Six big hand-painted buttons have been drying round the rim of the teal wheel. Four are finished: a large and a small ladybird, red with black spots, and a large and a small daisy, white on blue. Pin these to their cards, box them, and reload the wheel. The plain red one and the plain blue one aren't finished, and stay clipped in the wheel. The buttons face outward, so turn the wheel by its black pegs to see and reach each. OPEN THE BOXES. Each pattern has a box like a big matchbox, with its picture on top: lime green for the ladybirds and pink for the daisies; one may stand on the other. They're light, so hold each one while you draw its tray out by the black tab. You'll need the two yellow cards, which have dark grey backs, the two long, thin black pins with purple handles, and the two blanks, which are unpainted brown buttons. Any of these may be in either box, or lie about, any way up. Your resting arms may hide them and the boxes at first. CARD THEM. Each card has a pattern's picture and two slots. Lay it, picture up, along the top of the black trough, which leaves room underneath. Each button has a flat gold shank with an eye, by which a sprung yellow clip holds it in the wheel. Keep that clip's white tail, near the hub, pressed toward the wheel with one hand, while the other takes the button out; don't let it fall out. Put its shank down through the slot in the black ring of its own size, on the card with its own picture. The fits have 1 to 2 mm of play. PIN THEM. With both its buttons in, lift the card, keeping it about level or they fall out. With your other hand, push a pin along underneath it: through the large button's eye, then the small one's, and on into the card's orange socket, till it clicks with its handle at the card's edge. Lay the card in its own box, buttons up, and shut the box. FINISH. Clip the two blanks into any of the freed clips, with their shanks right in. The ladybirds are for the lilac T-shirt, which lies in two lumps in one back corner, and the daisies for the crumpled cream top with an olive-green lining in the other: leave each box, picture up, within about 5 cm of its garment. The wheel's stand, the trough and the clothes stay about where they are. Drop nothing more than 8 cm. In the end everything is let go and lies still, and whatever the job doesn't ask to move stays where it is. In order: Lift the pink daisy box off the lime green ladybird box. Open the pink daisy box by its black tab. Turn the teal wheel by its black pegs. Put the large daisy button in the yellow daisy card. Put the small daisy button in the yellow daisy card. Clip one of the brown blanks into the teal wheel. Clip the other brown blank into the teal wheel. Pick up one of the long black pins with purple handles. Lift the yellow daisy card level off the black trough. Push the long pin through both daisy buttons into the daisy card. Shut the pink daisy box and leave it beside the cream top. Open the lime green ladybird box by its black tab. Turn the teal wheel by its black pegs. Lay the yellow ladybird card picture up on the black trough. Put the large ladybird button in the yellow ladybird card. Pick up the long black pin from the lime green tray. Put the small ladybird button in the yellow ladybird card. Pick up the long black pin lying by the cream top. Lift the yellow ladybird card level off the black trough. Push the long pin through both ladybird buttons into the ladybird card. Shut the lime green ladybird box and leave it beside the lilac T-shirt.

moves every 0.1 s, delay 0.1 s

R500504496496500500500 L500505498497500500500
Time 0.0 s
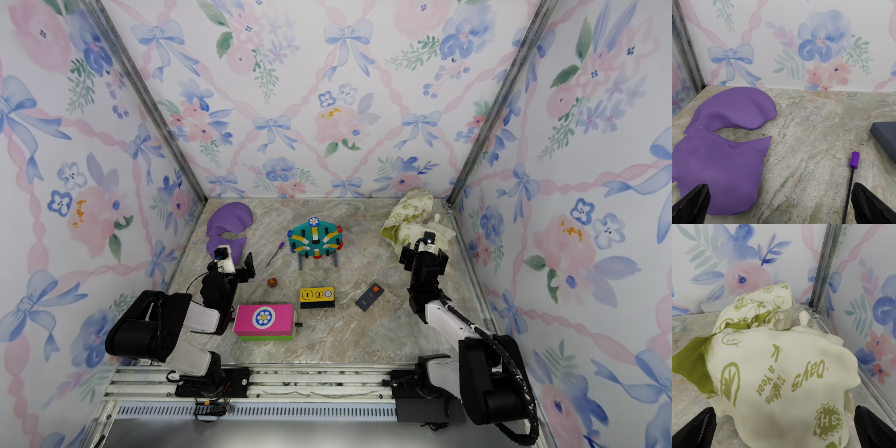C551 R573682373532528591595493469093 L414694373496515599600498505093

R501508492492500499500 L500510497494500500500
R501497488492500499500 L499507494492500501500
R501482487494500499500 L499501492493500501500
R489462484496493499500 L499488491495500500500
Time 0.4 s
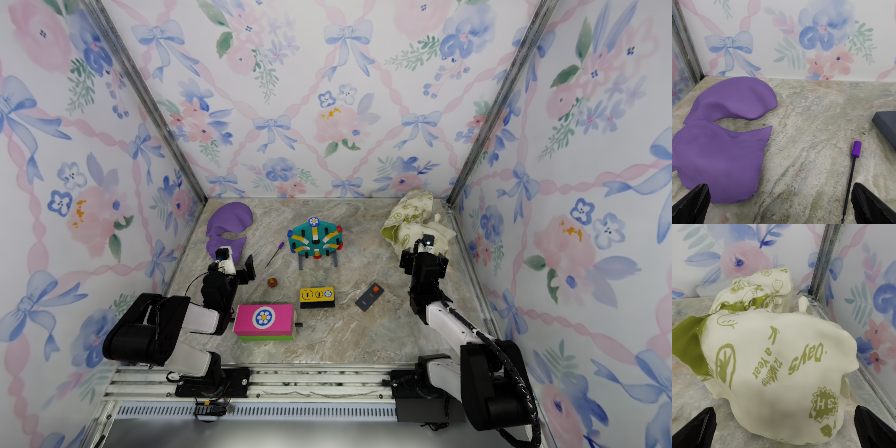C551 R573685370532536588595489470093 L414695371496521598600498505093

R478450483496486499500 L499482490496499500500
R475457476490477499500 L508476488495504500500
R474472471483469498500 L517472487495509500500
R473486465481463498500 L520473483494516500500
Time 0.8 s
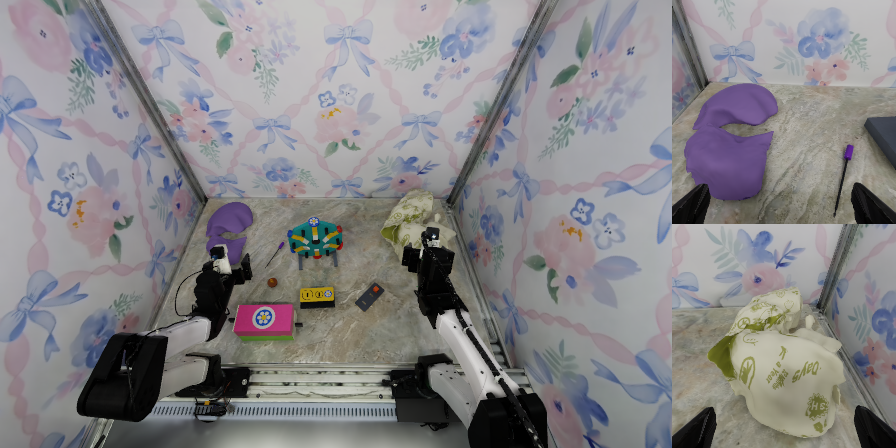C551 R568667364517537591598489486093 L414685368497519598600498503093

R469490461482459500500 L521477478492521500500
R462488460488456503500 L521482471490526501500
R458482460493455506500 L522482465489530502500
R458479460500456510500 L527480460489535502500
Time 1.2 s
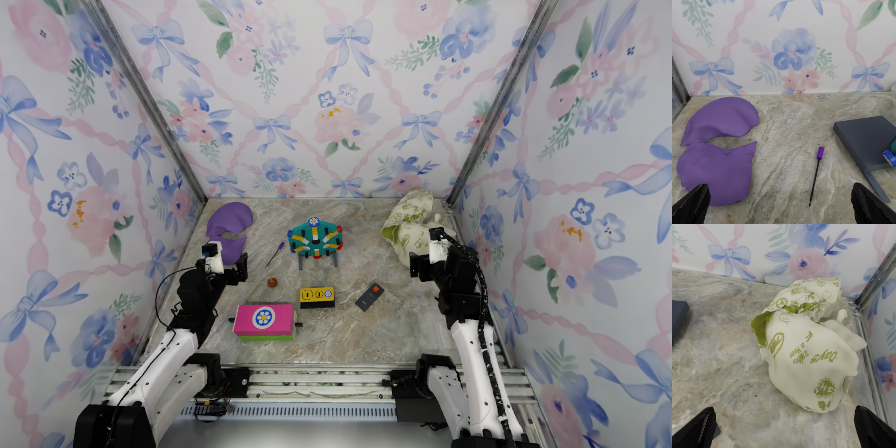C551 R565663354489549586598490519093 L417674360515521597599497486093

R458476461505457512500 L531479456490539502500
R462476464509463513500 L532476455491539501500
R466475468511467513500 L532475454492539500500
R472478473512474512500 L529475459495534500500
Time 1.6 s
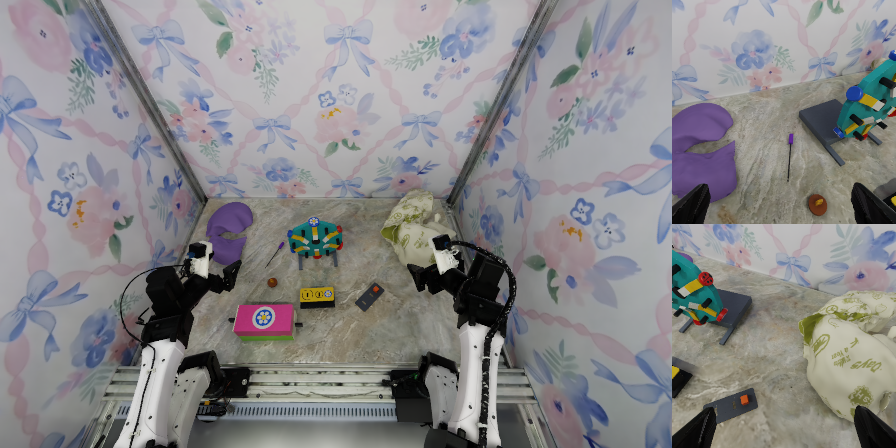C551 R559659345459543580589499546093 L420664350539527588591498459093

R478481478511480510500 L525475465497529500500
R482485483509485508500 L521483473498523499500
R485490486507488506500 L516485479499518499500
R488494490504491505500 L513489485500513499500
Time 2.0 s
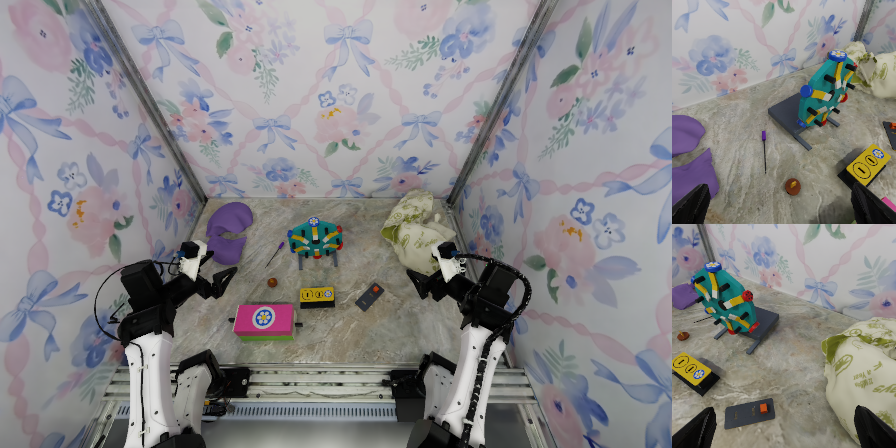C551 R556654341447532578582498557093 L423657343555530578582498443093

R489497492502493504500 L511490488501510500500
R491500494500495504500 L509492491501508499500
R493501494499496504500 L507493493501506499500
R493501495499497504500 L506493495501505499500
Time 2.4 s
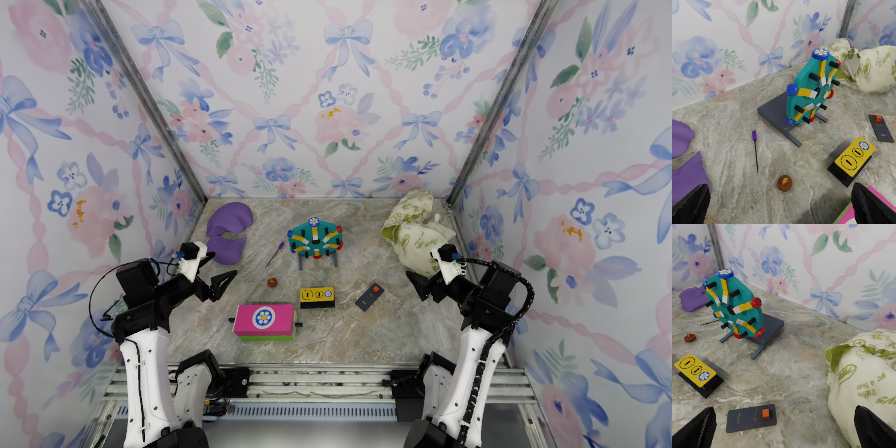C551 R555654340444530577580497559093 L424656341558531575579499439093

R494500496499497503500 L506493496502505498500
R496500497499498503500 L506492496502504498500
R498500498 L505493497502503499500
L503495498
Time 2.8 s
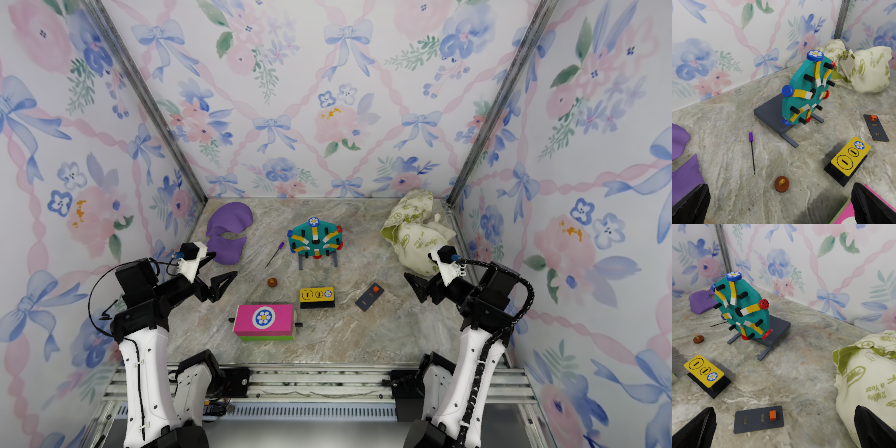C551 R553653339441529576579500562093 L425655341561529574577498437093

L502497498
hold
hold
hold
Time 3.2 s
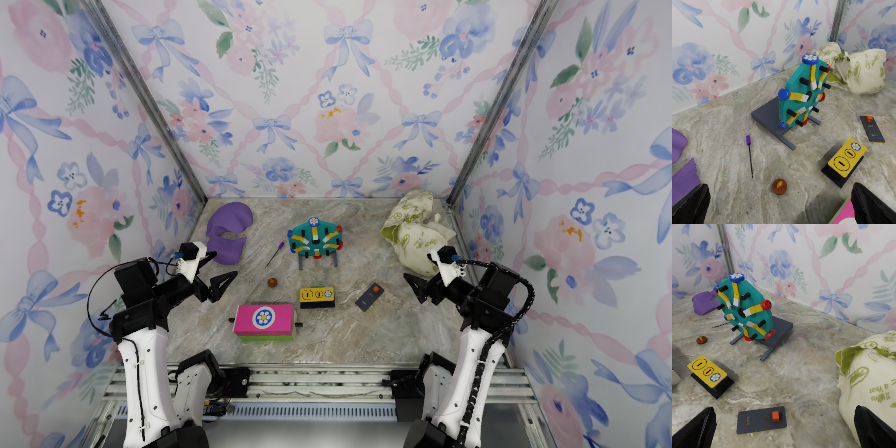C551 R553653339441528575579500562093 L426654340562529573577499436093

hold
R503506498493504502500 L503510495498502504500
R506512496486507505500 L505519489495504507500
R514517494478514508494 L511531483495511516500
R522518494472520510494 L514539479495516524500
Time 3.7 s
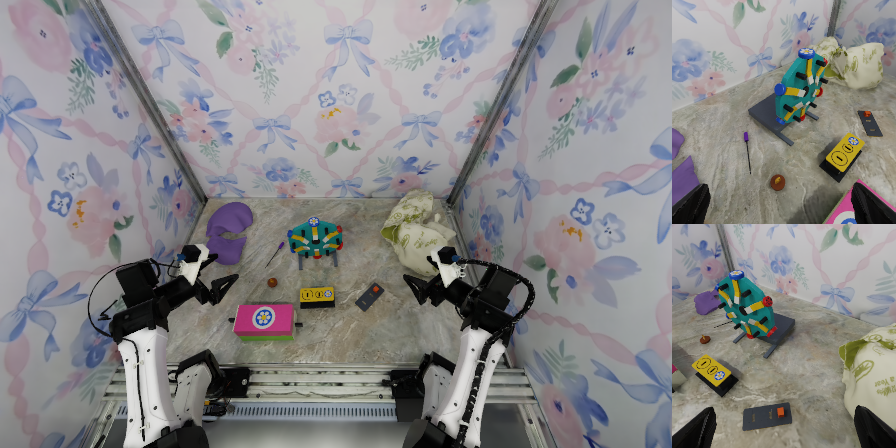C551 R554657338442533575581510558091 L427657338563533570574501433093

R530517493467527511489 L521547475497526532500
R534516492464531512492 L523552471499533537500
R537519490461534513488 L525552470501538537500
R539521488460536514492 L524550470503539536500
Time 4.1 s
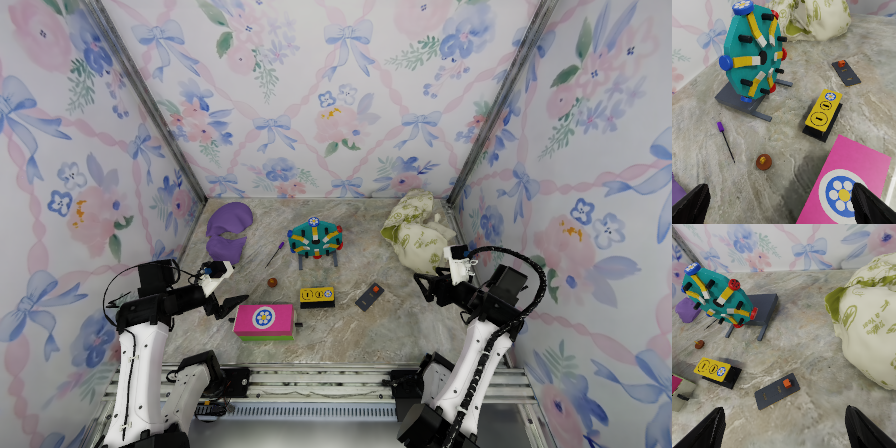C551 R563661337457550575589535528076 L437669330570553547544520412093

R540522487460539513488 L521544478504535529500
R541522485460540512492 L516539485504529523500
R541520485461542510488 L506542490502516515500
R543519484462543509491 L499546492500507510500
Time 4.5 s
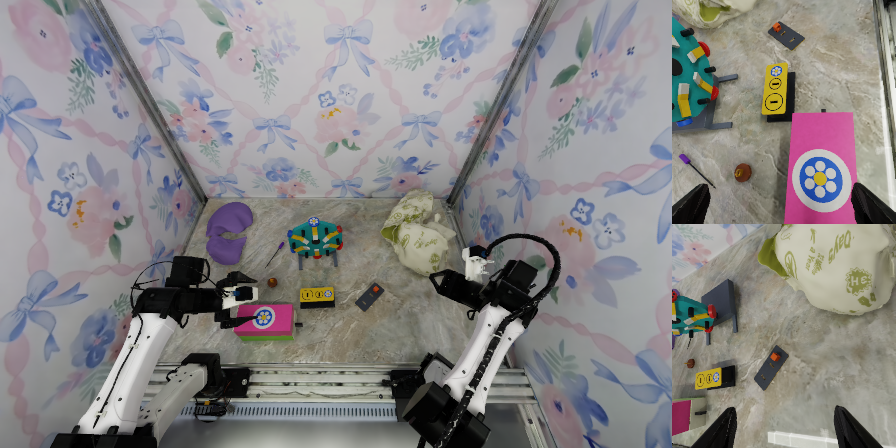C551 R574668334472572564583551479062 L445679323570567525505531405093

R543519483463544506487 L496541494500502507500
R544519482463545504491 L496530497500500505500
R544517482465545501493 L497518500501500504500
R545516482465545499500 L497513500500499503500
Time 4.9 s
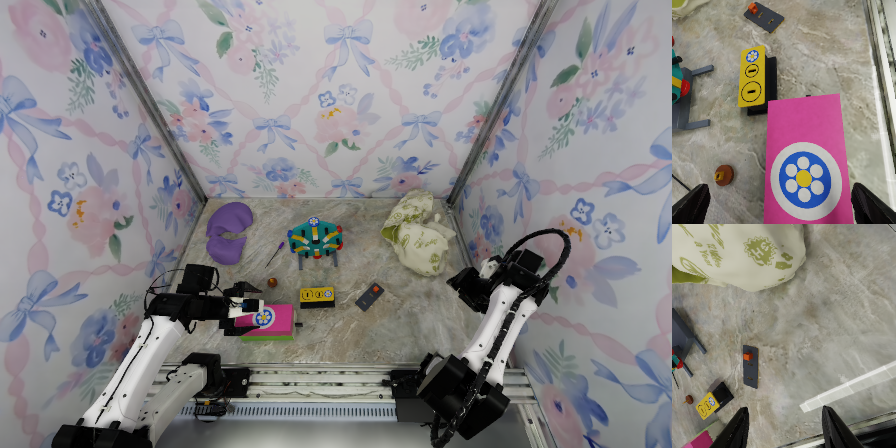C551 R586675331485590541559541431048 L444687321568569524502531405093

R542515484467542497500 L497511500499499503500
R540513486469540495500 L497511499499499503500
R535510488474533493500 L497511498498499503500
R530508490478528493500 L497511498498499503500
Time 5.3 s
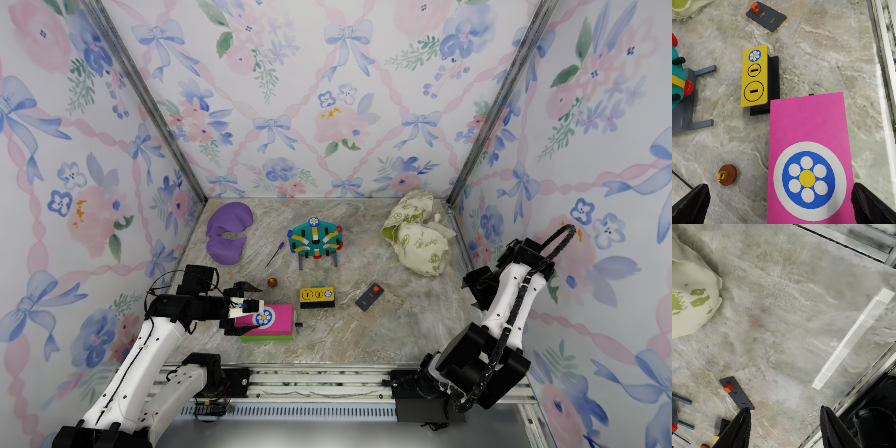C551 R597681329494599515527516405047 L444687322568569525502532405093

R522503492484520493500 L498510498498500502500
R517500493488514493500 L499506499
R511497494492508494500 L499503500
R508496494494505495500
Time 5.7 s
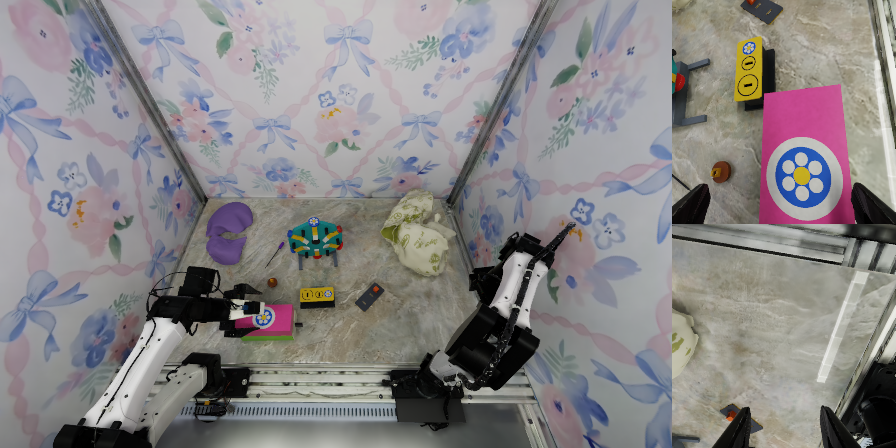C551 R602684328497600505512505401047 L444690321567570524502531405093

R507495495495502495500
R506495496496501495500
R506495496496501495500
R506495496497501496500
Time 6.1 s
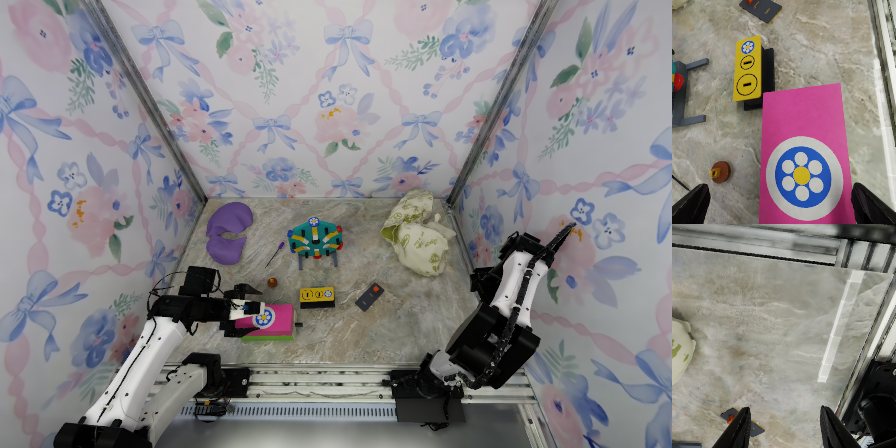C551 R602683328498600503510503401047 L444690321567571524501531405093

R505496497497500497500
R503498497498500498500
R501500498
hold
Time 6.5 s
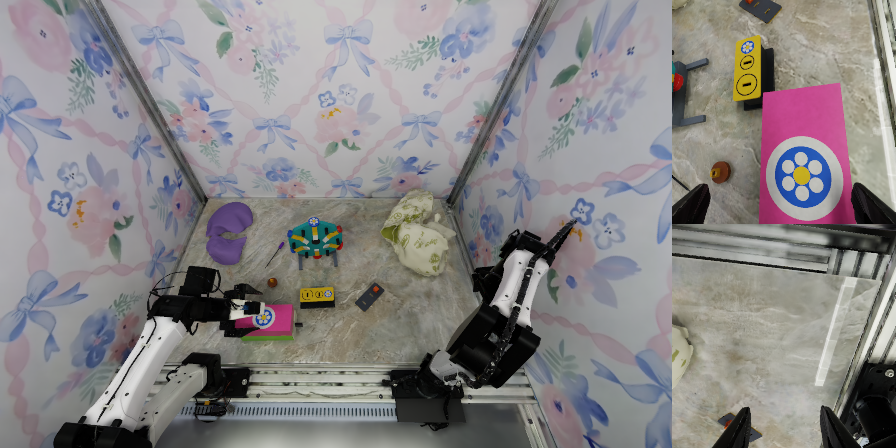C551 R604682327501600501510501400047 L444690321567571524501531405093

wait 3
L501500499
L501501499498499500500
L501503498497499500500
L501505498496499500500
L501508498494499500500
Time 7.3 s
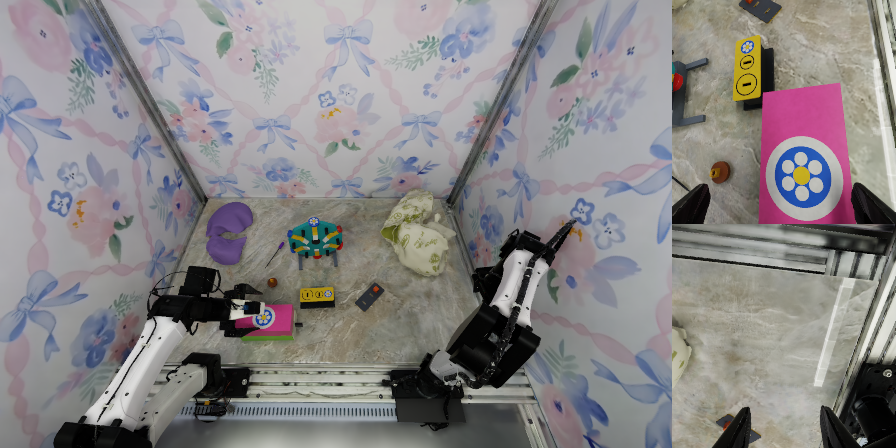C551 R604682327501600501510500401047 L444690321567571523501530405093

L501510497493499500500
L501510497492499500500
L502510497492499500500
L502508497493500500500
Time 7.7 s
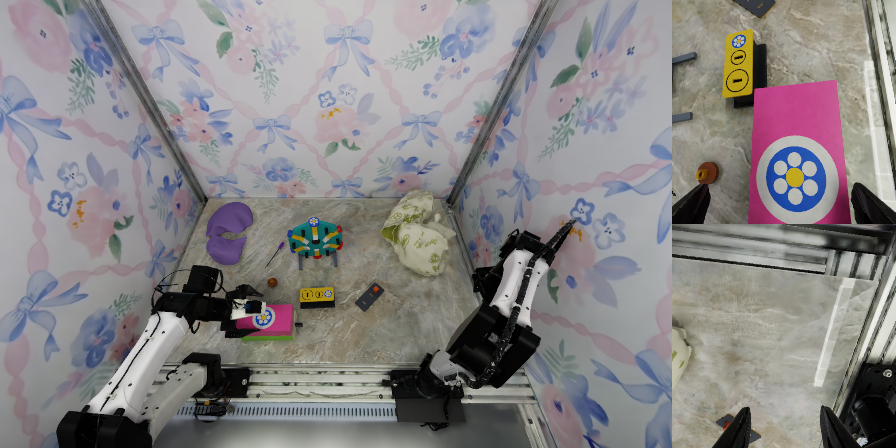C551 R604682327501600501510500401047 L444693321566573518501523403093

L502508497493500500500
L501506497495499500500
L501504497496499500500
L501502497
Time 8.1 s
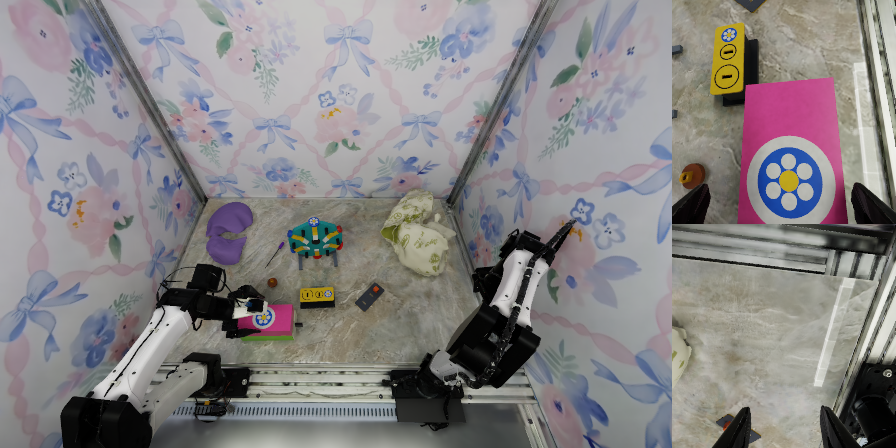C551 R604682327501600501510500401047 L444695320566574514501518402093

L501502498
L501501498
L501501498
hold
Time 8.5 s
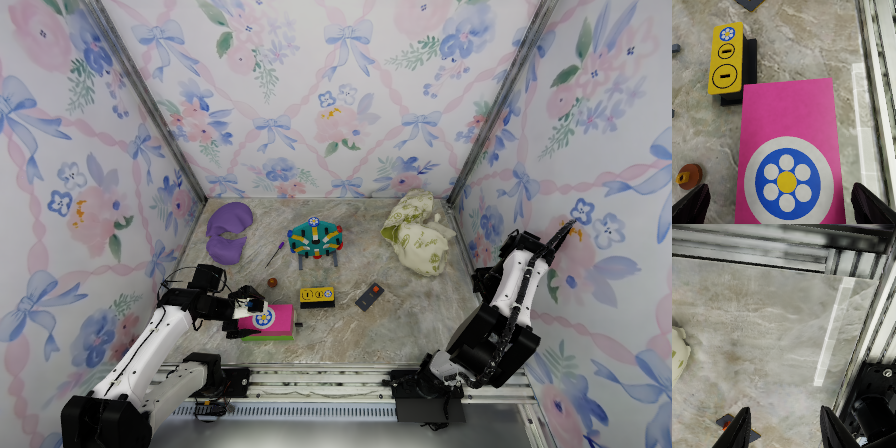C551 R603683327501600500510500401047 L444695320566574514501517401093

hold
hold
hold
hold
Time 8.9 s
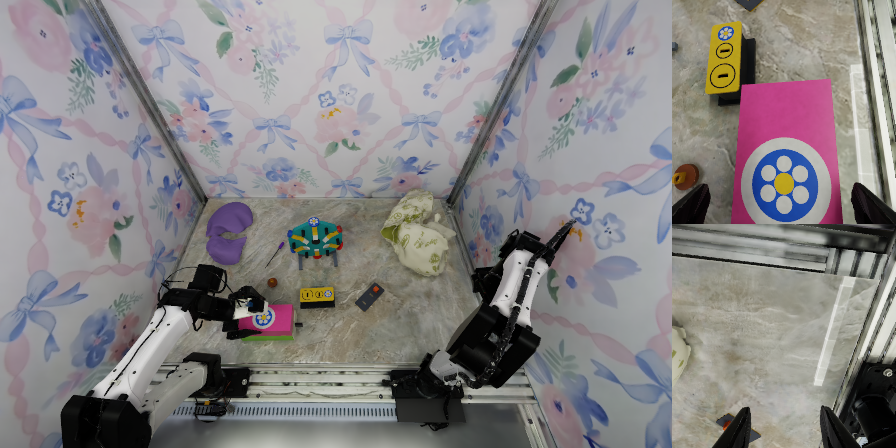C551 R603683327501600501510500401047 L444696320566574513502516401093

L500501500
L500502500499500501500
L499504501498500501500
L499505501496500501500
L498507502495500501500
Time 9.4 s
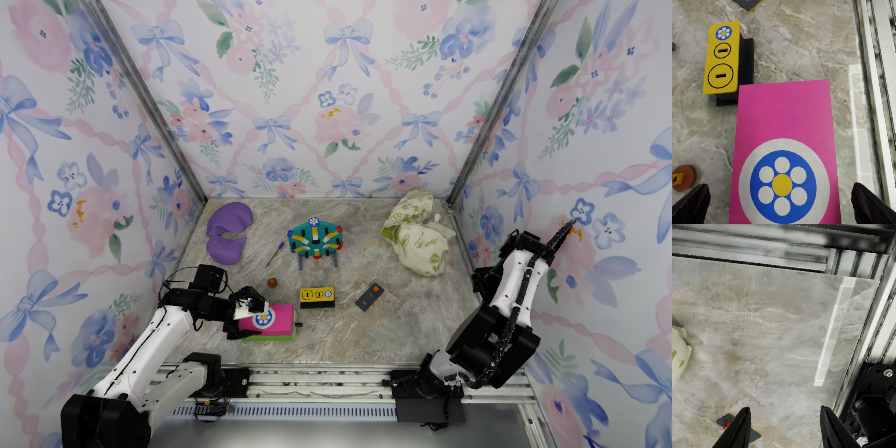C551 R603683327501600501510501401047 L445696319566574512502514401093

L498508502494500501500
L498507503495500501500
L499506503495500501500
L499505503495500501500
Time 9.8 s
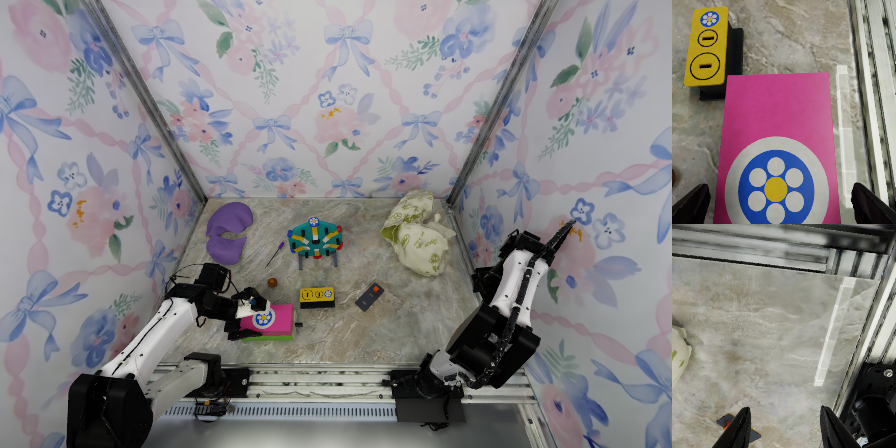C551 R603683327501600501510501401047 L445700319565576504502504400093

L499505503495500501500
L498505504495500501500
L498504505495500501500
L498503505496500501500
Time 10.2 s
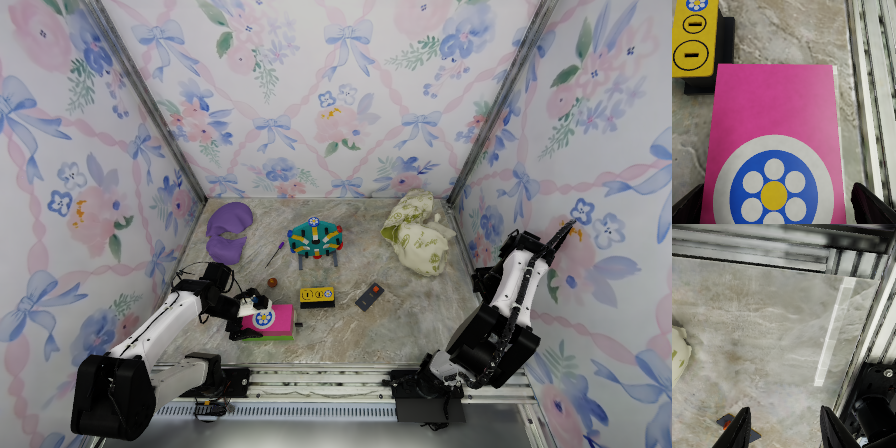C551 R603683327501600501510501401047 L444703319565576498502496400093

L499501506497500501500
L499499506
L499498506500500500500
L498496506
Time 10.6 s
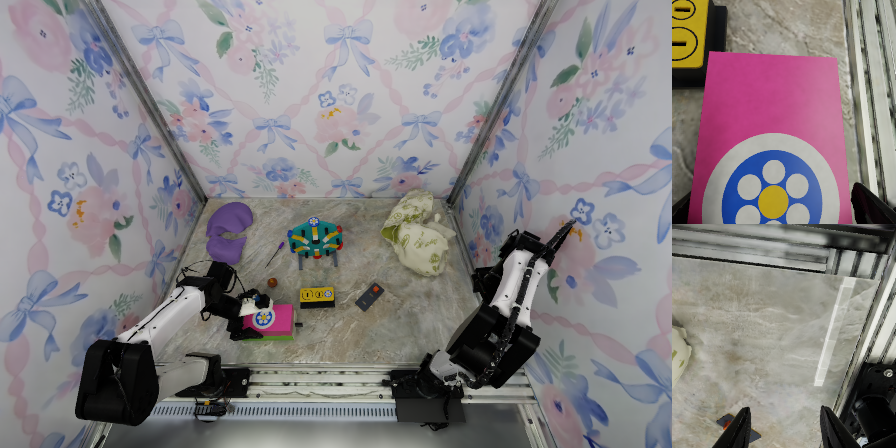C551 R603683327501600501510501401047 L444705319564576495502492400093

L499496506
L499495505
L499495505
L499496504
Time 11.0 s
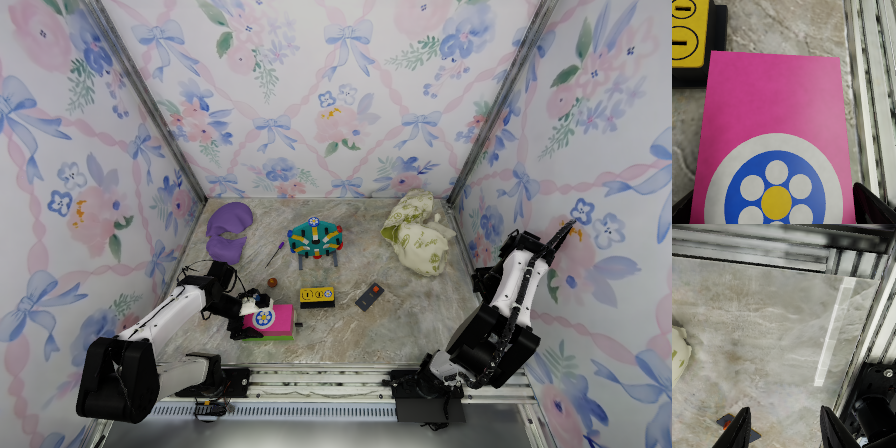C551 R603683327501600501510501401047 L444705320564576495502492400093

L499498501
hold
hold
hold
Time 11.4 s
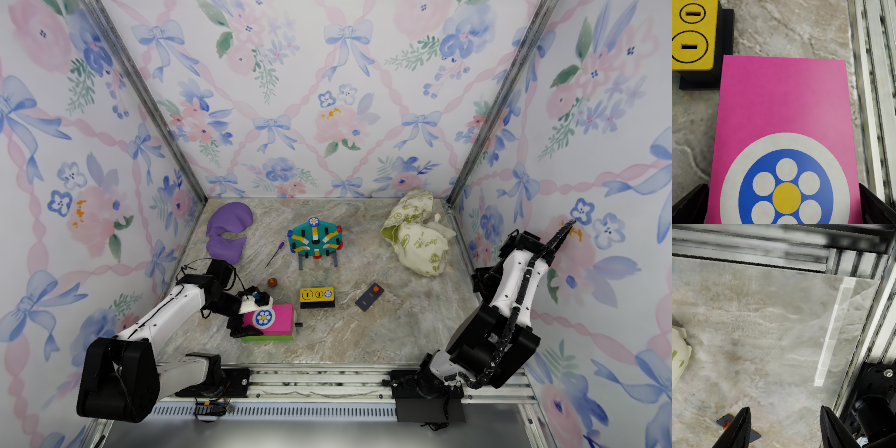C551 R603683327501600501510501401047 L444704320565576496502493400093

hold
hold
L500499500500500500480
L500499500500500500480
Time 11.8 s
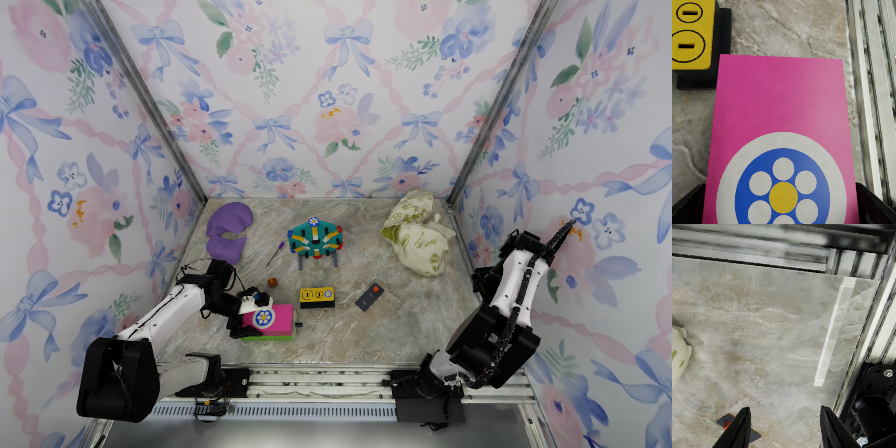C551 R603683327501600501510501401047 L444704320564576495501493400084

L500500500500500500490
L500500501500500500493
L500500501500500500493
L500500501500500500493
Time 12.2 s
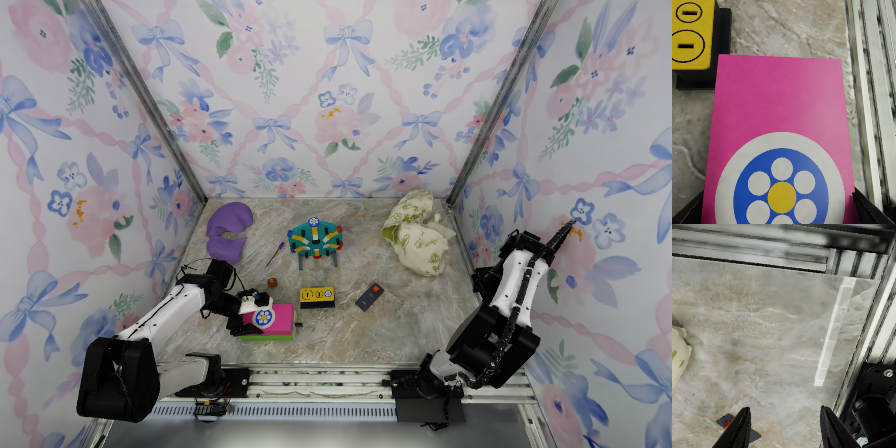C551 R603683327501600501510501401047 L444704320564576495501493400081

hold
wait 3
L500495497499500500490
L500489493498500501490
L500480498501498500490
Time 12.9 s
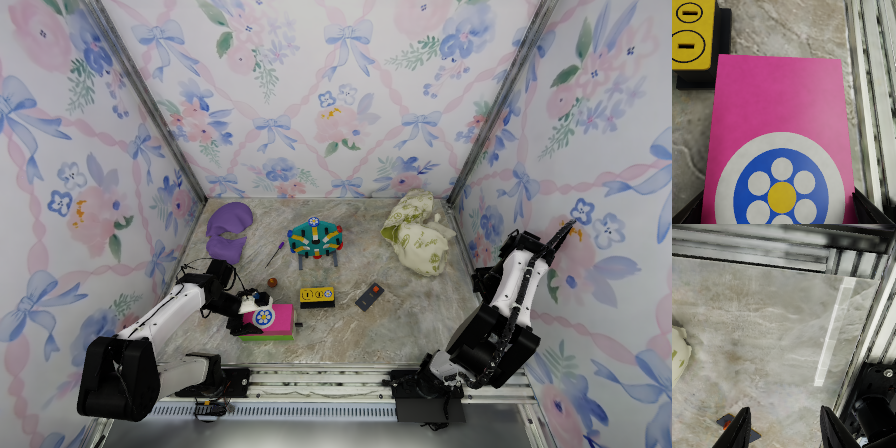C551 R603683327501600501510501401047 L444703320564576495501492400081

L500474503504497500490
L508473508505495500490
L515476511505494500490
L530482509503494500490
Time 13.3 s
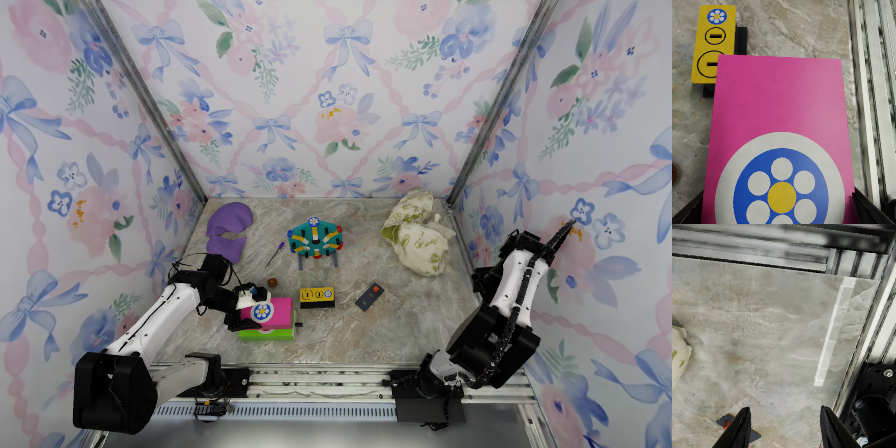C551 R603683327501600501510501401047 L446695322564577501503499400081

L542486510502494499490
L554486510501493498490
L561484513501491496490
L566484515501490495490
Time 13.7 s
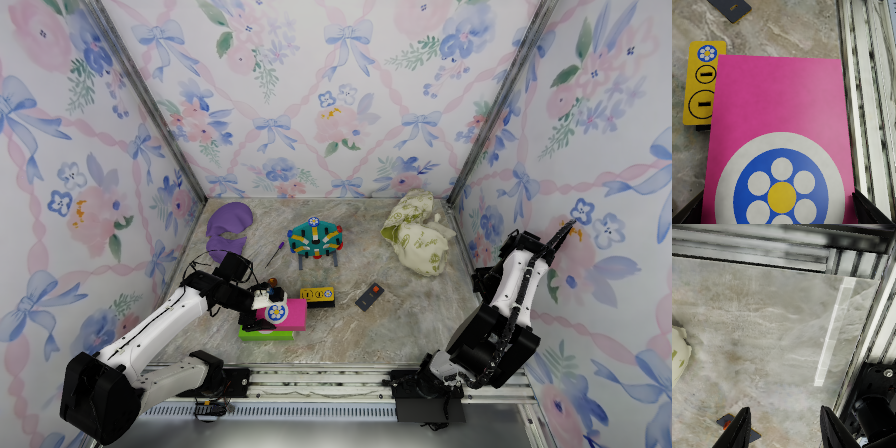C551 R603683327501600501510501401047 L461692319563577497500497400081

L568484517502489495490
L570485518502489495490
L572484518503490494490
L573485518503490493490
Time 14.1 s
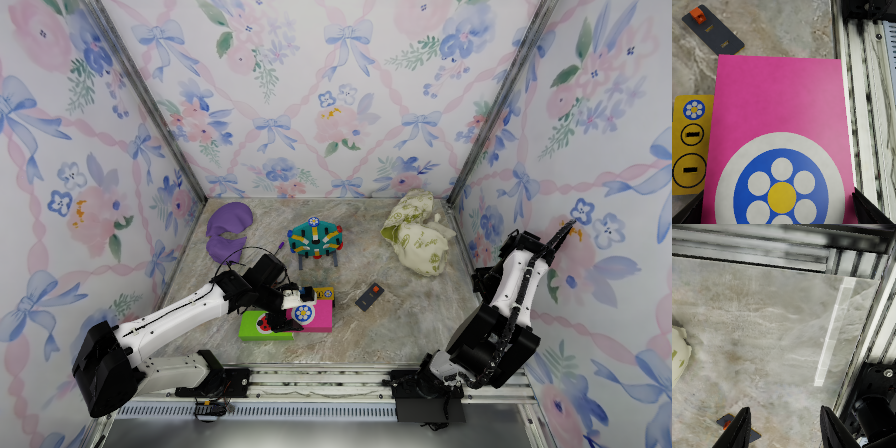C551 R603683327501600501510501401047 L481691319562578496502493400081

L573486516504491492490
L573487515504492492490
L574488515504492492490
L575490514504493492490
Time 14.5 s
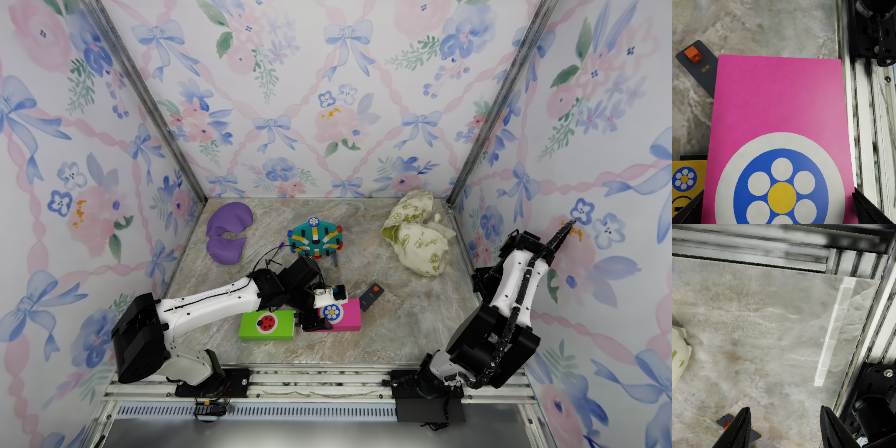C551 R603683327501600501510501401047 L501693320562579496504492400081

L574492513504493491490
L573495511503493491490
L573496511503494492490
L574498510503494492490
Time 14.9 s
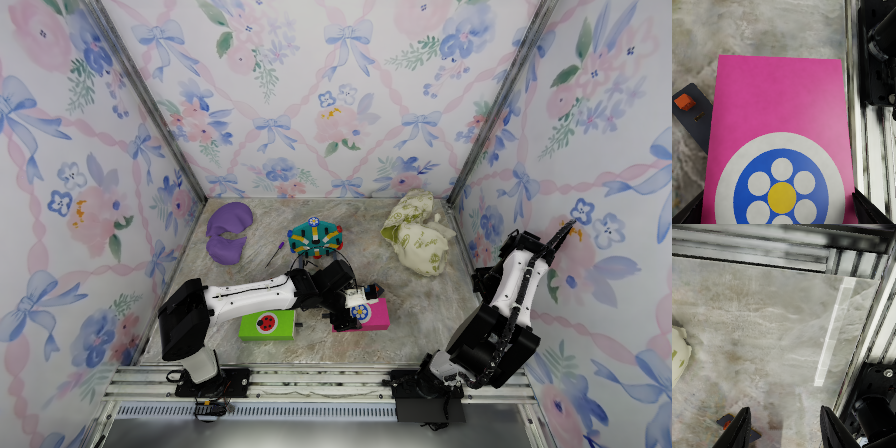C551 R603683327501600501510501401047 L521696321562579497507492401081

L573499509503494492490
L570502507503495492490
L569503506502495493490
L568503506502495493490
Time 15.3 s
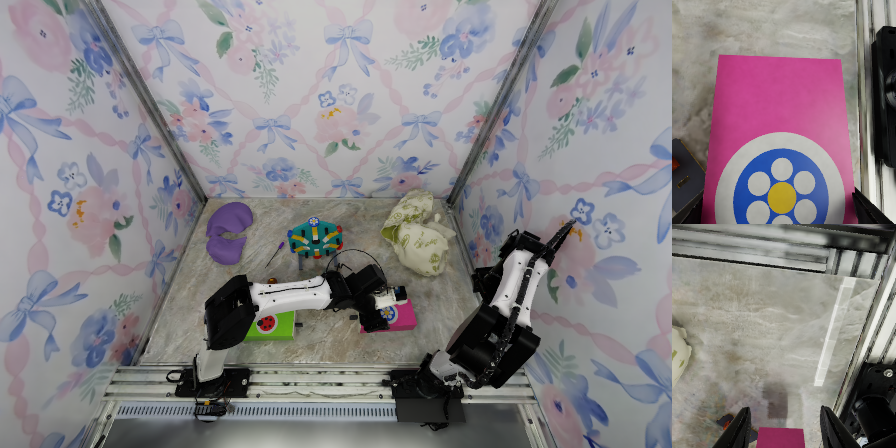C551 R603683327501600501510501401047 L542701322563578498508492401081

L565503505502495493490
L555503504502496494490
L546503502502496494490
L535505502501497495490
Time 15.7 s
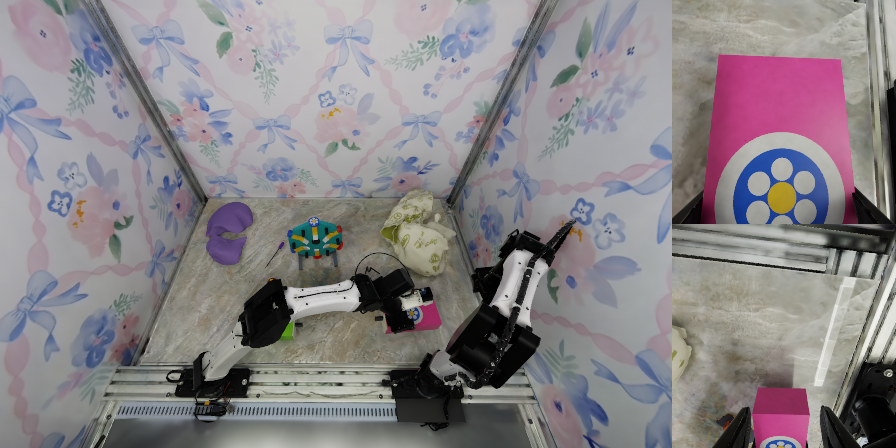C551 R603683327501600501510501401047 L560706323565576500509492401081

L528507502501497496490
L519510501501497498490
L513513500501497499490
L510510499
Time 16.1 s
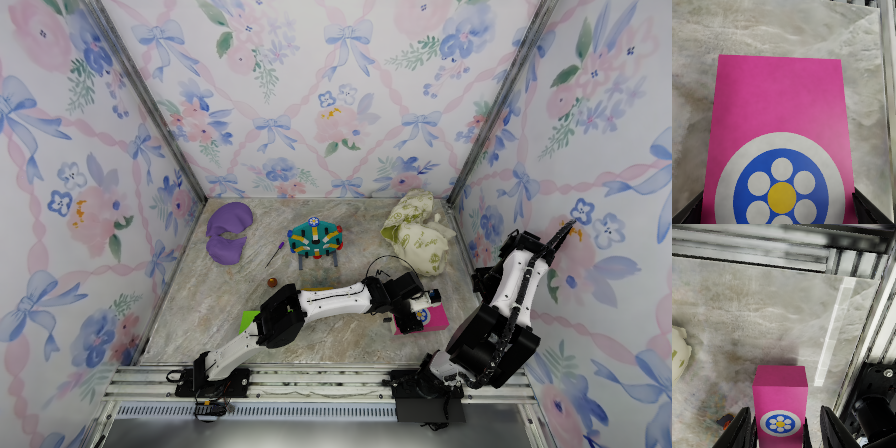C551 R603683327501600501510501401047 L564712324563577500510491401081

L510505499501498497490
L511500500501498496490
L512498500502498496490
L512498500502498496490
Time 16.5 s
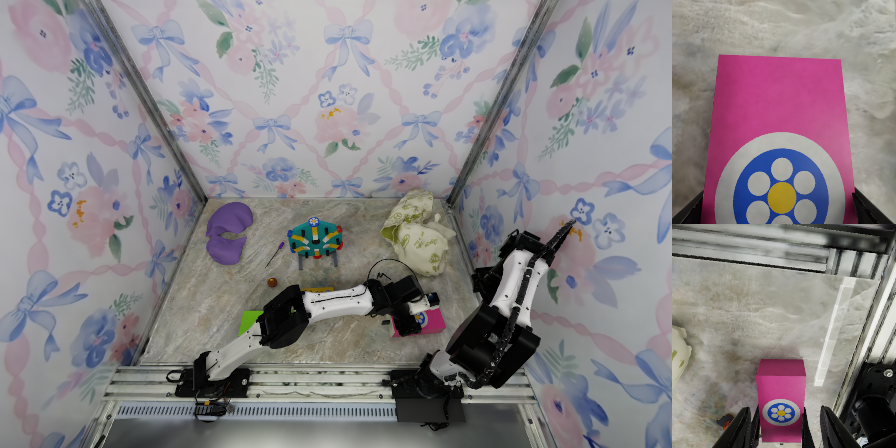C551 R603683327501600501510501401047 L564715324562579499511491401081

L512499500502498496490
L510499499502498496490
L510498499501498496490
L510499499501498496490
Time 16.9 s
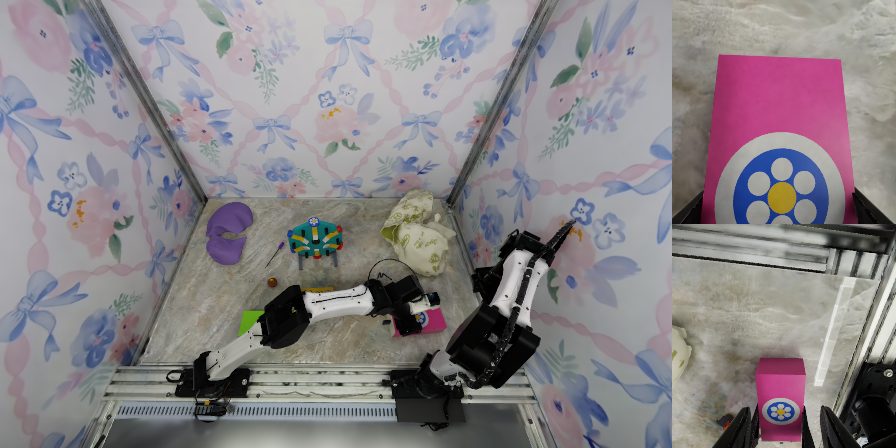C551 R603683327501600501510501401047 L565715324562578500511491401081

L510499499501498496490
L510498499501498496490
L509498499502499497490
L507498500501499497490
L504497500
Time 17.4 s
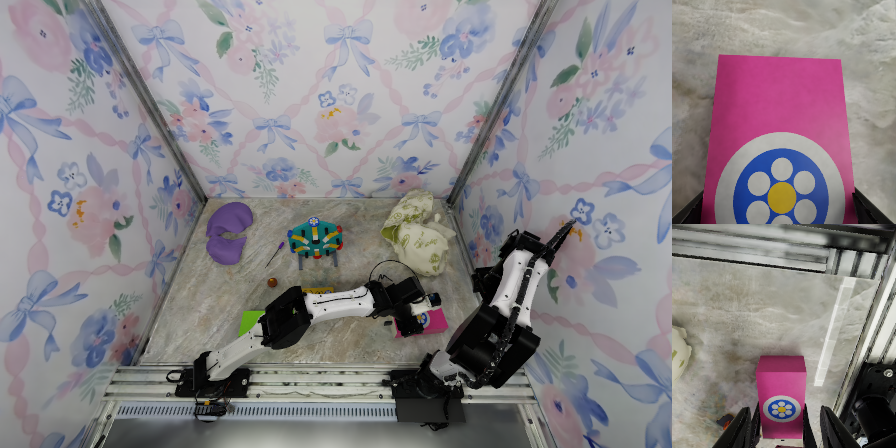C551 R603683327501600501510501401047 L566716323563577501512492401081

L502497501
L501497502
L501498501
hold
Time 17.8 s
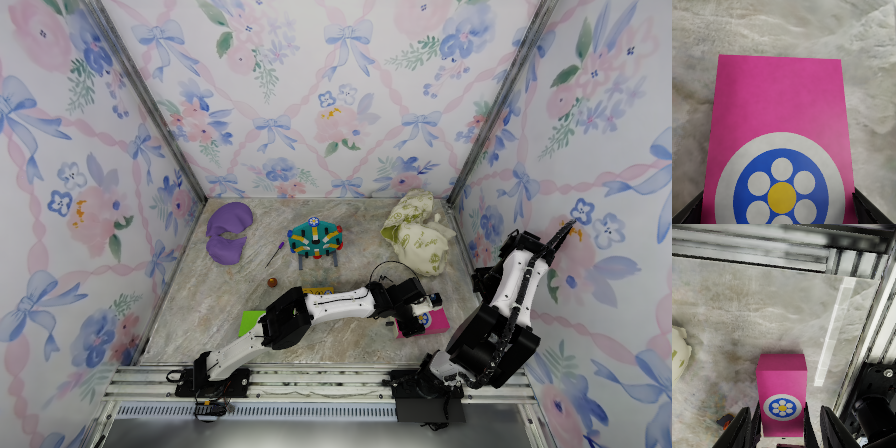C551 R603683327501600501510501401047 L567716323564577501512491401081

hold
hold
hold
L499499500500500500514
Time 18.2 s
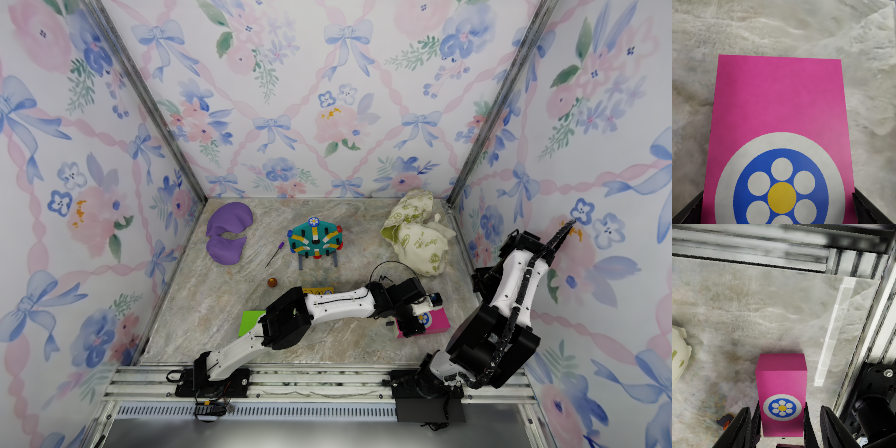C551 R603683327501600501510501401047 L567715323565576501512491401081

hold
L499499500500500500509
L499501499
L498501499
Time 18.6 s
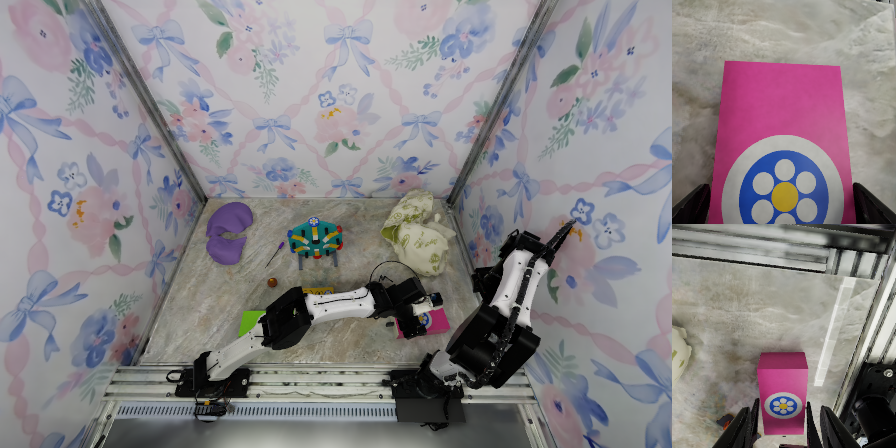C551 R603683327501600501510501401047 L568715323565576501512492401092

L498501499
L498501499
hold
L499497500
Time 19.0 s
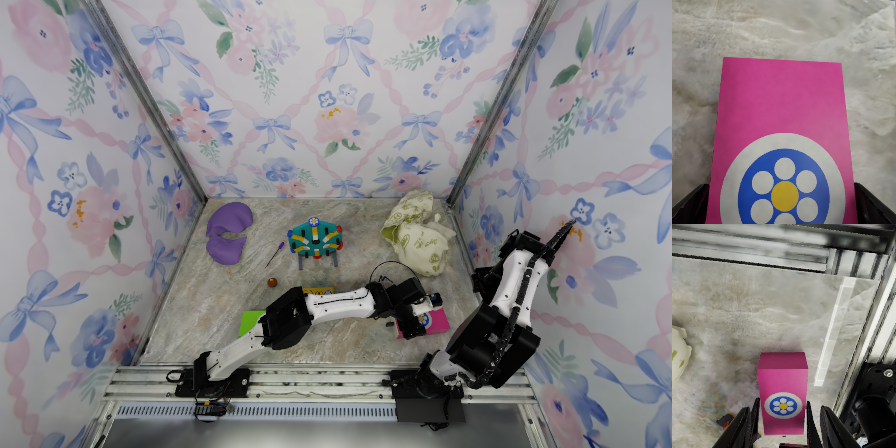C551 R603683327501600501510501401047 L567716323565576501512491401092

L499495500
L499490500500500499500
L499486500
L499481500501500498500
L499476500501500497500
R501500501 L499468499501500496500
R501499502501501500500 L500459500502500494500
R498501503502502499500 L496448500503500493500
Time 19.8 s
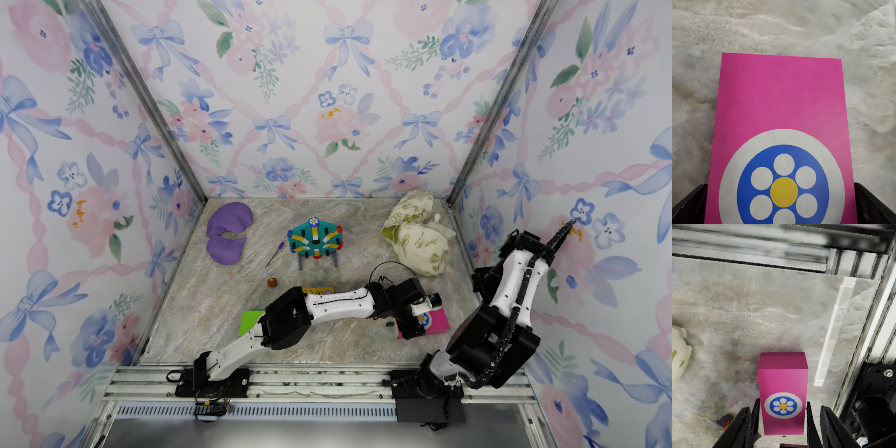C551 R603683327501600501510501401047 L567714323565576501512492401092

R495502505504502499500 L492442499503500493500
R484507505506504499500 L483432499504500492479
R474511504508505499500 L477424499505500491479
R458517500510506499500 L468433499506500491466
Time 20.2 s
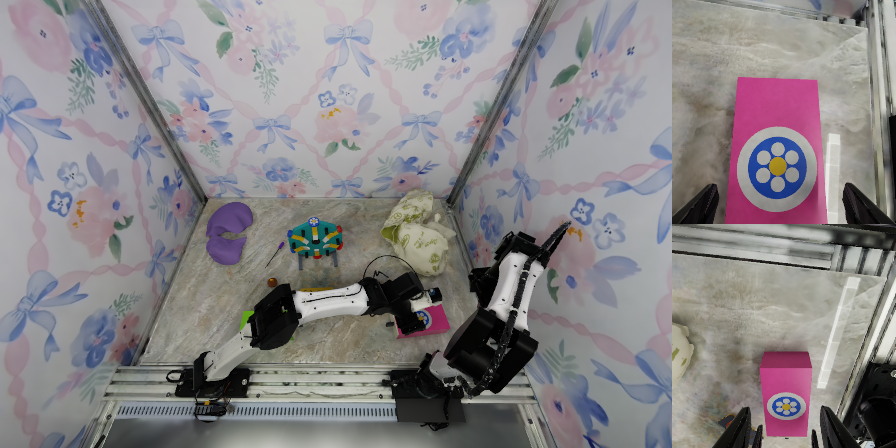C551 R599685327502600504510504401047 L562700322569573503512493401072

R447520499512507499500 L464444500507500490476
R443522498513506500500 L463477500507500493472
R444521500513505501500 L466503502506500494483
R455519505513504501500 L470525504505500496492
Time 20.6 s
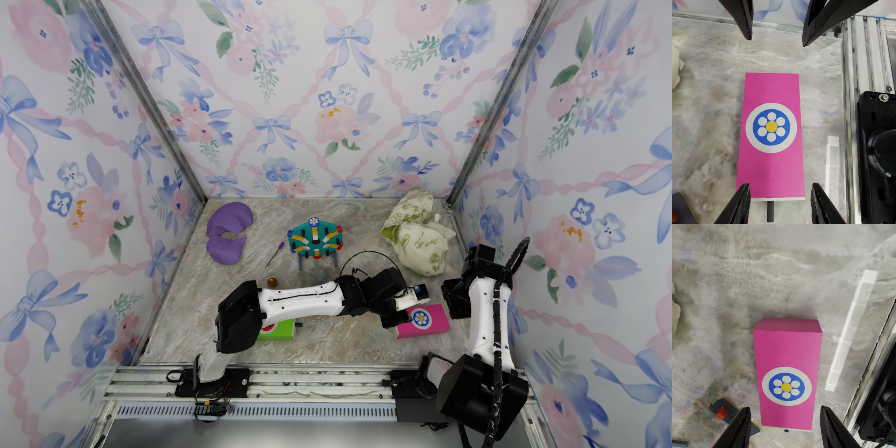C551 R579692324503599514512514402047 L549692319572569505511495401033

R462517508512503502500 L473535504505500497500
R478520507508505501500 L479530503505501497500
R489525505504506501500 L484520503505501496500
R499522503502506500500 L493504505505501494500
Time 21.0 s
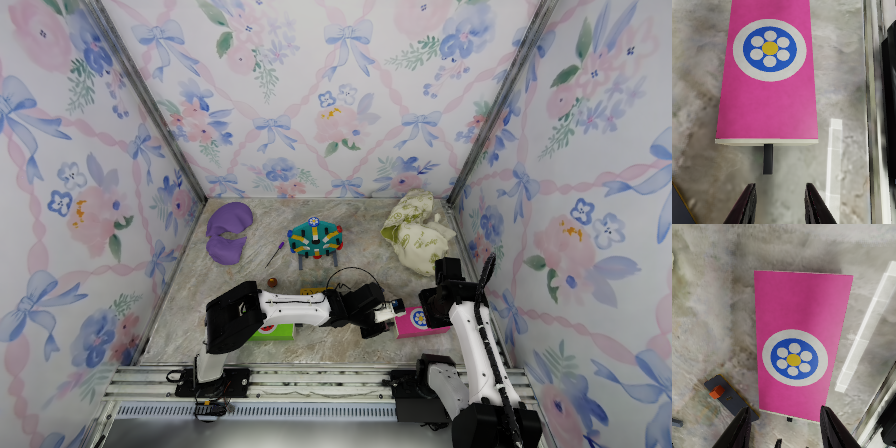C551 R567699323501598521514521403047 L537712317567575504512495401033

R502517503501505499500 L498496506504500494500
R503507506503503498500 L503487508504500494500
R503503506502502498500 L504484507504500494500
R504501505502502498500 L503484507504500495500
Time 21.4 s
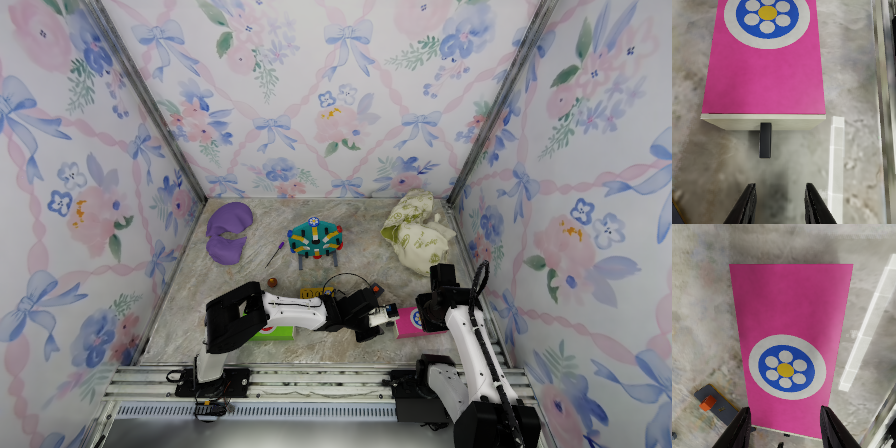C551 R567703323501598521511521403047 L536715317568573505512496401033

R504501504 L502486506503500496500
R503501503 L502486506503500497500
R503502503 L501486505503501497500
R503502502 L501487505502501497500
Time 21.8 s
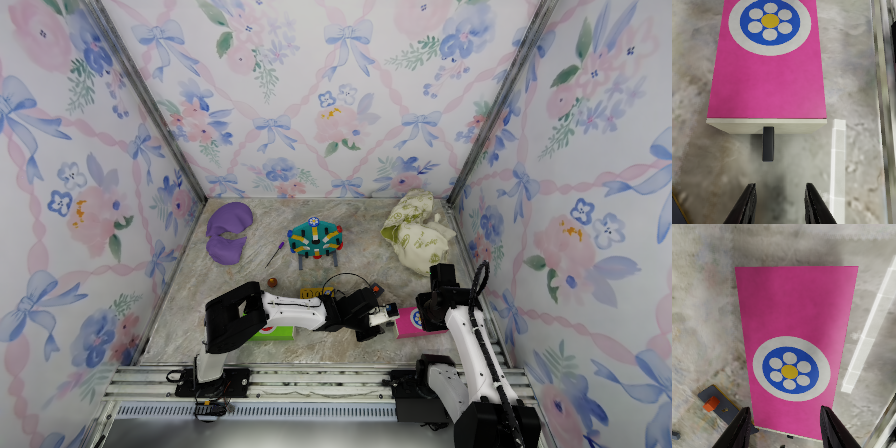C551 R567703323502597522511522403047 L536713318569572506512497401033

R502501501 L501491503
L501497501
hold
L500502498
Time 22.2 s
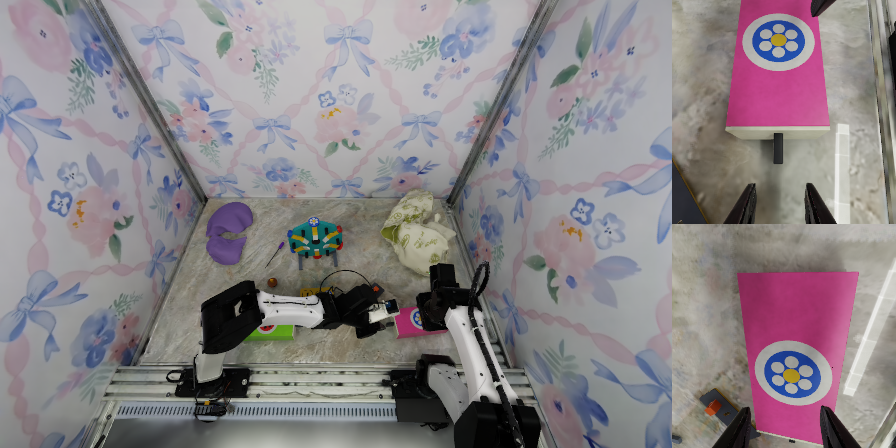C551 R568703323503597523510522403047 L536711319571570507511499401033

L500502498
L501502498
L501502498
L500502498
L500502499
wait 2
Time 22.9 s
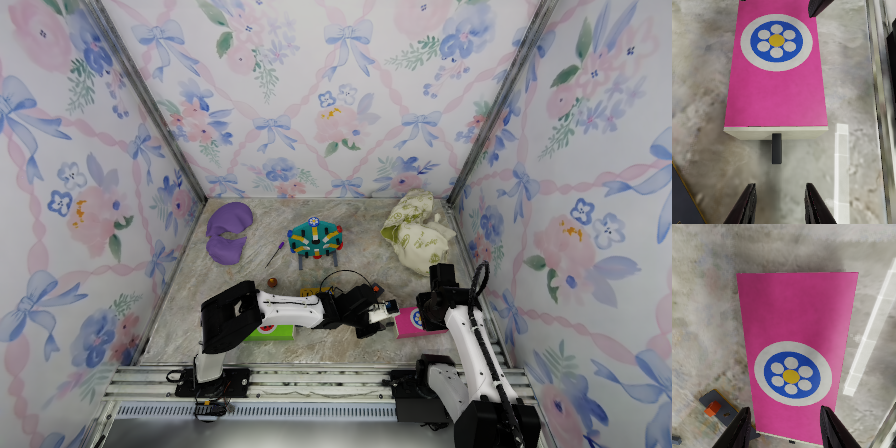C551 R568703323503597522510522403047 L536710319571570507511498401033

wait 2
R500502500498499500500 L503504501
R499504501496499500500 L507505502501499500500
R498510501491499501500 L512510504
R497513502487498501500 L516515505
R497513504486498501500 L518519508
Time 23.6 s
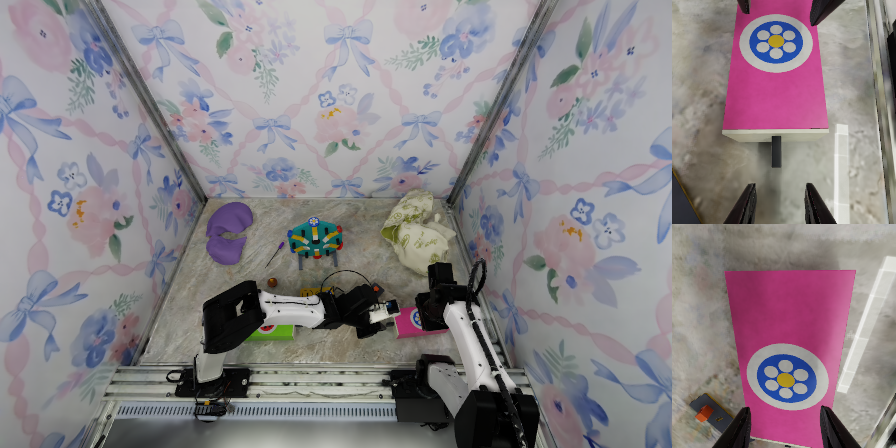C551 R568707322502599512510512401047 L538712319571570507511498401033

R497509508488498501500 L518519507500498501500
R498504509492498501500 L516514507
R499503507494499501500 L514510506
R499503505494499501500 L509506504
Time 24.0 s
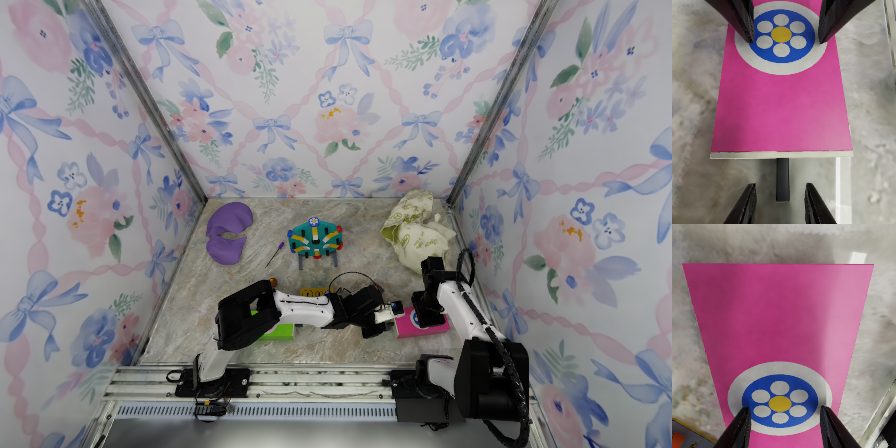C551 R567712323501600498512498401047 L542717321570571506511498401033

R499504504494499501500 L506504503
R499504503494499501500 L505503502
R499506501495499501500 L505503502
R499506501497499501500 L505503502
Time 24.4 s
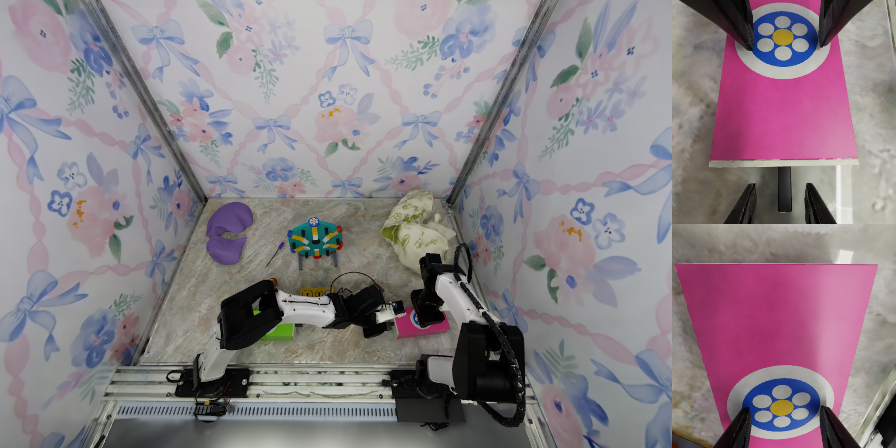C551 R567712324500600491512491401046 L542717321570571506511498401033

R499506501 L505503502
R499506501 L504503502501498500468
R499506501 L502503500500498500468
R499507501 L501502500500499500488
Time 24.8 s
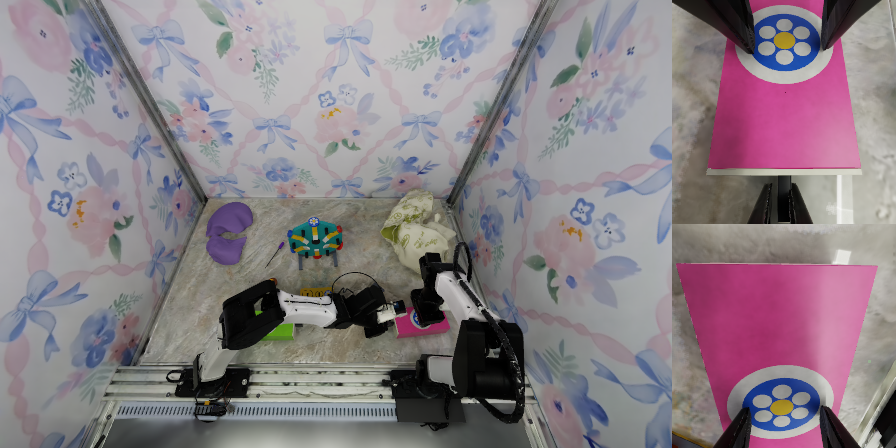C551 R567712324501600491512491401046 L543718321571571507511499401008

R499506500 L500502502500499500493
R499506500 L500501502500499500493
R499506500 L500501502500499500493
R499506499 L500501502
R499506500
R499506500
R499506500
R499506499
R499506499
R499506500
R499506499
R499506499
R498506499
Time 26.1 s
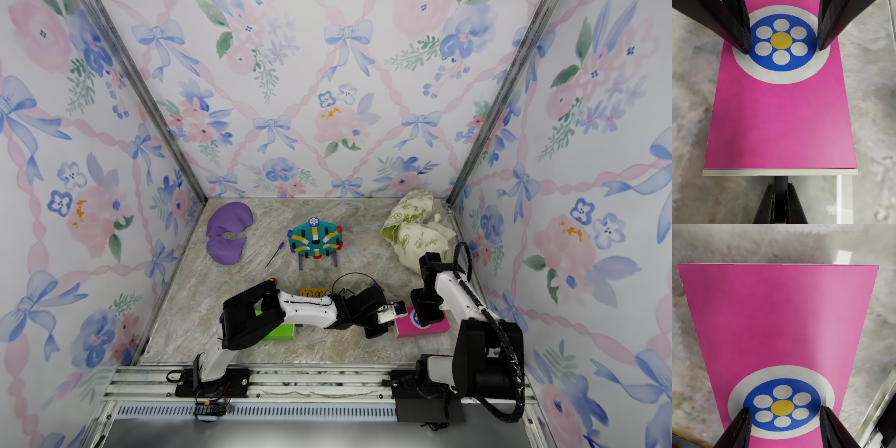C551 R567712324501600492512491401046 L544718321571570507512498401008

R498506499
R499506499
R499506499
R498507499 L498500499500500499493
R498507499 L496498499501501498493
R498506499 L484498497
R498506499 L472498496
R498506499 L454499492
R498506499 L440500490
R498506499 L433501489500503503493
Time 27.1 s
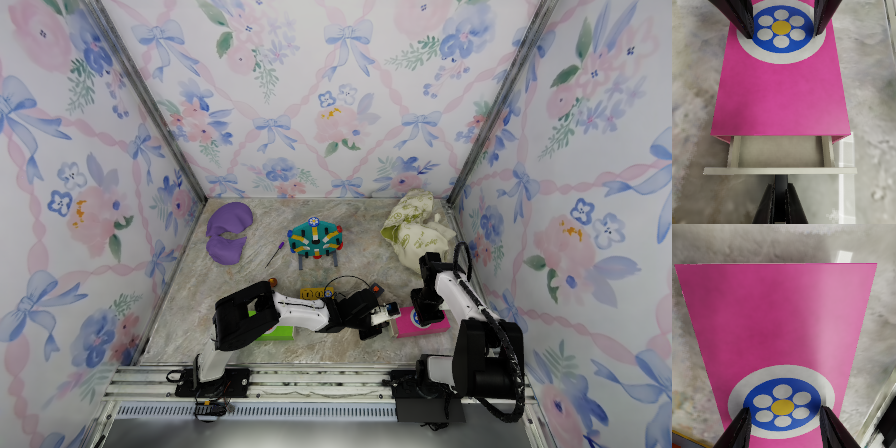C551 R567712324501600492512492401046 L535718320573567509513499401008

R499506499 L431501488499503504493
R499506499 L431502488499503504493
R498506499 L431503488499503505493
R498506499 L437503490500503505493
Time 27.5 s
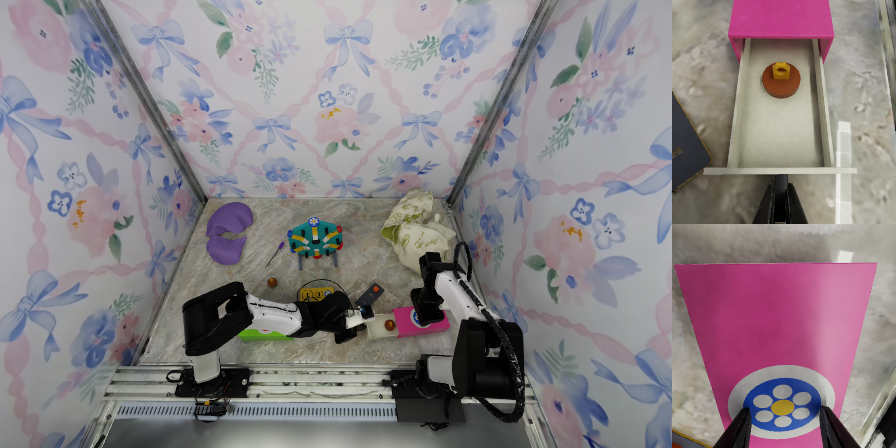C551 R567712325501600492512492401046 L516718317573567509513498401008

R499506499 L443504491500502505493
R499506499 L456504493500502505493
R498507499 L465504494500501505493
R498506499 L475504495500501505493
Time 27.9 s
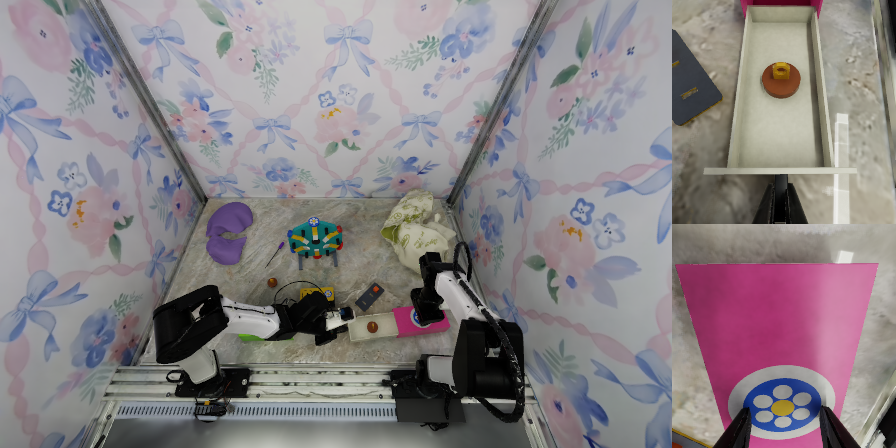C551 R567712325501600492512492401046 L505718317573567508513498401008

R499506498 L479504495500501505493
R499507498 L482504495500501505493
R498507498 L482504495500501505493
R499507498 L482504495500501505493
R499506498 L482504495500501505493
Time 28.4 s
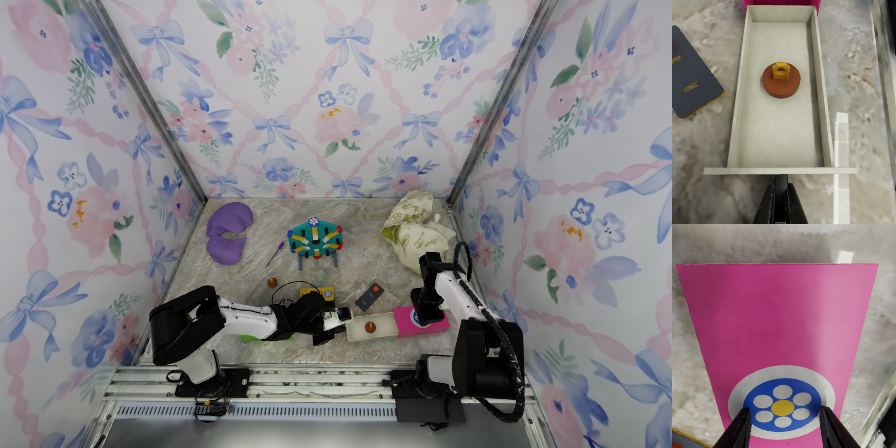C551 R567712325501600492512492401046 L504718316573568508513499401008

R498506498 L485504496499501505521
R500507498 L488505496499501504521
R502506498 L490505495499501504516
R502506498 L497501494
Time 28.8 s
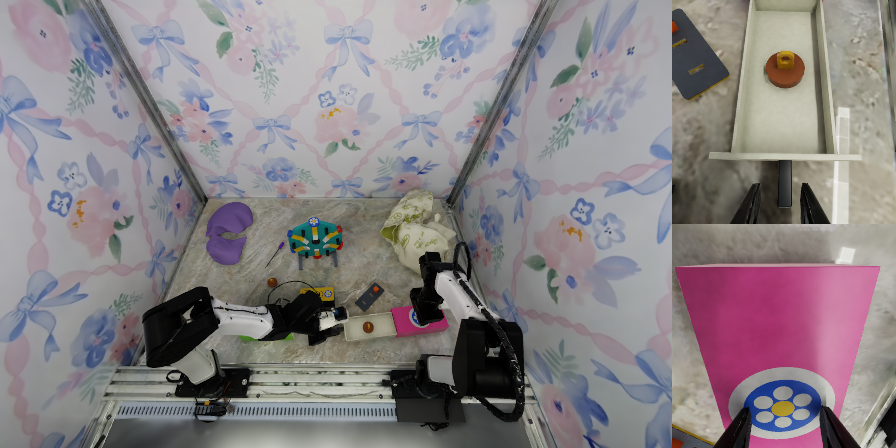C551 R567712325499600492512493401046 L500719316570571509514498401027

R502506498 L502498496
R502506498 L503497498
R502506498 L504497500
R502506498 L504497500
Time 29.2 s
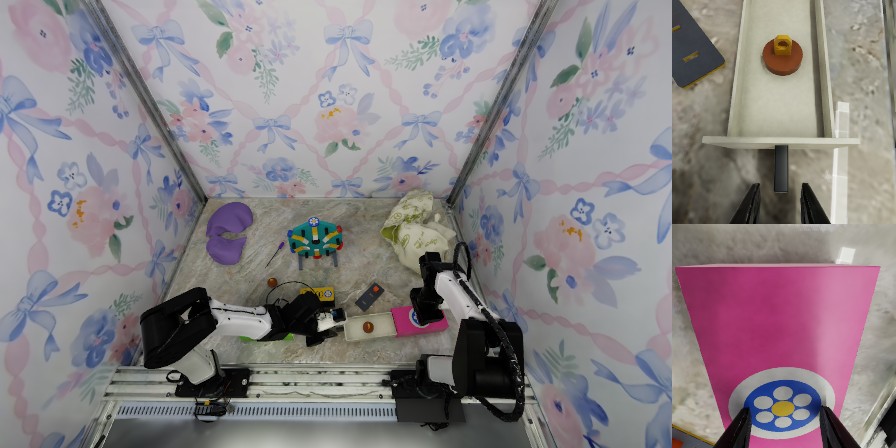C551 R567712325499600492512493401046 L499719316569572509514499401028

R502506498 L504497500
R502506498 L504497500
R502506498 L504497500
R502506498 L504497500
R502506498 L503497500
R502506498 L503497500
R502506498 L503497500
R502506498 L503497500
R502506498 L502498500
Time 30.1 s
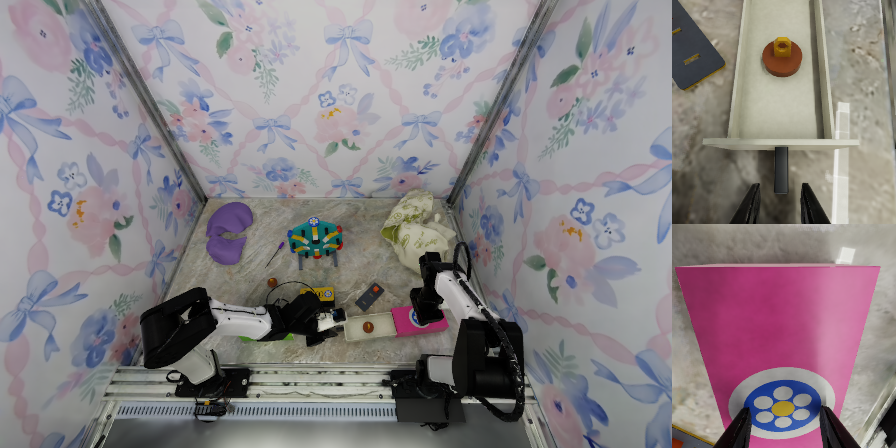C551 R567712325499600492512493401046 L499719316570571509513499401028

R502506498 L502498500
R502506498 L502499500
R502506498
R502506498
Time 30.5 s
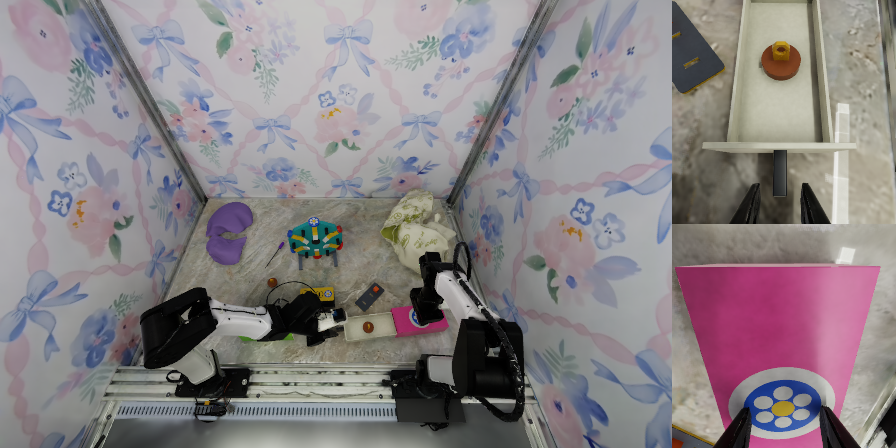C551 R567712325499600492512493401046 L500718316570571508513499401028

R502506498
R502506498
R501503496499500499500 L494502497498501502500
R501501495 L488503494497501504500
R500492495505499500500 L481494499498498504500
R498484494510499500500 L475485505500494503500
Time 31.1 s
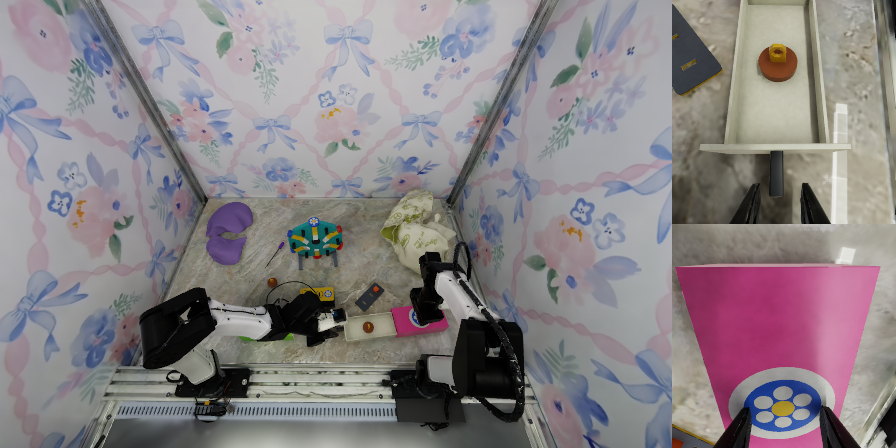C551 R567712325499600493512494401046 L499717315570571507512498401028

R490470500515494504500 L470475518502484500500
R482462507517490508500 L465472529503475498500
R468455522515481514500 L461469541502464494490
R457448538515474518500 L460465550502457490490
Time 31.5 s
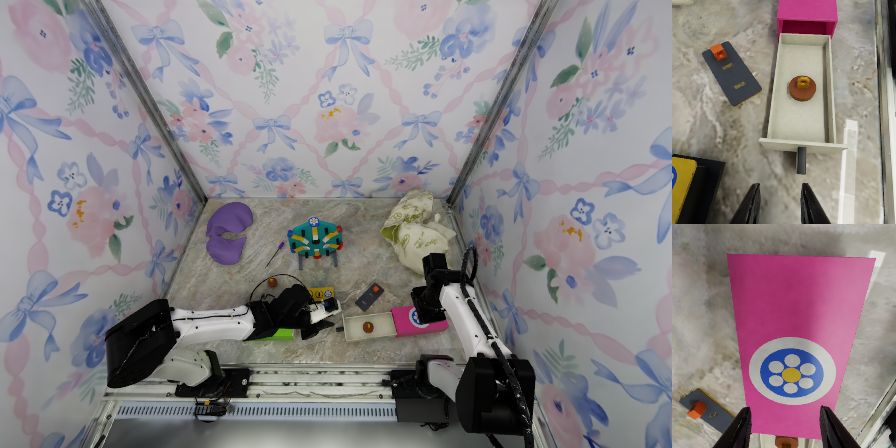C551 R563702327495599511518512402046 L494702323575562524528503404024

R449444550516467521500 L460463556501453484487
R445445553517464522500 L460463558501451480493
R441447553519461523507 L460464558501452475493
R439447554522459523507 L461463558503452471500
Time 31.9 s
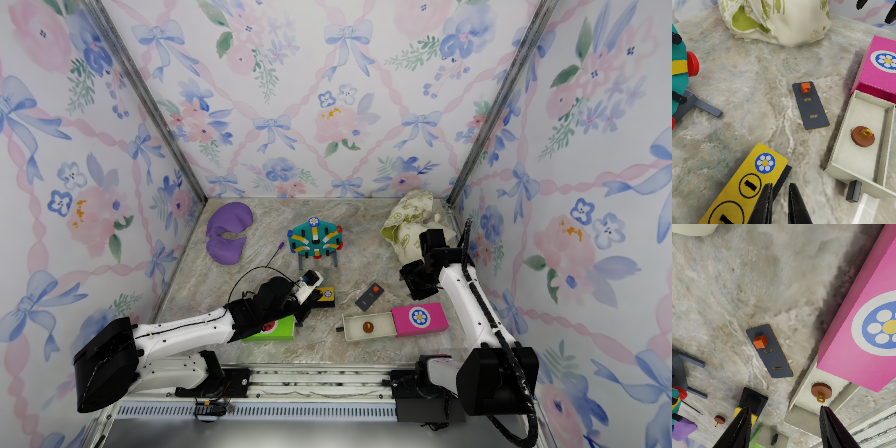C551 R549686345473594522543532416049 L486687338568547556565496424009

R436450557526458524506 L460465557503454468491
R435452560529457524500 L460468555504456466494
R435459561531457524500 L462478550504460468500
R436462561533457524500 L464488545503463471500
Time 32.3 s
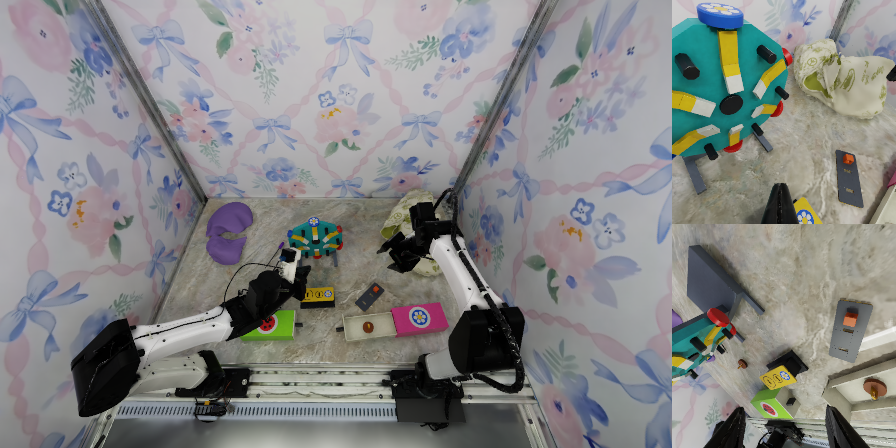C551 R532676364446581524561557445054 L478677354551526582585474455000

R441470556532461523500 L469494537502470476500
R445474551531464522500 L472496531502475479500
R454477541527471519500 L478496523502481484500
R461478535524475517500 L483496517502486488500
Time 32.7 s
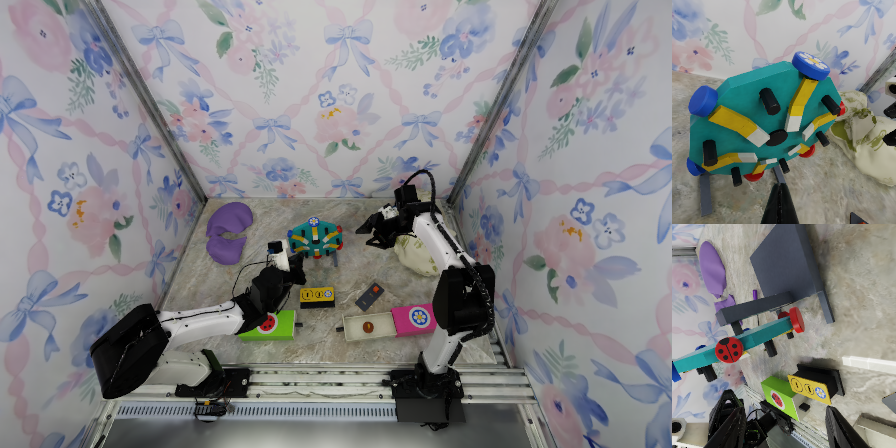C551 R517675381426565519562576481054 L472677364535517592587458475000

R472479524519482514500 L487497511502490492500
R479480517515486512500 L489497508501492495500
R485481508511490509500 L491498506501494497500
R489482504509492508500 L492500506500494499500
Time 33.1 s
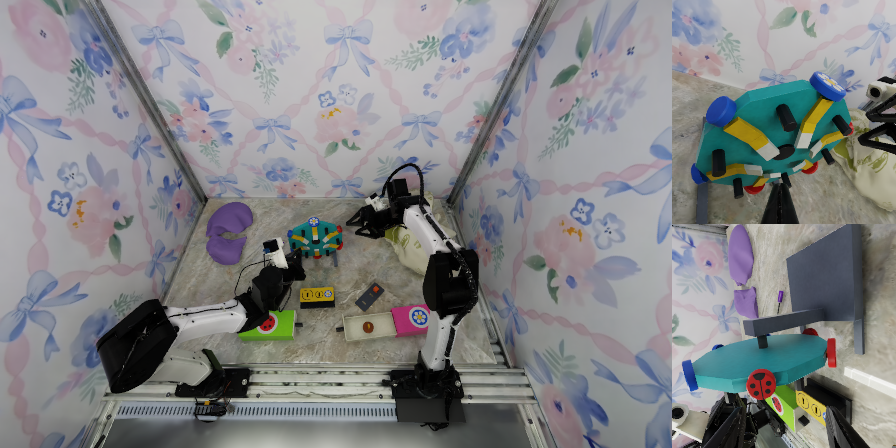C551 R512674387420558517558581496054 L471676365532514594586453478000

R491482502508494507500 L492501505500495499500
R492484502507495506500 L492501505500495499500
R492485502506495506500 L493502504500496500500
R493485501506495506500 L496502503
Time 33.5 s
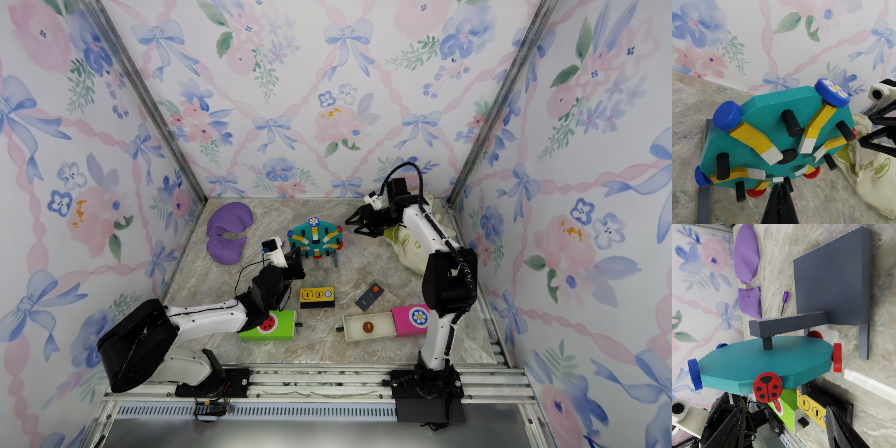C551 R511673388419556517557582499054 L470675366529514595586452481000

R493486501505496505500 L498501502
R495490501503497503500
R497495501
hold
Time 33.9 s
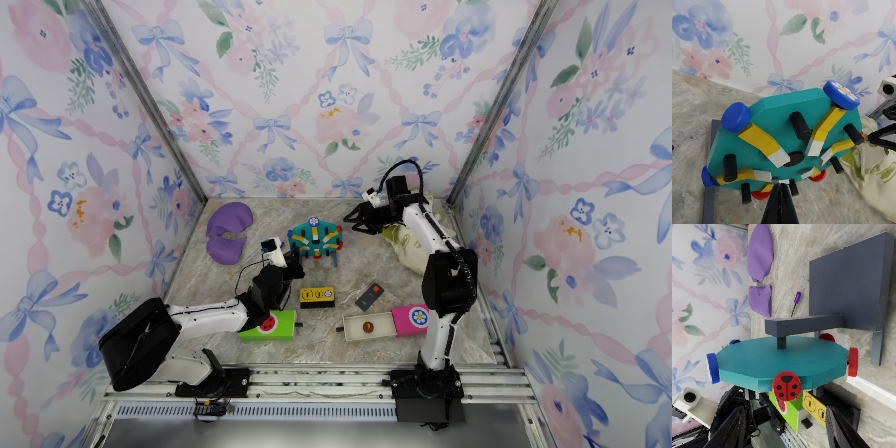C551 R509669388416552516553585506054 L469676367527514595586453482000

R501503499
R501504499
R501503499
R501503499
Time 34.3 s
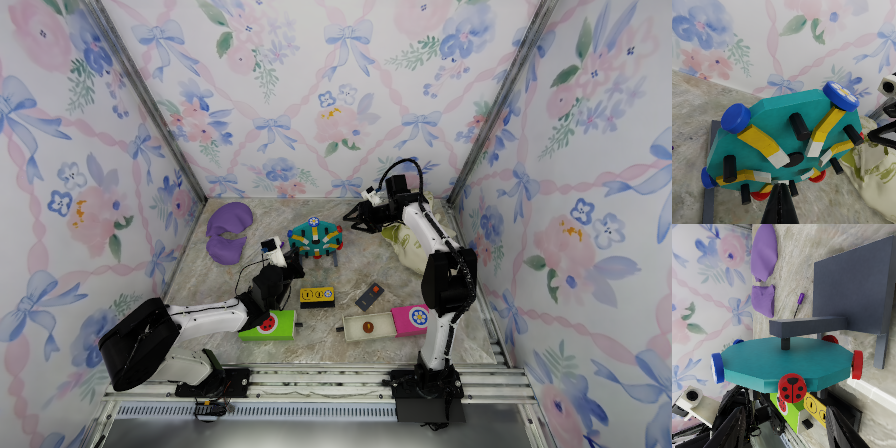C551 R509669388416551516553585506054 L469676367527514595586452482000

R501502499
R501502499
hold
hold
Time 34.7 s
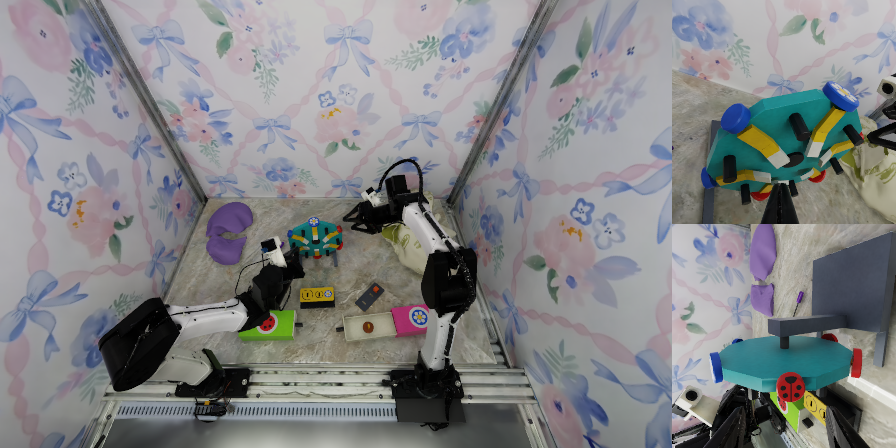C551 R509669388416552515553585505054 L469676367527514595586452482000

hold
L500500503
L499500507500499500500
L498500514499497501500
L498500519499496501500
L497499521499496501500
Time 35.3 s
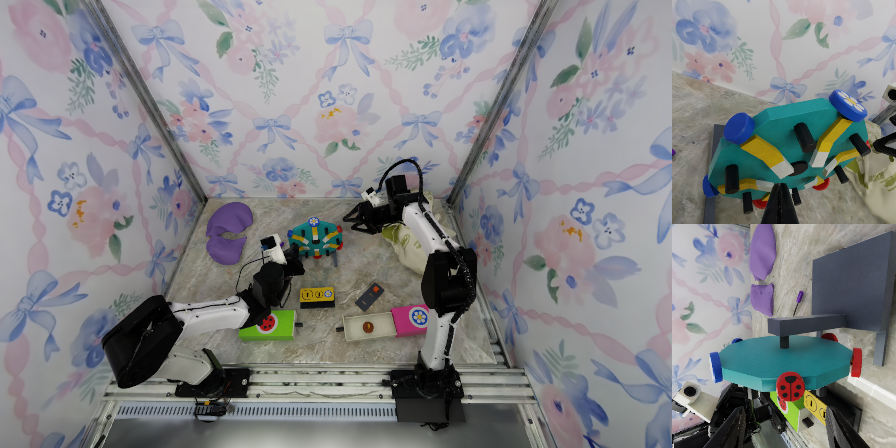C551 R509669388416552515553585505054 L468674371524513596586452485000

L496502521499496501500
L497504516498497502500
L499504512498498503500
L502502506499500504500
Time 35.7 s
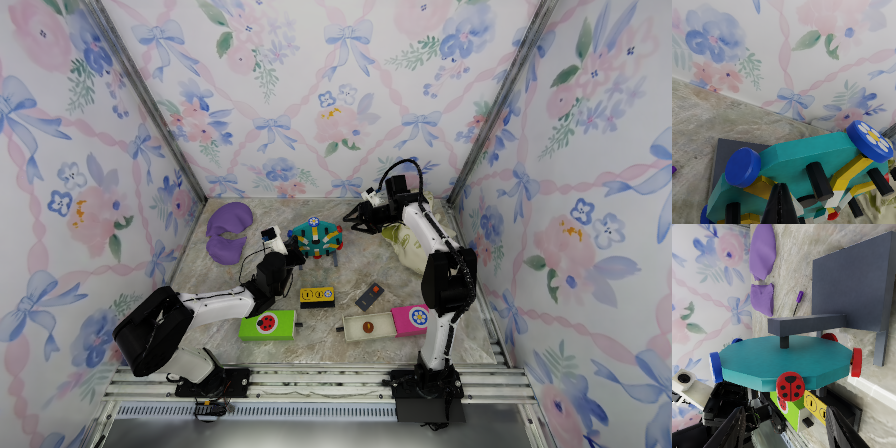C551 R509669388416552515553585505054 L467673377519512597587452489000

L503502502500501506500
L504503500500502509500
L506501500501503512500
L509497501503503514500
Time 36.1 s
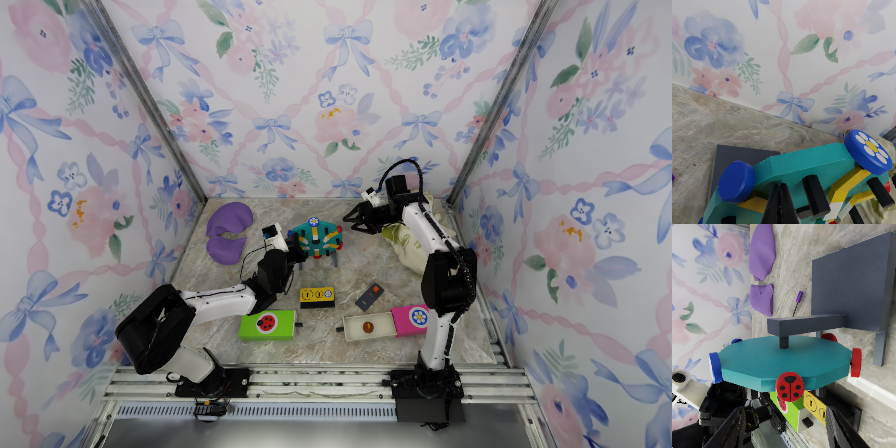C551 R509669388416552516553585505054 L468672379519511598589455488000

L513496500503504515500
L515496500504505517500
L517495499505505519500
L522495500505506522500
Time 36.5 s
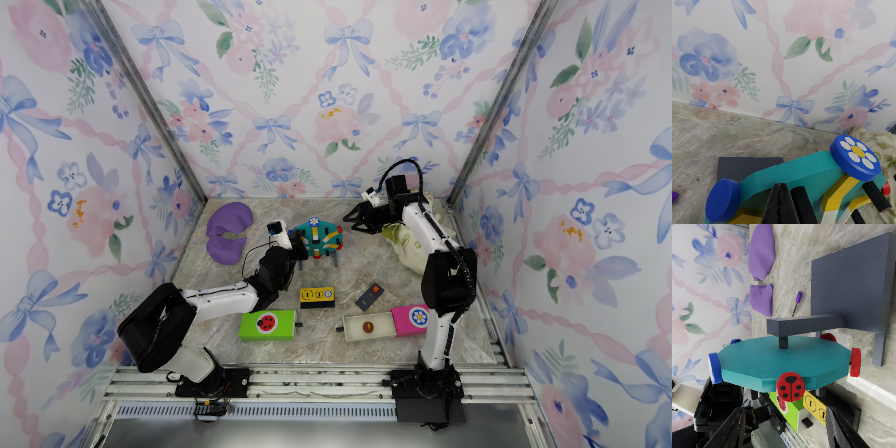C551 R509669388416552516553584505054 L470669380520509597593468484000

L526495500506507523500
L529497501506507524500
L529500501506507525500
L529504501506507526500
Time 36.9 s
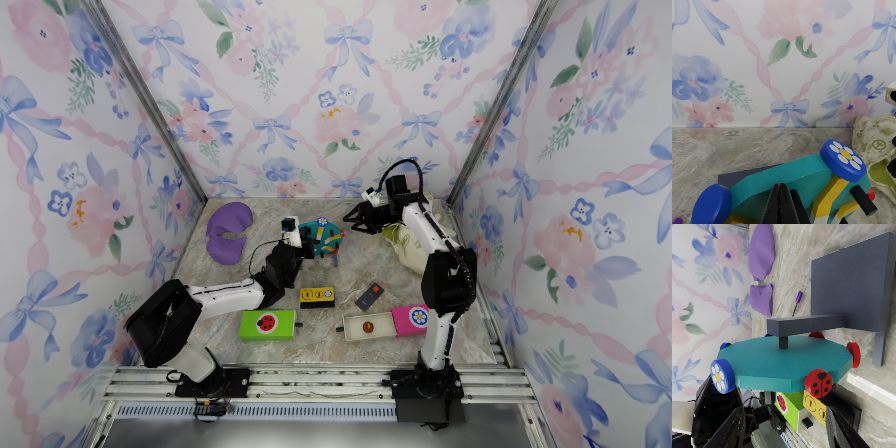C551 R509669388416552516553584504054 L478666381525507597596488476000

L529508501506507527500
L528511500505507526500
L527514500504506525500
L522515500502505521500
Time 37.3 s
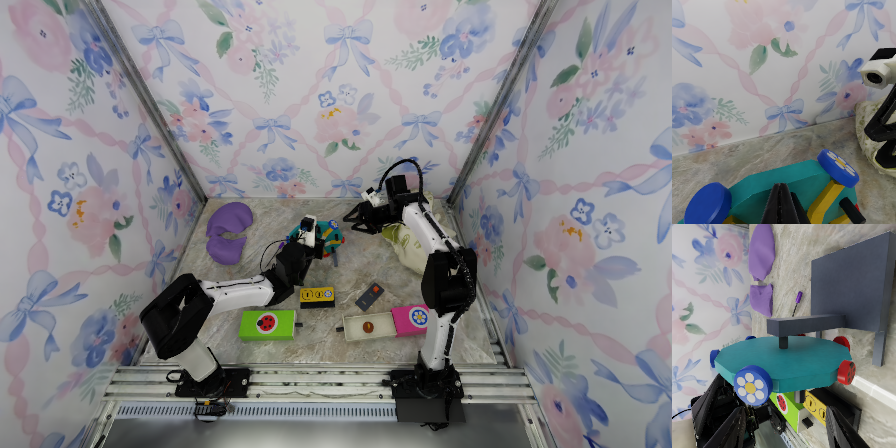C551 R509669388416552516553584504054 L486666382529505596595510471000

L518515499501504517500
L511513498500503512500
L506512498499502508500
L504511498498502505500
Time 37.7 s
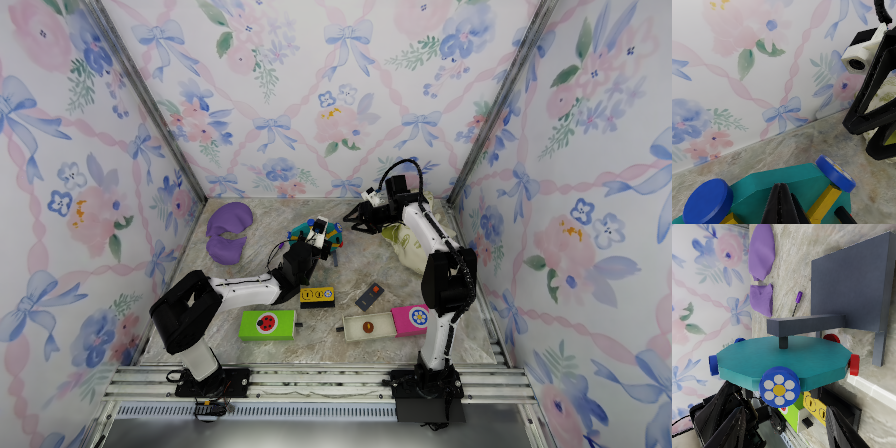C551 R509669388416552516553584504054 L490666382530506595593521469000

L504511498497502503500
L500510494496502500500
L497508489496502497500
L496504477497503493500
L496499464497504490500
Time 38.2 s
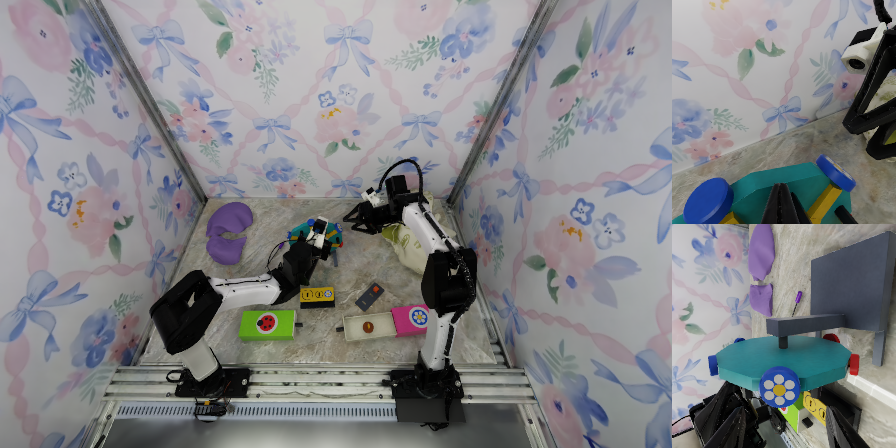C551 R509670388416552516553584504054 L489668381531507595593519469000

L504514465495504486500
L509527474493502483500
L506536491491499485500
L502542501490498489500
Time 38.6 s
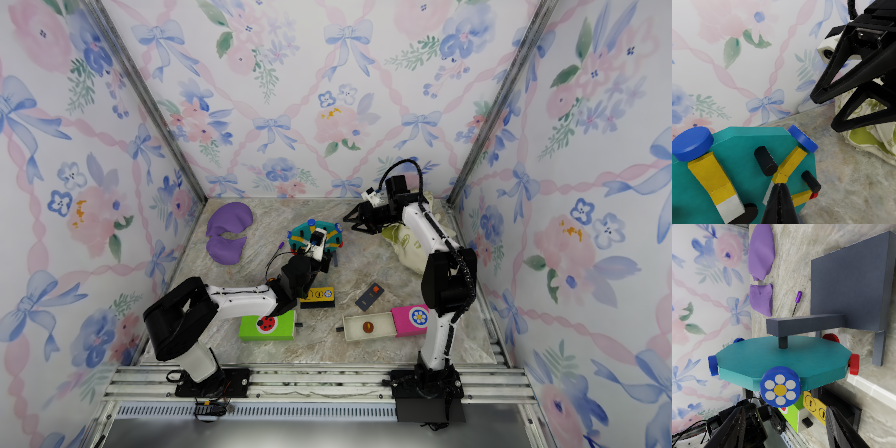C551 R509670388416552516553584504054 L492674372536509593593507463000

L497528507494497492500
L494512510497497494500
L494502507499498495500
L495497504500498496500
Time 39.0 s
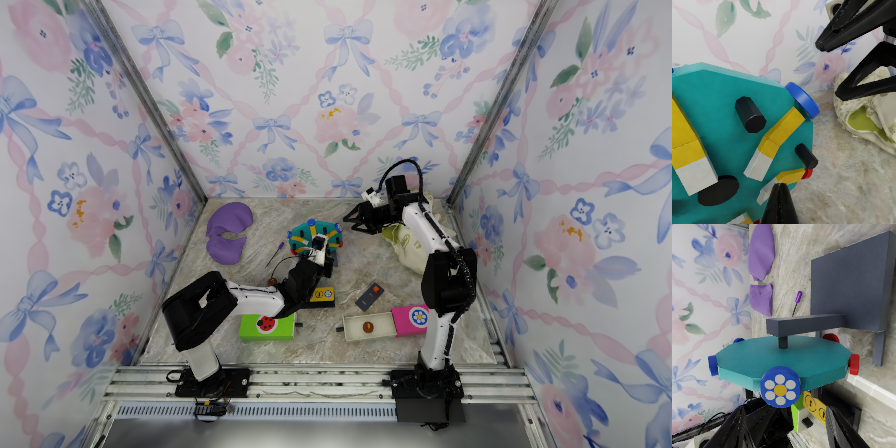C551 R509670388416552516553584504054 L492682375534514593594502466000

L498497501501499496500
L500497500501500497500
L500497500501500497500
hold
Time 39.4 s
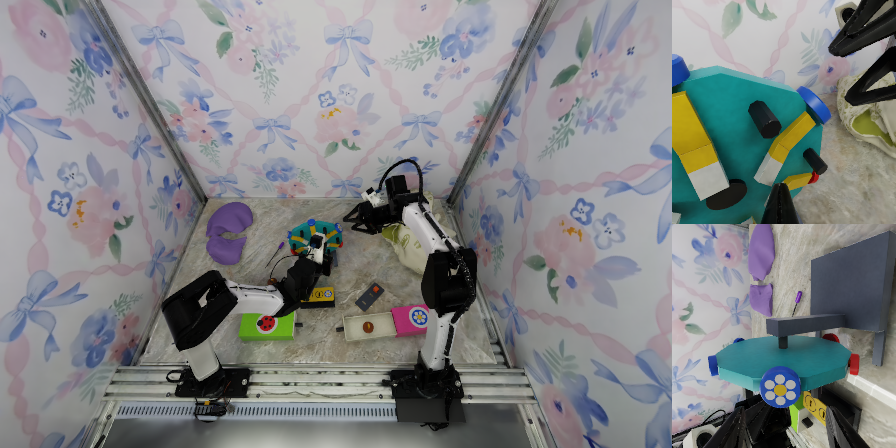C551 R509670388416552516553584504054 L491681375534512593594501466000

hold
hold
L499502499
L499502499
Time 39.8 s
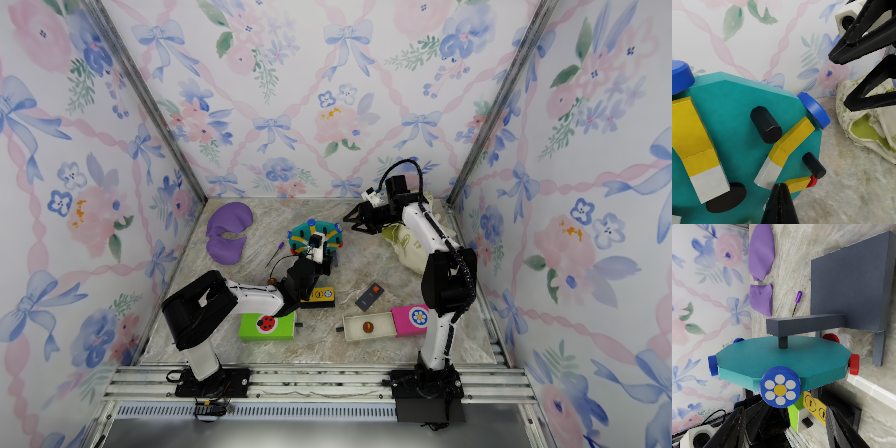C551 R509670388416552516553584504054 L491680375534511593594499466000

L499503499
L499503499
L499503499
R496501499 L498504501
R492503498500499498500 L498505504499499501500
R487504497500498498500 L498505503
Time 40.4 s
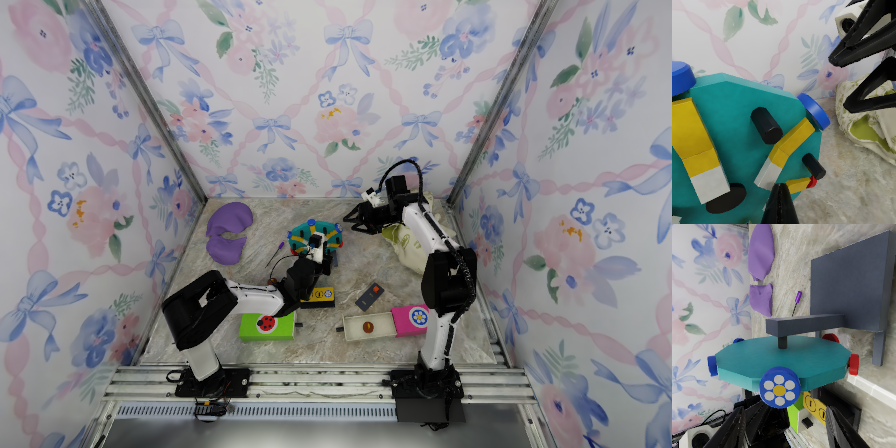C551 R509670388416553515554584504054 L491681376534511594594499466000

R483504497500497498500 L499503502
R483506498500496498500
R484508500499496499500
R487508503499497499500
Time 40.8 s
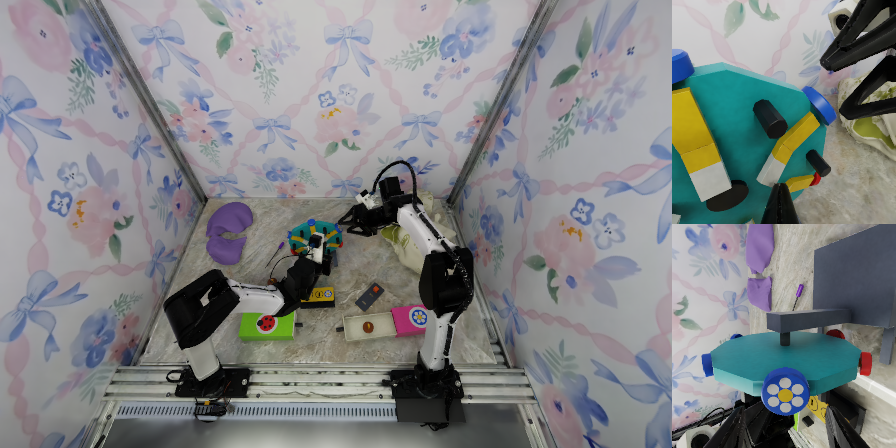C551 R504672386417554512555584505054 L491682376533512594594499467000

R489506504
R492501503
R495498504
R496497504
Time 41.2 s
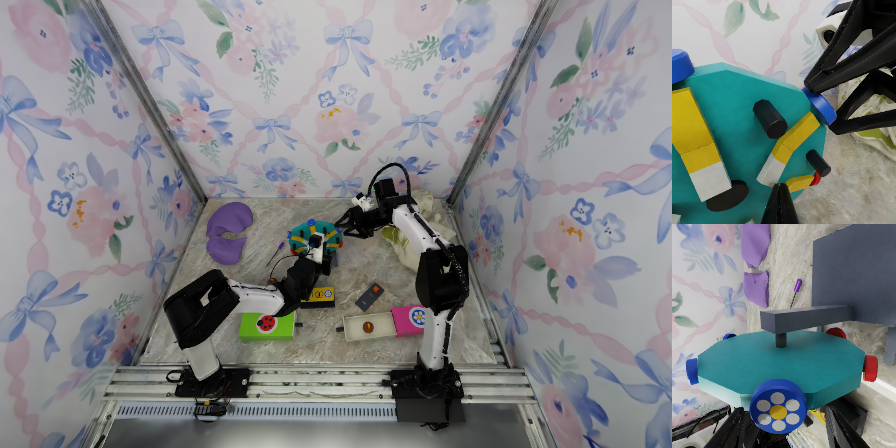C551 R502674386417554509555583504054 L491682376533512594594499467000

R497497504
R497497504
R497497504
R497498504
R497499503
R498501501
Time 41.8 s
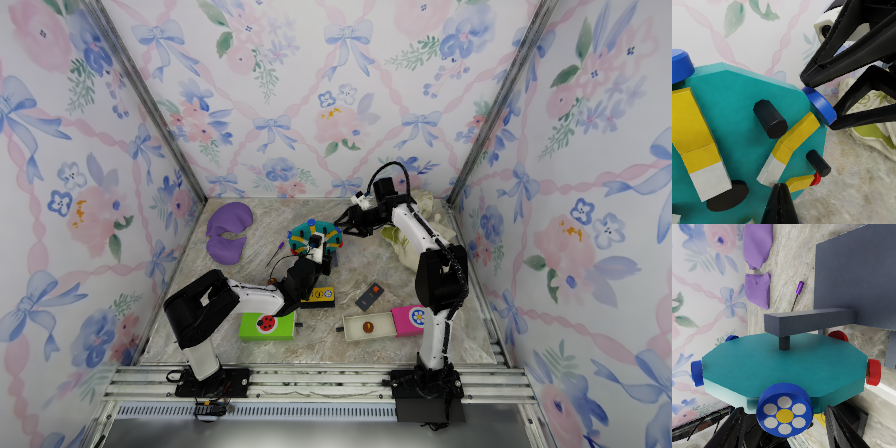C551 R502673386417554510555583506054 L491682376533512594594499467000

R500501501
hold
hold
R500500500500500500476
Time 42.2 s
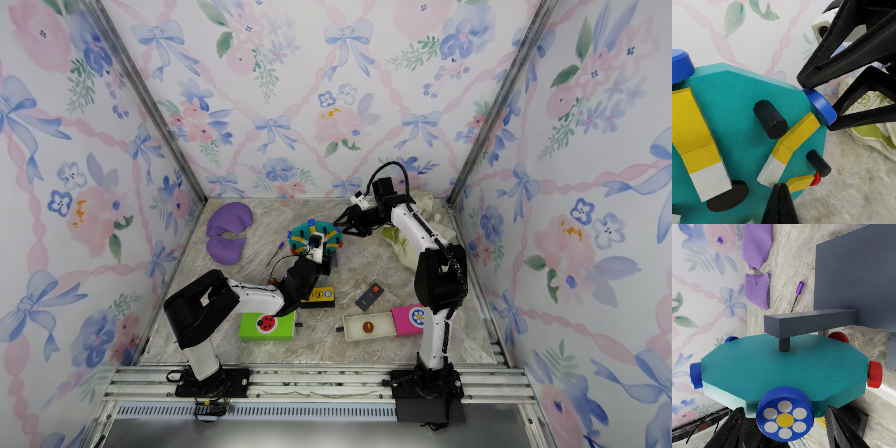C551 R501674387417554510555583506054 L491682376533512594594499467000

R500500500500500500476
R500500500500500500487
L500500501
hold
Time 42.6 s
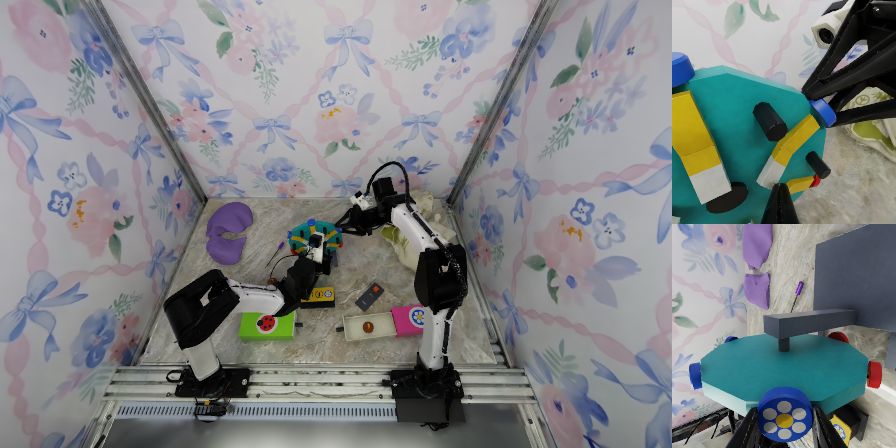C551 R501674387417554510555583506035 L491682376533512594594499467000

L500499502
R500500500500500500506 L500499502
L500499503
L500499503500499500500
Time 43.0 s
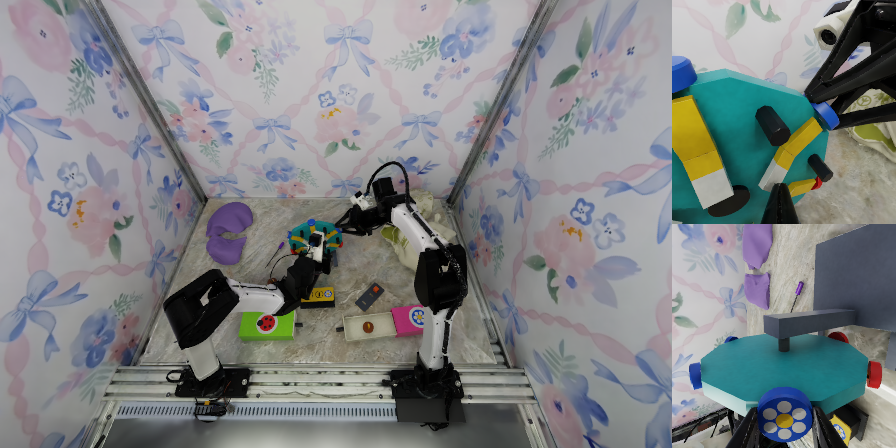C551 R501674387417554510555583506035 L491681377533512594595499467000

L500499503
L500500503
L500501503
L499502503500499500500
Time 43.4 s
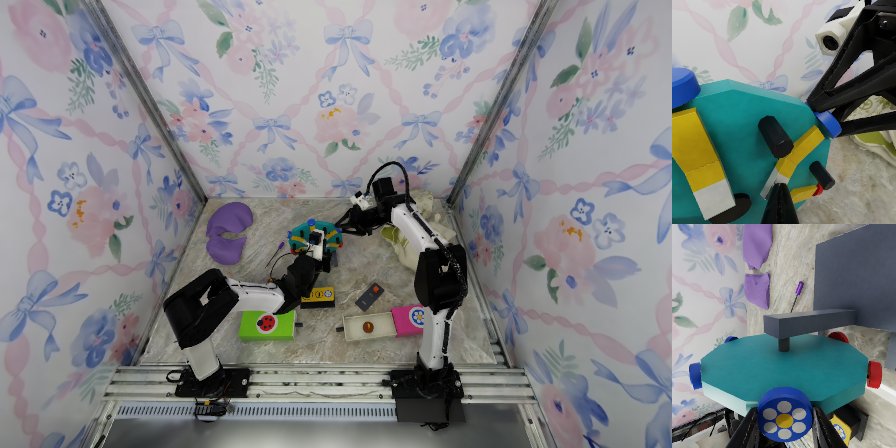C551 R501674387417554510555583506035 L491680378532511594595499468000

L499502503
L498504504
L497505506500499500500
L497505507500498500500
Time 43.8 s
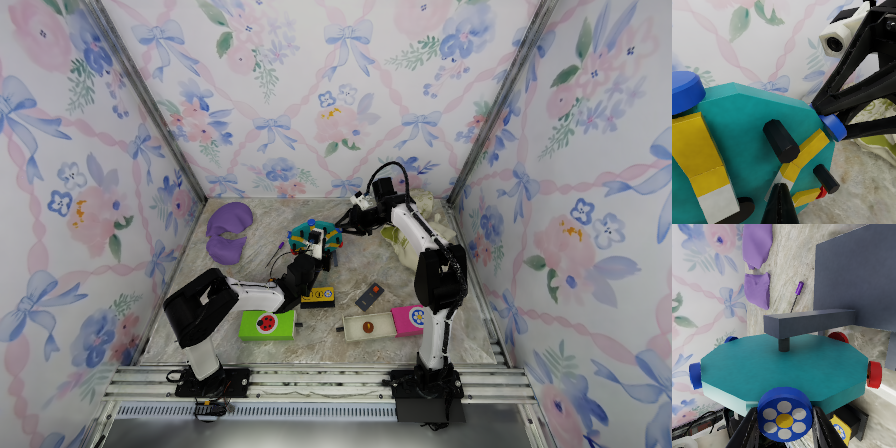C551 R501674387417554510555583506035 L491680378532511594595498468000

L495505508
L494504508
L493504508500497500500
L494503507
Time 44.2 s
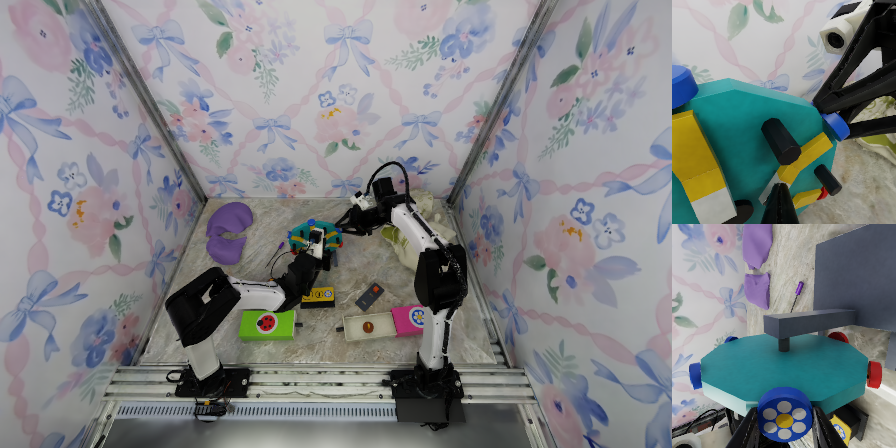C551 R501674387417554510555583506035 L490681379532512594595499468000

L495502506
L495502505
L495502505
L495501504
L496501503
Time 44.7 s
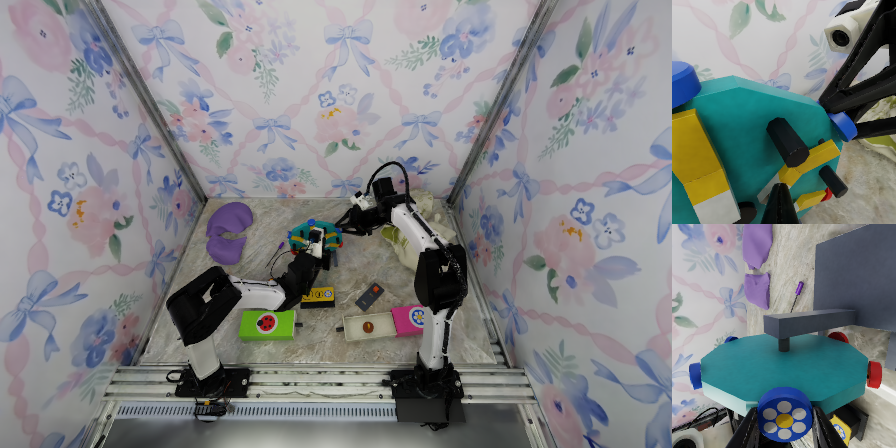C551 R501674387417554510555583506035 L490682380531512594595499469000

L497500502
L497500502
L497500502
L498500501
L498500501
L498500501
L498500501
L498500501
L497500501
L497500502
L498500501
L498500501
R501500500 L498500501
L498500501
L498500501
L498500501
L498500501
L498500501
R501500499 L498500501
R502500498499499500500 L498500501
R503499497 L498500501
R506497497 L497500502
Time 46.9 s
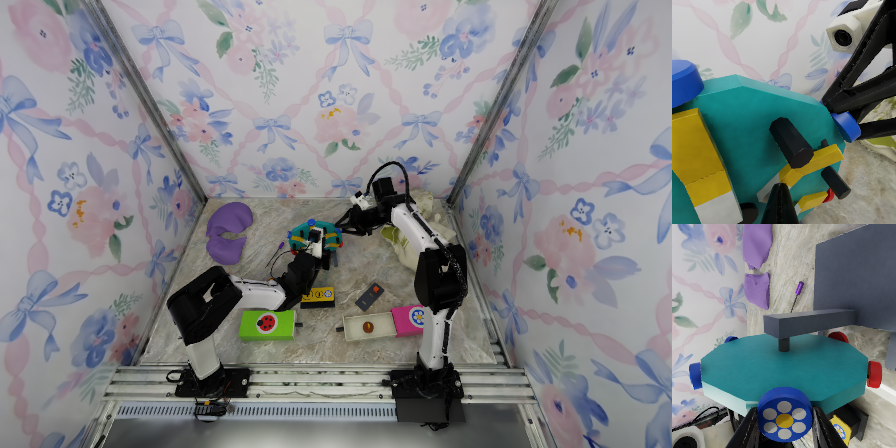C551 R501673387417555510555583506035 L490682380531512594595499469000

R508495496 L496499502500497500500
R511494496 L495499497500496500500
R512494496498498500500 L494499493500496500500
R513493493497498500500 L498503479499498501500
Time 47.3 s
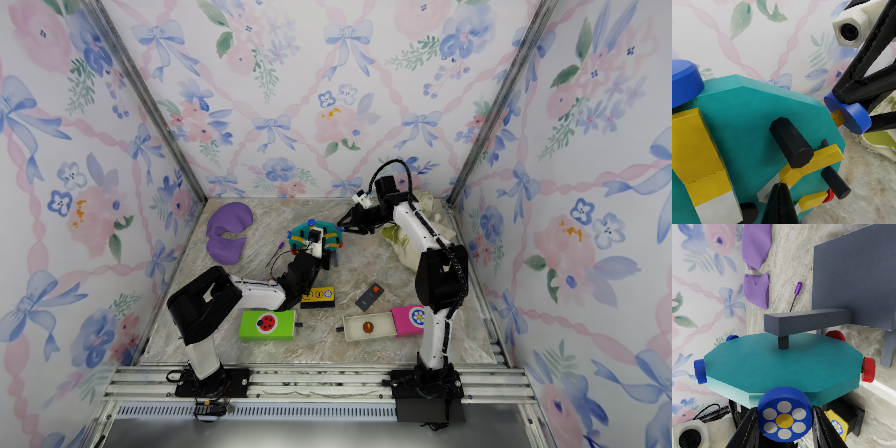C551 R504672387417555510556583506035 L490682380530512595595498470000

R515493491496497500500 L502508465497501502500
R521492487498496498500 L498510457493505503514
R526490484500495496500 L492507457491507503506
R524489467505489491500 L484497459488510501505
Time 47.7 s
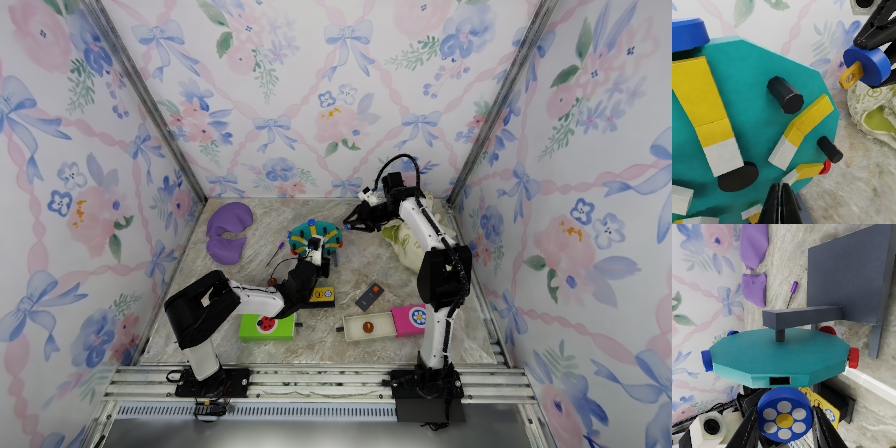C551 R510669386419557509558581507035 L487685373528517594596500471009

R519488451510483486500 L481494458485513499500
R513485431516476481500 L478495456482516498508
R510477418523471479500 L477500455479518497507
R502482414526466477500 L475505454475518496510
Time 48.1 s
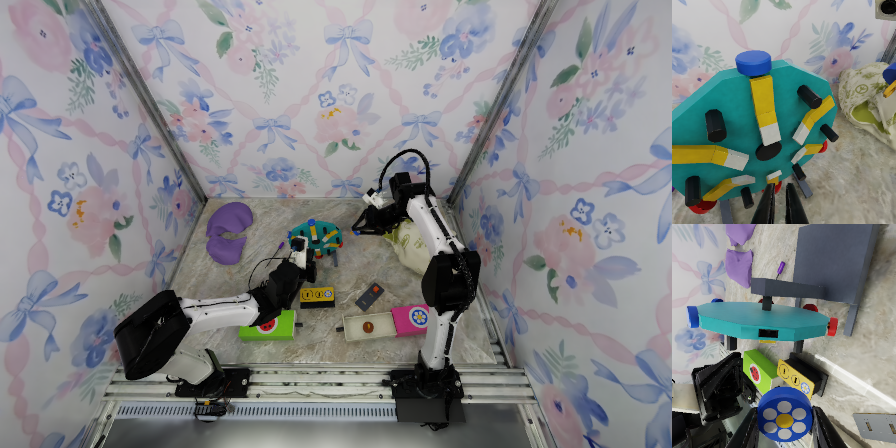C551 R515665373427568504566569528035 L477675364536523591593490466012

R497491420527464476500 L475510451471520496507
R487509436527463475500 L473511453467520493511
R480523449526463475500 L472511455464520490508
R469536465526462476500 L478505465462520484513
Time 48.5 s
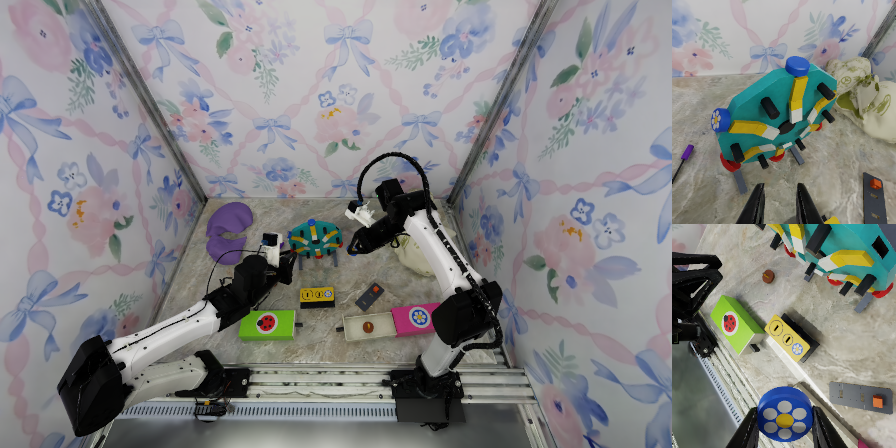C551 R508662350442582500559541570035 L462670358545537581589473463025

R462542478526462478500 L486497472463520478510
R456549490525463480500 L495497487462520473515
R451556498522465481500 L501499498461520469511
R454560506518470482500 L509505511462518467506
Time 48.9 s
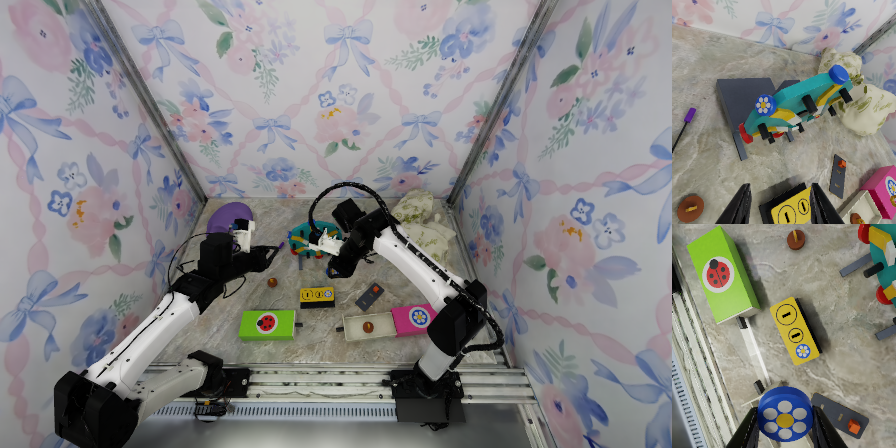C551 R491675342459591499528513595035 L450667363557548566578443474044

R459556509517473484500 L513507516464516466500
R468542510514478488500 L518504516470514468500
R474529508513481492500 L519500517475512470500
R482521507508488494500 L519499512480510475500
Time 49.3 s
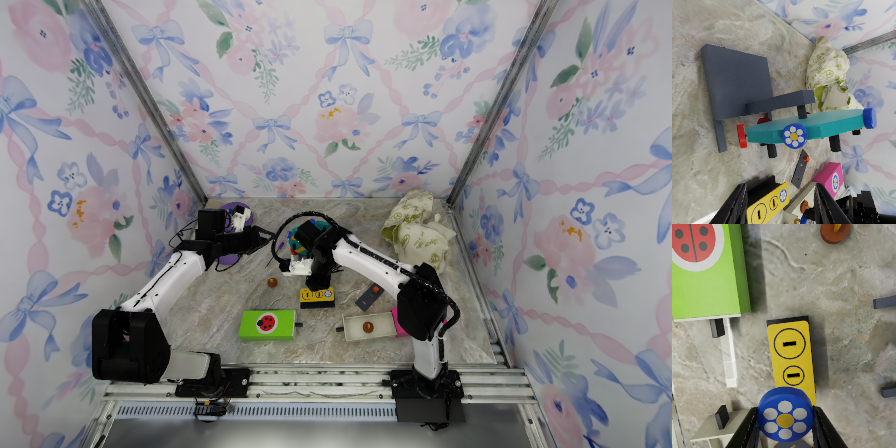C551 R479693343473596501503500600035 L448673377572550548558419496045

R489520504504493495500 L518498509484509478500
R494521503501496494500 L518495502489509483500
R498523501499498494500 L517492498493508486500
R500520499498498494500 L517490492497508489500
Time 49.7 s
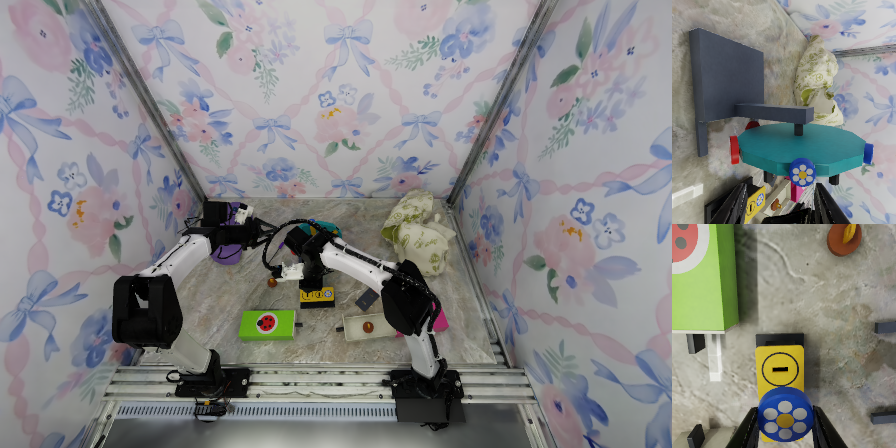C551 R475700345478597501497498600035 L448676383579546541547412508045

R501517498498499495500 L516489488498508491500
R502509498499499496500 L515489487499508493500
R503504497500499497500 L515491487499508494500
R503501497 L514491487499508494500
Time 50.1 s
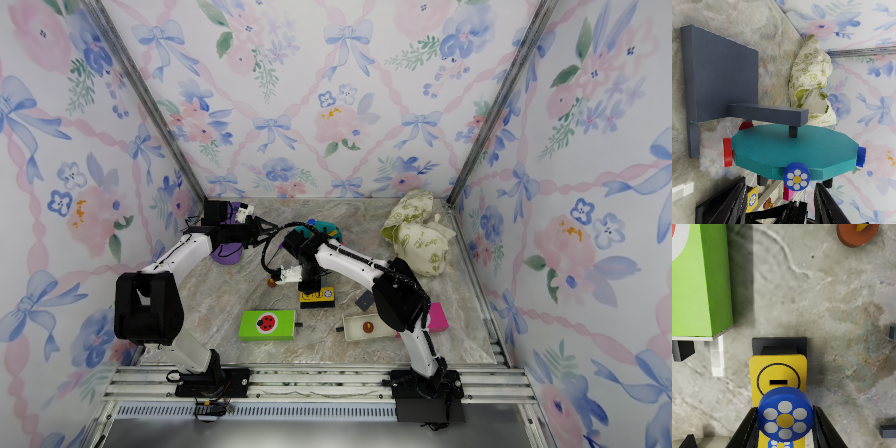C551 R475704345480598499497500600035 L449675384580544541544411509045

R503501497 L514492487499508495500
R503501496 L513493488499507495500
R503501496 L510495490499505497500
R503501496 L507497492499504498500
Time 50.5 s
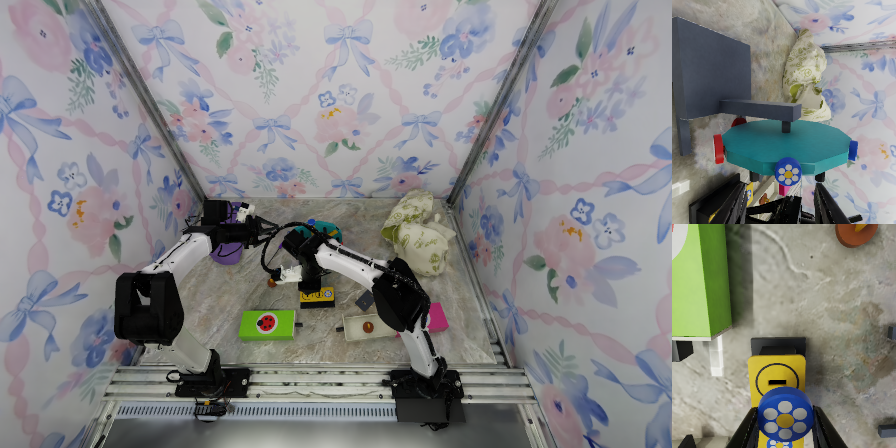C551 R475704345480598500497499600035 L450674382583541538541409507045

R503501497 L505498494
R503501498 L502499496
R503501498 L501499498
R502501499
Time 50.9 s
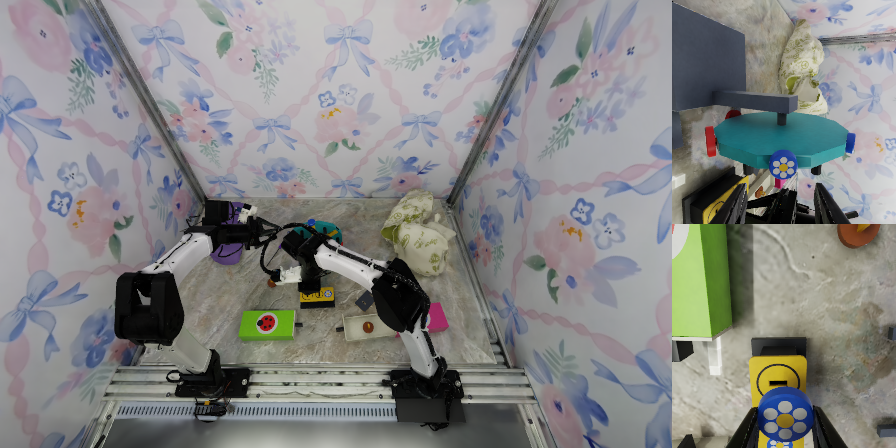C551 R475704345481598500496499600035 L452674381585540535540409508045

hold
hold
hold
hold
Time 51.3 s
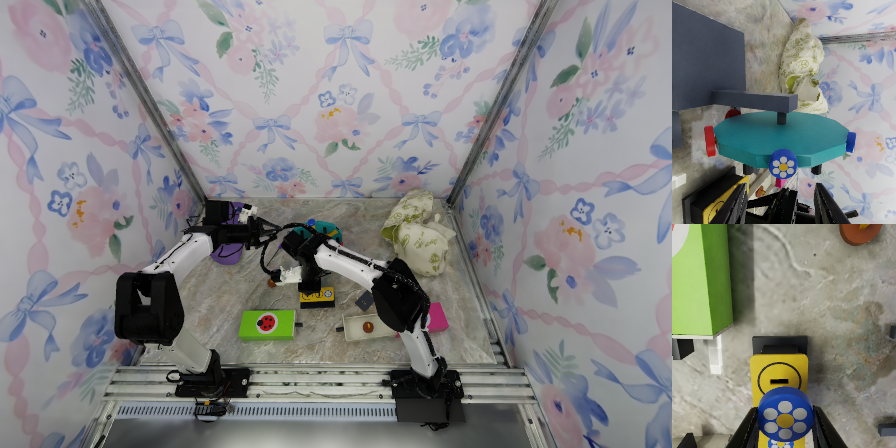C551 R475704345481598500496499600035 L452674381585540535540409507045

hold
hold
hold
hold
hold
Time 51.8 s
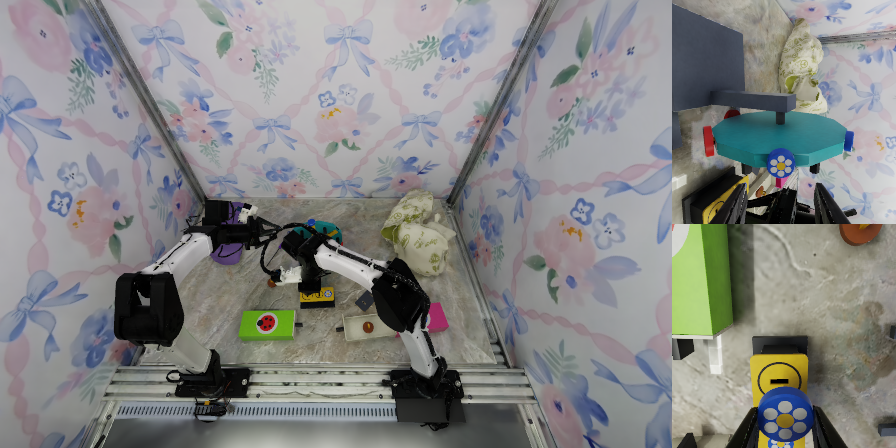C551 R475704345481598500496499600035 L452673380585540535540409506045

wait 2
R500501499
R500502498
R500504497499500499500
R500506496
R500507496498499498500
R500508495
R500507496
R499505496
R499504497
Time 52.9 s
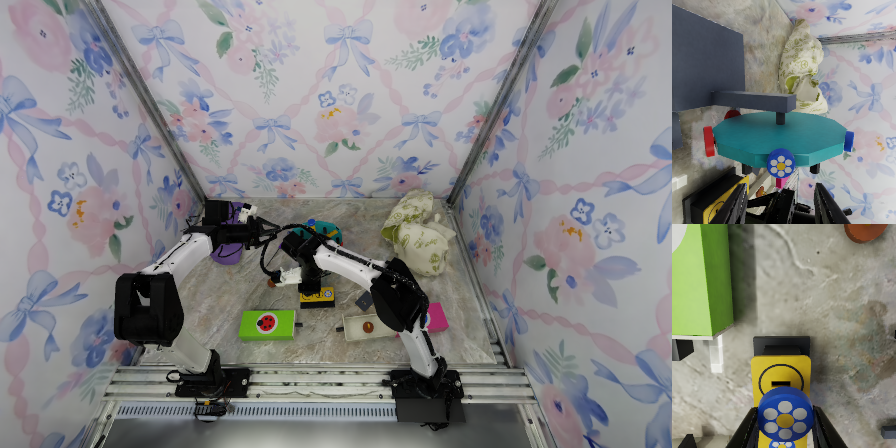C551 R475705344482598499496500600035 L452673381585540535540409507045

R499504497
R499504497
R499503497
R500502498
hold
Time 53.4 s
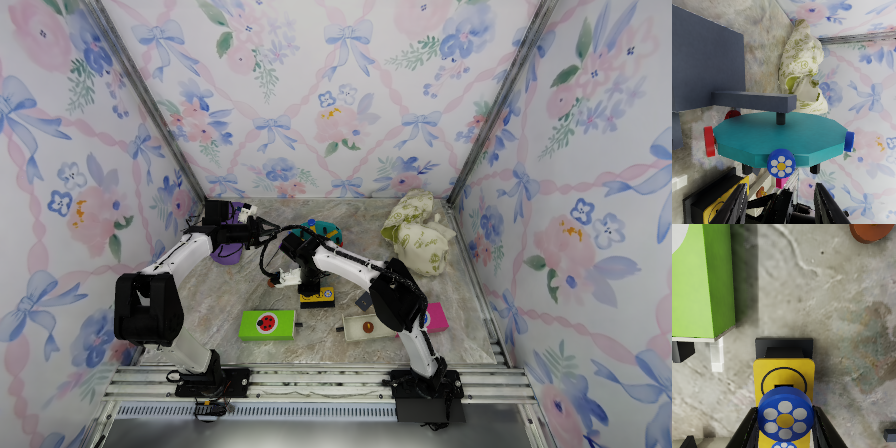C551 R475705344483599499495501600035 L452673381584540535541409507045

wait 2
R500502500
R500503500
R500505500499500499500
R500508500
R499507500
R499506501499500499500
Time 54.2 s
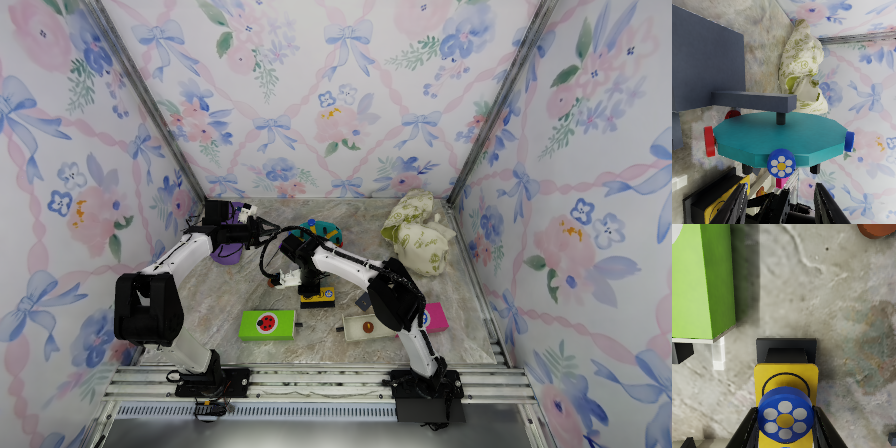C551 R475707343484599497495502600035 L452673381584540535541409507045

R499503501
R499502501
R498498501
R498497501
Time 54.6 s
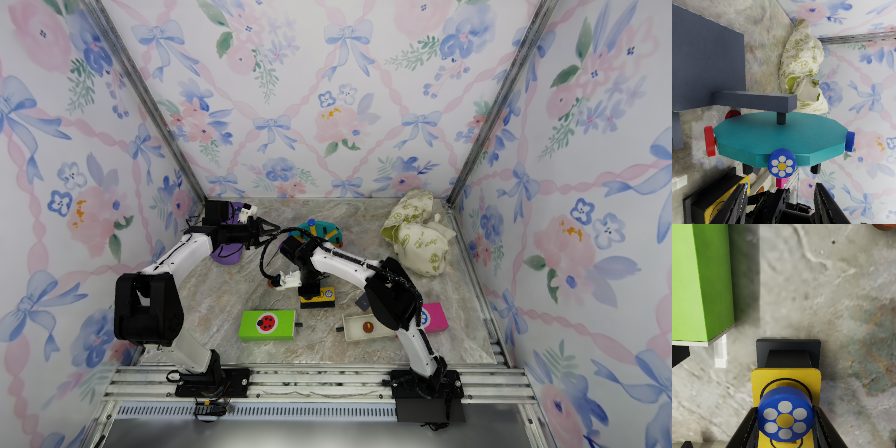C551 R475709343486599496495503600035 L452673381584540535541409507045

R498497501
R498497501
R498497501
R498497501
R498497501
R498497501
R498497501
R499497501
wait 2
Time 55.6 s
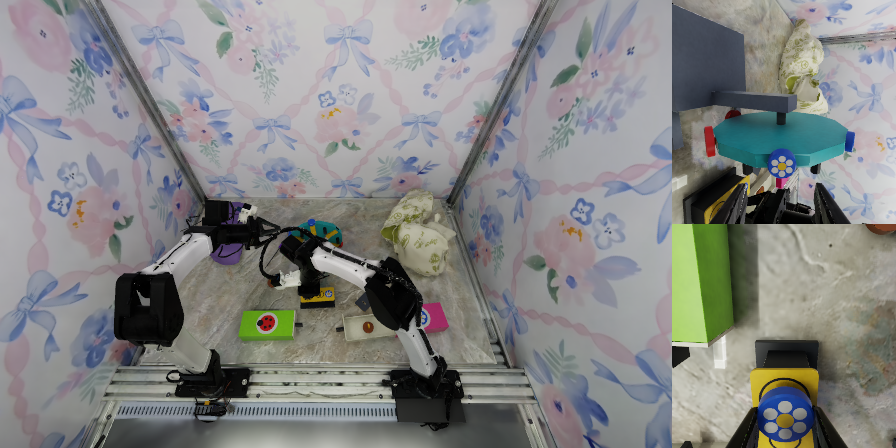C551 R475709343485599497495503600035 L452673381584540535541409507045

hold
R500501501
R501503501499501500500
R501505502
R502507502499501499500
R502507502
R502507502
R501507503
R501506503
R501505502499501499514
R500502502500501500509
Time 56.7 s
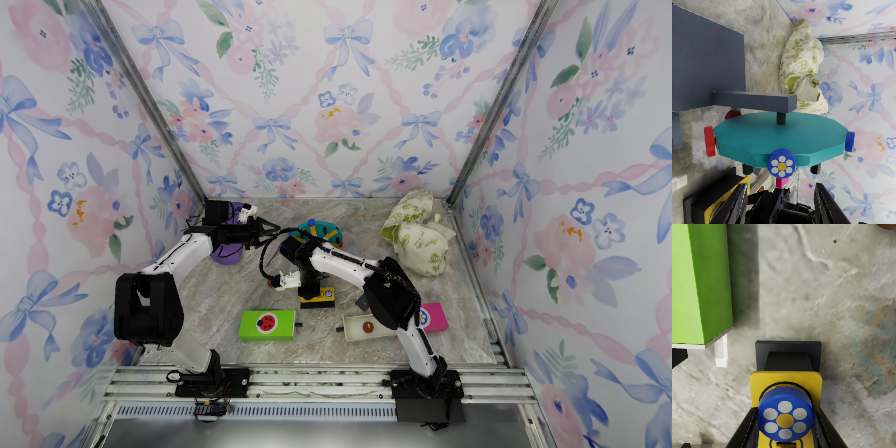C551 R475710343487599496495504600039 L452673381584540535541409507045

hold
hold
hold
hold
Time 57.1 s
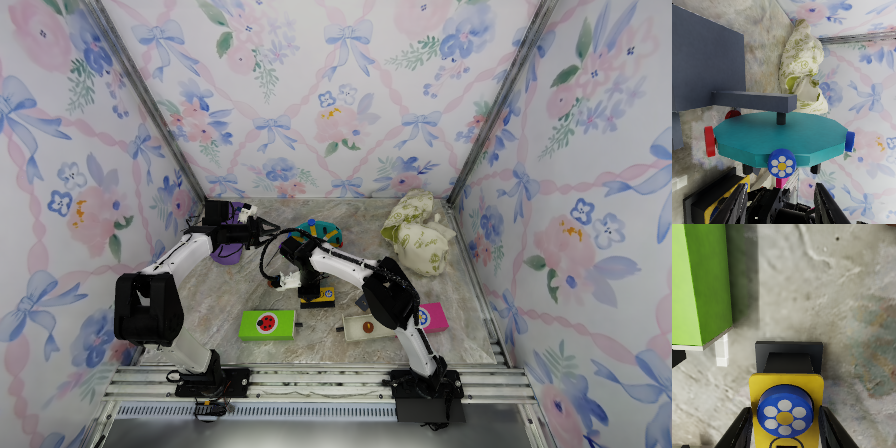C551 R475711343487599496495504600045 L452673381584540535541409507045

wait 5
R499494501501500502500
R498488502503500503500
R492474512509503509500
R486459521515506515500
R488454524521512520490
R495456524525518522490
R499463524526523524486
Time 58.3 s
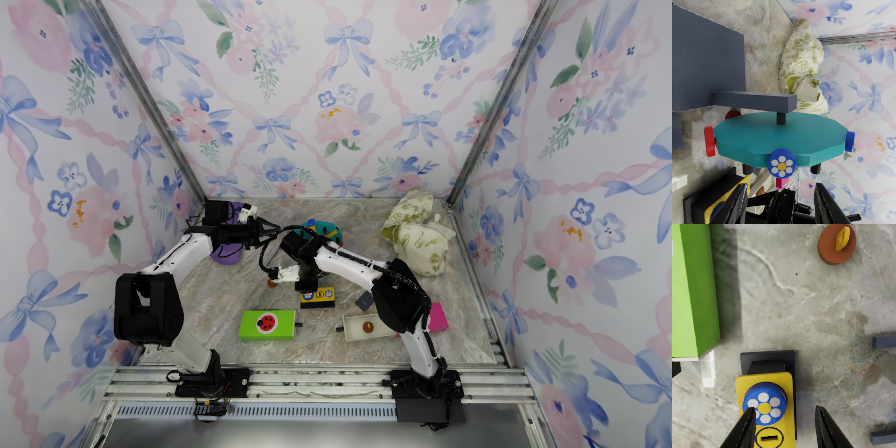C551 R473701347472595511504489599035 L452673381584540535541409507045

R496466528527526528490
R493464533527528533486
R491460534527528536490
R489455533526527539488
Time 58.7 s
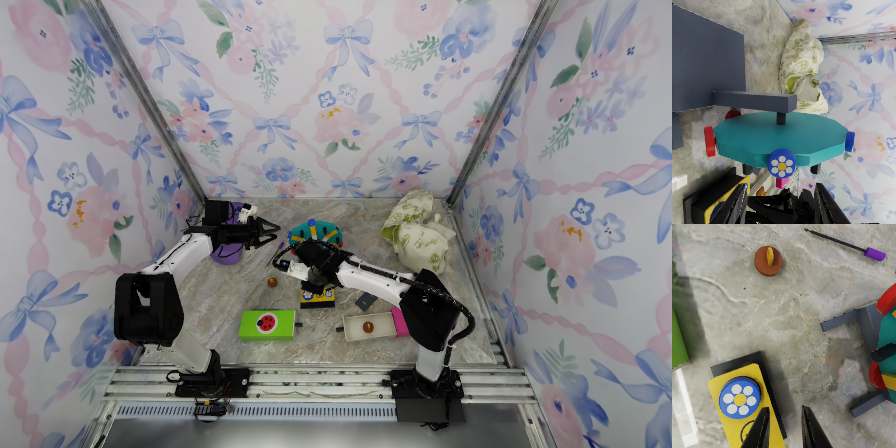C551 R476698352459583538531474591017 L452673381584540535541409507045

R488451532526526541492
R489449530524524543487
R491447528523523544492
R494445526522522546500
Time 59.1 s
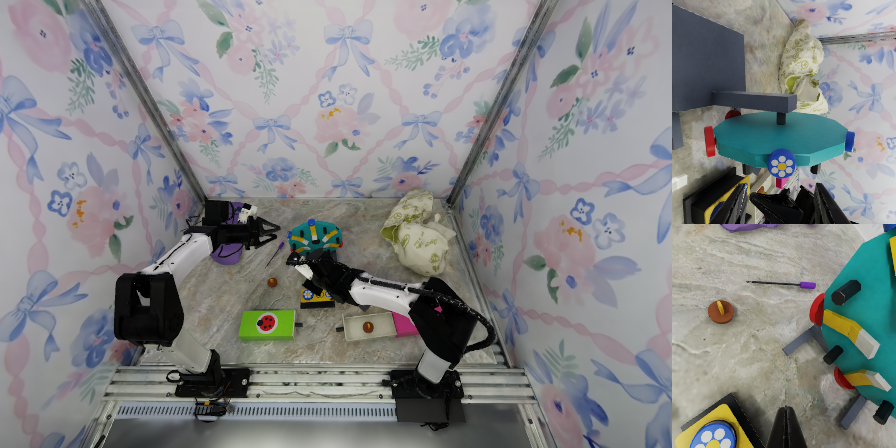C551 R475694359448560561559472576000 L452673381584540535541409507045

R496443524521521547500
R497447521519518544500
R498455518517516541500
R499473513512512532500
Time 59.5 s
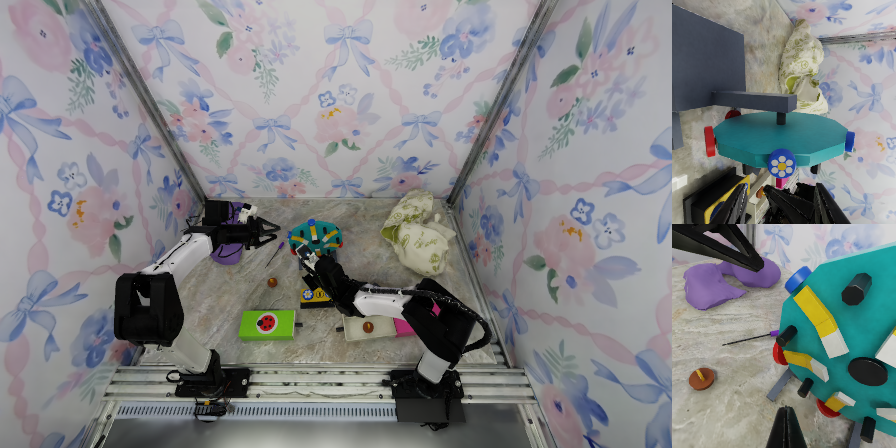C551 R474686365444530577578486561000 L452673381584540535541409507045

R500485508508509525500
R501484511506506519500
R501481515506505515500
R503480517506505511500
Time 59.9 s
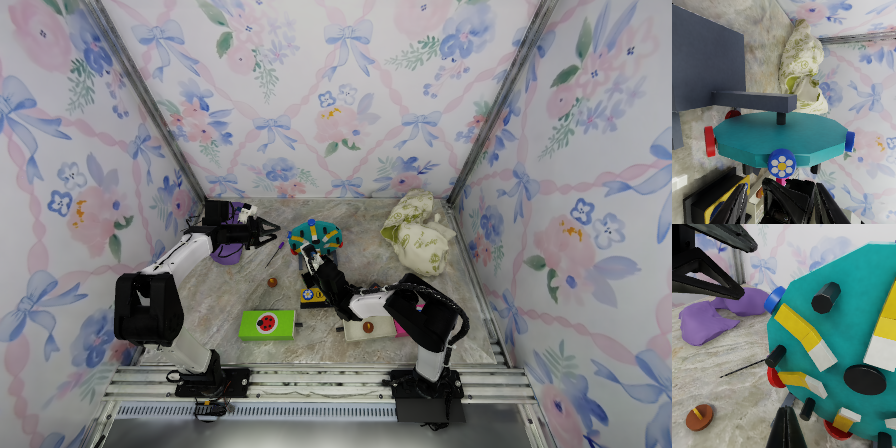C551 R472687367445521581582496557000 L452673381584540535541409507045

R502479518506504509500
R501478514506503509500
R499478508506502508500
R499481504505502507500
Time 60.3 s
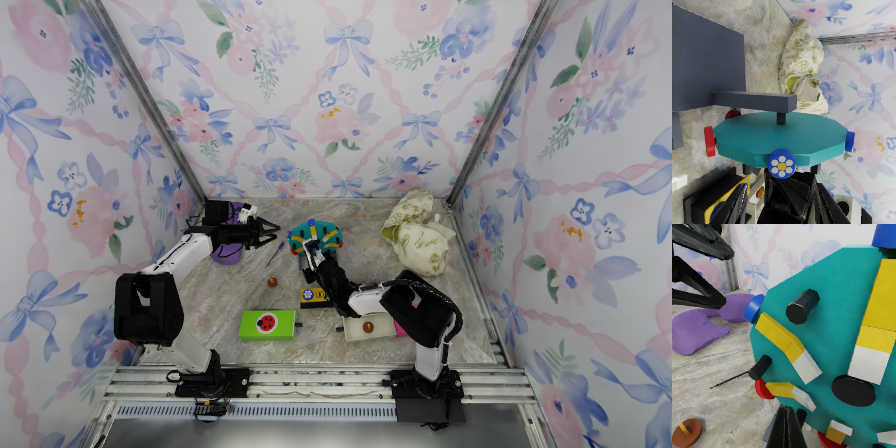C551 R474686372447519583584497554000 L452673381584540535541409507045

R499482503505501507500
R499482504505502507500
R499482503505501507500
R499483503505501506500
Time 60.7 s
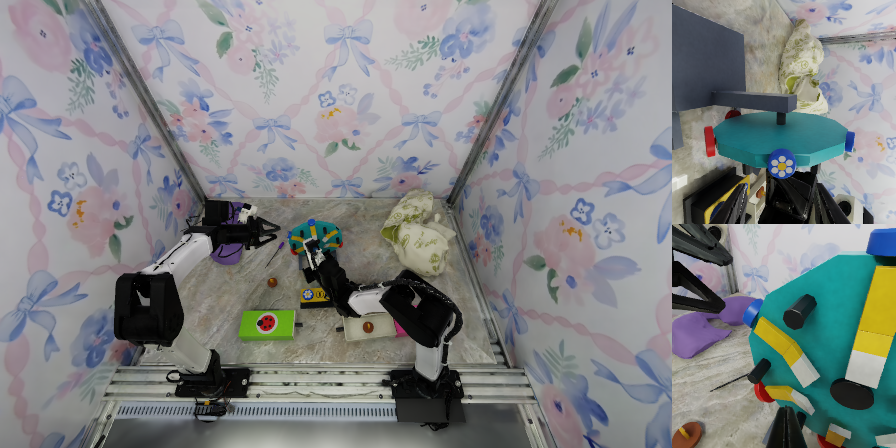C551 R473685372447517583584498554000 L452673381584540535541409507045

R499487502504501505500
R499492501502501503500
R500496501
R502500501
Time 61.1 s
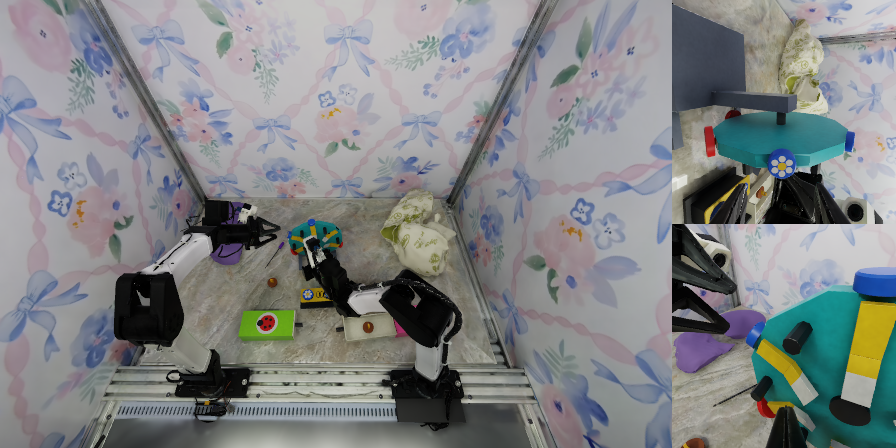C551 R473682372446511583584500554000 L452673381584540535541409507045

R502501501
R502502500
R501501500
hold
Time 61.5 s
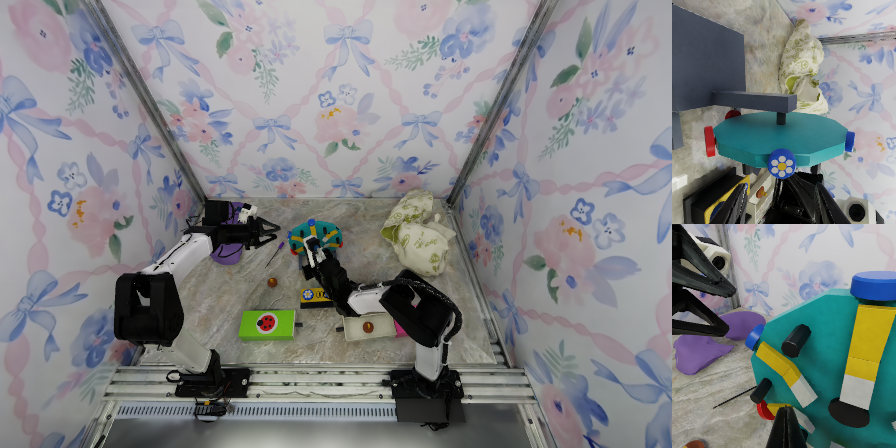C551 R473681372447511584584500554000 L452673381584540535541409507045

hold
hold
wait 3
R501502502 L502501501501499500500
R501502505 L505502503
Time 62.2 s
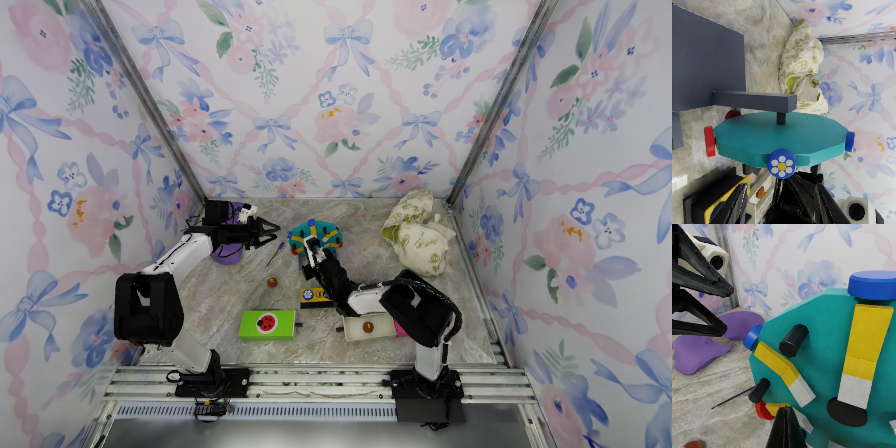C551 R473682373447512584585500553000 L452673381585540535541409506045

R500501506500501500500 L509504501500499501500
R500501507 L513504499500500501500
R499503505 L513506500499501501500
R500505503 L512506501499501501500
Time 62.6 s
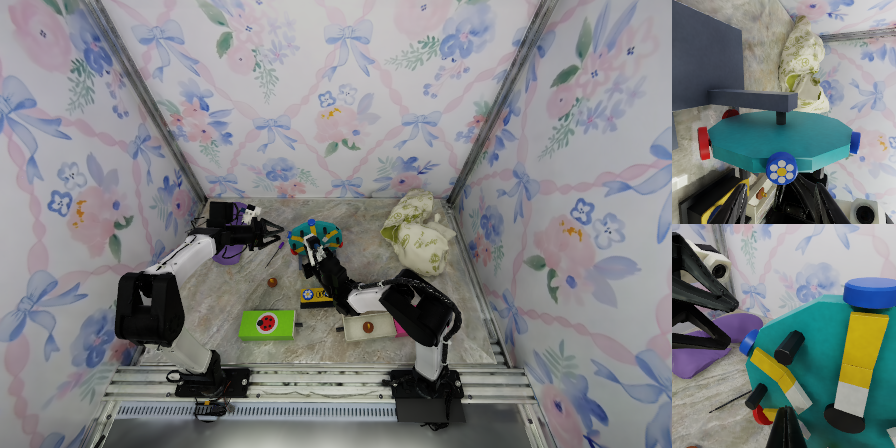C551 R473681374448511585585501553000 L456675380585541534541409506045

R499505502 L510505504499502501500
R499504501 L510507506
R499503501 L509508507498501501500
R499503501 L507505508
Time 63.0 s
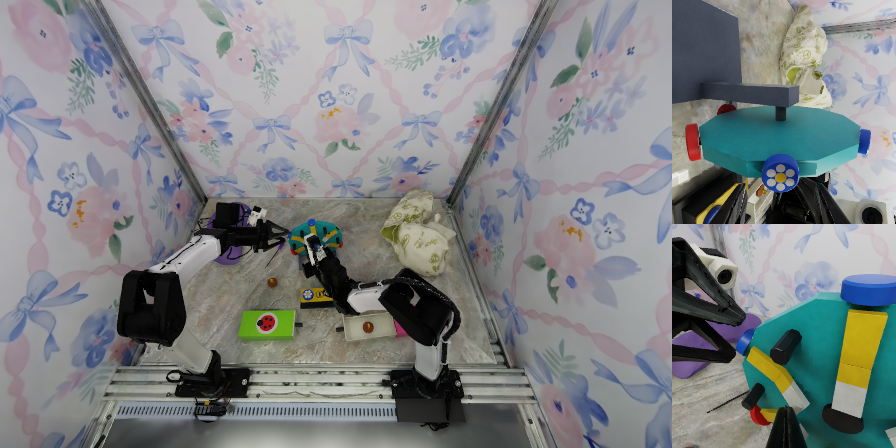C551 R473681374448511585585500552000 L459677379586542531542409507045

R499503501 L504501508
R499502500 L501498509
L500497509
L500497509
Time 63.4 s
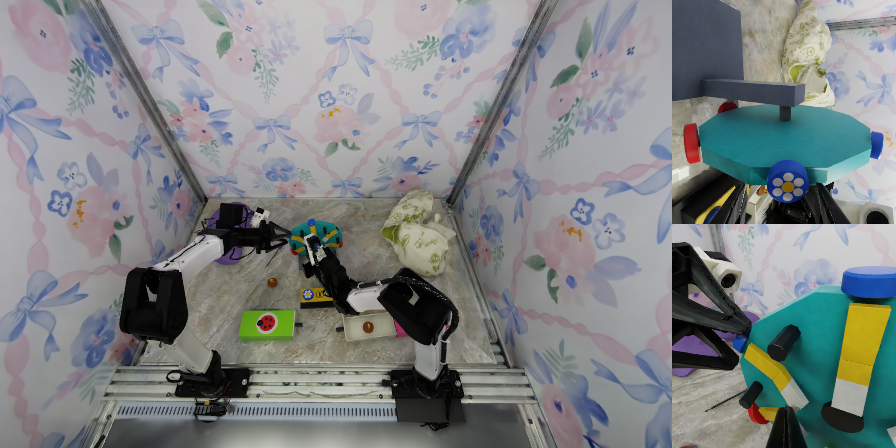C551 R474682375448512585585500552000 L460678379586542530542410507045

L500497508
L500498506
L500500503
hold
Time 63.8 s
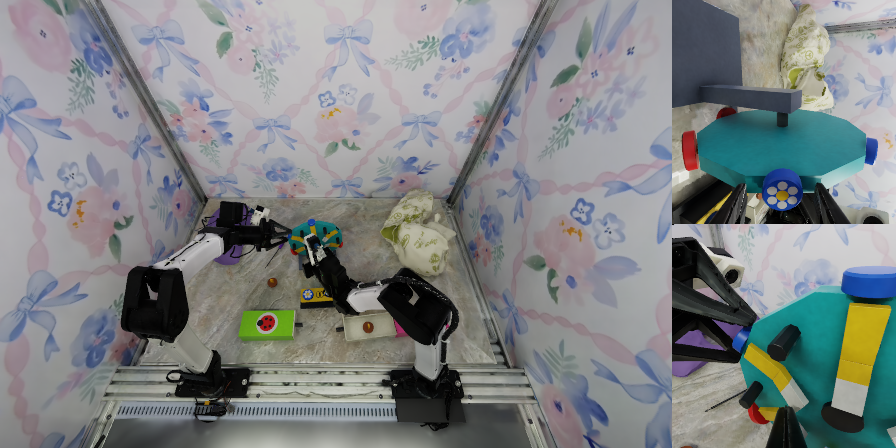C551 R474682375448512585585500552000 L460677381585542531542410507045

hold
hold
hold
hold
L500499500500501500474
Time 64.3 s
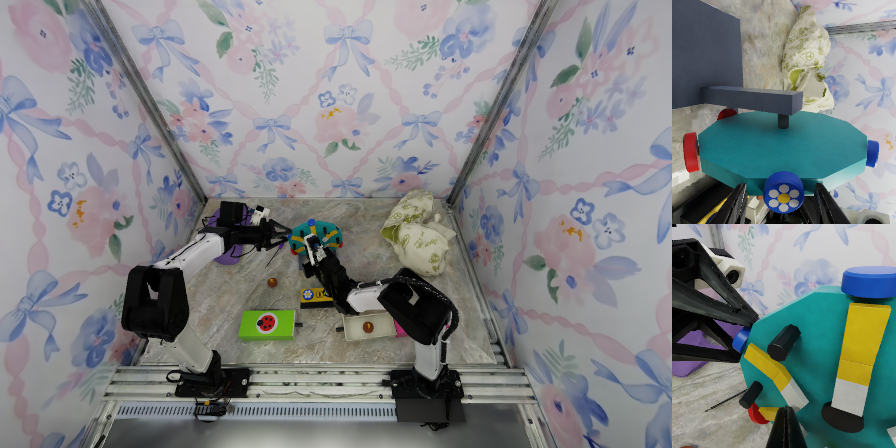C551 R474682375448512585585500552000 L460677381585542531542410507045

L500499500500501500474
L500500500500501500487
L500501498500501500495
L500501498500501500495
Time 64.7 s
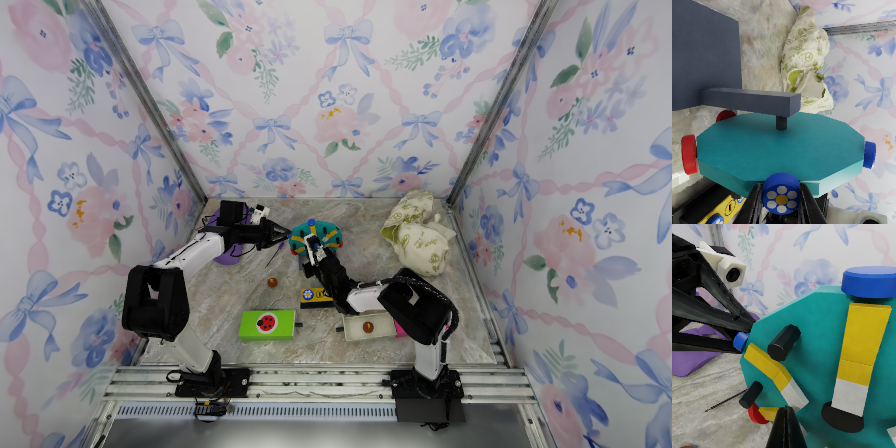C551 R474682375448512585585500552000 L460677381585542531542410506024

L500501498500501500495
R500499501 L500501498500501500505
L500501498
R499499502
R499499503
R499499504
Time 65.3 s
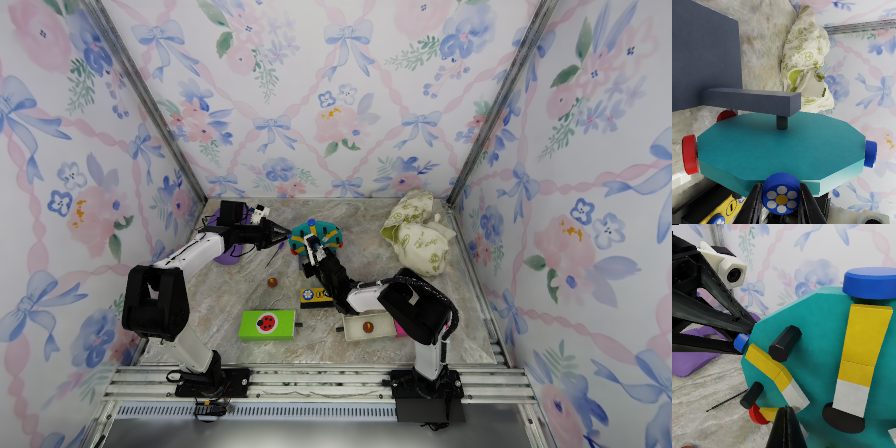C551 R473682375448511585585501552000 L460677381585542531543410506024

R500500504500501500500
R500502504
R500503504
R500504505
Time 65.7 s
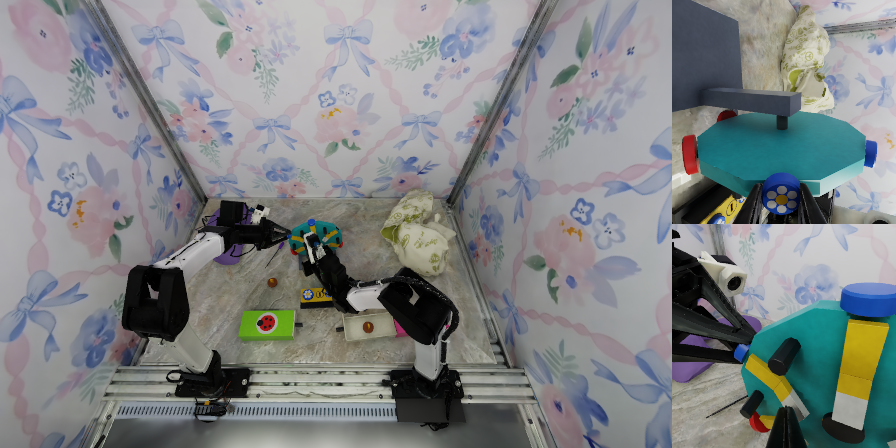C551 R473680376448510585585501552000 L460677381585542531543410506024

R501505506500502499500
R502507507
R503507508
R504505509500503499500
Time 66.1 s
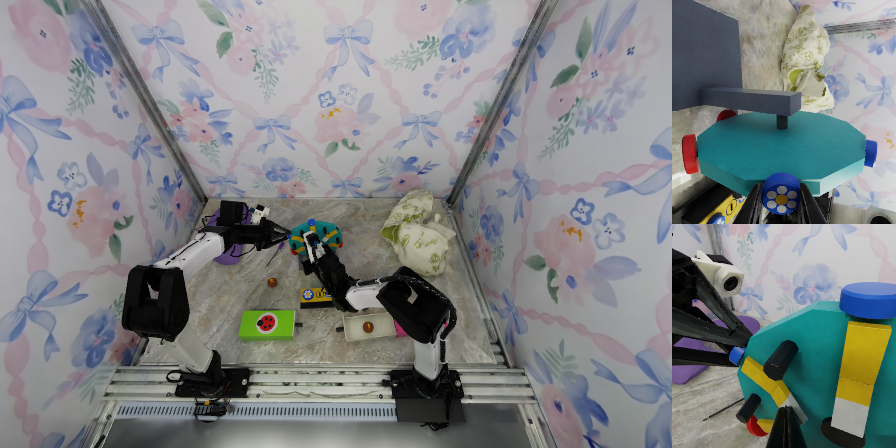C551 R473681377449511585586501552000 L460677381585542531542410506024

R504503509
R505503510500503499500
R506504510500504499500
R507504509500504499500
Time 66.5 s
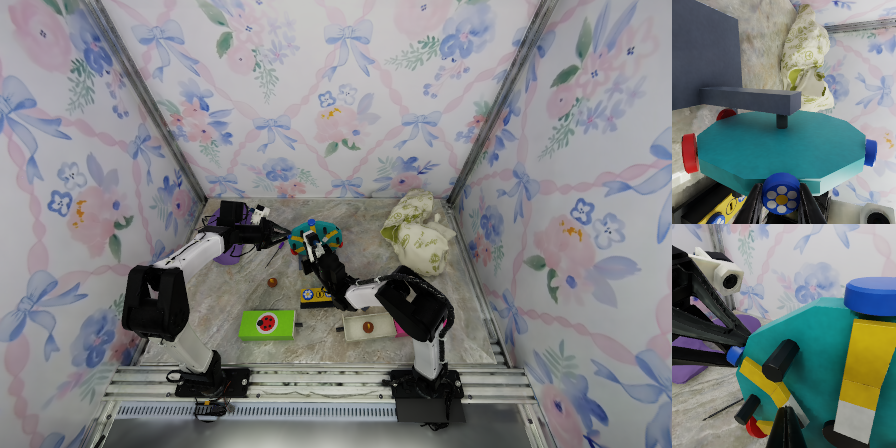C551 R472681377448511584585501553000 L460677381585542531542410506024

R508504509500504499500
R508503508500504499500
R508503508500504499500
R508503508500504499500
R507503508500504499500
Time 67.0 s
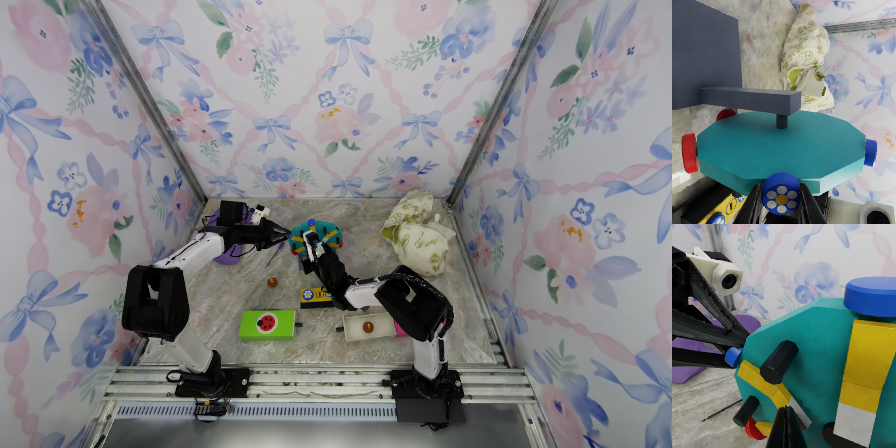C551 R473682378448511585585501552000 L460677381585542531542410506024

R506502506500503499500
R505502504
R504501503
R504501503
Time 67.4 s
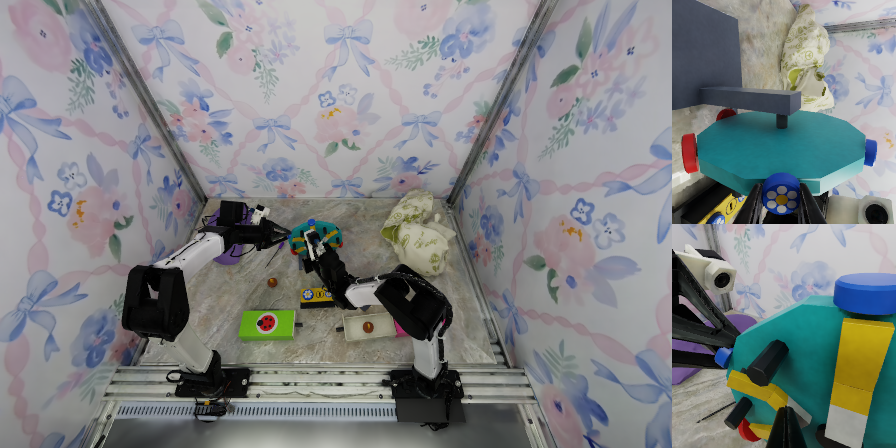C551 R473682379449511585586501552000 L460677381585542531542410506024

R503501502
R503501502
R502501501
R502501501
R502501501
R502501501
R502500501
R502501501
R502501501
R502500501
R502501501
R502501501
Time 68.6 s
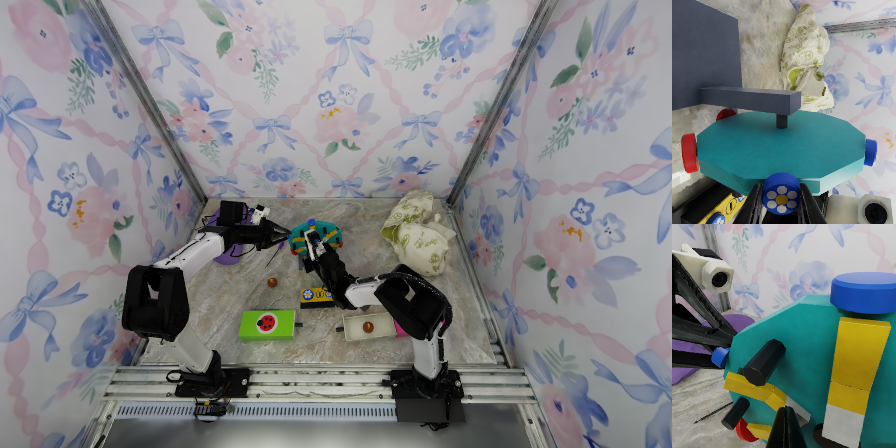C551 R473682379449511586586500551000 L460677381585542531542410506024

hold
L500501499
L499501498499500500500
L497501497498501500500
L493499496
L491497495
L489495493497501500500
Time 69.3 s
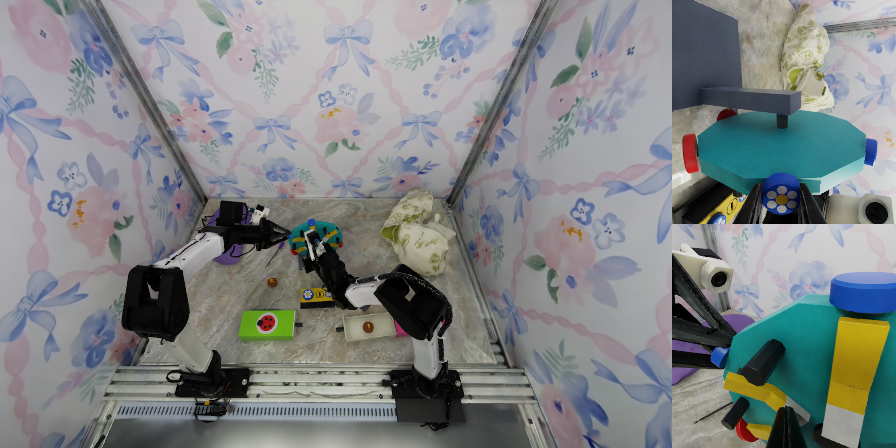C551 R473682379450511586586500551000 L460677381586542531542410505024

L488494492497501500500
L487492490496502500500
L485490487496503500500
R502498501 L479489482497503502500
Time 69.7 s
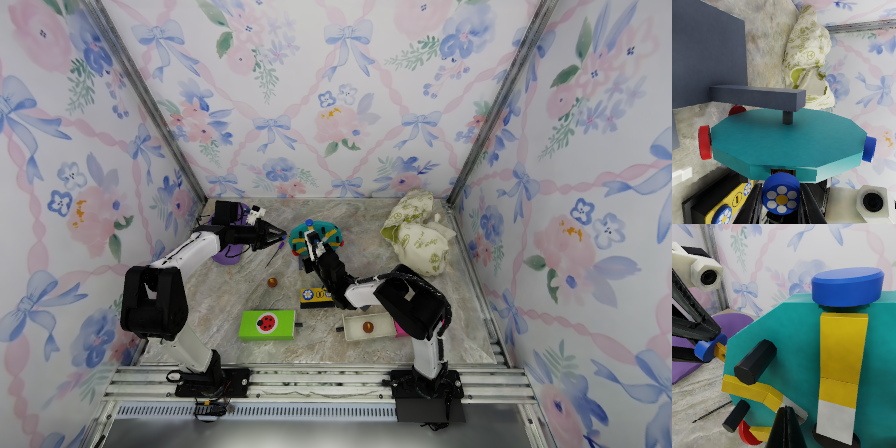C551 R474683379450511586586500550000 L455677380585543530542410508024

R502497502500501501500 L475488477498503504500
R504497497501502501500 L478486469505506511500
R506496491501503502500 L483482460510511517500
R507505476497501499500 L490481443518519524500
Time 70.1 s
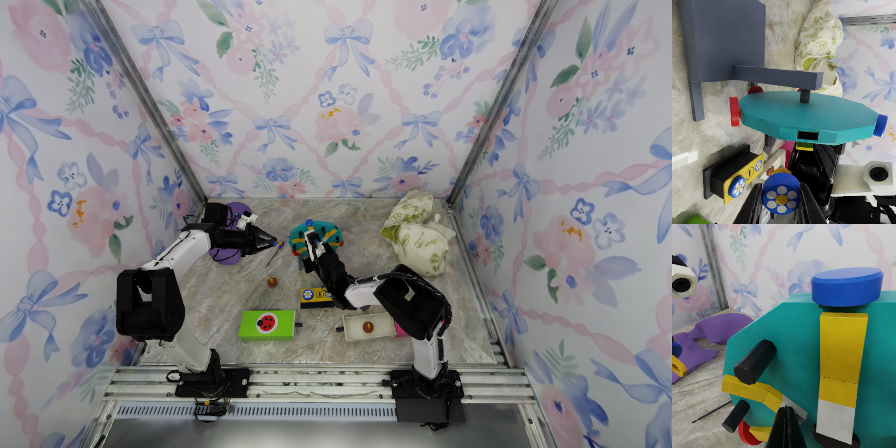C551 R474683379452511587588500548000 L448677372584548524547412509024

R506514461494498497500 L491484432524525531500
R508517449488494497514 L496492430527530535500
R506513443483490499507 L501500432527533537500
R513510437477490501506 L508513444525534537500
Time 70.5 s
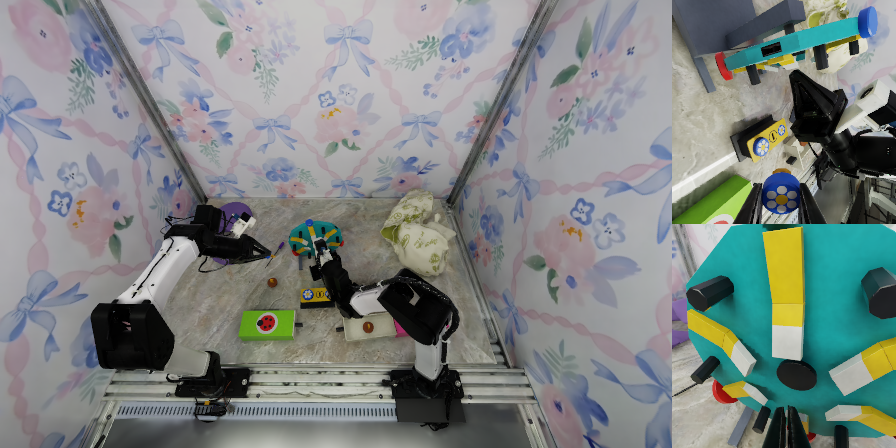C551 R484690372461522590592497540010 L449670352575563518565430470024

R523512435473491501500 L512521456524534537500
R530521431469493498508 L520526472524535535500
R533529430467493496507 L524528484525535534500
R534537428465495494509 L531531498525536532500
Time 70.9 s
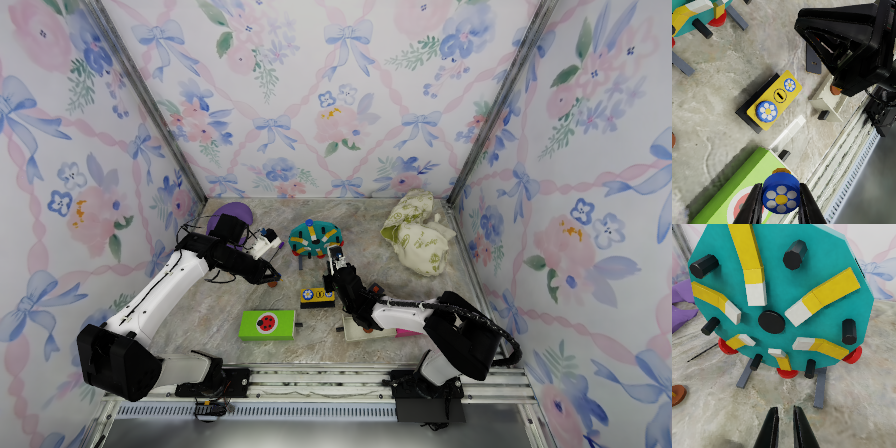C551 R497687359464537585593507536014 L460676338559580506560461430024

R537541427464496493506 L536535510525536531500
R539543425464498491509 L541535522525535528500
R543544424464500490506 L545528529526534523500
R546544422465502489500 L540520530523529518500
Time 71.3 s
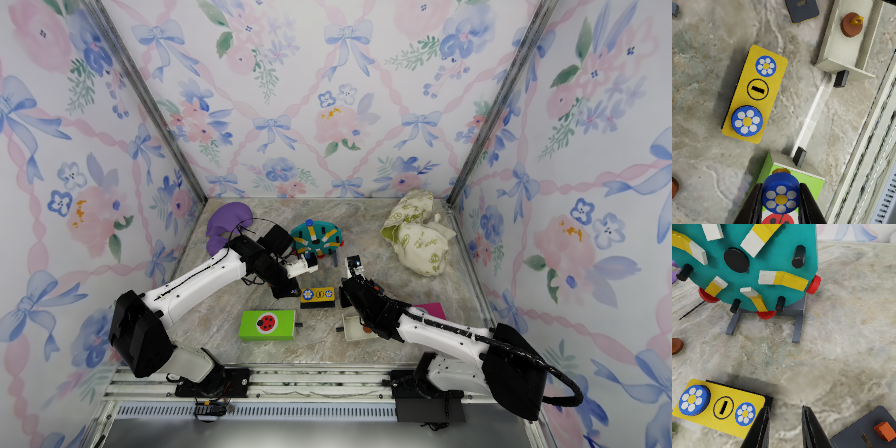C551 R510691344471558576595511528025 L475691336537593498531486406024

R550542423466505488500 L534516527520525514500
R540535431471504491500 L521513523514516511500
R529529440476503494500 L513511520510510509500
R518534454480500492500 L507512517506504508500
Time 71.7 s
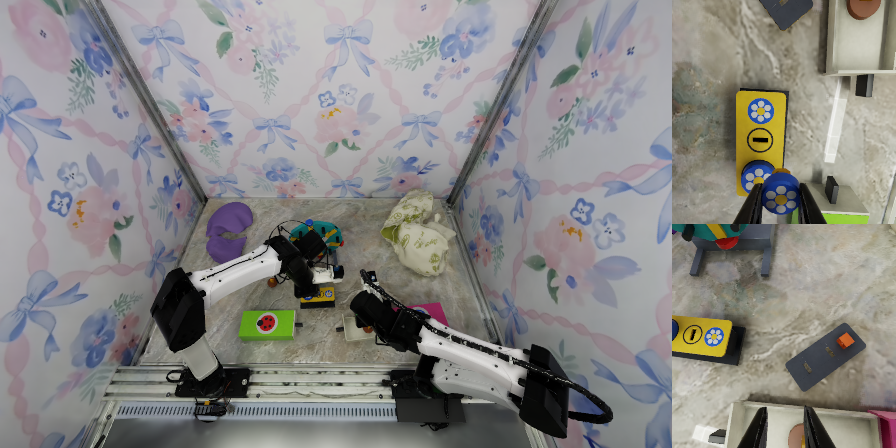C551 R522697328482575564598509517025 L484698339527596500510497401024

R512541465481499489500 L504513515504502507500
R508540473484498489500 L502512512503501507500
R506535475486496492500 L501509511503500506500
R504525476488495496500 L501502511505500504500
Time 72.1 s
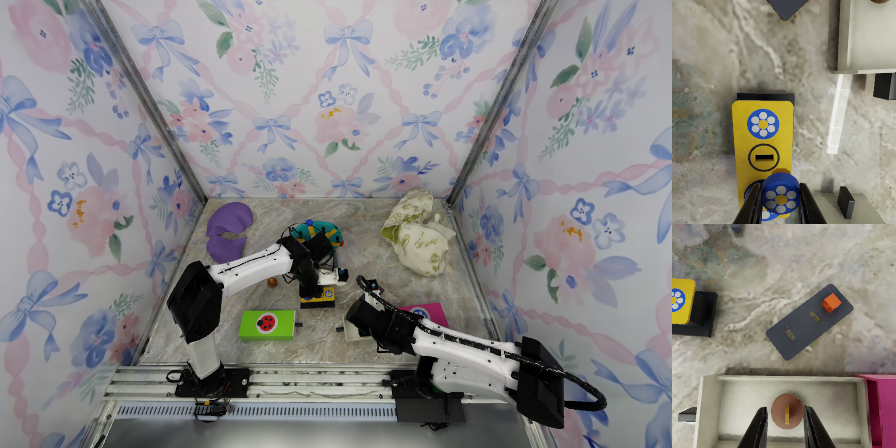C551 R525705325493582557599499513025 L485704341522598497508495400024

R501516479490495499500 L500497510505500503500
R499514479490495500500 L500495510506500502500
R499514479490495500500 L500495509506500503500
R499513479491495500500 L500495509506500503500
R499513479491494500500 L499495509505500503500
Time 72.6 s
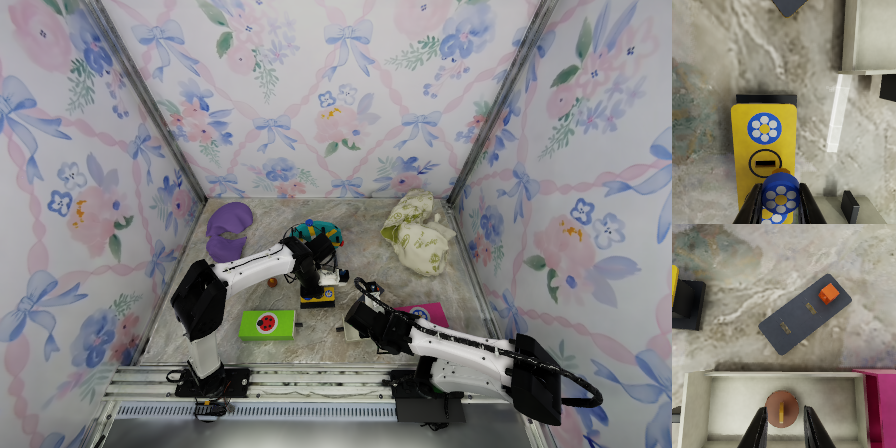C551 R525706324493582557599499513025 L486705341521598498508496400024

R500513481491495500500 L499496508504500502500
R500510485492496500500 L498498505502500502500
R498506489494497501500 L497501501
R497503493496498502500 L498501500
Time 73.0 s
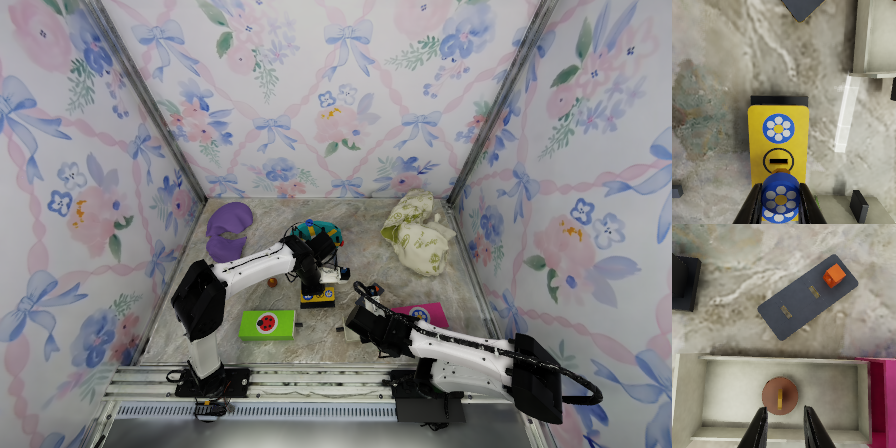C551 R526708320493585552599498516025 L486704343520598502508500400024

R498501496497499501500
R499501498
hold
hold
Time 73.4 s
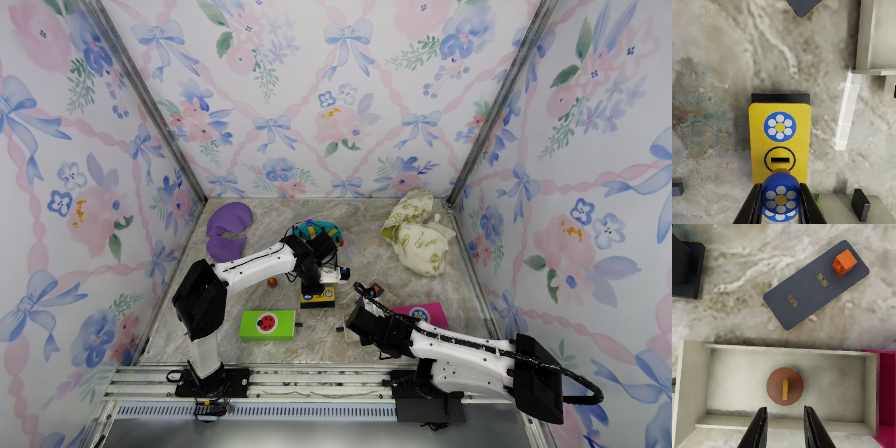C551 R525709319491587549598500517025 L486704344519598502508500400024

hold
R499499502
R499499502
R499499502
R499498502
R499497502
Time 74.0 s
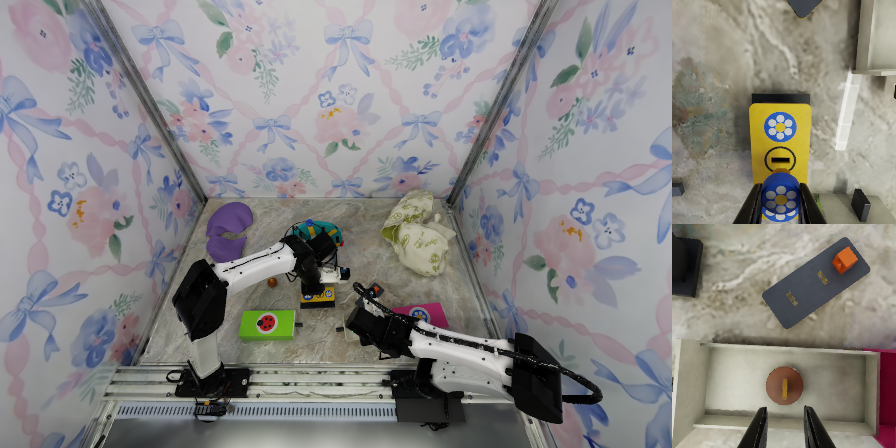C551 R525709319492587549599500517025 L486704344519598502508500400024

R499498502
R497501504502503503500 L500502500
R494504506503506504500 L500503501
R494511506503507504500 L500505501499499501500
R496517506502507502500 L499506501
R500520505502505501500 L500505501
R502520505502503500500 L499502501
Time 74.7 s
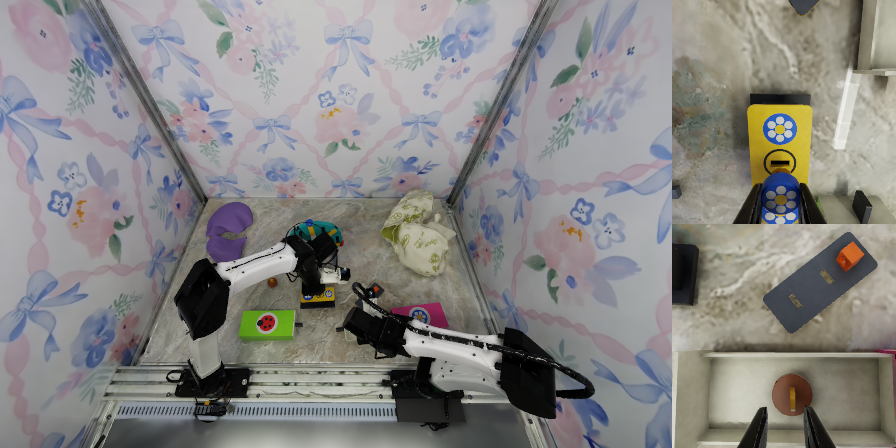C551 R524714320493587549599502511025 L486705344518598501508499400024

R504516504502502499500
R505513504
R504508504
R504505503
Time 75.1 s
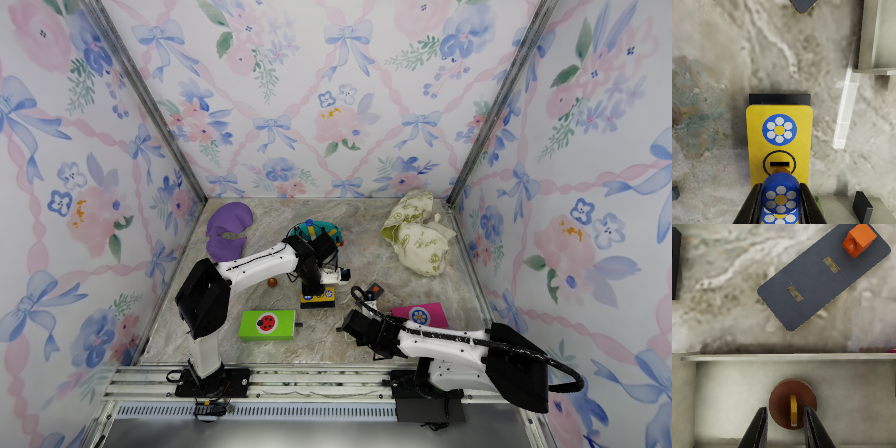C551 R524718320493587549599502511025 L486705344518598500508499400024

R504504502
R504503502
R505504502
R506504501
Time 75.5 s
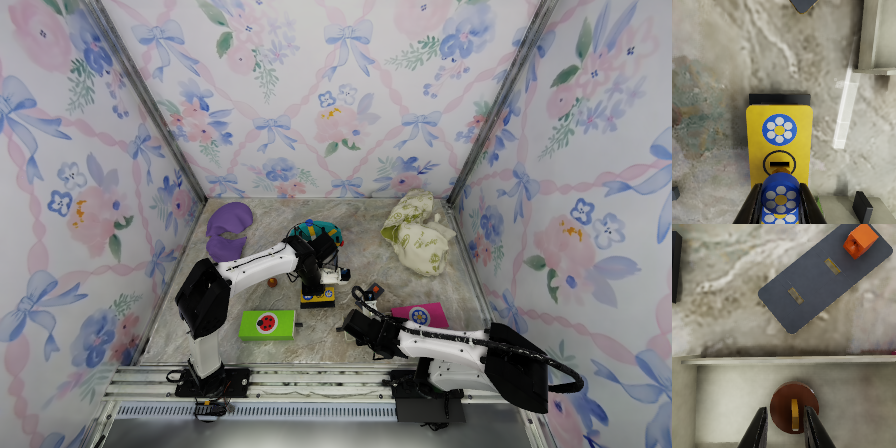C551 R524718321493586550599502511025 L486705344518598500508499400024

R505503501
R503501501
hold
hold
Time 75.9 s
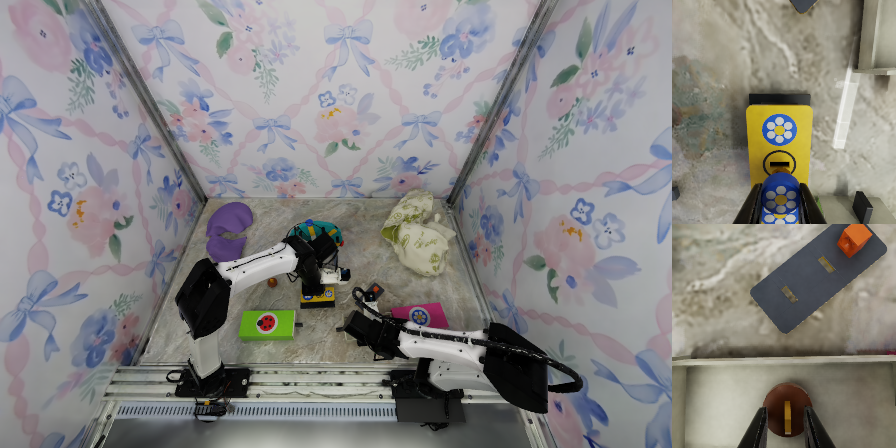C551 R525718321494586551600501510025 L486705344518598500508499400024

hold
hold
R500501500499500499475 L501500501
R501501500499500499475 L501500501
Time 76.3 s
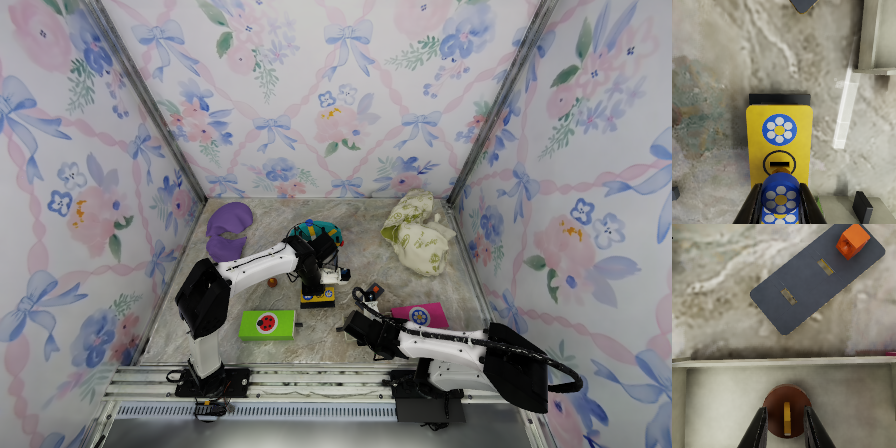C551 R525718321494586551600501510009 L486705344518598500508499400024

R500500500499500500492 L502500502
hold
hold
hold
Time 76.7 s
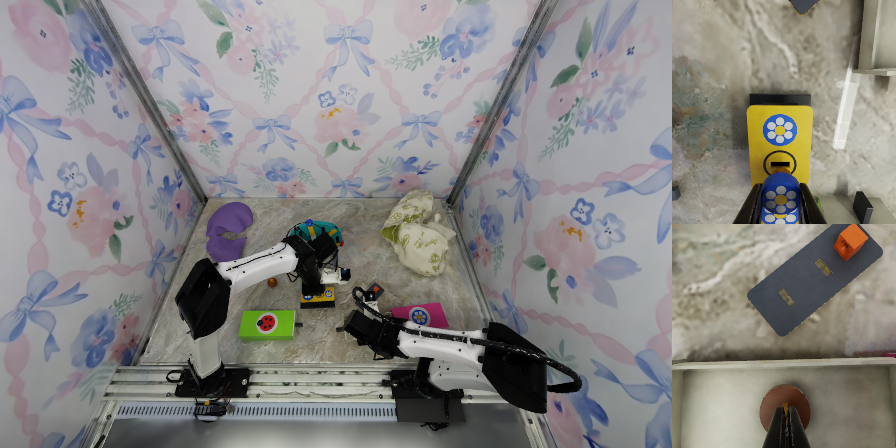C551 R525718321495586551600500510003 L486705344518598501508499400024

hold
hold
hold
hold
hold
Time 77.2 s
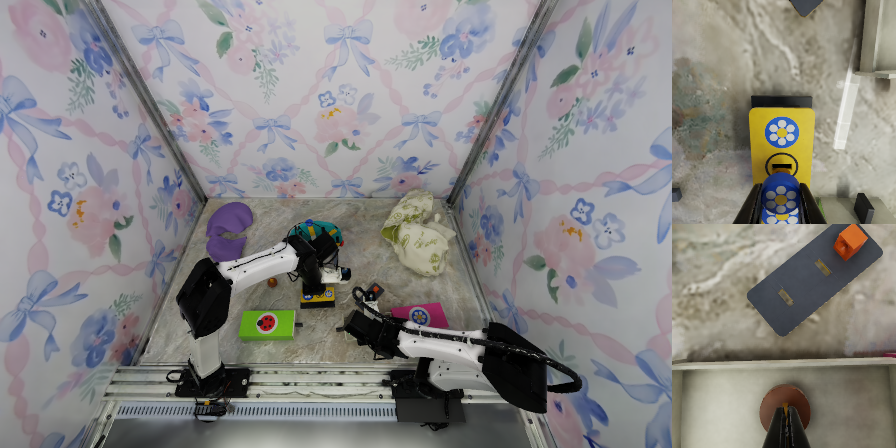C551 R525718321495586551600500510003 L486705344518598501508499400024

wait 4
L499502499
L500503499
L500505499499500501500
L500508499
L500509500498500502500
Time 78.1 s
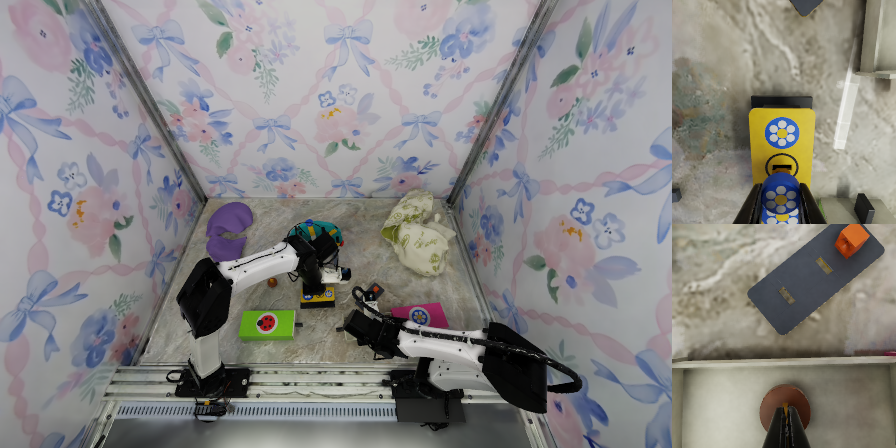C551 R525718321495586550600500510003 L486706344517598500508499400024

L500507500
L500504500
hold
hold
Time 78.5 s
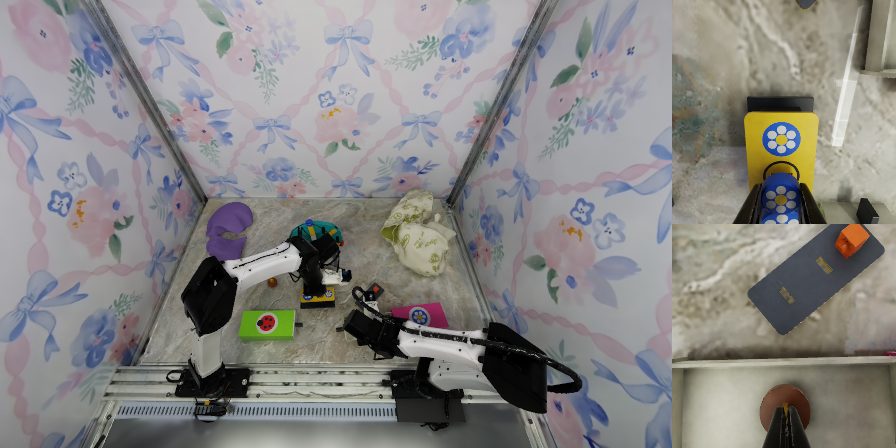C551 R525718321495586550600500510003 L486708344516599499508497400024

hold
L500502500
L500504500499500501500
L500507500
L500509500498500502500
L500507500
L501503500
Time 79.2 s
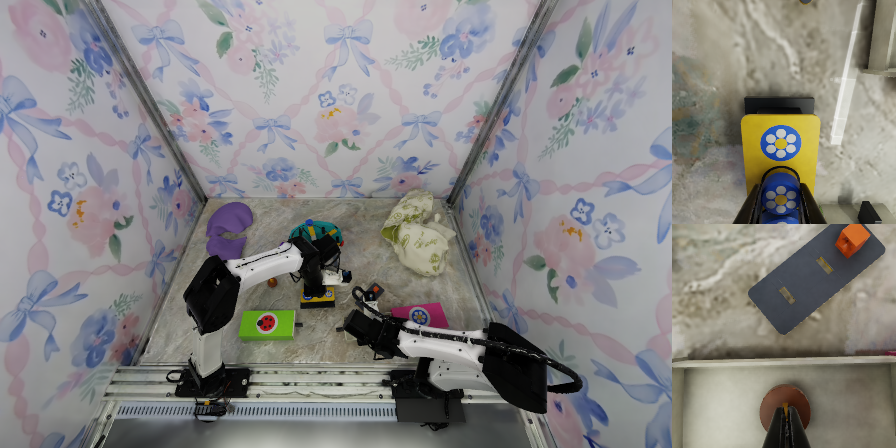C551 R525718321495586550600500510003 L486710344514599497508496400024

hold
hold
L500500500500500499514
L500500500500500500508
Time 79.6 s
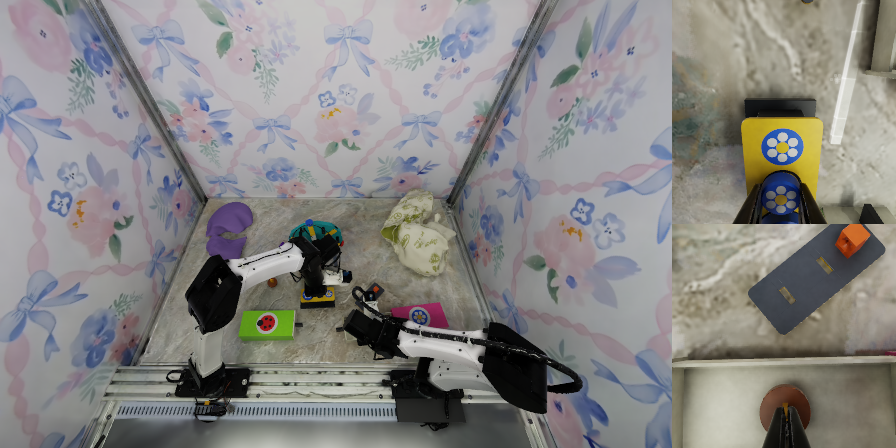C551 R525718321495586550600500510003 L486710344514599497508496400028

hold
hold
hold
hold
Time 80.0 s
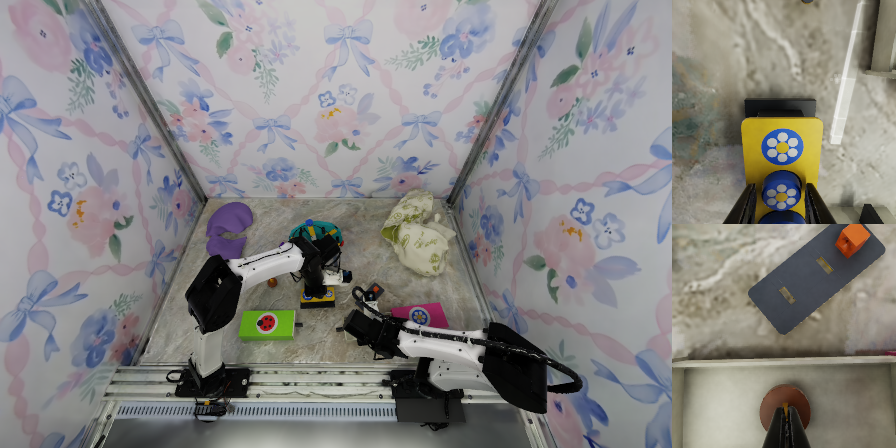C551 R525718321495586550600501510003 L486710344514599497508496400033

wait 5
R503498499 L501495500501500498500
R506495497500500499498 L502490501502500497500
R506485497502500502498 L508475502505498490500
R506477498504500505498 L514460504508497483500
R497467498504500513498 L511451502509492473500
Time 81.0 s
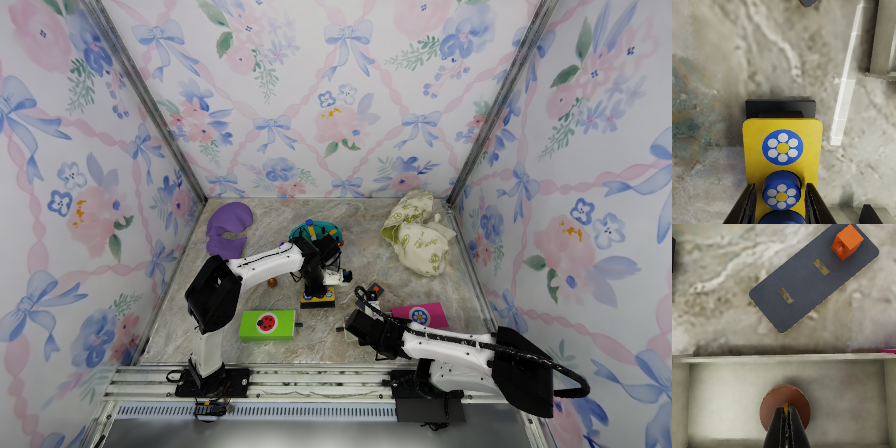C551 R526715320491585551599505510003 L488708345519598500509498400033

R489461498504499518498 L505449499507489467500
R479458501500501527498 L496452495505486463505
R471457504496503534498 L495451496504485459505
R464451509493505542498 L495447493505487455507
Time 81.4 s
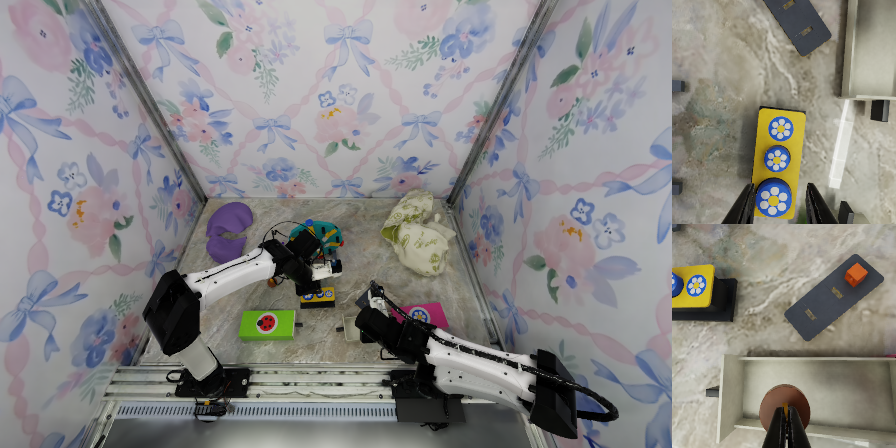C551 R521702321470579554595529510003 L484695342547588509523498403037

R455442513493505550498 L496441492507489452500
R450432515493503555498 L494435490510493450506
R449426516494500558498 L492431487512497449500
R450422516497497557498 L488427483516503450507
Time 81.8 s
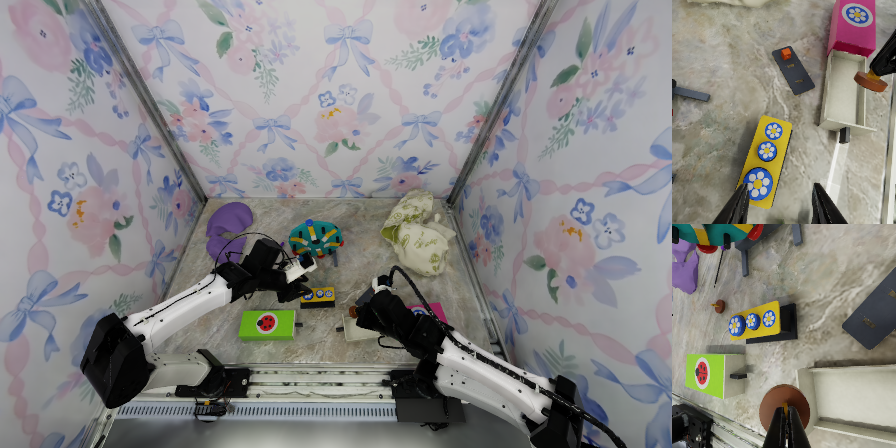C551 R512688325442563552572569498003 L477682337577560522535489407044

R452420515499494556498 L484424480519507451505
R455424512502491552498 L481425479524510457500
R460431510503488547498 L479428478528512463500
R464438508505487542498 L481439483527511473500
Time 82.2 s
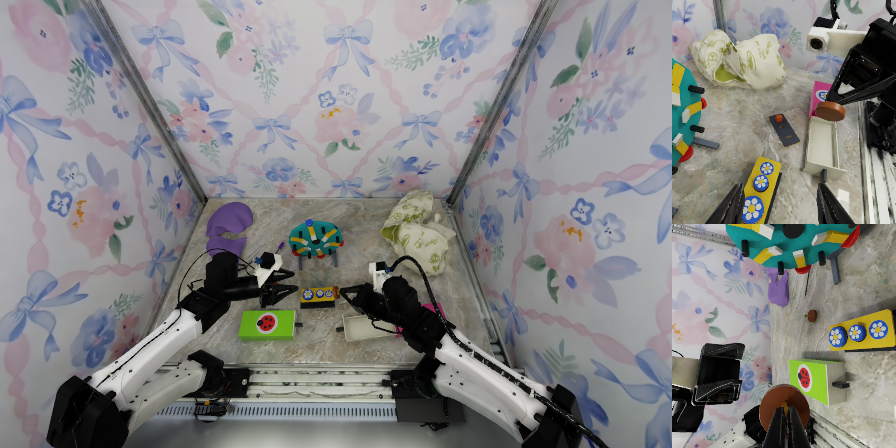C551 R500669331418529549532595497003 L469665334594518528531489405048

R468437507507486539498 L483451488525509481500
R473442505509487534498 L494462493520506488500
R477445504510487530498 L502471497516503492500
R481454503509489524498 L515480498511503495500
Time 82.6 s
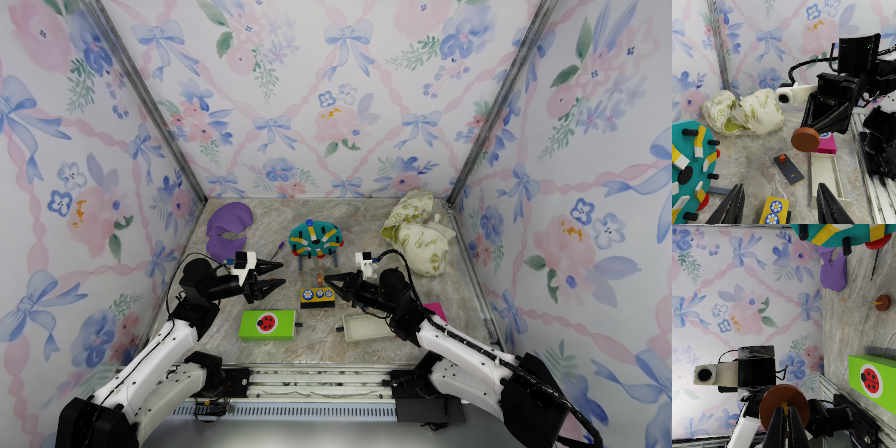C551 R490660335408506540505600497003 L465654333597499526526501403048

R484460503508491520498 L524486497508504496500
R489462502508494516498 L523488499506503497500
R493464502508496514498 L516485502507500497500
R497469500508497511498 L506482503509498497500
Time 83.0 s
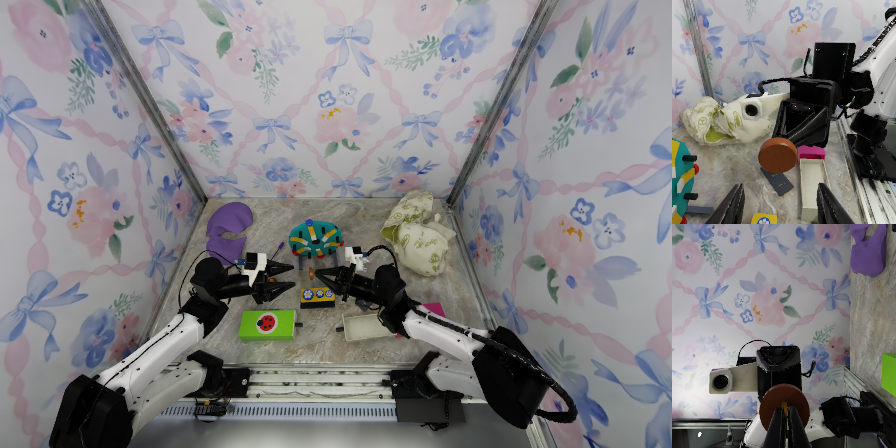C551 R485656337406495533494600497003 L473656332598500519519498402048

R499475500507498508498 L502481502510497496500
R500479500506499507498 L500483502509497497500
R500481500506500506498 L500484502508498497500
R500483500506500505498 L500485501508498497500
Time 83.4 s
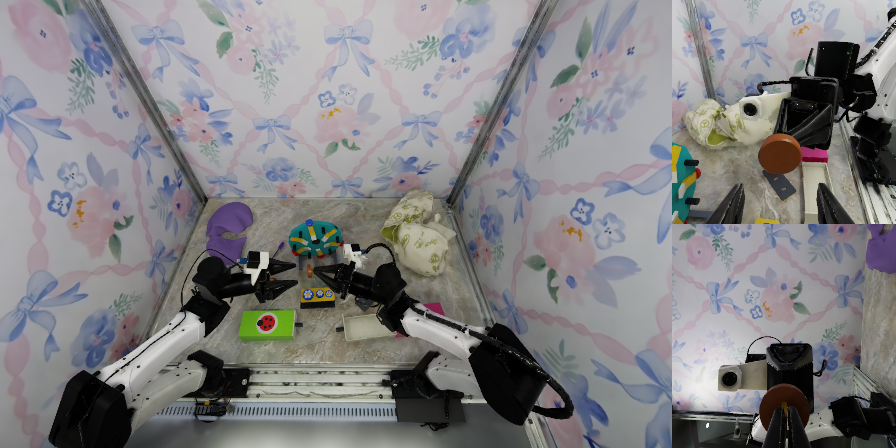C551 R485654337406492532491600499003 L473654332598499519519500402048

R500484501505500505498 L499485501508498497500
R500486501505500504498 L500487500507499498500
R500489500504500503498 L499490500505499498500
R501494500 L500493499504500499500
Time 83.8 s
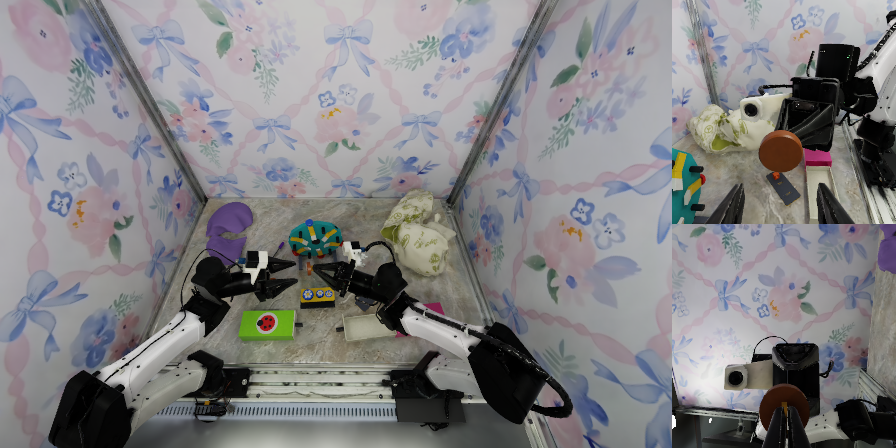C551 R485650337406487531488599503003 L473652333598496520520504402048

R501498500 L500497499
hold
hold
hold
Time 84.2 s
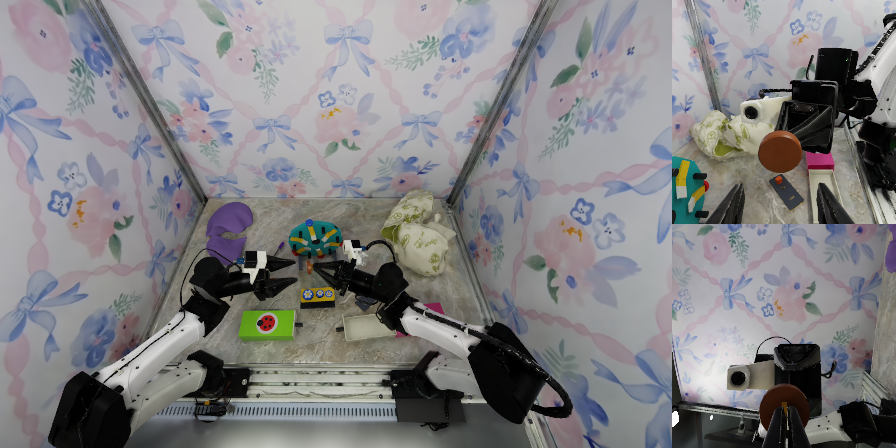C551 R485650337406486531487599504003 L473651332598495520520506402048

hold
L501500502500499500500
L502499504500498500500
L506499505
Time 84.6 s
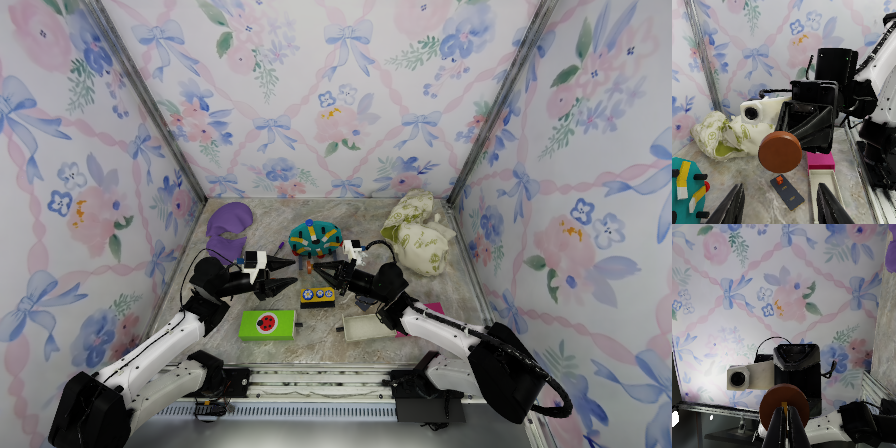C551 R485650337406486531487599504003 L474650333598495520520507402048

L510499506
L513501506
L514501507499498500500
L514501507
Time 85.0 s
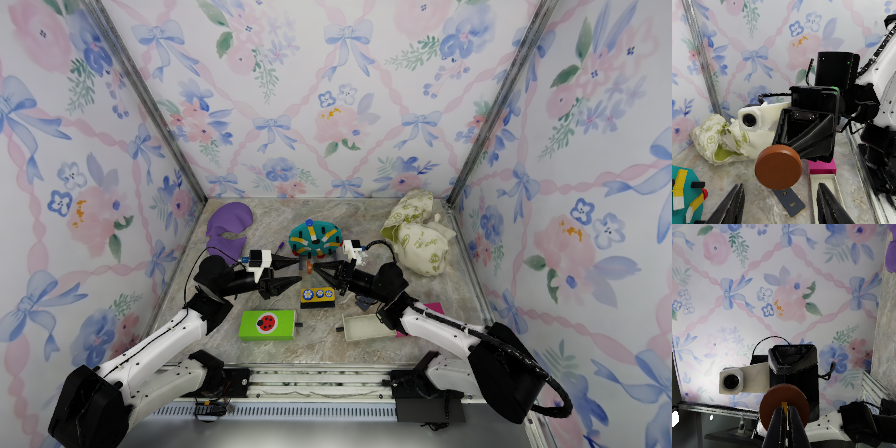C551 R485650337406486531487599504003 L478649333598495520520507402048

L514500507
L511500506500499500500
L508500505
L504501504
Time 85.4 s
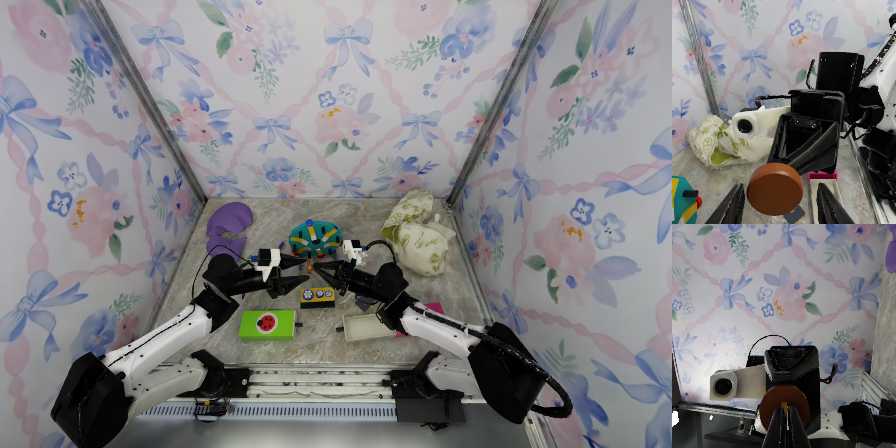C551 R485650337406486531487599504003 L482649334598495520520507402048

L502501503
L501502503
L500502503
L500502503
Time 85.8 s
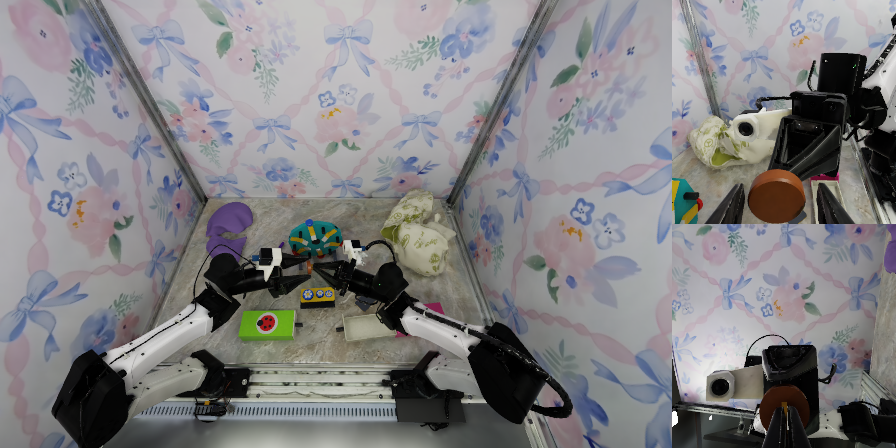C551 R485650337406487531487599504003 L482649334598494520520507402048

L500502502
L500502502
hold
hold
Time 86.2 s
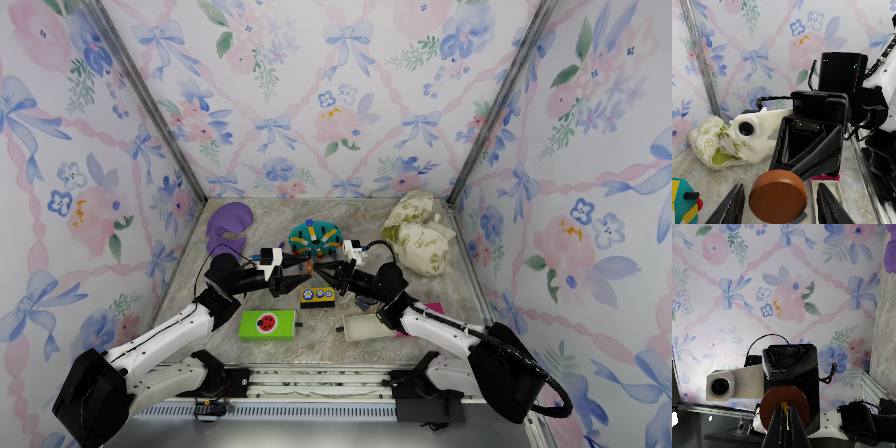C551 R485650337406487531487599504003 L482649334598495520520507402048

hold
hold
L500501500499500500480
L500501500499500500480
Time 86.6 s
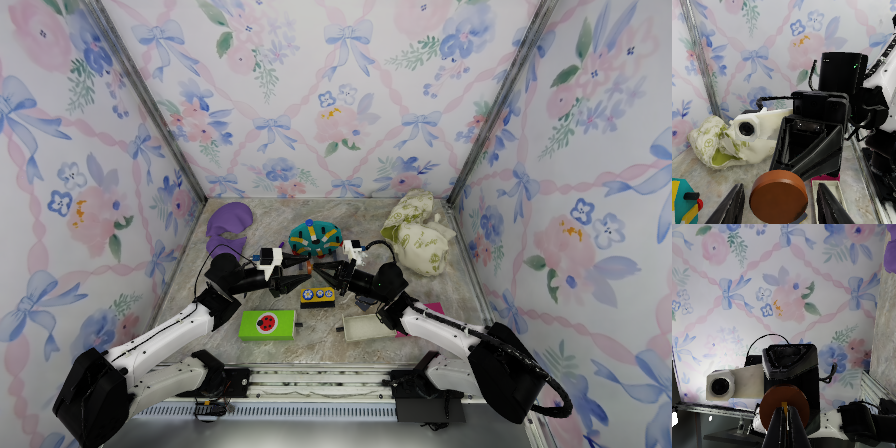C551 R485650337406487531487599504003 L482649334598494520520507402039

L500501500499500500489
L500501500499500500494
L500501500499500500494
L500501500499500500494
L500501500499500500504
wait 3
R500500500500500500515
R500500500500500500515
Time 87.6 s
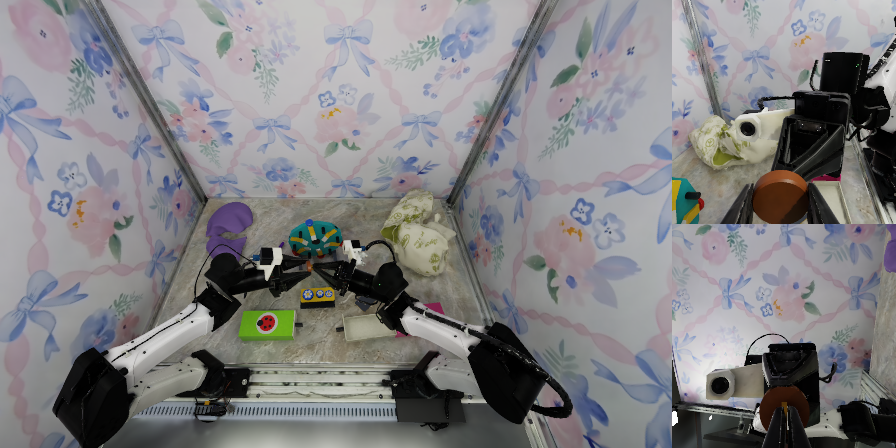C551 R485650337406487531487599504006 L482649334598494521521507402035

R500500500500500500512
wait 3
R499501499
R499501498499499500500
R504503495499498500500
R510505492499497499500
R521507490
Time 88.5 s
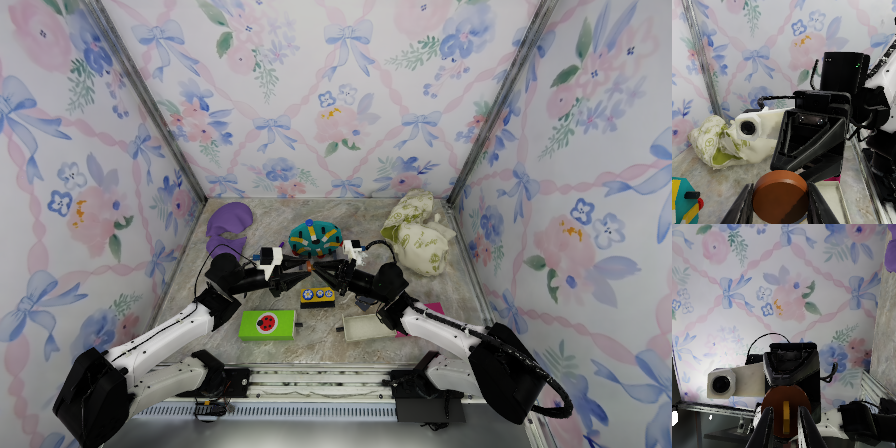C551 R486649336406486530487599505017 L482649334598494521521507402035

R529509491498500499500
R526510492
R518510494496500499500
R507511496495499499500
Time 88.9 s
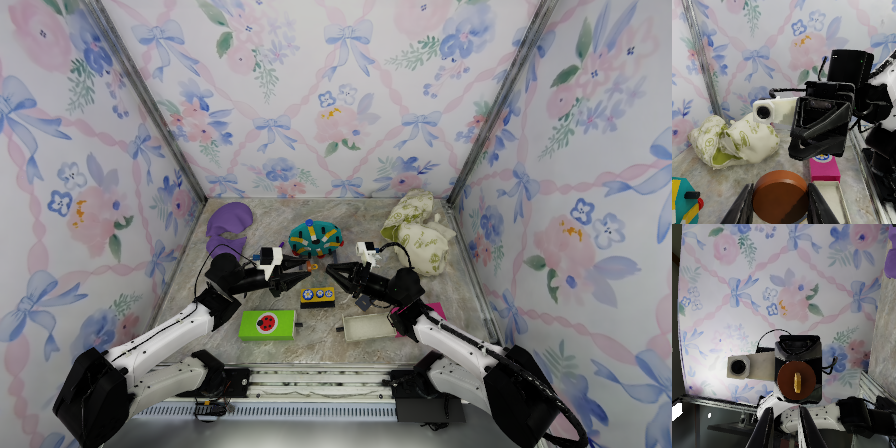C551 R495648334407484532485599508017 L482649334598494521521507402035

R502513498495498498500
R499513499495498498500
R499511500495499499500
R499511500495499499500
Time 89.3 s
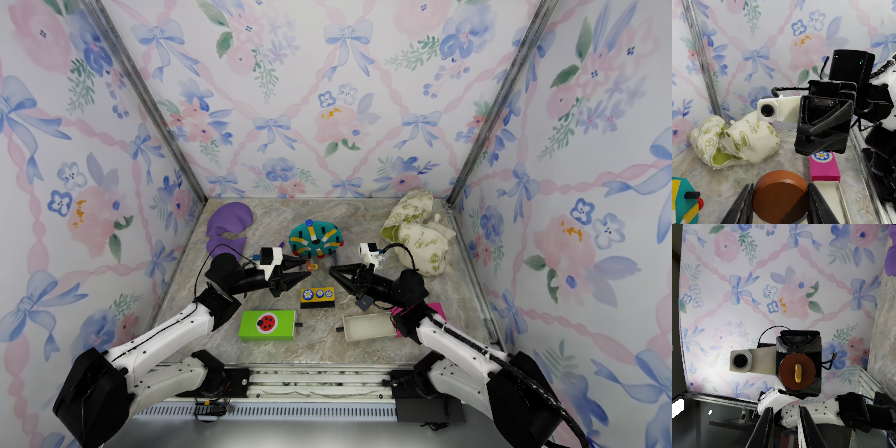C551 R496649333406484531486599508017 L482649334598494521521507402035

R499511501495499499500
R499508501496500499500
R499505501
R500503501
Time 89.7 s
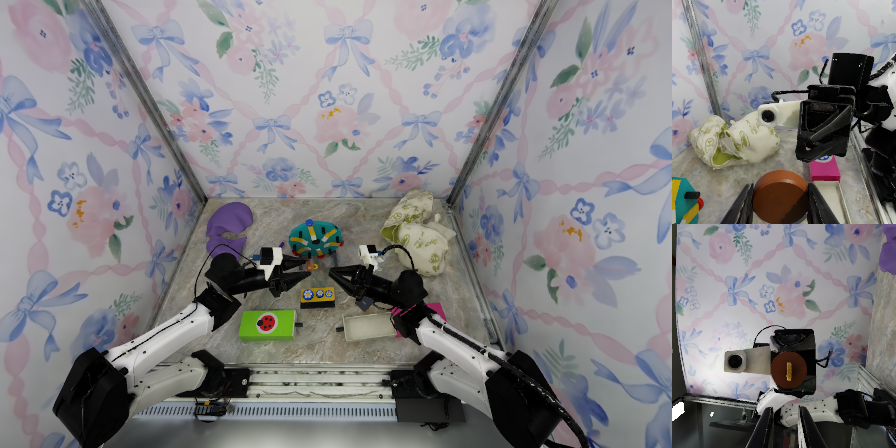C551 R496651333406486531486599505017 L482649334598494521521507402035

R500503501
R500502501
hold
hold
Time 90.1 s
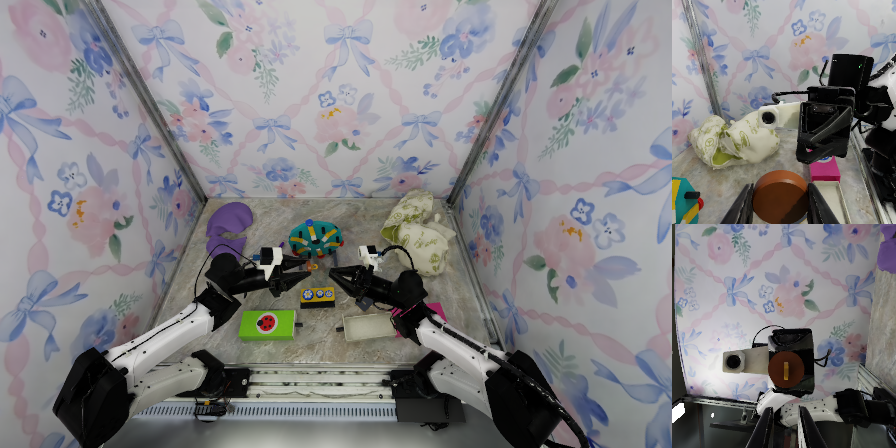C551 R496651333406486531487599504017 L482649334598494521521507402035

hold
hold
hold
hold
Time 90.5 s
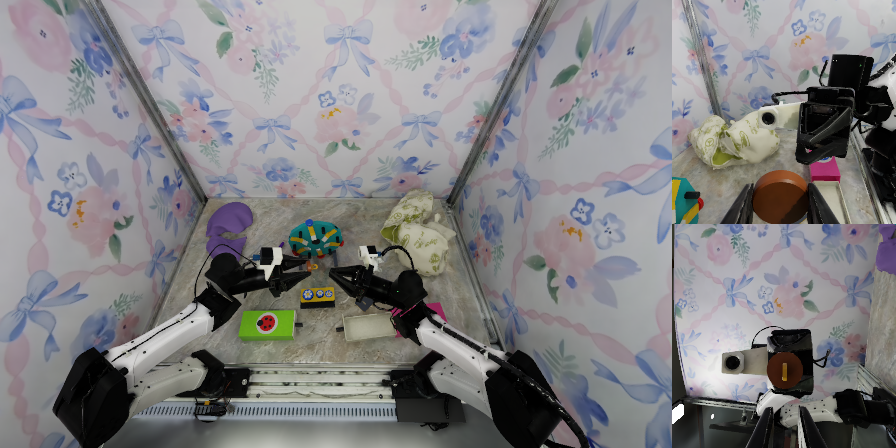C551 R496651333406486531487599503017 L482649334598494521521507402035

hold
hold
R500499507506505499500 L498507499494501503500
R501498514513511498500 L496514497489502505500
R497504522520517494500 L490514497483502507500
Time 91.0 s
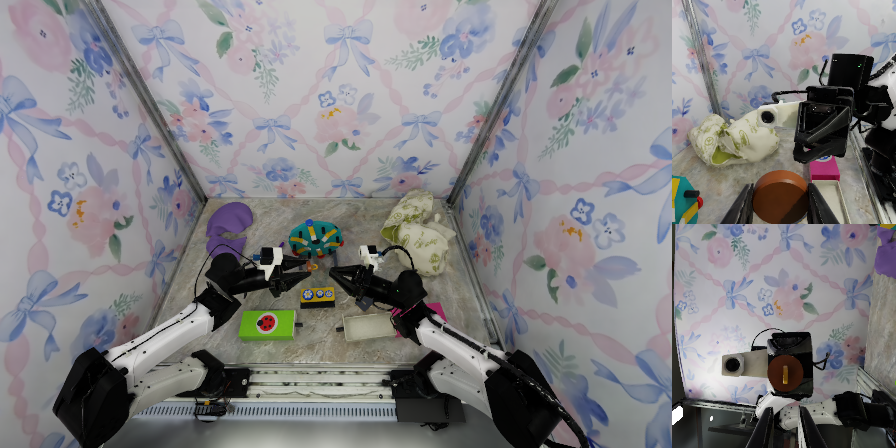C551 R496652335407487535488599505017 L482651334598497521521503402035

R494507526525521491500 L483509496480501507500
R488513530531523484493 L475501497476500507490
R486517534536525479493 L470493498473499506490
R484517536539526474494 L466491501468498505504
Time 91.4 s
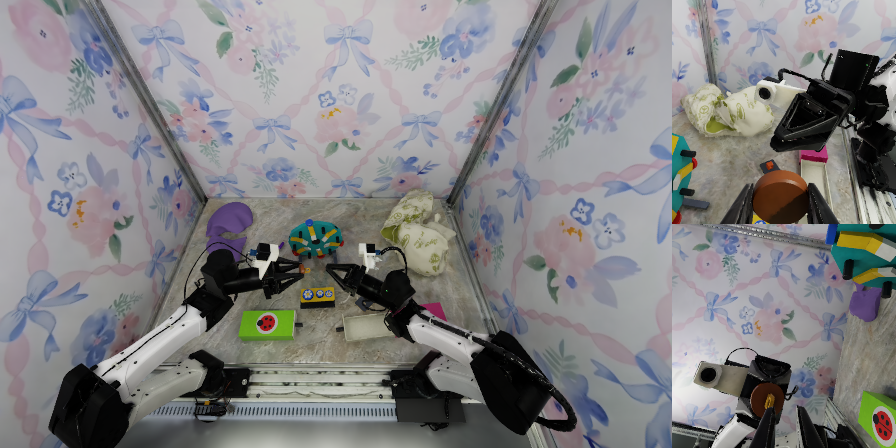C551 R492662343413495549509596525011 L474653336597508525525486404035

R483511537541525471500 L464496502464497505500
R483503538542523469500 L463505507457495504500
R483500539542522467500 L464510510452494502490
R483503538539520464493 L466516521449492499490
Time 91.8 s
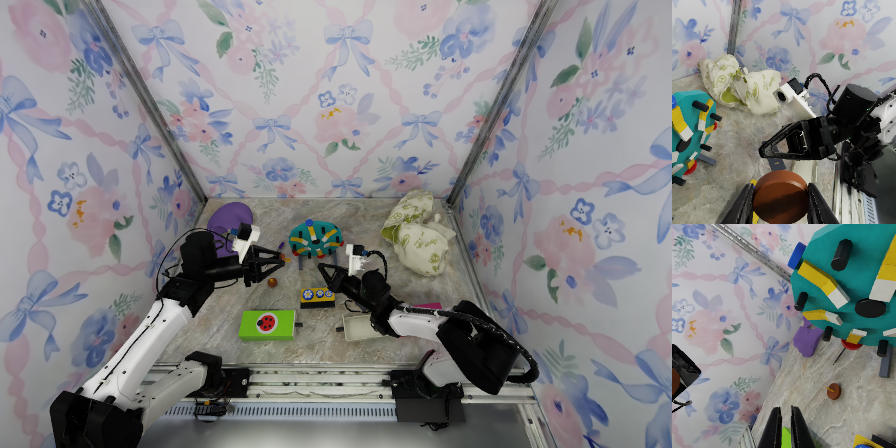C551 R485674353424506565547574548008 L461650343593521531538457418035

R483506536537519462493 L467519529449490496504
R483506534534516462500 L472523539450489492500
R482507532531514462500 L475526546451489490500
R482504526526510468500 L482529549455489487500
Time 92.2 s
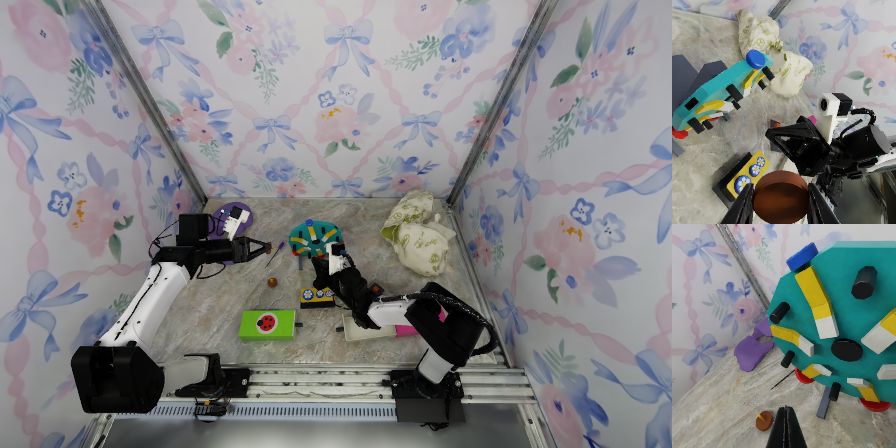C551 R479681363438512578577532556000 L450659360588536532547424456035

R481501521521507473500 L485528551458488486500
R485498519515504481500 L491523544466489486500
R488496520510503488500 L494516542473490487490
R493494519507502494500 L505508527483494490490
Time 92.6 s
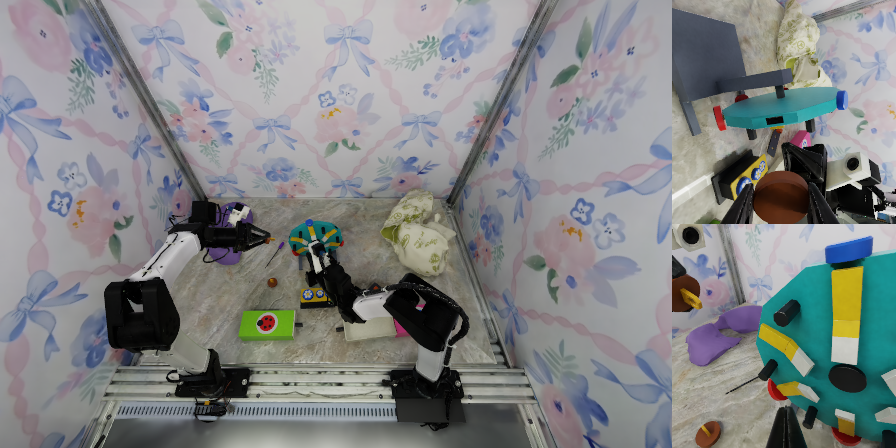C551 R474684369445514583584504555000 L445672376587540530543410496035

R496493518504502498500 L513504517490498492504
R497492512503501500500 L516499506495500494500
R497491508 L516499501497502495500
R496492505 L512500498497502496500
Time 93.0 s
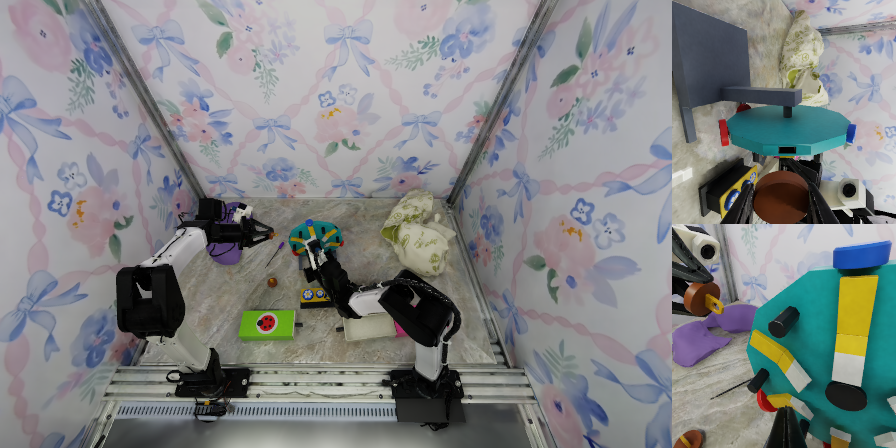C551 R474685372447514584585500553000 L448674381587538530539408504035

R495492504 L507502497497502497500
R495492504 L504501497497502497500
R495492504 L504501497497502498500
R496493503 L504502497497502498490
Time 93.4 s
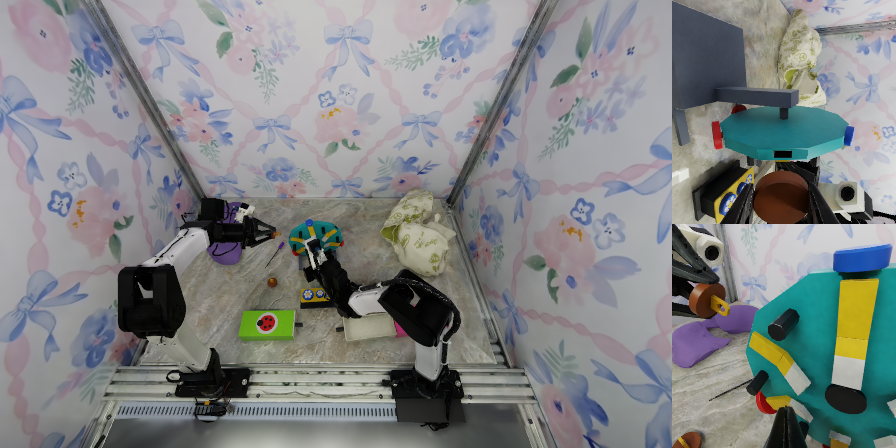C551 R474684372447513584585500553000 L448674381587538530539408504035

R498495501 L504501497497502498504
R499497500 L504501497498502498500
R499498500 L503500497498502498500
R499498500 L502498497499501498490
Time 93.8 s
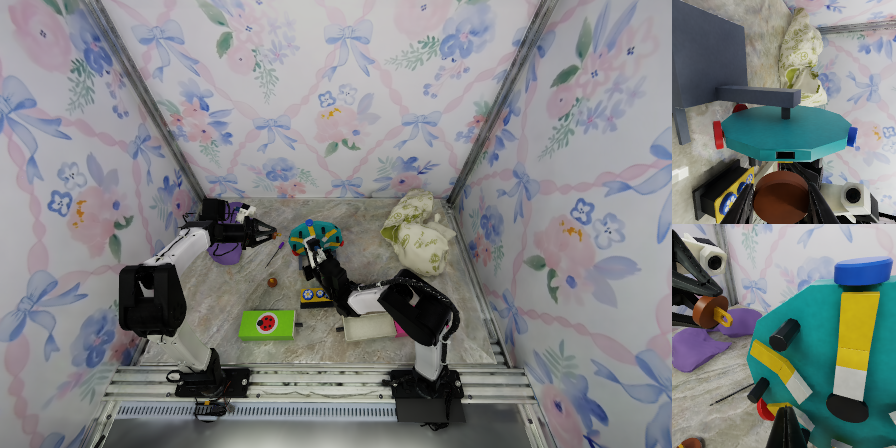C551 R473683373447512584585500553000 L449675381588538529538408505035

R499498500 L502498497
R499498500 L501498498499501499504
R499498500 L501498498
hold
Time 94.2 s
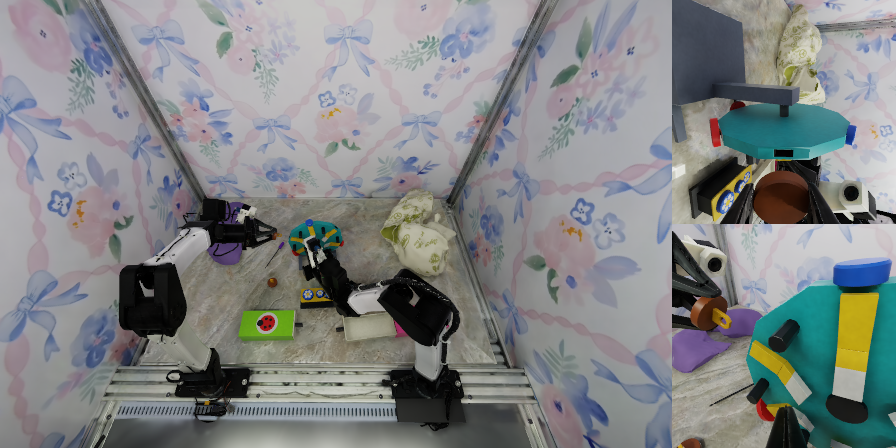C551 R473683373447512584585500553000 L449675380588537528537407507035

L500498500501500500490
L500498501
L500498501502500500504
L500498501
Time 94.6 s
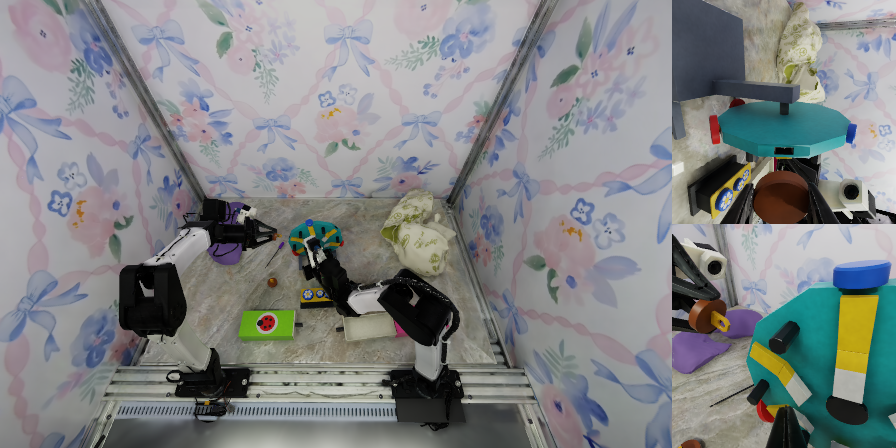C551 R473683373447512584585500553000 L449675380589537527537407507035

hold
L500498501502500500490
hold
L500499501501500500504
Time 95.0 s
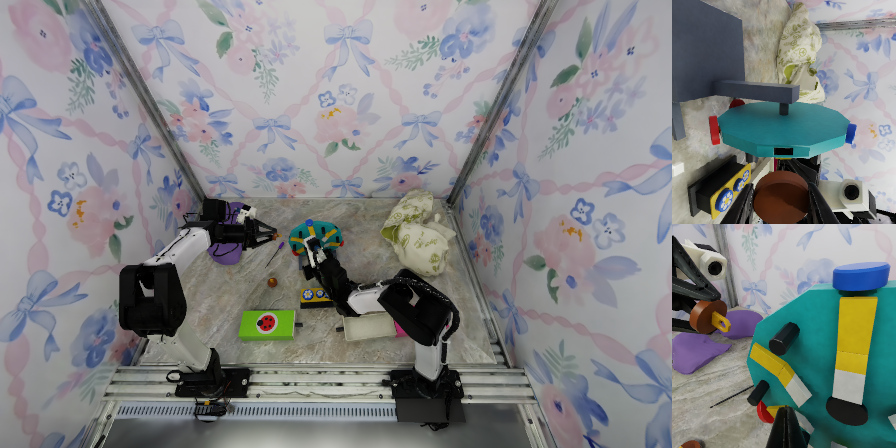C551 R473683373447512584585501553000 L449675380589537528537407507035

hold
hold
L500499500500500500490
R500500502 L503500502502499500490
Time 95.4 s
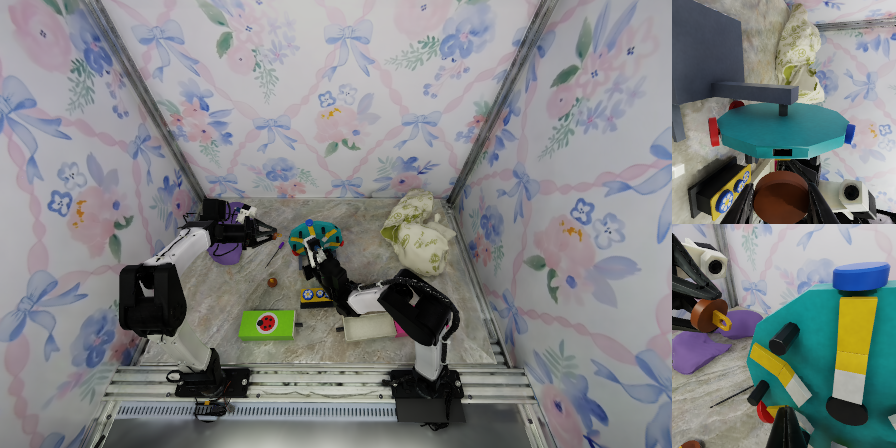C551 R473683373447512584585501553000 L449674380589537528537407506035

R500500504 L507501505504499500504
R500499505 L510504504504499500500
R500500506500501500500 L510505503
R500500504 L508504503
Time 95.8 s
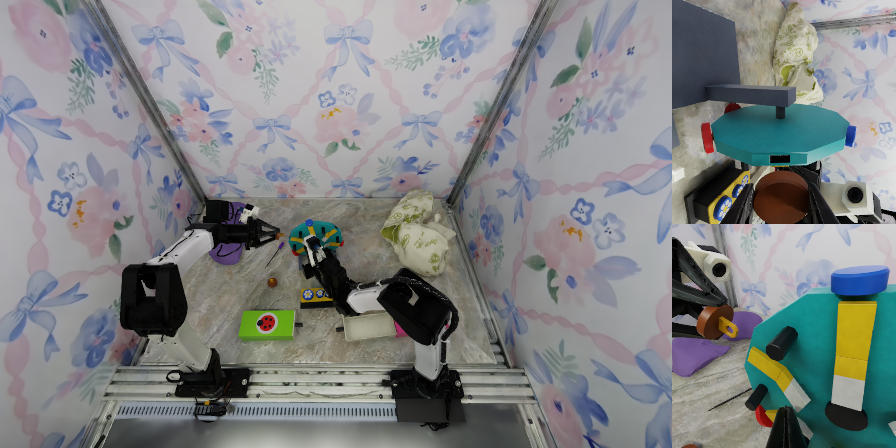C551 R473682374447511584585501553000 L453675380590535527536407503035

R500502502 L505504502500498501490
R501502501 L502503503500498502490
R501502500 L499503503499497502504
R501502500 L497504503499497502500
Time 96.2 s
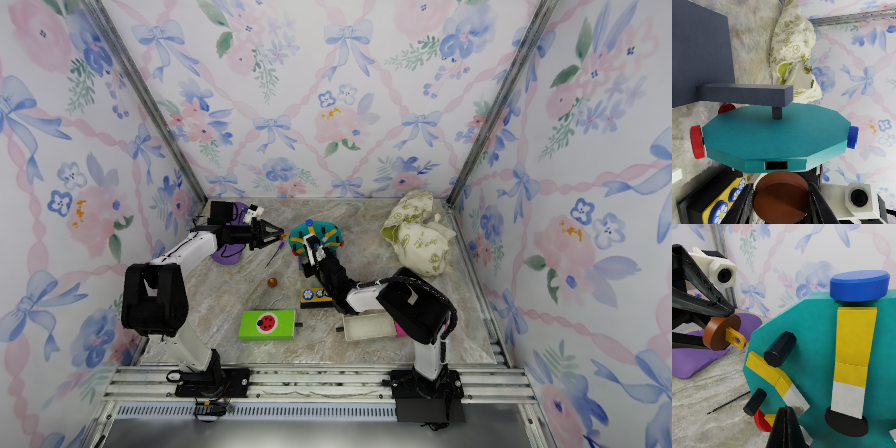C551 R473682375447511584585501553000 L455675380590534527535406502035

R501502500 L497504503499497502500
R501502500 L497504502500497503490
L497504502500497503490
L497504502500497502504
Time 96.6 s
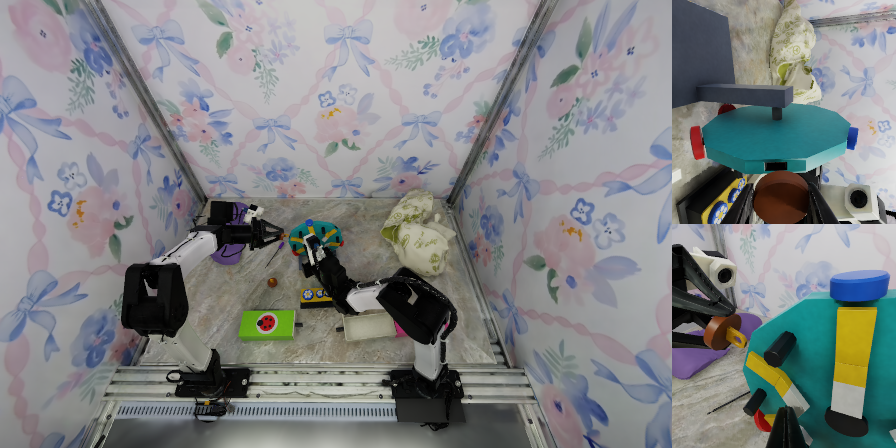C551 R473682375448511584585501553000 L455676381590535528535406503035

L498502501
hold
L499497501
L500497500
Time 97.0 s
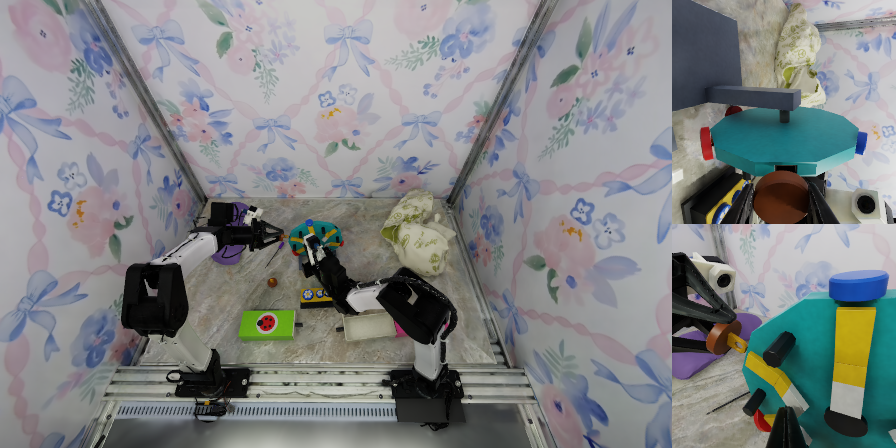C551 R473682375448511584585501553000 L454677381589536529536407504035

L500497500501500500490
L500498500500501500504
hold
hold
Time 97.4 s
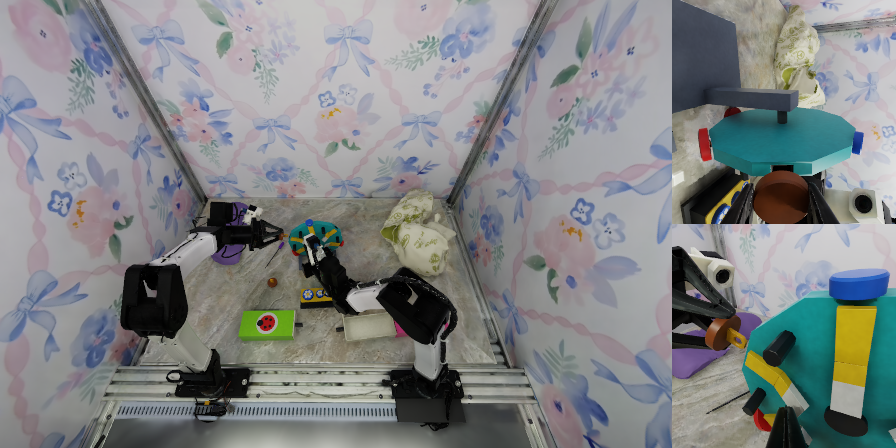C551 R473682375448511584585501553000 L454676381589536530537407504035

L500500499500501500490
hold
L500499500500501500504
hold
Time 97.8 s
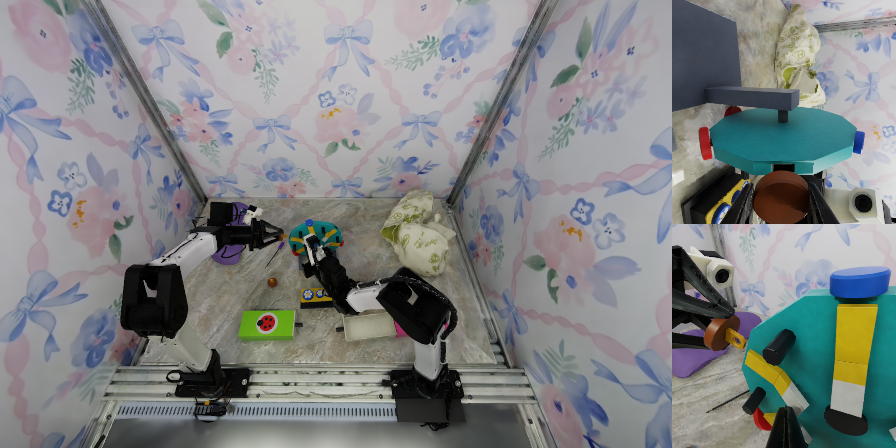C551 R473682375448511584585501553000 L454677381588536529537407504035

hold
L500499501500500500490
hold
L500501500500500499504
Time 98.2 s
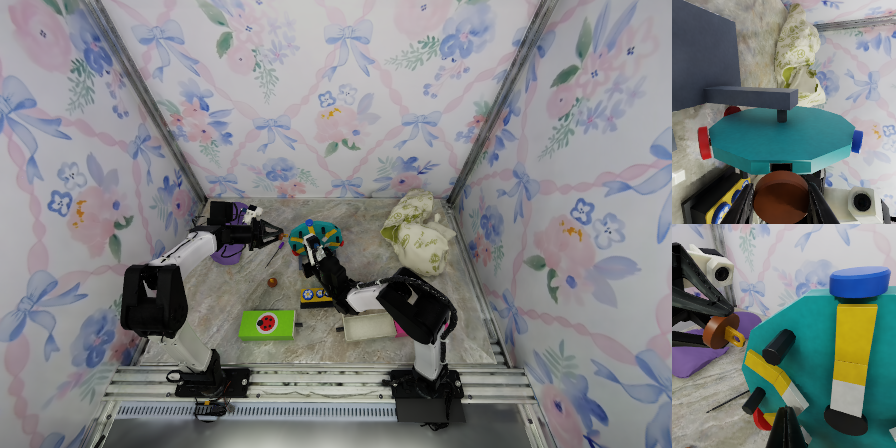C551 R473682375448511584585501553000 L454676381588536529537407504035

hold
L501501501
L502501501
L504502501500501500490
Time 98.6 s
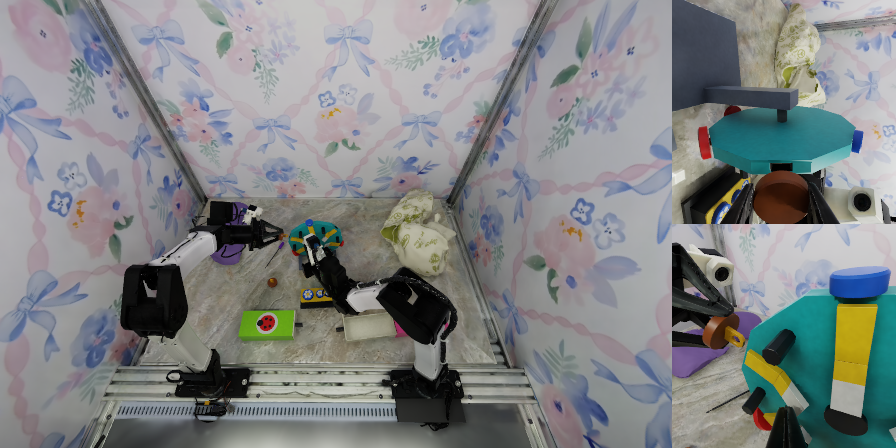C551 R473682375448511584585501553000 L454676381588536529537407503035

L505502501
L507503502499502500504
L508503503
L507504503
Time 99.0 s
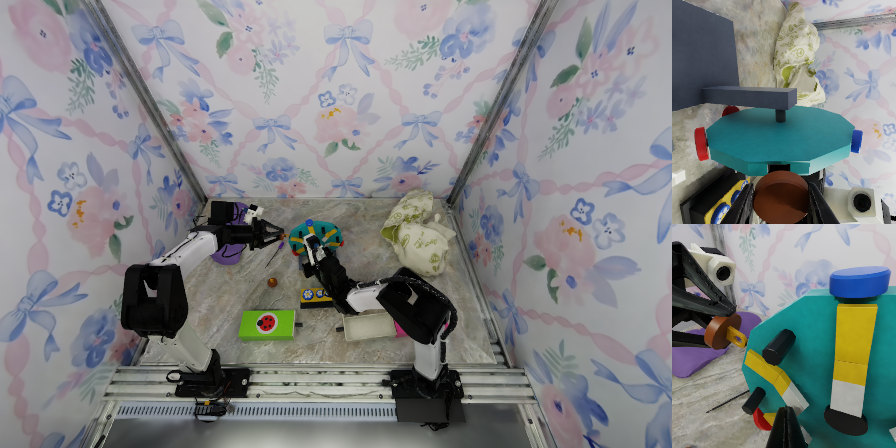C551 R473682375448511584585501553000 L455676381589536528537407502035

L505505502
L504504502499501500490
L503504502
L502504502499500500504
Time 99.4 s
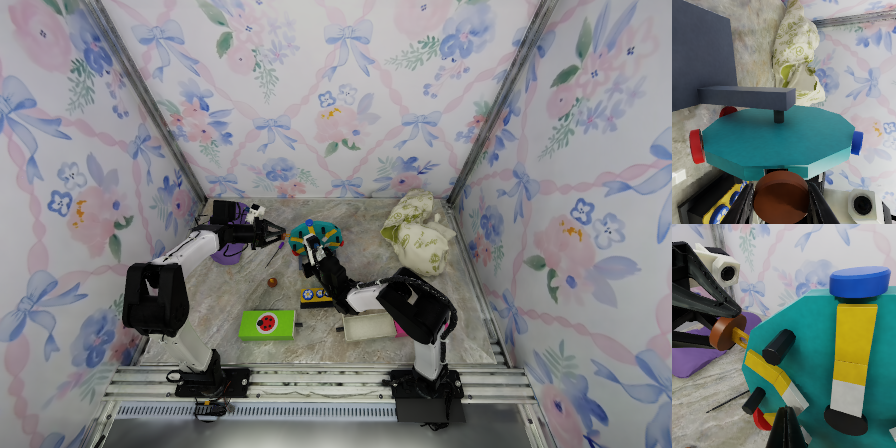C551 R473682375448511584585501553000 L456676381589536528537407502035

L502504501
L502503501
L502503502
L502503502
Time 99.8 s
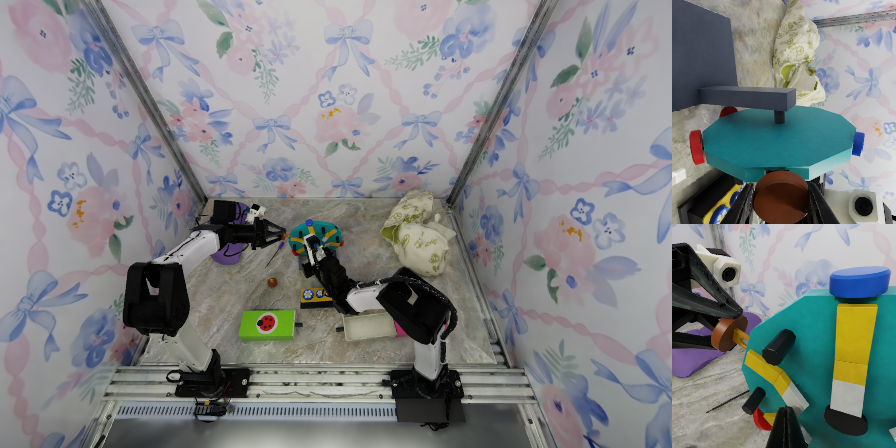C551 R473682375448511584585501553000 L457677381589536527537407502035

L501501501499500500490
hold
L499499501500500500504
hold
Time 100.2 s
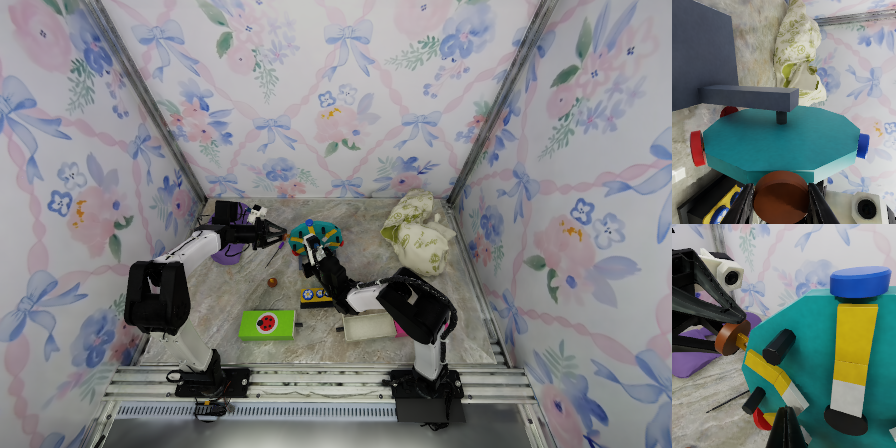C551 R473682375448511584585501553000 L457677381589536527537407503035

hold
L499499500500500500490
L499499500500500500504
R500500501
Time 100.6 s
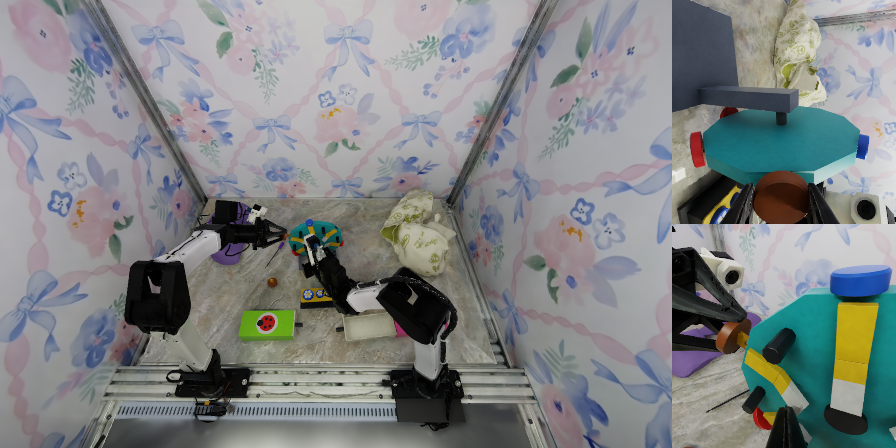C551 R473682375448511584585501553000 L457677382589536527537407503035

hold
R500499502 L499500500500500500490
R499499503
R499499504 L500500499500500500504
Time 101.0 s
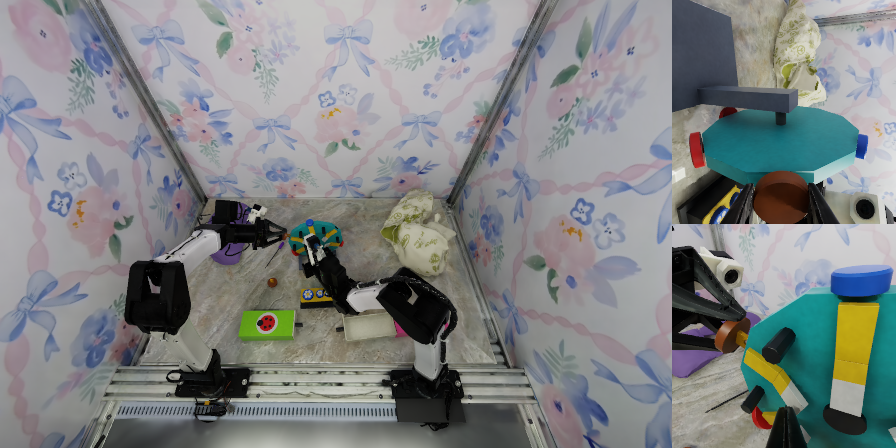C551 R473682375448511585585501552000 L457677382589536527537407503035

R499499504
R498499504
R497499505501500500500 L500500499500500500490
R497499505 L500500499500500500504
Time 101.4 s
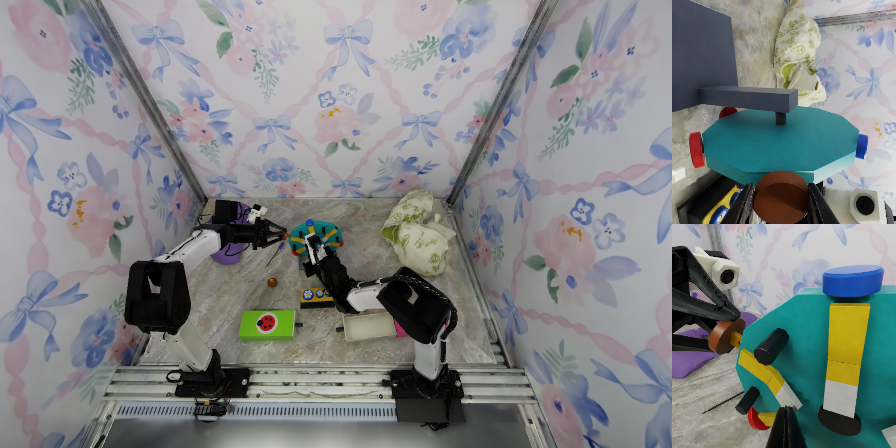C551 R474682376448512585586500552000 L457677382589536527537407503035

R497499506501501501500
R497499508
R498498510 L500500499500500500490
R498495511501502502500
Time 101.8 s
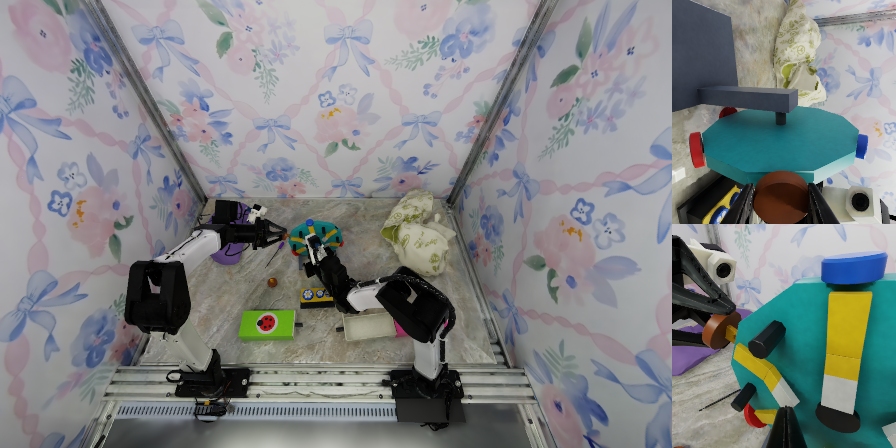C551 R475685376449513585586500551000 L457677382589536527537407503035

R499493512502502502500 L500500499500500500504
R498492512502502502500
R498492512502502502500
R496491510502501502500
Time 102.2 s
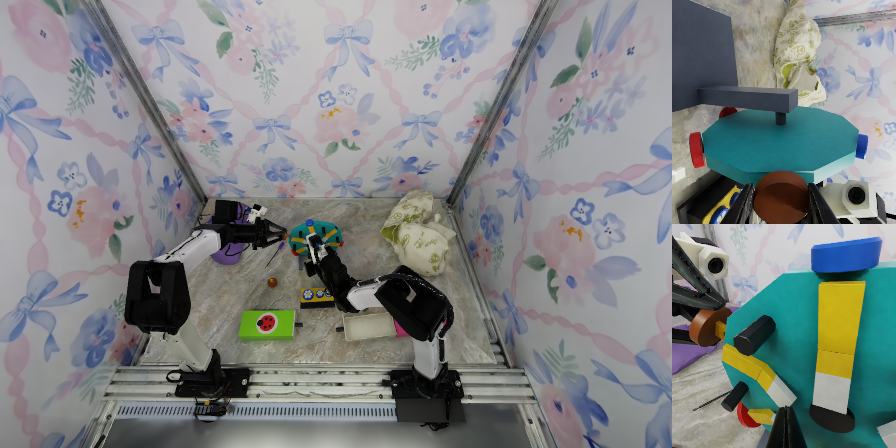C551 R475685378450513586586500550000 L457677382589536527537407503035

R496491508502501503500
R495491507502500503500 L500500500500500500490
R495491507502500503500
R495491507502500502500 L500500500500500500504
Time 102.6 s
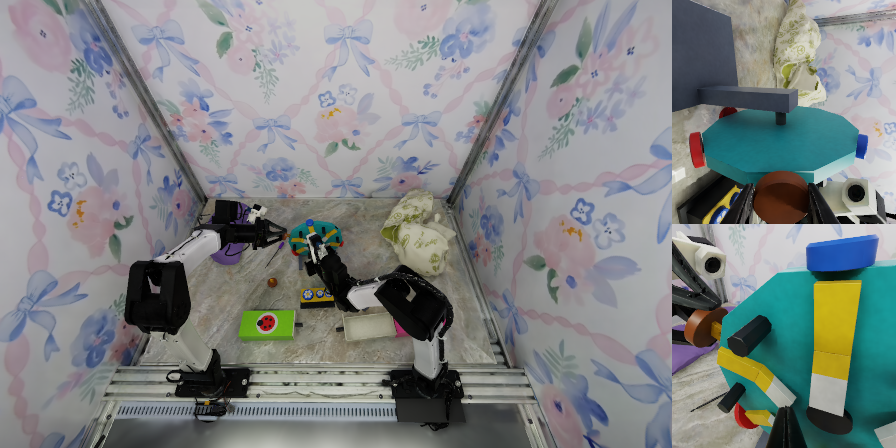C551 R476685378451514586587499550000 L457677382589536527537407503035

R496491506502500502500
R495490502502499503500
R494490502502499503500 L500500500500500500490
R494490502502499503500
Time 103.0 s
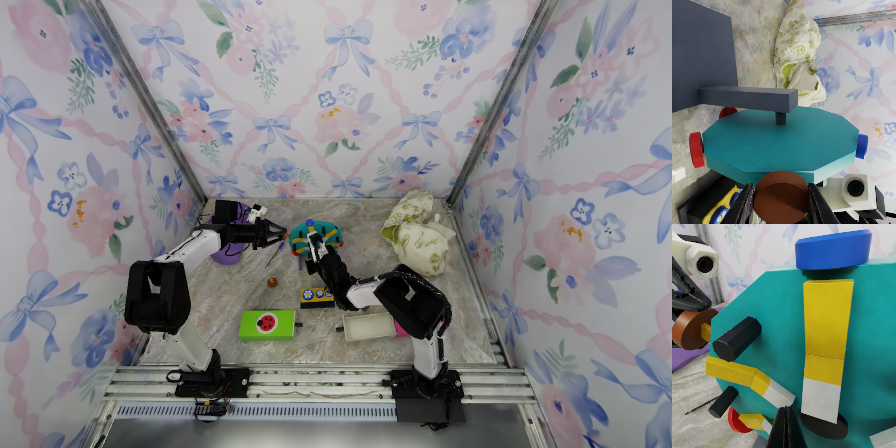C551 R476686379451514586587499549000 L457677382589536527537407503035

R495490502502499502500 L500500500500500500504
R495490502502499502500
R495490502502499502500
R495490502502499503500 L500500500500500500490
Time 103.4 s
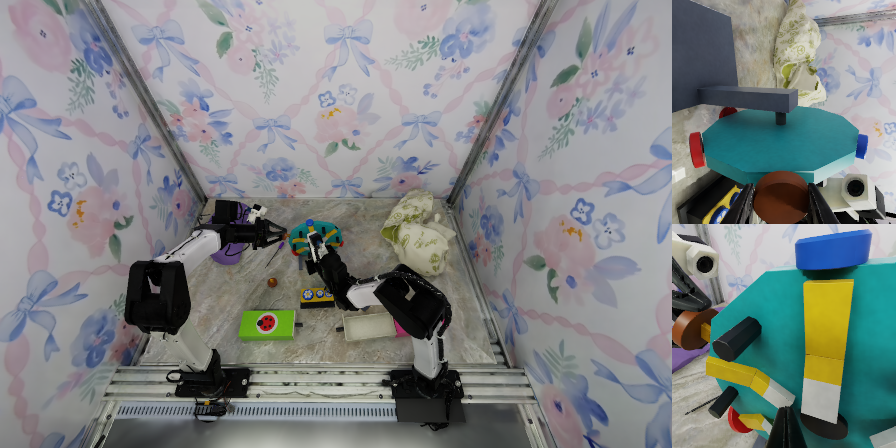C551 R476686379452514586587499549000 L457677382589536527537407503035

R495490502502499503500 L500500500500500500504
R495490502502499503500
R495490502502499502500 L501500502501499500500
R495490502502499502500 L502499504502498500490
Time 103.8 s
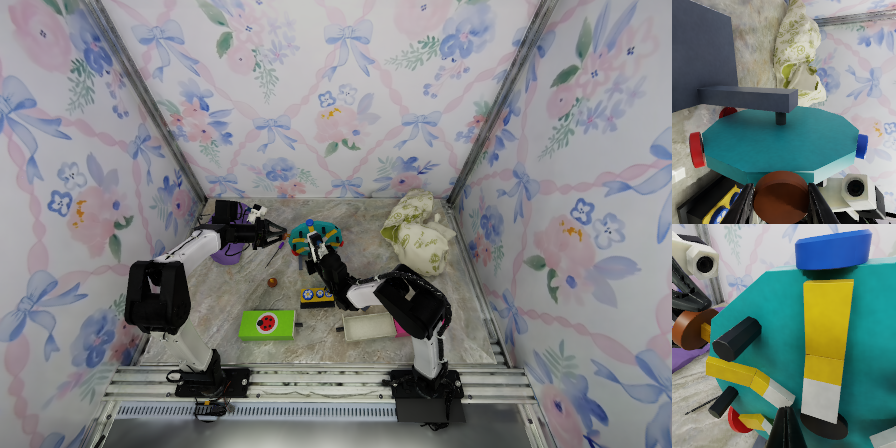C551 R476686379452514586587499549000 L457677382589536527537407503035

R494490502502499502500 L504501504502497500490
R494490502502499503500 L507502504503497500504
R495490502502499503500 L509503503503497500500
R495490502502499503500 L509503502502497500500
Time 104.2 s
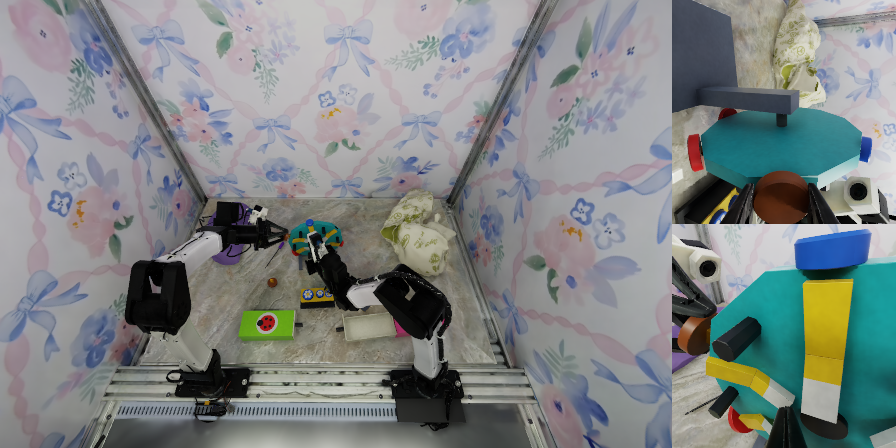C551 R476686379451514586587499549000 L459678382590535527536407503035

R495490502502499502500 L507502501501497500500
R495490502502499502500 L505501501501497501490
R495490502502499503500 L504501501
R495490502502500503500 L504500501501498501504
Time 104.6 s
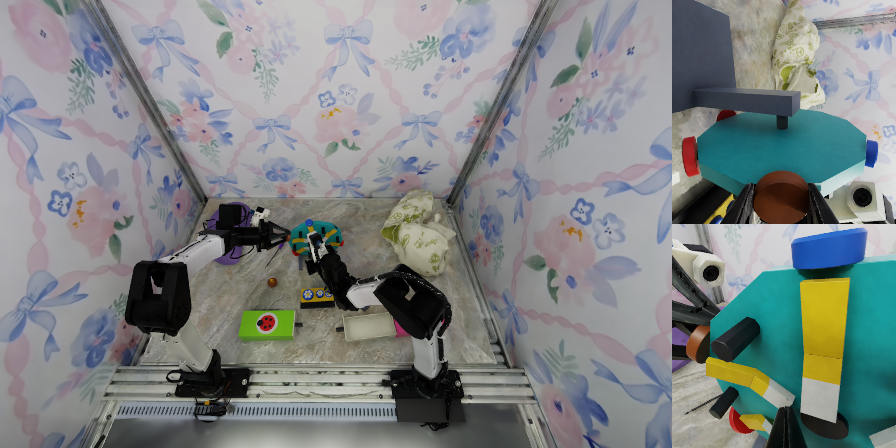C551 R476686379451514586587499549000 L460679382589535529535407504035

R495490502502500503500 L504500501
R495490502502499503500 L504500501
R495490503502499503500 L504500501
R495490502502499503500 L504500501
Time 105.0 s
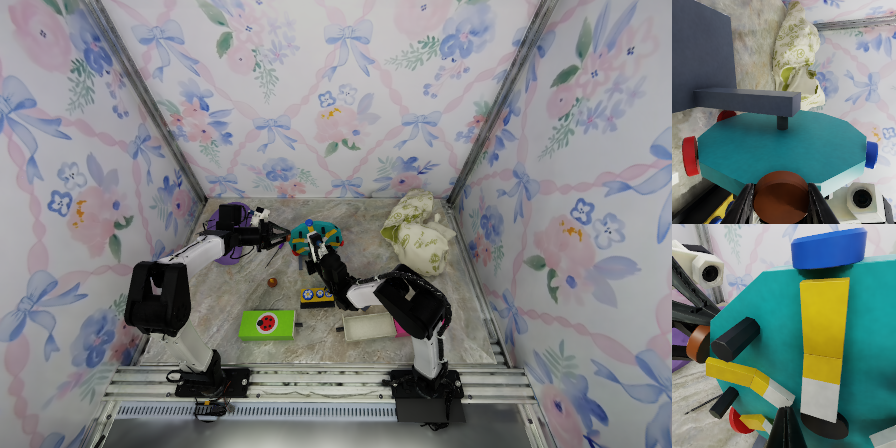C551 R476686379451514586587499549000 L460679382589535530535407504035

R495490502502499503500 L504500501
R495490502502499503500 L504500501
R495490502502499503500 L504500501
R495490502502499503500 L504500501501501501490
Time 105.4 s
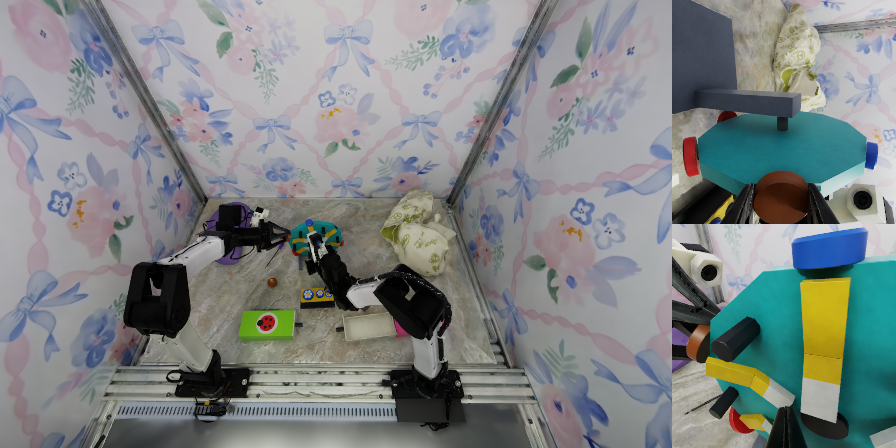C551 R476686379451514586587499549000 L460679382589535530536407505035

R495490502502499503500 L504501501501501501504
R495490502502499503500 L504500501
R495490502502500503500 L504500501
R494489498502499503500 L504500501501501501490
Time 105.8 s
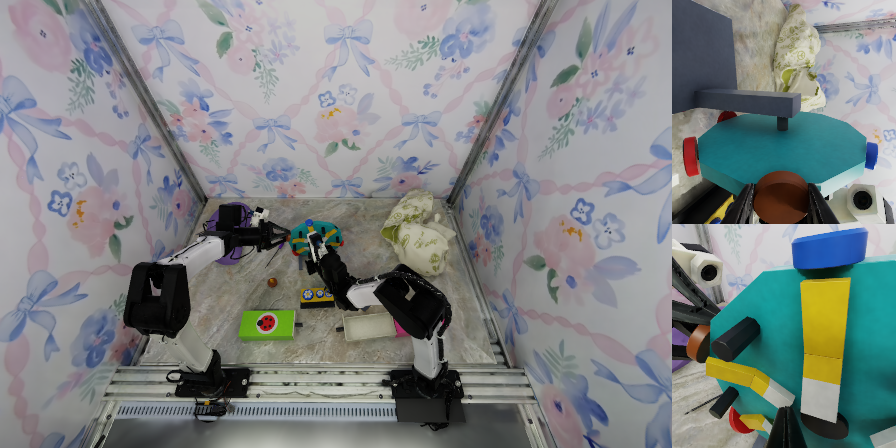C551 R476686379451514586587499549000 L460679382589535530536407505035

R494489495502498502500 L504500501
R494489488502497502500 L504500501501501501504
R495489482502496502500 L504500501
R495489479501496502500 L504500501
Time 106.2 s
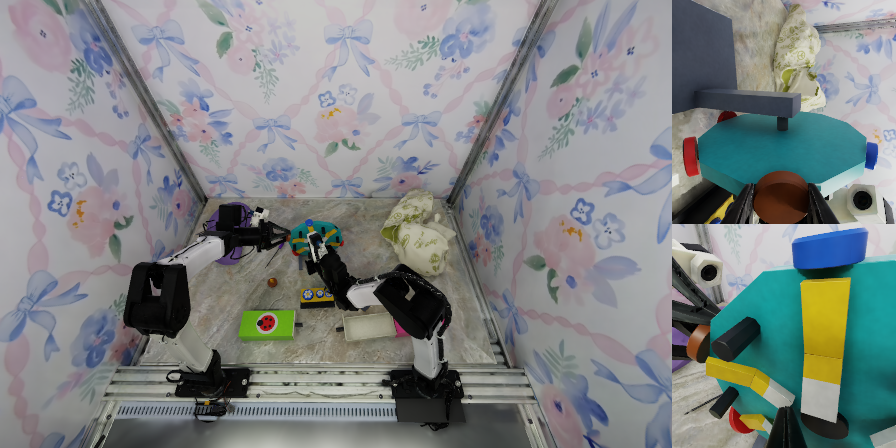C551 R476686379451514586587499549000 L460679382589535530536407505035

R495488477501495502500 L504501501501501501490
R498488483501497502500 L504500501
R502490489 L504501501501501501504
R503494491 L504501501
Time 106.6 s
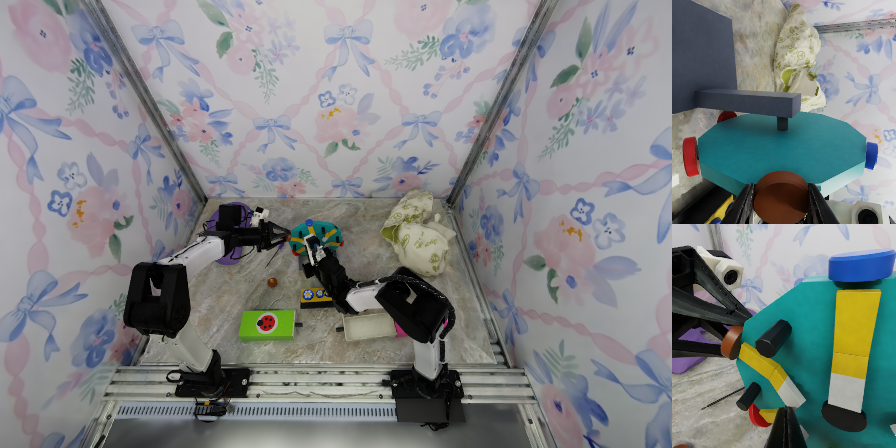C551 R473684375449513585585500552000 L460679382588535530536407505035

R503496491 L504501501
R503496491 L504500501
R503496491 L504500501501501501490
R502497492 L504500501
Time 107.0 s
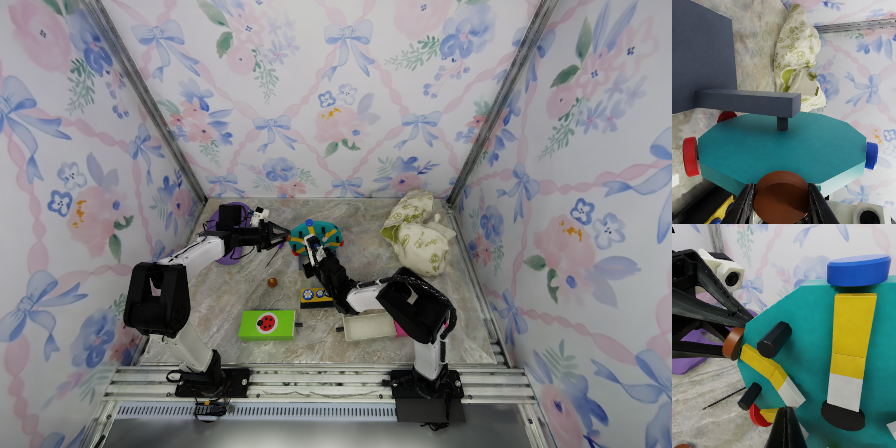C551 R474683374448513585585500552000 L460679382588535530536407505035

R501498495 L504501501501501501504
R501501498 L504501501
R501502499 L504501501
L504501501501501501490
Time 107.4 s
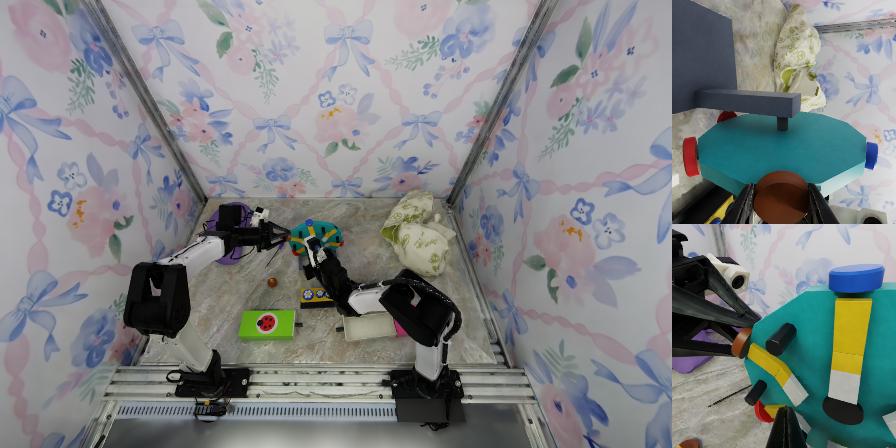C551 R474683373448512584585500553000 L460679382588535530536407505035

L504501501
L504500501501501501504
L504501501
R499499495501499501500 L504500501501501501517
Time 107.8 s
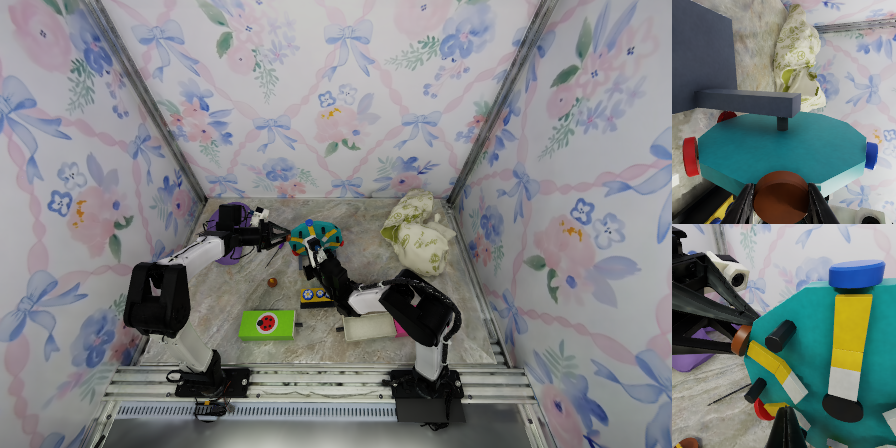C551 R474683373448513584585500553000 L460679382588535530536407505035

R499498489501498501500 L504501501501501501517
R498496474501491501514 L502500501501501500511
R497491462501485501507
R505481456502478502515 L496498499500500499500
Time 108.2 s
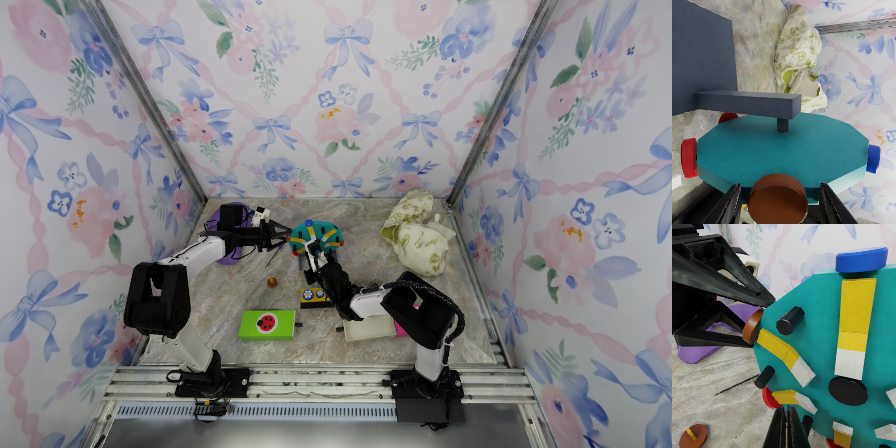C551 R475684366443514581582500558010 L460679382588536531537407504051

R512474455503474502509 L492497497501499499500
R519470453504471502522 L480497492501496501500
R523471453504469501515 L467498486502494503500
R524472449504466500523 L464499482506496509500
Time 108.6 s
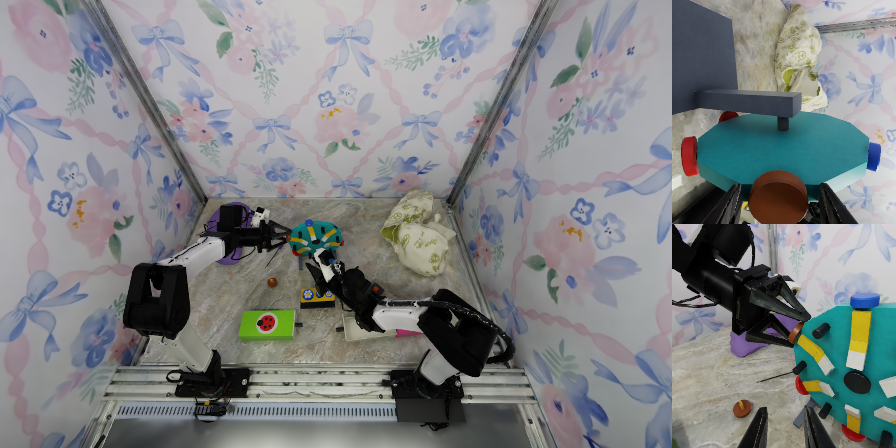C551 R482671352424505565565502576032 L459679380588536532537407503051

R524473446504464500516 L464500482509499515500
R522475448504466499511 L472503482516508523493
R521478452504469499500 L476505481522514529493
R516487462502475497500 L477503483527521532491
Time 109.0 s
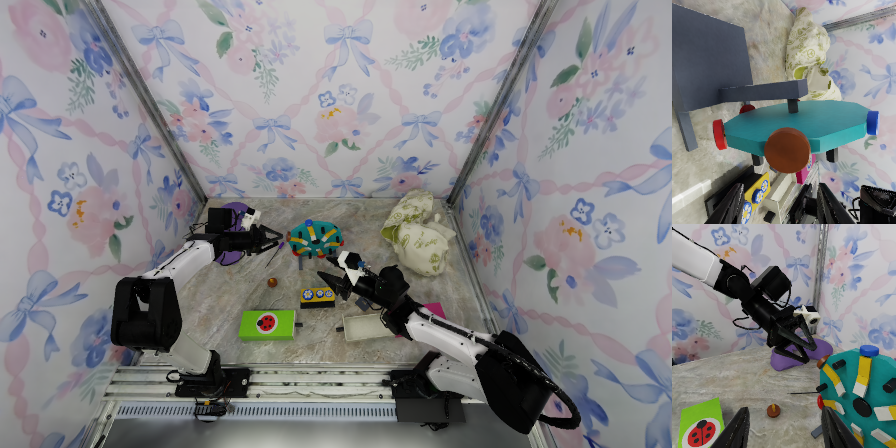C551 R492654338409493540541496591050 L453678376583545533552416486045

R513494472501480497500 L476502482530525534495
R507502482499486496500 L477506481529529533493
R504504490498491496500 L477512479528532533495
R501506495497494496500 L478518479526535532493
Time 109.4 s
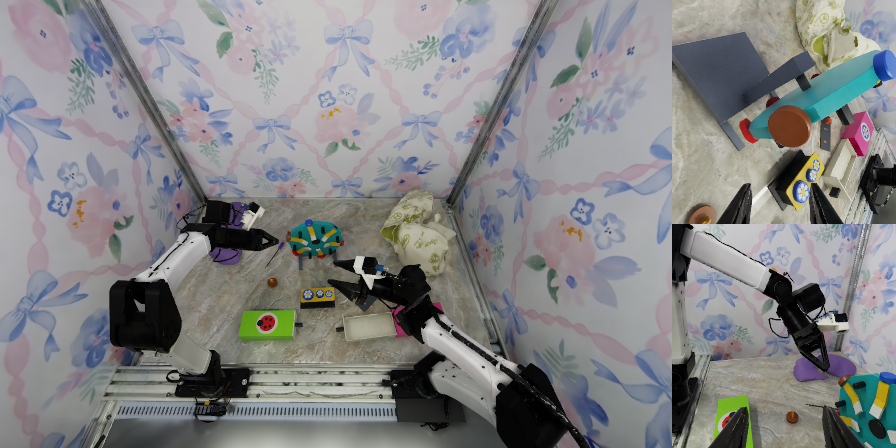C551 R497649330404491526527492596050 L449677373575559530564446446036

R500507500497497497500 L478524480524537531495
R499507503497499497500 L478530481521540529493
R499507505497500497500 L478535481519542528495
R499507505497500497500 L480539480516544526500
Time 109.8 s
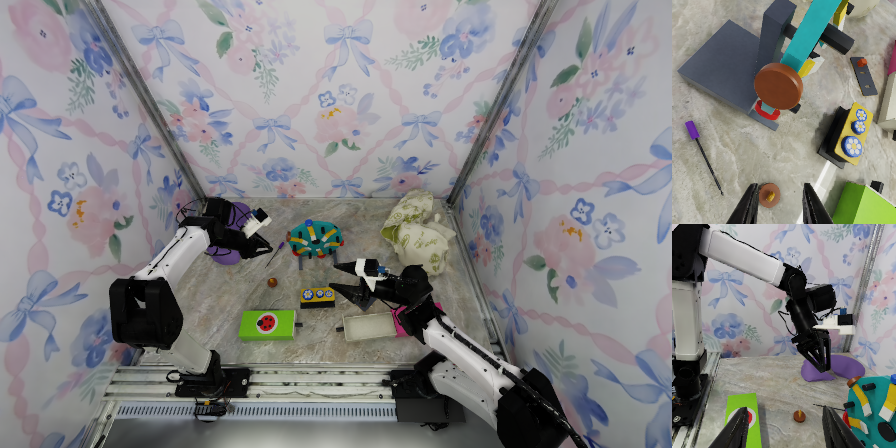C551 R497649329403491523524491597050 L444683370566572521547483414028

R499506506497500497500 L481540479515546524500
R499505505498500498500 L482540479513547520500
R498502504 L483541479511547517500
R499499503 L485537483507541513500
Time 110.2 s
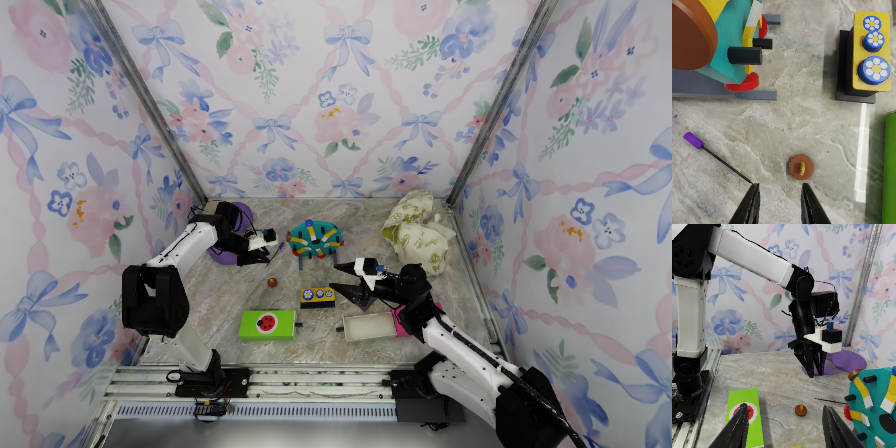C551 R497652330403494523524494597050 L442694367555583508505507400028

R499497501 L488532485503534510500
R500497501 L489532486495522506500
L490534485489512503500
L490530485486504502500
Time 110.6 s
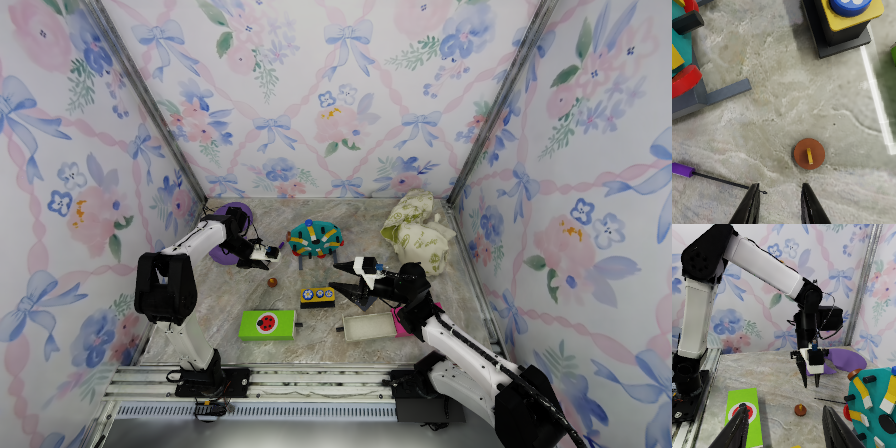C551 R497651330403494523523494597050 L441704366550587497476511404028

L491523485486501501500
L492512486489499501500
L492505487491499500500
L492503488492498500500
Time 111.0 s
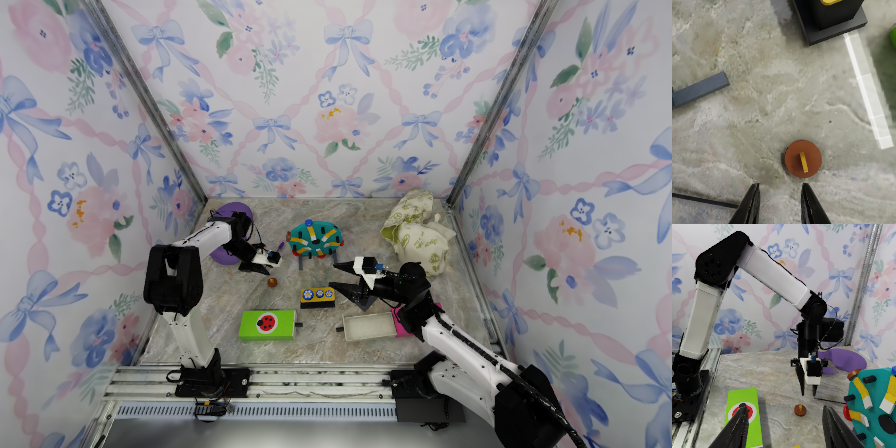C551 R497651330403494523523494597050 L441709365549587492473507404028

L492503488491498500500
L492503488491498500500
L492503488491498500500
L494503487492498500500
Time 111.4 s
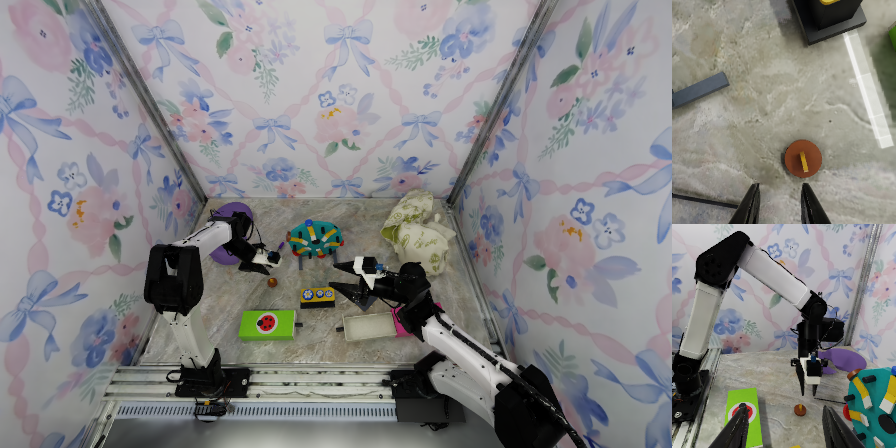C551 R497651330403494523523494597050 L440710365548587491472505404028

L495501489493498500500
L496500492495498500500
L498500494497499500500
L500500497
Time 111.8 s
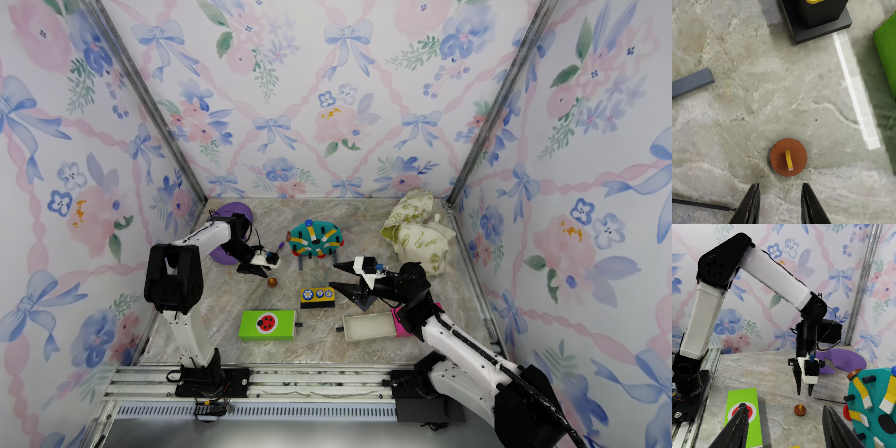C551 R497651330403494523523494597050 L439710362548587487474500404028

hold
hold
hold
L502503506502495500500
L503505512504490499500
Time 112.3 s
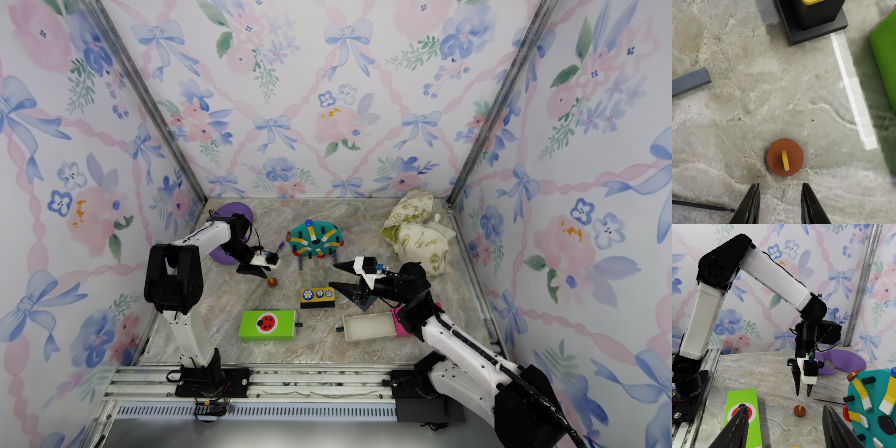C551 R497651330403494523523493597050 L439710362548587487474499403028

L504509508503485499500
L505510503503482499500
L506506502504484499500
L508501506507487498500
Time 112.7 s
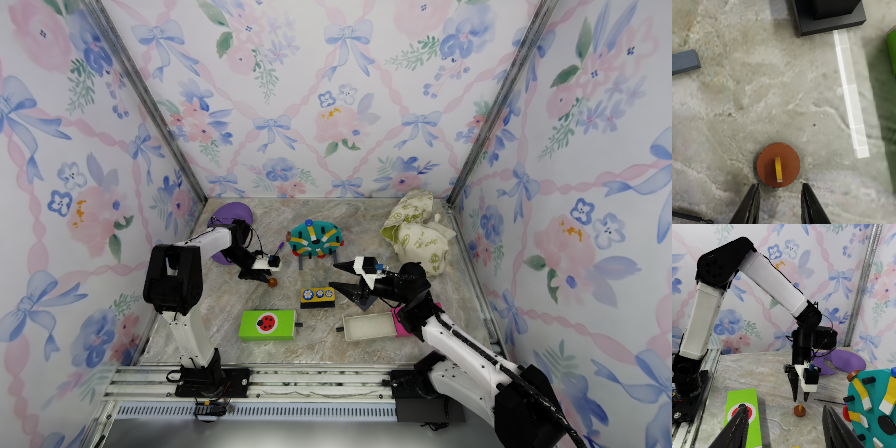C551 R497651330403494523523493597050 L439716359549587489488495401028

L508501511508491498500
L509505509506495498500
L509505507505498498500
L509505505504499498500
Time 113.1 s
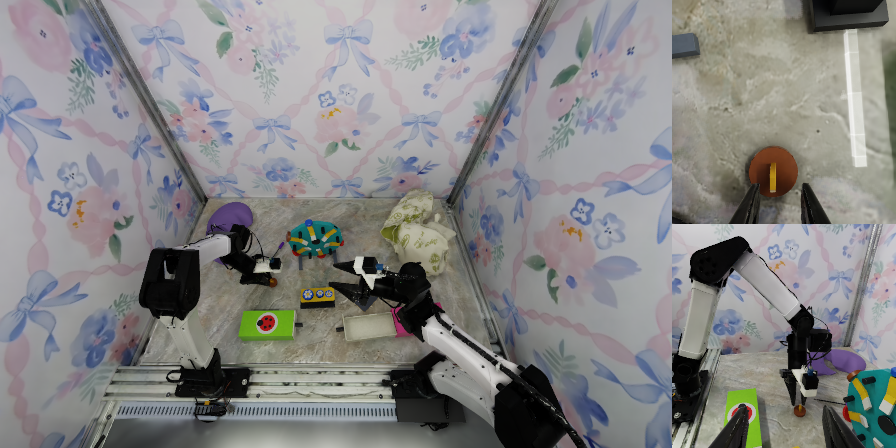C551 R497651330403494523523493597050 L440719360549587495495497400028

L507503504503499498500
L507501504503499498500
L506500505503500498500
L506500504503500498500
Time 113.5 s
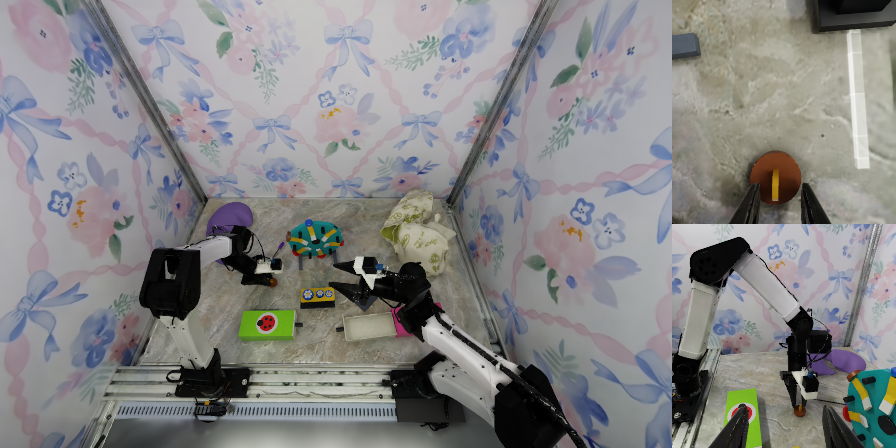C551 R497651330403494523523493597050 L440720360549587496496498400028

L506500503503500498500
L506500503
L505499503
L504498503
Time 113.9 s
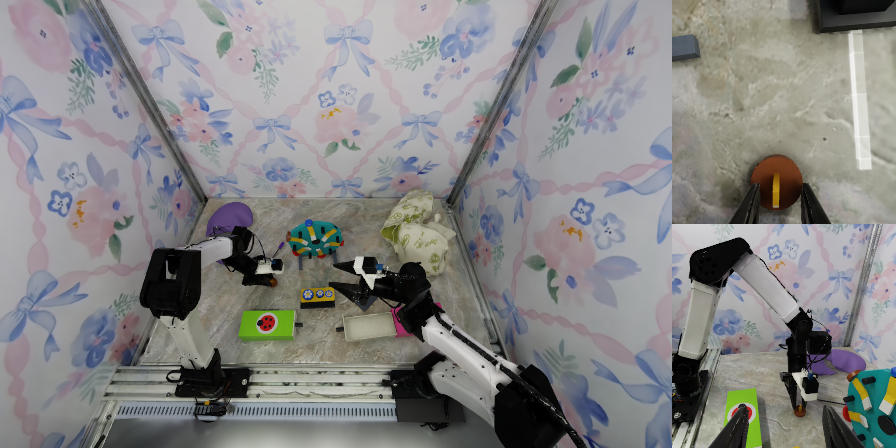C551 R497651330403494523523493597050 L441720360550587497495499400028

L502497503
L501498501
hold
hold
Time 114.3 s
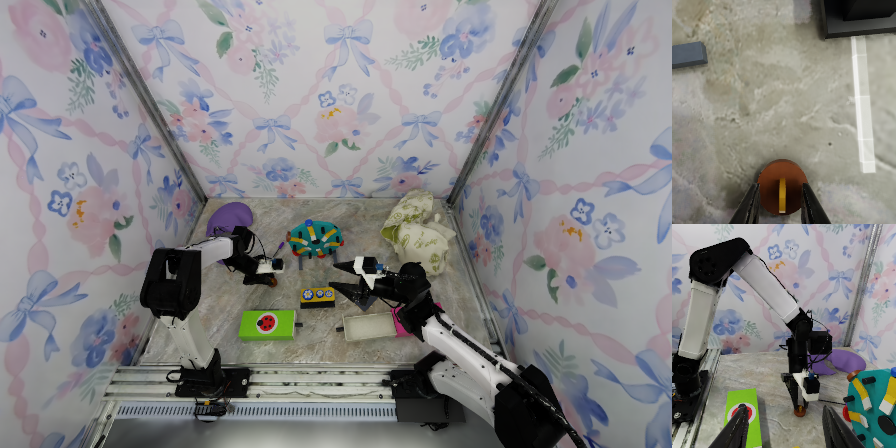C551 R497651330403494523523493597050 L441720361551586498496500400028

hold
hold
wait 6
L500500500500500501473
L500500499499500501473
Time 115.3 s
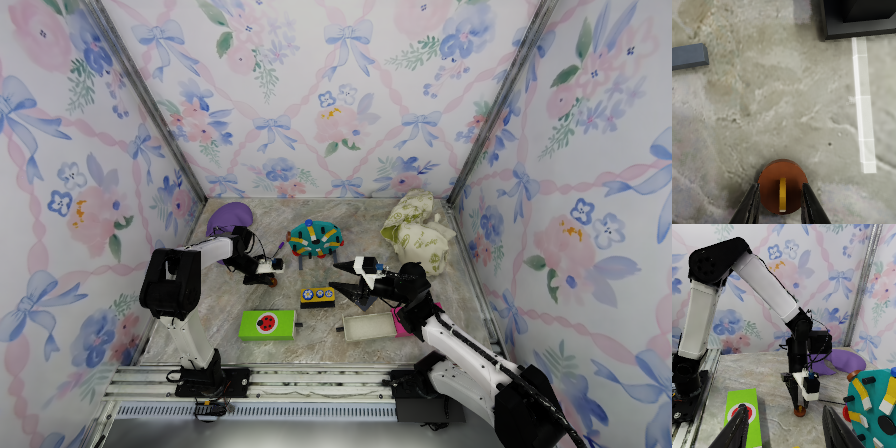C551 R497651330403494523523493597050 L441720361551586498496500400010

L500500500499500501491
hold
hold
hold
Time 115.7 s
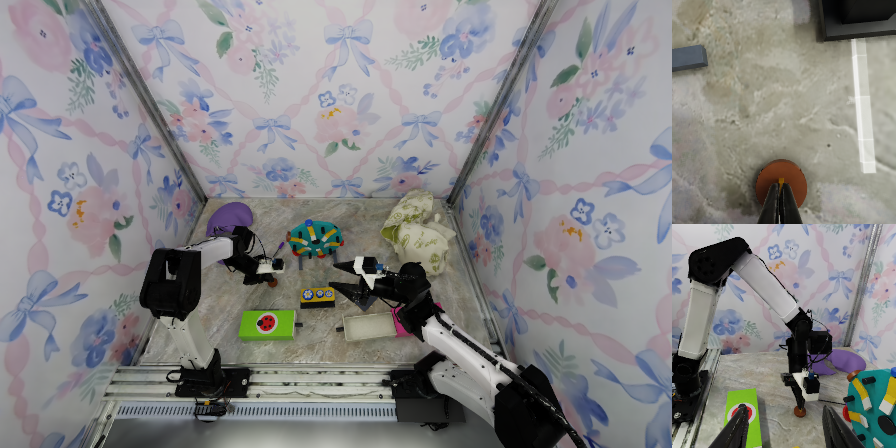C551 R497651330403494523523493597050 L442720360551586498495500400003

hold
hold
hold
L499500502
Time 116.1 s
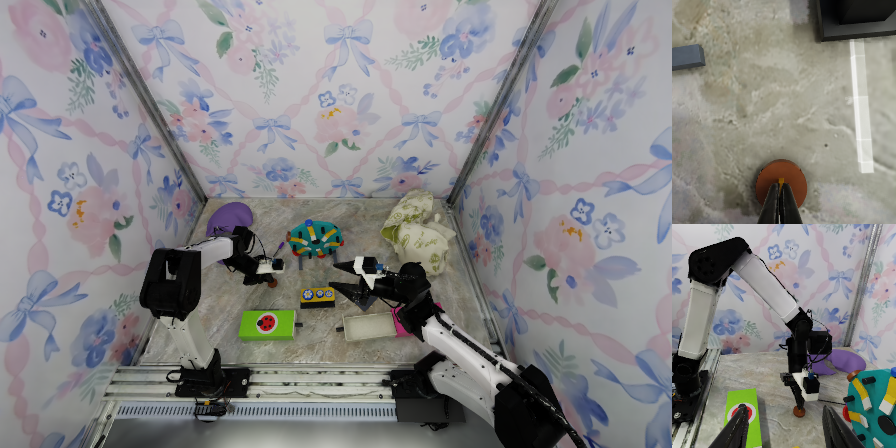C551 R497651330403494523523493597050 L442719360551586497496499400003

hold
hold
hold
R496498504501502501500 L500496500502500500498
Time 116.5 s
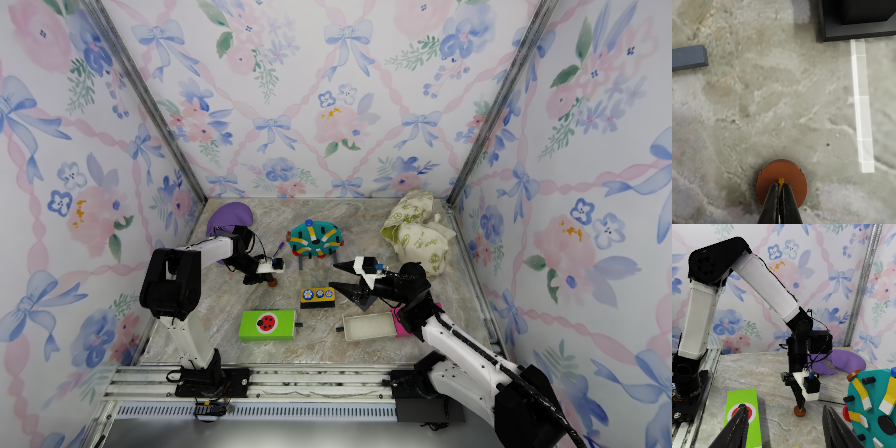C551 R497651330403494523523493597050 L442719361550586497496500400003

R492496508501504502500 L500491500504500500498
R481496508501502501500 L500477501509499499498
R473494507501500501500 L500465501513498498498
R475493505 L504456503515494496498
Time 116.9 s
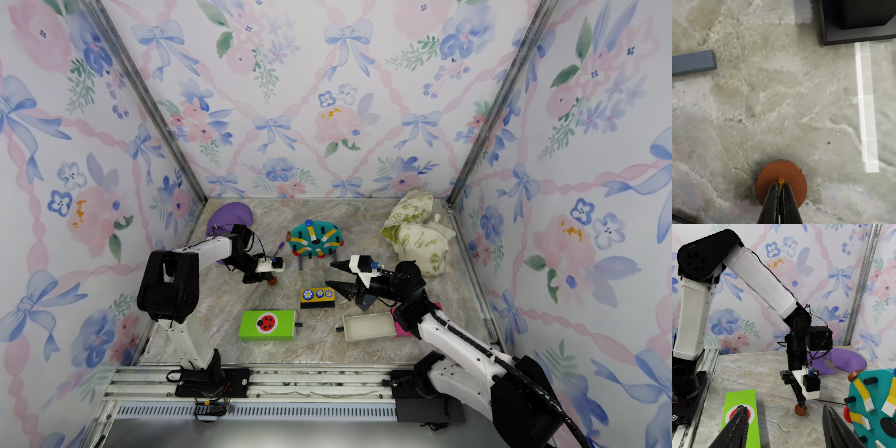C551 R492651332403495522522495597050 L442714361551586503496506400003

R481495505501501501500 L507455507516490493498
R491495503502502502500 L513459501509479486498
R496494503502502502500 L519462495502469479498
R499494502502502502500 L525461489495463471498
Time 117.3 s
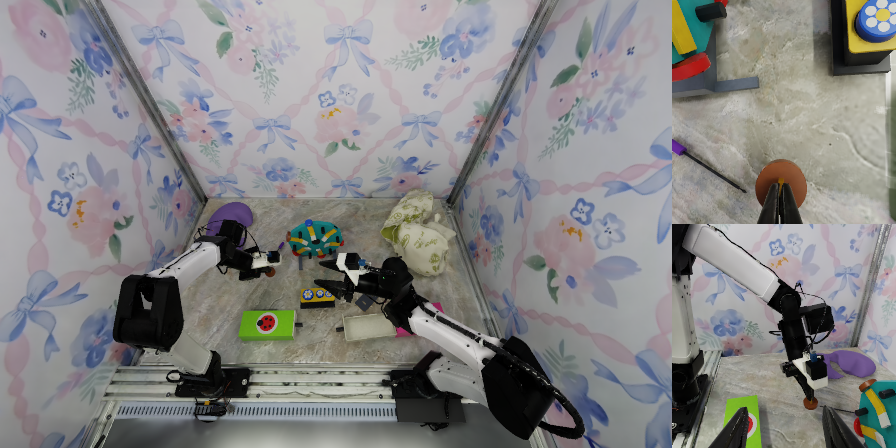C551 R487651332402495522522495597050 L443700360554581522514517402003

R499495501 L529456490492461464498
R499496501 L530452492490462459498
R499496501 L530450493487464455498
R499497501 L530447493485469452498
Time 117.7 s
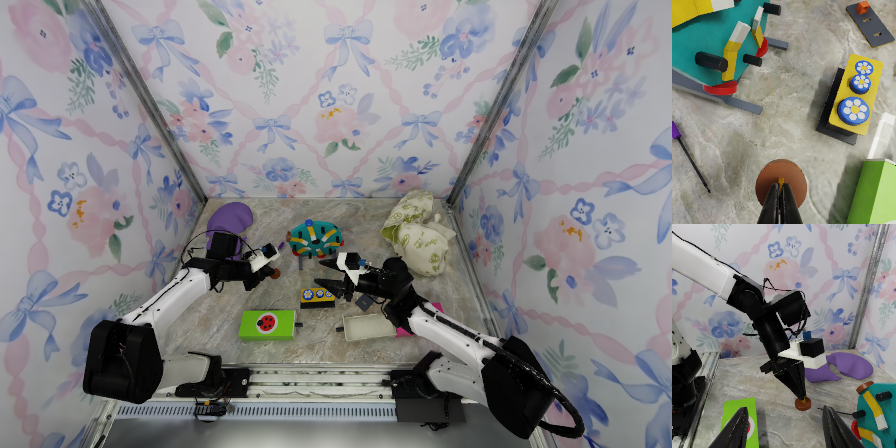C551 R487651333403494522523494597050 L451689353565565538553497415003

R499498501 L530445493483473449498
L529444491481479448498
L529442490480484446498
L528441488478490447498
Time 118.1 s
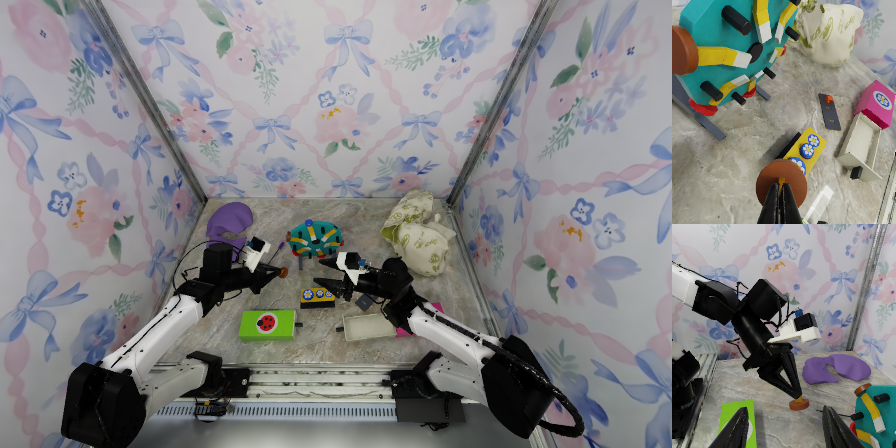C551 R487650333403493523523494597050 L459677347578541546562453437003

L527440486477495447498
L525438484475500448498
L524438481474505449497
L522442481473509453497
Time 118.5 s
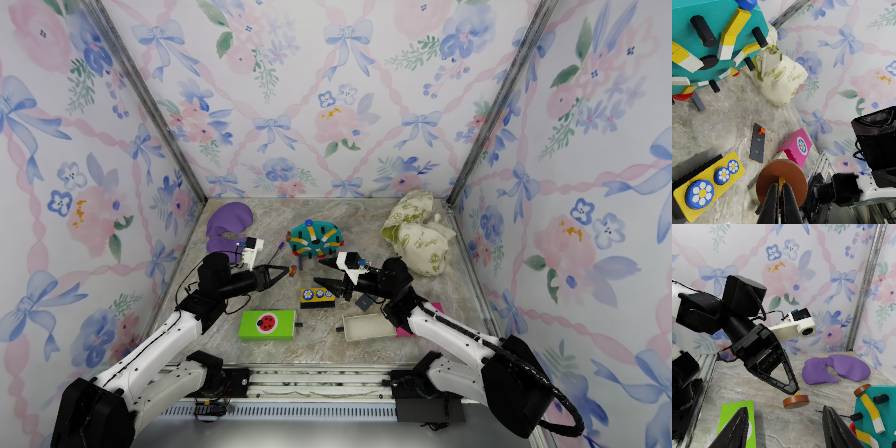C551 R487650333403493523523493597050 L467665342589516543533413463004

L520446481473511457497
L516456484477512465497
L513465486481511472497
L507473490489508480497
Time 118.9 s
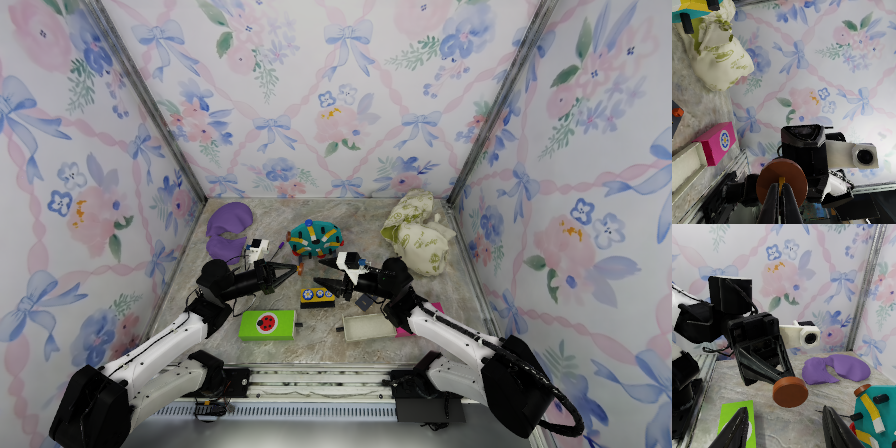C551 R487650333403493523523494597050 L474656338594496533499400493004

L504478491495506486498
L501482494501503490498
L500486495504502493498
L499489496506501495498
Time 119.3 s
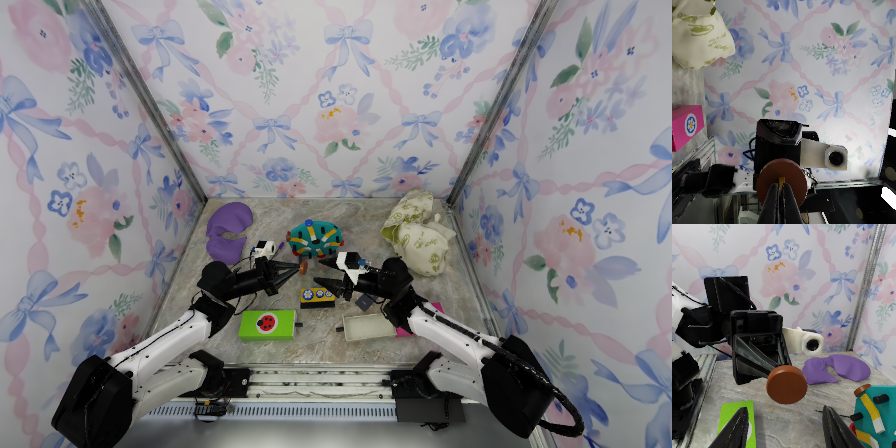C551 R487650333403493523523493597050 L475653337595491529490401503004

L498490497507500496498
L498491497507500497498
L498492497507500497498
L498492497507500497498
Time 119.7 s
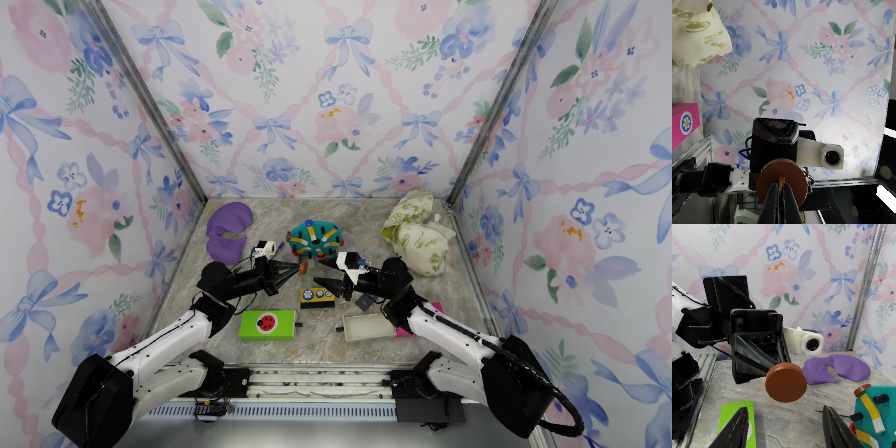C551 R487650333403493523523493597050 L475653336595490529488401503004

L498492498506500497498
L498492499505500498498
L499494500504499498498
L499496500
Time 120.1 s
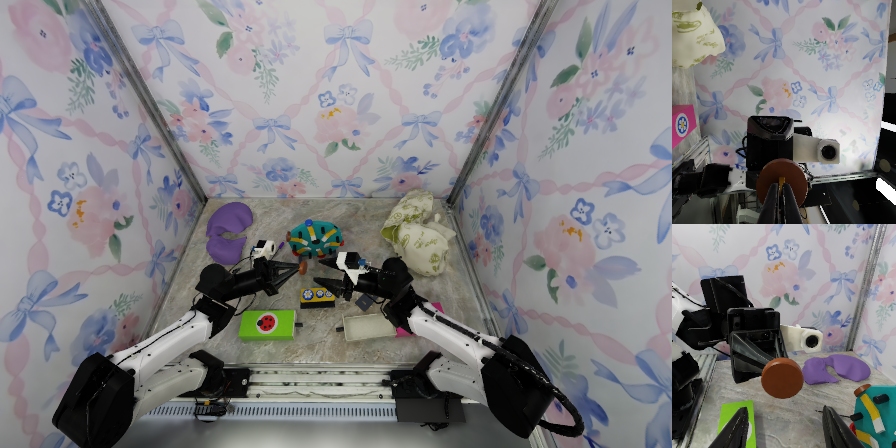C551 R487650333403493523523493597050 L475651336595486528486401499004

hold
hold
hold
hold
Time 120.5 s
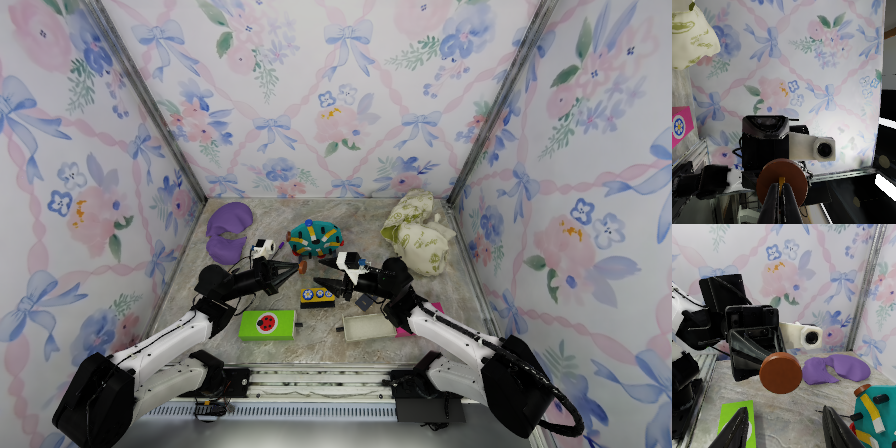C551 R487650333403493523523493597050 L475650335595485527486401497004

hold
R499499501
R497499502500501500500
R493498503
R489498503
R487498505
R486498505
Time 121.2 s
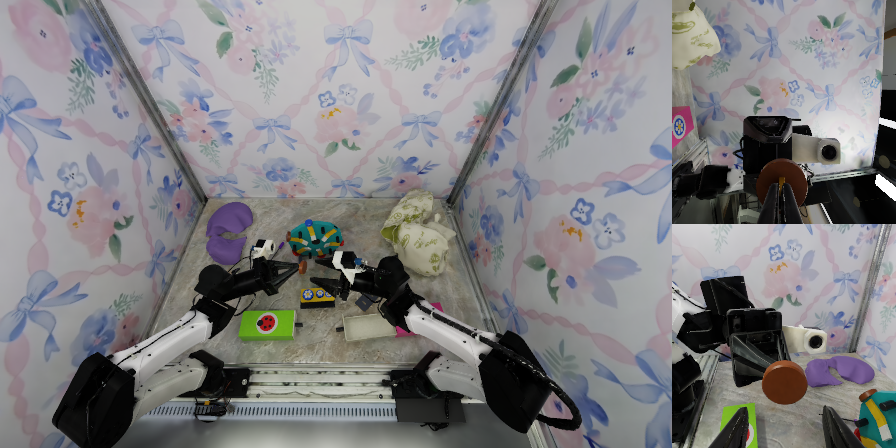C551 R483650333403494521522494597050 L475650335595485527486401497004

R487497505
R487496505502503500500
R491496505
R494497505501502500500
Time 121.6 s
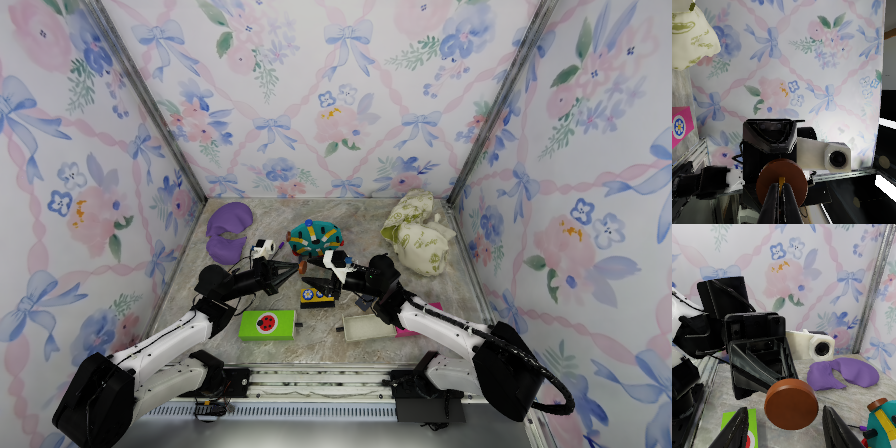C551 R478649333402494521522493597050 L475650335595485528486401497004

R498499505
R499499504
R500500503
R501500503
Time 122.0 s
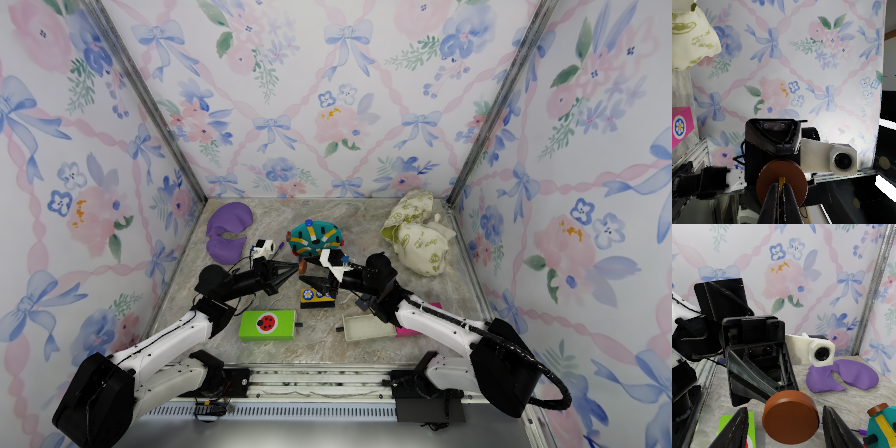C551 R478649334402494521522493597050 L475651335595486528486401498004

R501500503
R501500503
R501500502
R501500502
hold
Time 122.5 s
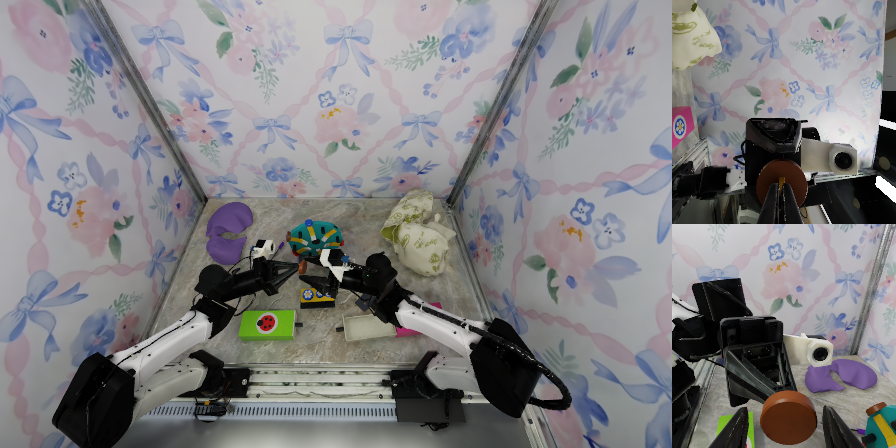C551 R478649334403494522523493597050 L475651335595486528486401498004

hold
hold
R500500500500500500478
R500500500500500500478
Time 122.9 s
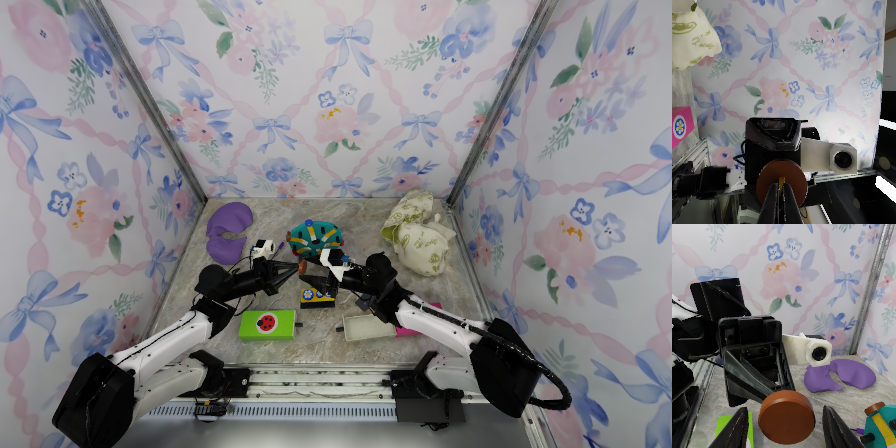C551 R478649334403494523523493597040 L475651335595486528486401498004

R500500500500500500488
R500500500500500500494
R500500499500500500494
R500500500500500500494
R500500500500500500504
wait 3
L500500500500500500515
L500500500500500500515
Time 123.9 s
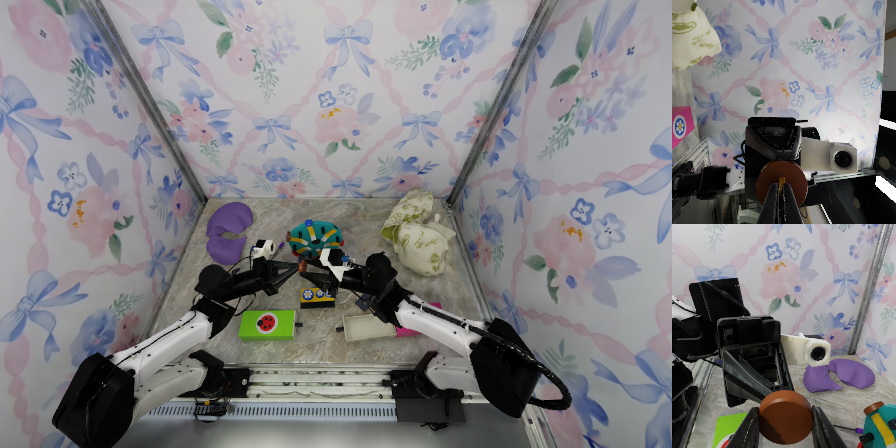C551 R478649334403494523523493597035 L475651335595486528486401498006

L500500500500500500512
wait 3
L501501498500502501500
L501501496499503501500
L496502492500504501500
L491502488500506501500
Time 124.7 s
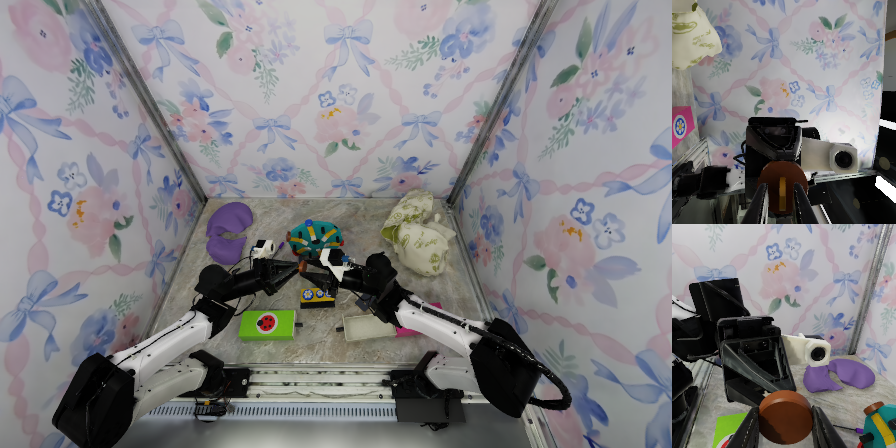C551 R478649334403494523523493597035 L475651335595486527486401498017

L480504488500503501500
L472506490499501500500
L475506493
L483505494498501500500
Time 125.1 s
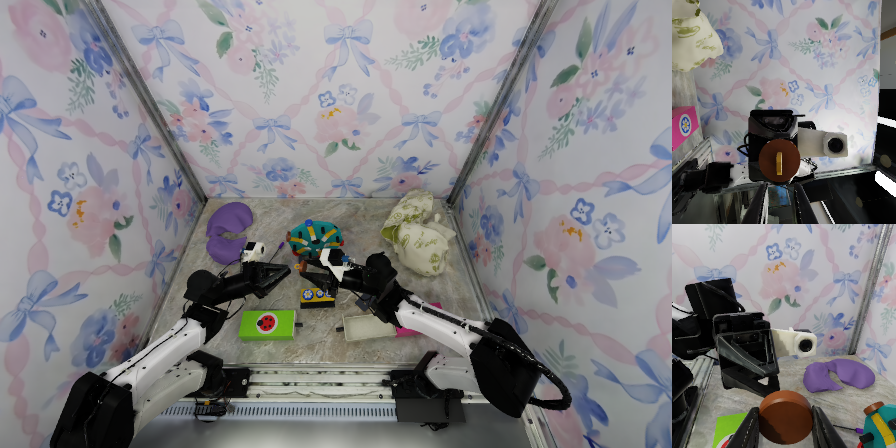C551 R478649334403494523523493597035 L466652334594486530486401496018

L494502495498503500500
L498500494499503500500
L500500496499503500500
L500500498
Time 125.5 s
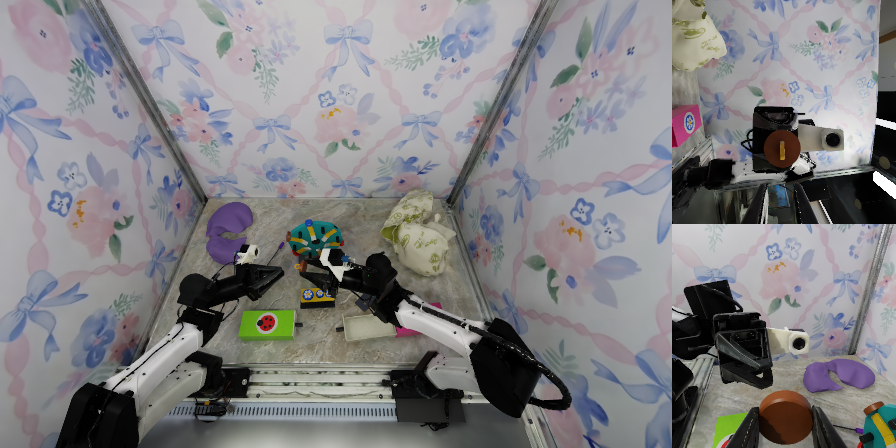C551 R478649334403494523523493597035 L465652332595486529486401497018

hold
hold
R501508500496499497500 L499500508502495500500
R503515500492499493500 L499500517506488501500
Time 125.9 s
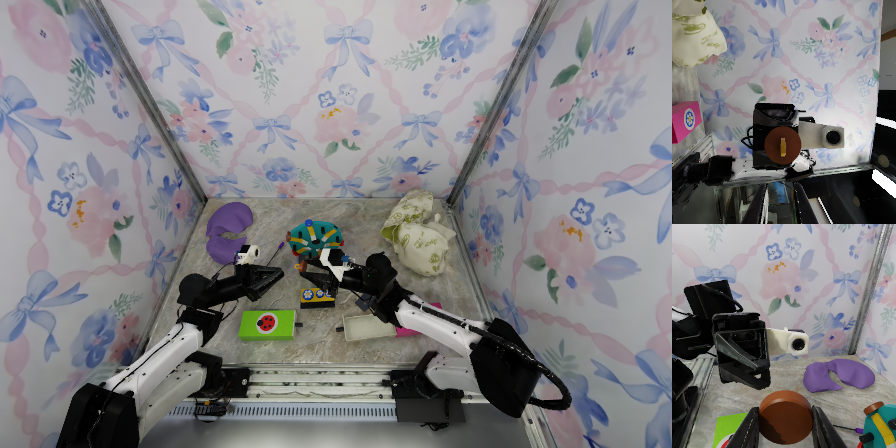C551 R478649334403494523523493597035 L465652332595486528486401498018

R508515501488499490500 L502500524512482504500
R513511500485500489500 L505501529516477506500
R522500502483501489500 L511501533521473512494
R528496502480501489500 L514500539525468516494
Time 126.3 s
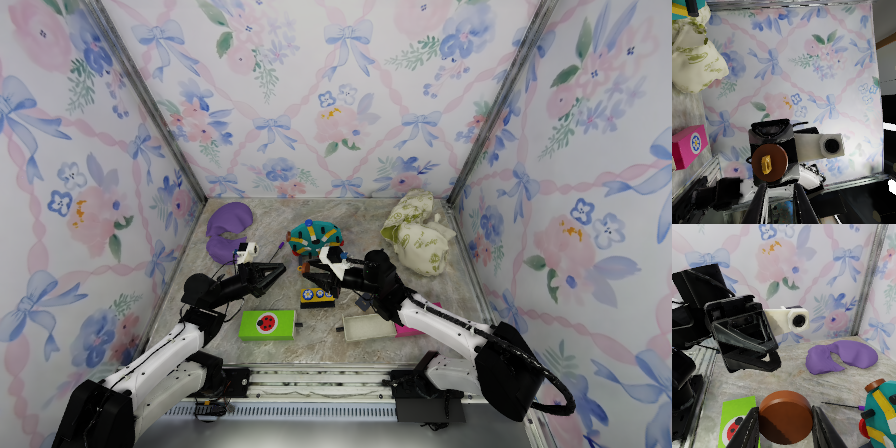C551 R481651336403506525525501597035 L467653337590485541491402484016

R532498504475502488500 L515498543528464522494
R533503503471502486500 L514497546531461527500
R534508504466503486500 L511502547531461532500
R535510505464503486500 L509507547530461535500
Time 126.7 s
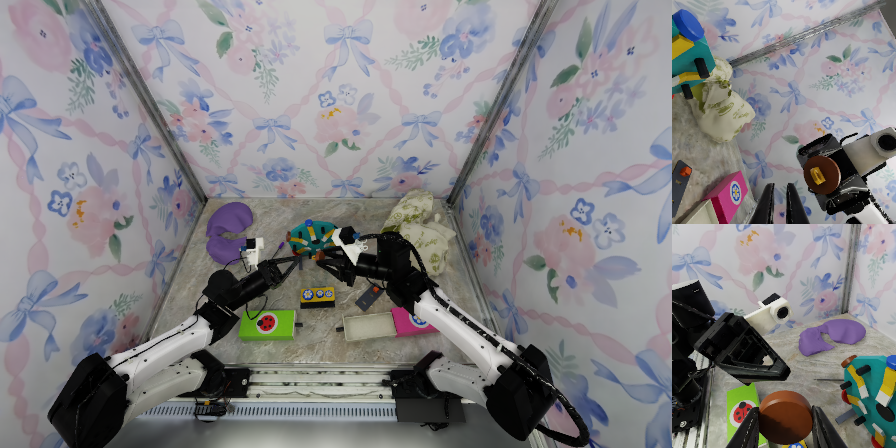C551 R491645342407519530533516593035 L476656347579491561520410461010

R535515509459505487500 L509514544528464539500
R533520513455506487500 L511515540526467541500
R531527520451508489500 L511514537526471542491
R530528524448509490500 L512514535525474542491
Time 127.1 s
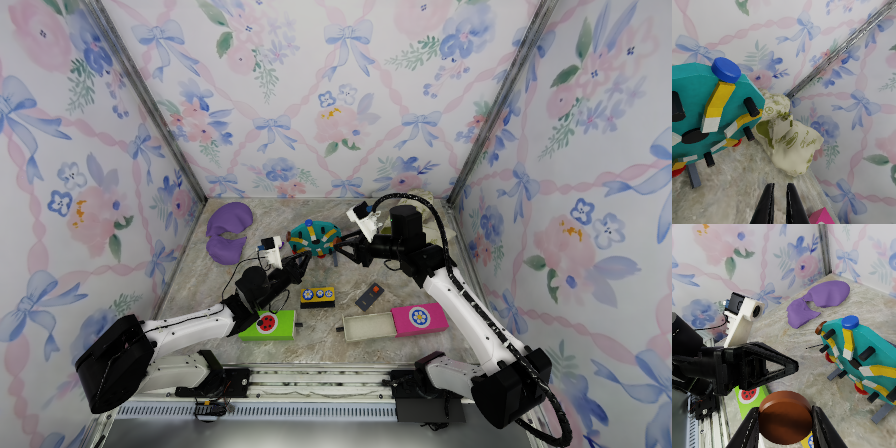C551 R503644353414539532547539579035 L482668358560506580565437456000

R525530529449510494500 L513517533522478542500
R521530532450511496500 L516520530519481541500
R515531531453510499500 L516515525516485535500
R512529533455511501500 L517512520514489529500
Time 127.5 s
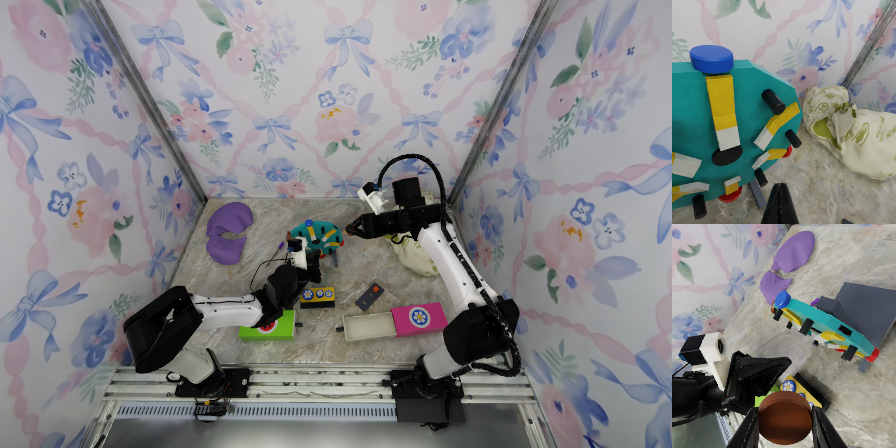C551 R511651371421557524561563549035 L488679367542514589589478461000

R508526529460510503500 L511504518511493520500
R505523526464509505500 L507498519509495513500
R501518521472508506500 L502493518507496506500
R498513520478507506500 L500490517505497503500
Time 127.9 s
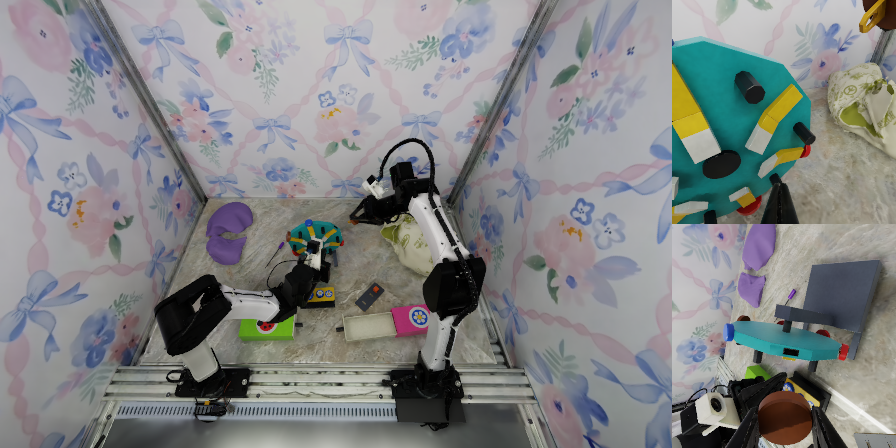C551 R514659387424563516565573522035 L491683371537515592593497464000

R492513508482504506500 L499490513504497501500
R487515500485502505500 L500491509503498500500
R487515490487500505500 L503493505
R487514488489499504500 L503494504
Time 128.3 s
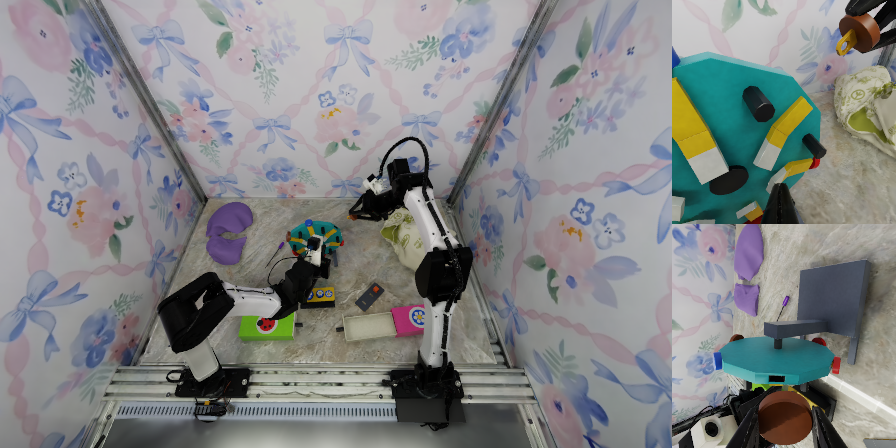C551 R513662392424563515565575512035 L490682373535514593594497465000

R488512487490498504500 L503494504
R491508488492498504500 L503494504
R495505490493499504500 L503495504
R496505490493499504500 L501496503
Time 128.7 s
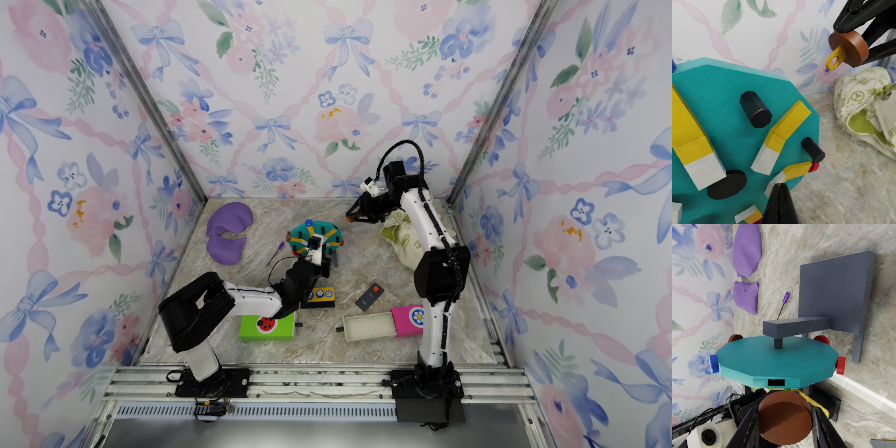C551 R511665391424563514565576510035 L491681374535513593594498465000

R496504490493499504500 L500498501
R496502490493499504500
R496501491494498504500
R497499492496499503500
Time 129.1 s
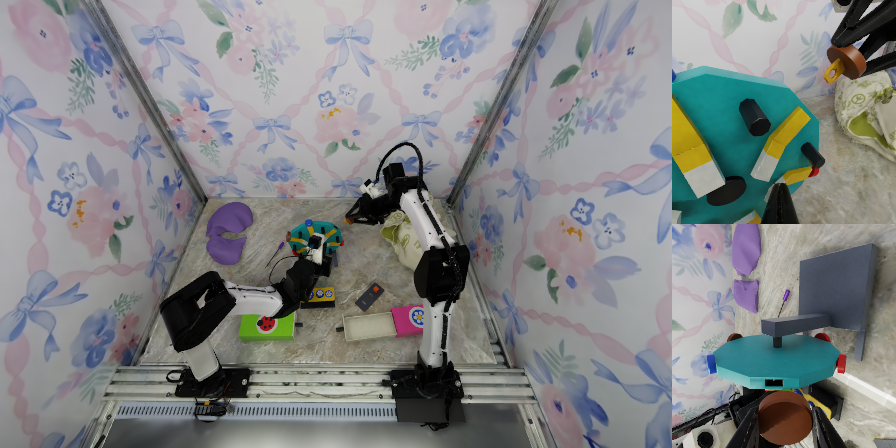C551 R510665390422562511563577508035 L491681374534512593594498466000

R499500494497499501500
R500501496
R500499498
hold
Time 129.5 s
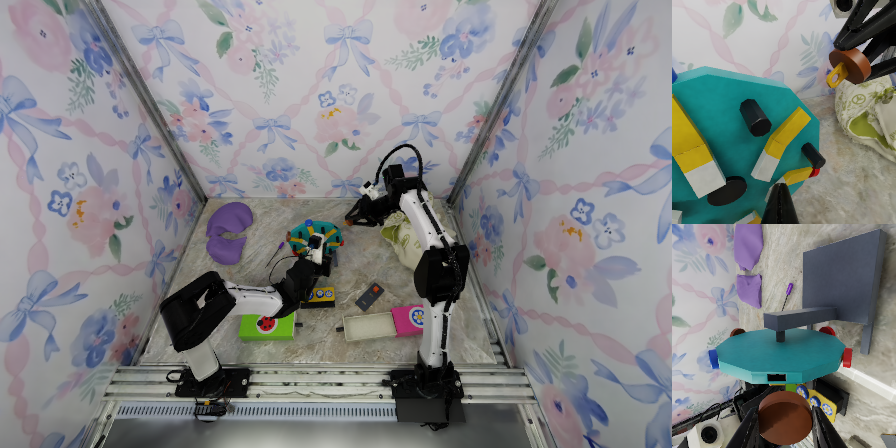C551 R510666388421561509562578505035 L491681374534512593594498466000

hold
R500498500
R500498500
hold
R500498501
R500498501
R500498501
R500498501
R496498502503501499500 L500499502
R491498503506501497500 L499498504
R488500502505501497500 L498497506501499500500
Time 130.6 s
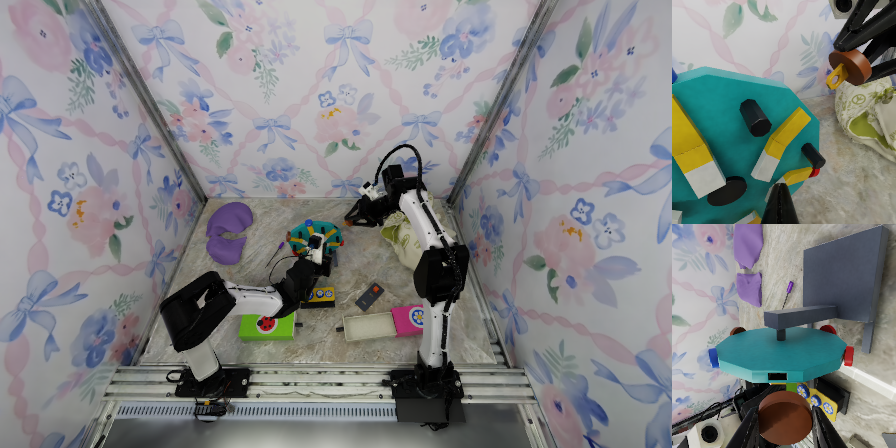C551 R508666388421561509562578507035 L491681375534512593594498466000

R489502500504502497500 L498498507
R494506500502503497500 L499500505
R497508500501503497500 L500501503
R500506502501503497500 L500502501
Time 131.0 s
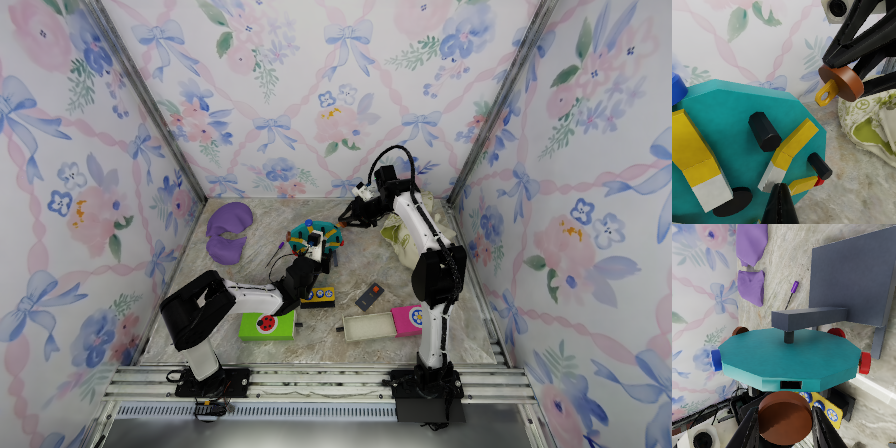C551 R504667387422562509563577509035 L490680376533511594594498467000

R502503503501503498500
R503502503501503498500
R503502503501503498500 L500502501
R504502503501503498500
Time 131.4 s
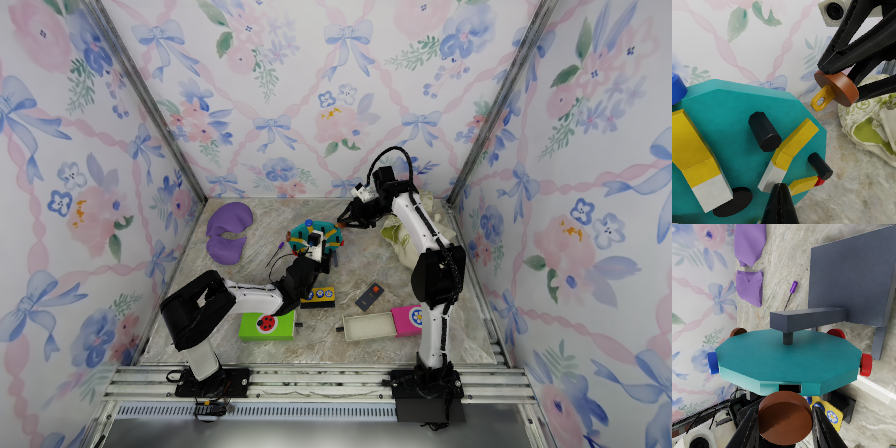C551 R504667387422562509563577509035 L490680376533511594595498467000

R504502502501503498500
R503501502
R502500502
R501500502
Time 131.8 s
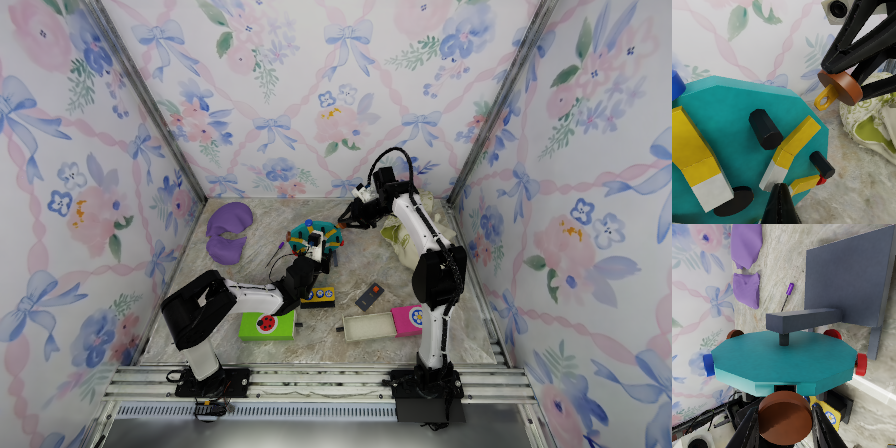C551 R504667387423563511564576508035 L490680376532511594595499467000

hold
hold
hold
hold
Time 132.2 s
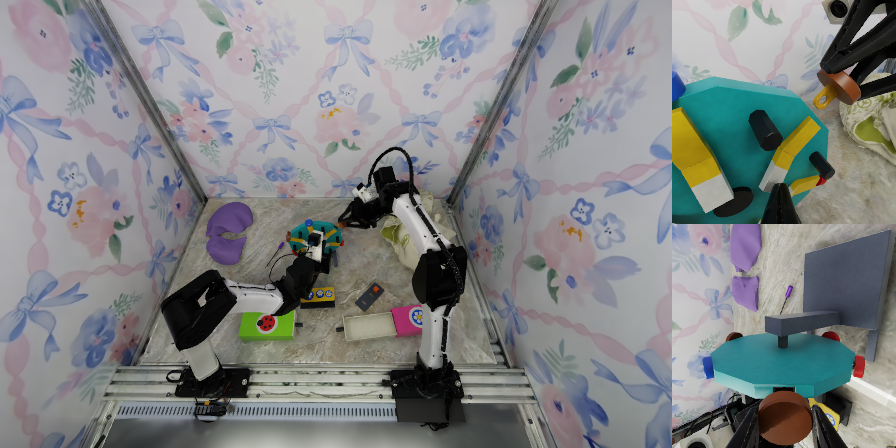C551 R504668388424564512565576508035 L490680376533511594595499467000

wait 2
R499500499
R498501499499499500500
R496502499
R495503499
R494504499499498500500
R494504500
R495505500
R496505501
R496505501
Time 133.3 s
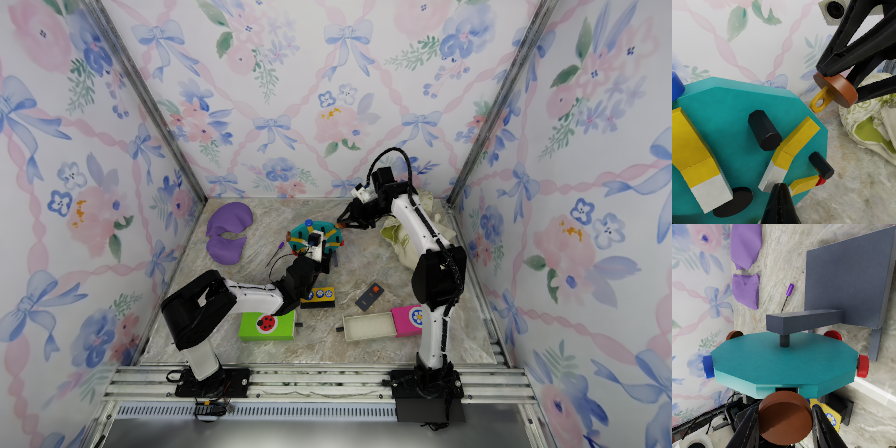C551 R503668387424564511564576509035 L490680376533511594594499467000

R496505501
R497505501
R497505501
R497505502
R498504502
R498504502
R498504502
R499504502
R499502501
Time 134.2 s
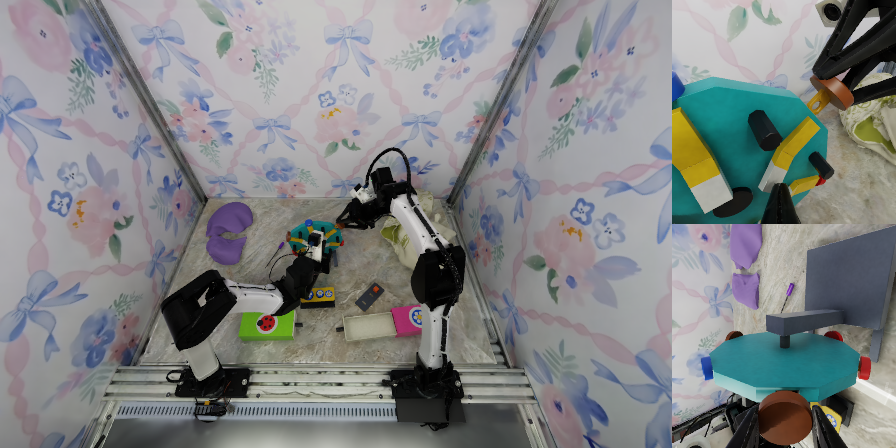C551 R503669387424564510565576509035 L490680376533511594594499467000

hold
R501497499
R501497499
R501498499
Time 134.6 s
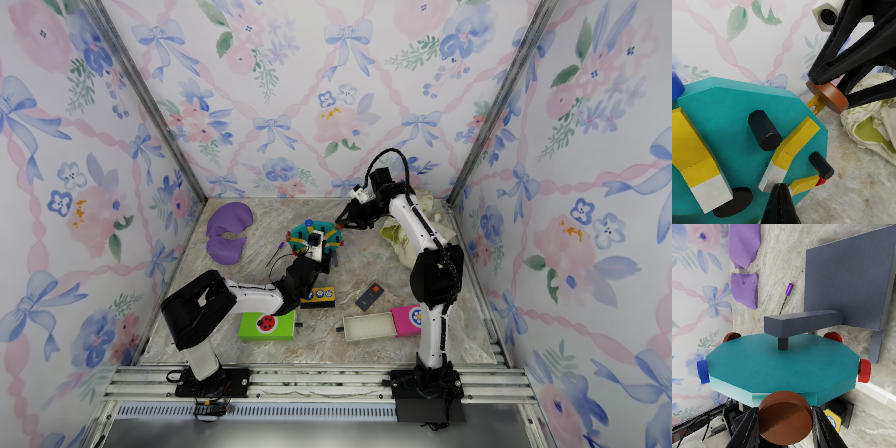C551 R502669388424564510565576508035 L490680376533511594594499467000

R501498499
hold
hold
hold
hold
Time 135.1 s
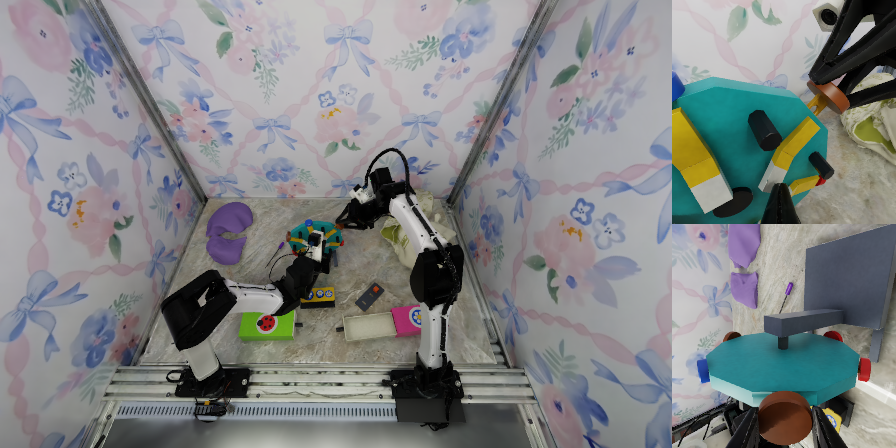C551 R502669387424564510565576508035 L490680376533511594595499467000

L500500501
L500500502500499499500
L500500503
L500500503
L499500503
L498500504
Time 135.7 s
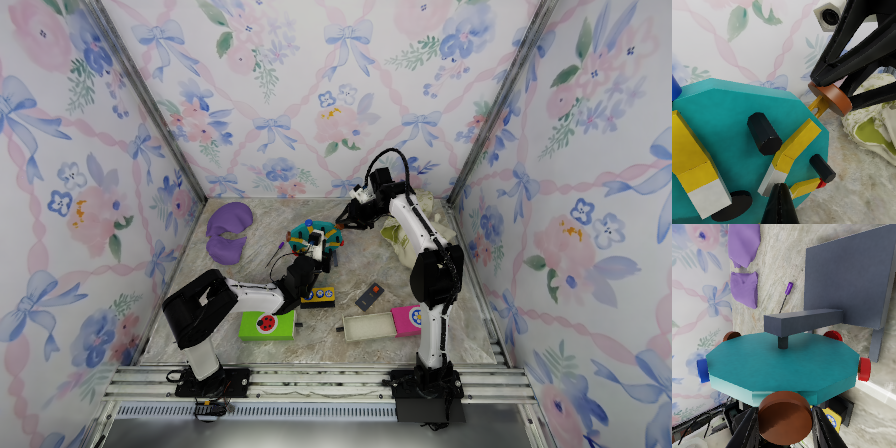C551 R502669387424564510565576508035 L490680377532511594595499468000

L499500504500499499500
L498501505500498500500
L498502505
L495503506
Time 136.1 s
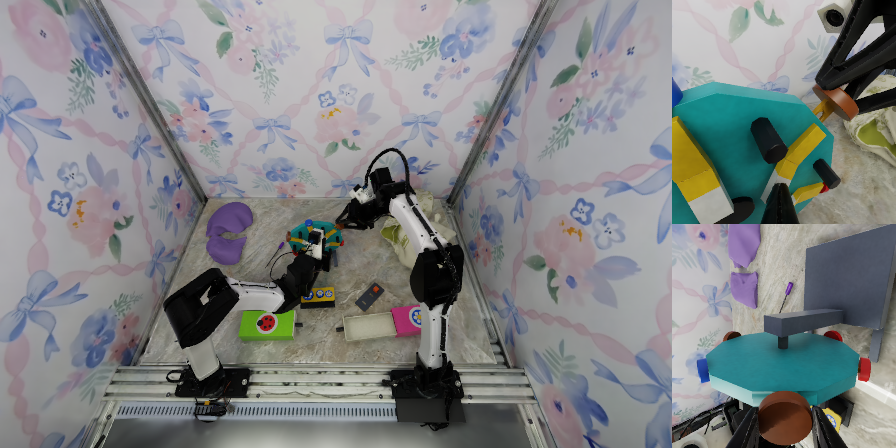C551 R502669387424564510565576508035 L491680378532511594595498468000

L493504507499497500500
L492504508499496501500
L491504508499496501500
L491504507499496501500
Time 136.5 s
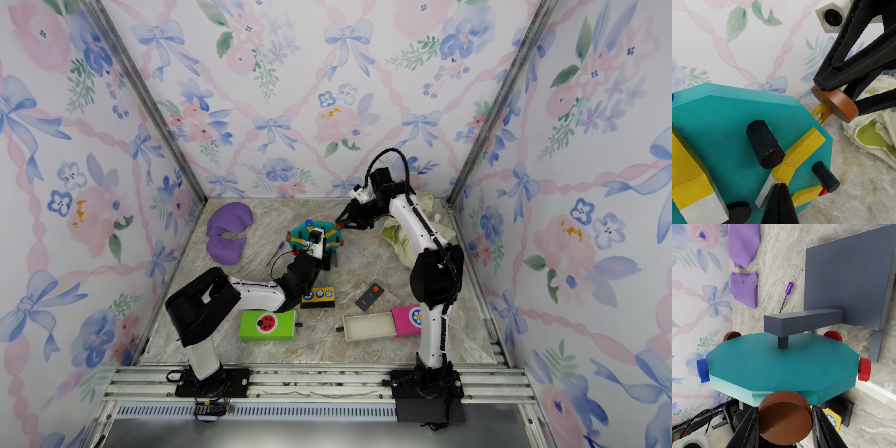C551 R502669387424564510565576508035 L491680379533511594594498467000

L491504506499496501500
L492503505499496501500
L492503505499496501500
L492503505499496501500
L492503504499496501500
L493503503499497501500
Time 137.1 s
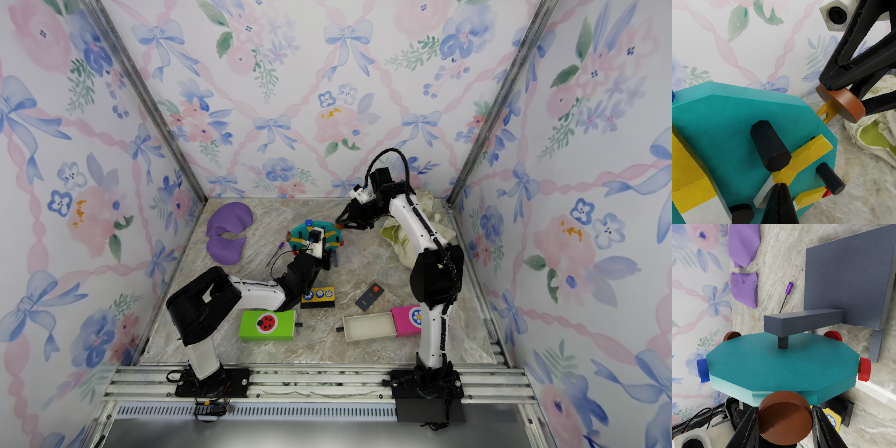C551 R502669387424564510565576508035 L490681380532511594595498468000

L494502502499497500500
L494502502
L495502502
L495502502
L495501502
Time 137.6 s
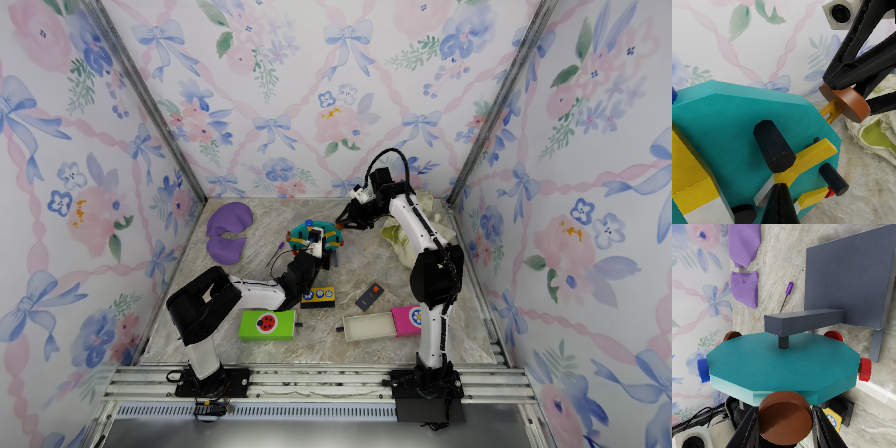C551 R502669387424564510565576508035 L490681380531511594595498469000

L496501501
L498500501
L498500501
L498500501
L498500501
L498500501
L498500501
L498500501
L498500501
L498500501
L498500501
R498500502 L498500501
R497500504502501501500 L498500501
R495503503 L498500501
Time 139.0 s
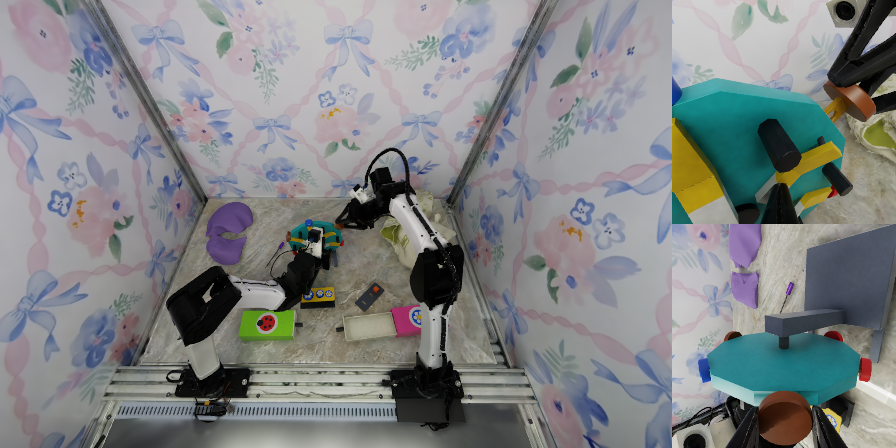C551 R502669388424564510564576509035 L490681380531512595595498469000

R493506503 L498500501
R491509501 L498500501
R489512500 L498501501
R488513499 L498500501
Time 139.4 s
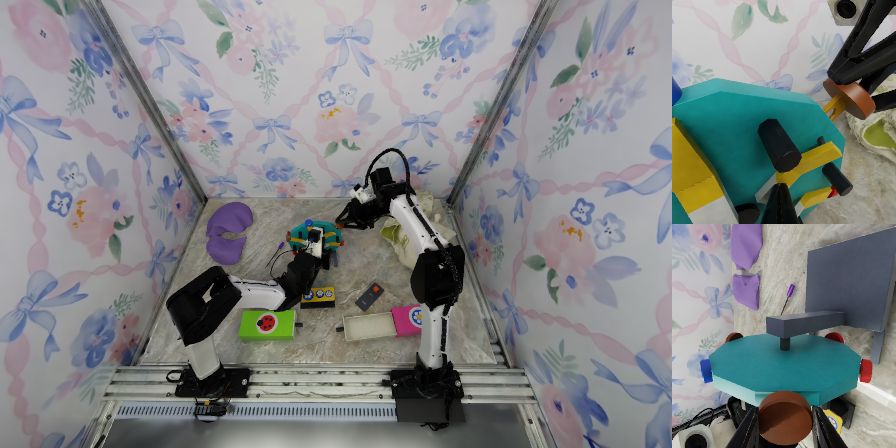C551 R502669388423563511564576509035 L490681380531512595595498469000

R488513498500501500500 L498500501
R490510498 L498500501
R495506499 L498500501
R498504500 L498500501
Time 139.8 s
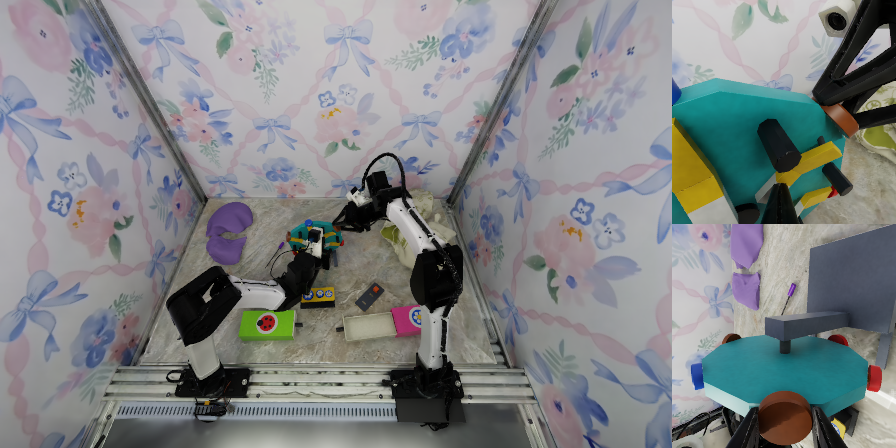C551 R500671387423563511563577509035 L490681380531512595595498469000

R498504500 L498501501
R498504500 L498500501
R498504500 L498500501
R498504500 L498500501
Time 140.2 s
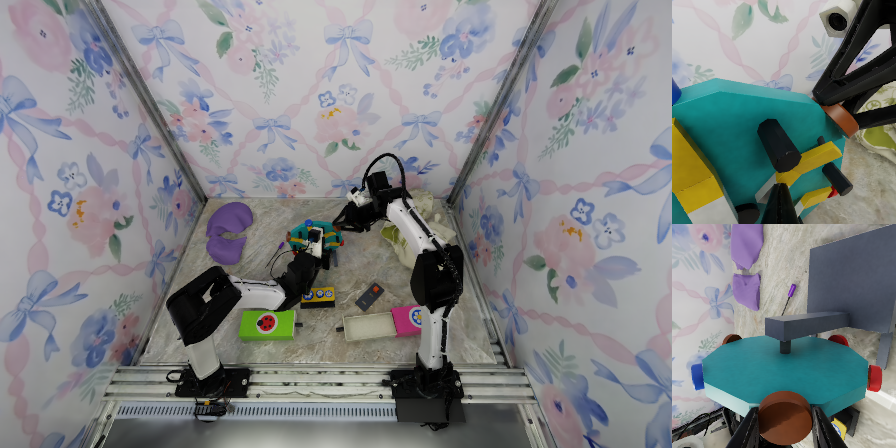C551 R500671387423562512563577509035 L490681380531512595595498469000

R498504500 L498501501
R498504500 L498500501
R498504500 L498501501
R498504500 L498501501
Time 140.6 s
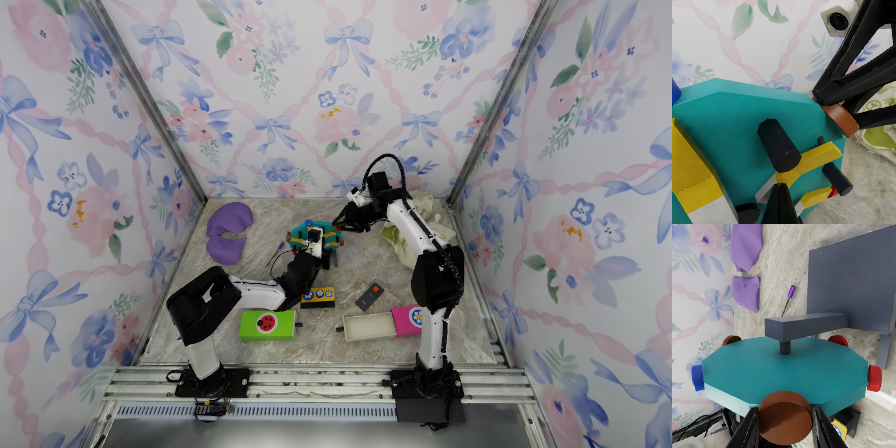C551 R500671387423563512564577508035 L490681380531512595595498469000

R498504500 L498500501
R498504500 L498500501
R498504500 L499500497
R498504500 L500500494500501501500
R499504500 L502499487500502501500
R499504500 L505498480500504501500
R499504501 L506498477500505501500
R499503500 L507497476500506501500
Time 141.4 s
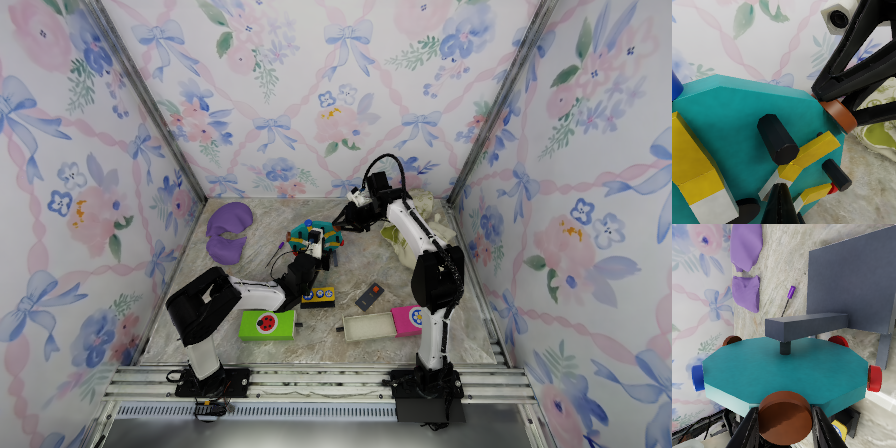C551 R500671387423563513564577508035 L489681379530512595595499470000

R499503500 L508497481500506500500
R499503501 L509497484500506500500
R499503501 L510497485500506500500
R499503501 L510497486500507500500
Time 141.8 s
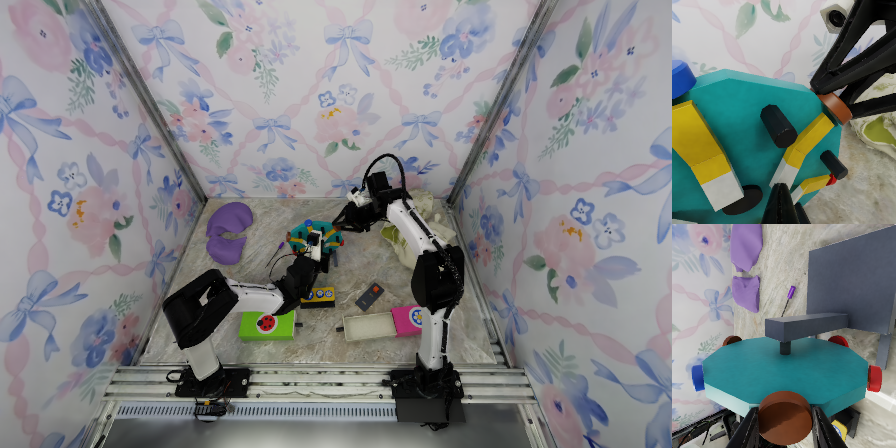C551 R500671387423563513564577508035 L489681377529512595596499471000

R499503501 L510497486500507500500
R499503500 L511497486500507500500
R499503500 L511496488500507499500
R499503500 L510497491500506499500
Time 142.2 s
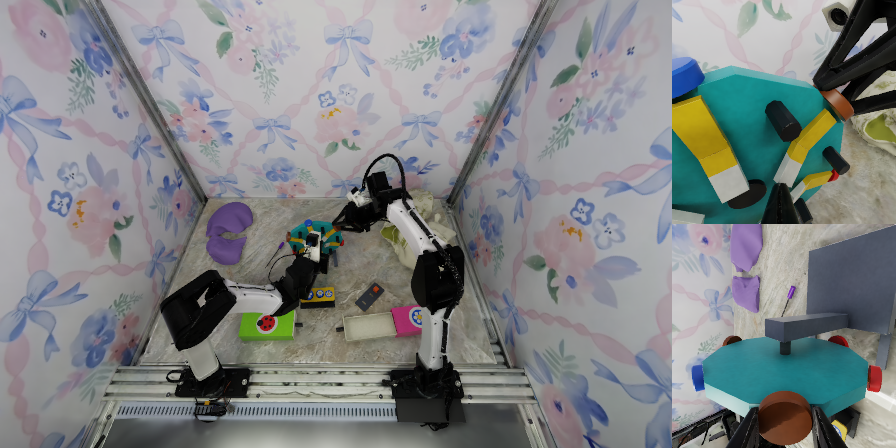C551 R500671387423563513564577508035 L488681376529512595596499471000

R499503500 L509499493500505500500
R499503500 L506501496500503500500
R499503501 L503501498
R499503500
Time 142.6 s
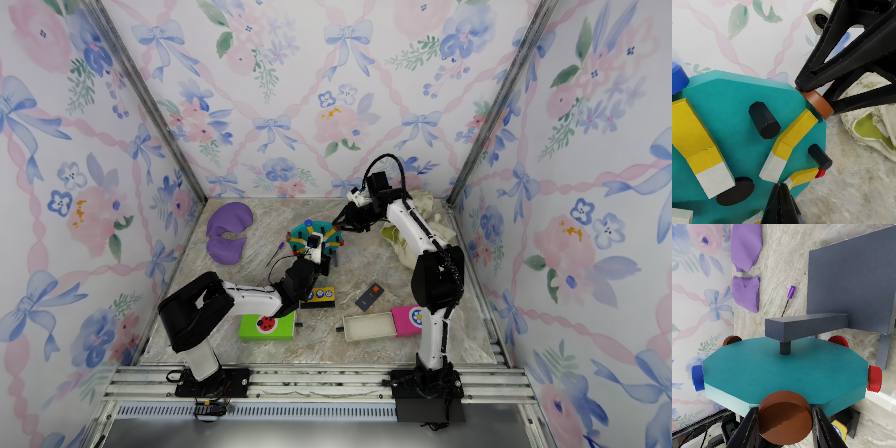C551 R500671387423563513564577508035 L490681374533512594594499467000

R499503500
R499503500
R499503500
R499503500499499500517 L499504495499499502500
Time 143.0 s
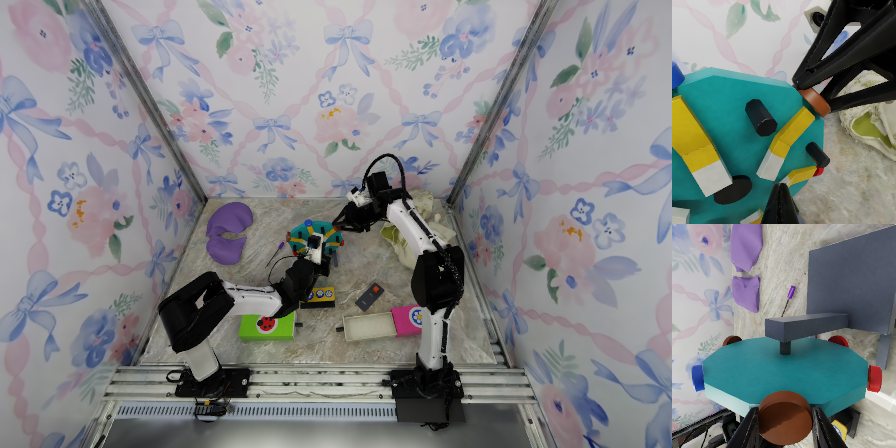C551 R500671387423563513564577508035 L490681374533513594594499467000

R499503500499499500517 L498509489498499504500
R500503501499500500511 L494510481495499508514
R503503502 L489508476493500511505
R507499502499501500500 L478496478491499513500
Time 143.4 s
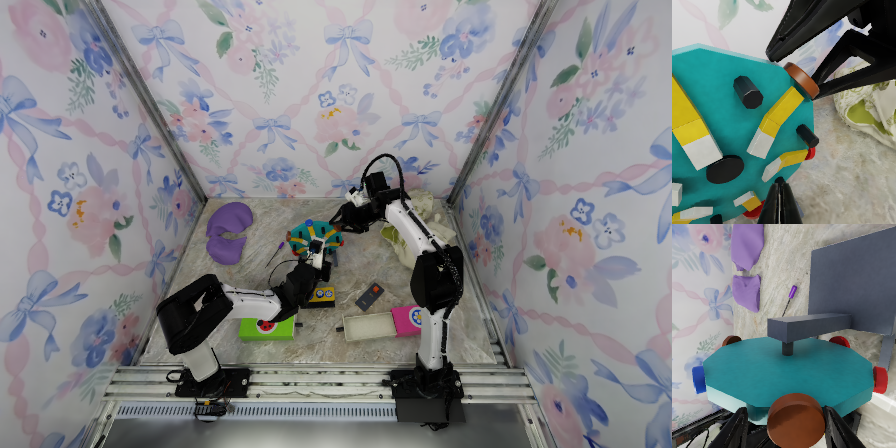C551 R498671387423563513564576510051 L490683369535518592593503464008

R511495502500503501500 L469488481490498515500
R522490497503503499500 L462487484488498517507
R533485493505503498500 L459492485486498519507
R534477475514495493500 L459497486483499521507
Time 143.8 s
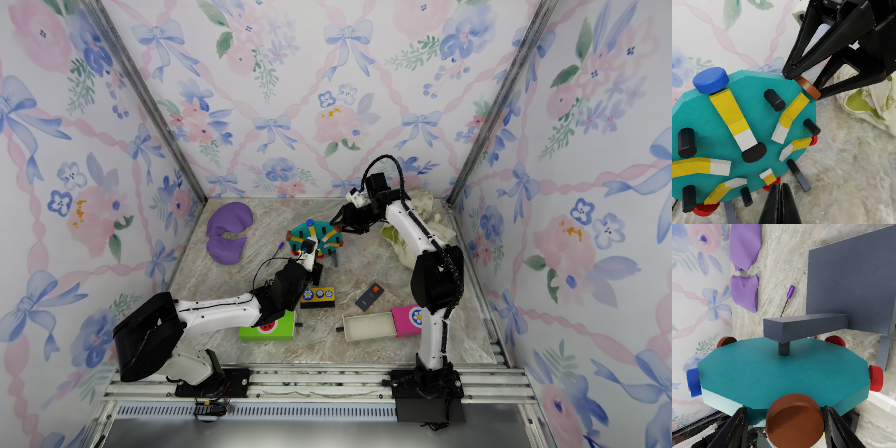C551 R500673386424563513564576509051 L481674362533527590593509463005

R532469459521486489500 L459496488482500522505
R524467445531476486506 L459495488480502521506
R518471439536468483506 L458496487478503522500
R509488440538463482507 L456503489473504523507
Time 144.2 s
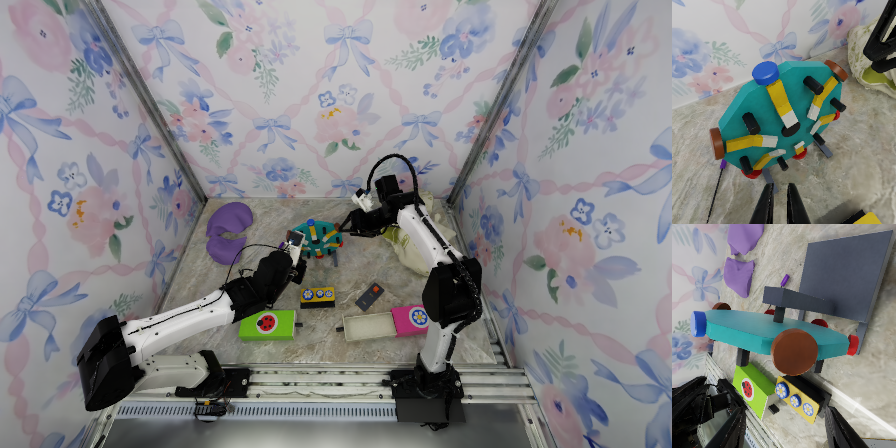C551 R507666373428568515568563538056 L470667359528544585591516461012

R503500447539461481505 L454508491469505523506
R497519457538461481506 L452519510465502521510
R493529467538461482500 L453531526463500519507
R486542476536461484500 L462549537462499516507
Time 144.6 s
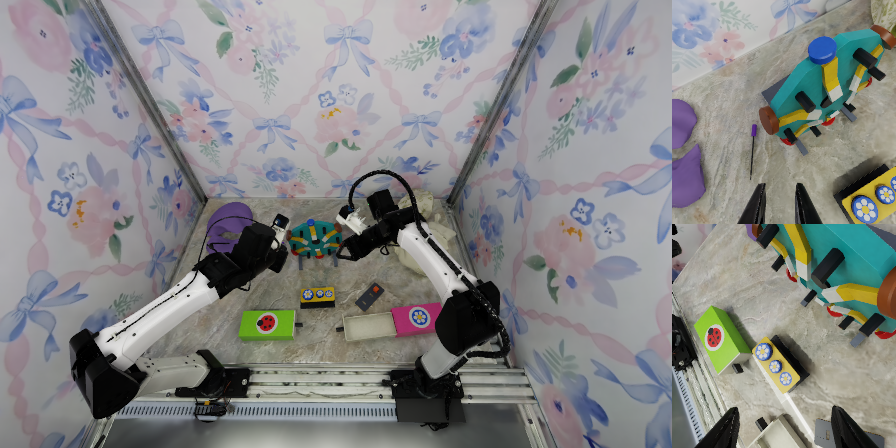C551 R503672355436576509550532581063 L455664366517568571589520459023

R482550483535462485500 L471559536463500513500
R481552489530465487500 L481560533466501508500
R481551494526469489500 L486555534469501505500
R485544501521475492500 L488551535473500502500
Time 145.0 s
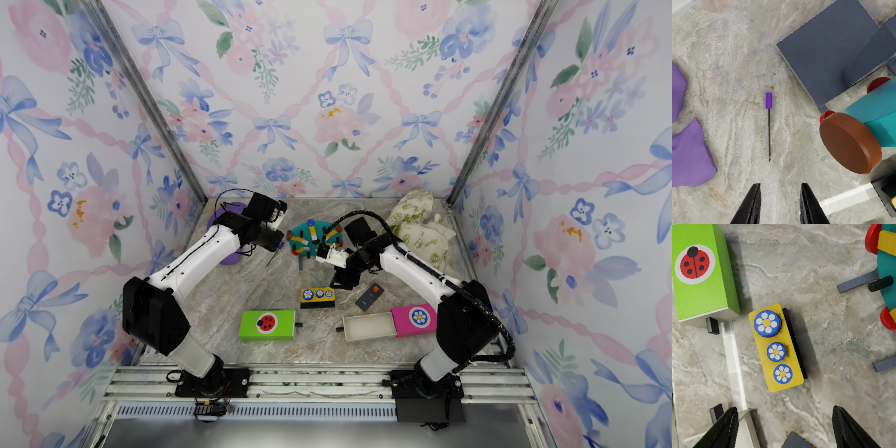C551 R495691346444583504514505599063 L447682381507589544589515457027

R489541501515481493500 L489549535475499501500
R495527503511487495500 L491546530478499501500
R498516504508492497500 L492542526481499501500
R502506505505496498500 L493535517484499500500
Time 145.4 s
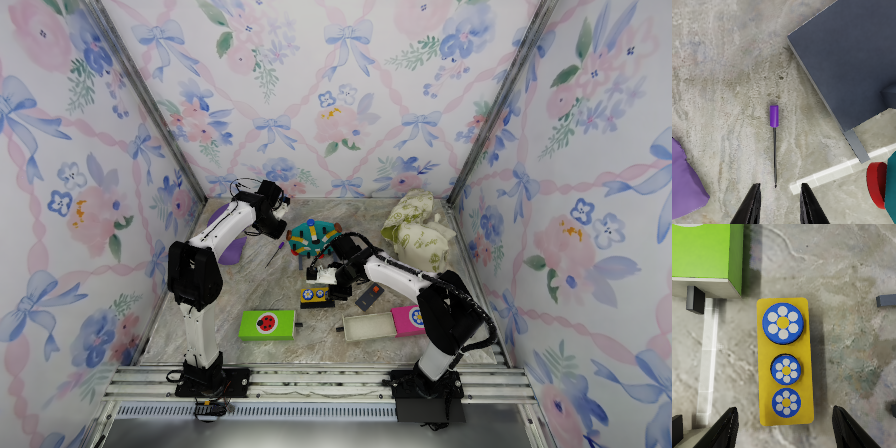C551 R491704344449586503495494600063 L446696397506596528590506457027

R504502505503499499500 L493529513487499500500
R506500503 L493530505488500501500
R506500502 L493534501488500502500
R507500502 L493534495488500503500
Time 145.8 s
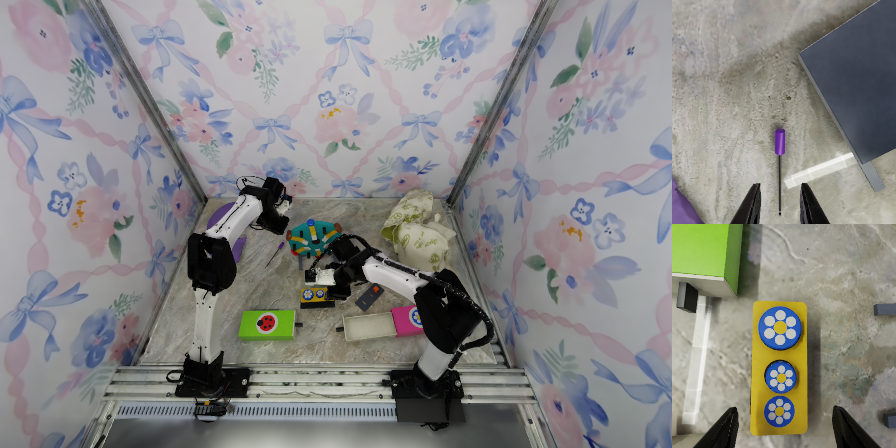C551 R490704345448585504493491599063 L446703403507597522591503458027

R507500501 L493531493489500503500
R507500501 L492521493491500503500
R506500500 L493512494493500502500
R505499500 L493509494495500502500
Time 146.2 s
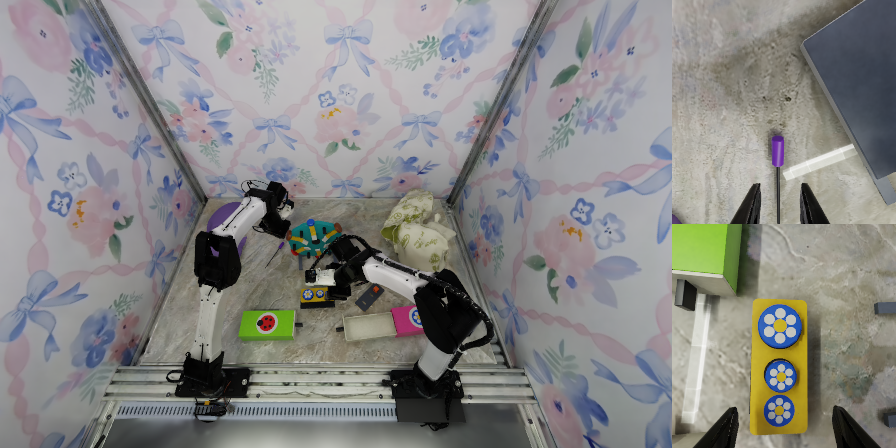C551 R491705345449586505493491599063 L446708403506598517591502458027

R503498500 L493509493494500502500
R502498500 L493511493494500502500
R501497500 L493511493494500502500
R500497500 L493510494495500502500
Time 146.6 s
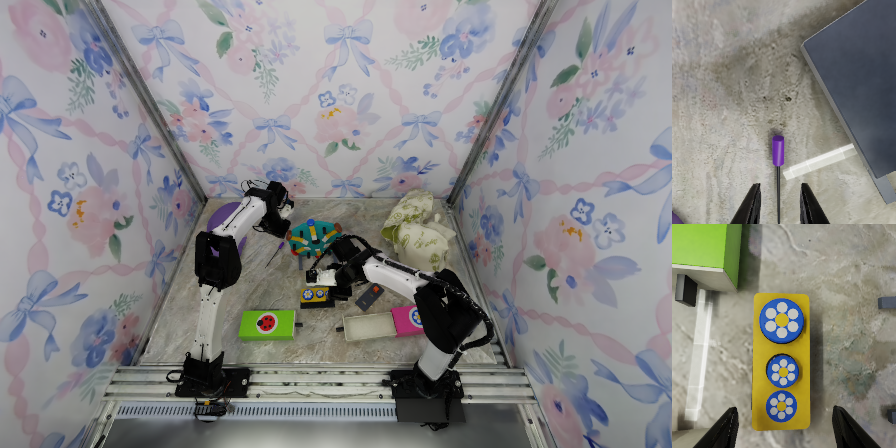C551 R491705344450586504493492599063 L445709402506599516591502458027

R500497501 L495508495496500501500
R499497501 L497503497
R499497501
R499497500
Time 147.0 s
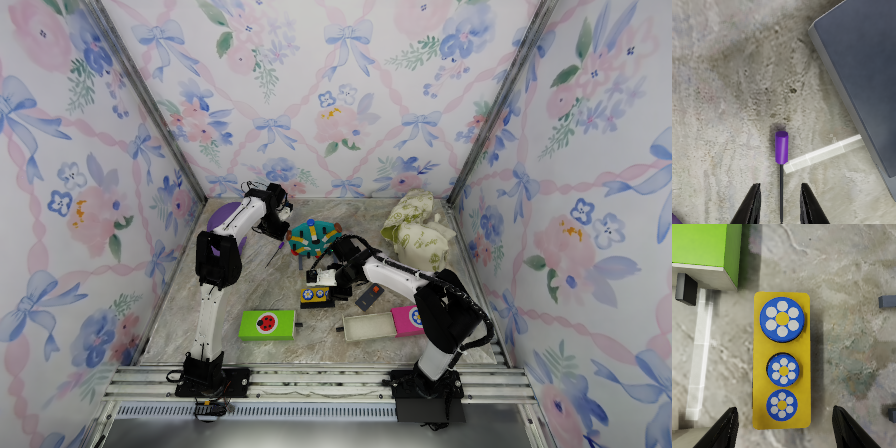C551 R492705344450586504494492599063 L444710401505599513591501458027

R499497500
hold
hold
hold
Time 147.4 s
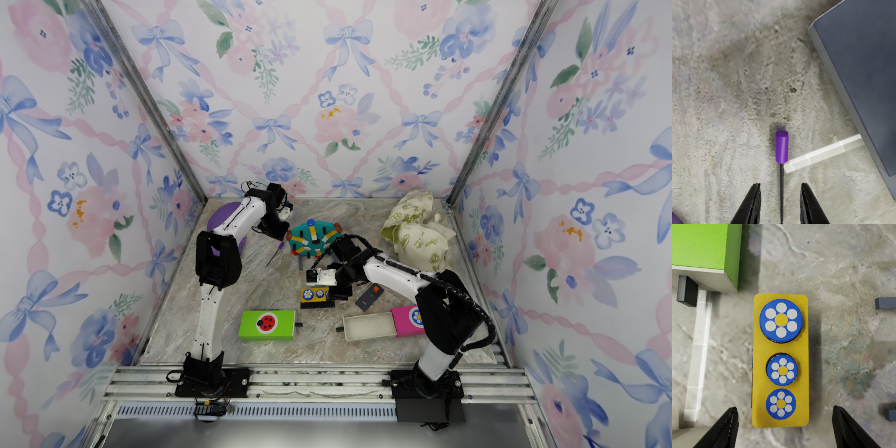C551 R492704344449586504494491599063 L444710401505599513591501458027

hold
R499503501 L501502501
R498505501499500500500 L501505501
R498512501497500499500 L500510501498500500500
R497518501495501498500 L500516500497500501500
R497525501494501498500 L500520499496499501500
R497528500493501497500 L499520498496499501500
R496523501494501498500 L499517499497499501500
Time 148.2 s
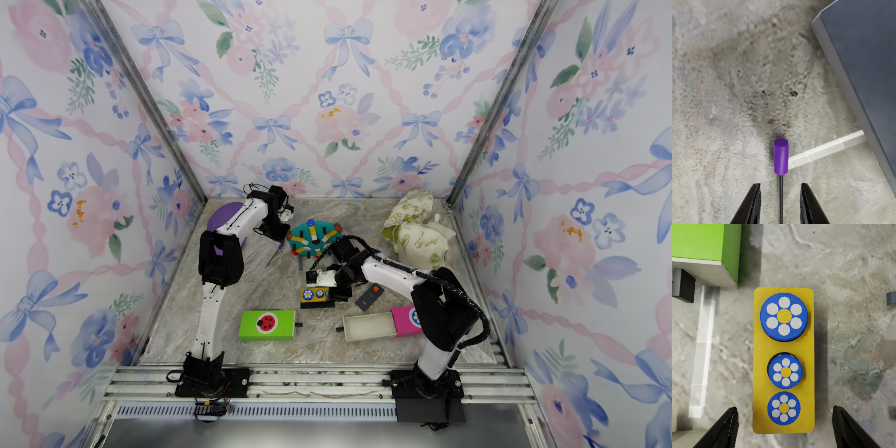C551 R492709344452588501493495600063 L444716401504600509590500457027

R497519501495501499500 L500515500498499501500
R496513501496501500500 L500514501498499501500
R496509501497501501500 L500514501
R496508501497501501500 L500512502499499500500
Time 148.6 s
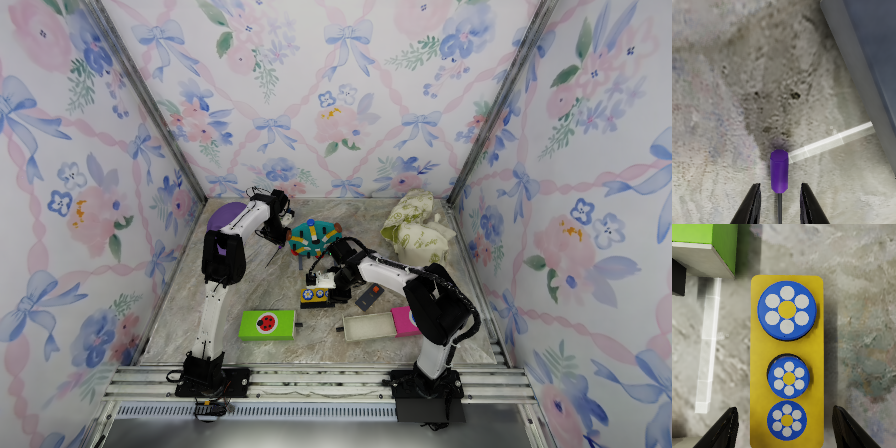C551 R492712344453588500493497600063 L444721401503600505591500457027

R496508501497501501500 L500510502
R497508500497501501500 L500507501
R497508500497501501500 L500505502
R497506500497501501500 L500502502
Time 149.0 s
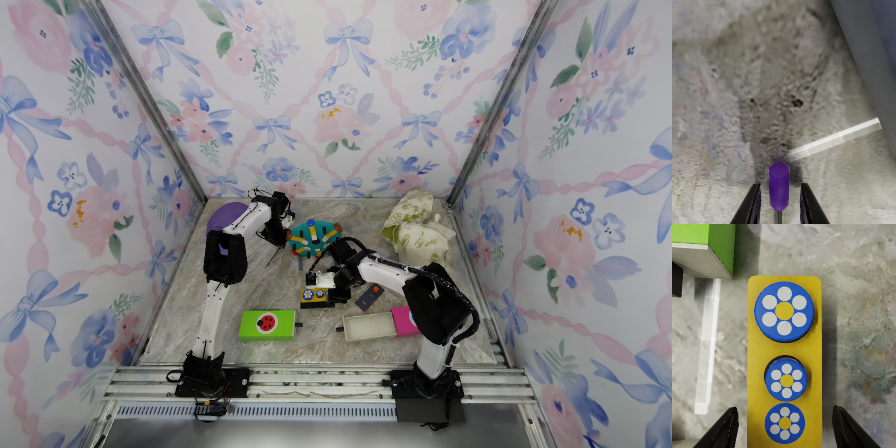C551 R491713344453588499494498600063 L444723401503600505591500457027

R498503499 L500502501
L500502501
L500502501
L500502501499499500480
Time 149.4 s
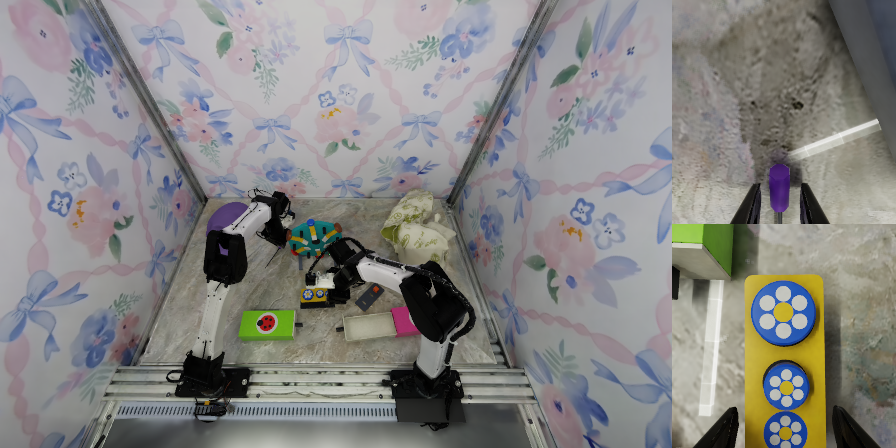C551 R491714344452588498495499600063 L444723401503600505591500457027

L500502500499499500480
L500502500499499501491
hold
hold
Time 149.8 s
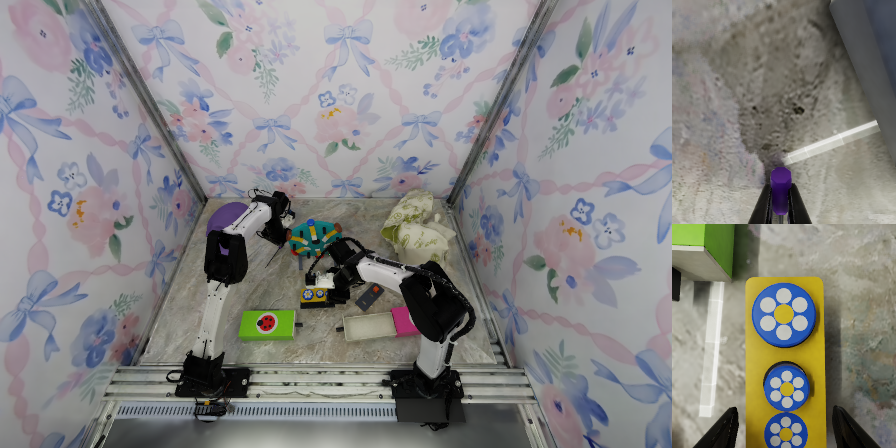C551 R491714344452588498495500600063 L444723401503600505591499458011

hold
hold
hold
hold
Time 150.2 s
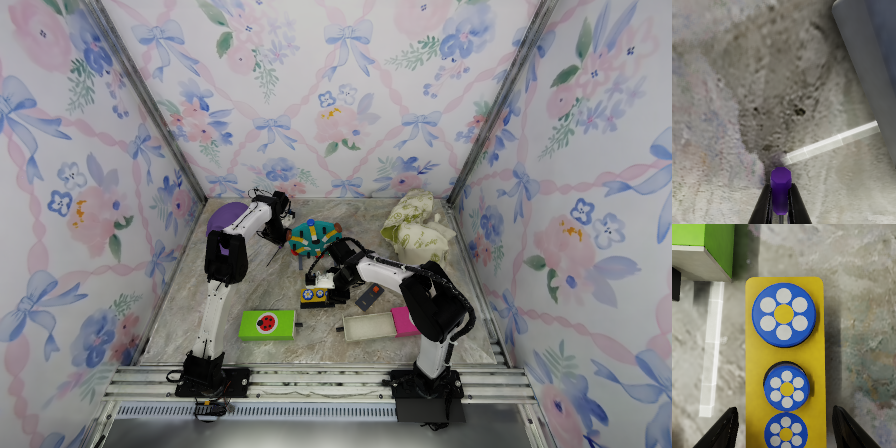C551 R491714344452588498495500600063 L444723402503600505591499458011

hold
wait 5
R500500500500500499476
R500500500500500499476
R500500500500500499487
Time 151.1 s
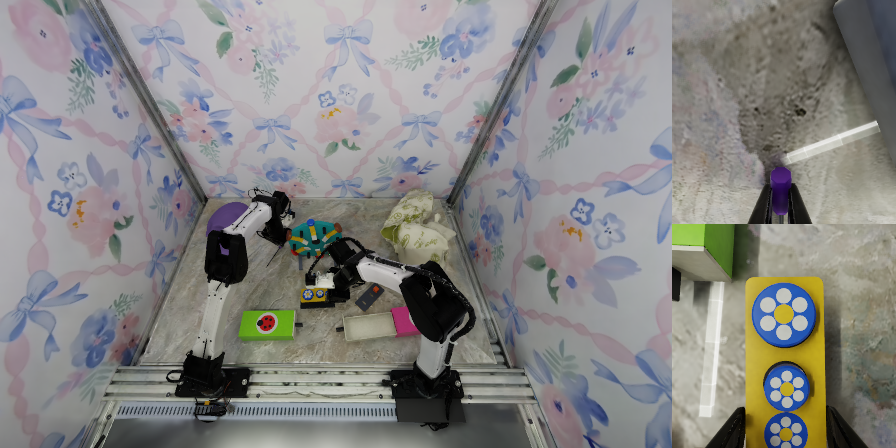C551 R491714344452588498495499600047 L444723402503600505591500459012

R500500500500500499493
R501500501500500499493
R501500501500500499493
hold
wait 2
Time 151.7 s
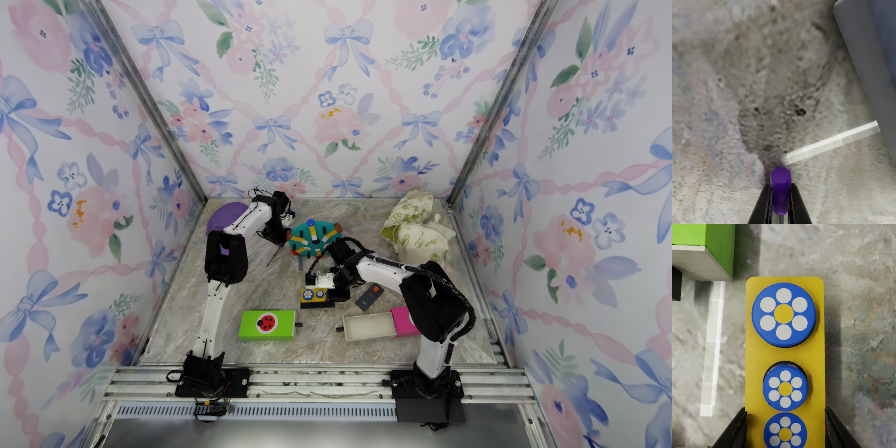C551 R491714344453588497495500600047 L444723402503600505591500459012

hold
hold
hold
hold
L500495499501500499490
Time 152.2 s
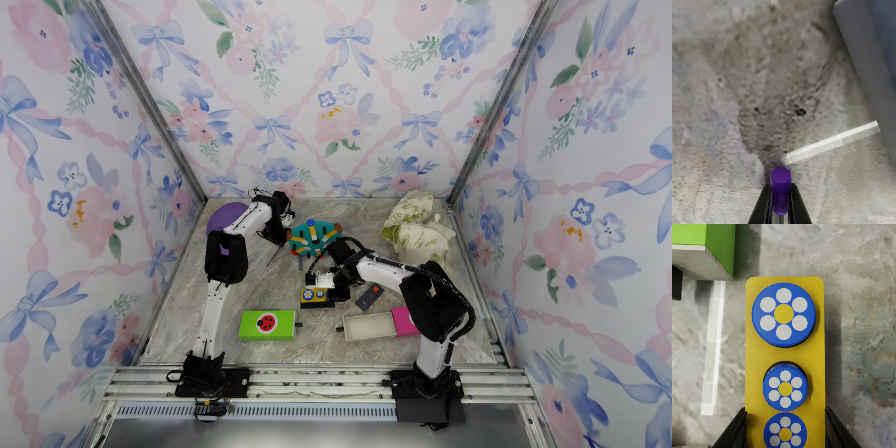C551 R491714344453588497495500600047 L444723402503600505591500459012

L500489499502501499490
L500479499504501499490
L499468498506501498490
L499457499508500498490
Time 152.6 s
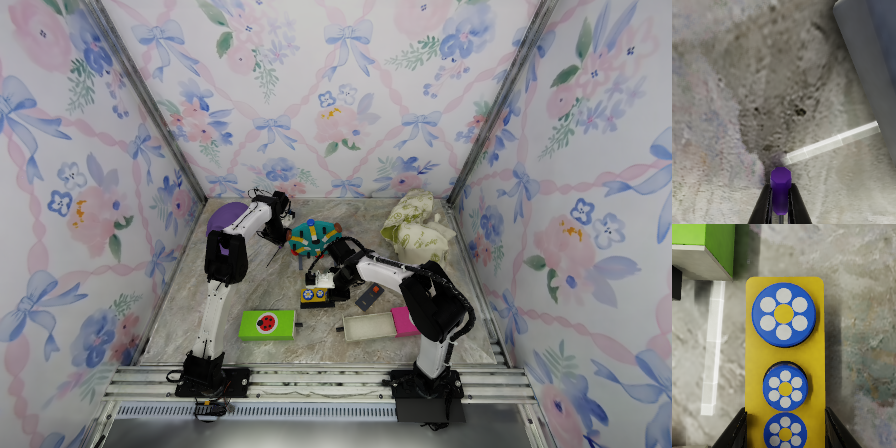C551 R491714344453588497495500600047 L444723401503600505591500459012

L500447501511500497490
L500438500512496497490
L498434494512492496490
L494431483509481496490
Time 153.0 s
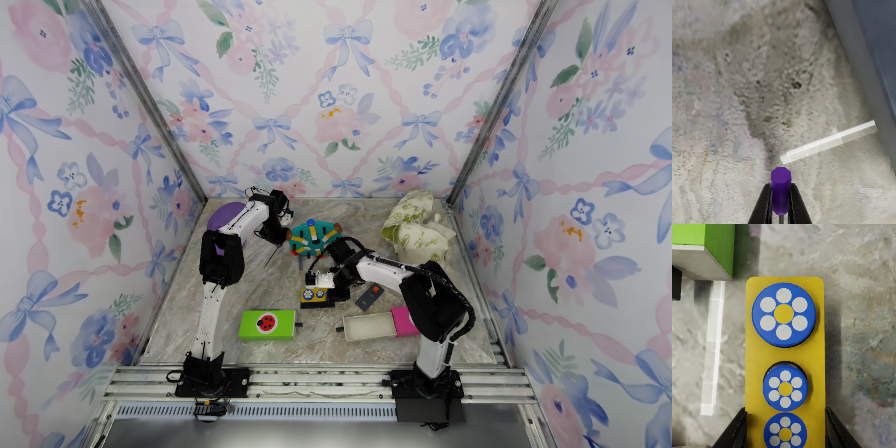C551 R491714344453588498495500600047 L443715399503600508592500461012

L490431471506472496490
L486426459505462495490
L482422450505455494490
L480424447506449492490
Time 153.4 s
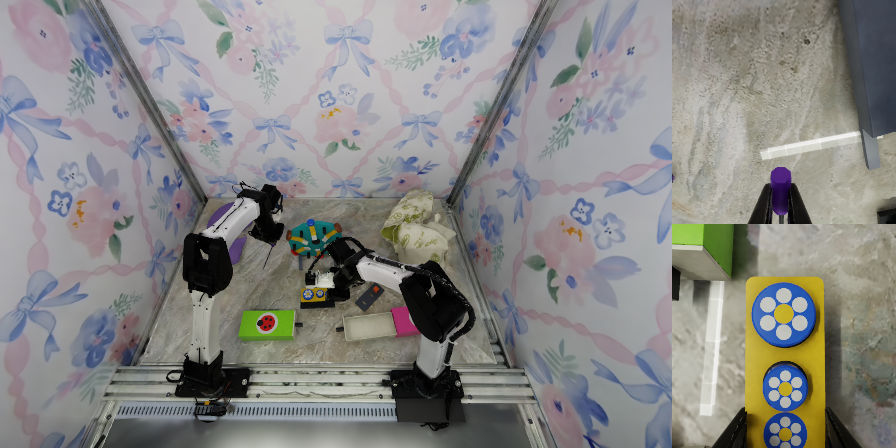C551 R491714344453588498495500600047 L440700387503600509599498490011

L480429450508445492490
L480448458508443491490
L482463464508442490490
L483485473508442489490
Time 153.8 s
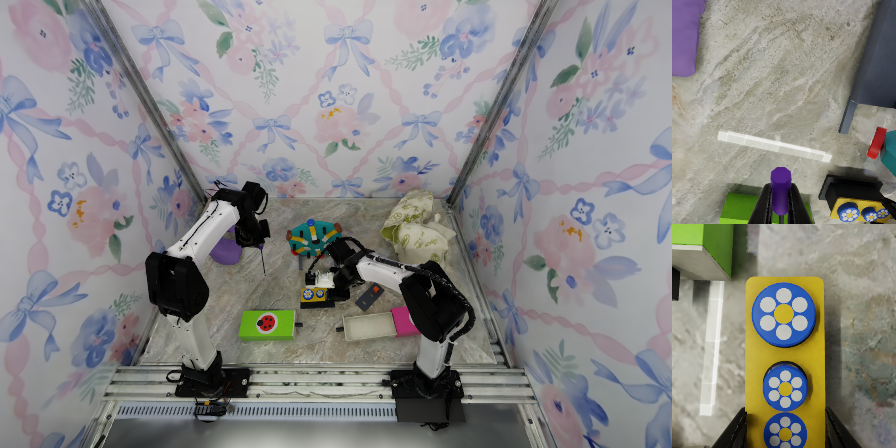C551 R491714344453588498495500600047 L434684372503599514591492540011

L485497481509441488490
L487514491510441488490
L489524499512441488490
L489536500510444490490
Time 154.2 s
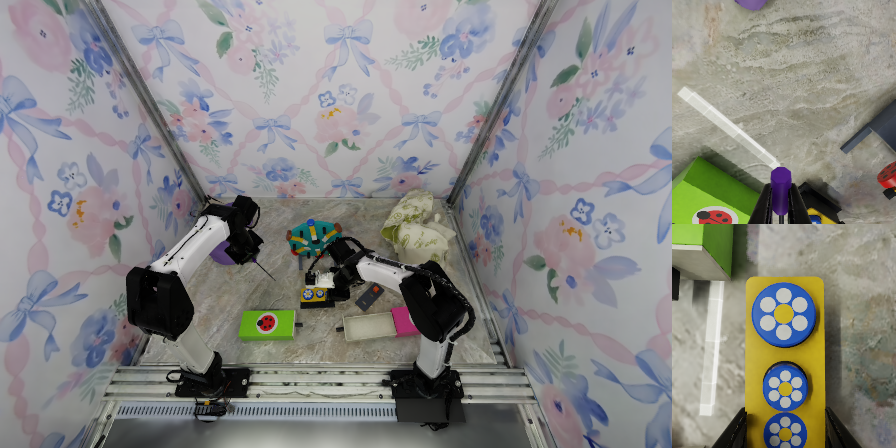C551 R491714344453588498495500600047 L430693363500599513555489583011

L490542500508447491490
L492536503507458494490
L494529505506467496490
L497525509503479498490
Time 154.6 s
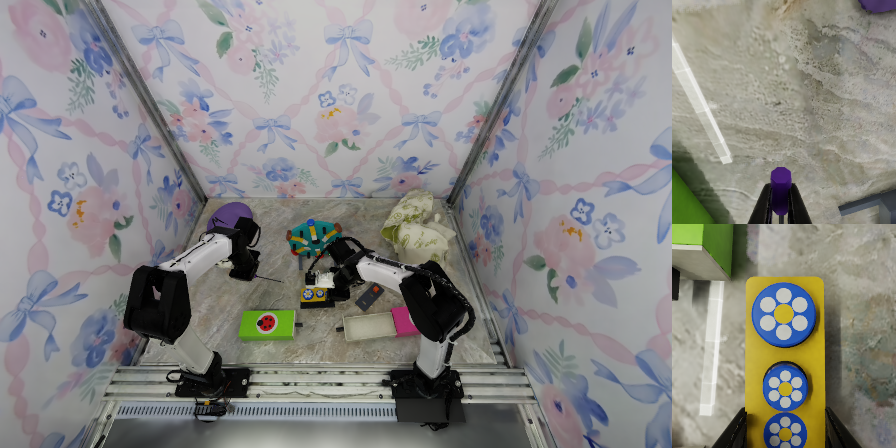C551 R491714344453588498495500600047 L427710359498599511514490598011

L497527508499488500490
L498524507497493501490
L498518505497496501490
L498510506498497500490
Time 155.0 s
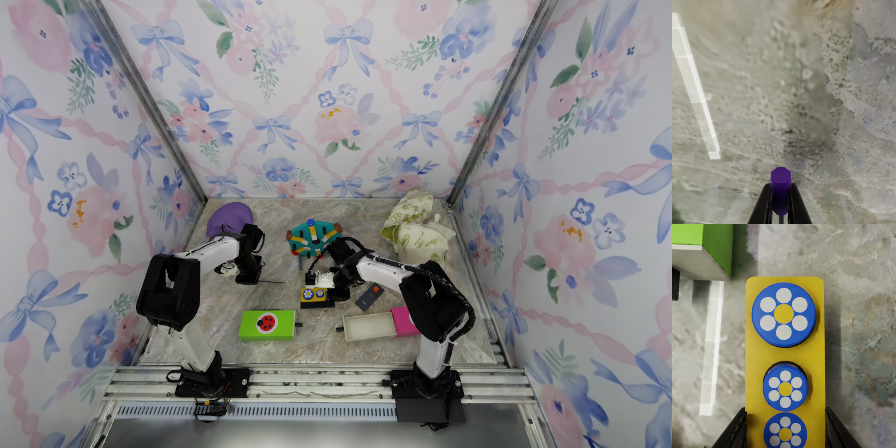C551 R491714344453588498495500600047 L426721359496600502505498600011

L499504507500498500490
L499499509
L499500507501499500490
L499500506
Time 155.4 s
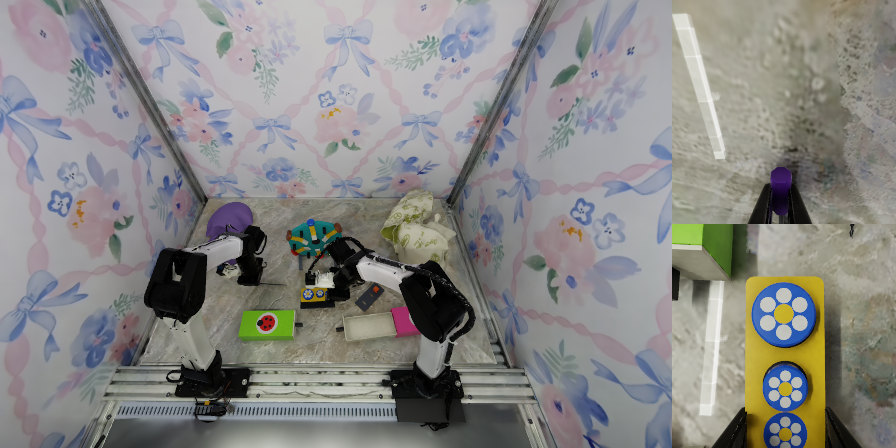C551 R491714344453588498495500600047 L426723360496600499505501600011

L499500506
L499500506503499500490
L499500506503499500490
L499500506503499500517
L499500506503499500517
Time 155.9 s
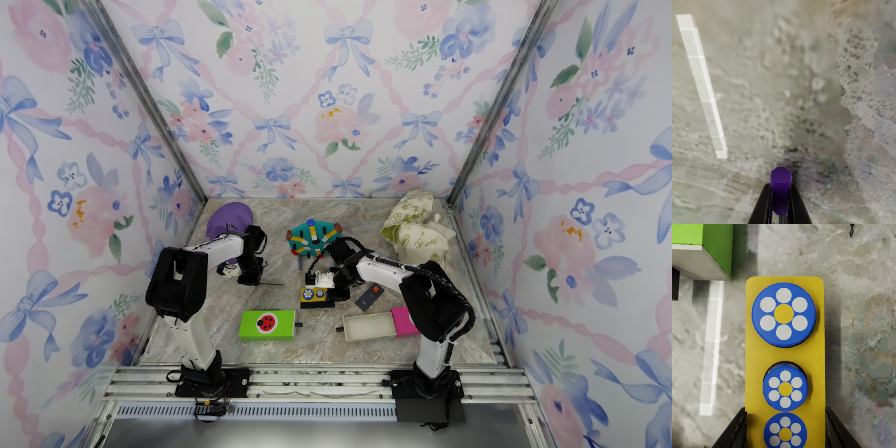C551 R491714344453588498495500600047 L426723360496600499505502600014

L499500505503499500514
L499496500
L499496499
L499496499
L499496499
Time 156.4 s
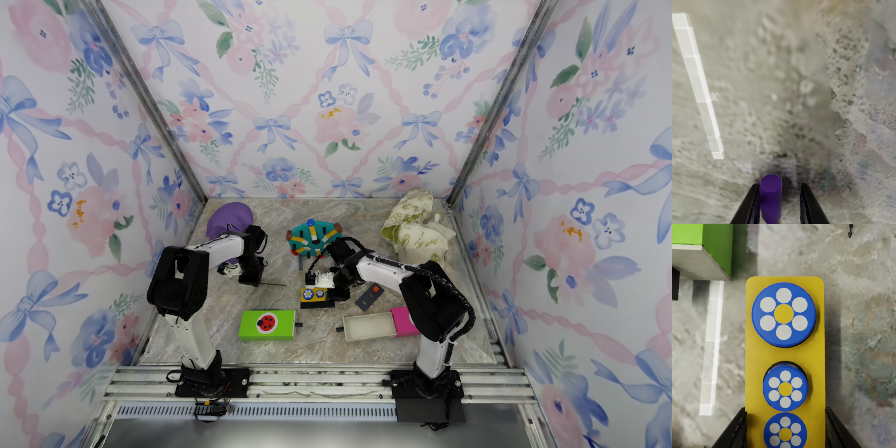C551 R491714344453588498495500600047 L426724361496600500504500600027

L499496499
L499496500
L499496499
L500496499
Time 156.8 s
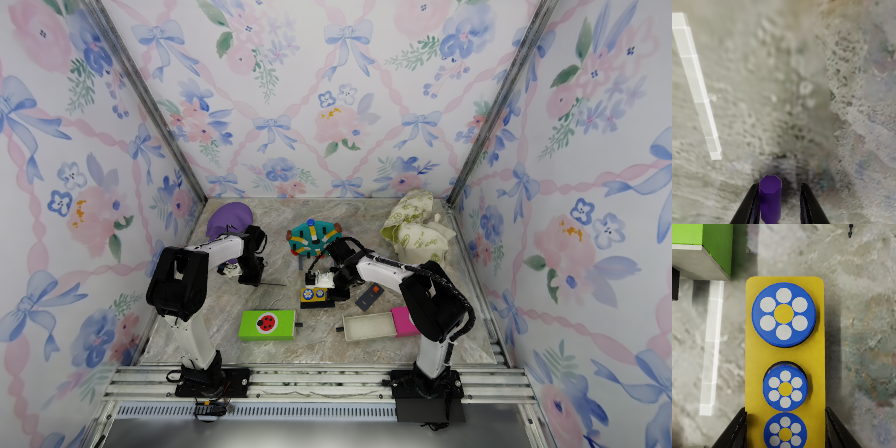C551 R491714344453588498495500600047 L426724361496600501504499600027

L501496499
L501497499
L501498498
L501499498
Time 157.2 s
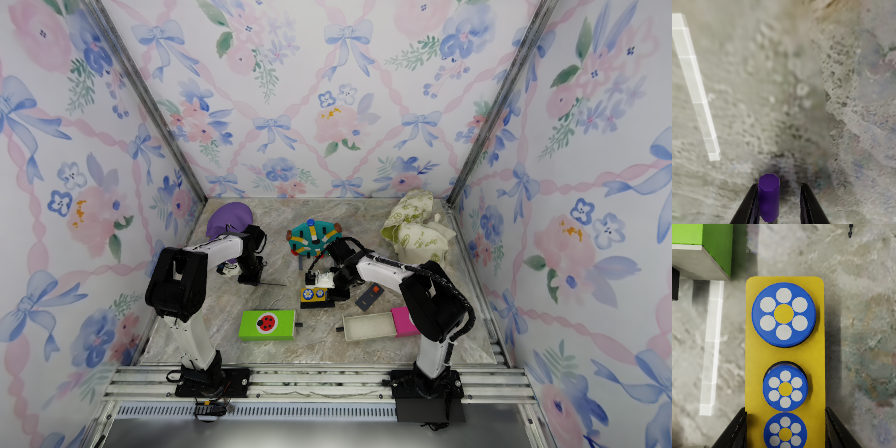C551 R491714344453588498495500600047 L426723362495600502504498600027

L501499498
L501499498
hold
hold
hold
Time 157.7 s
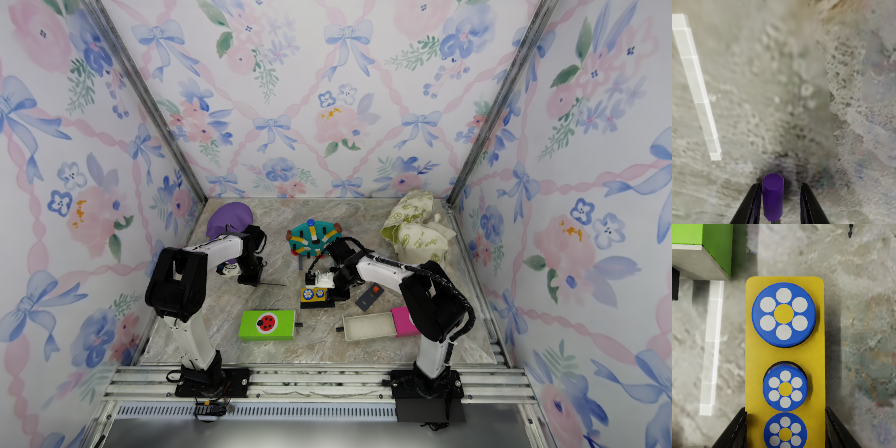C551 R491714344453588498495500600047 L426723361495600501504499600027

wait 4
L501495502502500499500
L501490502504500499500
L501478501507501498500
L501470499510503497500
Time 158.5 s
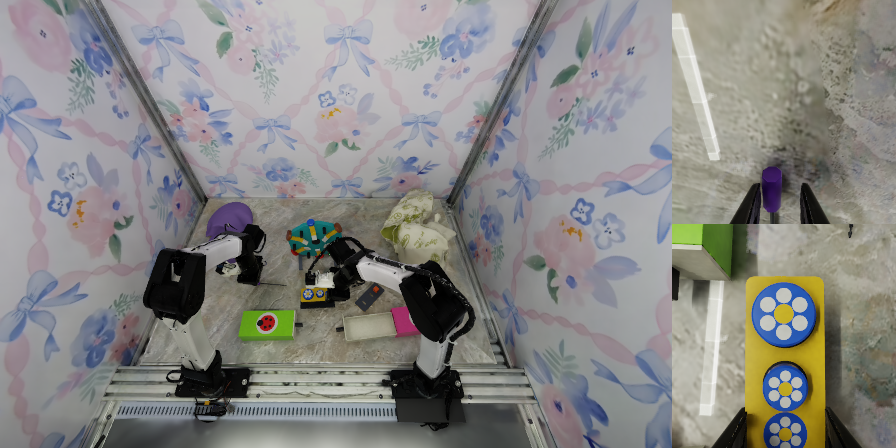C551 R491714344453588498495500600047 L426720362496600505504495600027

L501470495509509497500
L502474492508516497500
L501487494503529499500
L500497495500541501500
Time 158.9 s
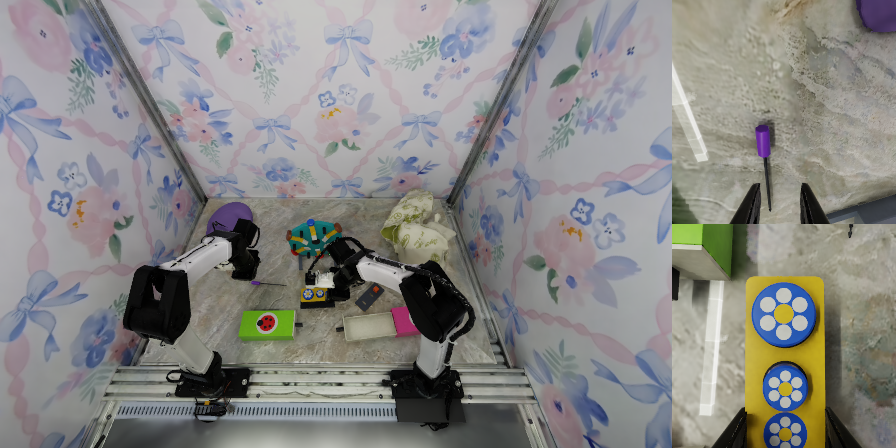C551 R491714344453588498495500600047 L427708361501598518514482597027

L500503497498550502500
L501503498499555502500
L502502500501558502500
L502500503503559502500
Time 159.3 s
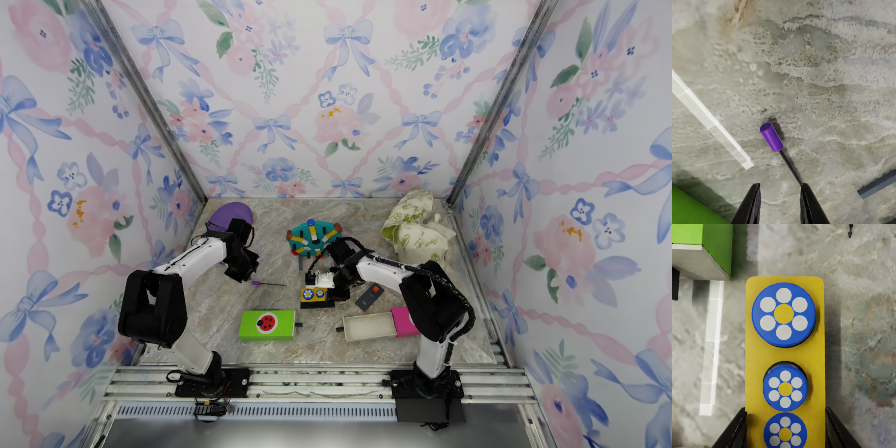C551 R491714344453588498495500600047 L426708359506599514557485581027

L502498505505560501500
L502497506507560500500
L502498506508560500500
L503498506509561500500
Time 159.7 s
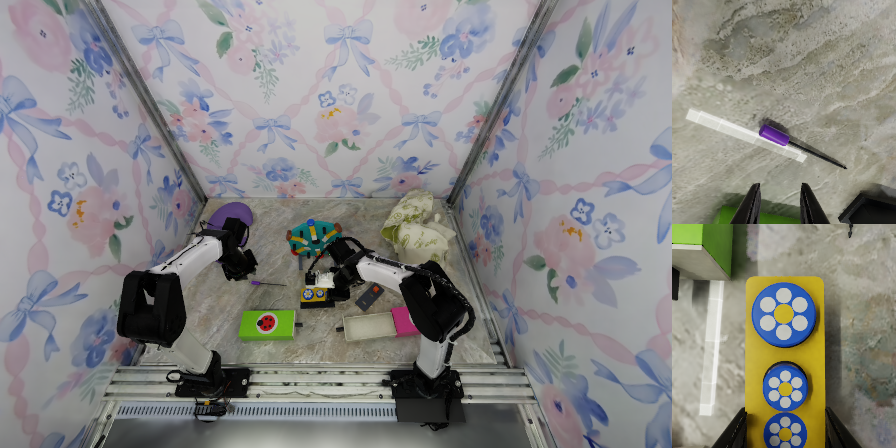C551 R491714344453588498495500600047 L425707359513598512591483539027

L504497507510561500500
L504497508512560499500
L503498508513560499500
L503499507514560499500
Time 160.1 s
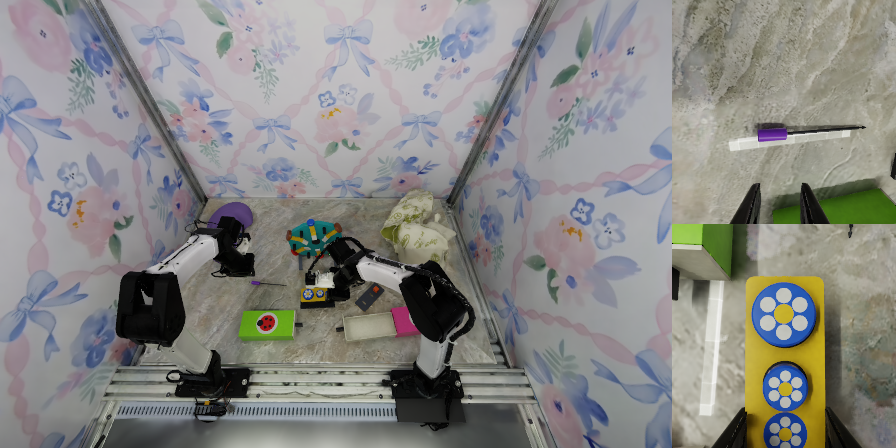C551 R491714344453588498495500600047 L425705359520597511597482483027

L504499508515560499500
L504499509516560498500
L505499509518559498500
L504500509518559497500
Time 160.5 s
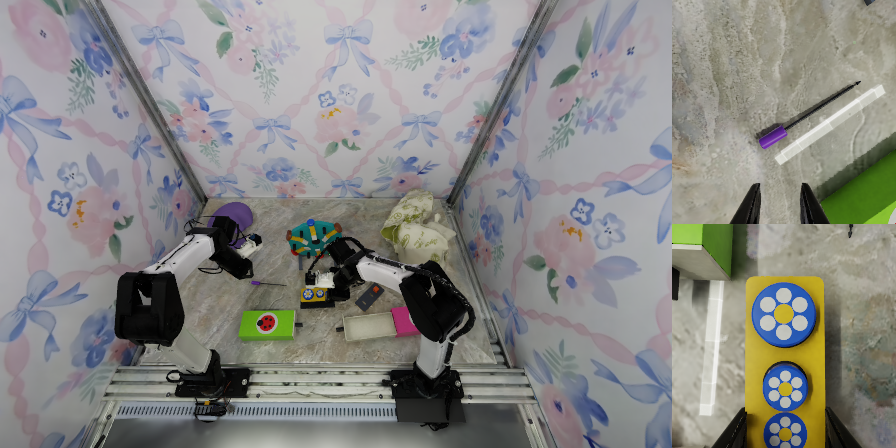C551 R491714344453588498495500600047 L424704359526596511574488433027

L505501508519558498500
L505502508520558498500
L504503509520553498500
L504503510519548498500
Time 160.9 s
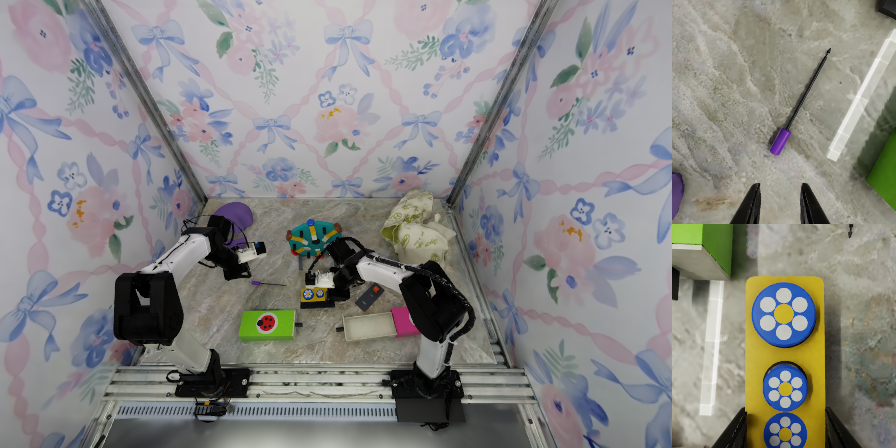C551 R491714344453588498495500600047 L424703359531594511530501404027

L503509512515537497500
L503516513512527497500
L504526511506517496500
L504533507502511496500
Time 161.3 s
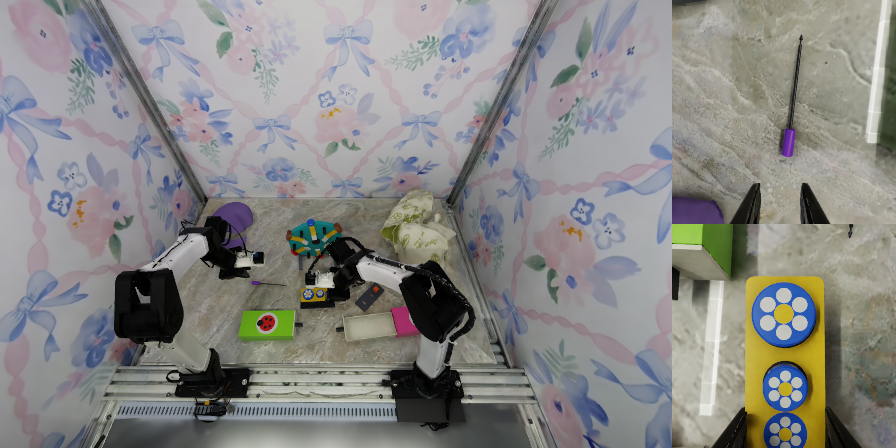C551 R491714344453588498495500600047 L423705361534593511501512401027

L505533503499507496500
L505529501498504496500
L504519503500503496500
L504513504501502496500
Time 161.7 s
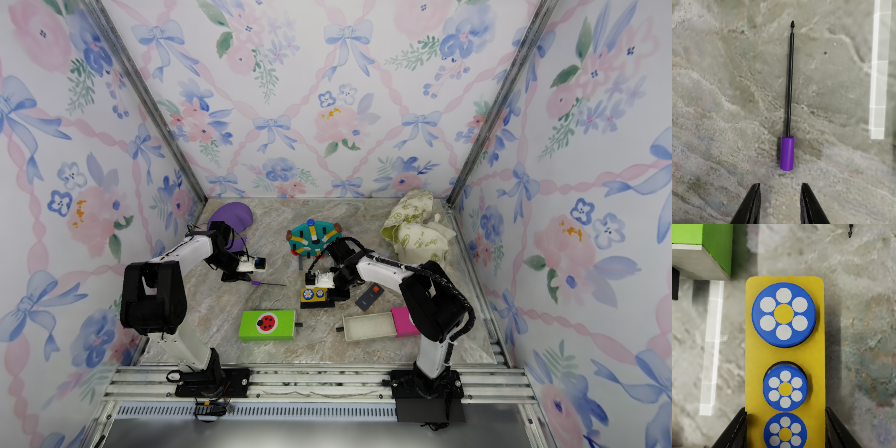C551 R491714344453588498495500600047 L424712361535593507497508400027

L504510504501502496500
L504510503501502496500
L505510502500502496500
L504510502500501496500
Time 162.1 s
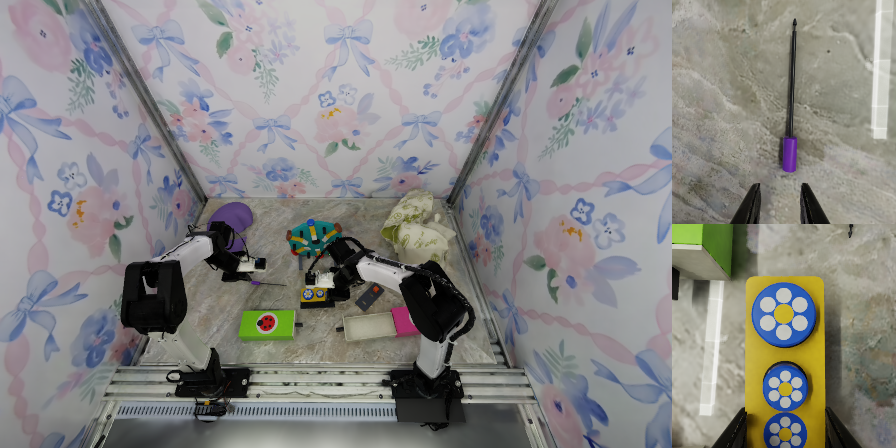C551 R491714344453588498495500600047 L424713361535593508497510401027

L504508501500501497500
L503505501
L502501502
hold
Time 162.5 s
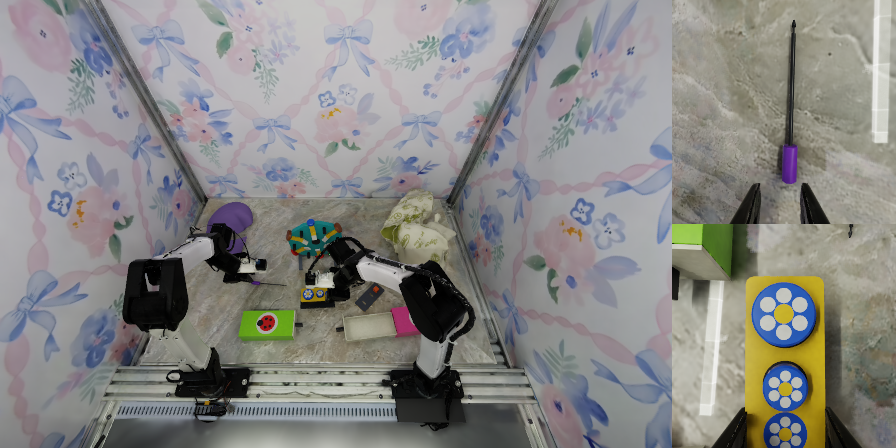C551 R491714344453588498495500600047 L425715361538592508496510401027

hold
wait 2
L501503498498500500500
L502507498
L504512496496501500500
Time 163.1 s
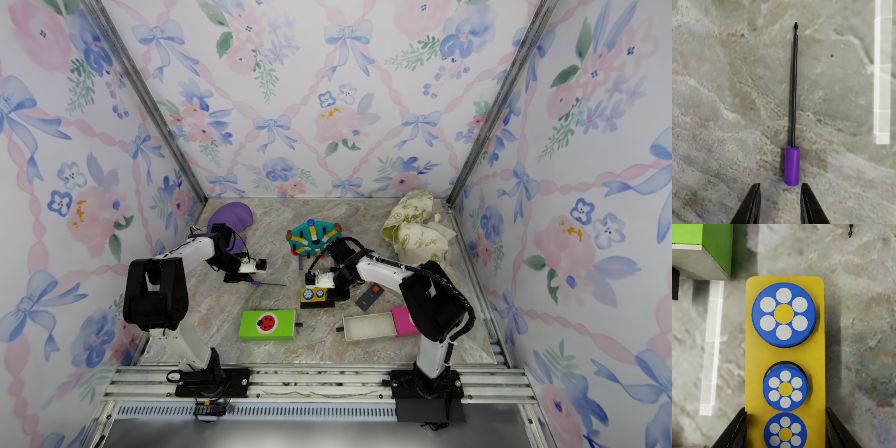C551 R491714344453588498495500600047 L425716361538592507496509400027

L505514495495501500500
L503515495494501500500
L503515496494500500500
L503512498495500500500
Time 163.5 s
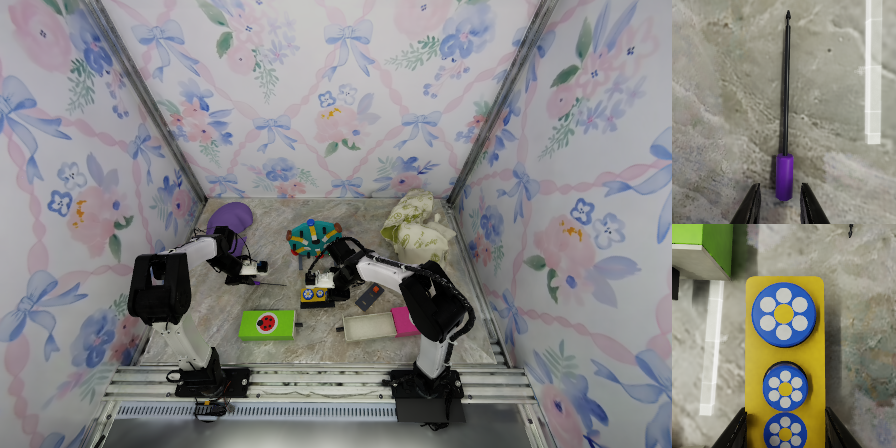C551 R491714344453588498495500600047 L425721360538592501496503400027

L502509500497500500500
L502503502
L502499503
L502498503
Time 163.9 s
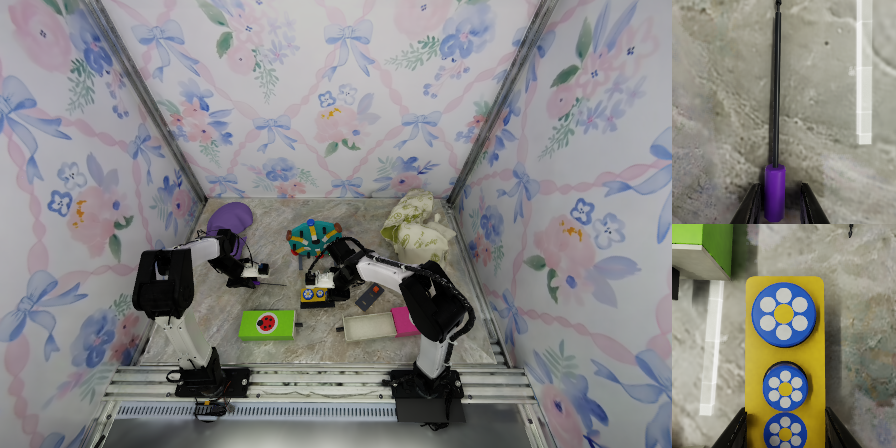C551 R491714344453588498495500600047 L425724359538592498496500400027

L502497503
L502497503
L502498502
L502498502500500500480
L501498502500500500480
L500498501500500500491
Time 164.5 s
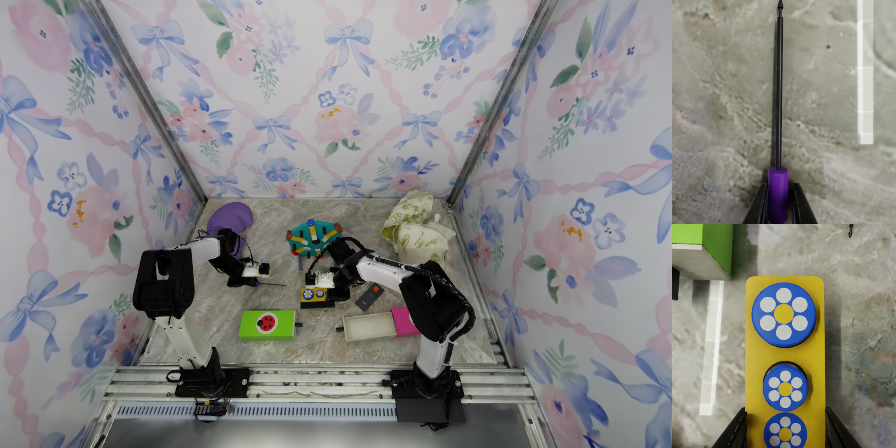C551 R491714344453588498495500600047 L426723360538592499495501400011

hold
L500500498
L500501498
L500501498
L500501498
L500500498
hold
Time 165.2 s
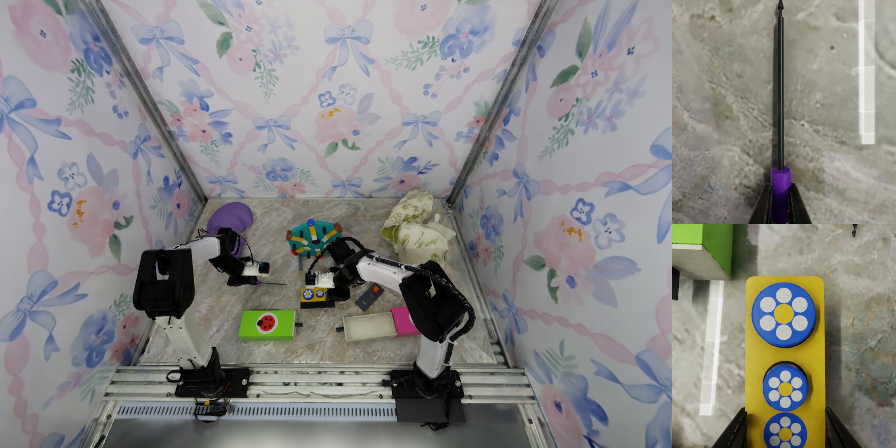C551 R491714344453588498495500600047 L426723360538592499495501400011

hold
hold
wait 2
R500496500501500501490 L500495498
R500491500502500502490 L500490496
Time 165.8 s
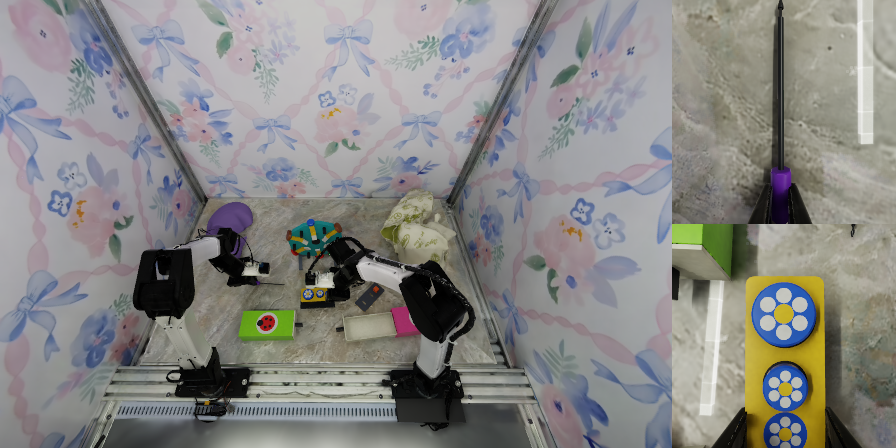C551 R491714344453588498495500600047 L426723360538592498495500400012

R501484499504501503490 L500479496502500500490
R502477499505502504490 L500469498505500500490
R505470496504505503490 L500460503510500500490
R507466496503509502490 L500456507512500500490
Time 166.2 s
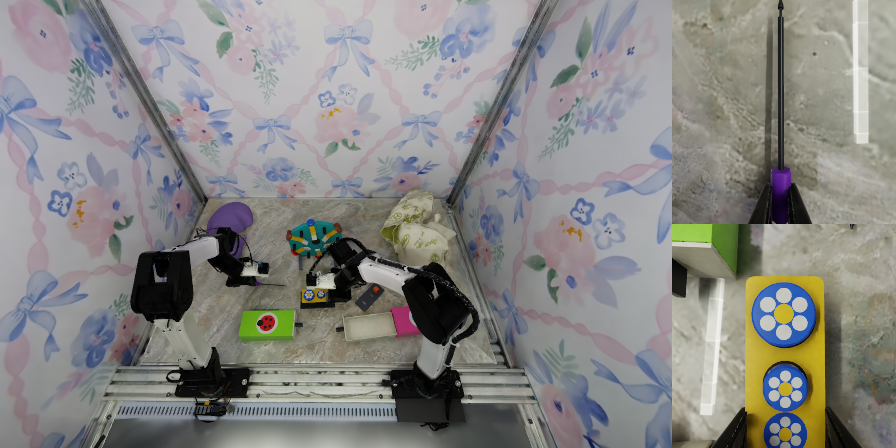C551 R492711343452588499495498600047 L426718358538592499495501400011

R511464489501515500490 L503457513516500498490
R514463483498520498490 L507458519520501496490
R514461478497522497490 L510461516527502493490
R512459477497523498490 L511464514533504490490
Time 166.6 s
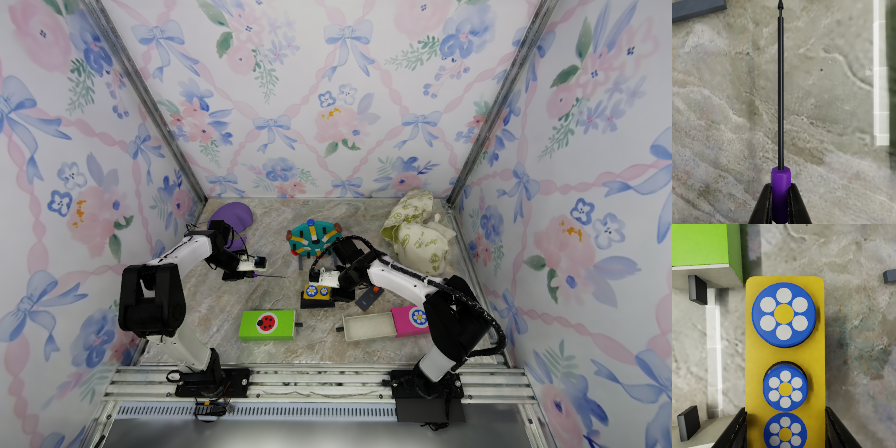C551 R495700339453588506510499599047 L427706362541590514495517402011

R510462480498521499490 L514465504540506488490
R508463484499519500490 L516463501546508487490
R504470491500515501490 L516459502553510488490
R501473497502511503490 L516453504558512489490
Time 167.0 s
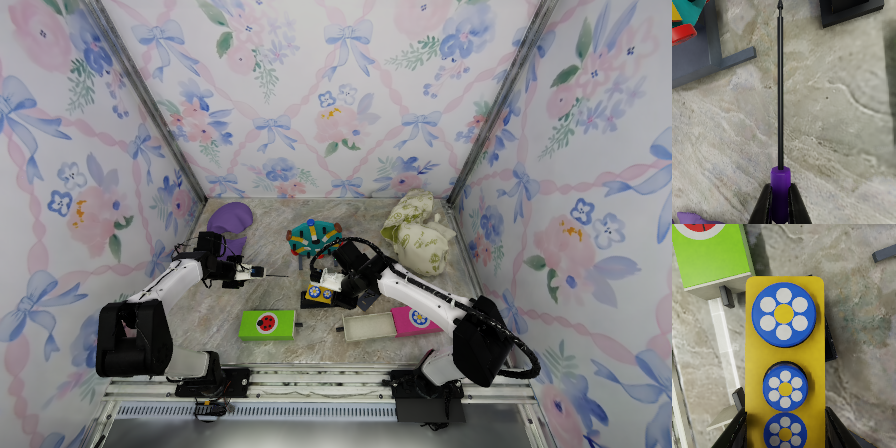C551 R498692332457590510526502597047 L432700355553576539495548412011

R498477503503508504490 L515453507558513493490
R496480505504505504490 L513452506557513495490
R494481505505503504490 L511460506549511498490
R493481506505502504490 L509467504542509499490
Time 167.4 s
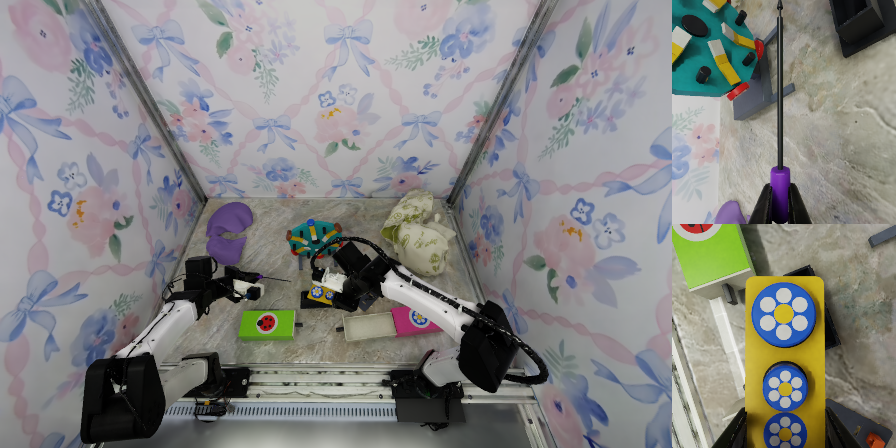C551 R500691331459591510531503595047 L437694352564548560494581442011

R493481506506502505490 L506475505532505501490
R493481507506502505490 L503480506524501501490
R494484506505501505490 L508478505520500502490
R495488506504500504490 L513477503516499501490
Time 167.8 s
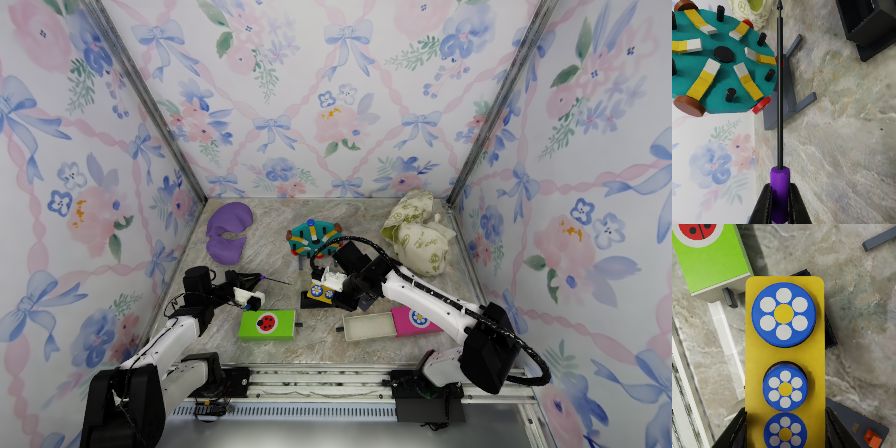C551 R499688331457589513532501595047 L439693351567537564492590457011

R496494504503500502490 L518479500513499501490
R498498503 L517483500511498500490
R499499501 L512487501509497500490
R499500501 L507489503508496500490
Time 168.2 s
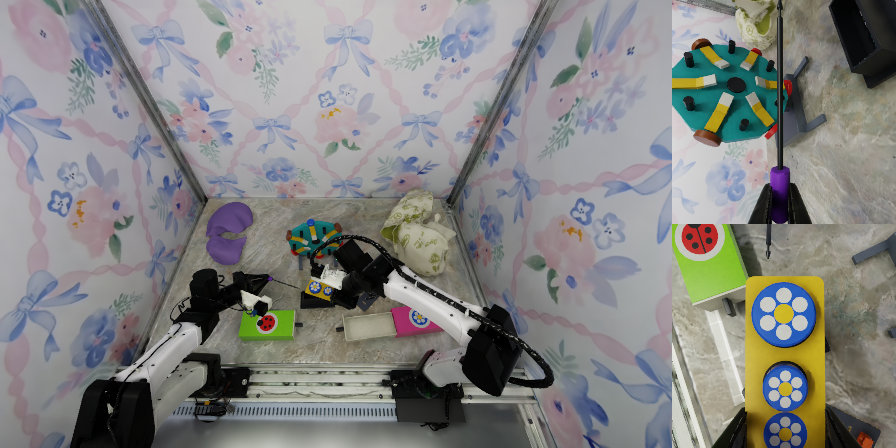C551 R498686332456588515533500595047 L447691348571534561489592462011

L500487506508495500490
L497487508509494499490
L495487508509495499490
L496488508508495499490
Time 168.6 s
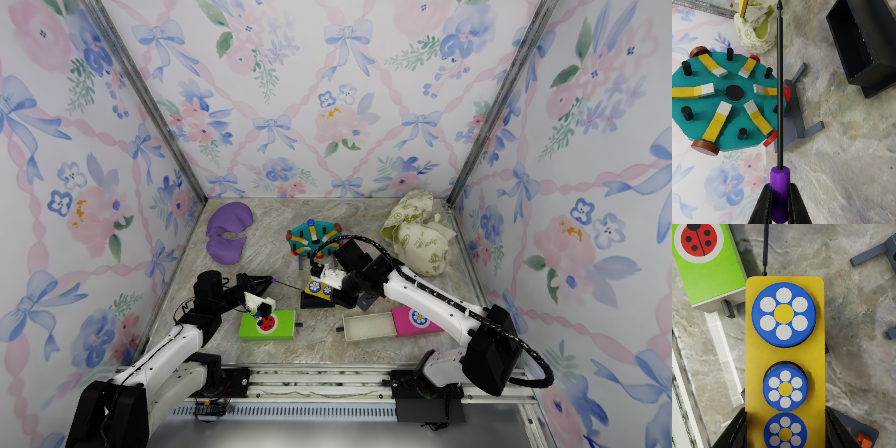C551 R498686332456588516533499594047 L448691347571534562490592461011

L496486508509496500490
L496486508509496500490
L497487507508497500490
L498489505507498499490
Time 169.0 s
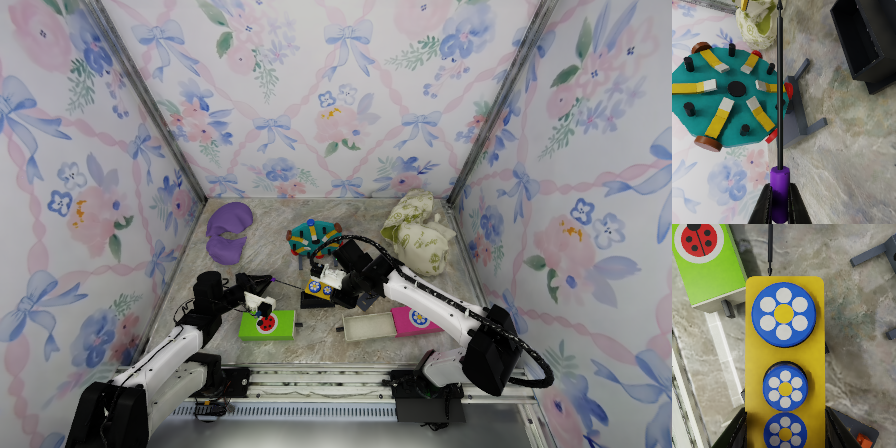C551 R498686332456588516533499595047 L447689348569532565490593464011

L499492504505499499490
L499495502503499500490
L500496502
L500498501
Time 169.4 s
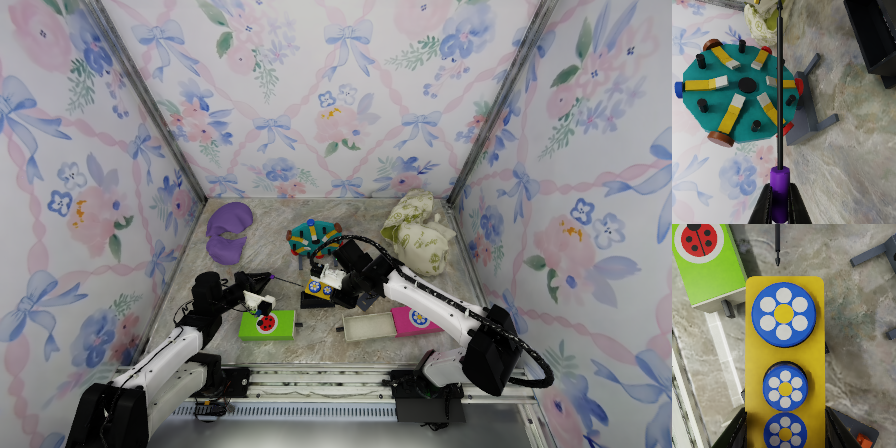C551 R498686332456588516533499595047 L447688349568529567491594468011

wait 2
L500499502500499500490
L500499503500497500490
L506499502
L511499500
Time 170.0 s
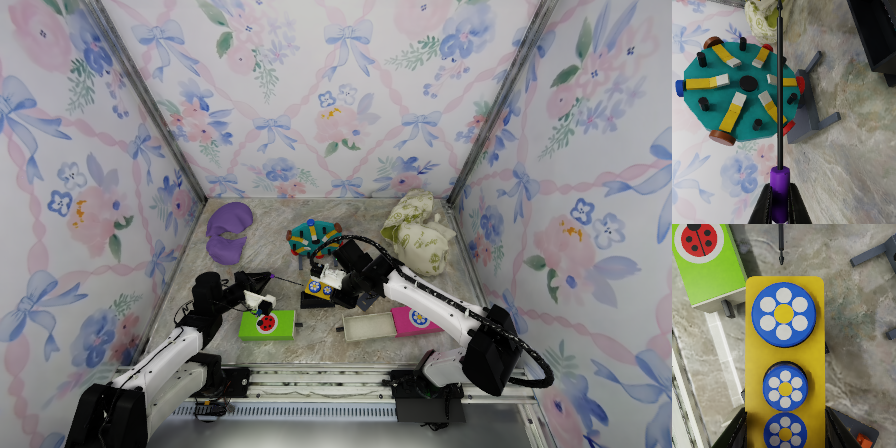C551 R498686332456588516533499595047 L448688349567530568491594468011

L514499498501499501490
L515499497500500501490
L511499498
L508499499500499500490
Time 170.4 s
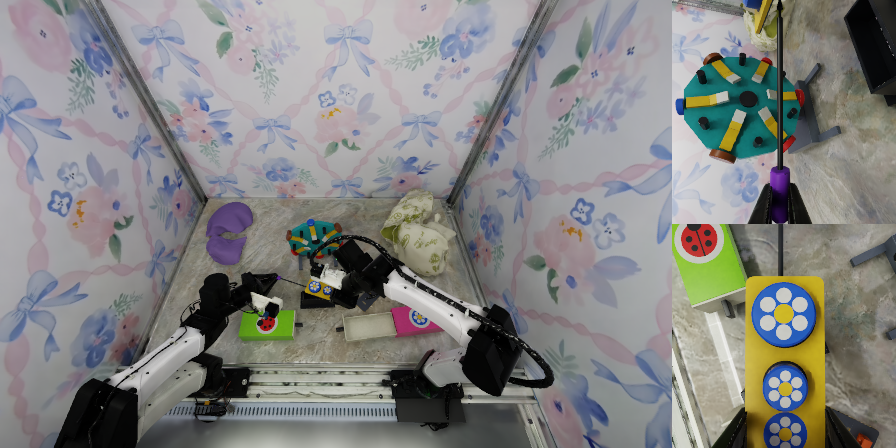C551 R498686332456588516533499595047 L454688347569530566489594468011

L502498501
L500498502
L499498502
L499498502
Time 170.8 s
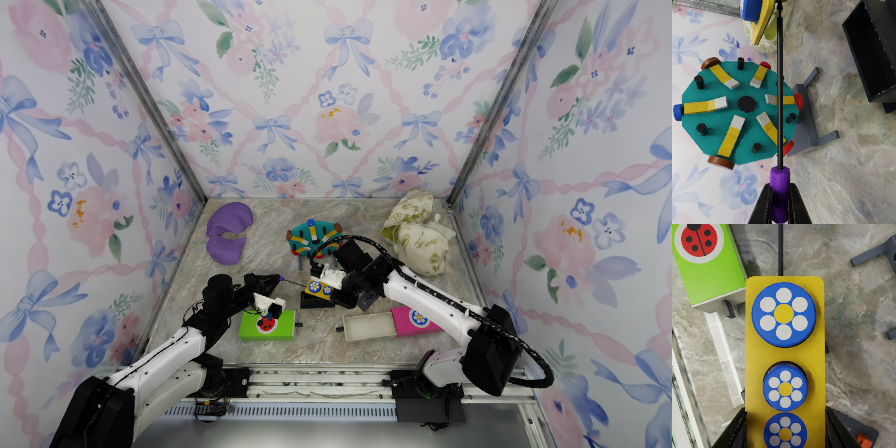C551 R498686332456588516533499595047 L455688347568531567489594467011

L500498501
L500498501
hold
hold
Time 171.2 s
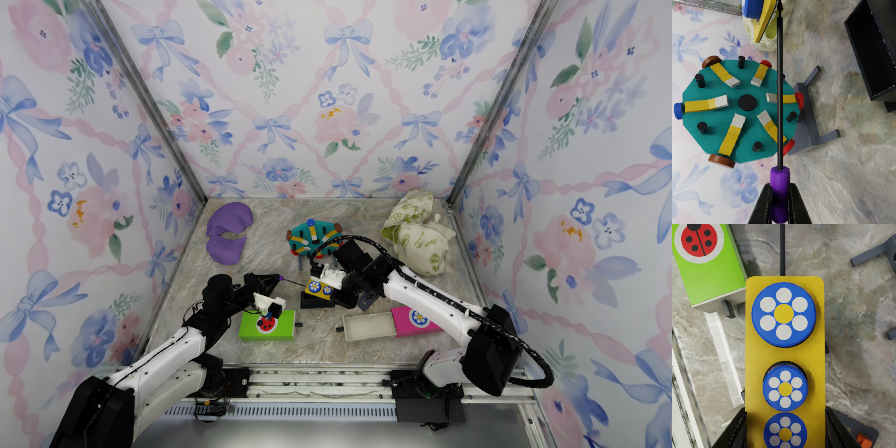C551 R498686332456588516533499595047 L454687347568530567490594468011

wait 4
L500499501500499500490
L502499501
L504500500
L506500499
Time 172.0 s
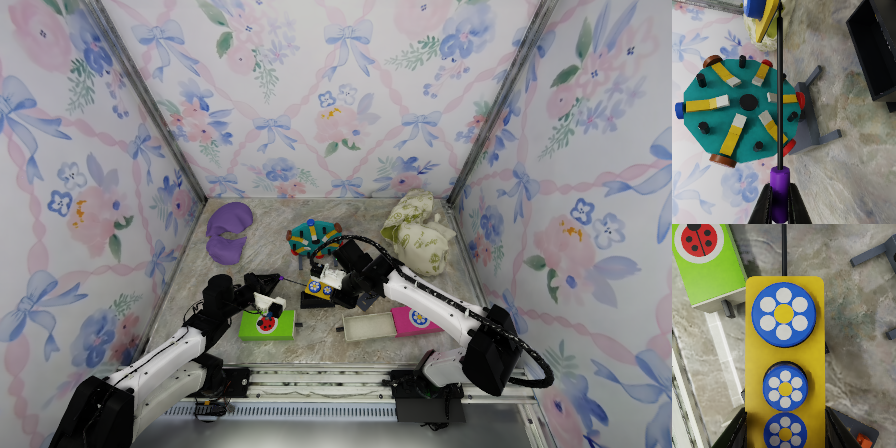C551 R498686332456588516533499595047 L455687347568530567490594468011

L506500500
L505500500501498500490
L503500501
L505500501
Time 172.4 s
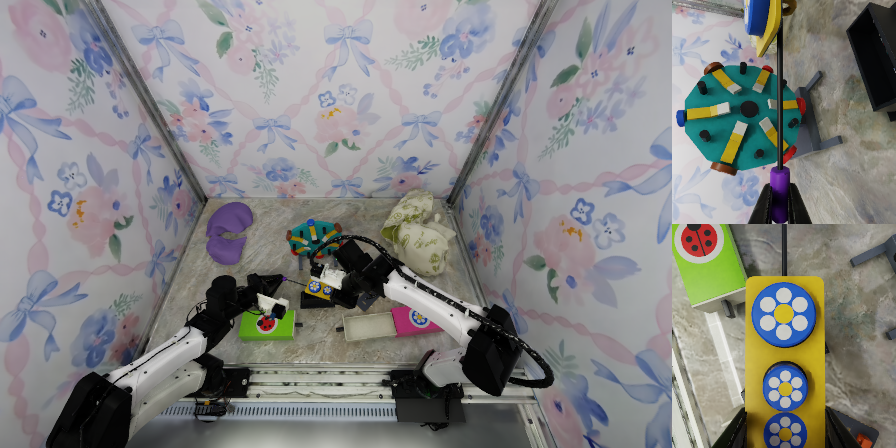C551 R498686332456588516533499595047 L457687347568530567490594469011

L508501500
L512502497
L513501496500499499490
L510501497500499499490
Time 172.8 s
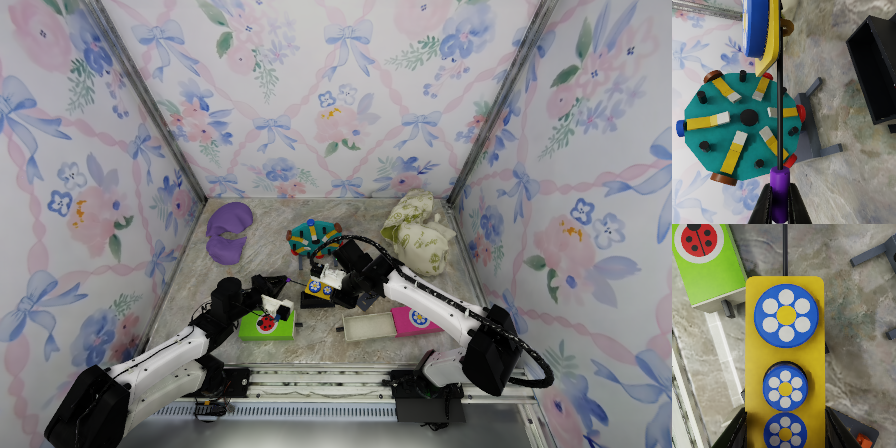C551 R498686332456588516533499595047 L462687345568530567489594469011

L507502498499499500490
L502502500
L500501500
hold
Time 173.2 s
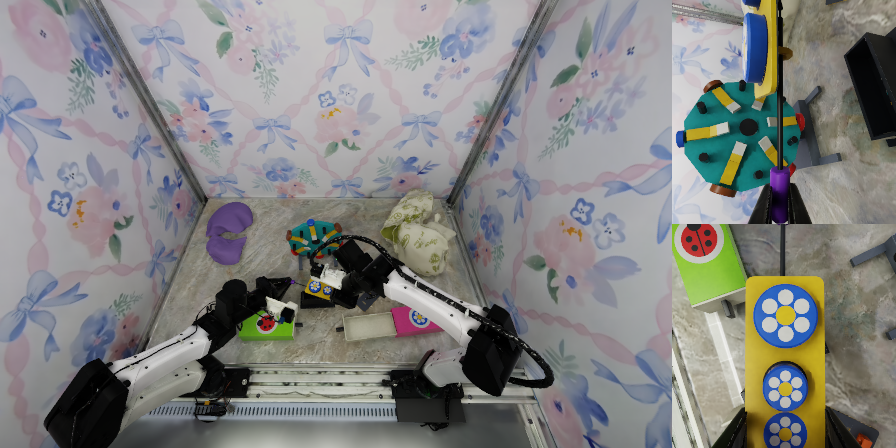C551 R498686332456588516533499595047 L464688345568530567490594468011

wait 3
L500500501
L500500501500499500490
L502499501
L504499500
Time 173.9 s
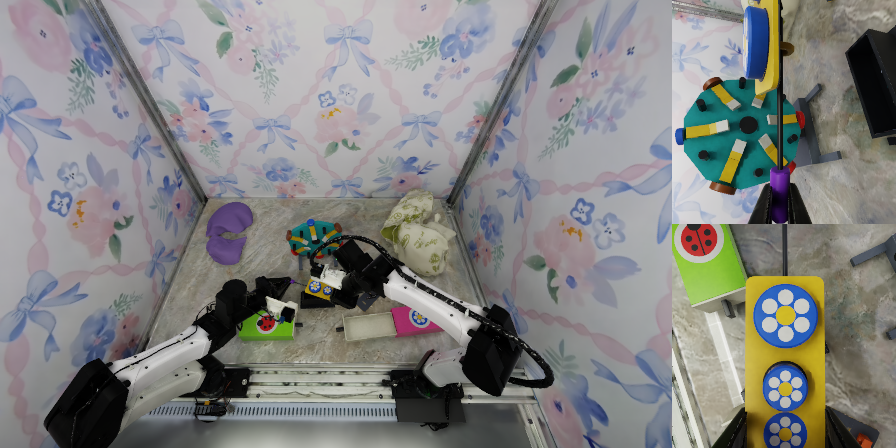C551 R498686332456588516533499595047 L463688345568530567490594468011

L506499500
L507498500
L507498500
L508497500
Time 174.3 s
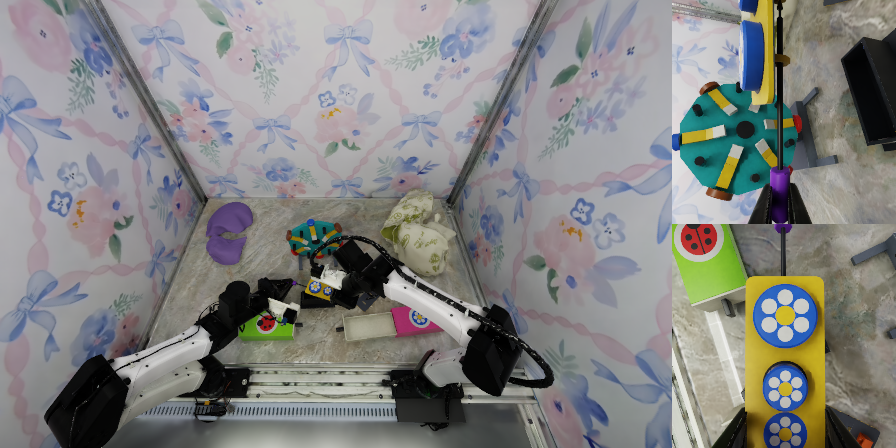C551 R498687332456588516533500595047 L466689344568531567489594467011

L507497500
L507497500
R499498501 L506497500501500499490
R499498501 L504498501
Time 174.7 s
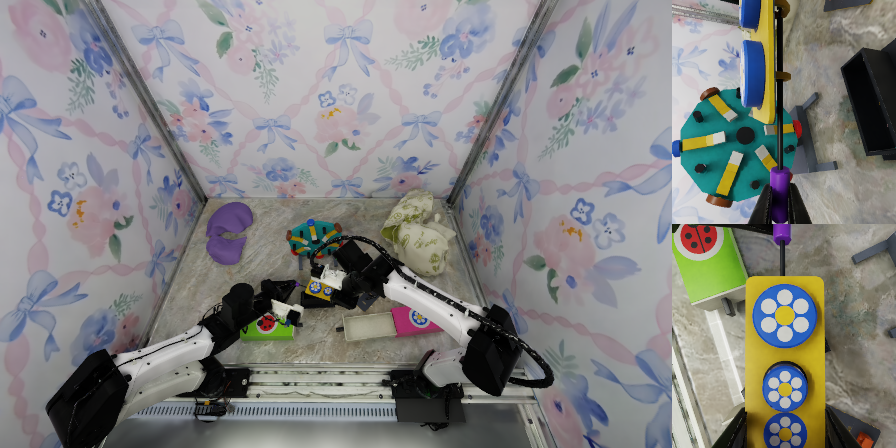C551 R498687332456589515533500595047 L468689343568531567489594468011

R499498501 L503497502
R499498501 L502497502
R499498501 L501497501
R499498501 L501497501
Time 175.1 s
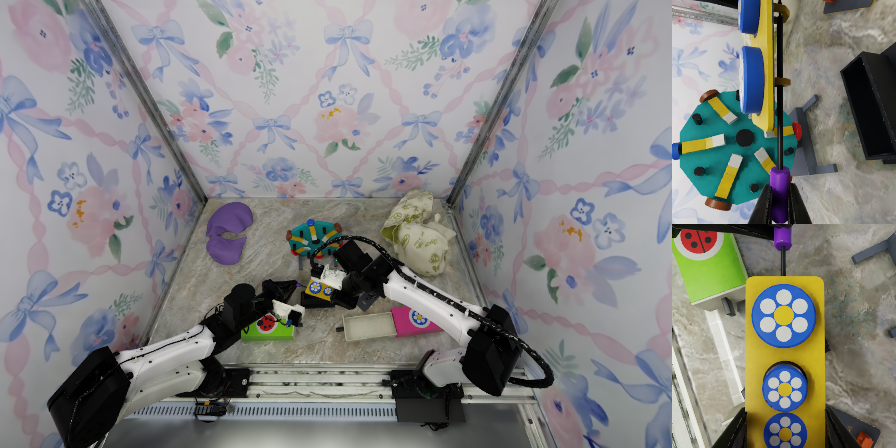C551 R498687332456589515533500595047 L468689343568530567490594468011

R499498501 L501497501
R499498501 L501497501
R499498501 L501497501
R499498501 L501497501
R499498501 L501497501
R499498501 L501497501
R499498501 L501497501
L501497501
L500498501
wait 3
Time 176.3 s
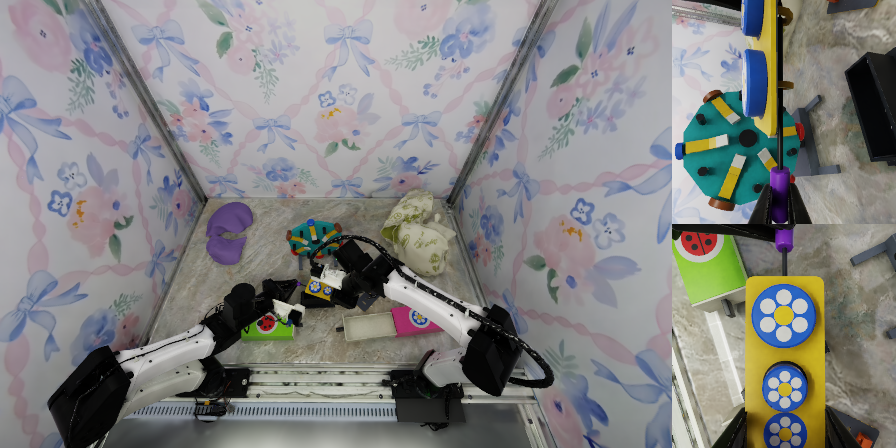C551 R498686332456588516533499595047 L469688343568529567490594468011

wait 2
L500500500
hold
L501499500
L502499500
L504500499
L505501499
L506500498
L506499498
L506499498
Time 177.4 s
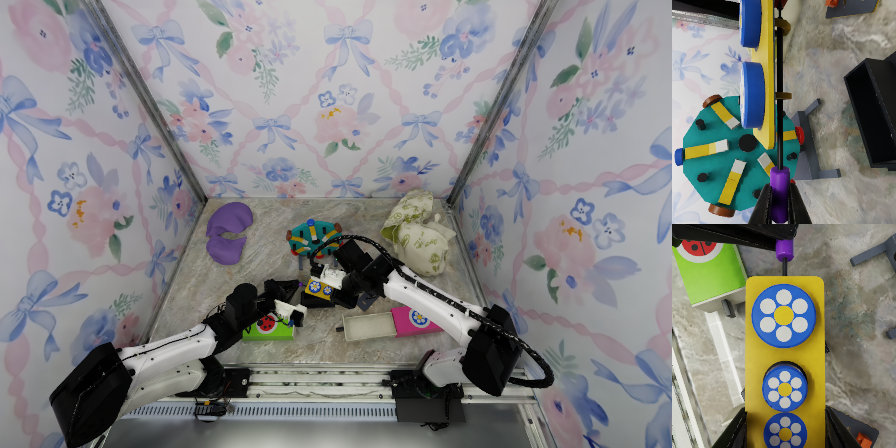C551 R498686332456588516533499595047 L471688342569530566489594469011

L506500499
L507501498
L506502498
L505502498
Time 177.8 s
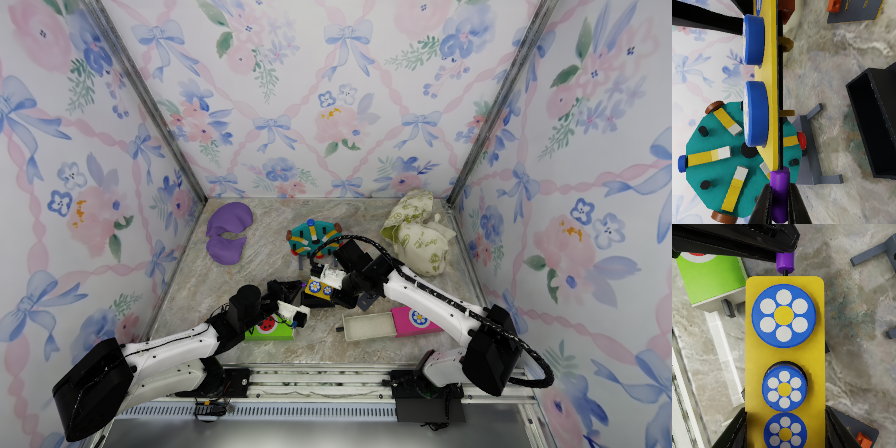C551 R498686332456588516533499595047 L473688342569529567490595470011

L504502498
L503502498
L502503499
L501503499
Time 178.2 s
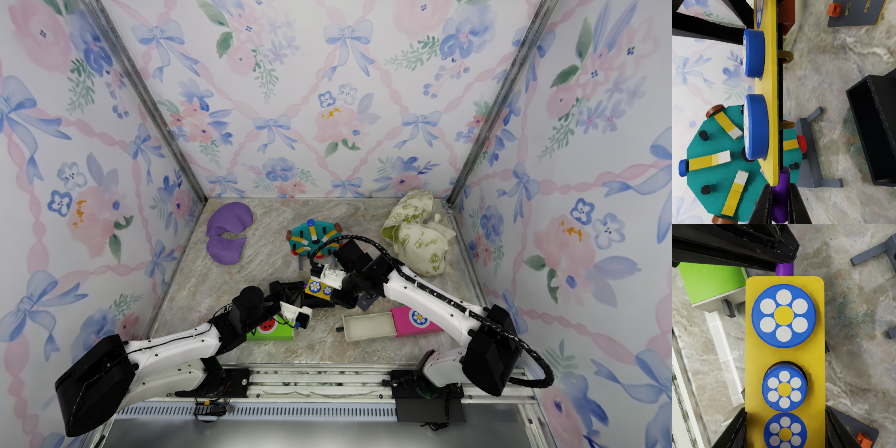C551 R498686332456588516533499595047 L474688341568529567490595470011

L500502499
L500502499
L499503500
L499503500
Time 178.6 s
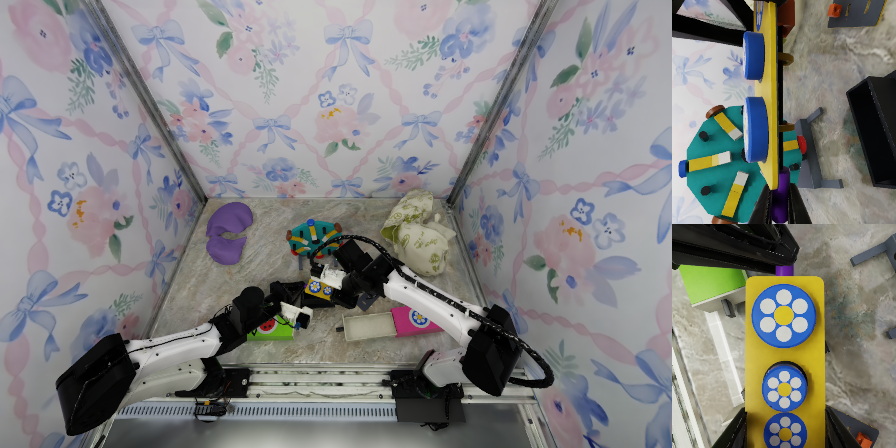C551 R498686332456588516533499595047 L474688341568529567490595470011

L499503500
L499502500
L499502500
L499502500
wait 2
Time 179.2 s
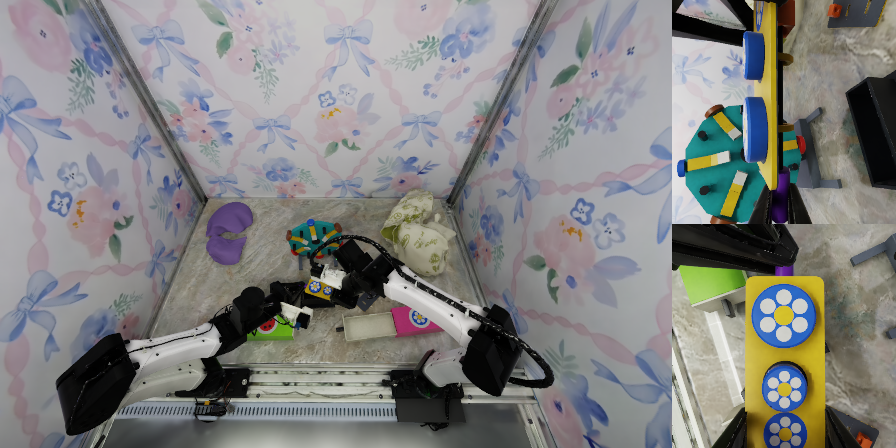C551 R498686332456588516533499595047 L474688341568529567490595469011

hold
L500503499499500501520
L500505498498501502520
L497508495497501503516
L494509493497502504500
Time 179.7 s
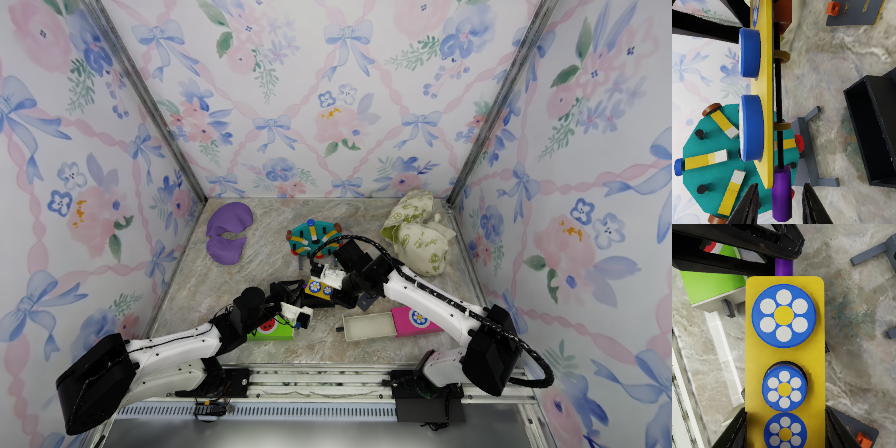C551 R498686332456588516533499595047 L474689341567531567489594467030

L488505489498502503500
L483502487
L482501485499502501500
L480506486499502501500
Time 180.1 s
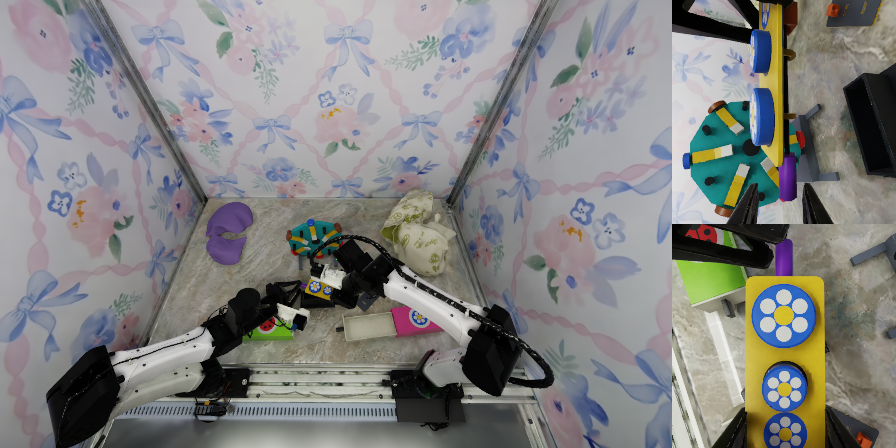C551 R498686332456588516533499595047 L471685339568528568492595469030

L485511488498502503500
L489514490498502503500
L495515492498503504500
L497516494498503504500
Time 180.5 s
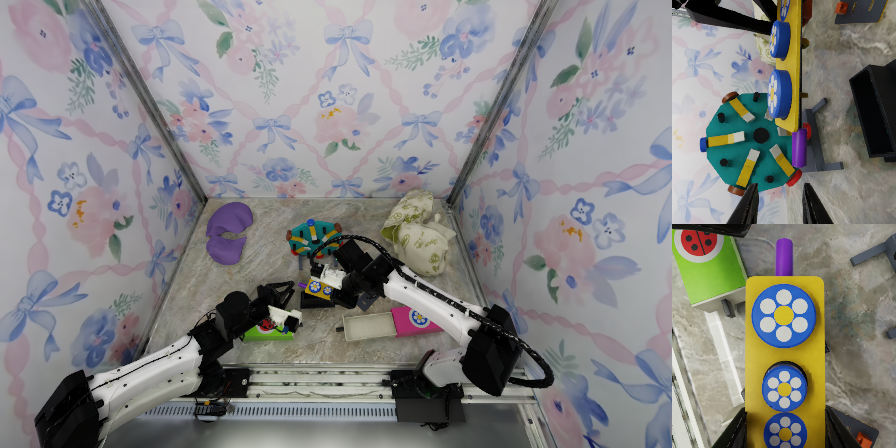C551 R498686332456588516533499595047 L467683337568526568493595470030

L498515495498502504500
L498513495498502503500
L498513495499502503500
L498512496499502503500
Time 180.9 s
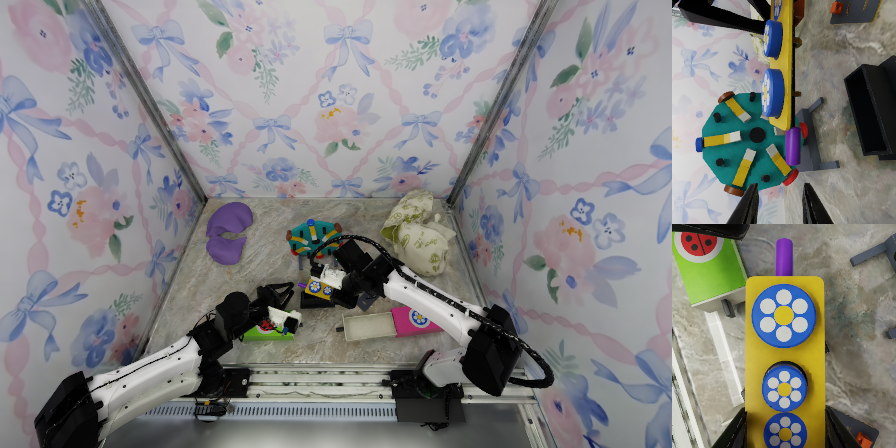C551 R498686332456588516533499595047 L467685336568528568492595469030

L499510496499502503500
L499504498
hold
hold
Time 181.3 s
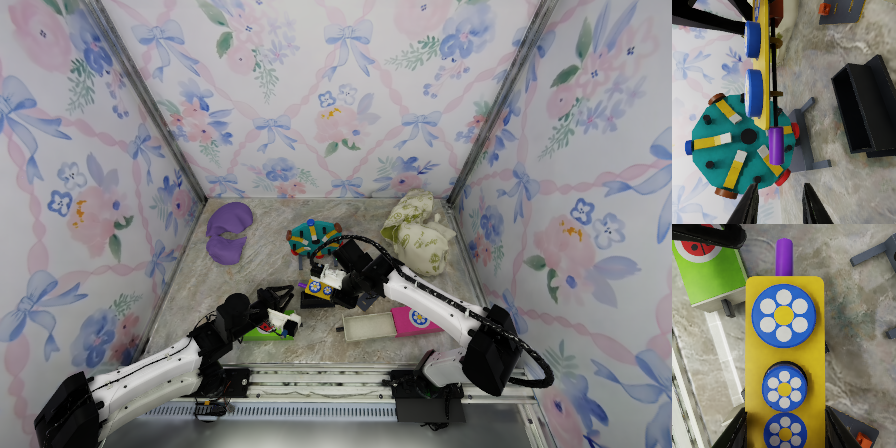C551 R498686332456588516533499595047 L466687336568530567490594468030

hold
hold
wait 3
R505502496500496500490 L499505496498503501500
R510504493501491499490 L498510491496507502500
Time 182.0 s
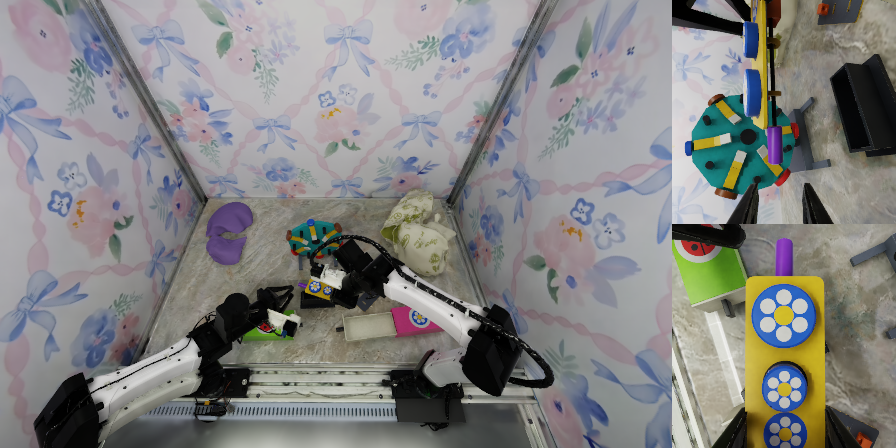C551 R498686332456588516532499595047 L466687335569530566489594468030

R525508486502486498490 L490510490495509502500
R540513479502483496490 L483509490495509502500
R560520471503479494490 L468506498494501499500
R570523466504475493490 L458507503491495497500
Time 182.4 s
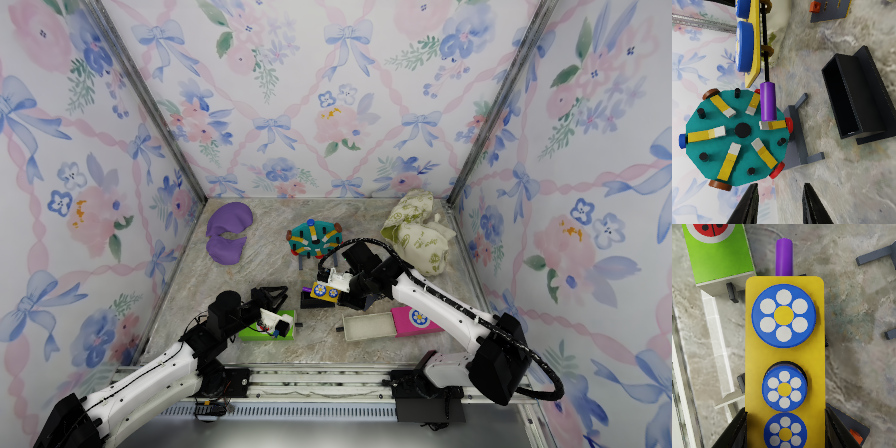C551 R507687330454588514520495598047 L459687336569531565489594466030

R573525468507472492490 L482503496479496492500
R569524470508471492490 L513499486468501486500
R555524478508475493490 L546493474459506481500
R543526483507479494490 L556487474455503478500
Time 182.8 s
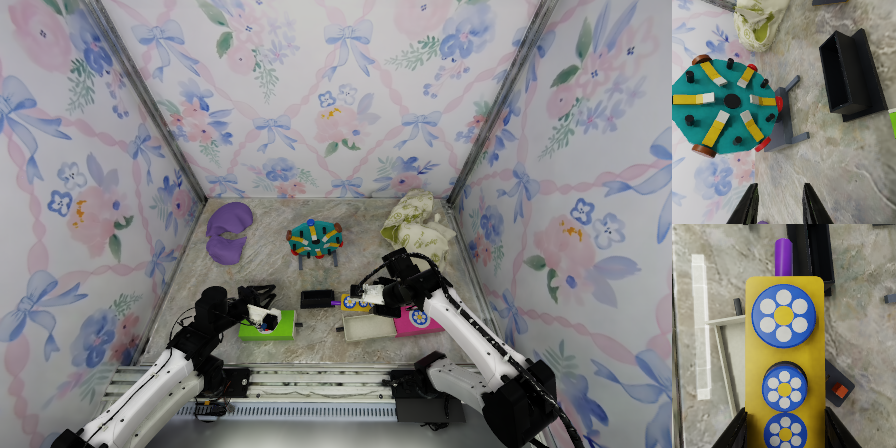C551 R530691326457588518502482598047 L457688334571539559498584446030

R526531482503484496490 L559498474451499481495
R515534479500489498490 L557510476448494485495
R506531479497492499490 L554524478450491492500
R503525483497495500490 L552530480454489496500
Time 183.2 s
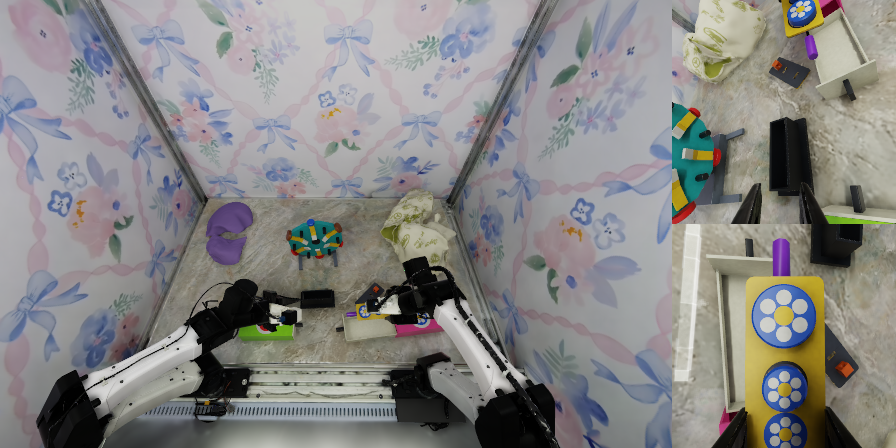C551 R537699323458589517491477597047 L476694323578556529501545411026

R501517488497497500490 L547529485463488499500
R501512489496498500490 L543524490470488499500
R501509489496499500490 L537516495479489499500
R501509489495499500490 L533511498485491499500
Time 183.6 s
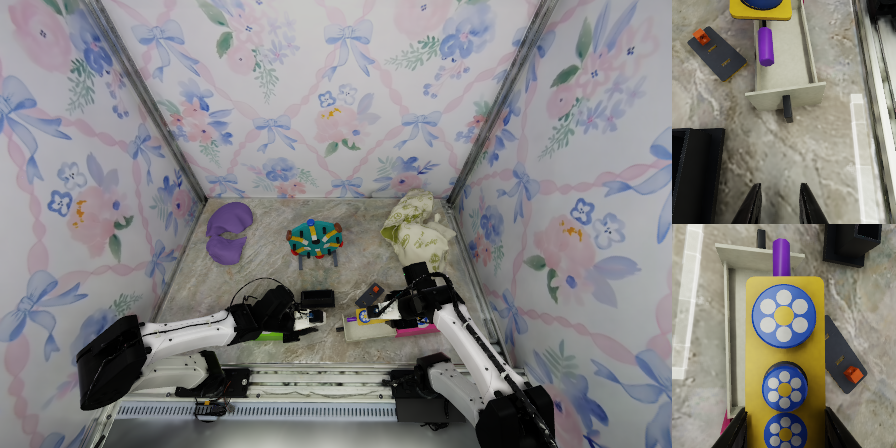C551 R536701323457589518489475596047 L487709315571570510507508401026

R502510488495500500490 L526504500491493498500
R502510488494500500490 L521499502495495498500
R502509489495500500490 L515494505498496497500
R501505492496500500490 L513492506500497497500
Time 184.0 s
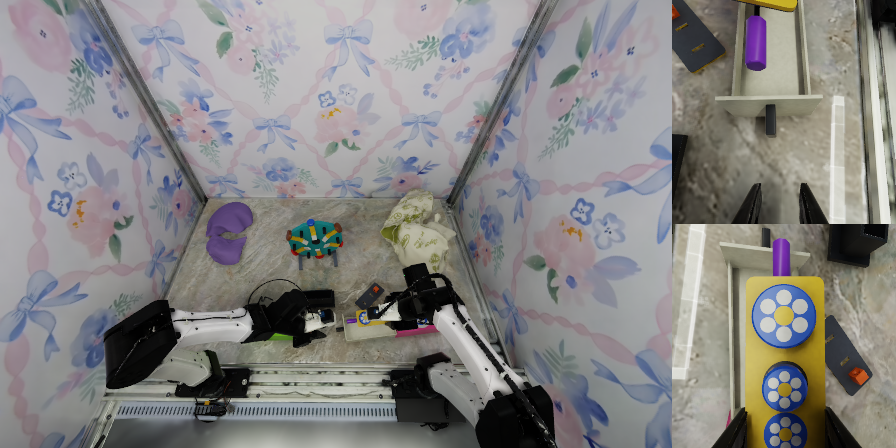C551 R537702321457589516489477597047 L491713313569572506511498401026

R501503494497500500490 L511491506501498497500
R501502496 L510492505501499498500
R501502497 L509493505
R500501498 L509493504
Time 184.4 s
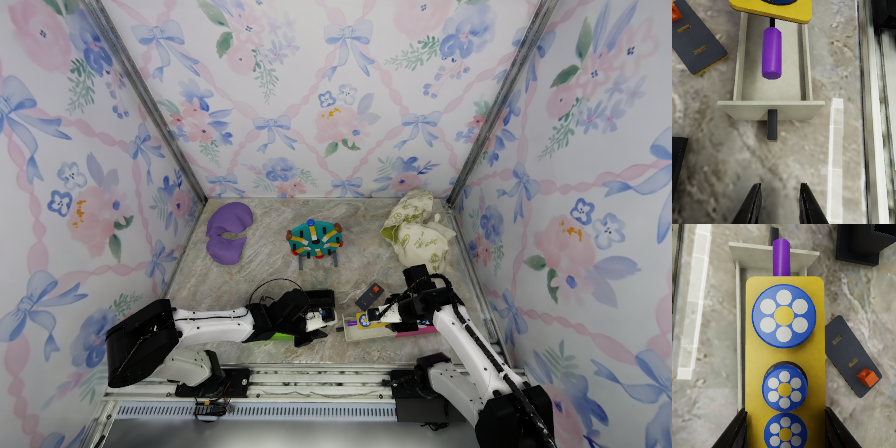C551 R537703320457589514489479597047 L492712314570572507512498401026

L507495503
L504497502
L502499501
hold
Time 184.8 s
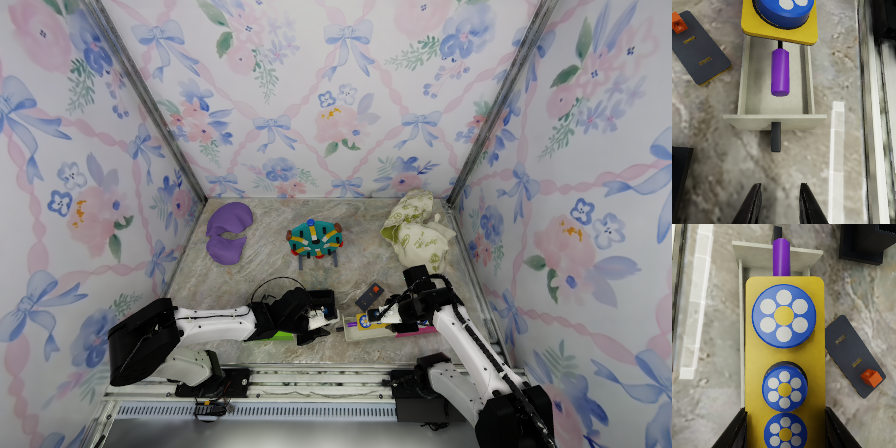C551 R537703320457589514489480597047 L493711315570571507512498401026

hold
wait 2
R499503504
R498505507
R497512508497500499490
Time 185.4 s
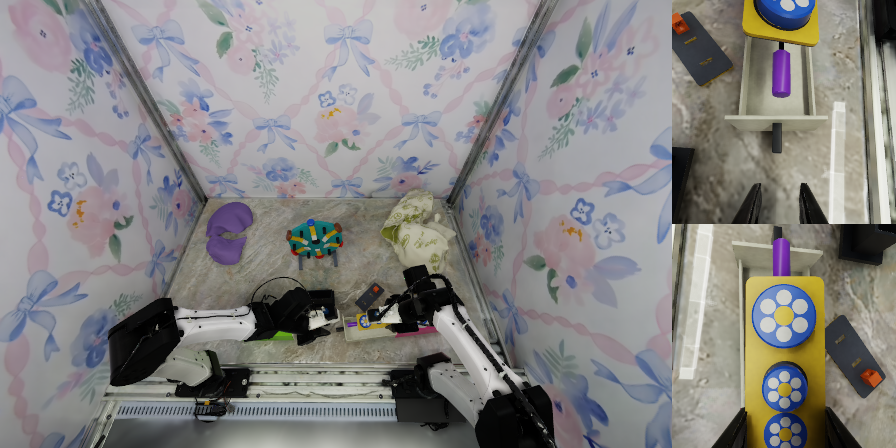C551 R537703320457589514489480597047 L494711315570571508512498401026

R496517508495500499490
R497522506493500498490
R498524504493500498490
R498523502493500498490
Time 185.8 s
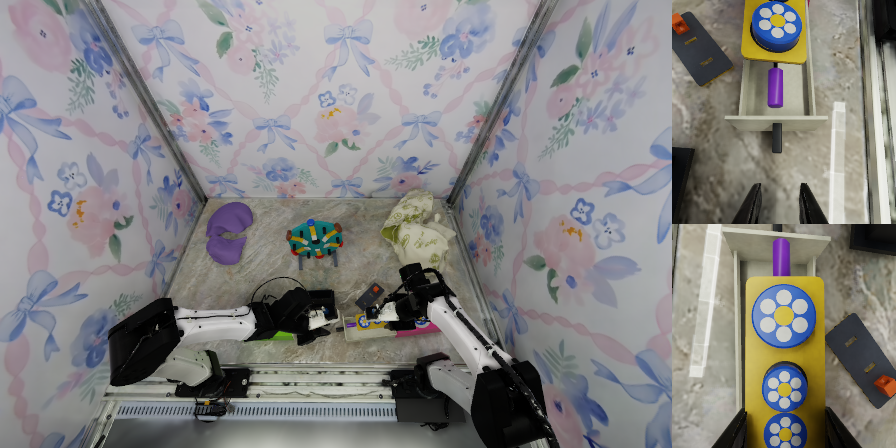C551 R536709321459591506488488599047 L494711315570571508512498401026

R499522501493500498490
R499518501494500499490
R499515501495501499490
R499512500496500499490
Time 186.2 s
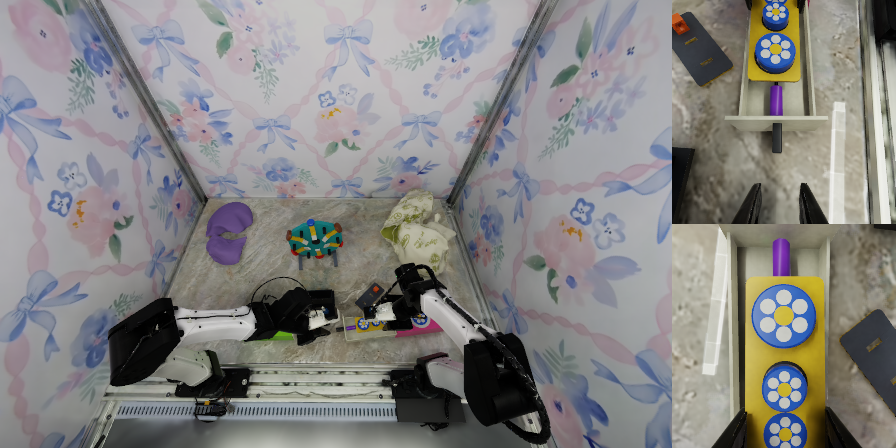C551 R536715321460592500488495599047 L494711315570571508512498401026

R499511499496501499490
R499508499497500499490
R500505498
R500503498
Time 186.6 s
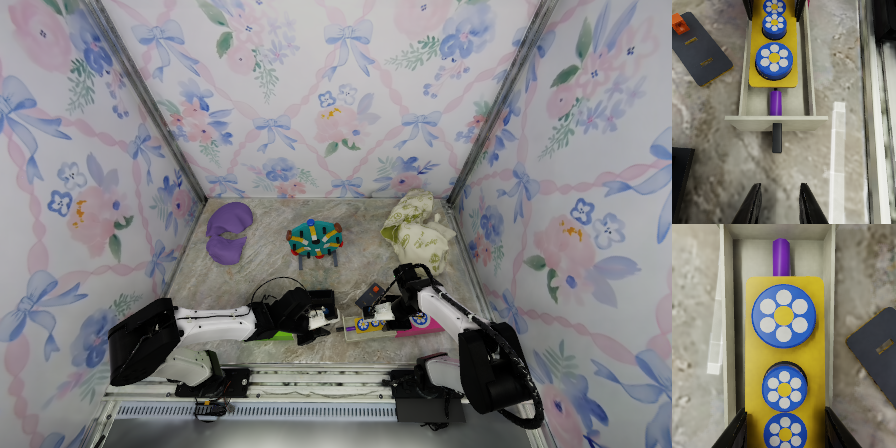C551 R536717322461592498488497599047 L494711315570571508512498401026

R500503498
R500503498498500500514
R500503498498500500513
R500502498499500500510
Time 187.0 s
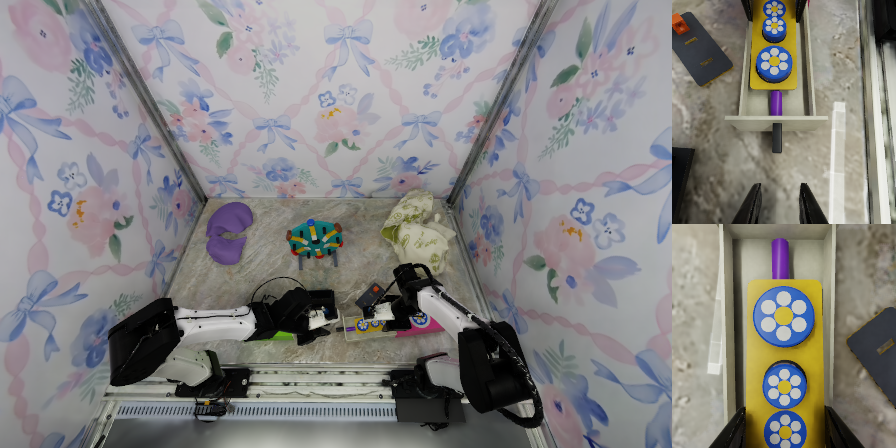C551 R536717322461592497488498599059 L494711315570571508512498401026

R500502499
hold
hold
hold
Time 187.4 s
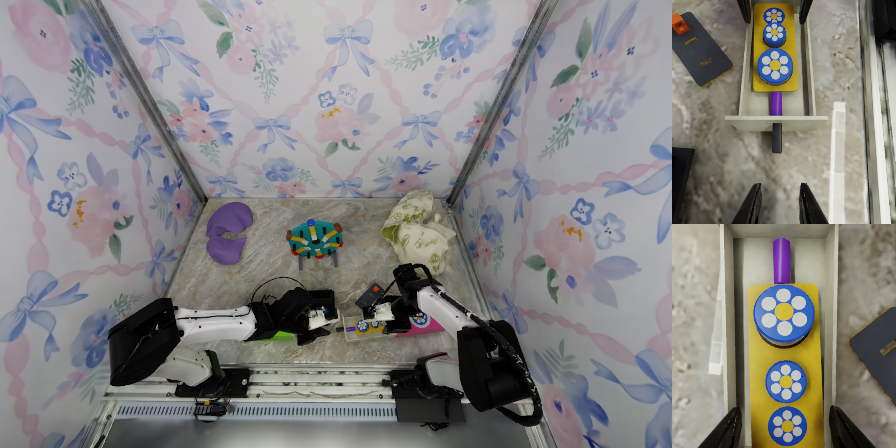C551 R536718321461592497488498599059 L494711315570571508512498401026

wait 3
R501497496
R501493493
R501483494503501501500
R501473495507501502500
R503467501509506502500
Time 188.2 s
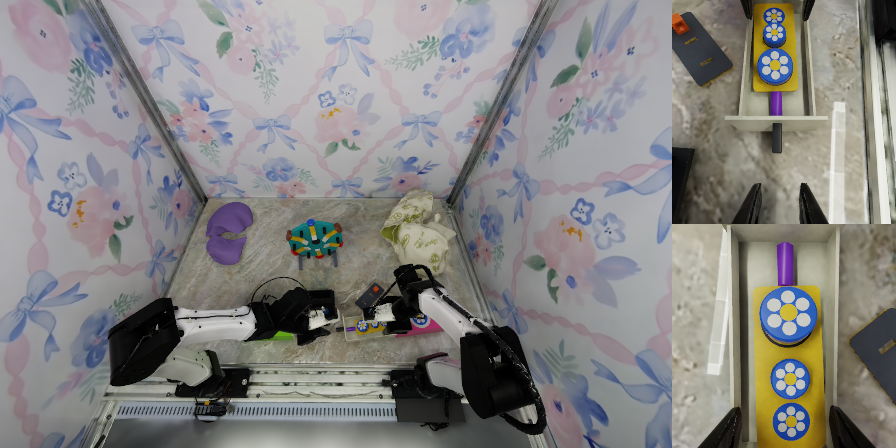C551 R536714321460592501488494599059 L494711315570571508512498401026

R505465506508511501500
R507470512501523500500
R509475516494534499500
R513480520489544498509
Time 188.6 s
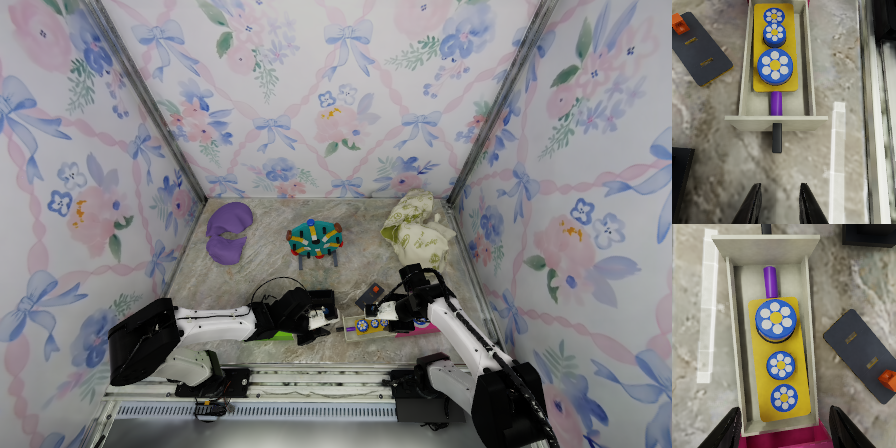C551 R536706322458590510503490599059 L494711315570571508512498401026

R516481523487550498509
R518482525486554498508
R519482525487555499500
R521483523487556499507
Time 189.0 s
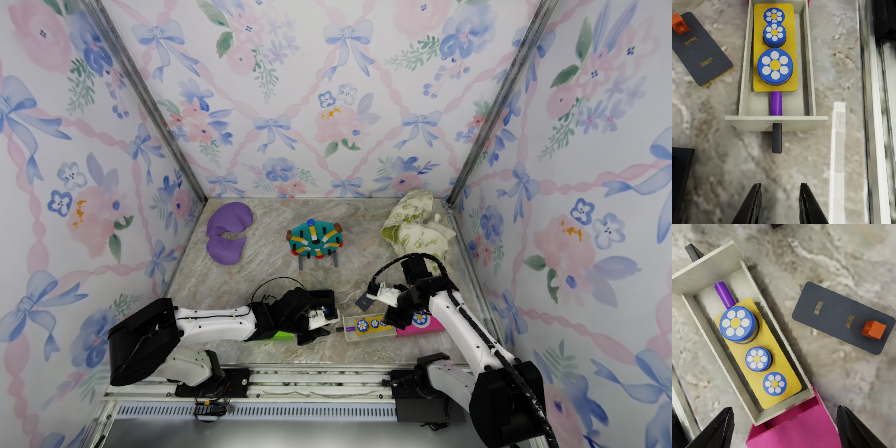C551 R539702327464592514548506587071 L494711315570571508512498401026

R521484521488557500505
R522485519489557500507
R522485517490558500505
R524486514492558501507
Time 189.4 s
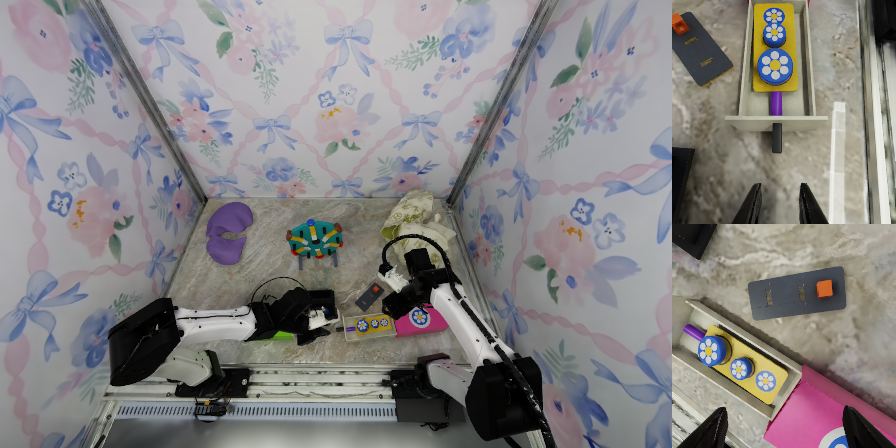C551 R544699331472594517586517549079 L494711315570571508512498401026

R524486512493558501505
R526487509494558501507
R526486508496558501505
R527486505498558502507
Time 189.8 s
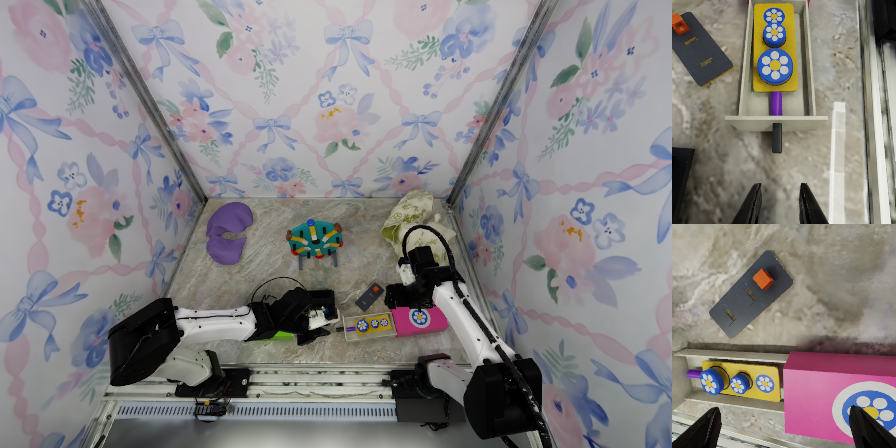C551 R549699332480596519598521495088 L494711315570571508512498401026

R528486503499558502500
R529488499499558502500
R529491495499558502500
R530494492499558503500
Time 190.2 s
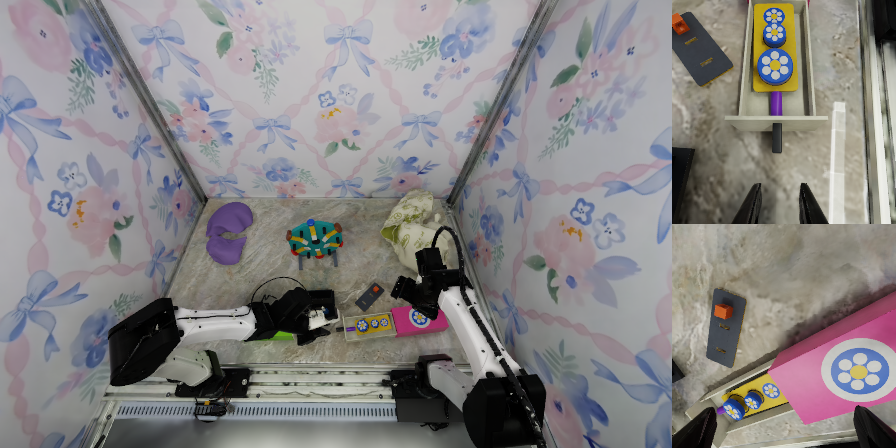C551 R556696331487596523579524444092 L494711315570571508512498401026

R531497488500559503500
R530500488500555503500
R528501490502551502500
R525502496504541501500
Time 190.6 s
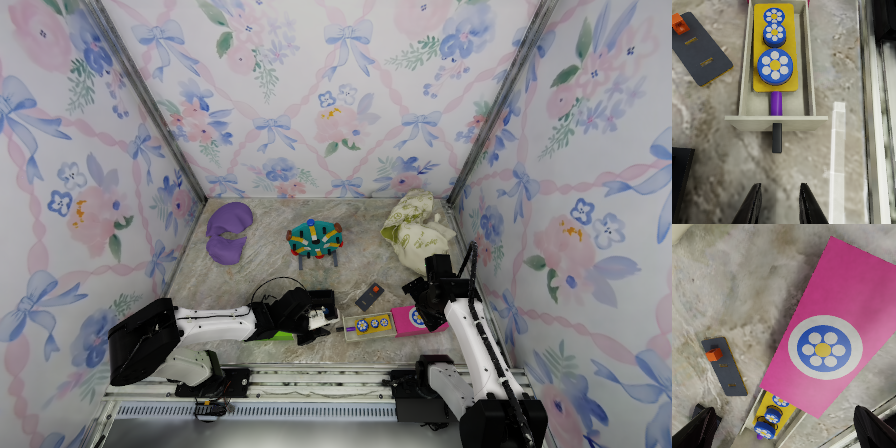C551 R562697327494596526538526411092 L494711315570571508512498401026

R523503500507533500500
R519511501507522498500
R515518501506513496500
R512517502505507495500
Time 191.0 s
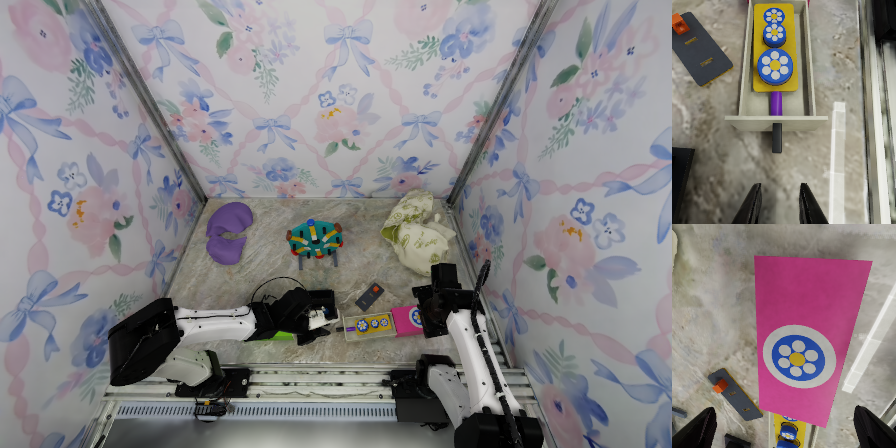C551 R565702323498596527515527405092 L494711315570571508512498401026

R512511504505505495500
R512501508506504494500
R511496509506503494500
R511494509506503494500
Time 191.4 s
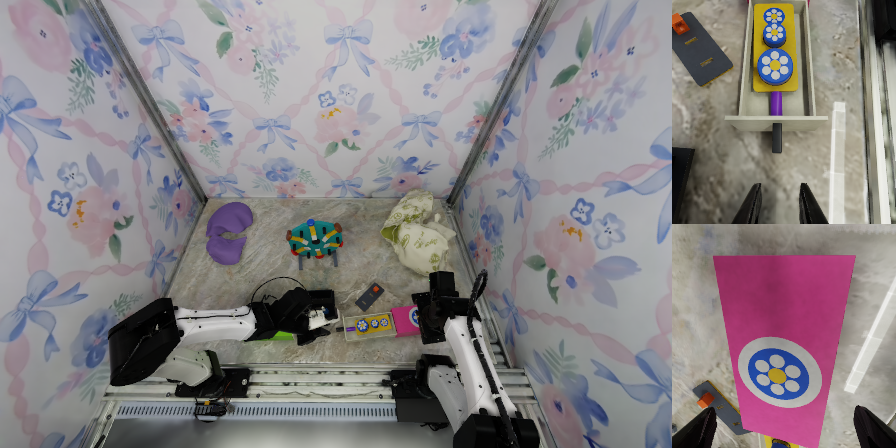C551 R566706322498596527513527405092 L494711315570571508512498401026

R511495508505503494500
R511495507505503494500
R511495507504503494500
R509496506504502495500
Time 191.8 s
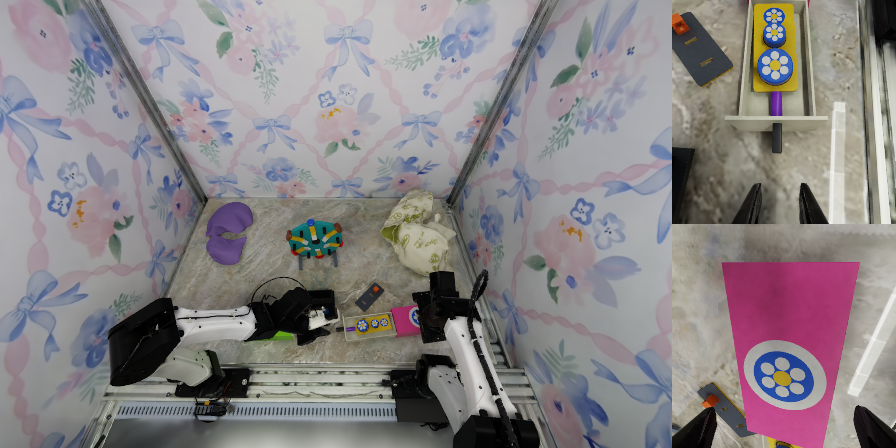C551 R567705323501596529512529405092 L494711315570571508512498401026

R506497504503501497500
R503498503
R502499501
hold
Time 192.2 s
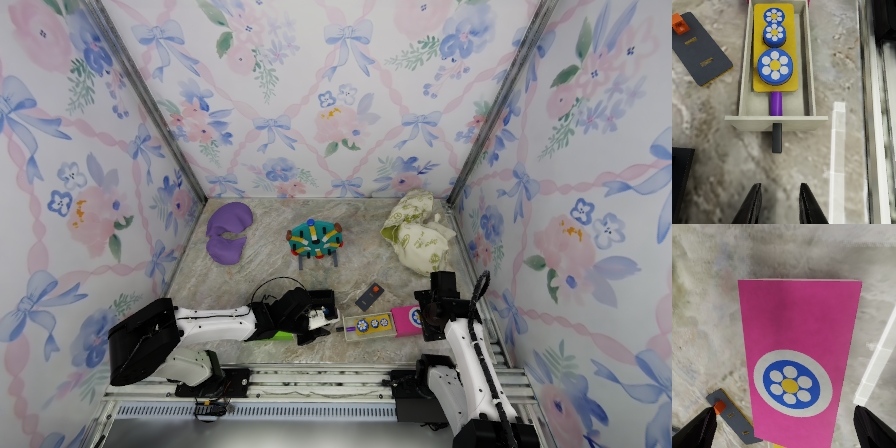C551 R568705324504595532512531406092 L494711315570571508512498401026

hold
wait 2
R499501500498499500500
R499502501497499501500
R498504502495499501500
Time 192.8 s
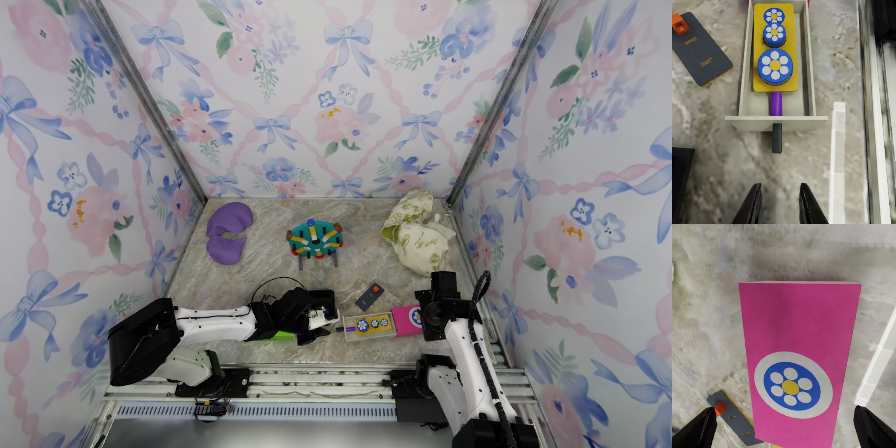C551 R569705324504595532512531406092 L494711315570571508512498401026

R498505503493499501500
R498504505492499501500
R499502507493500501500
R499498509496500501500
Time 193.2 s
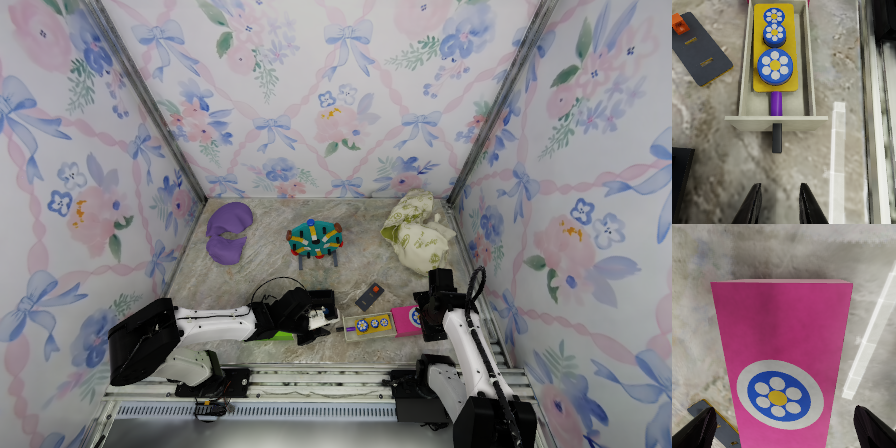C551 R569709323503598519511519402092 L494711315570571508512498401026

R499496509497500501500
R499494507
R499493506
R499494504
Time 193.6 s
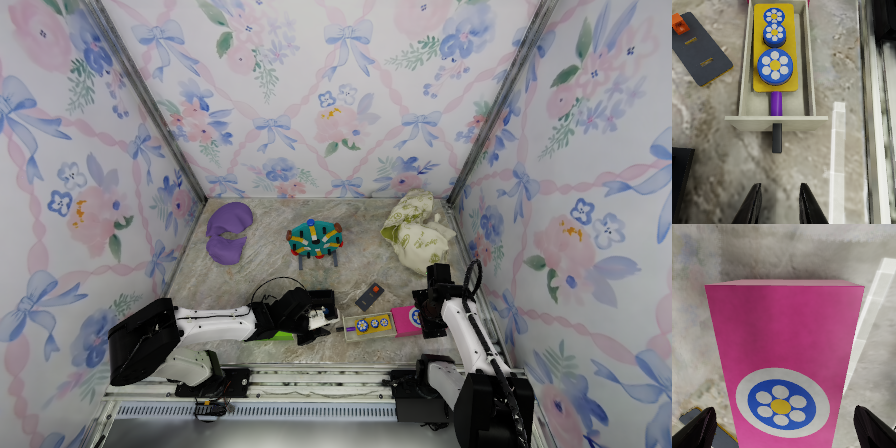C551 R569710324502599516511516402092 L494711315570571508512498401026

R499494504
R499494504
R499495503
R499497500
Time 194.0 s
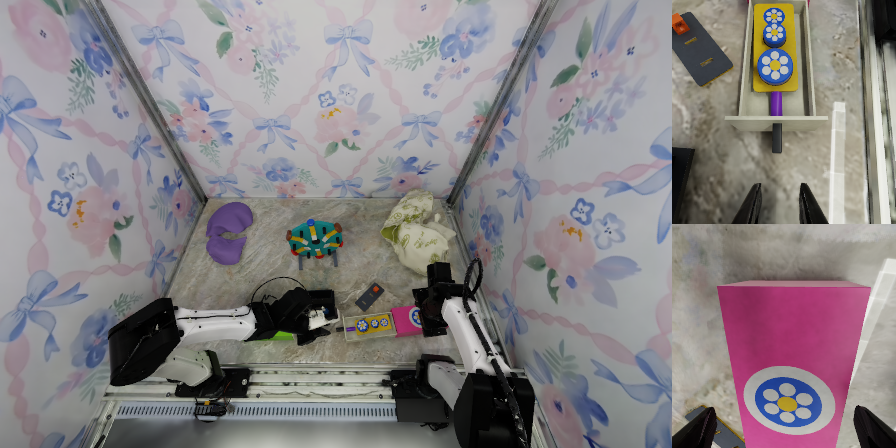C551 R569708326503598518511517402092 L494711315570571508512498401026

R498499498
R498500498
hold
hold
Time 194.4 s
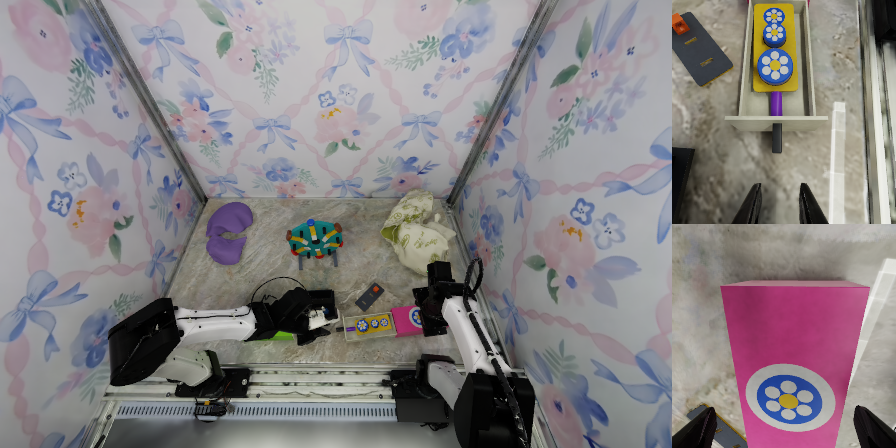C551 R569708325502599517511516402092 L494711315570571508512498401026

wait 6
R500501500
R501502500499500500500
R501505501497500500500
R501507501495500500500
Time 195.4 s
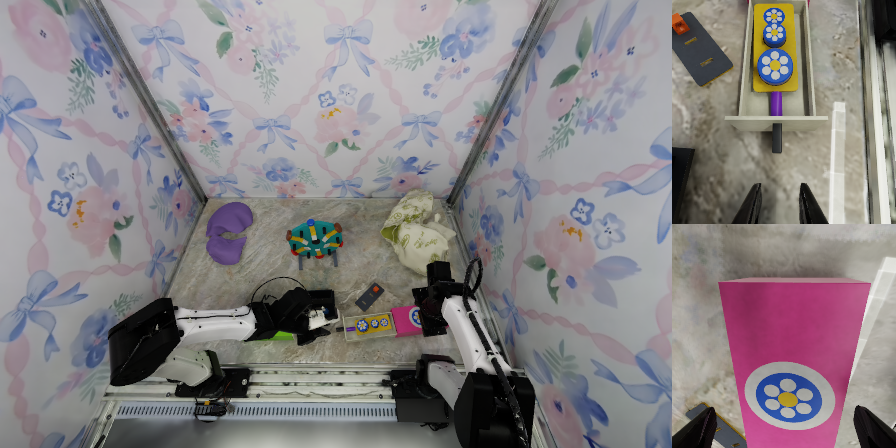C551 R568709325502599515511515402092 L494711315570571508512498401026

R501508501494500500500
R501508502494500500500
R501508502494501500500
R501508502493501500500
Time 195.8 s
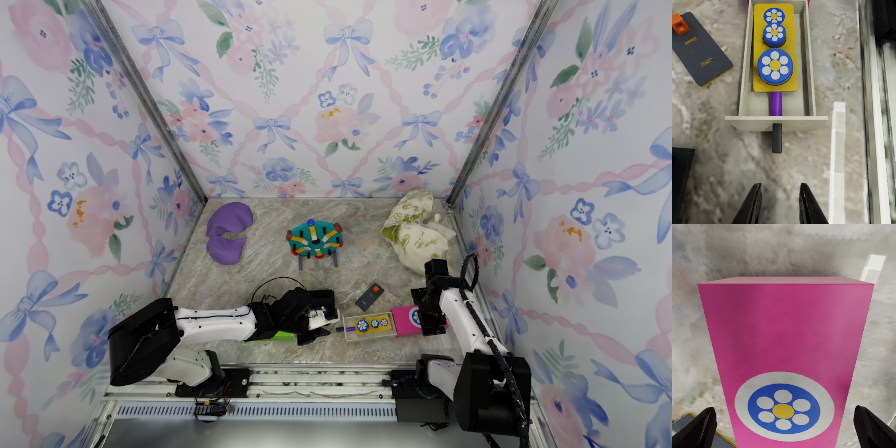C551 R568712325501600507511507401092 L494711315570571508512498401026

R502508502493501500500
R502509501493500500500
R502509500493500500500
R502509499493500500500
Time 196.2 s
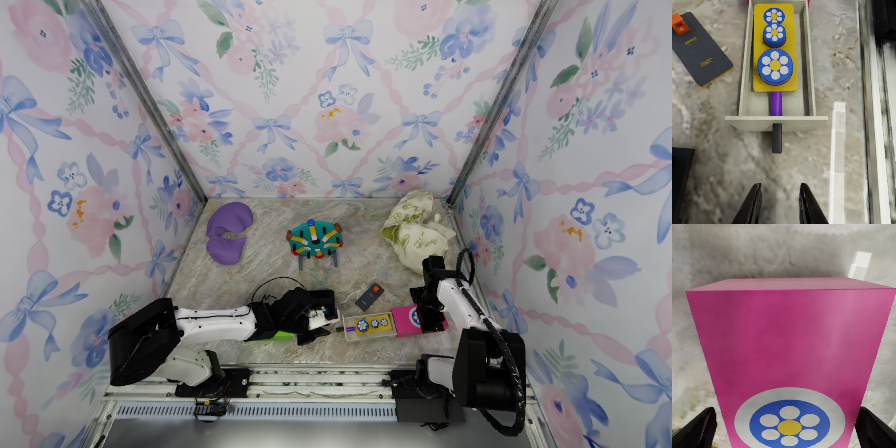C551 R568715326500600499511499401092 L494711315570571508512498401026

R502506499495500500500
R502505499496500500500
R502503499
R502502498
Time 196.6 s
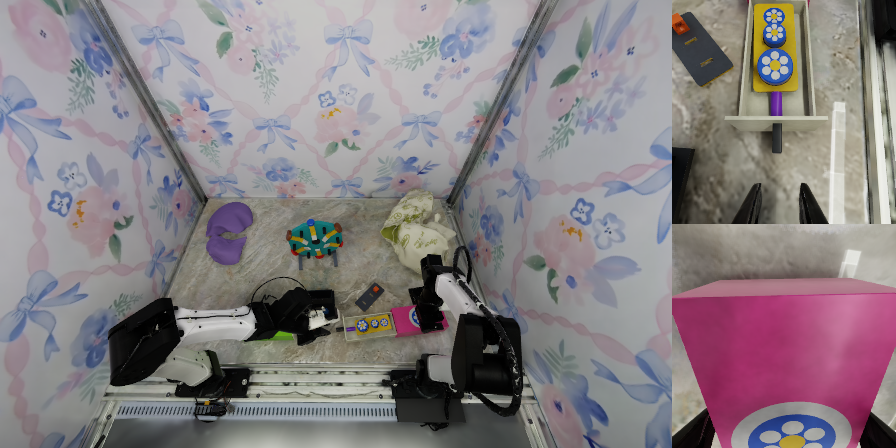C551 R568716326500600494511494401092 L494711315570571508512498401026

R502501498
R502501498
R502501498
R501501498
R501501498
R501501498
R501501498
R500501498
R500501498
R500501498
R500501498
hold
R500501498500500500481 L506499503502499498500
R500501498500500500481 L512498506503499496500
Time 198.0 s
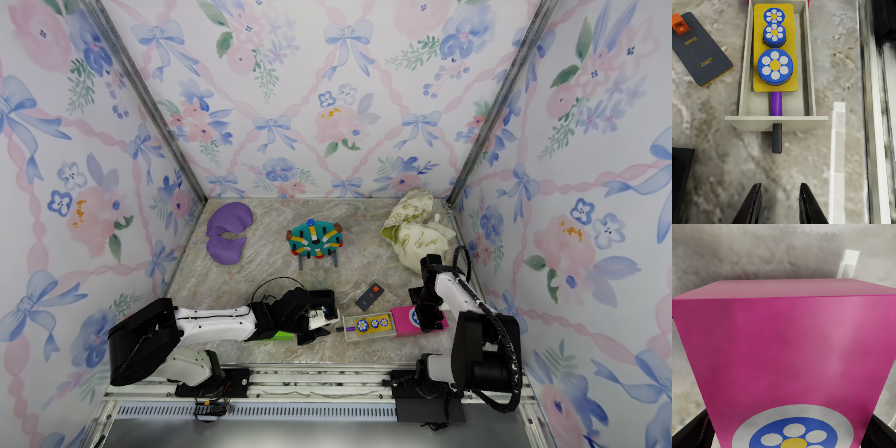C551 R568716326500600494511494401084 L494711315570571508512499401026

R500501498500500500490 L518507507502499497500
R500501498500500500493 L522514509
R500501498500500500493 L523517508501498500500
R500501498500500500493 L522515508501497500500
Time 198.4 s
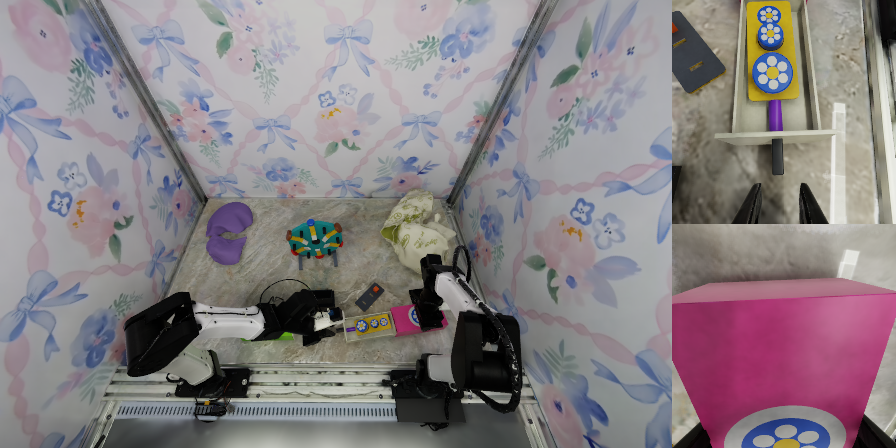C551 R568716326500600494511494401081 L499717315570571506511498401026

L522506508501497499500
L523501509501497499500
L523498509501497499500
L523499508501497500500
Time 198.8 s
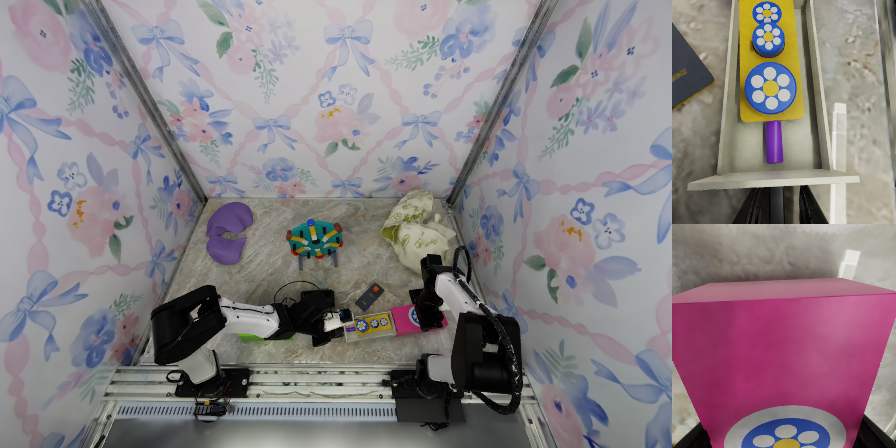C551 R568716326500600495511495401081 L506719316569572507512498401026

L531500508
L540500509
L551499510
L555499509
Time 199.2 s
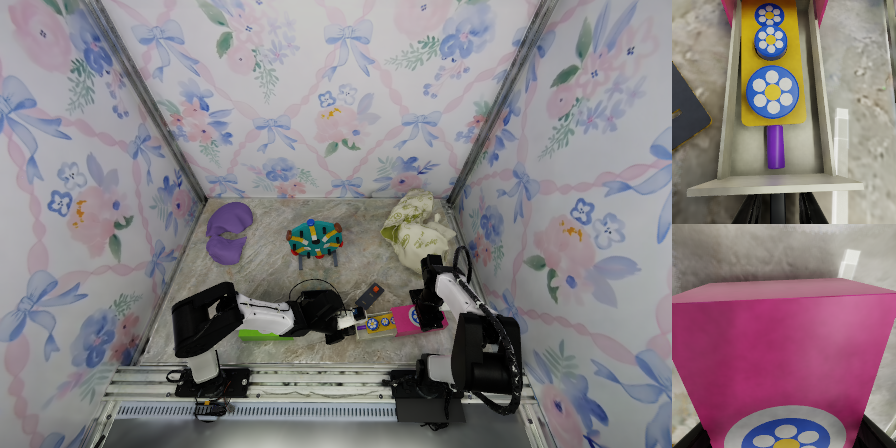C551 R568716326500600495511495401081 L518720318569572507512498401026

L554498509
L551497508500499500500
L540497507
L532497505
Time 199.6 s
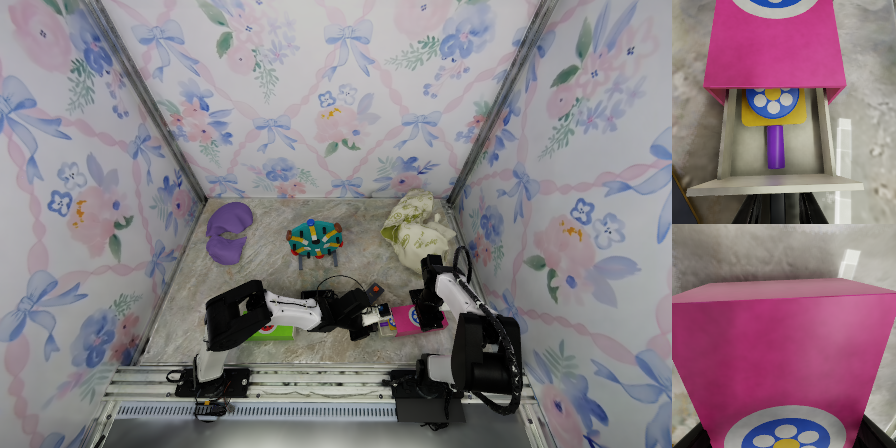C551 R568716326500600495511495401081 L535720320570572507512498401026

L523497504
L519497503
L518497503501499499500
L518496503
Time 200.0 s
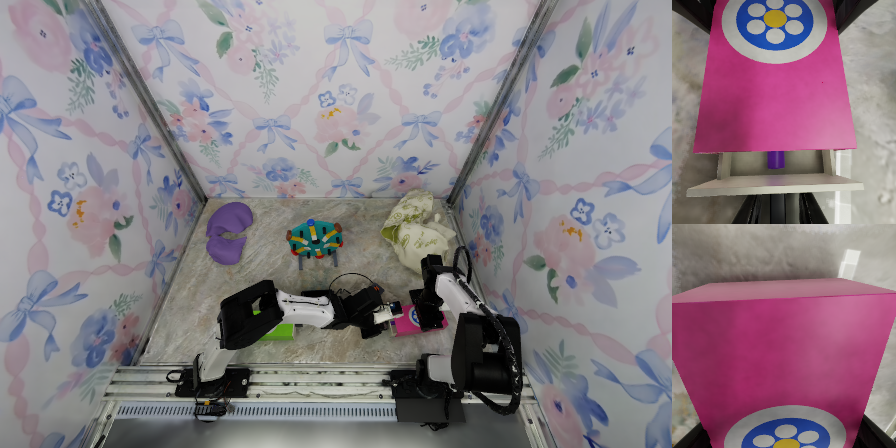C551 R568716326500600495511495401081 L541720321569572507512498401026

L516496503
L514496503
L510496502
L508495502
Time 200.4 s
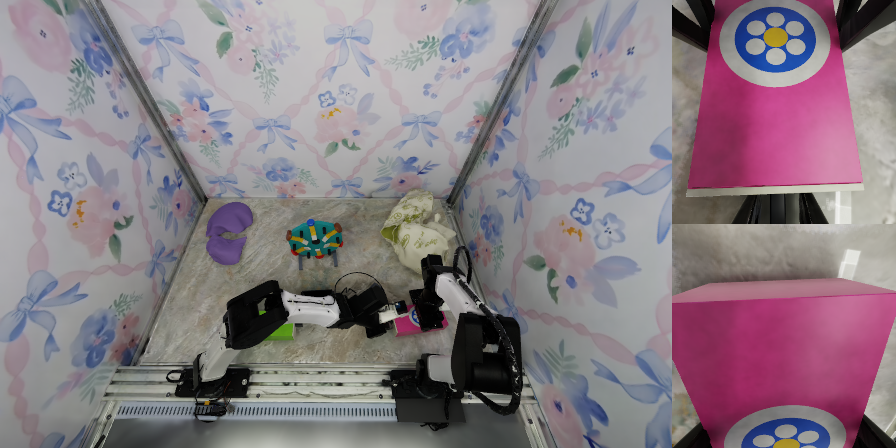C551 R568716326500600495511495401081 L544720322568573507512498401026

L508495502502499497500
L507496502502499497500
L508496502502499497500
L508495502502499497500
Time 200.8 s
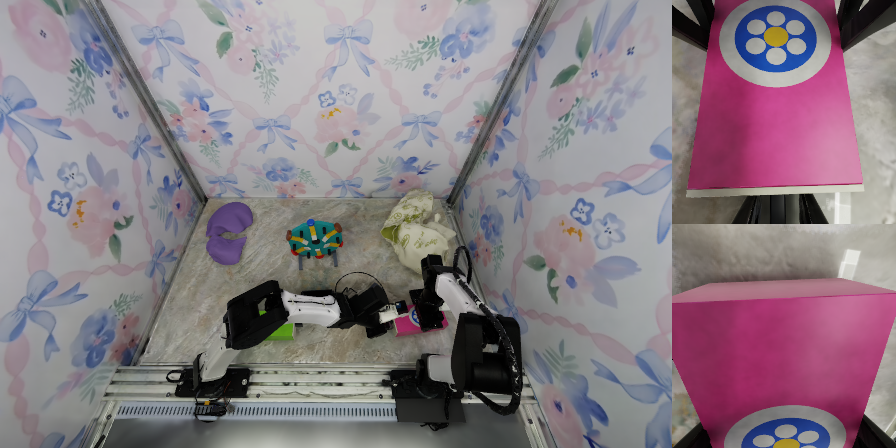C551 R568716326500600495511495401081 L544720322568573507513498401026

L507495502502500497500
L507495502501500497500
L506495501501500497500
L506495501501500497500
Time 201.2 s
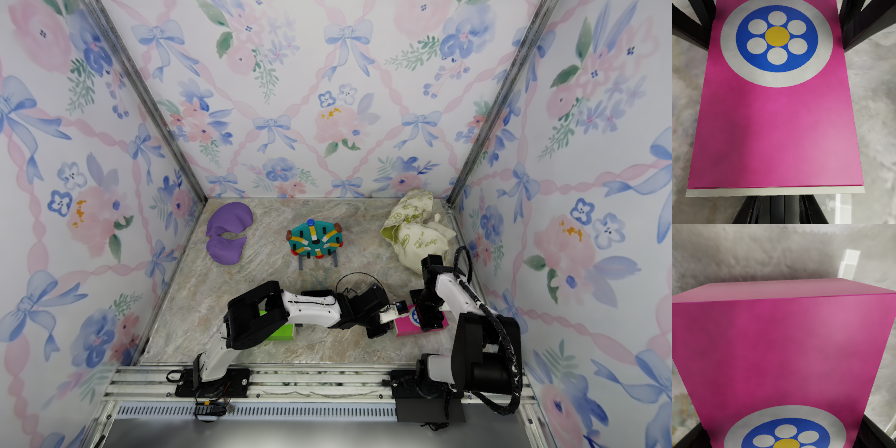C551 R569716326500600495510495401081 L545720322568573508513498401026

L506495502501500497500
L505496502501500497500
L505495501501500497500
L505495501501500497500
L504496501
L504495502
L504496501
L504496501
R498501500 L504496501
R498501500 L504495502
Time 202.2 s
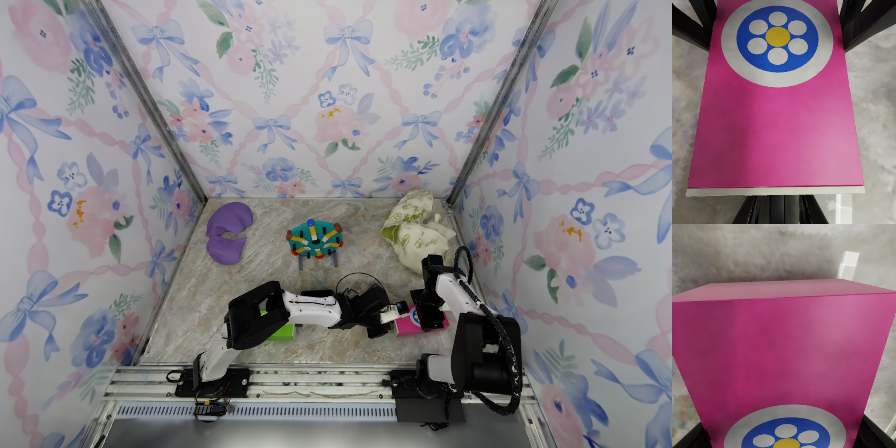C551 R569716326501600494510494401081 L545720322569572508513498401026

R497500500 L503496501
R497500500 L503496501
R497501500 L503496501
R497501500 L503496501
R497501500 L503496501
R497500500 L503496501
R497501500 L502496501
R497501500 L502496501
R496501500 L502496501
R496500500 L502496501
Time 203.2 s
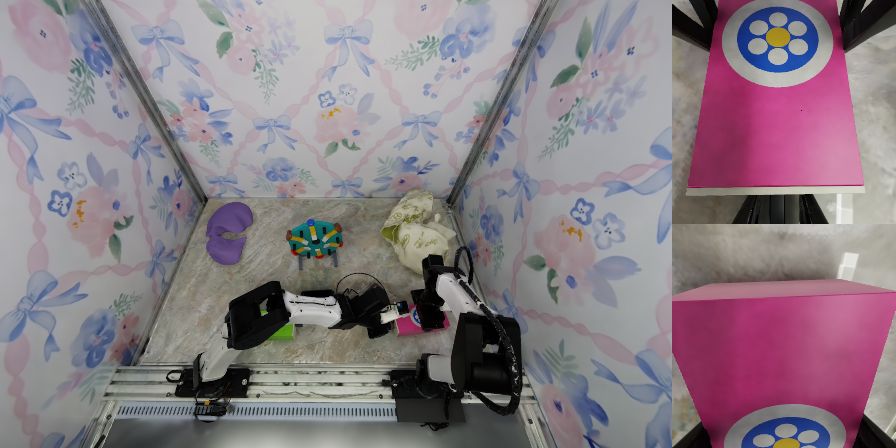C551 R570716326502600494510494401081 L546720322569572508513499401026

R496500500 L501496501
R496501500 L501496501
R496500500 L497493500
R496500500 L493491499
R496500500 L479486497501501499500
R497500500 L466480496
R496500498498500501490 L448476495501502503507
R496500495 L434479494501504507507
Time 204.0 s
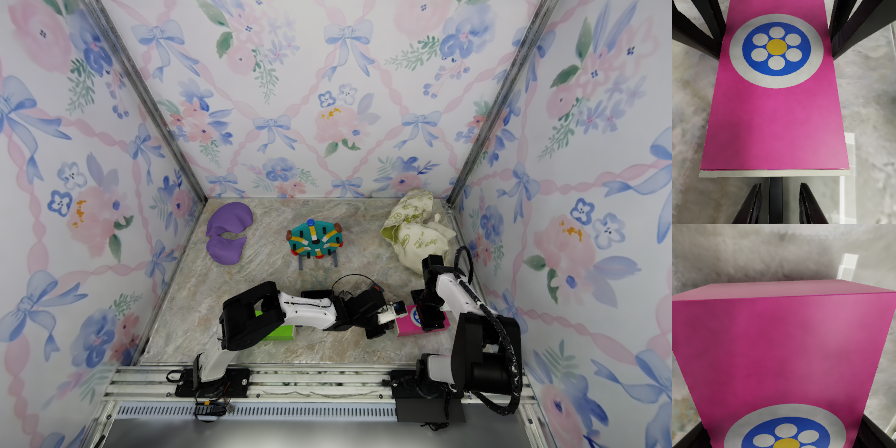C551 R570716326502600494510494401081 L542713320574566510512501401028

R497495494497500501504 L417488493502505511517
R498489492 L403496492502505514514
R499480494500501501490 L396501489502506516520
R499470496502501501490 L394503486501507517514
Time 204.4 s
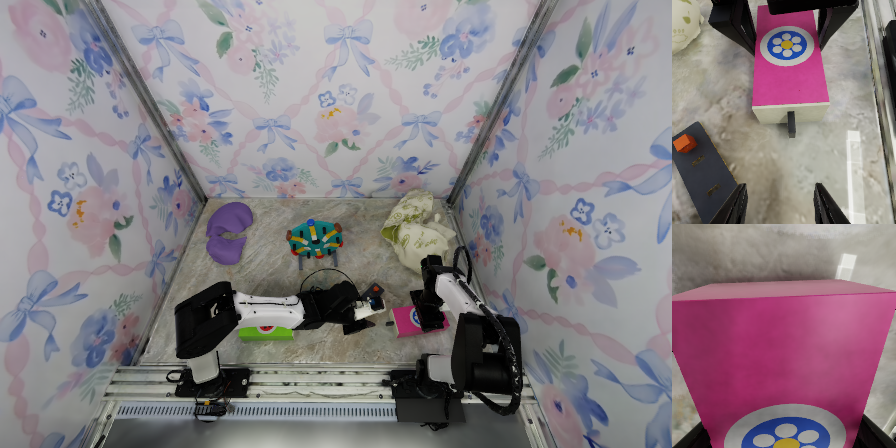C551 R568716324500600492512492401081 L521702321576563513511508401051

R505464509505501499504 L394509482500509518520
R512460522507502498500 L393516478498510519514
R524463539508504497490 L392523472496511520521
R533466549507507497490 L392527467494512520514
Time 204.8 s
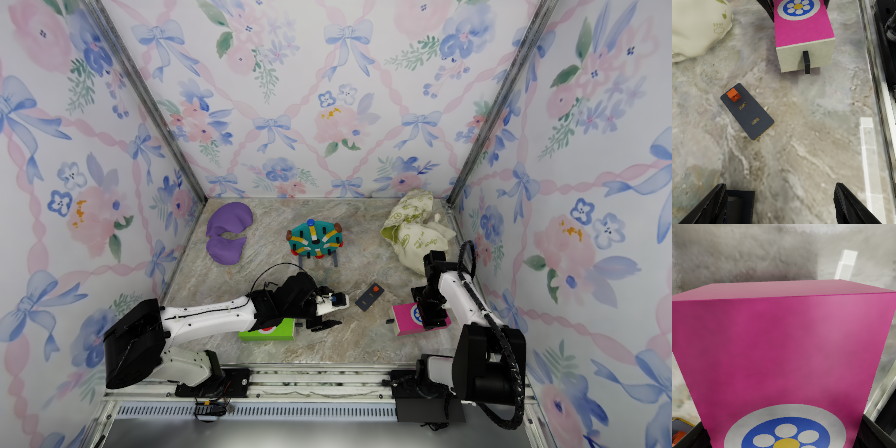C551 R570707328499600496511496401081 L495693323576562518508518402078

R540477557505508496504 L395529465494512518515
R543485560505508496500 L398530464493511516508
R540495554505507496490 L408532464493511515505
R538502549506507495490 L418533462491511514500
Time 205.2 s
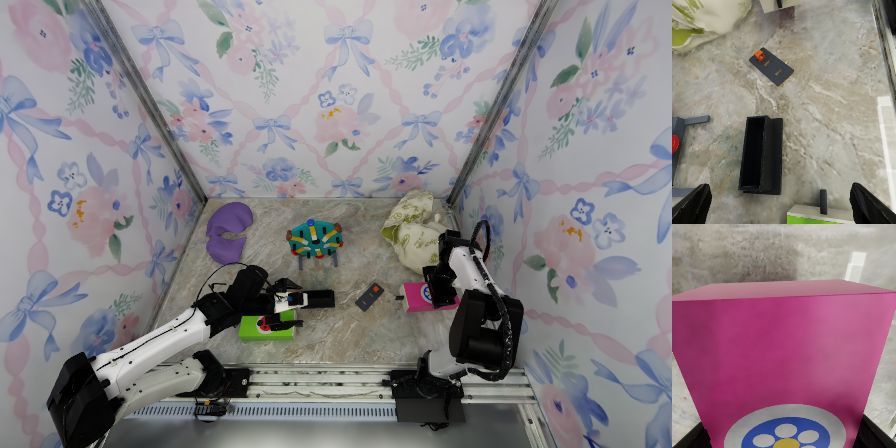C551 R581705344499600496503496400081 L467688327573562527508531405092

R529506538505505495504 L433534462490511512500
R524509531504504495500 L445532461489510510500
R518510522503503496490 L459529465489509506500
R516510516502502496490 L469526470491507504500
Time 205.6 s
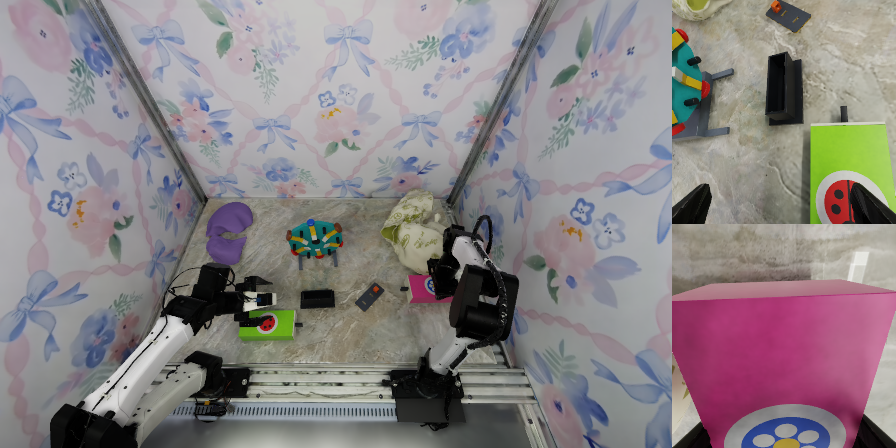C551 R585712350498600494500494400081 L447691330566567534506540409092

R514506514503502496504 L483533466489507501500
R513504512503502496500 L494542460486507499500
R512503510503502496490 L501546455482506498500
R512503507502502496490 L502540457481504497500
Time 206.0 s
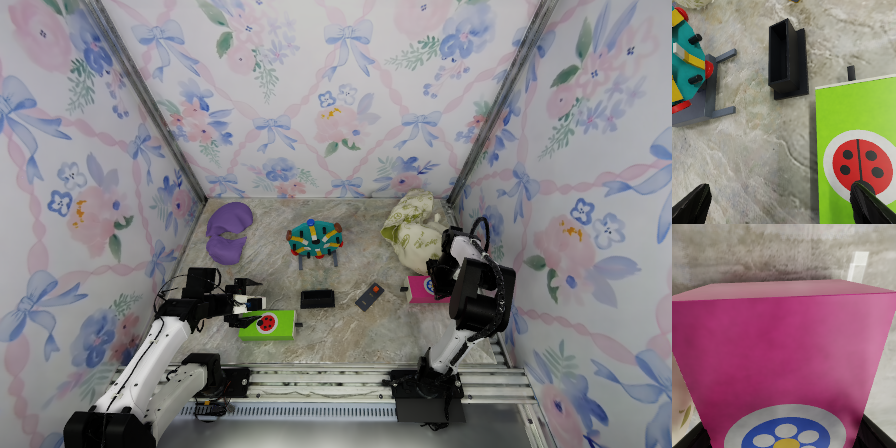C551 R586715352498600493500493400081 L442698329565568535502544410092

R511503506501502496504 L503526463483503497500
R511501505501502496500 L503521466483503497500
R511501505501502496490 L503519466483502496500
R511501505501502496490 L503519465482502496500
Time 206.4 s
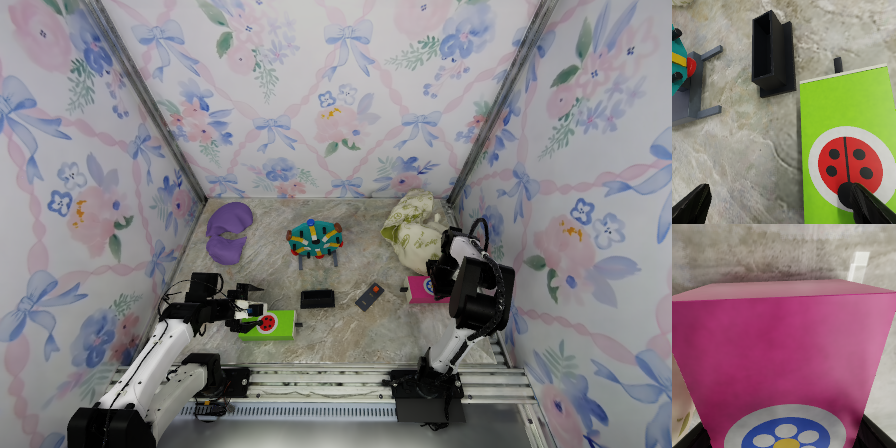C551 R586716352498600493500493400081 L442699329565567535501546411092

R511501505501502496504 L503519464482502496500
R511500505501502496500 L502520464481502497500
R511500505501502496490 L502518466482501497500
R510500505501502497490 L502514469484501498500
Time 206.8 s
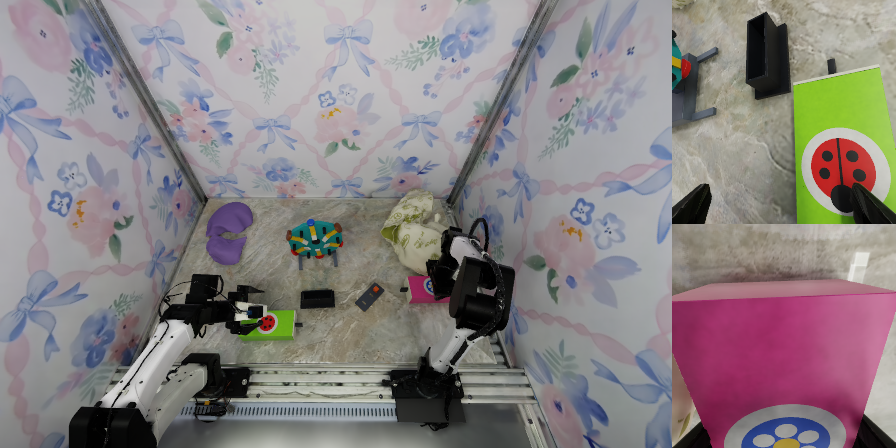C551 R586716352499600493500493400081 L442701327567567532501543410092

R509500504501502497504 L501511474486501499500
R507499504 L500509478487500500500
R505498503501501498490 L500507482489500500500
R504498503 L499506486491500500500
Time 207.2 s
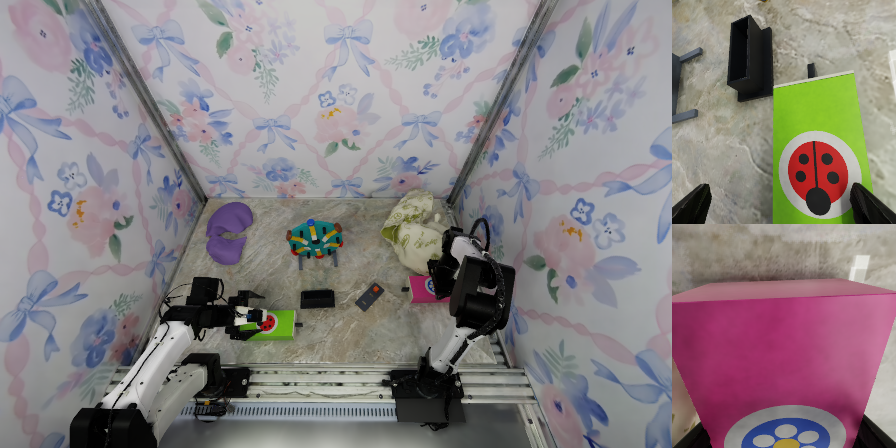C551 R587716352500600494499494400081 L443703323568569527500536407092

R503498502501501498504 L499504490494500500500
R503498502 L500503493496500500500
R503498502501501499490 L500501496
R502499502
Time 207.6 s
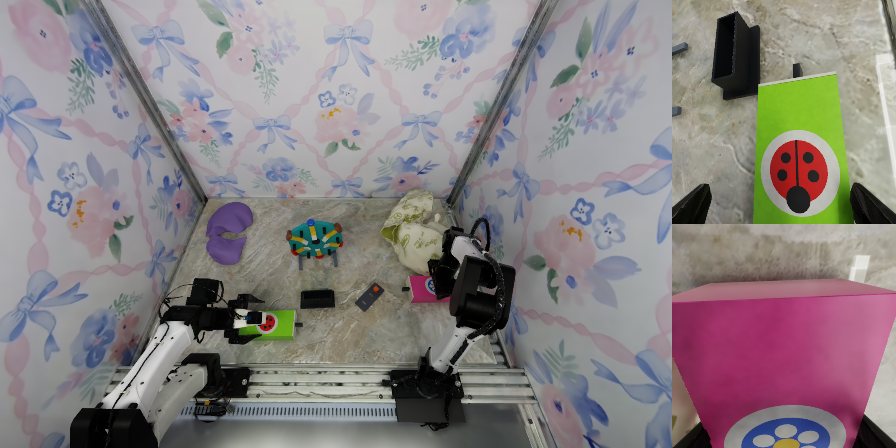C551 R588716352500600494499494400081 L442704320568570523501531405092

R502498502500501499504
hold
R500499501500500499490
hold
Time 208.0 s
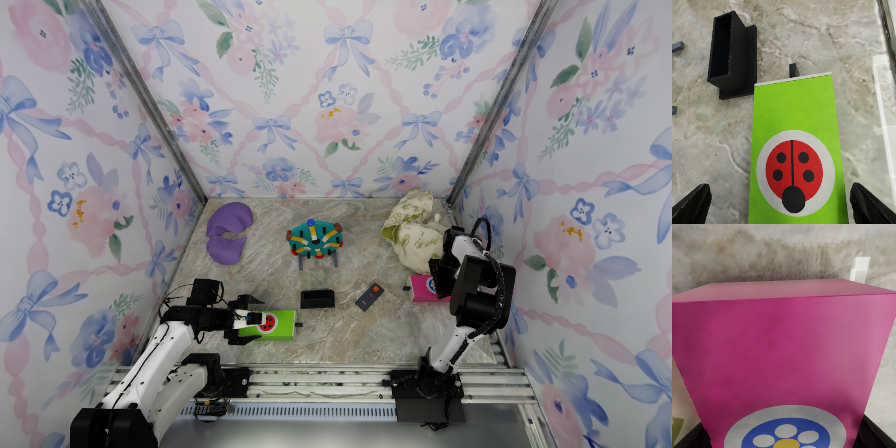C551 R589716353501600494498494400081 L442704320568570523501530405092

R498500499500500500504
R499500499 L500499502
R499500499500500500490
hold
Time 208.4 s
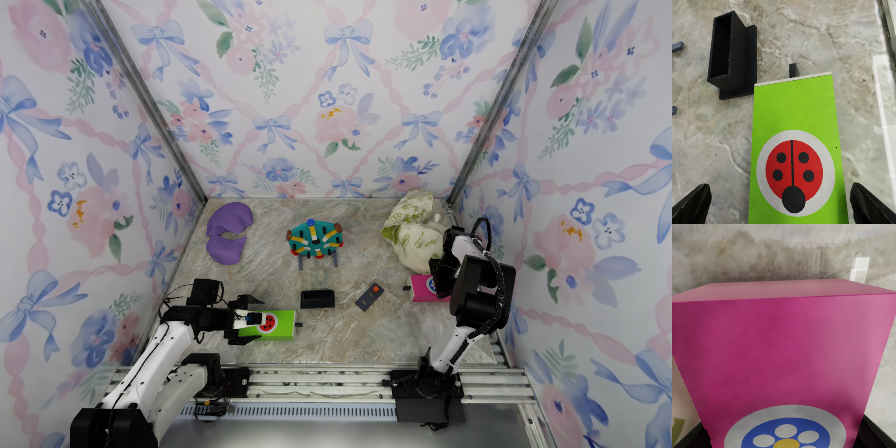C551 R589716353501600494498494400081 L442704320568570523500531405092

R499500499500500500504
R499500499500500500514 L500500502499500500500
L500501502
R498500499500500501509 L501504502496500500500
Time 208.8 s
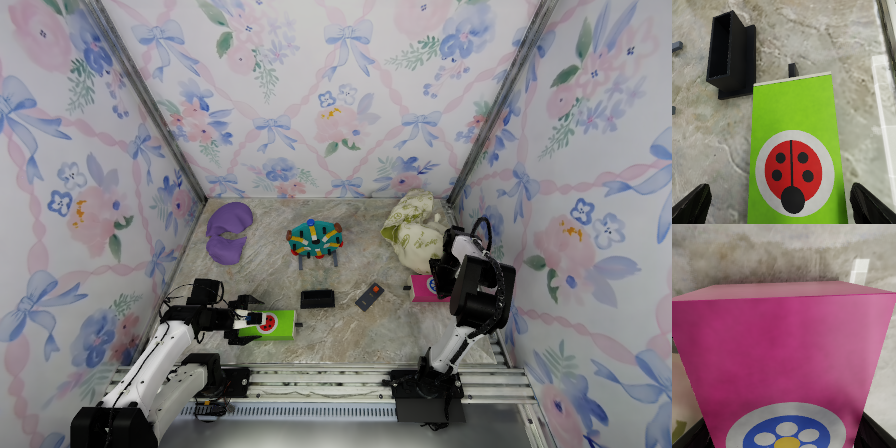C551 R590716353503600494497494400092 L442705320568570521500529404092

R496500500 L501505503494500500500
R496500500 L501506503492500500500
R496500500 L501505504492499500500
R496500500 L501505504492499500500
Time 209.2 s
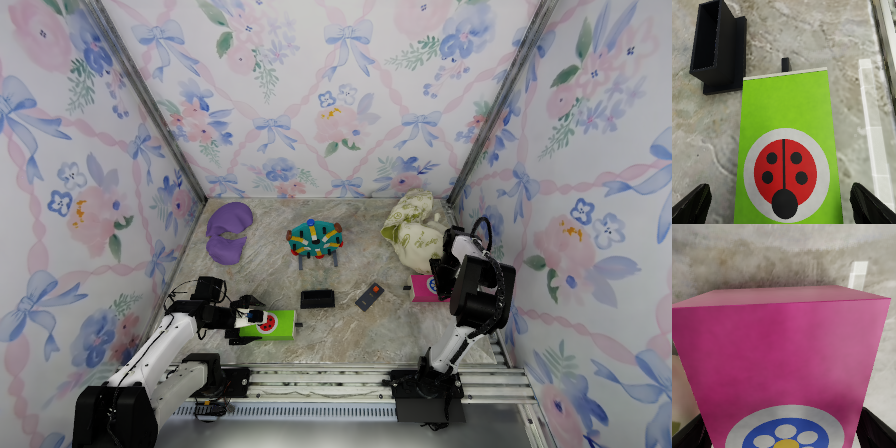C551 R590716353503600494497494400092 L442708320568572515500519402092

R496500500 L501505504492499501500
R497499500 L501505503491499501500
R497497500501499502500 L501506502490499501500
R497492500503499501500 L501507501490499501500
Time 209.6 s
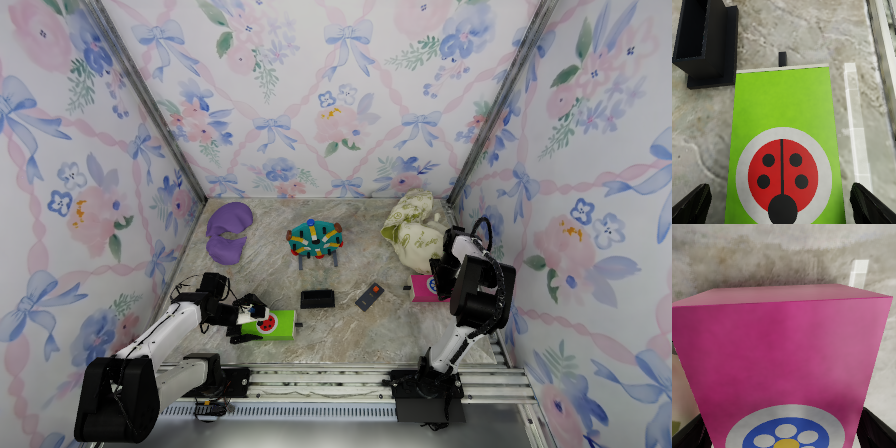C551 R590716353502600494497494400092 L443711320568573507500509400092

R498488500504499500500 L501507501490499501500
R499483500506499499500 L501507501490499501500
R500481500506499498500 L501507501489499501500
R501479500507499497500 L501507500489500501500
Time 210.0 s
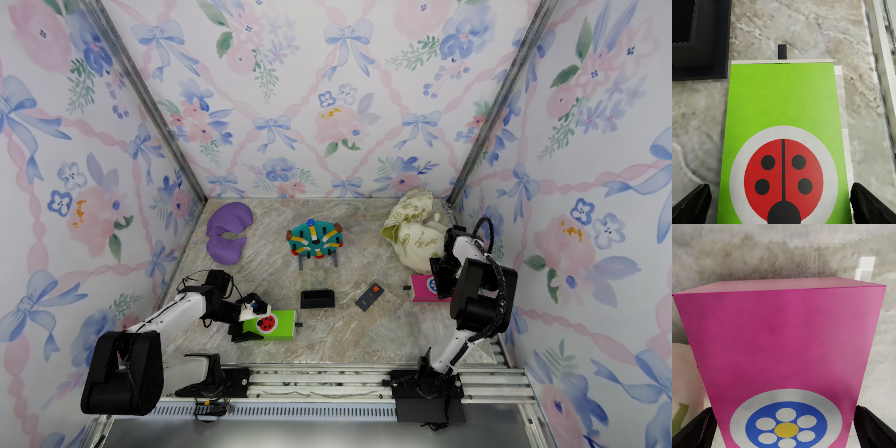C551 R589713353502600499497499400092 L443713321567574500501499400092

R501479500507499497500 L501507499489500501500
R496473498510495497500 L501506498491500501500
R492467497513491497500 L501504497492500501500
R475470488513477498493 L501502497495500501500
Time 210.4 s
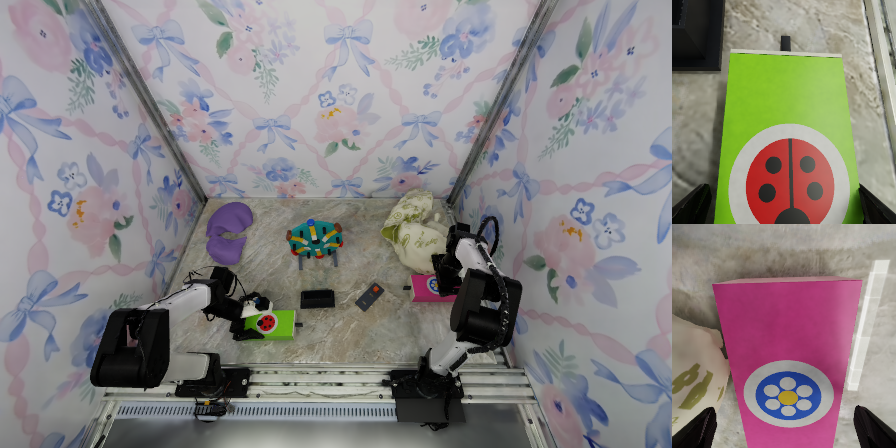C551 R588706353504600508499508400092 L443716321567574493500490400092

R460475482512464498493 L500500497496499501500
R447484476510455499489 L500499496497499501500
R444487475510451499492 L500499496497499501500
R444489476510450498488 L500499496497499501500
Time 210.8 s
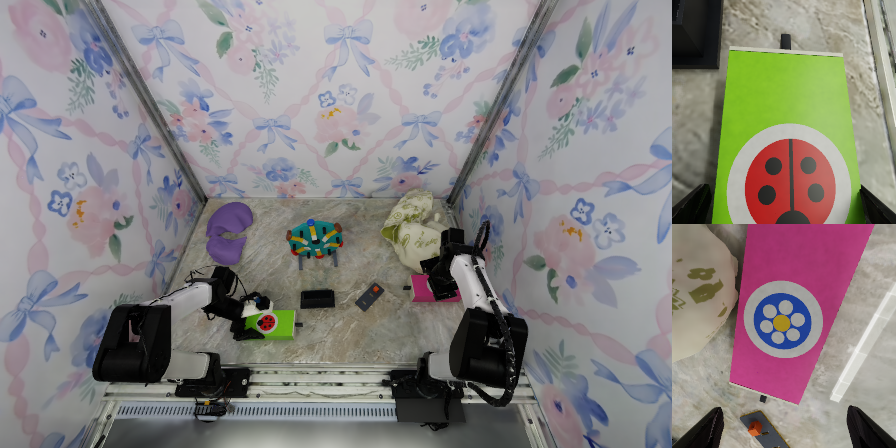C551 R573699345499598521536520409079 L443716321567574493501489401092

R444490478512450498492 L500499497
R443492480513450498489 L500499497
R443493481514450498492 L500500497
R442493486516450498488 L499500498
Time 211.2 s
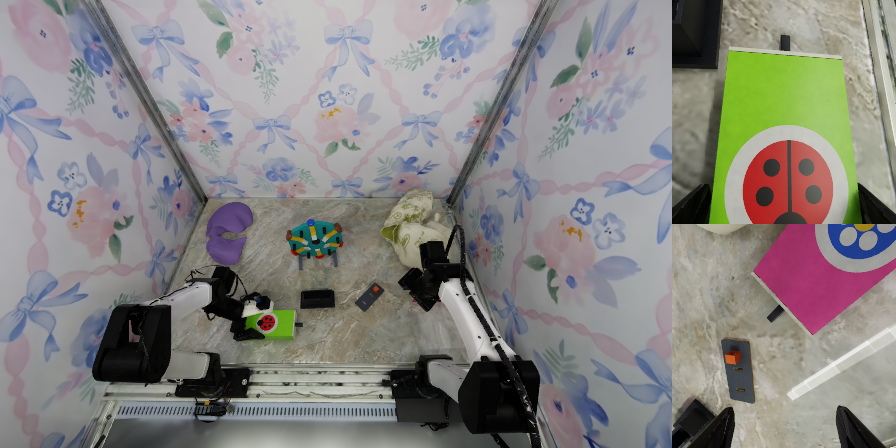C551 R554697337487595528576528442064 L443716321567574491501487401092

R441493489518451499492
R439494492520451500489
R437494494522451501492
R436495496523451502488
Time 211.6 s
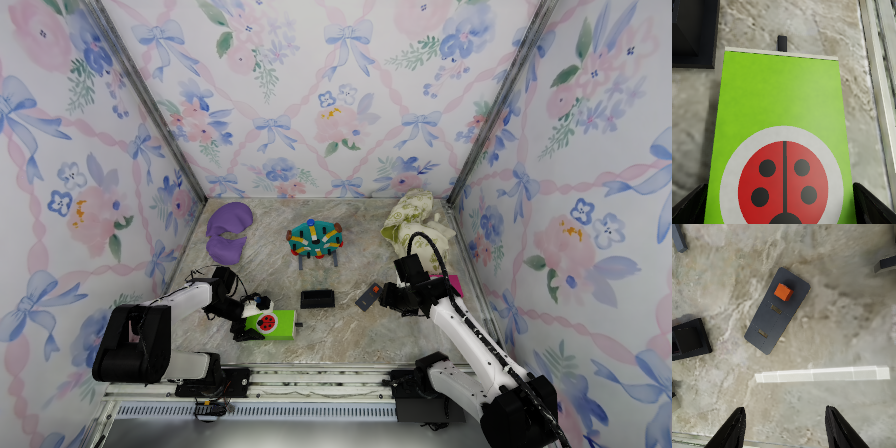C551 R534697330471591530594533493050 L443716320567574491501487401092

R434495498525451503492
R433496499526451505489
R431498499526451506492
R430500500527451508494
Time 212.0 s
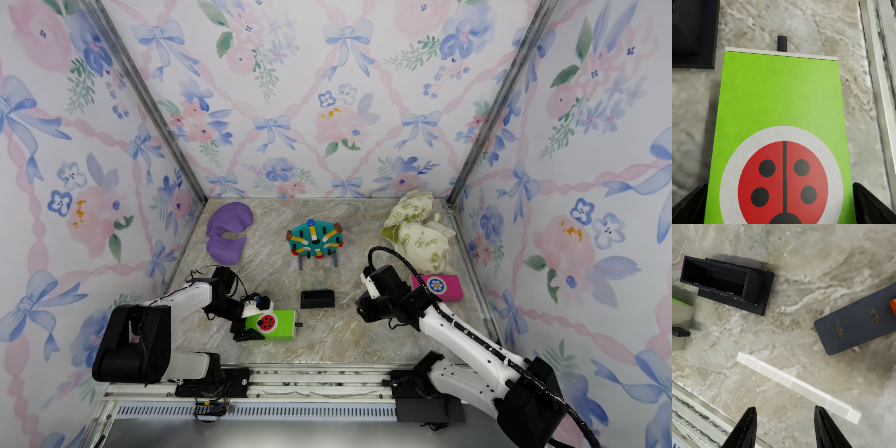C551 R515699325455585526584530545035 L443716320567574491501487401092

R429500500528451509500
R430502499528451511500
R430503498528451512500
R434505498527454512500
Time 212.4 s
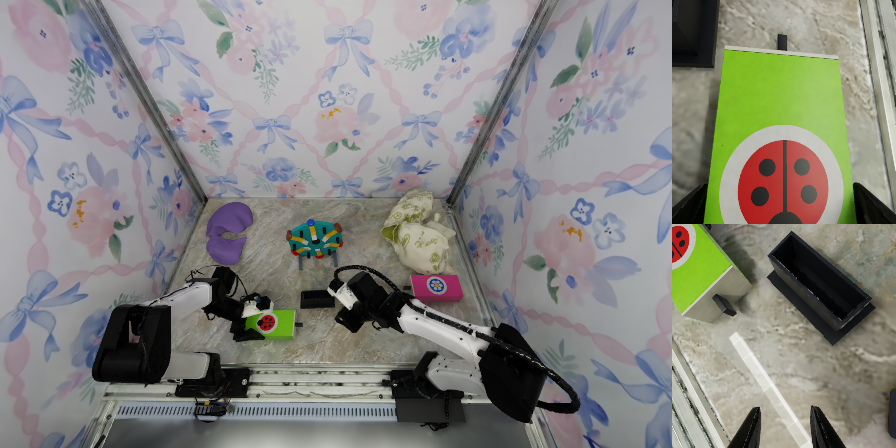C551 R497705322442580515551521584034 L443716320567574491501487401092

R438506498525457512500
R446502500522464512500
R451497503519470512500
R458489506516478512500
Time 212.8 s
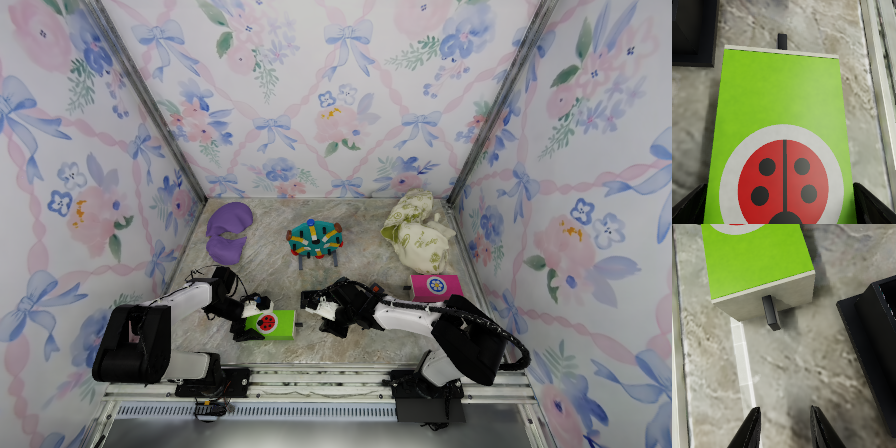C551 R485715319436577503516510598034 L443716320567574491501487401092

R465486507512484511500
R475485506509489509500
R481485505506493508500
R484486504505495507500
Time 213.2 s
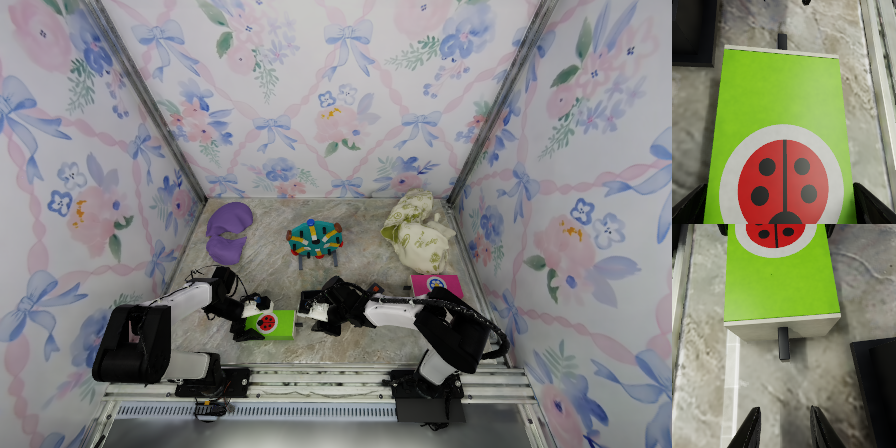C551 R480714320433574501505503600034 L443716320567574491501487401092

R485487504504496506500
R485488504504497506500
R486488504503497506500
R488489503503498505500
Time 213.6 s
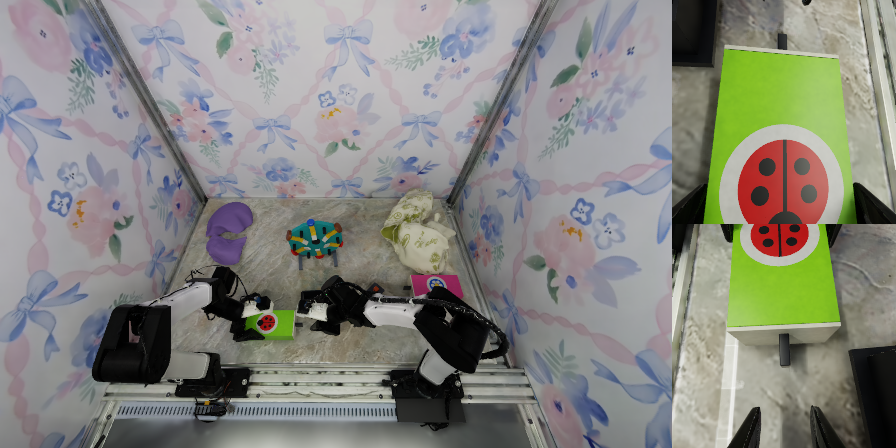C551 R479713320431573501503502600034 L443716320567574491501487401092

R492493502502498503500
R496497501
hold
hold
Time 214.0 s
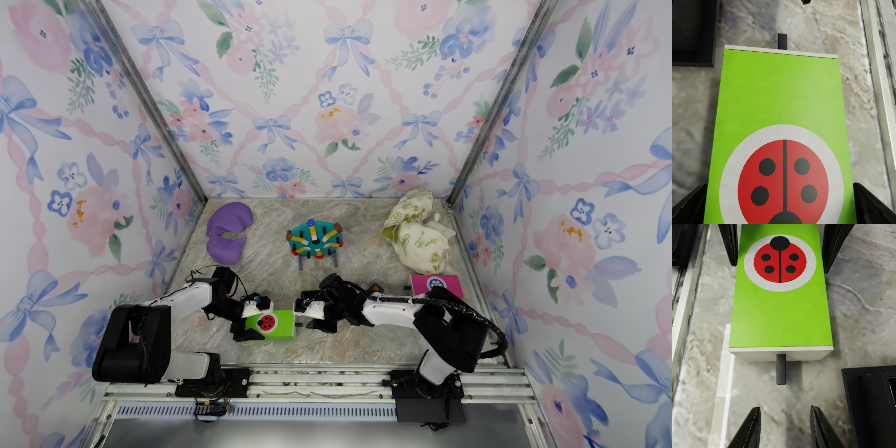C551 R476711321429571501501500600034 L443716320567574491501487401092

hold
hold
R496501501500501501500 L500500500500501500481
R492502503501501502500 L500500500500501500481
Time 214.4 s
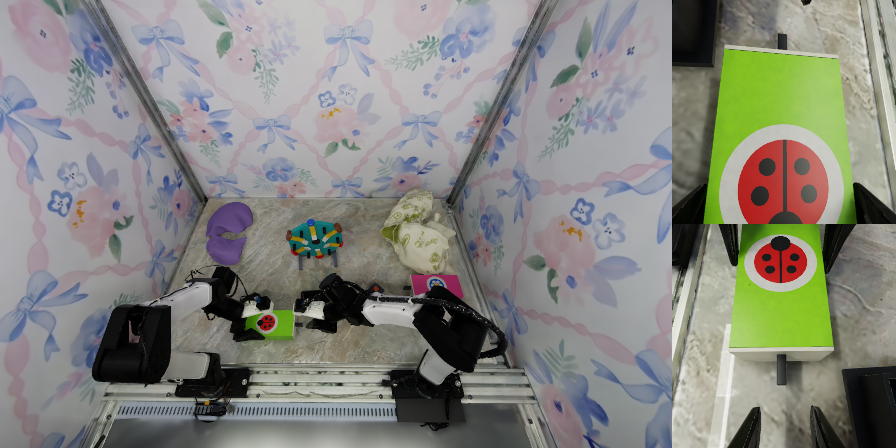C551 R476711321429571501501500600034 L443716320567574491501487401084

R487507502 L500500500500500500490
R483510502 L500500500500500500492
R482513501500501501500 L500500499499500500492
R483513501 L501500500499500500492
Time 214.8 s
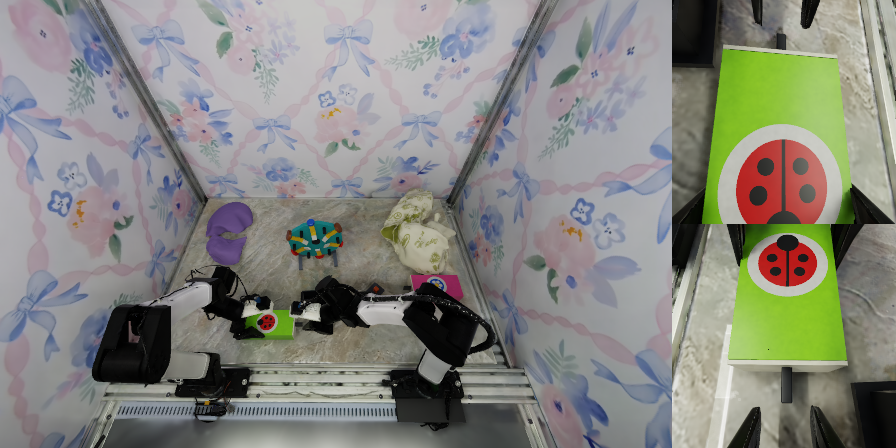C551 R472715320429570499498500600034 L443716320567574491501487401082

R488510503500502500500 L500500499
R491507503 L500500500
R495503505501503499500
R497501505501504499500
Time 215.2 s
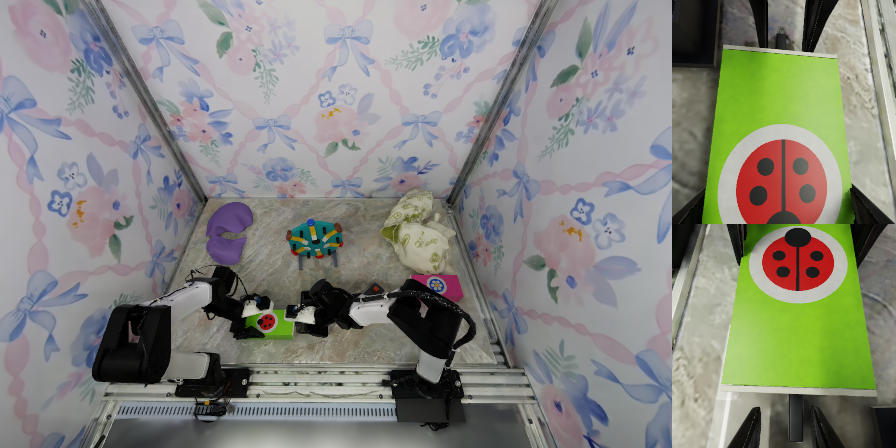C551 R469718319429570497497501600034 L443716321566574491501487401082

R499501505501504499500
R501502504500504499500
R501502504500504499500
R502502504500503499500
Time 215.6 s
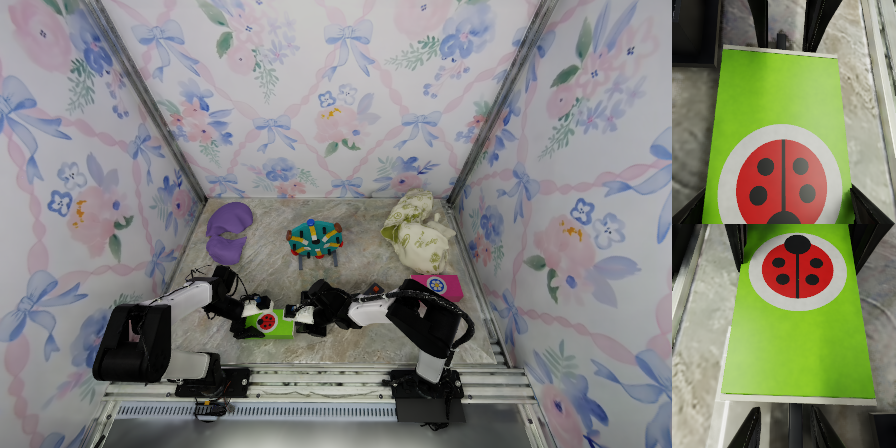C551 R468718320428570498497500600034 L443716321566574491501487401082

R502503503500503499467
R502502502500502499467
R501502501500501499488
R501502500500500499494
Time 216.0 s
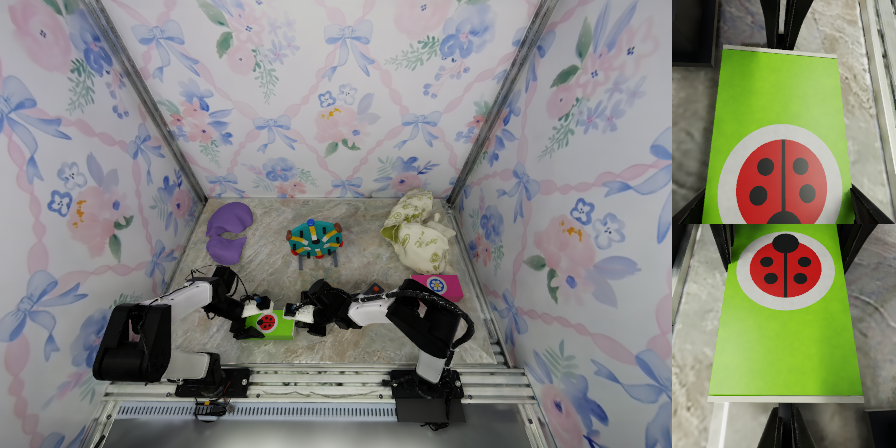C551 R468718320429570500500500600008 L443716320566574490501486401082

R501502500500500499494
R501502500500500499494
R501502500
R501502500
R501502500
R501502500
R501502500
R501502500
R501502500
R501502500
R501502500
R501502500
R501502500
R501502500
R501502500
R506502498500499499494
R510502497500498500494
R525503496500497499494
R539503493500496499494
R556504491499495498494
R564505489499495498494
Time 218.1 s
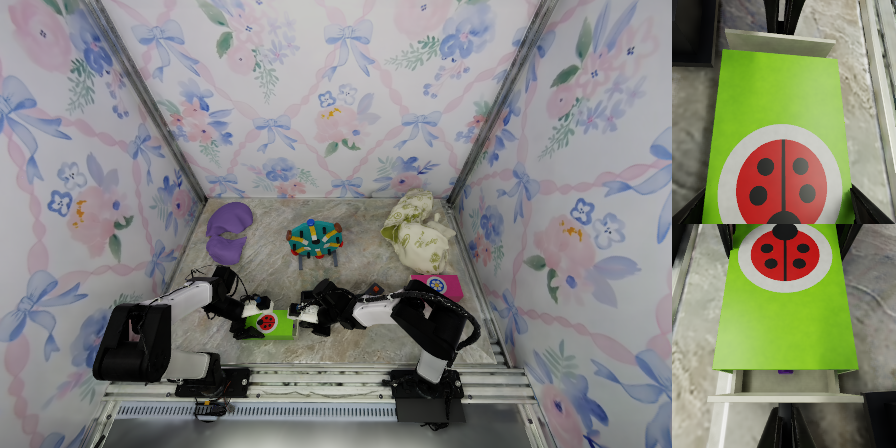C551 R475718321428570500500500600008 L443716321566574490501487401082

R566505487498494498494
R567506485497494497494
R564505486498495497494
R562505486498496498494 L500500498
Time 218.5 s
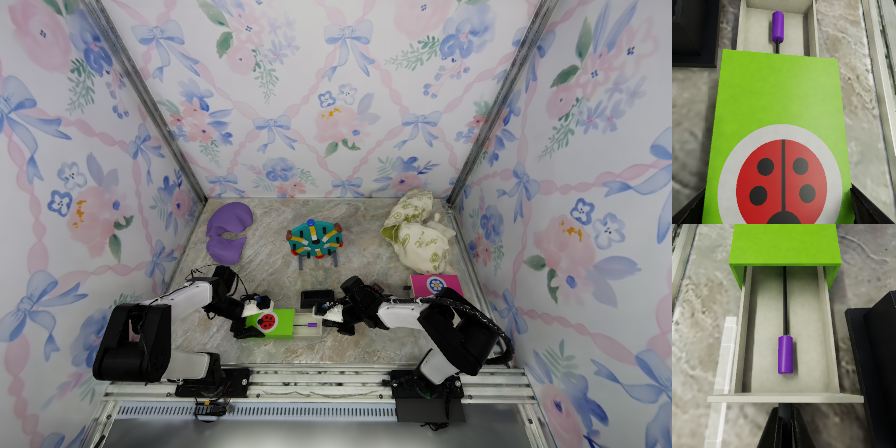C551 R494718322429570500499499600008 L443716321567574491501487401082

R554504488498497498494 L500501497
R546503490498498499494 L500501497
R532503491 L500501496
R523503491498499499494 L499501496
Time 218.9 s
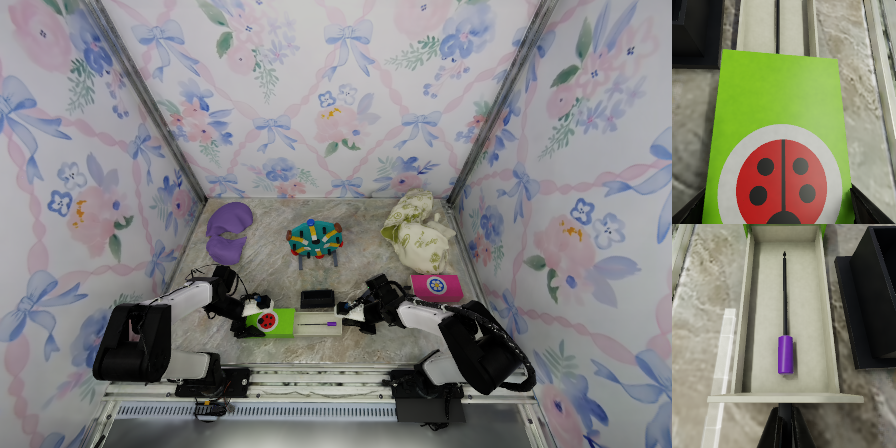C551 R508718322429570500499499600008 L443716321567574492501488401082

R515502491 L499501496
R512502491 L499501496
R511503492 L498502496
R510503492 L497502496
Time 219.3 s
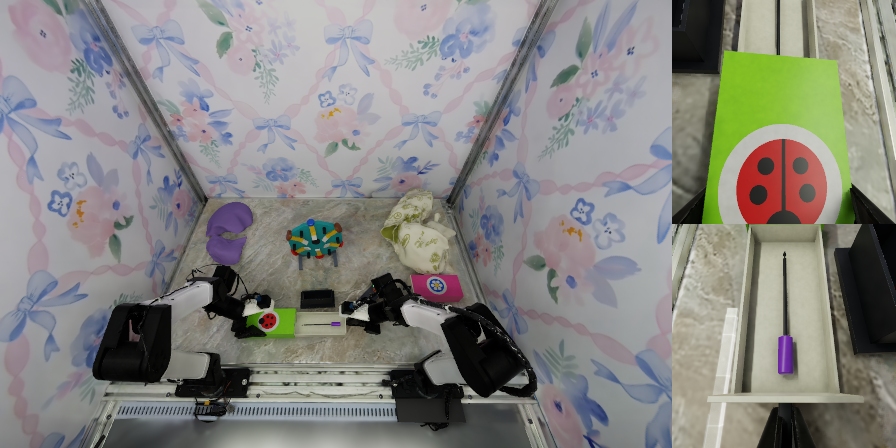C551 R509718322428570500499500600008 L444715321568573491501487401082

R510503492 L497503496
R510503492 L497503496
R510503492500500499522 L497503496
R509504492500500499522 L496503496
R507504493499500499516 L496503497
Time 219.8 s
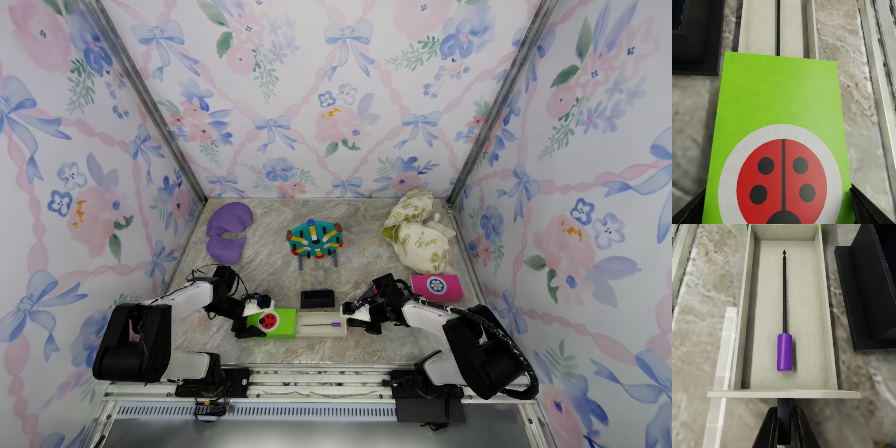C551 R512719321430571500500500600028 L444715321568573491501487401082

R499498496 L497502498
R496495499 L498502499
R495495500 L498502499
R496496501 L498502499
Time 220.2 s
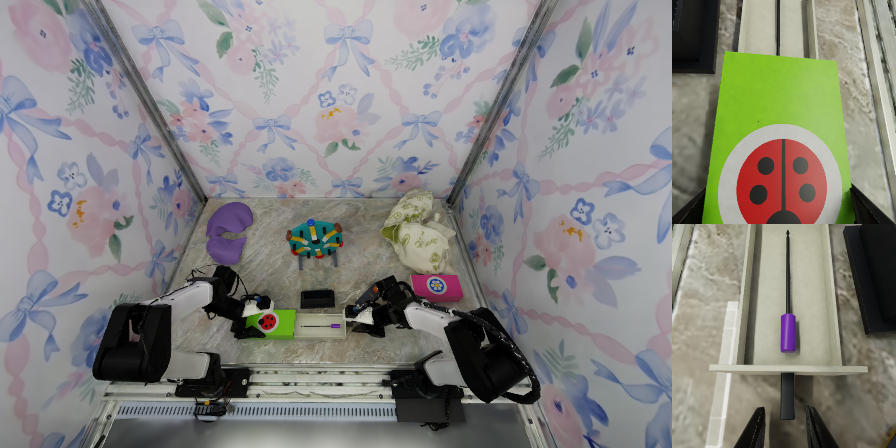C551 R513719320430572500500500600028 L444715321568573490500487401082

R497497501 L498502499
R497497501 L498502499
R497497501 L499502499
R497497501 L499502499
R497497501
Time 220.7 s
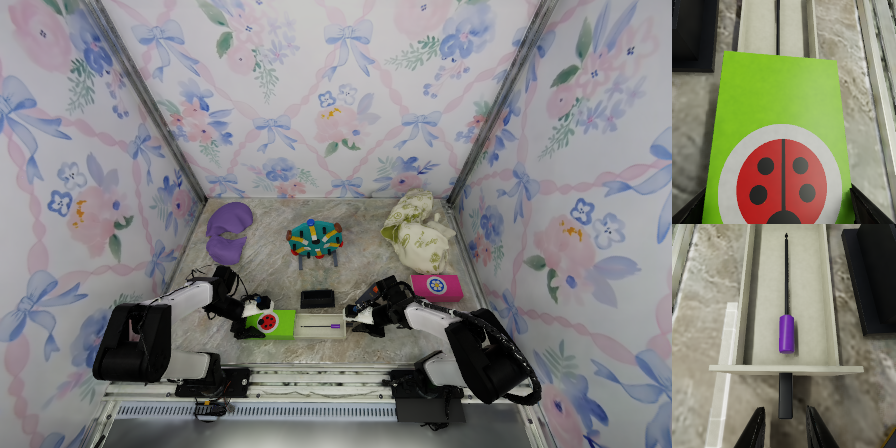C551 R513719320430571500500500600028 L444715320567573490500487401082

R498498501
R498499501
hold
hold
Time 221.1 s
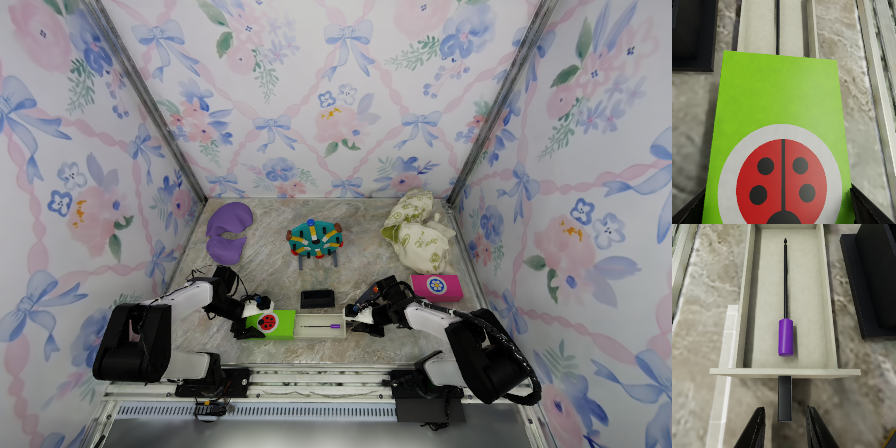C551 R512719320429571500500500600028 L444716320567573490500486401082

hold
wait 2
L500500501501500500509
hold
L500500500500500500514
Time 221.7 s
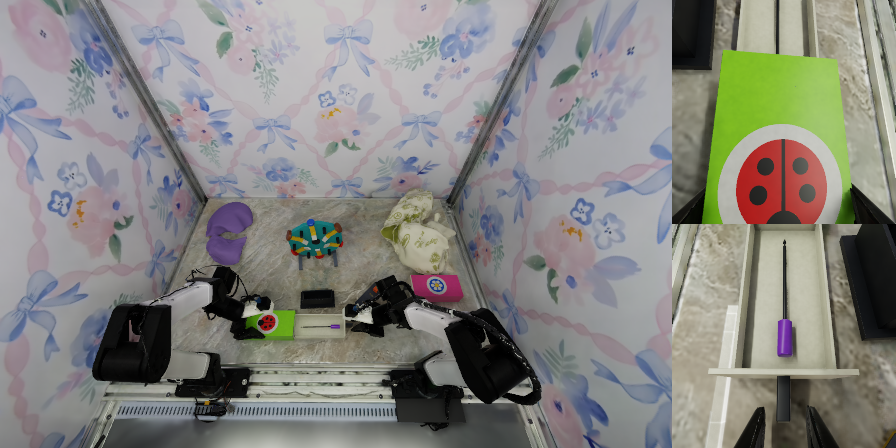C551 R512719320429570500500500600028 L443716320566574490500487401082

L501499500500500499511
L503498501500500498507
L505495502500500496500
L506494502500500495500
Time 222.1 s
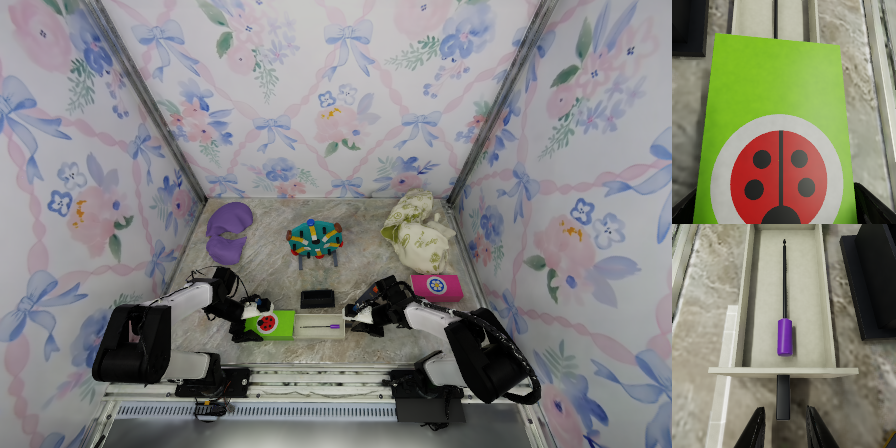C551 R512719320429570500500500600028 L442717319564576490500486401092

L505494502500499495500
L505493502501500496500
L505491501503500496500
L504487501507500497500
L503484501510500497500
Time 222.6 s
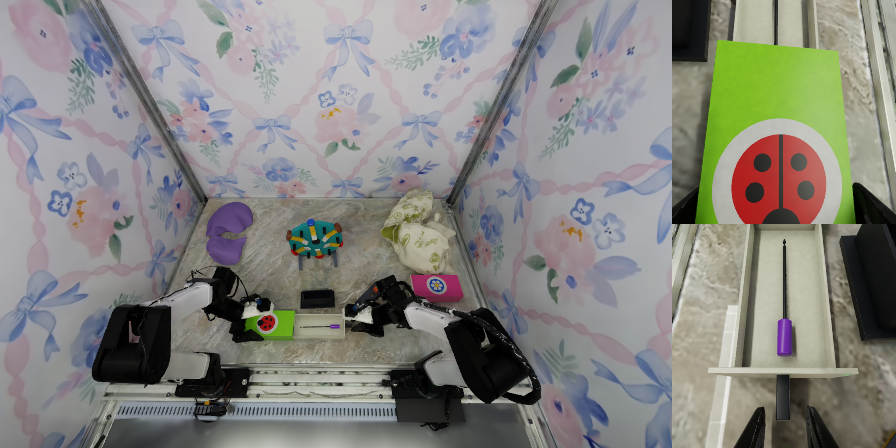C551 R512719320429570500500500600028 L443716320565576492500489401092

L503482497510500497500
L502484492508500498500
L501481495508499499500
L499477499509497500500
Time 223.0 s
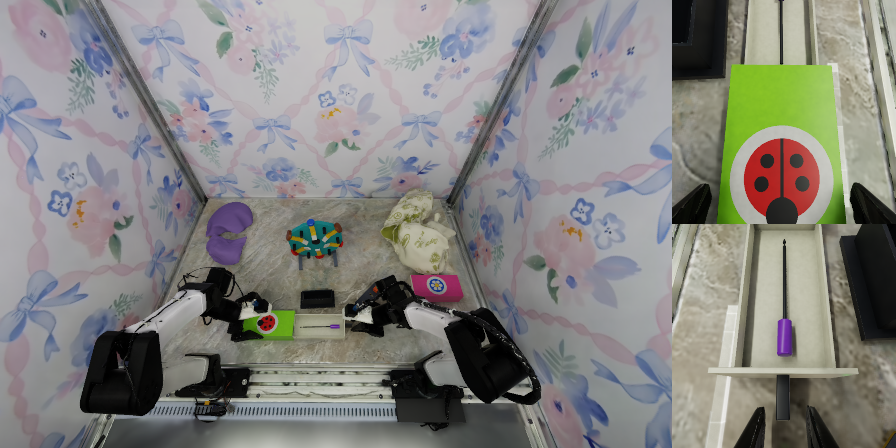C551 R512719320429570500500500600028 L443710320566575501500501400092

L499474511512495504500
L500472522514493508500
L509472535516491512485
L518472544518489515485
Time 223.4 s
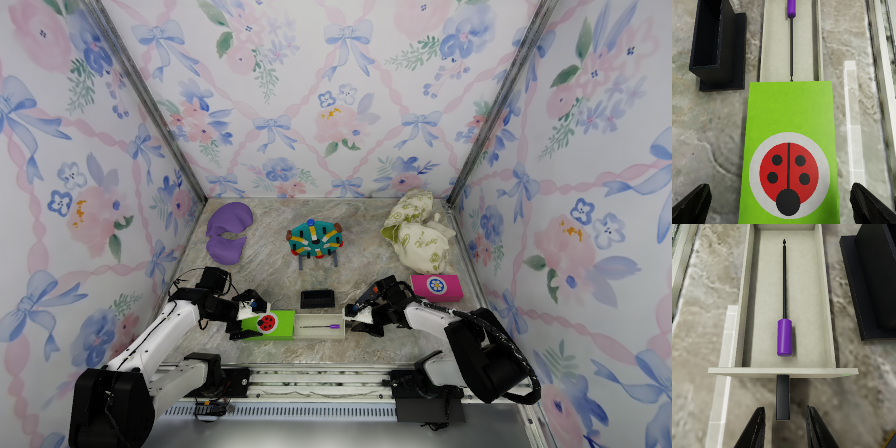C551 R512719320429570500500500600028 L444702322562577511502513401086

L531468555524484513473
L540460567530479511481
L547453576536472504468
L551446582541467499477
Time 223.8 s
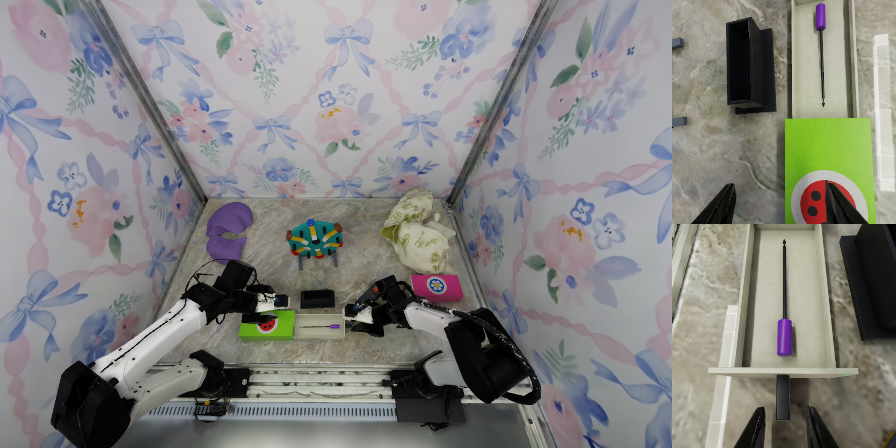C551 R512719320429570500500500600028 L458697331550582527502530405048

L552443580541465488467
L554437578542466479478
L551434573539467470474
L549430567537470464484
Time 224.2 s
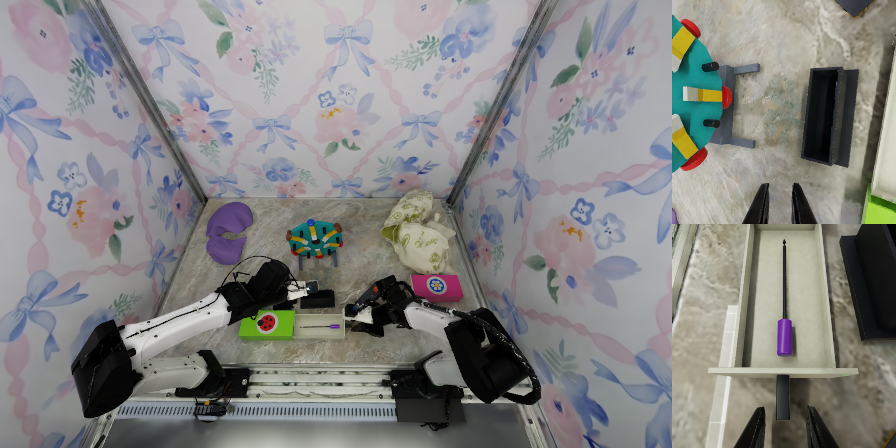C551 R512719320429570500500500600028 L474693346542569559522555420004

L546428561534473459500
L543426556532476456500
L539431549527479457500
L535434543524482458500
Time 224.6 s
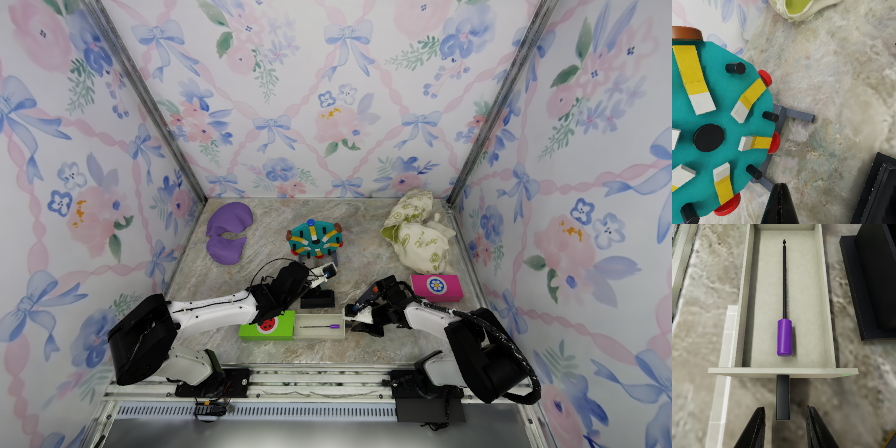C551 R512719320429570500500500600028 L488689359543545579550561438000

L529439536520485462500
L524445530517487466500
L517451523514490472500
L513455518513492477500
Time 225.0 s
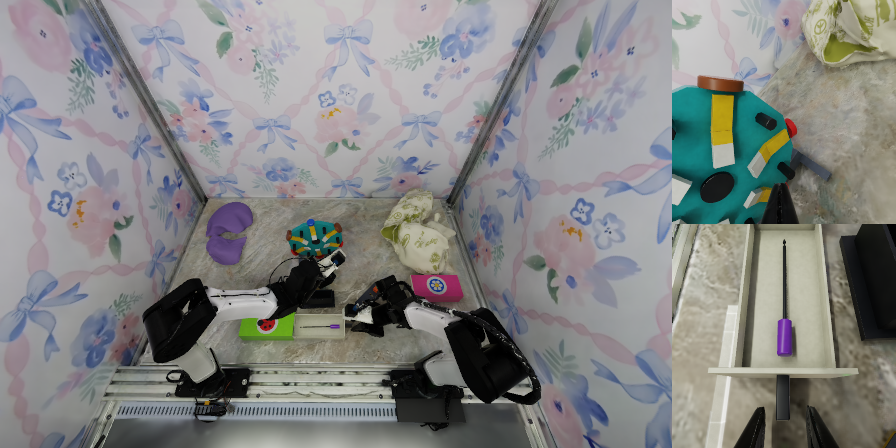C551 R512719320429570500500500600028 L496685367543529586567553449000

L507458513511493481500
L504461510510494484500
L502463508509495486500
L502465507509495488500
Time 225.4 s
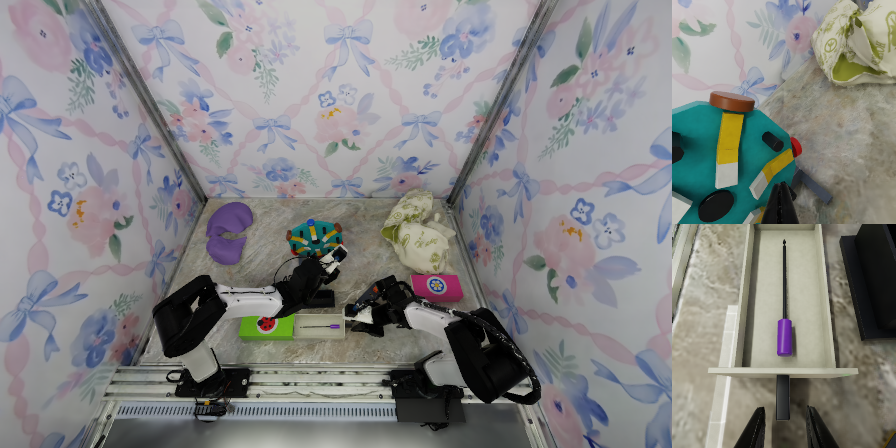C551 R512719320429570500500500600028 L497683369543524587572550451000

L502466507509495488500
L502467507509495489500
L502470506508496490500
L501477504506497492500
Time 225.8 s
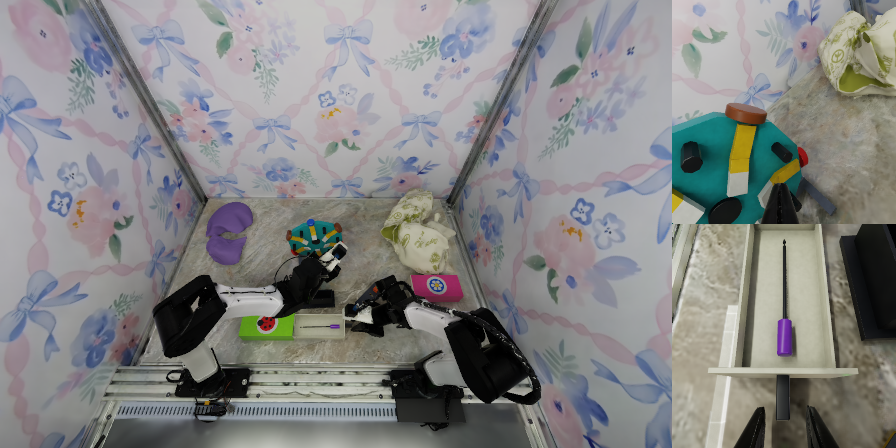C551 R512719320429570500500500600028 L498678370541518589576548456000

L500486502504499495500
L500493500502500497500
L501497500
hold
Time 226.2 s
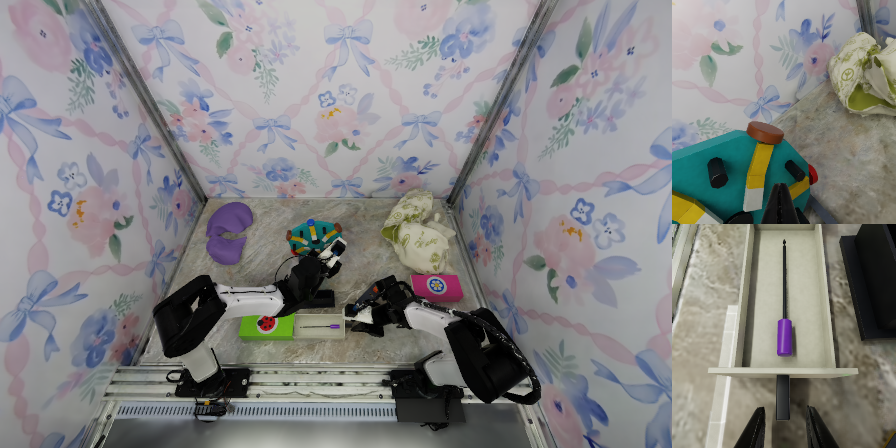C551 R512719320429570500500500600028 L498674371540513591579546459000

hold
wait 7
R505499493497498499500 L498501506499498500500
R510499487495497497500 L498501512499497499500
R519495491493502495500 L497500521499495498500
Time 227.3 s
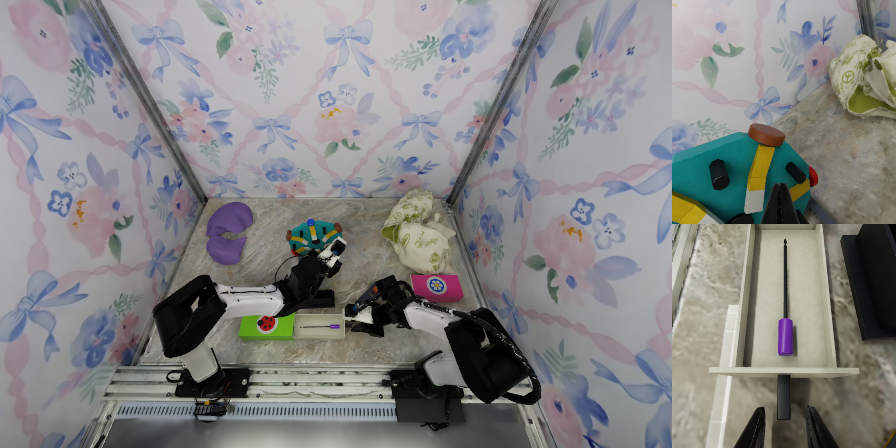C551 R512719319430571498498502600028 L499673371541512591579545459000

R525490496493506494500 L497501526499494498500
R527486507491516490500 L495502526499494498500
R526487512489523485500 L495502522499495498500
R523491515484532481500 L494501513498496497500
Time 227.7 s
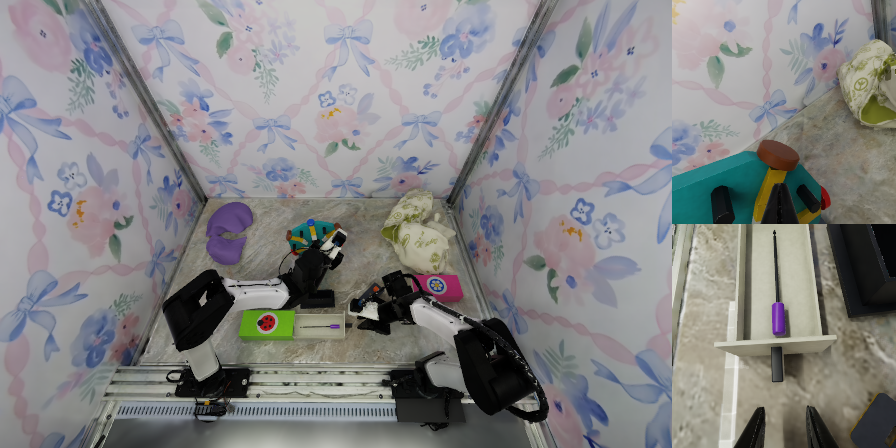C551 R518714323434575503511506599028 L499673379536510593583542463000

R522495516480540479500 L494500508498497496500
R522497517480546479500 L492498505498497493500
R522498518482550479500 L490496505497497491500
R523499519485553481500 L486494504497496488500
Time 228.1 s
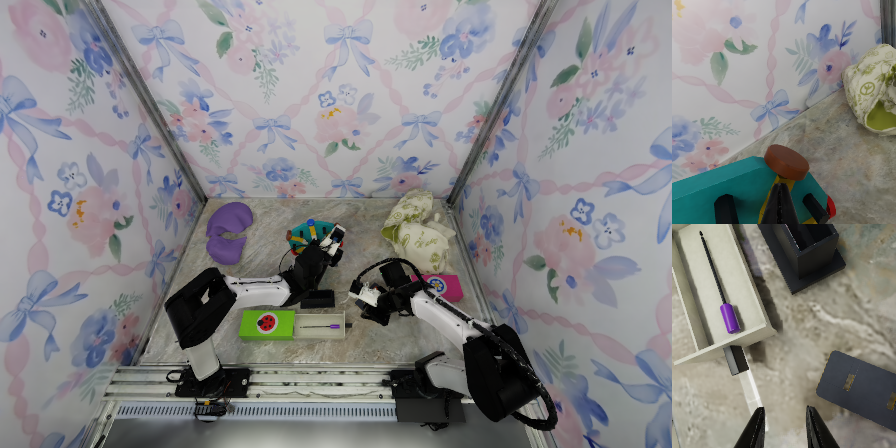C551 R522710330451587512548515587028 L498672380535510593586537464000

R523499520488555482500 L483491502496496486500
R524497522492557485500 L480489500496495483500
R524495524496558487500 L476487498495495480500
R523493525501559490505 L471489496495494478500
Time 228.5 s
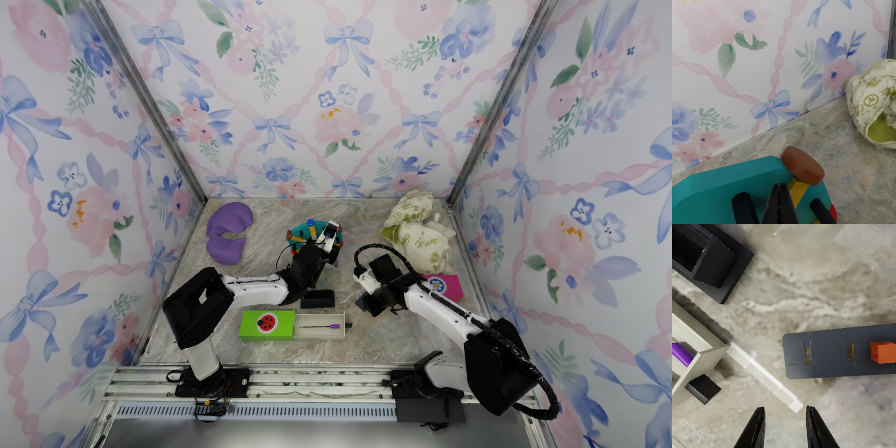C551 R525708336473594522585512551028 L495671381534509594591522465000

R523492526505559491505 L467491496494493477500
R522491526509559494500 L463493497493492476500
R523490528512559496500 L461495498493492476500
R522489528517558499500 L461500498493491476500
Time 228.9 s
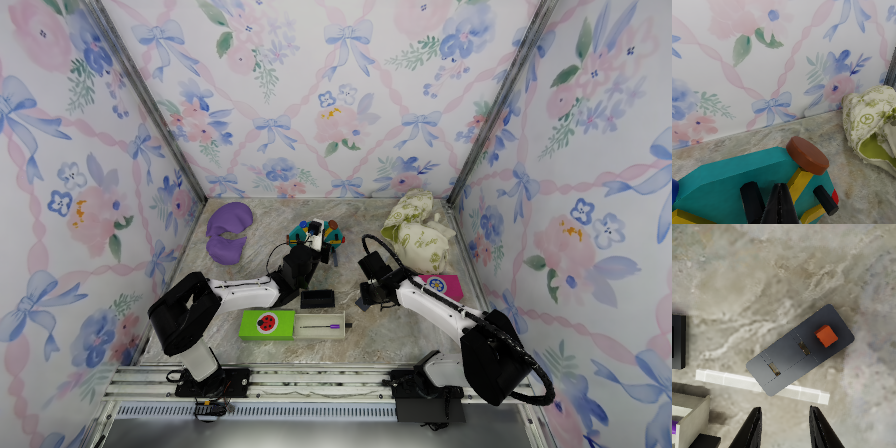C551 R529706343494593535600506502032 L488668379531508595595498469000

R522487529520558501500 L462504498492491477500
R520486529524556504500 L464508498492491477500
R518484531527554507500 L464512498492491478500
R515490525525546506500 L465516498491491478500
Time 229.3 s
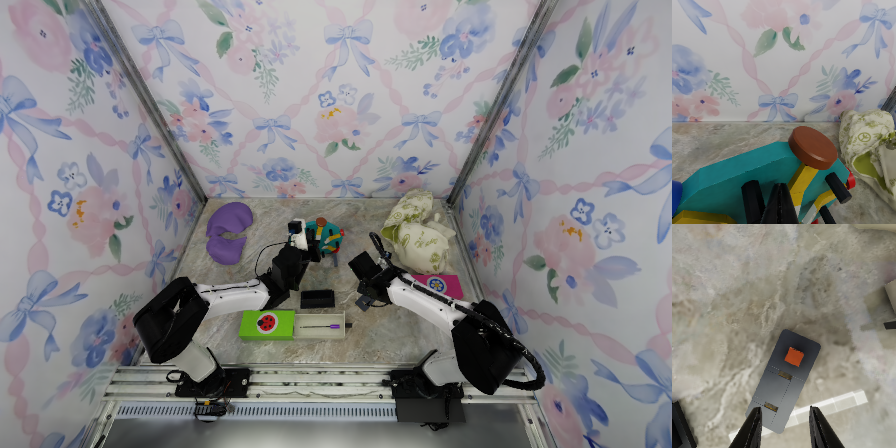C551 R532705349514587547588511454032 L479669379527509596594474476000

R513496520522538505500 L466518498491491479500
R511507515513526499500 L469520498491491479500
R511516513506516494500 L471522497490491480500
R510515510502510493500 L475525497490491481500
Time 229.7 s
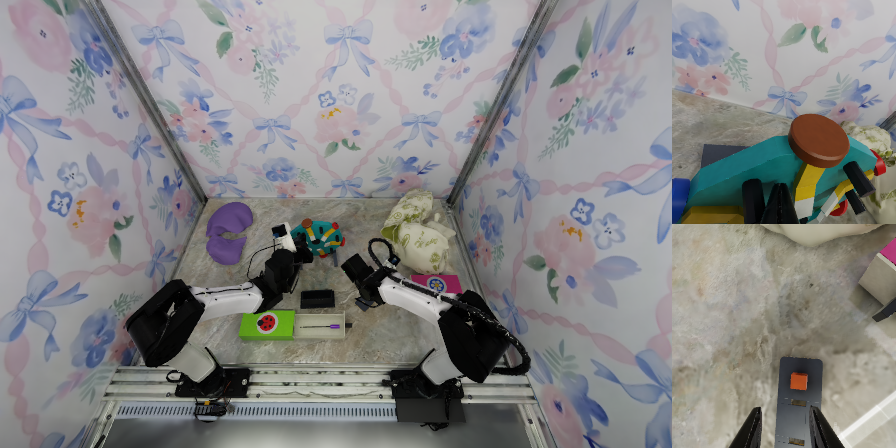C551 R534708353526582550572518433032 L472675379522513597587453486000

R509510508502506493500 L477527497490492483500
R508500508504505495500 L480526497491493488500
R508495507505504496500 L483525497492494492500
R509494506505503496500 L486520497494495496500
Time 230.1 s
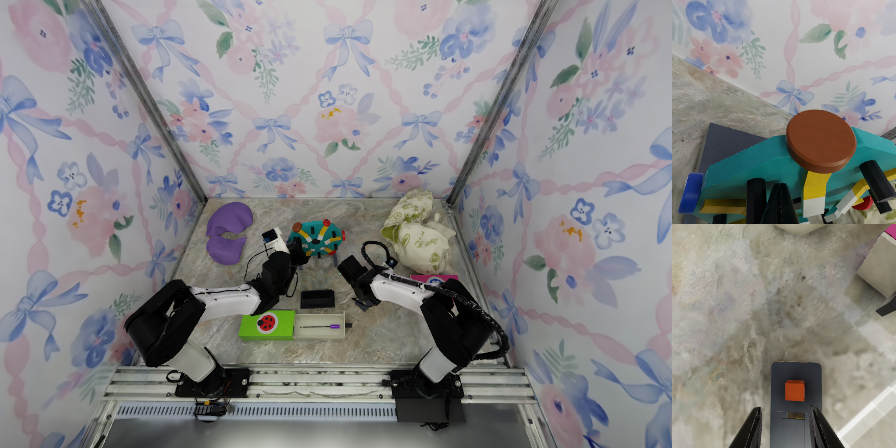C551 R534712354529583548571515431032 L469679378519516597578438495000

R509494505504503496500 L488517498495496499500
R509494505504503495500 L488517498496497503500
R510494505504503495500 L489516498497498505500
R509495504503503496500 L491512493498499508500
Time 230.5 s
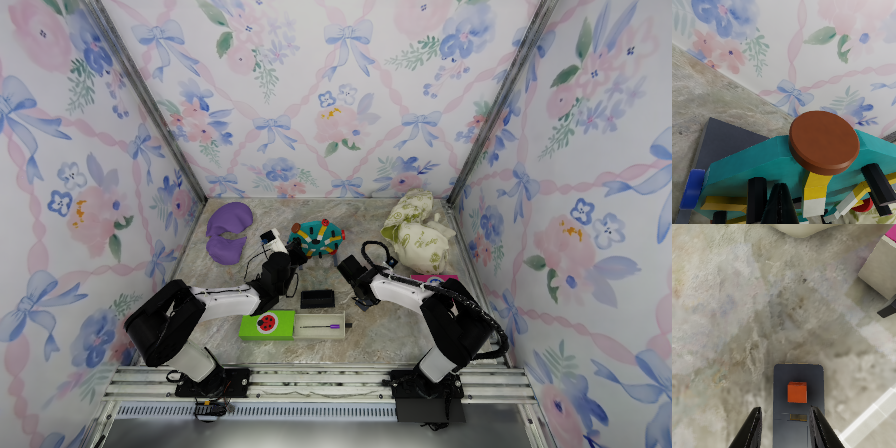C551 R534711354530582549570516431032 L469679378519517597576435496000

R507497502502502497500 L493508489499501510500
R504499501 L496505479500503509500
R502500500 L499500470501506507500
L499499470501506505500
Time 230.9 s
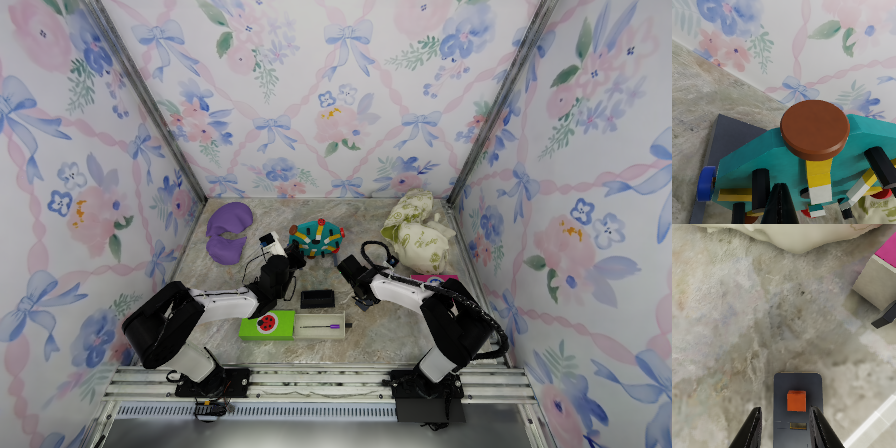C551 R535711355533580551570516430032 L467682374520518596579439495000

L501498475501505504500
L501499486501503503500
L500502492500502504500
L499502495500501504500
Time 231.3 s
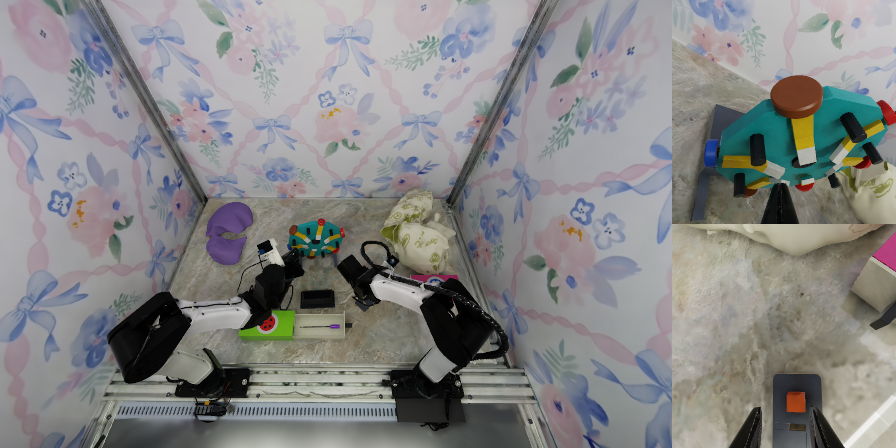C551 R535711355533580551570515430032 L468681369524518596579439492000

L499501495500501504500
L498501496500501504500
L498501496500501504500
L499501496500501503500
L500501497
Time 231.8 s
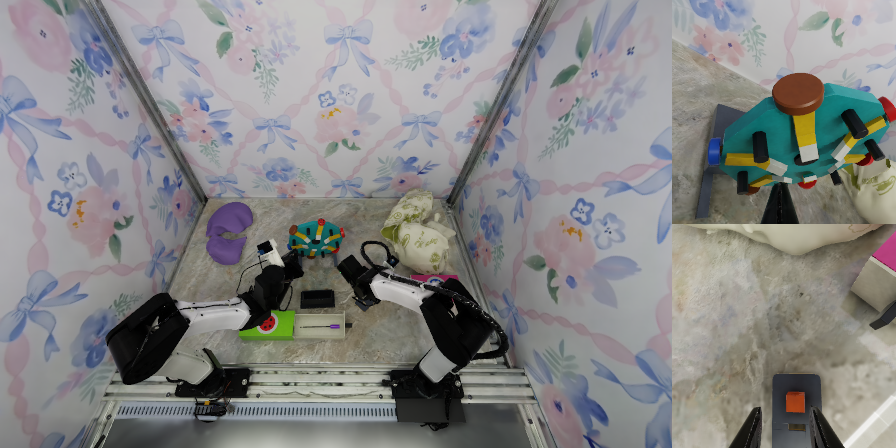C551 R536711355533580551570515430032 L467681368524518595580441491000

hold
hold
hold
hold
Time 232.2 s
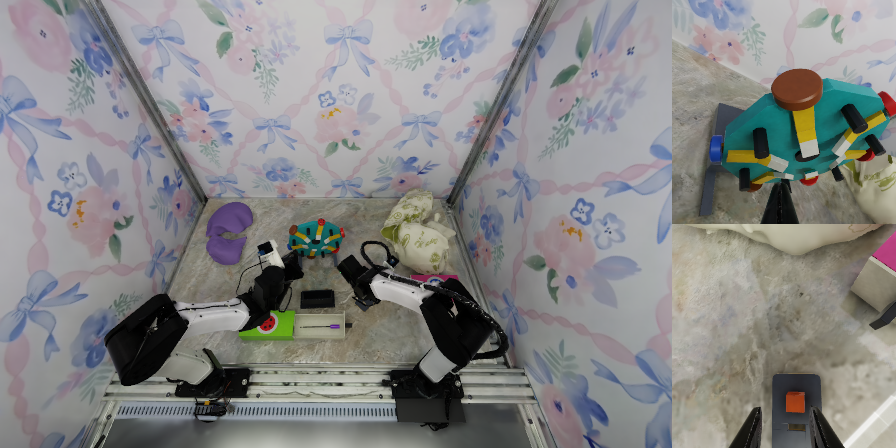C551 R536711355533580550570515430032 L467681368524519595581442491000

hold
R500504500499500499500 L500497497502499506500
R500508500498500499500 L501494495505499512500
R501515500496500497500 L513488487508504520500
R502518500495500497500 L523484481511508525500
R501518501495500497500 L535478485515513533500
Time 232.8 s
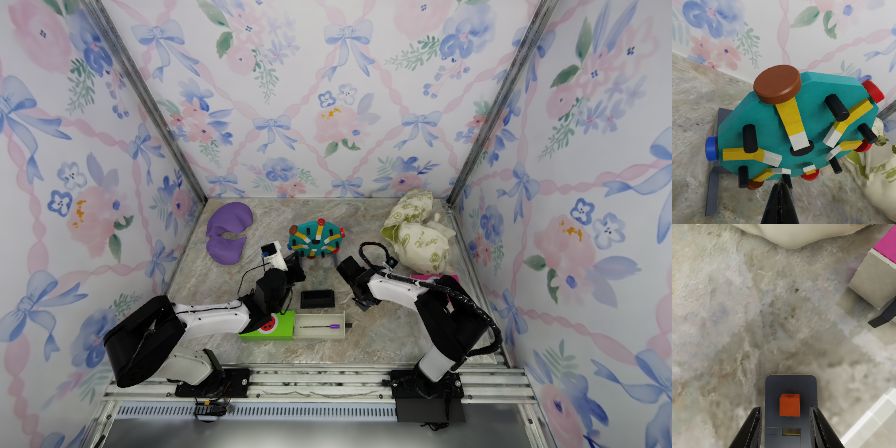C551 R537715354537581547570509429032 L471679363526516595588455483000

R499516502496500497500 L541473494518515538500
R497514503497499498500 L539469514519512535500
R497514503497499498500 L536469527517509531500
R497511502497499498500 L526480531512505523500
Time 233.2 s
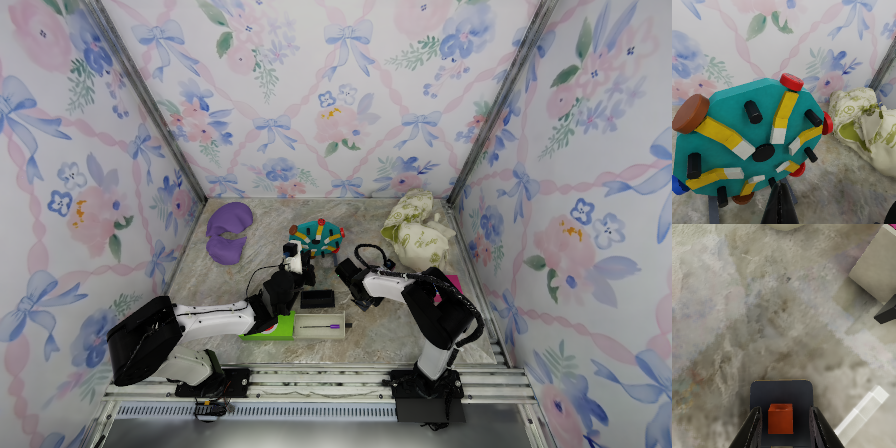C551 R537721354540581542570503429032 L483671363534510593594491467000

R497508503 L516487530508503516500
R497504502 L507494530504499509500
R498502501 L503497530502498504500
R498501501 L502498529501497500500
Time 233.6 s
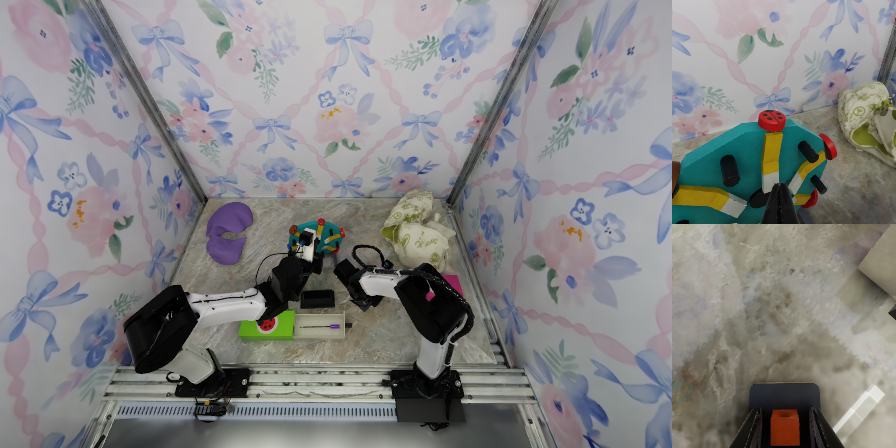C551 R537723355541581541570501429032 L485668372532509594594505467000

L501497529500497498500
L499496521500497494500
L497496514499498492500
L495497509498498489500
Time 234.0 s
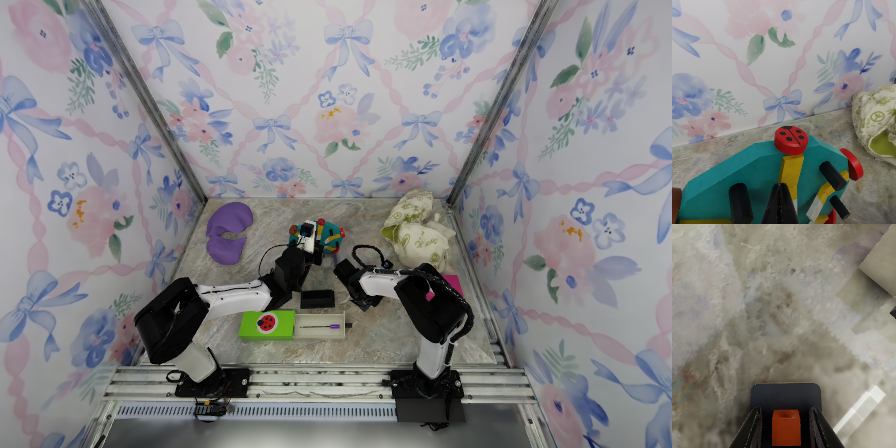C551 R536723355541581541570501429032 L483668378528509596596505472000

L494497508498498487500
L490498506497498484500
L487500504496497482500
L484501502495497480500
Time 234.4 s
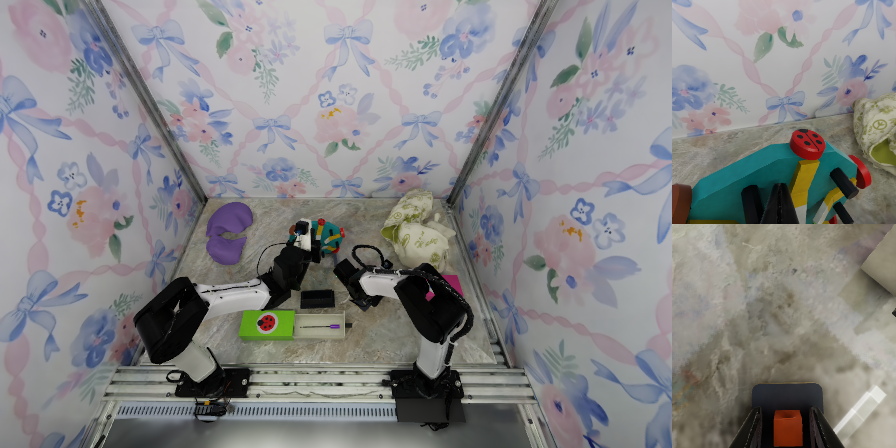C551 R536723355541581542570501429032 L481669379527510596596494473000

L480500501495495478500
L475501502495494477500
L473504502494493476500
L473508503493492476500
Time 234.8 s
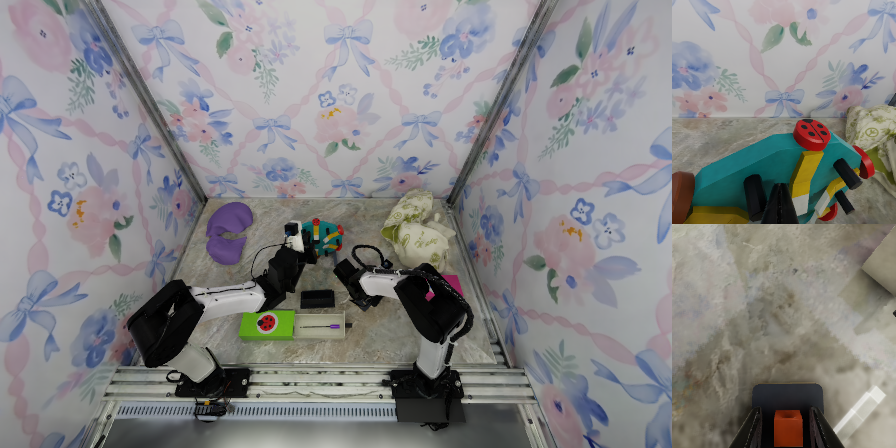C551 R536723355541581542570501429032 L476671378525511596595477478000

L474510503493492475500
L476513503493491475500
L477515502492491476500
L479517503492491476500
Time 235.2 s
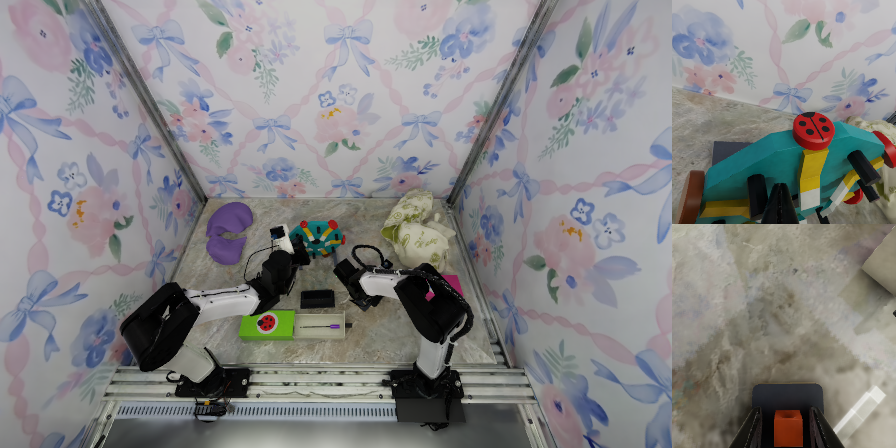C551 R536723355541581542570501429032 L470676377521515596589457487000

L481518503492491477500
L483521503492491478500
L485524503491492480500
L488523504492493484500
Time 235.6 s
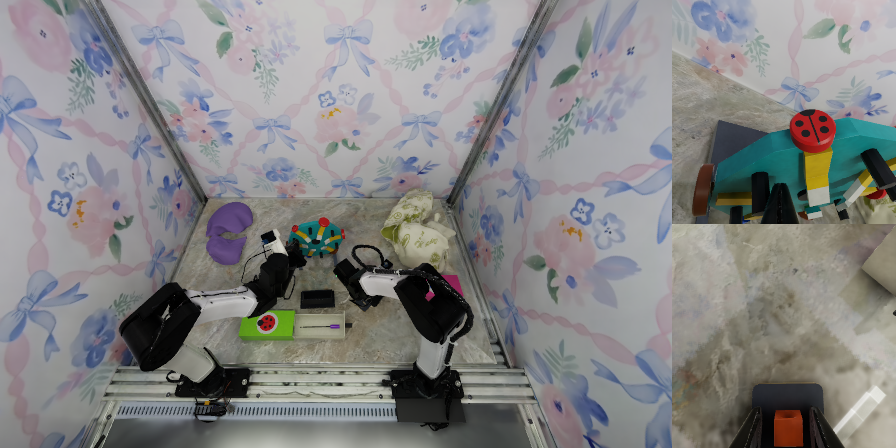C551 R536723355541581542570501429032 L467680377519519596580440496000

L490522505493494488500
L492519505495495493500
L492516504496496496500
L493513504497496499500
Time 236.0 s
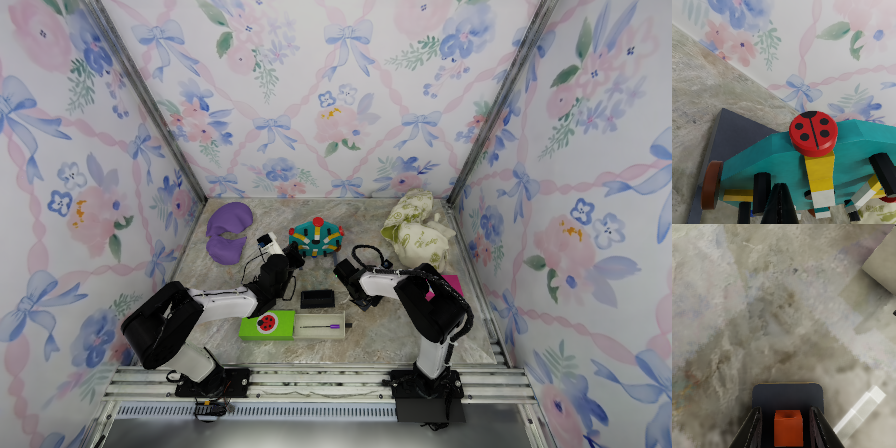C551 R536723355541581542570501429032 L466683377518521596574433501000

L493511504498497500500
L495507500499499502500
L496502495500500504500
L498501484501503504500
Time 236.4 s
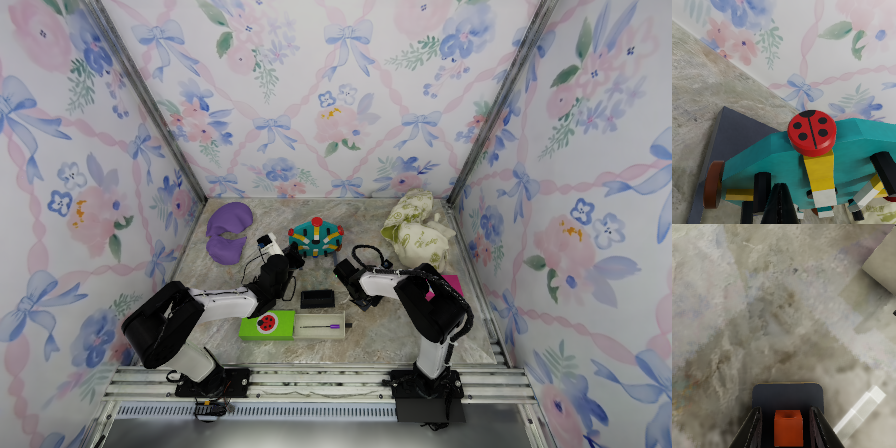C551 R536723355541581542570501429032 L466684376518522596574433501000

L500499473501505504500
L501497473502505502500
L503495479502505501500
L503495490502503500500
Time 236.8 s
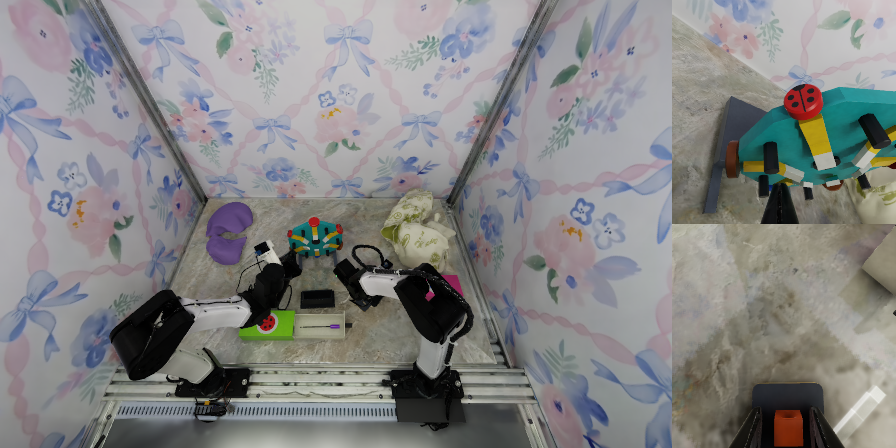C551 R536723355541581542570501429032 L465685369521522595576435498000

L503495496
L503494499
L503494499
L503494499
L503494499
L503494499
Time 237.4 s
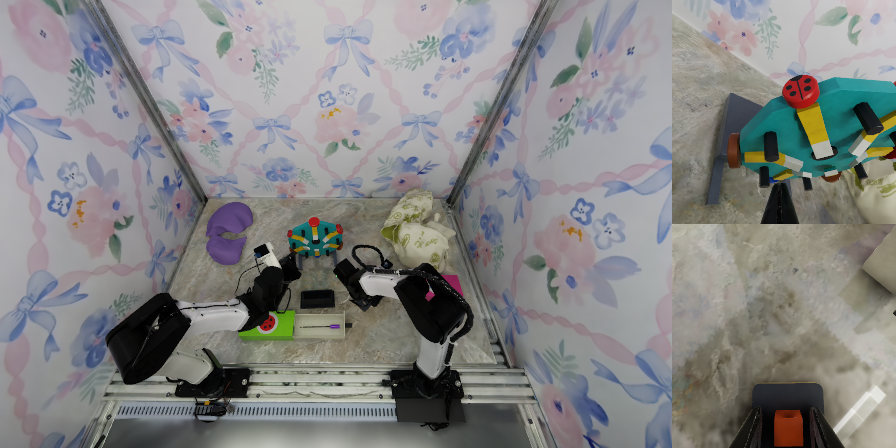C551 R536723355541581542570501429032 L465685368522522595577436497000

L502494500
L501495501
L501496501
L501497501
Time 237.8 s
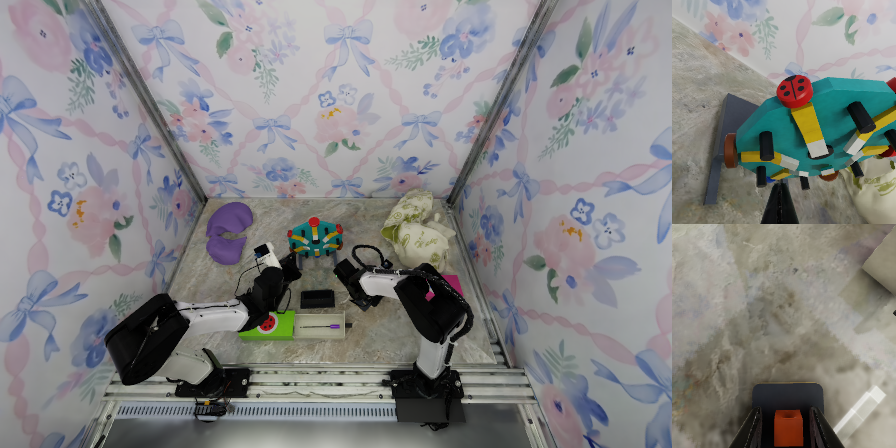C551 R536723355541581542570501429032 L465685367523522595577436496000

L501498501
L501498501
hold
hold
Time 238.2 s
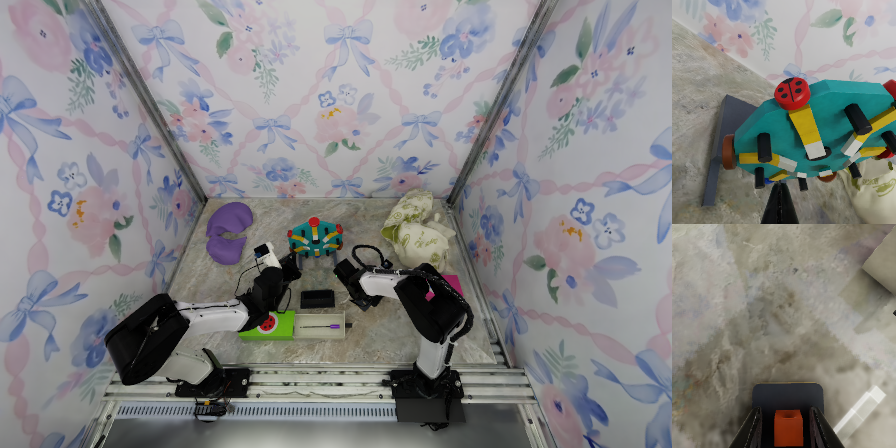C551 R536723355541581542570501429032 L465684367523521595576436496000

hold
R500500500500500500476
R500500500500500500476
R501500499500500500488
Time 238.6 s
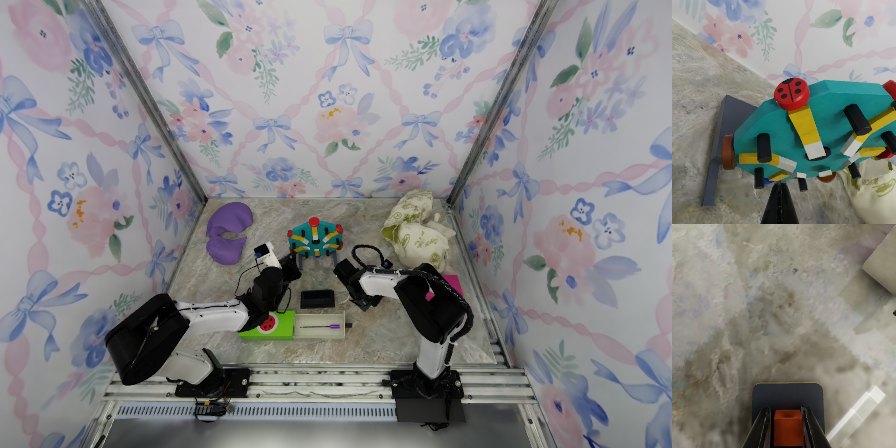C551 R536723355540581541570501429015 L465684368523521595576436496000

R501500499500500500494
R501500499500500500494
R501500499500500500494
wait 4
R501496499 L505500497500506505514
R501492499502500501490 L510501493500512510506
R501481499505500504490 L511495486503520517506
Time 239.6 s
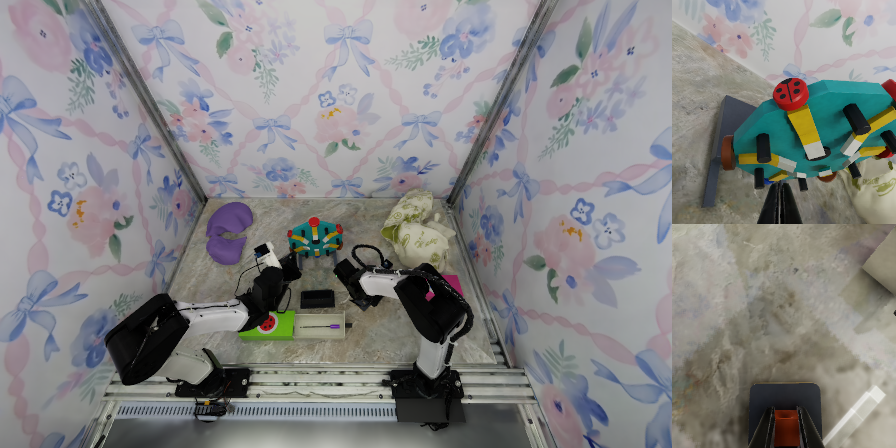C551 R536723355540582541570501429015 L466684367525521594578438493009

R501469499509500507490 L511491480506525522500
R498459500511500511490 L508485474512530527513
R494456500512500513490 L506488470516533532510
R485460497509498520490 L505491468520534535515
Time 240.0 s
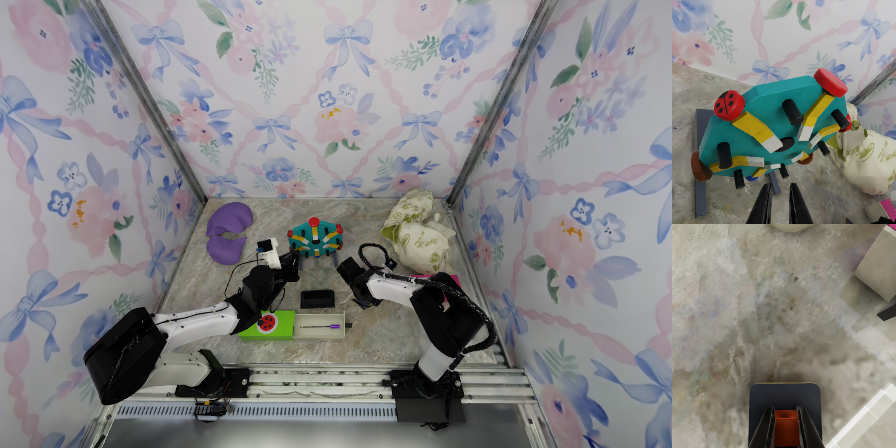C551 R535713355530582549570516430015 L468674362545514588583455465018

R477463494506497526490 L507491466524535535510
R466457491505493535490 L508493465528535534515
R455449490507490542490 L509495464530534533510
R450442488509485547490 L510496464533533532514
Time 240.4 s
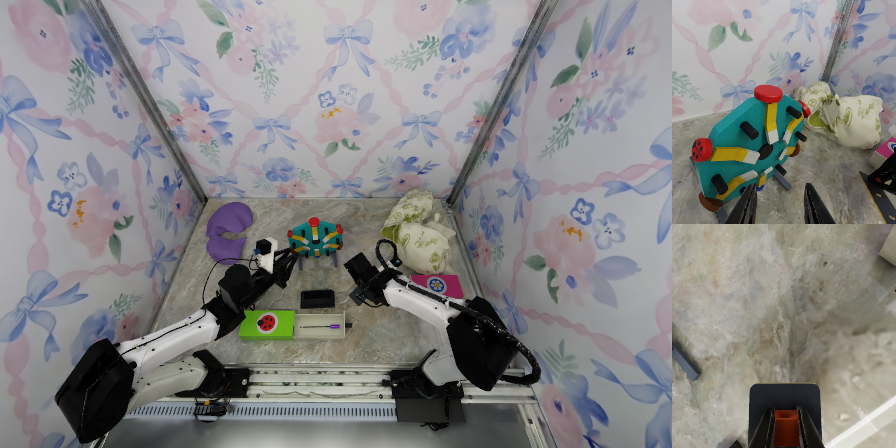C551 R526701351501584554565541436015 L468664355566506575575495434037

R447437488510482549490 L509496463536532530510
R446433488512478549490 L508497463538530528514
R444428488515475548490 L507499463540529526510
R446426485518472546490 L507500464541528523514
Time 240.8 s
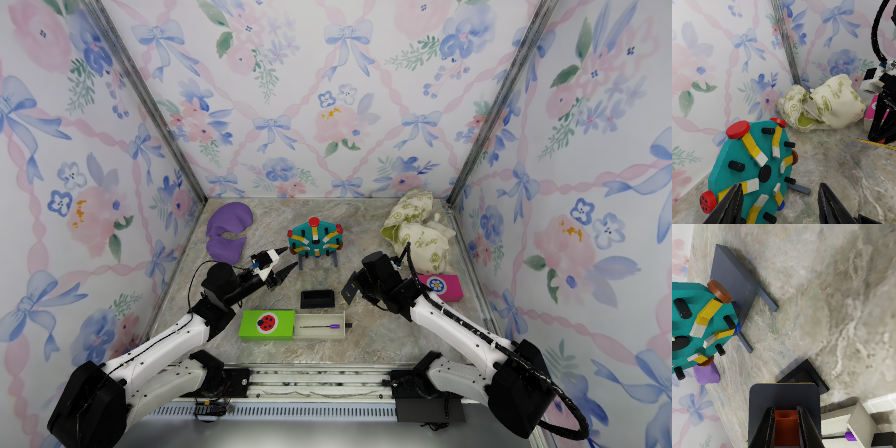C551 R513685346454569556548572451015 L469658347582499557552541425054

R448423483520470545490 L506500465543527521509
R452423483523469542490 L505499465545526518506
R455421483525469539490 L504499466546526516500
R460428485525472533490 L503500468546524514500
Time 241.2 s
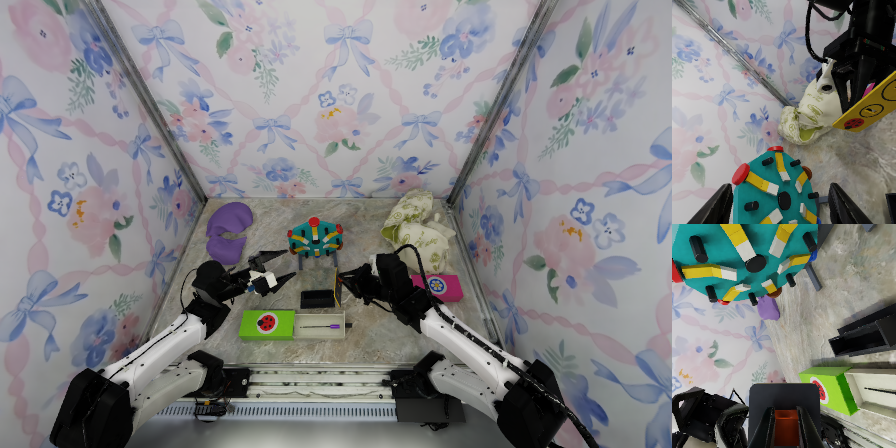C551 R500671340419538545527592471015 L469655340594495535525578443064

R465435486524474529490 L502501470546523513500
R472448489520479522490 L503501476542520510500
R478456491517483518490 L503501483538516509500
R485462494515488514490 L508499490529511506500
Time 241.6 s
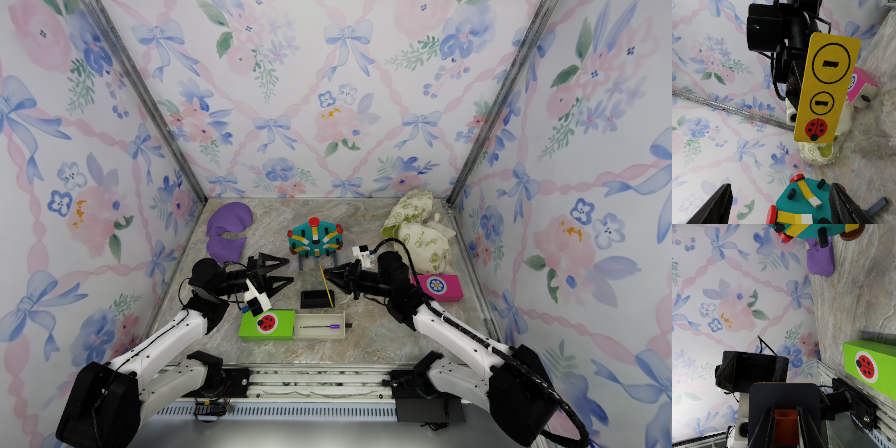C551 R490662338406516529513598487015 L470654334599495514508598479064

R490466496513492511490 L511498494522507504500
R494469498511496509490 L520500495512505502500
R497471500510498508490 L527503494504505502500
R497474501509499507490 L524504495499504502500
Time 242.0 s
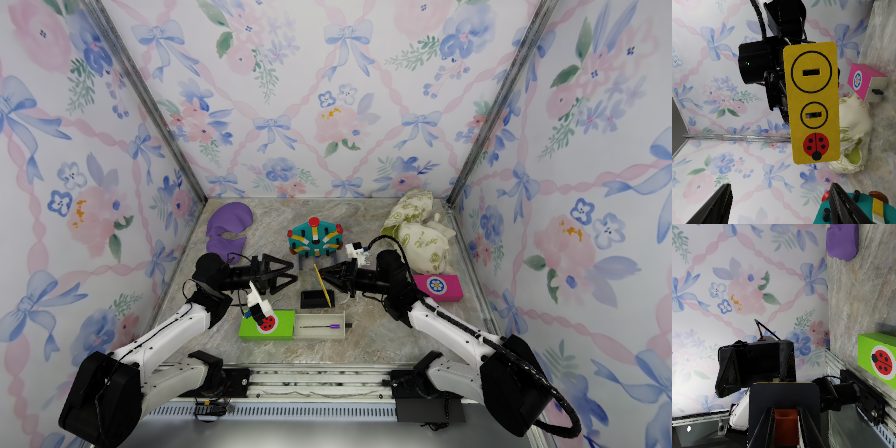C551 R488659337403511524509599491015 L476652331600495504505600500064

R498476501508500506490 L517505500497501502500
R498477502508500506490 L508507504495499502500
R498479502507500505490 L504510505494499502500
R499481501506500504490 L502510504493499502500
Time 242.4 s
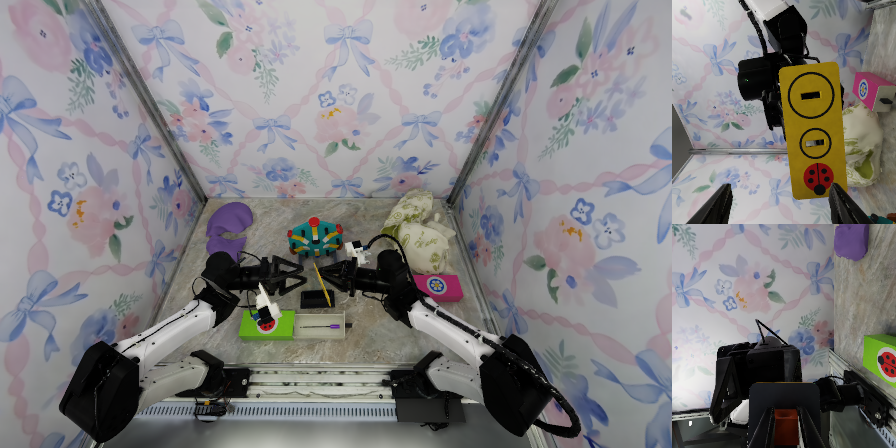C551 R488656337403507523506600495015 L480651330600494502506600503064

R499487501504500503490 L501509503493499502500
R499494500 L501507502494499502500
L501507502494499502500
L501507502494500502500
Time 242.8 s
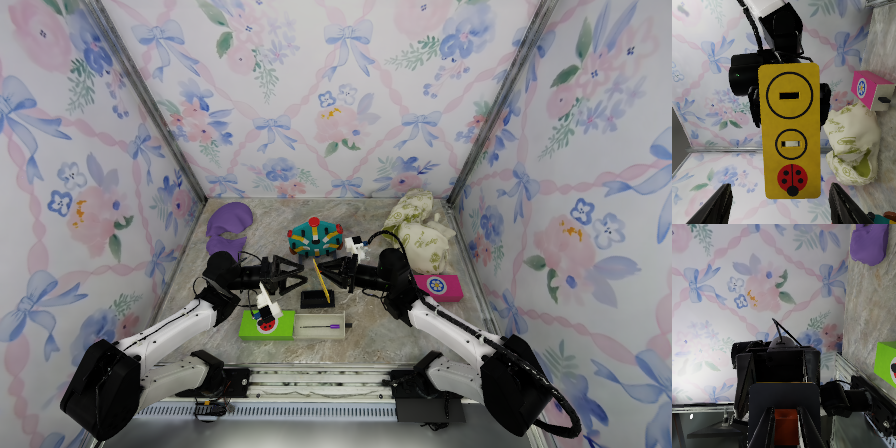C551 R488653337403503524503600499015 L480652330600495503505600502064

L501506501495500501500
L500504501496500501500
L500503500
L500502500
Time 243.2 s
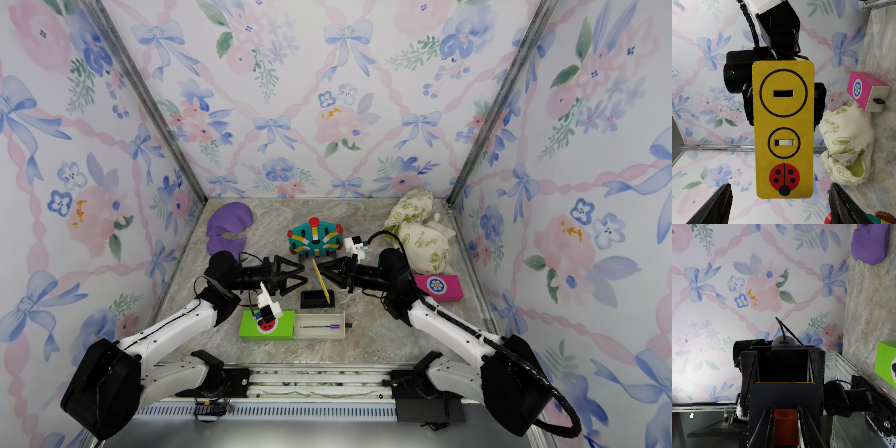C551 R488653337403503523503600499016 L480653331600496503504600499064

hold
hold
hold
L501500500
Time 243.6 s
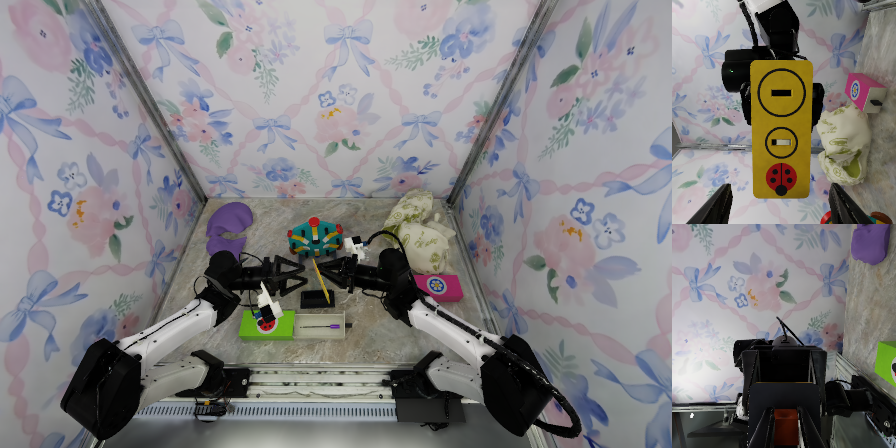C551 R488653337403503523503600499016 L480653331600496503504600498064

L503499501
L506499502
L509498502
L512497502
L513496503502500499500
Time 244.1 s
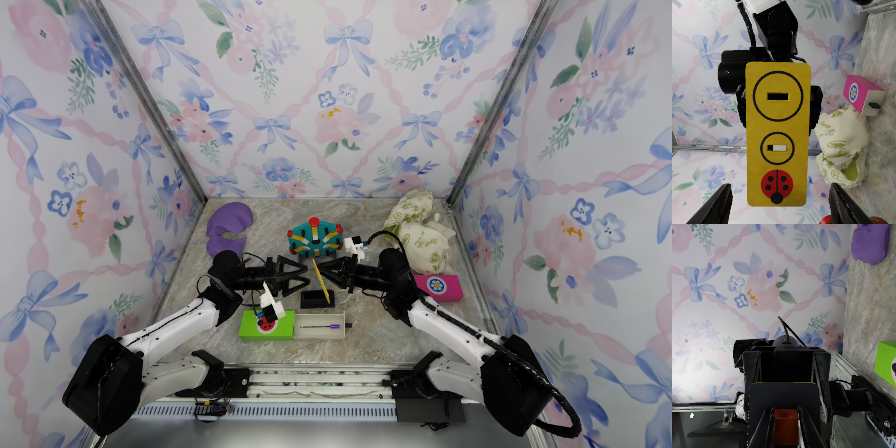C551 R488653337403503523503600499016 L483654331600497502503600496064

L513496503
L513496504502501499500
L512494502503501499500
L512493502504501498500
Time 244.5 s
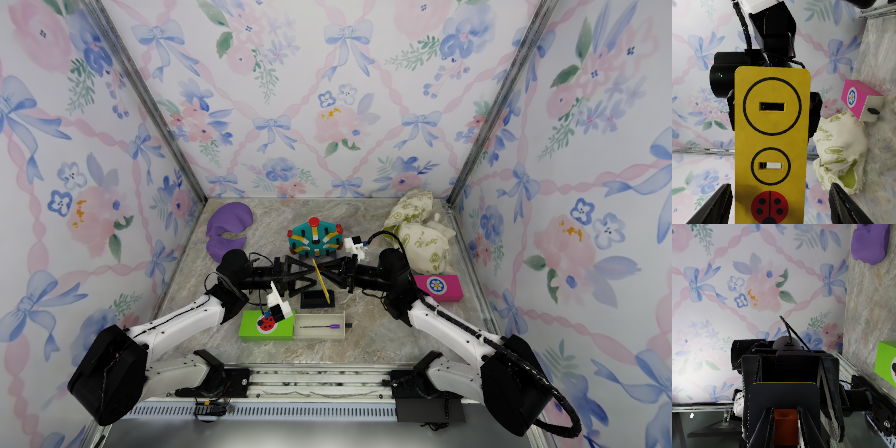C551 R488653337403503523503600499016 L487655331600498500502600493064

L509492501504501498500
L507493501504501498500
L503492501505500498500
L502492501505500498500
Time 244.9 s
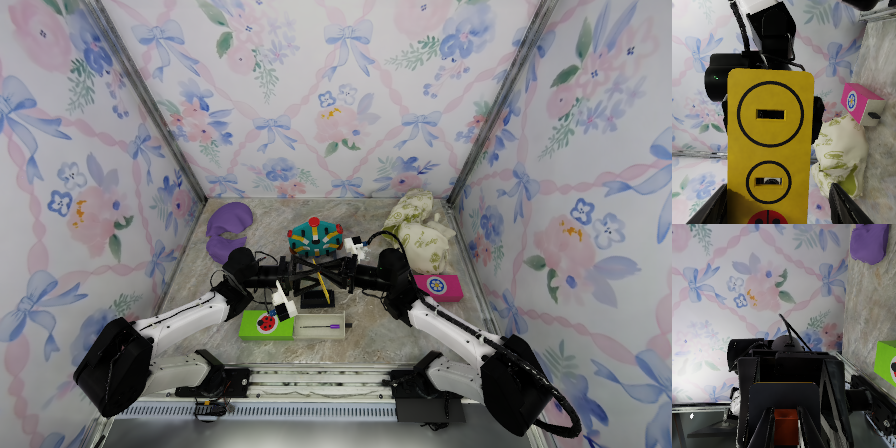C551 R488653337403504523503600498016 L490655331600498499502600493064

L501492500505500498500
L500492500505500498500
L500493500505500498500
L500493500505500498500
L500493500504500498500
L500494500504500498500
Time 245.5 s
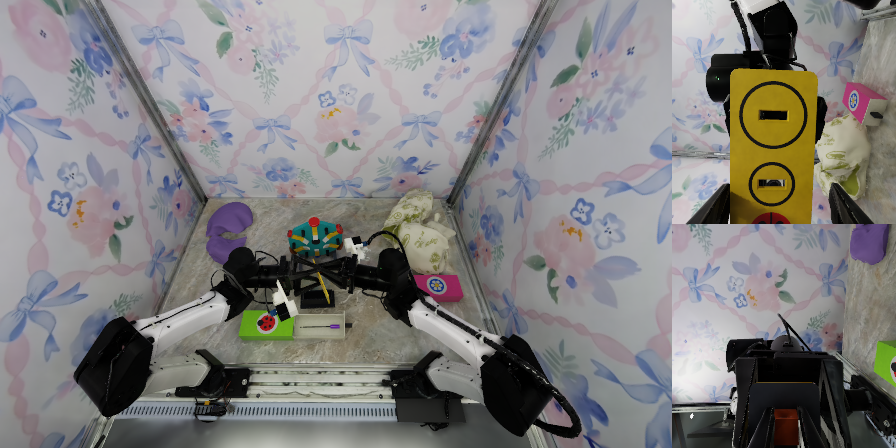C551 R488653337403504523503600498016 L490654331600497499503600495064

L500496500
hold
hold
hold
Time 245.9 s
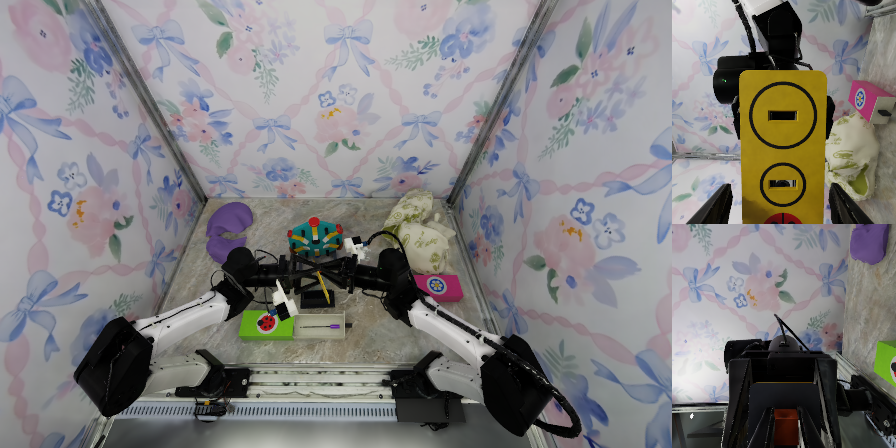C551 R488653337403504523503600498016 L490653331600496499504600498064

hold
hold
L500502500499500501476
L500501500499500501476
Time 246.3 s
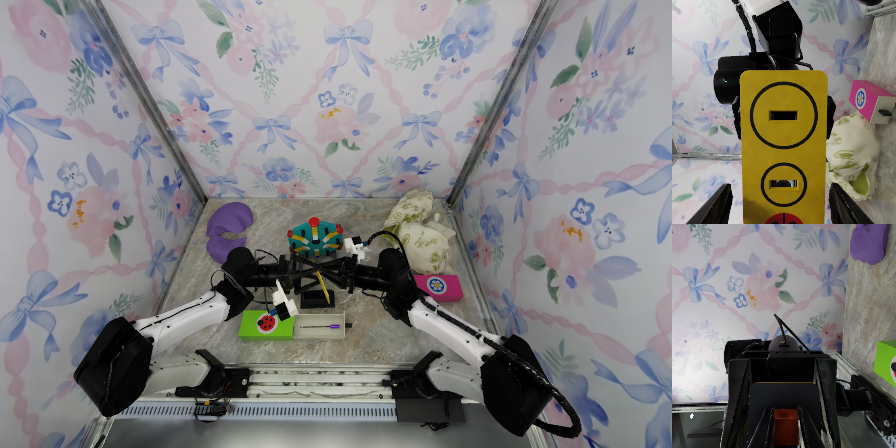C551 R488653337403504523503600498016 L490653331600496499504600498053

L500502500499500501487
L500500500499500500493
L500500500499500500493
L500500500499500500493
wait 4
R500501500500500500514
R500501500500500500509
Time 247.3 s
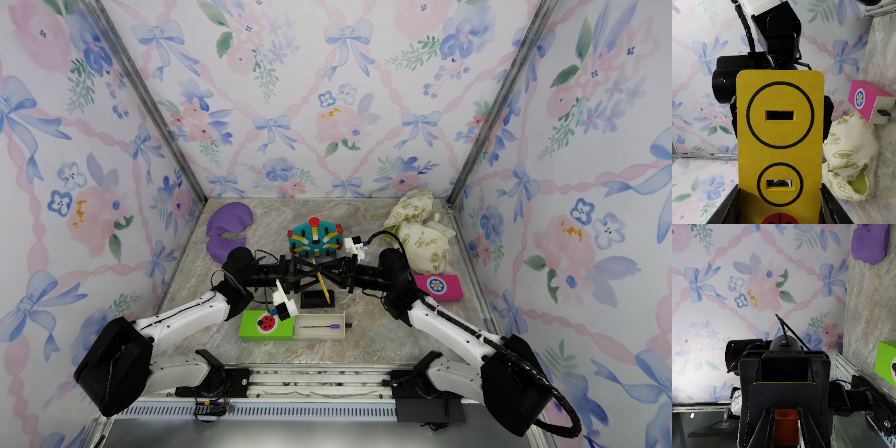C551 R488653337403503523503600499017 L490653331600496499504600498047

R500501500500500500506
hold
hold
hold
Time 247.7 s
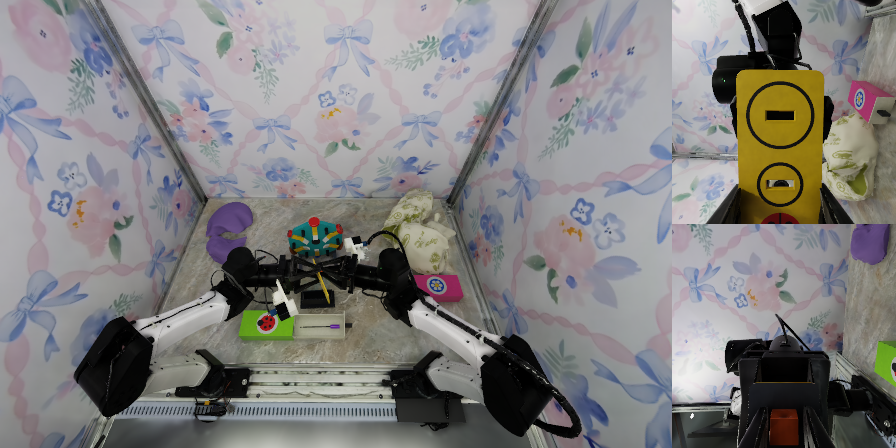C551 R488653337403503523503600499024 L490653331600496499504600497047

hold
R500502498499499499500
R500503497
R505504494498497499500
R510503491498496499500
R522501491499498499500
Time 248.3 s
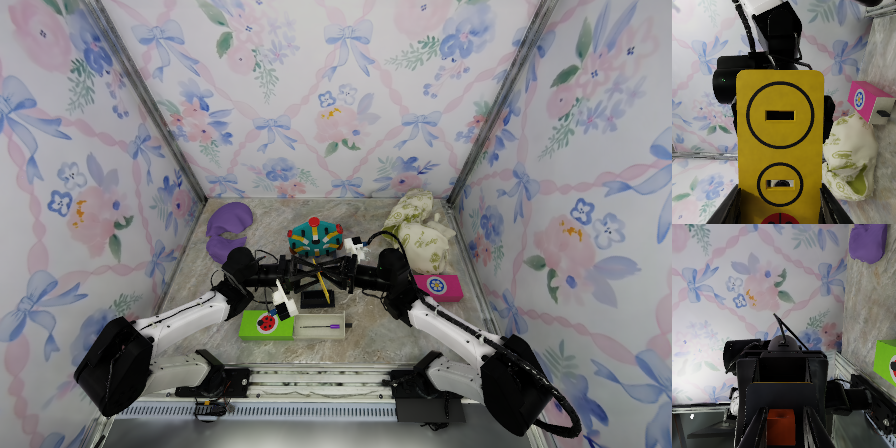C551 R488654336403505522504600497024 L490653331600496499504600497047

R532498490501499500500
R530496493501501500500
R522498494502500500500
R511501495
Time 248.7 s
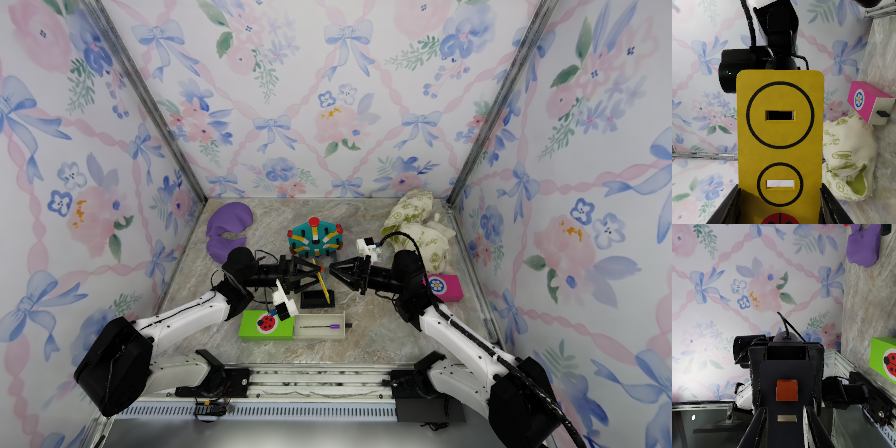C551 R497651336403503526503600499024 L490653331600496499504600497047

R506505495
R503504496
R503502496
R503501497
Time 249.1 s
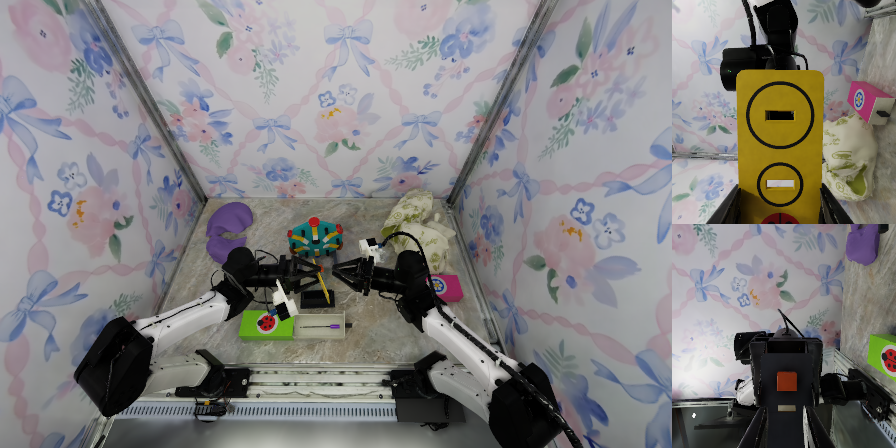C551 R498652335403504524503600498024 L490653331600496499504600497047

R503501497
R502501498
R501501498
hold
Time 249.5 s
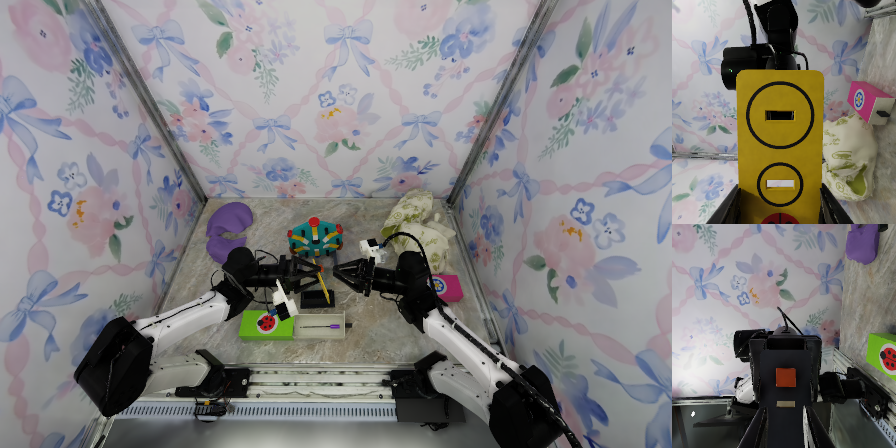C551 R498652334403504523504600499024 L490653331600496499504600497047

hold
hold
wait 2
R502505498497498497500 L499509502493498503490
R504511496495495494500 L498518505486496507490
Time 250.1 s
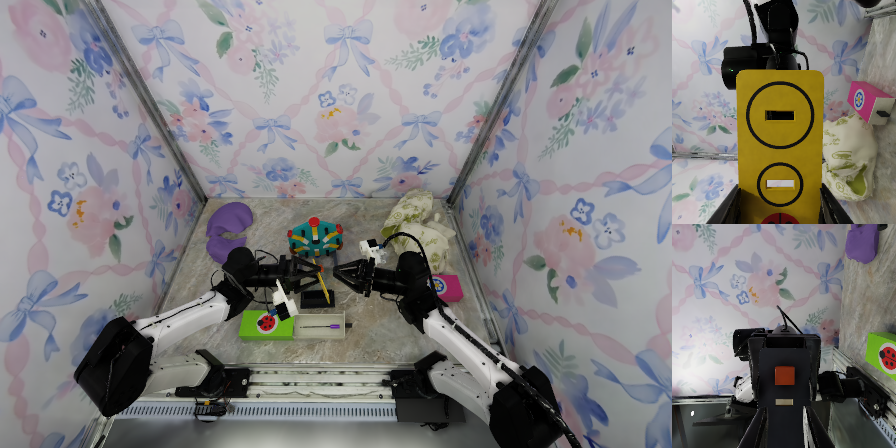C551 R498653334403504523504600498024 L490653331600497499503600496047

R510507499497495492506 L495526506477492511504
R514498503500494491505 L492530505471490513500
R519488512503495490510 L488533504465487516500
R521486518503495489507 L485539503460484518500
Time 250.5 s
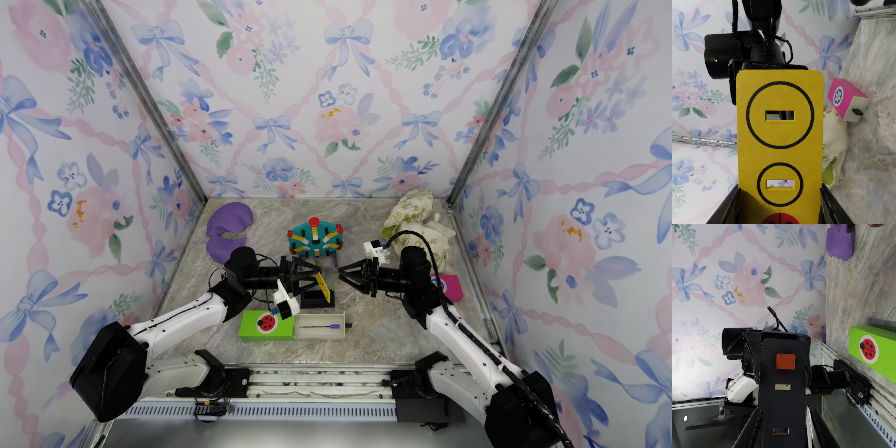C551 R503654336403513521513599497032 L488660333599508507494596474047

R521497526501496486512 L483543503455482522500
R520507529499496484509 L481546501453480524500
R515516540499495483513 L479547500453479526500
R511519550501494483509 L477550496454478528500
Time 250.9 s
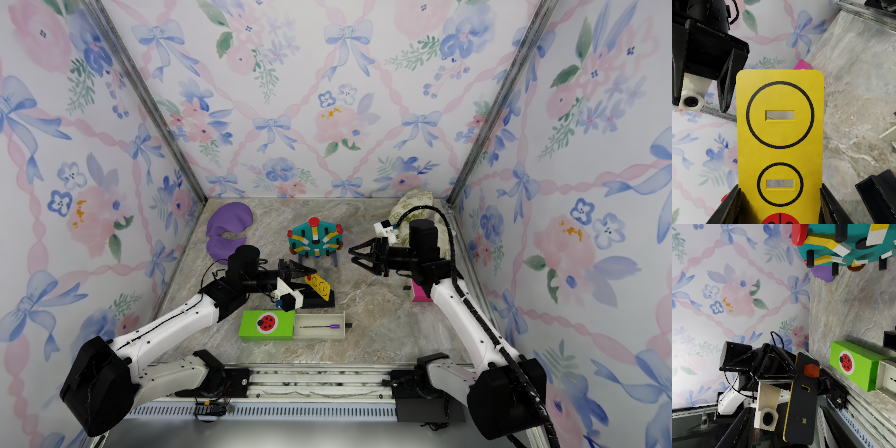C551 R511652350406527523527596499048 L484669335593533517485576437048

R504526557502493484509 L475550495455477530490
R500532560502494484505 L474551494456476532490
R496534558501495485500 L473551494458476533490
R495533557501496487500 L472549493461476534504
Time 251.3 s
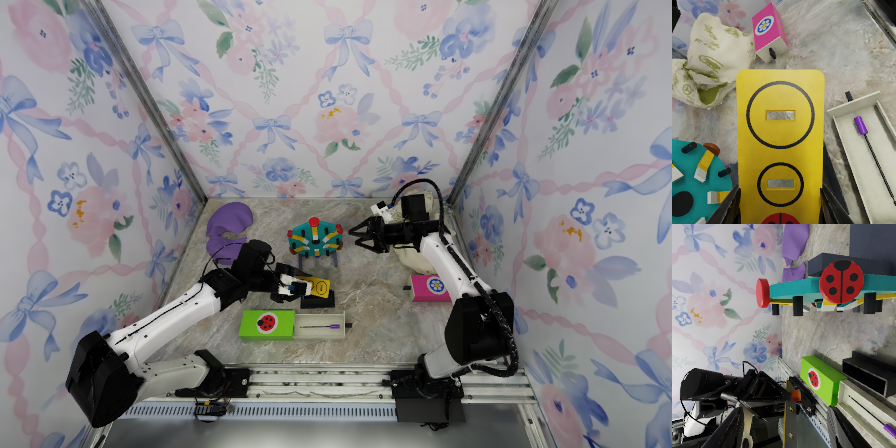C551 R511661371410541518541591502056 L479680336575564517486540410048

R494527547501497490500 L475544494465478533500
R494523539501498492500 L478539495469480532490
R496516526500499494500 L482533495475484528490
R496510518500499496500 L484527495480487524504
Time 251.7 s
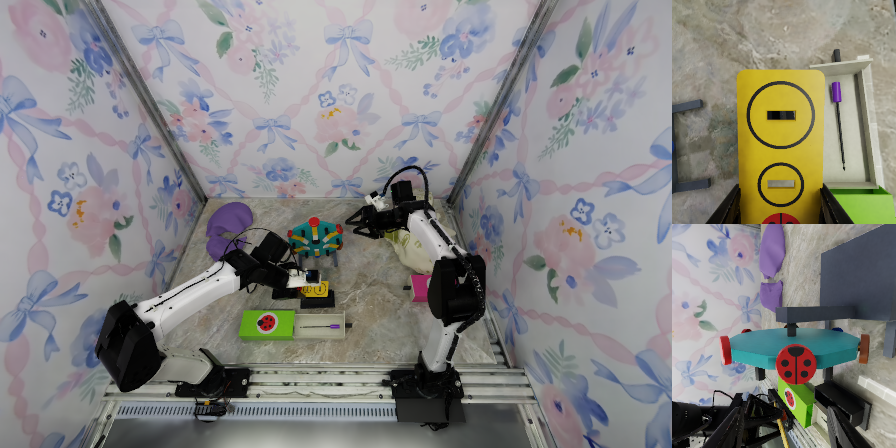C551 R511669386414547517549587505056 L475691338550586507498509400048

R496506508499499497500 L487520493485491518500
R496504504 L490514493489494513490
R497503501 L491510492492496508490
R496504501 L492507492495498506504
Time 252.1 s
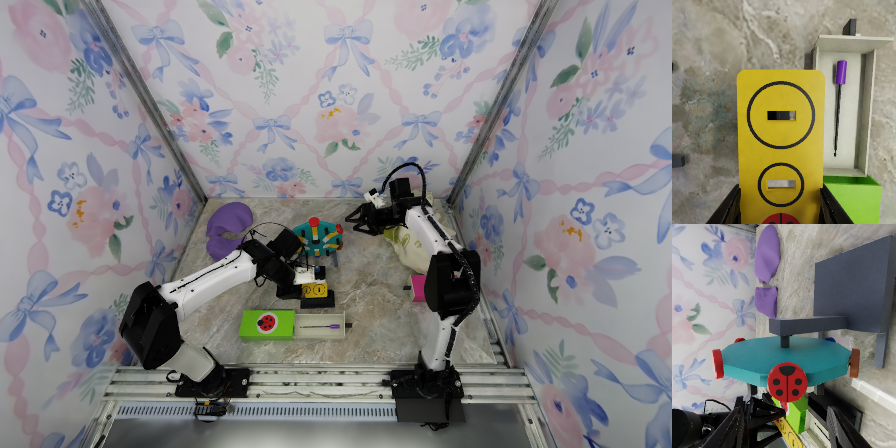C551 R511669388414549517550586506056 L474694338538592502505500400047

R496504501 L494506492496500504500
R496504501 L495505492496500503500
R497503501 L495505492496501503500
R498503500 L495505492496501503490
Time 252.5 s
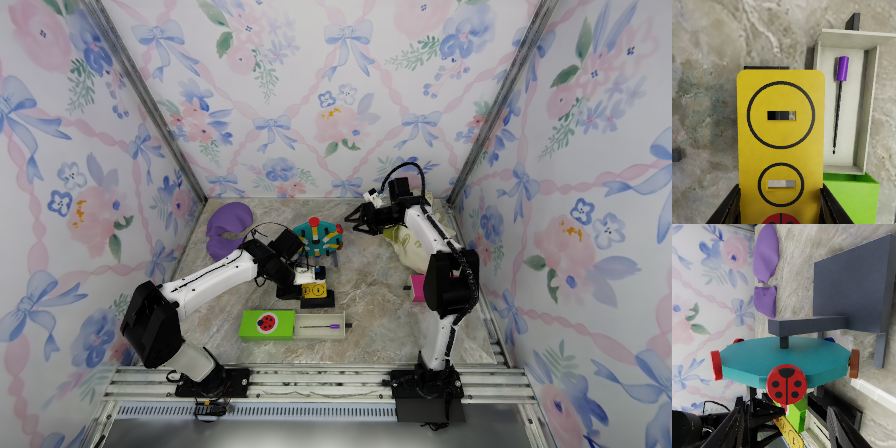C551 R510670388415550516551586505056 L473695338537593502507499400048

L496504493497501502490
L498503495497501502490
L499503497498501501504
L500502498
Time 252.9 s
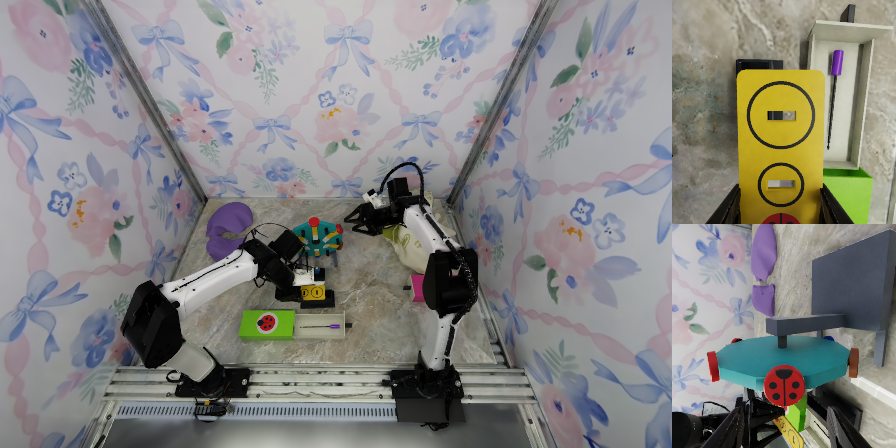C551 R510670388415550516551586504056 L472696336534594499506496400048

L500500500500500500490
hold
L501499500500500499504
L507500507503500497500
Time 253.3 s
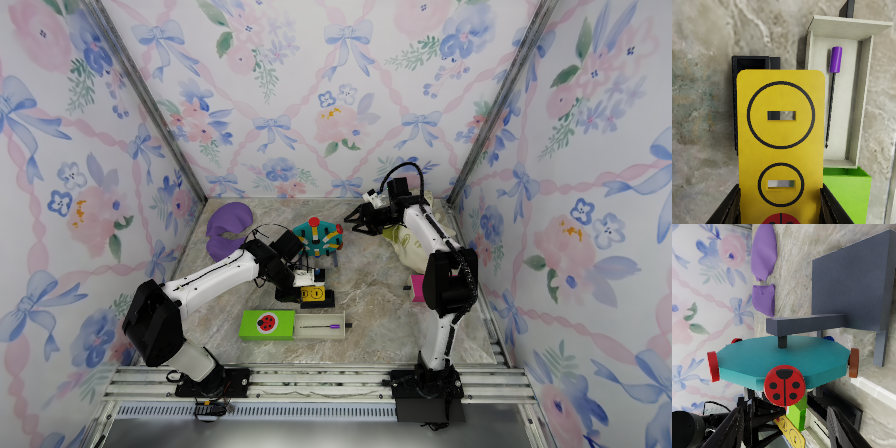C551 R510670388415550516551586504056 L472696336534594499507496400048

L513501514506500495490
L518507519507500493490
L521512521508499493490
L519518518506499494504
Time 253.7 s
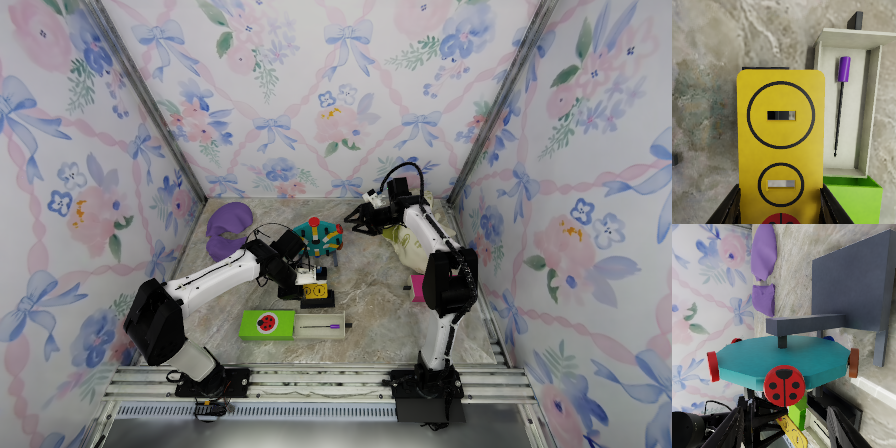C551 R510670388415550516551586504056 L476697340538593503506501400048

L517522513505500496500
L512521510503499497490
L509519508501499498490
L505516506500498500504
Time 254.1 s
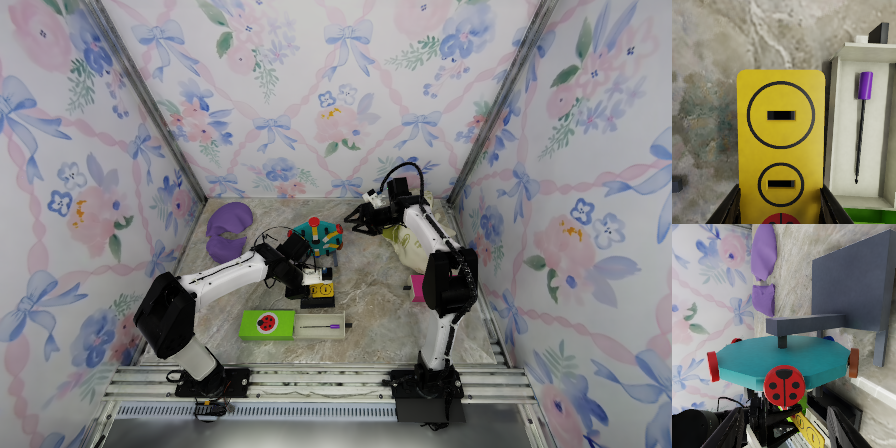C551 R510670388415550516551586504056 L479703342540592505505503400048

L504515505499499501500
L502515503499499501490
L502514503498499501490
L502514503499499501490
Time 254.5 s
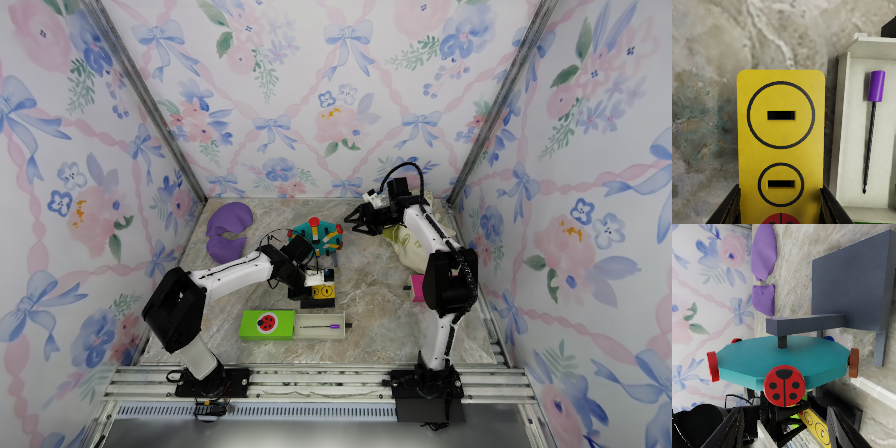C551 R510670388415550516551586504056 L480707343538593502505500400048

L502515503498499502504
L502514504498499502500
L502514504498499502490
L503509504
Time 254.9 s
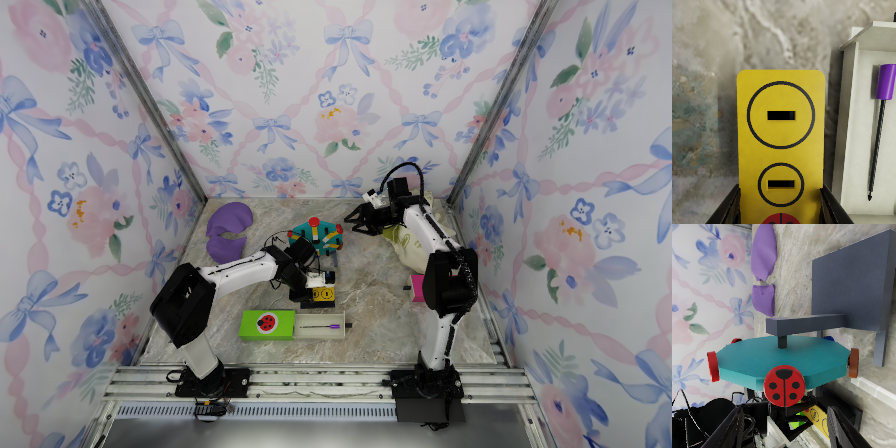C551 R510670388415550516551586504056 L480712343535594499505497400048

L503506504500499500504
L503503504
L503502504501499499490
L503502504
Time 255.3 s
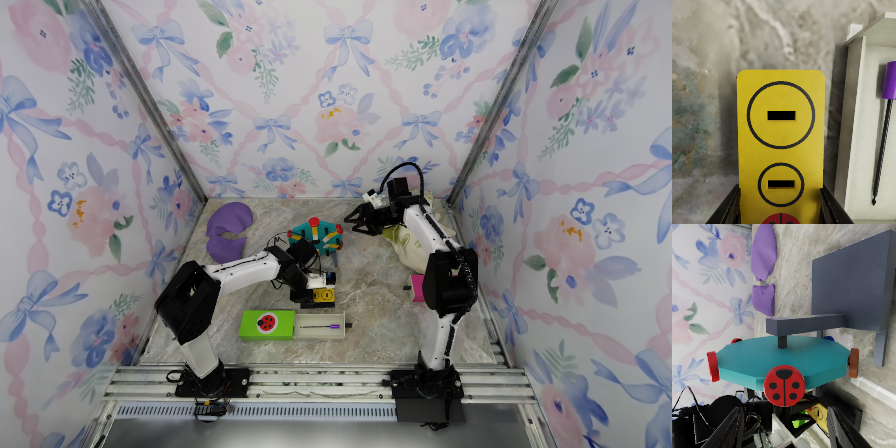C551 R510670388415550516551586504056 L480713343534594498506496400048

L502502504
L502501504500499500504
L502501504
L502501503500499500490
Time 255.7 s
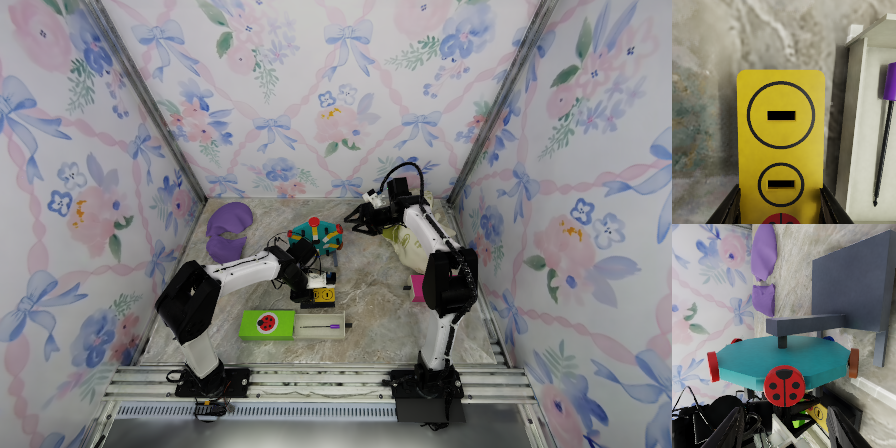C551 R510670388415550516551586504056 L480713343534594498506496400048

hold
hold
L500501500500499500504
L500501500500500500516
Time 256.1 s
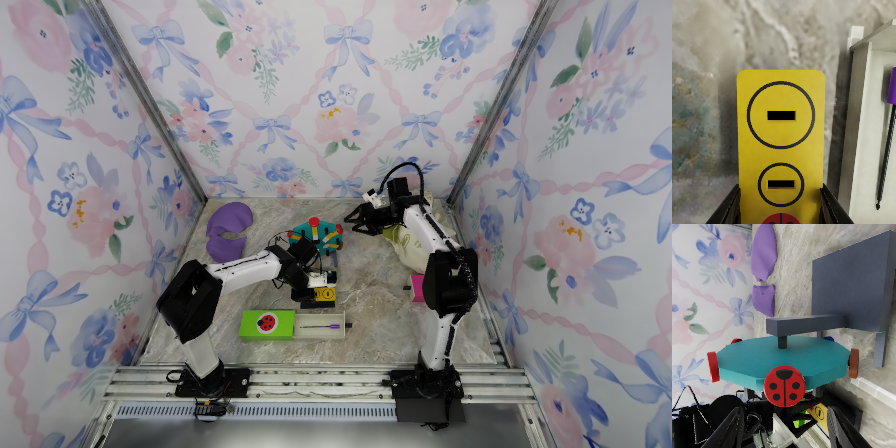C551 R510670388415550516551586504056 L480713344535594499506496400048

L499501500500500500515
L499501500500500500510
hold
hold
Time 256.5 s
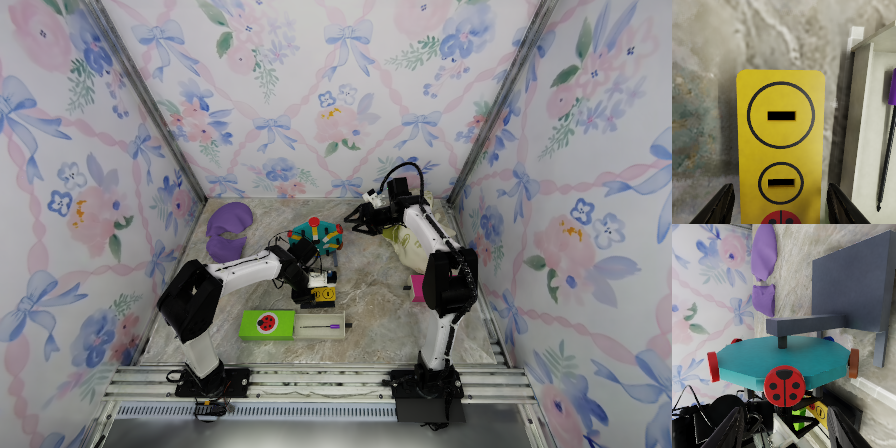C551 R510670388415550516551586504056 L481714344535594499507496400061

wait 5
L499495499502500499500
L499490499503500498500
L500475509510497495500
L502458521517493493500
L508444531526485489488
L512439536532477487488
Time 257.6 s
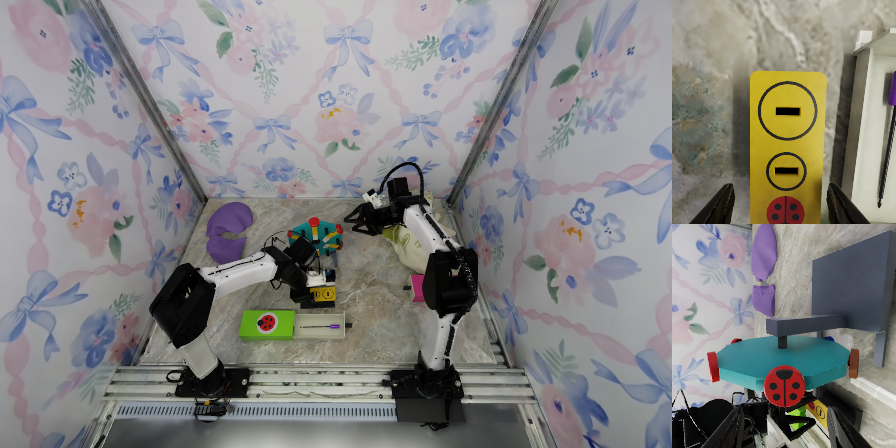C551 R510670388415550516551586504056 L481706347539592511511507401057

L513441536534470483477
L515441536534466478483
L514443538532464472476
L513442540532463466484
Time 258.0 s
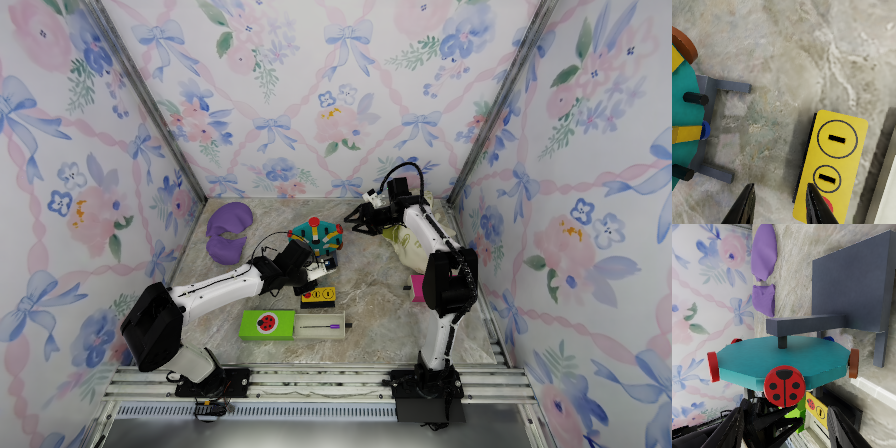C551 R510670388415550516551586504056 L484695353543577547538531413026

L513444539530464462481
L512444537528466458489
L512445535527469456489
L511448533525471454495
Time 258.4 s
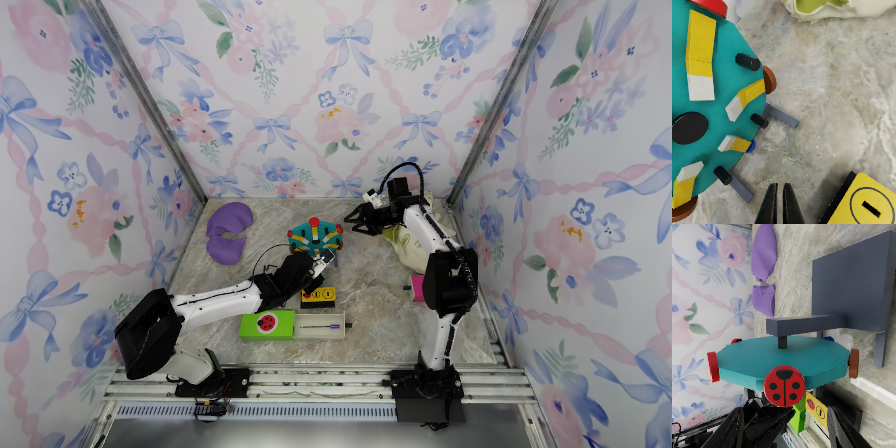C551 R510670388415550516551586504056 L487688361543551574571532437000

L510459529521475457500
L507465524518478459500
L506470519515483464500
L506475515512487469500
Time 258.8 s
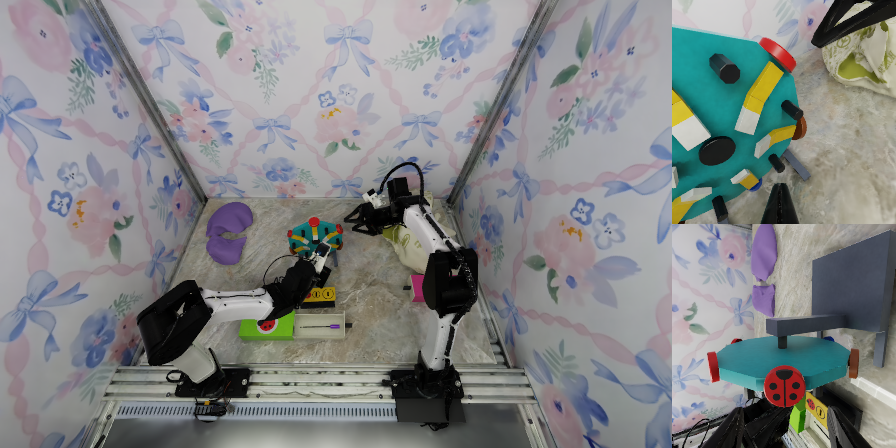C551 R510670388415550516551586504056 L491686367538528588589515457000

L504478515510491476500
L502480517508493482500
L499479517507494487500
L497477518506495489500
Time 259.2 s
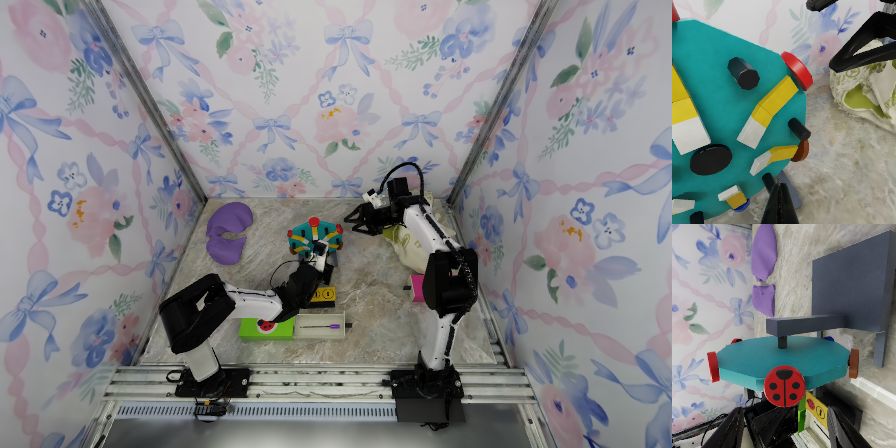C551 R510670388415550516551586504056 L492688370536520591592505462000

L498475516506496491500
L499475512506497492500
L502478508505498493500
L503480506505499493500
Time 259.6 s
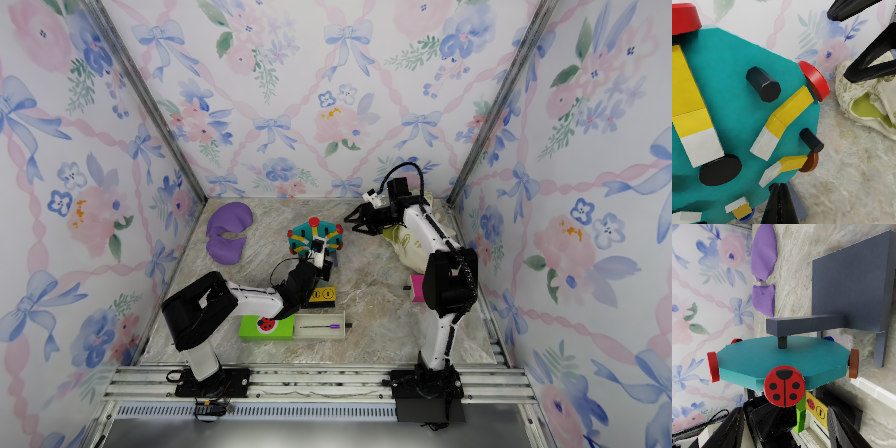C551 R510670388415550516551586504056 L491686373534518592593503464000

L503480506505499493500
L503480506505499493500
L502483505504498494500
L501489504503499496500
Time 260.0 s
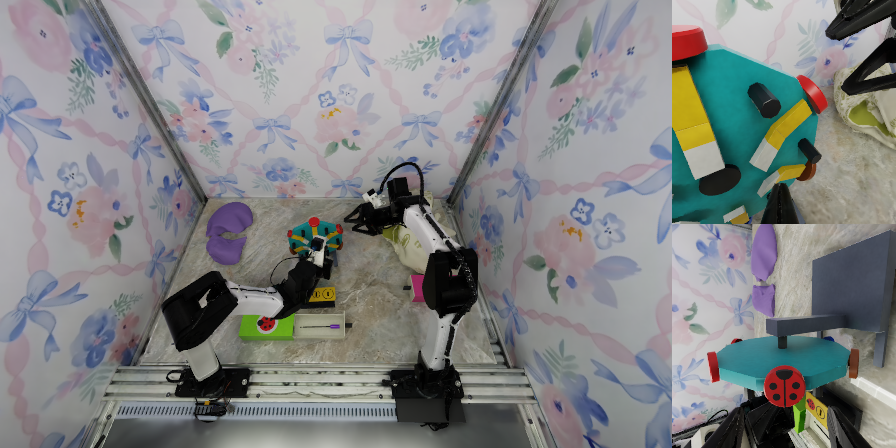C551 R510670388415550516551586504056 L492682374535514593594500465000

L499495502
hold
hold
L500502499
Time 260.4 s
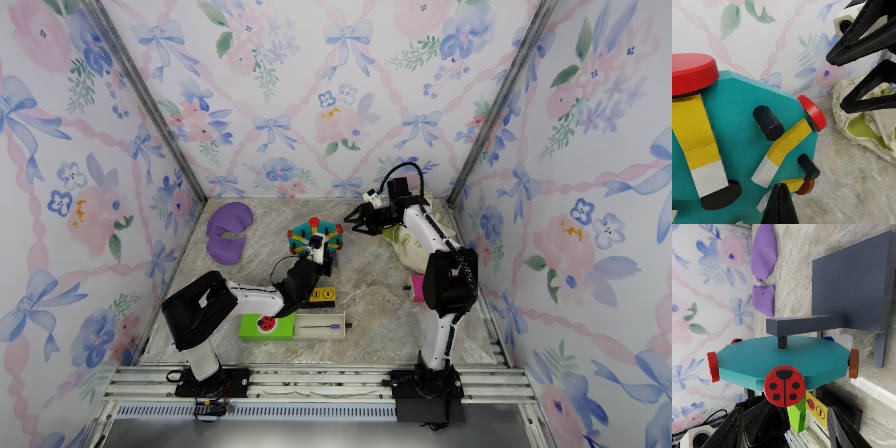C551 R510670388415550516551586504056 L492681374535512593594498465000

L500502499
L500502499
L500502499
L500502499
hold
L500502499
L500502500
R496502500500499501500 L499503502
R492504500500498502500 L499503503500499501500
R488507499499497502500 L498503505
R486510497498496502500 L497501506500498500500
R485511496497496502500 L498498506
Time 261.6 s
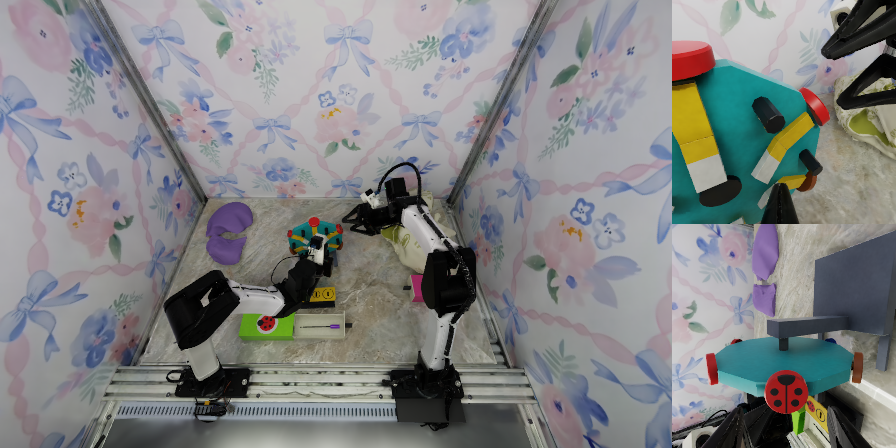C551 R507672388414550514551586506056 L492683375534513593594499466000

R485510497497496502500 L499496504
R488507497497497502500 L500495503
R490505498497498502500 L500495503
R494500499498499502500 L500495503
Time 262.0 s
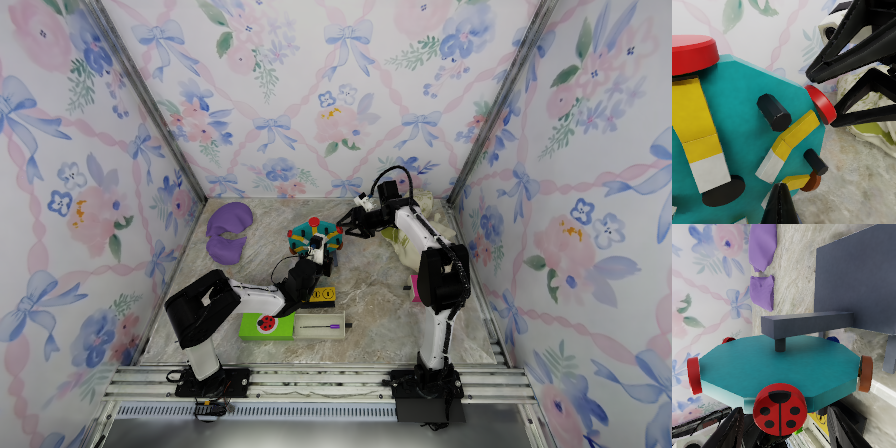C551 R503676387414550510551586506056 L491683375533513593594499467000

R497498500 L500496503
R498497500 L500497502
R498497500
R498497500
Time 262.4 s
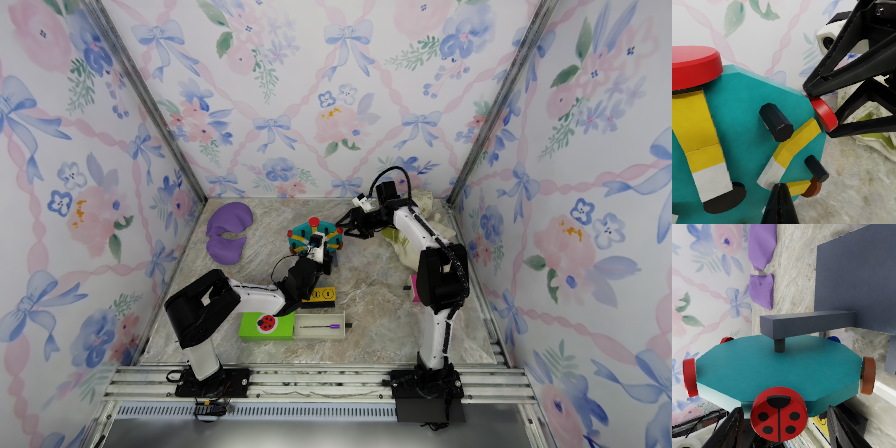C551 R503676387414550510551586506056 L491682376533512594594499467000

R498497500
R498498500
R499498500
hold
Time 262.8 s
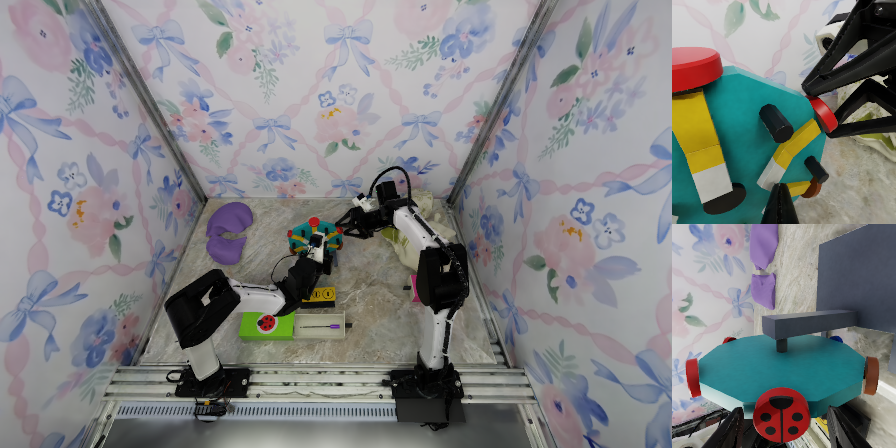C551 R502675387413549509550587505056 L491682376533512594594499467000

hold
hold
hold
hold
R500500500500500500474
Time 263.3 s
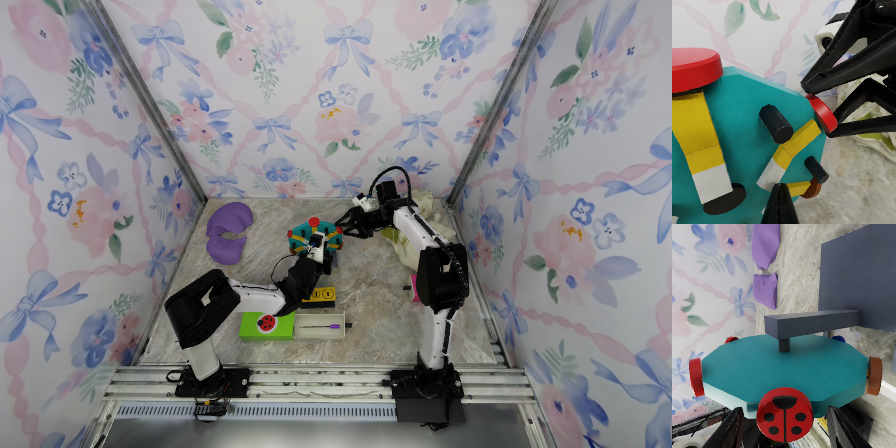C551 R502675387413549509549587505056 L491682376533512594594499467000

R500500500500500500474
R500500500500500500487
hold
hold
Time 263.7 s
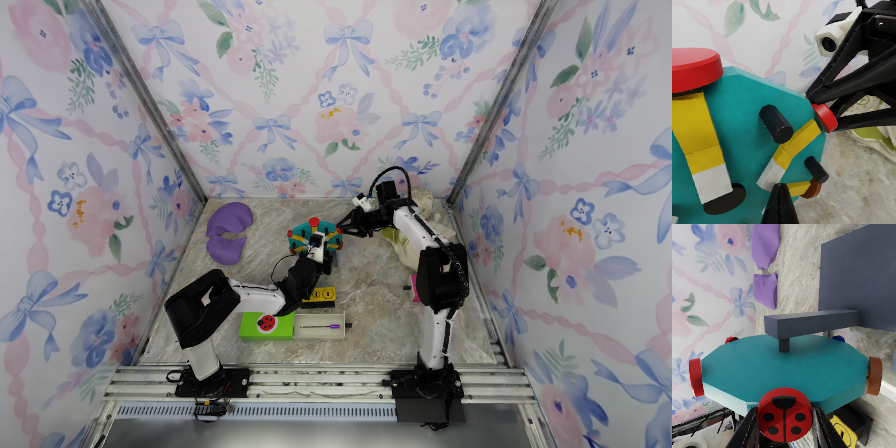C551 R502675387413548509549587505035 L491682376533512594594499467000

hold
R500500500501500500506
hold
L499500501
L499500502
L499500503
L500500503
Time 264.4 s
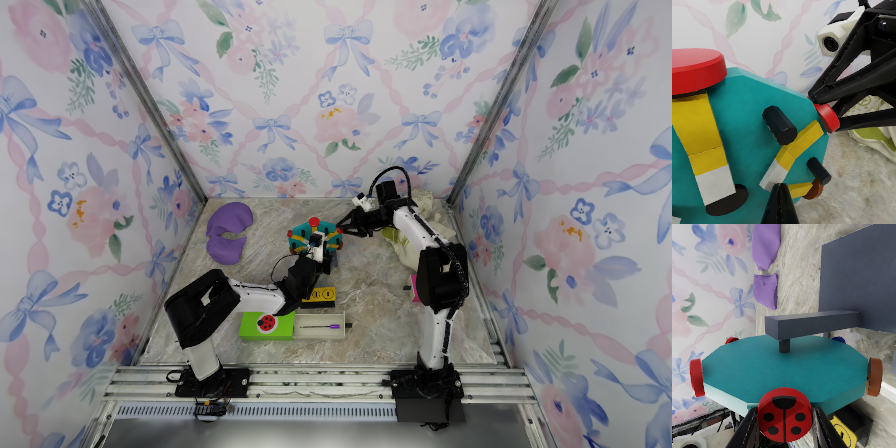C551 R502675387413548509549587505035 L491681377532512594595498468000

L501500503500500500500
L501501503
L500502503
L499502503500499501500
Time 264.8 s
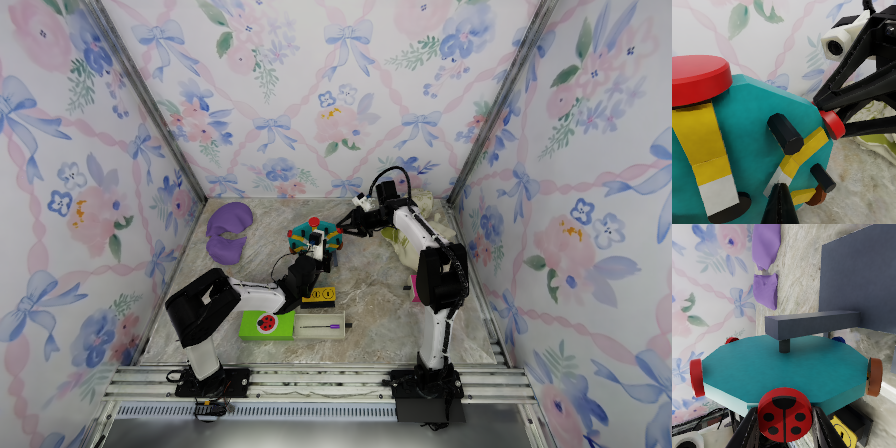C551 R502675387413548509549587505035 L491681378531511594595498469000

L498502504
L497503505499498501500
L495504506
L493505508
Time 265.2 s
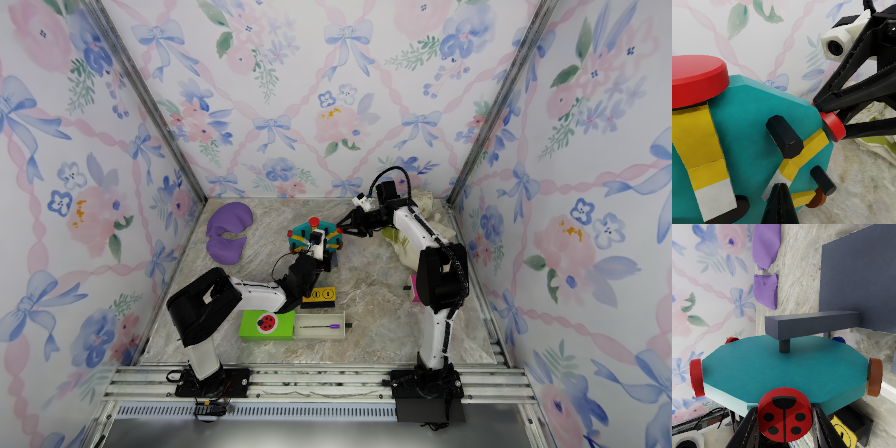C551 R502675387413548509549587505035 L491681379532511594595498468000

L492505508499497501500
L493505507499497501500
L495504505
L495503504
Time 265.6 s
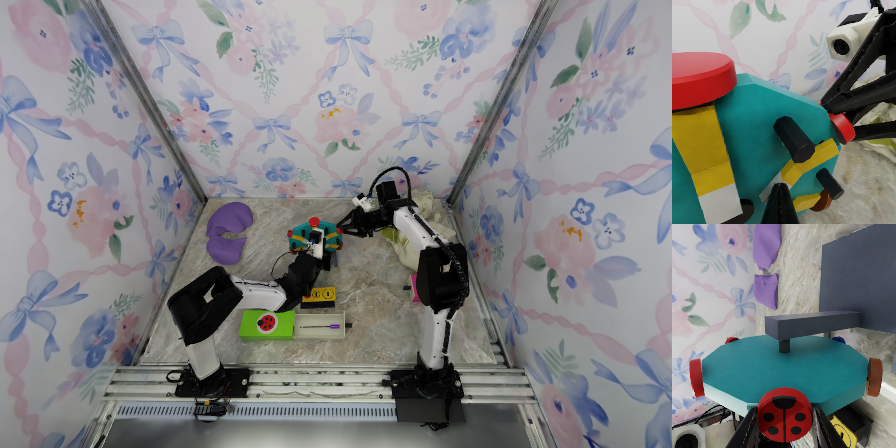C551 R502675387413548509548587505035 L491682380531512594595498469000

L495503504
L495503504
L495503504
L495502503
L496502502
L497501501
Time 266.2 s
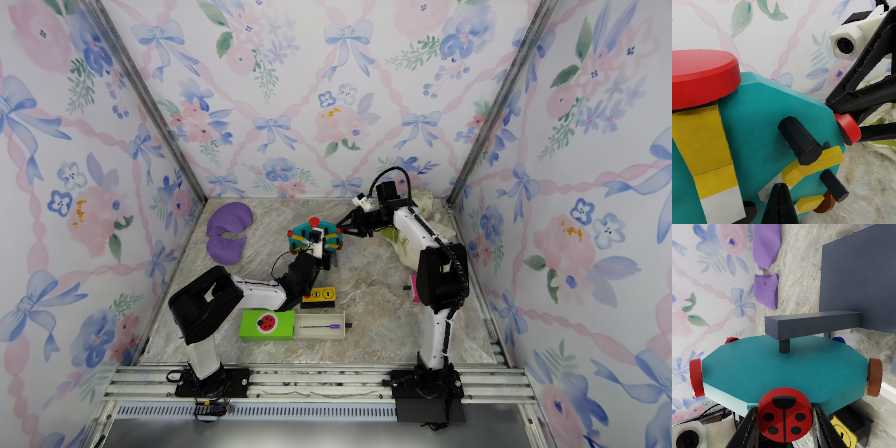C551 R502675387413548510549587505035 L490682380530512595595498470000

L497501501
L497501501
L497501501
L497501501
L497501501
L497501501
L498501501
L498501501
L498501501
L498501501
R500500499 L498501500
R501501498499499500500 L498501501
R502500498 L498501501
R503500497498499500500 L498501500
R507498497 L498501500
R510496498 L498501500
R513494498497499500500 L498501501
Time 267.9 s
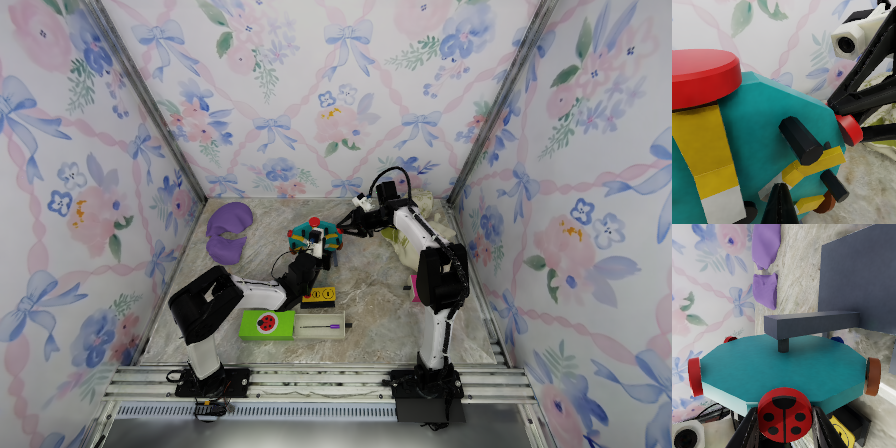C551 R503675387413549509549587507035 L490682380530512595595498470000

R516491498496499500500 L498501501
R518490496495499501500 L498501500
R520491494493498502500 L498501500
R526491490494498500500 L497500501
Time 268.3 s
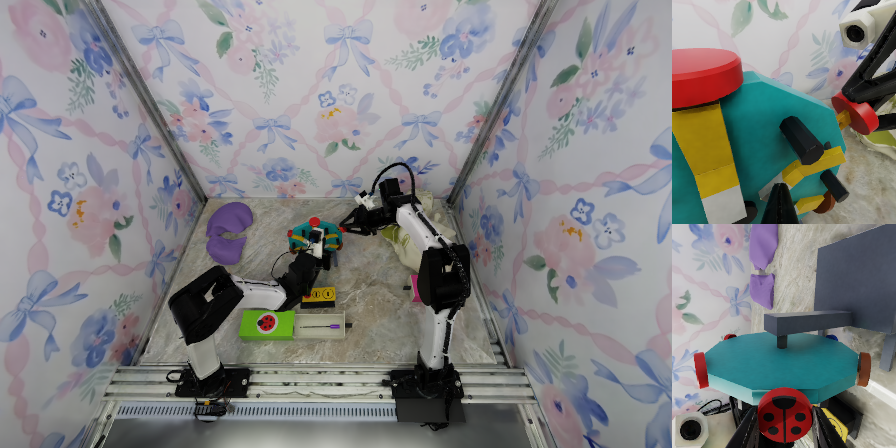C551 R506673387415551510552585508035 L490682380530512595595499470000

R531490486496497499500 L496500501500498500500
R530488475503492494500 L495500496
R527485464510487490500 L495500492500496500500
R524479445518480485500 L498504478499498501500
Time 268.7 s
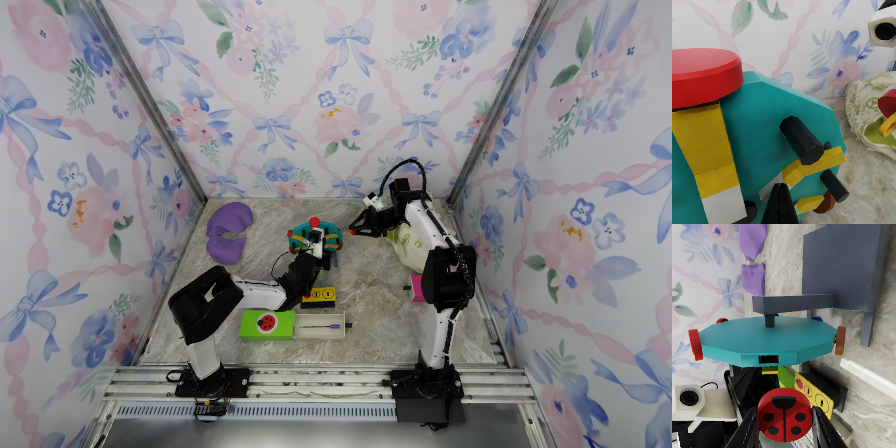C551 R515672381418557505557581509035 L490682380530512595595499470000

R523473432524475481500 L502508465497500502500
R519480426527471478500 L501508456494506502514
R514490428528468476500 L502503454492511501506
R505506442527466475500 L499492454490515497505
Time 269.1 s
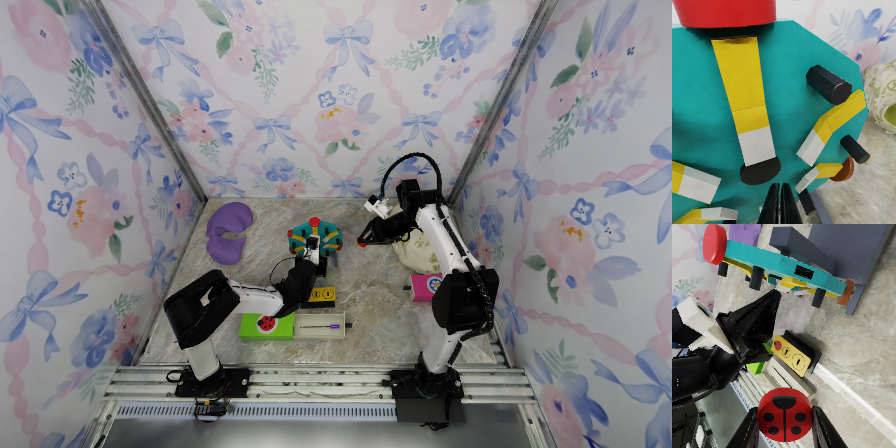C551 R519662359430571503564560548035 L483687374522520595597504477009

R499516455527466475500 L496487456488517495500
R488529472527465475500 L493487455484519493507
R480536485527465476500 L491491453481521493506
R470544499526465478500 L488496453477522492510
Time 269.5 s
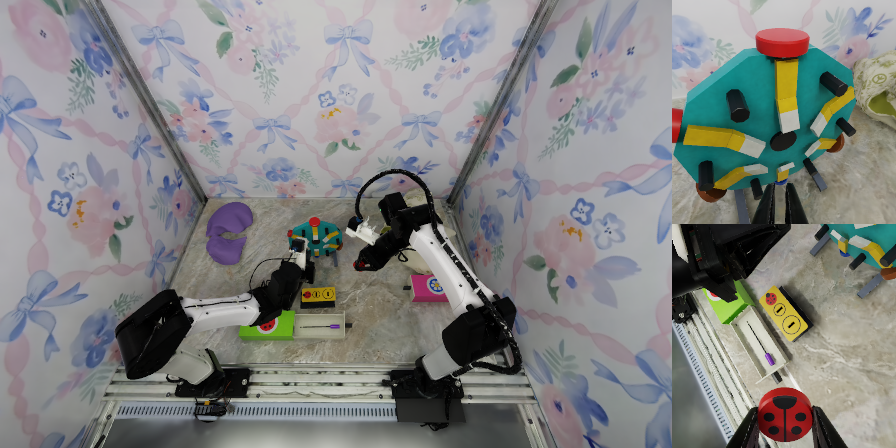C551 R513668343449586500547528584035 L475678365529527592595495471011

R464550509525465479500 L488501450474523491507
R462553515521468481500 L487504451470523489511
R462557520518471482500 L486504452467523487508
R471551519513477485500 L490496463465522482514
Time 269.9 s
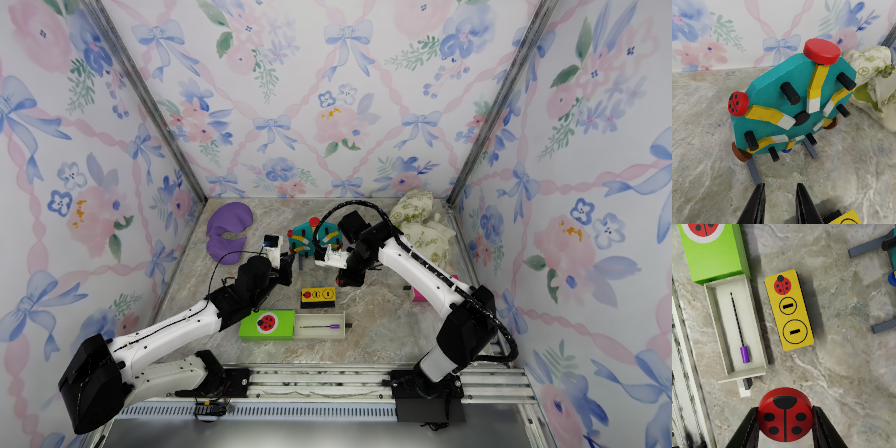C551 R500684341467594502513502599035 L460673357538542582592480468025

R478544515510481488500 L496484472465522475510
R486535513505489491500 L505483488464521469515
R491531511501494493500 L513486499463521465510
R496531510497498494500 L521495512464519463506
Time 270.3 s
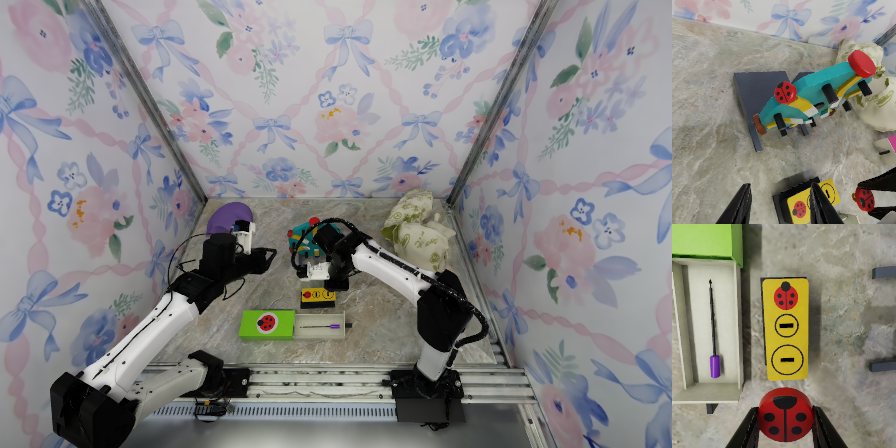C551 R493695343476597505496494600035 L448667361550555567584450479044

R498530508495500494500 L526498519467517463500
R499526507495501494500 L529496520473515464500
R500522506495501495500 L530491522478513466500
R499514506497501497500 L530489517484512471500
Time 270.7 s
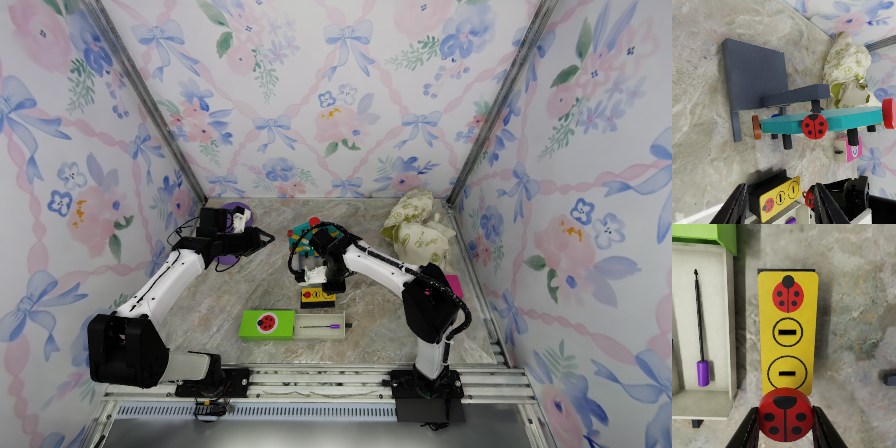C551 R493702343481598501494498600035 L447673375565559548566425501044

R499508506 L529490514488511475500
R499505506 L528489505492511479500
R499504505 L527488500495510483500
R499505505 L526484495499511486500
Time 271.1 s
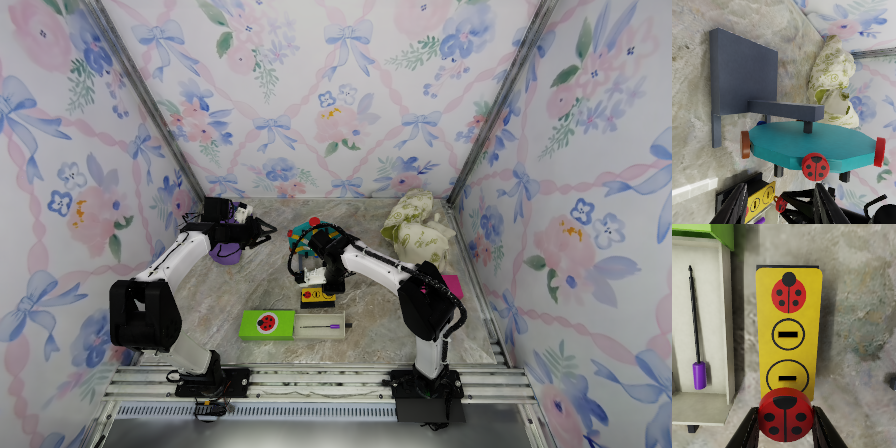C551 R493703344482598500494498600035 L448676381573555541555418513044

R499505505 L525482493502511488500
R500504504 L525483492503511489500
R501503503 L524485491503511490500
R502501501 L524485491503511491500
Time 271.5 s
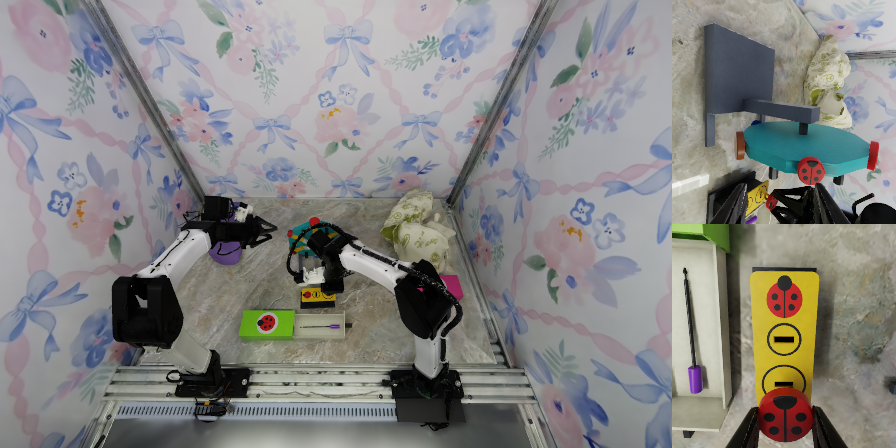C551 R492704345482598500494499600035 L448675382574554540553416514044

L524485491503511491500
L521487492503509492500
L518489493502508493500
L513492494501506494500
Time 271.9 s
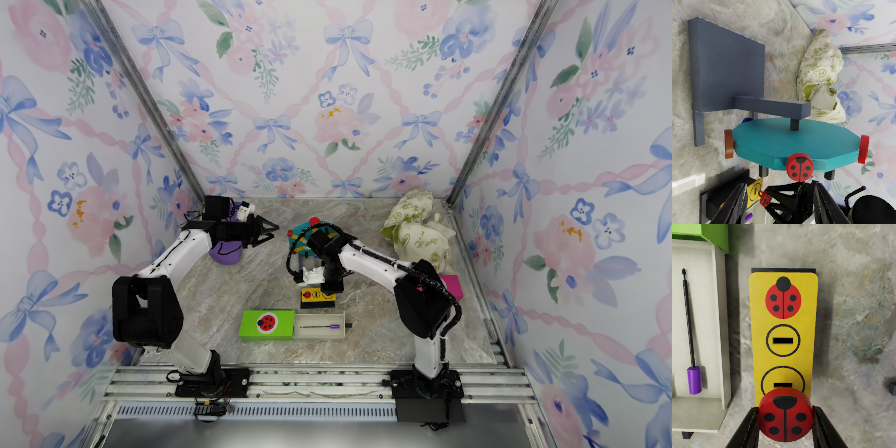C551 R492704345482598500494499600035 L451672381578550538550414509044

L507495495500504496500
L503498497500502498500
L501500498
L500501499
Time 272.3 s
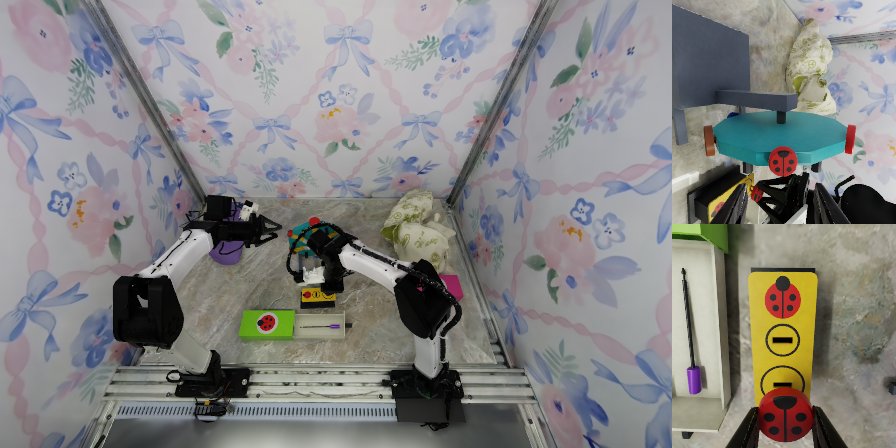C551 R492704345482598500494499600035 L453671380581546535547412507044

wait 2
R500501500
R500502500
R499504499498500499500
R499506499
R498507499498500499500
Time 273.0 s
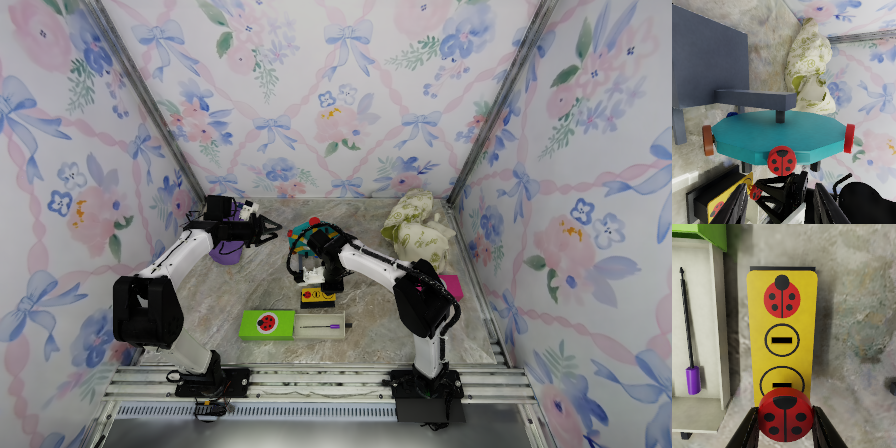C551 R492705345483599499494500600035 L453671380581546535547412507044

R499508498498500499500
R499506498
R498505498498500499500
R498502498
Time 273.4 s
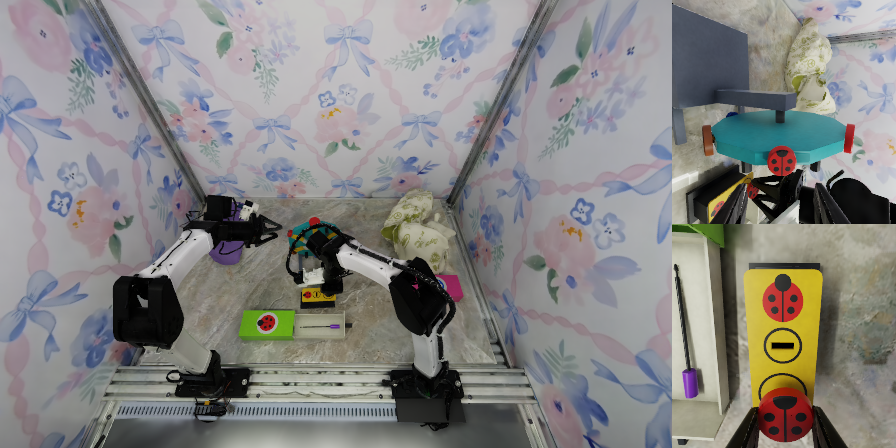C551 R492707345484599497494502600035 L453671380581546535547412507044

R498501499
R500500498
R500500498
R500500498
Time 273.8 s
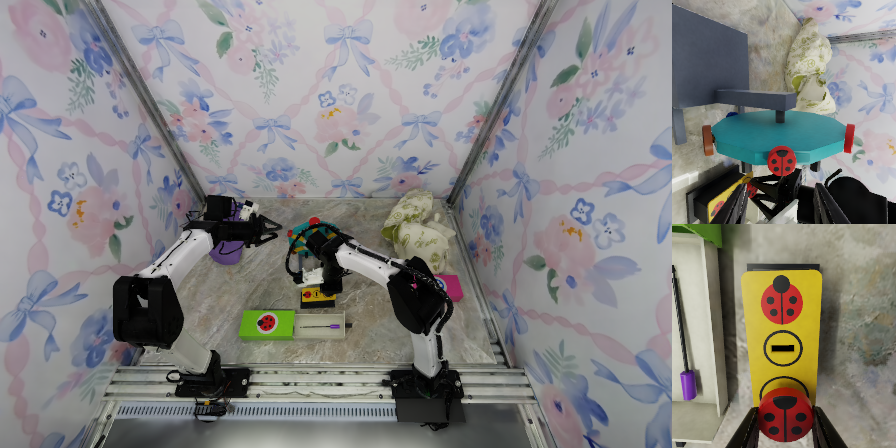C551 R492708345485599497495503600035 L453671380581546535547412507044

hold
R499503499
R499505499
R499508500499500499500
R499510500498500498500
R499509501
R499504501
hold
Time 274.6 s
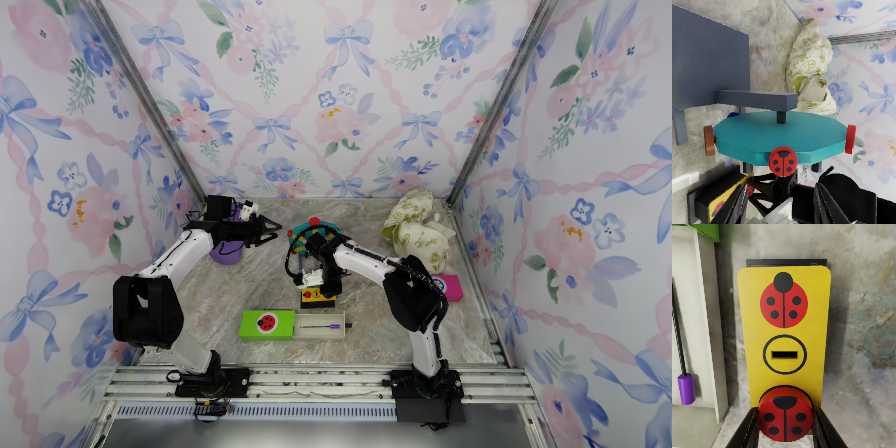C551 R492711345487599494495505600035 L453671380581547536547412507044

hold
R500499501501500501514
R500499500501500501509
hold
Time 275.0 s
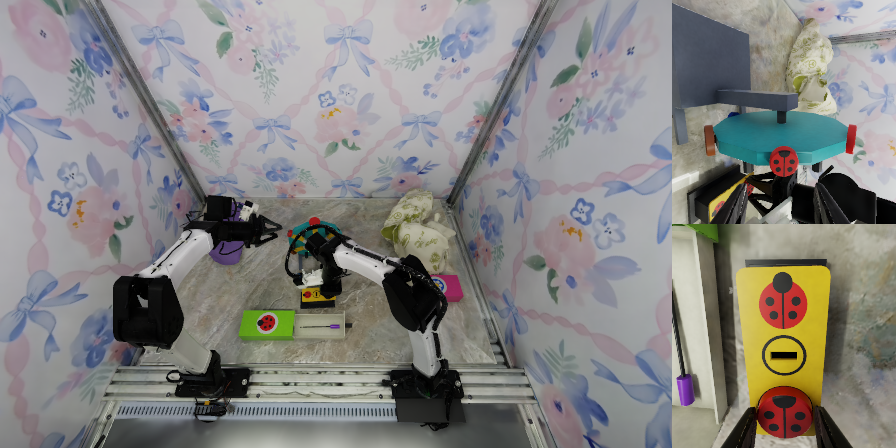C551 R492711345487599495495505600046 L453671380581547535547412508044

hold
hold
hold
hold
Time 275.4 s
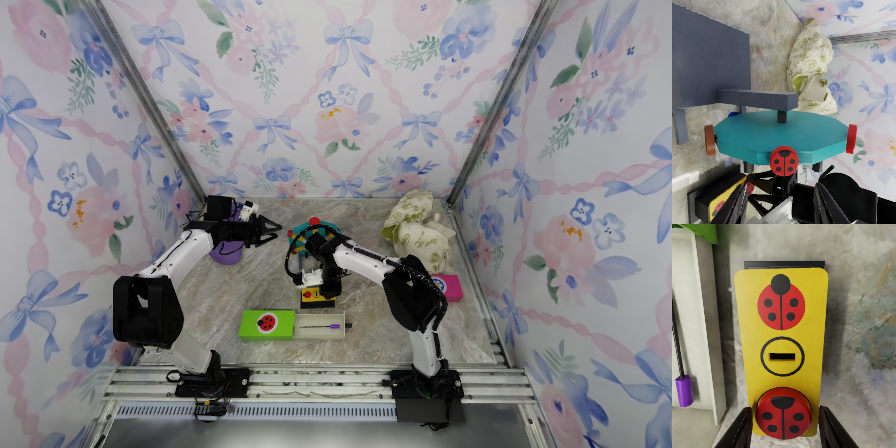C551 R492711345486599495495504600045 L453671380581547535547412508044

hold
hold
R500497500
R500497501
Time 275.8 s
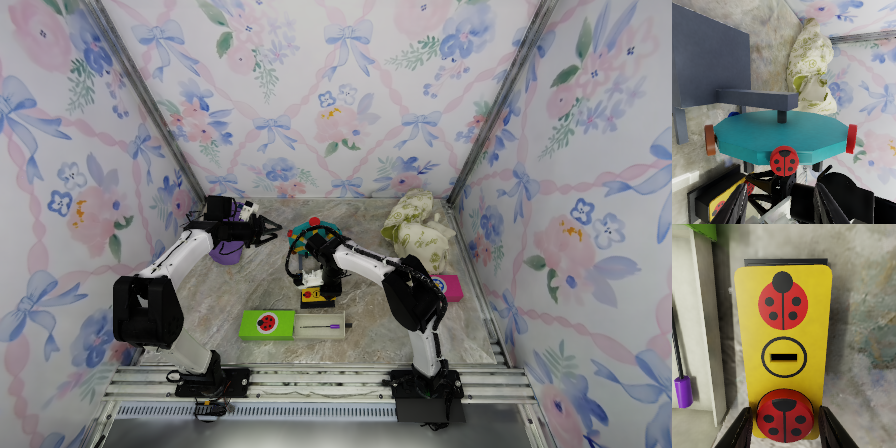C551 R492711345486599495495504600045 L453671380581547535547412508044

R500498500
hold
hold
hold
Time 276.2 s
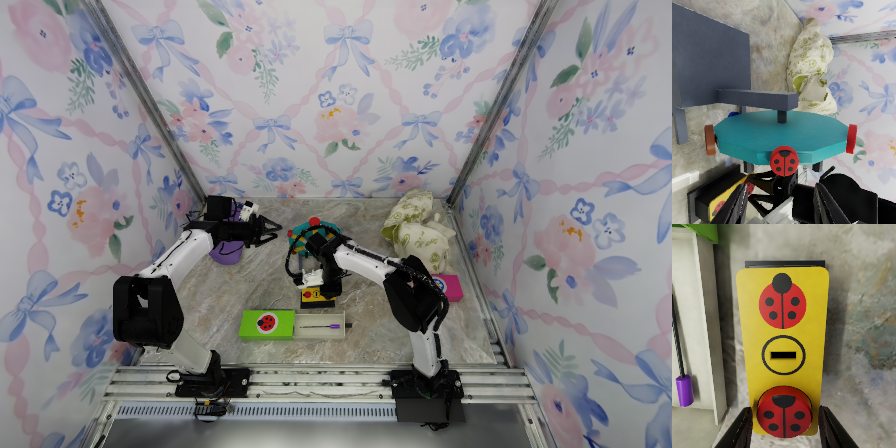C551 R492710345486599495495504600045 L453671380581547535547412508044

hold
R501494500
R502488500502501501500
R504475496505503502500
R507463492508506502500
R508464472509507501486
R507472453509507498486
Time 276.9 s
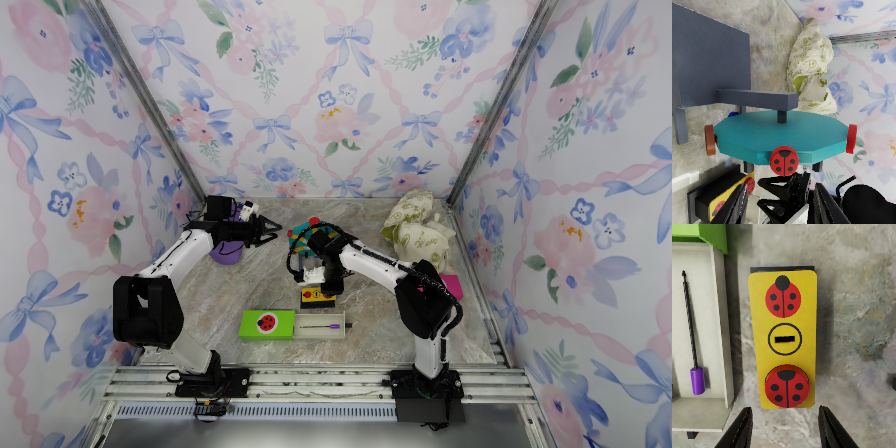C551 R493700343480598503499497600038 L453671380581547535547412508044

R508496443506505496490
R508514447504504495500
R508528468503505494500
R503533485503505495500
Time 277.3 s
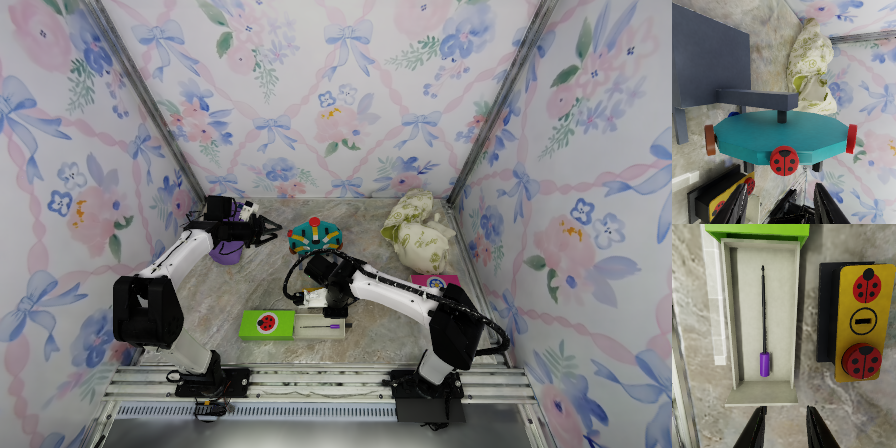C551 R496701321485599504498495600028 L453671380581547535547412508044

R499533499503504496500
R498534504502503496500
R498531505502502496500
R500529504501501495500
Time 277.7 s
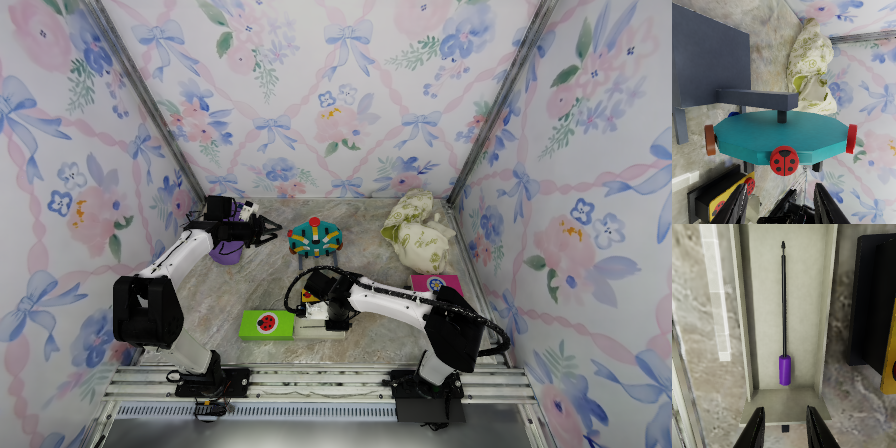C551 R497709319488599505501495600028 L453671380581547535547412508044

R500519503501500496500
R499512504502500497500
R499510504502500497500
R500510503502500496500
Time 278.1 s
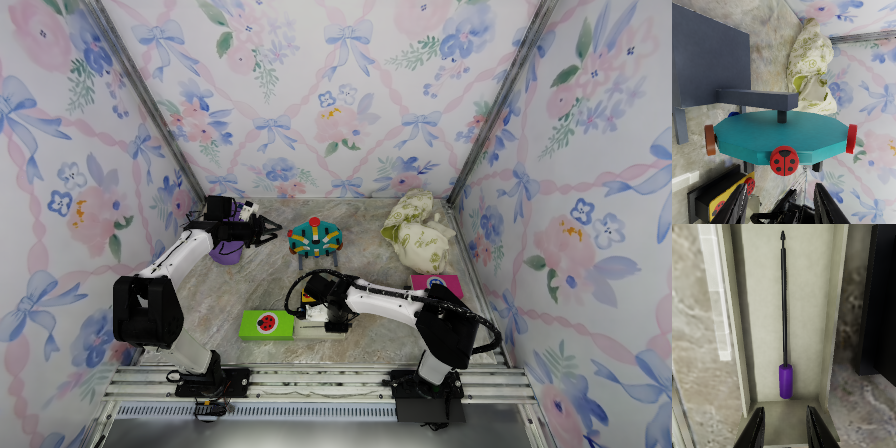C551 R497712320488599505502495600028 L453671380581547535547412508044

R501510502501500496500
R501510502501500496500
R501508502501500497500
R500504502
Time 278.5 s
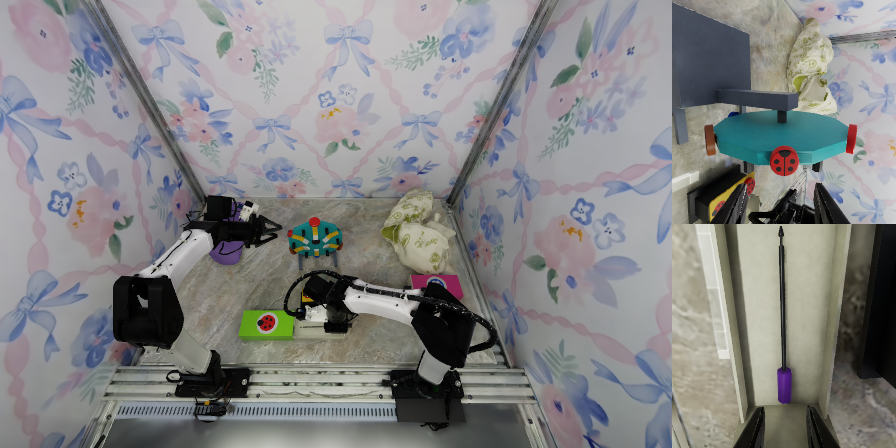C551 R497714320491599505501495600028 L453671380581547535547412508044

hold
hold
hold
hold
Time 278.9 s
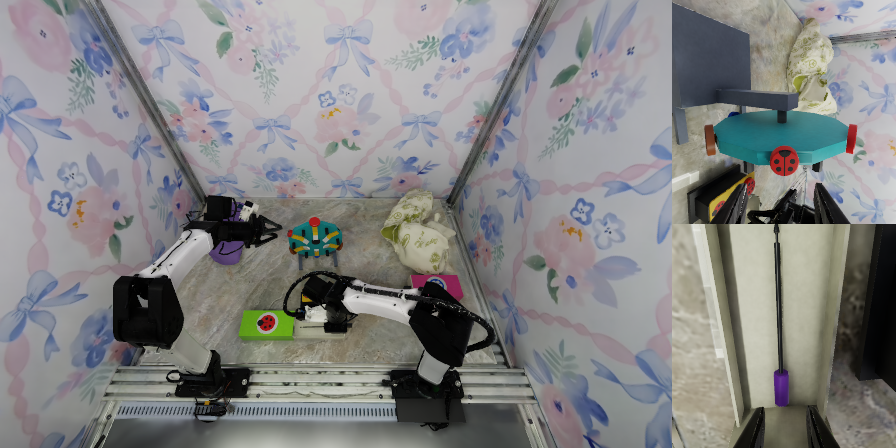C551 R497714320492599506501494600028 L453671380581547535547412508044

hold
R500503499499500499500
R499507499498500497500
R499512499497500496500
R497513500497500496500
R495510502498500497500
R493507504498500498500
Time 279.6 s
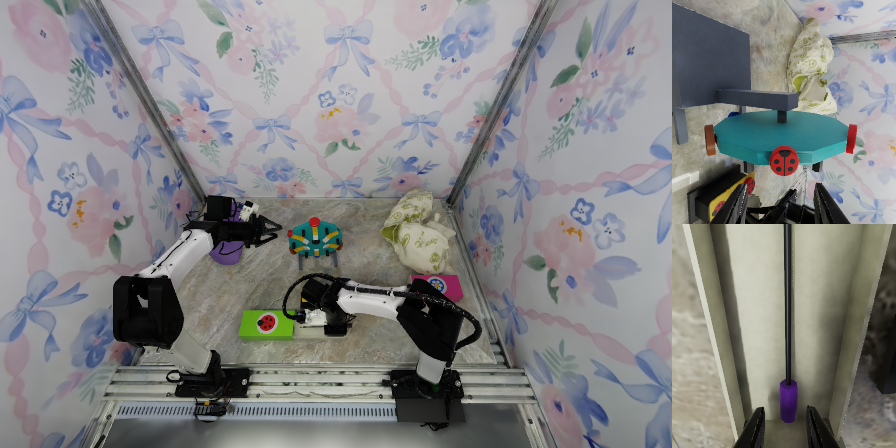C551 R498720319498600502501498600028 L453671380581547535547412508044

R493504504
R494503504499500499500
R495500503
R495498503
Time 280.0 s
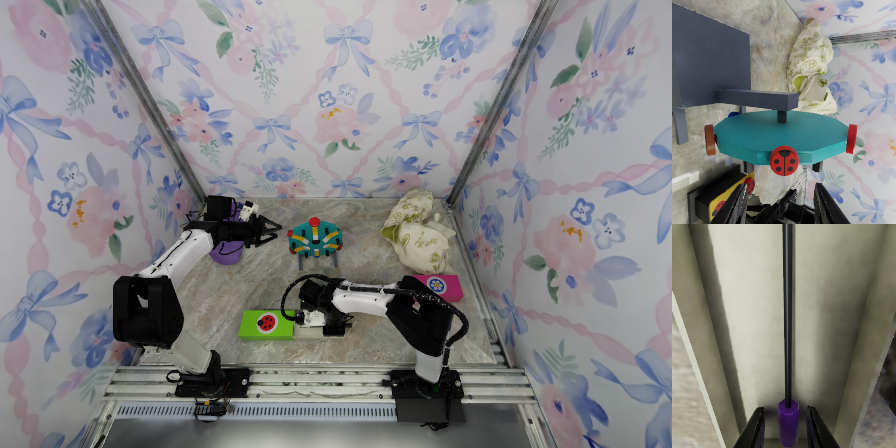C551 R498723320501600501501499600028 L453671380581547535547412508044

R495496503
R496496503
R496496503
R497497502
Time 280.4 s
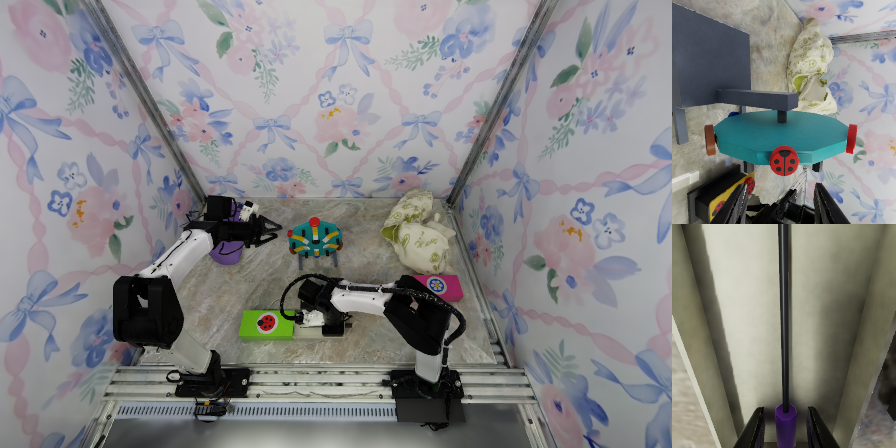C551 R497723320500600501501499600028 L453671380581547535547412508044

R499498500500500500479
R501499499500500500479
R502499499500500500491
hold
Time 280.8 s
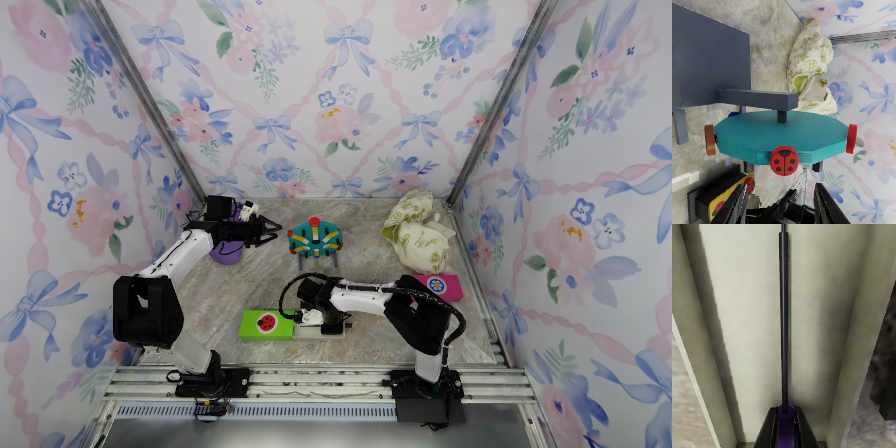C551 R496722321500600501501499600011 L453671380581547535547412508044

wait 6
R503494498
R505488497
R505478497501500502490
R503470498502500504490
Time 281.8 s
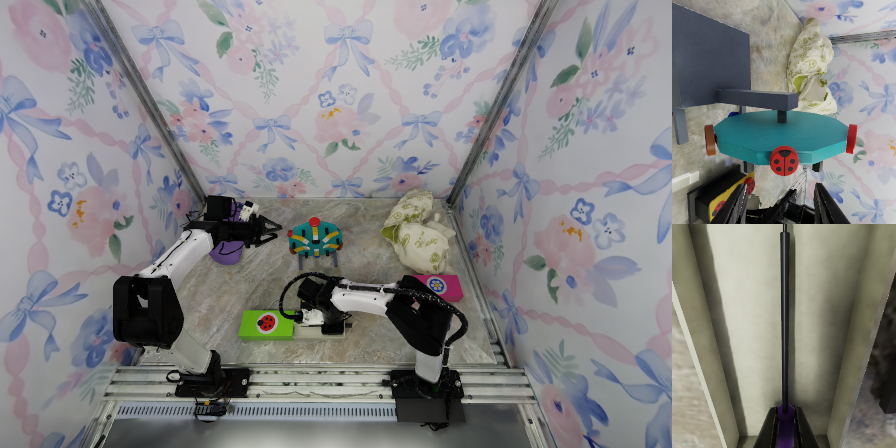C551 R497720320499600501501499600011 L453671380581547535547412508044

R502465499503500505490
R501463499503501506491
R505464503503505506490
R508463508503510506490
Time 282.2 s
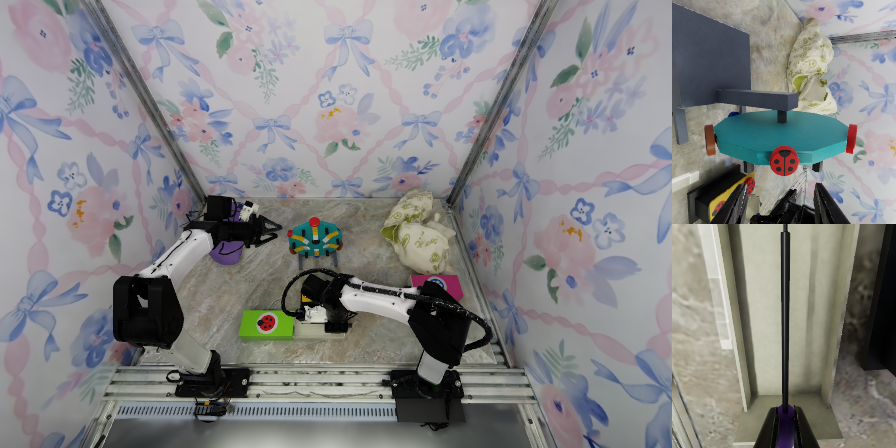C551 R499710319495600504502496600011 L453671380581547535547412508044

R518464523503521507490
R526464537503531508490
R538473552505541510490
R543480560506546511490
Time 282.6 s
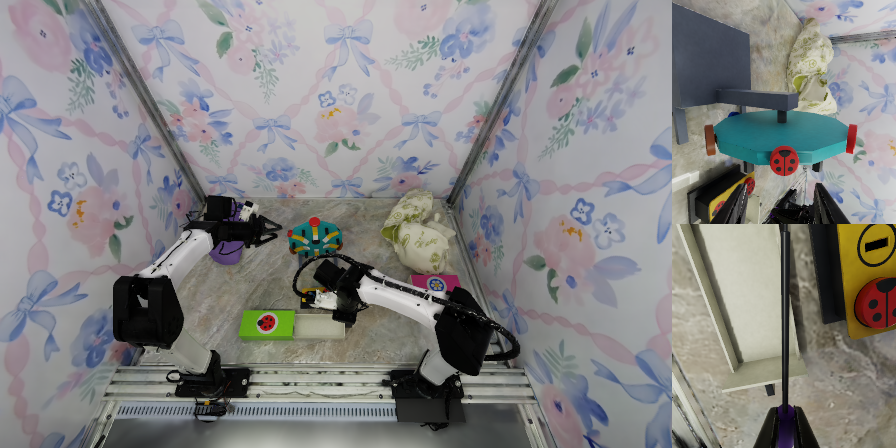C551 R508700328491599509529494595011 L453671380581547535547412508044

R549501558505547510490
R552521552504546508490
R545536536500538504490
R536539527499531503490
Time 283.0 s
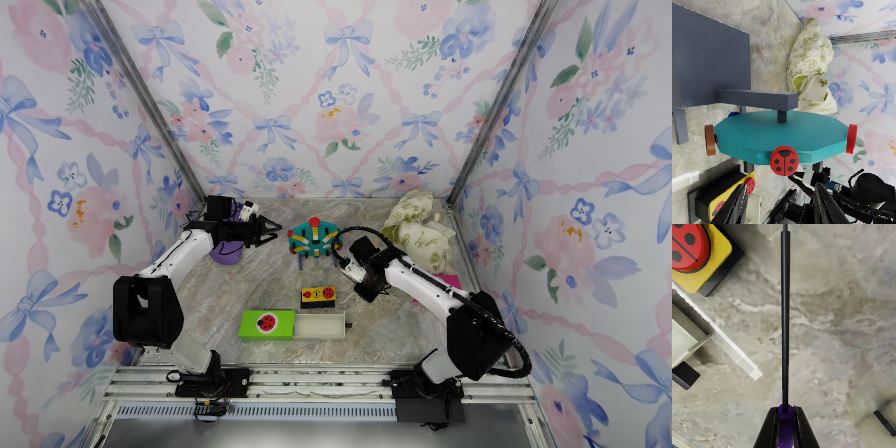C551 R529704343493599515573495569011 L453671380581547535547412508044

R518538522497519500490
R507539517494510498490
R499533515494504498490
R497527513494502498490
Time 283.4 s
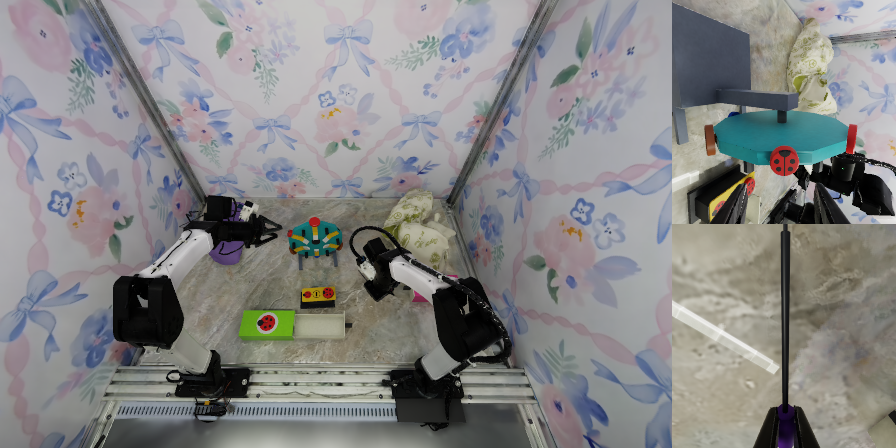C551 R535717345499600506582498557011 L453671380581547535547412508044

R495517513497501499490
R494512514499501500490
R495509513500501500490
R496508511500501500490
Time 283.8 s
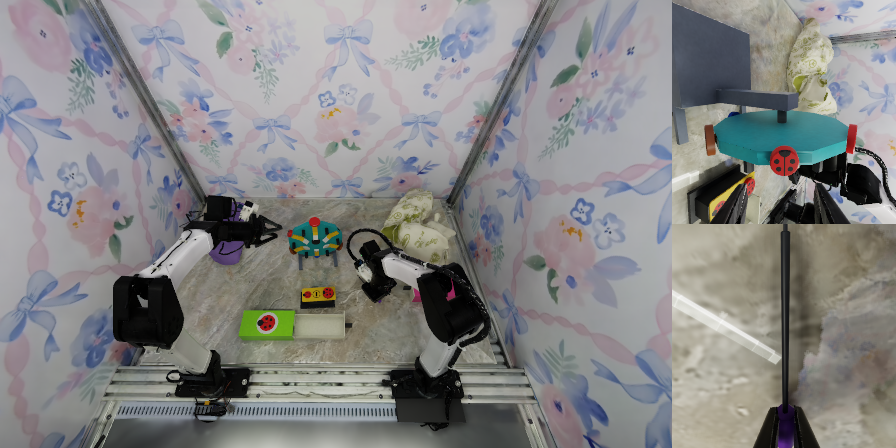C551 R534722346501600501582499557011 L453671380581547535547412508044

R496505511
R496503511
R496501511
R496501511
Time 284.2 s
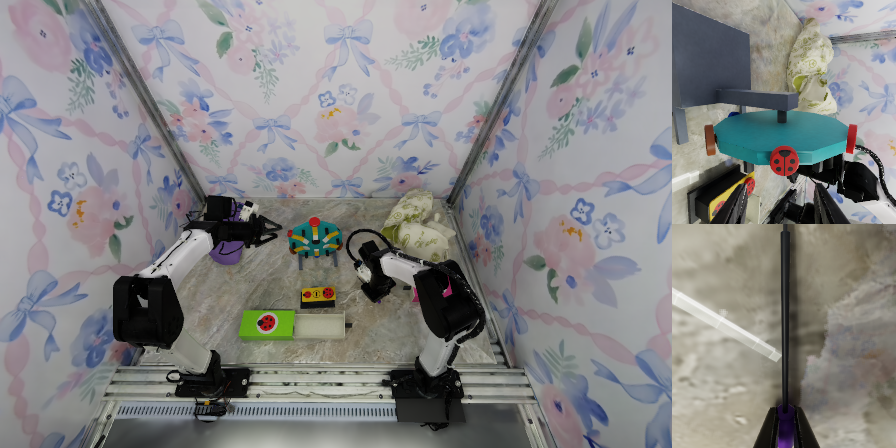C551 R534723346501600500582499557011 L453671380581547535547412508044

R496501510502501501517
R497502510501501501517
R497501508501501501514
R499501505
hold
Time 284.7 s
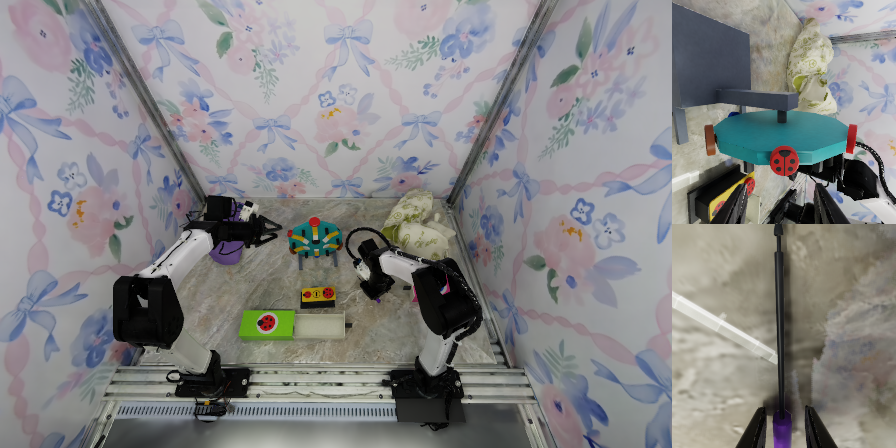C551 R533724348501600501582499557026 L453671380581547535547412508044

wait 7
R499496499501500501500
R499492499503500501500
R500480501508500503500
R500469502513500505500
R495457511521502507500
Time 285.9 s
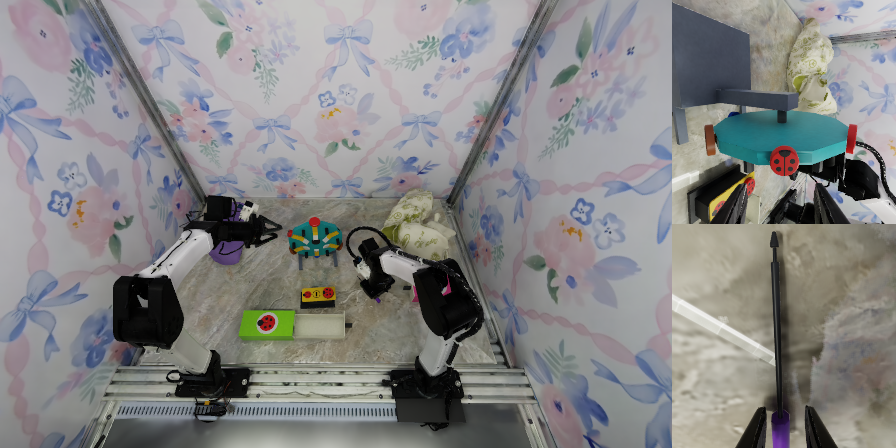C551 R533720350498600506583498556026 L453671380581547535547412508044

R491453519527503508500
R474457523532501509494
R457460522537499510494
R441460521540497514489
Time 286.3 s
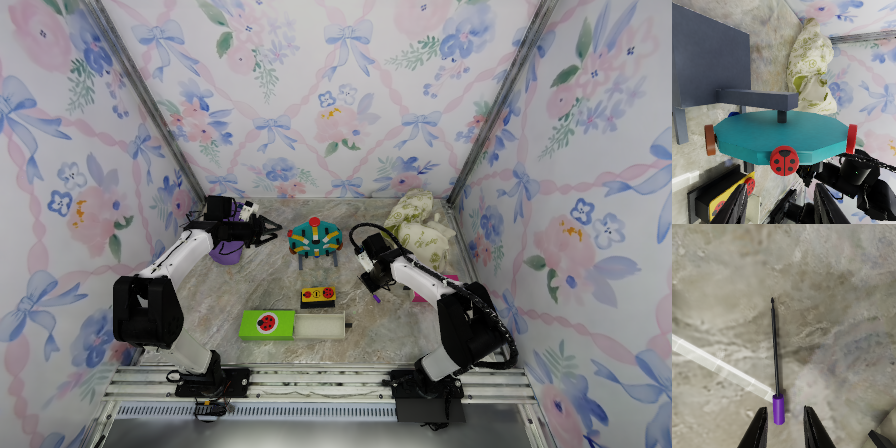C551 R526707354488594533583491555022 L453671380581547535547412508044

R434456525543498519492
R437452529543501523491
R439449531542502526495
R444446530539503528500
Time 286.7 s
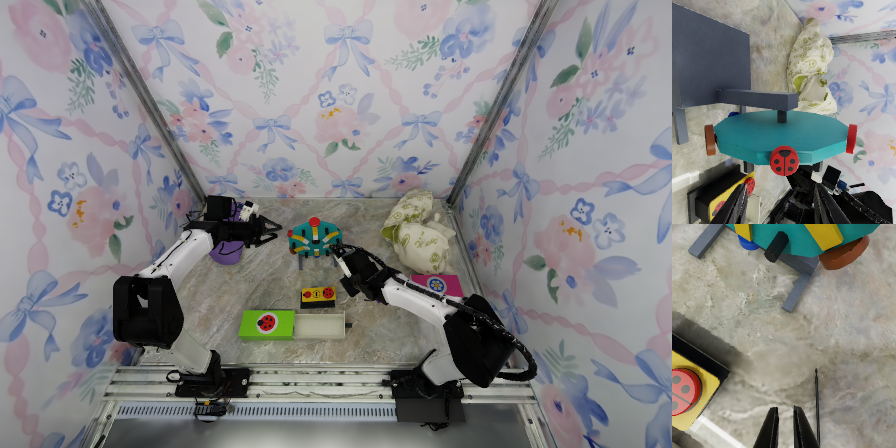C551 R506700357472575560580484557008 L453671380581547535547412508044

R447445528537503530500
R450448526533503531492
R453451522531502531492
R457452519528502531500
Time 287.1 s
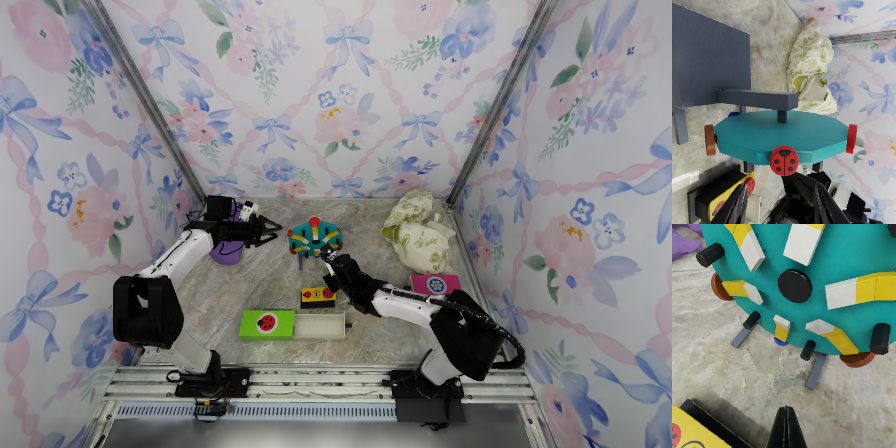C551 R490692364456548576583487555000 L453671380581547535547412508044

R460453516526501531500
R466460512521501527500
R471466510517501523500
R479467512514501519500
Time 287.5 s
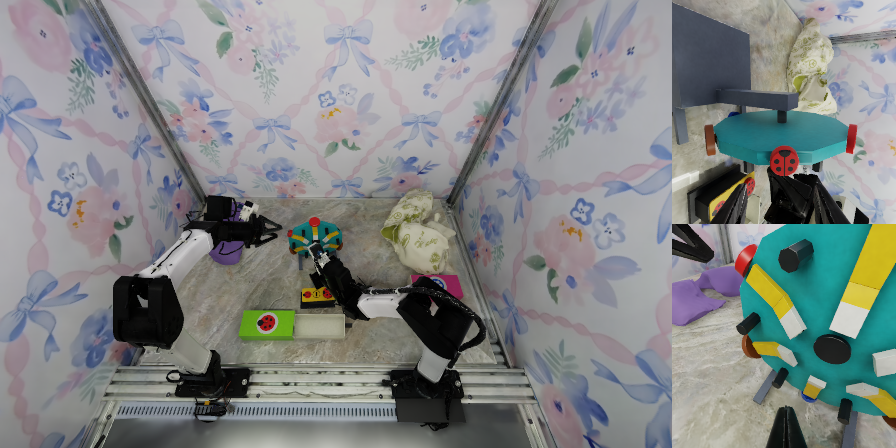C551 R478690367448529581583494556000 L453671380581547535547412508044

R484464516512502517500
R491463518510502514500
R495466517509502512500
R498471512508502510500
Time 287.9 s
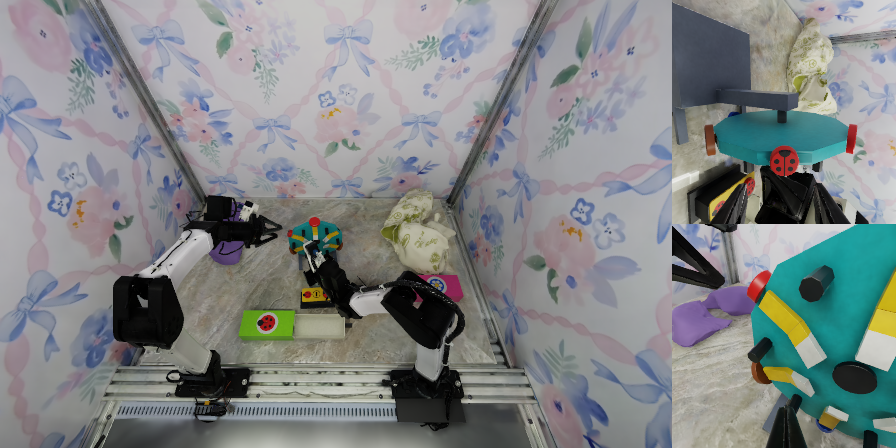C551 R474687371447521582584497555000 L453671380581547535547412508044

R499476507506502508500
R498478503506501508500
R498478502506501508500
R498478502506501508500
R498478502506501507500
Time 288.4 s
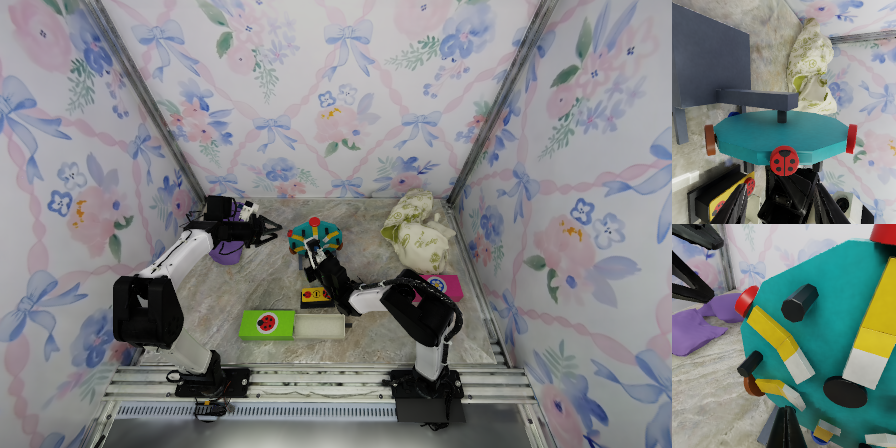C551 R475686373447519583584498554000 L453671380581547535547412508044

R499480502505501506500
R499484502504501505500
R499488501503500504500
R500492501502500502500
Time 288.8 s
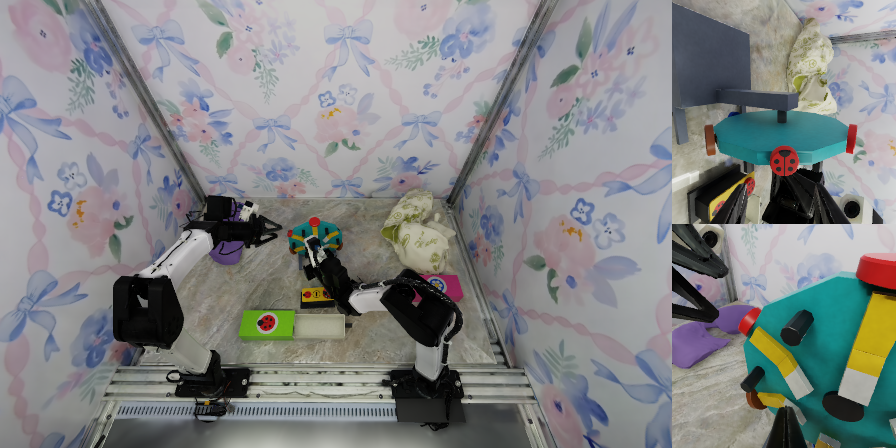C551 R474682373447513584584500554000 L453671380581547535547412508044

R501496501
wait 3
R500499501 L504501502
R500498503500500500500 L508503503500500502500
R500497504 L513505503500501502500
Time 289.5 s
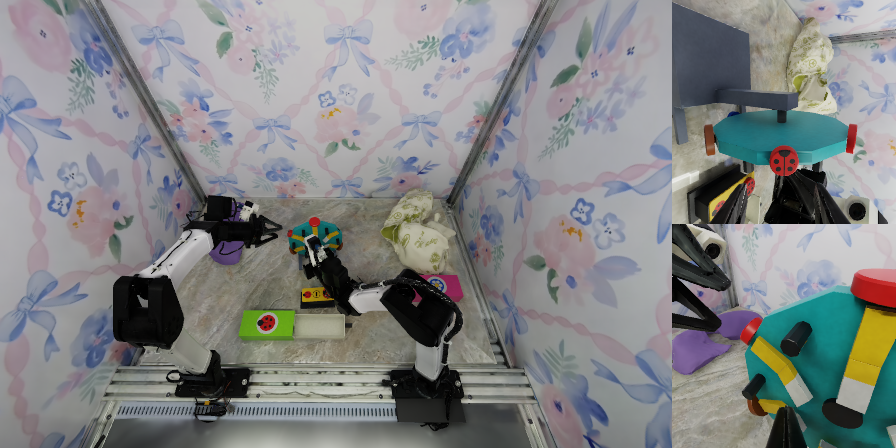C551 R474681374447511584584500554000 L454671379581547535548412507044

R500498505500501500500 L515507505499501502500
R501501504 L513509507498501501500
R501504502 L512511510498501501500
R501506501 L510511512
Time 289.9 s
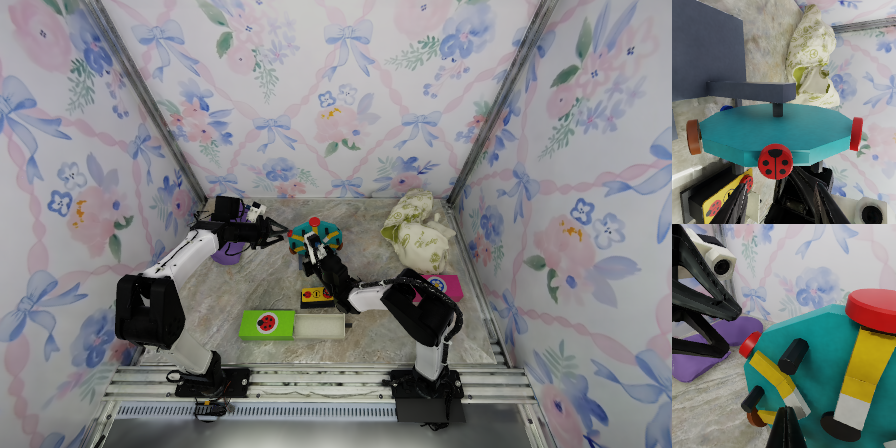C551 R473679375447510584585501553000 L459673378582548531549413507044

R501506501 L508507512499500501500
R501506501 L505502512
R501506501 L502500512
R501506501 L500501511
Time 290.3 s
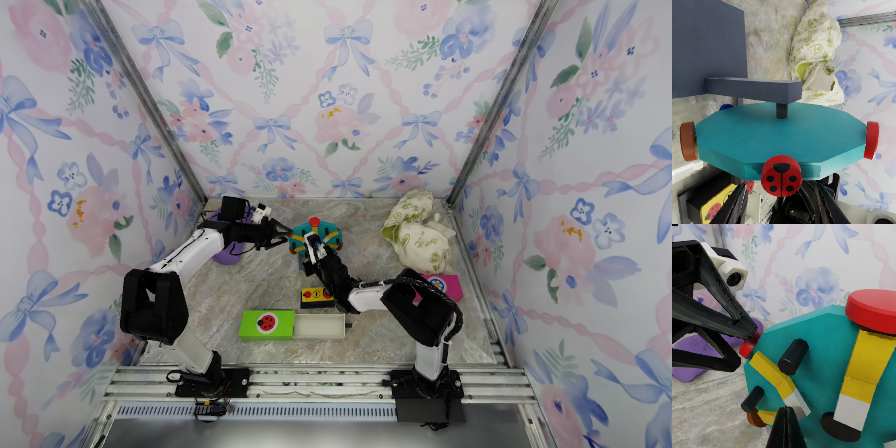C551 R474679375447510584585501553000 L461675378582549529549413507045

R501506500 L500502510
R500506500 L500502510
R500505500 L500501508
R500505500 L500500505
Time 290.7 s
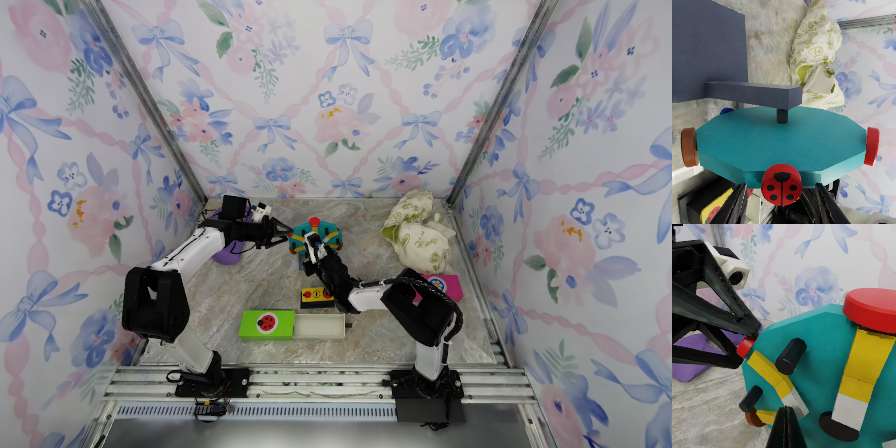C551 R474680375447510584585501553000 L461675380582550529550414508045

R500504500 L500499503
R500503500
R500502500
hold
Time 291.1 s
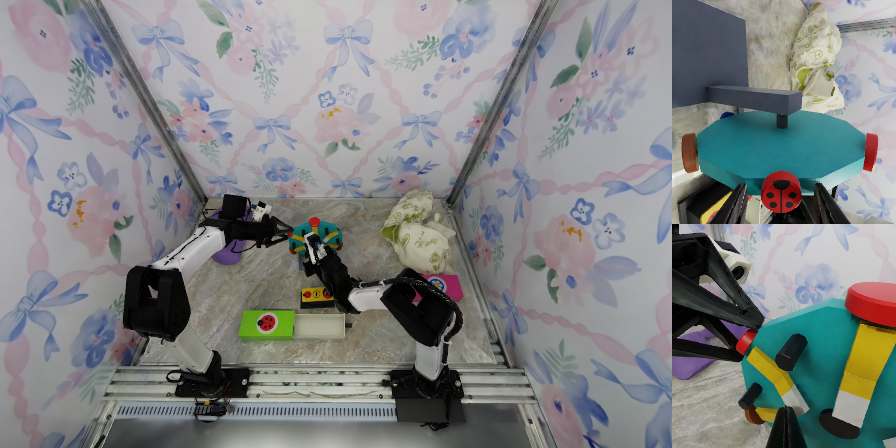C551 R474680375447511584585500553000 L461675381581549530550414507045

hold
hold
L500500499500500500475
L500500500500500500475
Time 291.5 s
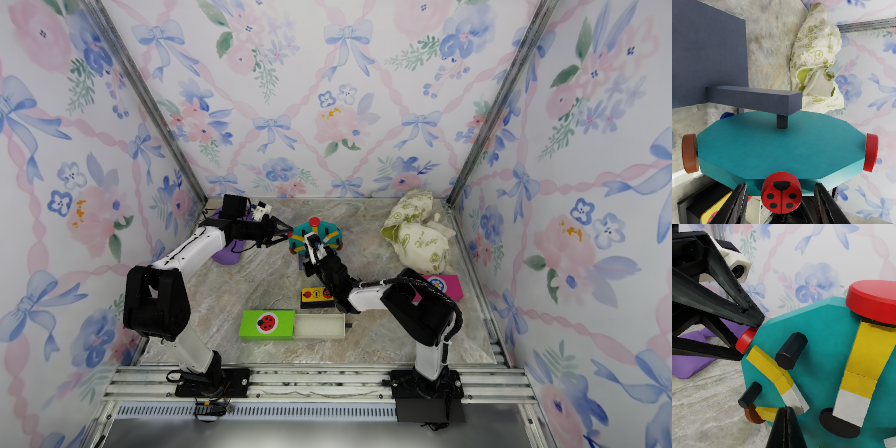C551 R474680375447511584585500553000 L461675381581550530550414507033

L500500500500500500487
L500500499500500500495
L500500499500500500495
L500500499500500500495
L500500499500500500505
hold
R500501501
R500501502
R500501503
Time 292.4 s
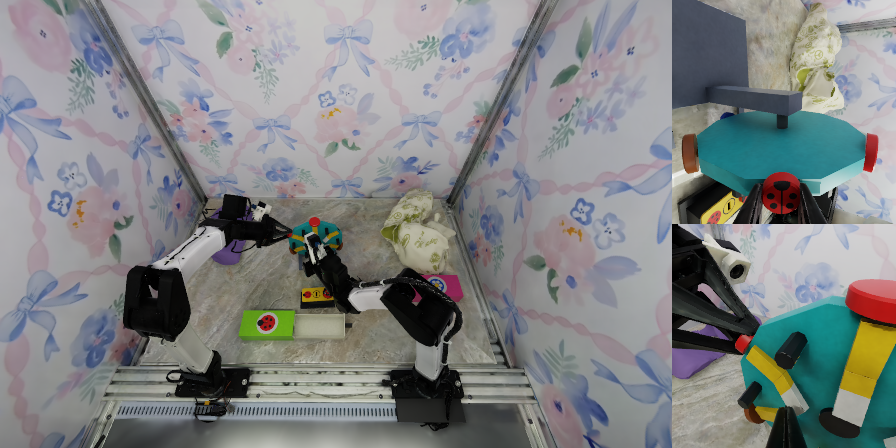C551 R474681375447512584585500553000 L461675381581550530550414507024

R499499504501501501500
R499498504
R498496504
R499495504
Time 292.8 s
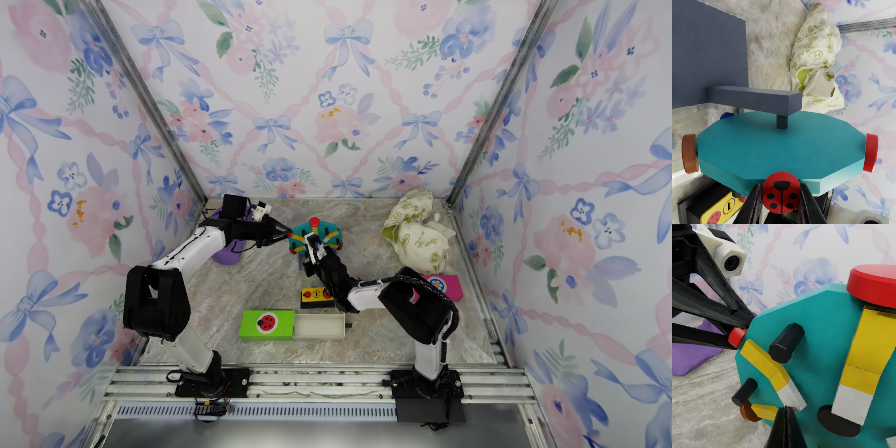C551 R474683376448513584585500552000 L461675381581550530550414507024

R499493505
R500494506501501502500
R501495507
R502495509501502501500
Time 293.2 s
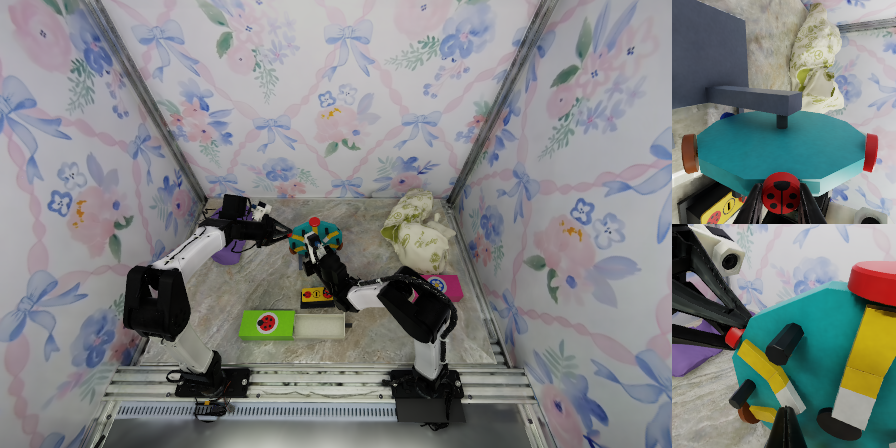C551 R474683377448513584585500553000 L461675381581550530550414507024

R504497511501503501500
R505497510501504501500
R505497509501503501500
R505497507501503501500
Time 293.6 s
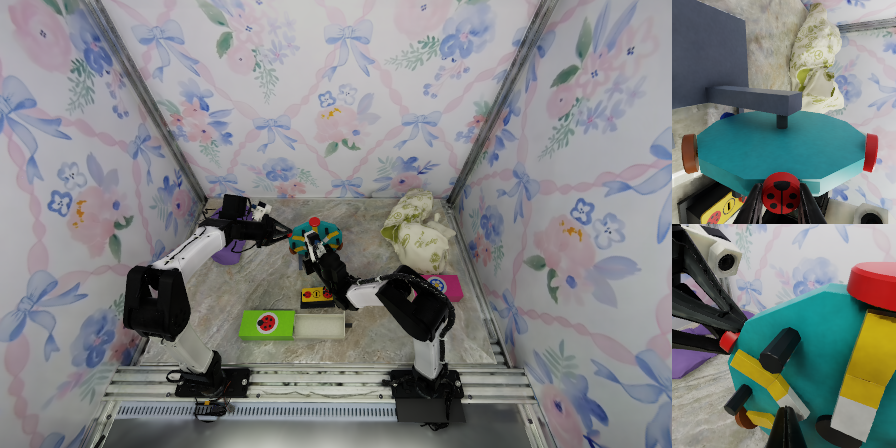C551 R474683378448513584585500552000 L461675381581550530550414507024

R505497507501503501500
R504496506501503501500
R504496506501503501500
R504496506501503501500
R504496506501503501500
R504496506501503501500
R504496505
R504496504
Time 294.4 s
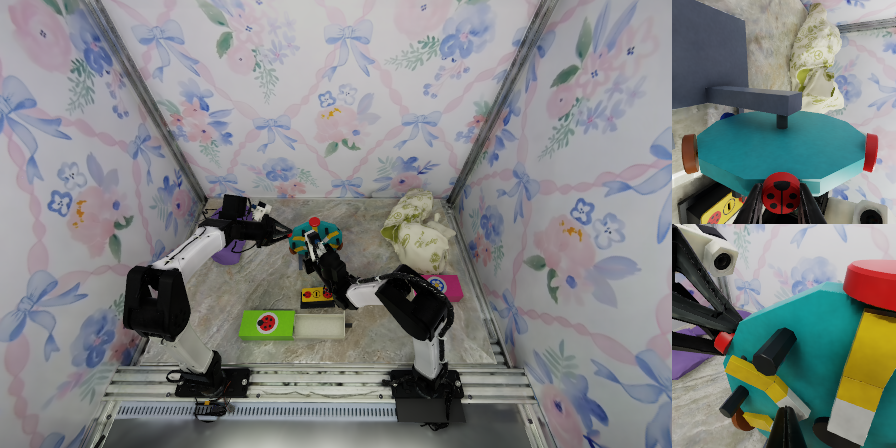C551 R474683379449513585586500552000 L461675381581549530550414507024

R503496503
R503496503
R503496503
R502496502
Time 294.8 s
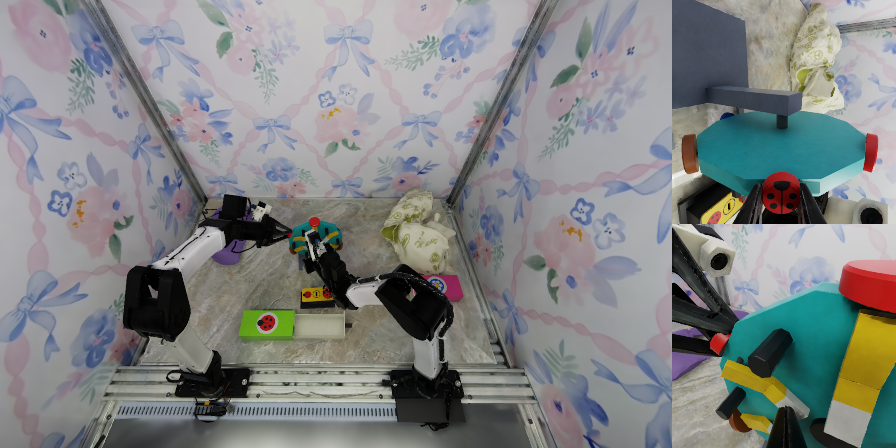C551 R474683379449513585586500551000 L461675381581549530550414507024

R502496502
R502496502
R502496502
R502496502
R502496502
R502497501
R502497501
R502497501
R502497501
R502497501
R502497501
R502497501 L500501499
R502497501 L499500498499501500500
R502497501 L498500497
R501497501 L494498496
R502497501 L491496496
R502497501 L489494494498502500500
R502497501 L487492492498502500500
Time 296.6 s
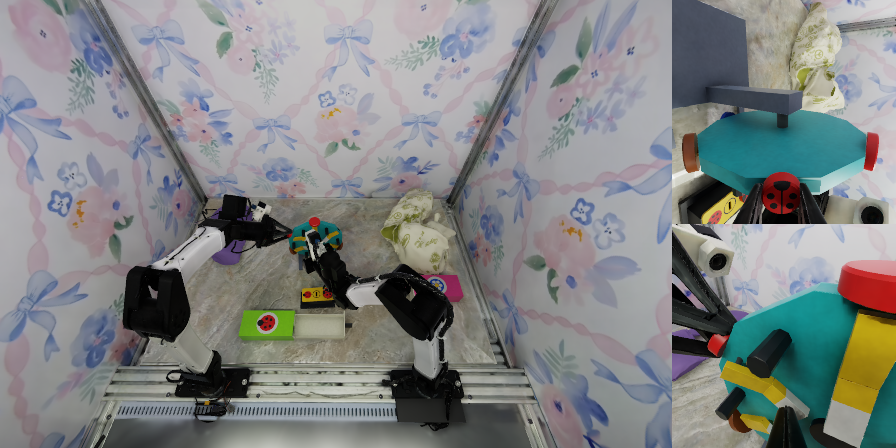C551 R474683379449513585586500551000 L461675381581550530550414507024

R501497501 L484491489496502499500
R501497501 L483491487496503499500
R502496502 L478490482496504502500
R503495502501501501500 L474488478497505504500
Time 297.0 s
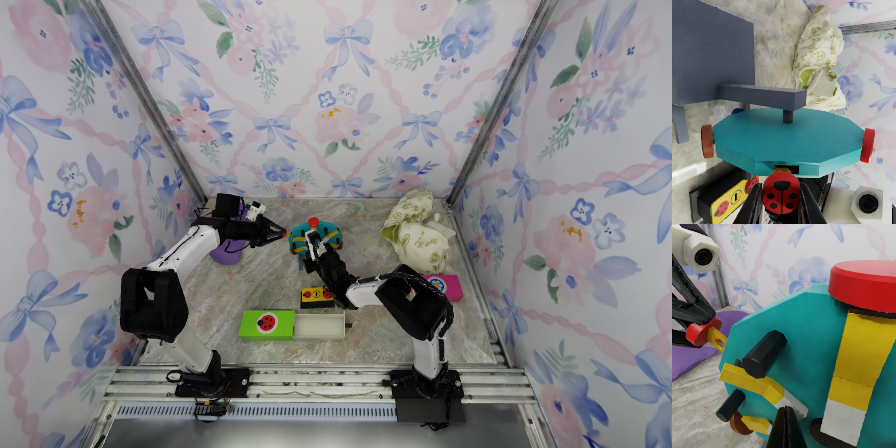C551 R474683379450513585586500551000 L455675378580553528552415511024

R504495497501502502500 L481480472505510511500
R506494492502503502500 L489475466511516516500
R508505477499501498500 L500473457518525523500
R509515462496499494500 L506474451523531528500
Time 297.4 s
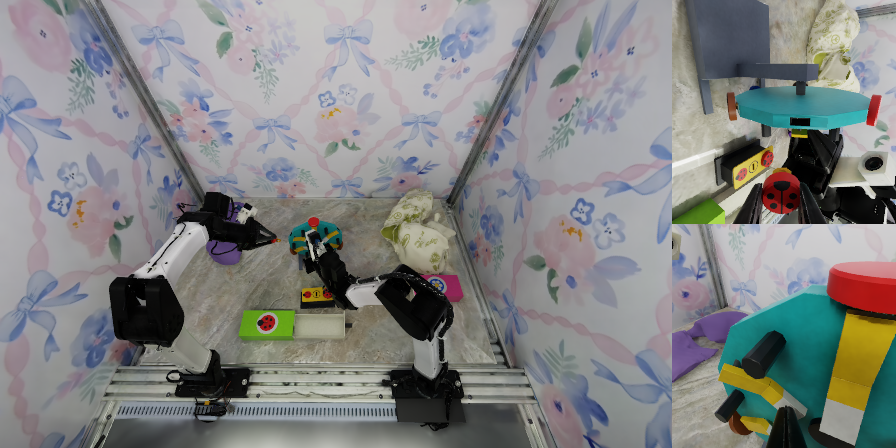C551 R475683379452512587588500548000 L450669370576561524563422500024

R517524454491496487514 L512483452525536530500
R520532452487493481507 L513490456525537531500
R529540451480490476508 L516503466525538531500
R538547450476488471500 L518512474525538530500
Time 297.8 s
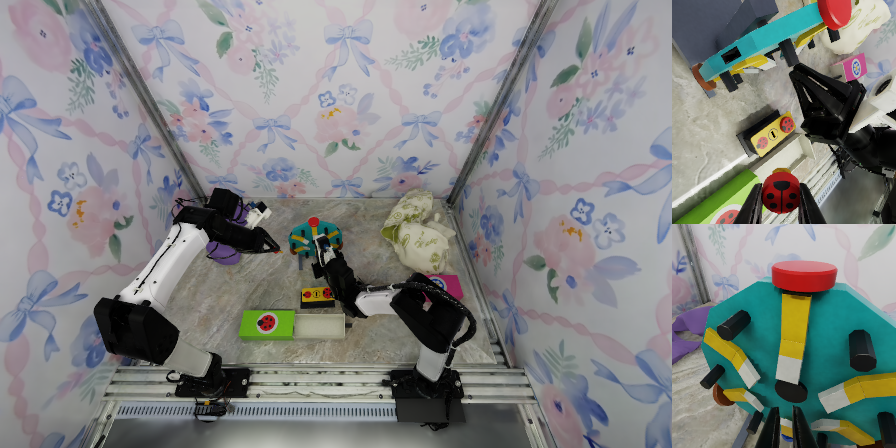C551 R486682372459518589591496542008 L457664354564576514573446457024

R546555449471487469509 L522522482525538529500
R549562447467485469507 L525528489526539527500
R550570442462483470511 L529538495524539526500
R550574437457482472507 L532549501522539525500
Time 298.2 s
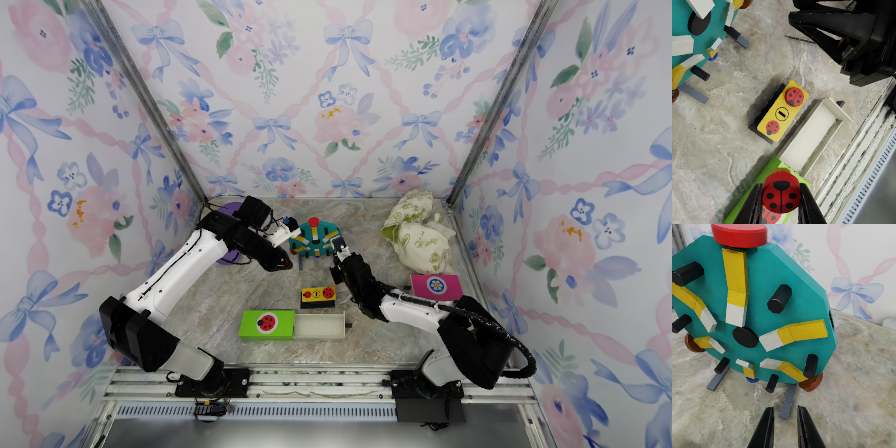C551 R504683366466541585590487542020 L468671345548587508555477420024

R554573434454482475507 L533556506519537524500
R556569432452483479500 L533558508517535522500
R549556443458486487500 L527549508514529517500
R539541453465488493500 L521540508511524513500
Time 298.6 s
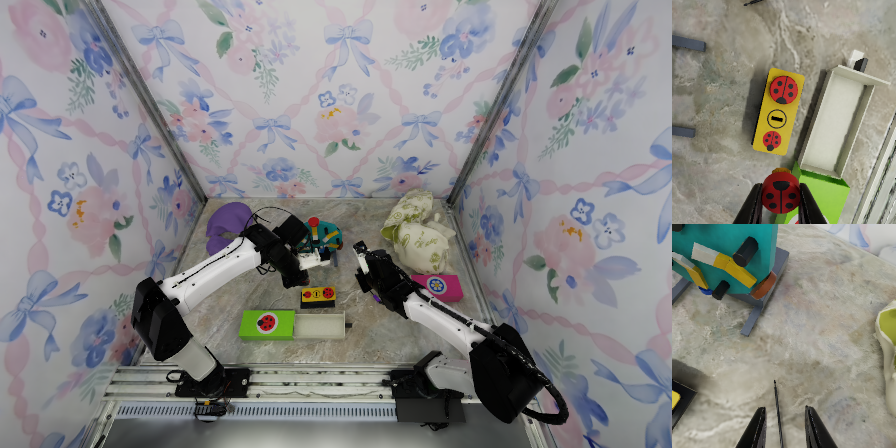C551 R528695359478571567588484545026 L479688341530595505523498403024

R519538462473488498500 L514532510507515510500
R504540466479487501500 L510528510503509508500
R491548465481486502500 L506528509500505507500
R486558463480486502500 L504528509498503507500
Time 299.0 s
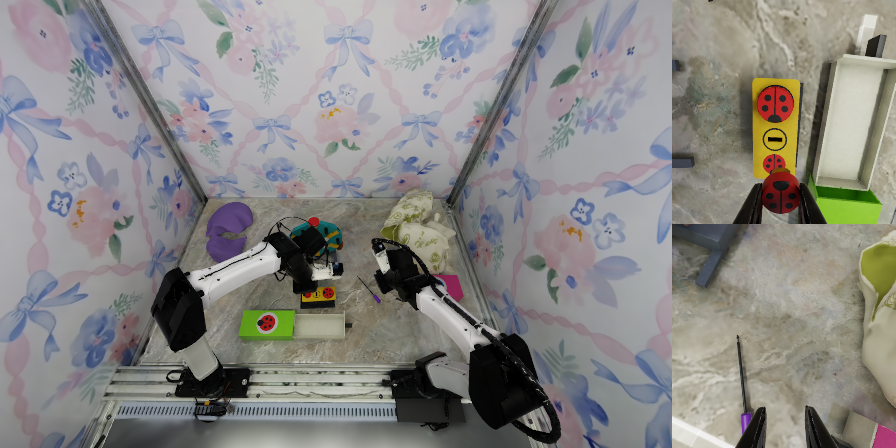C551 R538699358482578559589487544026 L482697342523597504510502401024

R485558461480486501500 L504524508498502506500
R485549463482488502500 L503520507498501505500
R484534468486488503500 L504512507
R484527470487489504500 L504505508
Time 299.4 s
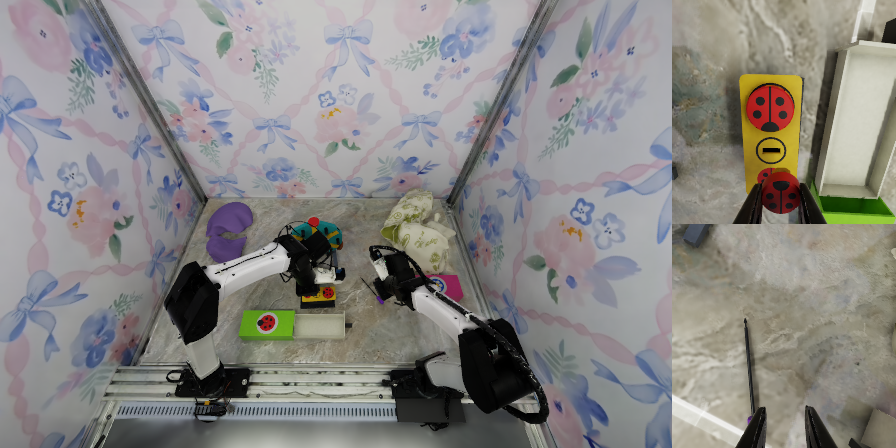C551 R538709355483583553588488547026 L482703342518598500510498400024

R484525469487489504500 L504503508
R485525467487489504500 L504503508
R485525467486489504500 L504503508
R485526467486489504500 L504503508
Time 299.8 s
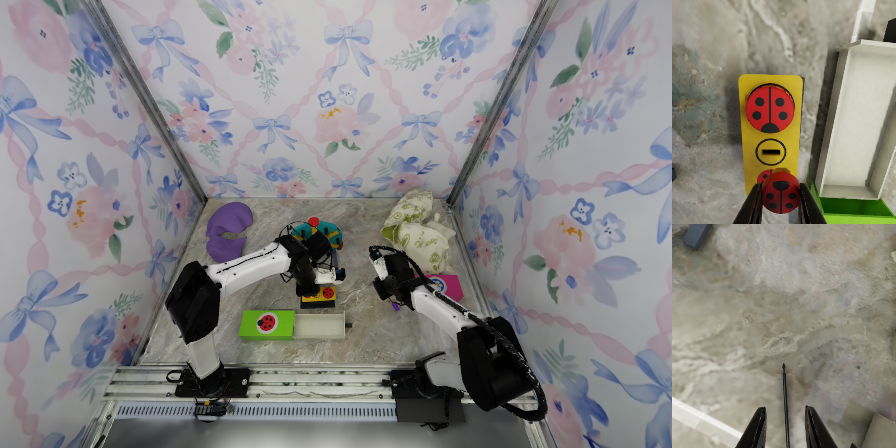C551 R538710355482583552587489547026 L482703342518598500510499400024

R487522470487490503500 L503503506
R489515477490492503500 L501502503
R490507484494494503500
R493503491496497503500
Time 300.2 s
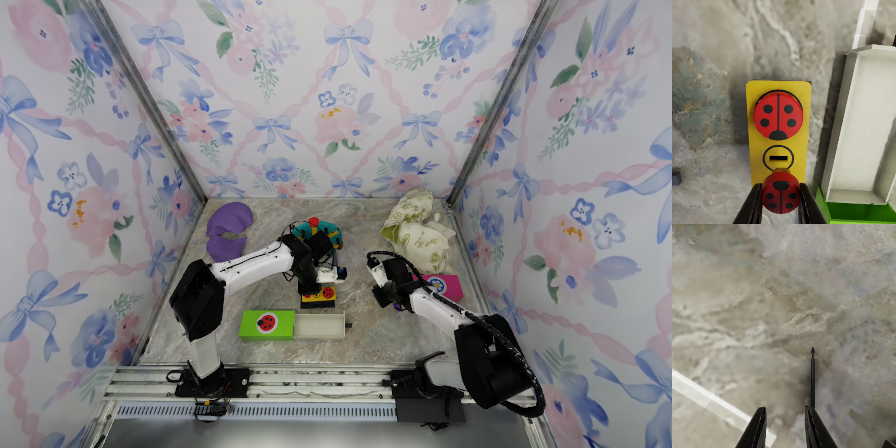C551 R536715349477587543584495554026 L483703344517599501509499400024

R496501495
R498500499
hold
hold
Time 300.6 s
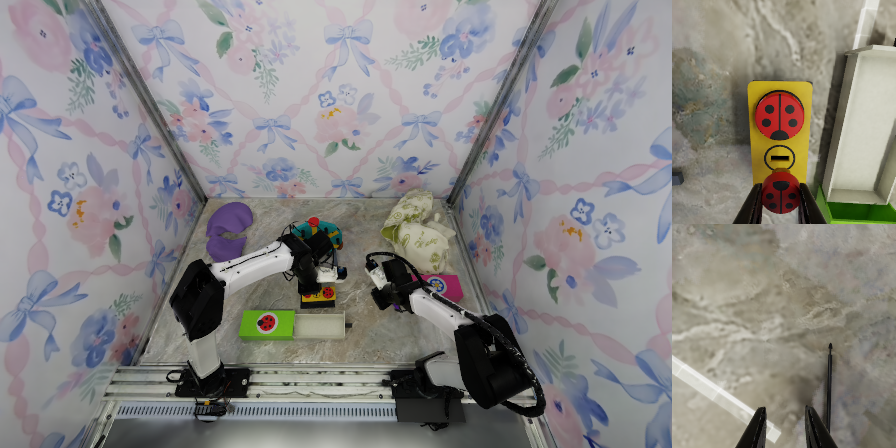C551 R535715347475588541583498555026 L483703344517599501509500400024

hold
R501499502
R501499502
R501499502
R501499502
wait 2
R505500494499500498500 L501502501
R510500487496499497500 L501503501
R520494479496500497500 L502505501
R528486473497500498500 L503505502499500500500
R535475477503502499500 L502503501
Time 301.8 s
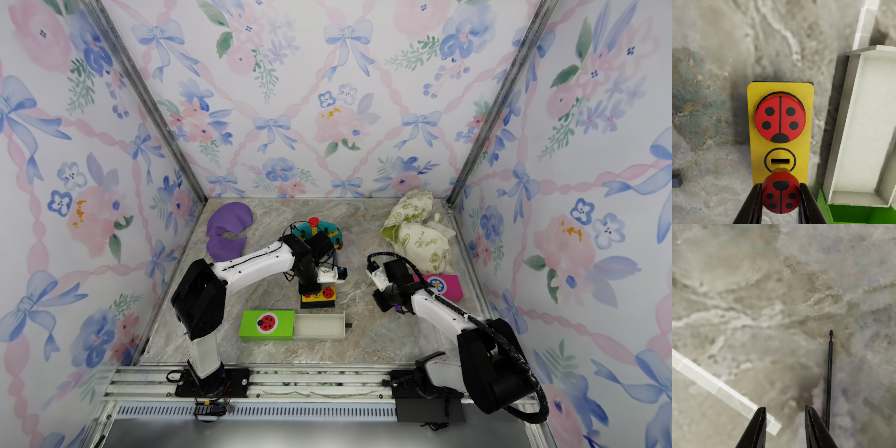C551 R539713344477589540584497554026 L483705344517599501509499400024

R536471480506502500500 L501502500
R531483486506502499500
R524498489504501499500
R512521488498499499500
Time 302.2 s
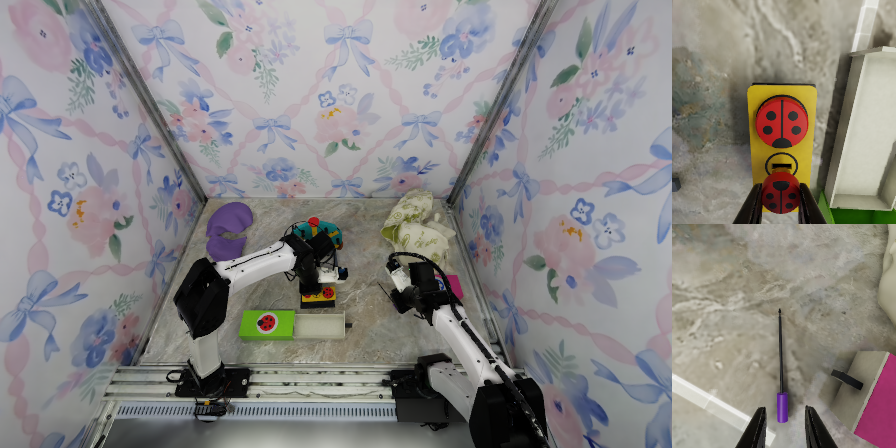C551 R551704342481584550588492547026 L483705344516599500509499400024

R504533488494498499500
R499530491495497500500
R499522496497498500500
R499510501
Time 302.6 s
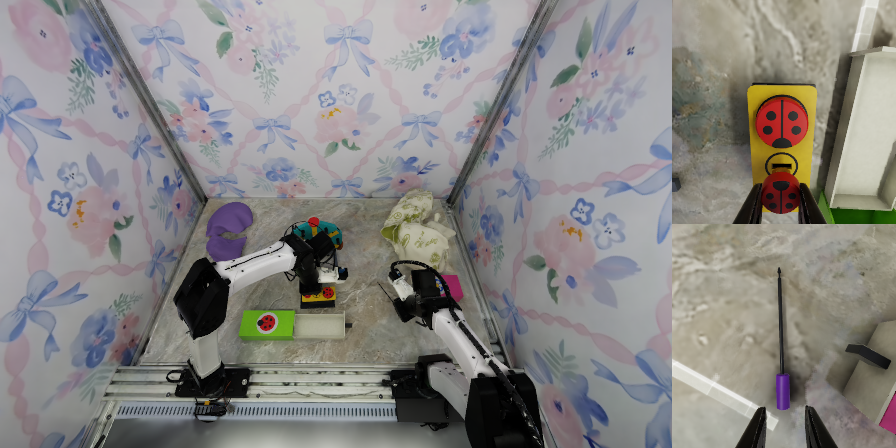C551 R552715336481589542587496548026 L483705344516599500509499400024

R498503503502498501500
R498500503502498501500
R498500501
hold
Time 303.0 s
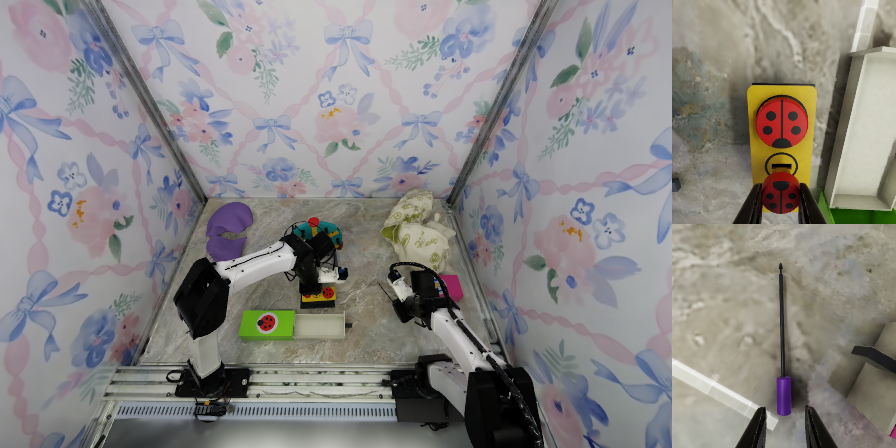C551 R552715337481589542587495549026 L483705344516599500509499400024

hold
hold
hold
hold
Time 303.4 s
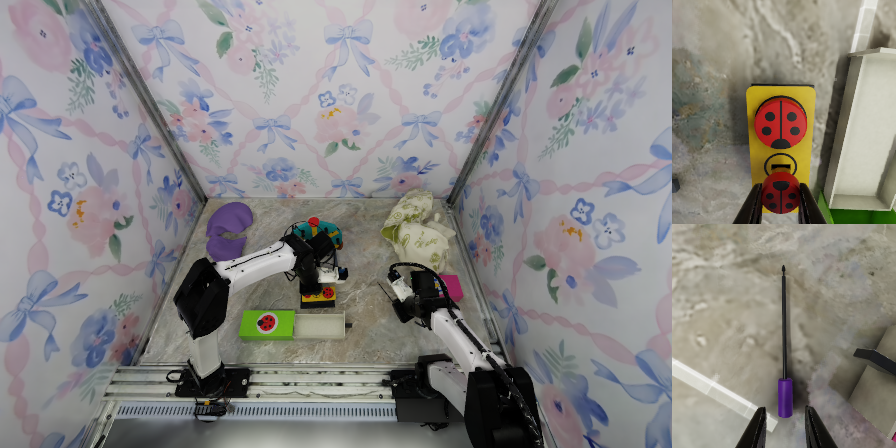C551 R551715337480588542587496550026 L484705344517599500509498400024

hold
hold
R500502502 L500501500
R500505504 L500502501500500501500
R501511504497500499500 L499504501
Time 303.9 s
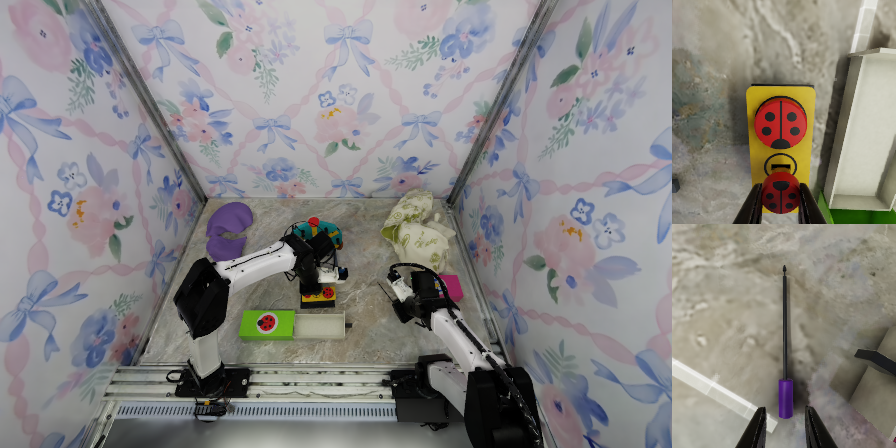C551 R551716338480588543586495550026 L484705344517599500509499400024

R502515503495500499500 L499507502499500502500
R501516501494500499500 L499508502
R501514501495500499500 L499509502498500502500
R500511501496500500500 L499509502
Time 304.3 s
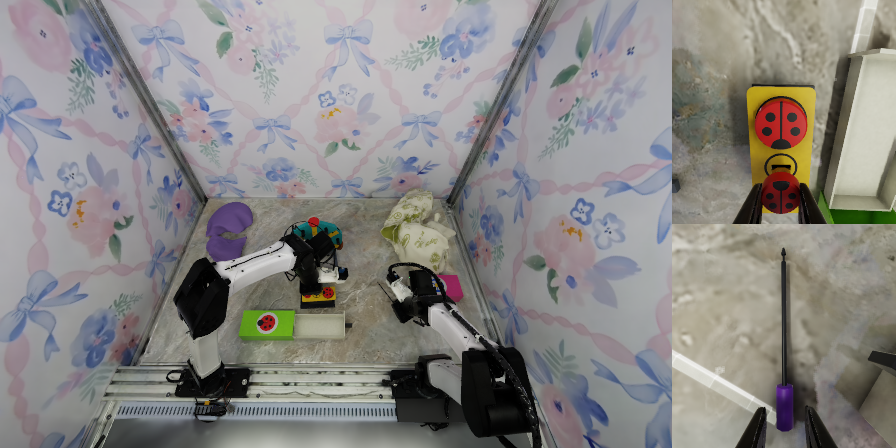C551 R552721338481591537586498550027 L484705344517599500509499400024

R500510500496500500500 L500508501
R500506501 L500506501
R500503500 L500506501
L500506501
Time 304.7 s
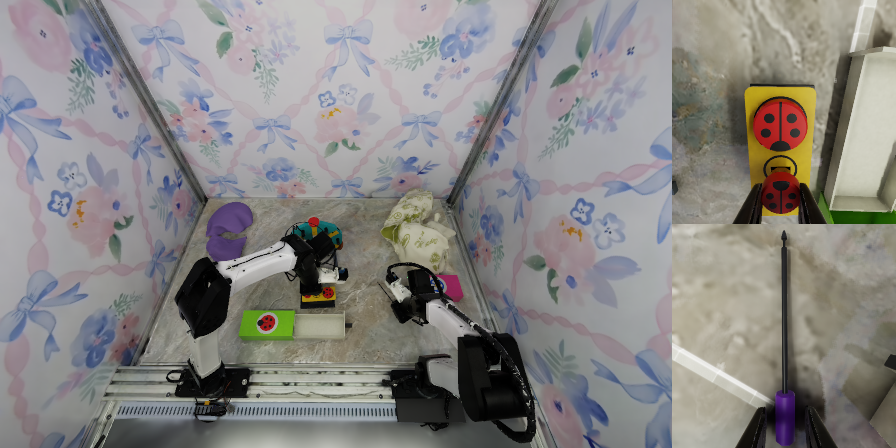C551 R552723338481592534586500550027 L484706344516599499509498400024

L500505501
L500503501
hold
R500500500499500500480
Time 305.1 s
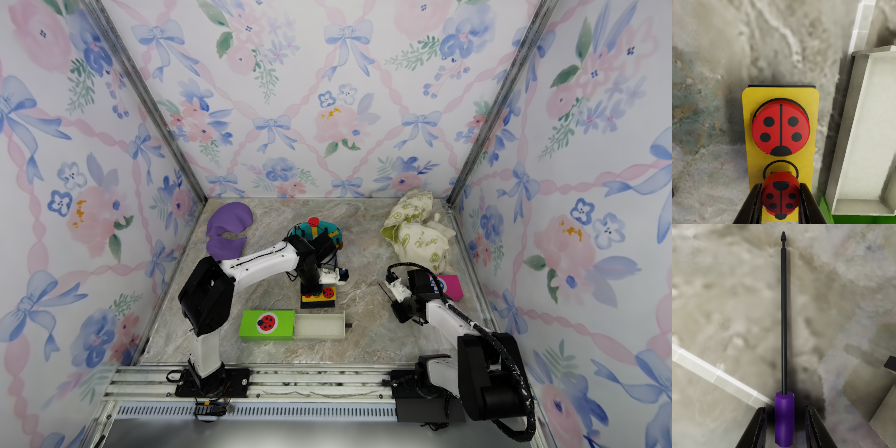C551 R552723338481592534586500550027 L484708344515599498508497400024

R500500500499500500480
R500500500499500500492
hold
hold
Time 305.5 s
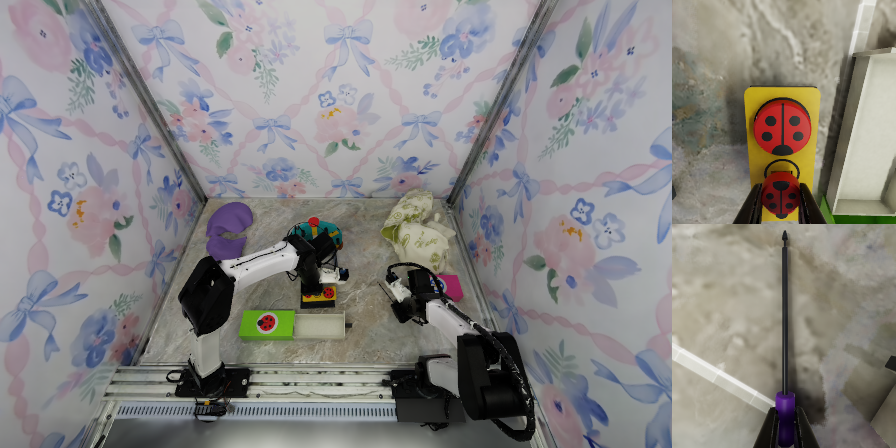C551 R552723338480592534586500550011 L484707345515599499508497400024

hold
hold
hold
hold
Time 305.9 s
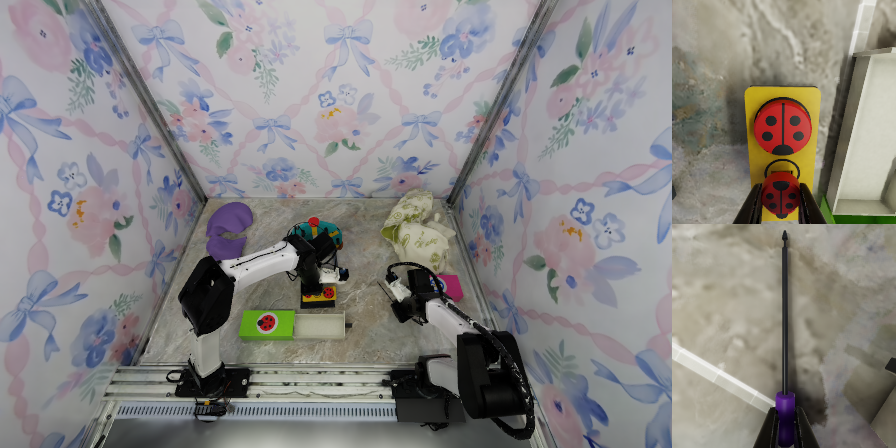C551 R552723338480592534586500550011 L484707345515599499508497400024

hold
L500501500
L500503499500500501500
L501506499499500502500
L501508498
L501509498498500502500
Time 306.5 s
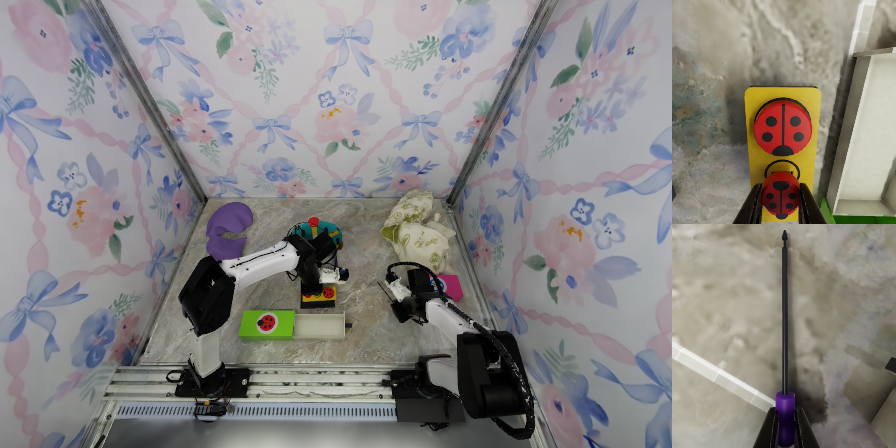C551 R552723338480592534586500550011 L484708345515599498508497400024

L501508498
L501505498
L501503498
L501502498
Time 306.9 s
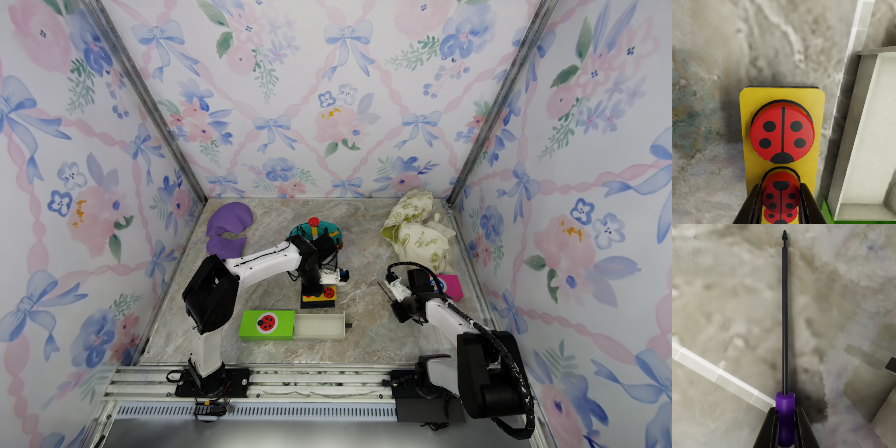C551 R552723338480592533586500550011 L484710345514599497508496400024

L501502498
L501502498500500501514
L500502499500500501508
L500502500
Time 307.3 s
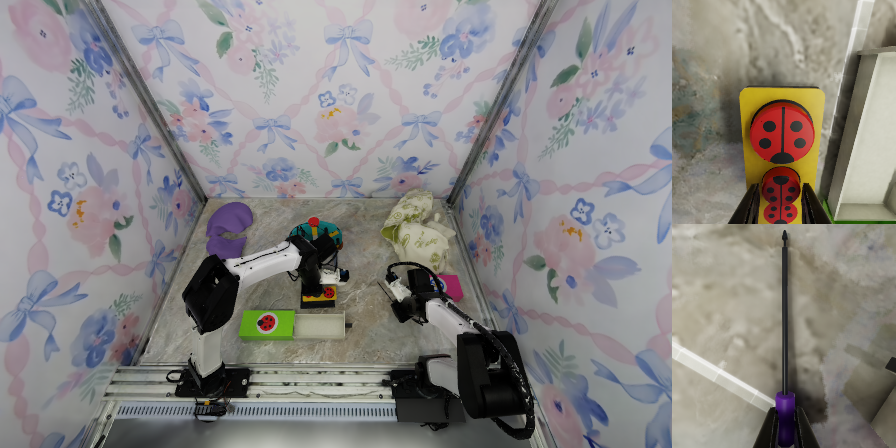C551 R552723338480592533586500550011 L484710345514599497508496400035

L500502500
hold
hold
hold
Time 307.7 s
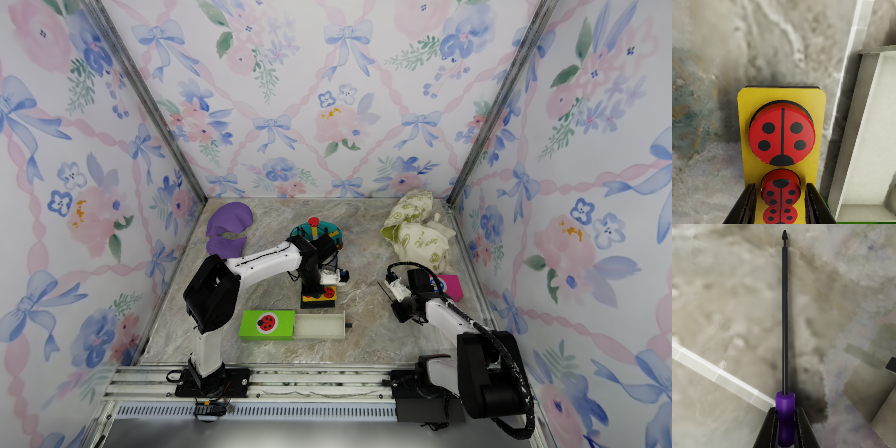C551 R552723338480592533586500550011 L484710344513599497508495400033

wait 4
L499499500500500501512
L499498499500500501512
L500496500500500500526
L501496501500500499519
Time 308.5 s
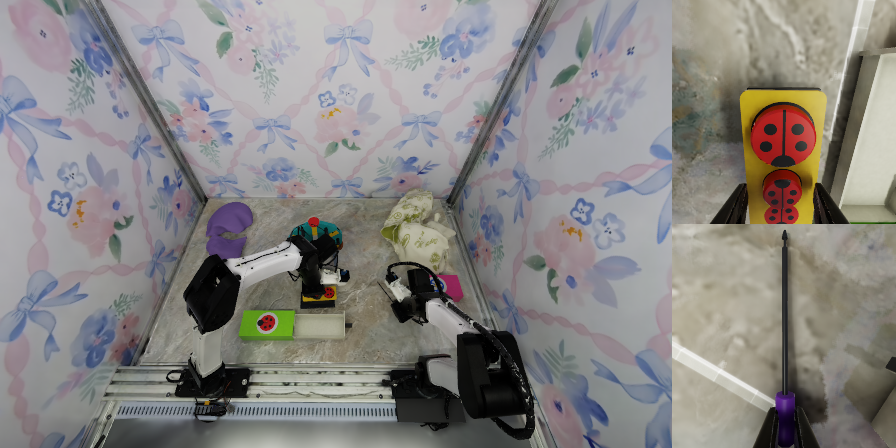C551 R552723338480592533586500550011 L484710345513599497508496400054

L505495503501500495510
L508494504502501492500
L508494505503502486500
L507493504504502480500
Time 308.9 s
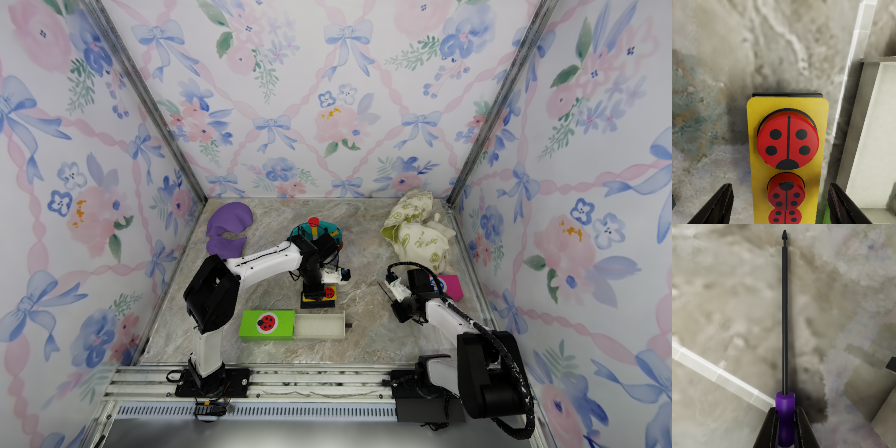C551 R552723338480592533586500550011 L486710346517599499508498400063

L497493500504502476500
L491488501506502473500
L489488502507502473500
L491491502507502475500
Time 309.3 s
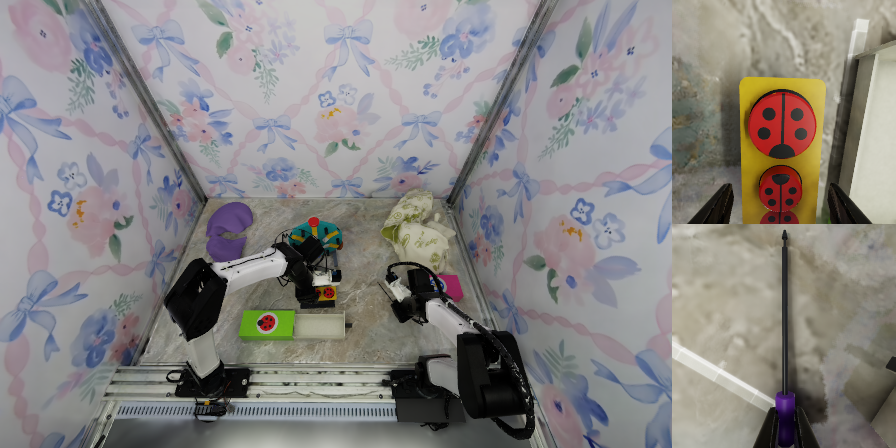C551 R552723338480592533586500550011 L480712344534594500510497401063

L496496502506503480500
L498499501505503485500
L502501500504503489500
L503502499503503492500
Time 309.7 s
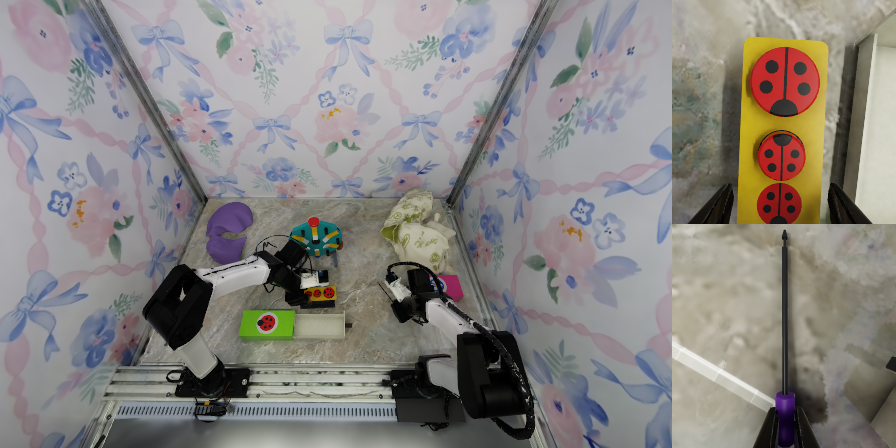C551 R552723338480592533586500550011 L477715344544590502511497401063

L504498500503503493500
L504495500503503494500
L502495500502503494500
L501495499501502495500
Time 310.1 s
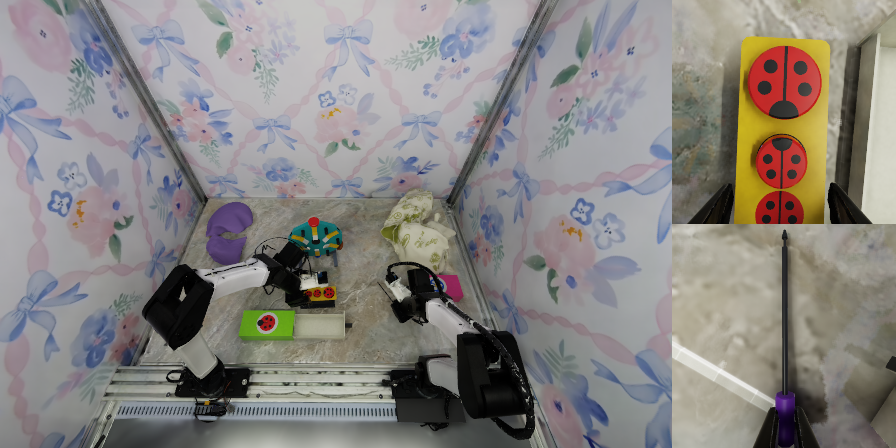C551 R552723338480592533586500550011 L477716344546589503510498401063

L501496498501502495500
L501496497501502496500
L501495498501502496500
L502493500502502497500
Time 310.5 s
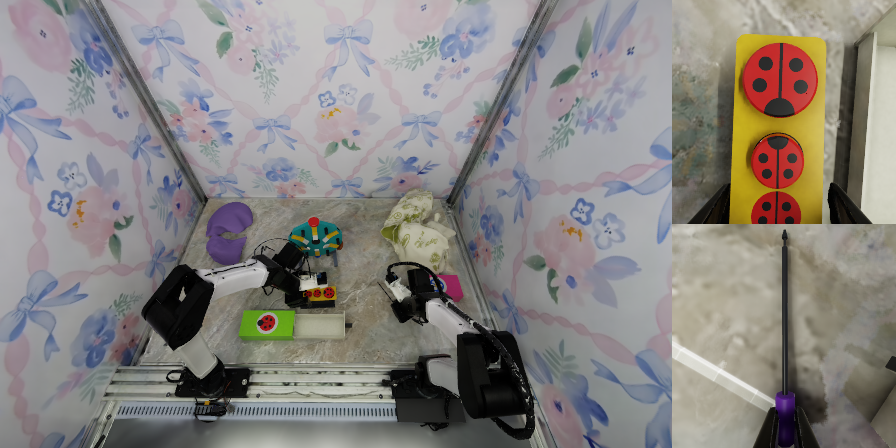C551 R552723338480592533586500550011 L477716343548588502509497400063

L502494501502501498500
L501498500
hold
L499502499
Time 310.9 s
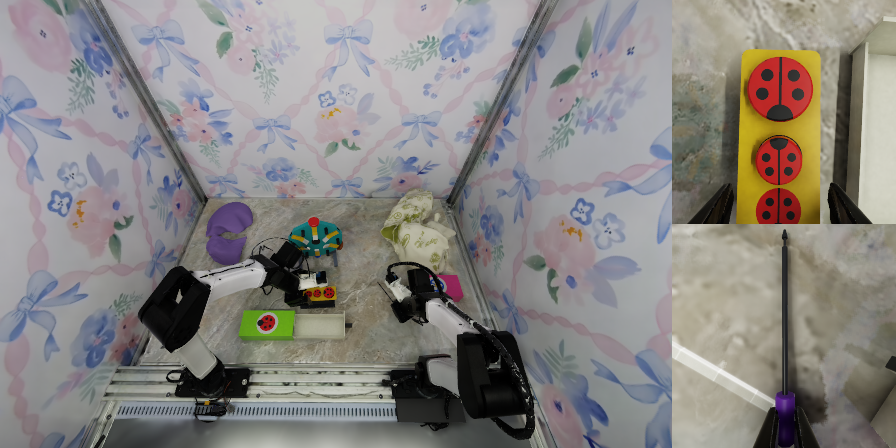C551 R552723338480592533586500550011 L478714344550587503508499400063

hold
hold
L500501500500500500476
L500501500500500500476
L500501500500500500487
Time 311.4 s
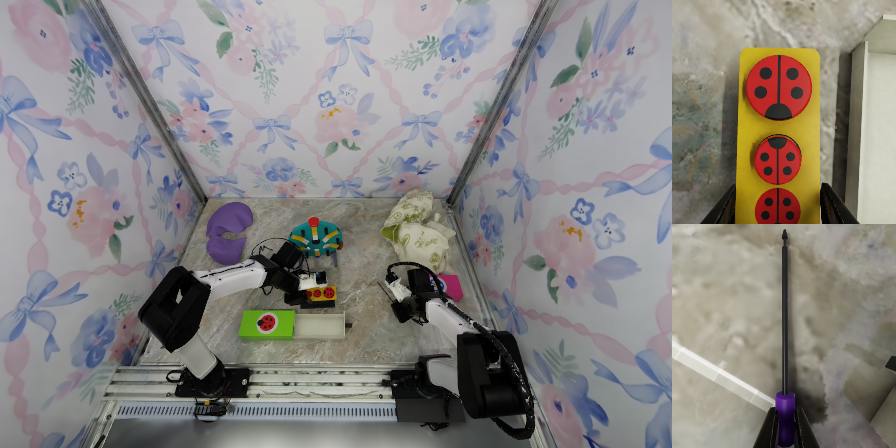C551 R552723338480592533586500550011 L478714344550587503508499400048

L499501500500500500492
L499501500500500500492
L499501500500500500492
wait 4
R500497496499500500490 L499496500
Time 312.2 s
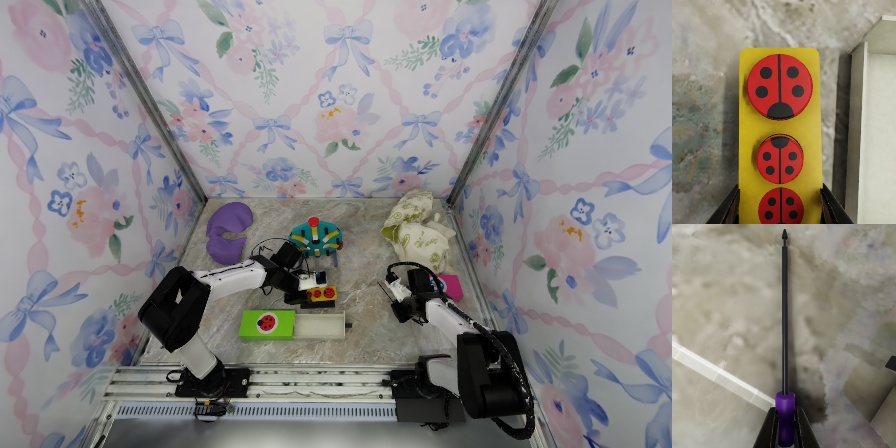C551 R552723338481592533586500550011 L478714344550586503508499400048

R500495491498500500490 L499492500502500499490
R500485492500500500490 L498484498503499498490
R500476496503500500490 L496478497504498498490
R499468502506500501490 L493473494503496499490
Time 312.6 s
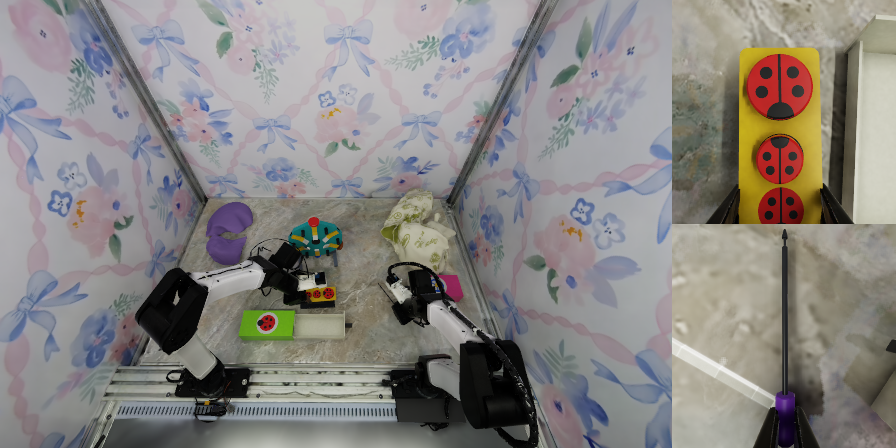C551 R552721335481593533587500550011 L477712343552585505508501400048

R499463507508500501490 L489474490500494501490
R494461512512496502490 L484474483496491504490
R489460516515491502490 L481472478494488506490
R485463518521482501490 L480469476493486507490
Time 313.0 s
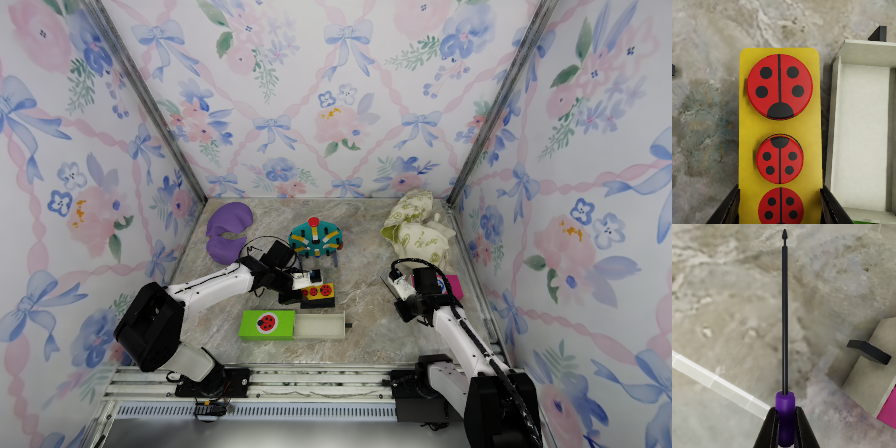C551 R552710337481588543586494551011 L474702340552585509513503401048

R480466520526473499490 L481465476494485506490
R475467521532466497490 L486465480495487505490
R471469522536461495490 L490463486497488503490
R469471521539460492490 L494470492499490502490
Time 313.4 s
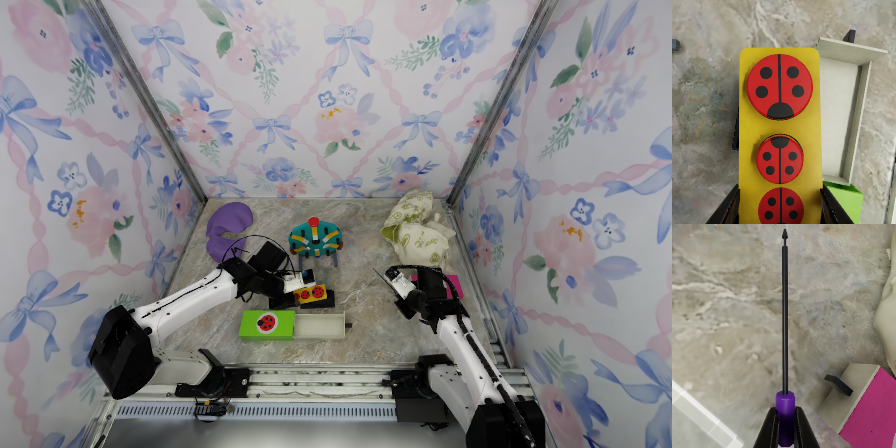C551 R548701341471577556569476568011 L469692333548587511523499403047

R468468522543459490490 L495478495499492502490
R467464522546460488490 L497486498499494502490
R467461522549461487490 L499490501500496501490
R467460521550463486490 L500491503501497501490
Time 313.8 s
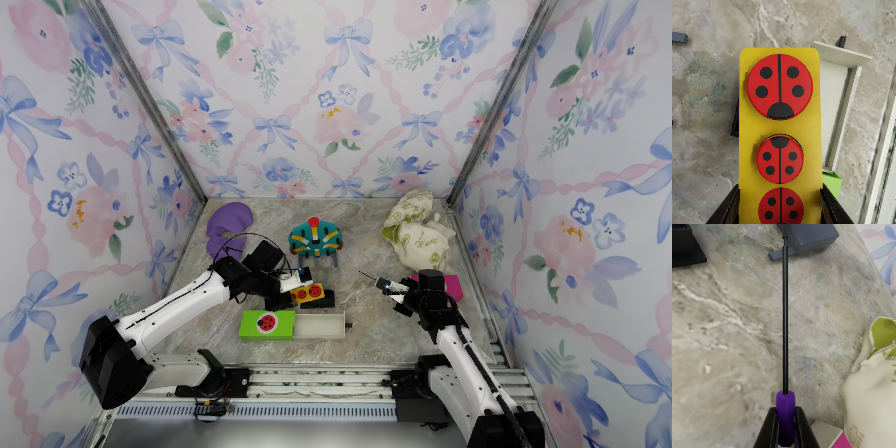C551 R541697345456560567537444574011 L468689330547588511527498404047

R469459519552465486490 L501490504502497500490
R470464516548468486490 L502490504502497500490
R472469513545471486490 L502490504502497500490
R478477510536479488490 L502491504
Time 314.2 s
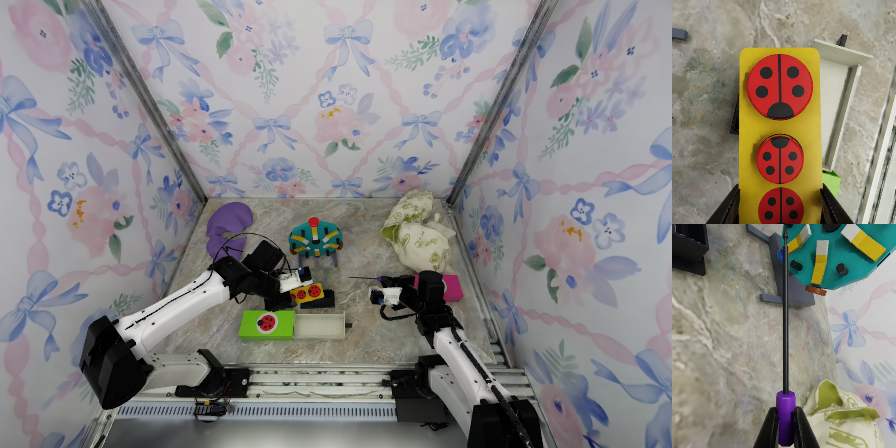C551 R534693350443542571506416554011 L468688331546588512528498404047

R482484508529485490490 L501494503
R480483504522491494490 L500497501
R476482502516494498490
R473482499512496500490
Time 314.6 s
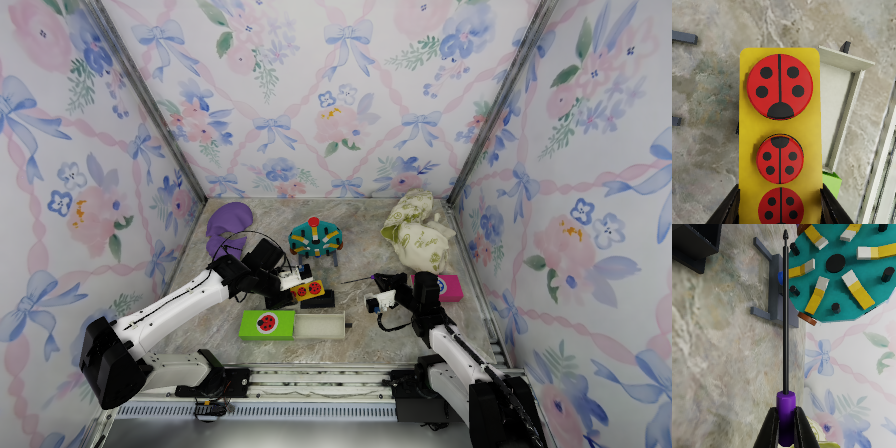C551 R528692350437535569492408539011 L468687331546588514530499405047

R475485497508497502490
R480489498506499503490
R486491499504500503490
R492491501504501504490
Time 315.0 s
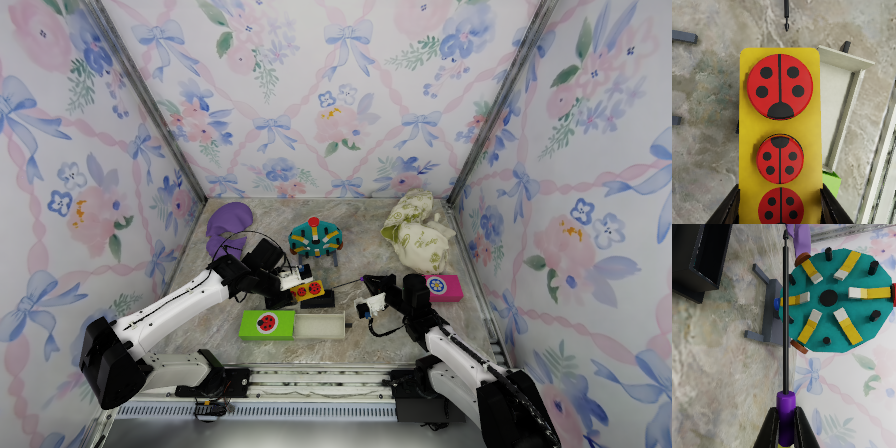C551 R521690348434533567488407534011 L468687331546588514530499405047

R496491503504501504490
R498491504504501504490
R498491503503501504490
R498490503503500504490
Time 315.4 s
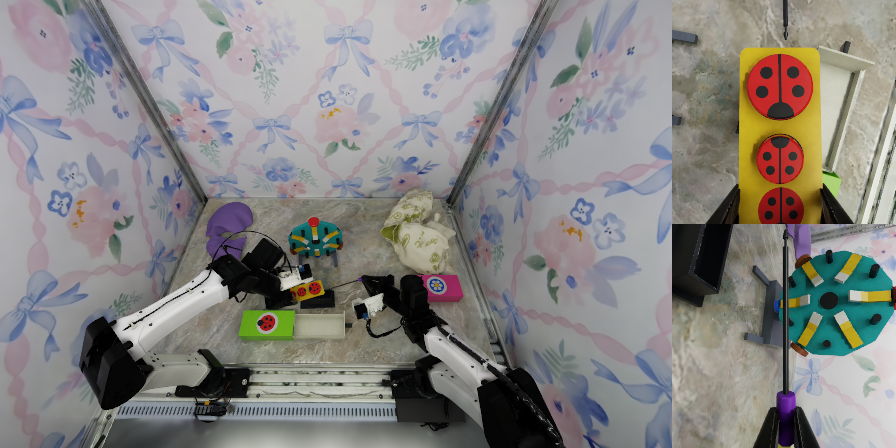C551 R521691348435533568488407534011 L468687331546588514530499405047

R497490502503500504490
R497491502504500503490
R498493502503500503490
R498495501
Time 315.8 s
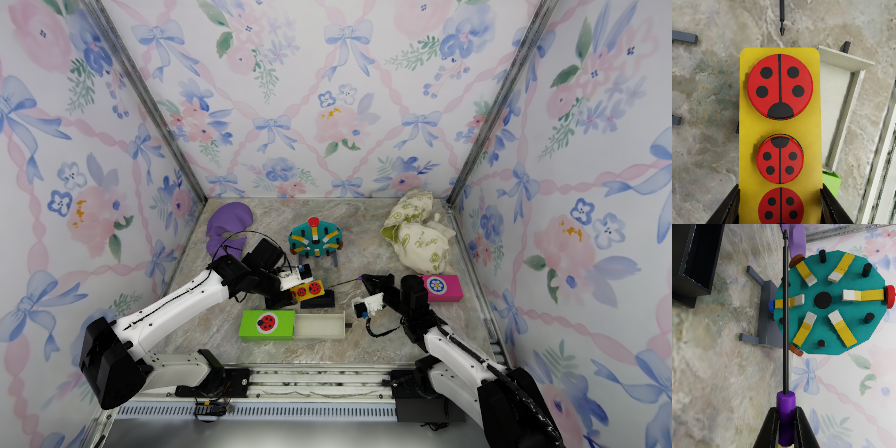C551 R520689348434530569491406532011 L468687331546588514530499405047

R499497501
hold
hold
hold
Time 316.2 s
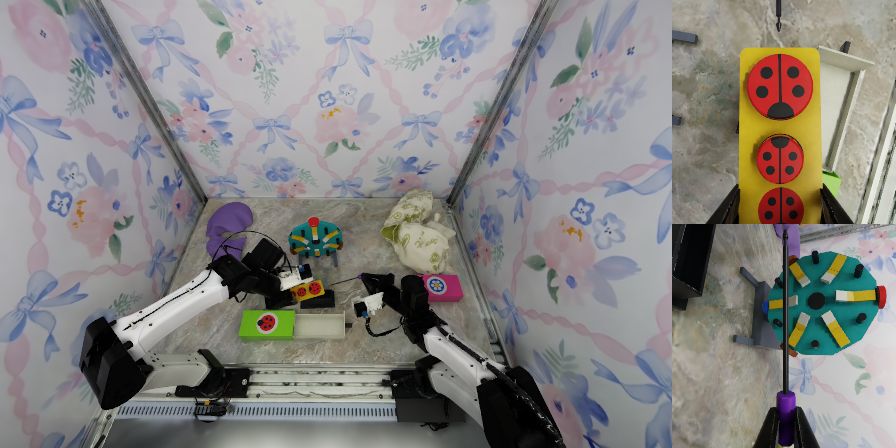C551 R520688349434528569492405531011 L468687331546588514530499405047

hold
R499500501500502499490
R499500502501503500490
R493500499
R489501497500501500490
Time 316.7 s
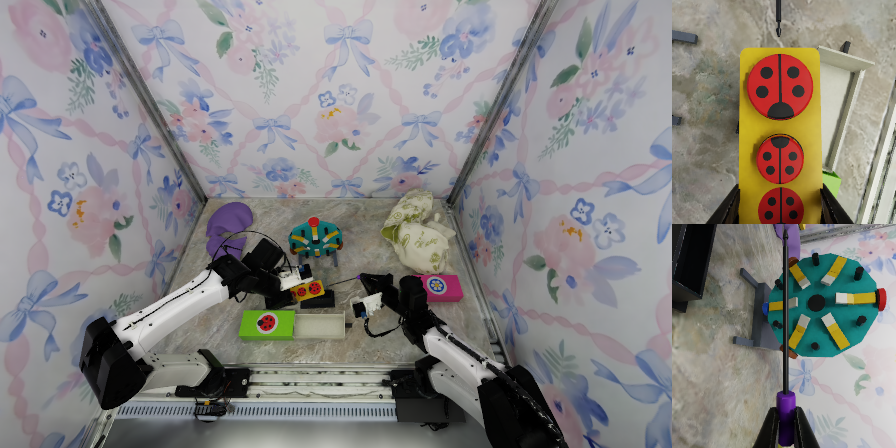C551 R519688348434528570492405531011 L468687331546588514530499405047

R487501495
R491501497499500500490
R496499500
R500499502
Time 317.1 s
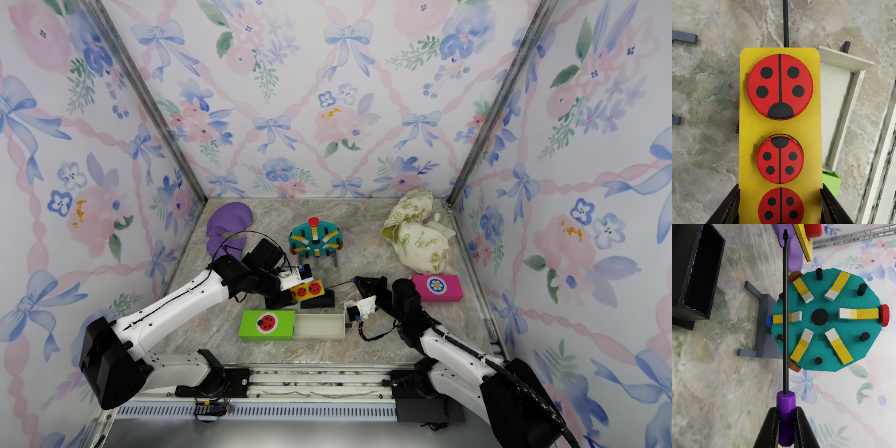C551 R514689346433530568491406532011 L468687331546588514530499405047

R501498503
R500497502
R500497502
R500497502
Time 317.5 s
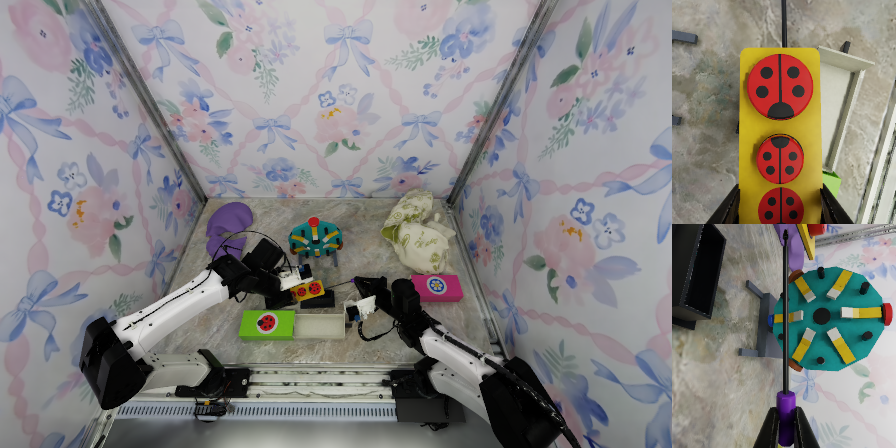C551 R514689346433530568491406532011 L468687331546588514530499405047

R500497502
R500497502
R500497501
R500497501
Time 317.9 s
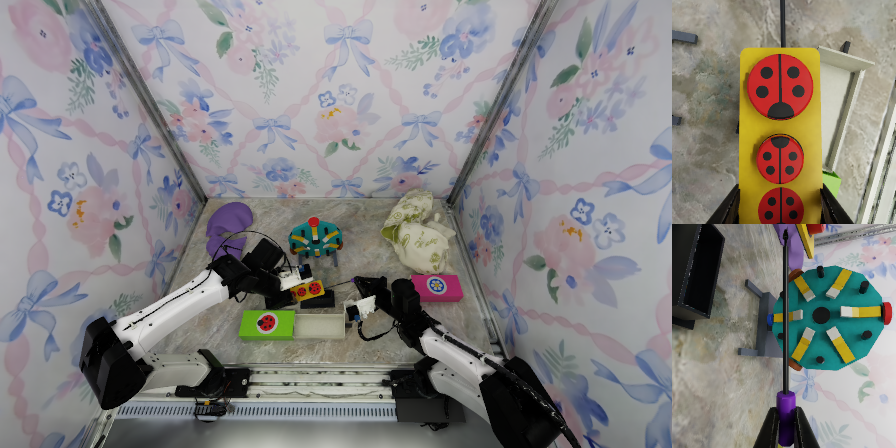C551 R515689346434530569491406532011 L468687331546588514530499405047

R500497501
R500498501
R500497501
R500497501
R500496502501501500490
R500496502
R500496502
R499497501
R499497500
R499498500
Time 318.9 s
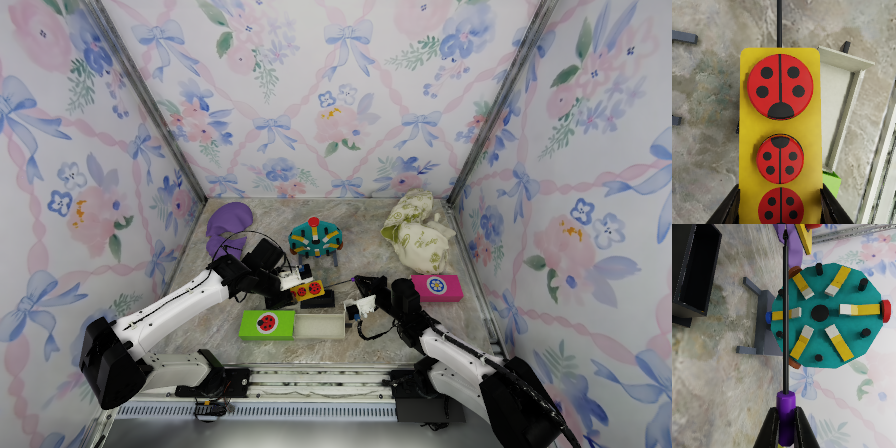C551 R515689347434529569491406532011 L468687331546588514530499405047

R499498500
R499498500
R499498500
hold
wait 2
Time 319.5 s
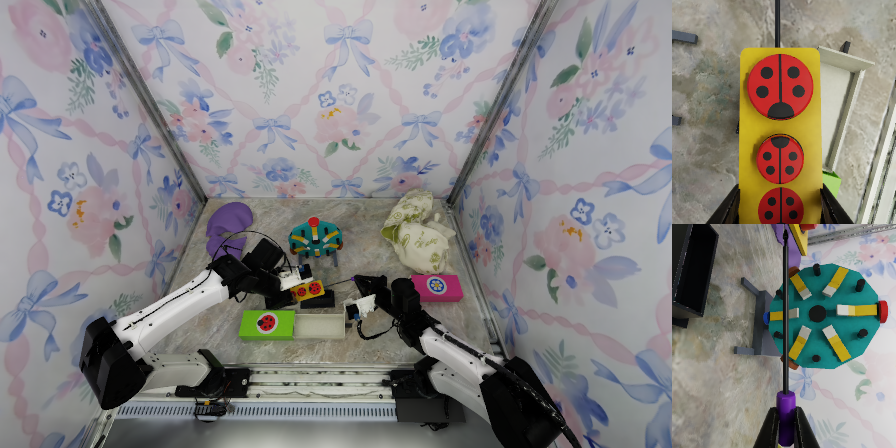C551 R514688347434529569492405531011 L468687331546588514530499405047

hold
R500502499
R500502498
R501502498
R501503499
R501504499
R501505499
R501505499
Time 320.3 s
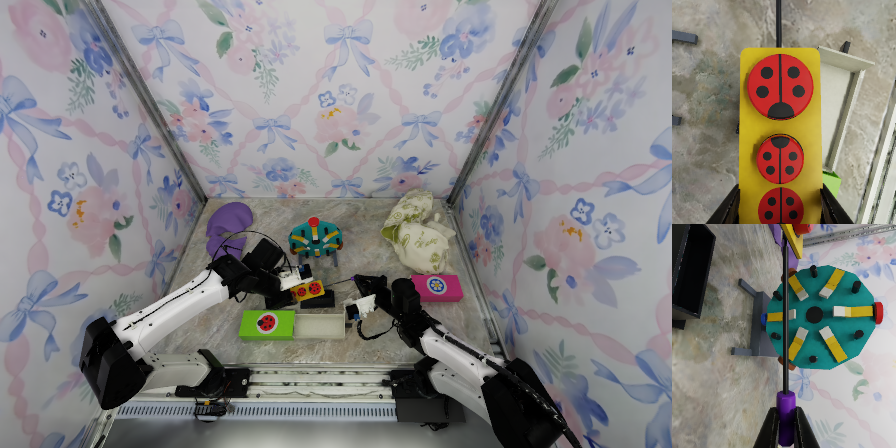C551 R514687347434528570492405531011 L468687331546588514530499405047

R501505499
R501505499
R501505499
R501505499
R501505499
R501505499
R501504499
R501503499
R501502499
hold
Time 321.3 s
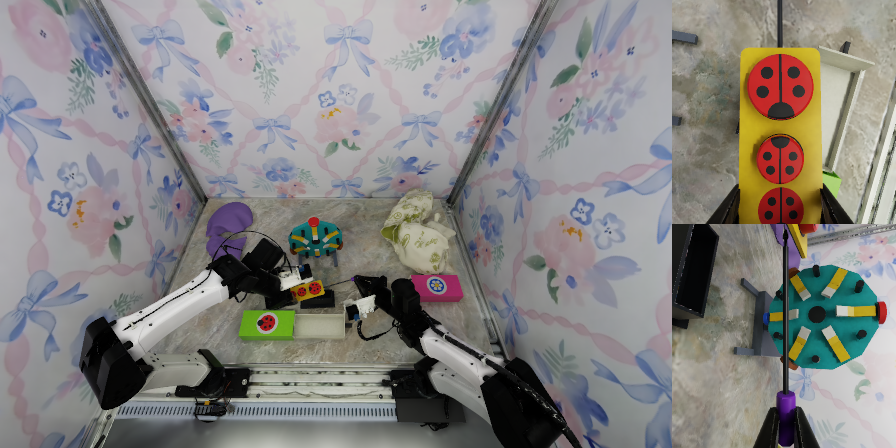C551 R514688347434529569491405531011 L468687331546588514530499405047

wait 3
R500499501
R500499501500501500490
R498499501
R497498501
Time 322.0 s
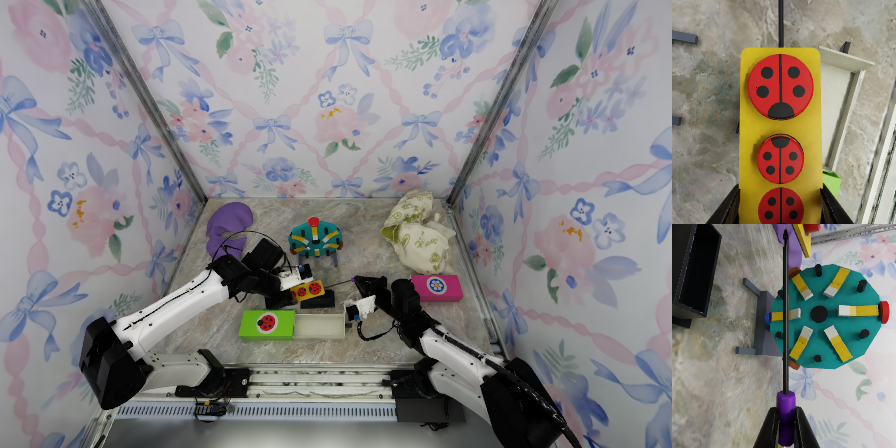C551 R515689347435529570491406532011 L468687331546588514530499405047

R494498499
R493498499
R491498499
R492498500
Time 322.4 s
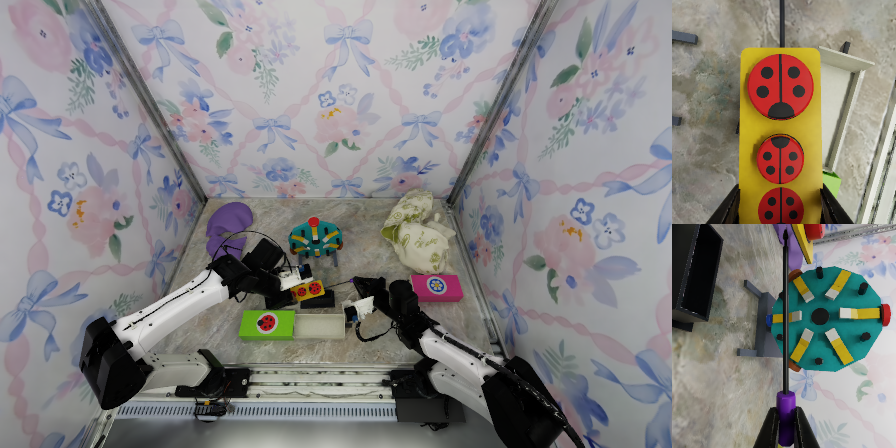C551 R513689346435530569491406532011 L468687331546588514530499405047

R492495501502502501490
R493493503503503502490
R490491503503503502490
R489490503503502503490
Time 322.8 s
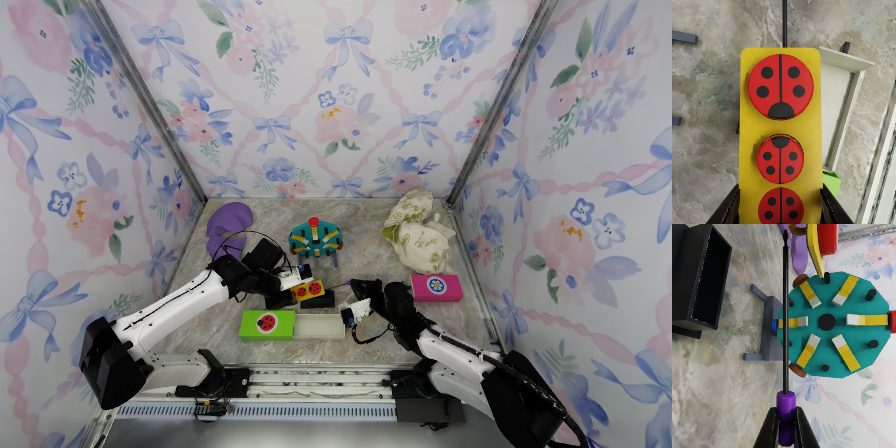C551 R511691344435532569490406534011 L468687331546588514530499405047

R485489501503501503490
R483487500503500503490
R483486500504500503490
R485483502504500504490
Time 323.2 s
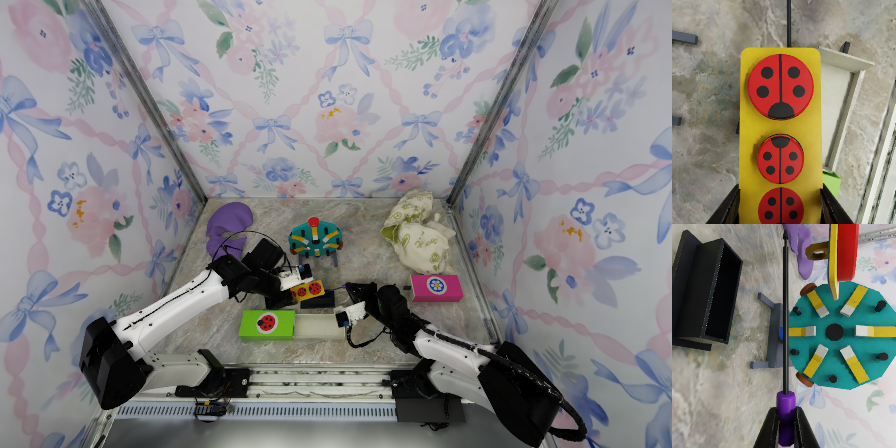C551 R507693342435534567487407535011 L468687331546588514530499405047

R489481505505501504490
R492480507505501505490
R493480507505501505490
R494481507504500505490
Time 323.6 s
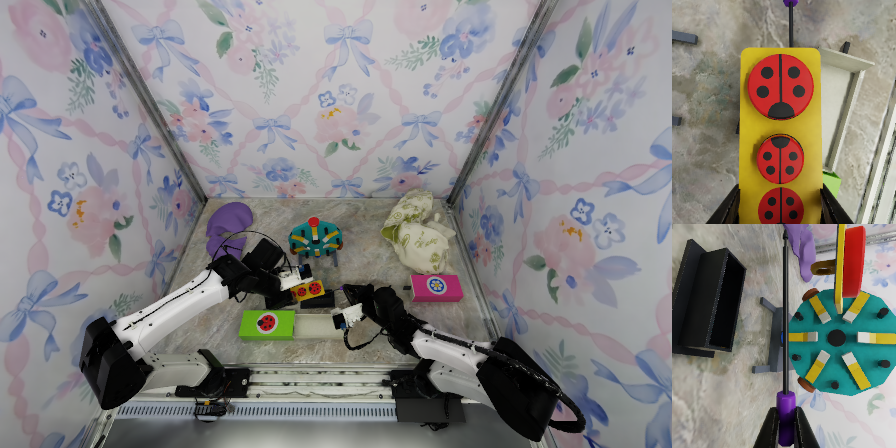C551 R506693342435534568488407535011 L468687331546588514530499405047

R494481506504500504490
R494482506504500504490
R495484505504500504490
R496491503502500502490
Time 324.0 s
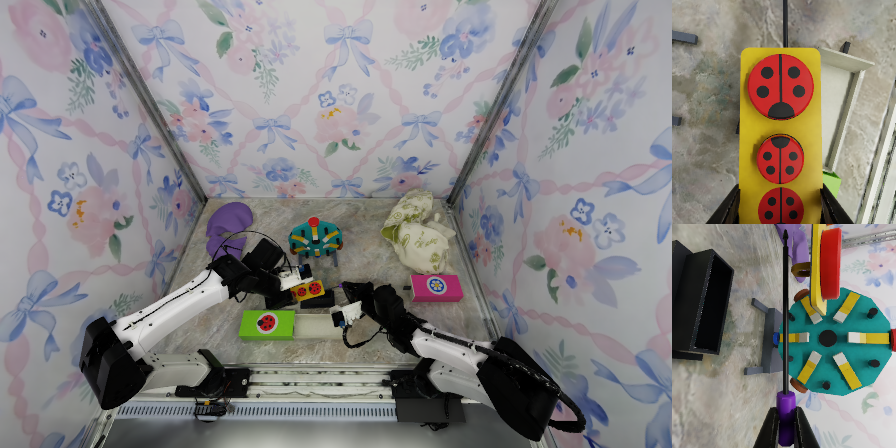C551 R505690343434531569490406532011 L468687331546588514530499405047

R498496501
R499497501
hold
hold
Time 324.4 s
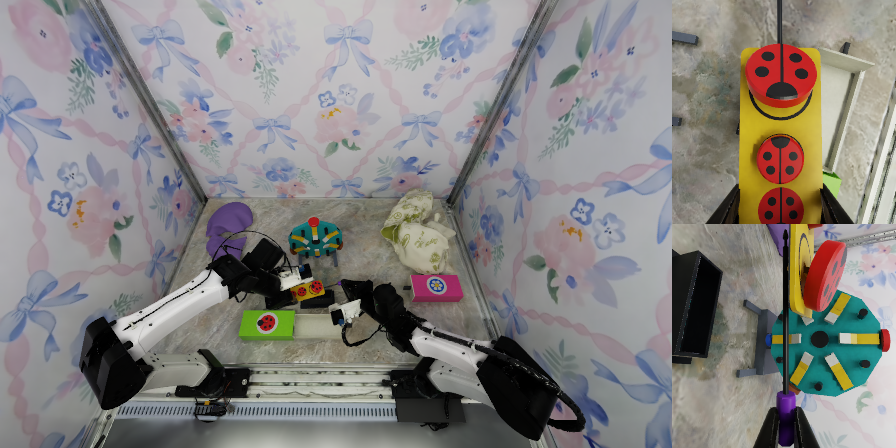C551 R504689343434530569491406532011 L468687331546588514530499405048

hold
R500499500
R499499501501501501490
R498499500
R496499499
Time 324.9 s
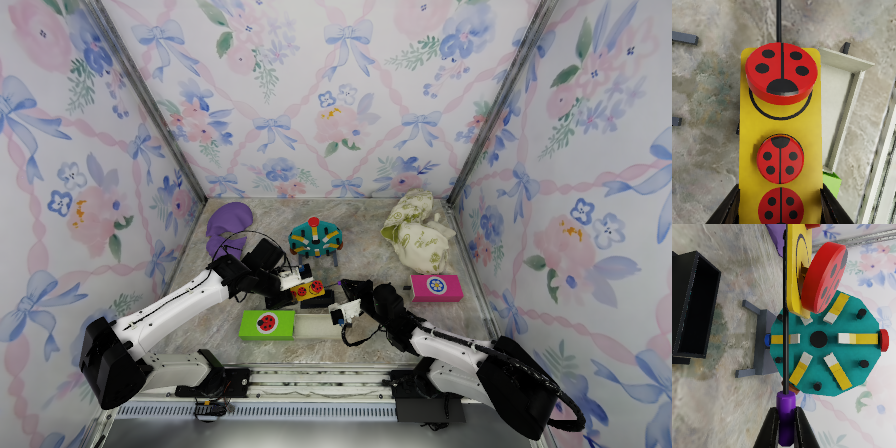C551 R504688344434529570492405531011 L468687331546588514530499405048

R495500498
R493501498
R493500499
R492500499
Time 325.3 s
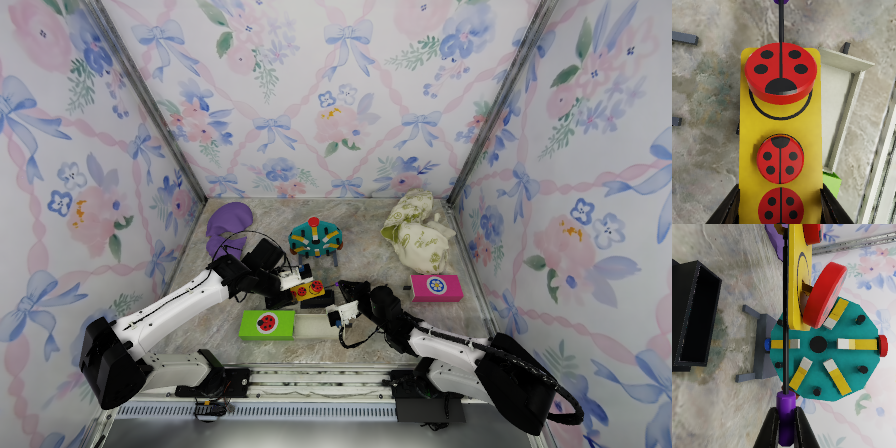C551 R501689342434529569491405531011 L468687331546588514530499405048

R493499499
R493500498
R496500499
R497500500499501500490
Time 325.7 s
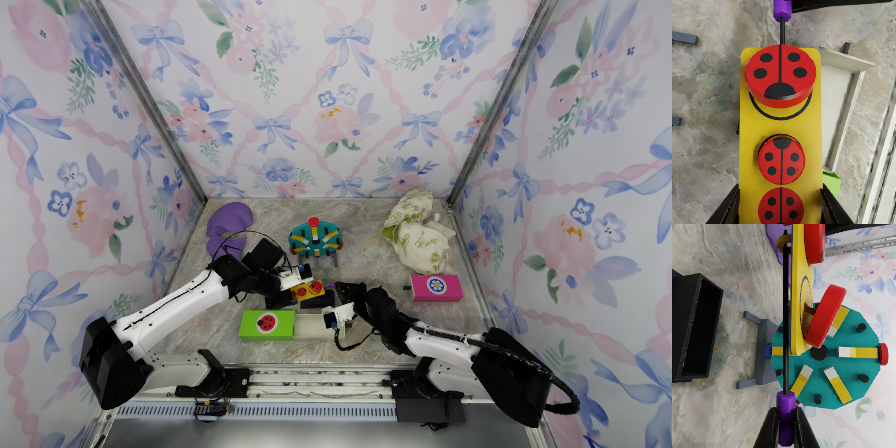C551 R499689341434529569491405531011 L468687331546588514530499405048

hold
hold
R500502500
R500502500
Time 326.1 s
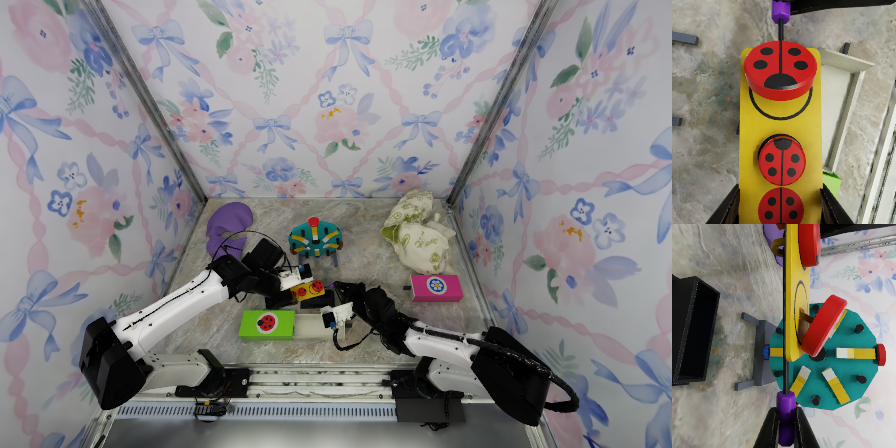C551 R498688342434529570492405531011 L468687331546587514530500405048

R500502500
R501502500
R501502500
R501502500
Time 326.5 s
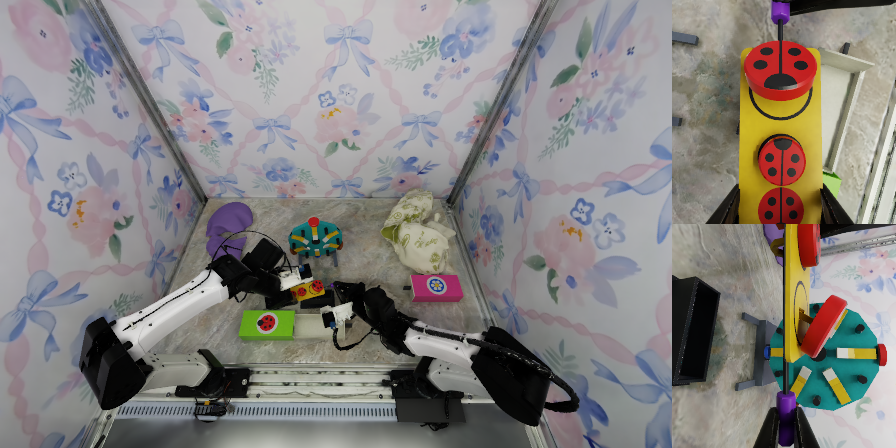C551 R498688342434529569492406532011 L468687331546587514530500405048

R501502500
R501502500
R501502500
R500502500
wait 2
R500500501501501500490
R499500500
R498499500
R495499499
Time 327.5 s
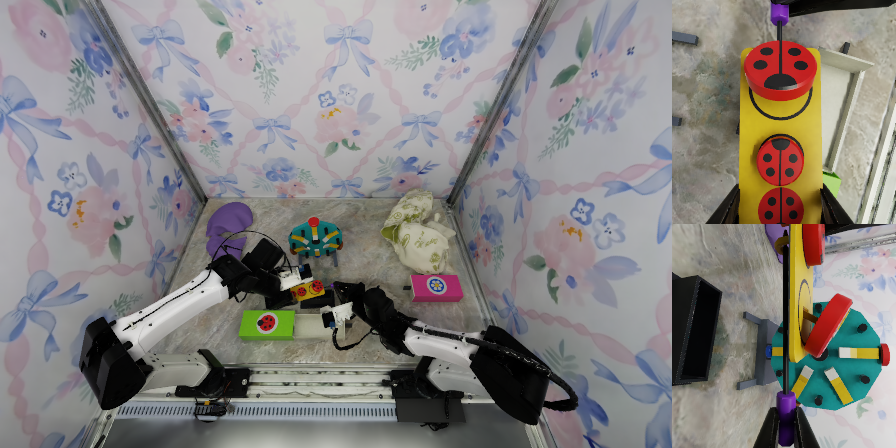C551 R498689342435529570492406532011 L468687331546588514530499405048

R494499499501501501490
R493499498
R493499498
R493500498
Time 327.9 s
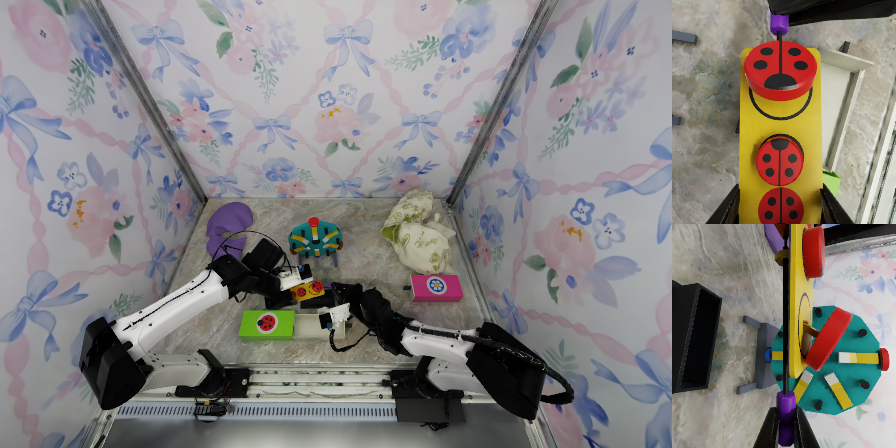C551 R496689341435529570492405532011 L468687331546588514530499405048

R492500498
R492500498 L502499501
R492499497 L503499501
R494499497 L505498501500502497490
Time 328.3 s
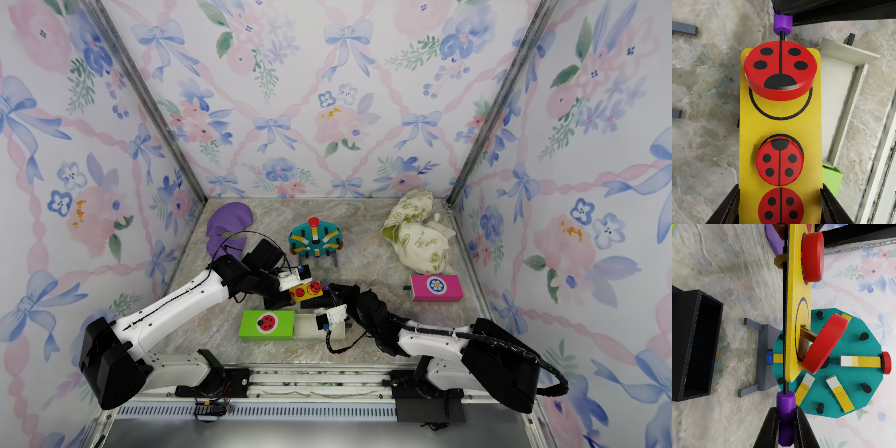C551 R494689341436529571492405532011 L467687331543589514531500405048

R494498497500499501490 L506498500500502497490
R495498498 L507498499500502497490
R495498498 L506498499500502497490
R495498498 L506498499500502497490
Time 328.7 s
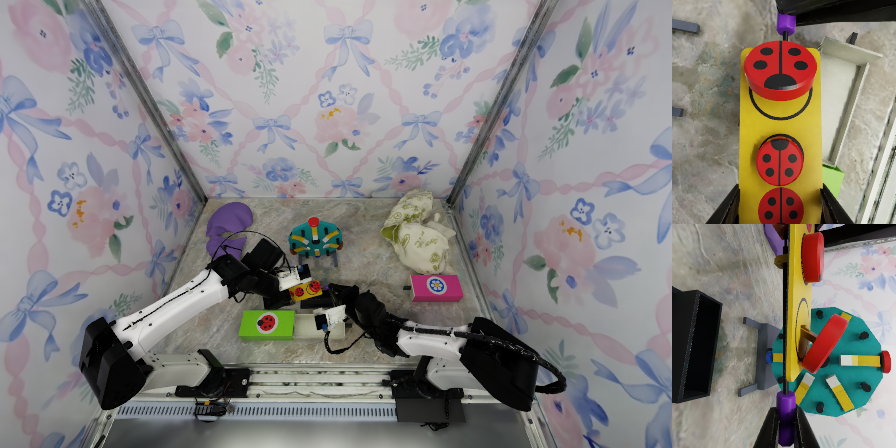C551 R494689341437529572493405532011 L466687332543589515531500405048

R495498497 L506498499500502497490
R495498498 L506498499500502497490
R495498498 L506498499500502497490
R496498498 L506498499500502497490
R496498498 L506498499500502497490
R496498498 L507498499500502497490
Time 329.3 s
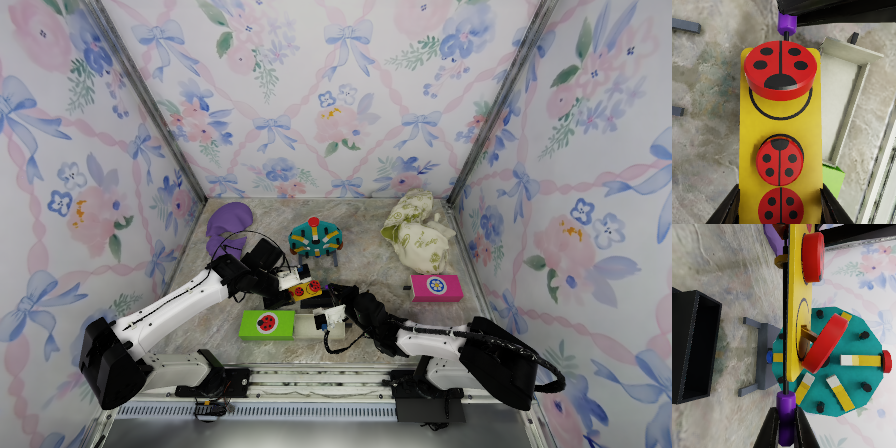C551 R494690341437529572493406532011 L466688332543589515532500405048

R496498498 L507498499500502497490
R496498498 L506498499500502497490
R496498498 L506497499500502497490
R496498498 L506497499500502497490
R493495497500496503490 L506497499500502497490
R491492497501495505490 L506497499500502497490
R490495497500494506490 L506497499500502497490
R489498497500494506490 L507497499500502497490
R489500496499494505490 L507497498500502497490
R490501496499494504490 L509496498500503496490
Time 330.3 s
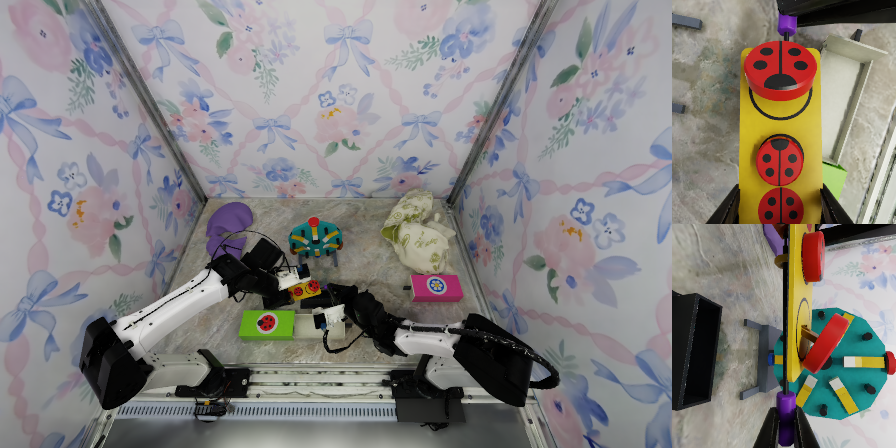C551 R493691341436529572494406533011 L465688332541590515533501405048

R492499495500494504490 L510495497500503495490
R493498495500494504490 L511495497500503495490
R494497495500494503490 L512495497500504494490
R494497494500495503490 L512495497500504494490
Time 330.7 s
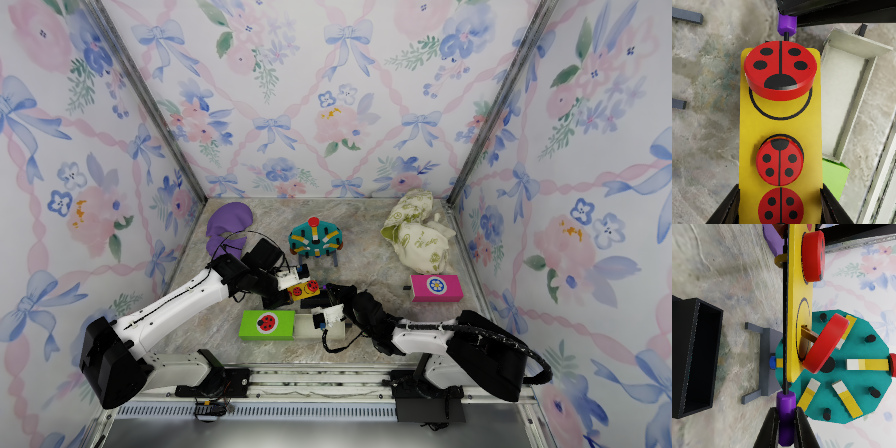C551 R492691342436528571495406533011 L465688332540590515533501406048

R494497494500495503490 L512495497500504494490
R495497494500495503490 L512494497500503494490
R495497494500495503490 L512494497500503494490
R495497494500495503490 L512494497500503494490
R494497494500495503490 L512495497500503494490
R495497494500495503490 L512495497500503494490
R495497494501495503490 L512495497500503494490
R495497494501495503490 L512494497500503494490
R495497494501495503490 L512495497500503494490
R492494494501493505490 L512495497500503494490
R490491493501492507490 L512494497500503494490
R490494494501491507490 L512494497500503494490
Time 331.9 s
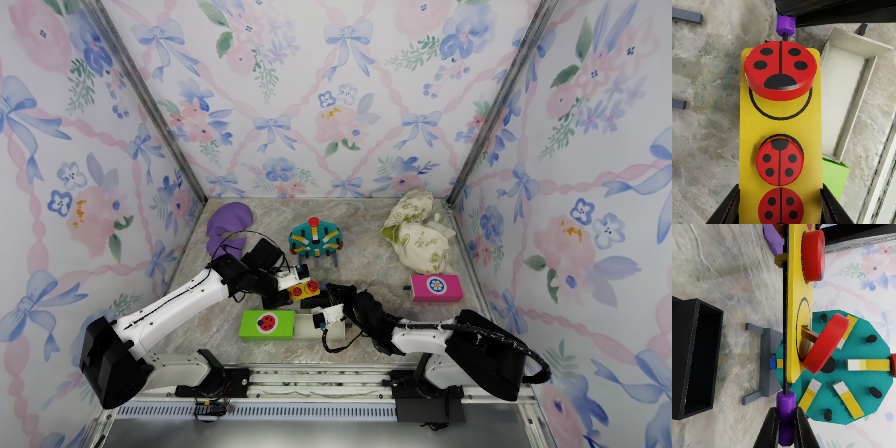C551 R492692342435528571496406533011 L465688332540590515533501406048

R490497495500491507490 L513494497500503494490
R491499495500492507490 L513494497500504494490
R492499494500492506490 L513494496500504493490
R493498493500493505490 L514494496500504493490
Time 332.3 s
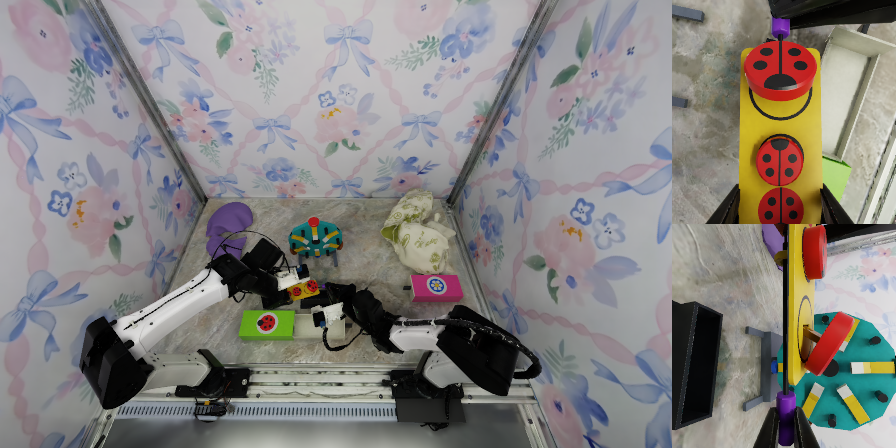C551 R491693343433527569497406534011 L464689332539591516533502406048

R494497491500493504490 L514493496500504493490
R494496491500494504490 L514493497500504493490
R494496491501494504490 L514493497500504493490
R494496491501494504490 L514493497500504493490
R494496491501494504490 L515493497500504493490
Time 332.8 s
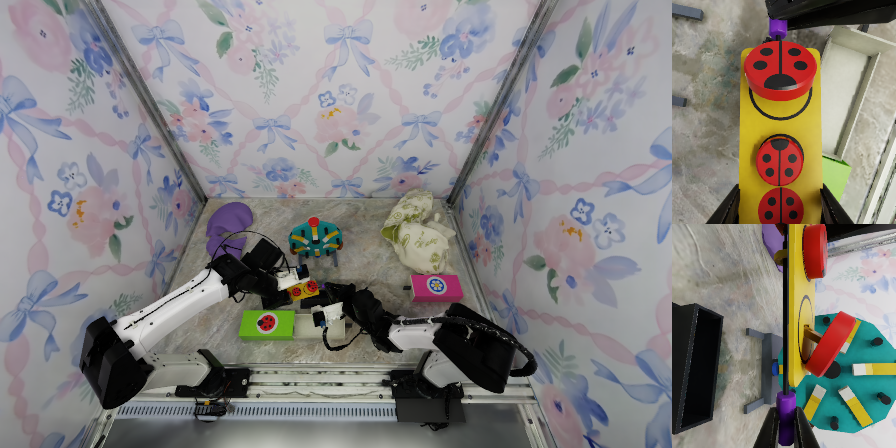C551 R491693343433527569497406534011 L464689332539591515533502406048

R495496491501494504490 L515493497500504493490
R495496491500494504490 L514493497500504493490
R495496491500494504490 L515493497500504493490
R495496491500494504490 L515493497500504493490
R495496491501494504490 L514493497500504493490
R495496491501494504490 L514493497500504493490
R495496491501494504490 L514493497500504493490
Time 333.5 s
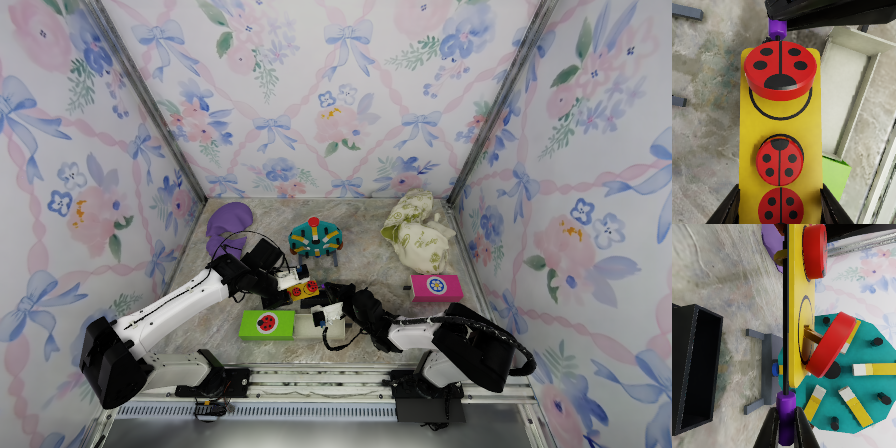C551 R491693343433527569498406534011 L464689332539591515533502406048

R495496491500494503490 L515493497500504493490
R496497491500494502490 L515493497500504493490
R497498491500494502490 L514493497500504493490
R499498491500494501490 L514493497500504493490
R500497491500495500490 L514493497500504493490
R502497491500495500490 L514493497500504493490
R504497492500496499490 L514493497500504493490
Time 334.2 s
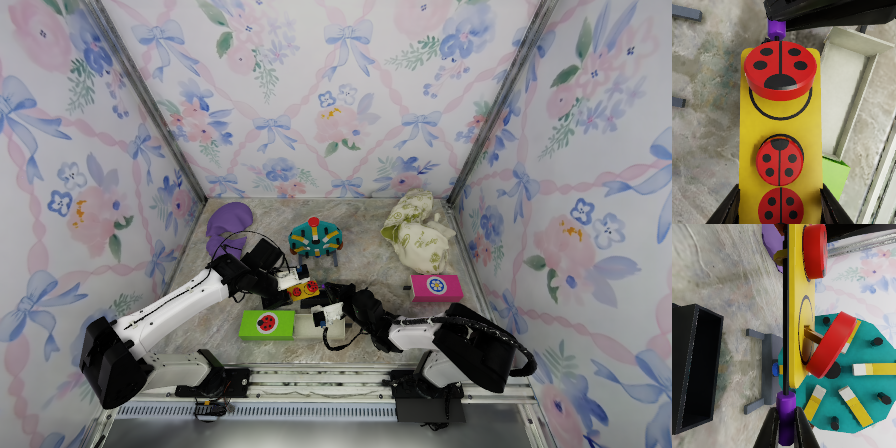C551 R491692343432527568498406535011 L465688332541590515532501405048

R506497493501497498490 L511494498500503495490
R509500495501498497490 L505497498
R510499496501499497490 L504497499
R511500497501499497490 L503498500
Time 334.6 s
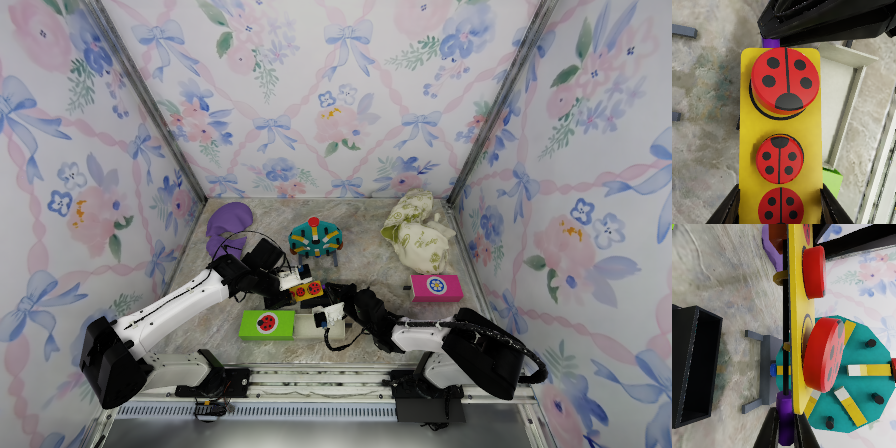C551 R492691342432527568496406534011 L468687332545588514530499405048

R511500497501499497490
R512501498501500496490
R514502498501501496490 L495501500
R514502499501501496490 L494502500500498503490
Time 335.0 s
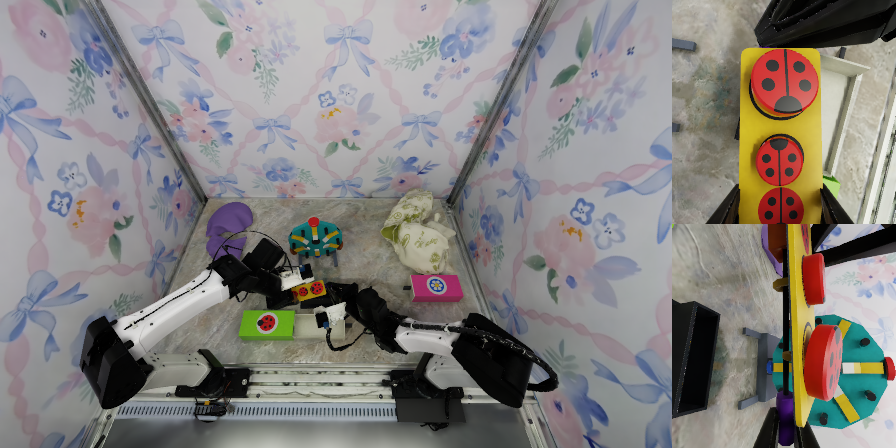C551 R493689341432528568495406533011 L470686331549586513528499404047

R515502500501501496490 L493503501500498503490
R515502500501502496490 L492504501500498504490
R514502500501502496490 L491504501500498504490
R514502500500502497490 L489505501500497505490
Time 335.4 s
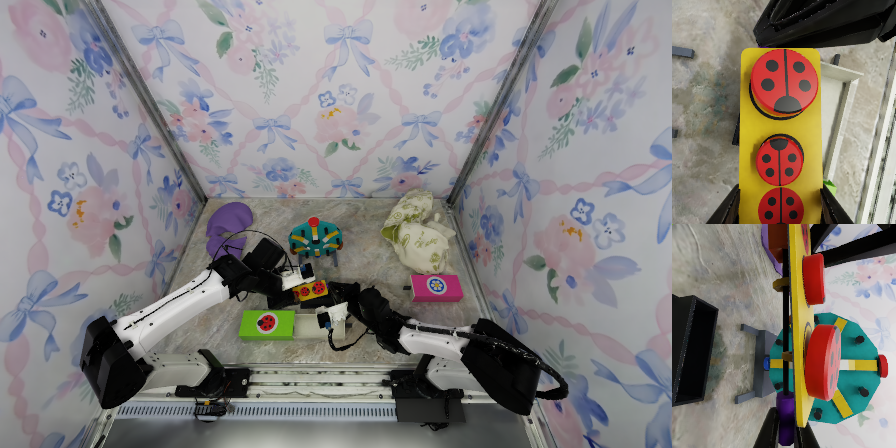C551 R495688341432528568493405532011 L471685331551585512527497404047

R514502501500502497490 L488506502501497506490
R513503502500502498490 L488506502501498506490
R512503502501502498490 L488506501501498506490
R511503502 L488506501500498506490
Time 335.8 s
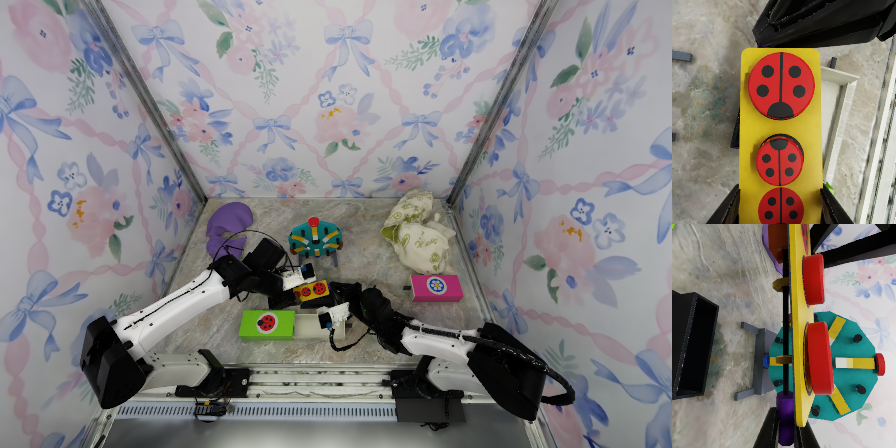C551 R495687341432528568493406532011 L472685331551585512527497404047

R511503502501502498490 L489506500500498505490
R511503503501502498490 L489506501500498505490
R511503503500503498490 L490505501500498505490
R511503502 L492505502500498504490
R509504502500503499490 L491505501500497504490
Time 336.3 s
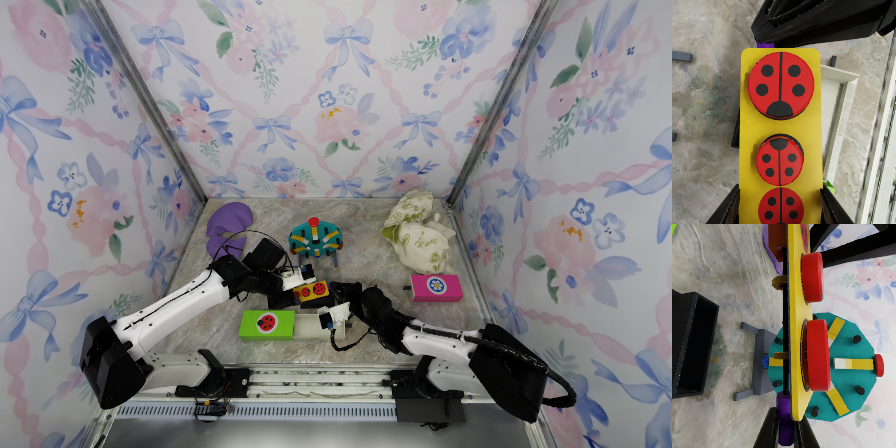C551 R496687341432528567492405532011 L472685331551585512525498403047

R509505502500503499490 L491506501500497504490
R509505502500503499490 L491506502500497504490
R509505502500503499490 L491506502499497504490
R509505502500503499490 L491506501499497504490
R509505502500503499490 L491506501499496504490
R508505502500503499490 L491506501499496504490
R508506502500503499490 L491506501499496504490
R508506502500503499490 L491506501499496504490
R508506502500503499490 L491506501499496504490
R510507503500504498490 L490507501499496505490
R511508503500504498490 L489508501499496506490
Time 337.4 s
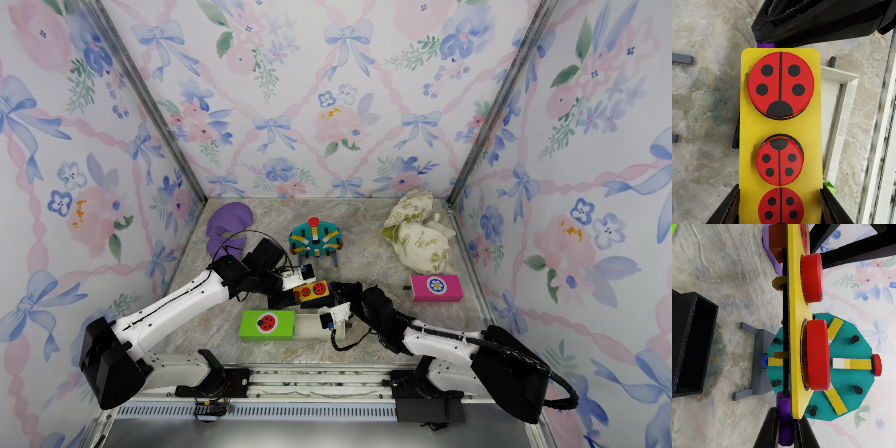C551 R496687340431528567492405531011 L472685331552585512525499403048

R512508503499505498490 L488509501499495506490
R513509503499505498490 L487509502499495507490
R513509504499505498490 L486510502499495507490
R513510504499505498490 L485510502498494507490
R512510504499505498490 L485510502498494507490
R512510504499505498490 L485510502498494507490
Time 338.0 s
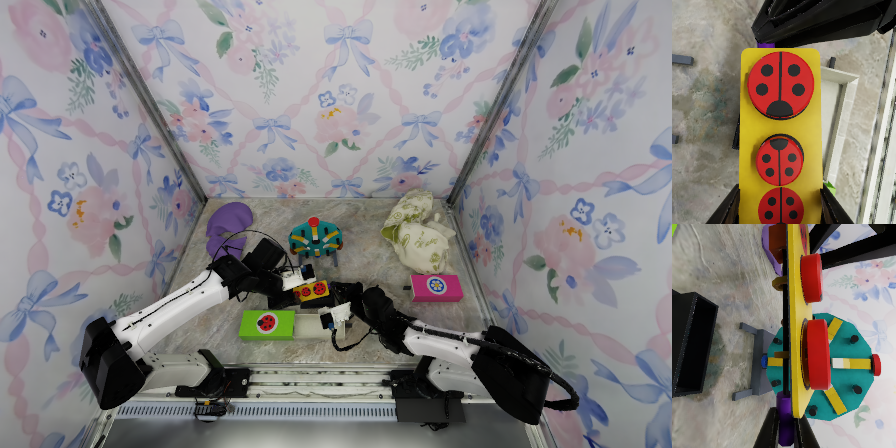C551 R496687340431528567492405531011 L472685331552585512525499403048

R512509504499505498490 L485510502498494507490
R512510504499505497490 L485510502498494507490
R512510504499505497490 L485510502498494507490
R512510504499506497490 L485510502498494507490
R512510504499506497490 L485510502498494507490
R512510504499506497490 L485510502498494507490
R512510504499506497490 L485510502498494507490
R512510504499506497490 L485510502498494507490
R512510504499506497490 L485510502498494507490
R512510504499506497490 L485510502498494507490
R512510504499506497490 L485510502498494507490
R512509504499506497490 L485510500498494507490
R513509505499506497490 L486510499497495507490
R513509505500506497490 L486511498497495507490
R512508506500507497490 L486511497496496507490
R512507507500507497490 L486511495496496507490
R512507508500507498490 L486511494496497507490
R512506509500507498490 L486511493495497507490
R512505509500508498490 L486511492495498507490
R512505509500508498490 L486511491495498507490
R512504510500508498490 L486511491495498507490
R512504510500508498490 L486511491495498507490
R512504510500508498490 L486511491495498507490
R512504510500508498490 L486511491495498507490
R512504510500508498490 L486511491495498507490
R512504510500508498490 L486511491495498507490
R512504510500508498490 L486511491495498507490
R512504510500508498490 L486511491495498507490
R512504510500508498490 L486511491494497507490
R512504510500508498490 L486511491494497507490
R512504510500508498490 L486511491494497507490
R512504510500508498490 L486511491494498507490
R512504510500508498490 L486511491494497507490
R512504510500508498490 L486511491494497507490
R516506513500510497490 L482514488493497509490
R520507516500513496490 L477517485491496511490
R520507515500513496490 L477517485491496511490
R519507515500513496490 L477517485491497511490
R514503509500506498490 L485508491495498505490
R508500503500500500490 L492500497499499499490
R508501503 L492500496
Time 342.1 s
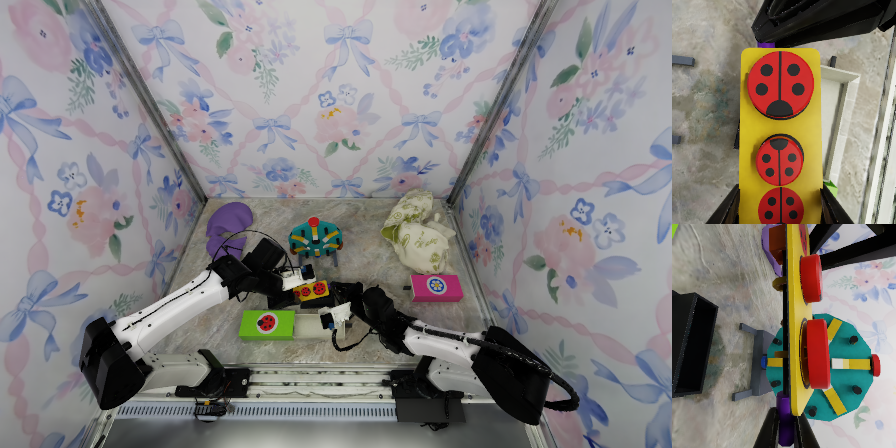C551 R496686340430527566492405530011 L472684331552584513524500403048

R508503504 L492503496
R509507505499503498490 L493507496497499502490
R509508505499504498490 L493508496497499502490
R509508505499504498490 L493508496497499502490
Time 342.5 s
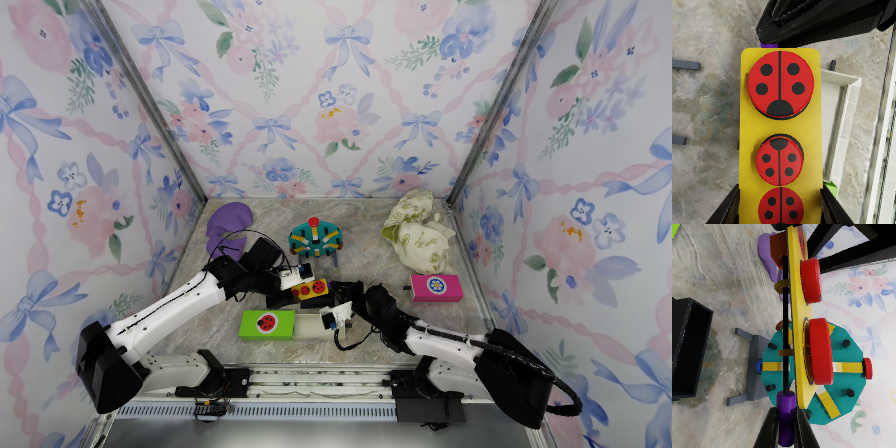C551 R496684340428525564493405530011 L471683331553583514524501403048

R509508505499505498490 L493508496497499502490
R509508505499505498490 L493508496497499502490
R509508505499505498490 L493508496497499502490
R509508505499505498490 L493508495497499502490
R509508505499505498490 L493508495497499502490
R509508505499505497490 L493508495497499502490
R509508505499505497490 L493508496497499502490
R509508505499505498490 L493508496497499502490
R509508505499505498490 L494508496497499502490
R509508505499505497490 L493508495497499502490
R507506504499503498490 L494508496497499502490
R504503502499502499490 L494507496497499502490
R502502501500501500490 L496505497498499501490
R500500500 L497503498
R501500501500500500520 L499502499499500500490
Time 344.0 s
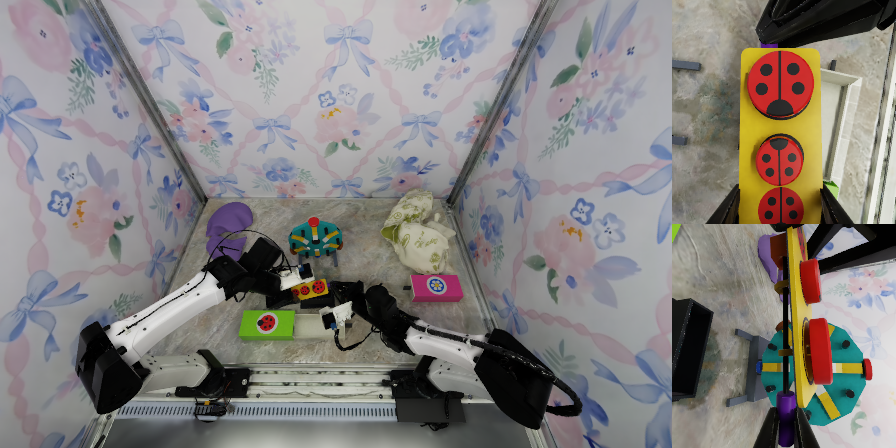C551 R496684340427525564493405530011 L471683331553583514524502403047

R501500501500500500520 L500500500
R501502500500500499516 L502499499
R499504498 L513494498500503494490
R502507495498499497500 L518491498500504491490
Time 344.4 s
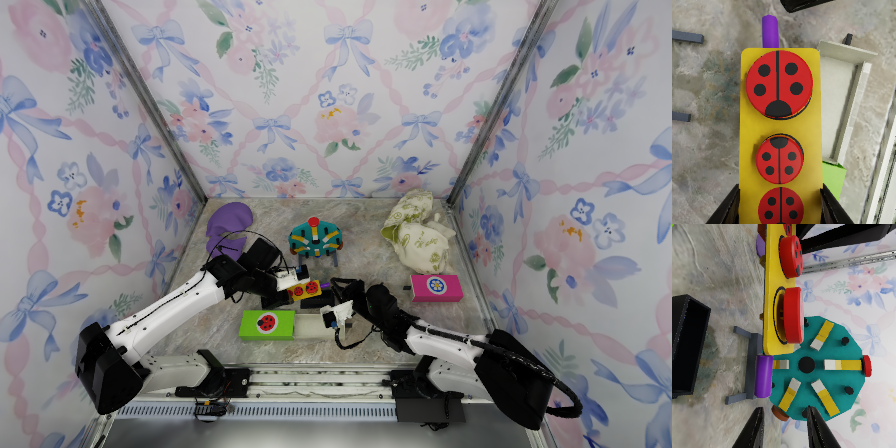C551 R496684341428525565493405530029 L465686331544588516527504404048

R505510493497498496500 L520490498500504490490
R511508488496497497500 L522490497500505489490
R515507485496497498500 L523489496500507488490
R513505484494495500500 L520490499500509488490
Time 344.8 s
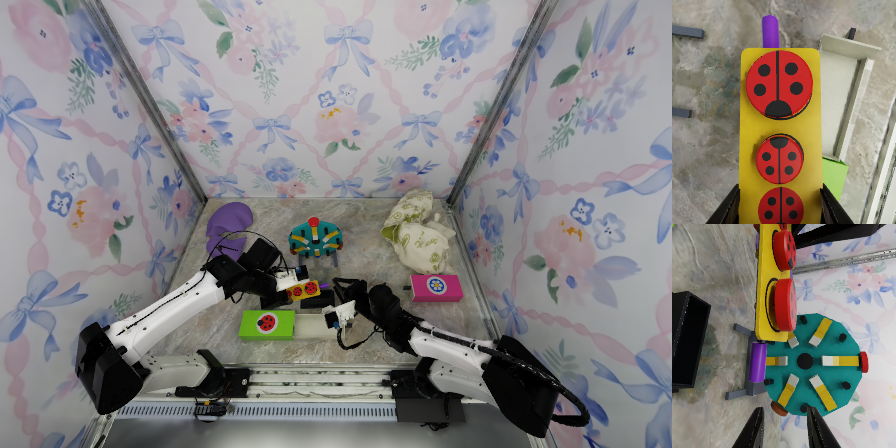C551 R500682339428525565494405530029 L466686332544588516527504404048

R508504485491494502500 L516492503500511488490
R494512491484492503500 L506496513500511489490
R482519494477490503500 L498499524500511489490
R471521497472489503500 L491503529500512490490
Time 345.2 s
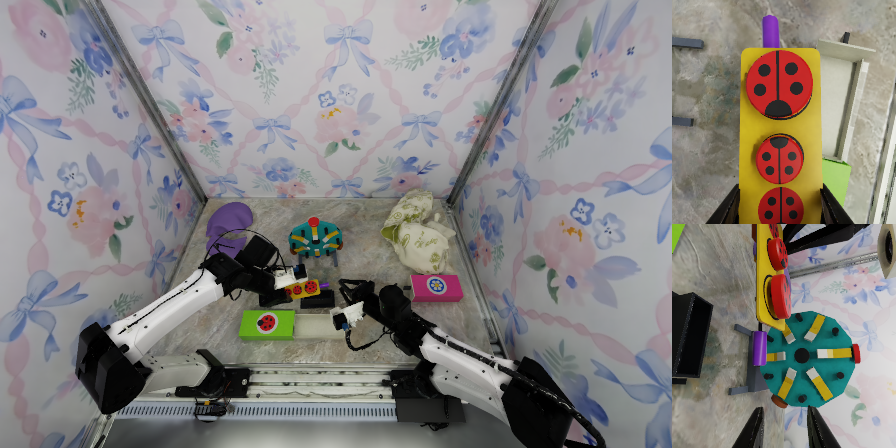C551 R501683337425528560496408538029 L463686335547587514523503403048

R466513500472490505500 L489503529501514490490
R465509500472490507500 L487504524501515489490
R465509500471491506500 L484505519501515489490
R466512499469492505500 L481509511501515489490
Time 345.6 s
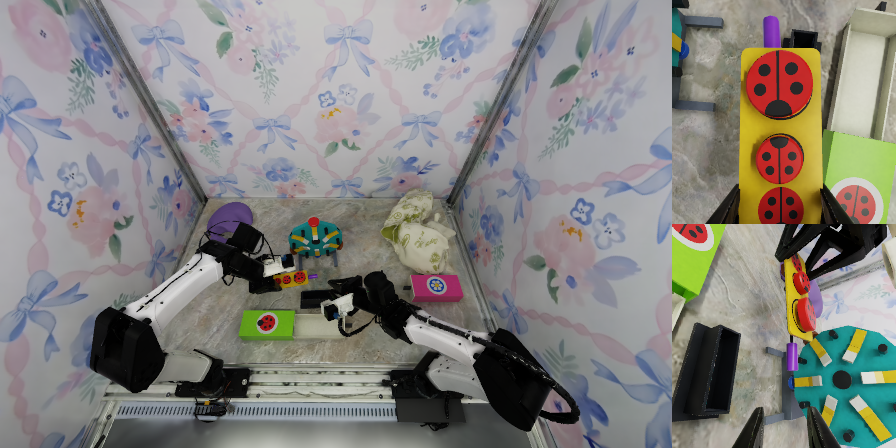C551 R492688340420539545495421561029 L452691345549587511518502402048

R466512498468492505500 L480511507501514489490
R468513497468493504500 L479513501501514489490
R469515496467494503500 L478517495500513490490
R469515496467494502500 L478520488499513490490
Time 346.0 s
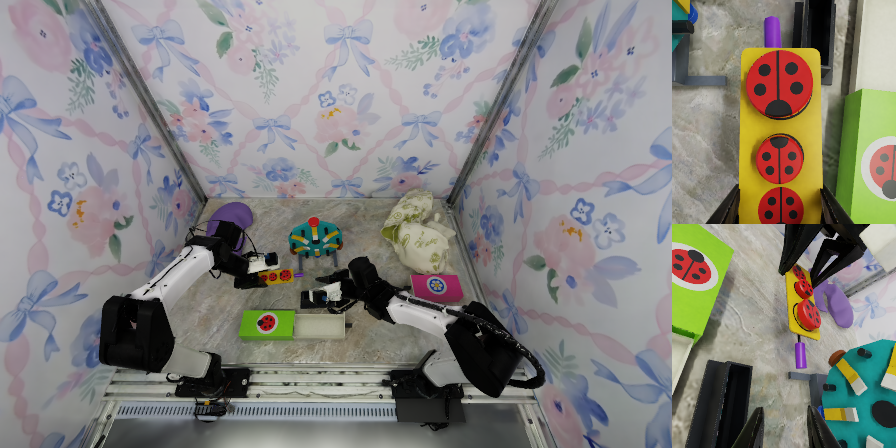C551 R482690343416546530495439579029 L439696350550586510511505401048

R469515495466494502500 L478522484498512490490
R470516495466495501500 L478522483497511489490
R471516494465495500500 L478522482497510489490
R472516493465495500500 L481520482497508488490
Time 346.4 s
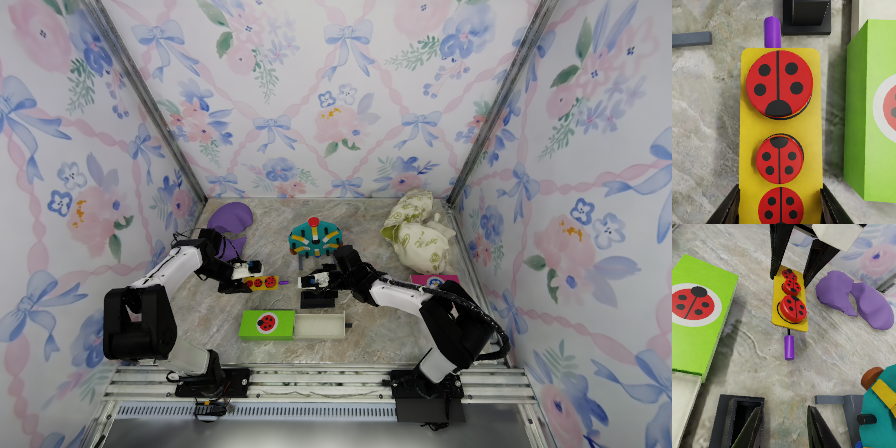C551 R472693345414550514494463593029 L426704347551586505505503400048

R472516493465495499500 L484518482497506488490
R473517492465496498500 L494513485497505488490
R473516493465496498500 L501508487497503488490
R474515495469497499500 L509503490497503489490
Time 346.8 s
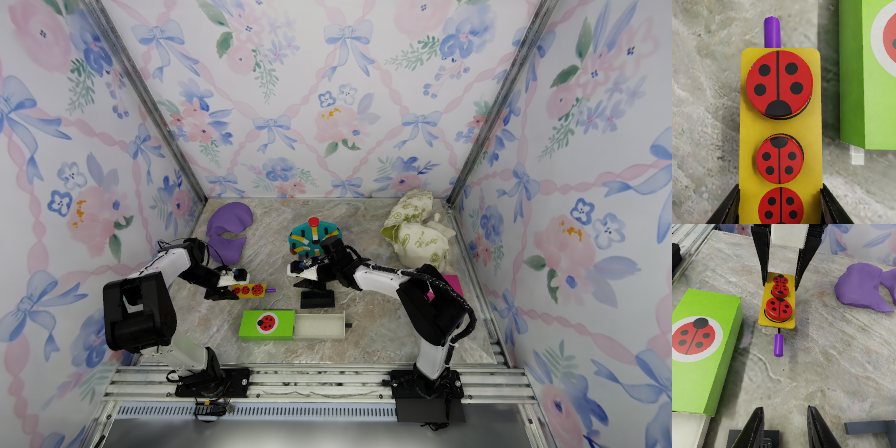C551 R463695348414551500494490599029 L417710345552585503501503400048

R474515498473497499500 L513500491497501489490
R479518494479497499500 L515499492496500489490
R482520492484497498500 L515499492495499489490
R488522486488496498500 L515499492495499489490
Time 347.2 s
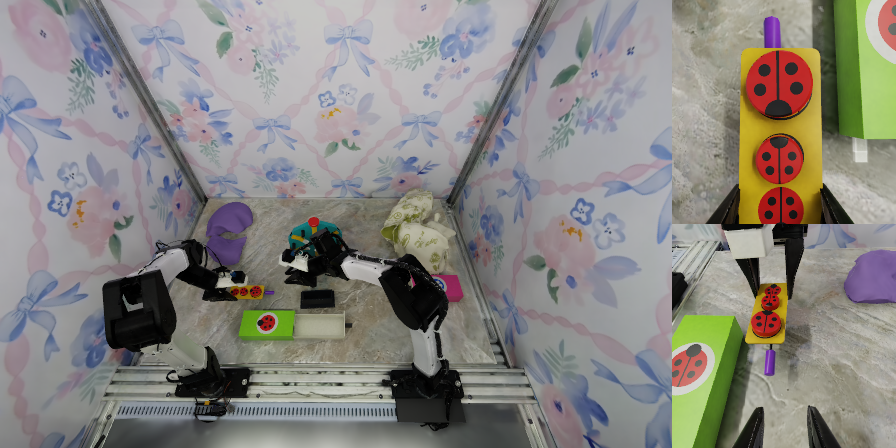C551 R457698352413549492495507600029 L416710344552585503499504400048

R489520485491496498500 L515499492495499489490
R491515485493496499500 L514498493496499490490
R492510487494496500500 L512496496498499492490
R494508489495496500500 L509496499500499494490
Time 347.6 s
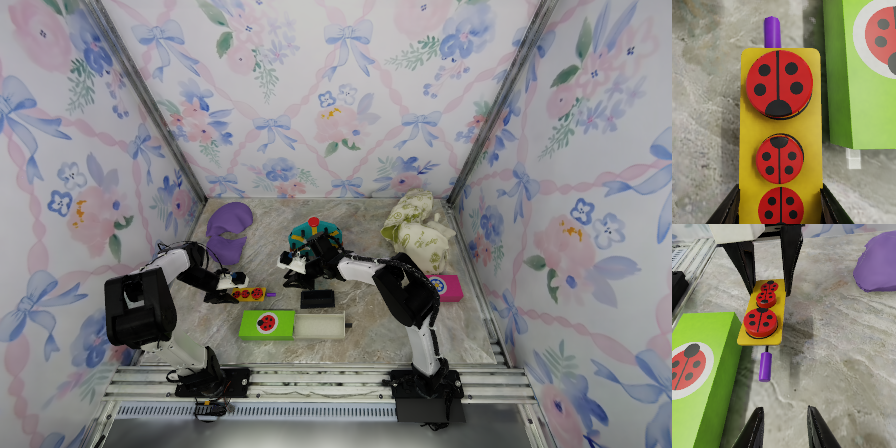C551 R456701351414550490495511599029 L419710342557582499499500400048

R494508489495496500500 L506497501500499496490
R494508489495496500500 L503498501
R495508489495496500500
R495507490496496500500
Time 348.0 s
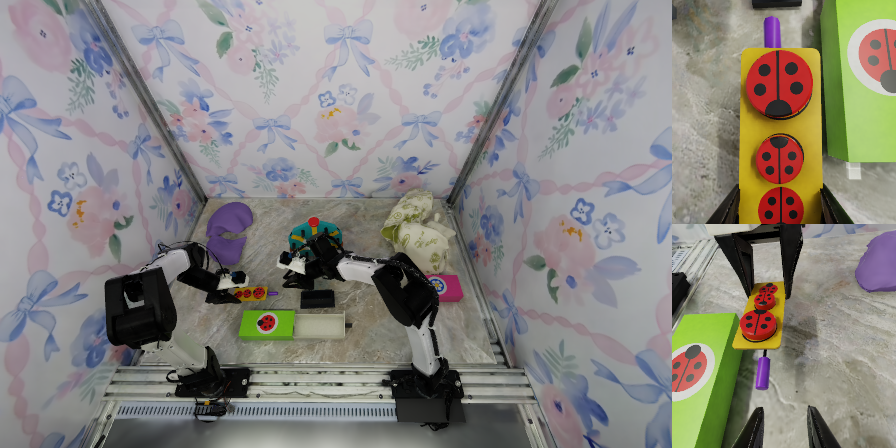C551 R455703349414550488494513599029 L420710342560580500500500400048

R497503494498498500500
R498499497
hold
hold
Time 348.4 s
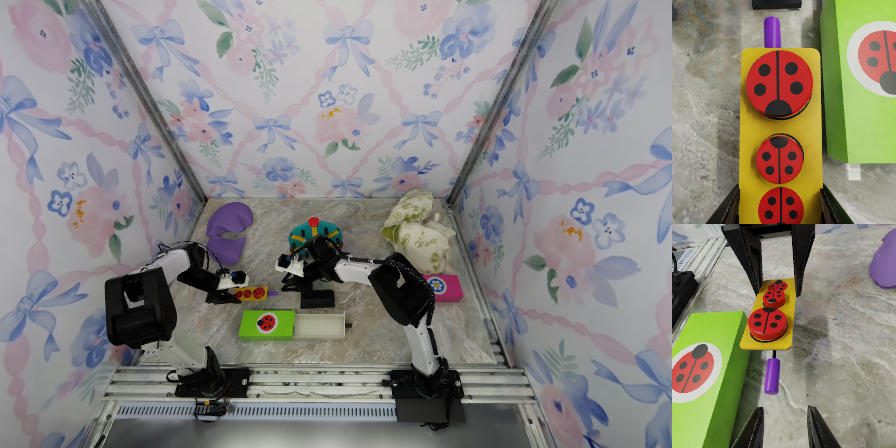C551 R454703348414550485492515599029 L420710342560580500500499400048

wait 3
R497500501501502500500
R493501503502504501500
R489506497502504501500
R487512493502505500500
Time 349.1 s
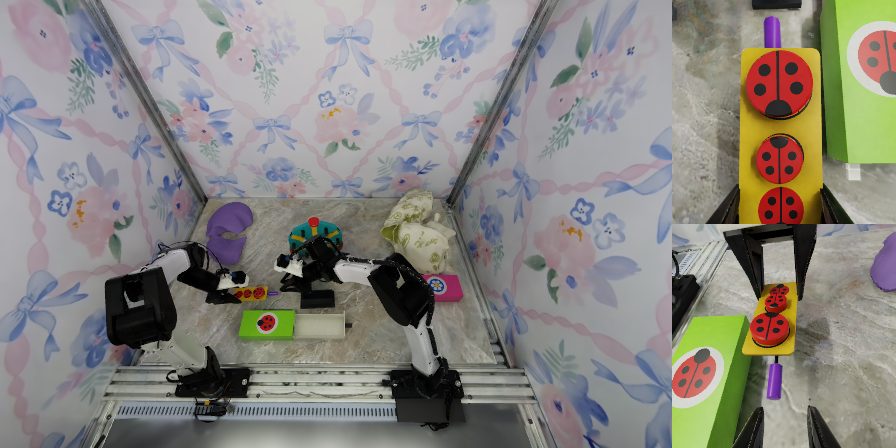C551 R452702347414548486492515599029 L420710342560580500500500400048

R489518492501505498500
R492523493500505497500
R493523498500504497500
R494521502500504497500
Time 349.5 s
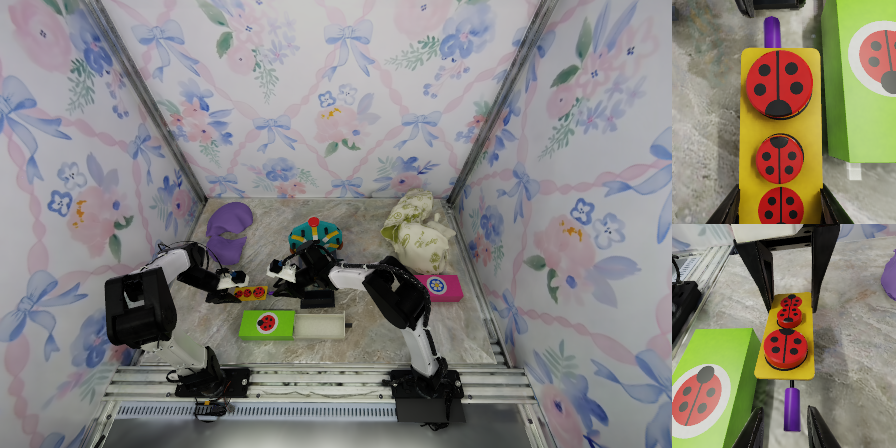C551 R447704343413548486492515599029 L420710342560580500500500400048

R495518503501504497500
R495514504502503498500
R496508505503503499500
R498505507503503500500
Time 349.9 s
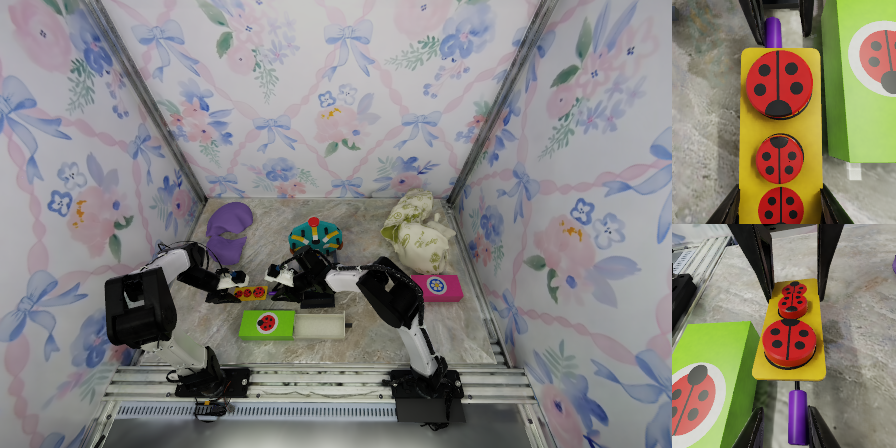C551 R446709342414550486493516598029 L420710342560580500500500400048

R499503507503503500477
R499503507503503500477
R499503507502503499490
R499503505
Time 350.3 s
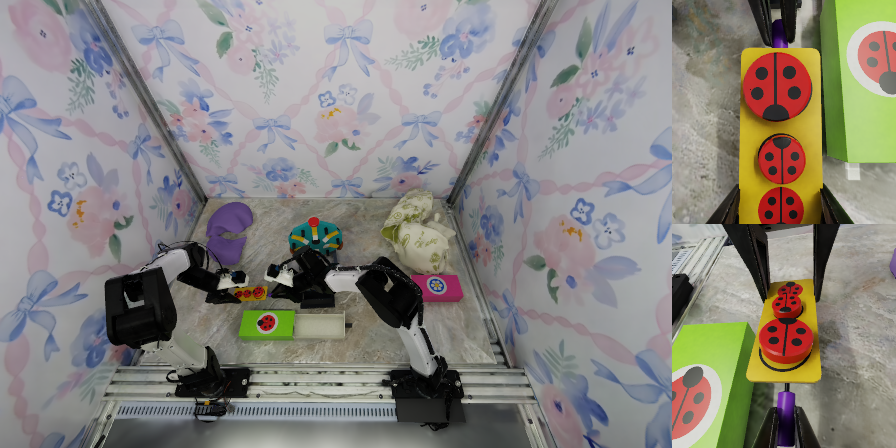C551 R446709342414550487494515599012 L420710342560580499500499400048

R500503504
R500503503
R500502503
R500502502
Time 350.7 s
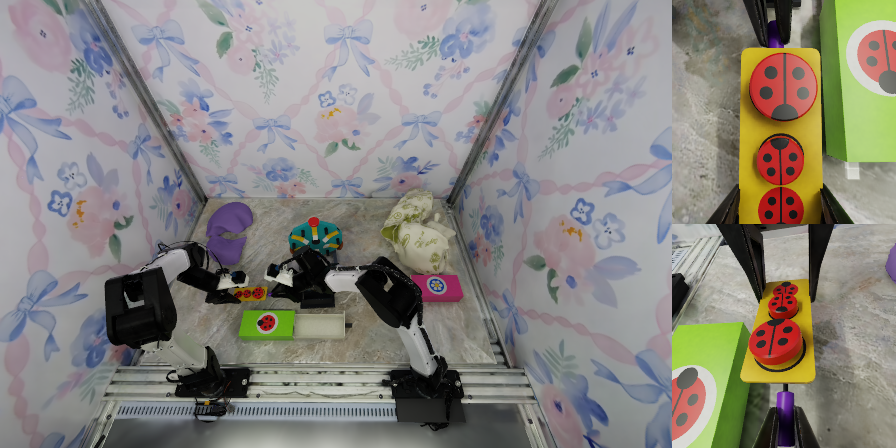C551 R446709343414550488495515599011 L420710342560580499500499400048

R501502501
R501502501
hold
hold
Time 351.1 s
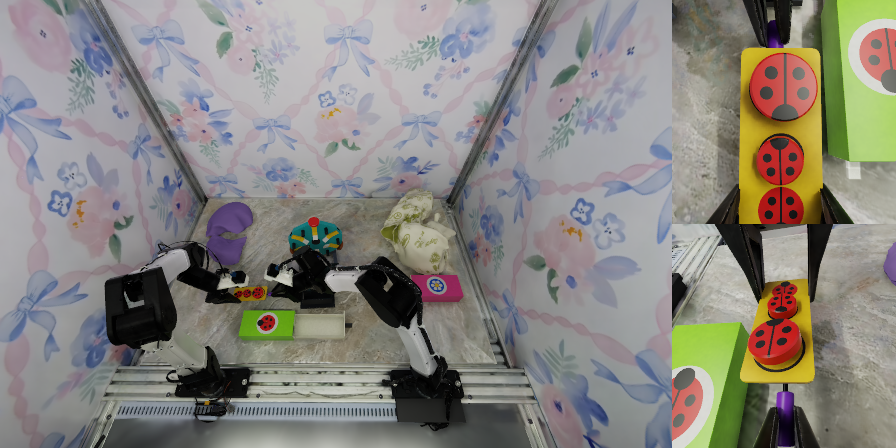C551 R445709343414550489496514599011 L420710342560580500500500400048

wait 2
R502503500 L500500500
R503504499499500497490 L499501500
R503503500499500496490 L498501500500500501490
R503502500499501496490 L498501500
R503501500499501496490 L497501500500500502490
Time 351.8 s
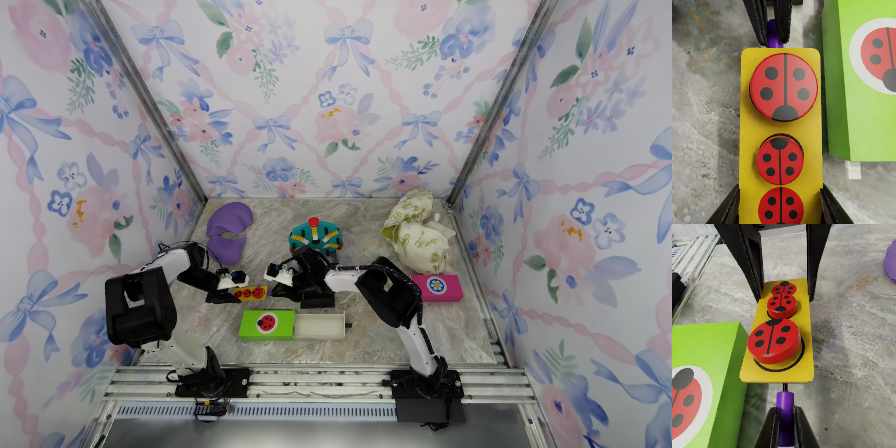C551 R445709344415551489496515599011 L420710343560580500500500400048

R504501500499501496490 L496502500500500503490
R505503500499501496490 L495502499500500504490
R507504501499501496490 L494503499500500504490
R508505501498501496490 L492503499500500505490
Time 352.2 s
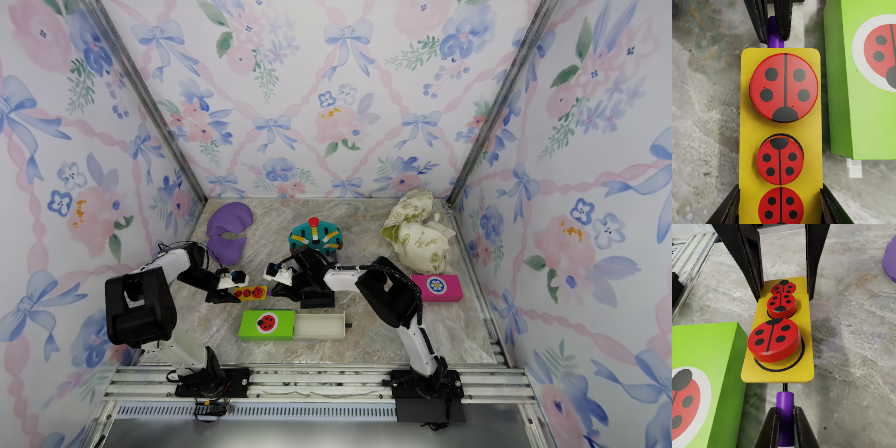C551 R445709344415552489497515599011 L420710343559581500500500400048

R509507501498501495490 L491504500500500505490
R510508500498501495490 L490504500500500506490
R510509499497501494490 L488505500500500507490
R511510499497501494490 L488505501501500507490
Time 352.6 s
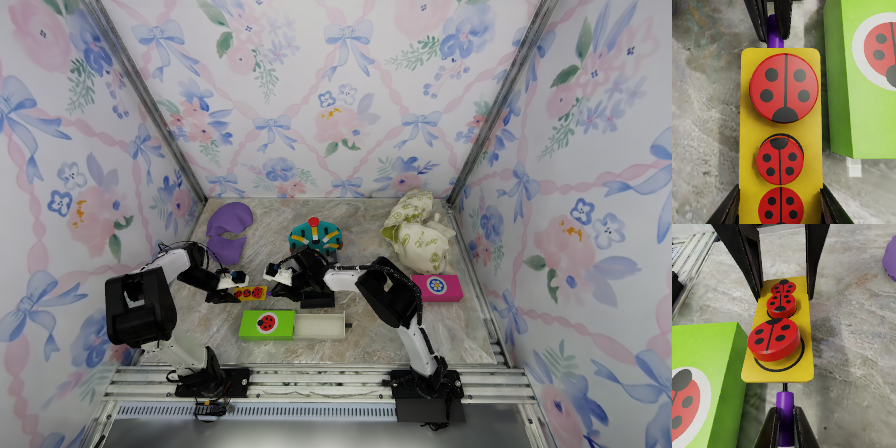C551 R445709344416553489497515599011 L419711343558582500500500400048

R511509500497501494490 L488504501501500506490
R511509500497501495490 L491503501501500505490
R511508500497501495490 L493502501501500504490
R509507500498501496490 L495500501
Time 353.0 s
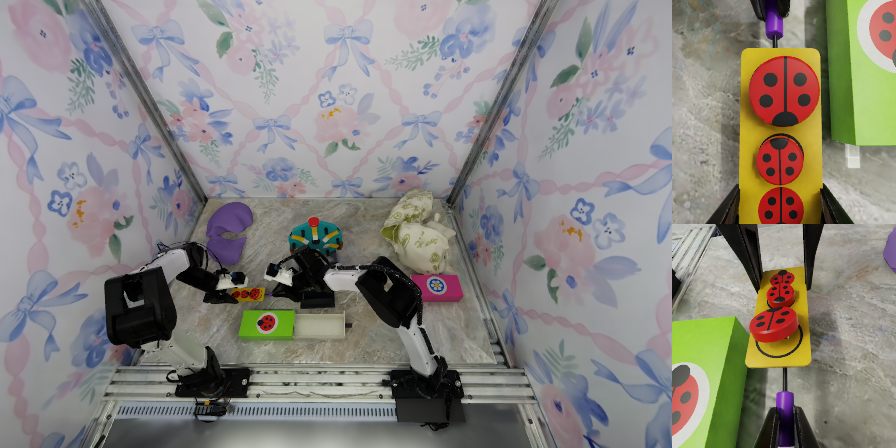C551 R446710344417554489498516599011 L417712343554584500500500400048

R508506499498501496490 L496500501
R508506500498501497490 L497500501
R508506499498501497490 L497499501
R508505499498501497490 L497499501
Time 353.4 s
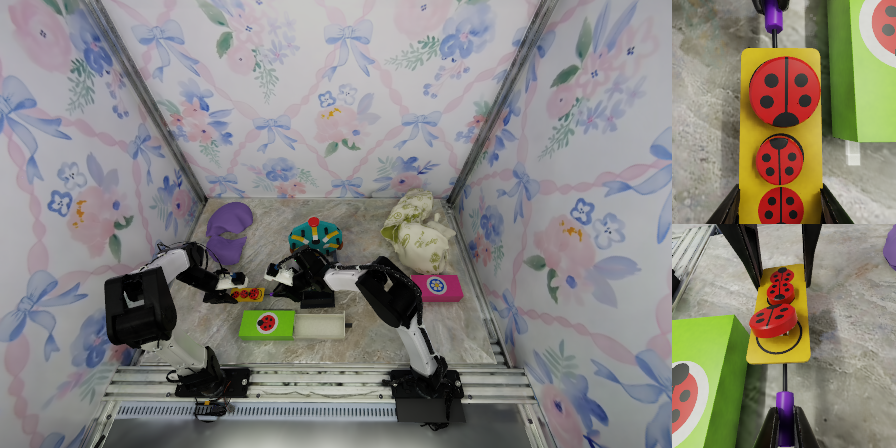C551 R447710344417554489498516599011 L417712343553585500500500400048

R507505499499500497490 L498499501
R507505499499500497490 L499498500
R506505498499500497490 L499498500
R505504498498501497490 L500498500
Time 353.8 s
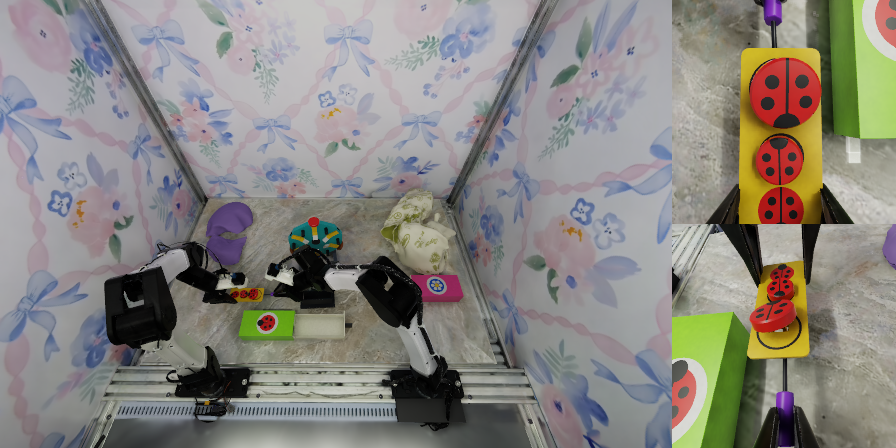C551 R447711344417555489498516599011 L416712343552585500500500400048

R505504498498501497490 L500498500
R504503498 L501498501
R503504498 L502498500
R502504498 L501498500
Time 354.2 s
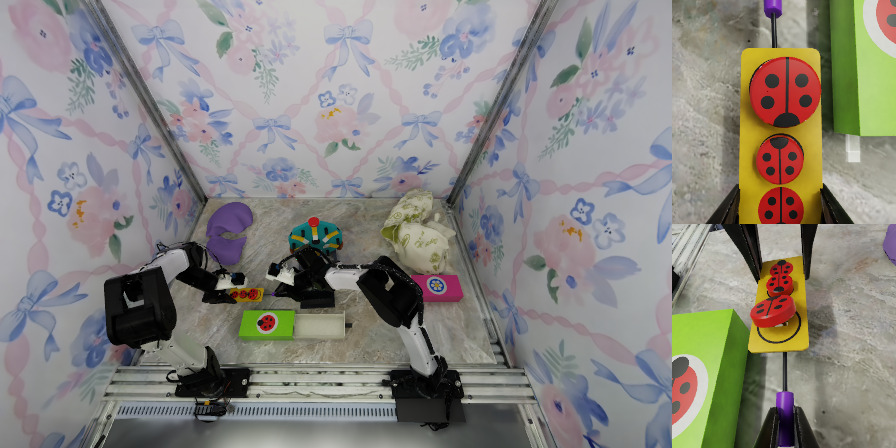C551 R448711344418556489498517599011 L416712343552585500500500400048

R501503498 L501498500
R501503498 L501498500
R500502499 L501498500
R500502499 L501498501
R500502499 L501498501
R500502499 L501498501
R500502499 L501498501
R500502499 L501498501
R500502499 L501498501
L501498501
hold
R501502500
R501502500 L500500500
R501502499 L499500500500499499490
R500502499 L497501500500498499490
L495502499500497499490
R501502500 L492503498499496499490
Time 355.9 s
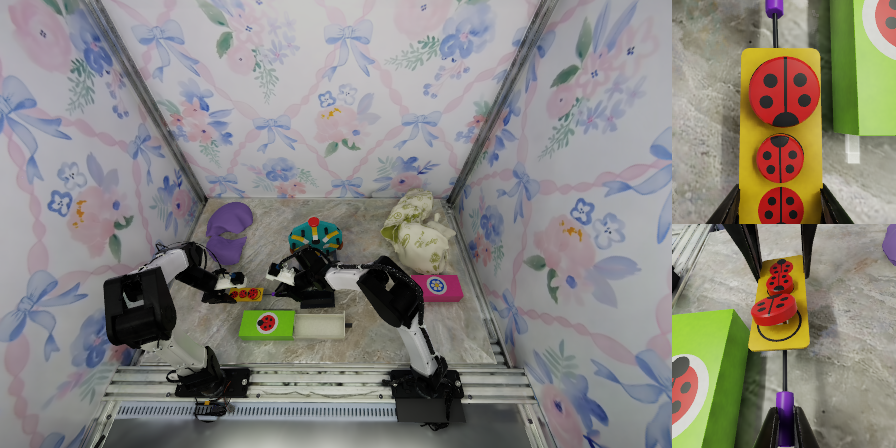C551 R448710344417555489498517599011 L415712343553585501501500400048

R501503499 L491504497498496500490
R502503499 L489504496497496500490
R503504499 L488504496497497501490
R503504500 L487502497498498502490
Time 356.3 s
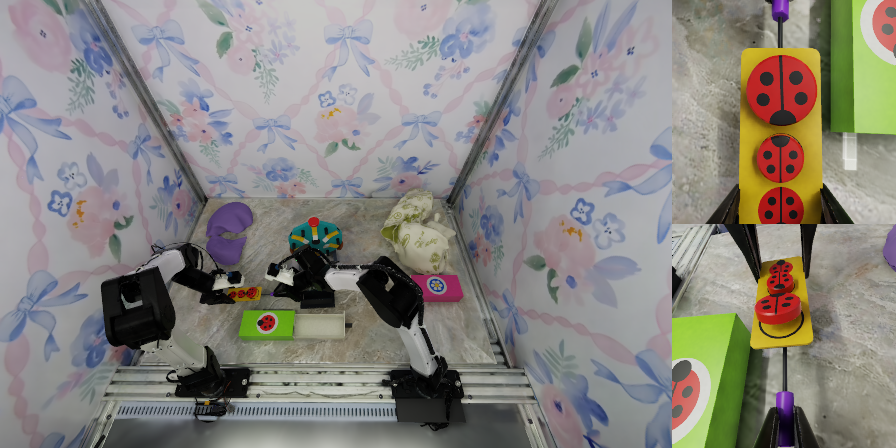C551 R447710344417554489497516599011 L414711342556583502506498400048

R504505500 L485500498499499503490
R504505501 L484498498499499504490
R505506501 L482497498498499506490
R510505501498501497490 L482493498498499508490
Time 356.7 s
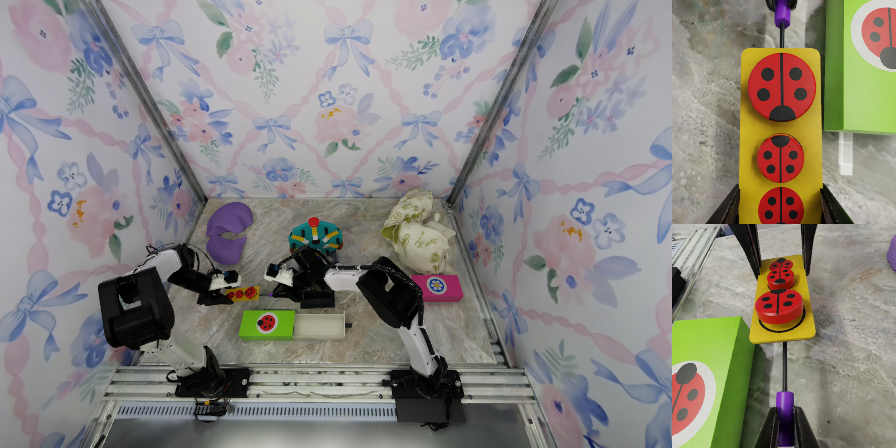C551 R446709343416553488496516599011 L413709341558581501507496400048

R514505501498501496490 L482490498499500510490
R520504499497502495490 L481487498500500511490
R527505498497502495490 L480486497500500513490
R532507498496502493490 L478486499500500514490
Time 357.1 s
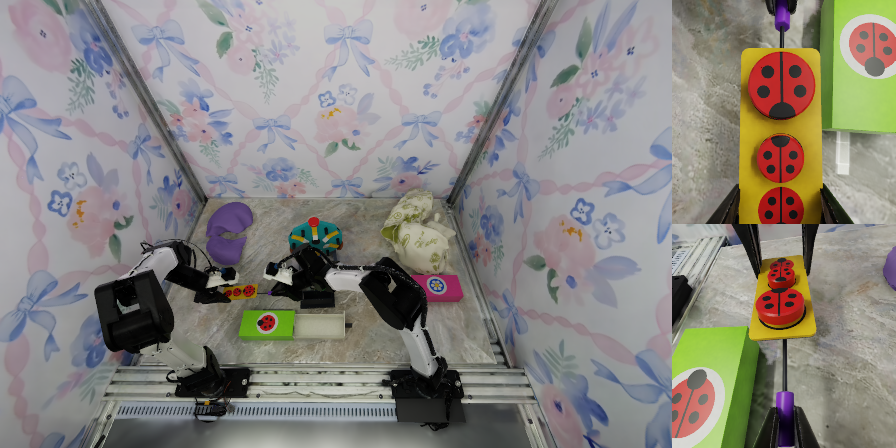C551 R447704342414550489495513599011 L414703340558581501507495400048

R536510500495502492490 L475488503501500516490
R538514502495503491490 L472493507503499517490
R542517501494503490490 L470499508503499518490
R532510502496502493490 L474505506502499515490
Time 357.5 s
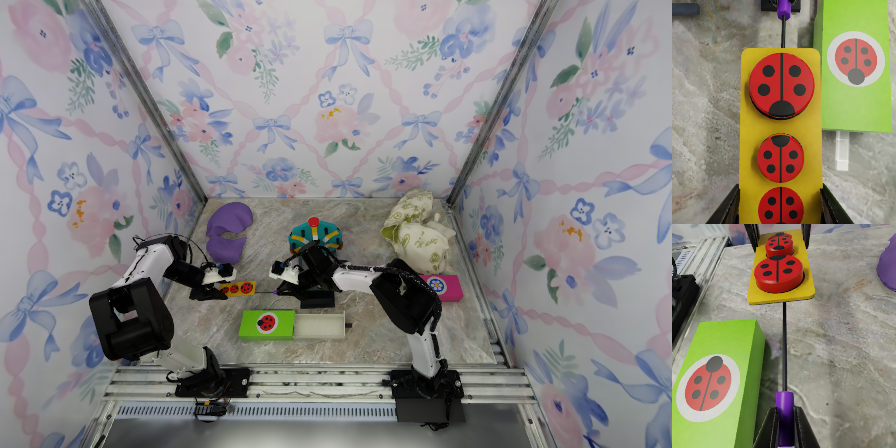C551 R460712341422561488504523597011 L410695342552585506508502400048

R501472506506497508490 L486512498497500510490
R492468506509496510490 L490516496495500507490
R487469506509496512490 L491516497495500506490
R485469507510496512490 L492515497495500506490
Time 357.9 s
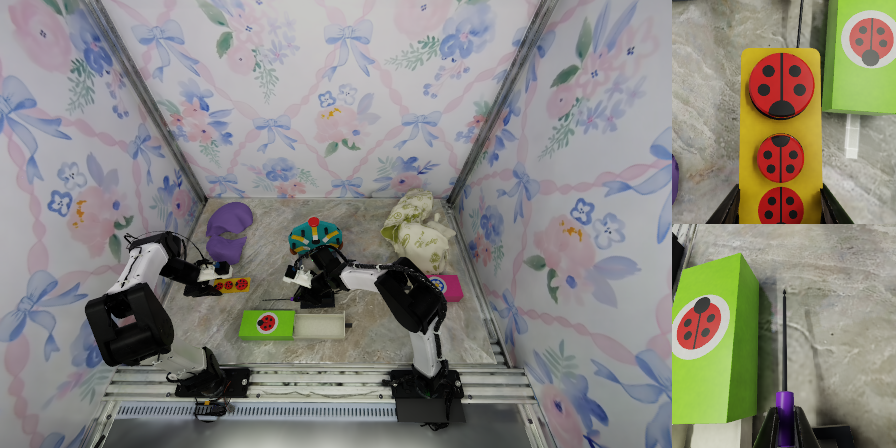C551 R464712340424564487505526597011 L409695342550587507508503400048

R485469507510496513490 L492515497495500506490
R484469507510496513490 L494514497495500505490
R484469507510496513490 L496512497496500503490
R484469508509496513490 L498510497497500501490
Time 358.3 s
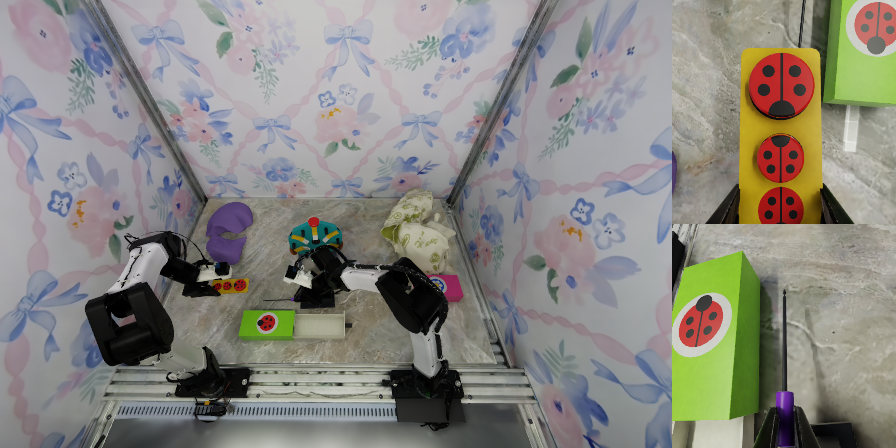C551 R465712340424564487505525597011 L407697342545589506509502400048

R484470509509496512490 L500506498
R484472509508497512490 L501502499
R485476508507497511490
R487481508506498509490
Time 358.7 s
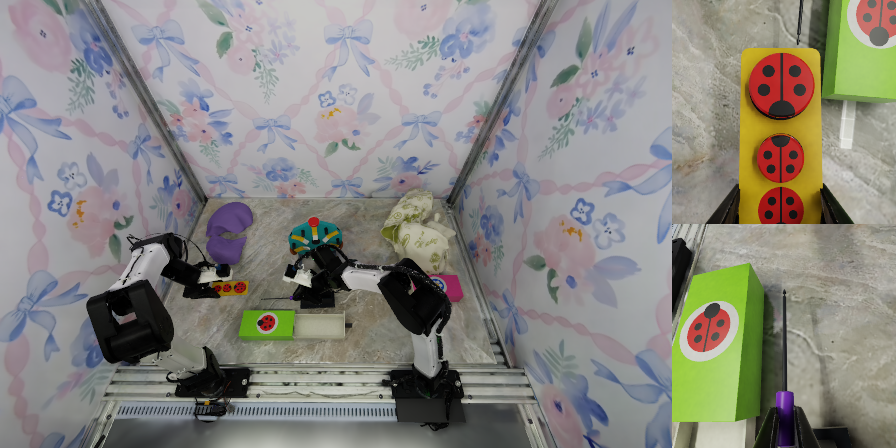C551 R463708340422561488502522598011 L406698342545589504509500400048

R490486507505499506490
R493490506503500504490
R497495504
R499499502
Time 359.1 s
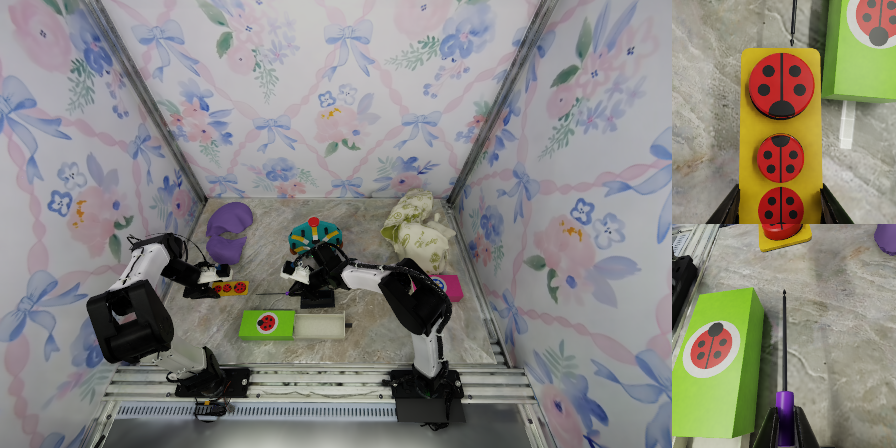C551 R461704342418556489499518598011 L406698342545589504509500400048

hold
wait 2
R500497504507499502490
R499492508514498505490
R504486509523496507490
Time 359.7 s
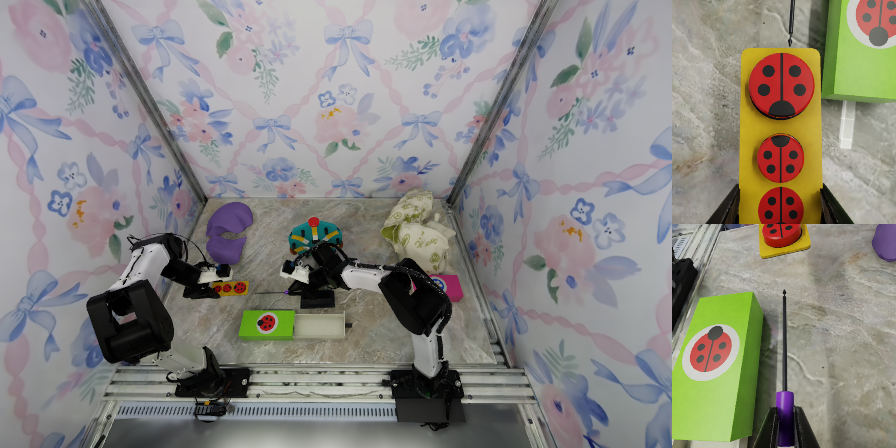C551 R460703343417555491498514599011 L406698342545589504509500400048

R509485508530496508490
R516487508535496508490
R517489510538497508490
R517489512540498507490
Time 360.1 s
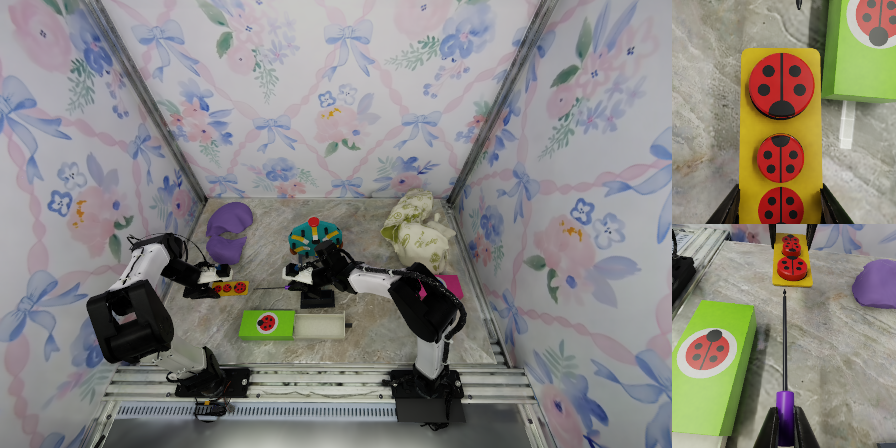C551 R463696344412547500491484598011 L406698342545589504509500400048

R517488513542499507490
R517487513543500507490
R517487513544501507490
R517487514544502507490 L504498500499498499490
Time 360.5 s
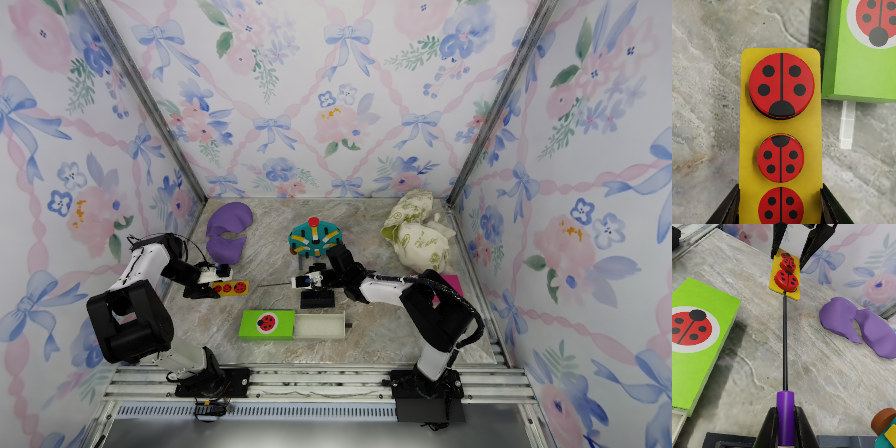C551 R468692345408537513491447584011 L406698342545589504509500400048

R517487513544503506490 L507496500
R518487513545505506490 L513493500499497499490
R519487512545506506490 L518490499500497498490
R520491512543507504490 L520488499500496498490
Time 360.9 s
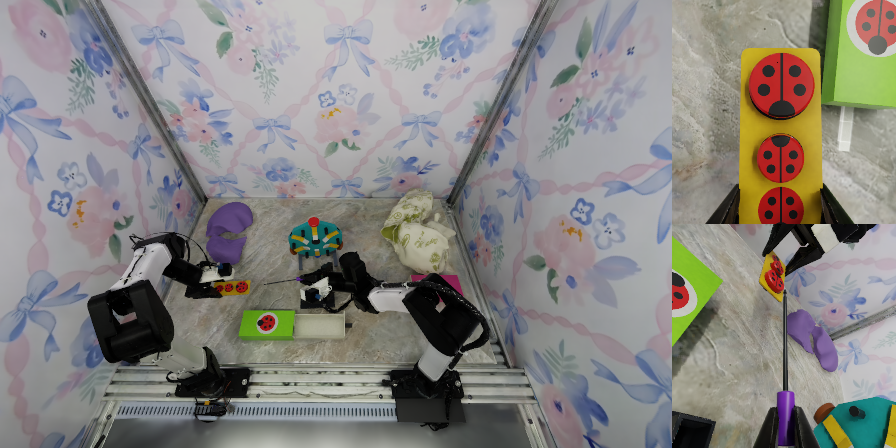C551 R472689347406523524494418556011 L409698342546589503510499401048

R520495512540509503490 L520486499501495499490
R517504510533509501490 L520486500501495499490
R515514508527509499490 L520487500500495499490
R511518508518508498490 L519487500501495499490
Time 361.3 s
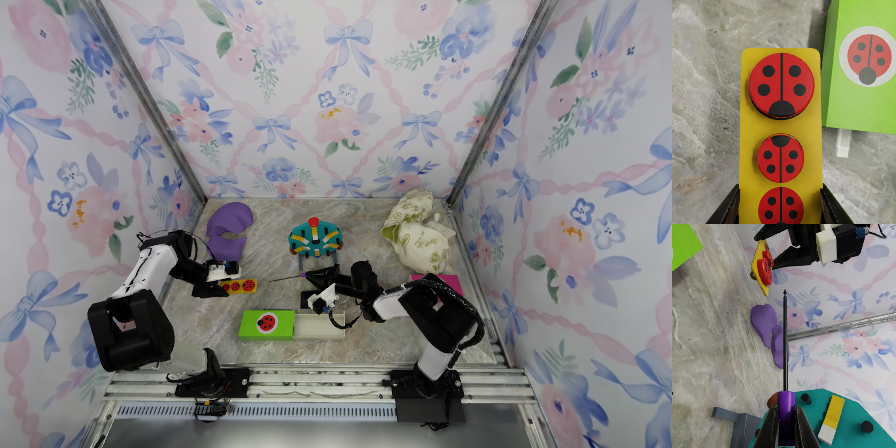C551 R476688348406510533498403525011 L416694341547588505512499401048

R508517507513508497490 L519487500501496499490
R501512506508507498490 L516489500502497499490
R496511503504506498490 L513490501502497499490
R495512501501505498490 L507493502
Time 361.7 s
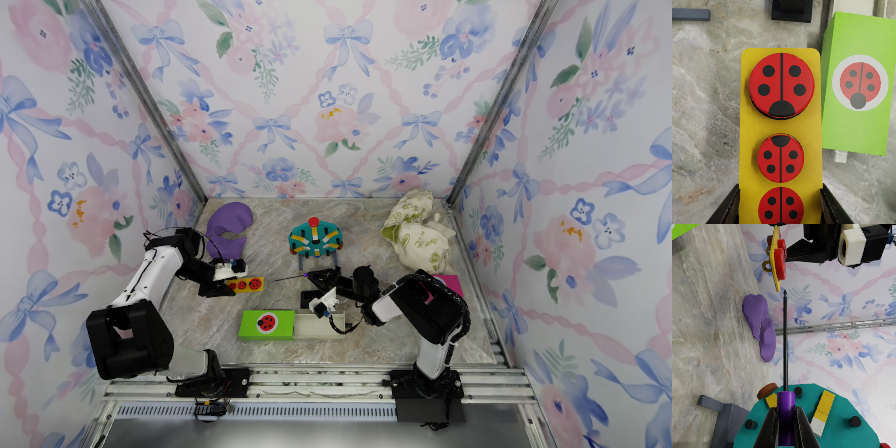C551 R477689350407507537498401514011 L421692340548588506514499401048

R493512500500504499490 L503495503
R497511503499504499490 L501496503
R499510506499505499490 L501496503
R501509506499505499490 L501496503
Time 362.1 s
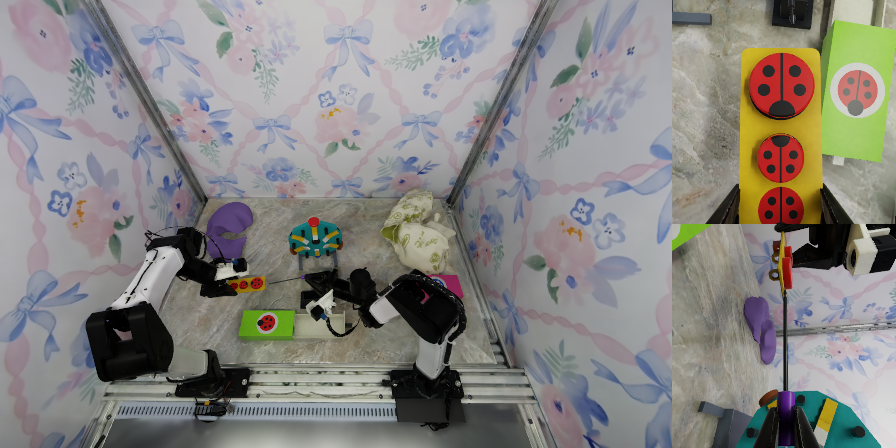C551 R475689348407507536498401513011 L422691340548588506516498401048

R501509506499504499490 L501497503
R501509505499504499490 L500498503
R501509505499504499490 L500499503
R501508504499504499490 L500499503
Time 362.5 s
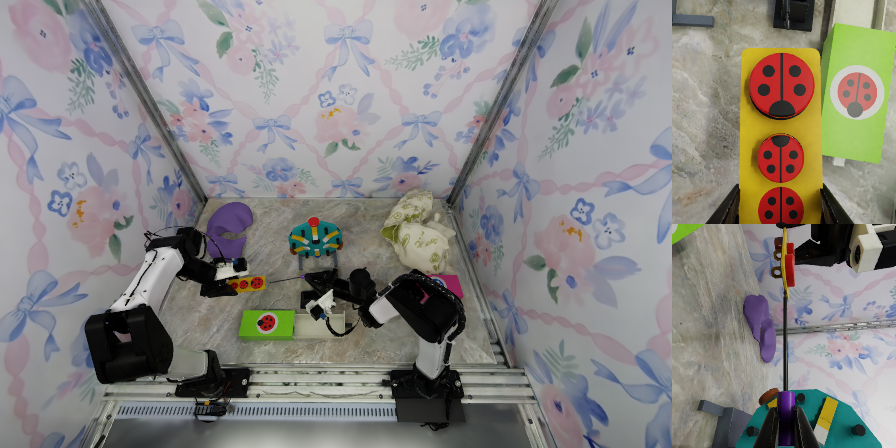C551 R475690349408508538497401514011 L422691340548588507516499401048

R501505502 L499500503
R500502501 L499499502
hold
hold
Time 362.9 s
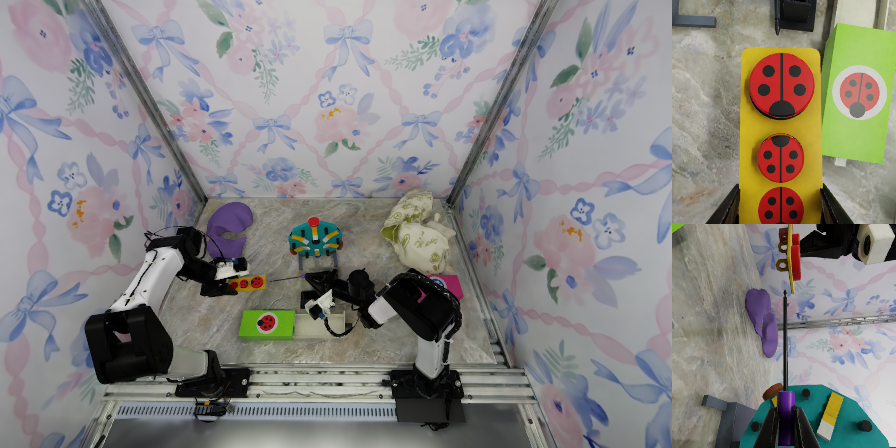C551 R475691350409508540497401514011 L422691341548588508516500401048

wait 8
R499502500
R496502499
R493502498
R489500498
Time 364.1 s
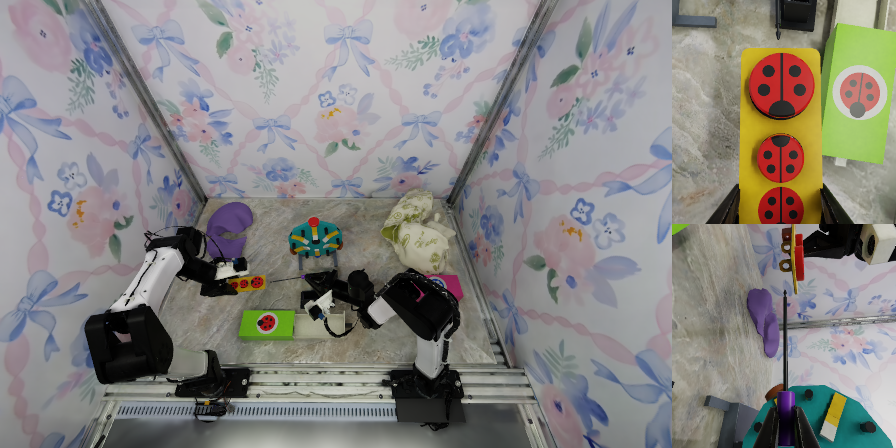C551 R474693349409509539496401515011 L422691341548588508516500401048

R488498499
R488496501
R488495501
R491496502
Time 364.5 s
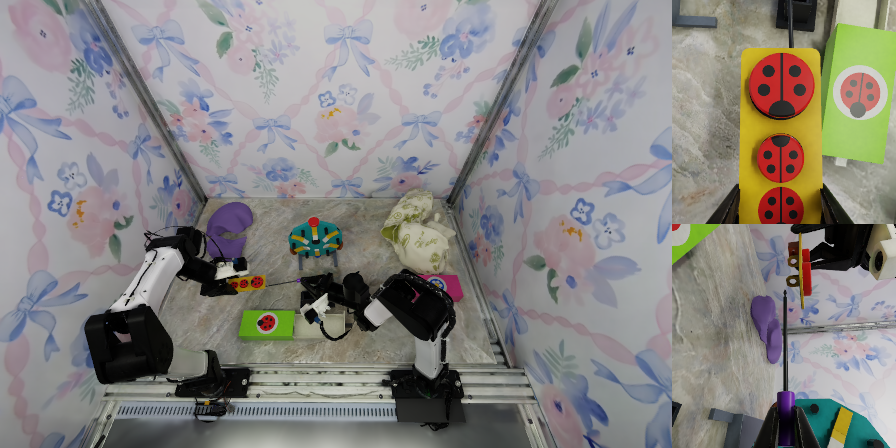C551 R471693347408509538496401514011 L422690341548588508516500401048

R493496503
R496496504
R497496505
R498496505
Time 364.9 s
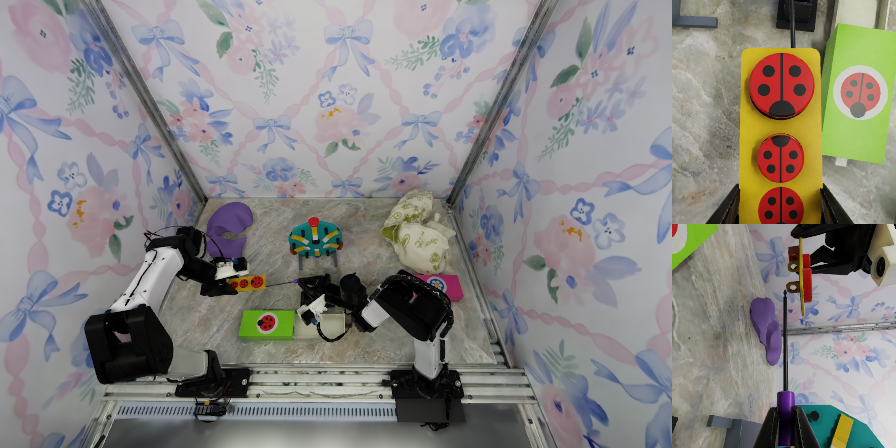C551 R469693347408509539496401514011 L422690341548588508516500401048

R498496505
R498496504
R498496504
R498497503
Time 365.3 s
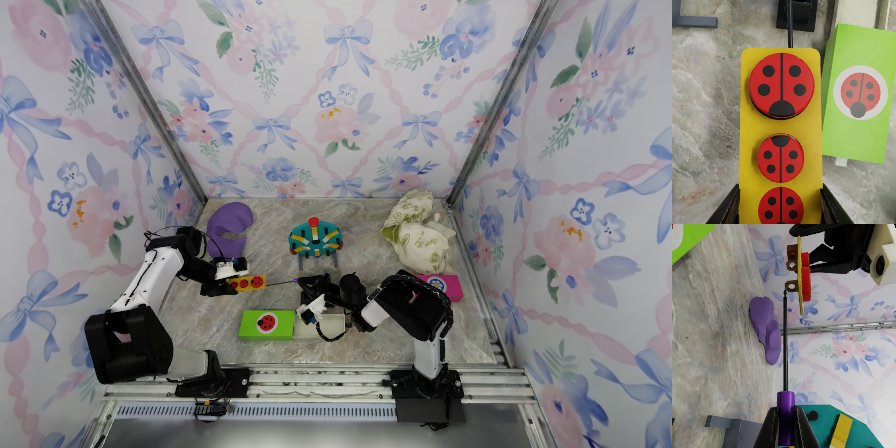C551 R469693347409508540497401514011 L422690341548588508516500401048

R499499502
hold
hold
hold
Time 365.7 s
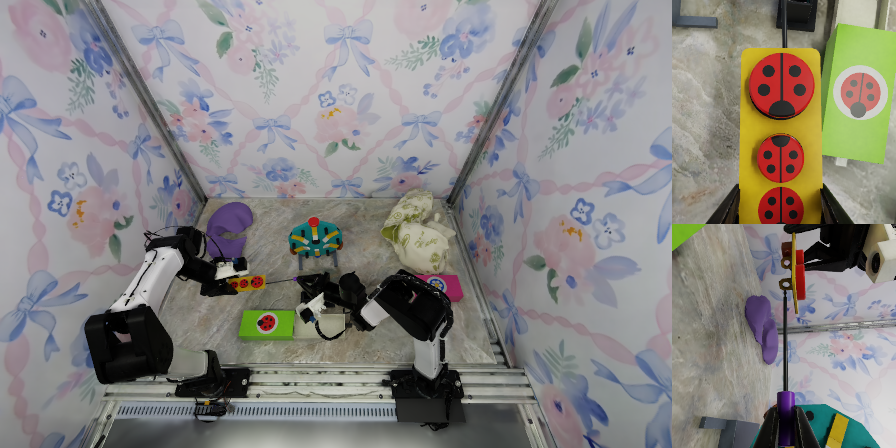C551 R469692348409508540497401514011 L422690341548588508516500401048

hold
R499501501
R497500501
R496500502500499500490
R495500501
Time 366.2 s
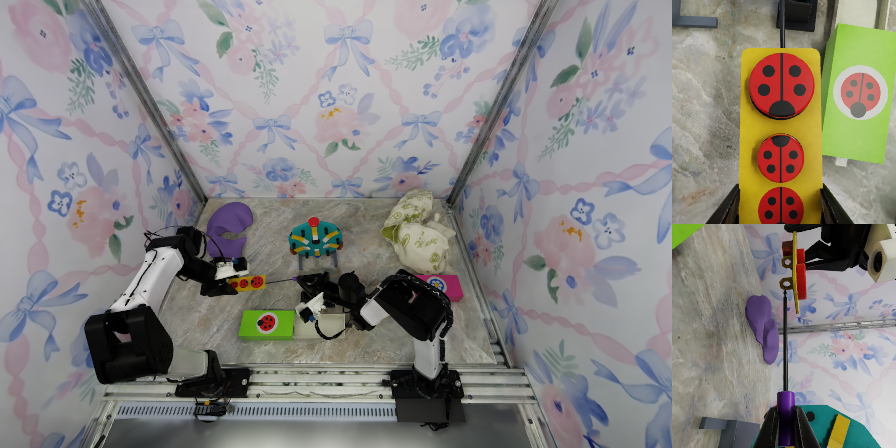C551 R468692348409508540497401514011 L422690341548588508516500401048

R495501500
R494501499501498501490
R493501498
R492500498
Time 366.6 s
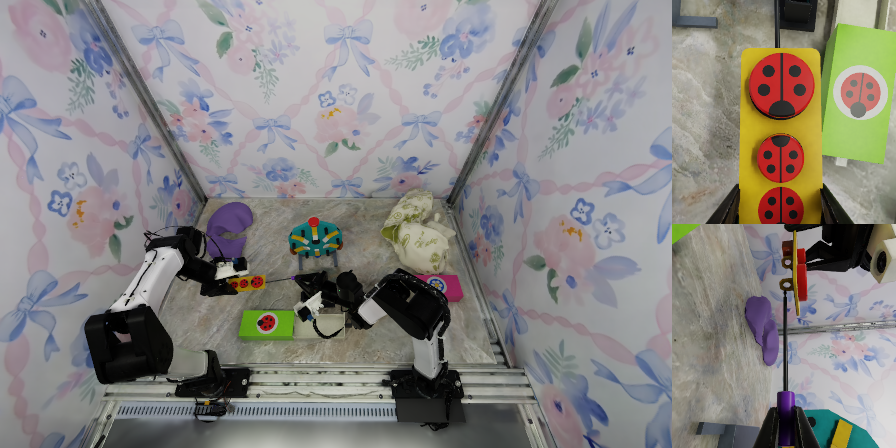C551 R466693349409509539497401515011 L422690341548588508516500401048

R492496498502498502490
R493494499502498502490
R496495499
R498495499
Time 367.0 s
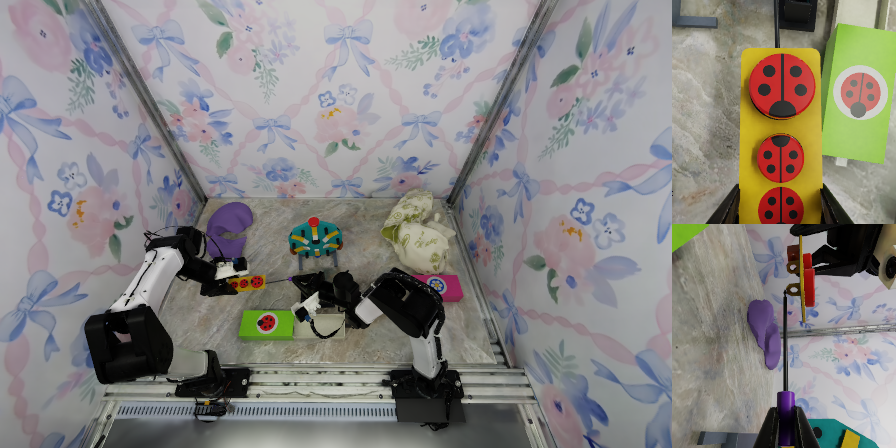C551 R464693349408508538497401514011 L422690341548588508516500401048

R498496498
R498496498
R498496498
R499497499
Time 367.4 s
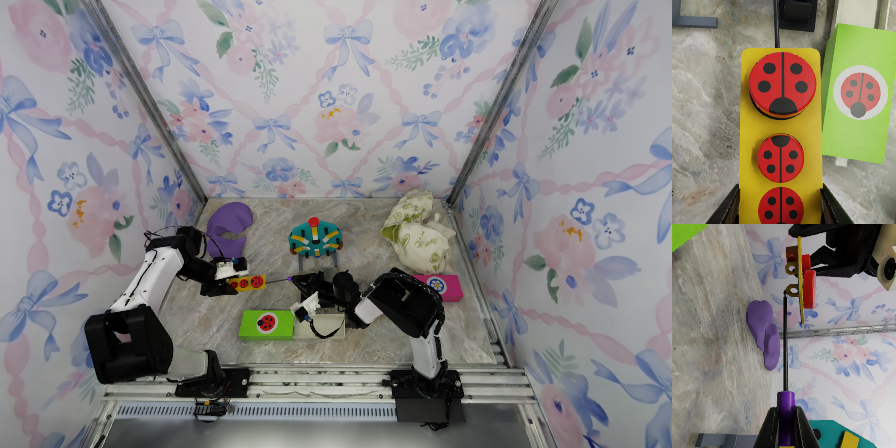C551 R464693349408508538497401514011 L422690341548588508516500401048

R500497500
R500497500
R500497500
R500497500
R500497500
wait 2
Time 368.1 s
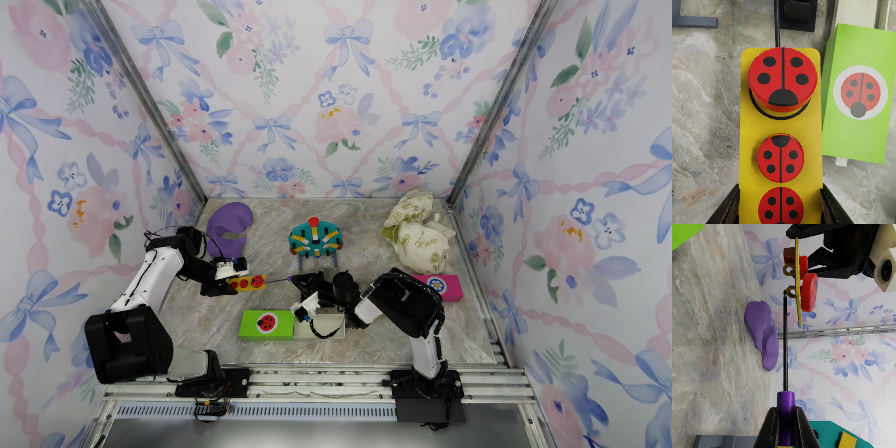C551 R464693349408507538498401513011 L422690341548588508516500401048

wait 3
L500501499
L499501498499500500490
L497500498498499500490
L496501497498498500490
L495501496497497500490
L493501496497496499490
L493501496497496499490
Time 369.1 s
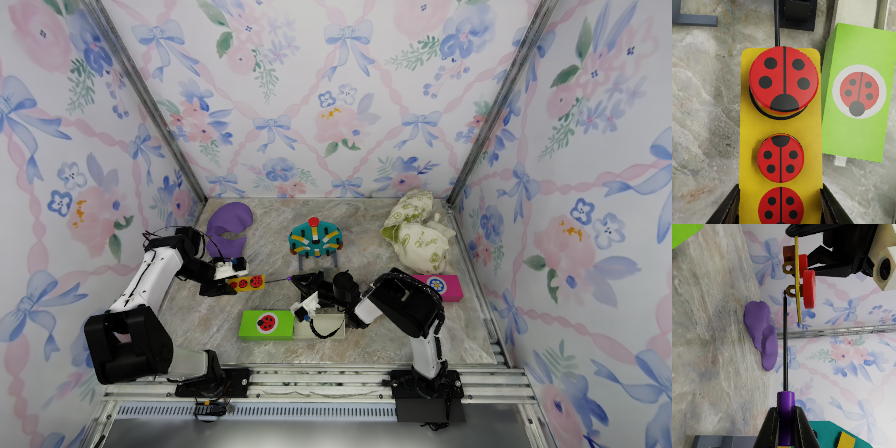C551 R464692349408507538498401513011 L421690341548588508518499402048

L493501496497496499490
L495501496497497500490
L497501497498498500490
L498501497
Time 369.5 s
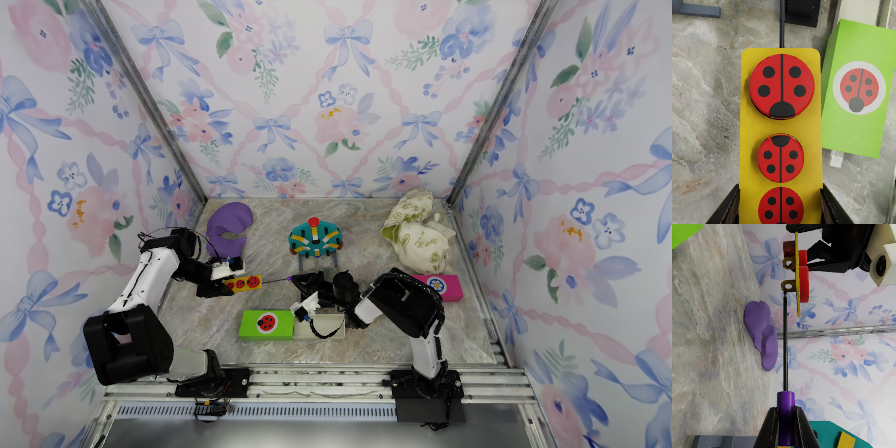C551 R464692349408507538498401513011 L419690340548588508521498402048

L498501498
L498501498
R500498500 L499501498
R500497500 L499501498
R500497500 L499501498
R500497500 L499501498
R500497500 L499501498
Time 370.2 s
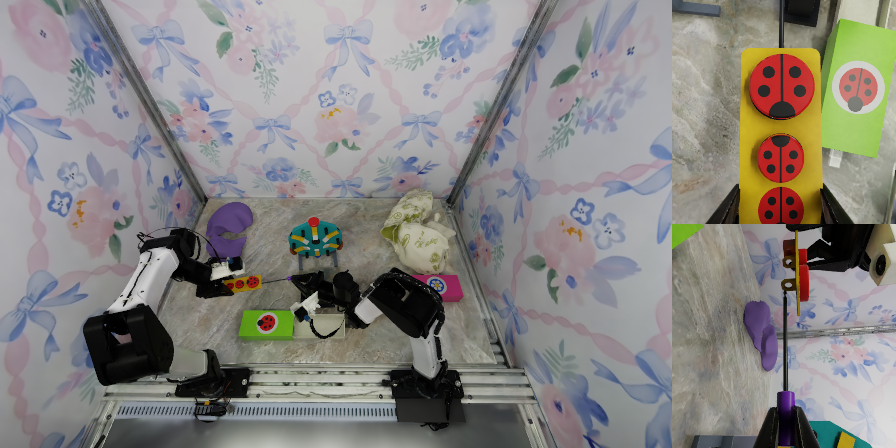C551 R464692349408507538498401513011 L419690340548588508521497402048

R500497500
R500497500
R500498500
R501498500
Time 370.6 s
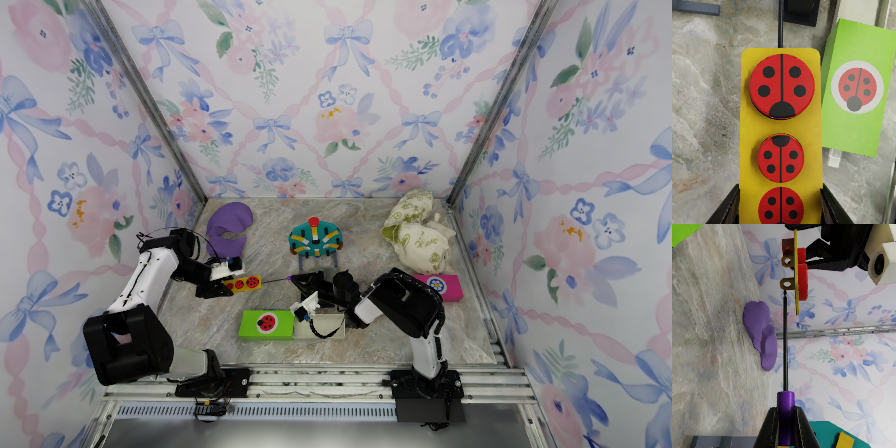C551 R464692349408507538498401513011 L419690340548587508522497402048

hold
hold
hold
hold
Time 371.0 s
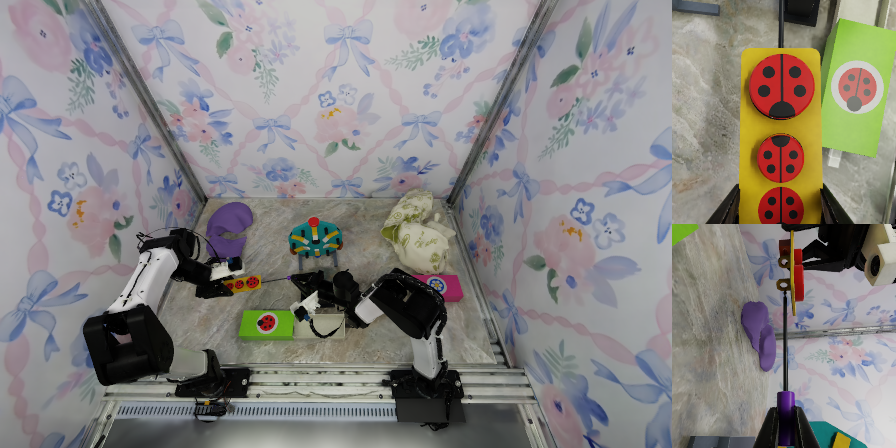C551 R464691349408507538498401513011 L419690340548588508522497402048

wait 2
L500501500
L500501501
hold
L500501501
L500501502
L500501502
L500501503501500500490
L500501503
L502501504502502500490
L503501505502502501490
L504501506503503501490
L505501507503503501490
L506501507503504501490
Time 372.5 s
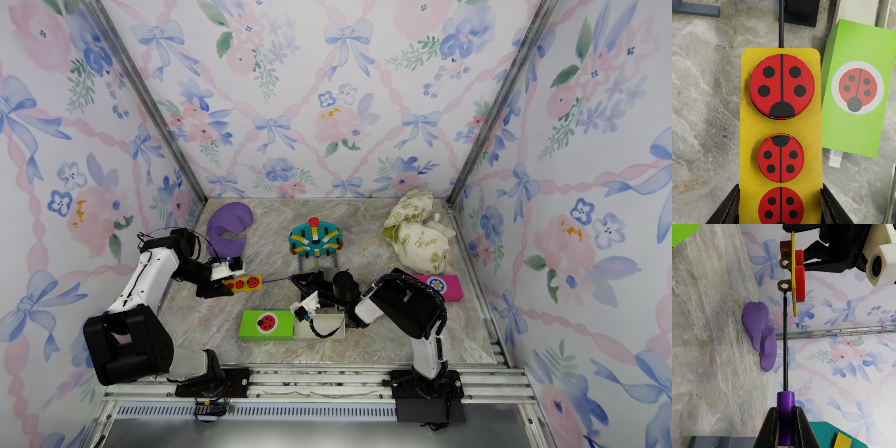C551 R464691349408507538498401513011 L420690340548588508520498402048

L506501507504504501490
L505501507504503501490
L504501507503503501490
L504501506503503501490
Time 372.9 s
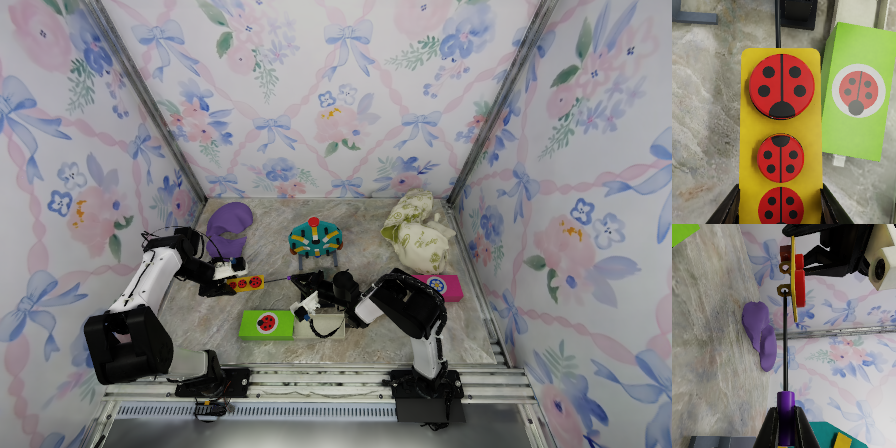C551 R464691349408507538498401513011 L421690341548588508517500401048

L503501505502502500490
L502501505
L501501505
L501501505
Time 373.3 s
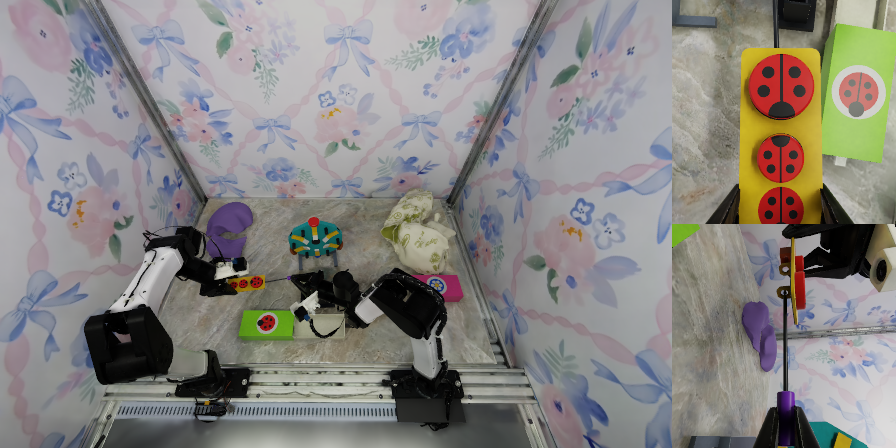C551 R464691349408507538498401513011 L422690341548588508516500401048

L501501505
L501501505
L501501504
L501501503
L501501502
hold
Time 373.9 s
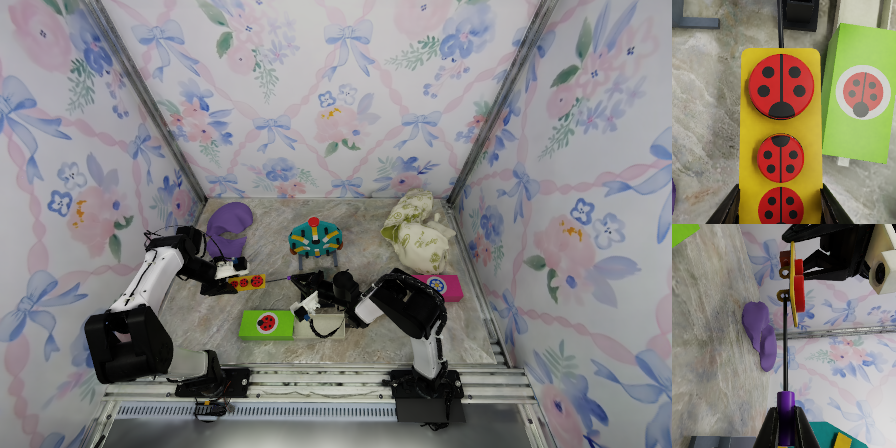C551 R464691349408507538498401513011 L422690342548588509516501401048

hold
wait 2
L501500500
L502500501500499500490
L504500501500498500490
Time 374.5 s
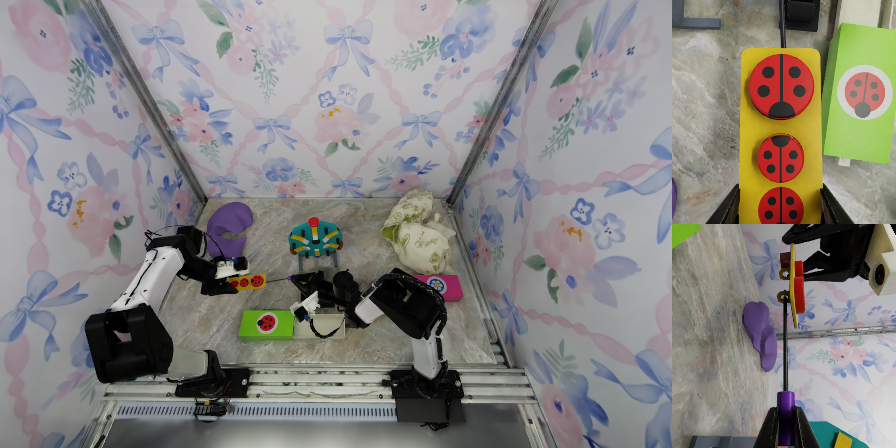C551 R464692348408507538498401513011 L422690342548588509515502401048

L505500501500496499490
L506500500500495499490
L508500499500495499490
L509498499501495499490
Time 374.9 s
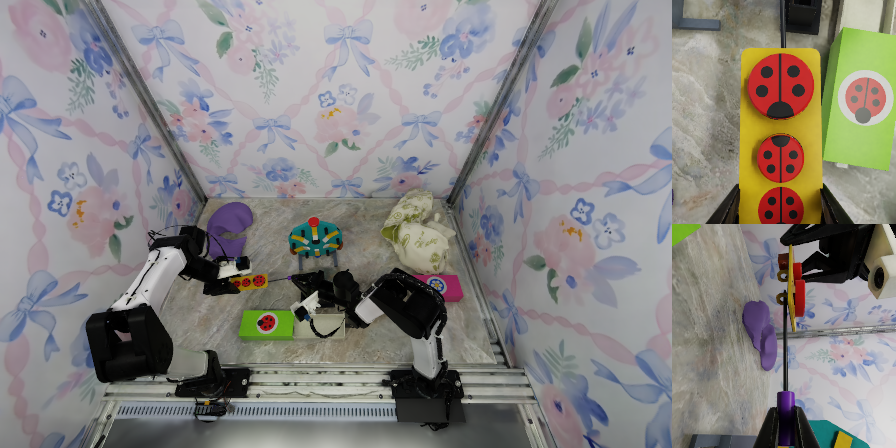C551 R464692349408507538498401513011 L424691342548588508518500402048

L509496499502495498490
L508497498501495498490
L508497498501496498490
L507497498501497498490
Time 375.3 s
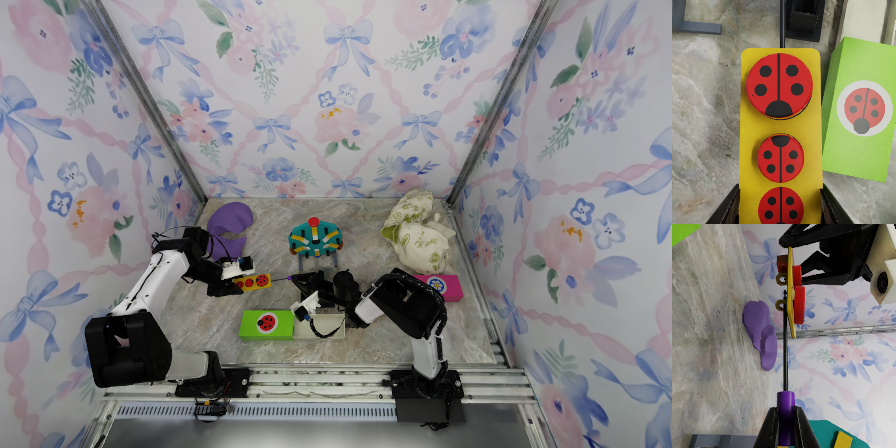C551 R464692349408507538498401513011 L426691342548587510521500402048

L505497499501497498490
L503497499501498498490
L503497499
L503497499
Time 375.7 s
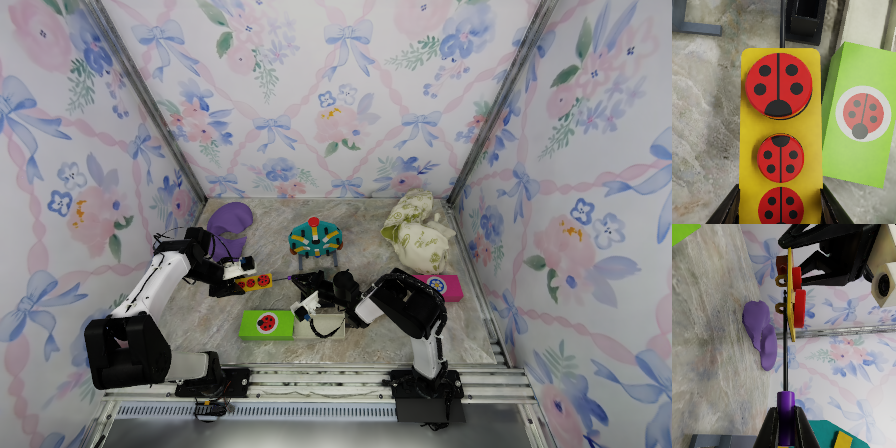C551 R464692349408507538498401513011 L427691341548587510522500402048

L503497499
L502497499
L502498500
hold
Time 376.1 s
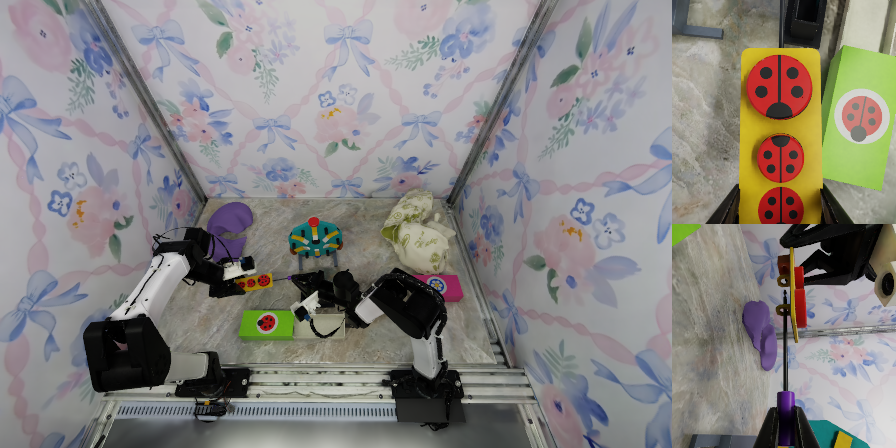C551 R464692349408507538498401513011 L428691341549587512523500403048

hold
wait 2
L500500501501500501490
L501500502
L501500502502501501490
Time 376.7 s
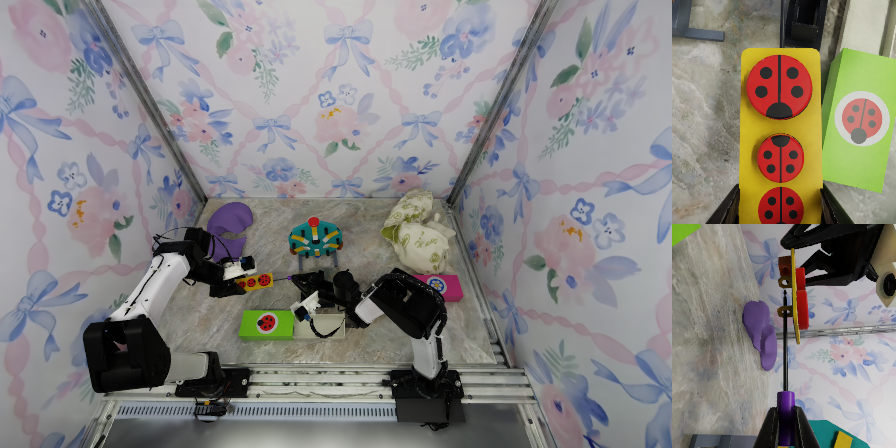C551 R464692349408507538498401513011 L428691341549586512522501403048

L501500503
L502499503502501501490
L503499503502502501490
L504499503503503501490
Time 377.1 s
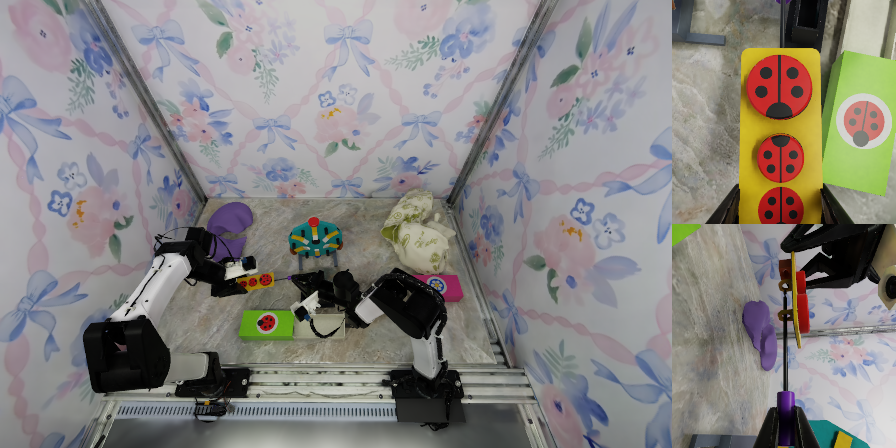C551 R464692349408507538498401513011 L429690342549586512521502402048

L504499503503503501490
L504499503503503501490
L504500503502503501490
L503500502
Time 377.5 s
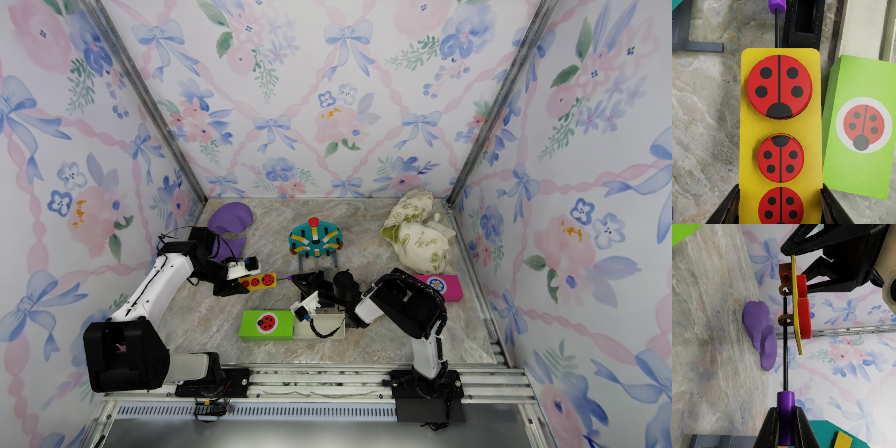C551 R464692349408507538498401513011 L431690342549586512518504402048

L502500502
hold
hold
hold
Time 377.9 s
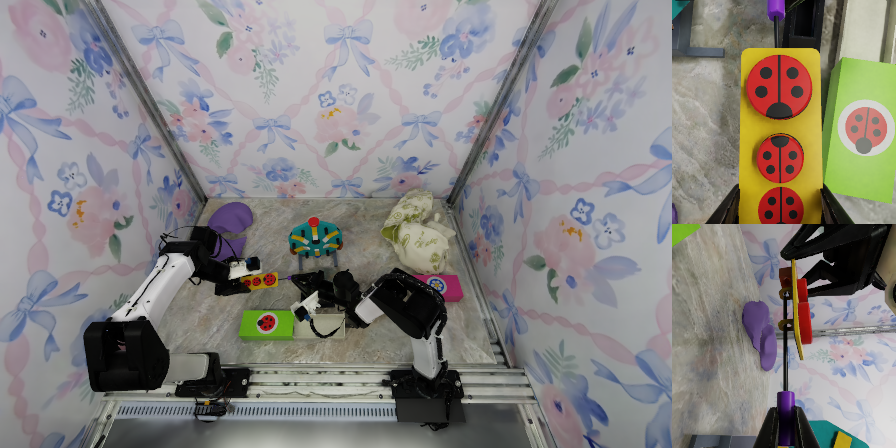C551 R464692349408507538498401513011 L432690343549586513517505402048

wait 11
L500500502500498500490
L503500502499497499490
L505500502498497499490
L506501502497497499490
L506501503497497499490
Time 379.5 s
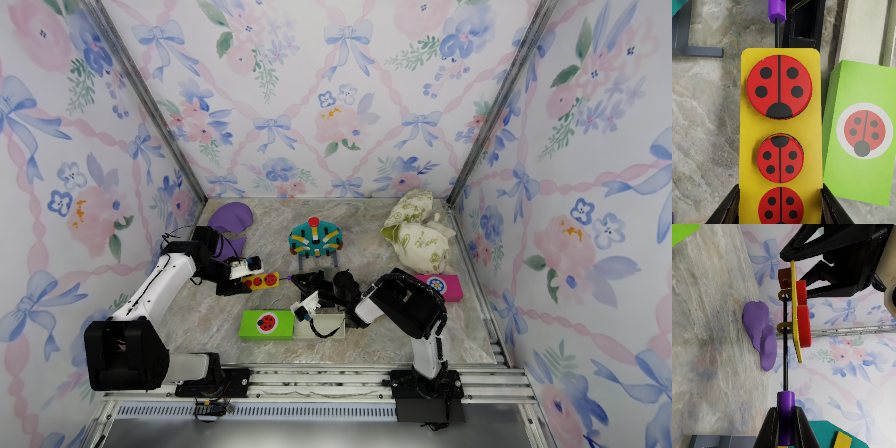C551 R464692349408507538498401513011 L433691342550586511519502402048

L506500504498497499490
L506499504
L506498504
L507498504
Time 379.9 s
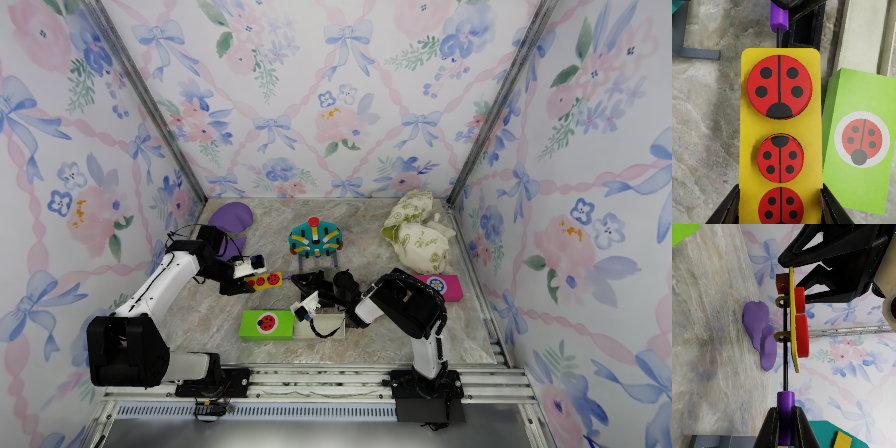C551 R464692349408507538498401513011 L435691343550586510520500402048

L507499504
L508499503
L507499503
L506499502
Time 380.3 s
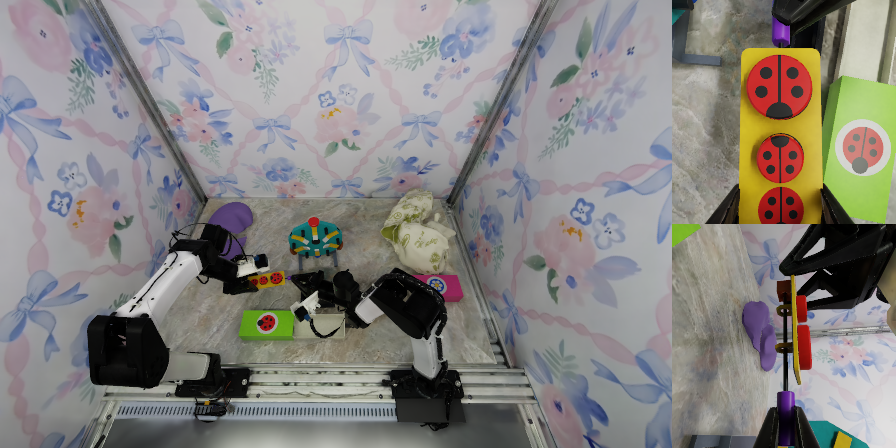C551 R464692349408507538498401513011 L437691343549586511520500402048

L505499502
L505499502
L504499501
L503499501
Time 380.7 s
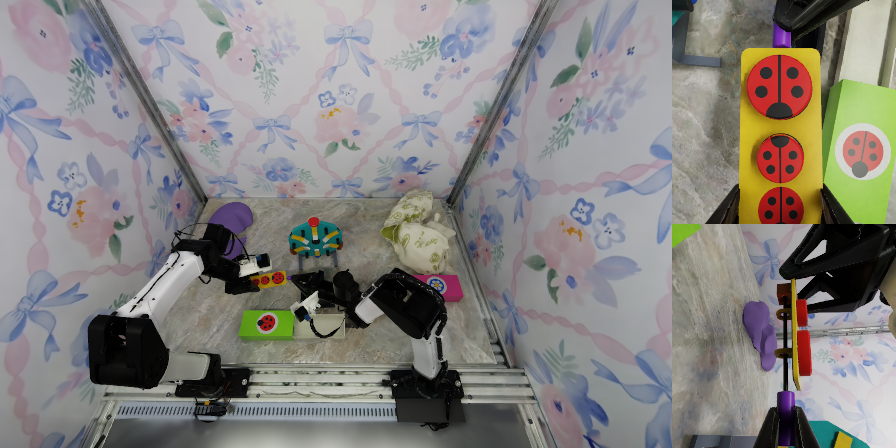C551 R464692349408507538498401513011 L438691344549587511521500402048

L502499501
L502499501
L502499501
L502499501
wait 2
L502499500
L503499500500501499490
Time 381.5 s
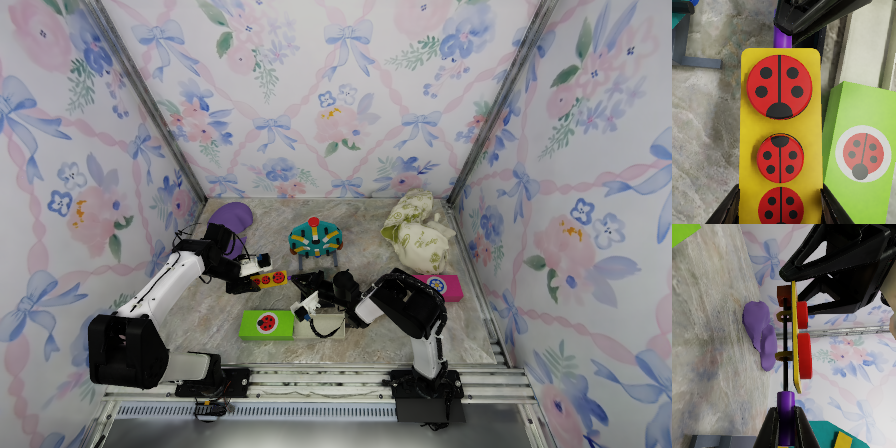C551 R464692349408507538498401513011 L439691344549586511521500402048

L501499499
L499500499
L497500498
L494500498
L494500498
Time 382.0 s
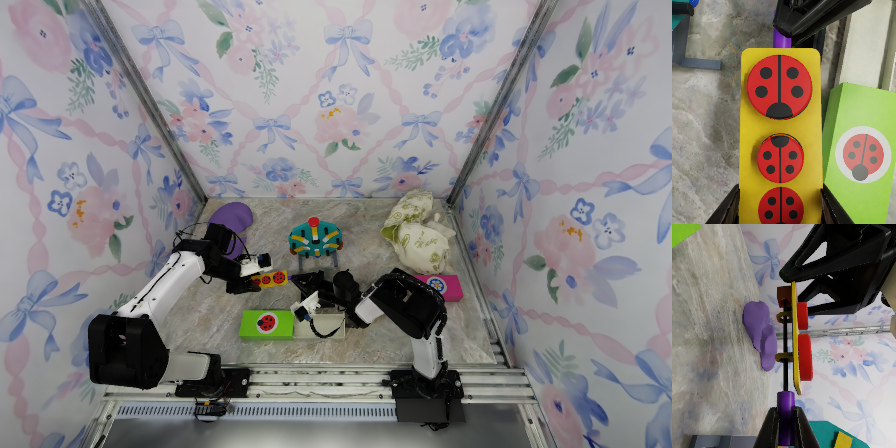C551 R464692349408507538498401513011 L439691344549586511521500402048

L494500497
L495500497
L495501497
L495501497
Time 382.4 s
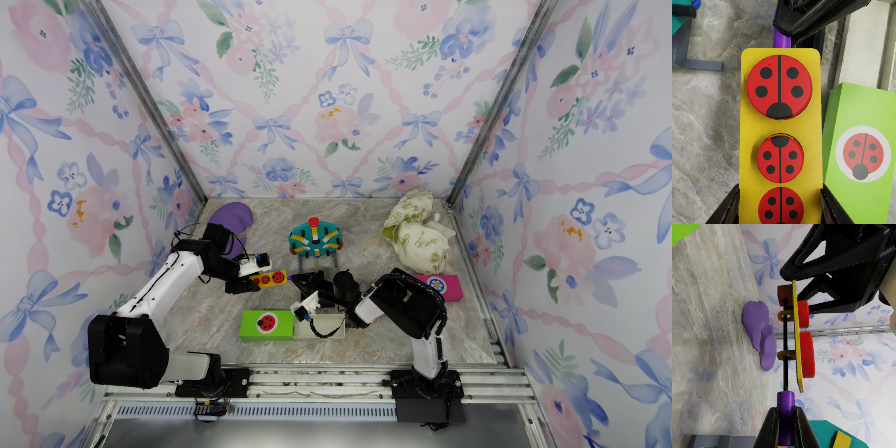C551 R464691349408507538498401513011 L439690344551586511521500402048

L495501498
L495501498
L495501498
L496501499
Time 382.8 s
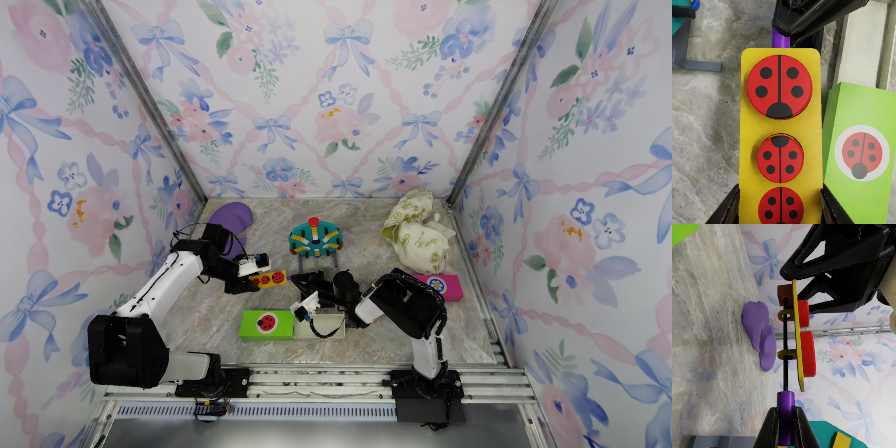C551 R464691349408507538498401513011 L438690344551585511520500402048

L498501500
hold
hold
L501500501
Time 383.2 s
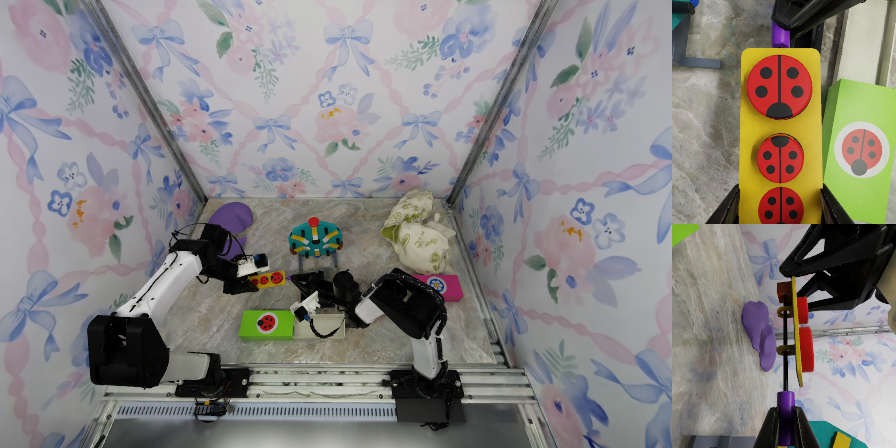C551 R464691349408507538498401513011 L437690343551586510520500402048

L502500502501499501490
L505500502
L506500502
L508499502
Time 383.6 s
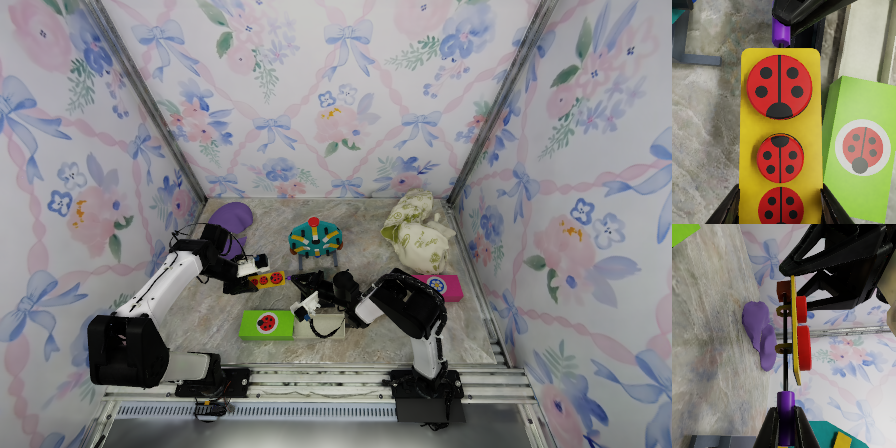C551 R464692349408507538498401513011 L437691343549587511520500402048

L508499502500500498490
L507498501
L506498501
L506498501
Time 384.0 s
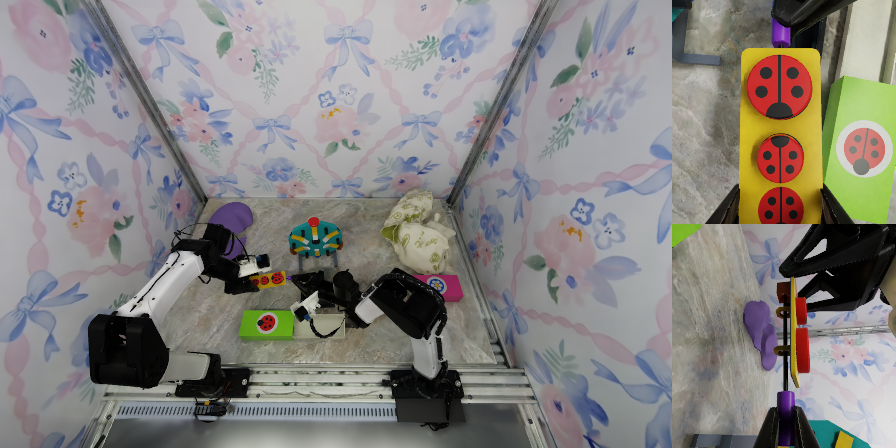C551 R464692349408508538497401513011 L438691344548587510520501402048

L506498501
L506498501
L506498501
L505498501
L504498501
L504498500
L504498500
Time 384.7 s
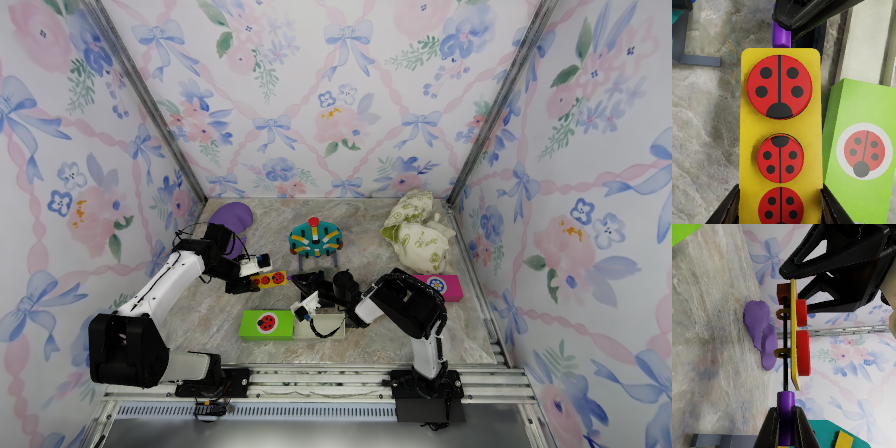C551 R464692349408507538497401513011 L439691344549587510521500402048

L502499500
hold
hold
R499498499501500501520
R499497498501499502520
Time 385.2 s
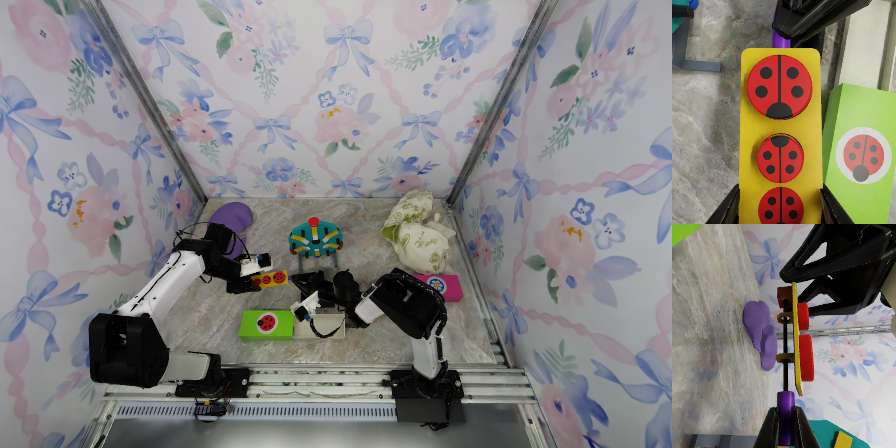C551 R464692349408507538498401513014 L439691344550586511520500402048

R505497496502499502516
R510499494
R521504493 L498501500
R530508492 L498501500
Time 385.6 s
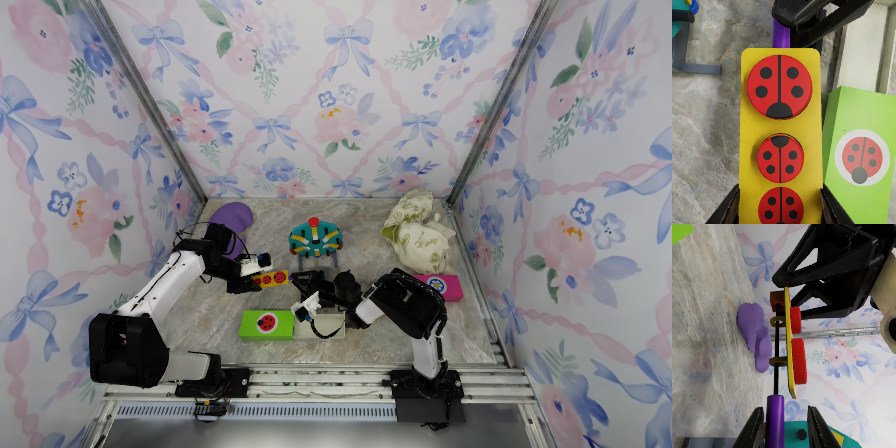C551 R465691347407505537499401512030 L440690344551585510520500402048

R529505494499500499500 L498501500
R524502496
R513500496
R508501496
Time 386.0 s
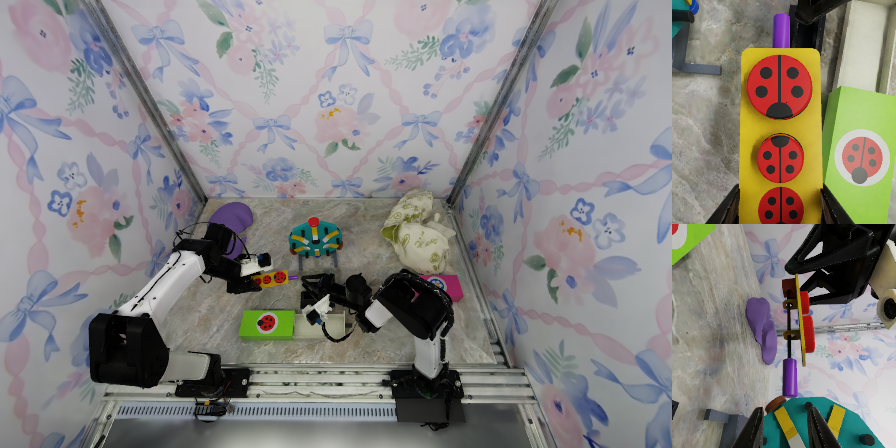C551 R473692346407505537499401512030 L440690344551585510520500402048

R504503497
R504503498
R505504498
R505504499
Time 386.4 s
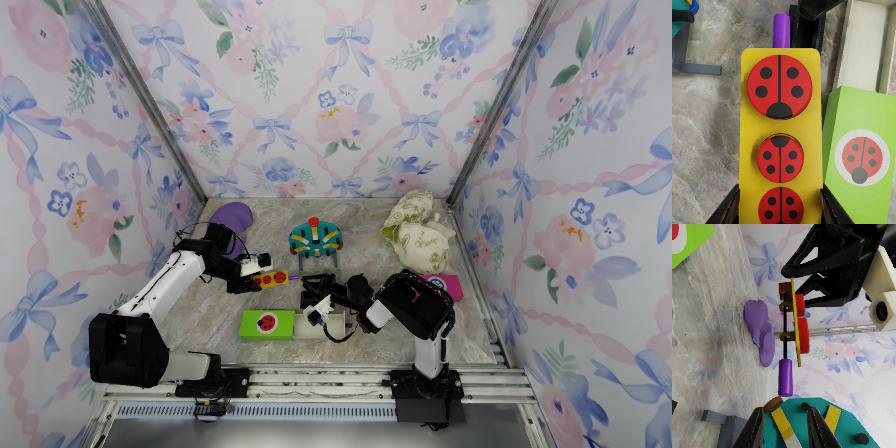C551 R473692346407505537499401512030 L440690344551585510520500402048

R504503499
R502501499
hold
hold
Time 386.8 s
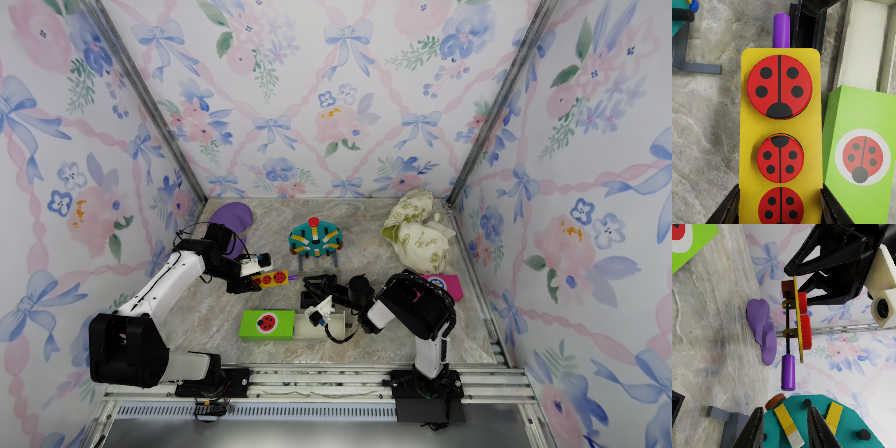C551 R474692345407506537499401512030 L440691344551586510520500402048

hold
hold
R502509499495501496500
R504516497491501492500
R508515495487502490500
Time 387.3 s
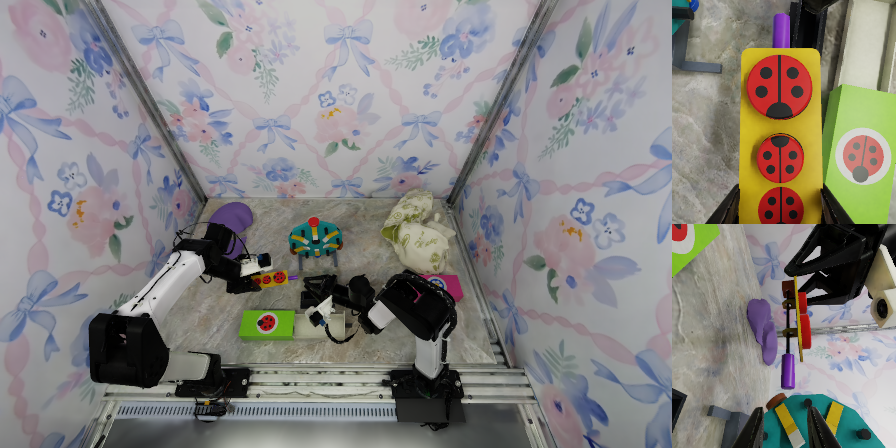C551 R475692345407508537497401514030 L439691344550586511520500402048

R512513494484502489500
R517508491481503489500
R520507489478504488500
R523508487474504486500 L500500501500499500490
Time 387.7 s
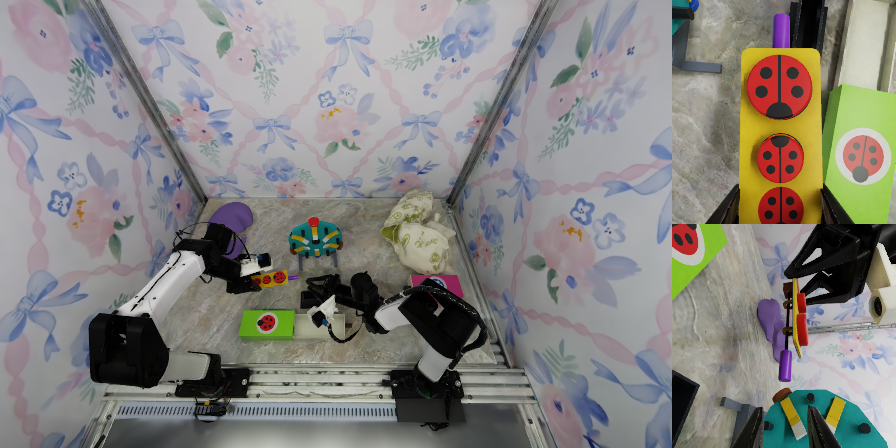C551 R478688342408516536492403523030 L439691344550586511520500402048

R525512486472505485500 L500500502
R527516484468505484500 L503500501501498501490
R527515482467505484500 L507500500502498501490
R529513480464505485500 L520501493504498502490
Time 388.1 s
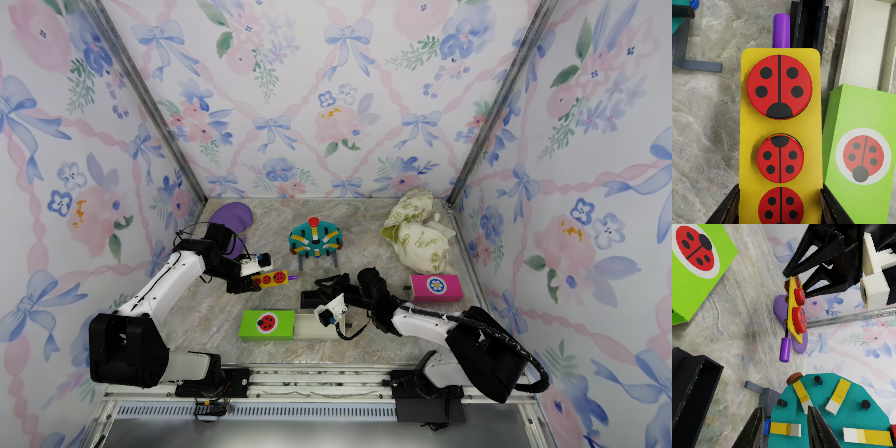C551 R486685338412532536485411543030 L440691344550586511521500402048

R531513476461505486500 L530502486505499502490
R536520470456506486496 L544503474506502502490
R539525465452507486500 L552503470507503502490
R542536465449509488500 L557504468507504501490
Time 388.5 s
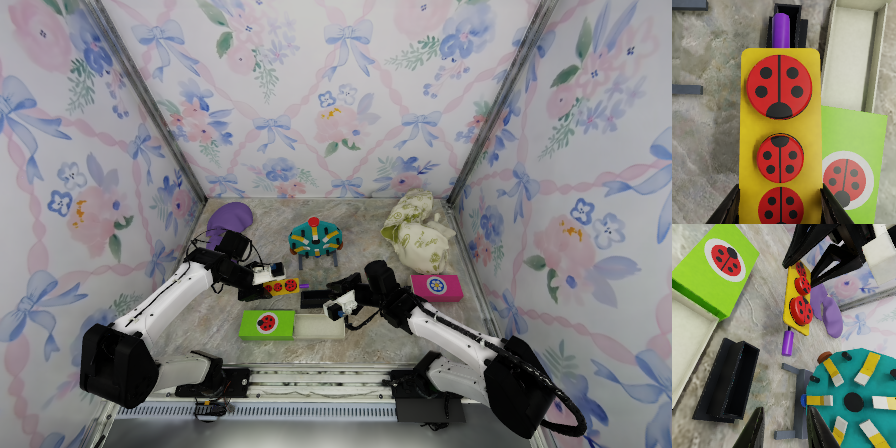C551 R497685333418550529482431570027 L454692334548587510512505401048

R543543467449511490500 L557503470507504500490
R541552469451512492500 L551503478507502497490
R538556469454511494500 L548503484508502495490
R532557469458509495500 L530513492507499495490
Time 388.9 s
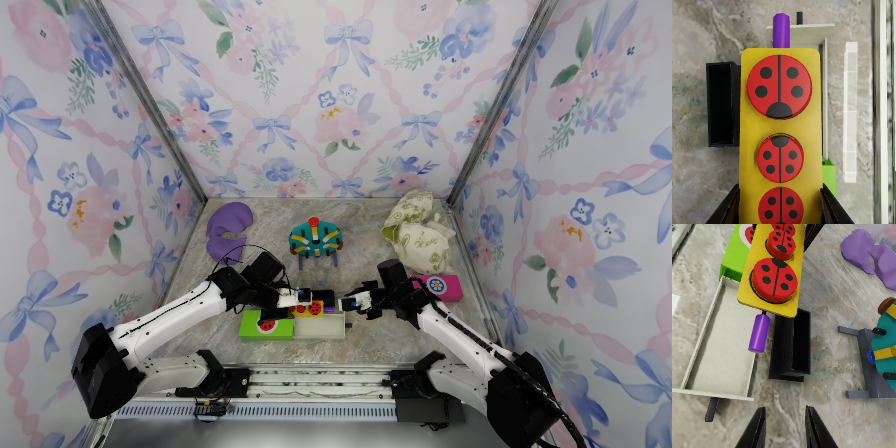C551 R510696328426564518492464593027 L471693321548587508499509400048

R527552470463508495500 L516521497505497496490
R517535475472505498500 L504523502503496497490
R511524479479503499500 L502517505503496497490
R505514482484501500500 L505506508504497496490
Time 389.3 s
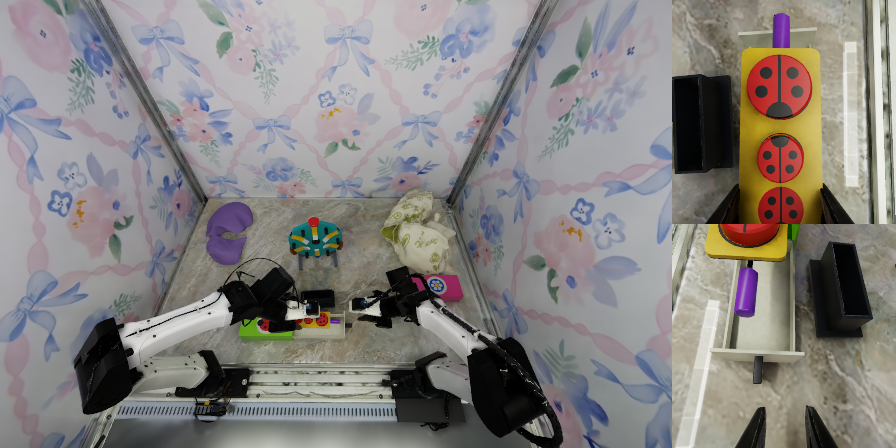C551 R518708324430571508500488599027 L473701318548587508499509400048

R502510483487500500500 L506500508504498496490
R501508484488499500500 L506498508504498497490
R501507484489499500500 L504499506504498497490
R501507484489499500500 L504499506503498498490
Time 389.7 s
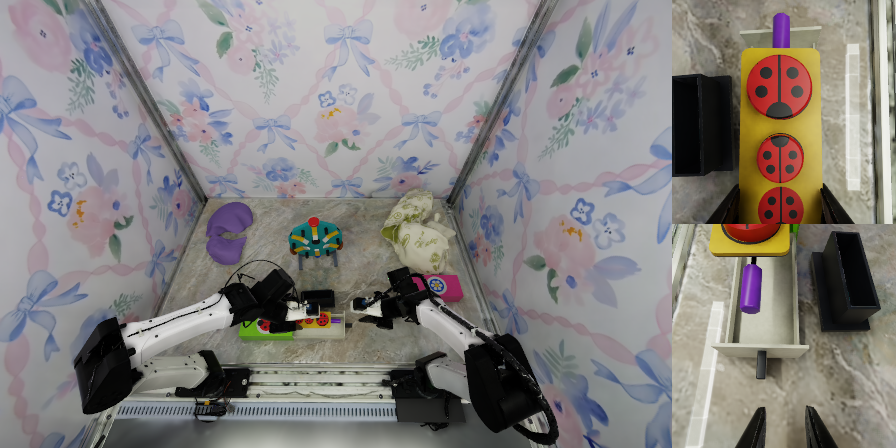C551 R518709324430571507500490600027 L473701319549587509500510401048

R501507485489499500500 L503499506503499498490
R501506487490499500500 L503499504503499498490
R501504490493500500500 L502500503
R500501495497500500500
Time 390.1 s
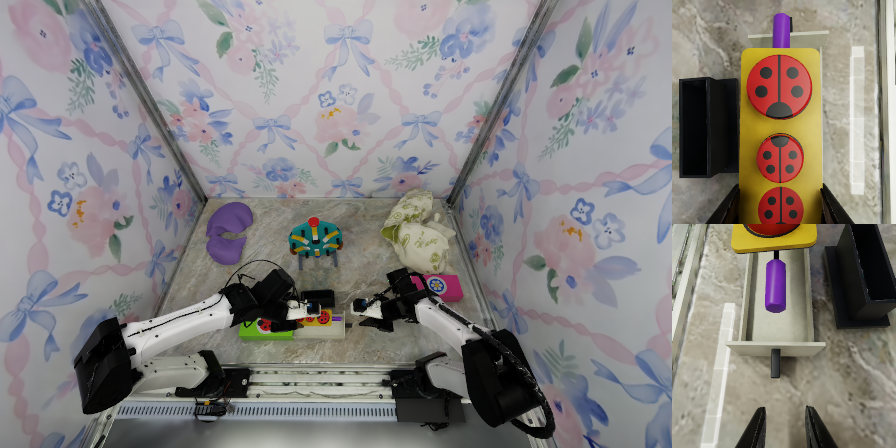C551 R518711321430571501500499600027 L474702320550586512502513401048

R500500498
L501498500
hold
hold
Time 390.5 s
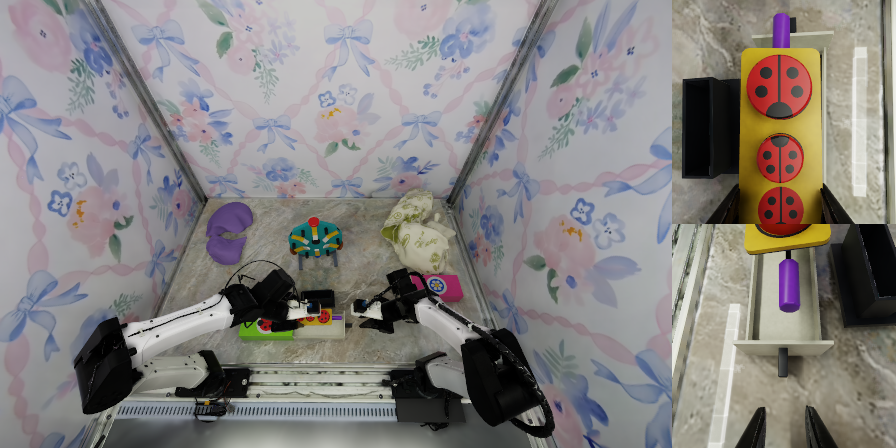C551 R518711320430571500500501600027 L474701320550585513502513401048

hold
hold
hold
hold
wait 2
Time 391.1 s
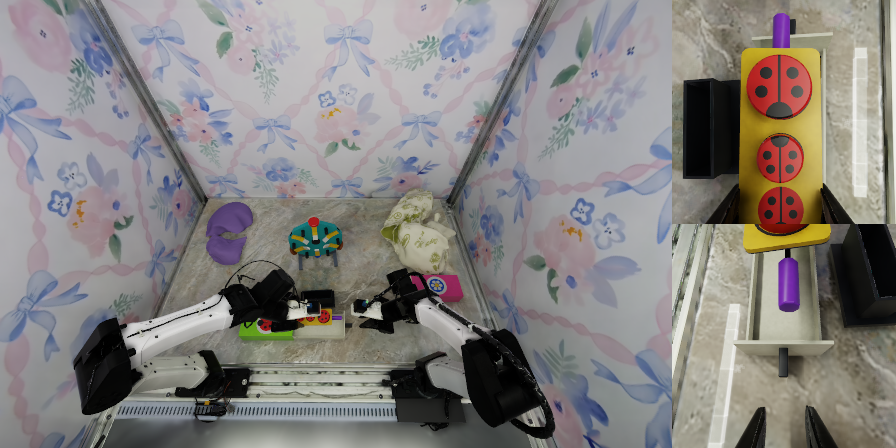C551 R518711320429571500500500600027 L474701320551585513502513401048

hold
L501504499499500501490
L502507499498500502490
L502513499496500504490
L502519500495500505490
L502523501494500507490
L503523502494500506490
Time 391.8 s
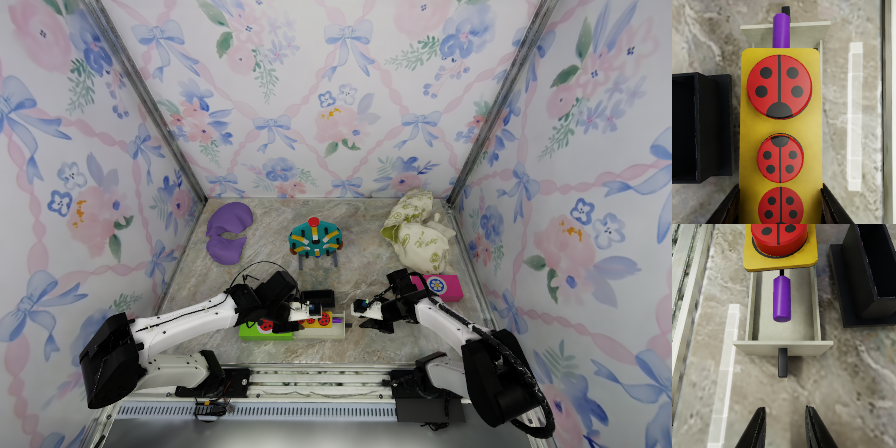C551 R518711320429571500500500600027 L474706319546588508501509400048

L503522502495500506490
L504520503495500505490
L504515504496500504490
L504512504497500503490
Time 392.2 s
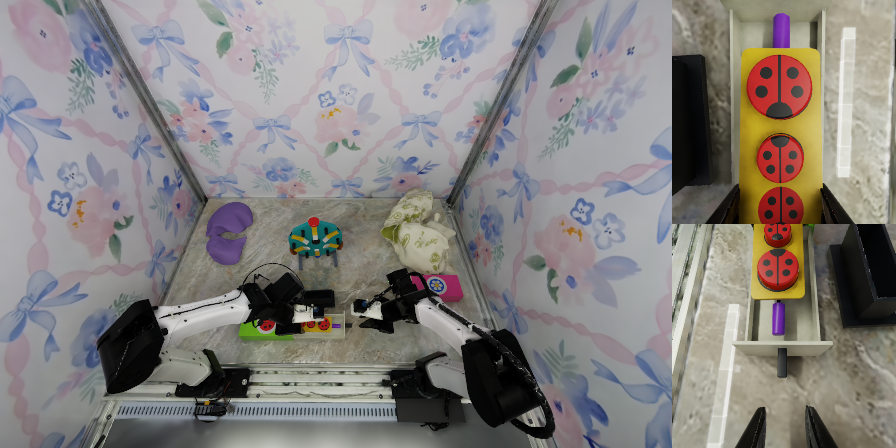C551 R518711320429571500500500600027 L473714319539592503501503400048

L505507504498500502490
L505505504
L505503504
L504501504
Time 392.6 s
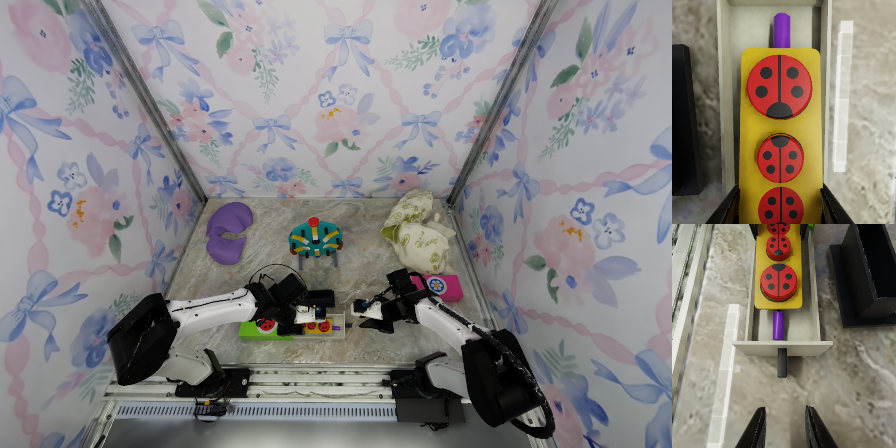C551 R518711320429571500500500600027 L474716319538593501501501400048

L504501503
L503501503
L503500503499500501514
L503500502499500501512
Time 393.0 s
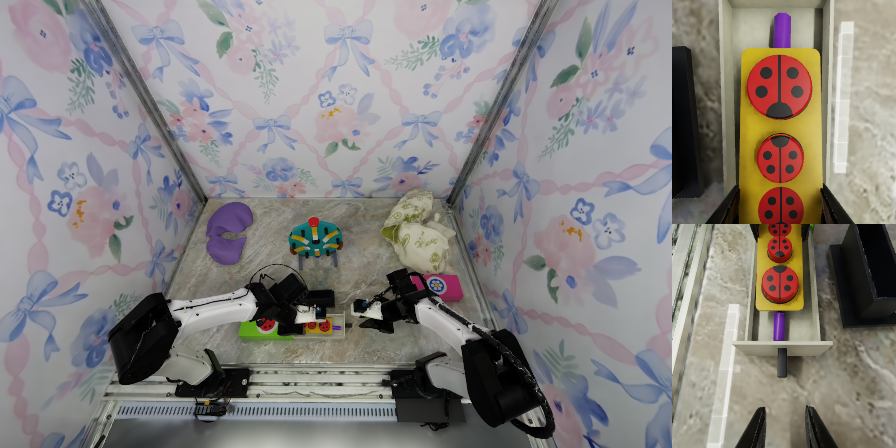C551 R518711320429571500500500600027 L474716319538593502501501400050

L502500501499500501509
L499502499
L498503498
L498502498
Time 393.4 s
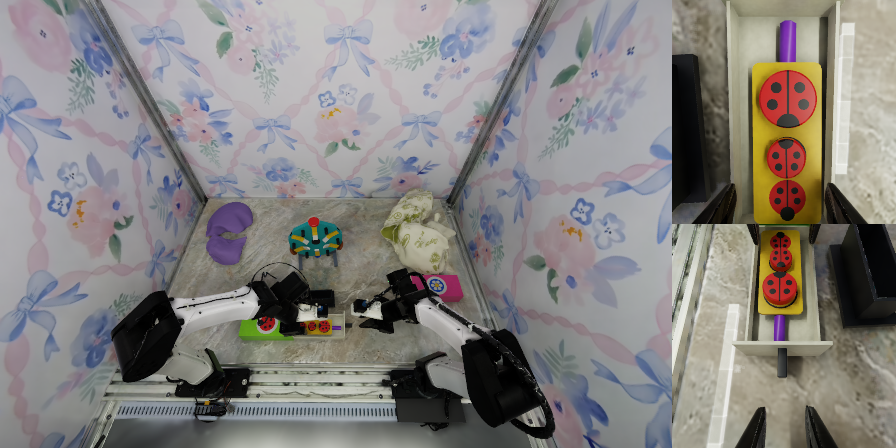C551 R518711320429571500500500600027 L475716320538593502501501400059

L498501498
L498500499
hold
hold
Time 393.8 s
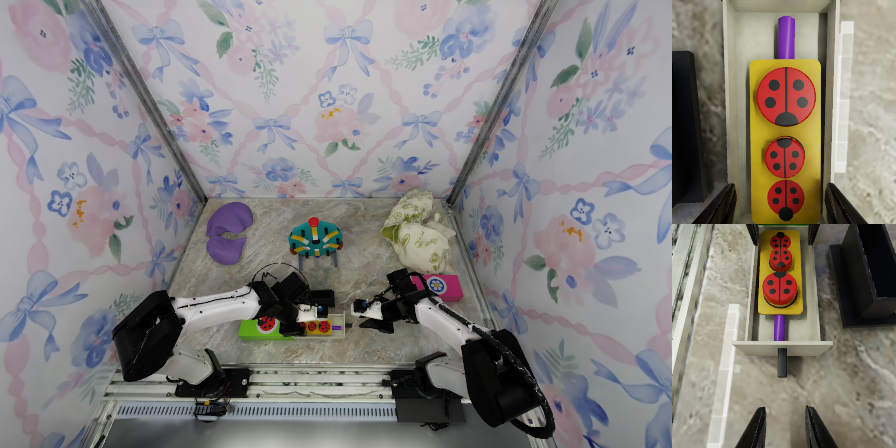C551 R518711320429571500500500600027 L475716320537593501501501400059

hold
hold
L499495499501500499500
L499491499502500498500
L497479496504501494500
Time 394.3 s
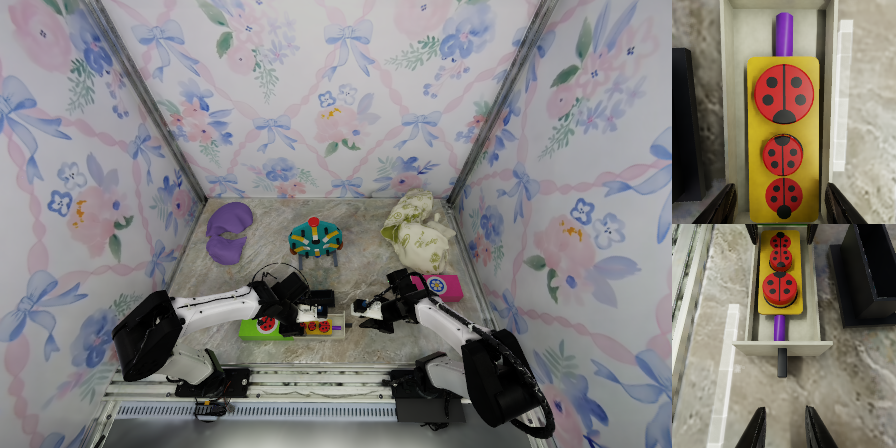C551 R518711320429571500500500600027 L474716319537593501501500400059

L496468494506502491500
L488460488505505489505
L480461481503508490505
L466459482504510488518
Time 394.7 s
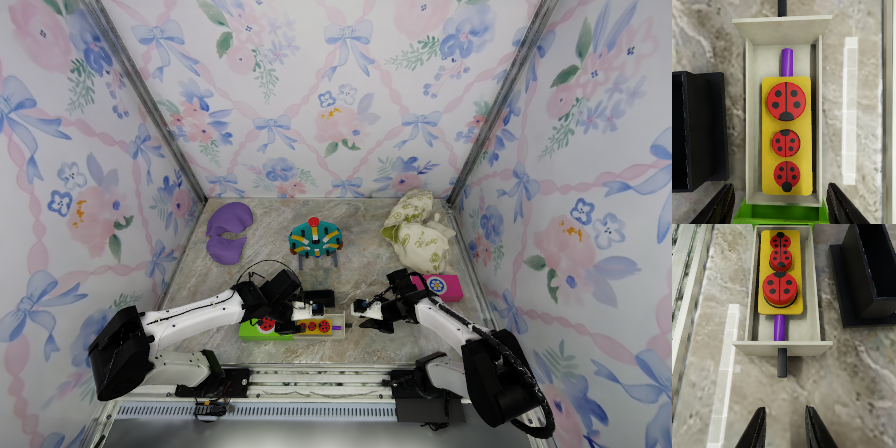C551 R518711320429571500500500600027 L474702319548587507499509400063

L456455487507510484516
L450469492509509484521
L451486492511510485514
L458510491508510490508
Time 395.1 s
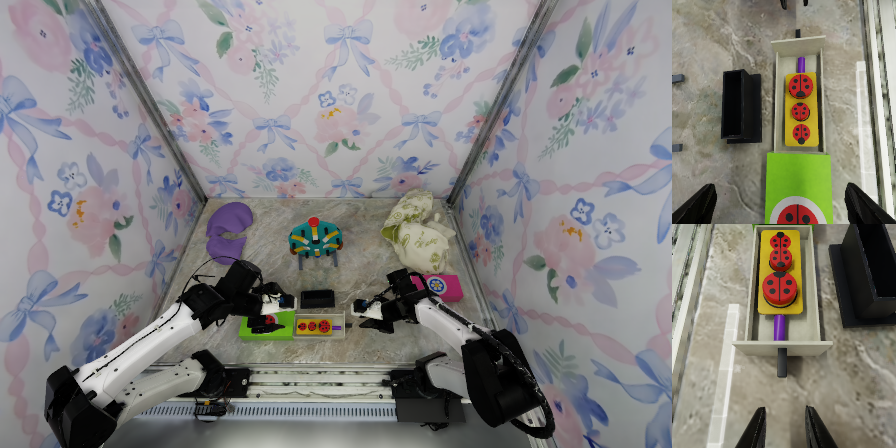C551 R518711320429571500500500600027 L457687321563576519503522402091

L465521492507510491500
L476524495508509493500
L482523499509507493500
L493525496508507495500
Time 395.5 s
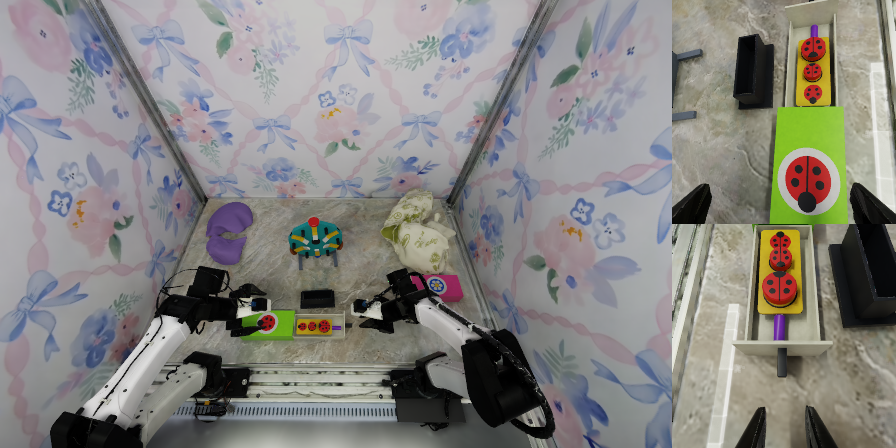C551 R518711320430571500500500600027 L444695322565572523506526404092

L499528494507507495500
L504524493506507496500
L504519494504505496500
L505509498504504497500
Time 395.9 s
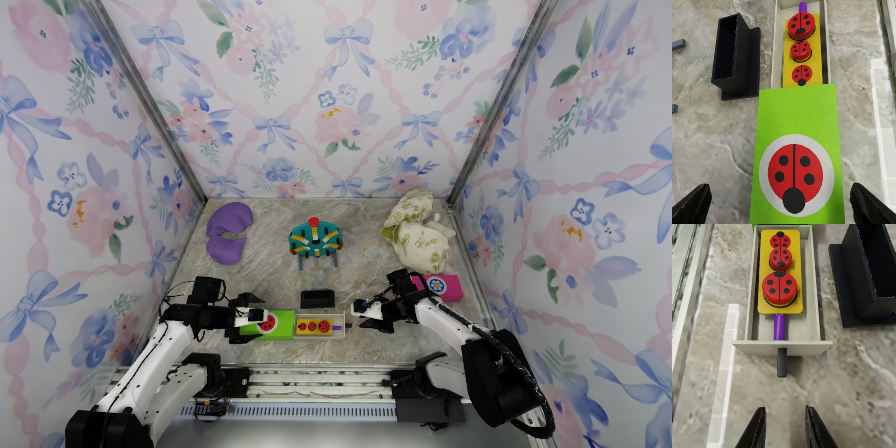C551 R518711320430571500500500600027 L443703320567571522503528404092

L504504499504503497500
L504501499503503497500
L504502498502502497500
L504502497502502497500
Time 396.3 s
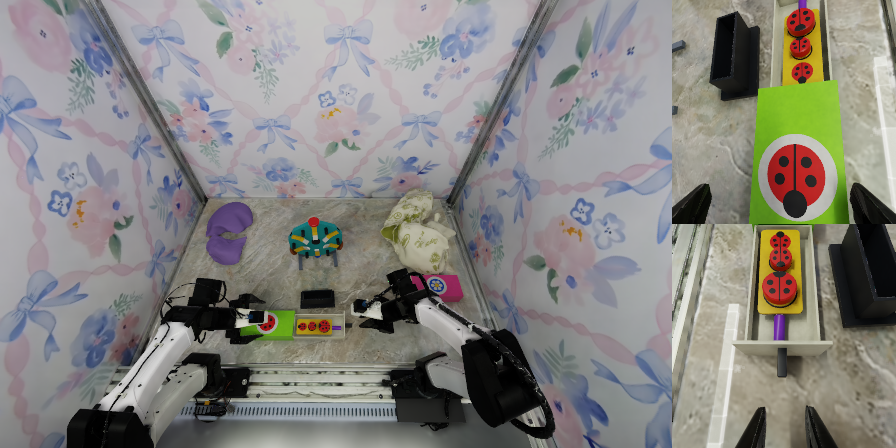C551 R518711320430571500500500600027 L443704320567570523502530405092

L504502497501502497500
L503502498501502497500
L503500499501502498500
L502500499
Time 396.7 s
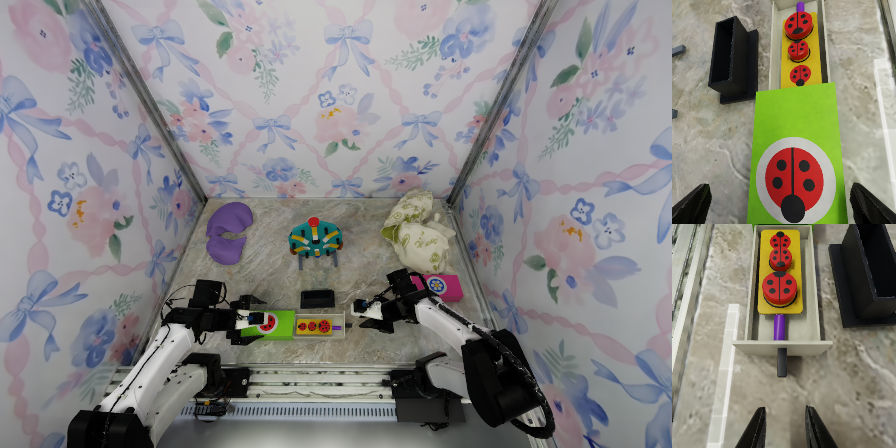C551 R518711320430571500500500600027 L444704320569568523501531405092

hold
hold
hold
hold
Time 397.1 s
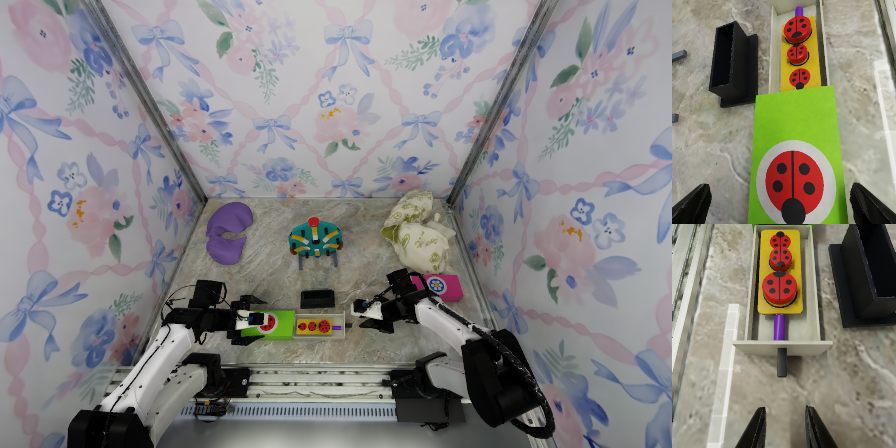C551 R518711320430571500500500600027 L444704320570568523501531405092

L500502500498500500500
L499503500
L500505500495500500500
L500506501493500500500
L500507502492499500500
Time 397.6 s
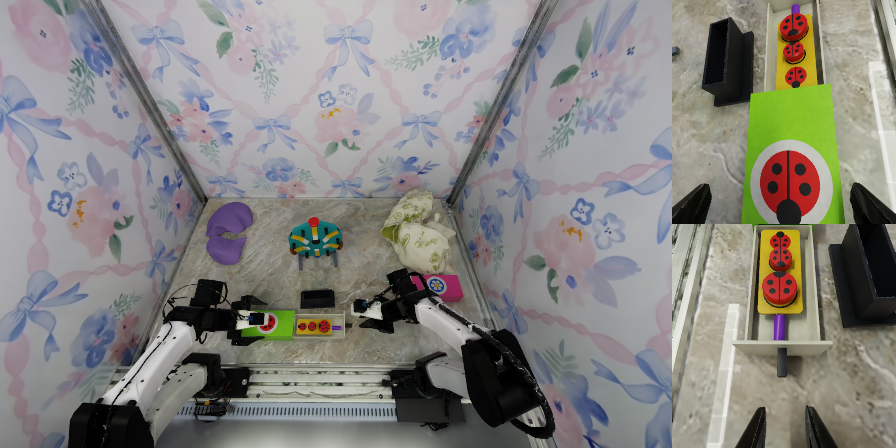C551 R518711320430571500500500600027 L445706319570569519500526403092

L500506503492499500500
L500504505493500500500
L500503506493500500500
L500502507493500500500
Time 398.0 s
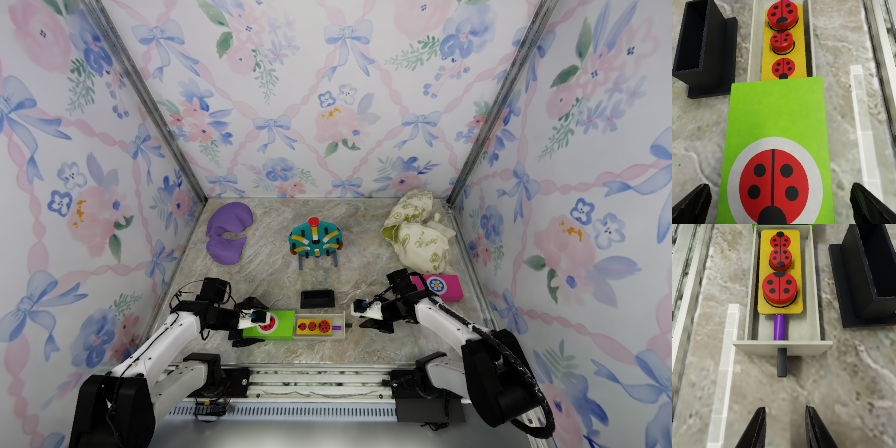C551 R518711320430571500500500600027 L444711318569572510500513401092

L500501507494500500500
L500501507494500501500
L499502506493499501500
L499504504491499501500
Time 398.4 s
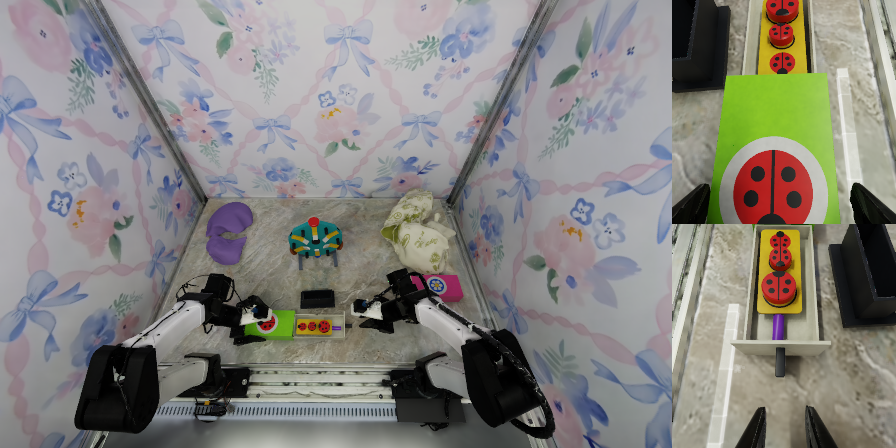C551 R518711320430571500500500600027 L445713319569572503500504400092

L499504504491499501500
L499504504491500501500
L499504504491500501500
L499502504493500501500
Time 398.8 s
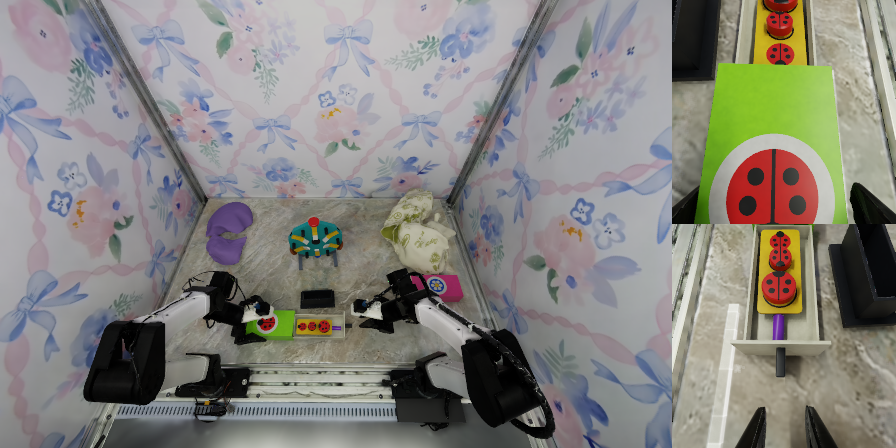C551 R518711320430571500500500600027 L445716319569572496500494400092

L499501503495500501500
L499498502
L499497501
L499497501
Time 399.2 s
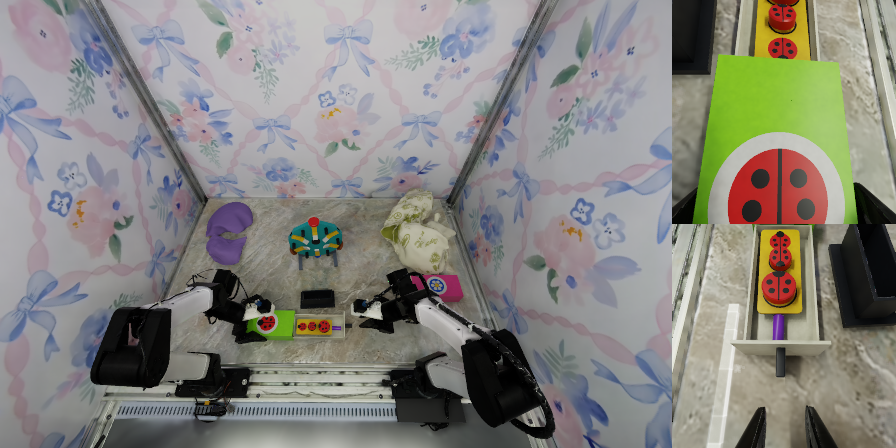C551 R518711320430571500500500600027 L445717320569572493500490400092

L499497501
L499497501
L499497501
L499498499
L499500497
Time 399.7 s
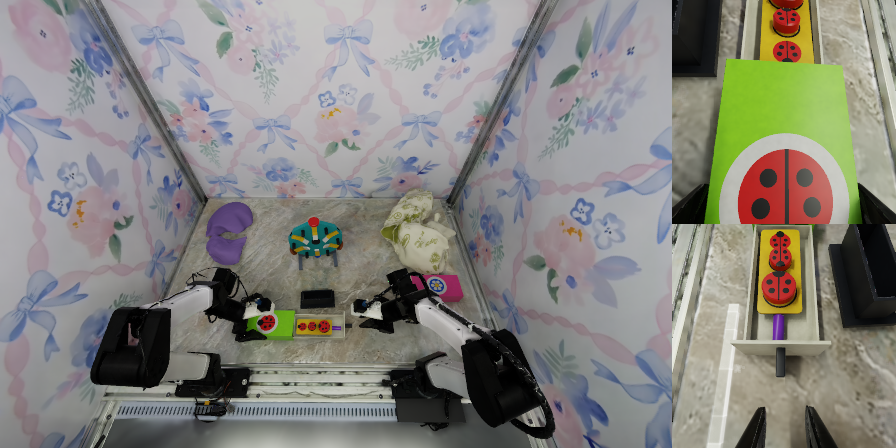C551 R518711320430571500500500600027 L445716321569572493500491400092

L499501497
L499501498
hold
hold
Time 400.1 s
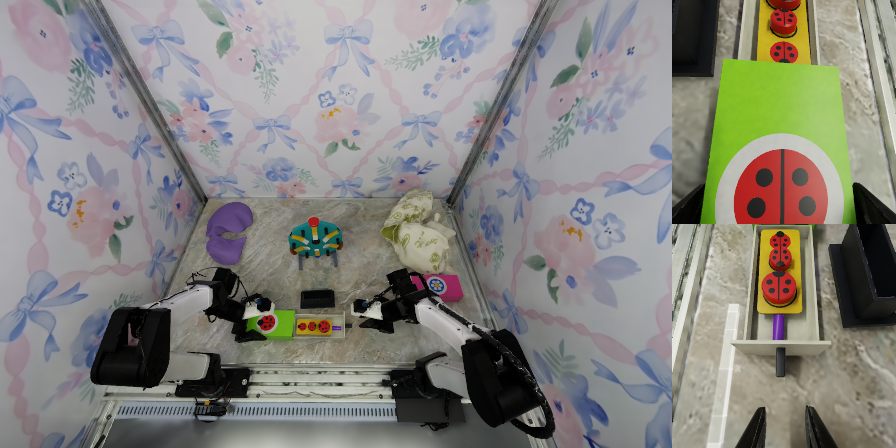C551 R518711320430571500500500600027 L445716320569572492500489401092

hold
hold
R495500507503502501500 L499501500500500501481
R491500514505504502500 L499501500500500501481
R484507512505504502500 L499501500500500501490
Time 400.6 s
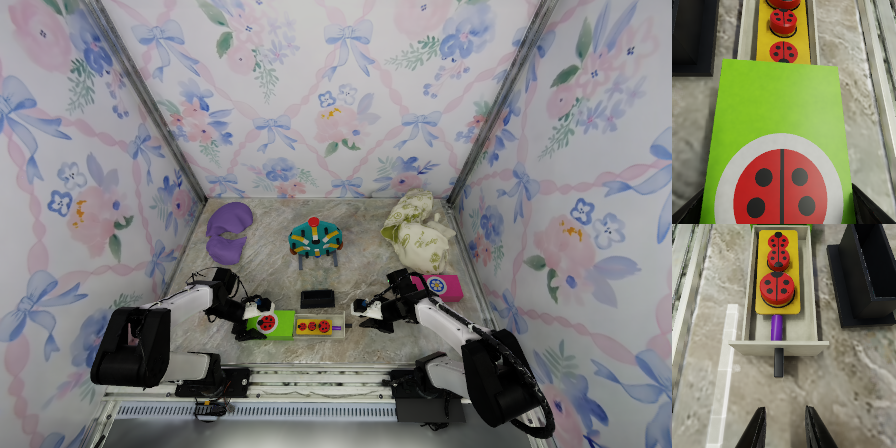C551 R518711322429570503501498600027 L445716320569572492500489401082

R478513507503502502500 L499501500500500501492
R477520500499502501500 L499501500500500501492
R478522499498503500500 L499501500500500501492
R478514502499503500500
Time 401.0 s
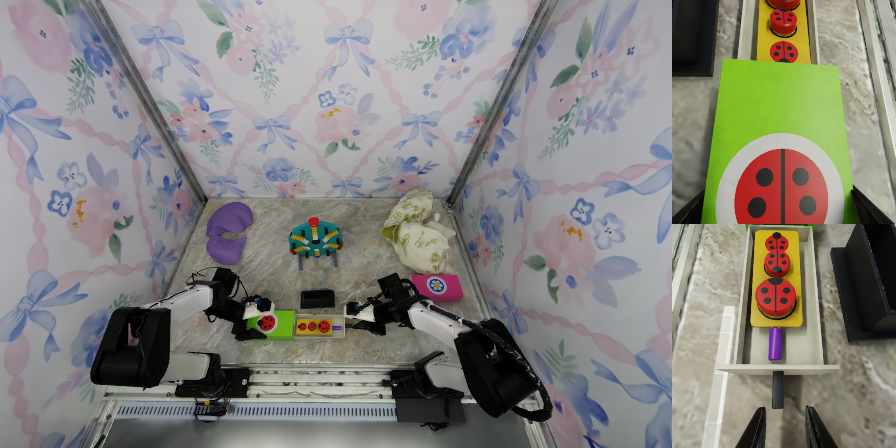C551 R511717320429571501501499600027 L445716320569572492500489401082

R477507505500503501500
R476500511502505502500
R474497513503506502500
R465496513503505502500
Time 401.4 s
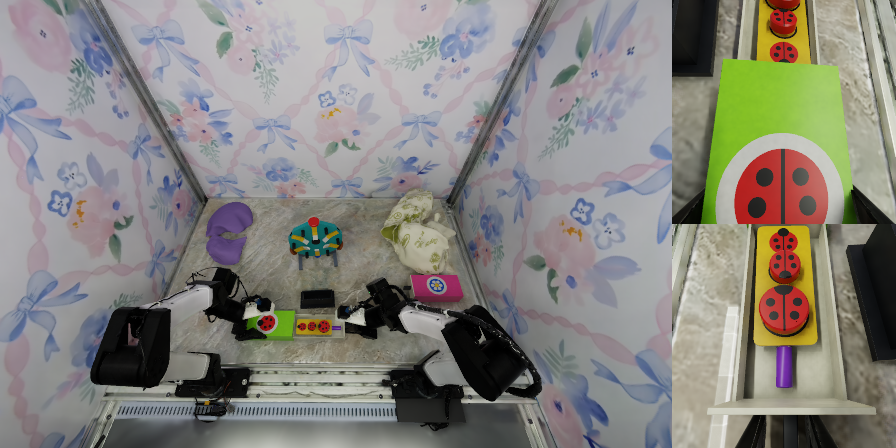C551 R506720319430572501502501600027 L445716320569572492500489401082

R456494512503504502500
R443492511502503503500
R434489511503503504500
R431489510502502505500
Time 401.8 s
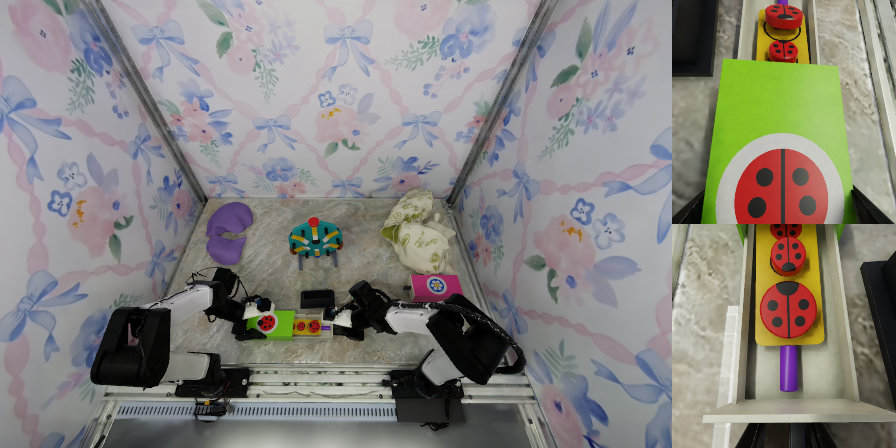C551 R493722318433574500501502600027 L445716320568572492500489401082

R432489509502502506500
R442488509502502506500
R451488509503502506500
R461488509503502506500
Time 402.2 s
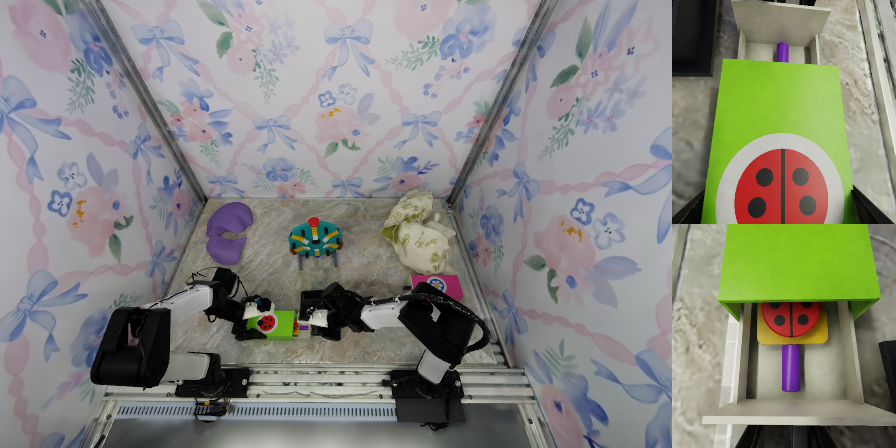C551 R478722318433575498501503600027 L445716320568573492500489401082

R465488509503501506500
R467488509504501507500
R468488508504501507500
R471488508504500507500
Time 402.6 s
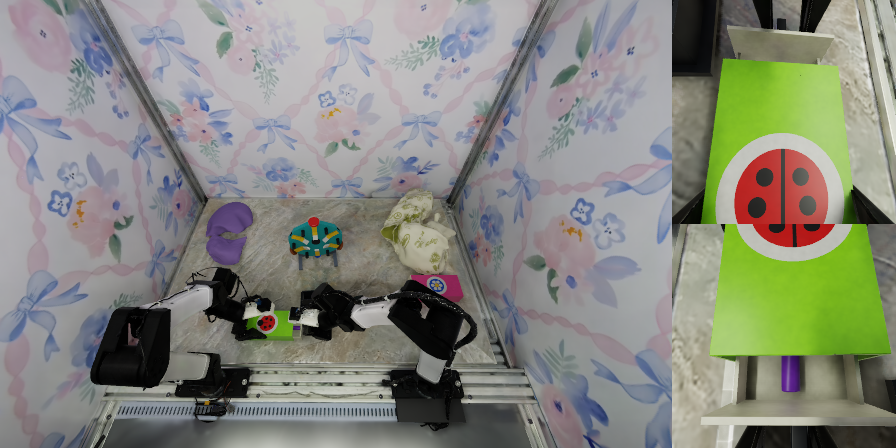C551 R472722318433574498502503600027 L445716320568573492500489401082

R473487508504500507500
R476487508504500507500
R479488508504500506500
R481488508504500506500
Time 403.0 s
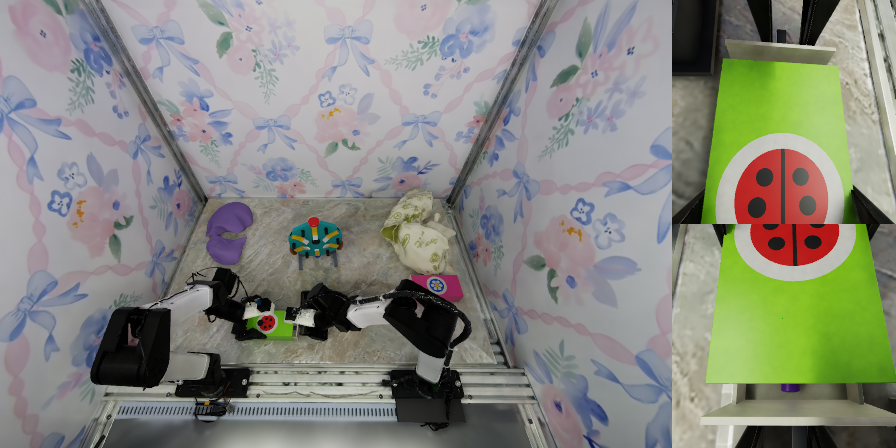C551 R470722318433574498501503600027 L445716320568573492500489401082

R481488508504500506500
R482488508504500506500
R482488508504500506500
R484488508504501506500
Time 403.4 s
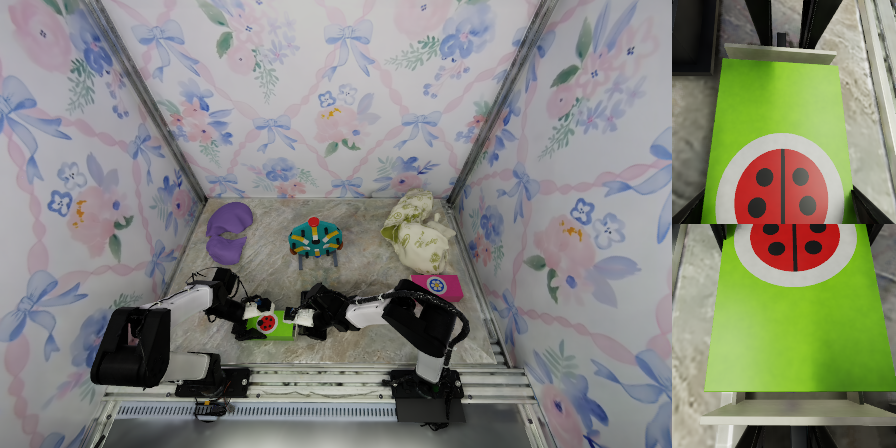C551 R469722318433574498501503600027 L445716320568573492500489401082

R487489507504501506500
R491491505503500505500
R494493503502500504500
R494493503502500504500
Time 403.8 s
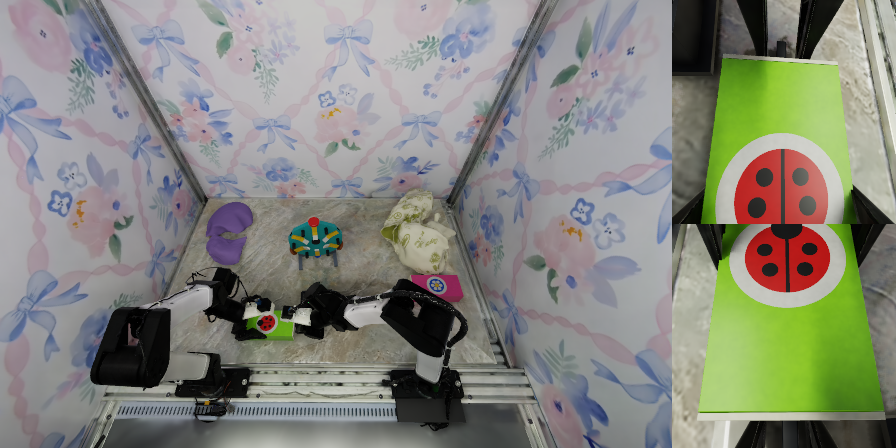C551 R467721319432573500502501600027 L444716320568573492500490401082

R494493503502500504500
R494493503502500504500
R494493503501500503500
R495494502501500503500
R495494502501500503500
R495494501
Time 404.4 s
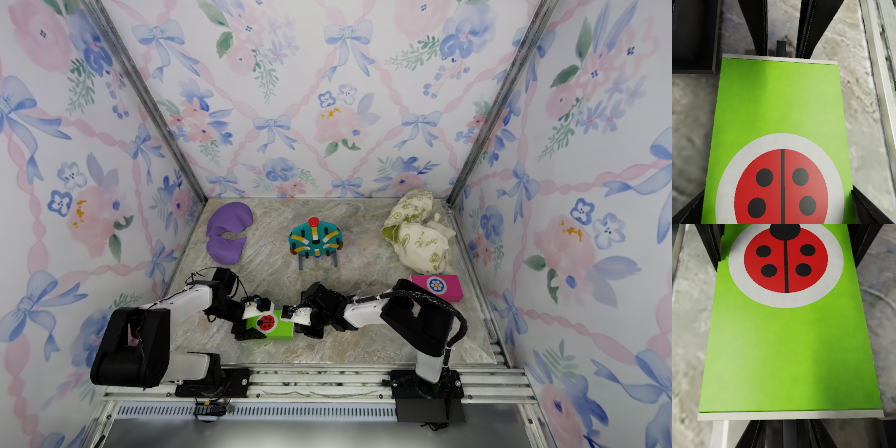C551 R467721320431573501502501600027 L444716320568573493501490401082

R496495501
R496495501
R496495500
R496495500
R497496500
R497496500
R497496500
R497496500
R497496500
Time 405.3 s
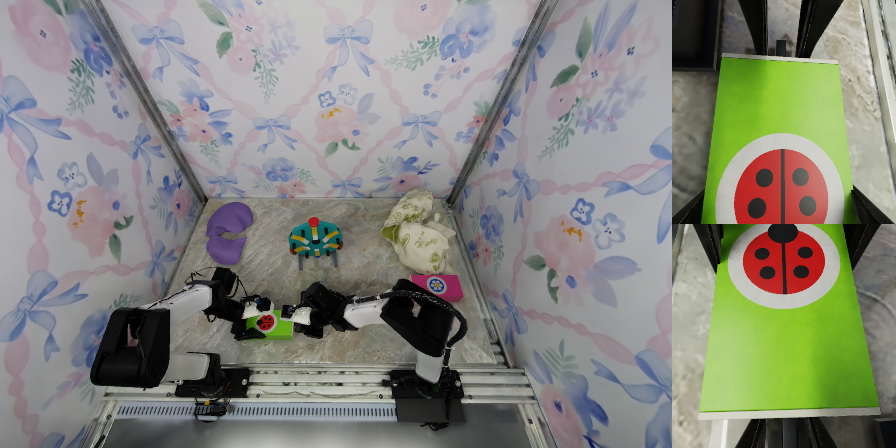C551 R466720320431572501502500600027 L444716320567574493501490401082

R497496500 L502500500
R497496500 L502500500
R497496500
R497496500 L502500499
R497496500 L502500499
R504496497499498500500 L502500499
R511496494498497499500 L502500499
R527491492497496498500 L502500499
R542487489496495497500 L502500499
R559483486495494495500 L502500497
R577495482492493488500 L502500495498500498490
R594507482488494481500 L502495493497500498490
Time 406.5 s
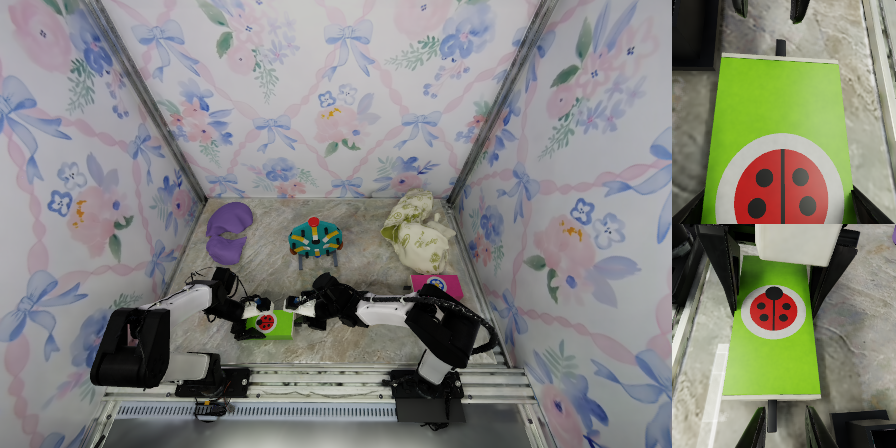C551 R471702324420559505501492600027 L444716320567574493501490401082

R603512480485495478500 L502491491497500498490
R600512480484496479500 L501482492498499499490
R592513476483496481500 L501474493499499499490
R575516473482495483500 L499468499498495501490
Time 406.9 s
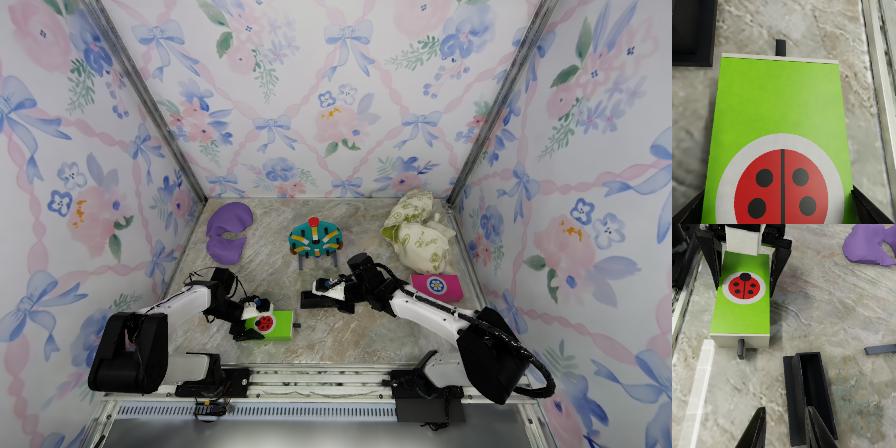C551 R494691333421561512505486599027 L442714319564576493502489401082

R560515473483495485500 L498464505498492501490
R545518469482495487500 L492459519498484504490
R536522465481496488500 L487455530498477506490
R528526462480496489500 L482451545501469507490
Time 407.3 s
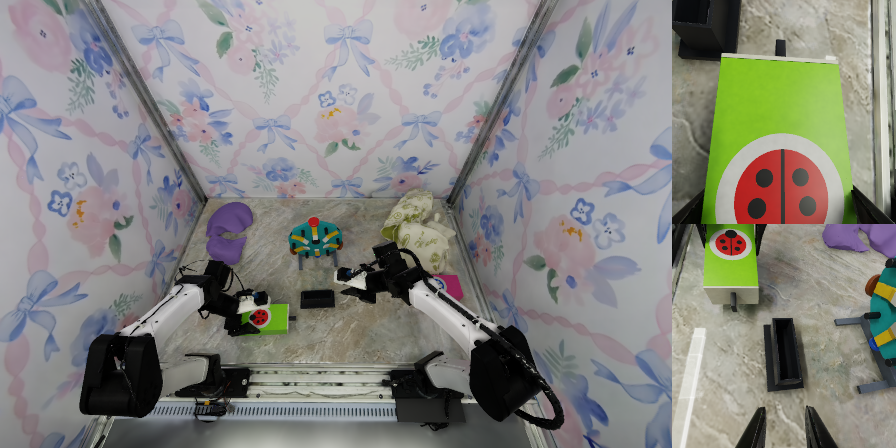C551 R505686337423563515505483598027 L439705324557582502515492401082

R523528461480496489500 L479451554504464506490
R520528462480497490500 L480456561506461503490
R519527464480498490500 L481461566507460501490
R519527464480498490500 L483470572509460498490
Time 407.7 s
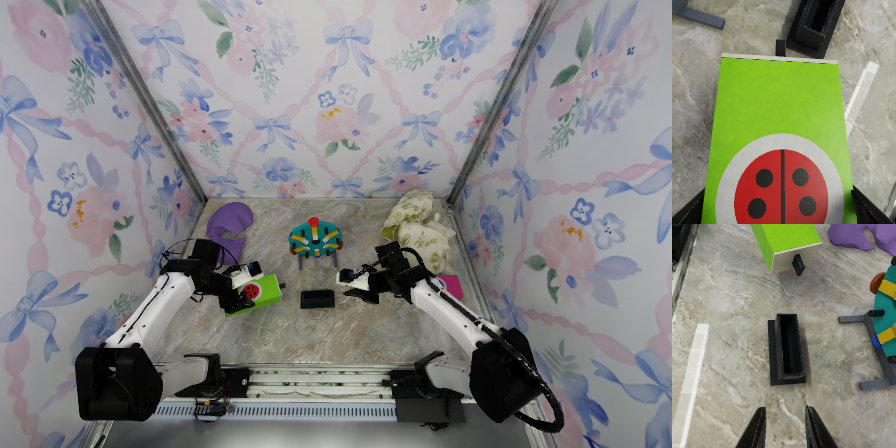C551 R506686336424563513503483598027 L431693341542588523550499413082

R519527465480498490500 L485476578512461496490
R518526466481498491500 L488483581515464494490
R516524468481499491500 L490485584517466493490
R514522470482499492500 L493487586519468491490
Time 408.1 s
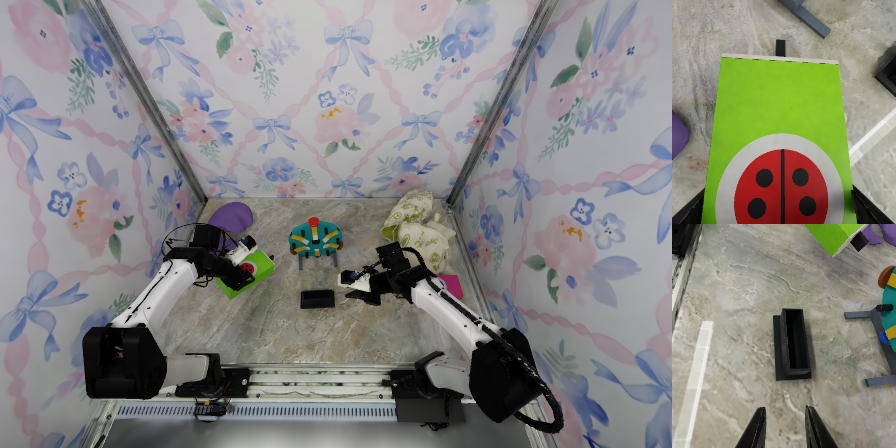C551 R507688334425565510502486599027 L424694359527588539579503439082

R512520472484500493500 L496487587521470490490
R511517476486500494500 L498488587523472489490
R509513481488500495500 L498488587524473489490
R506508486491500496500 L499489586524475489490
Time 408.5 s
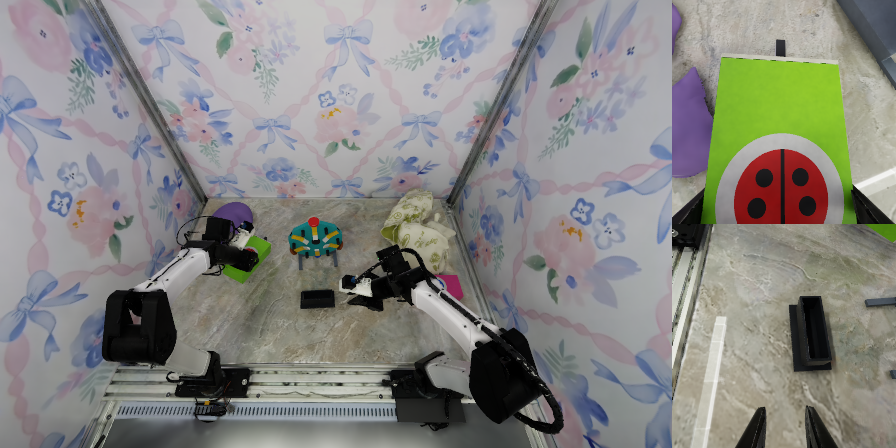C551 R509691330427569504501494600027 L421701378515585551594504467082

R504505490494500497500 L500489585524476488490
R503503493496500498500 L503491575523480489490
R502502496 L506493564521484489490
L507491552517491491490
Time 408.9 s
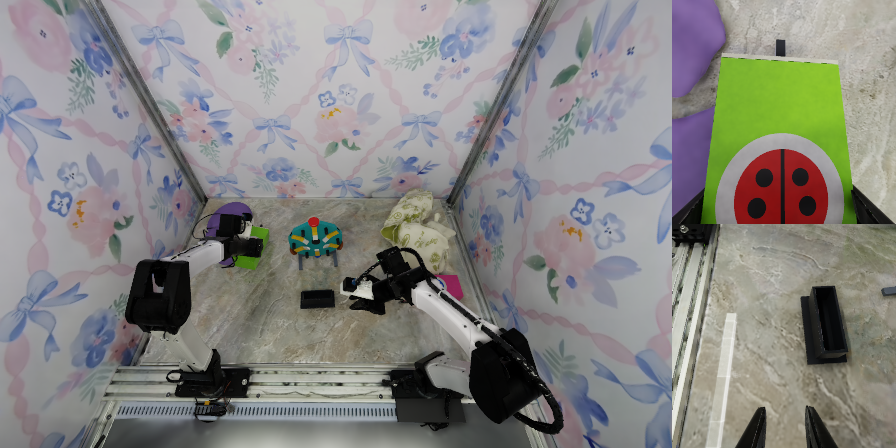C551 R510693327429570501501500600027 L420710394505580560600501490082

L507489546515495493490
L508489538513499495490
L508494529511501496490
L509495522509502497490
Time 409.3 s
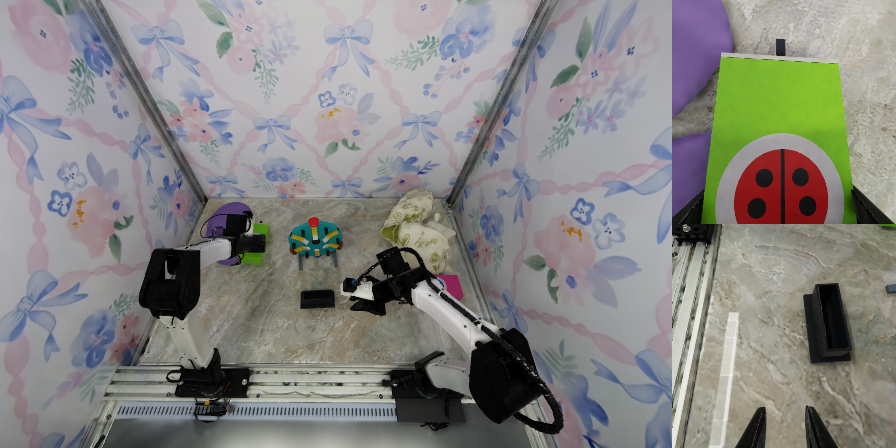C551 R510693327429571500501500600027 L420714401504577563600498497082

L508497518507503497490
L508498515506503497490
L508500513504504497490
L508501511503504497490
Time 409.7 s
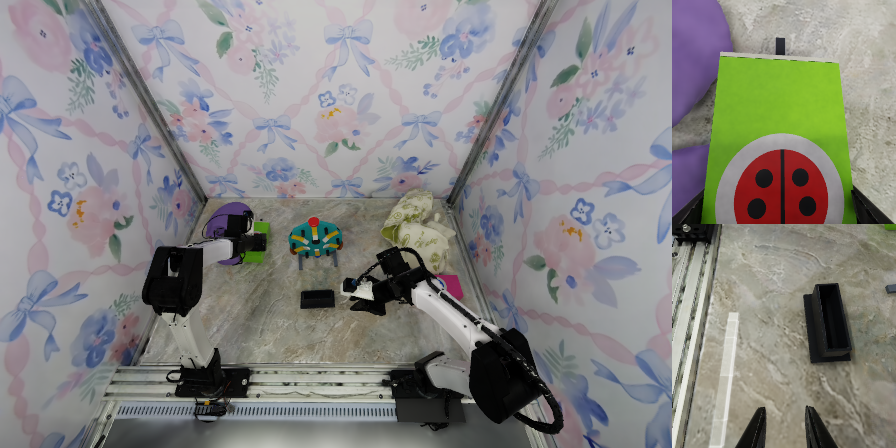C551 R510693327429571500501500600027 L420715403504576565600497497081

L508502510503504498490
L508502508502504498490
L508502507502504498490
L508501506502504498490
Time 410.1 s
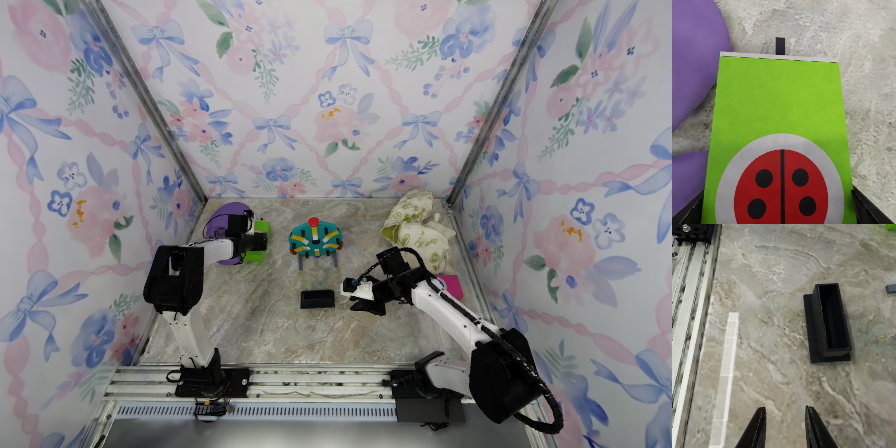C551 R510693327429571500501500600027 L420715404504575566600497497081

L508501506502504498490
L508501506502504498490
L508501506502504498490
L507501506502503498490
L506501505502503498490
L506501505501503498490
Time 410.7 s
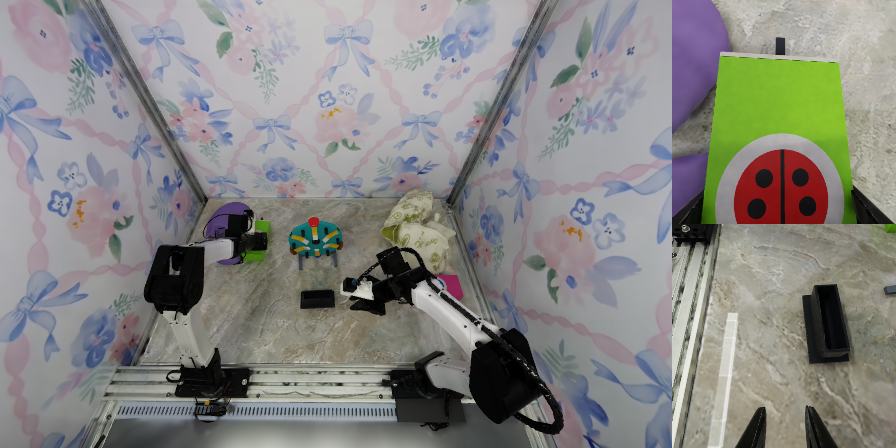C551 R510693327429570501501500600027 L420715404504575566600497497081

L505501504501503499490
L504501502
L503501500
L502501499
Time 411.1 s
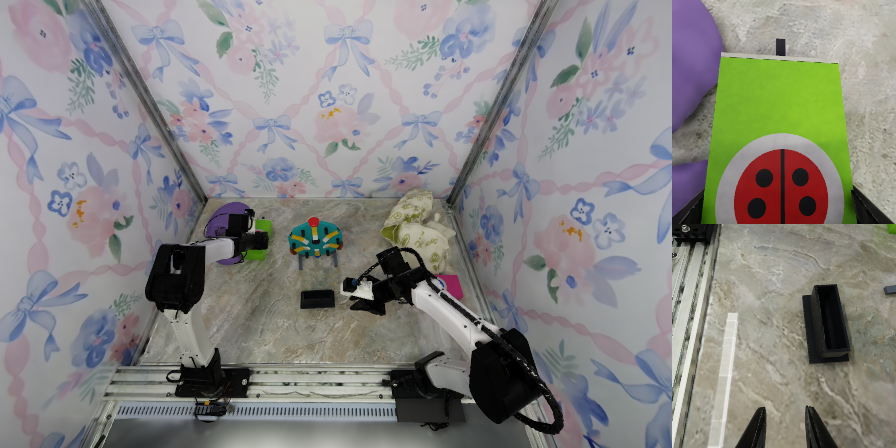C551 R510693327429570501501500600027 L421715405506574567600496495081

hold
hold
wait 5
L501501499500500500509
L500501499
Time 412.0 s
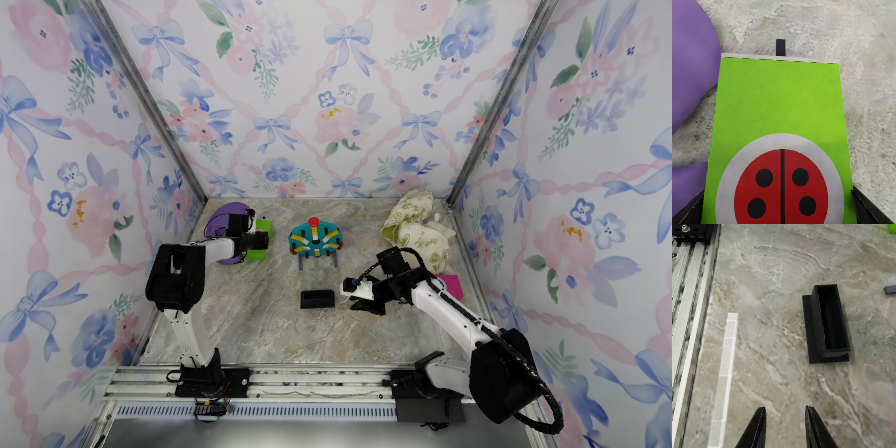C551 R510693327429570501501500600027 L421715406507574567600496494082

L500500499500500500514
L499500499500500500511
L499498500500500500507
L496491503
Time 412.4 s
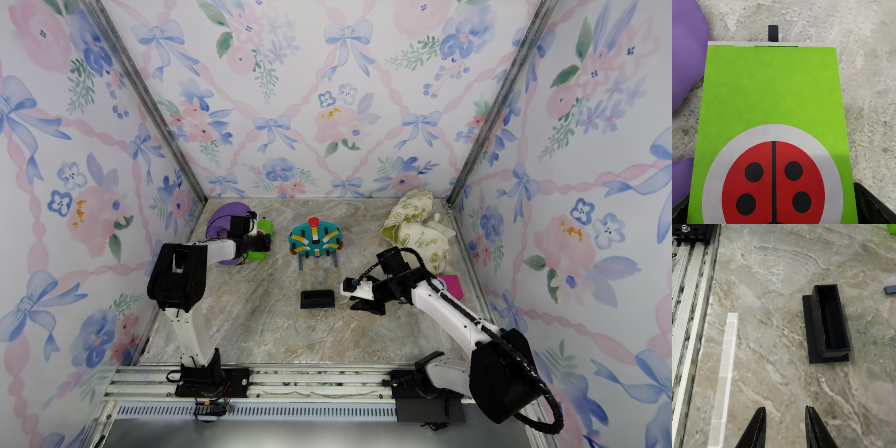C551 R510693327429570501501500600027 L422718404508575565600496493092

L496489504
L496490504
L497488504
L498486504503499500500
L499481504505499500500
L499475504506499500500
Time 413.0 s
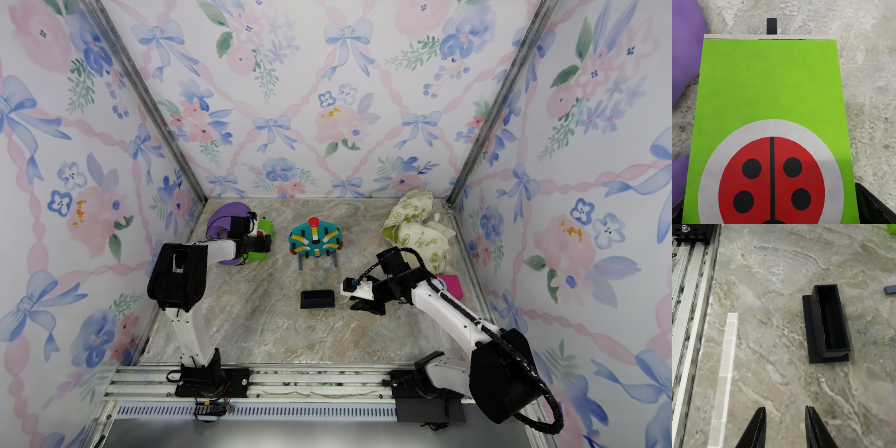C551 R510693327429570501501500600027 L422718404508576565600496493092

L499470504507499500500
L498469504507499500500
L498468501507499500500
L498467498506499500500
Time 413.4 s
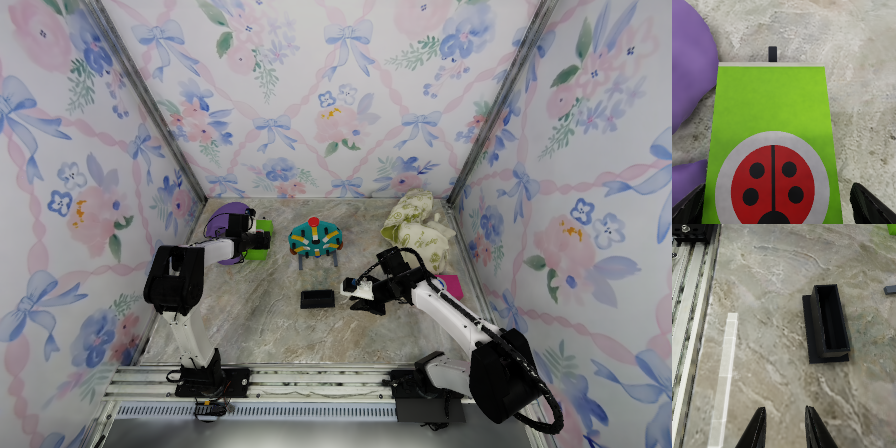C551 R510693327429570501501500600027 L422712405508572569600496493092

L497463487505499500500
L496461477504499500500
L495459462
L495458454
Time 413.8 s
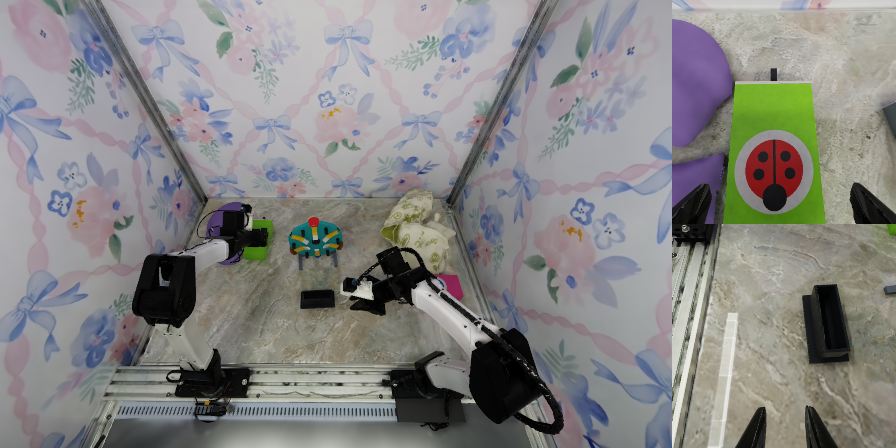C551 R510693327429570501501500600027 L422700400508569572600496493092

L495461456502499500500
L495466462502499500500
L496479473
L496490480500499500500
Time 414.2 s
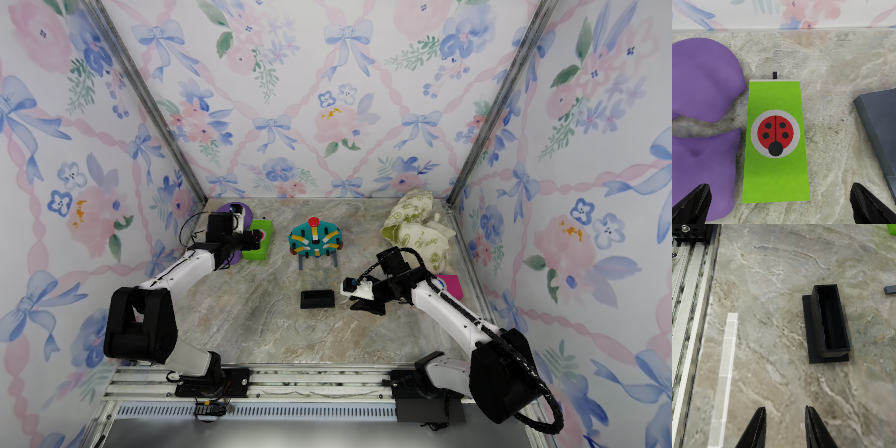C551 R510693327429570501501500600027 L421686388509565576600496492092

L496499488
L497502492
L497500496
L497499498
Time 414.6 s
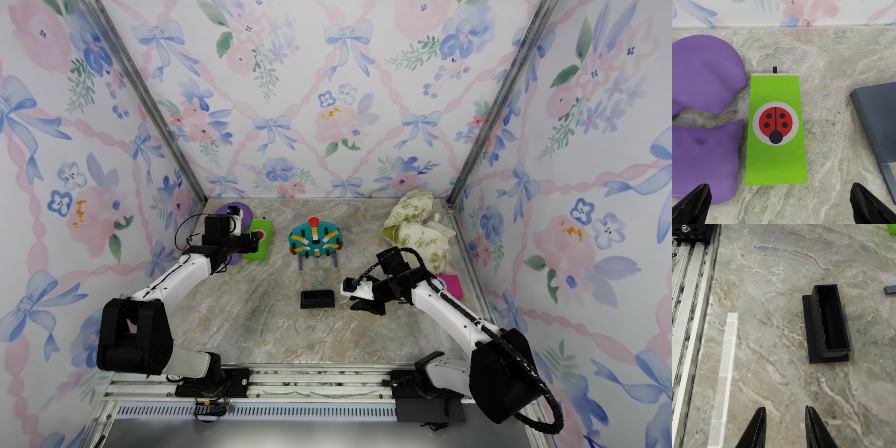C551 R510693327429570501501500600027 L421686386508566575600496492092

L497498498
L497498498
L497497498
L498497499
hold
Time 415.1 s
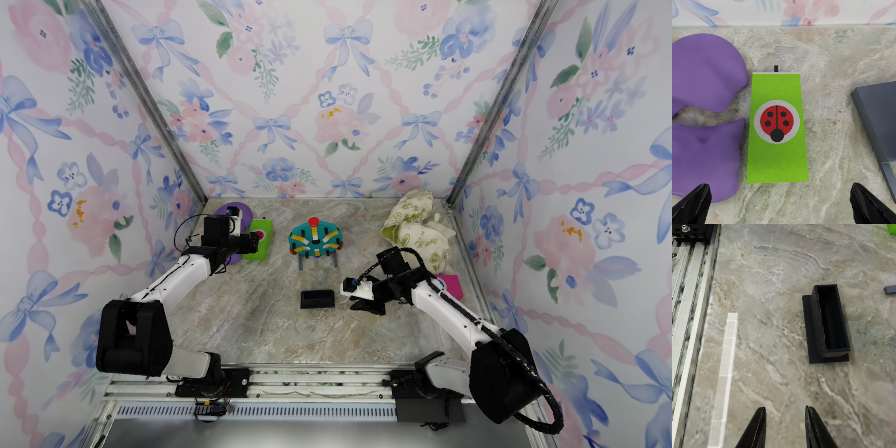C551 R510693327429570501501500600027 L420686385508565575600496493092

hold
hold
hold
hold
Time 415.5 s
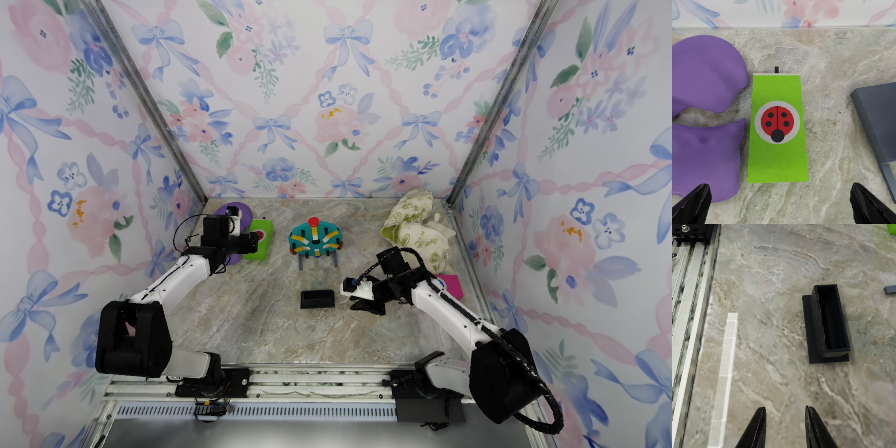C551 R510693327429570501501500600027 L420686385508565575600496493092

hold
hold
hold
hold
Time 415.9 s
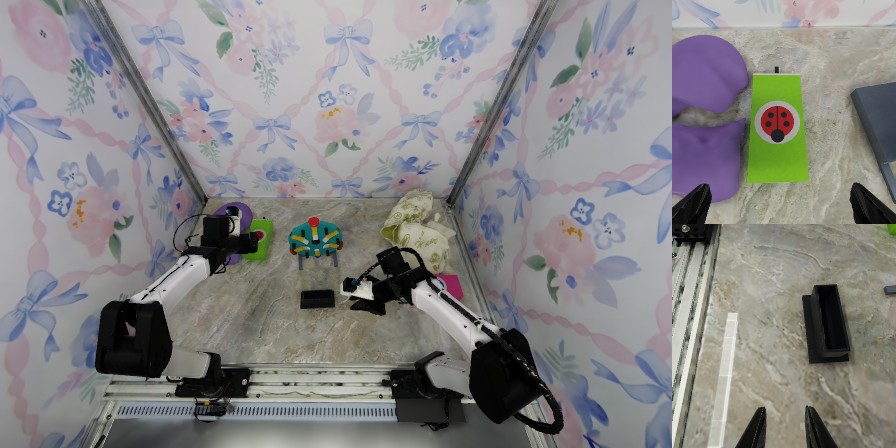C551 R510693327429570501501500600027 L420686385508565575600496493092

hold
hold
hold
hold
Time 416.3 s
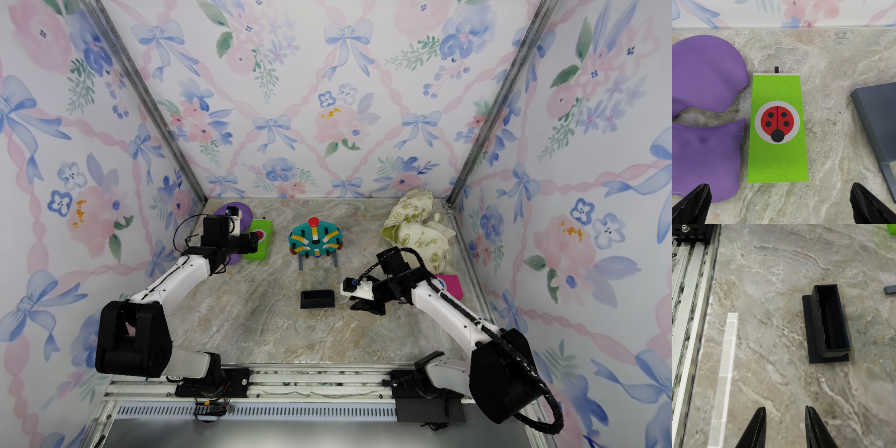C551 R510693327429570501501500600027 L420686385508565575600496493092

done
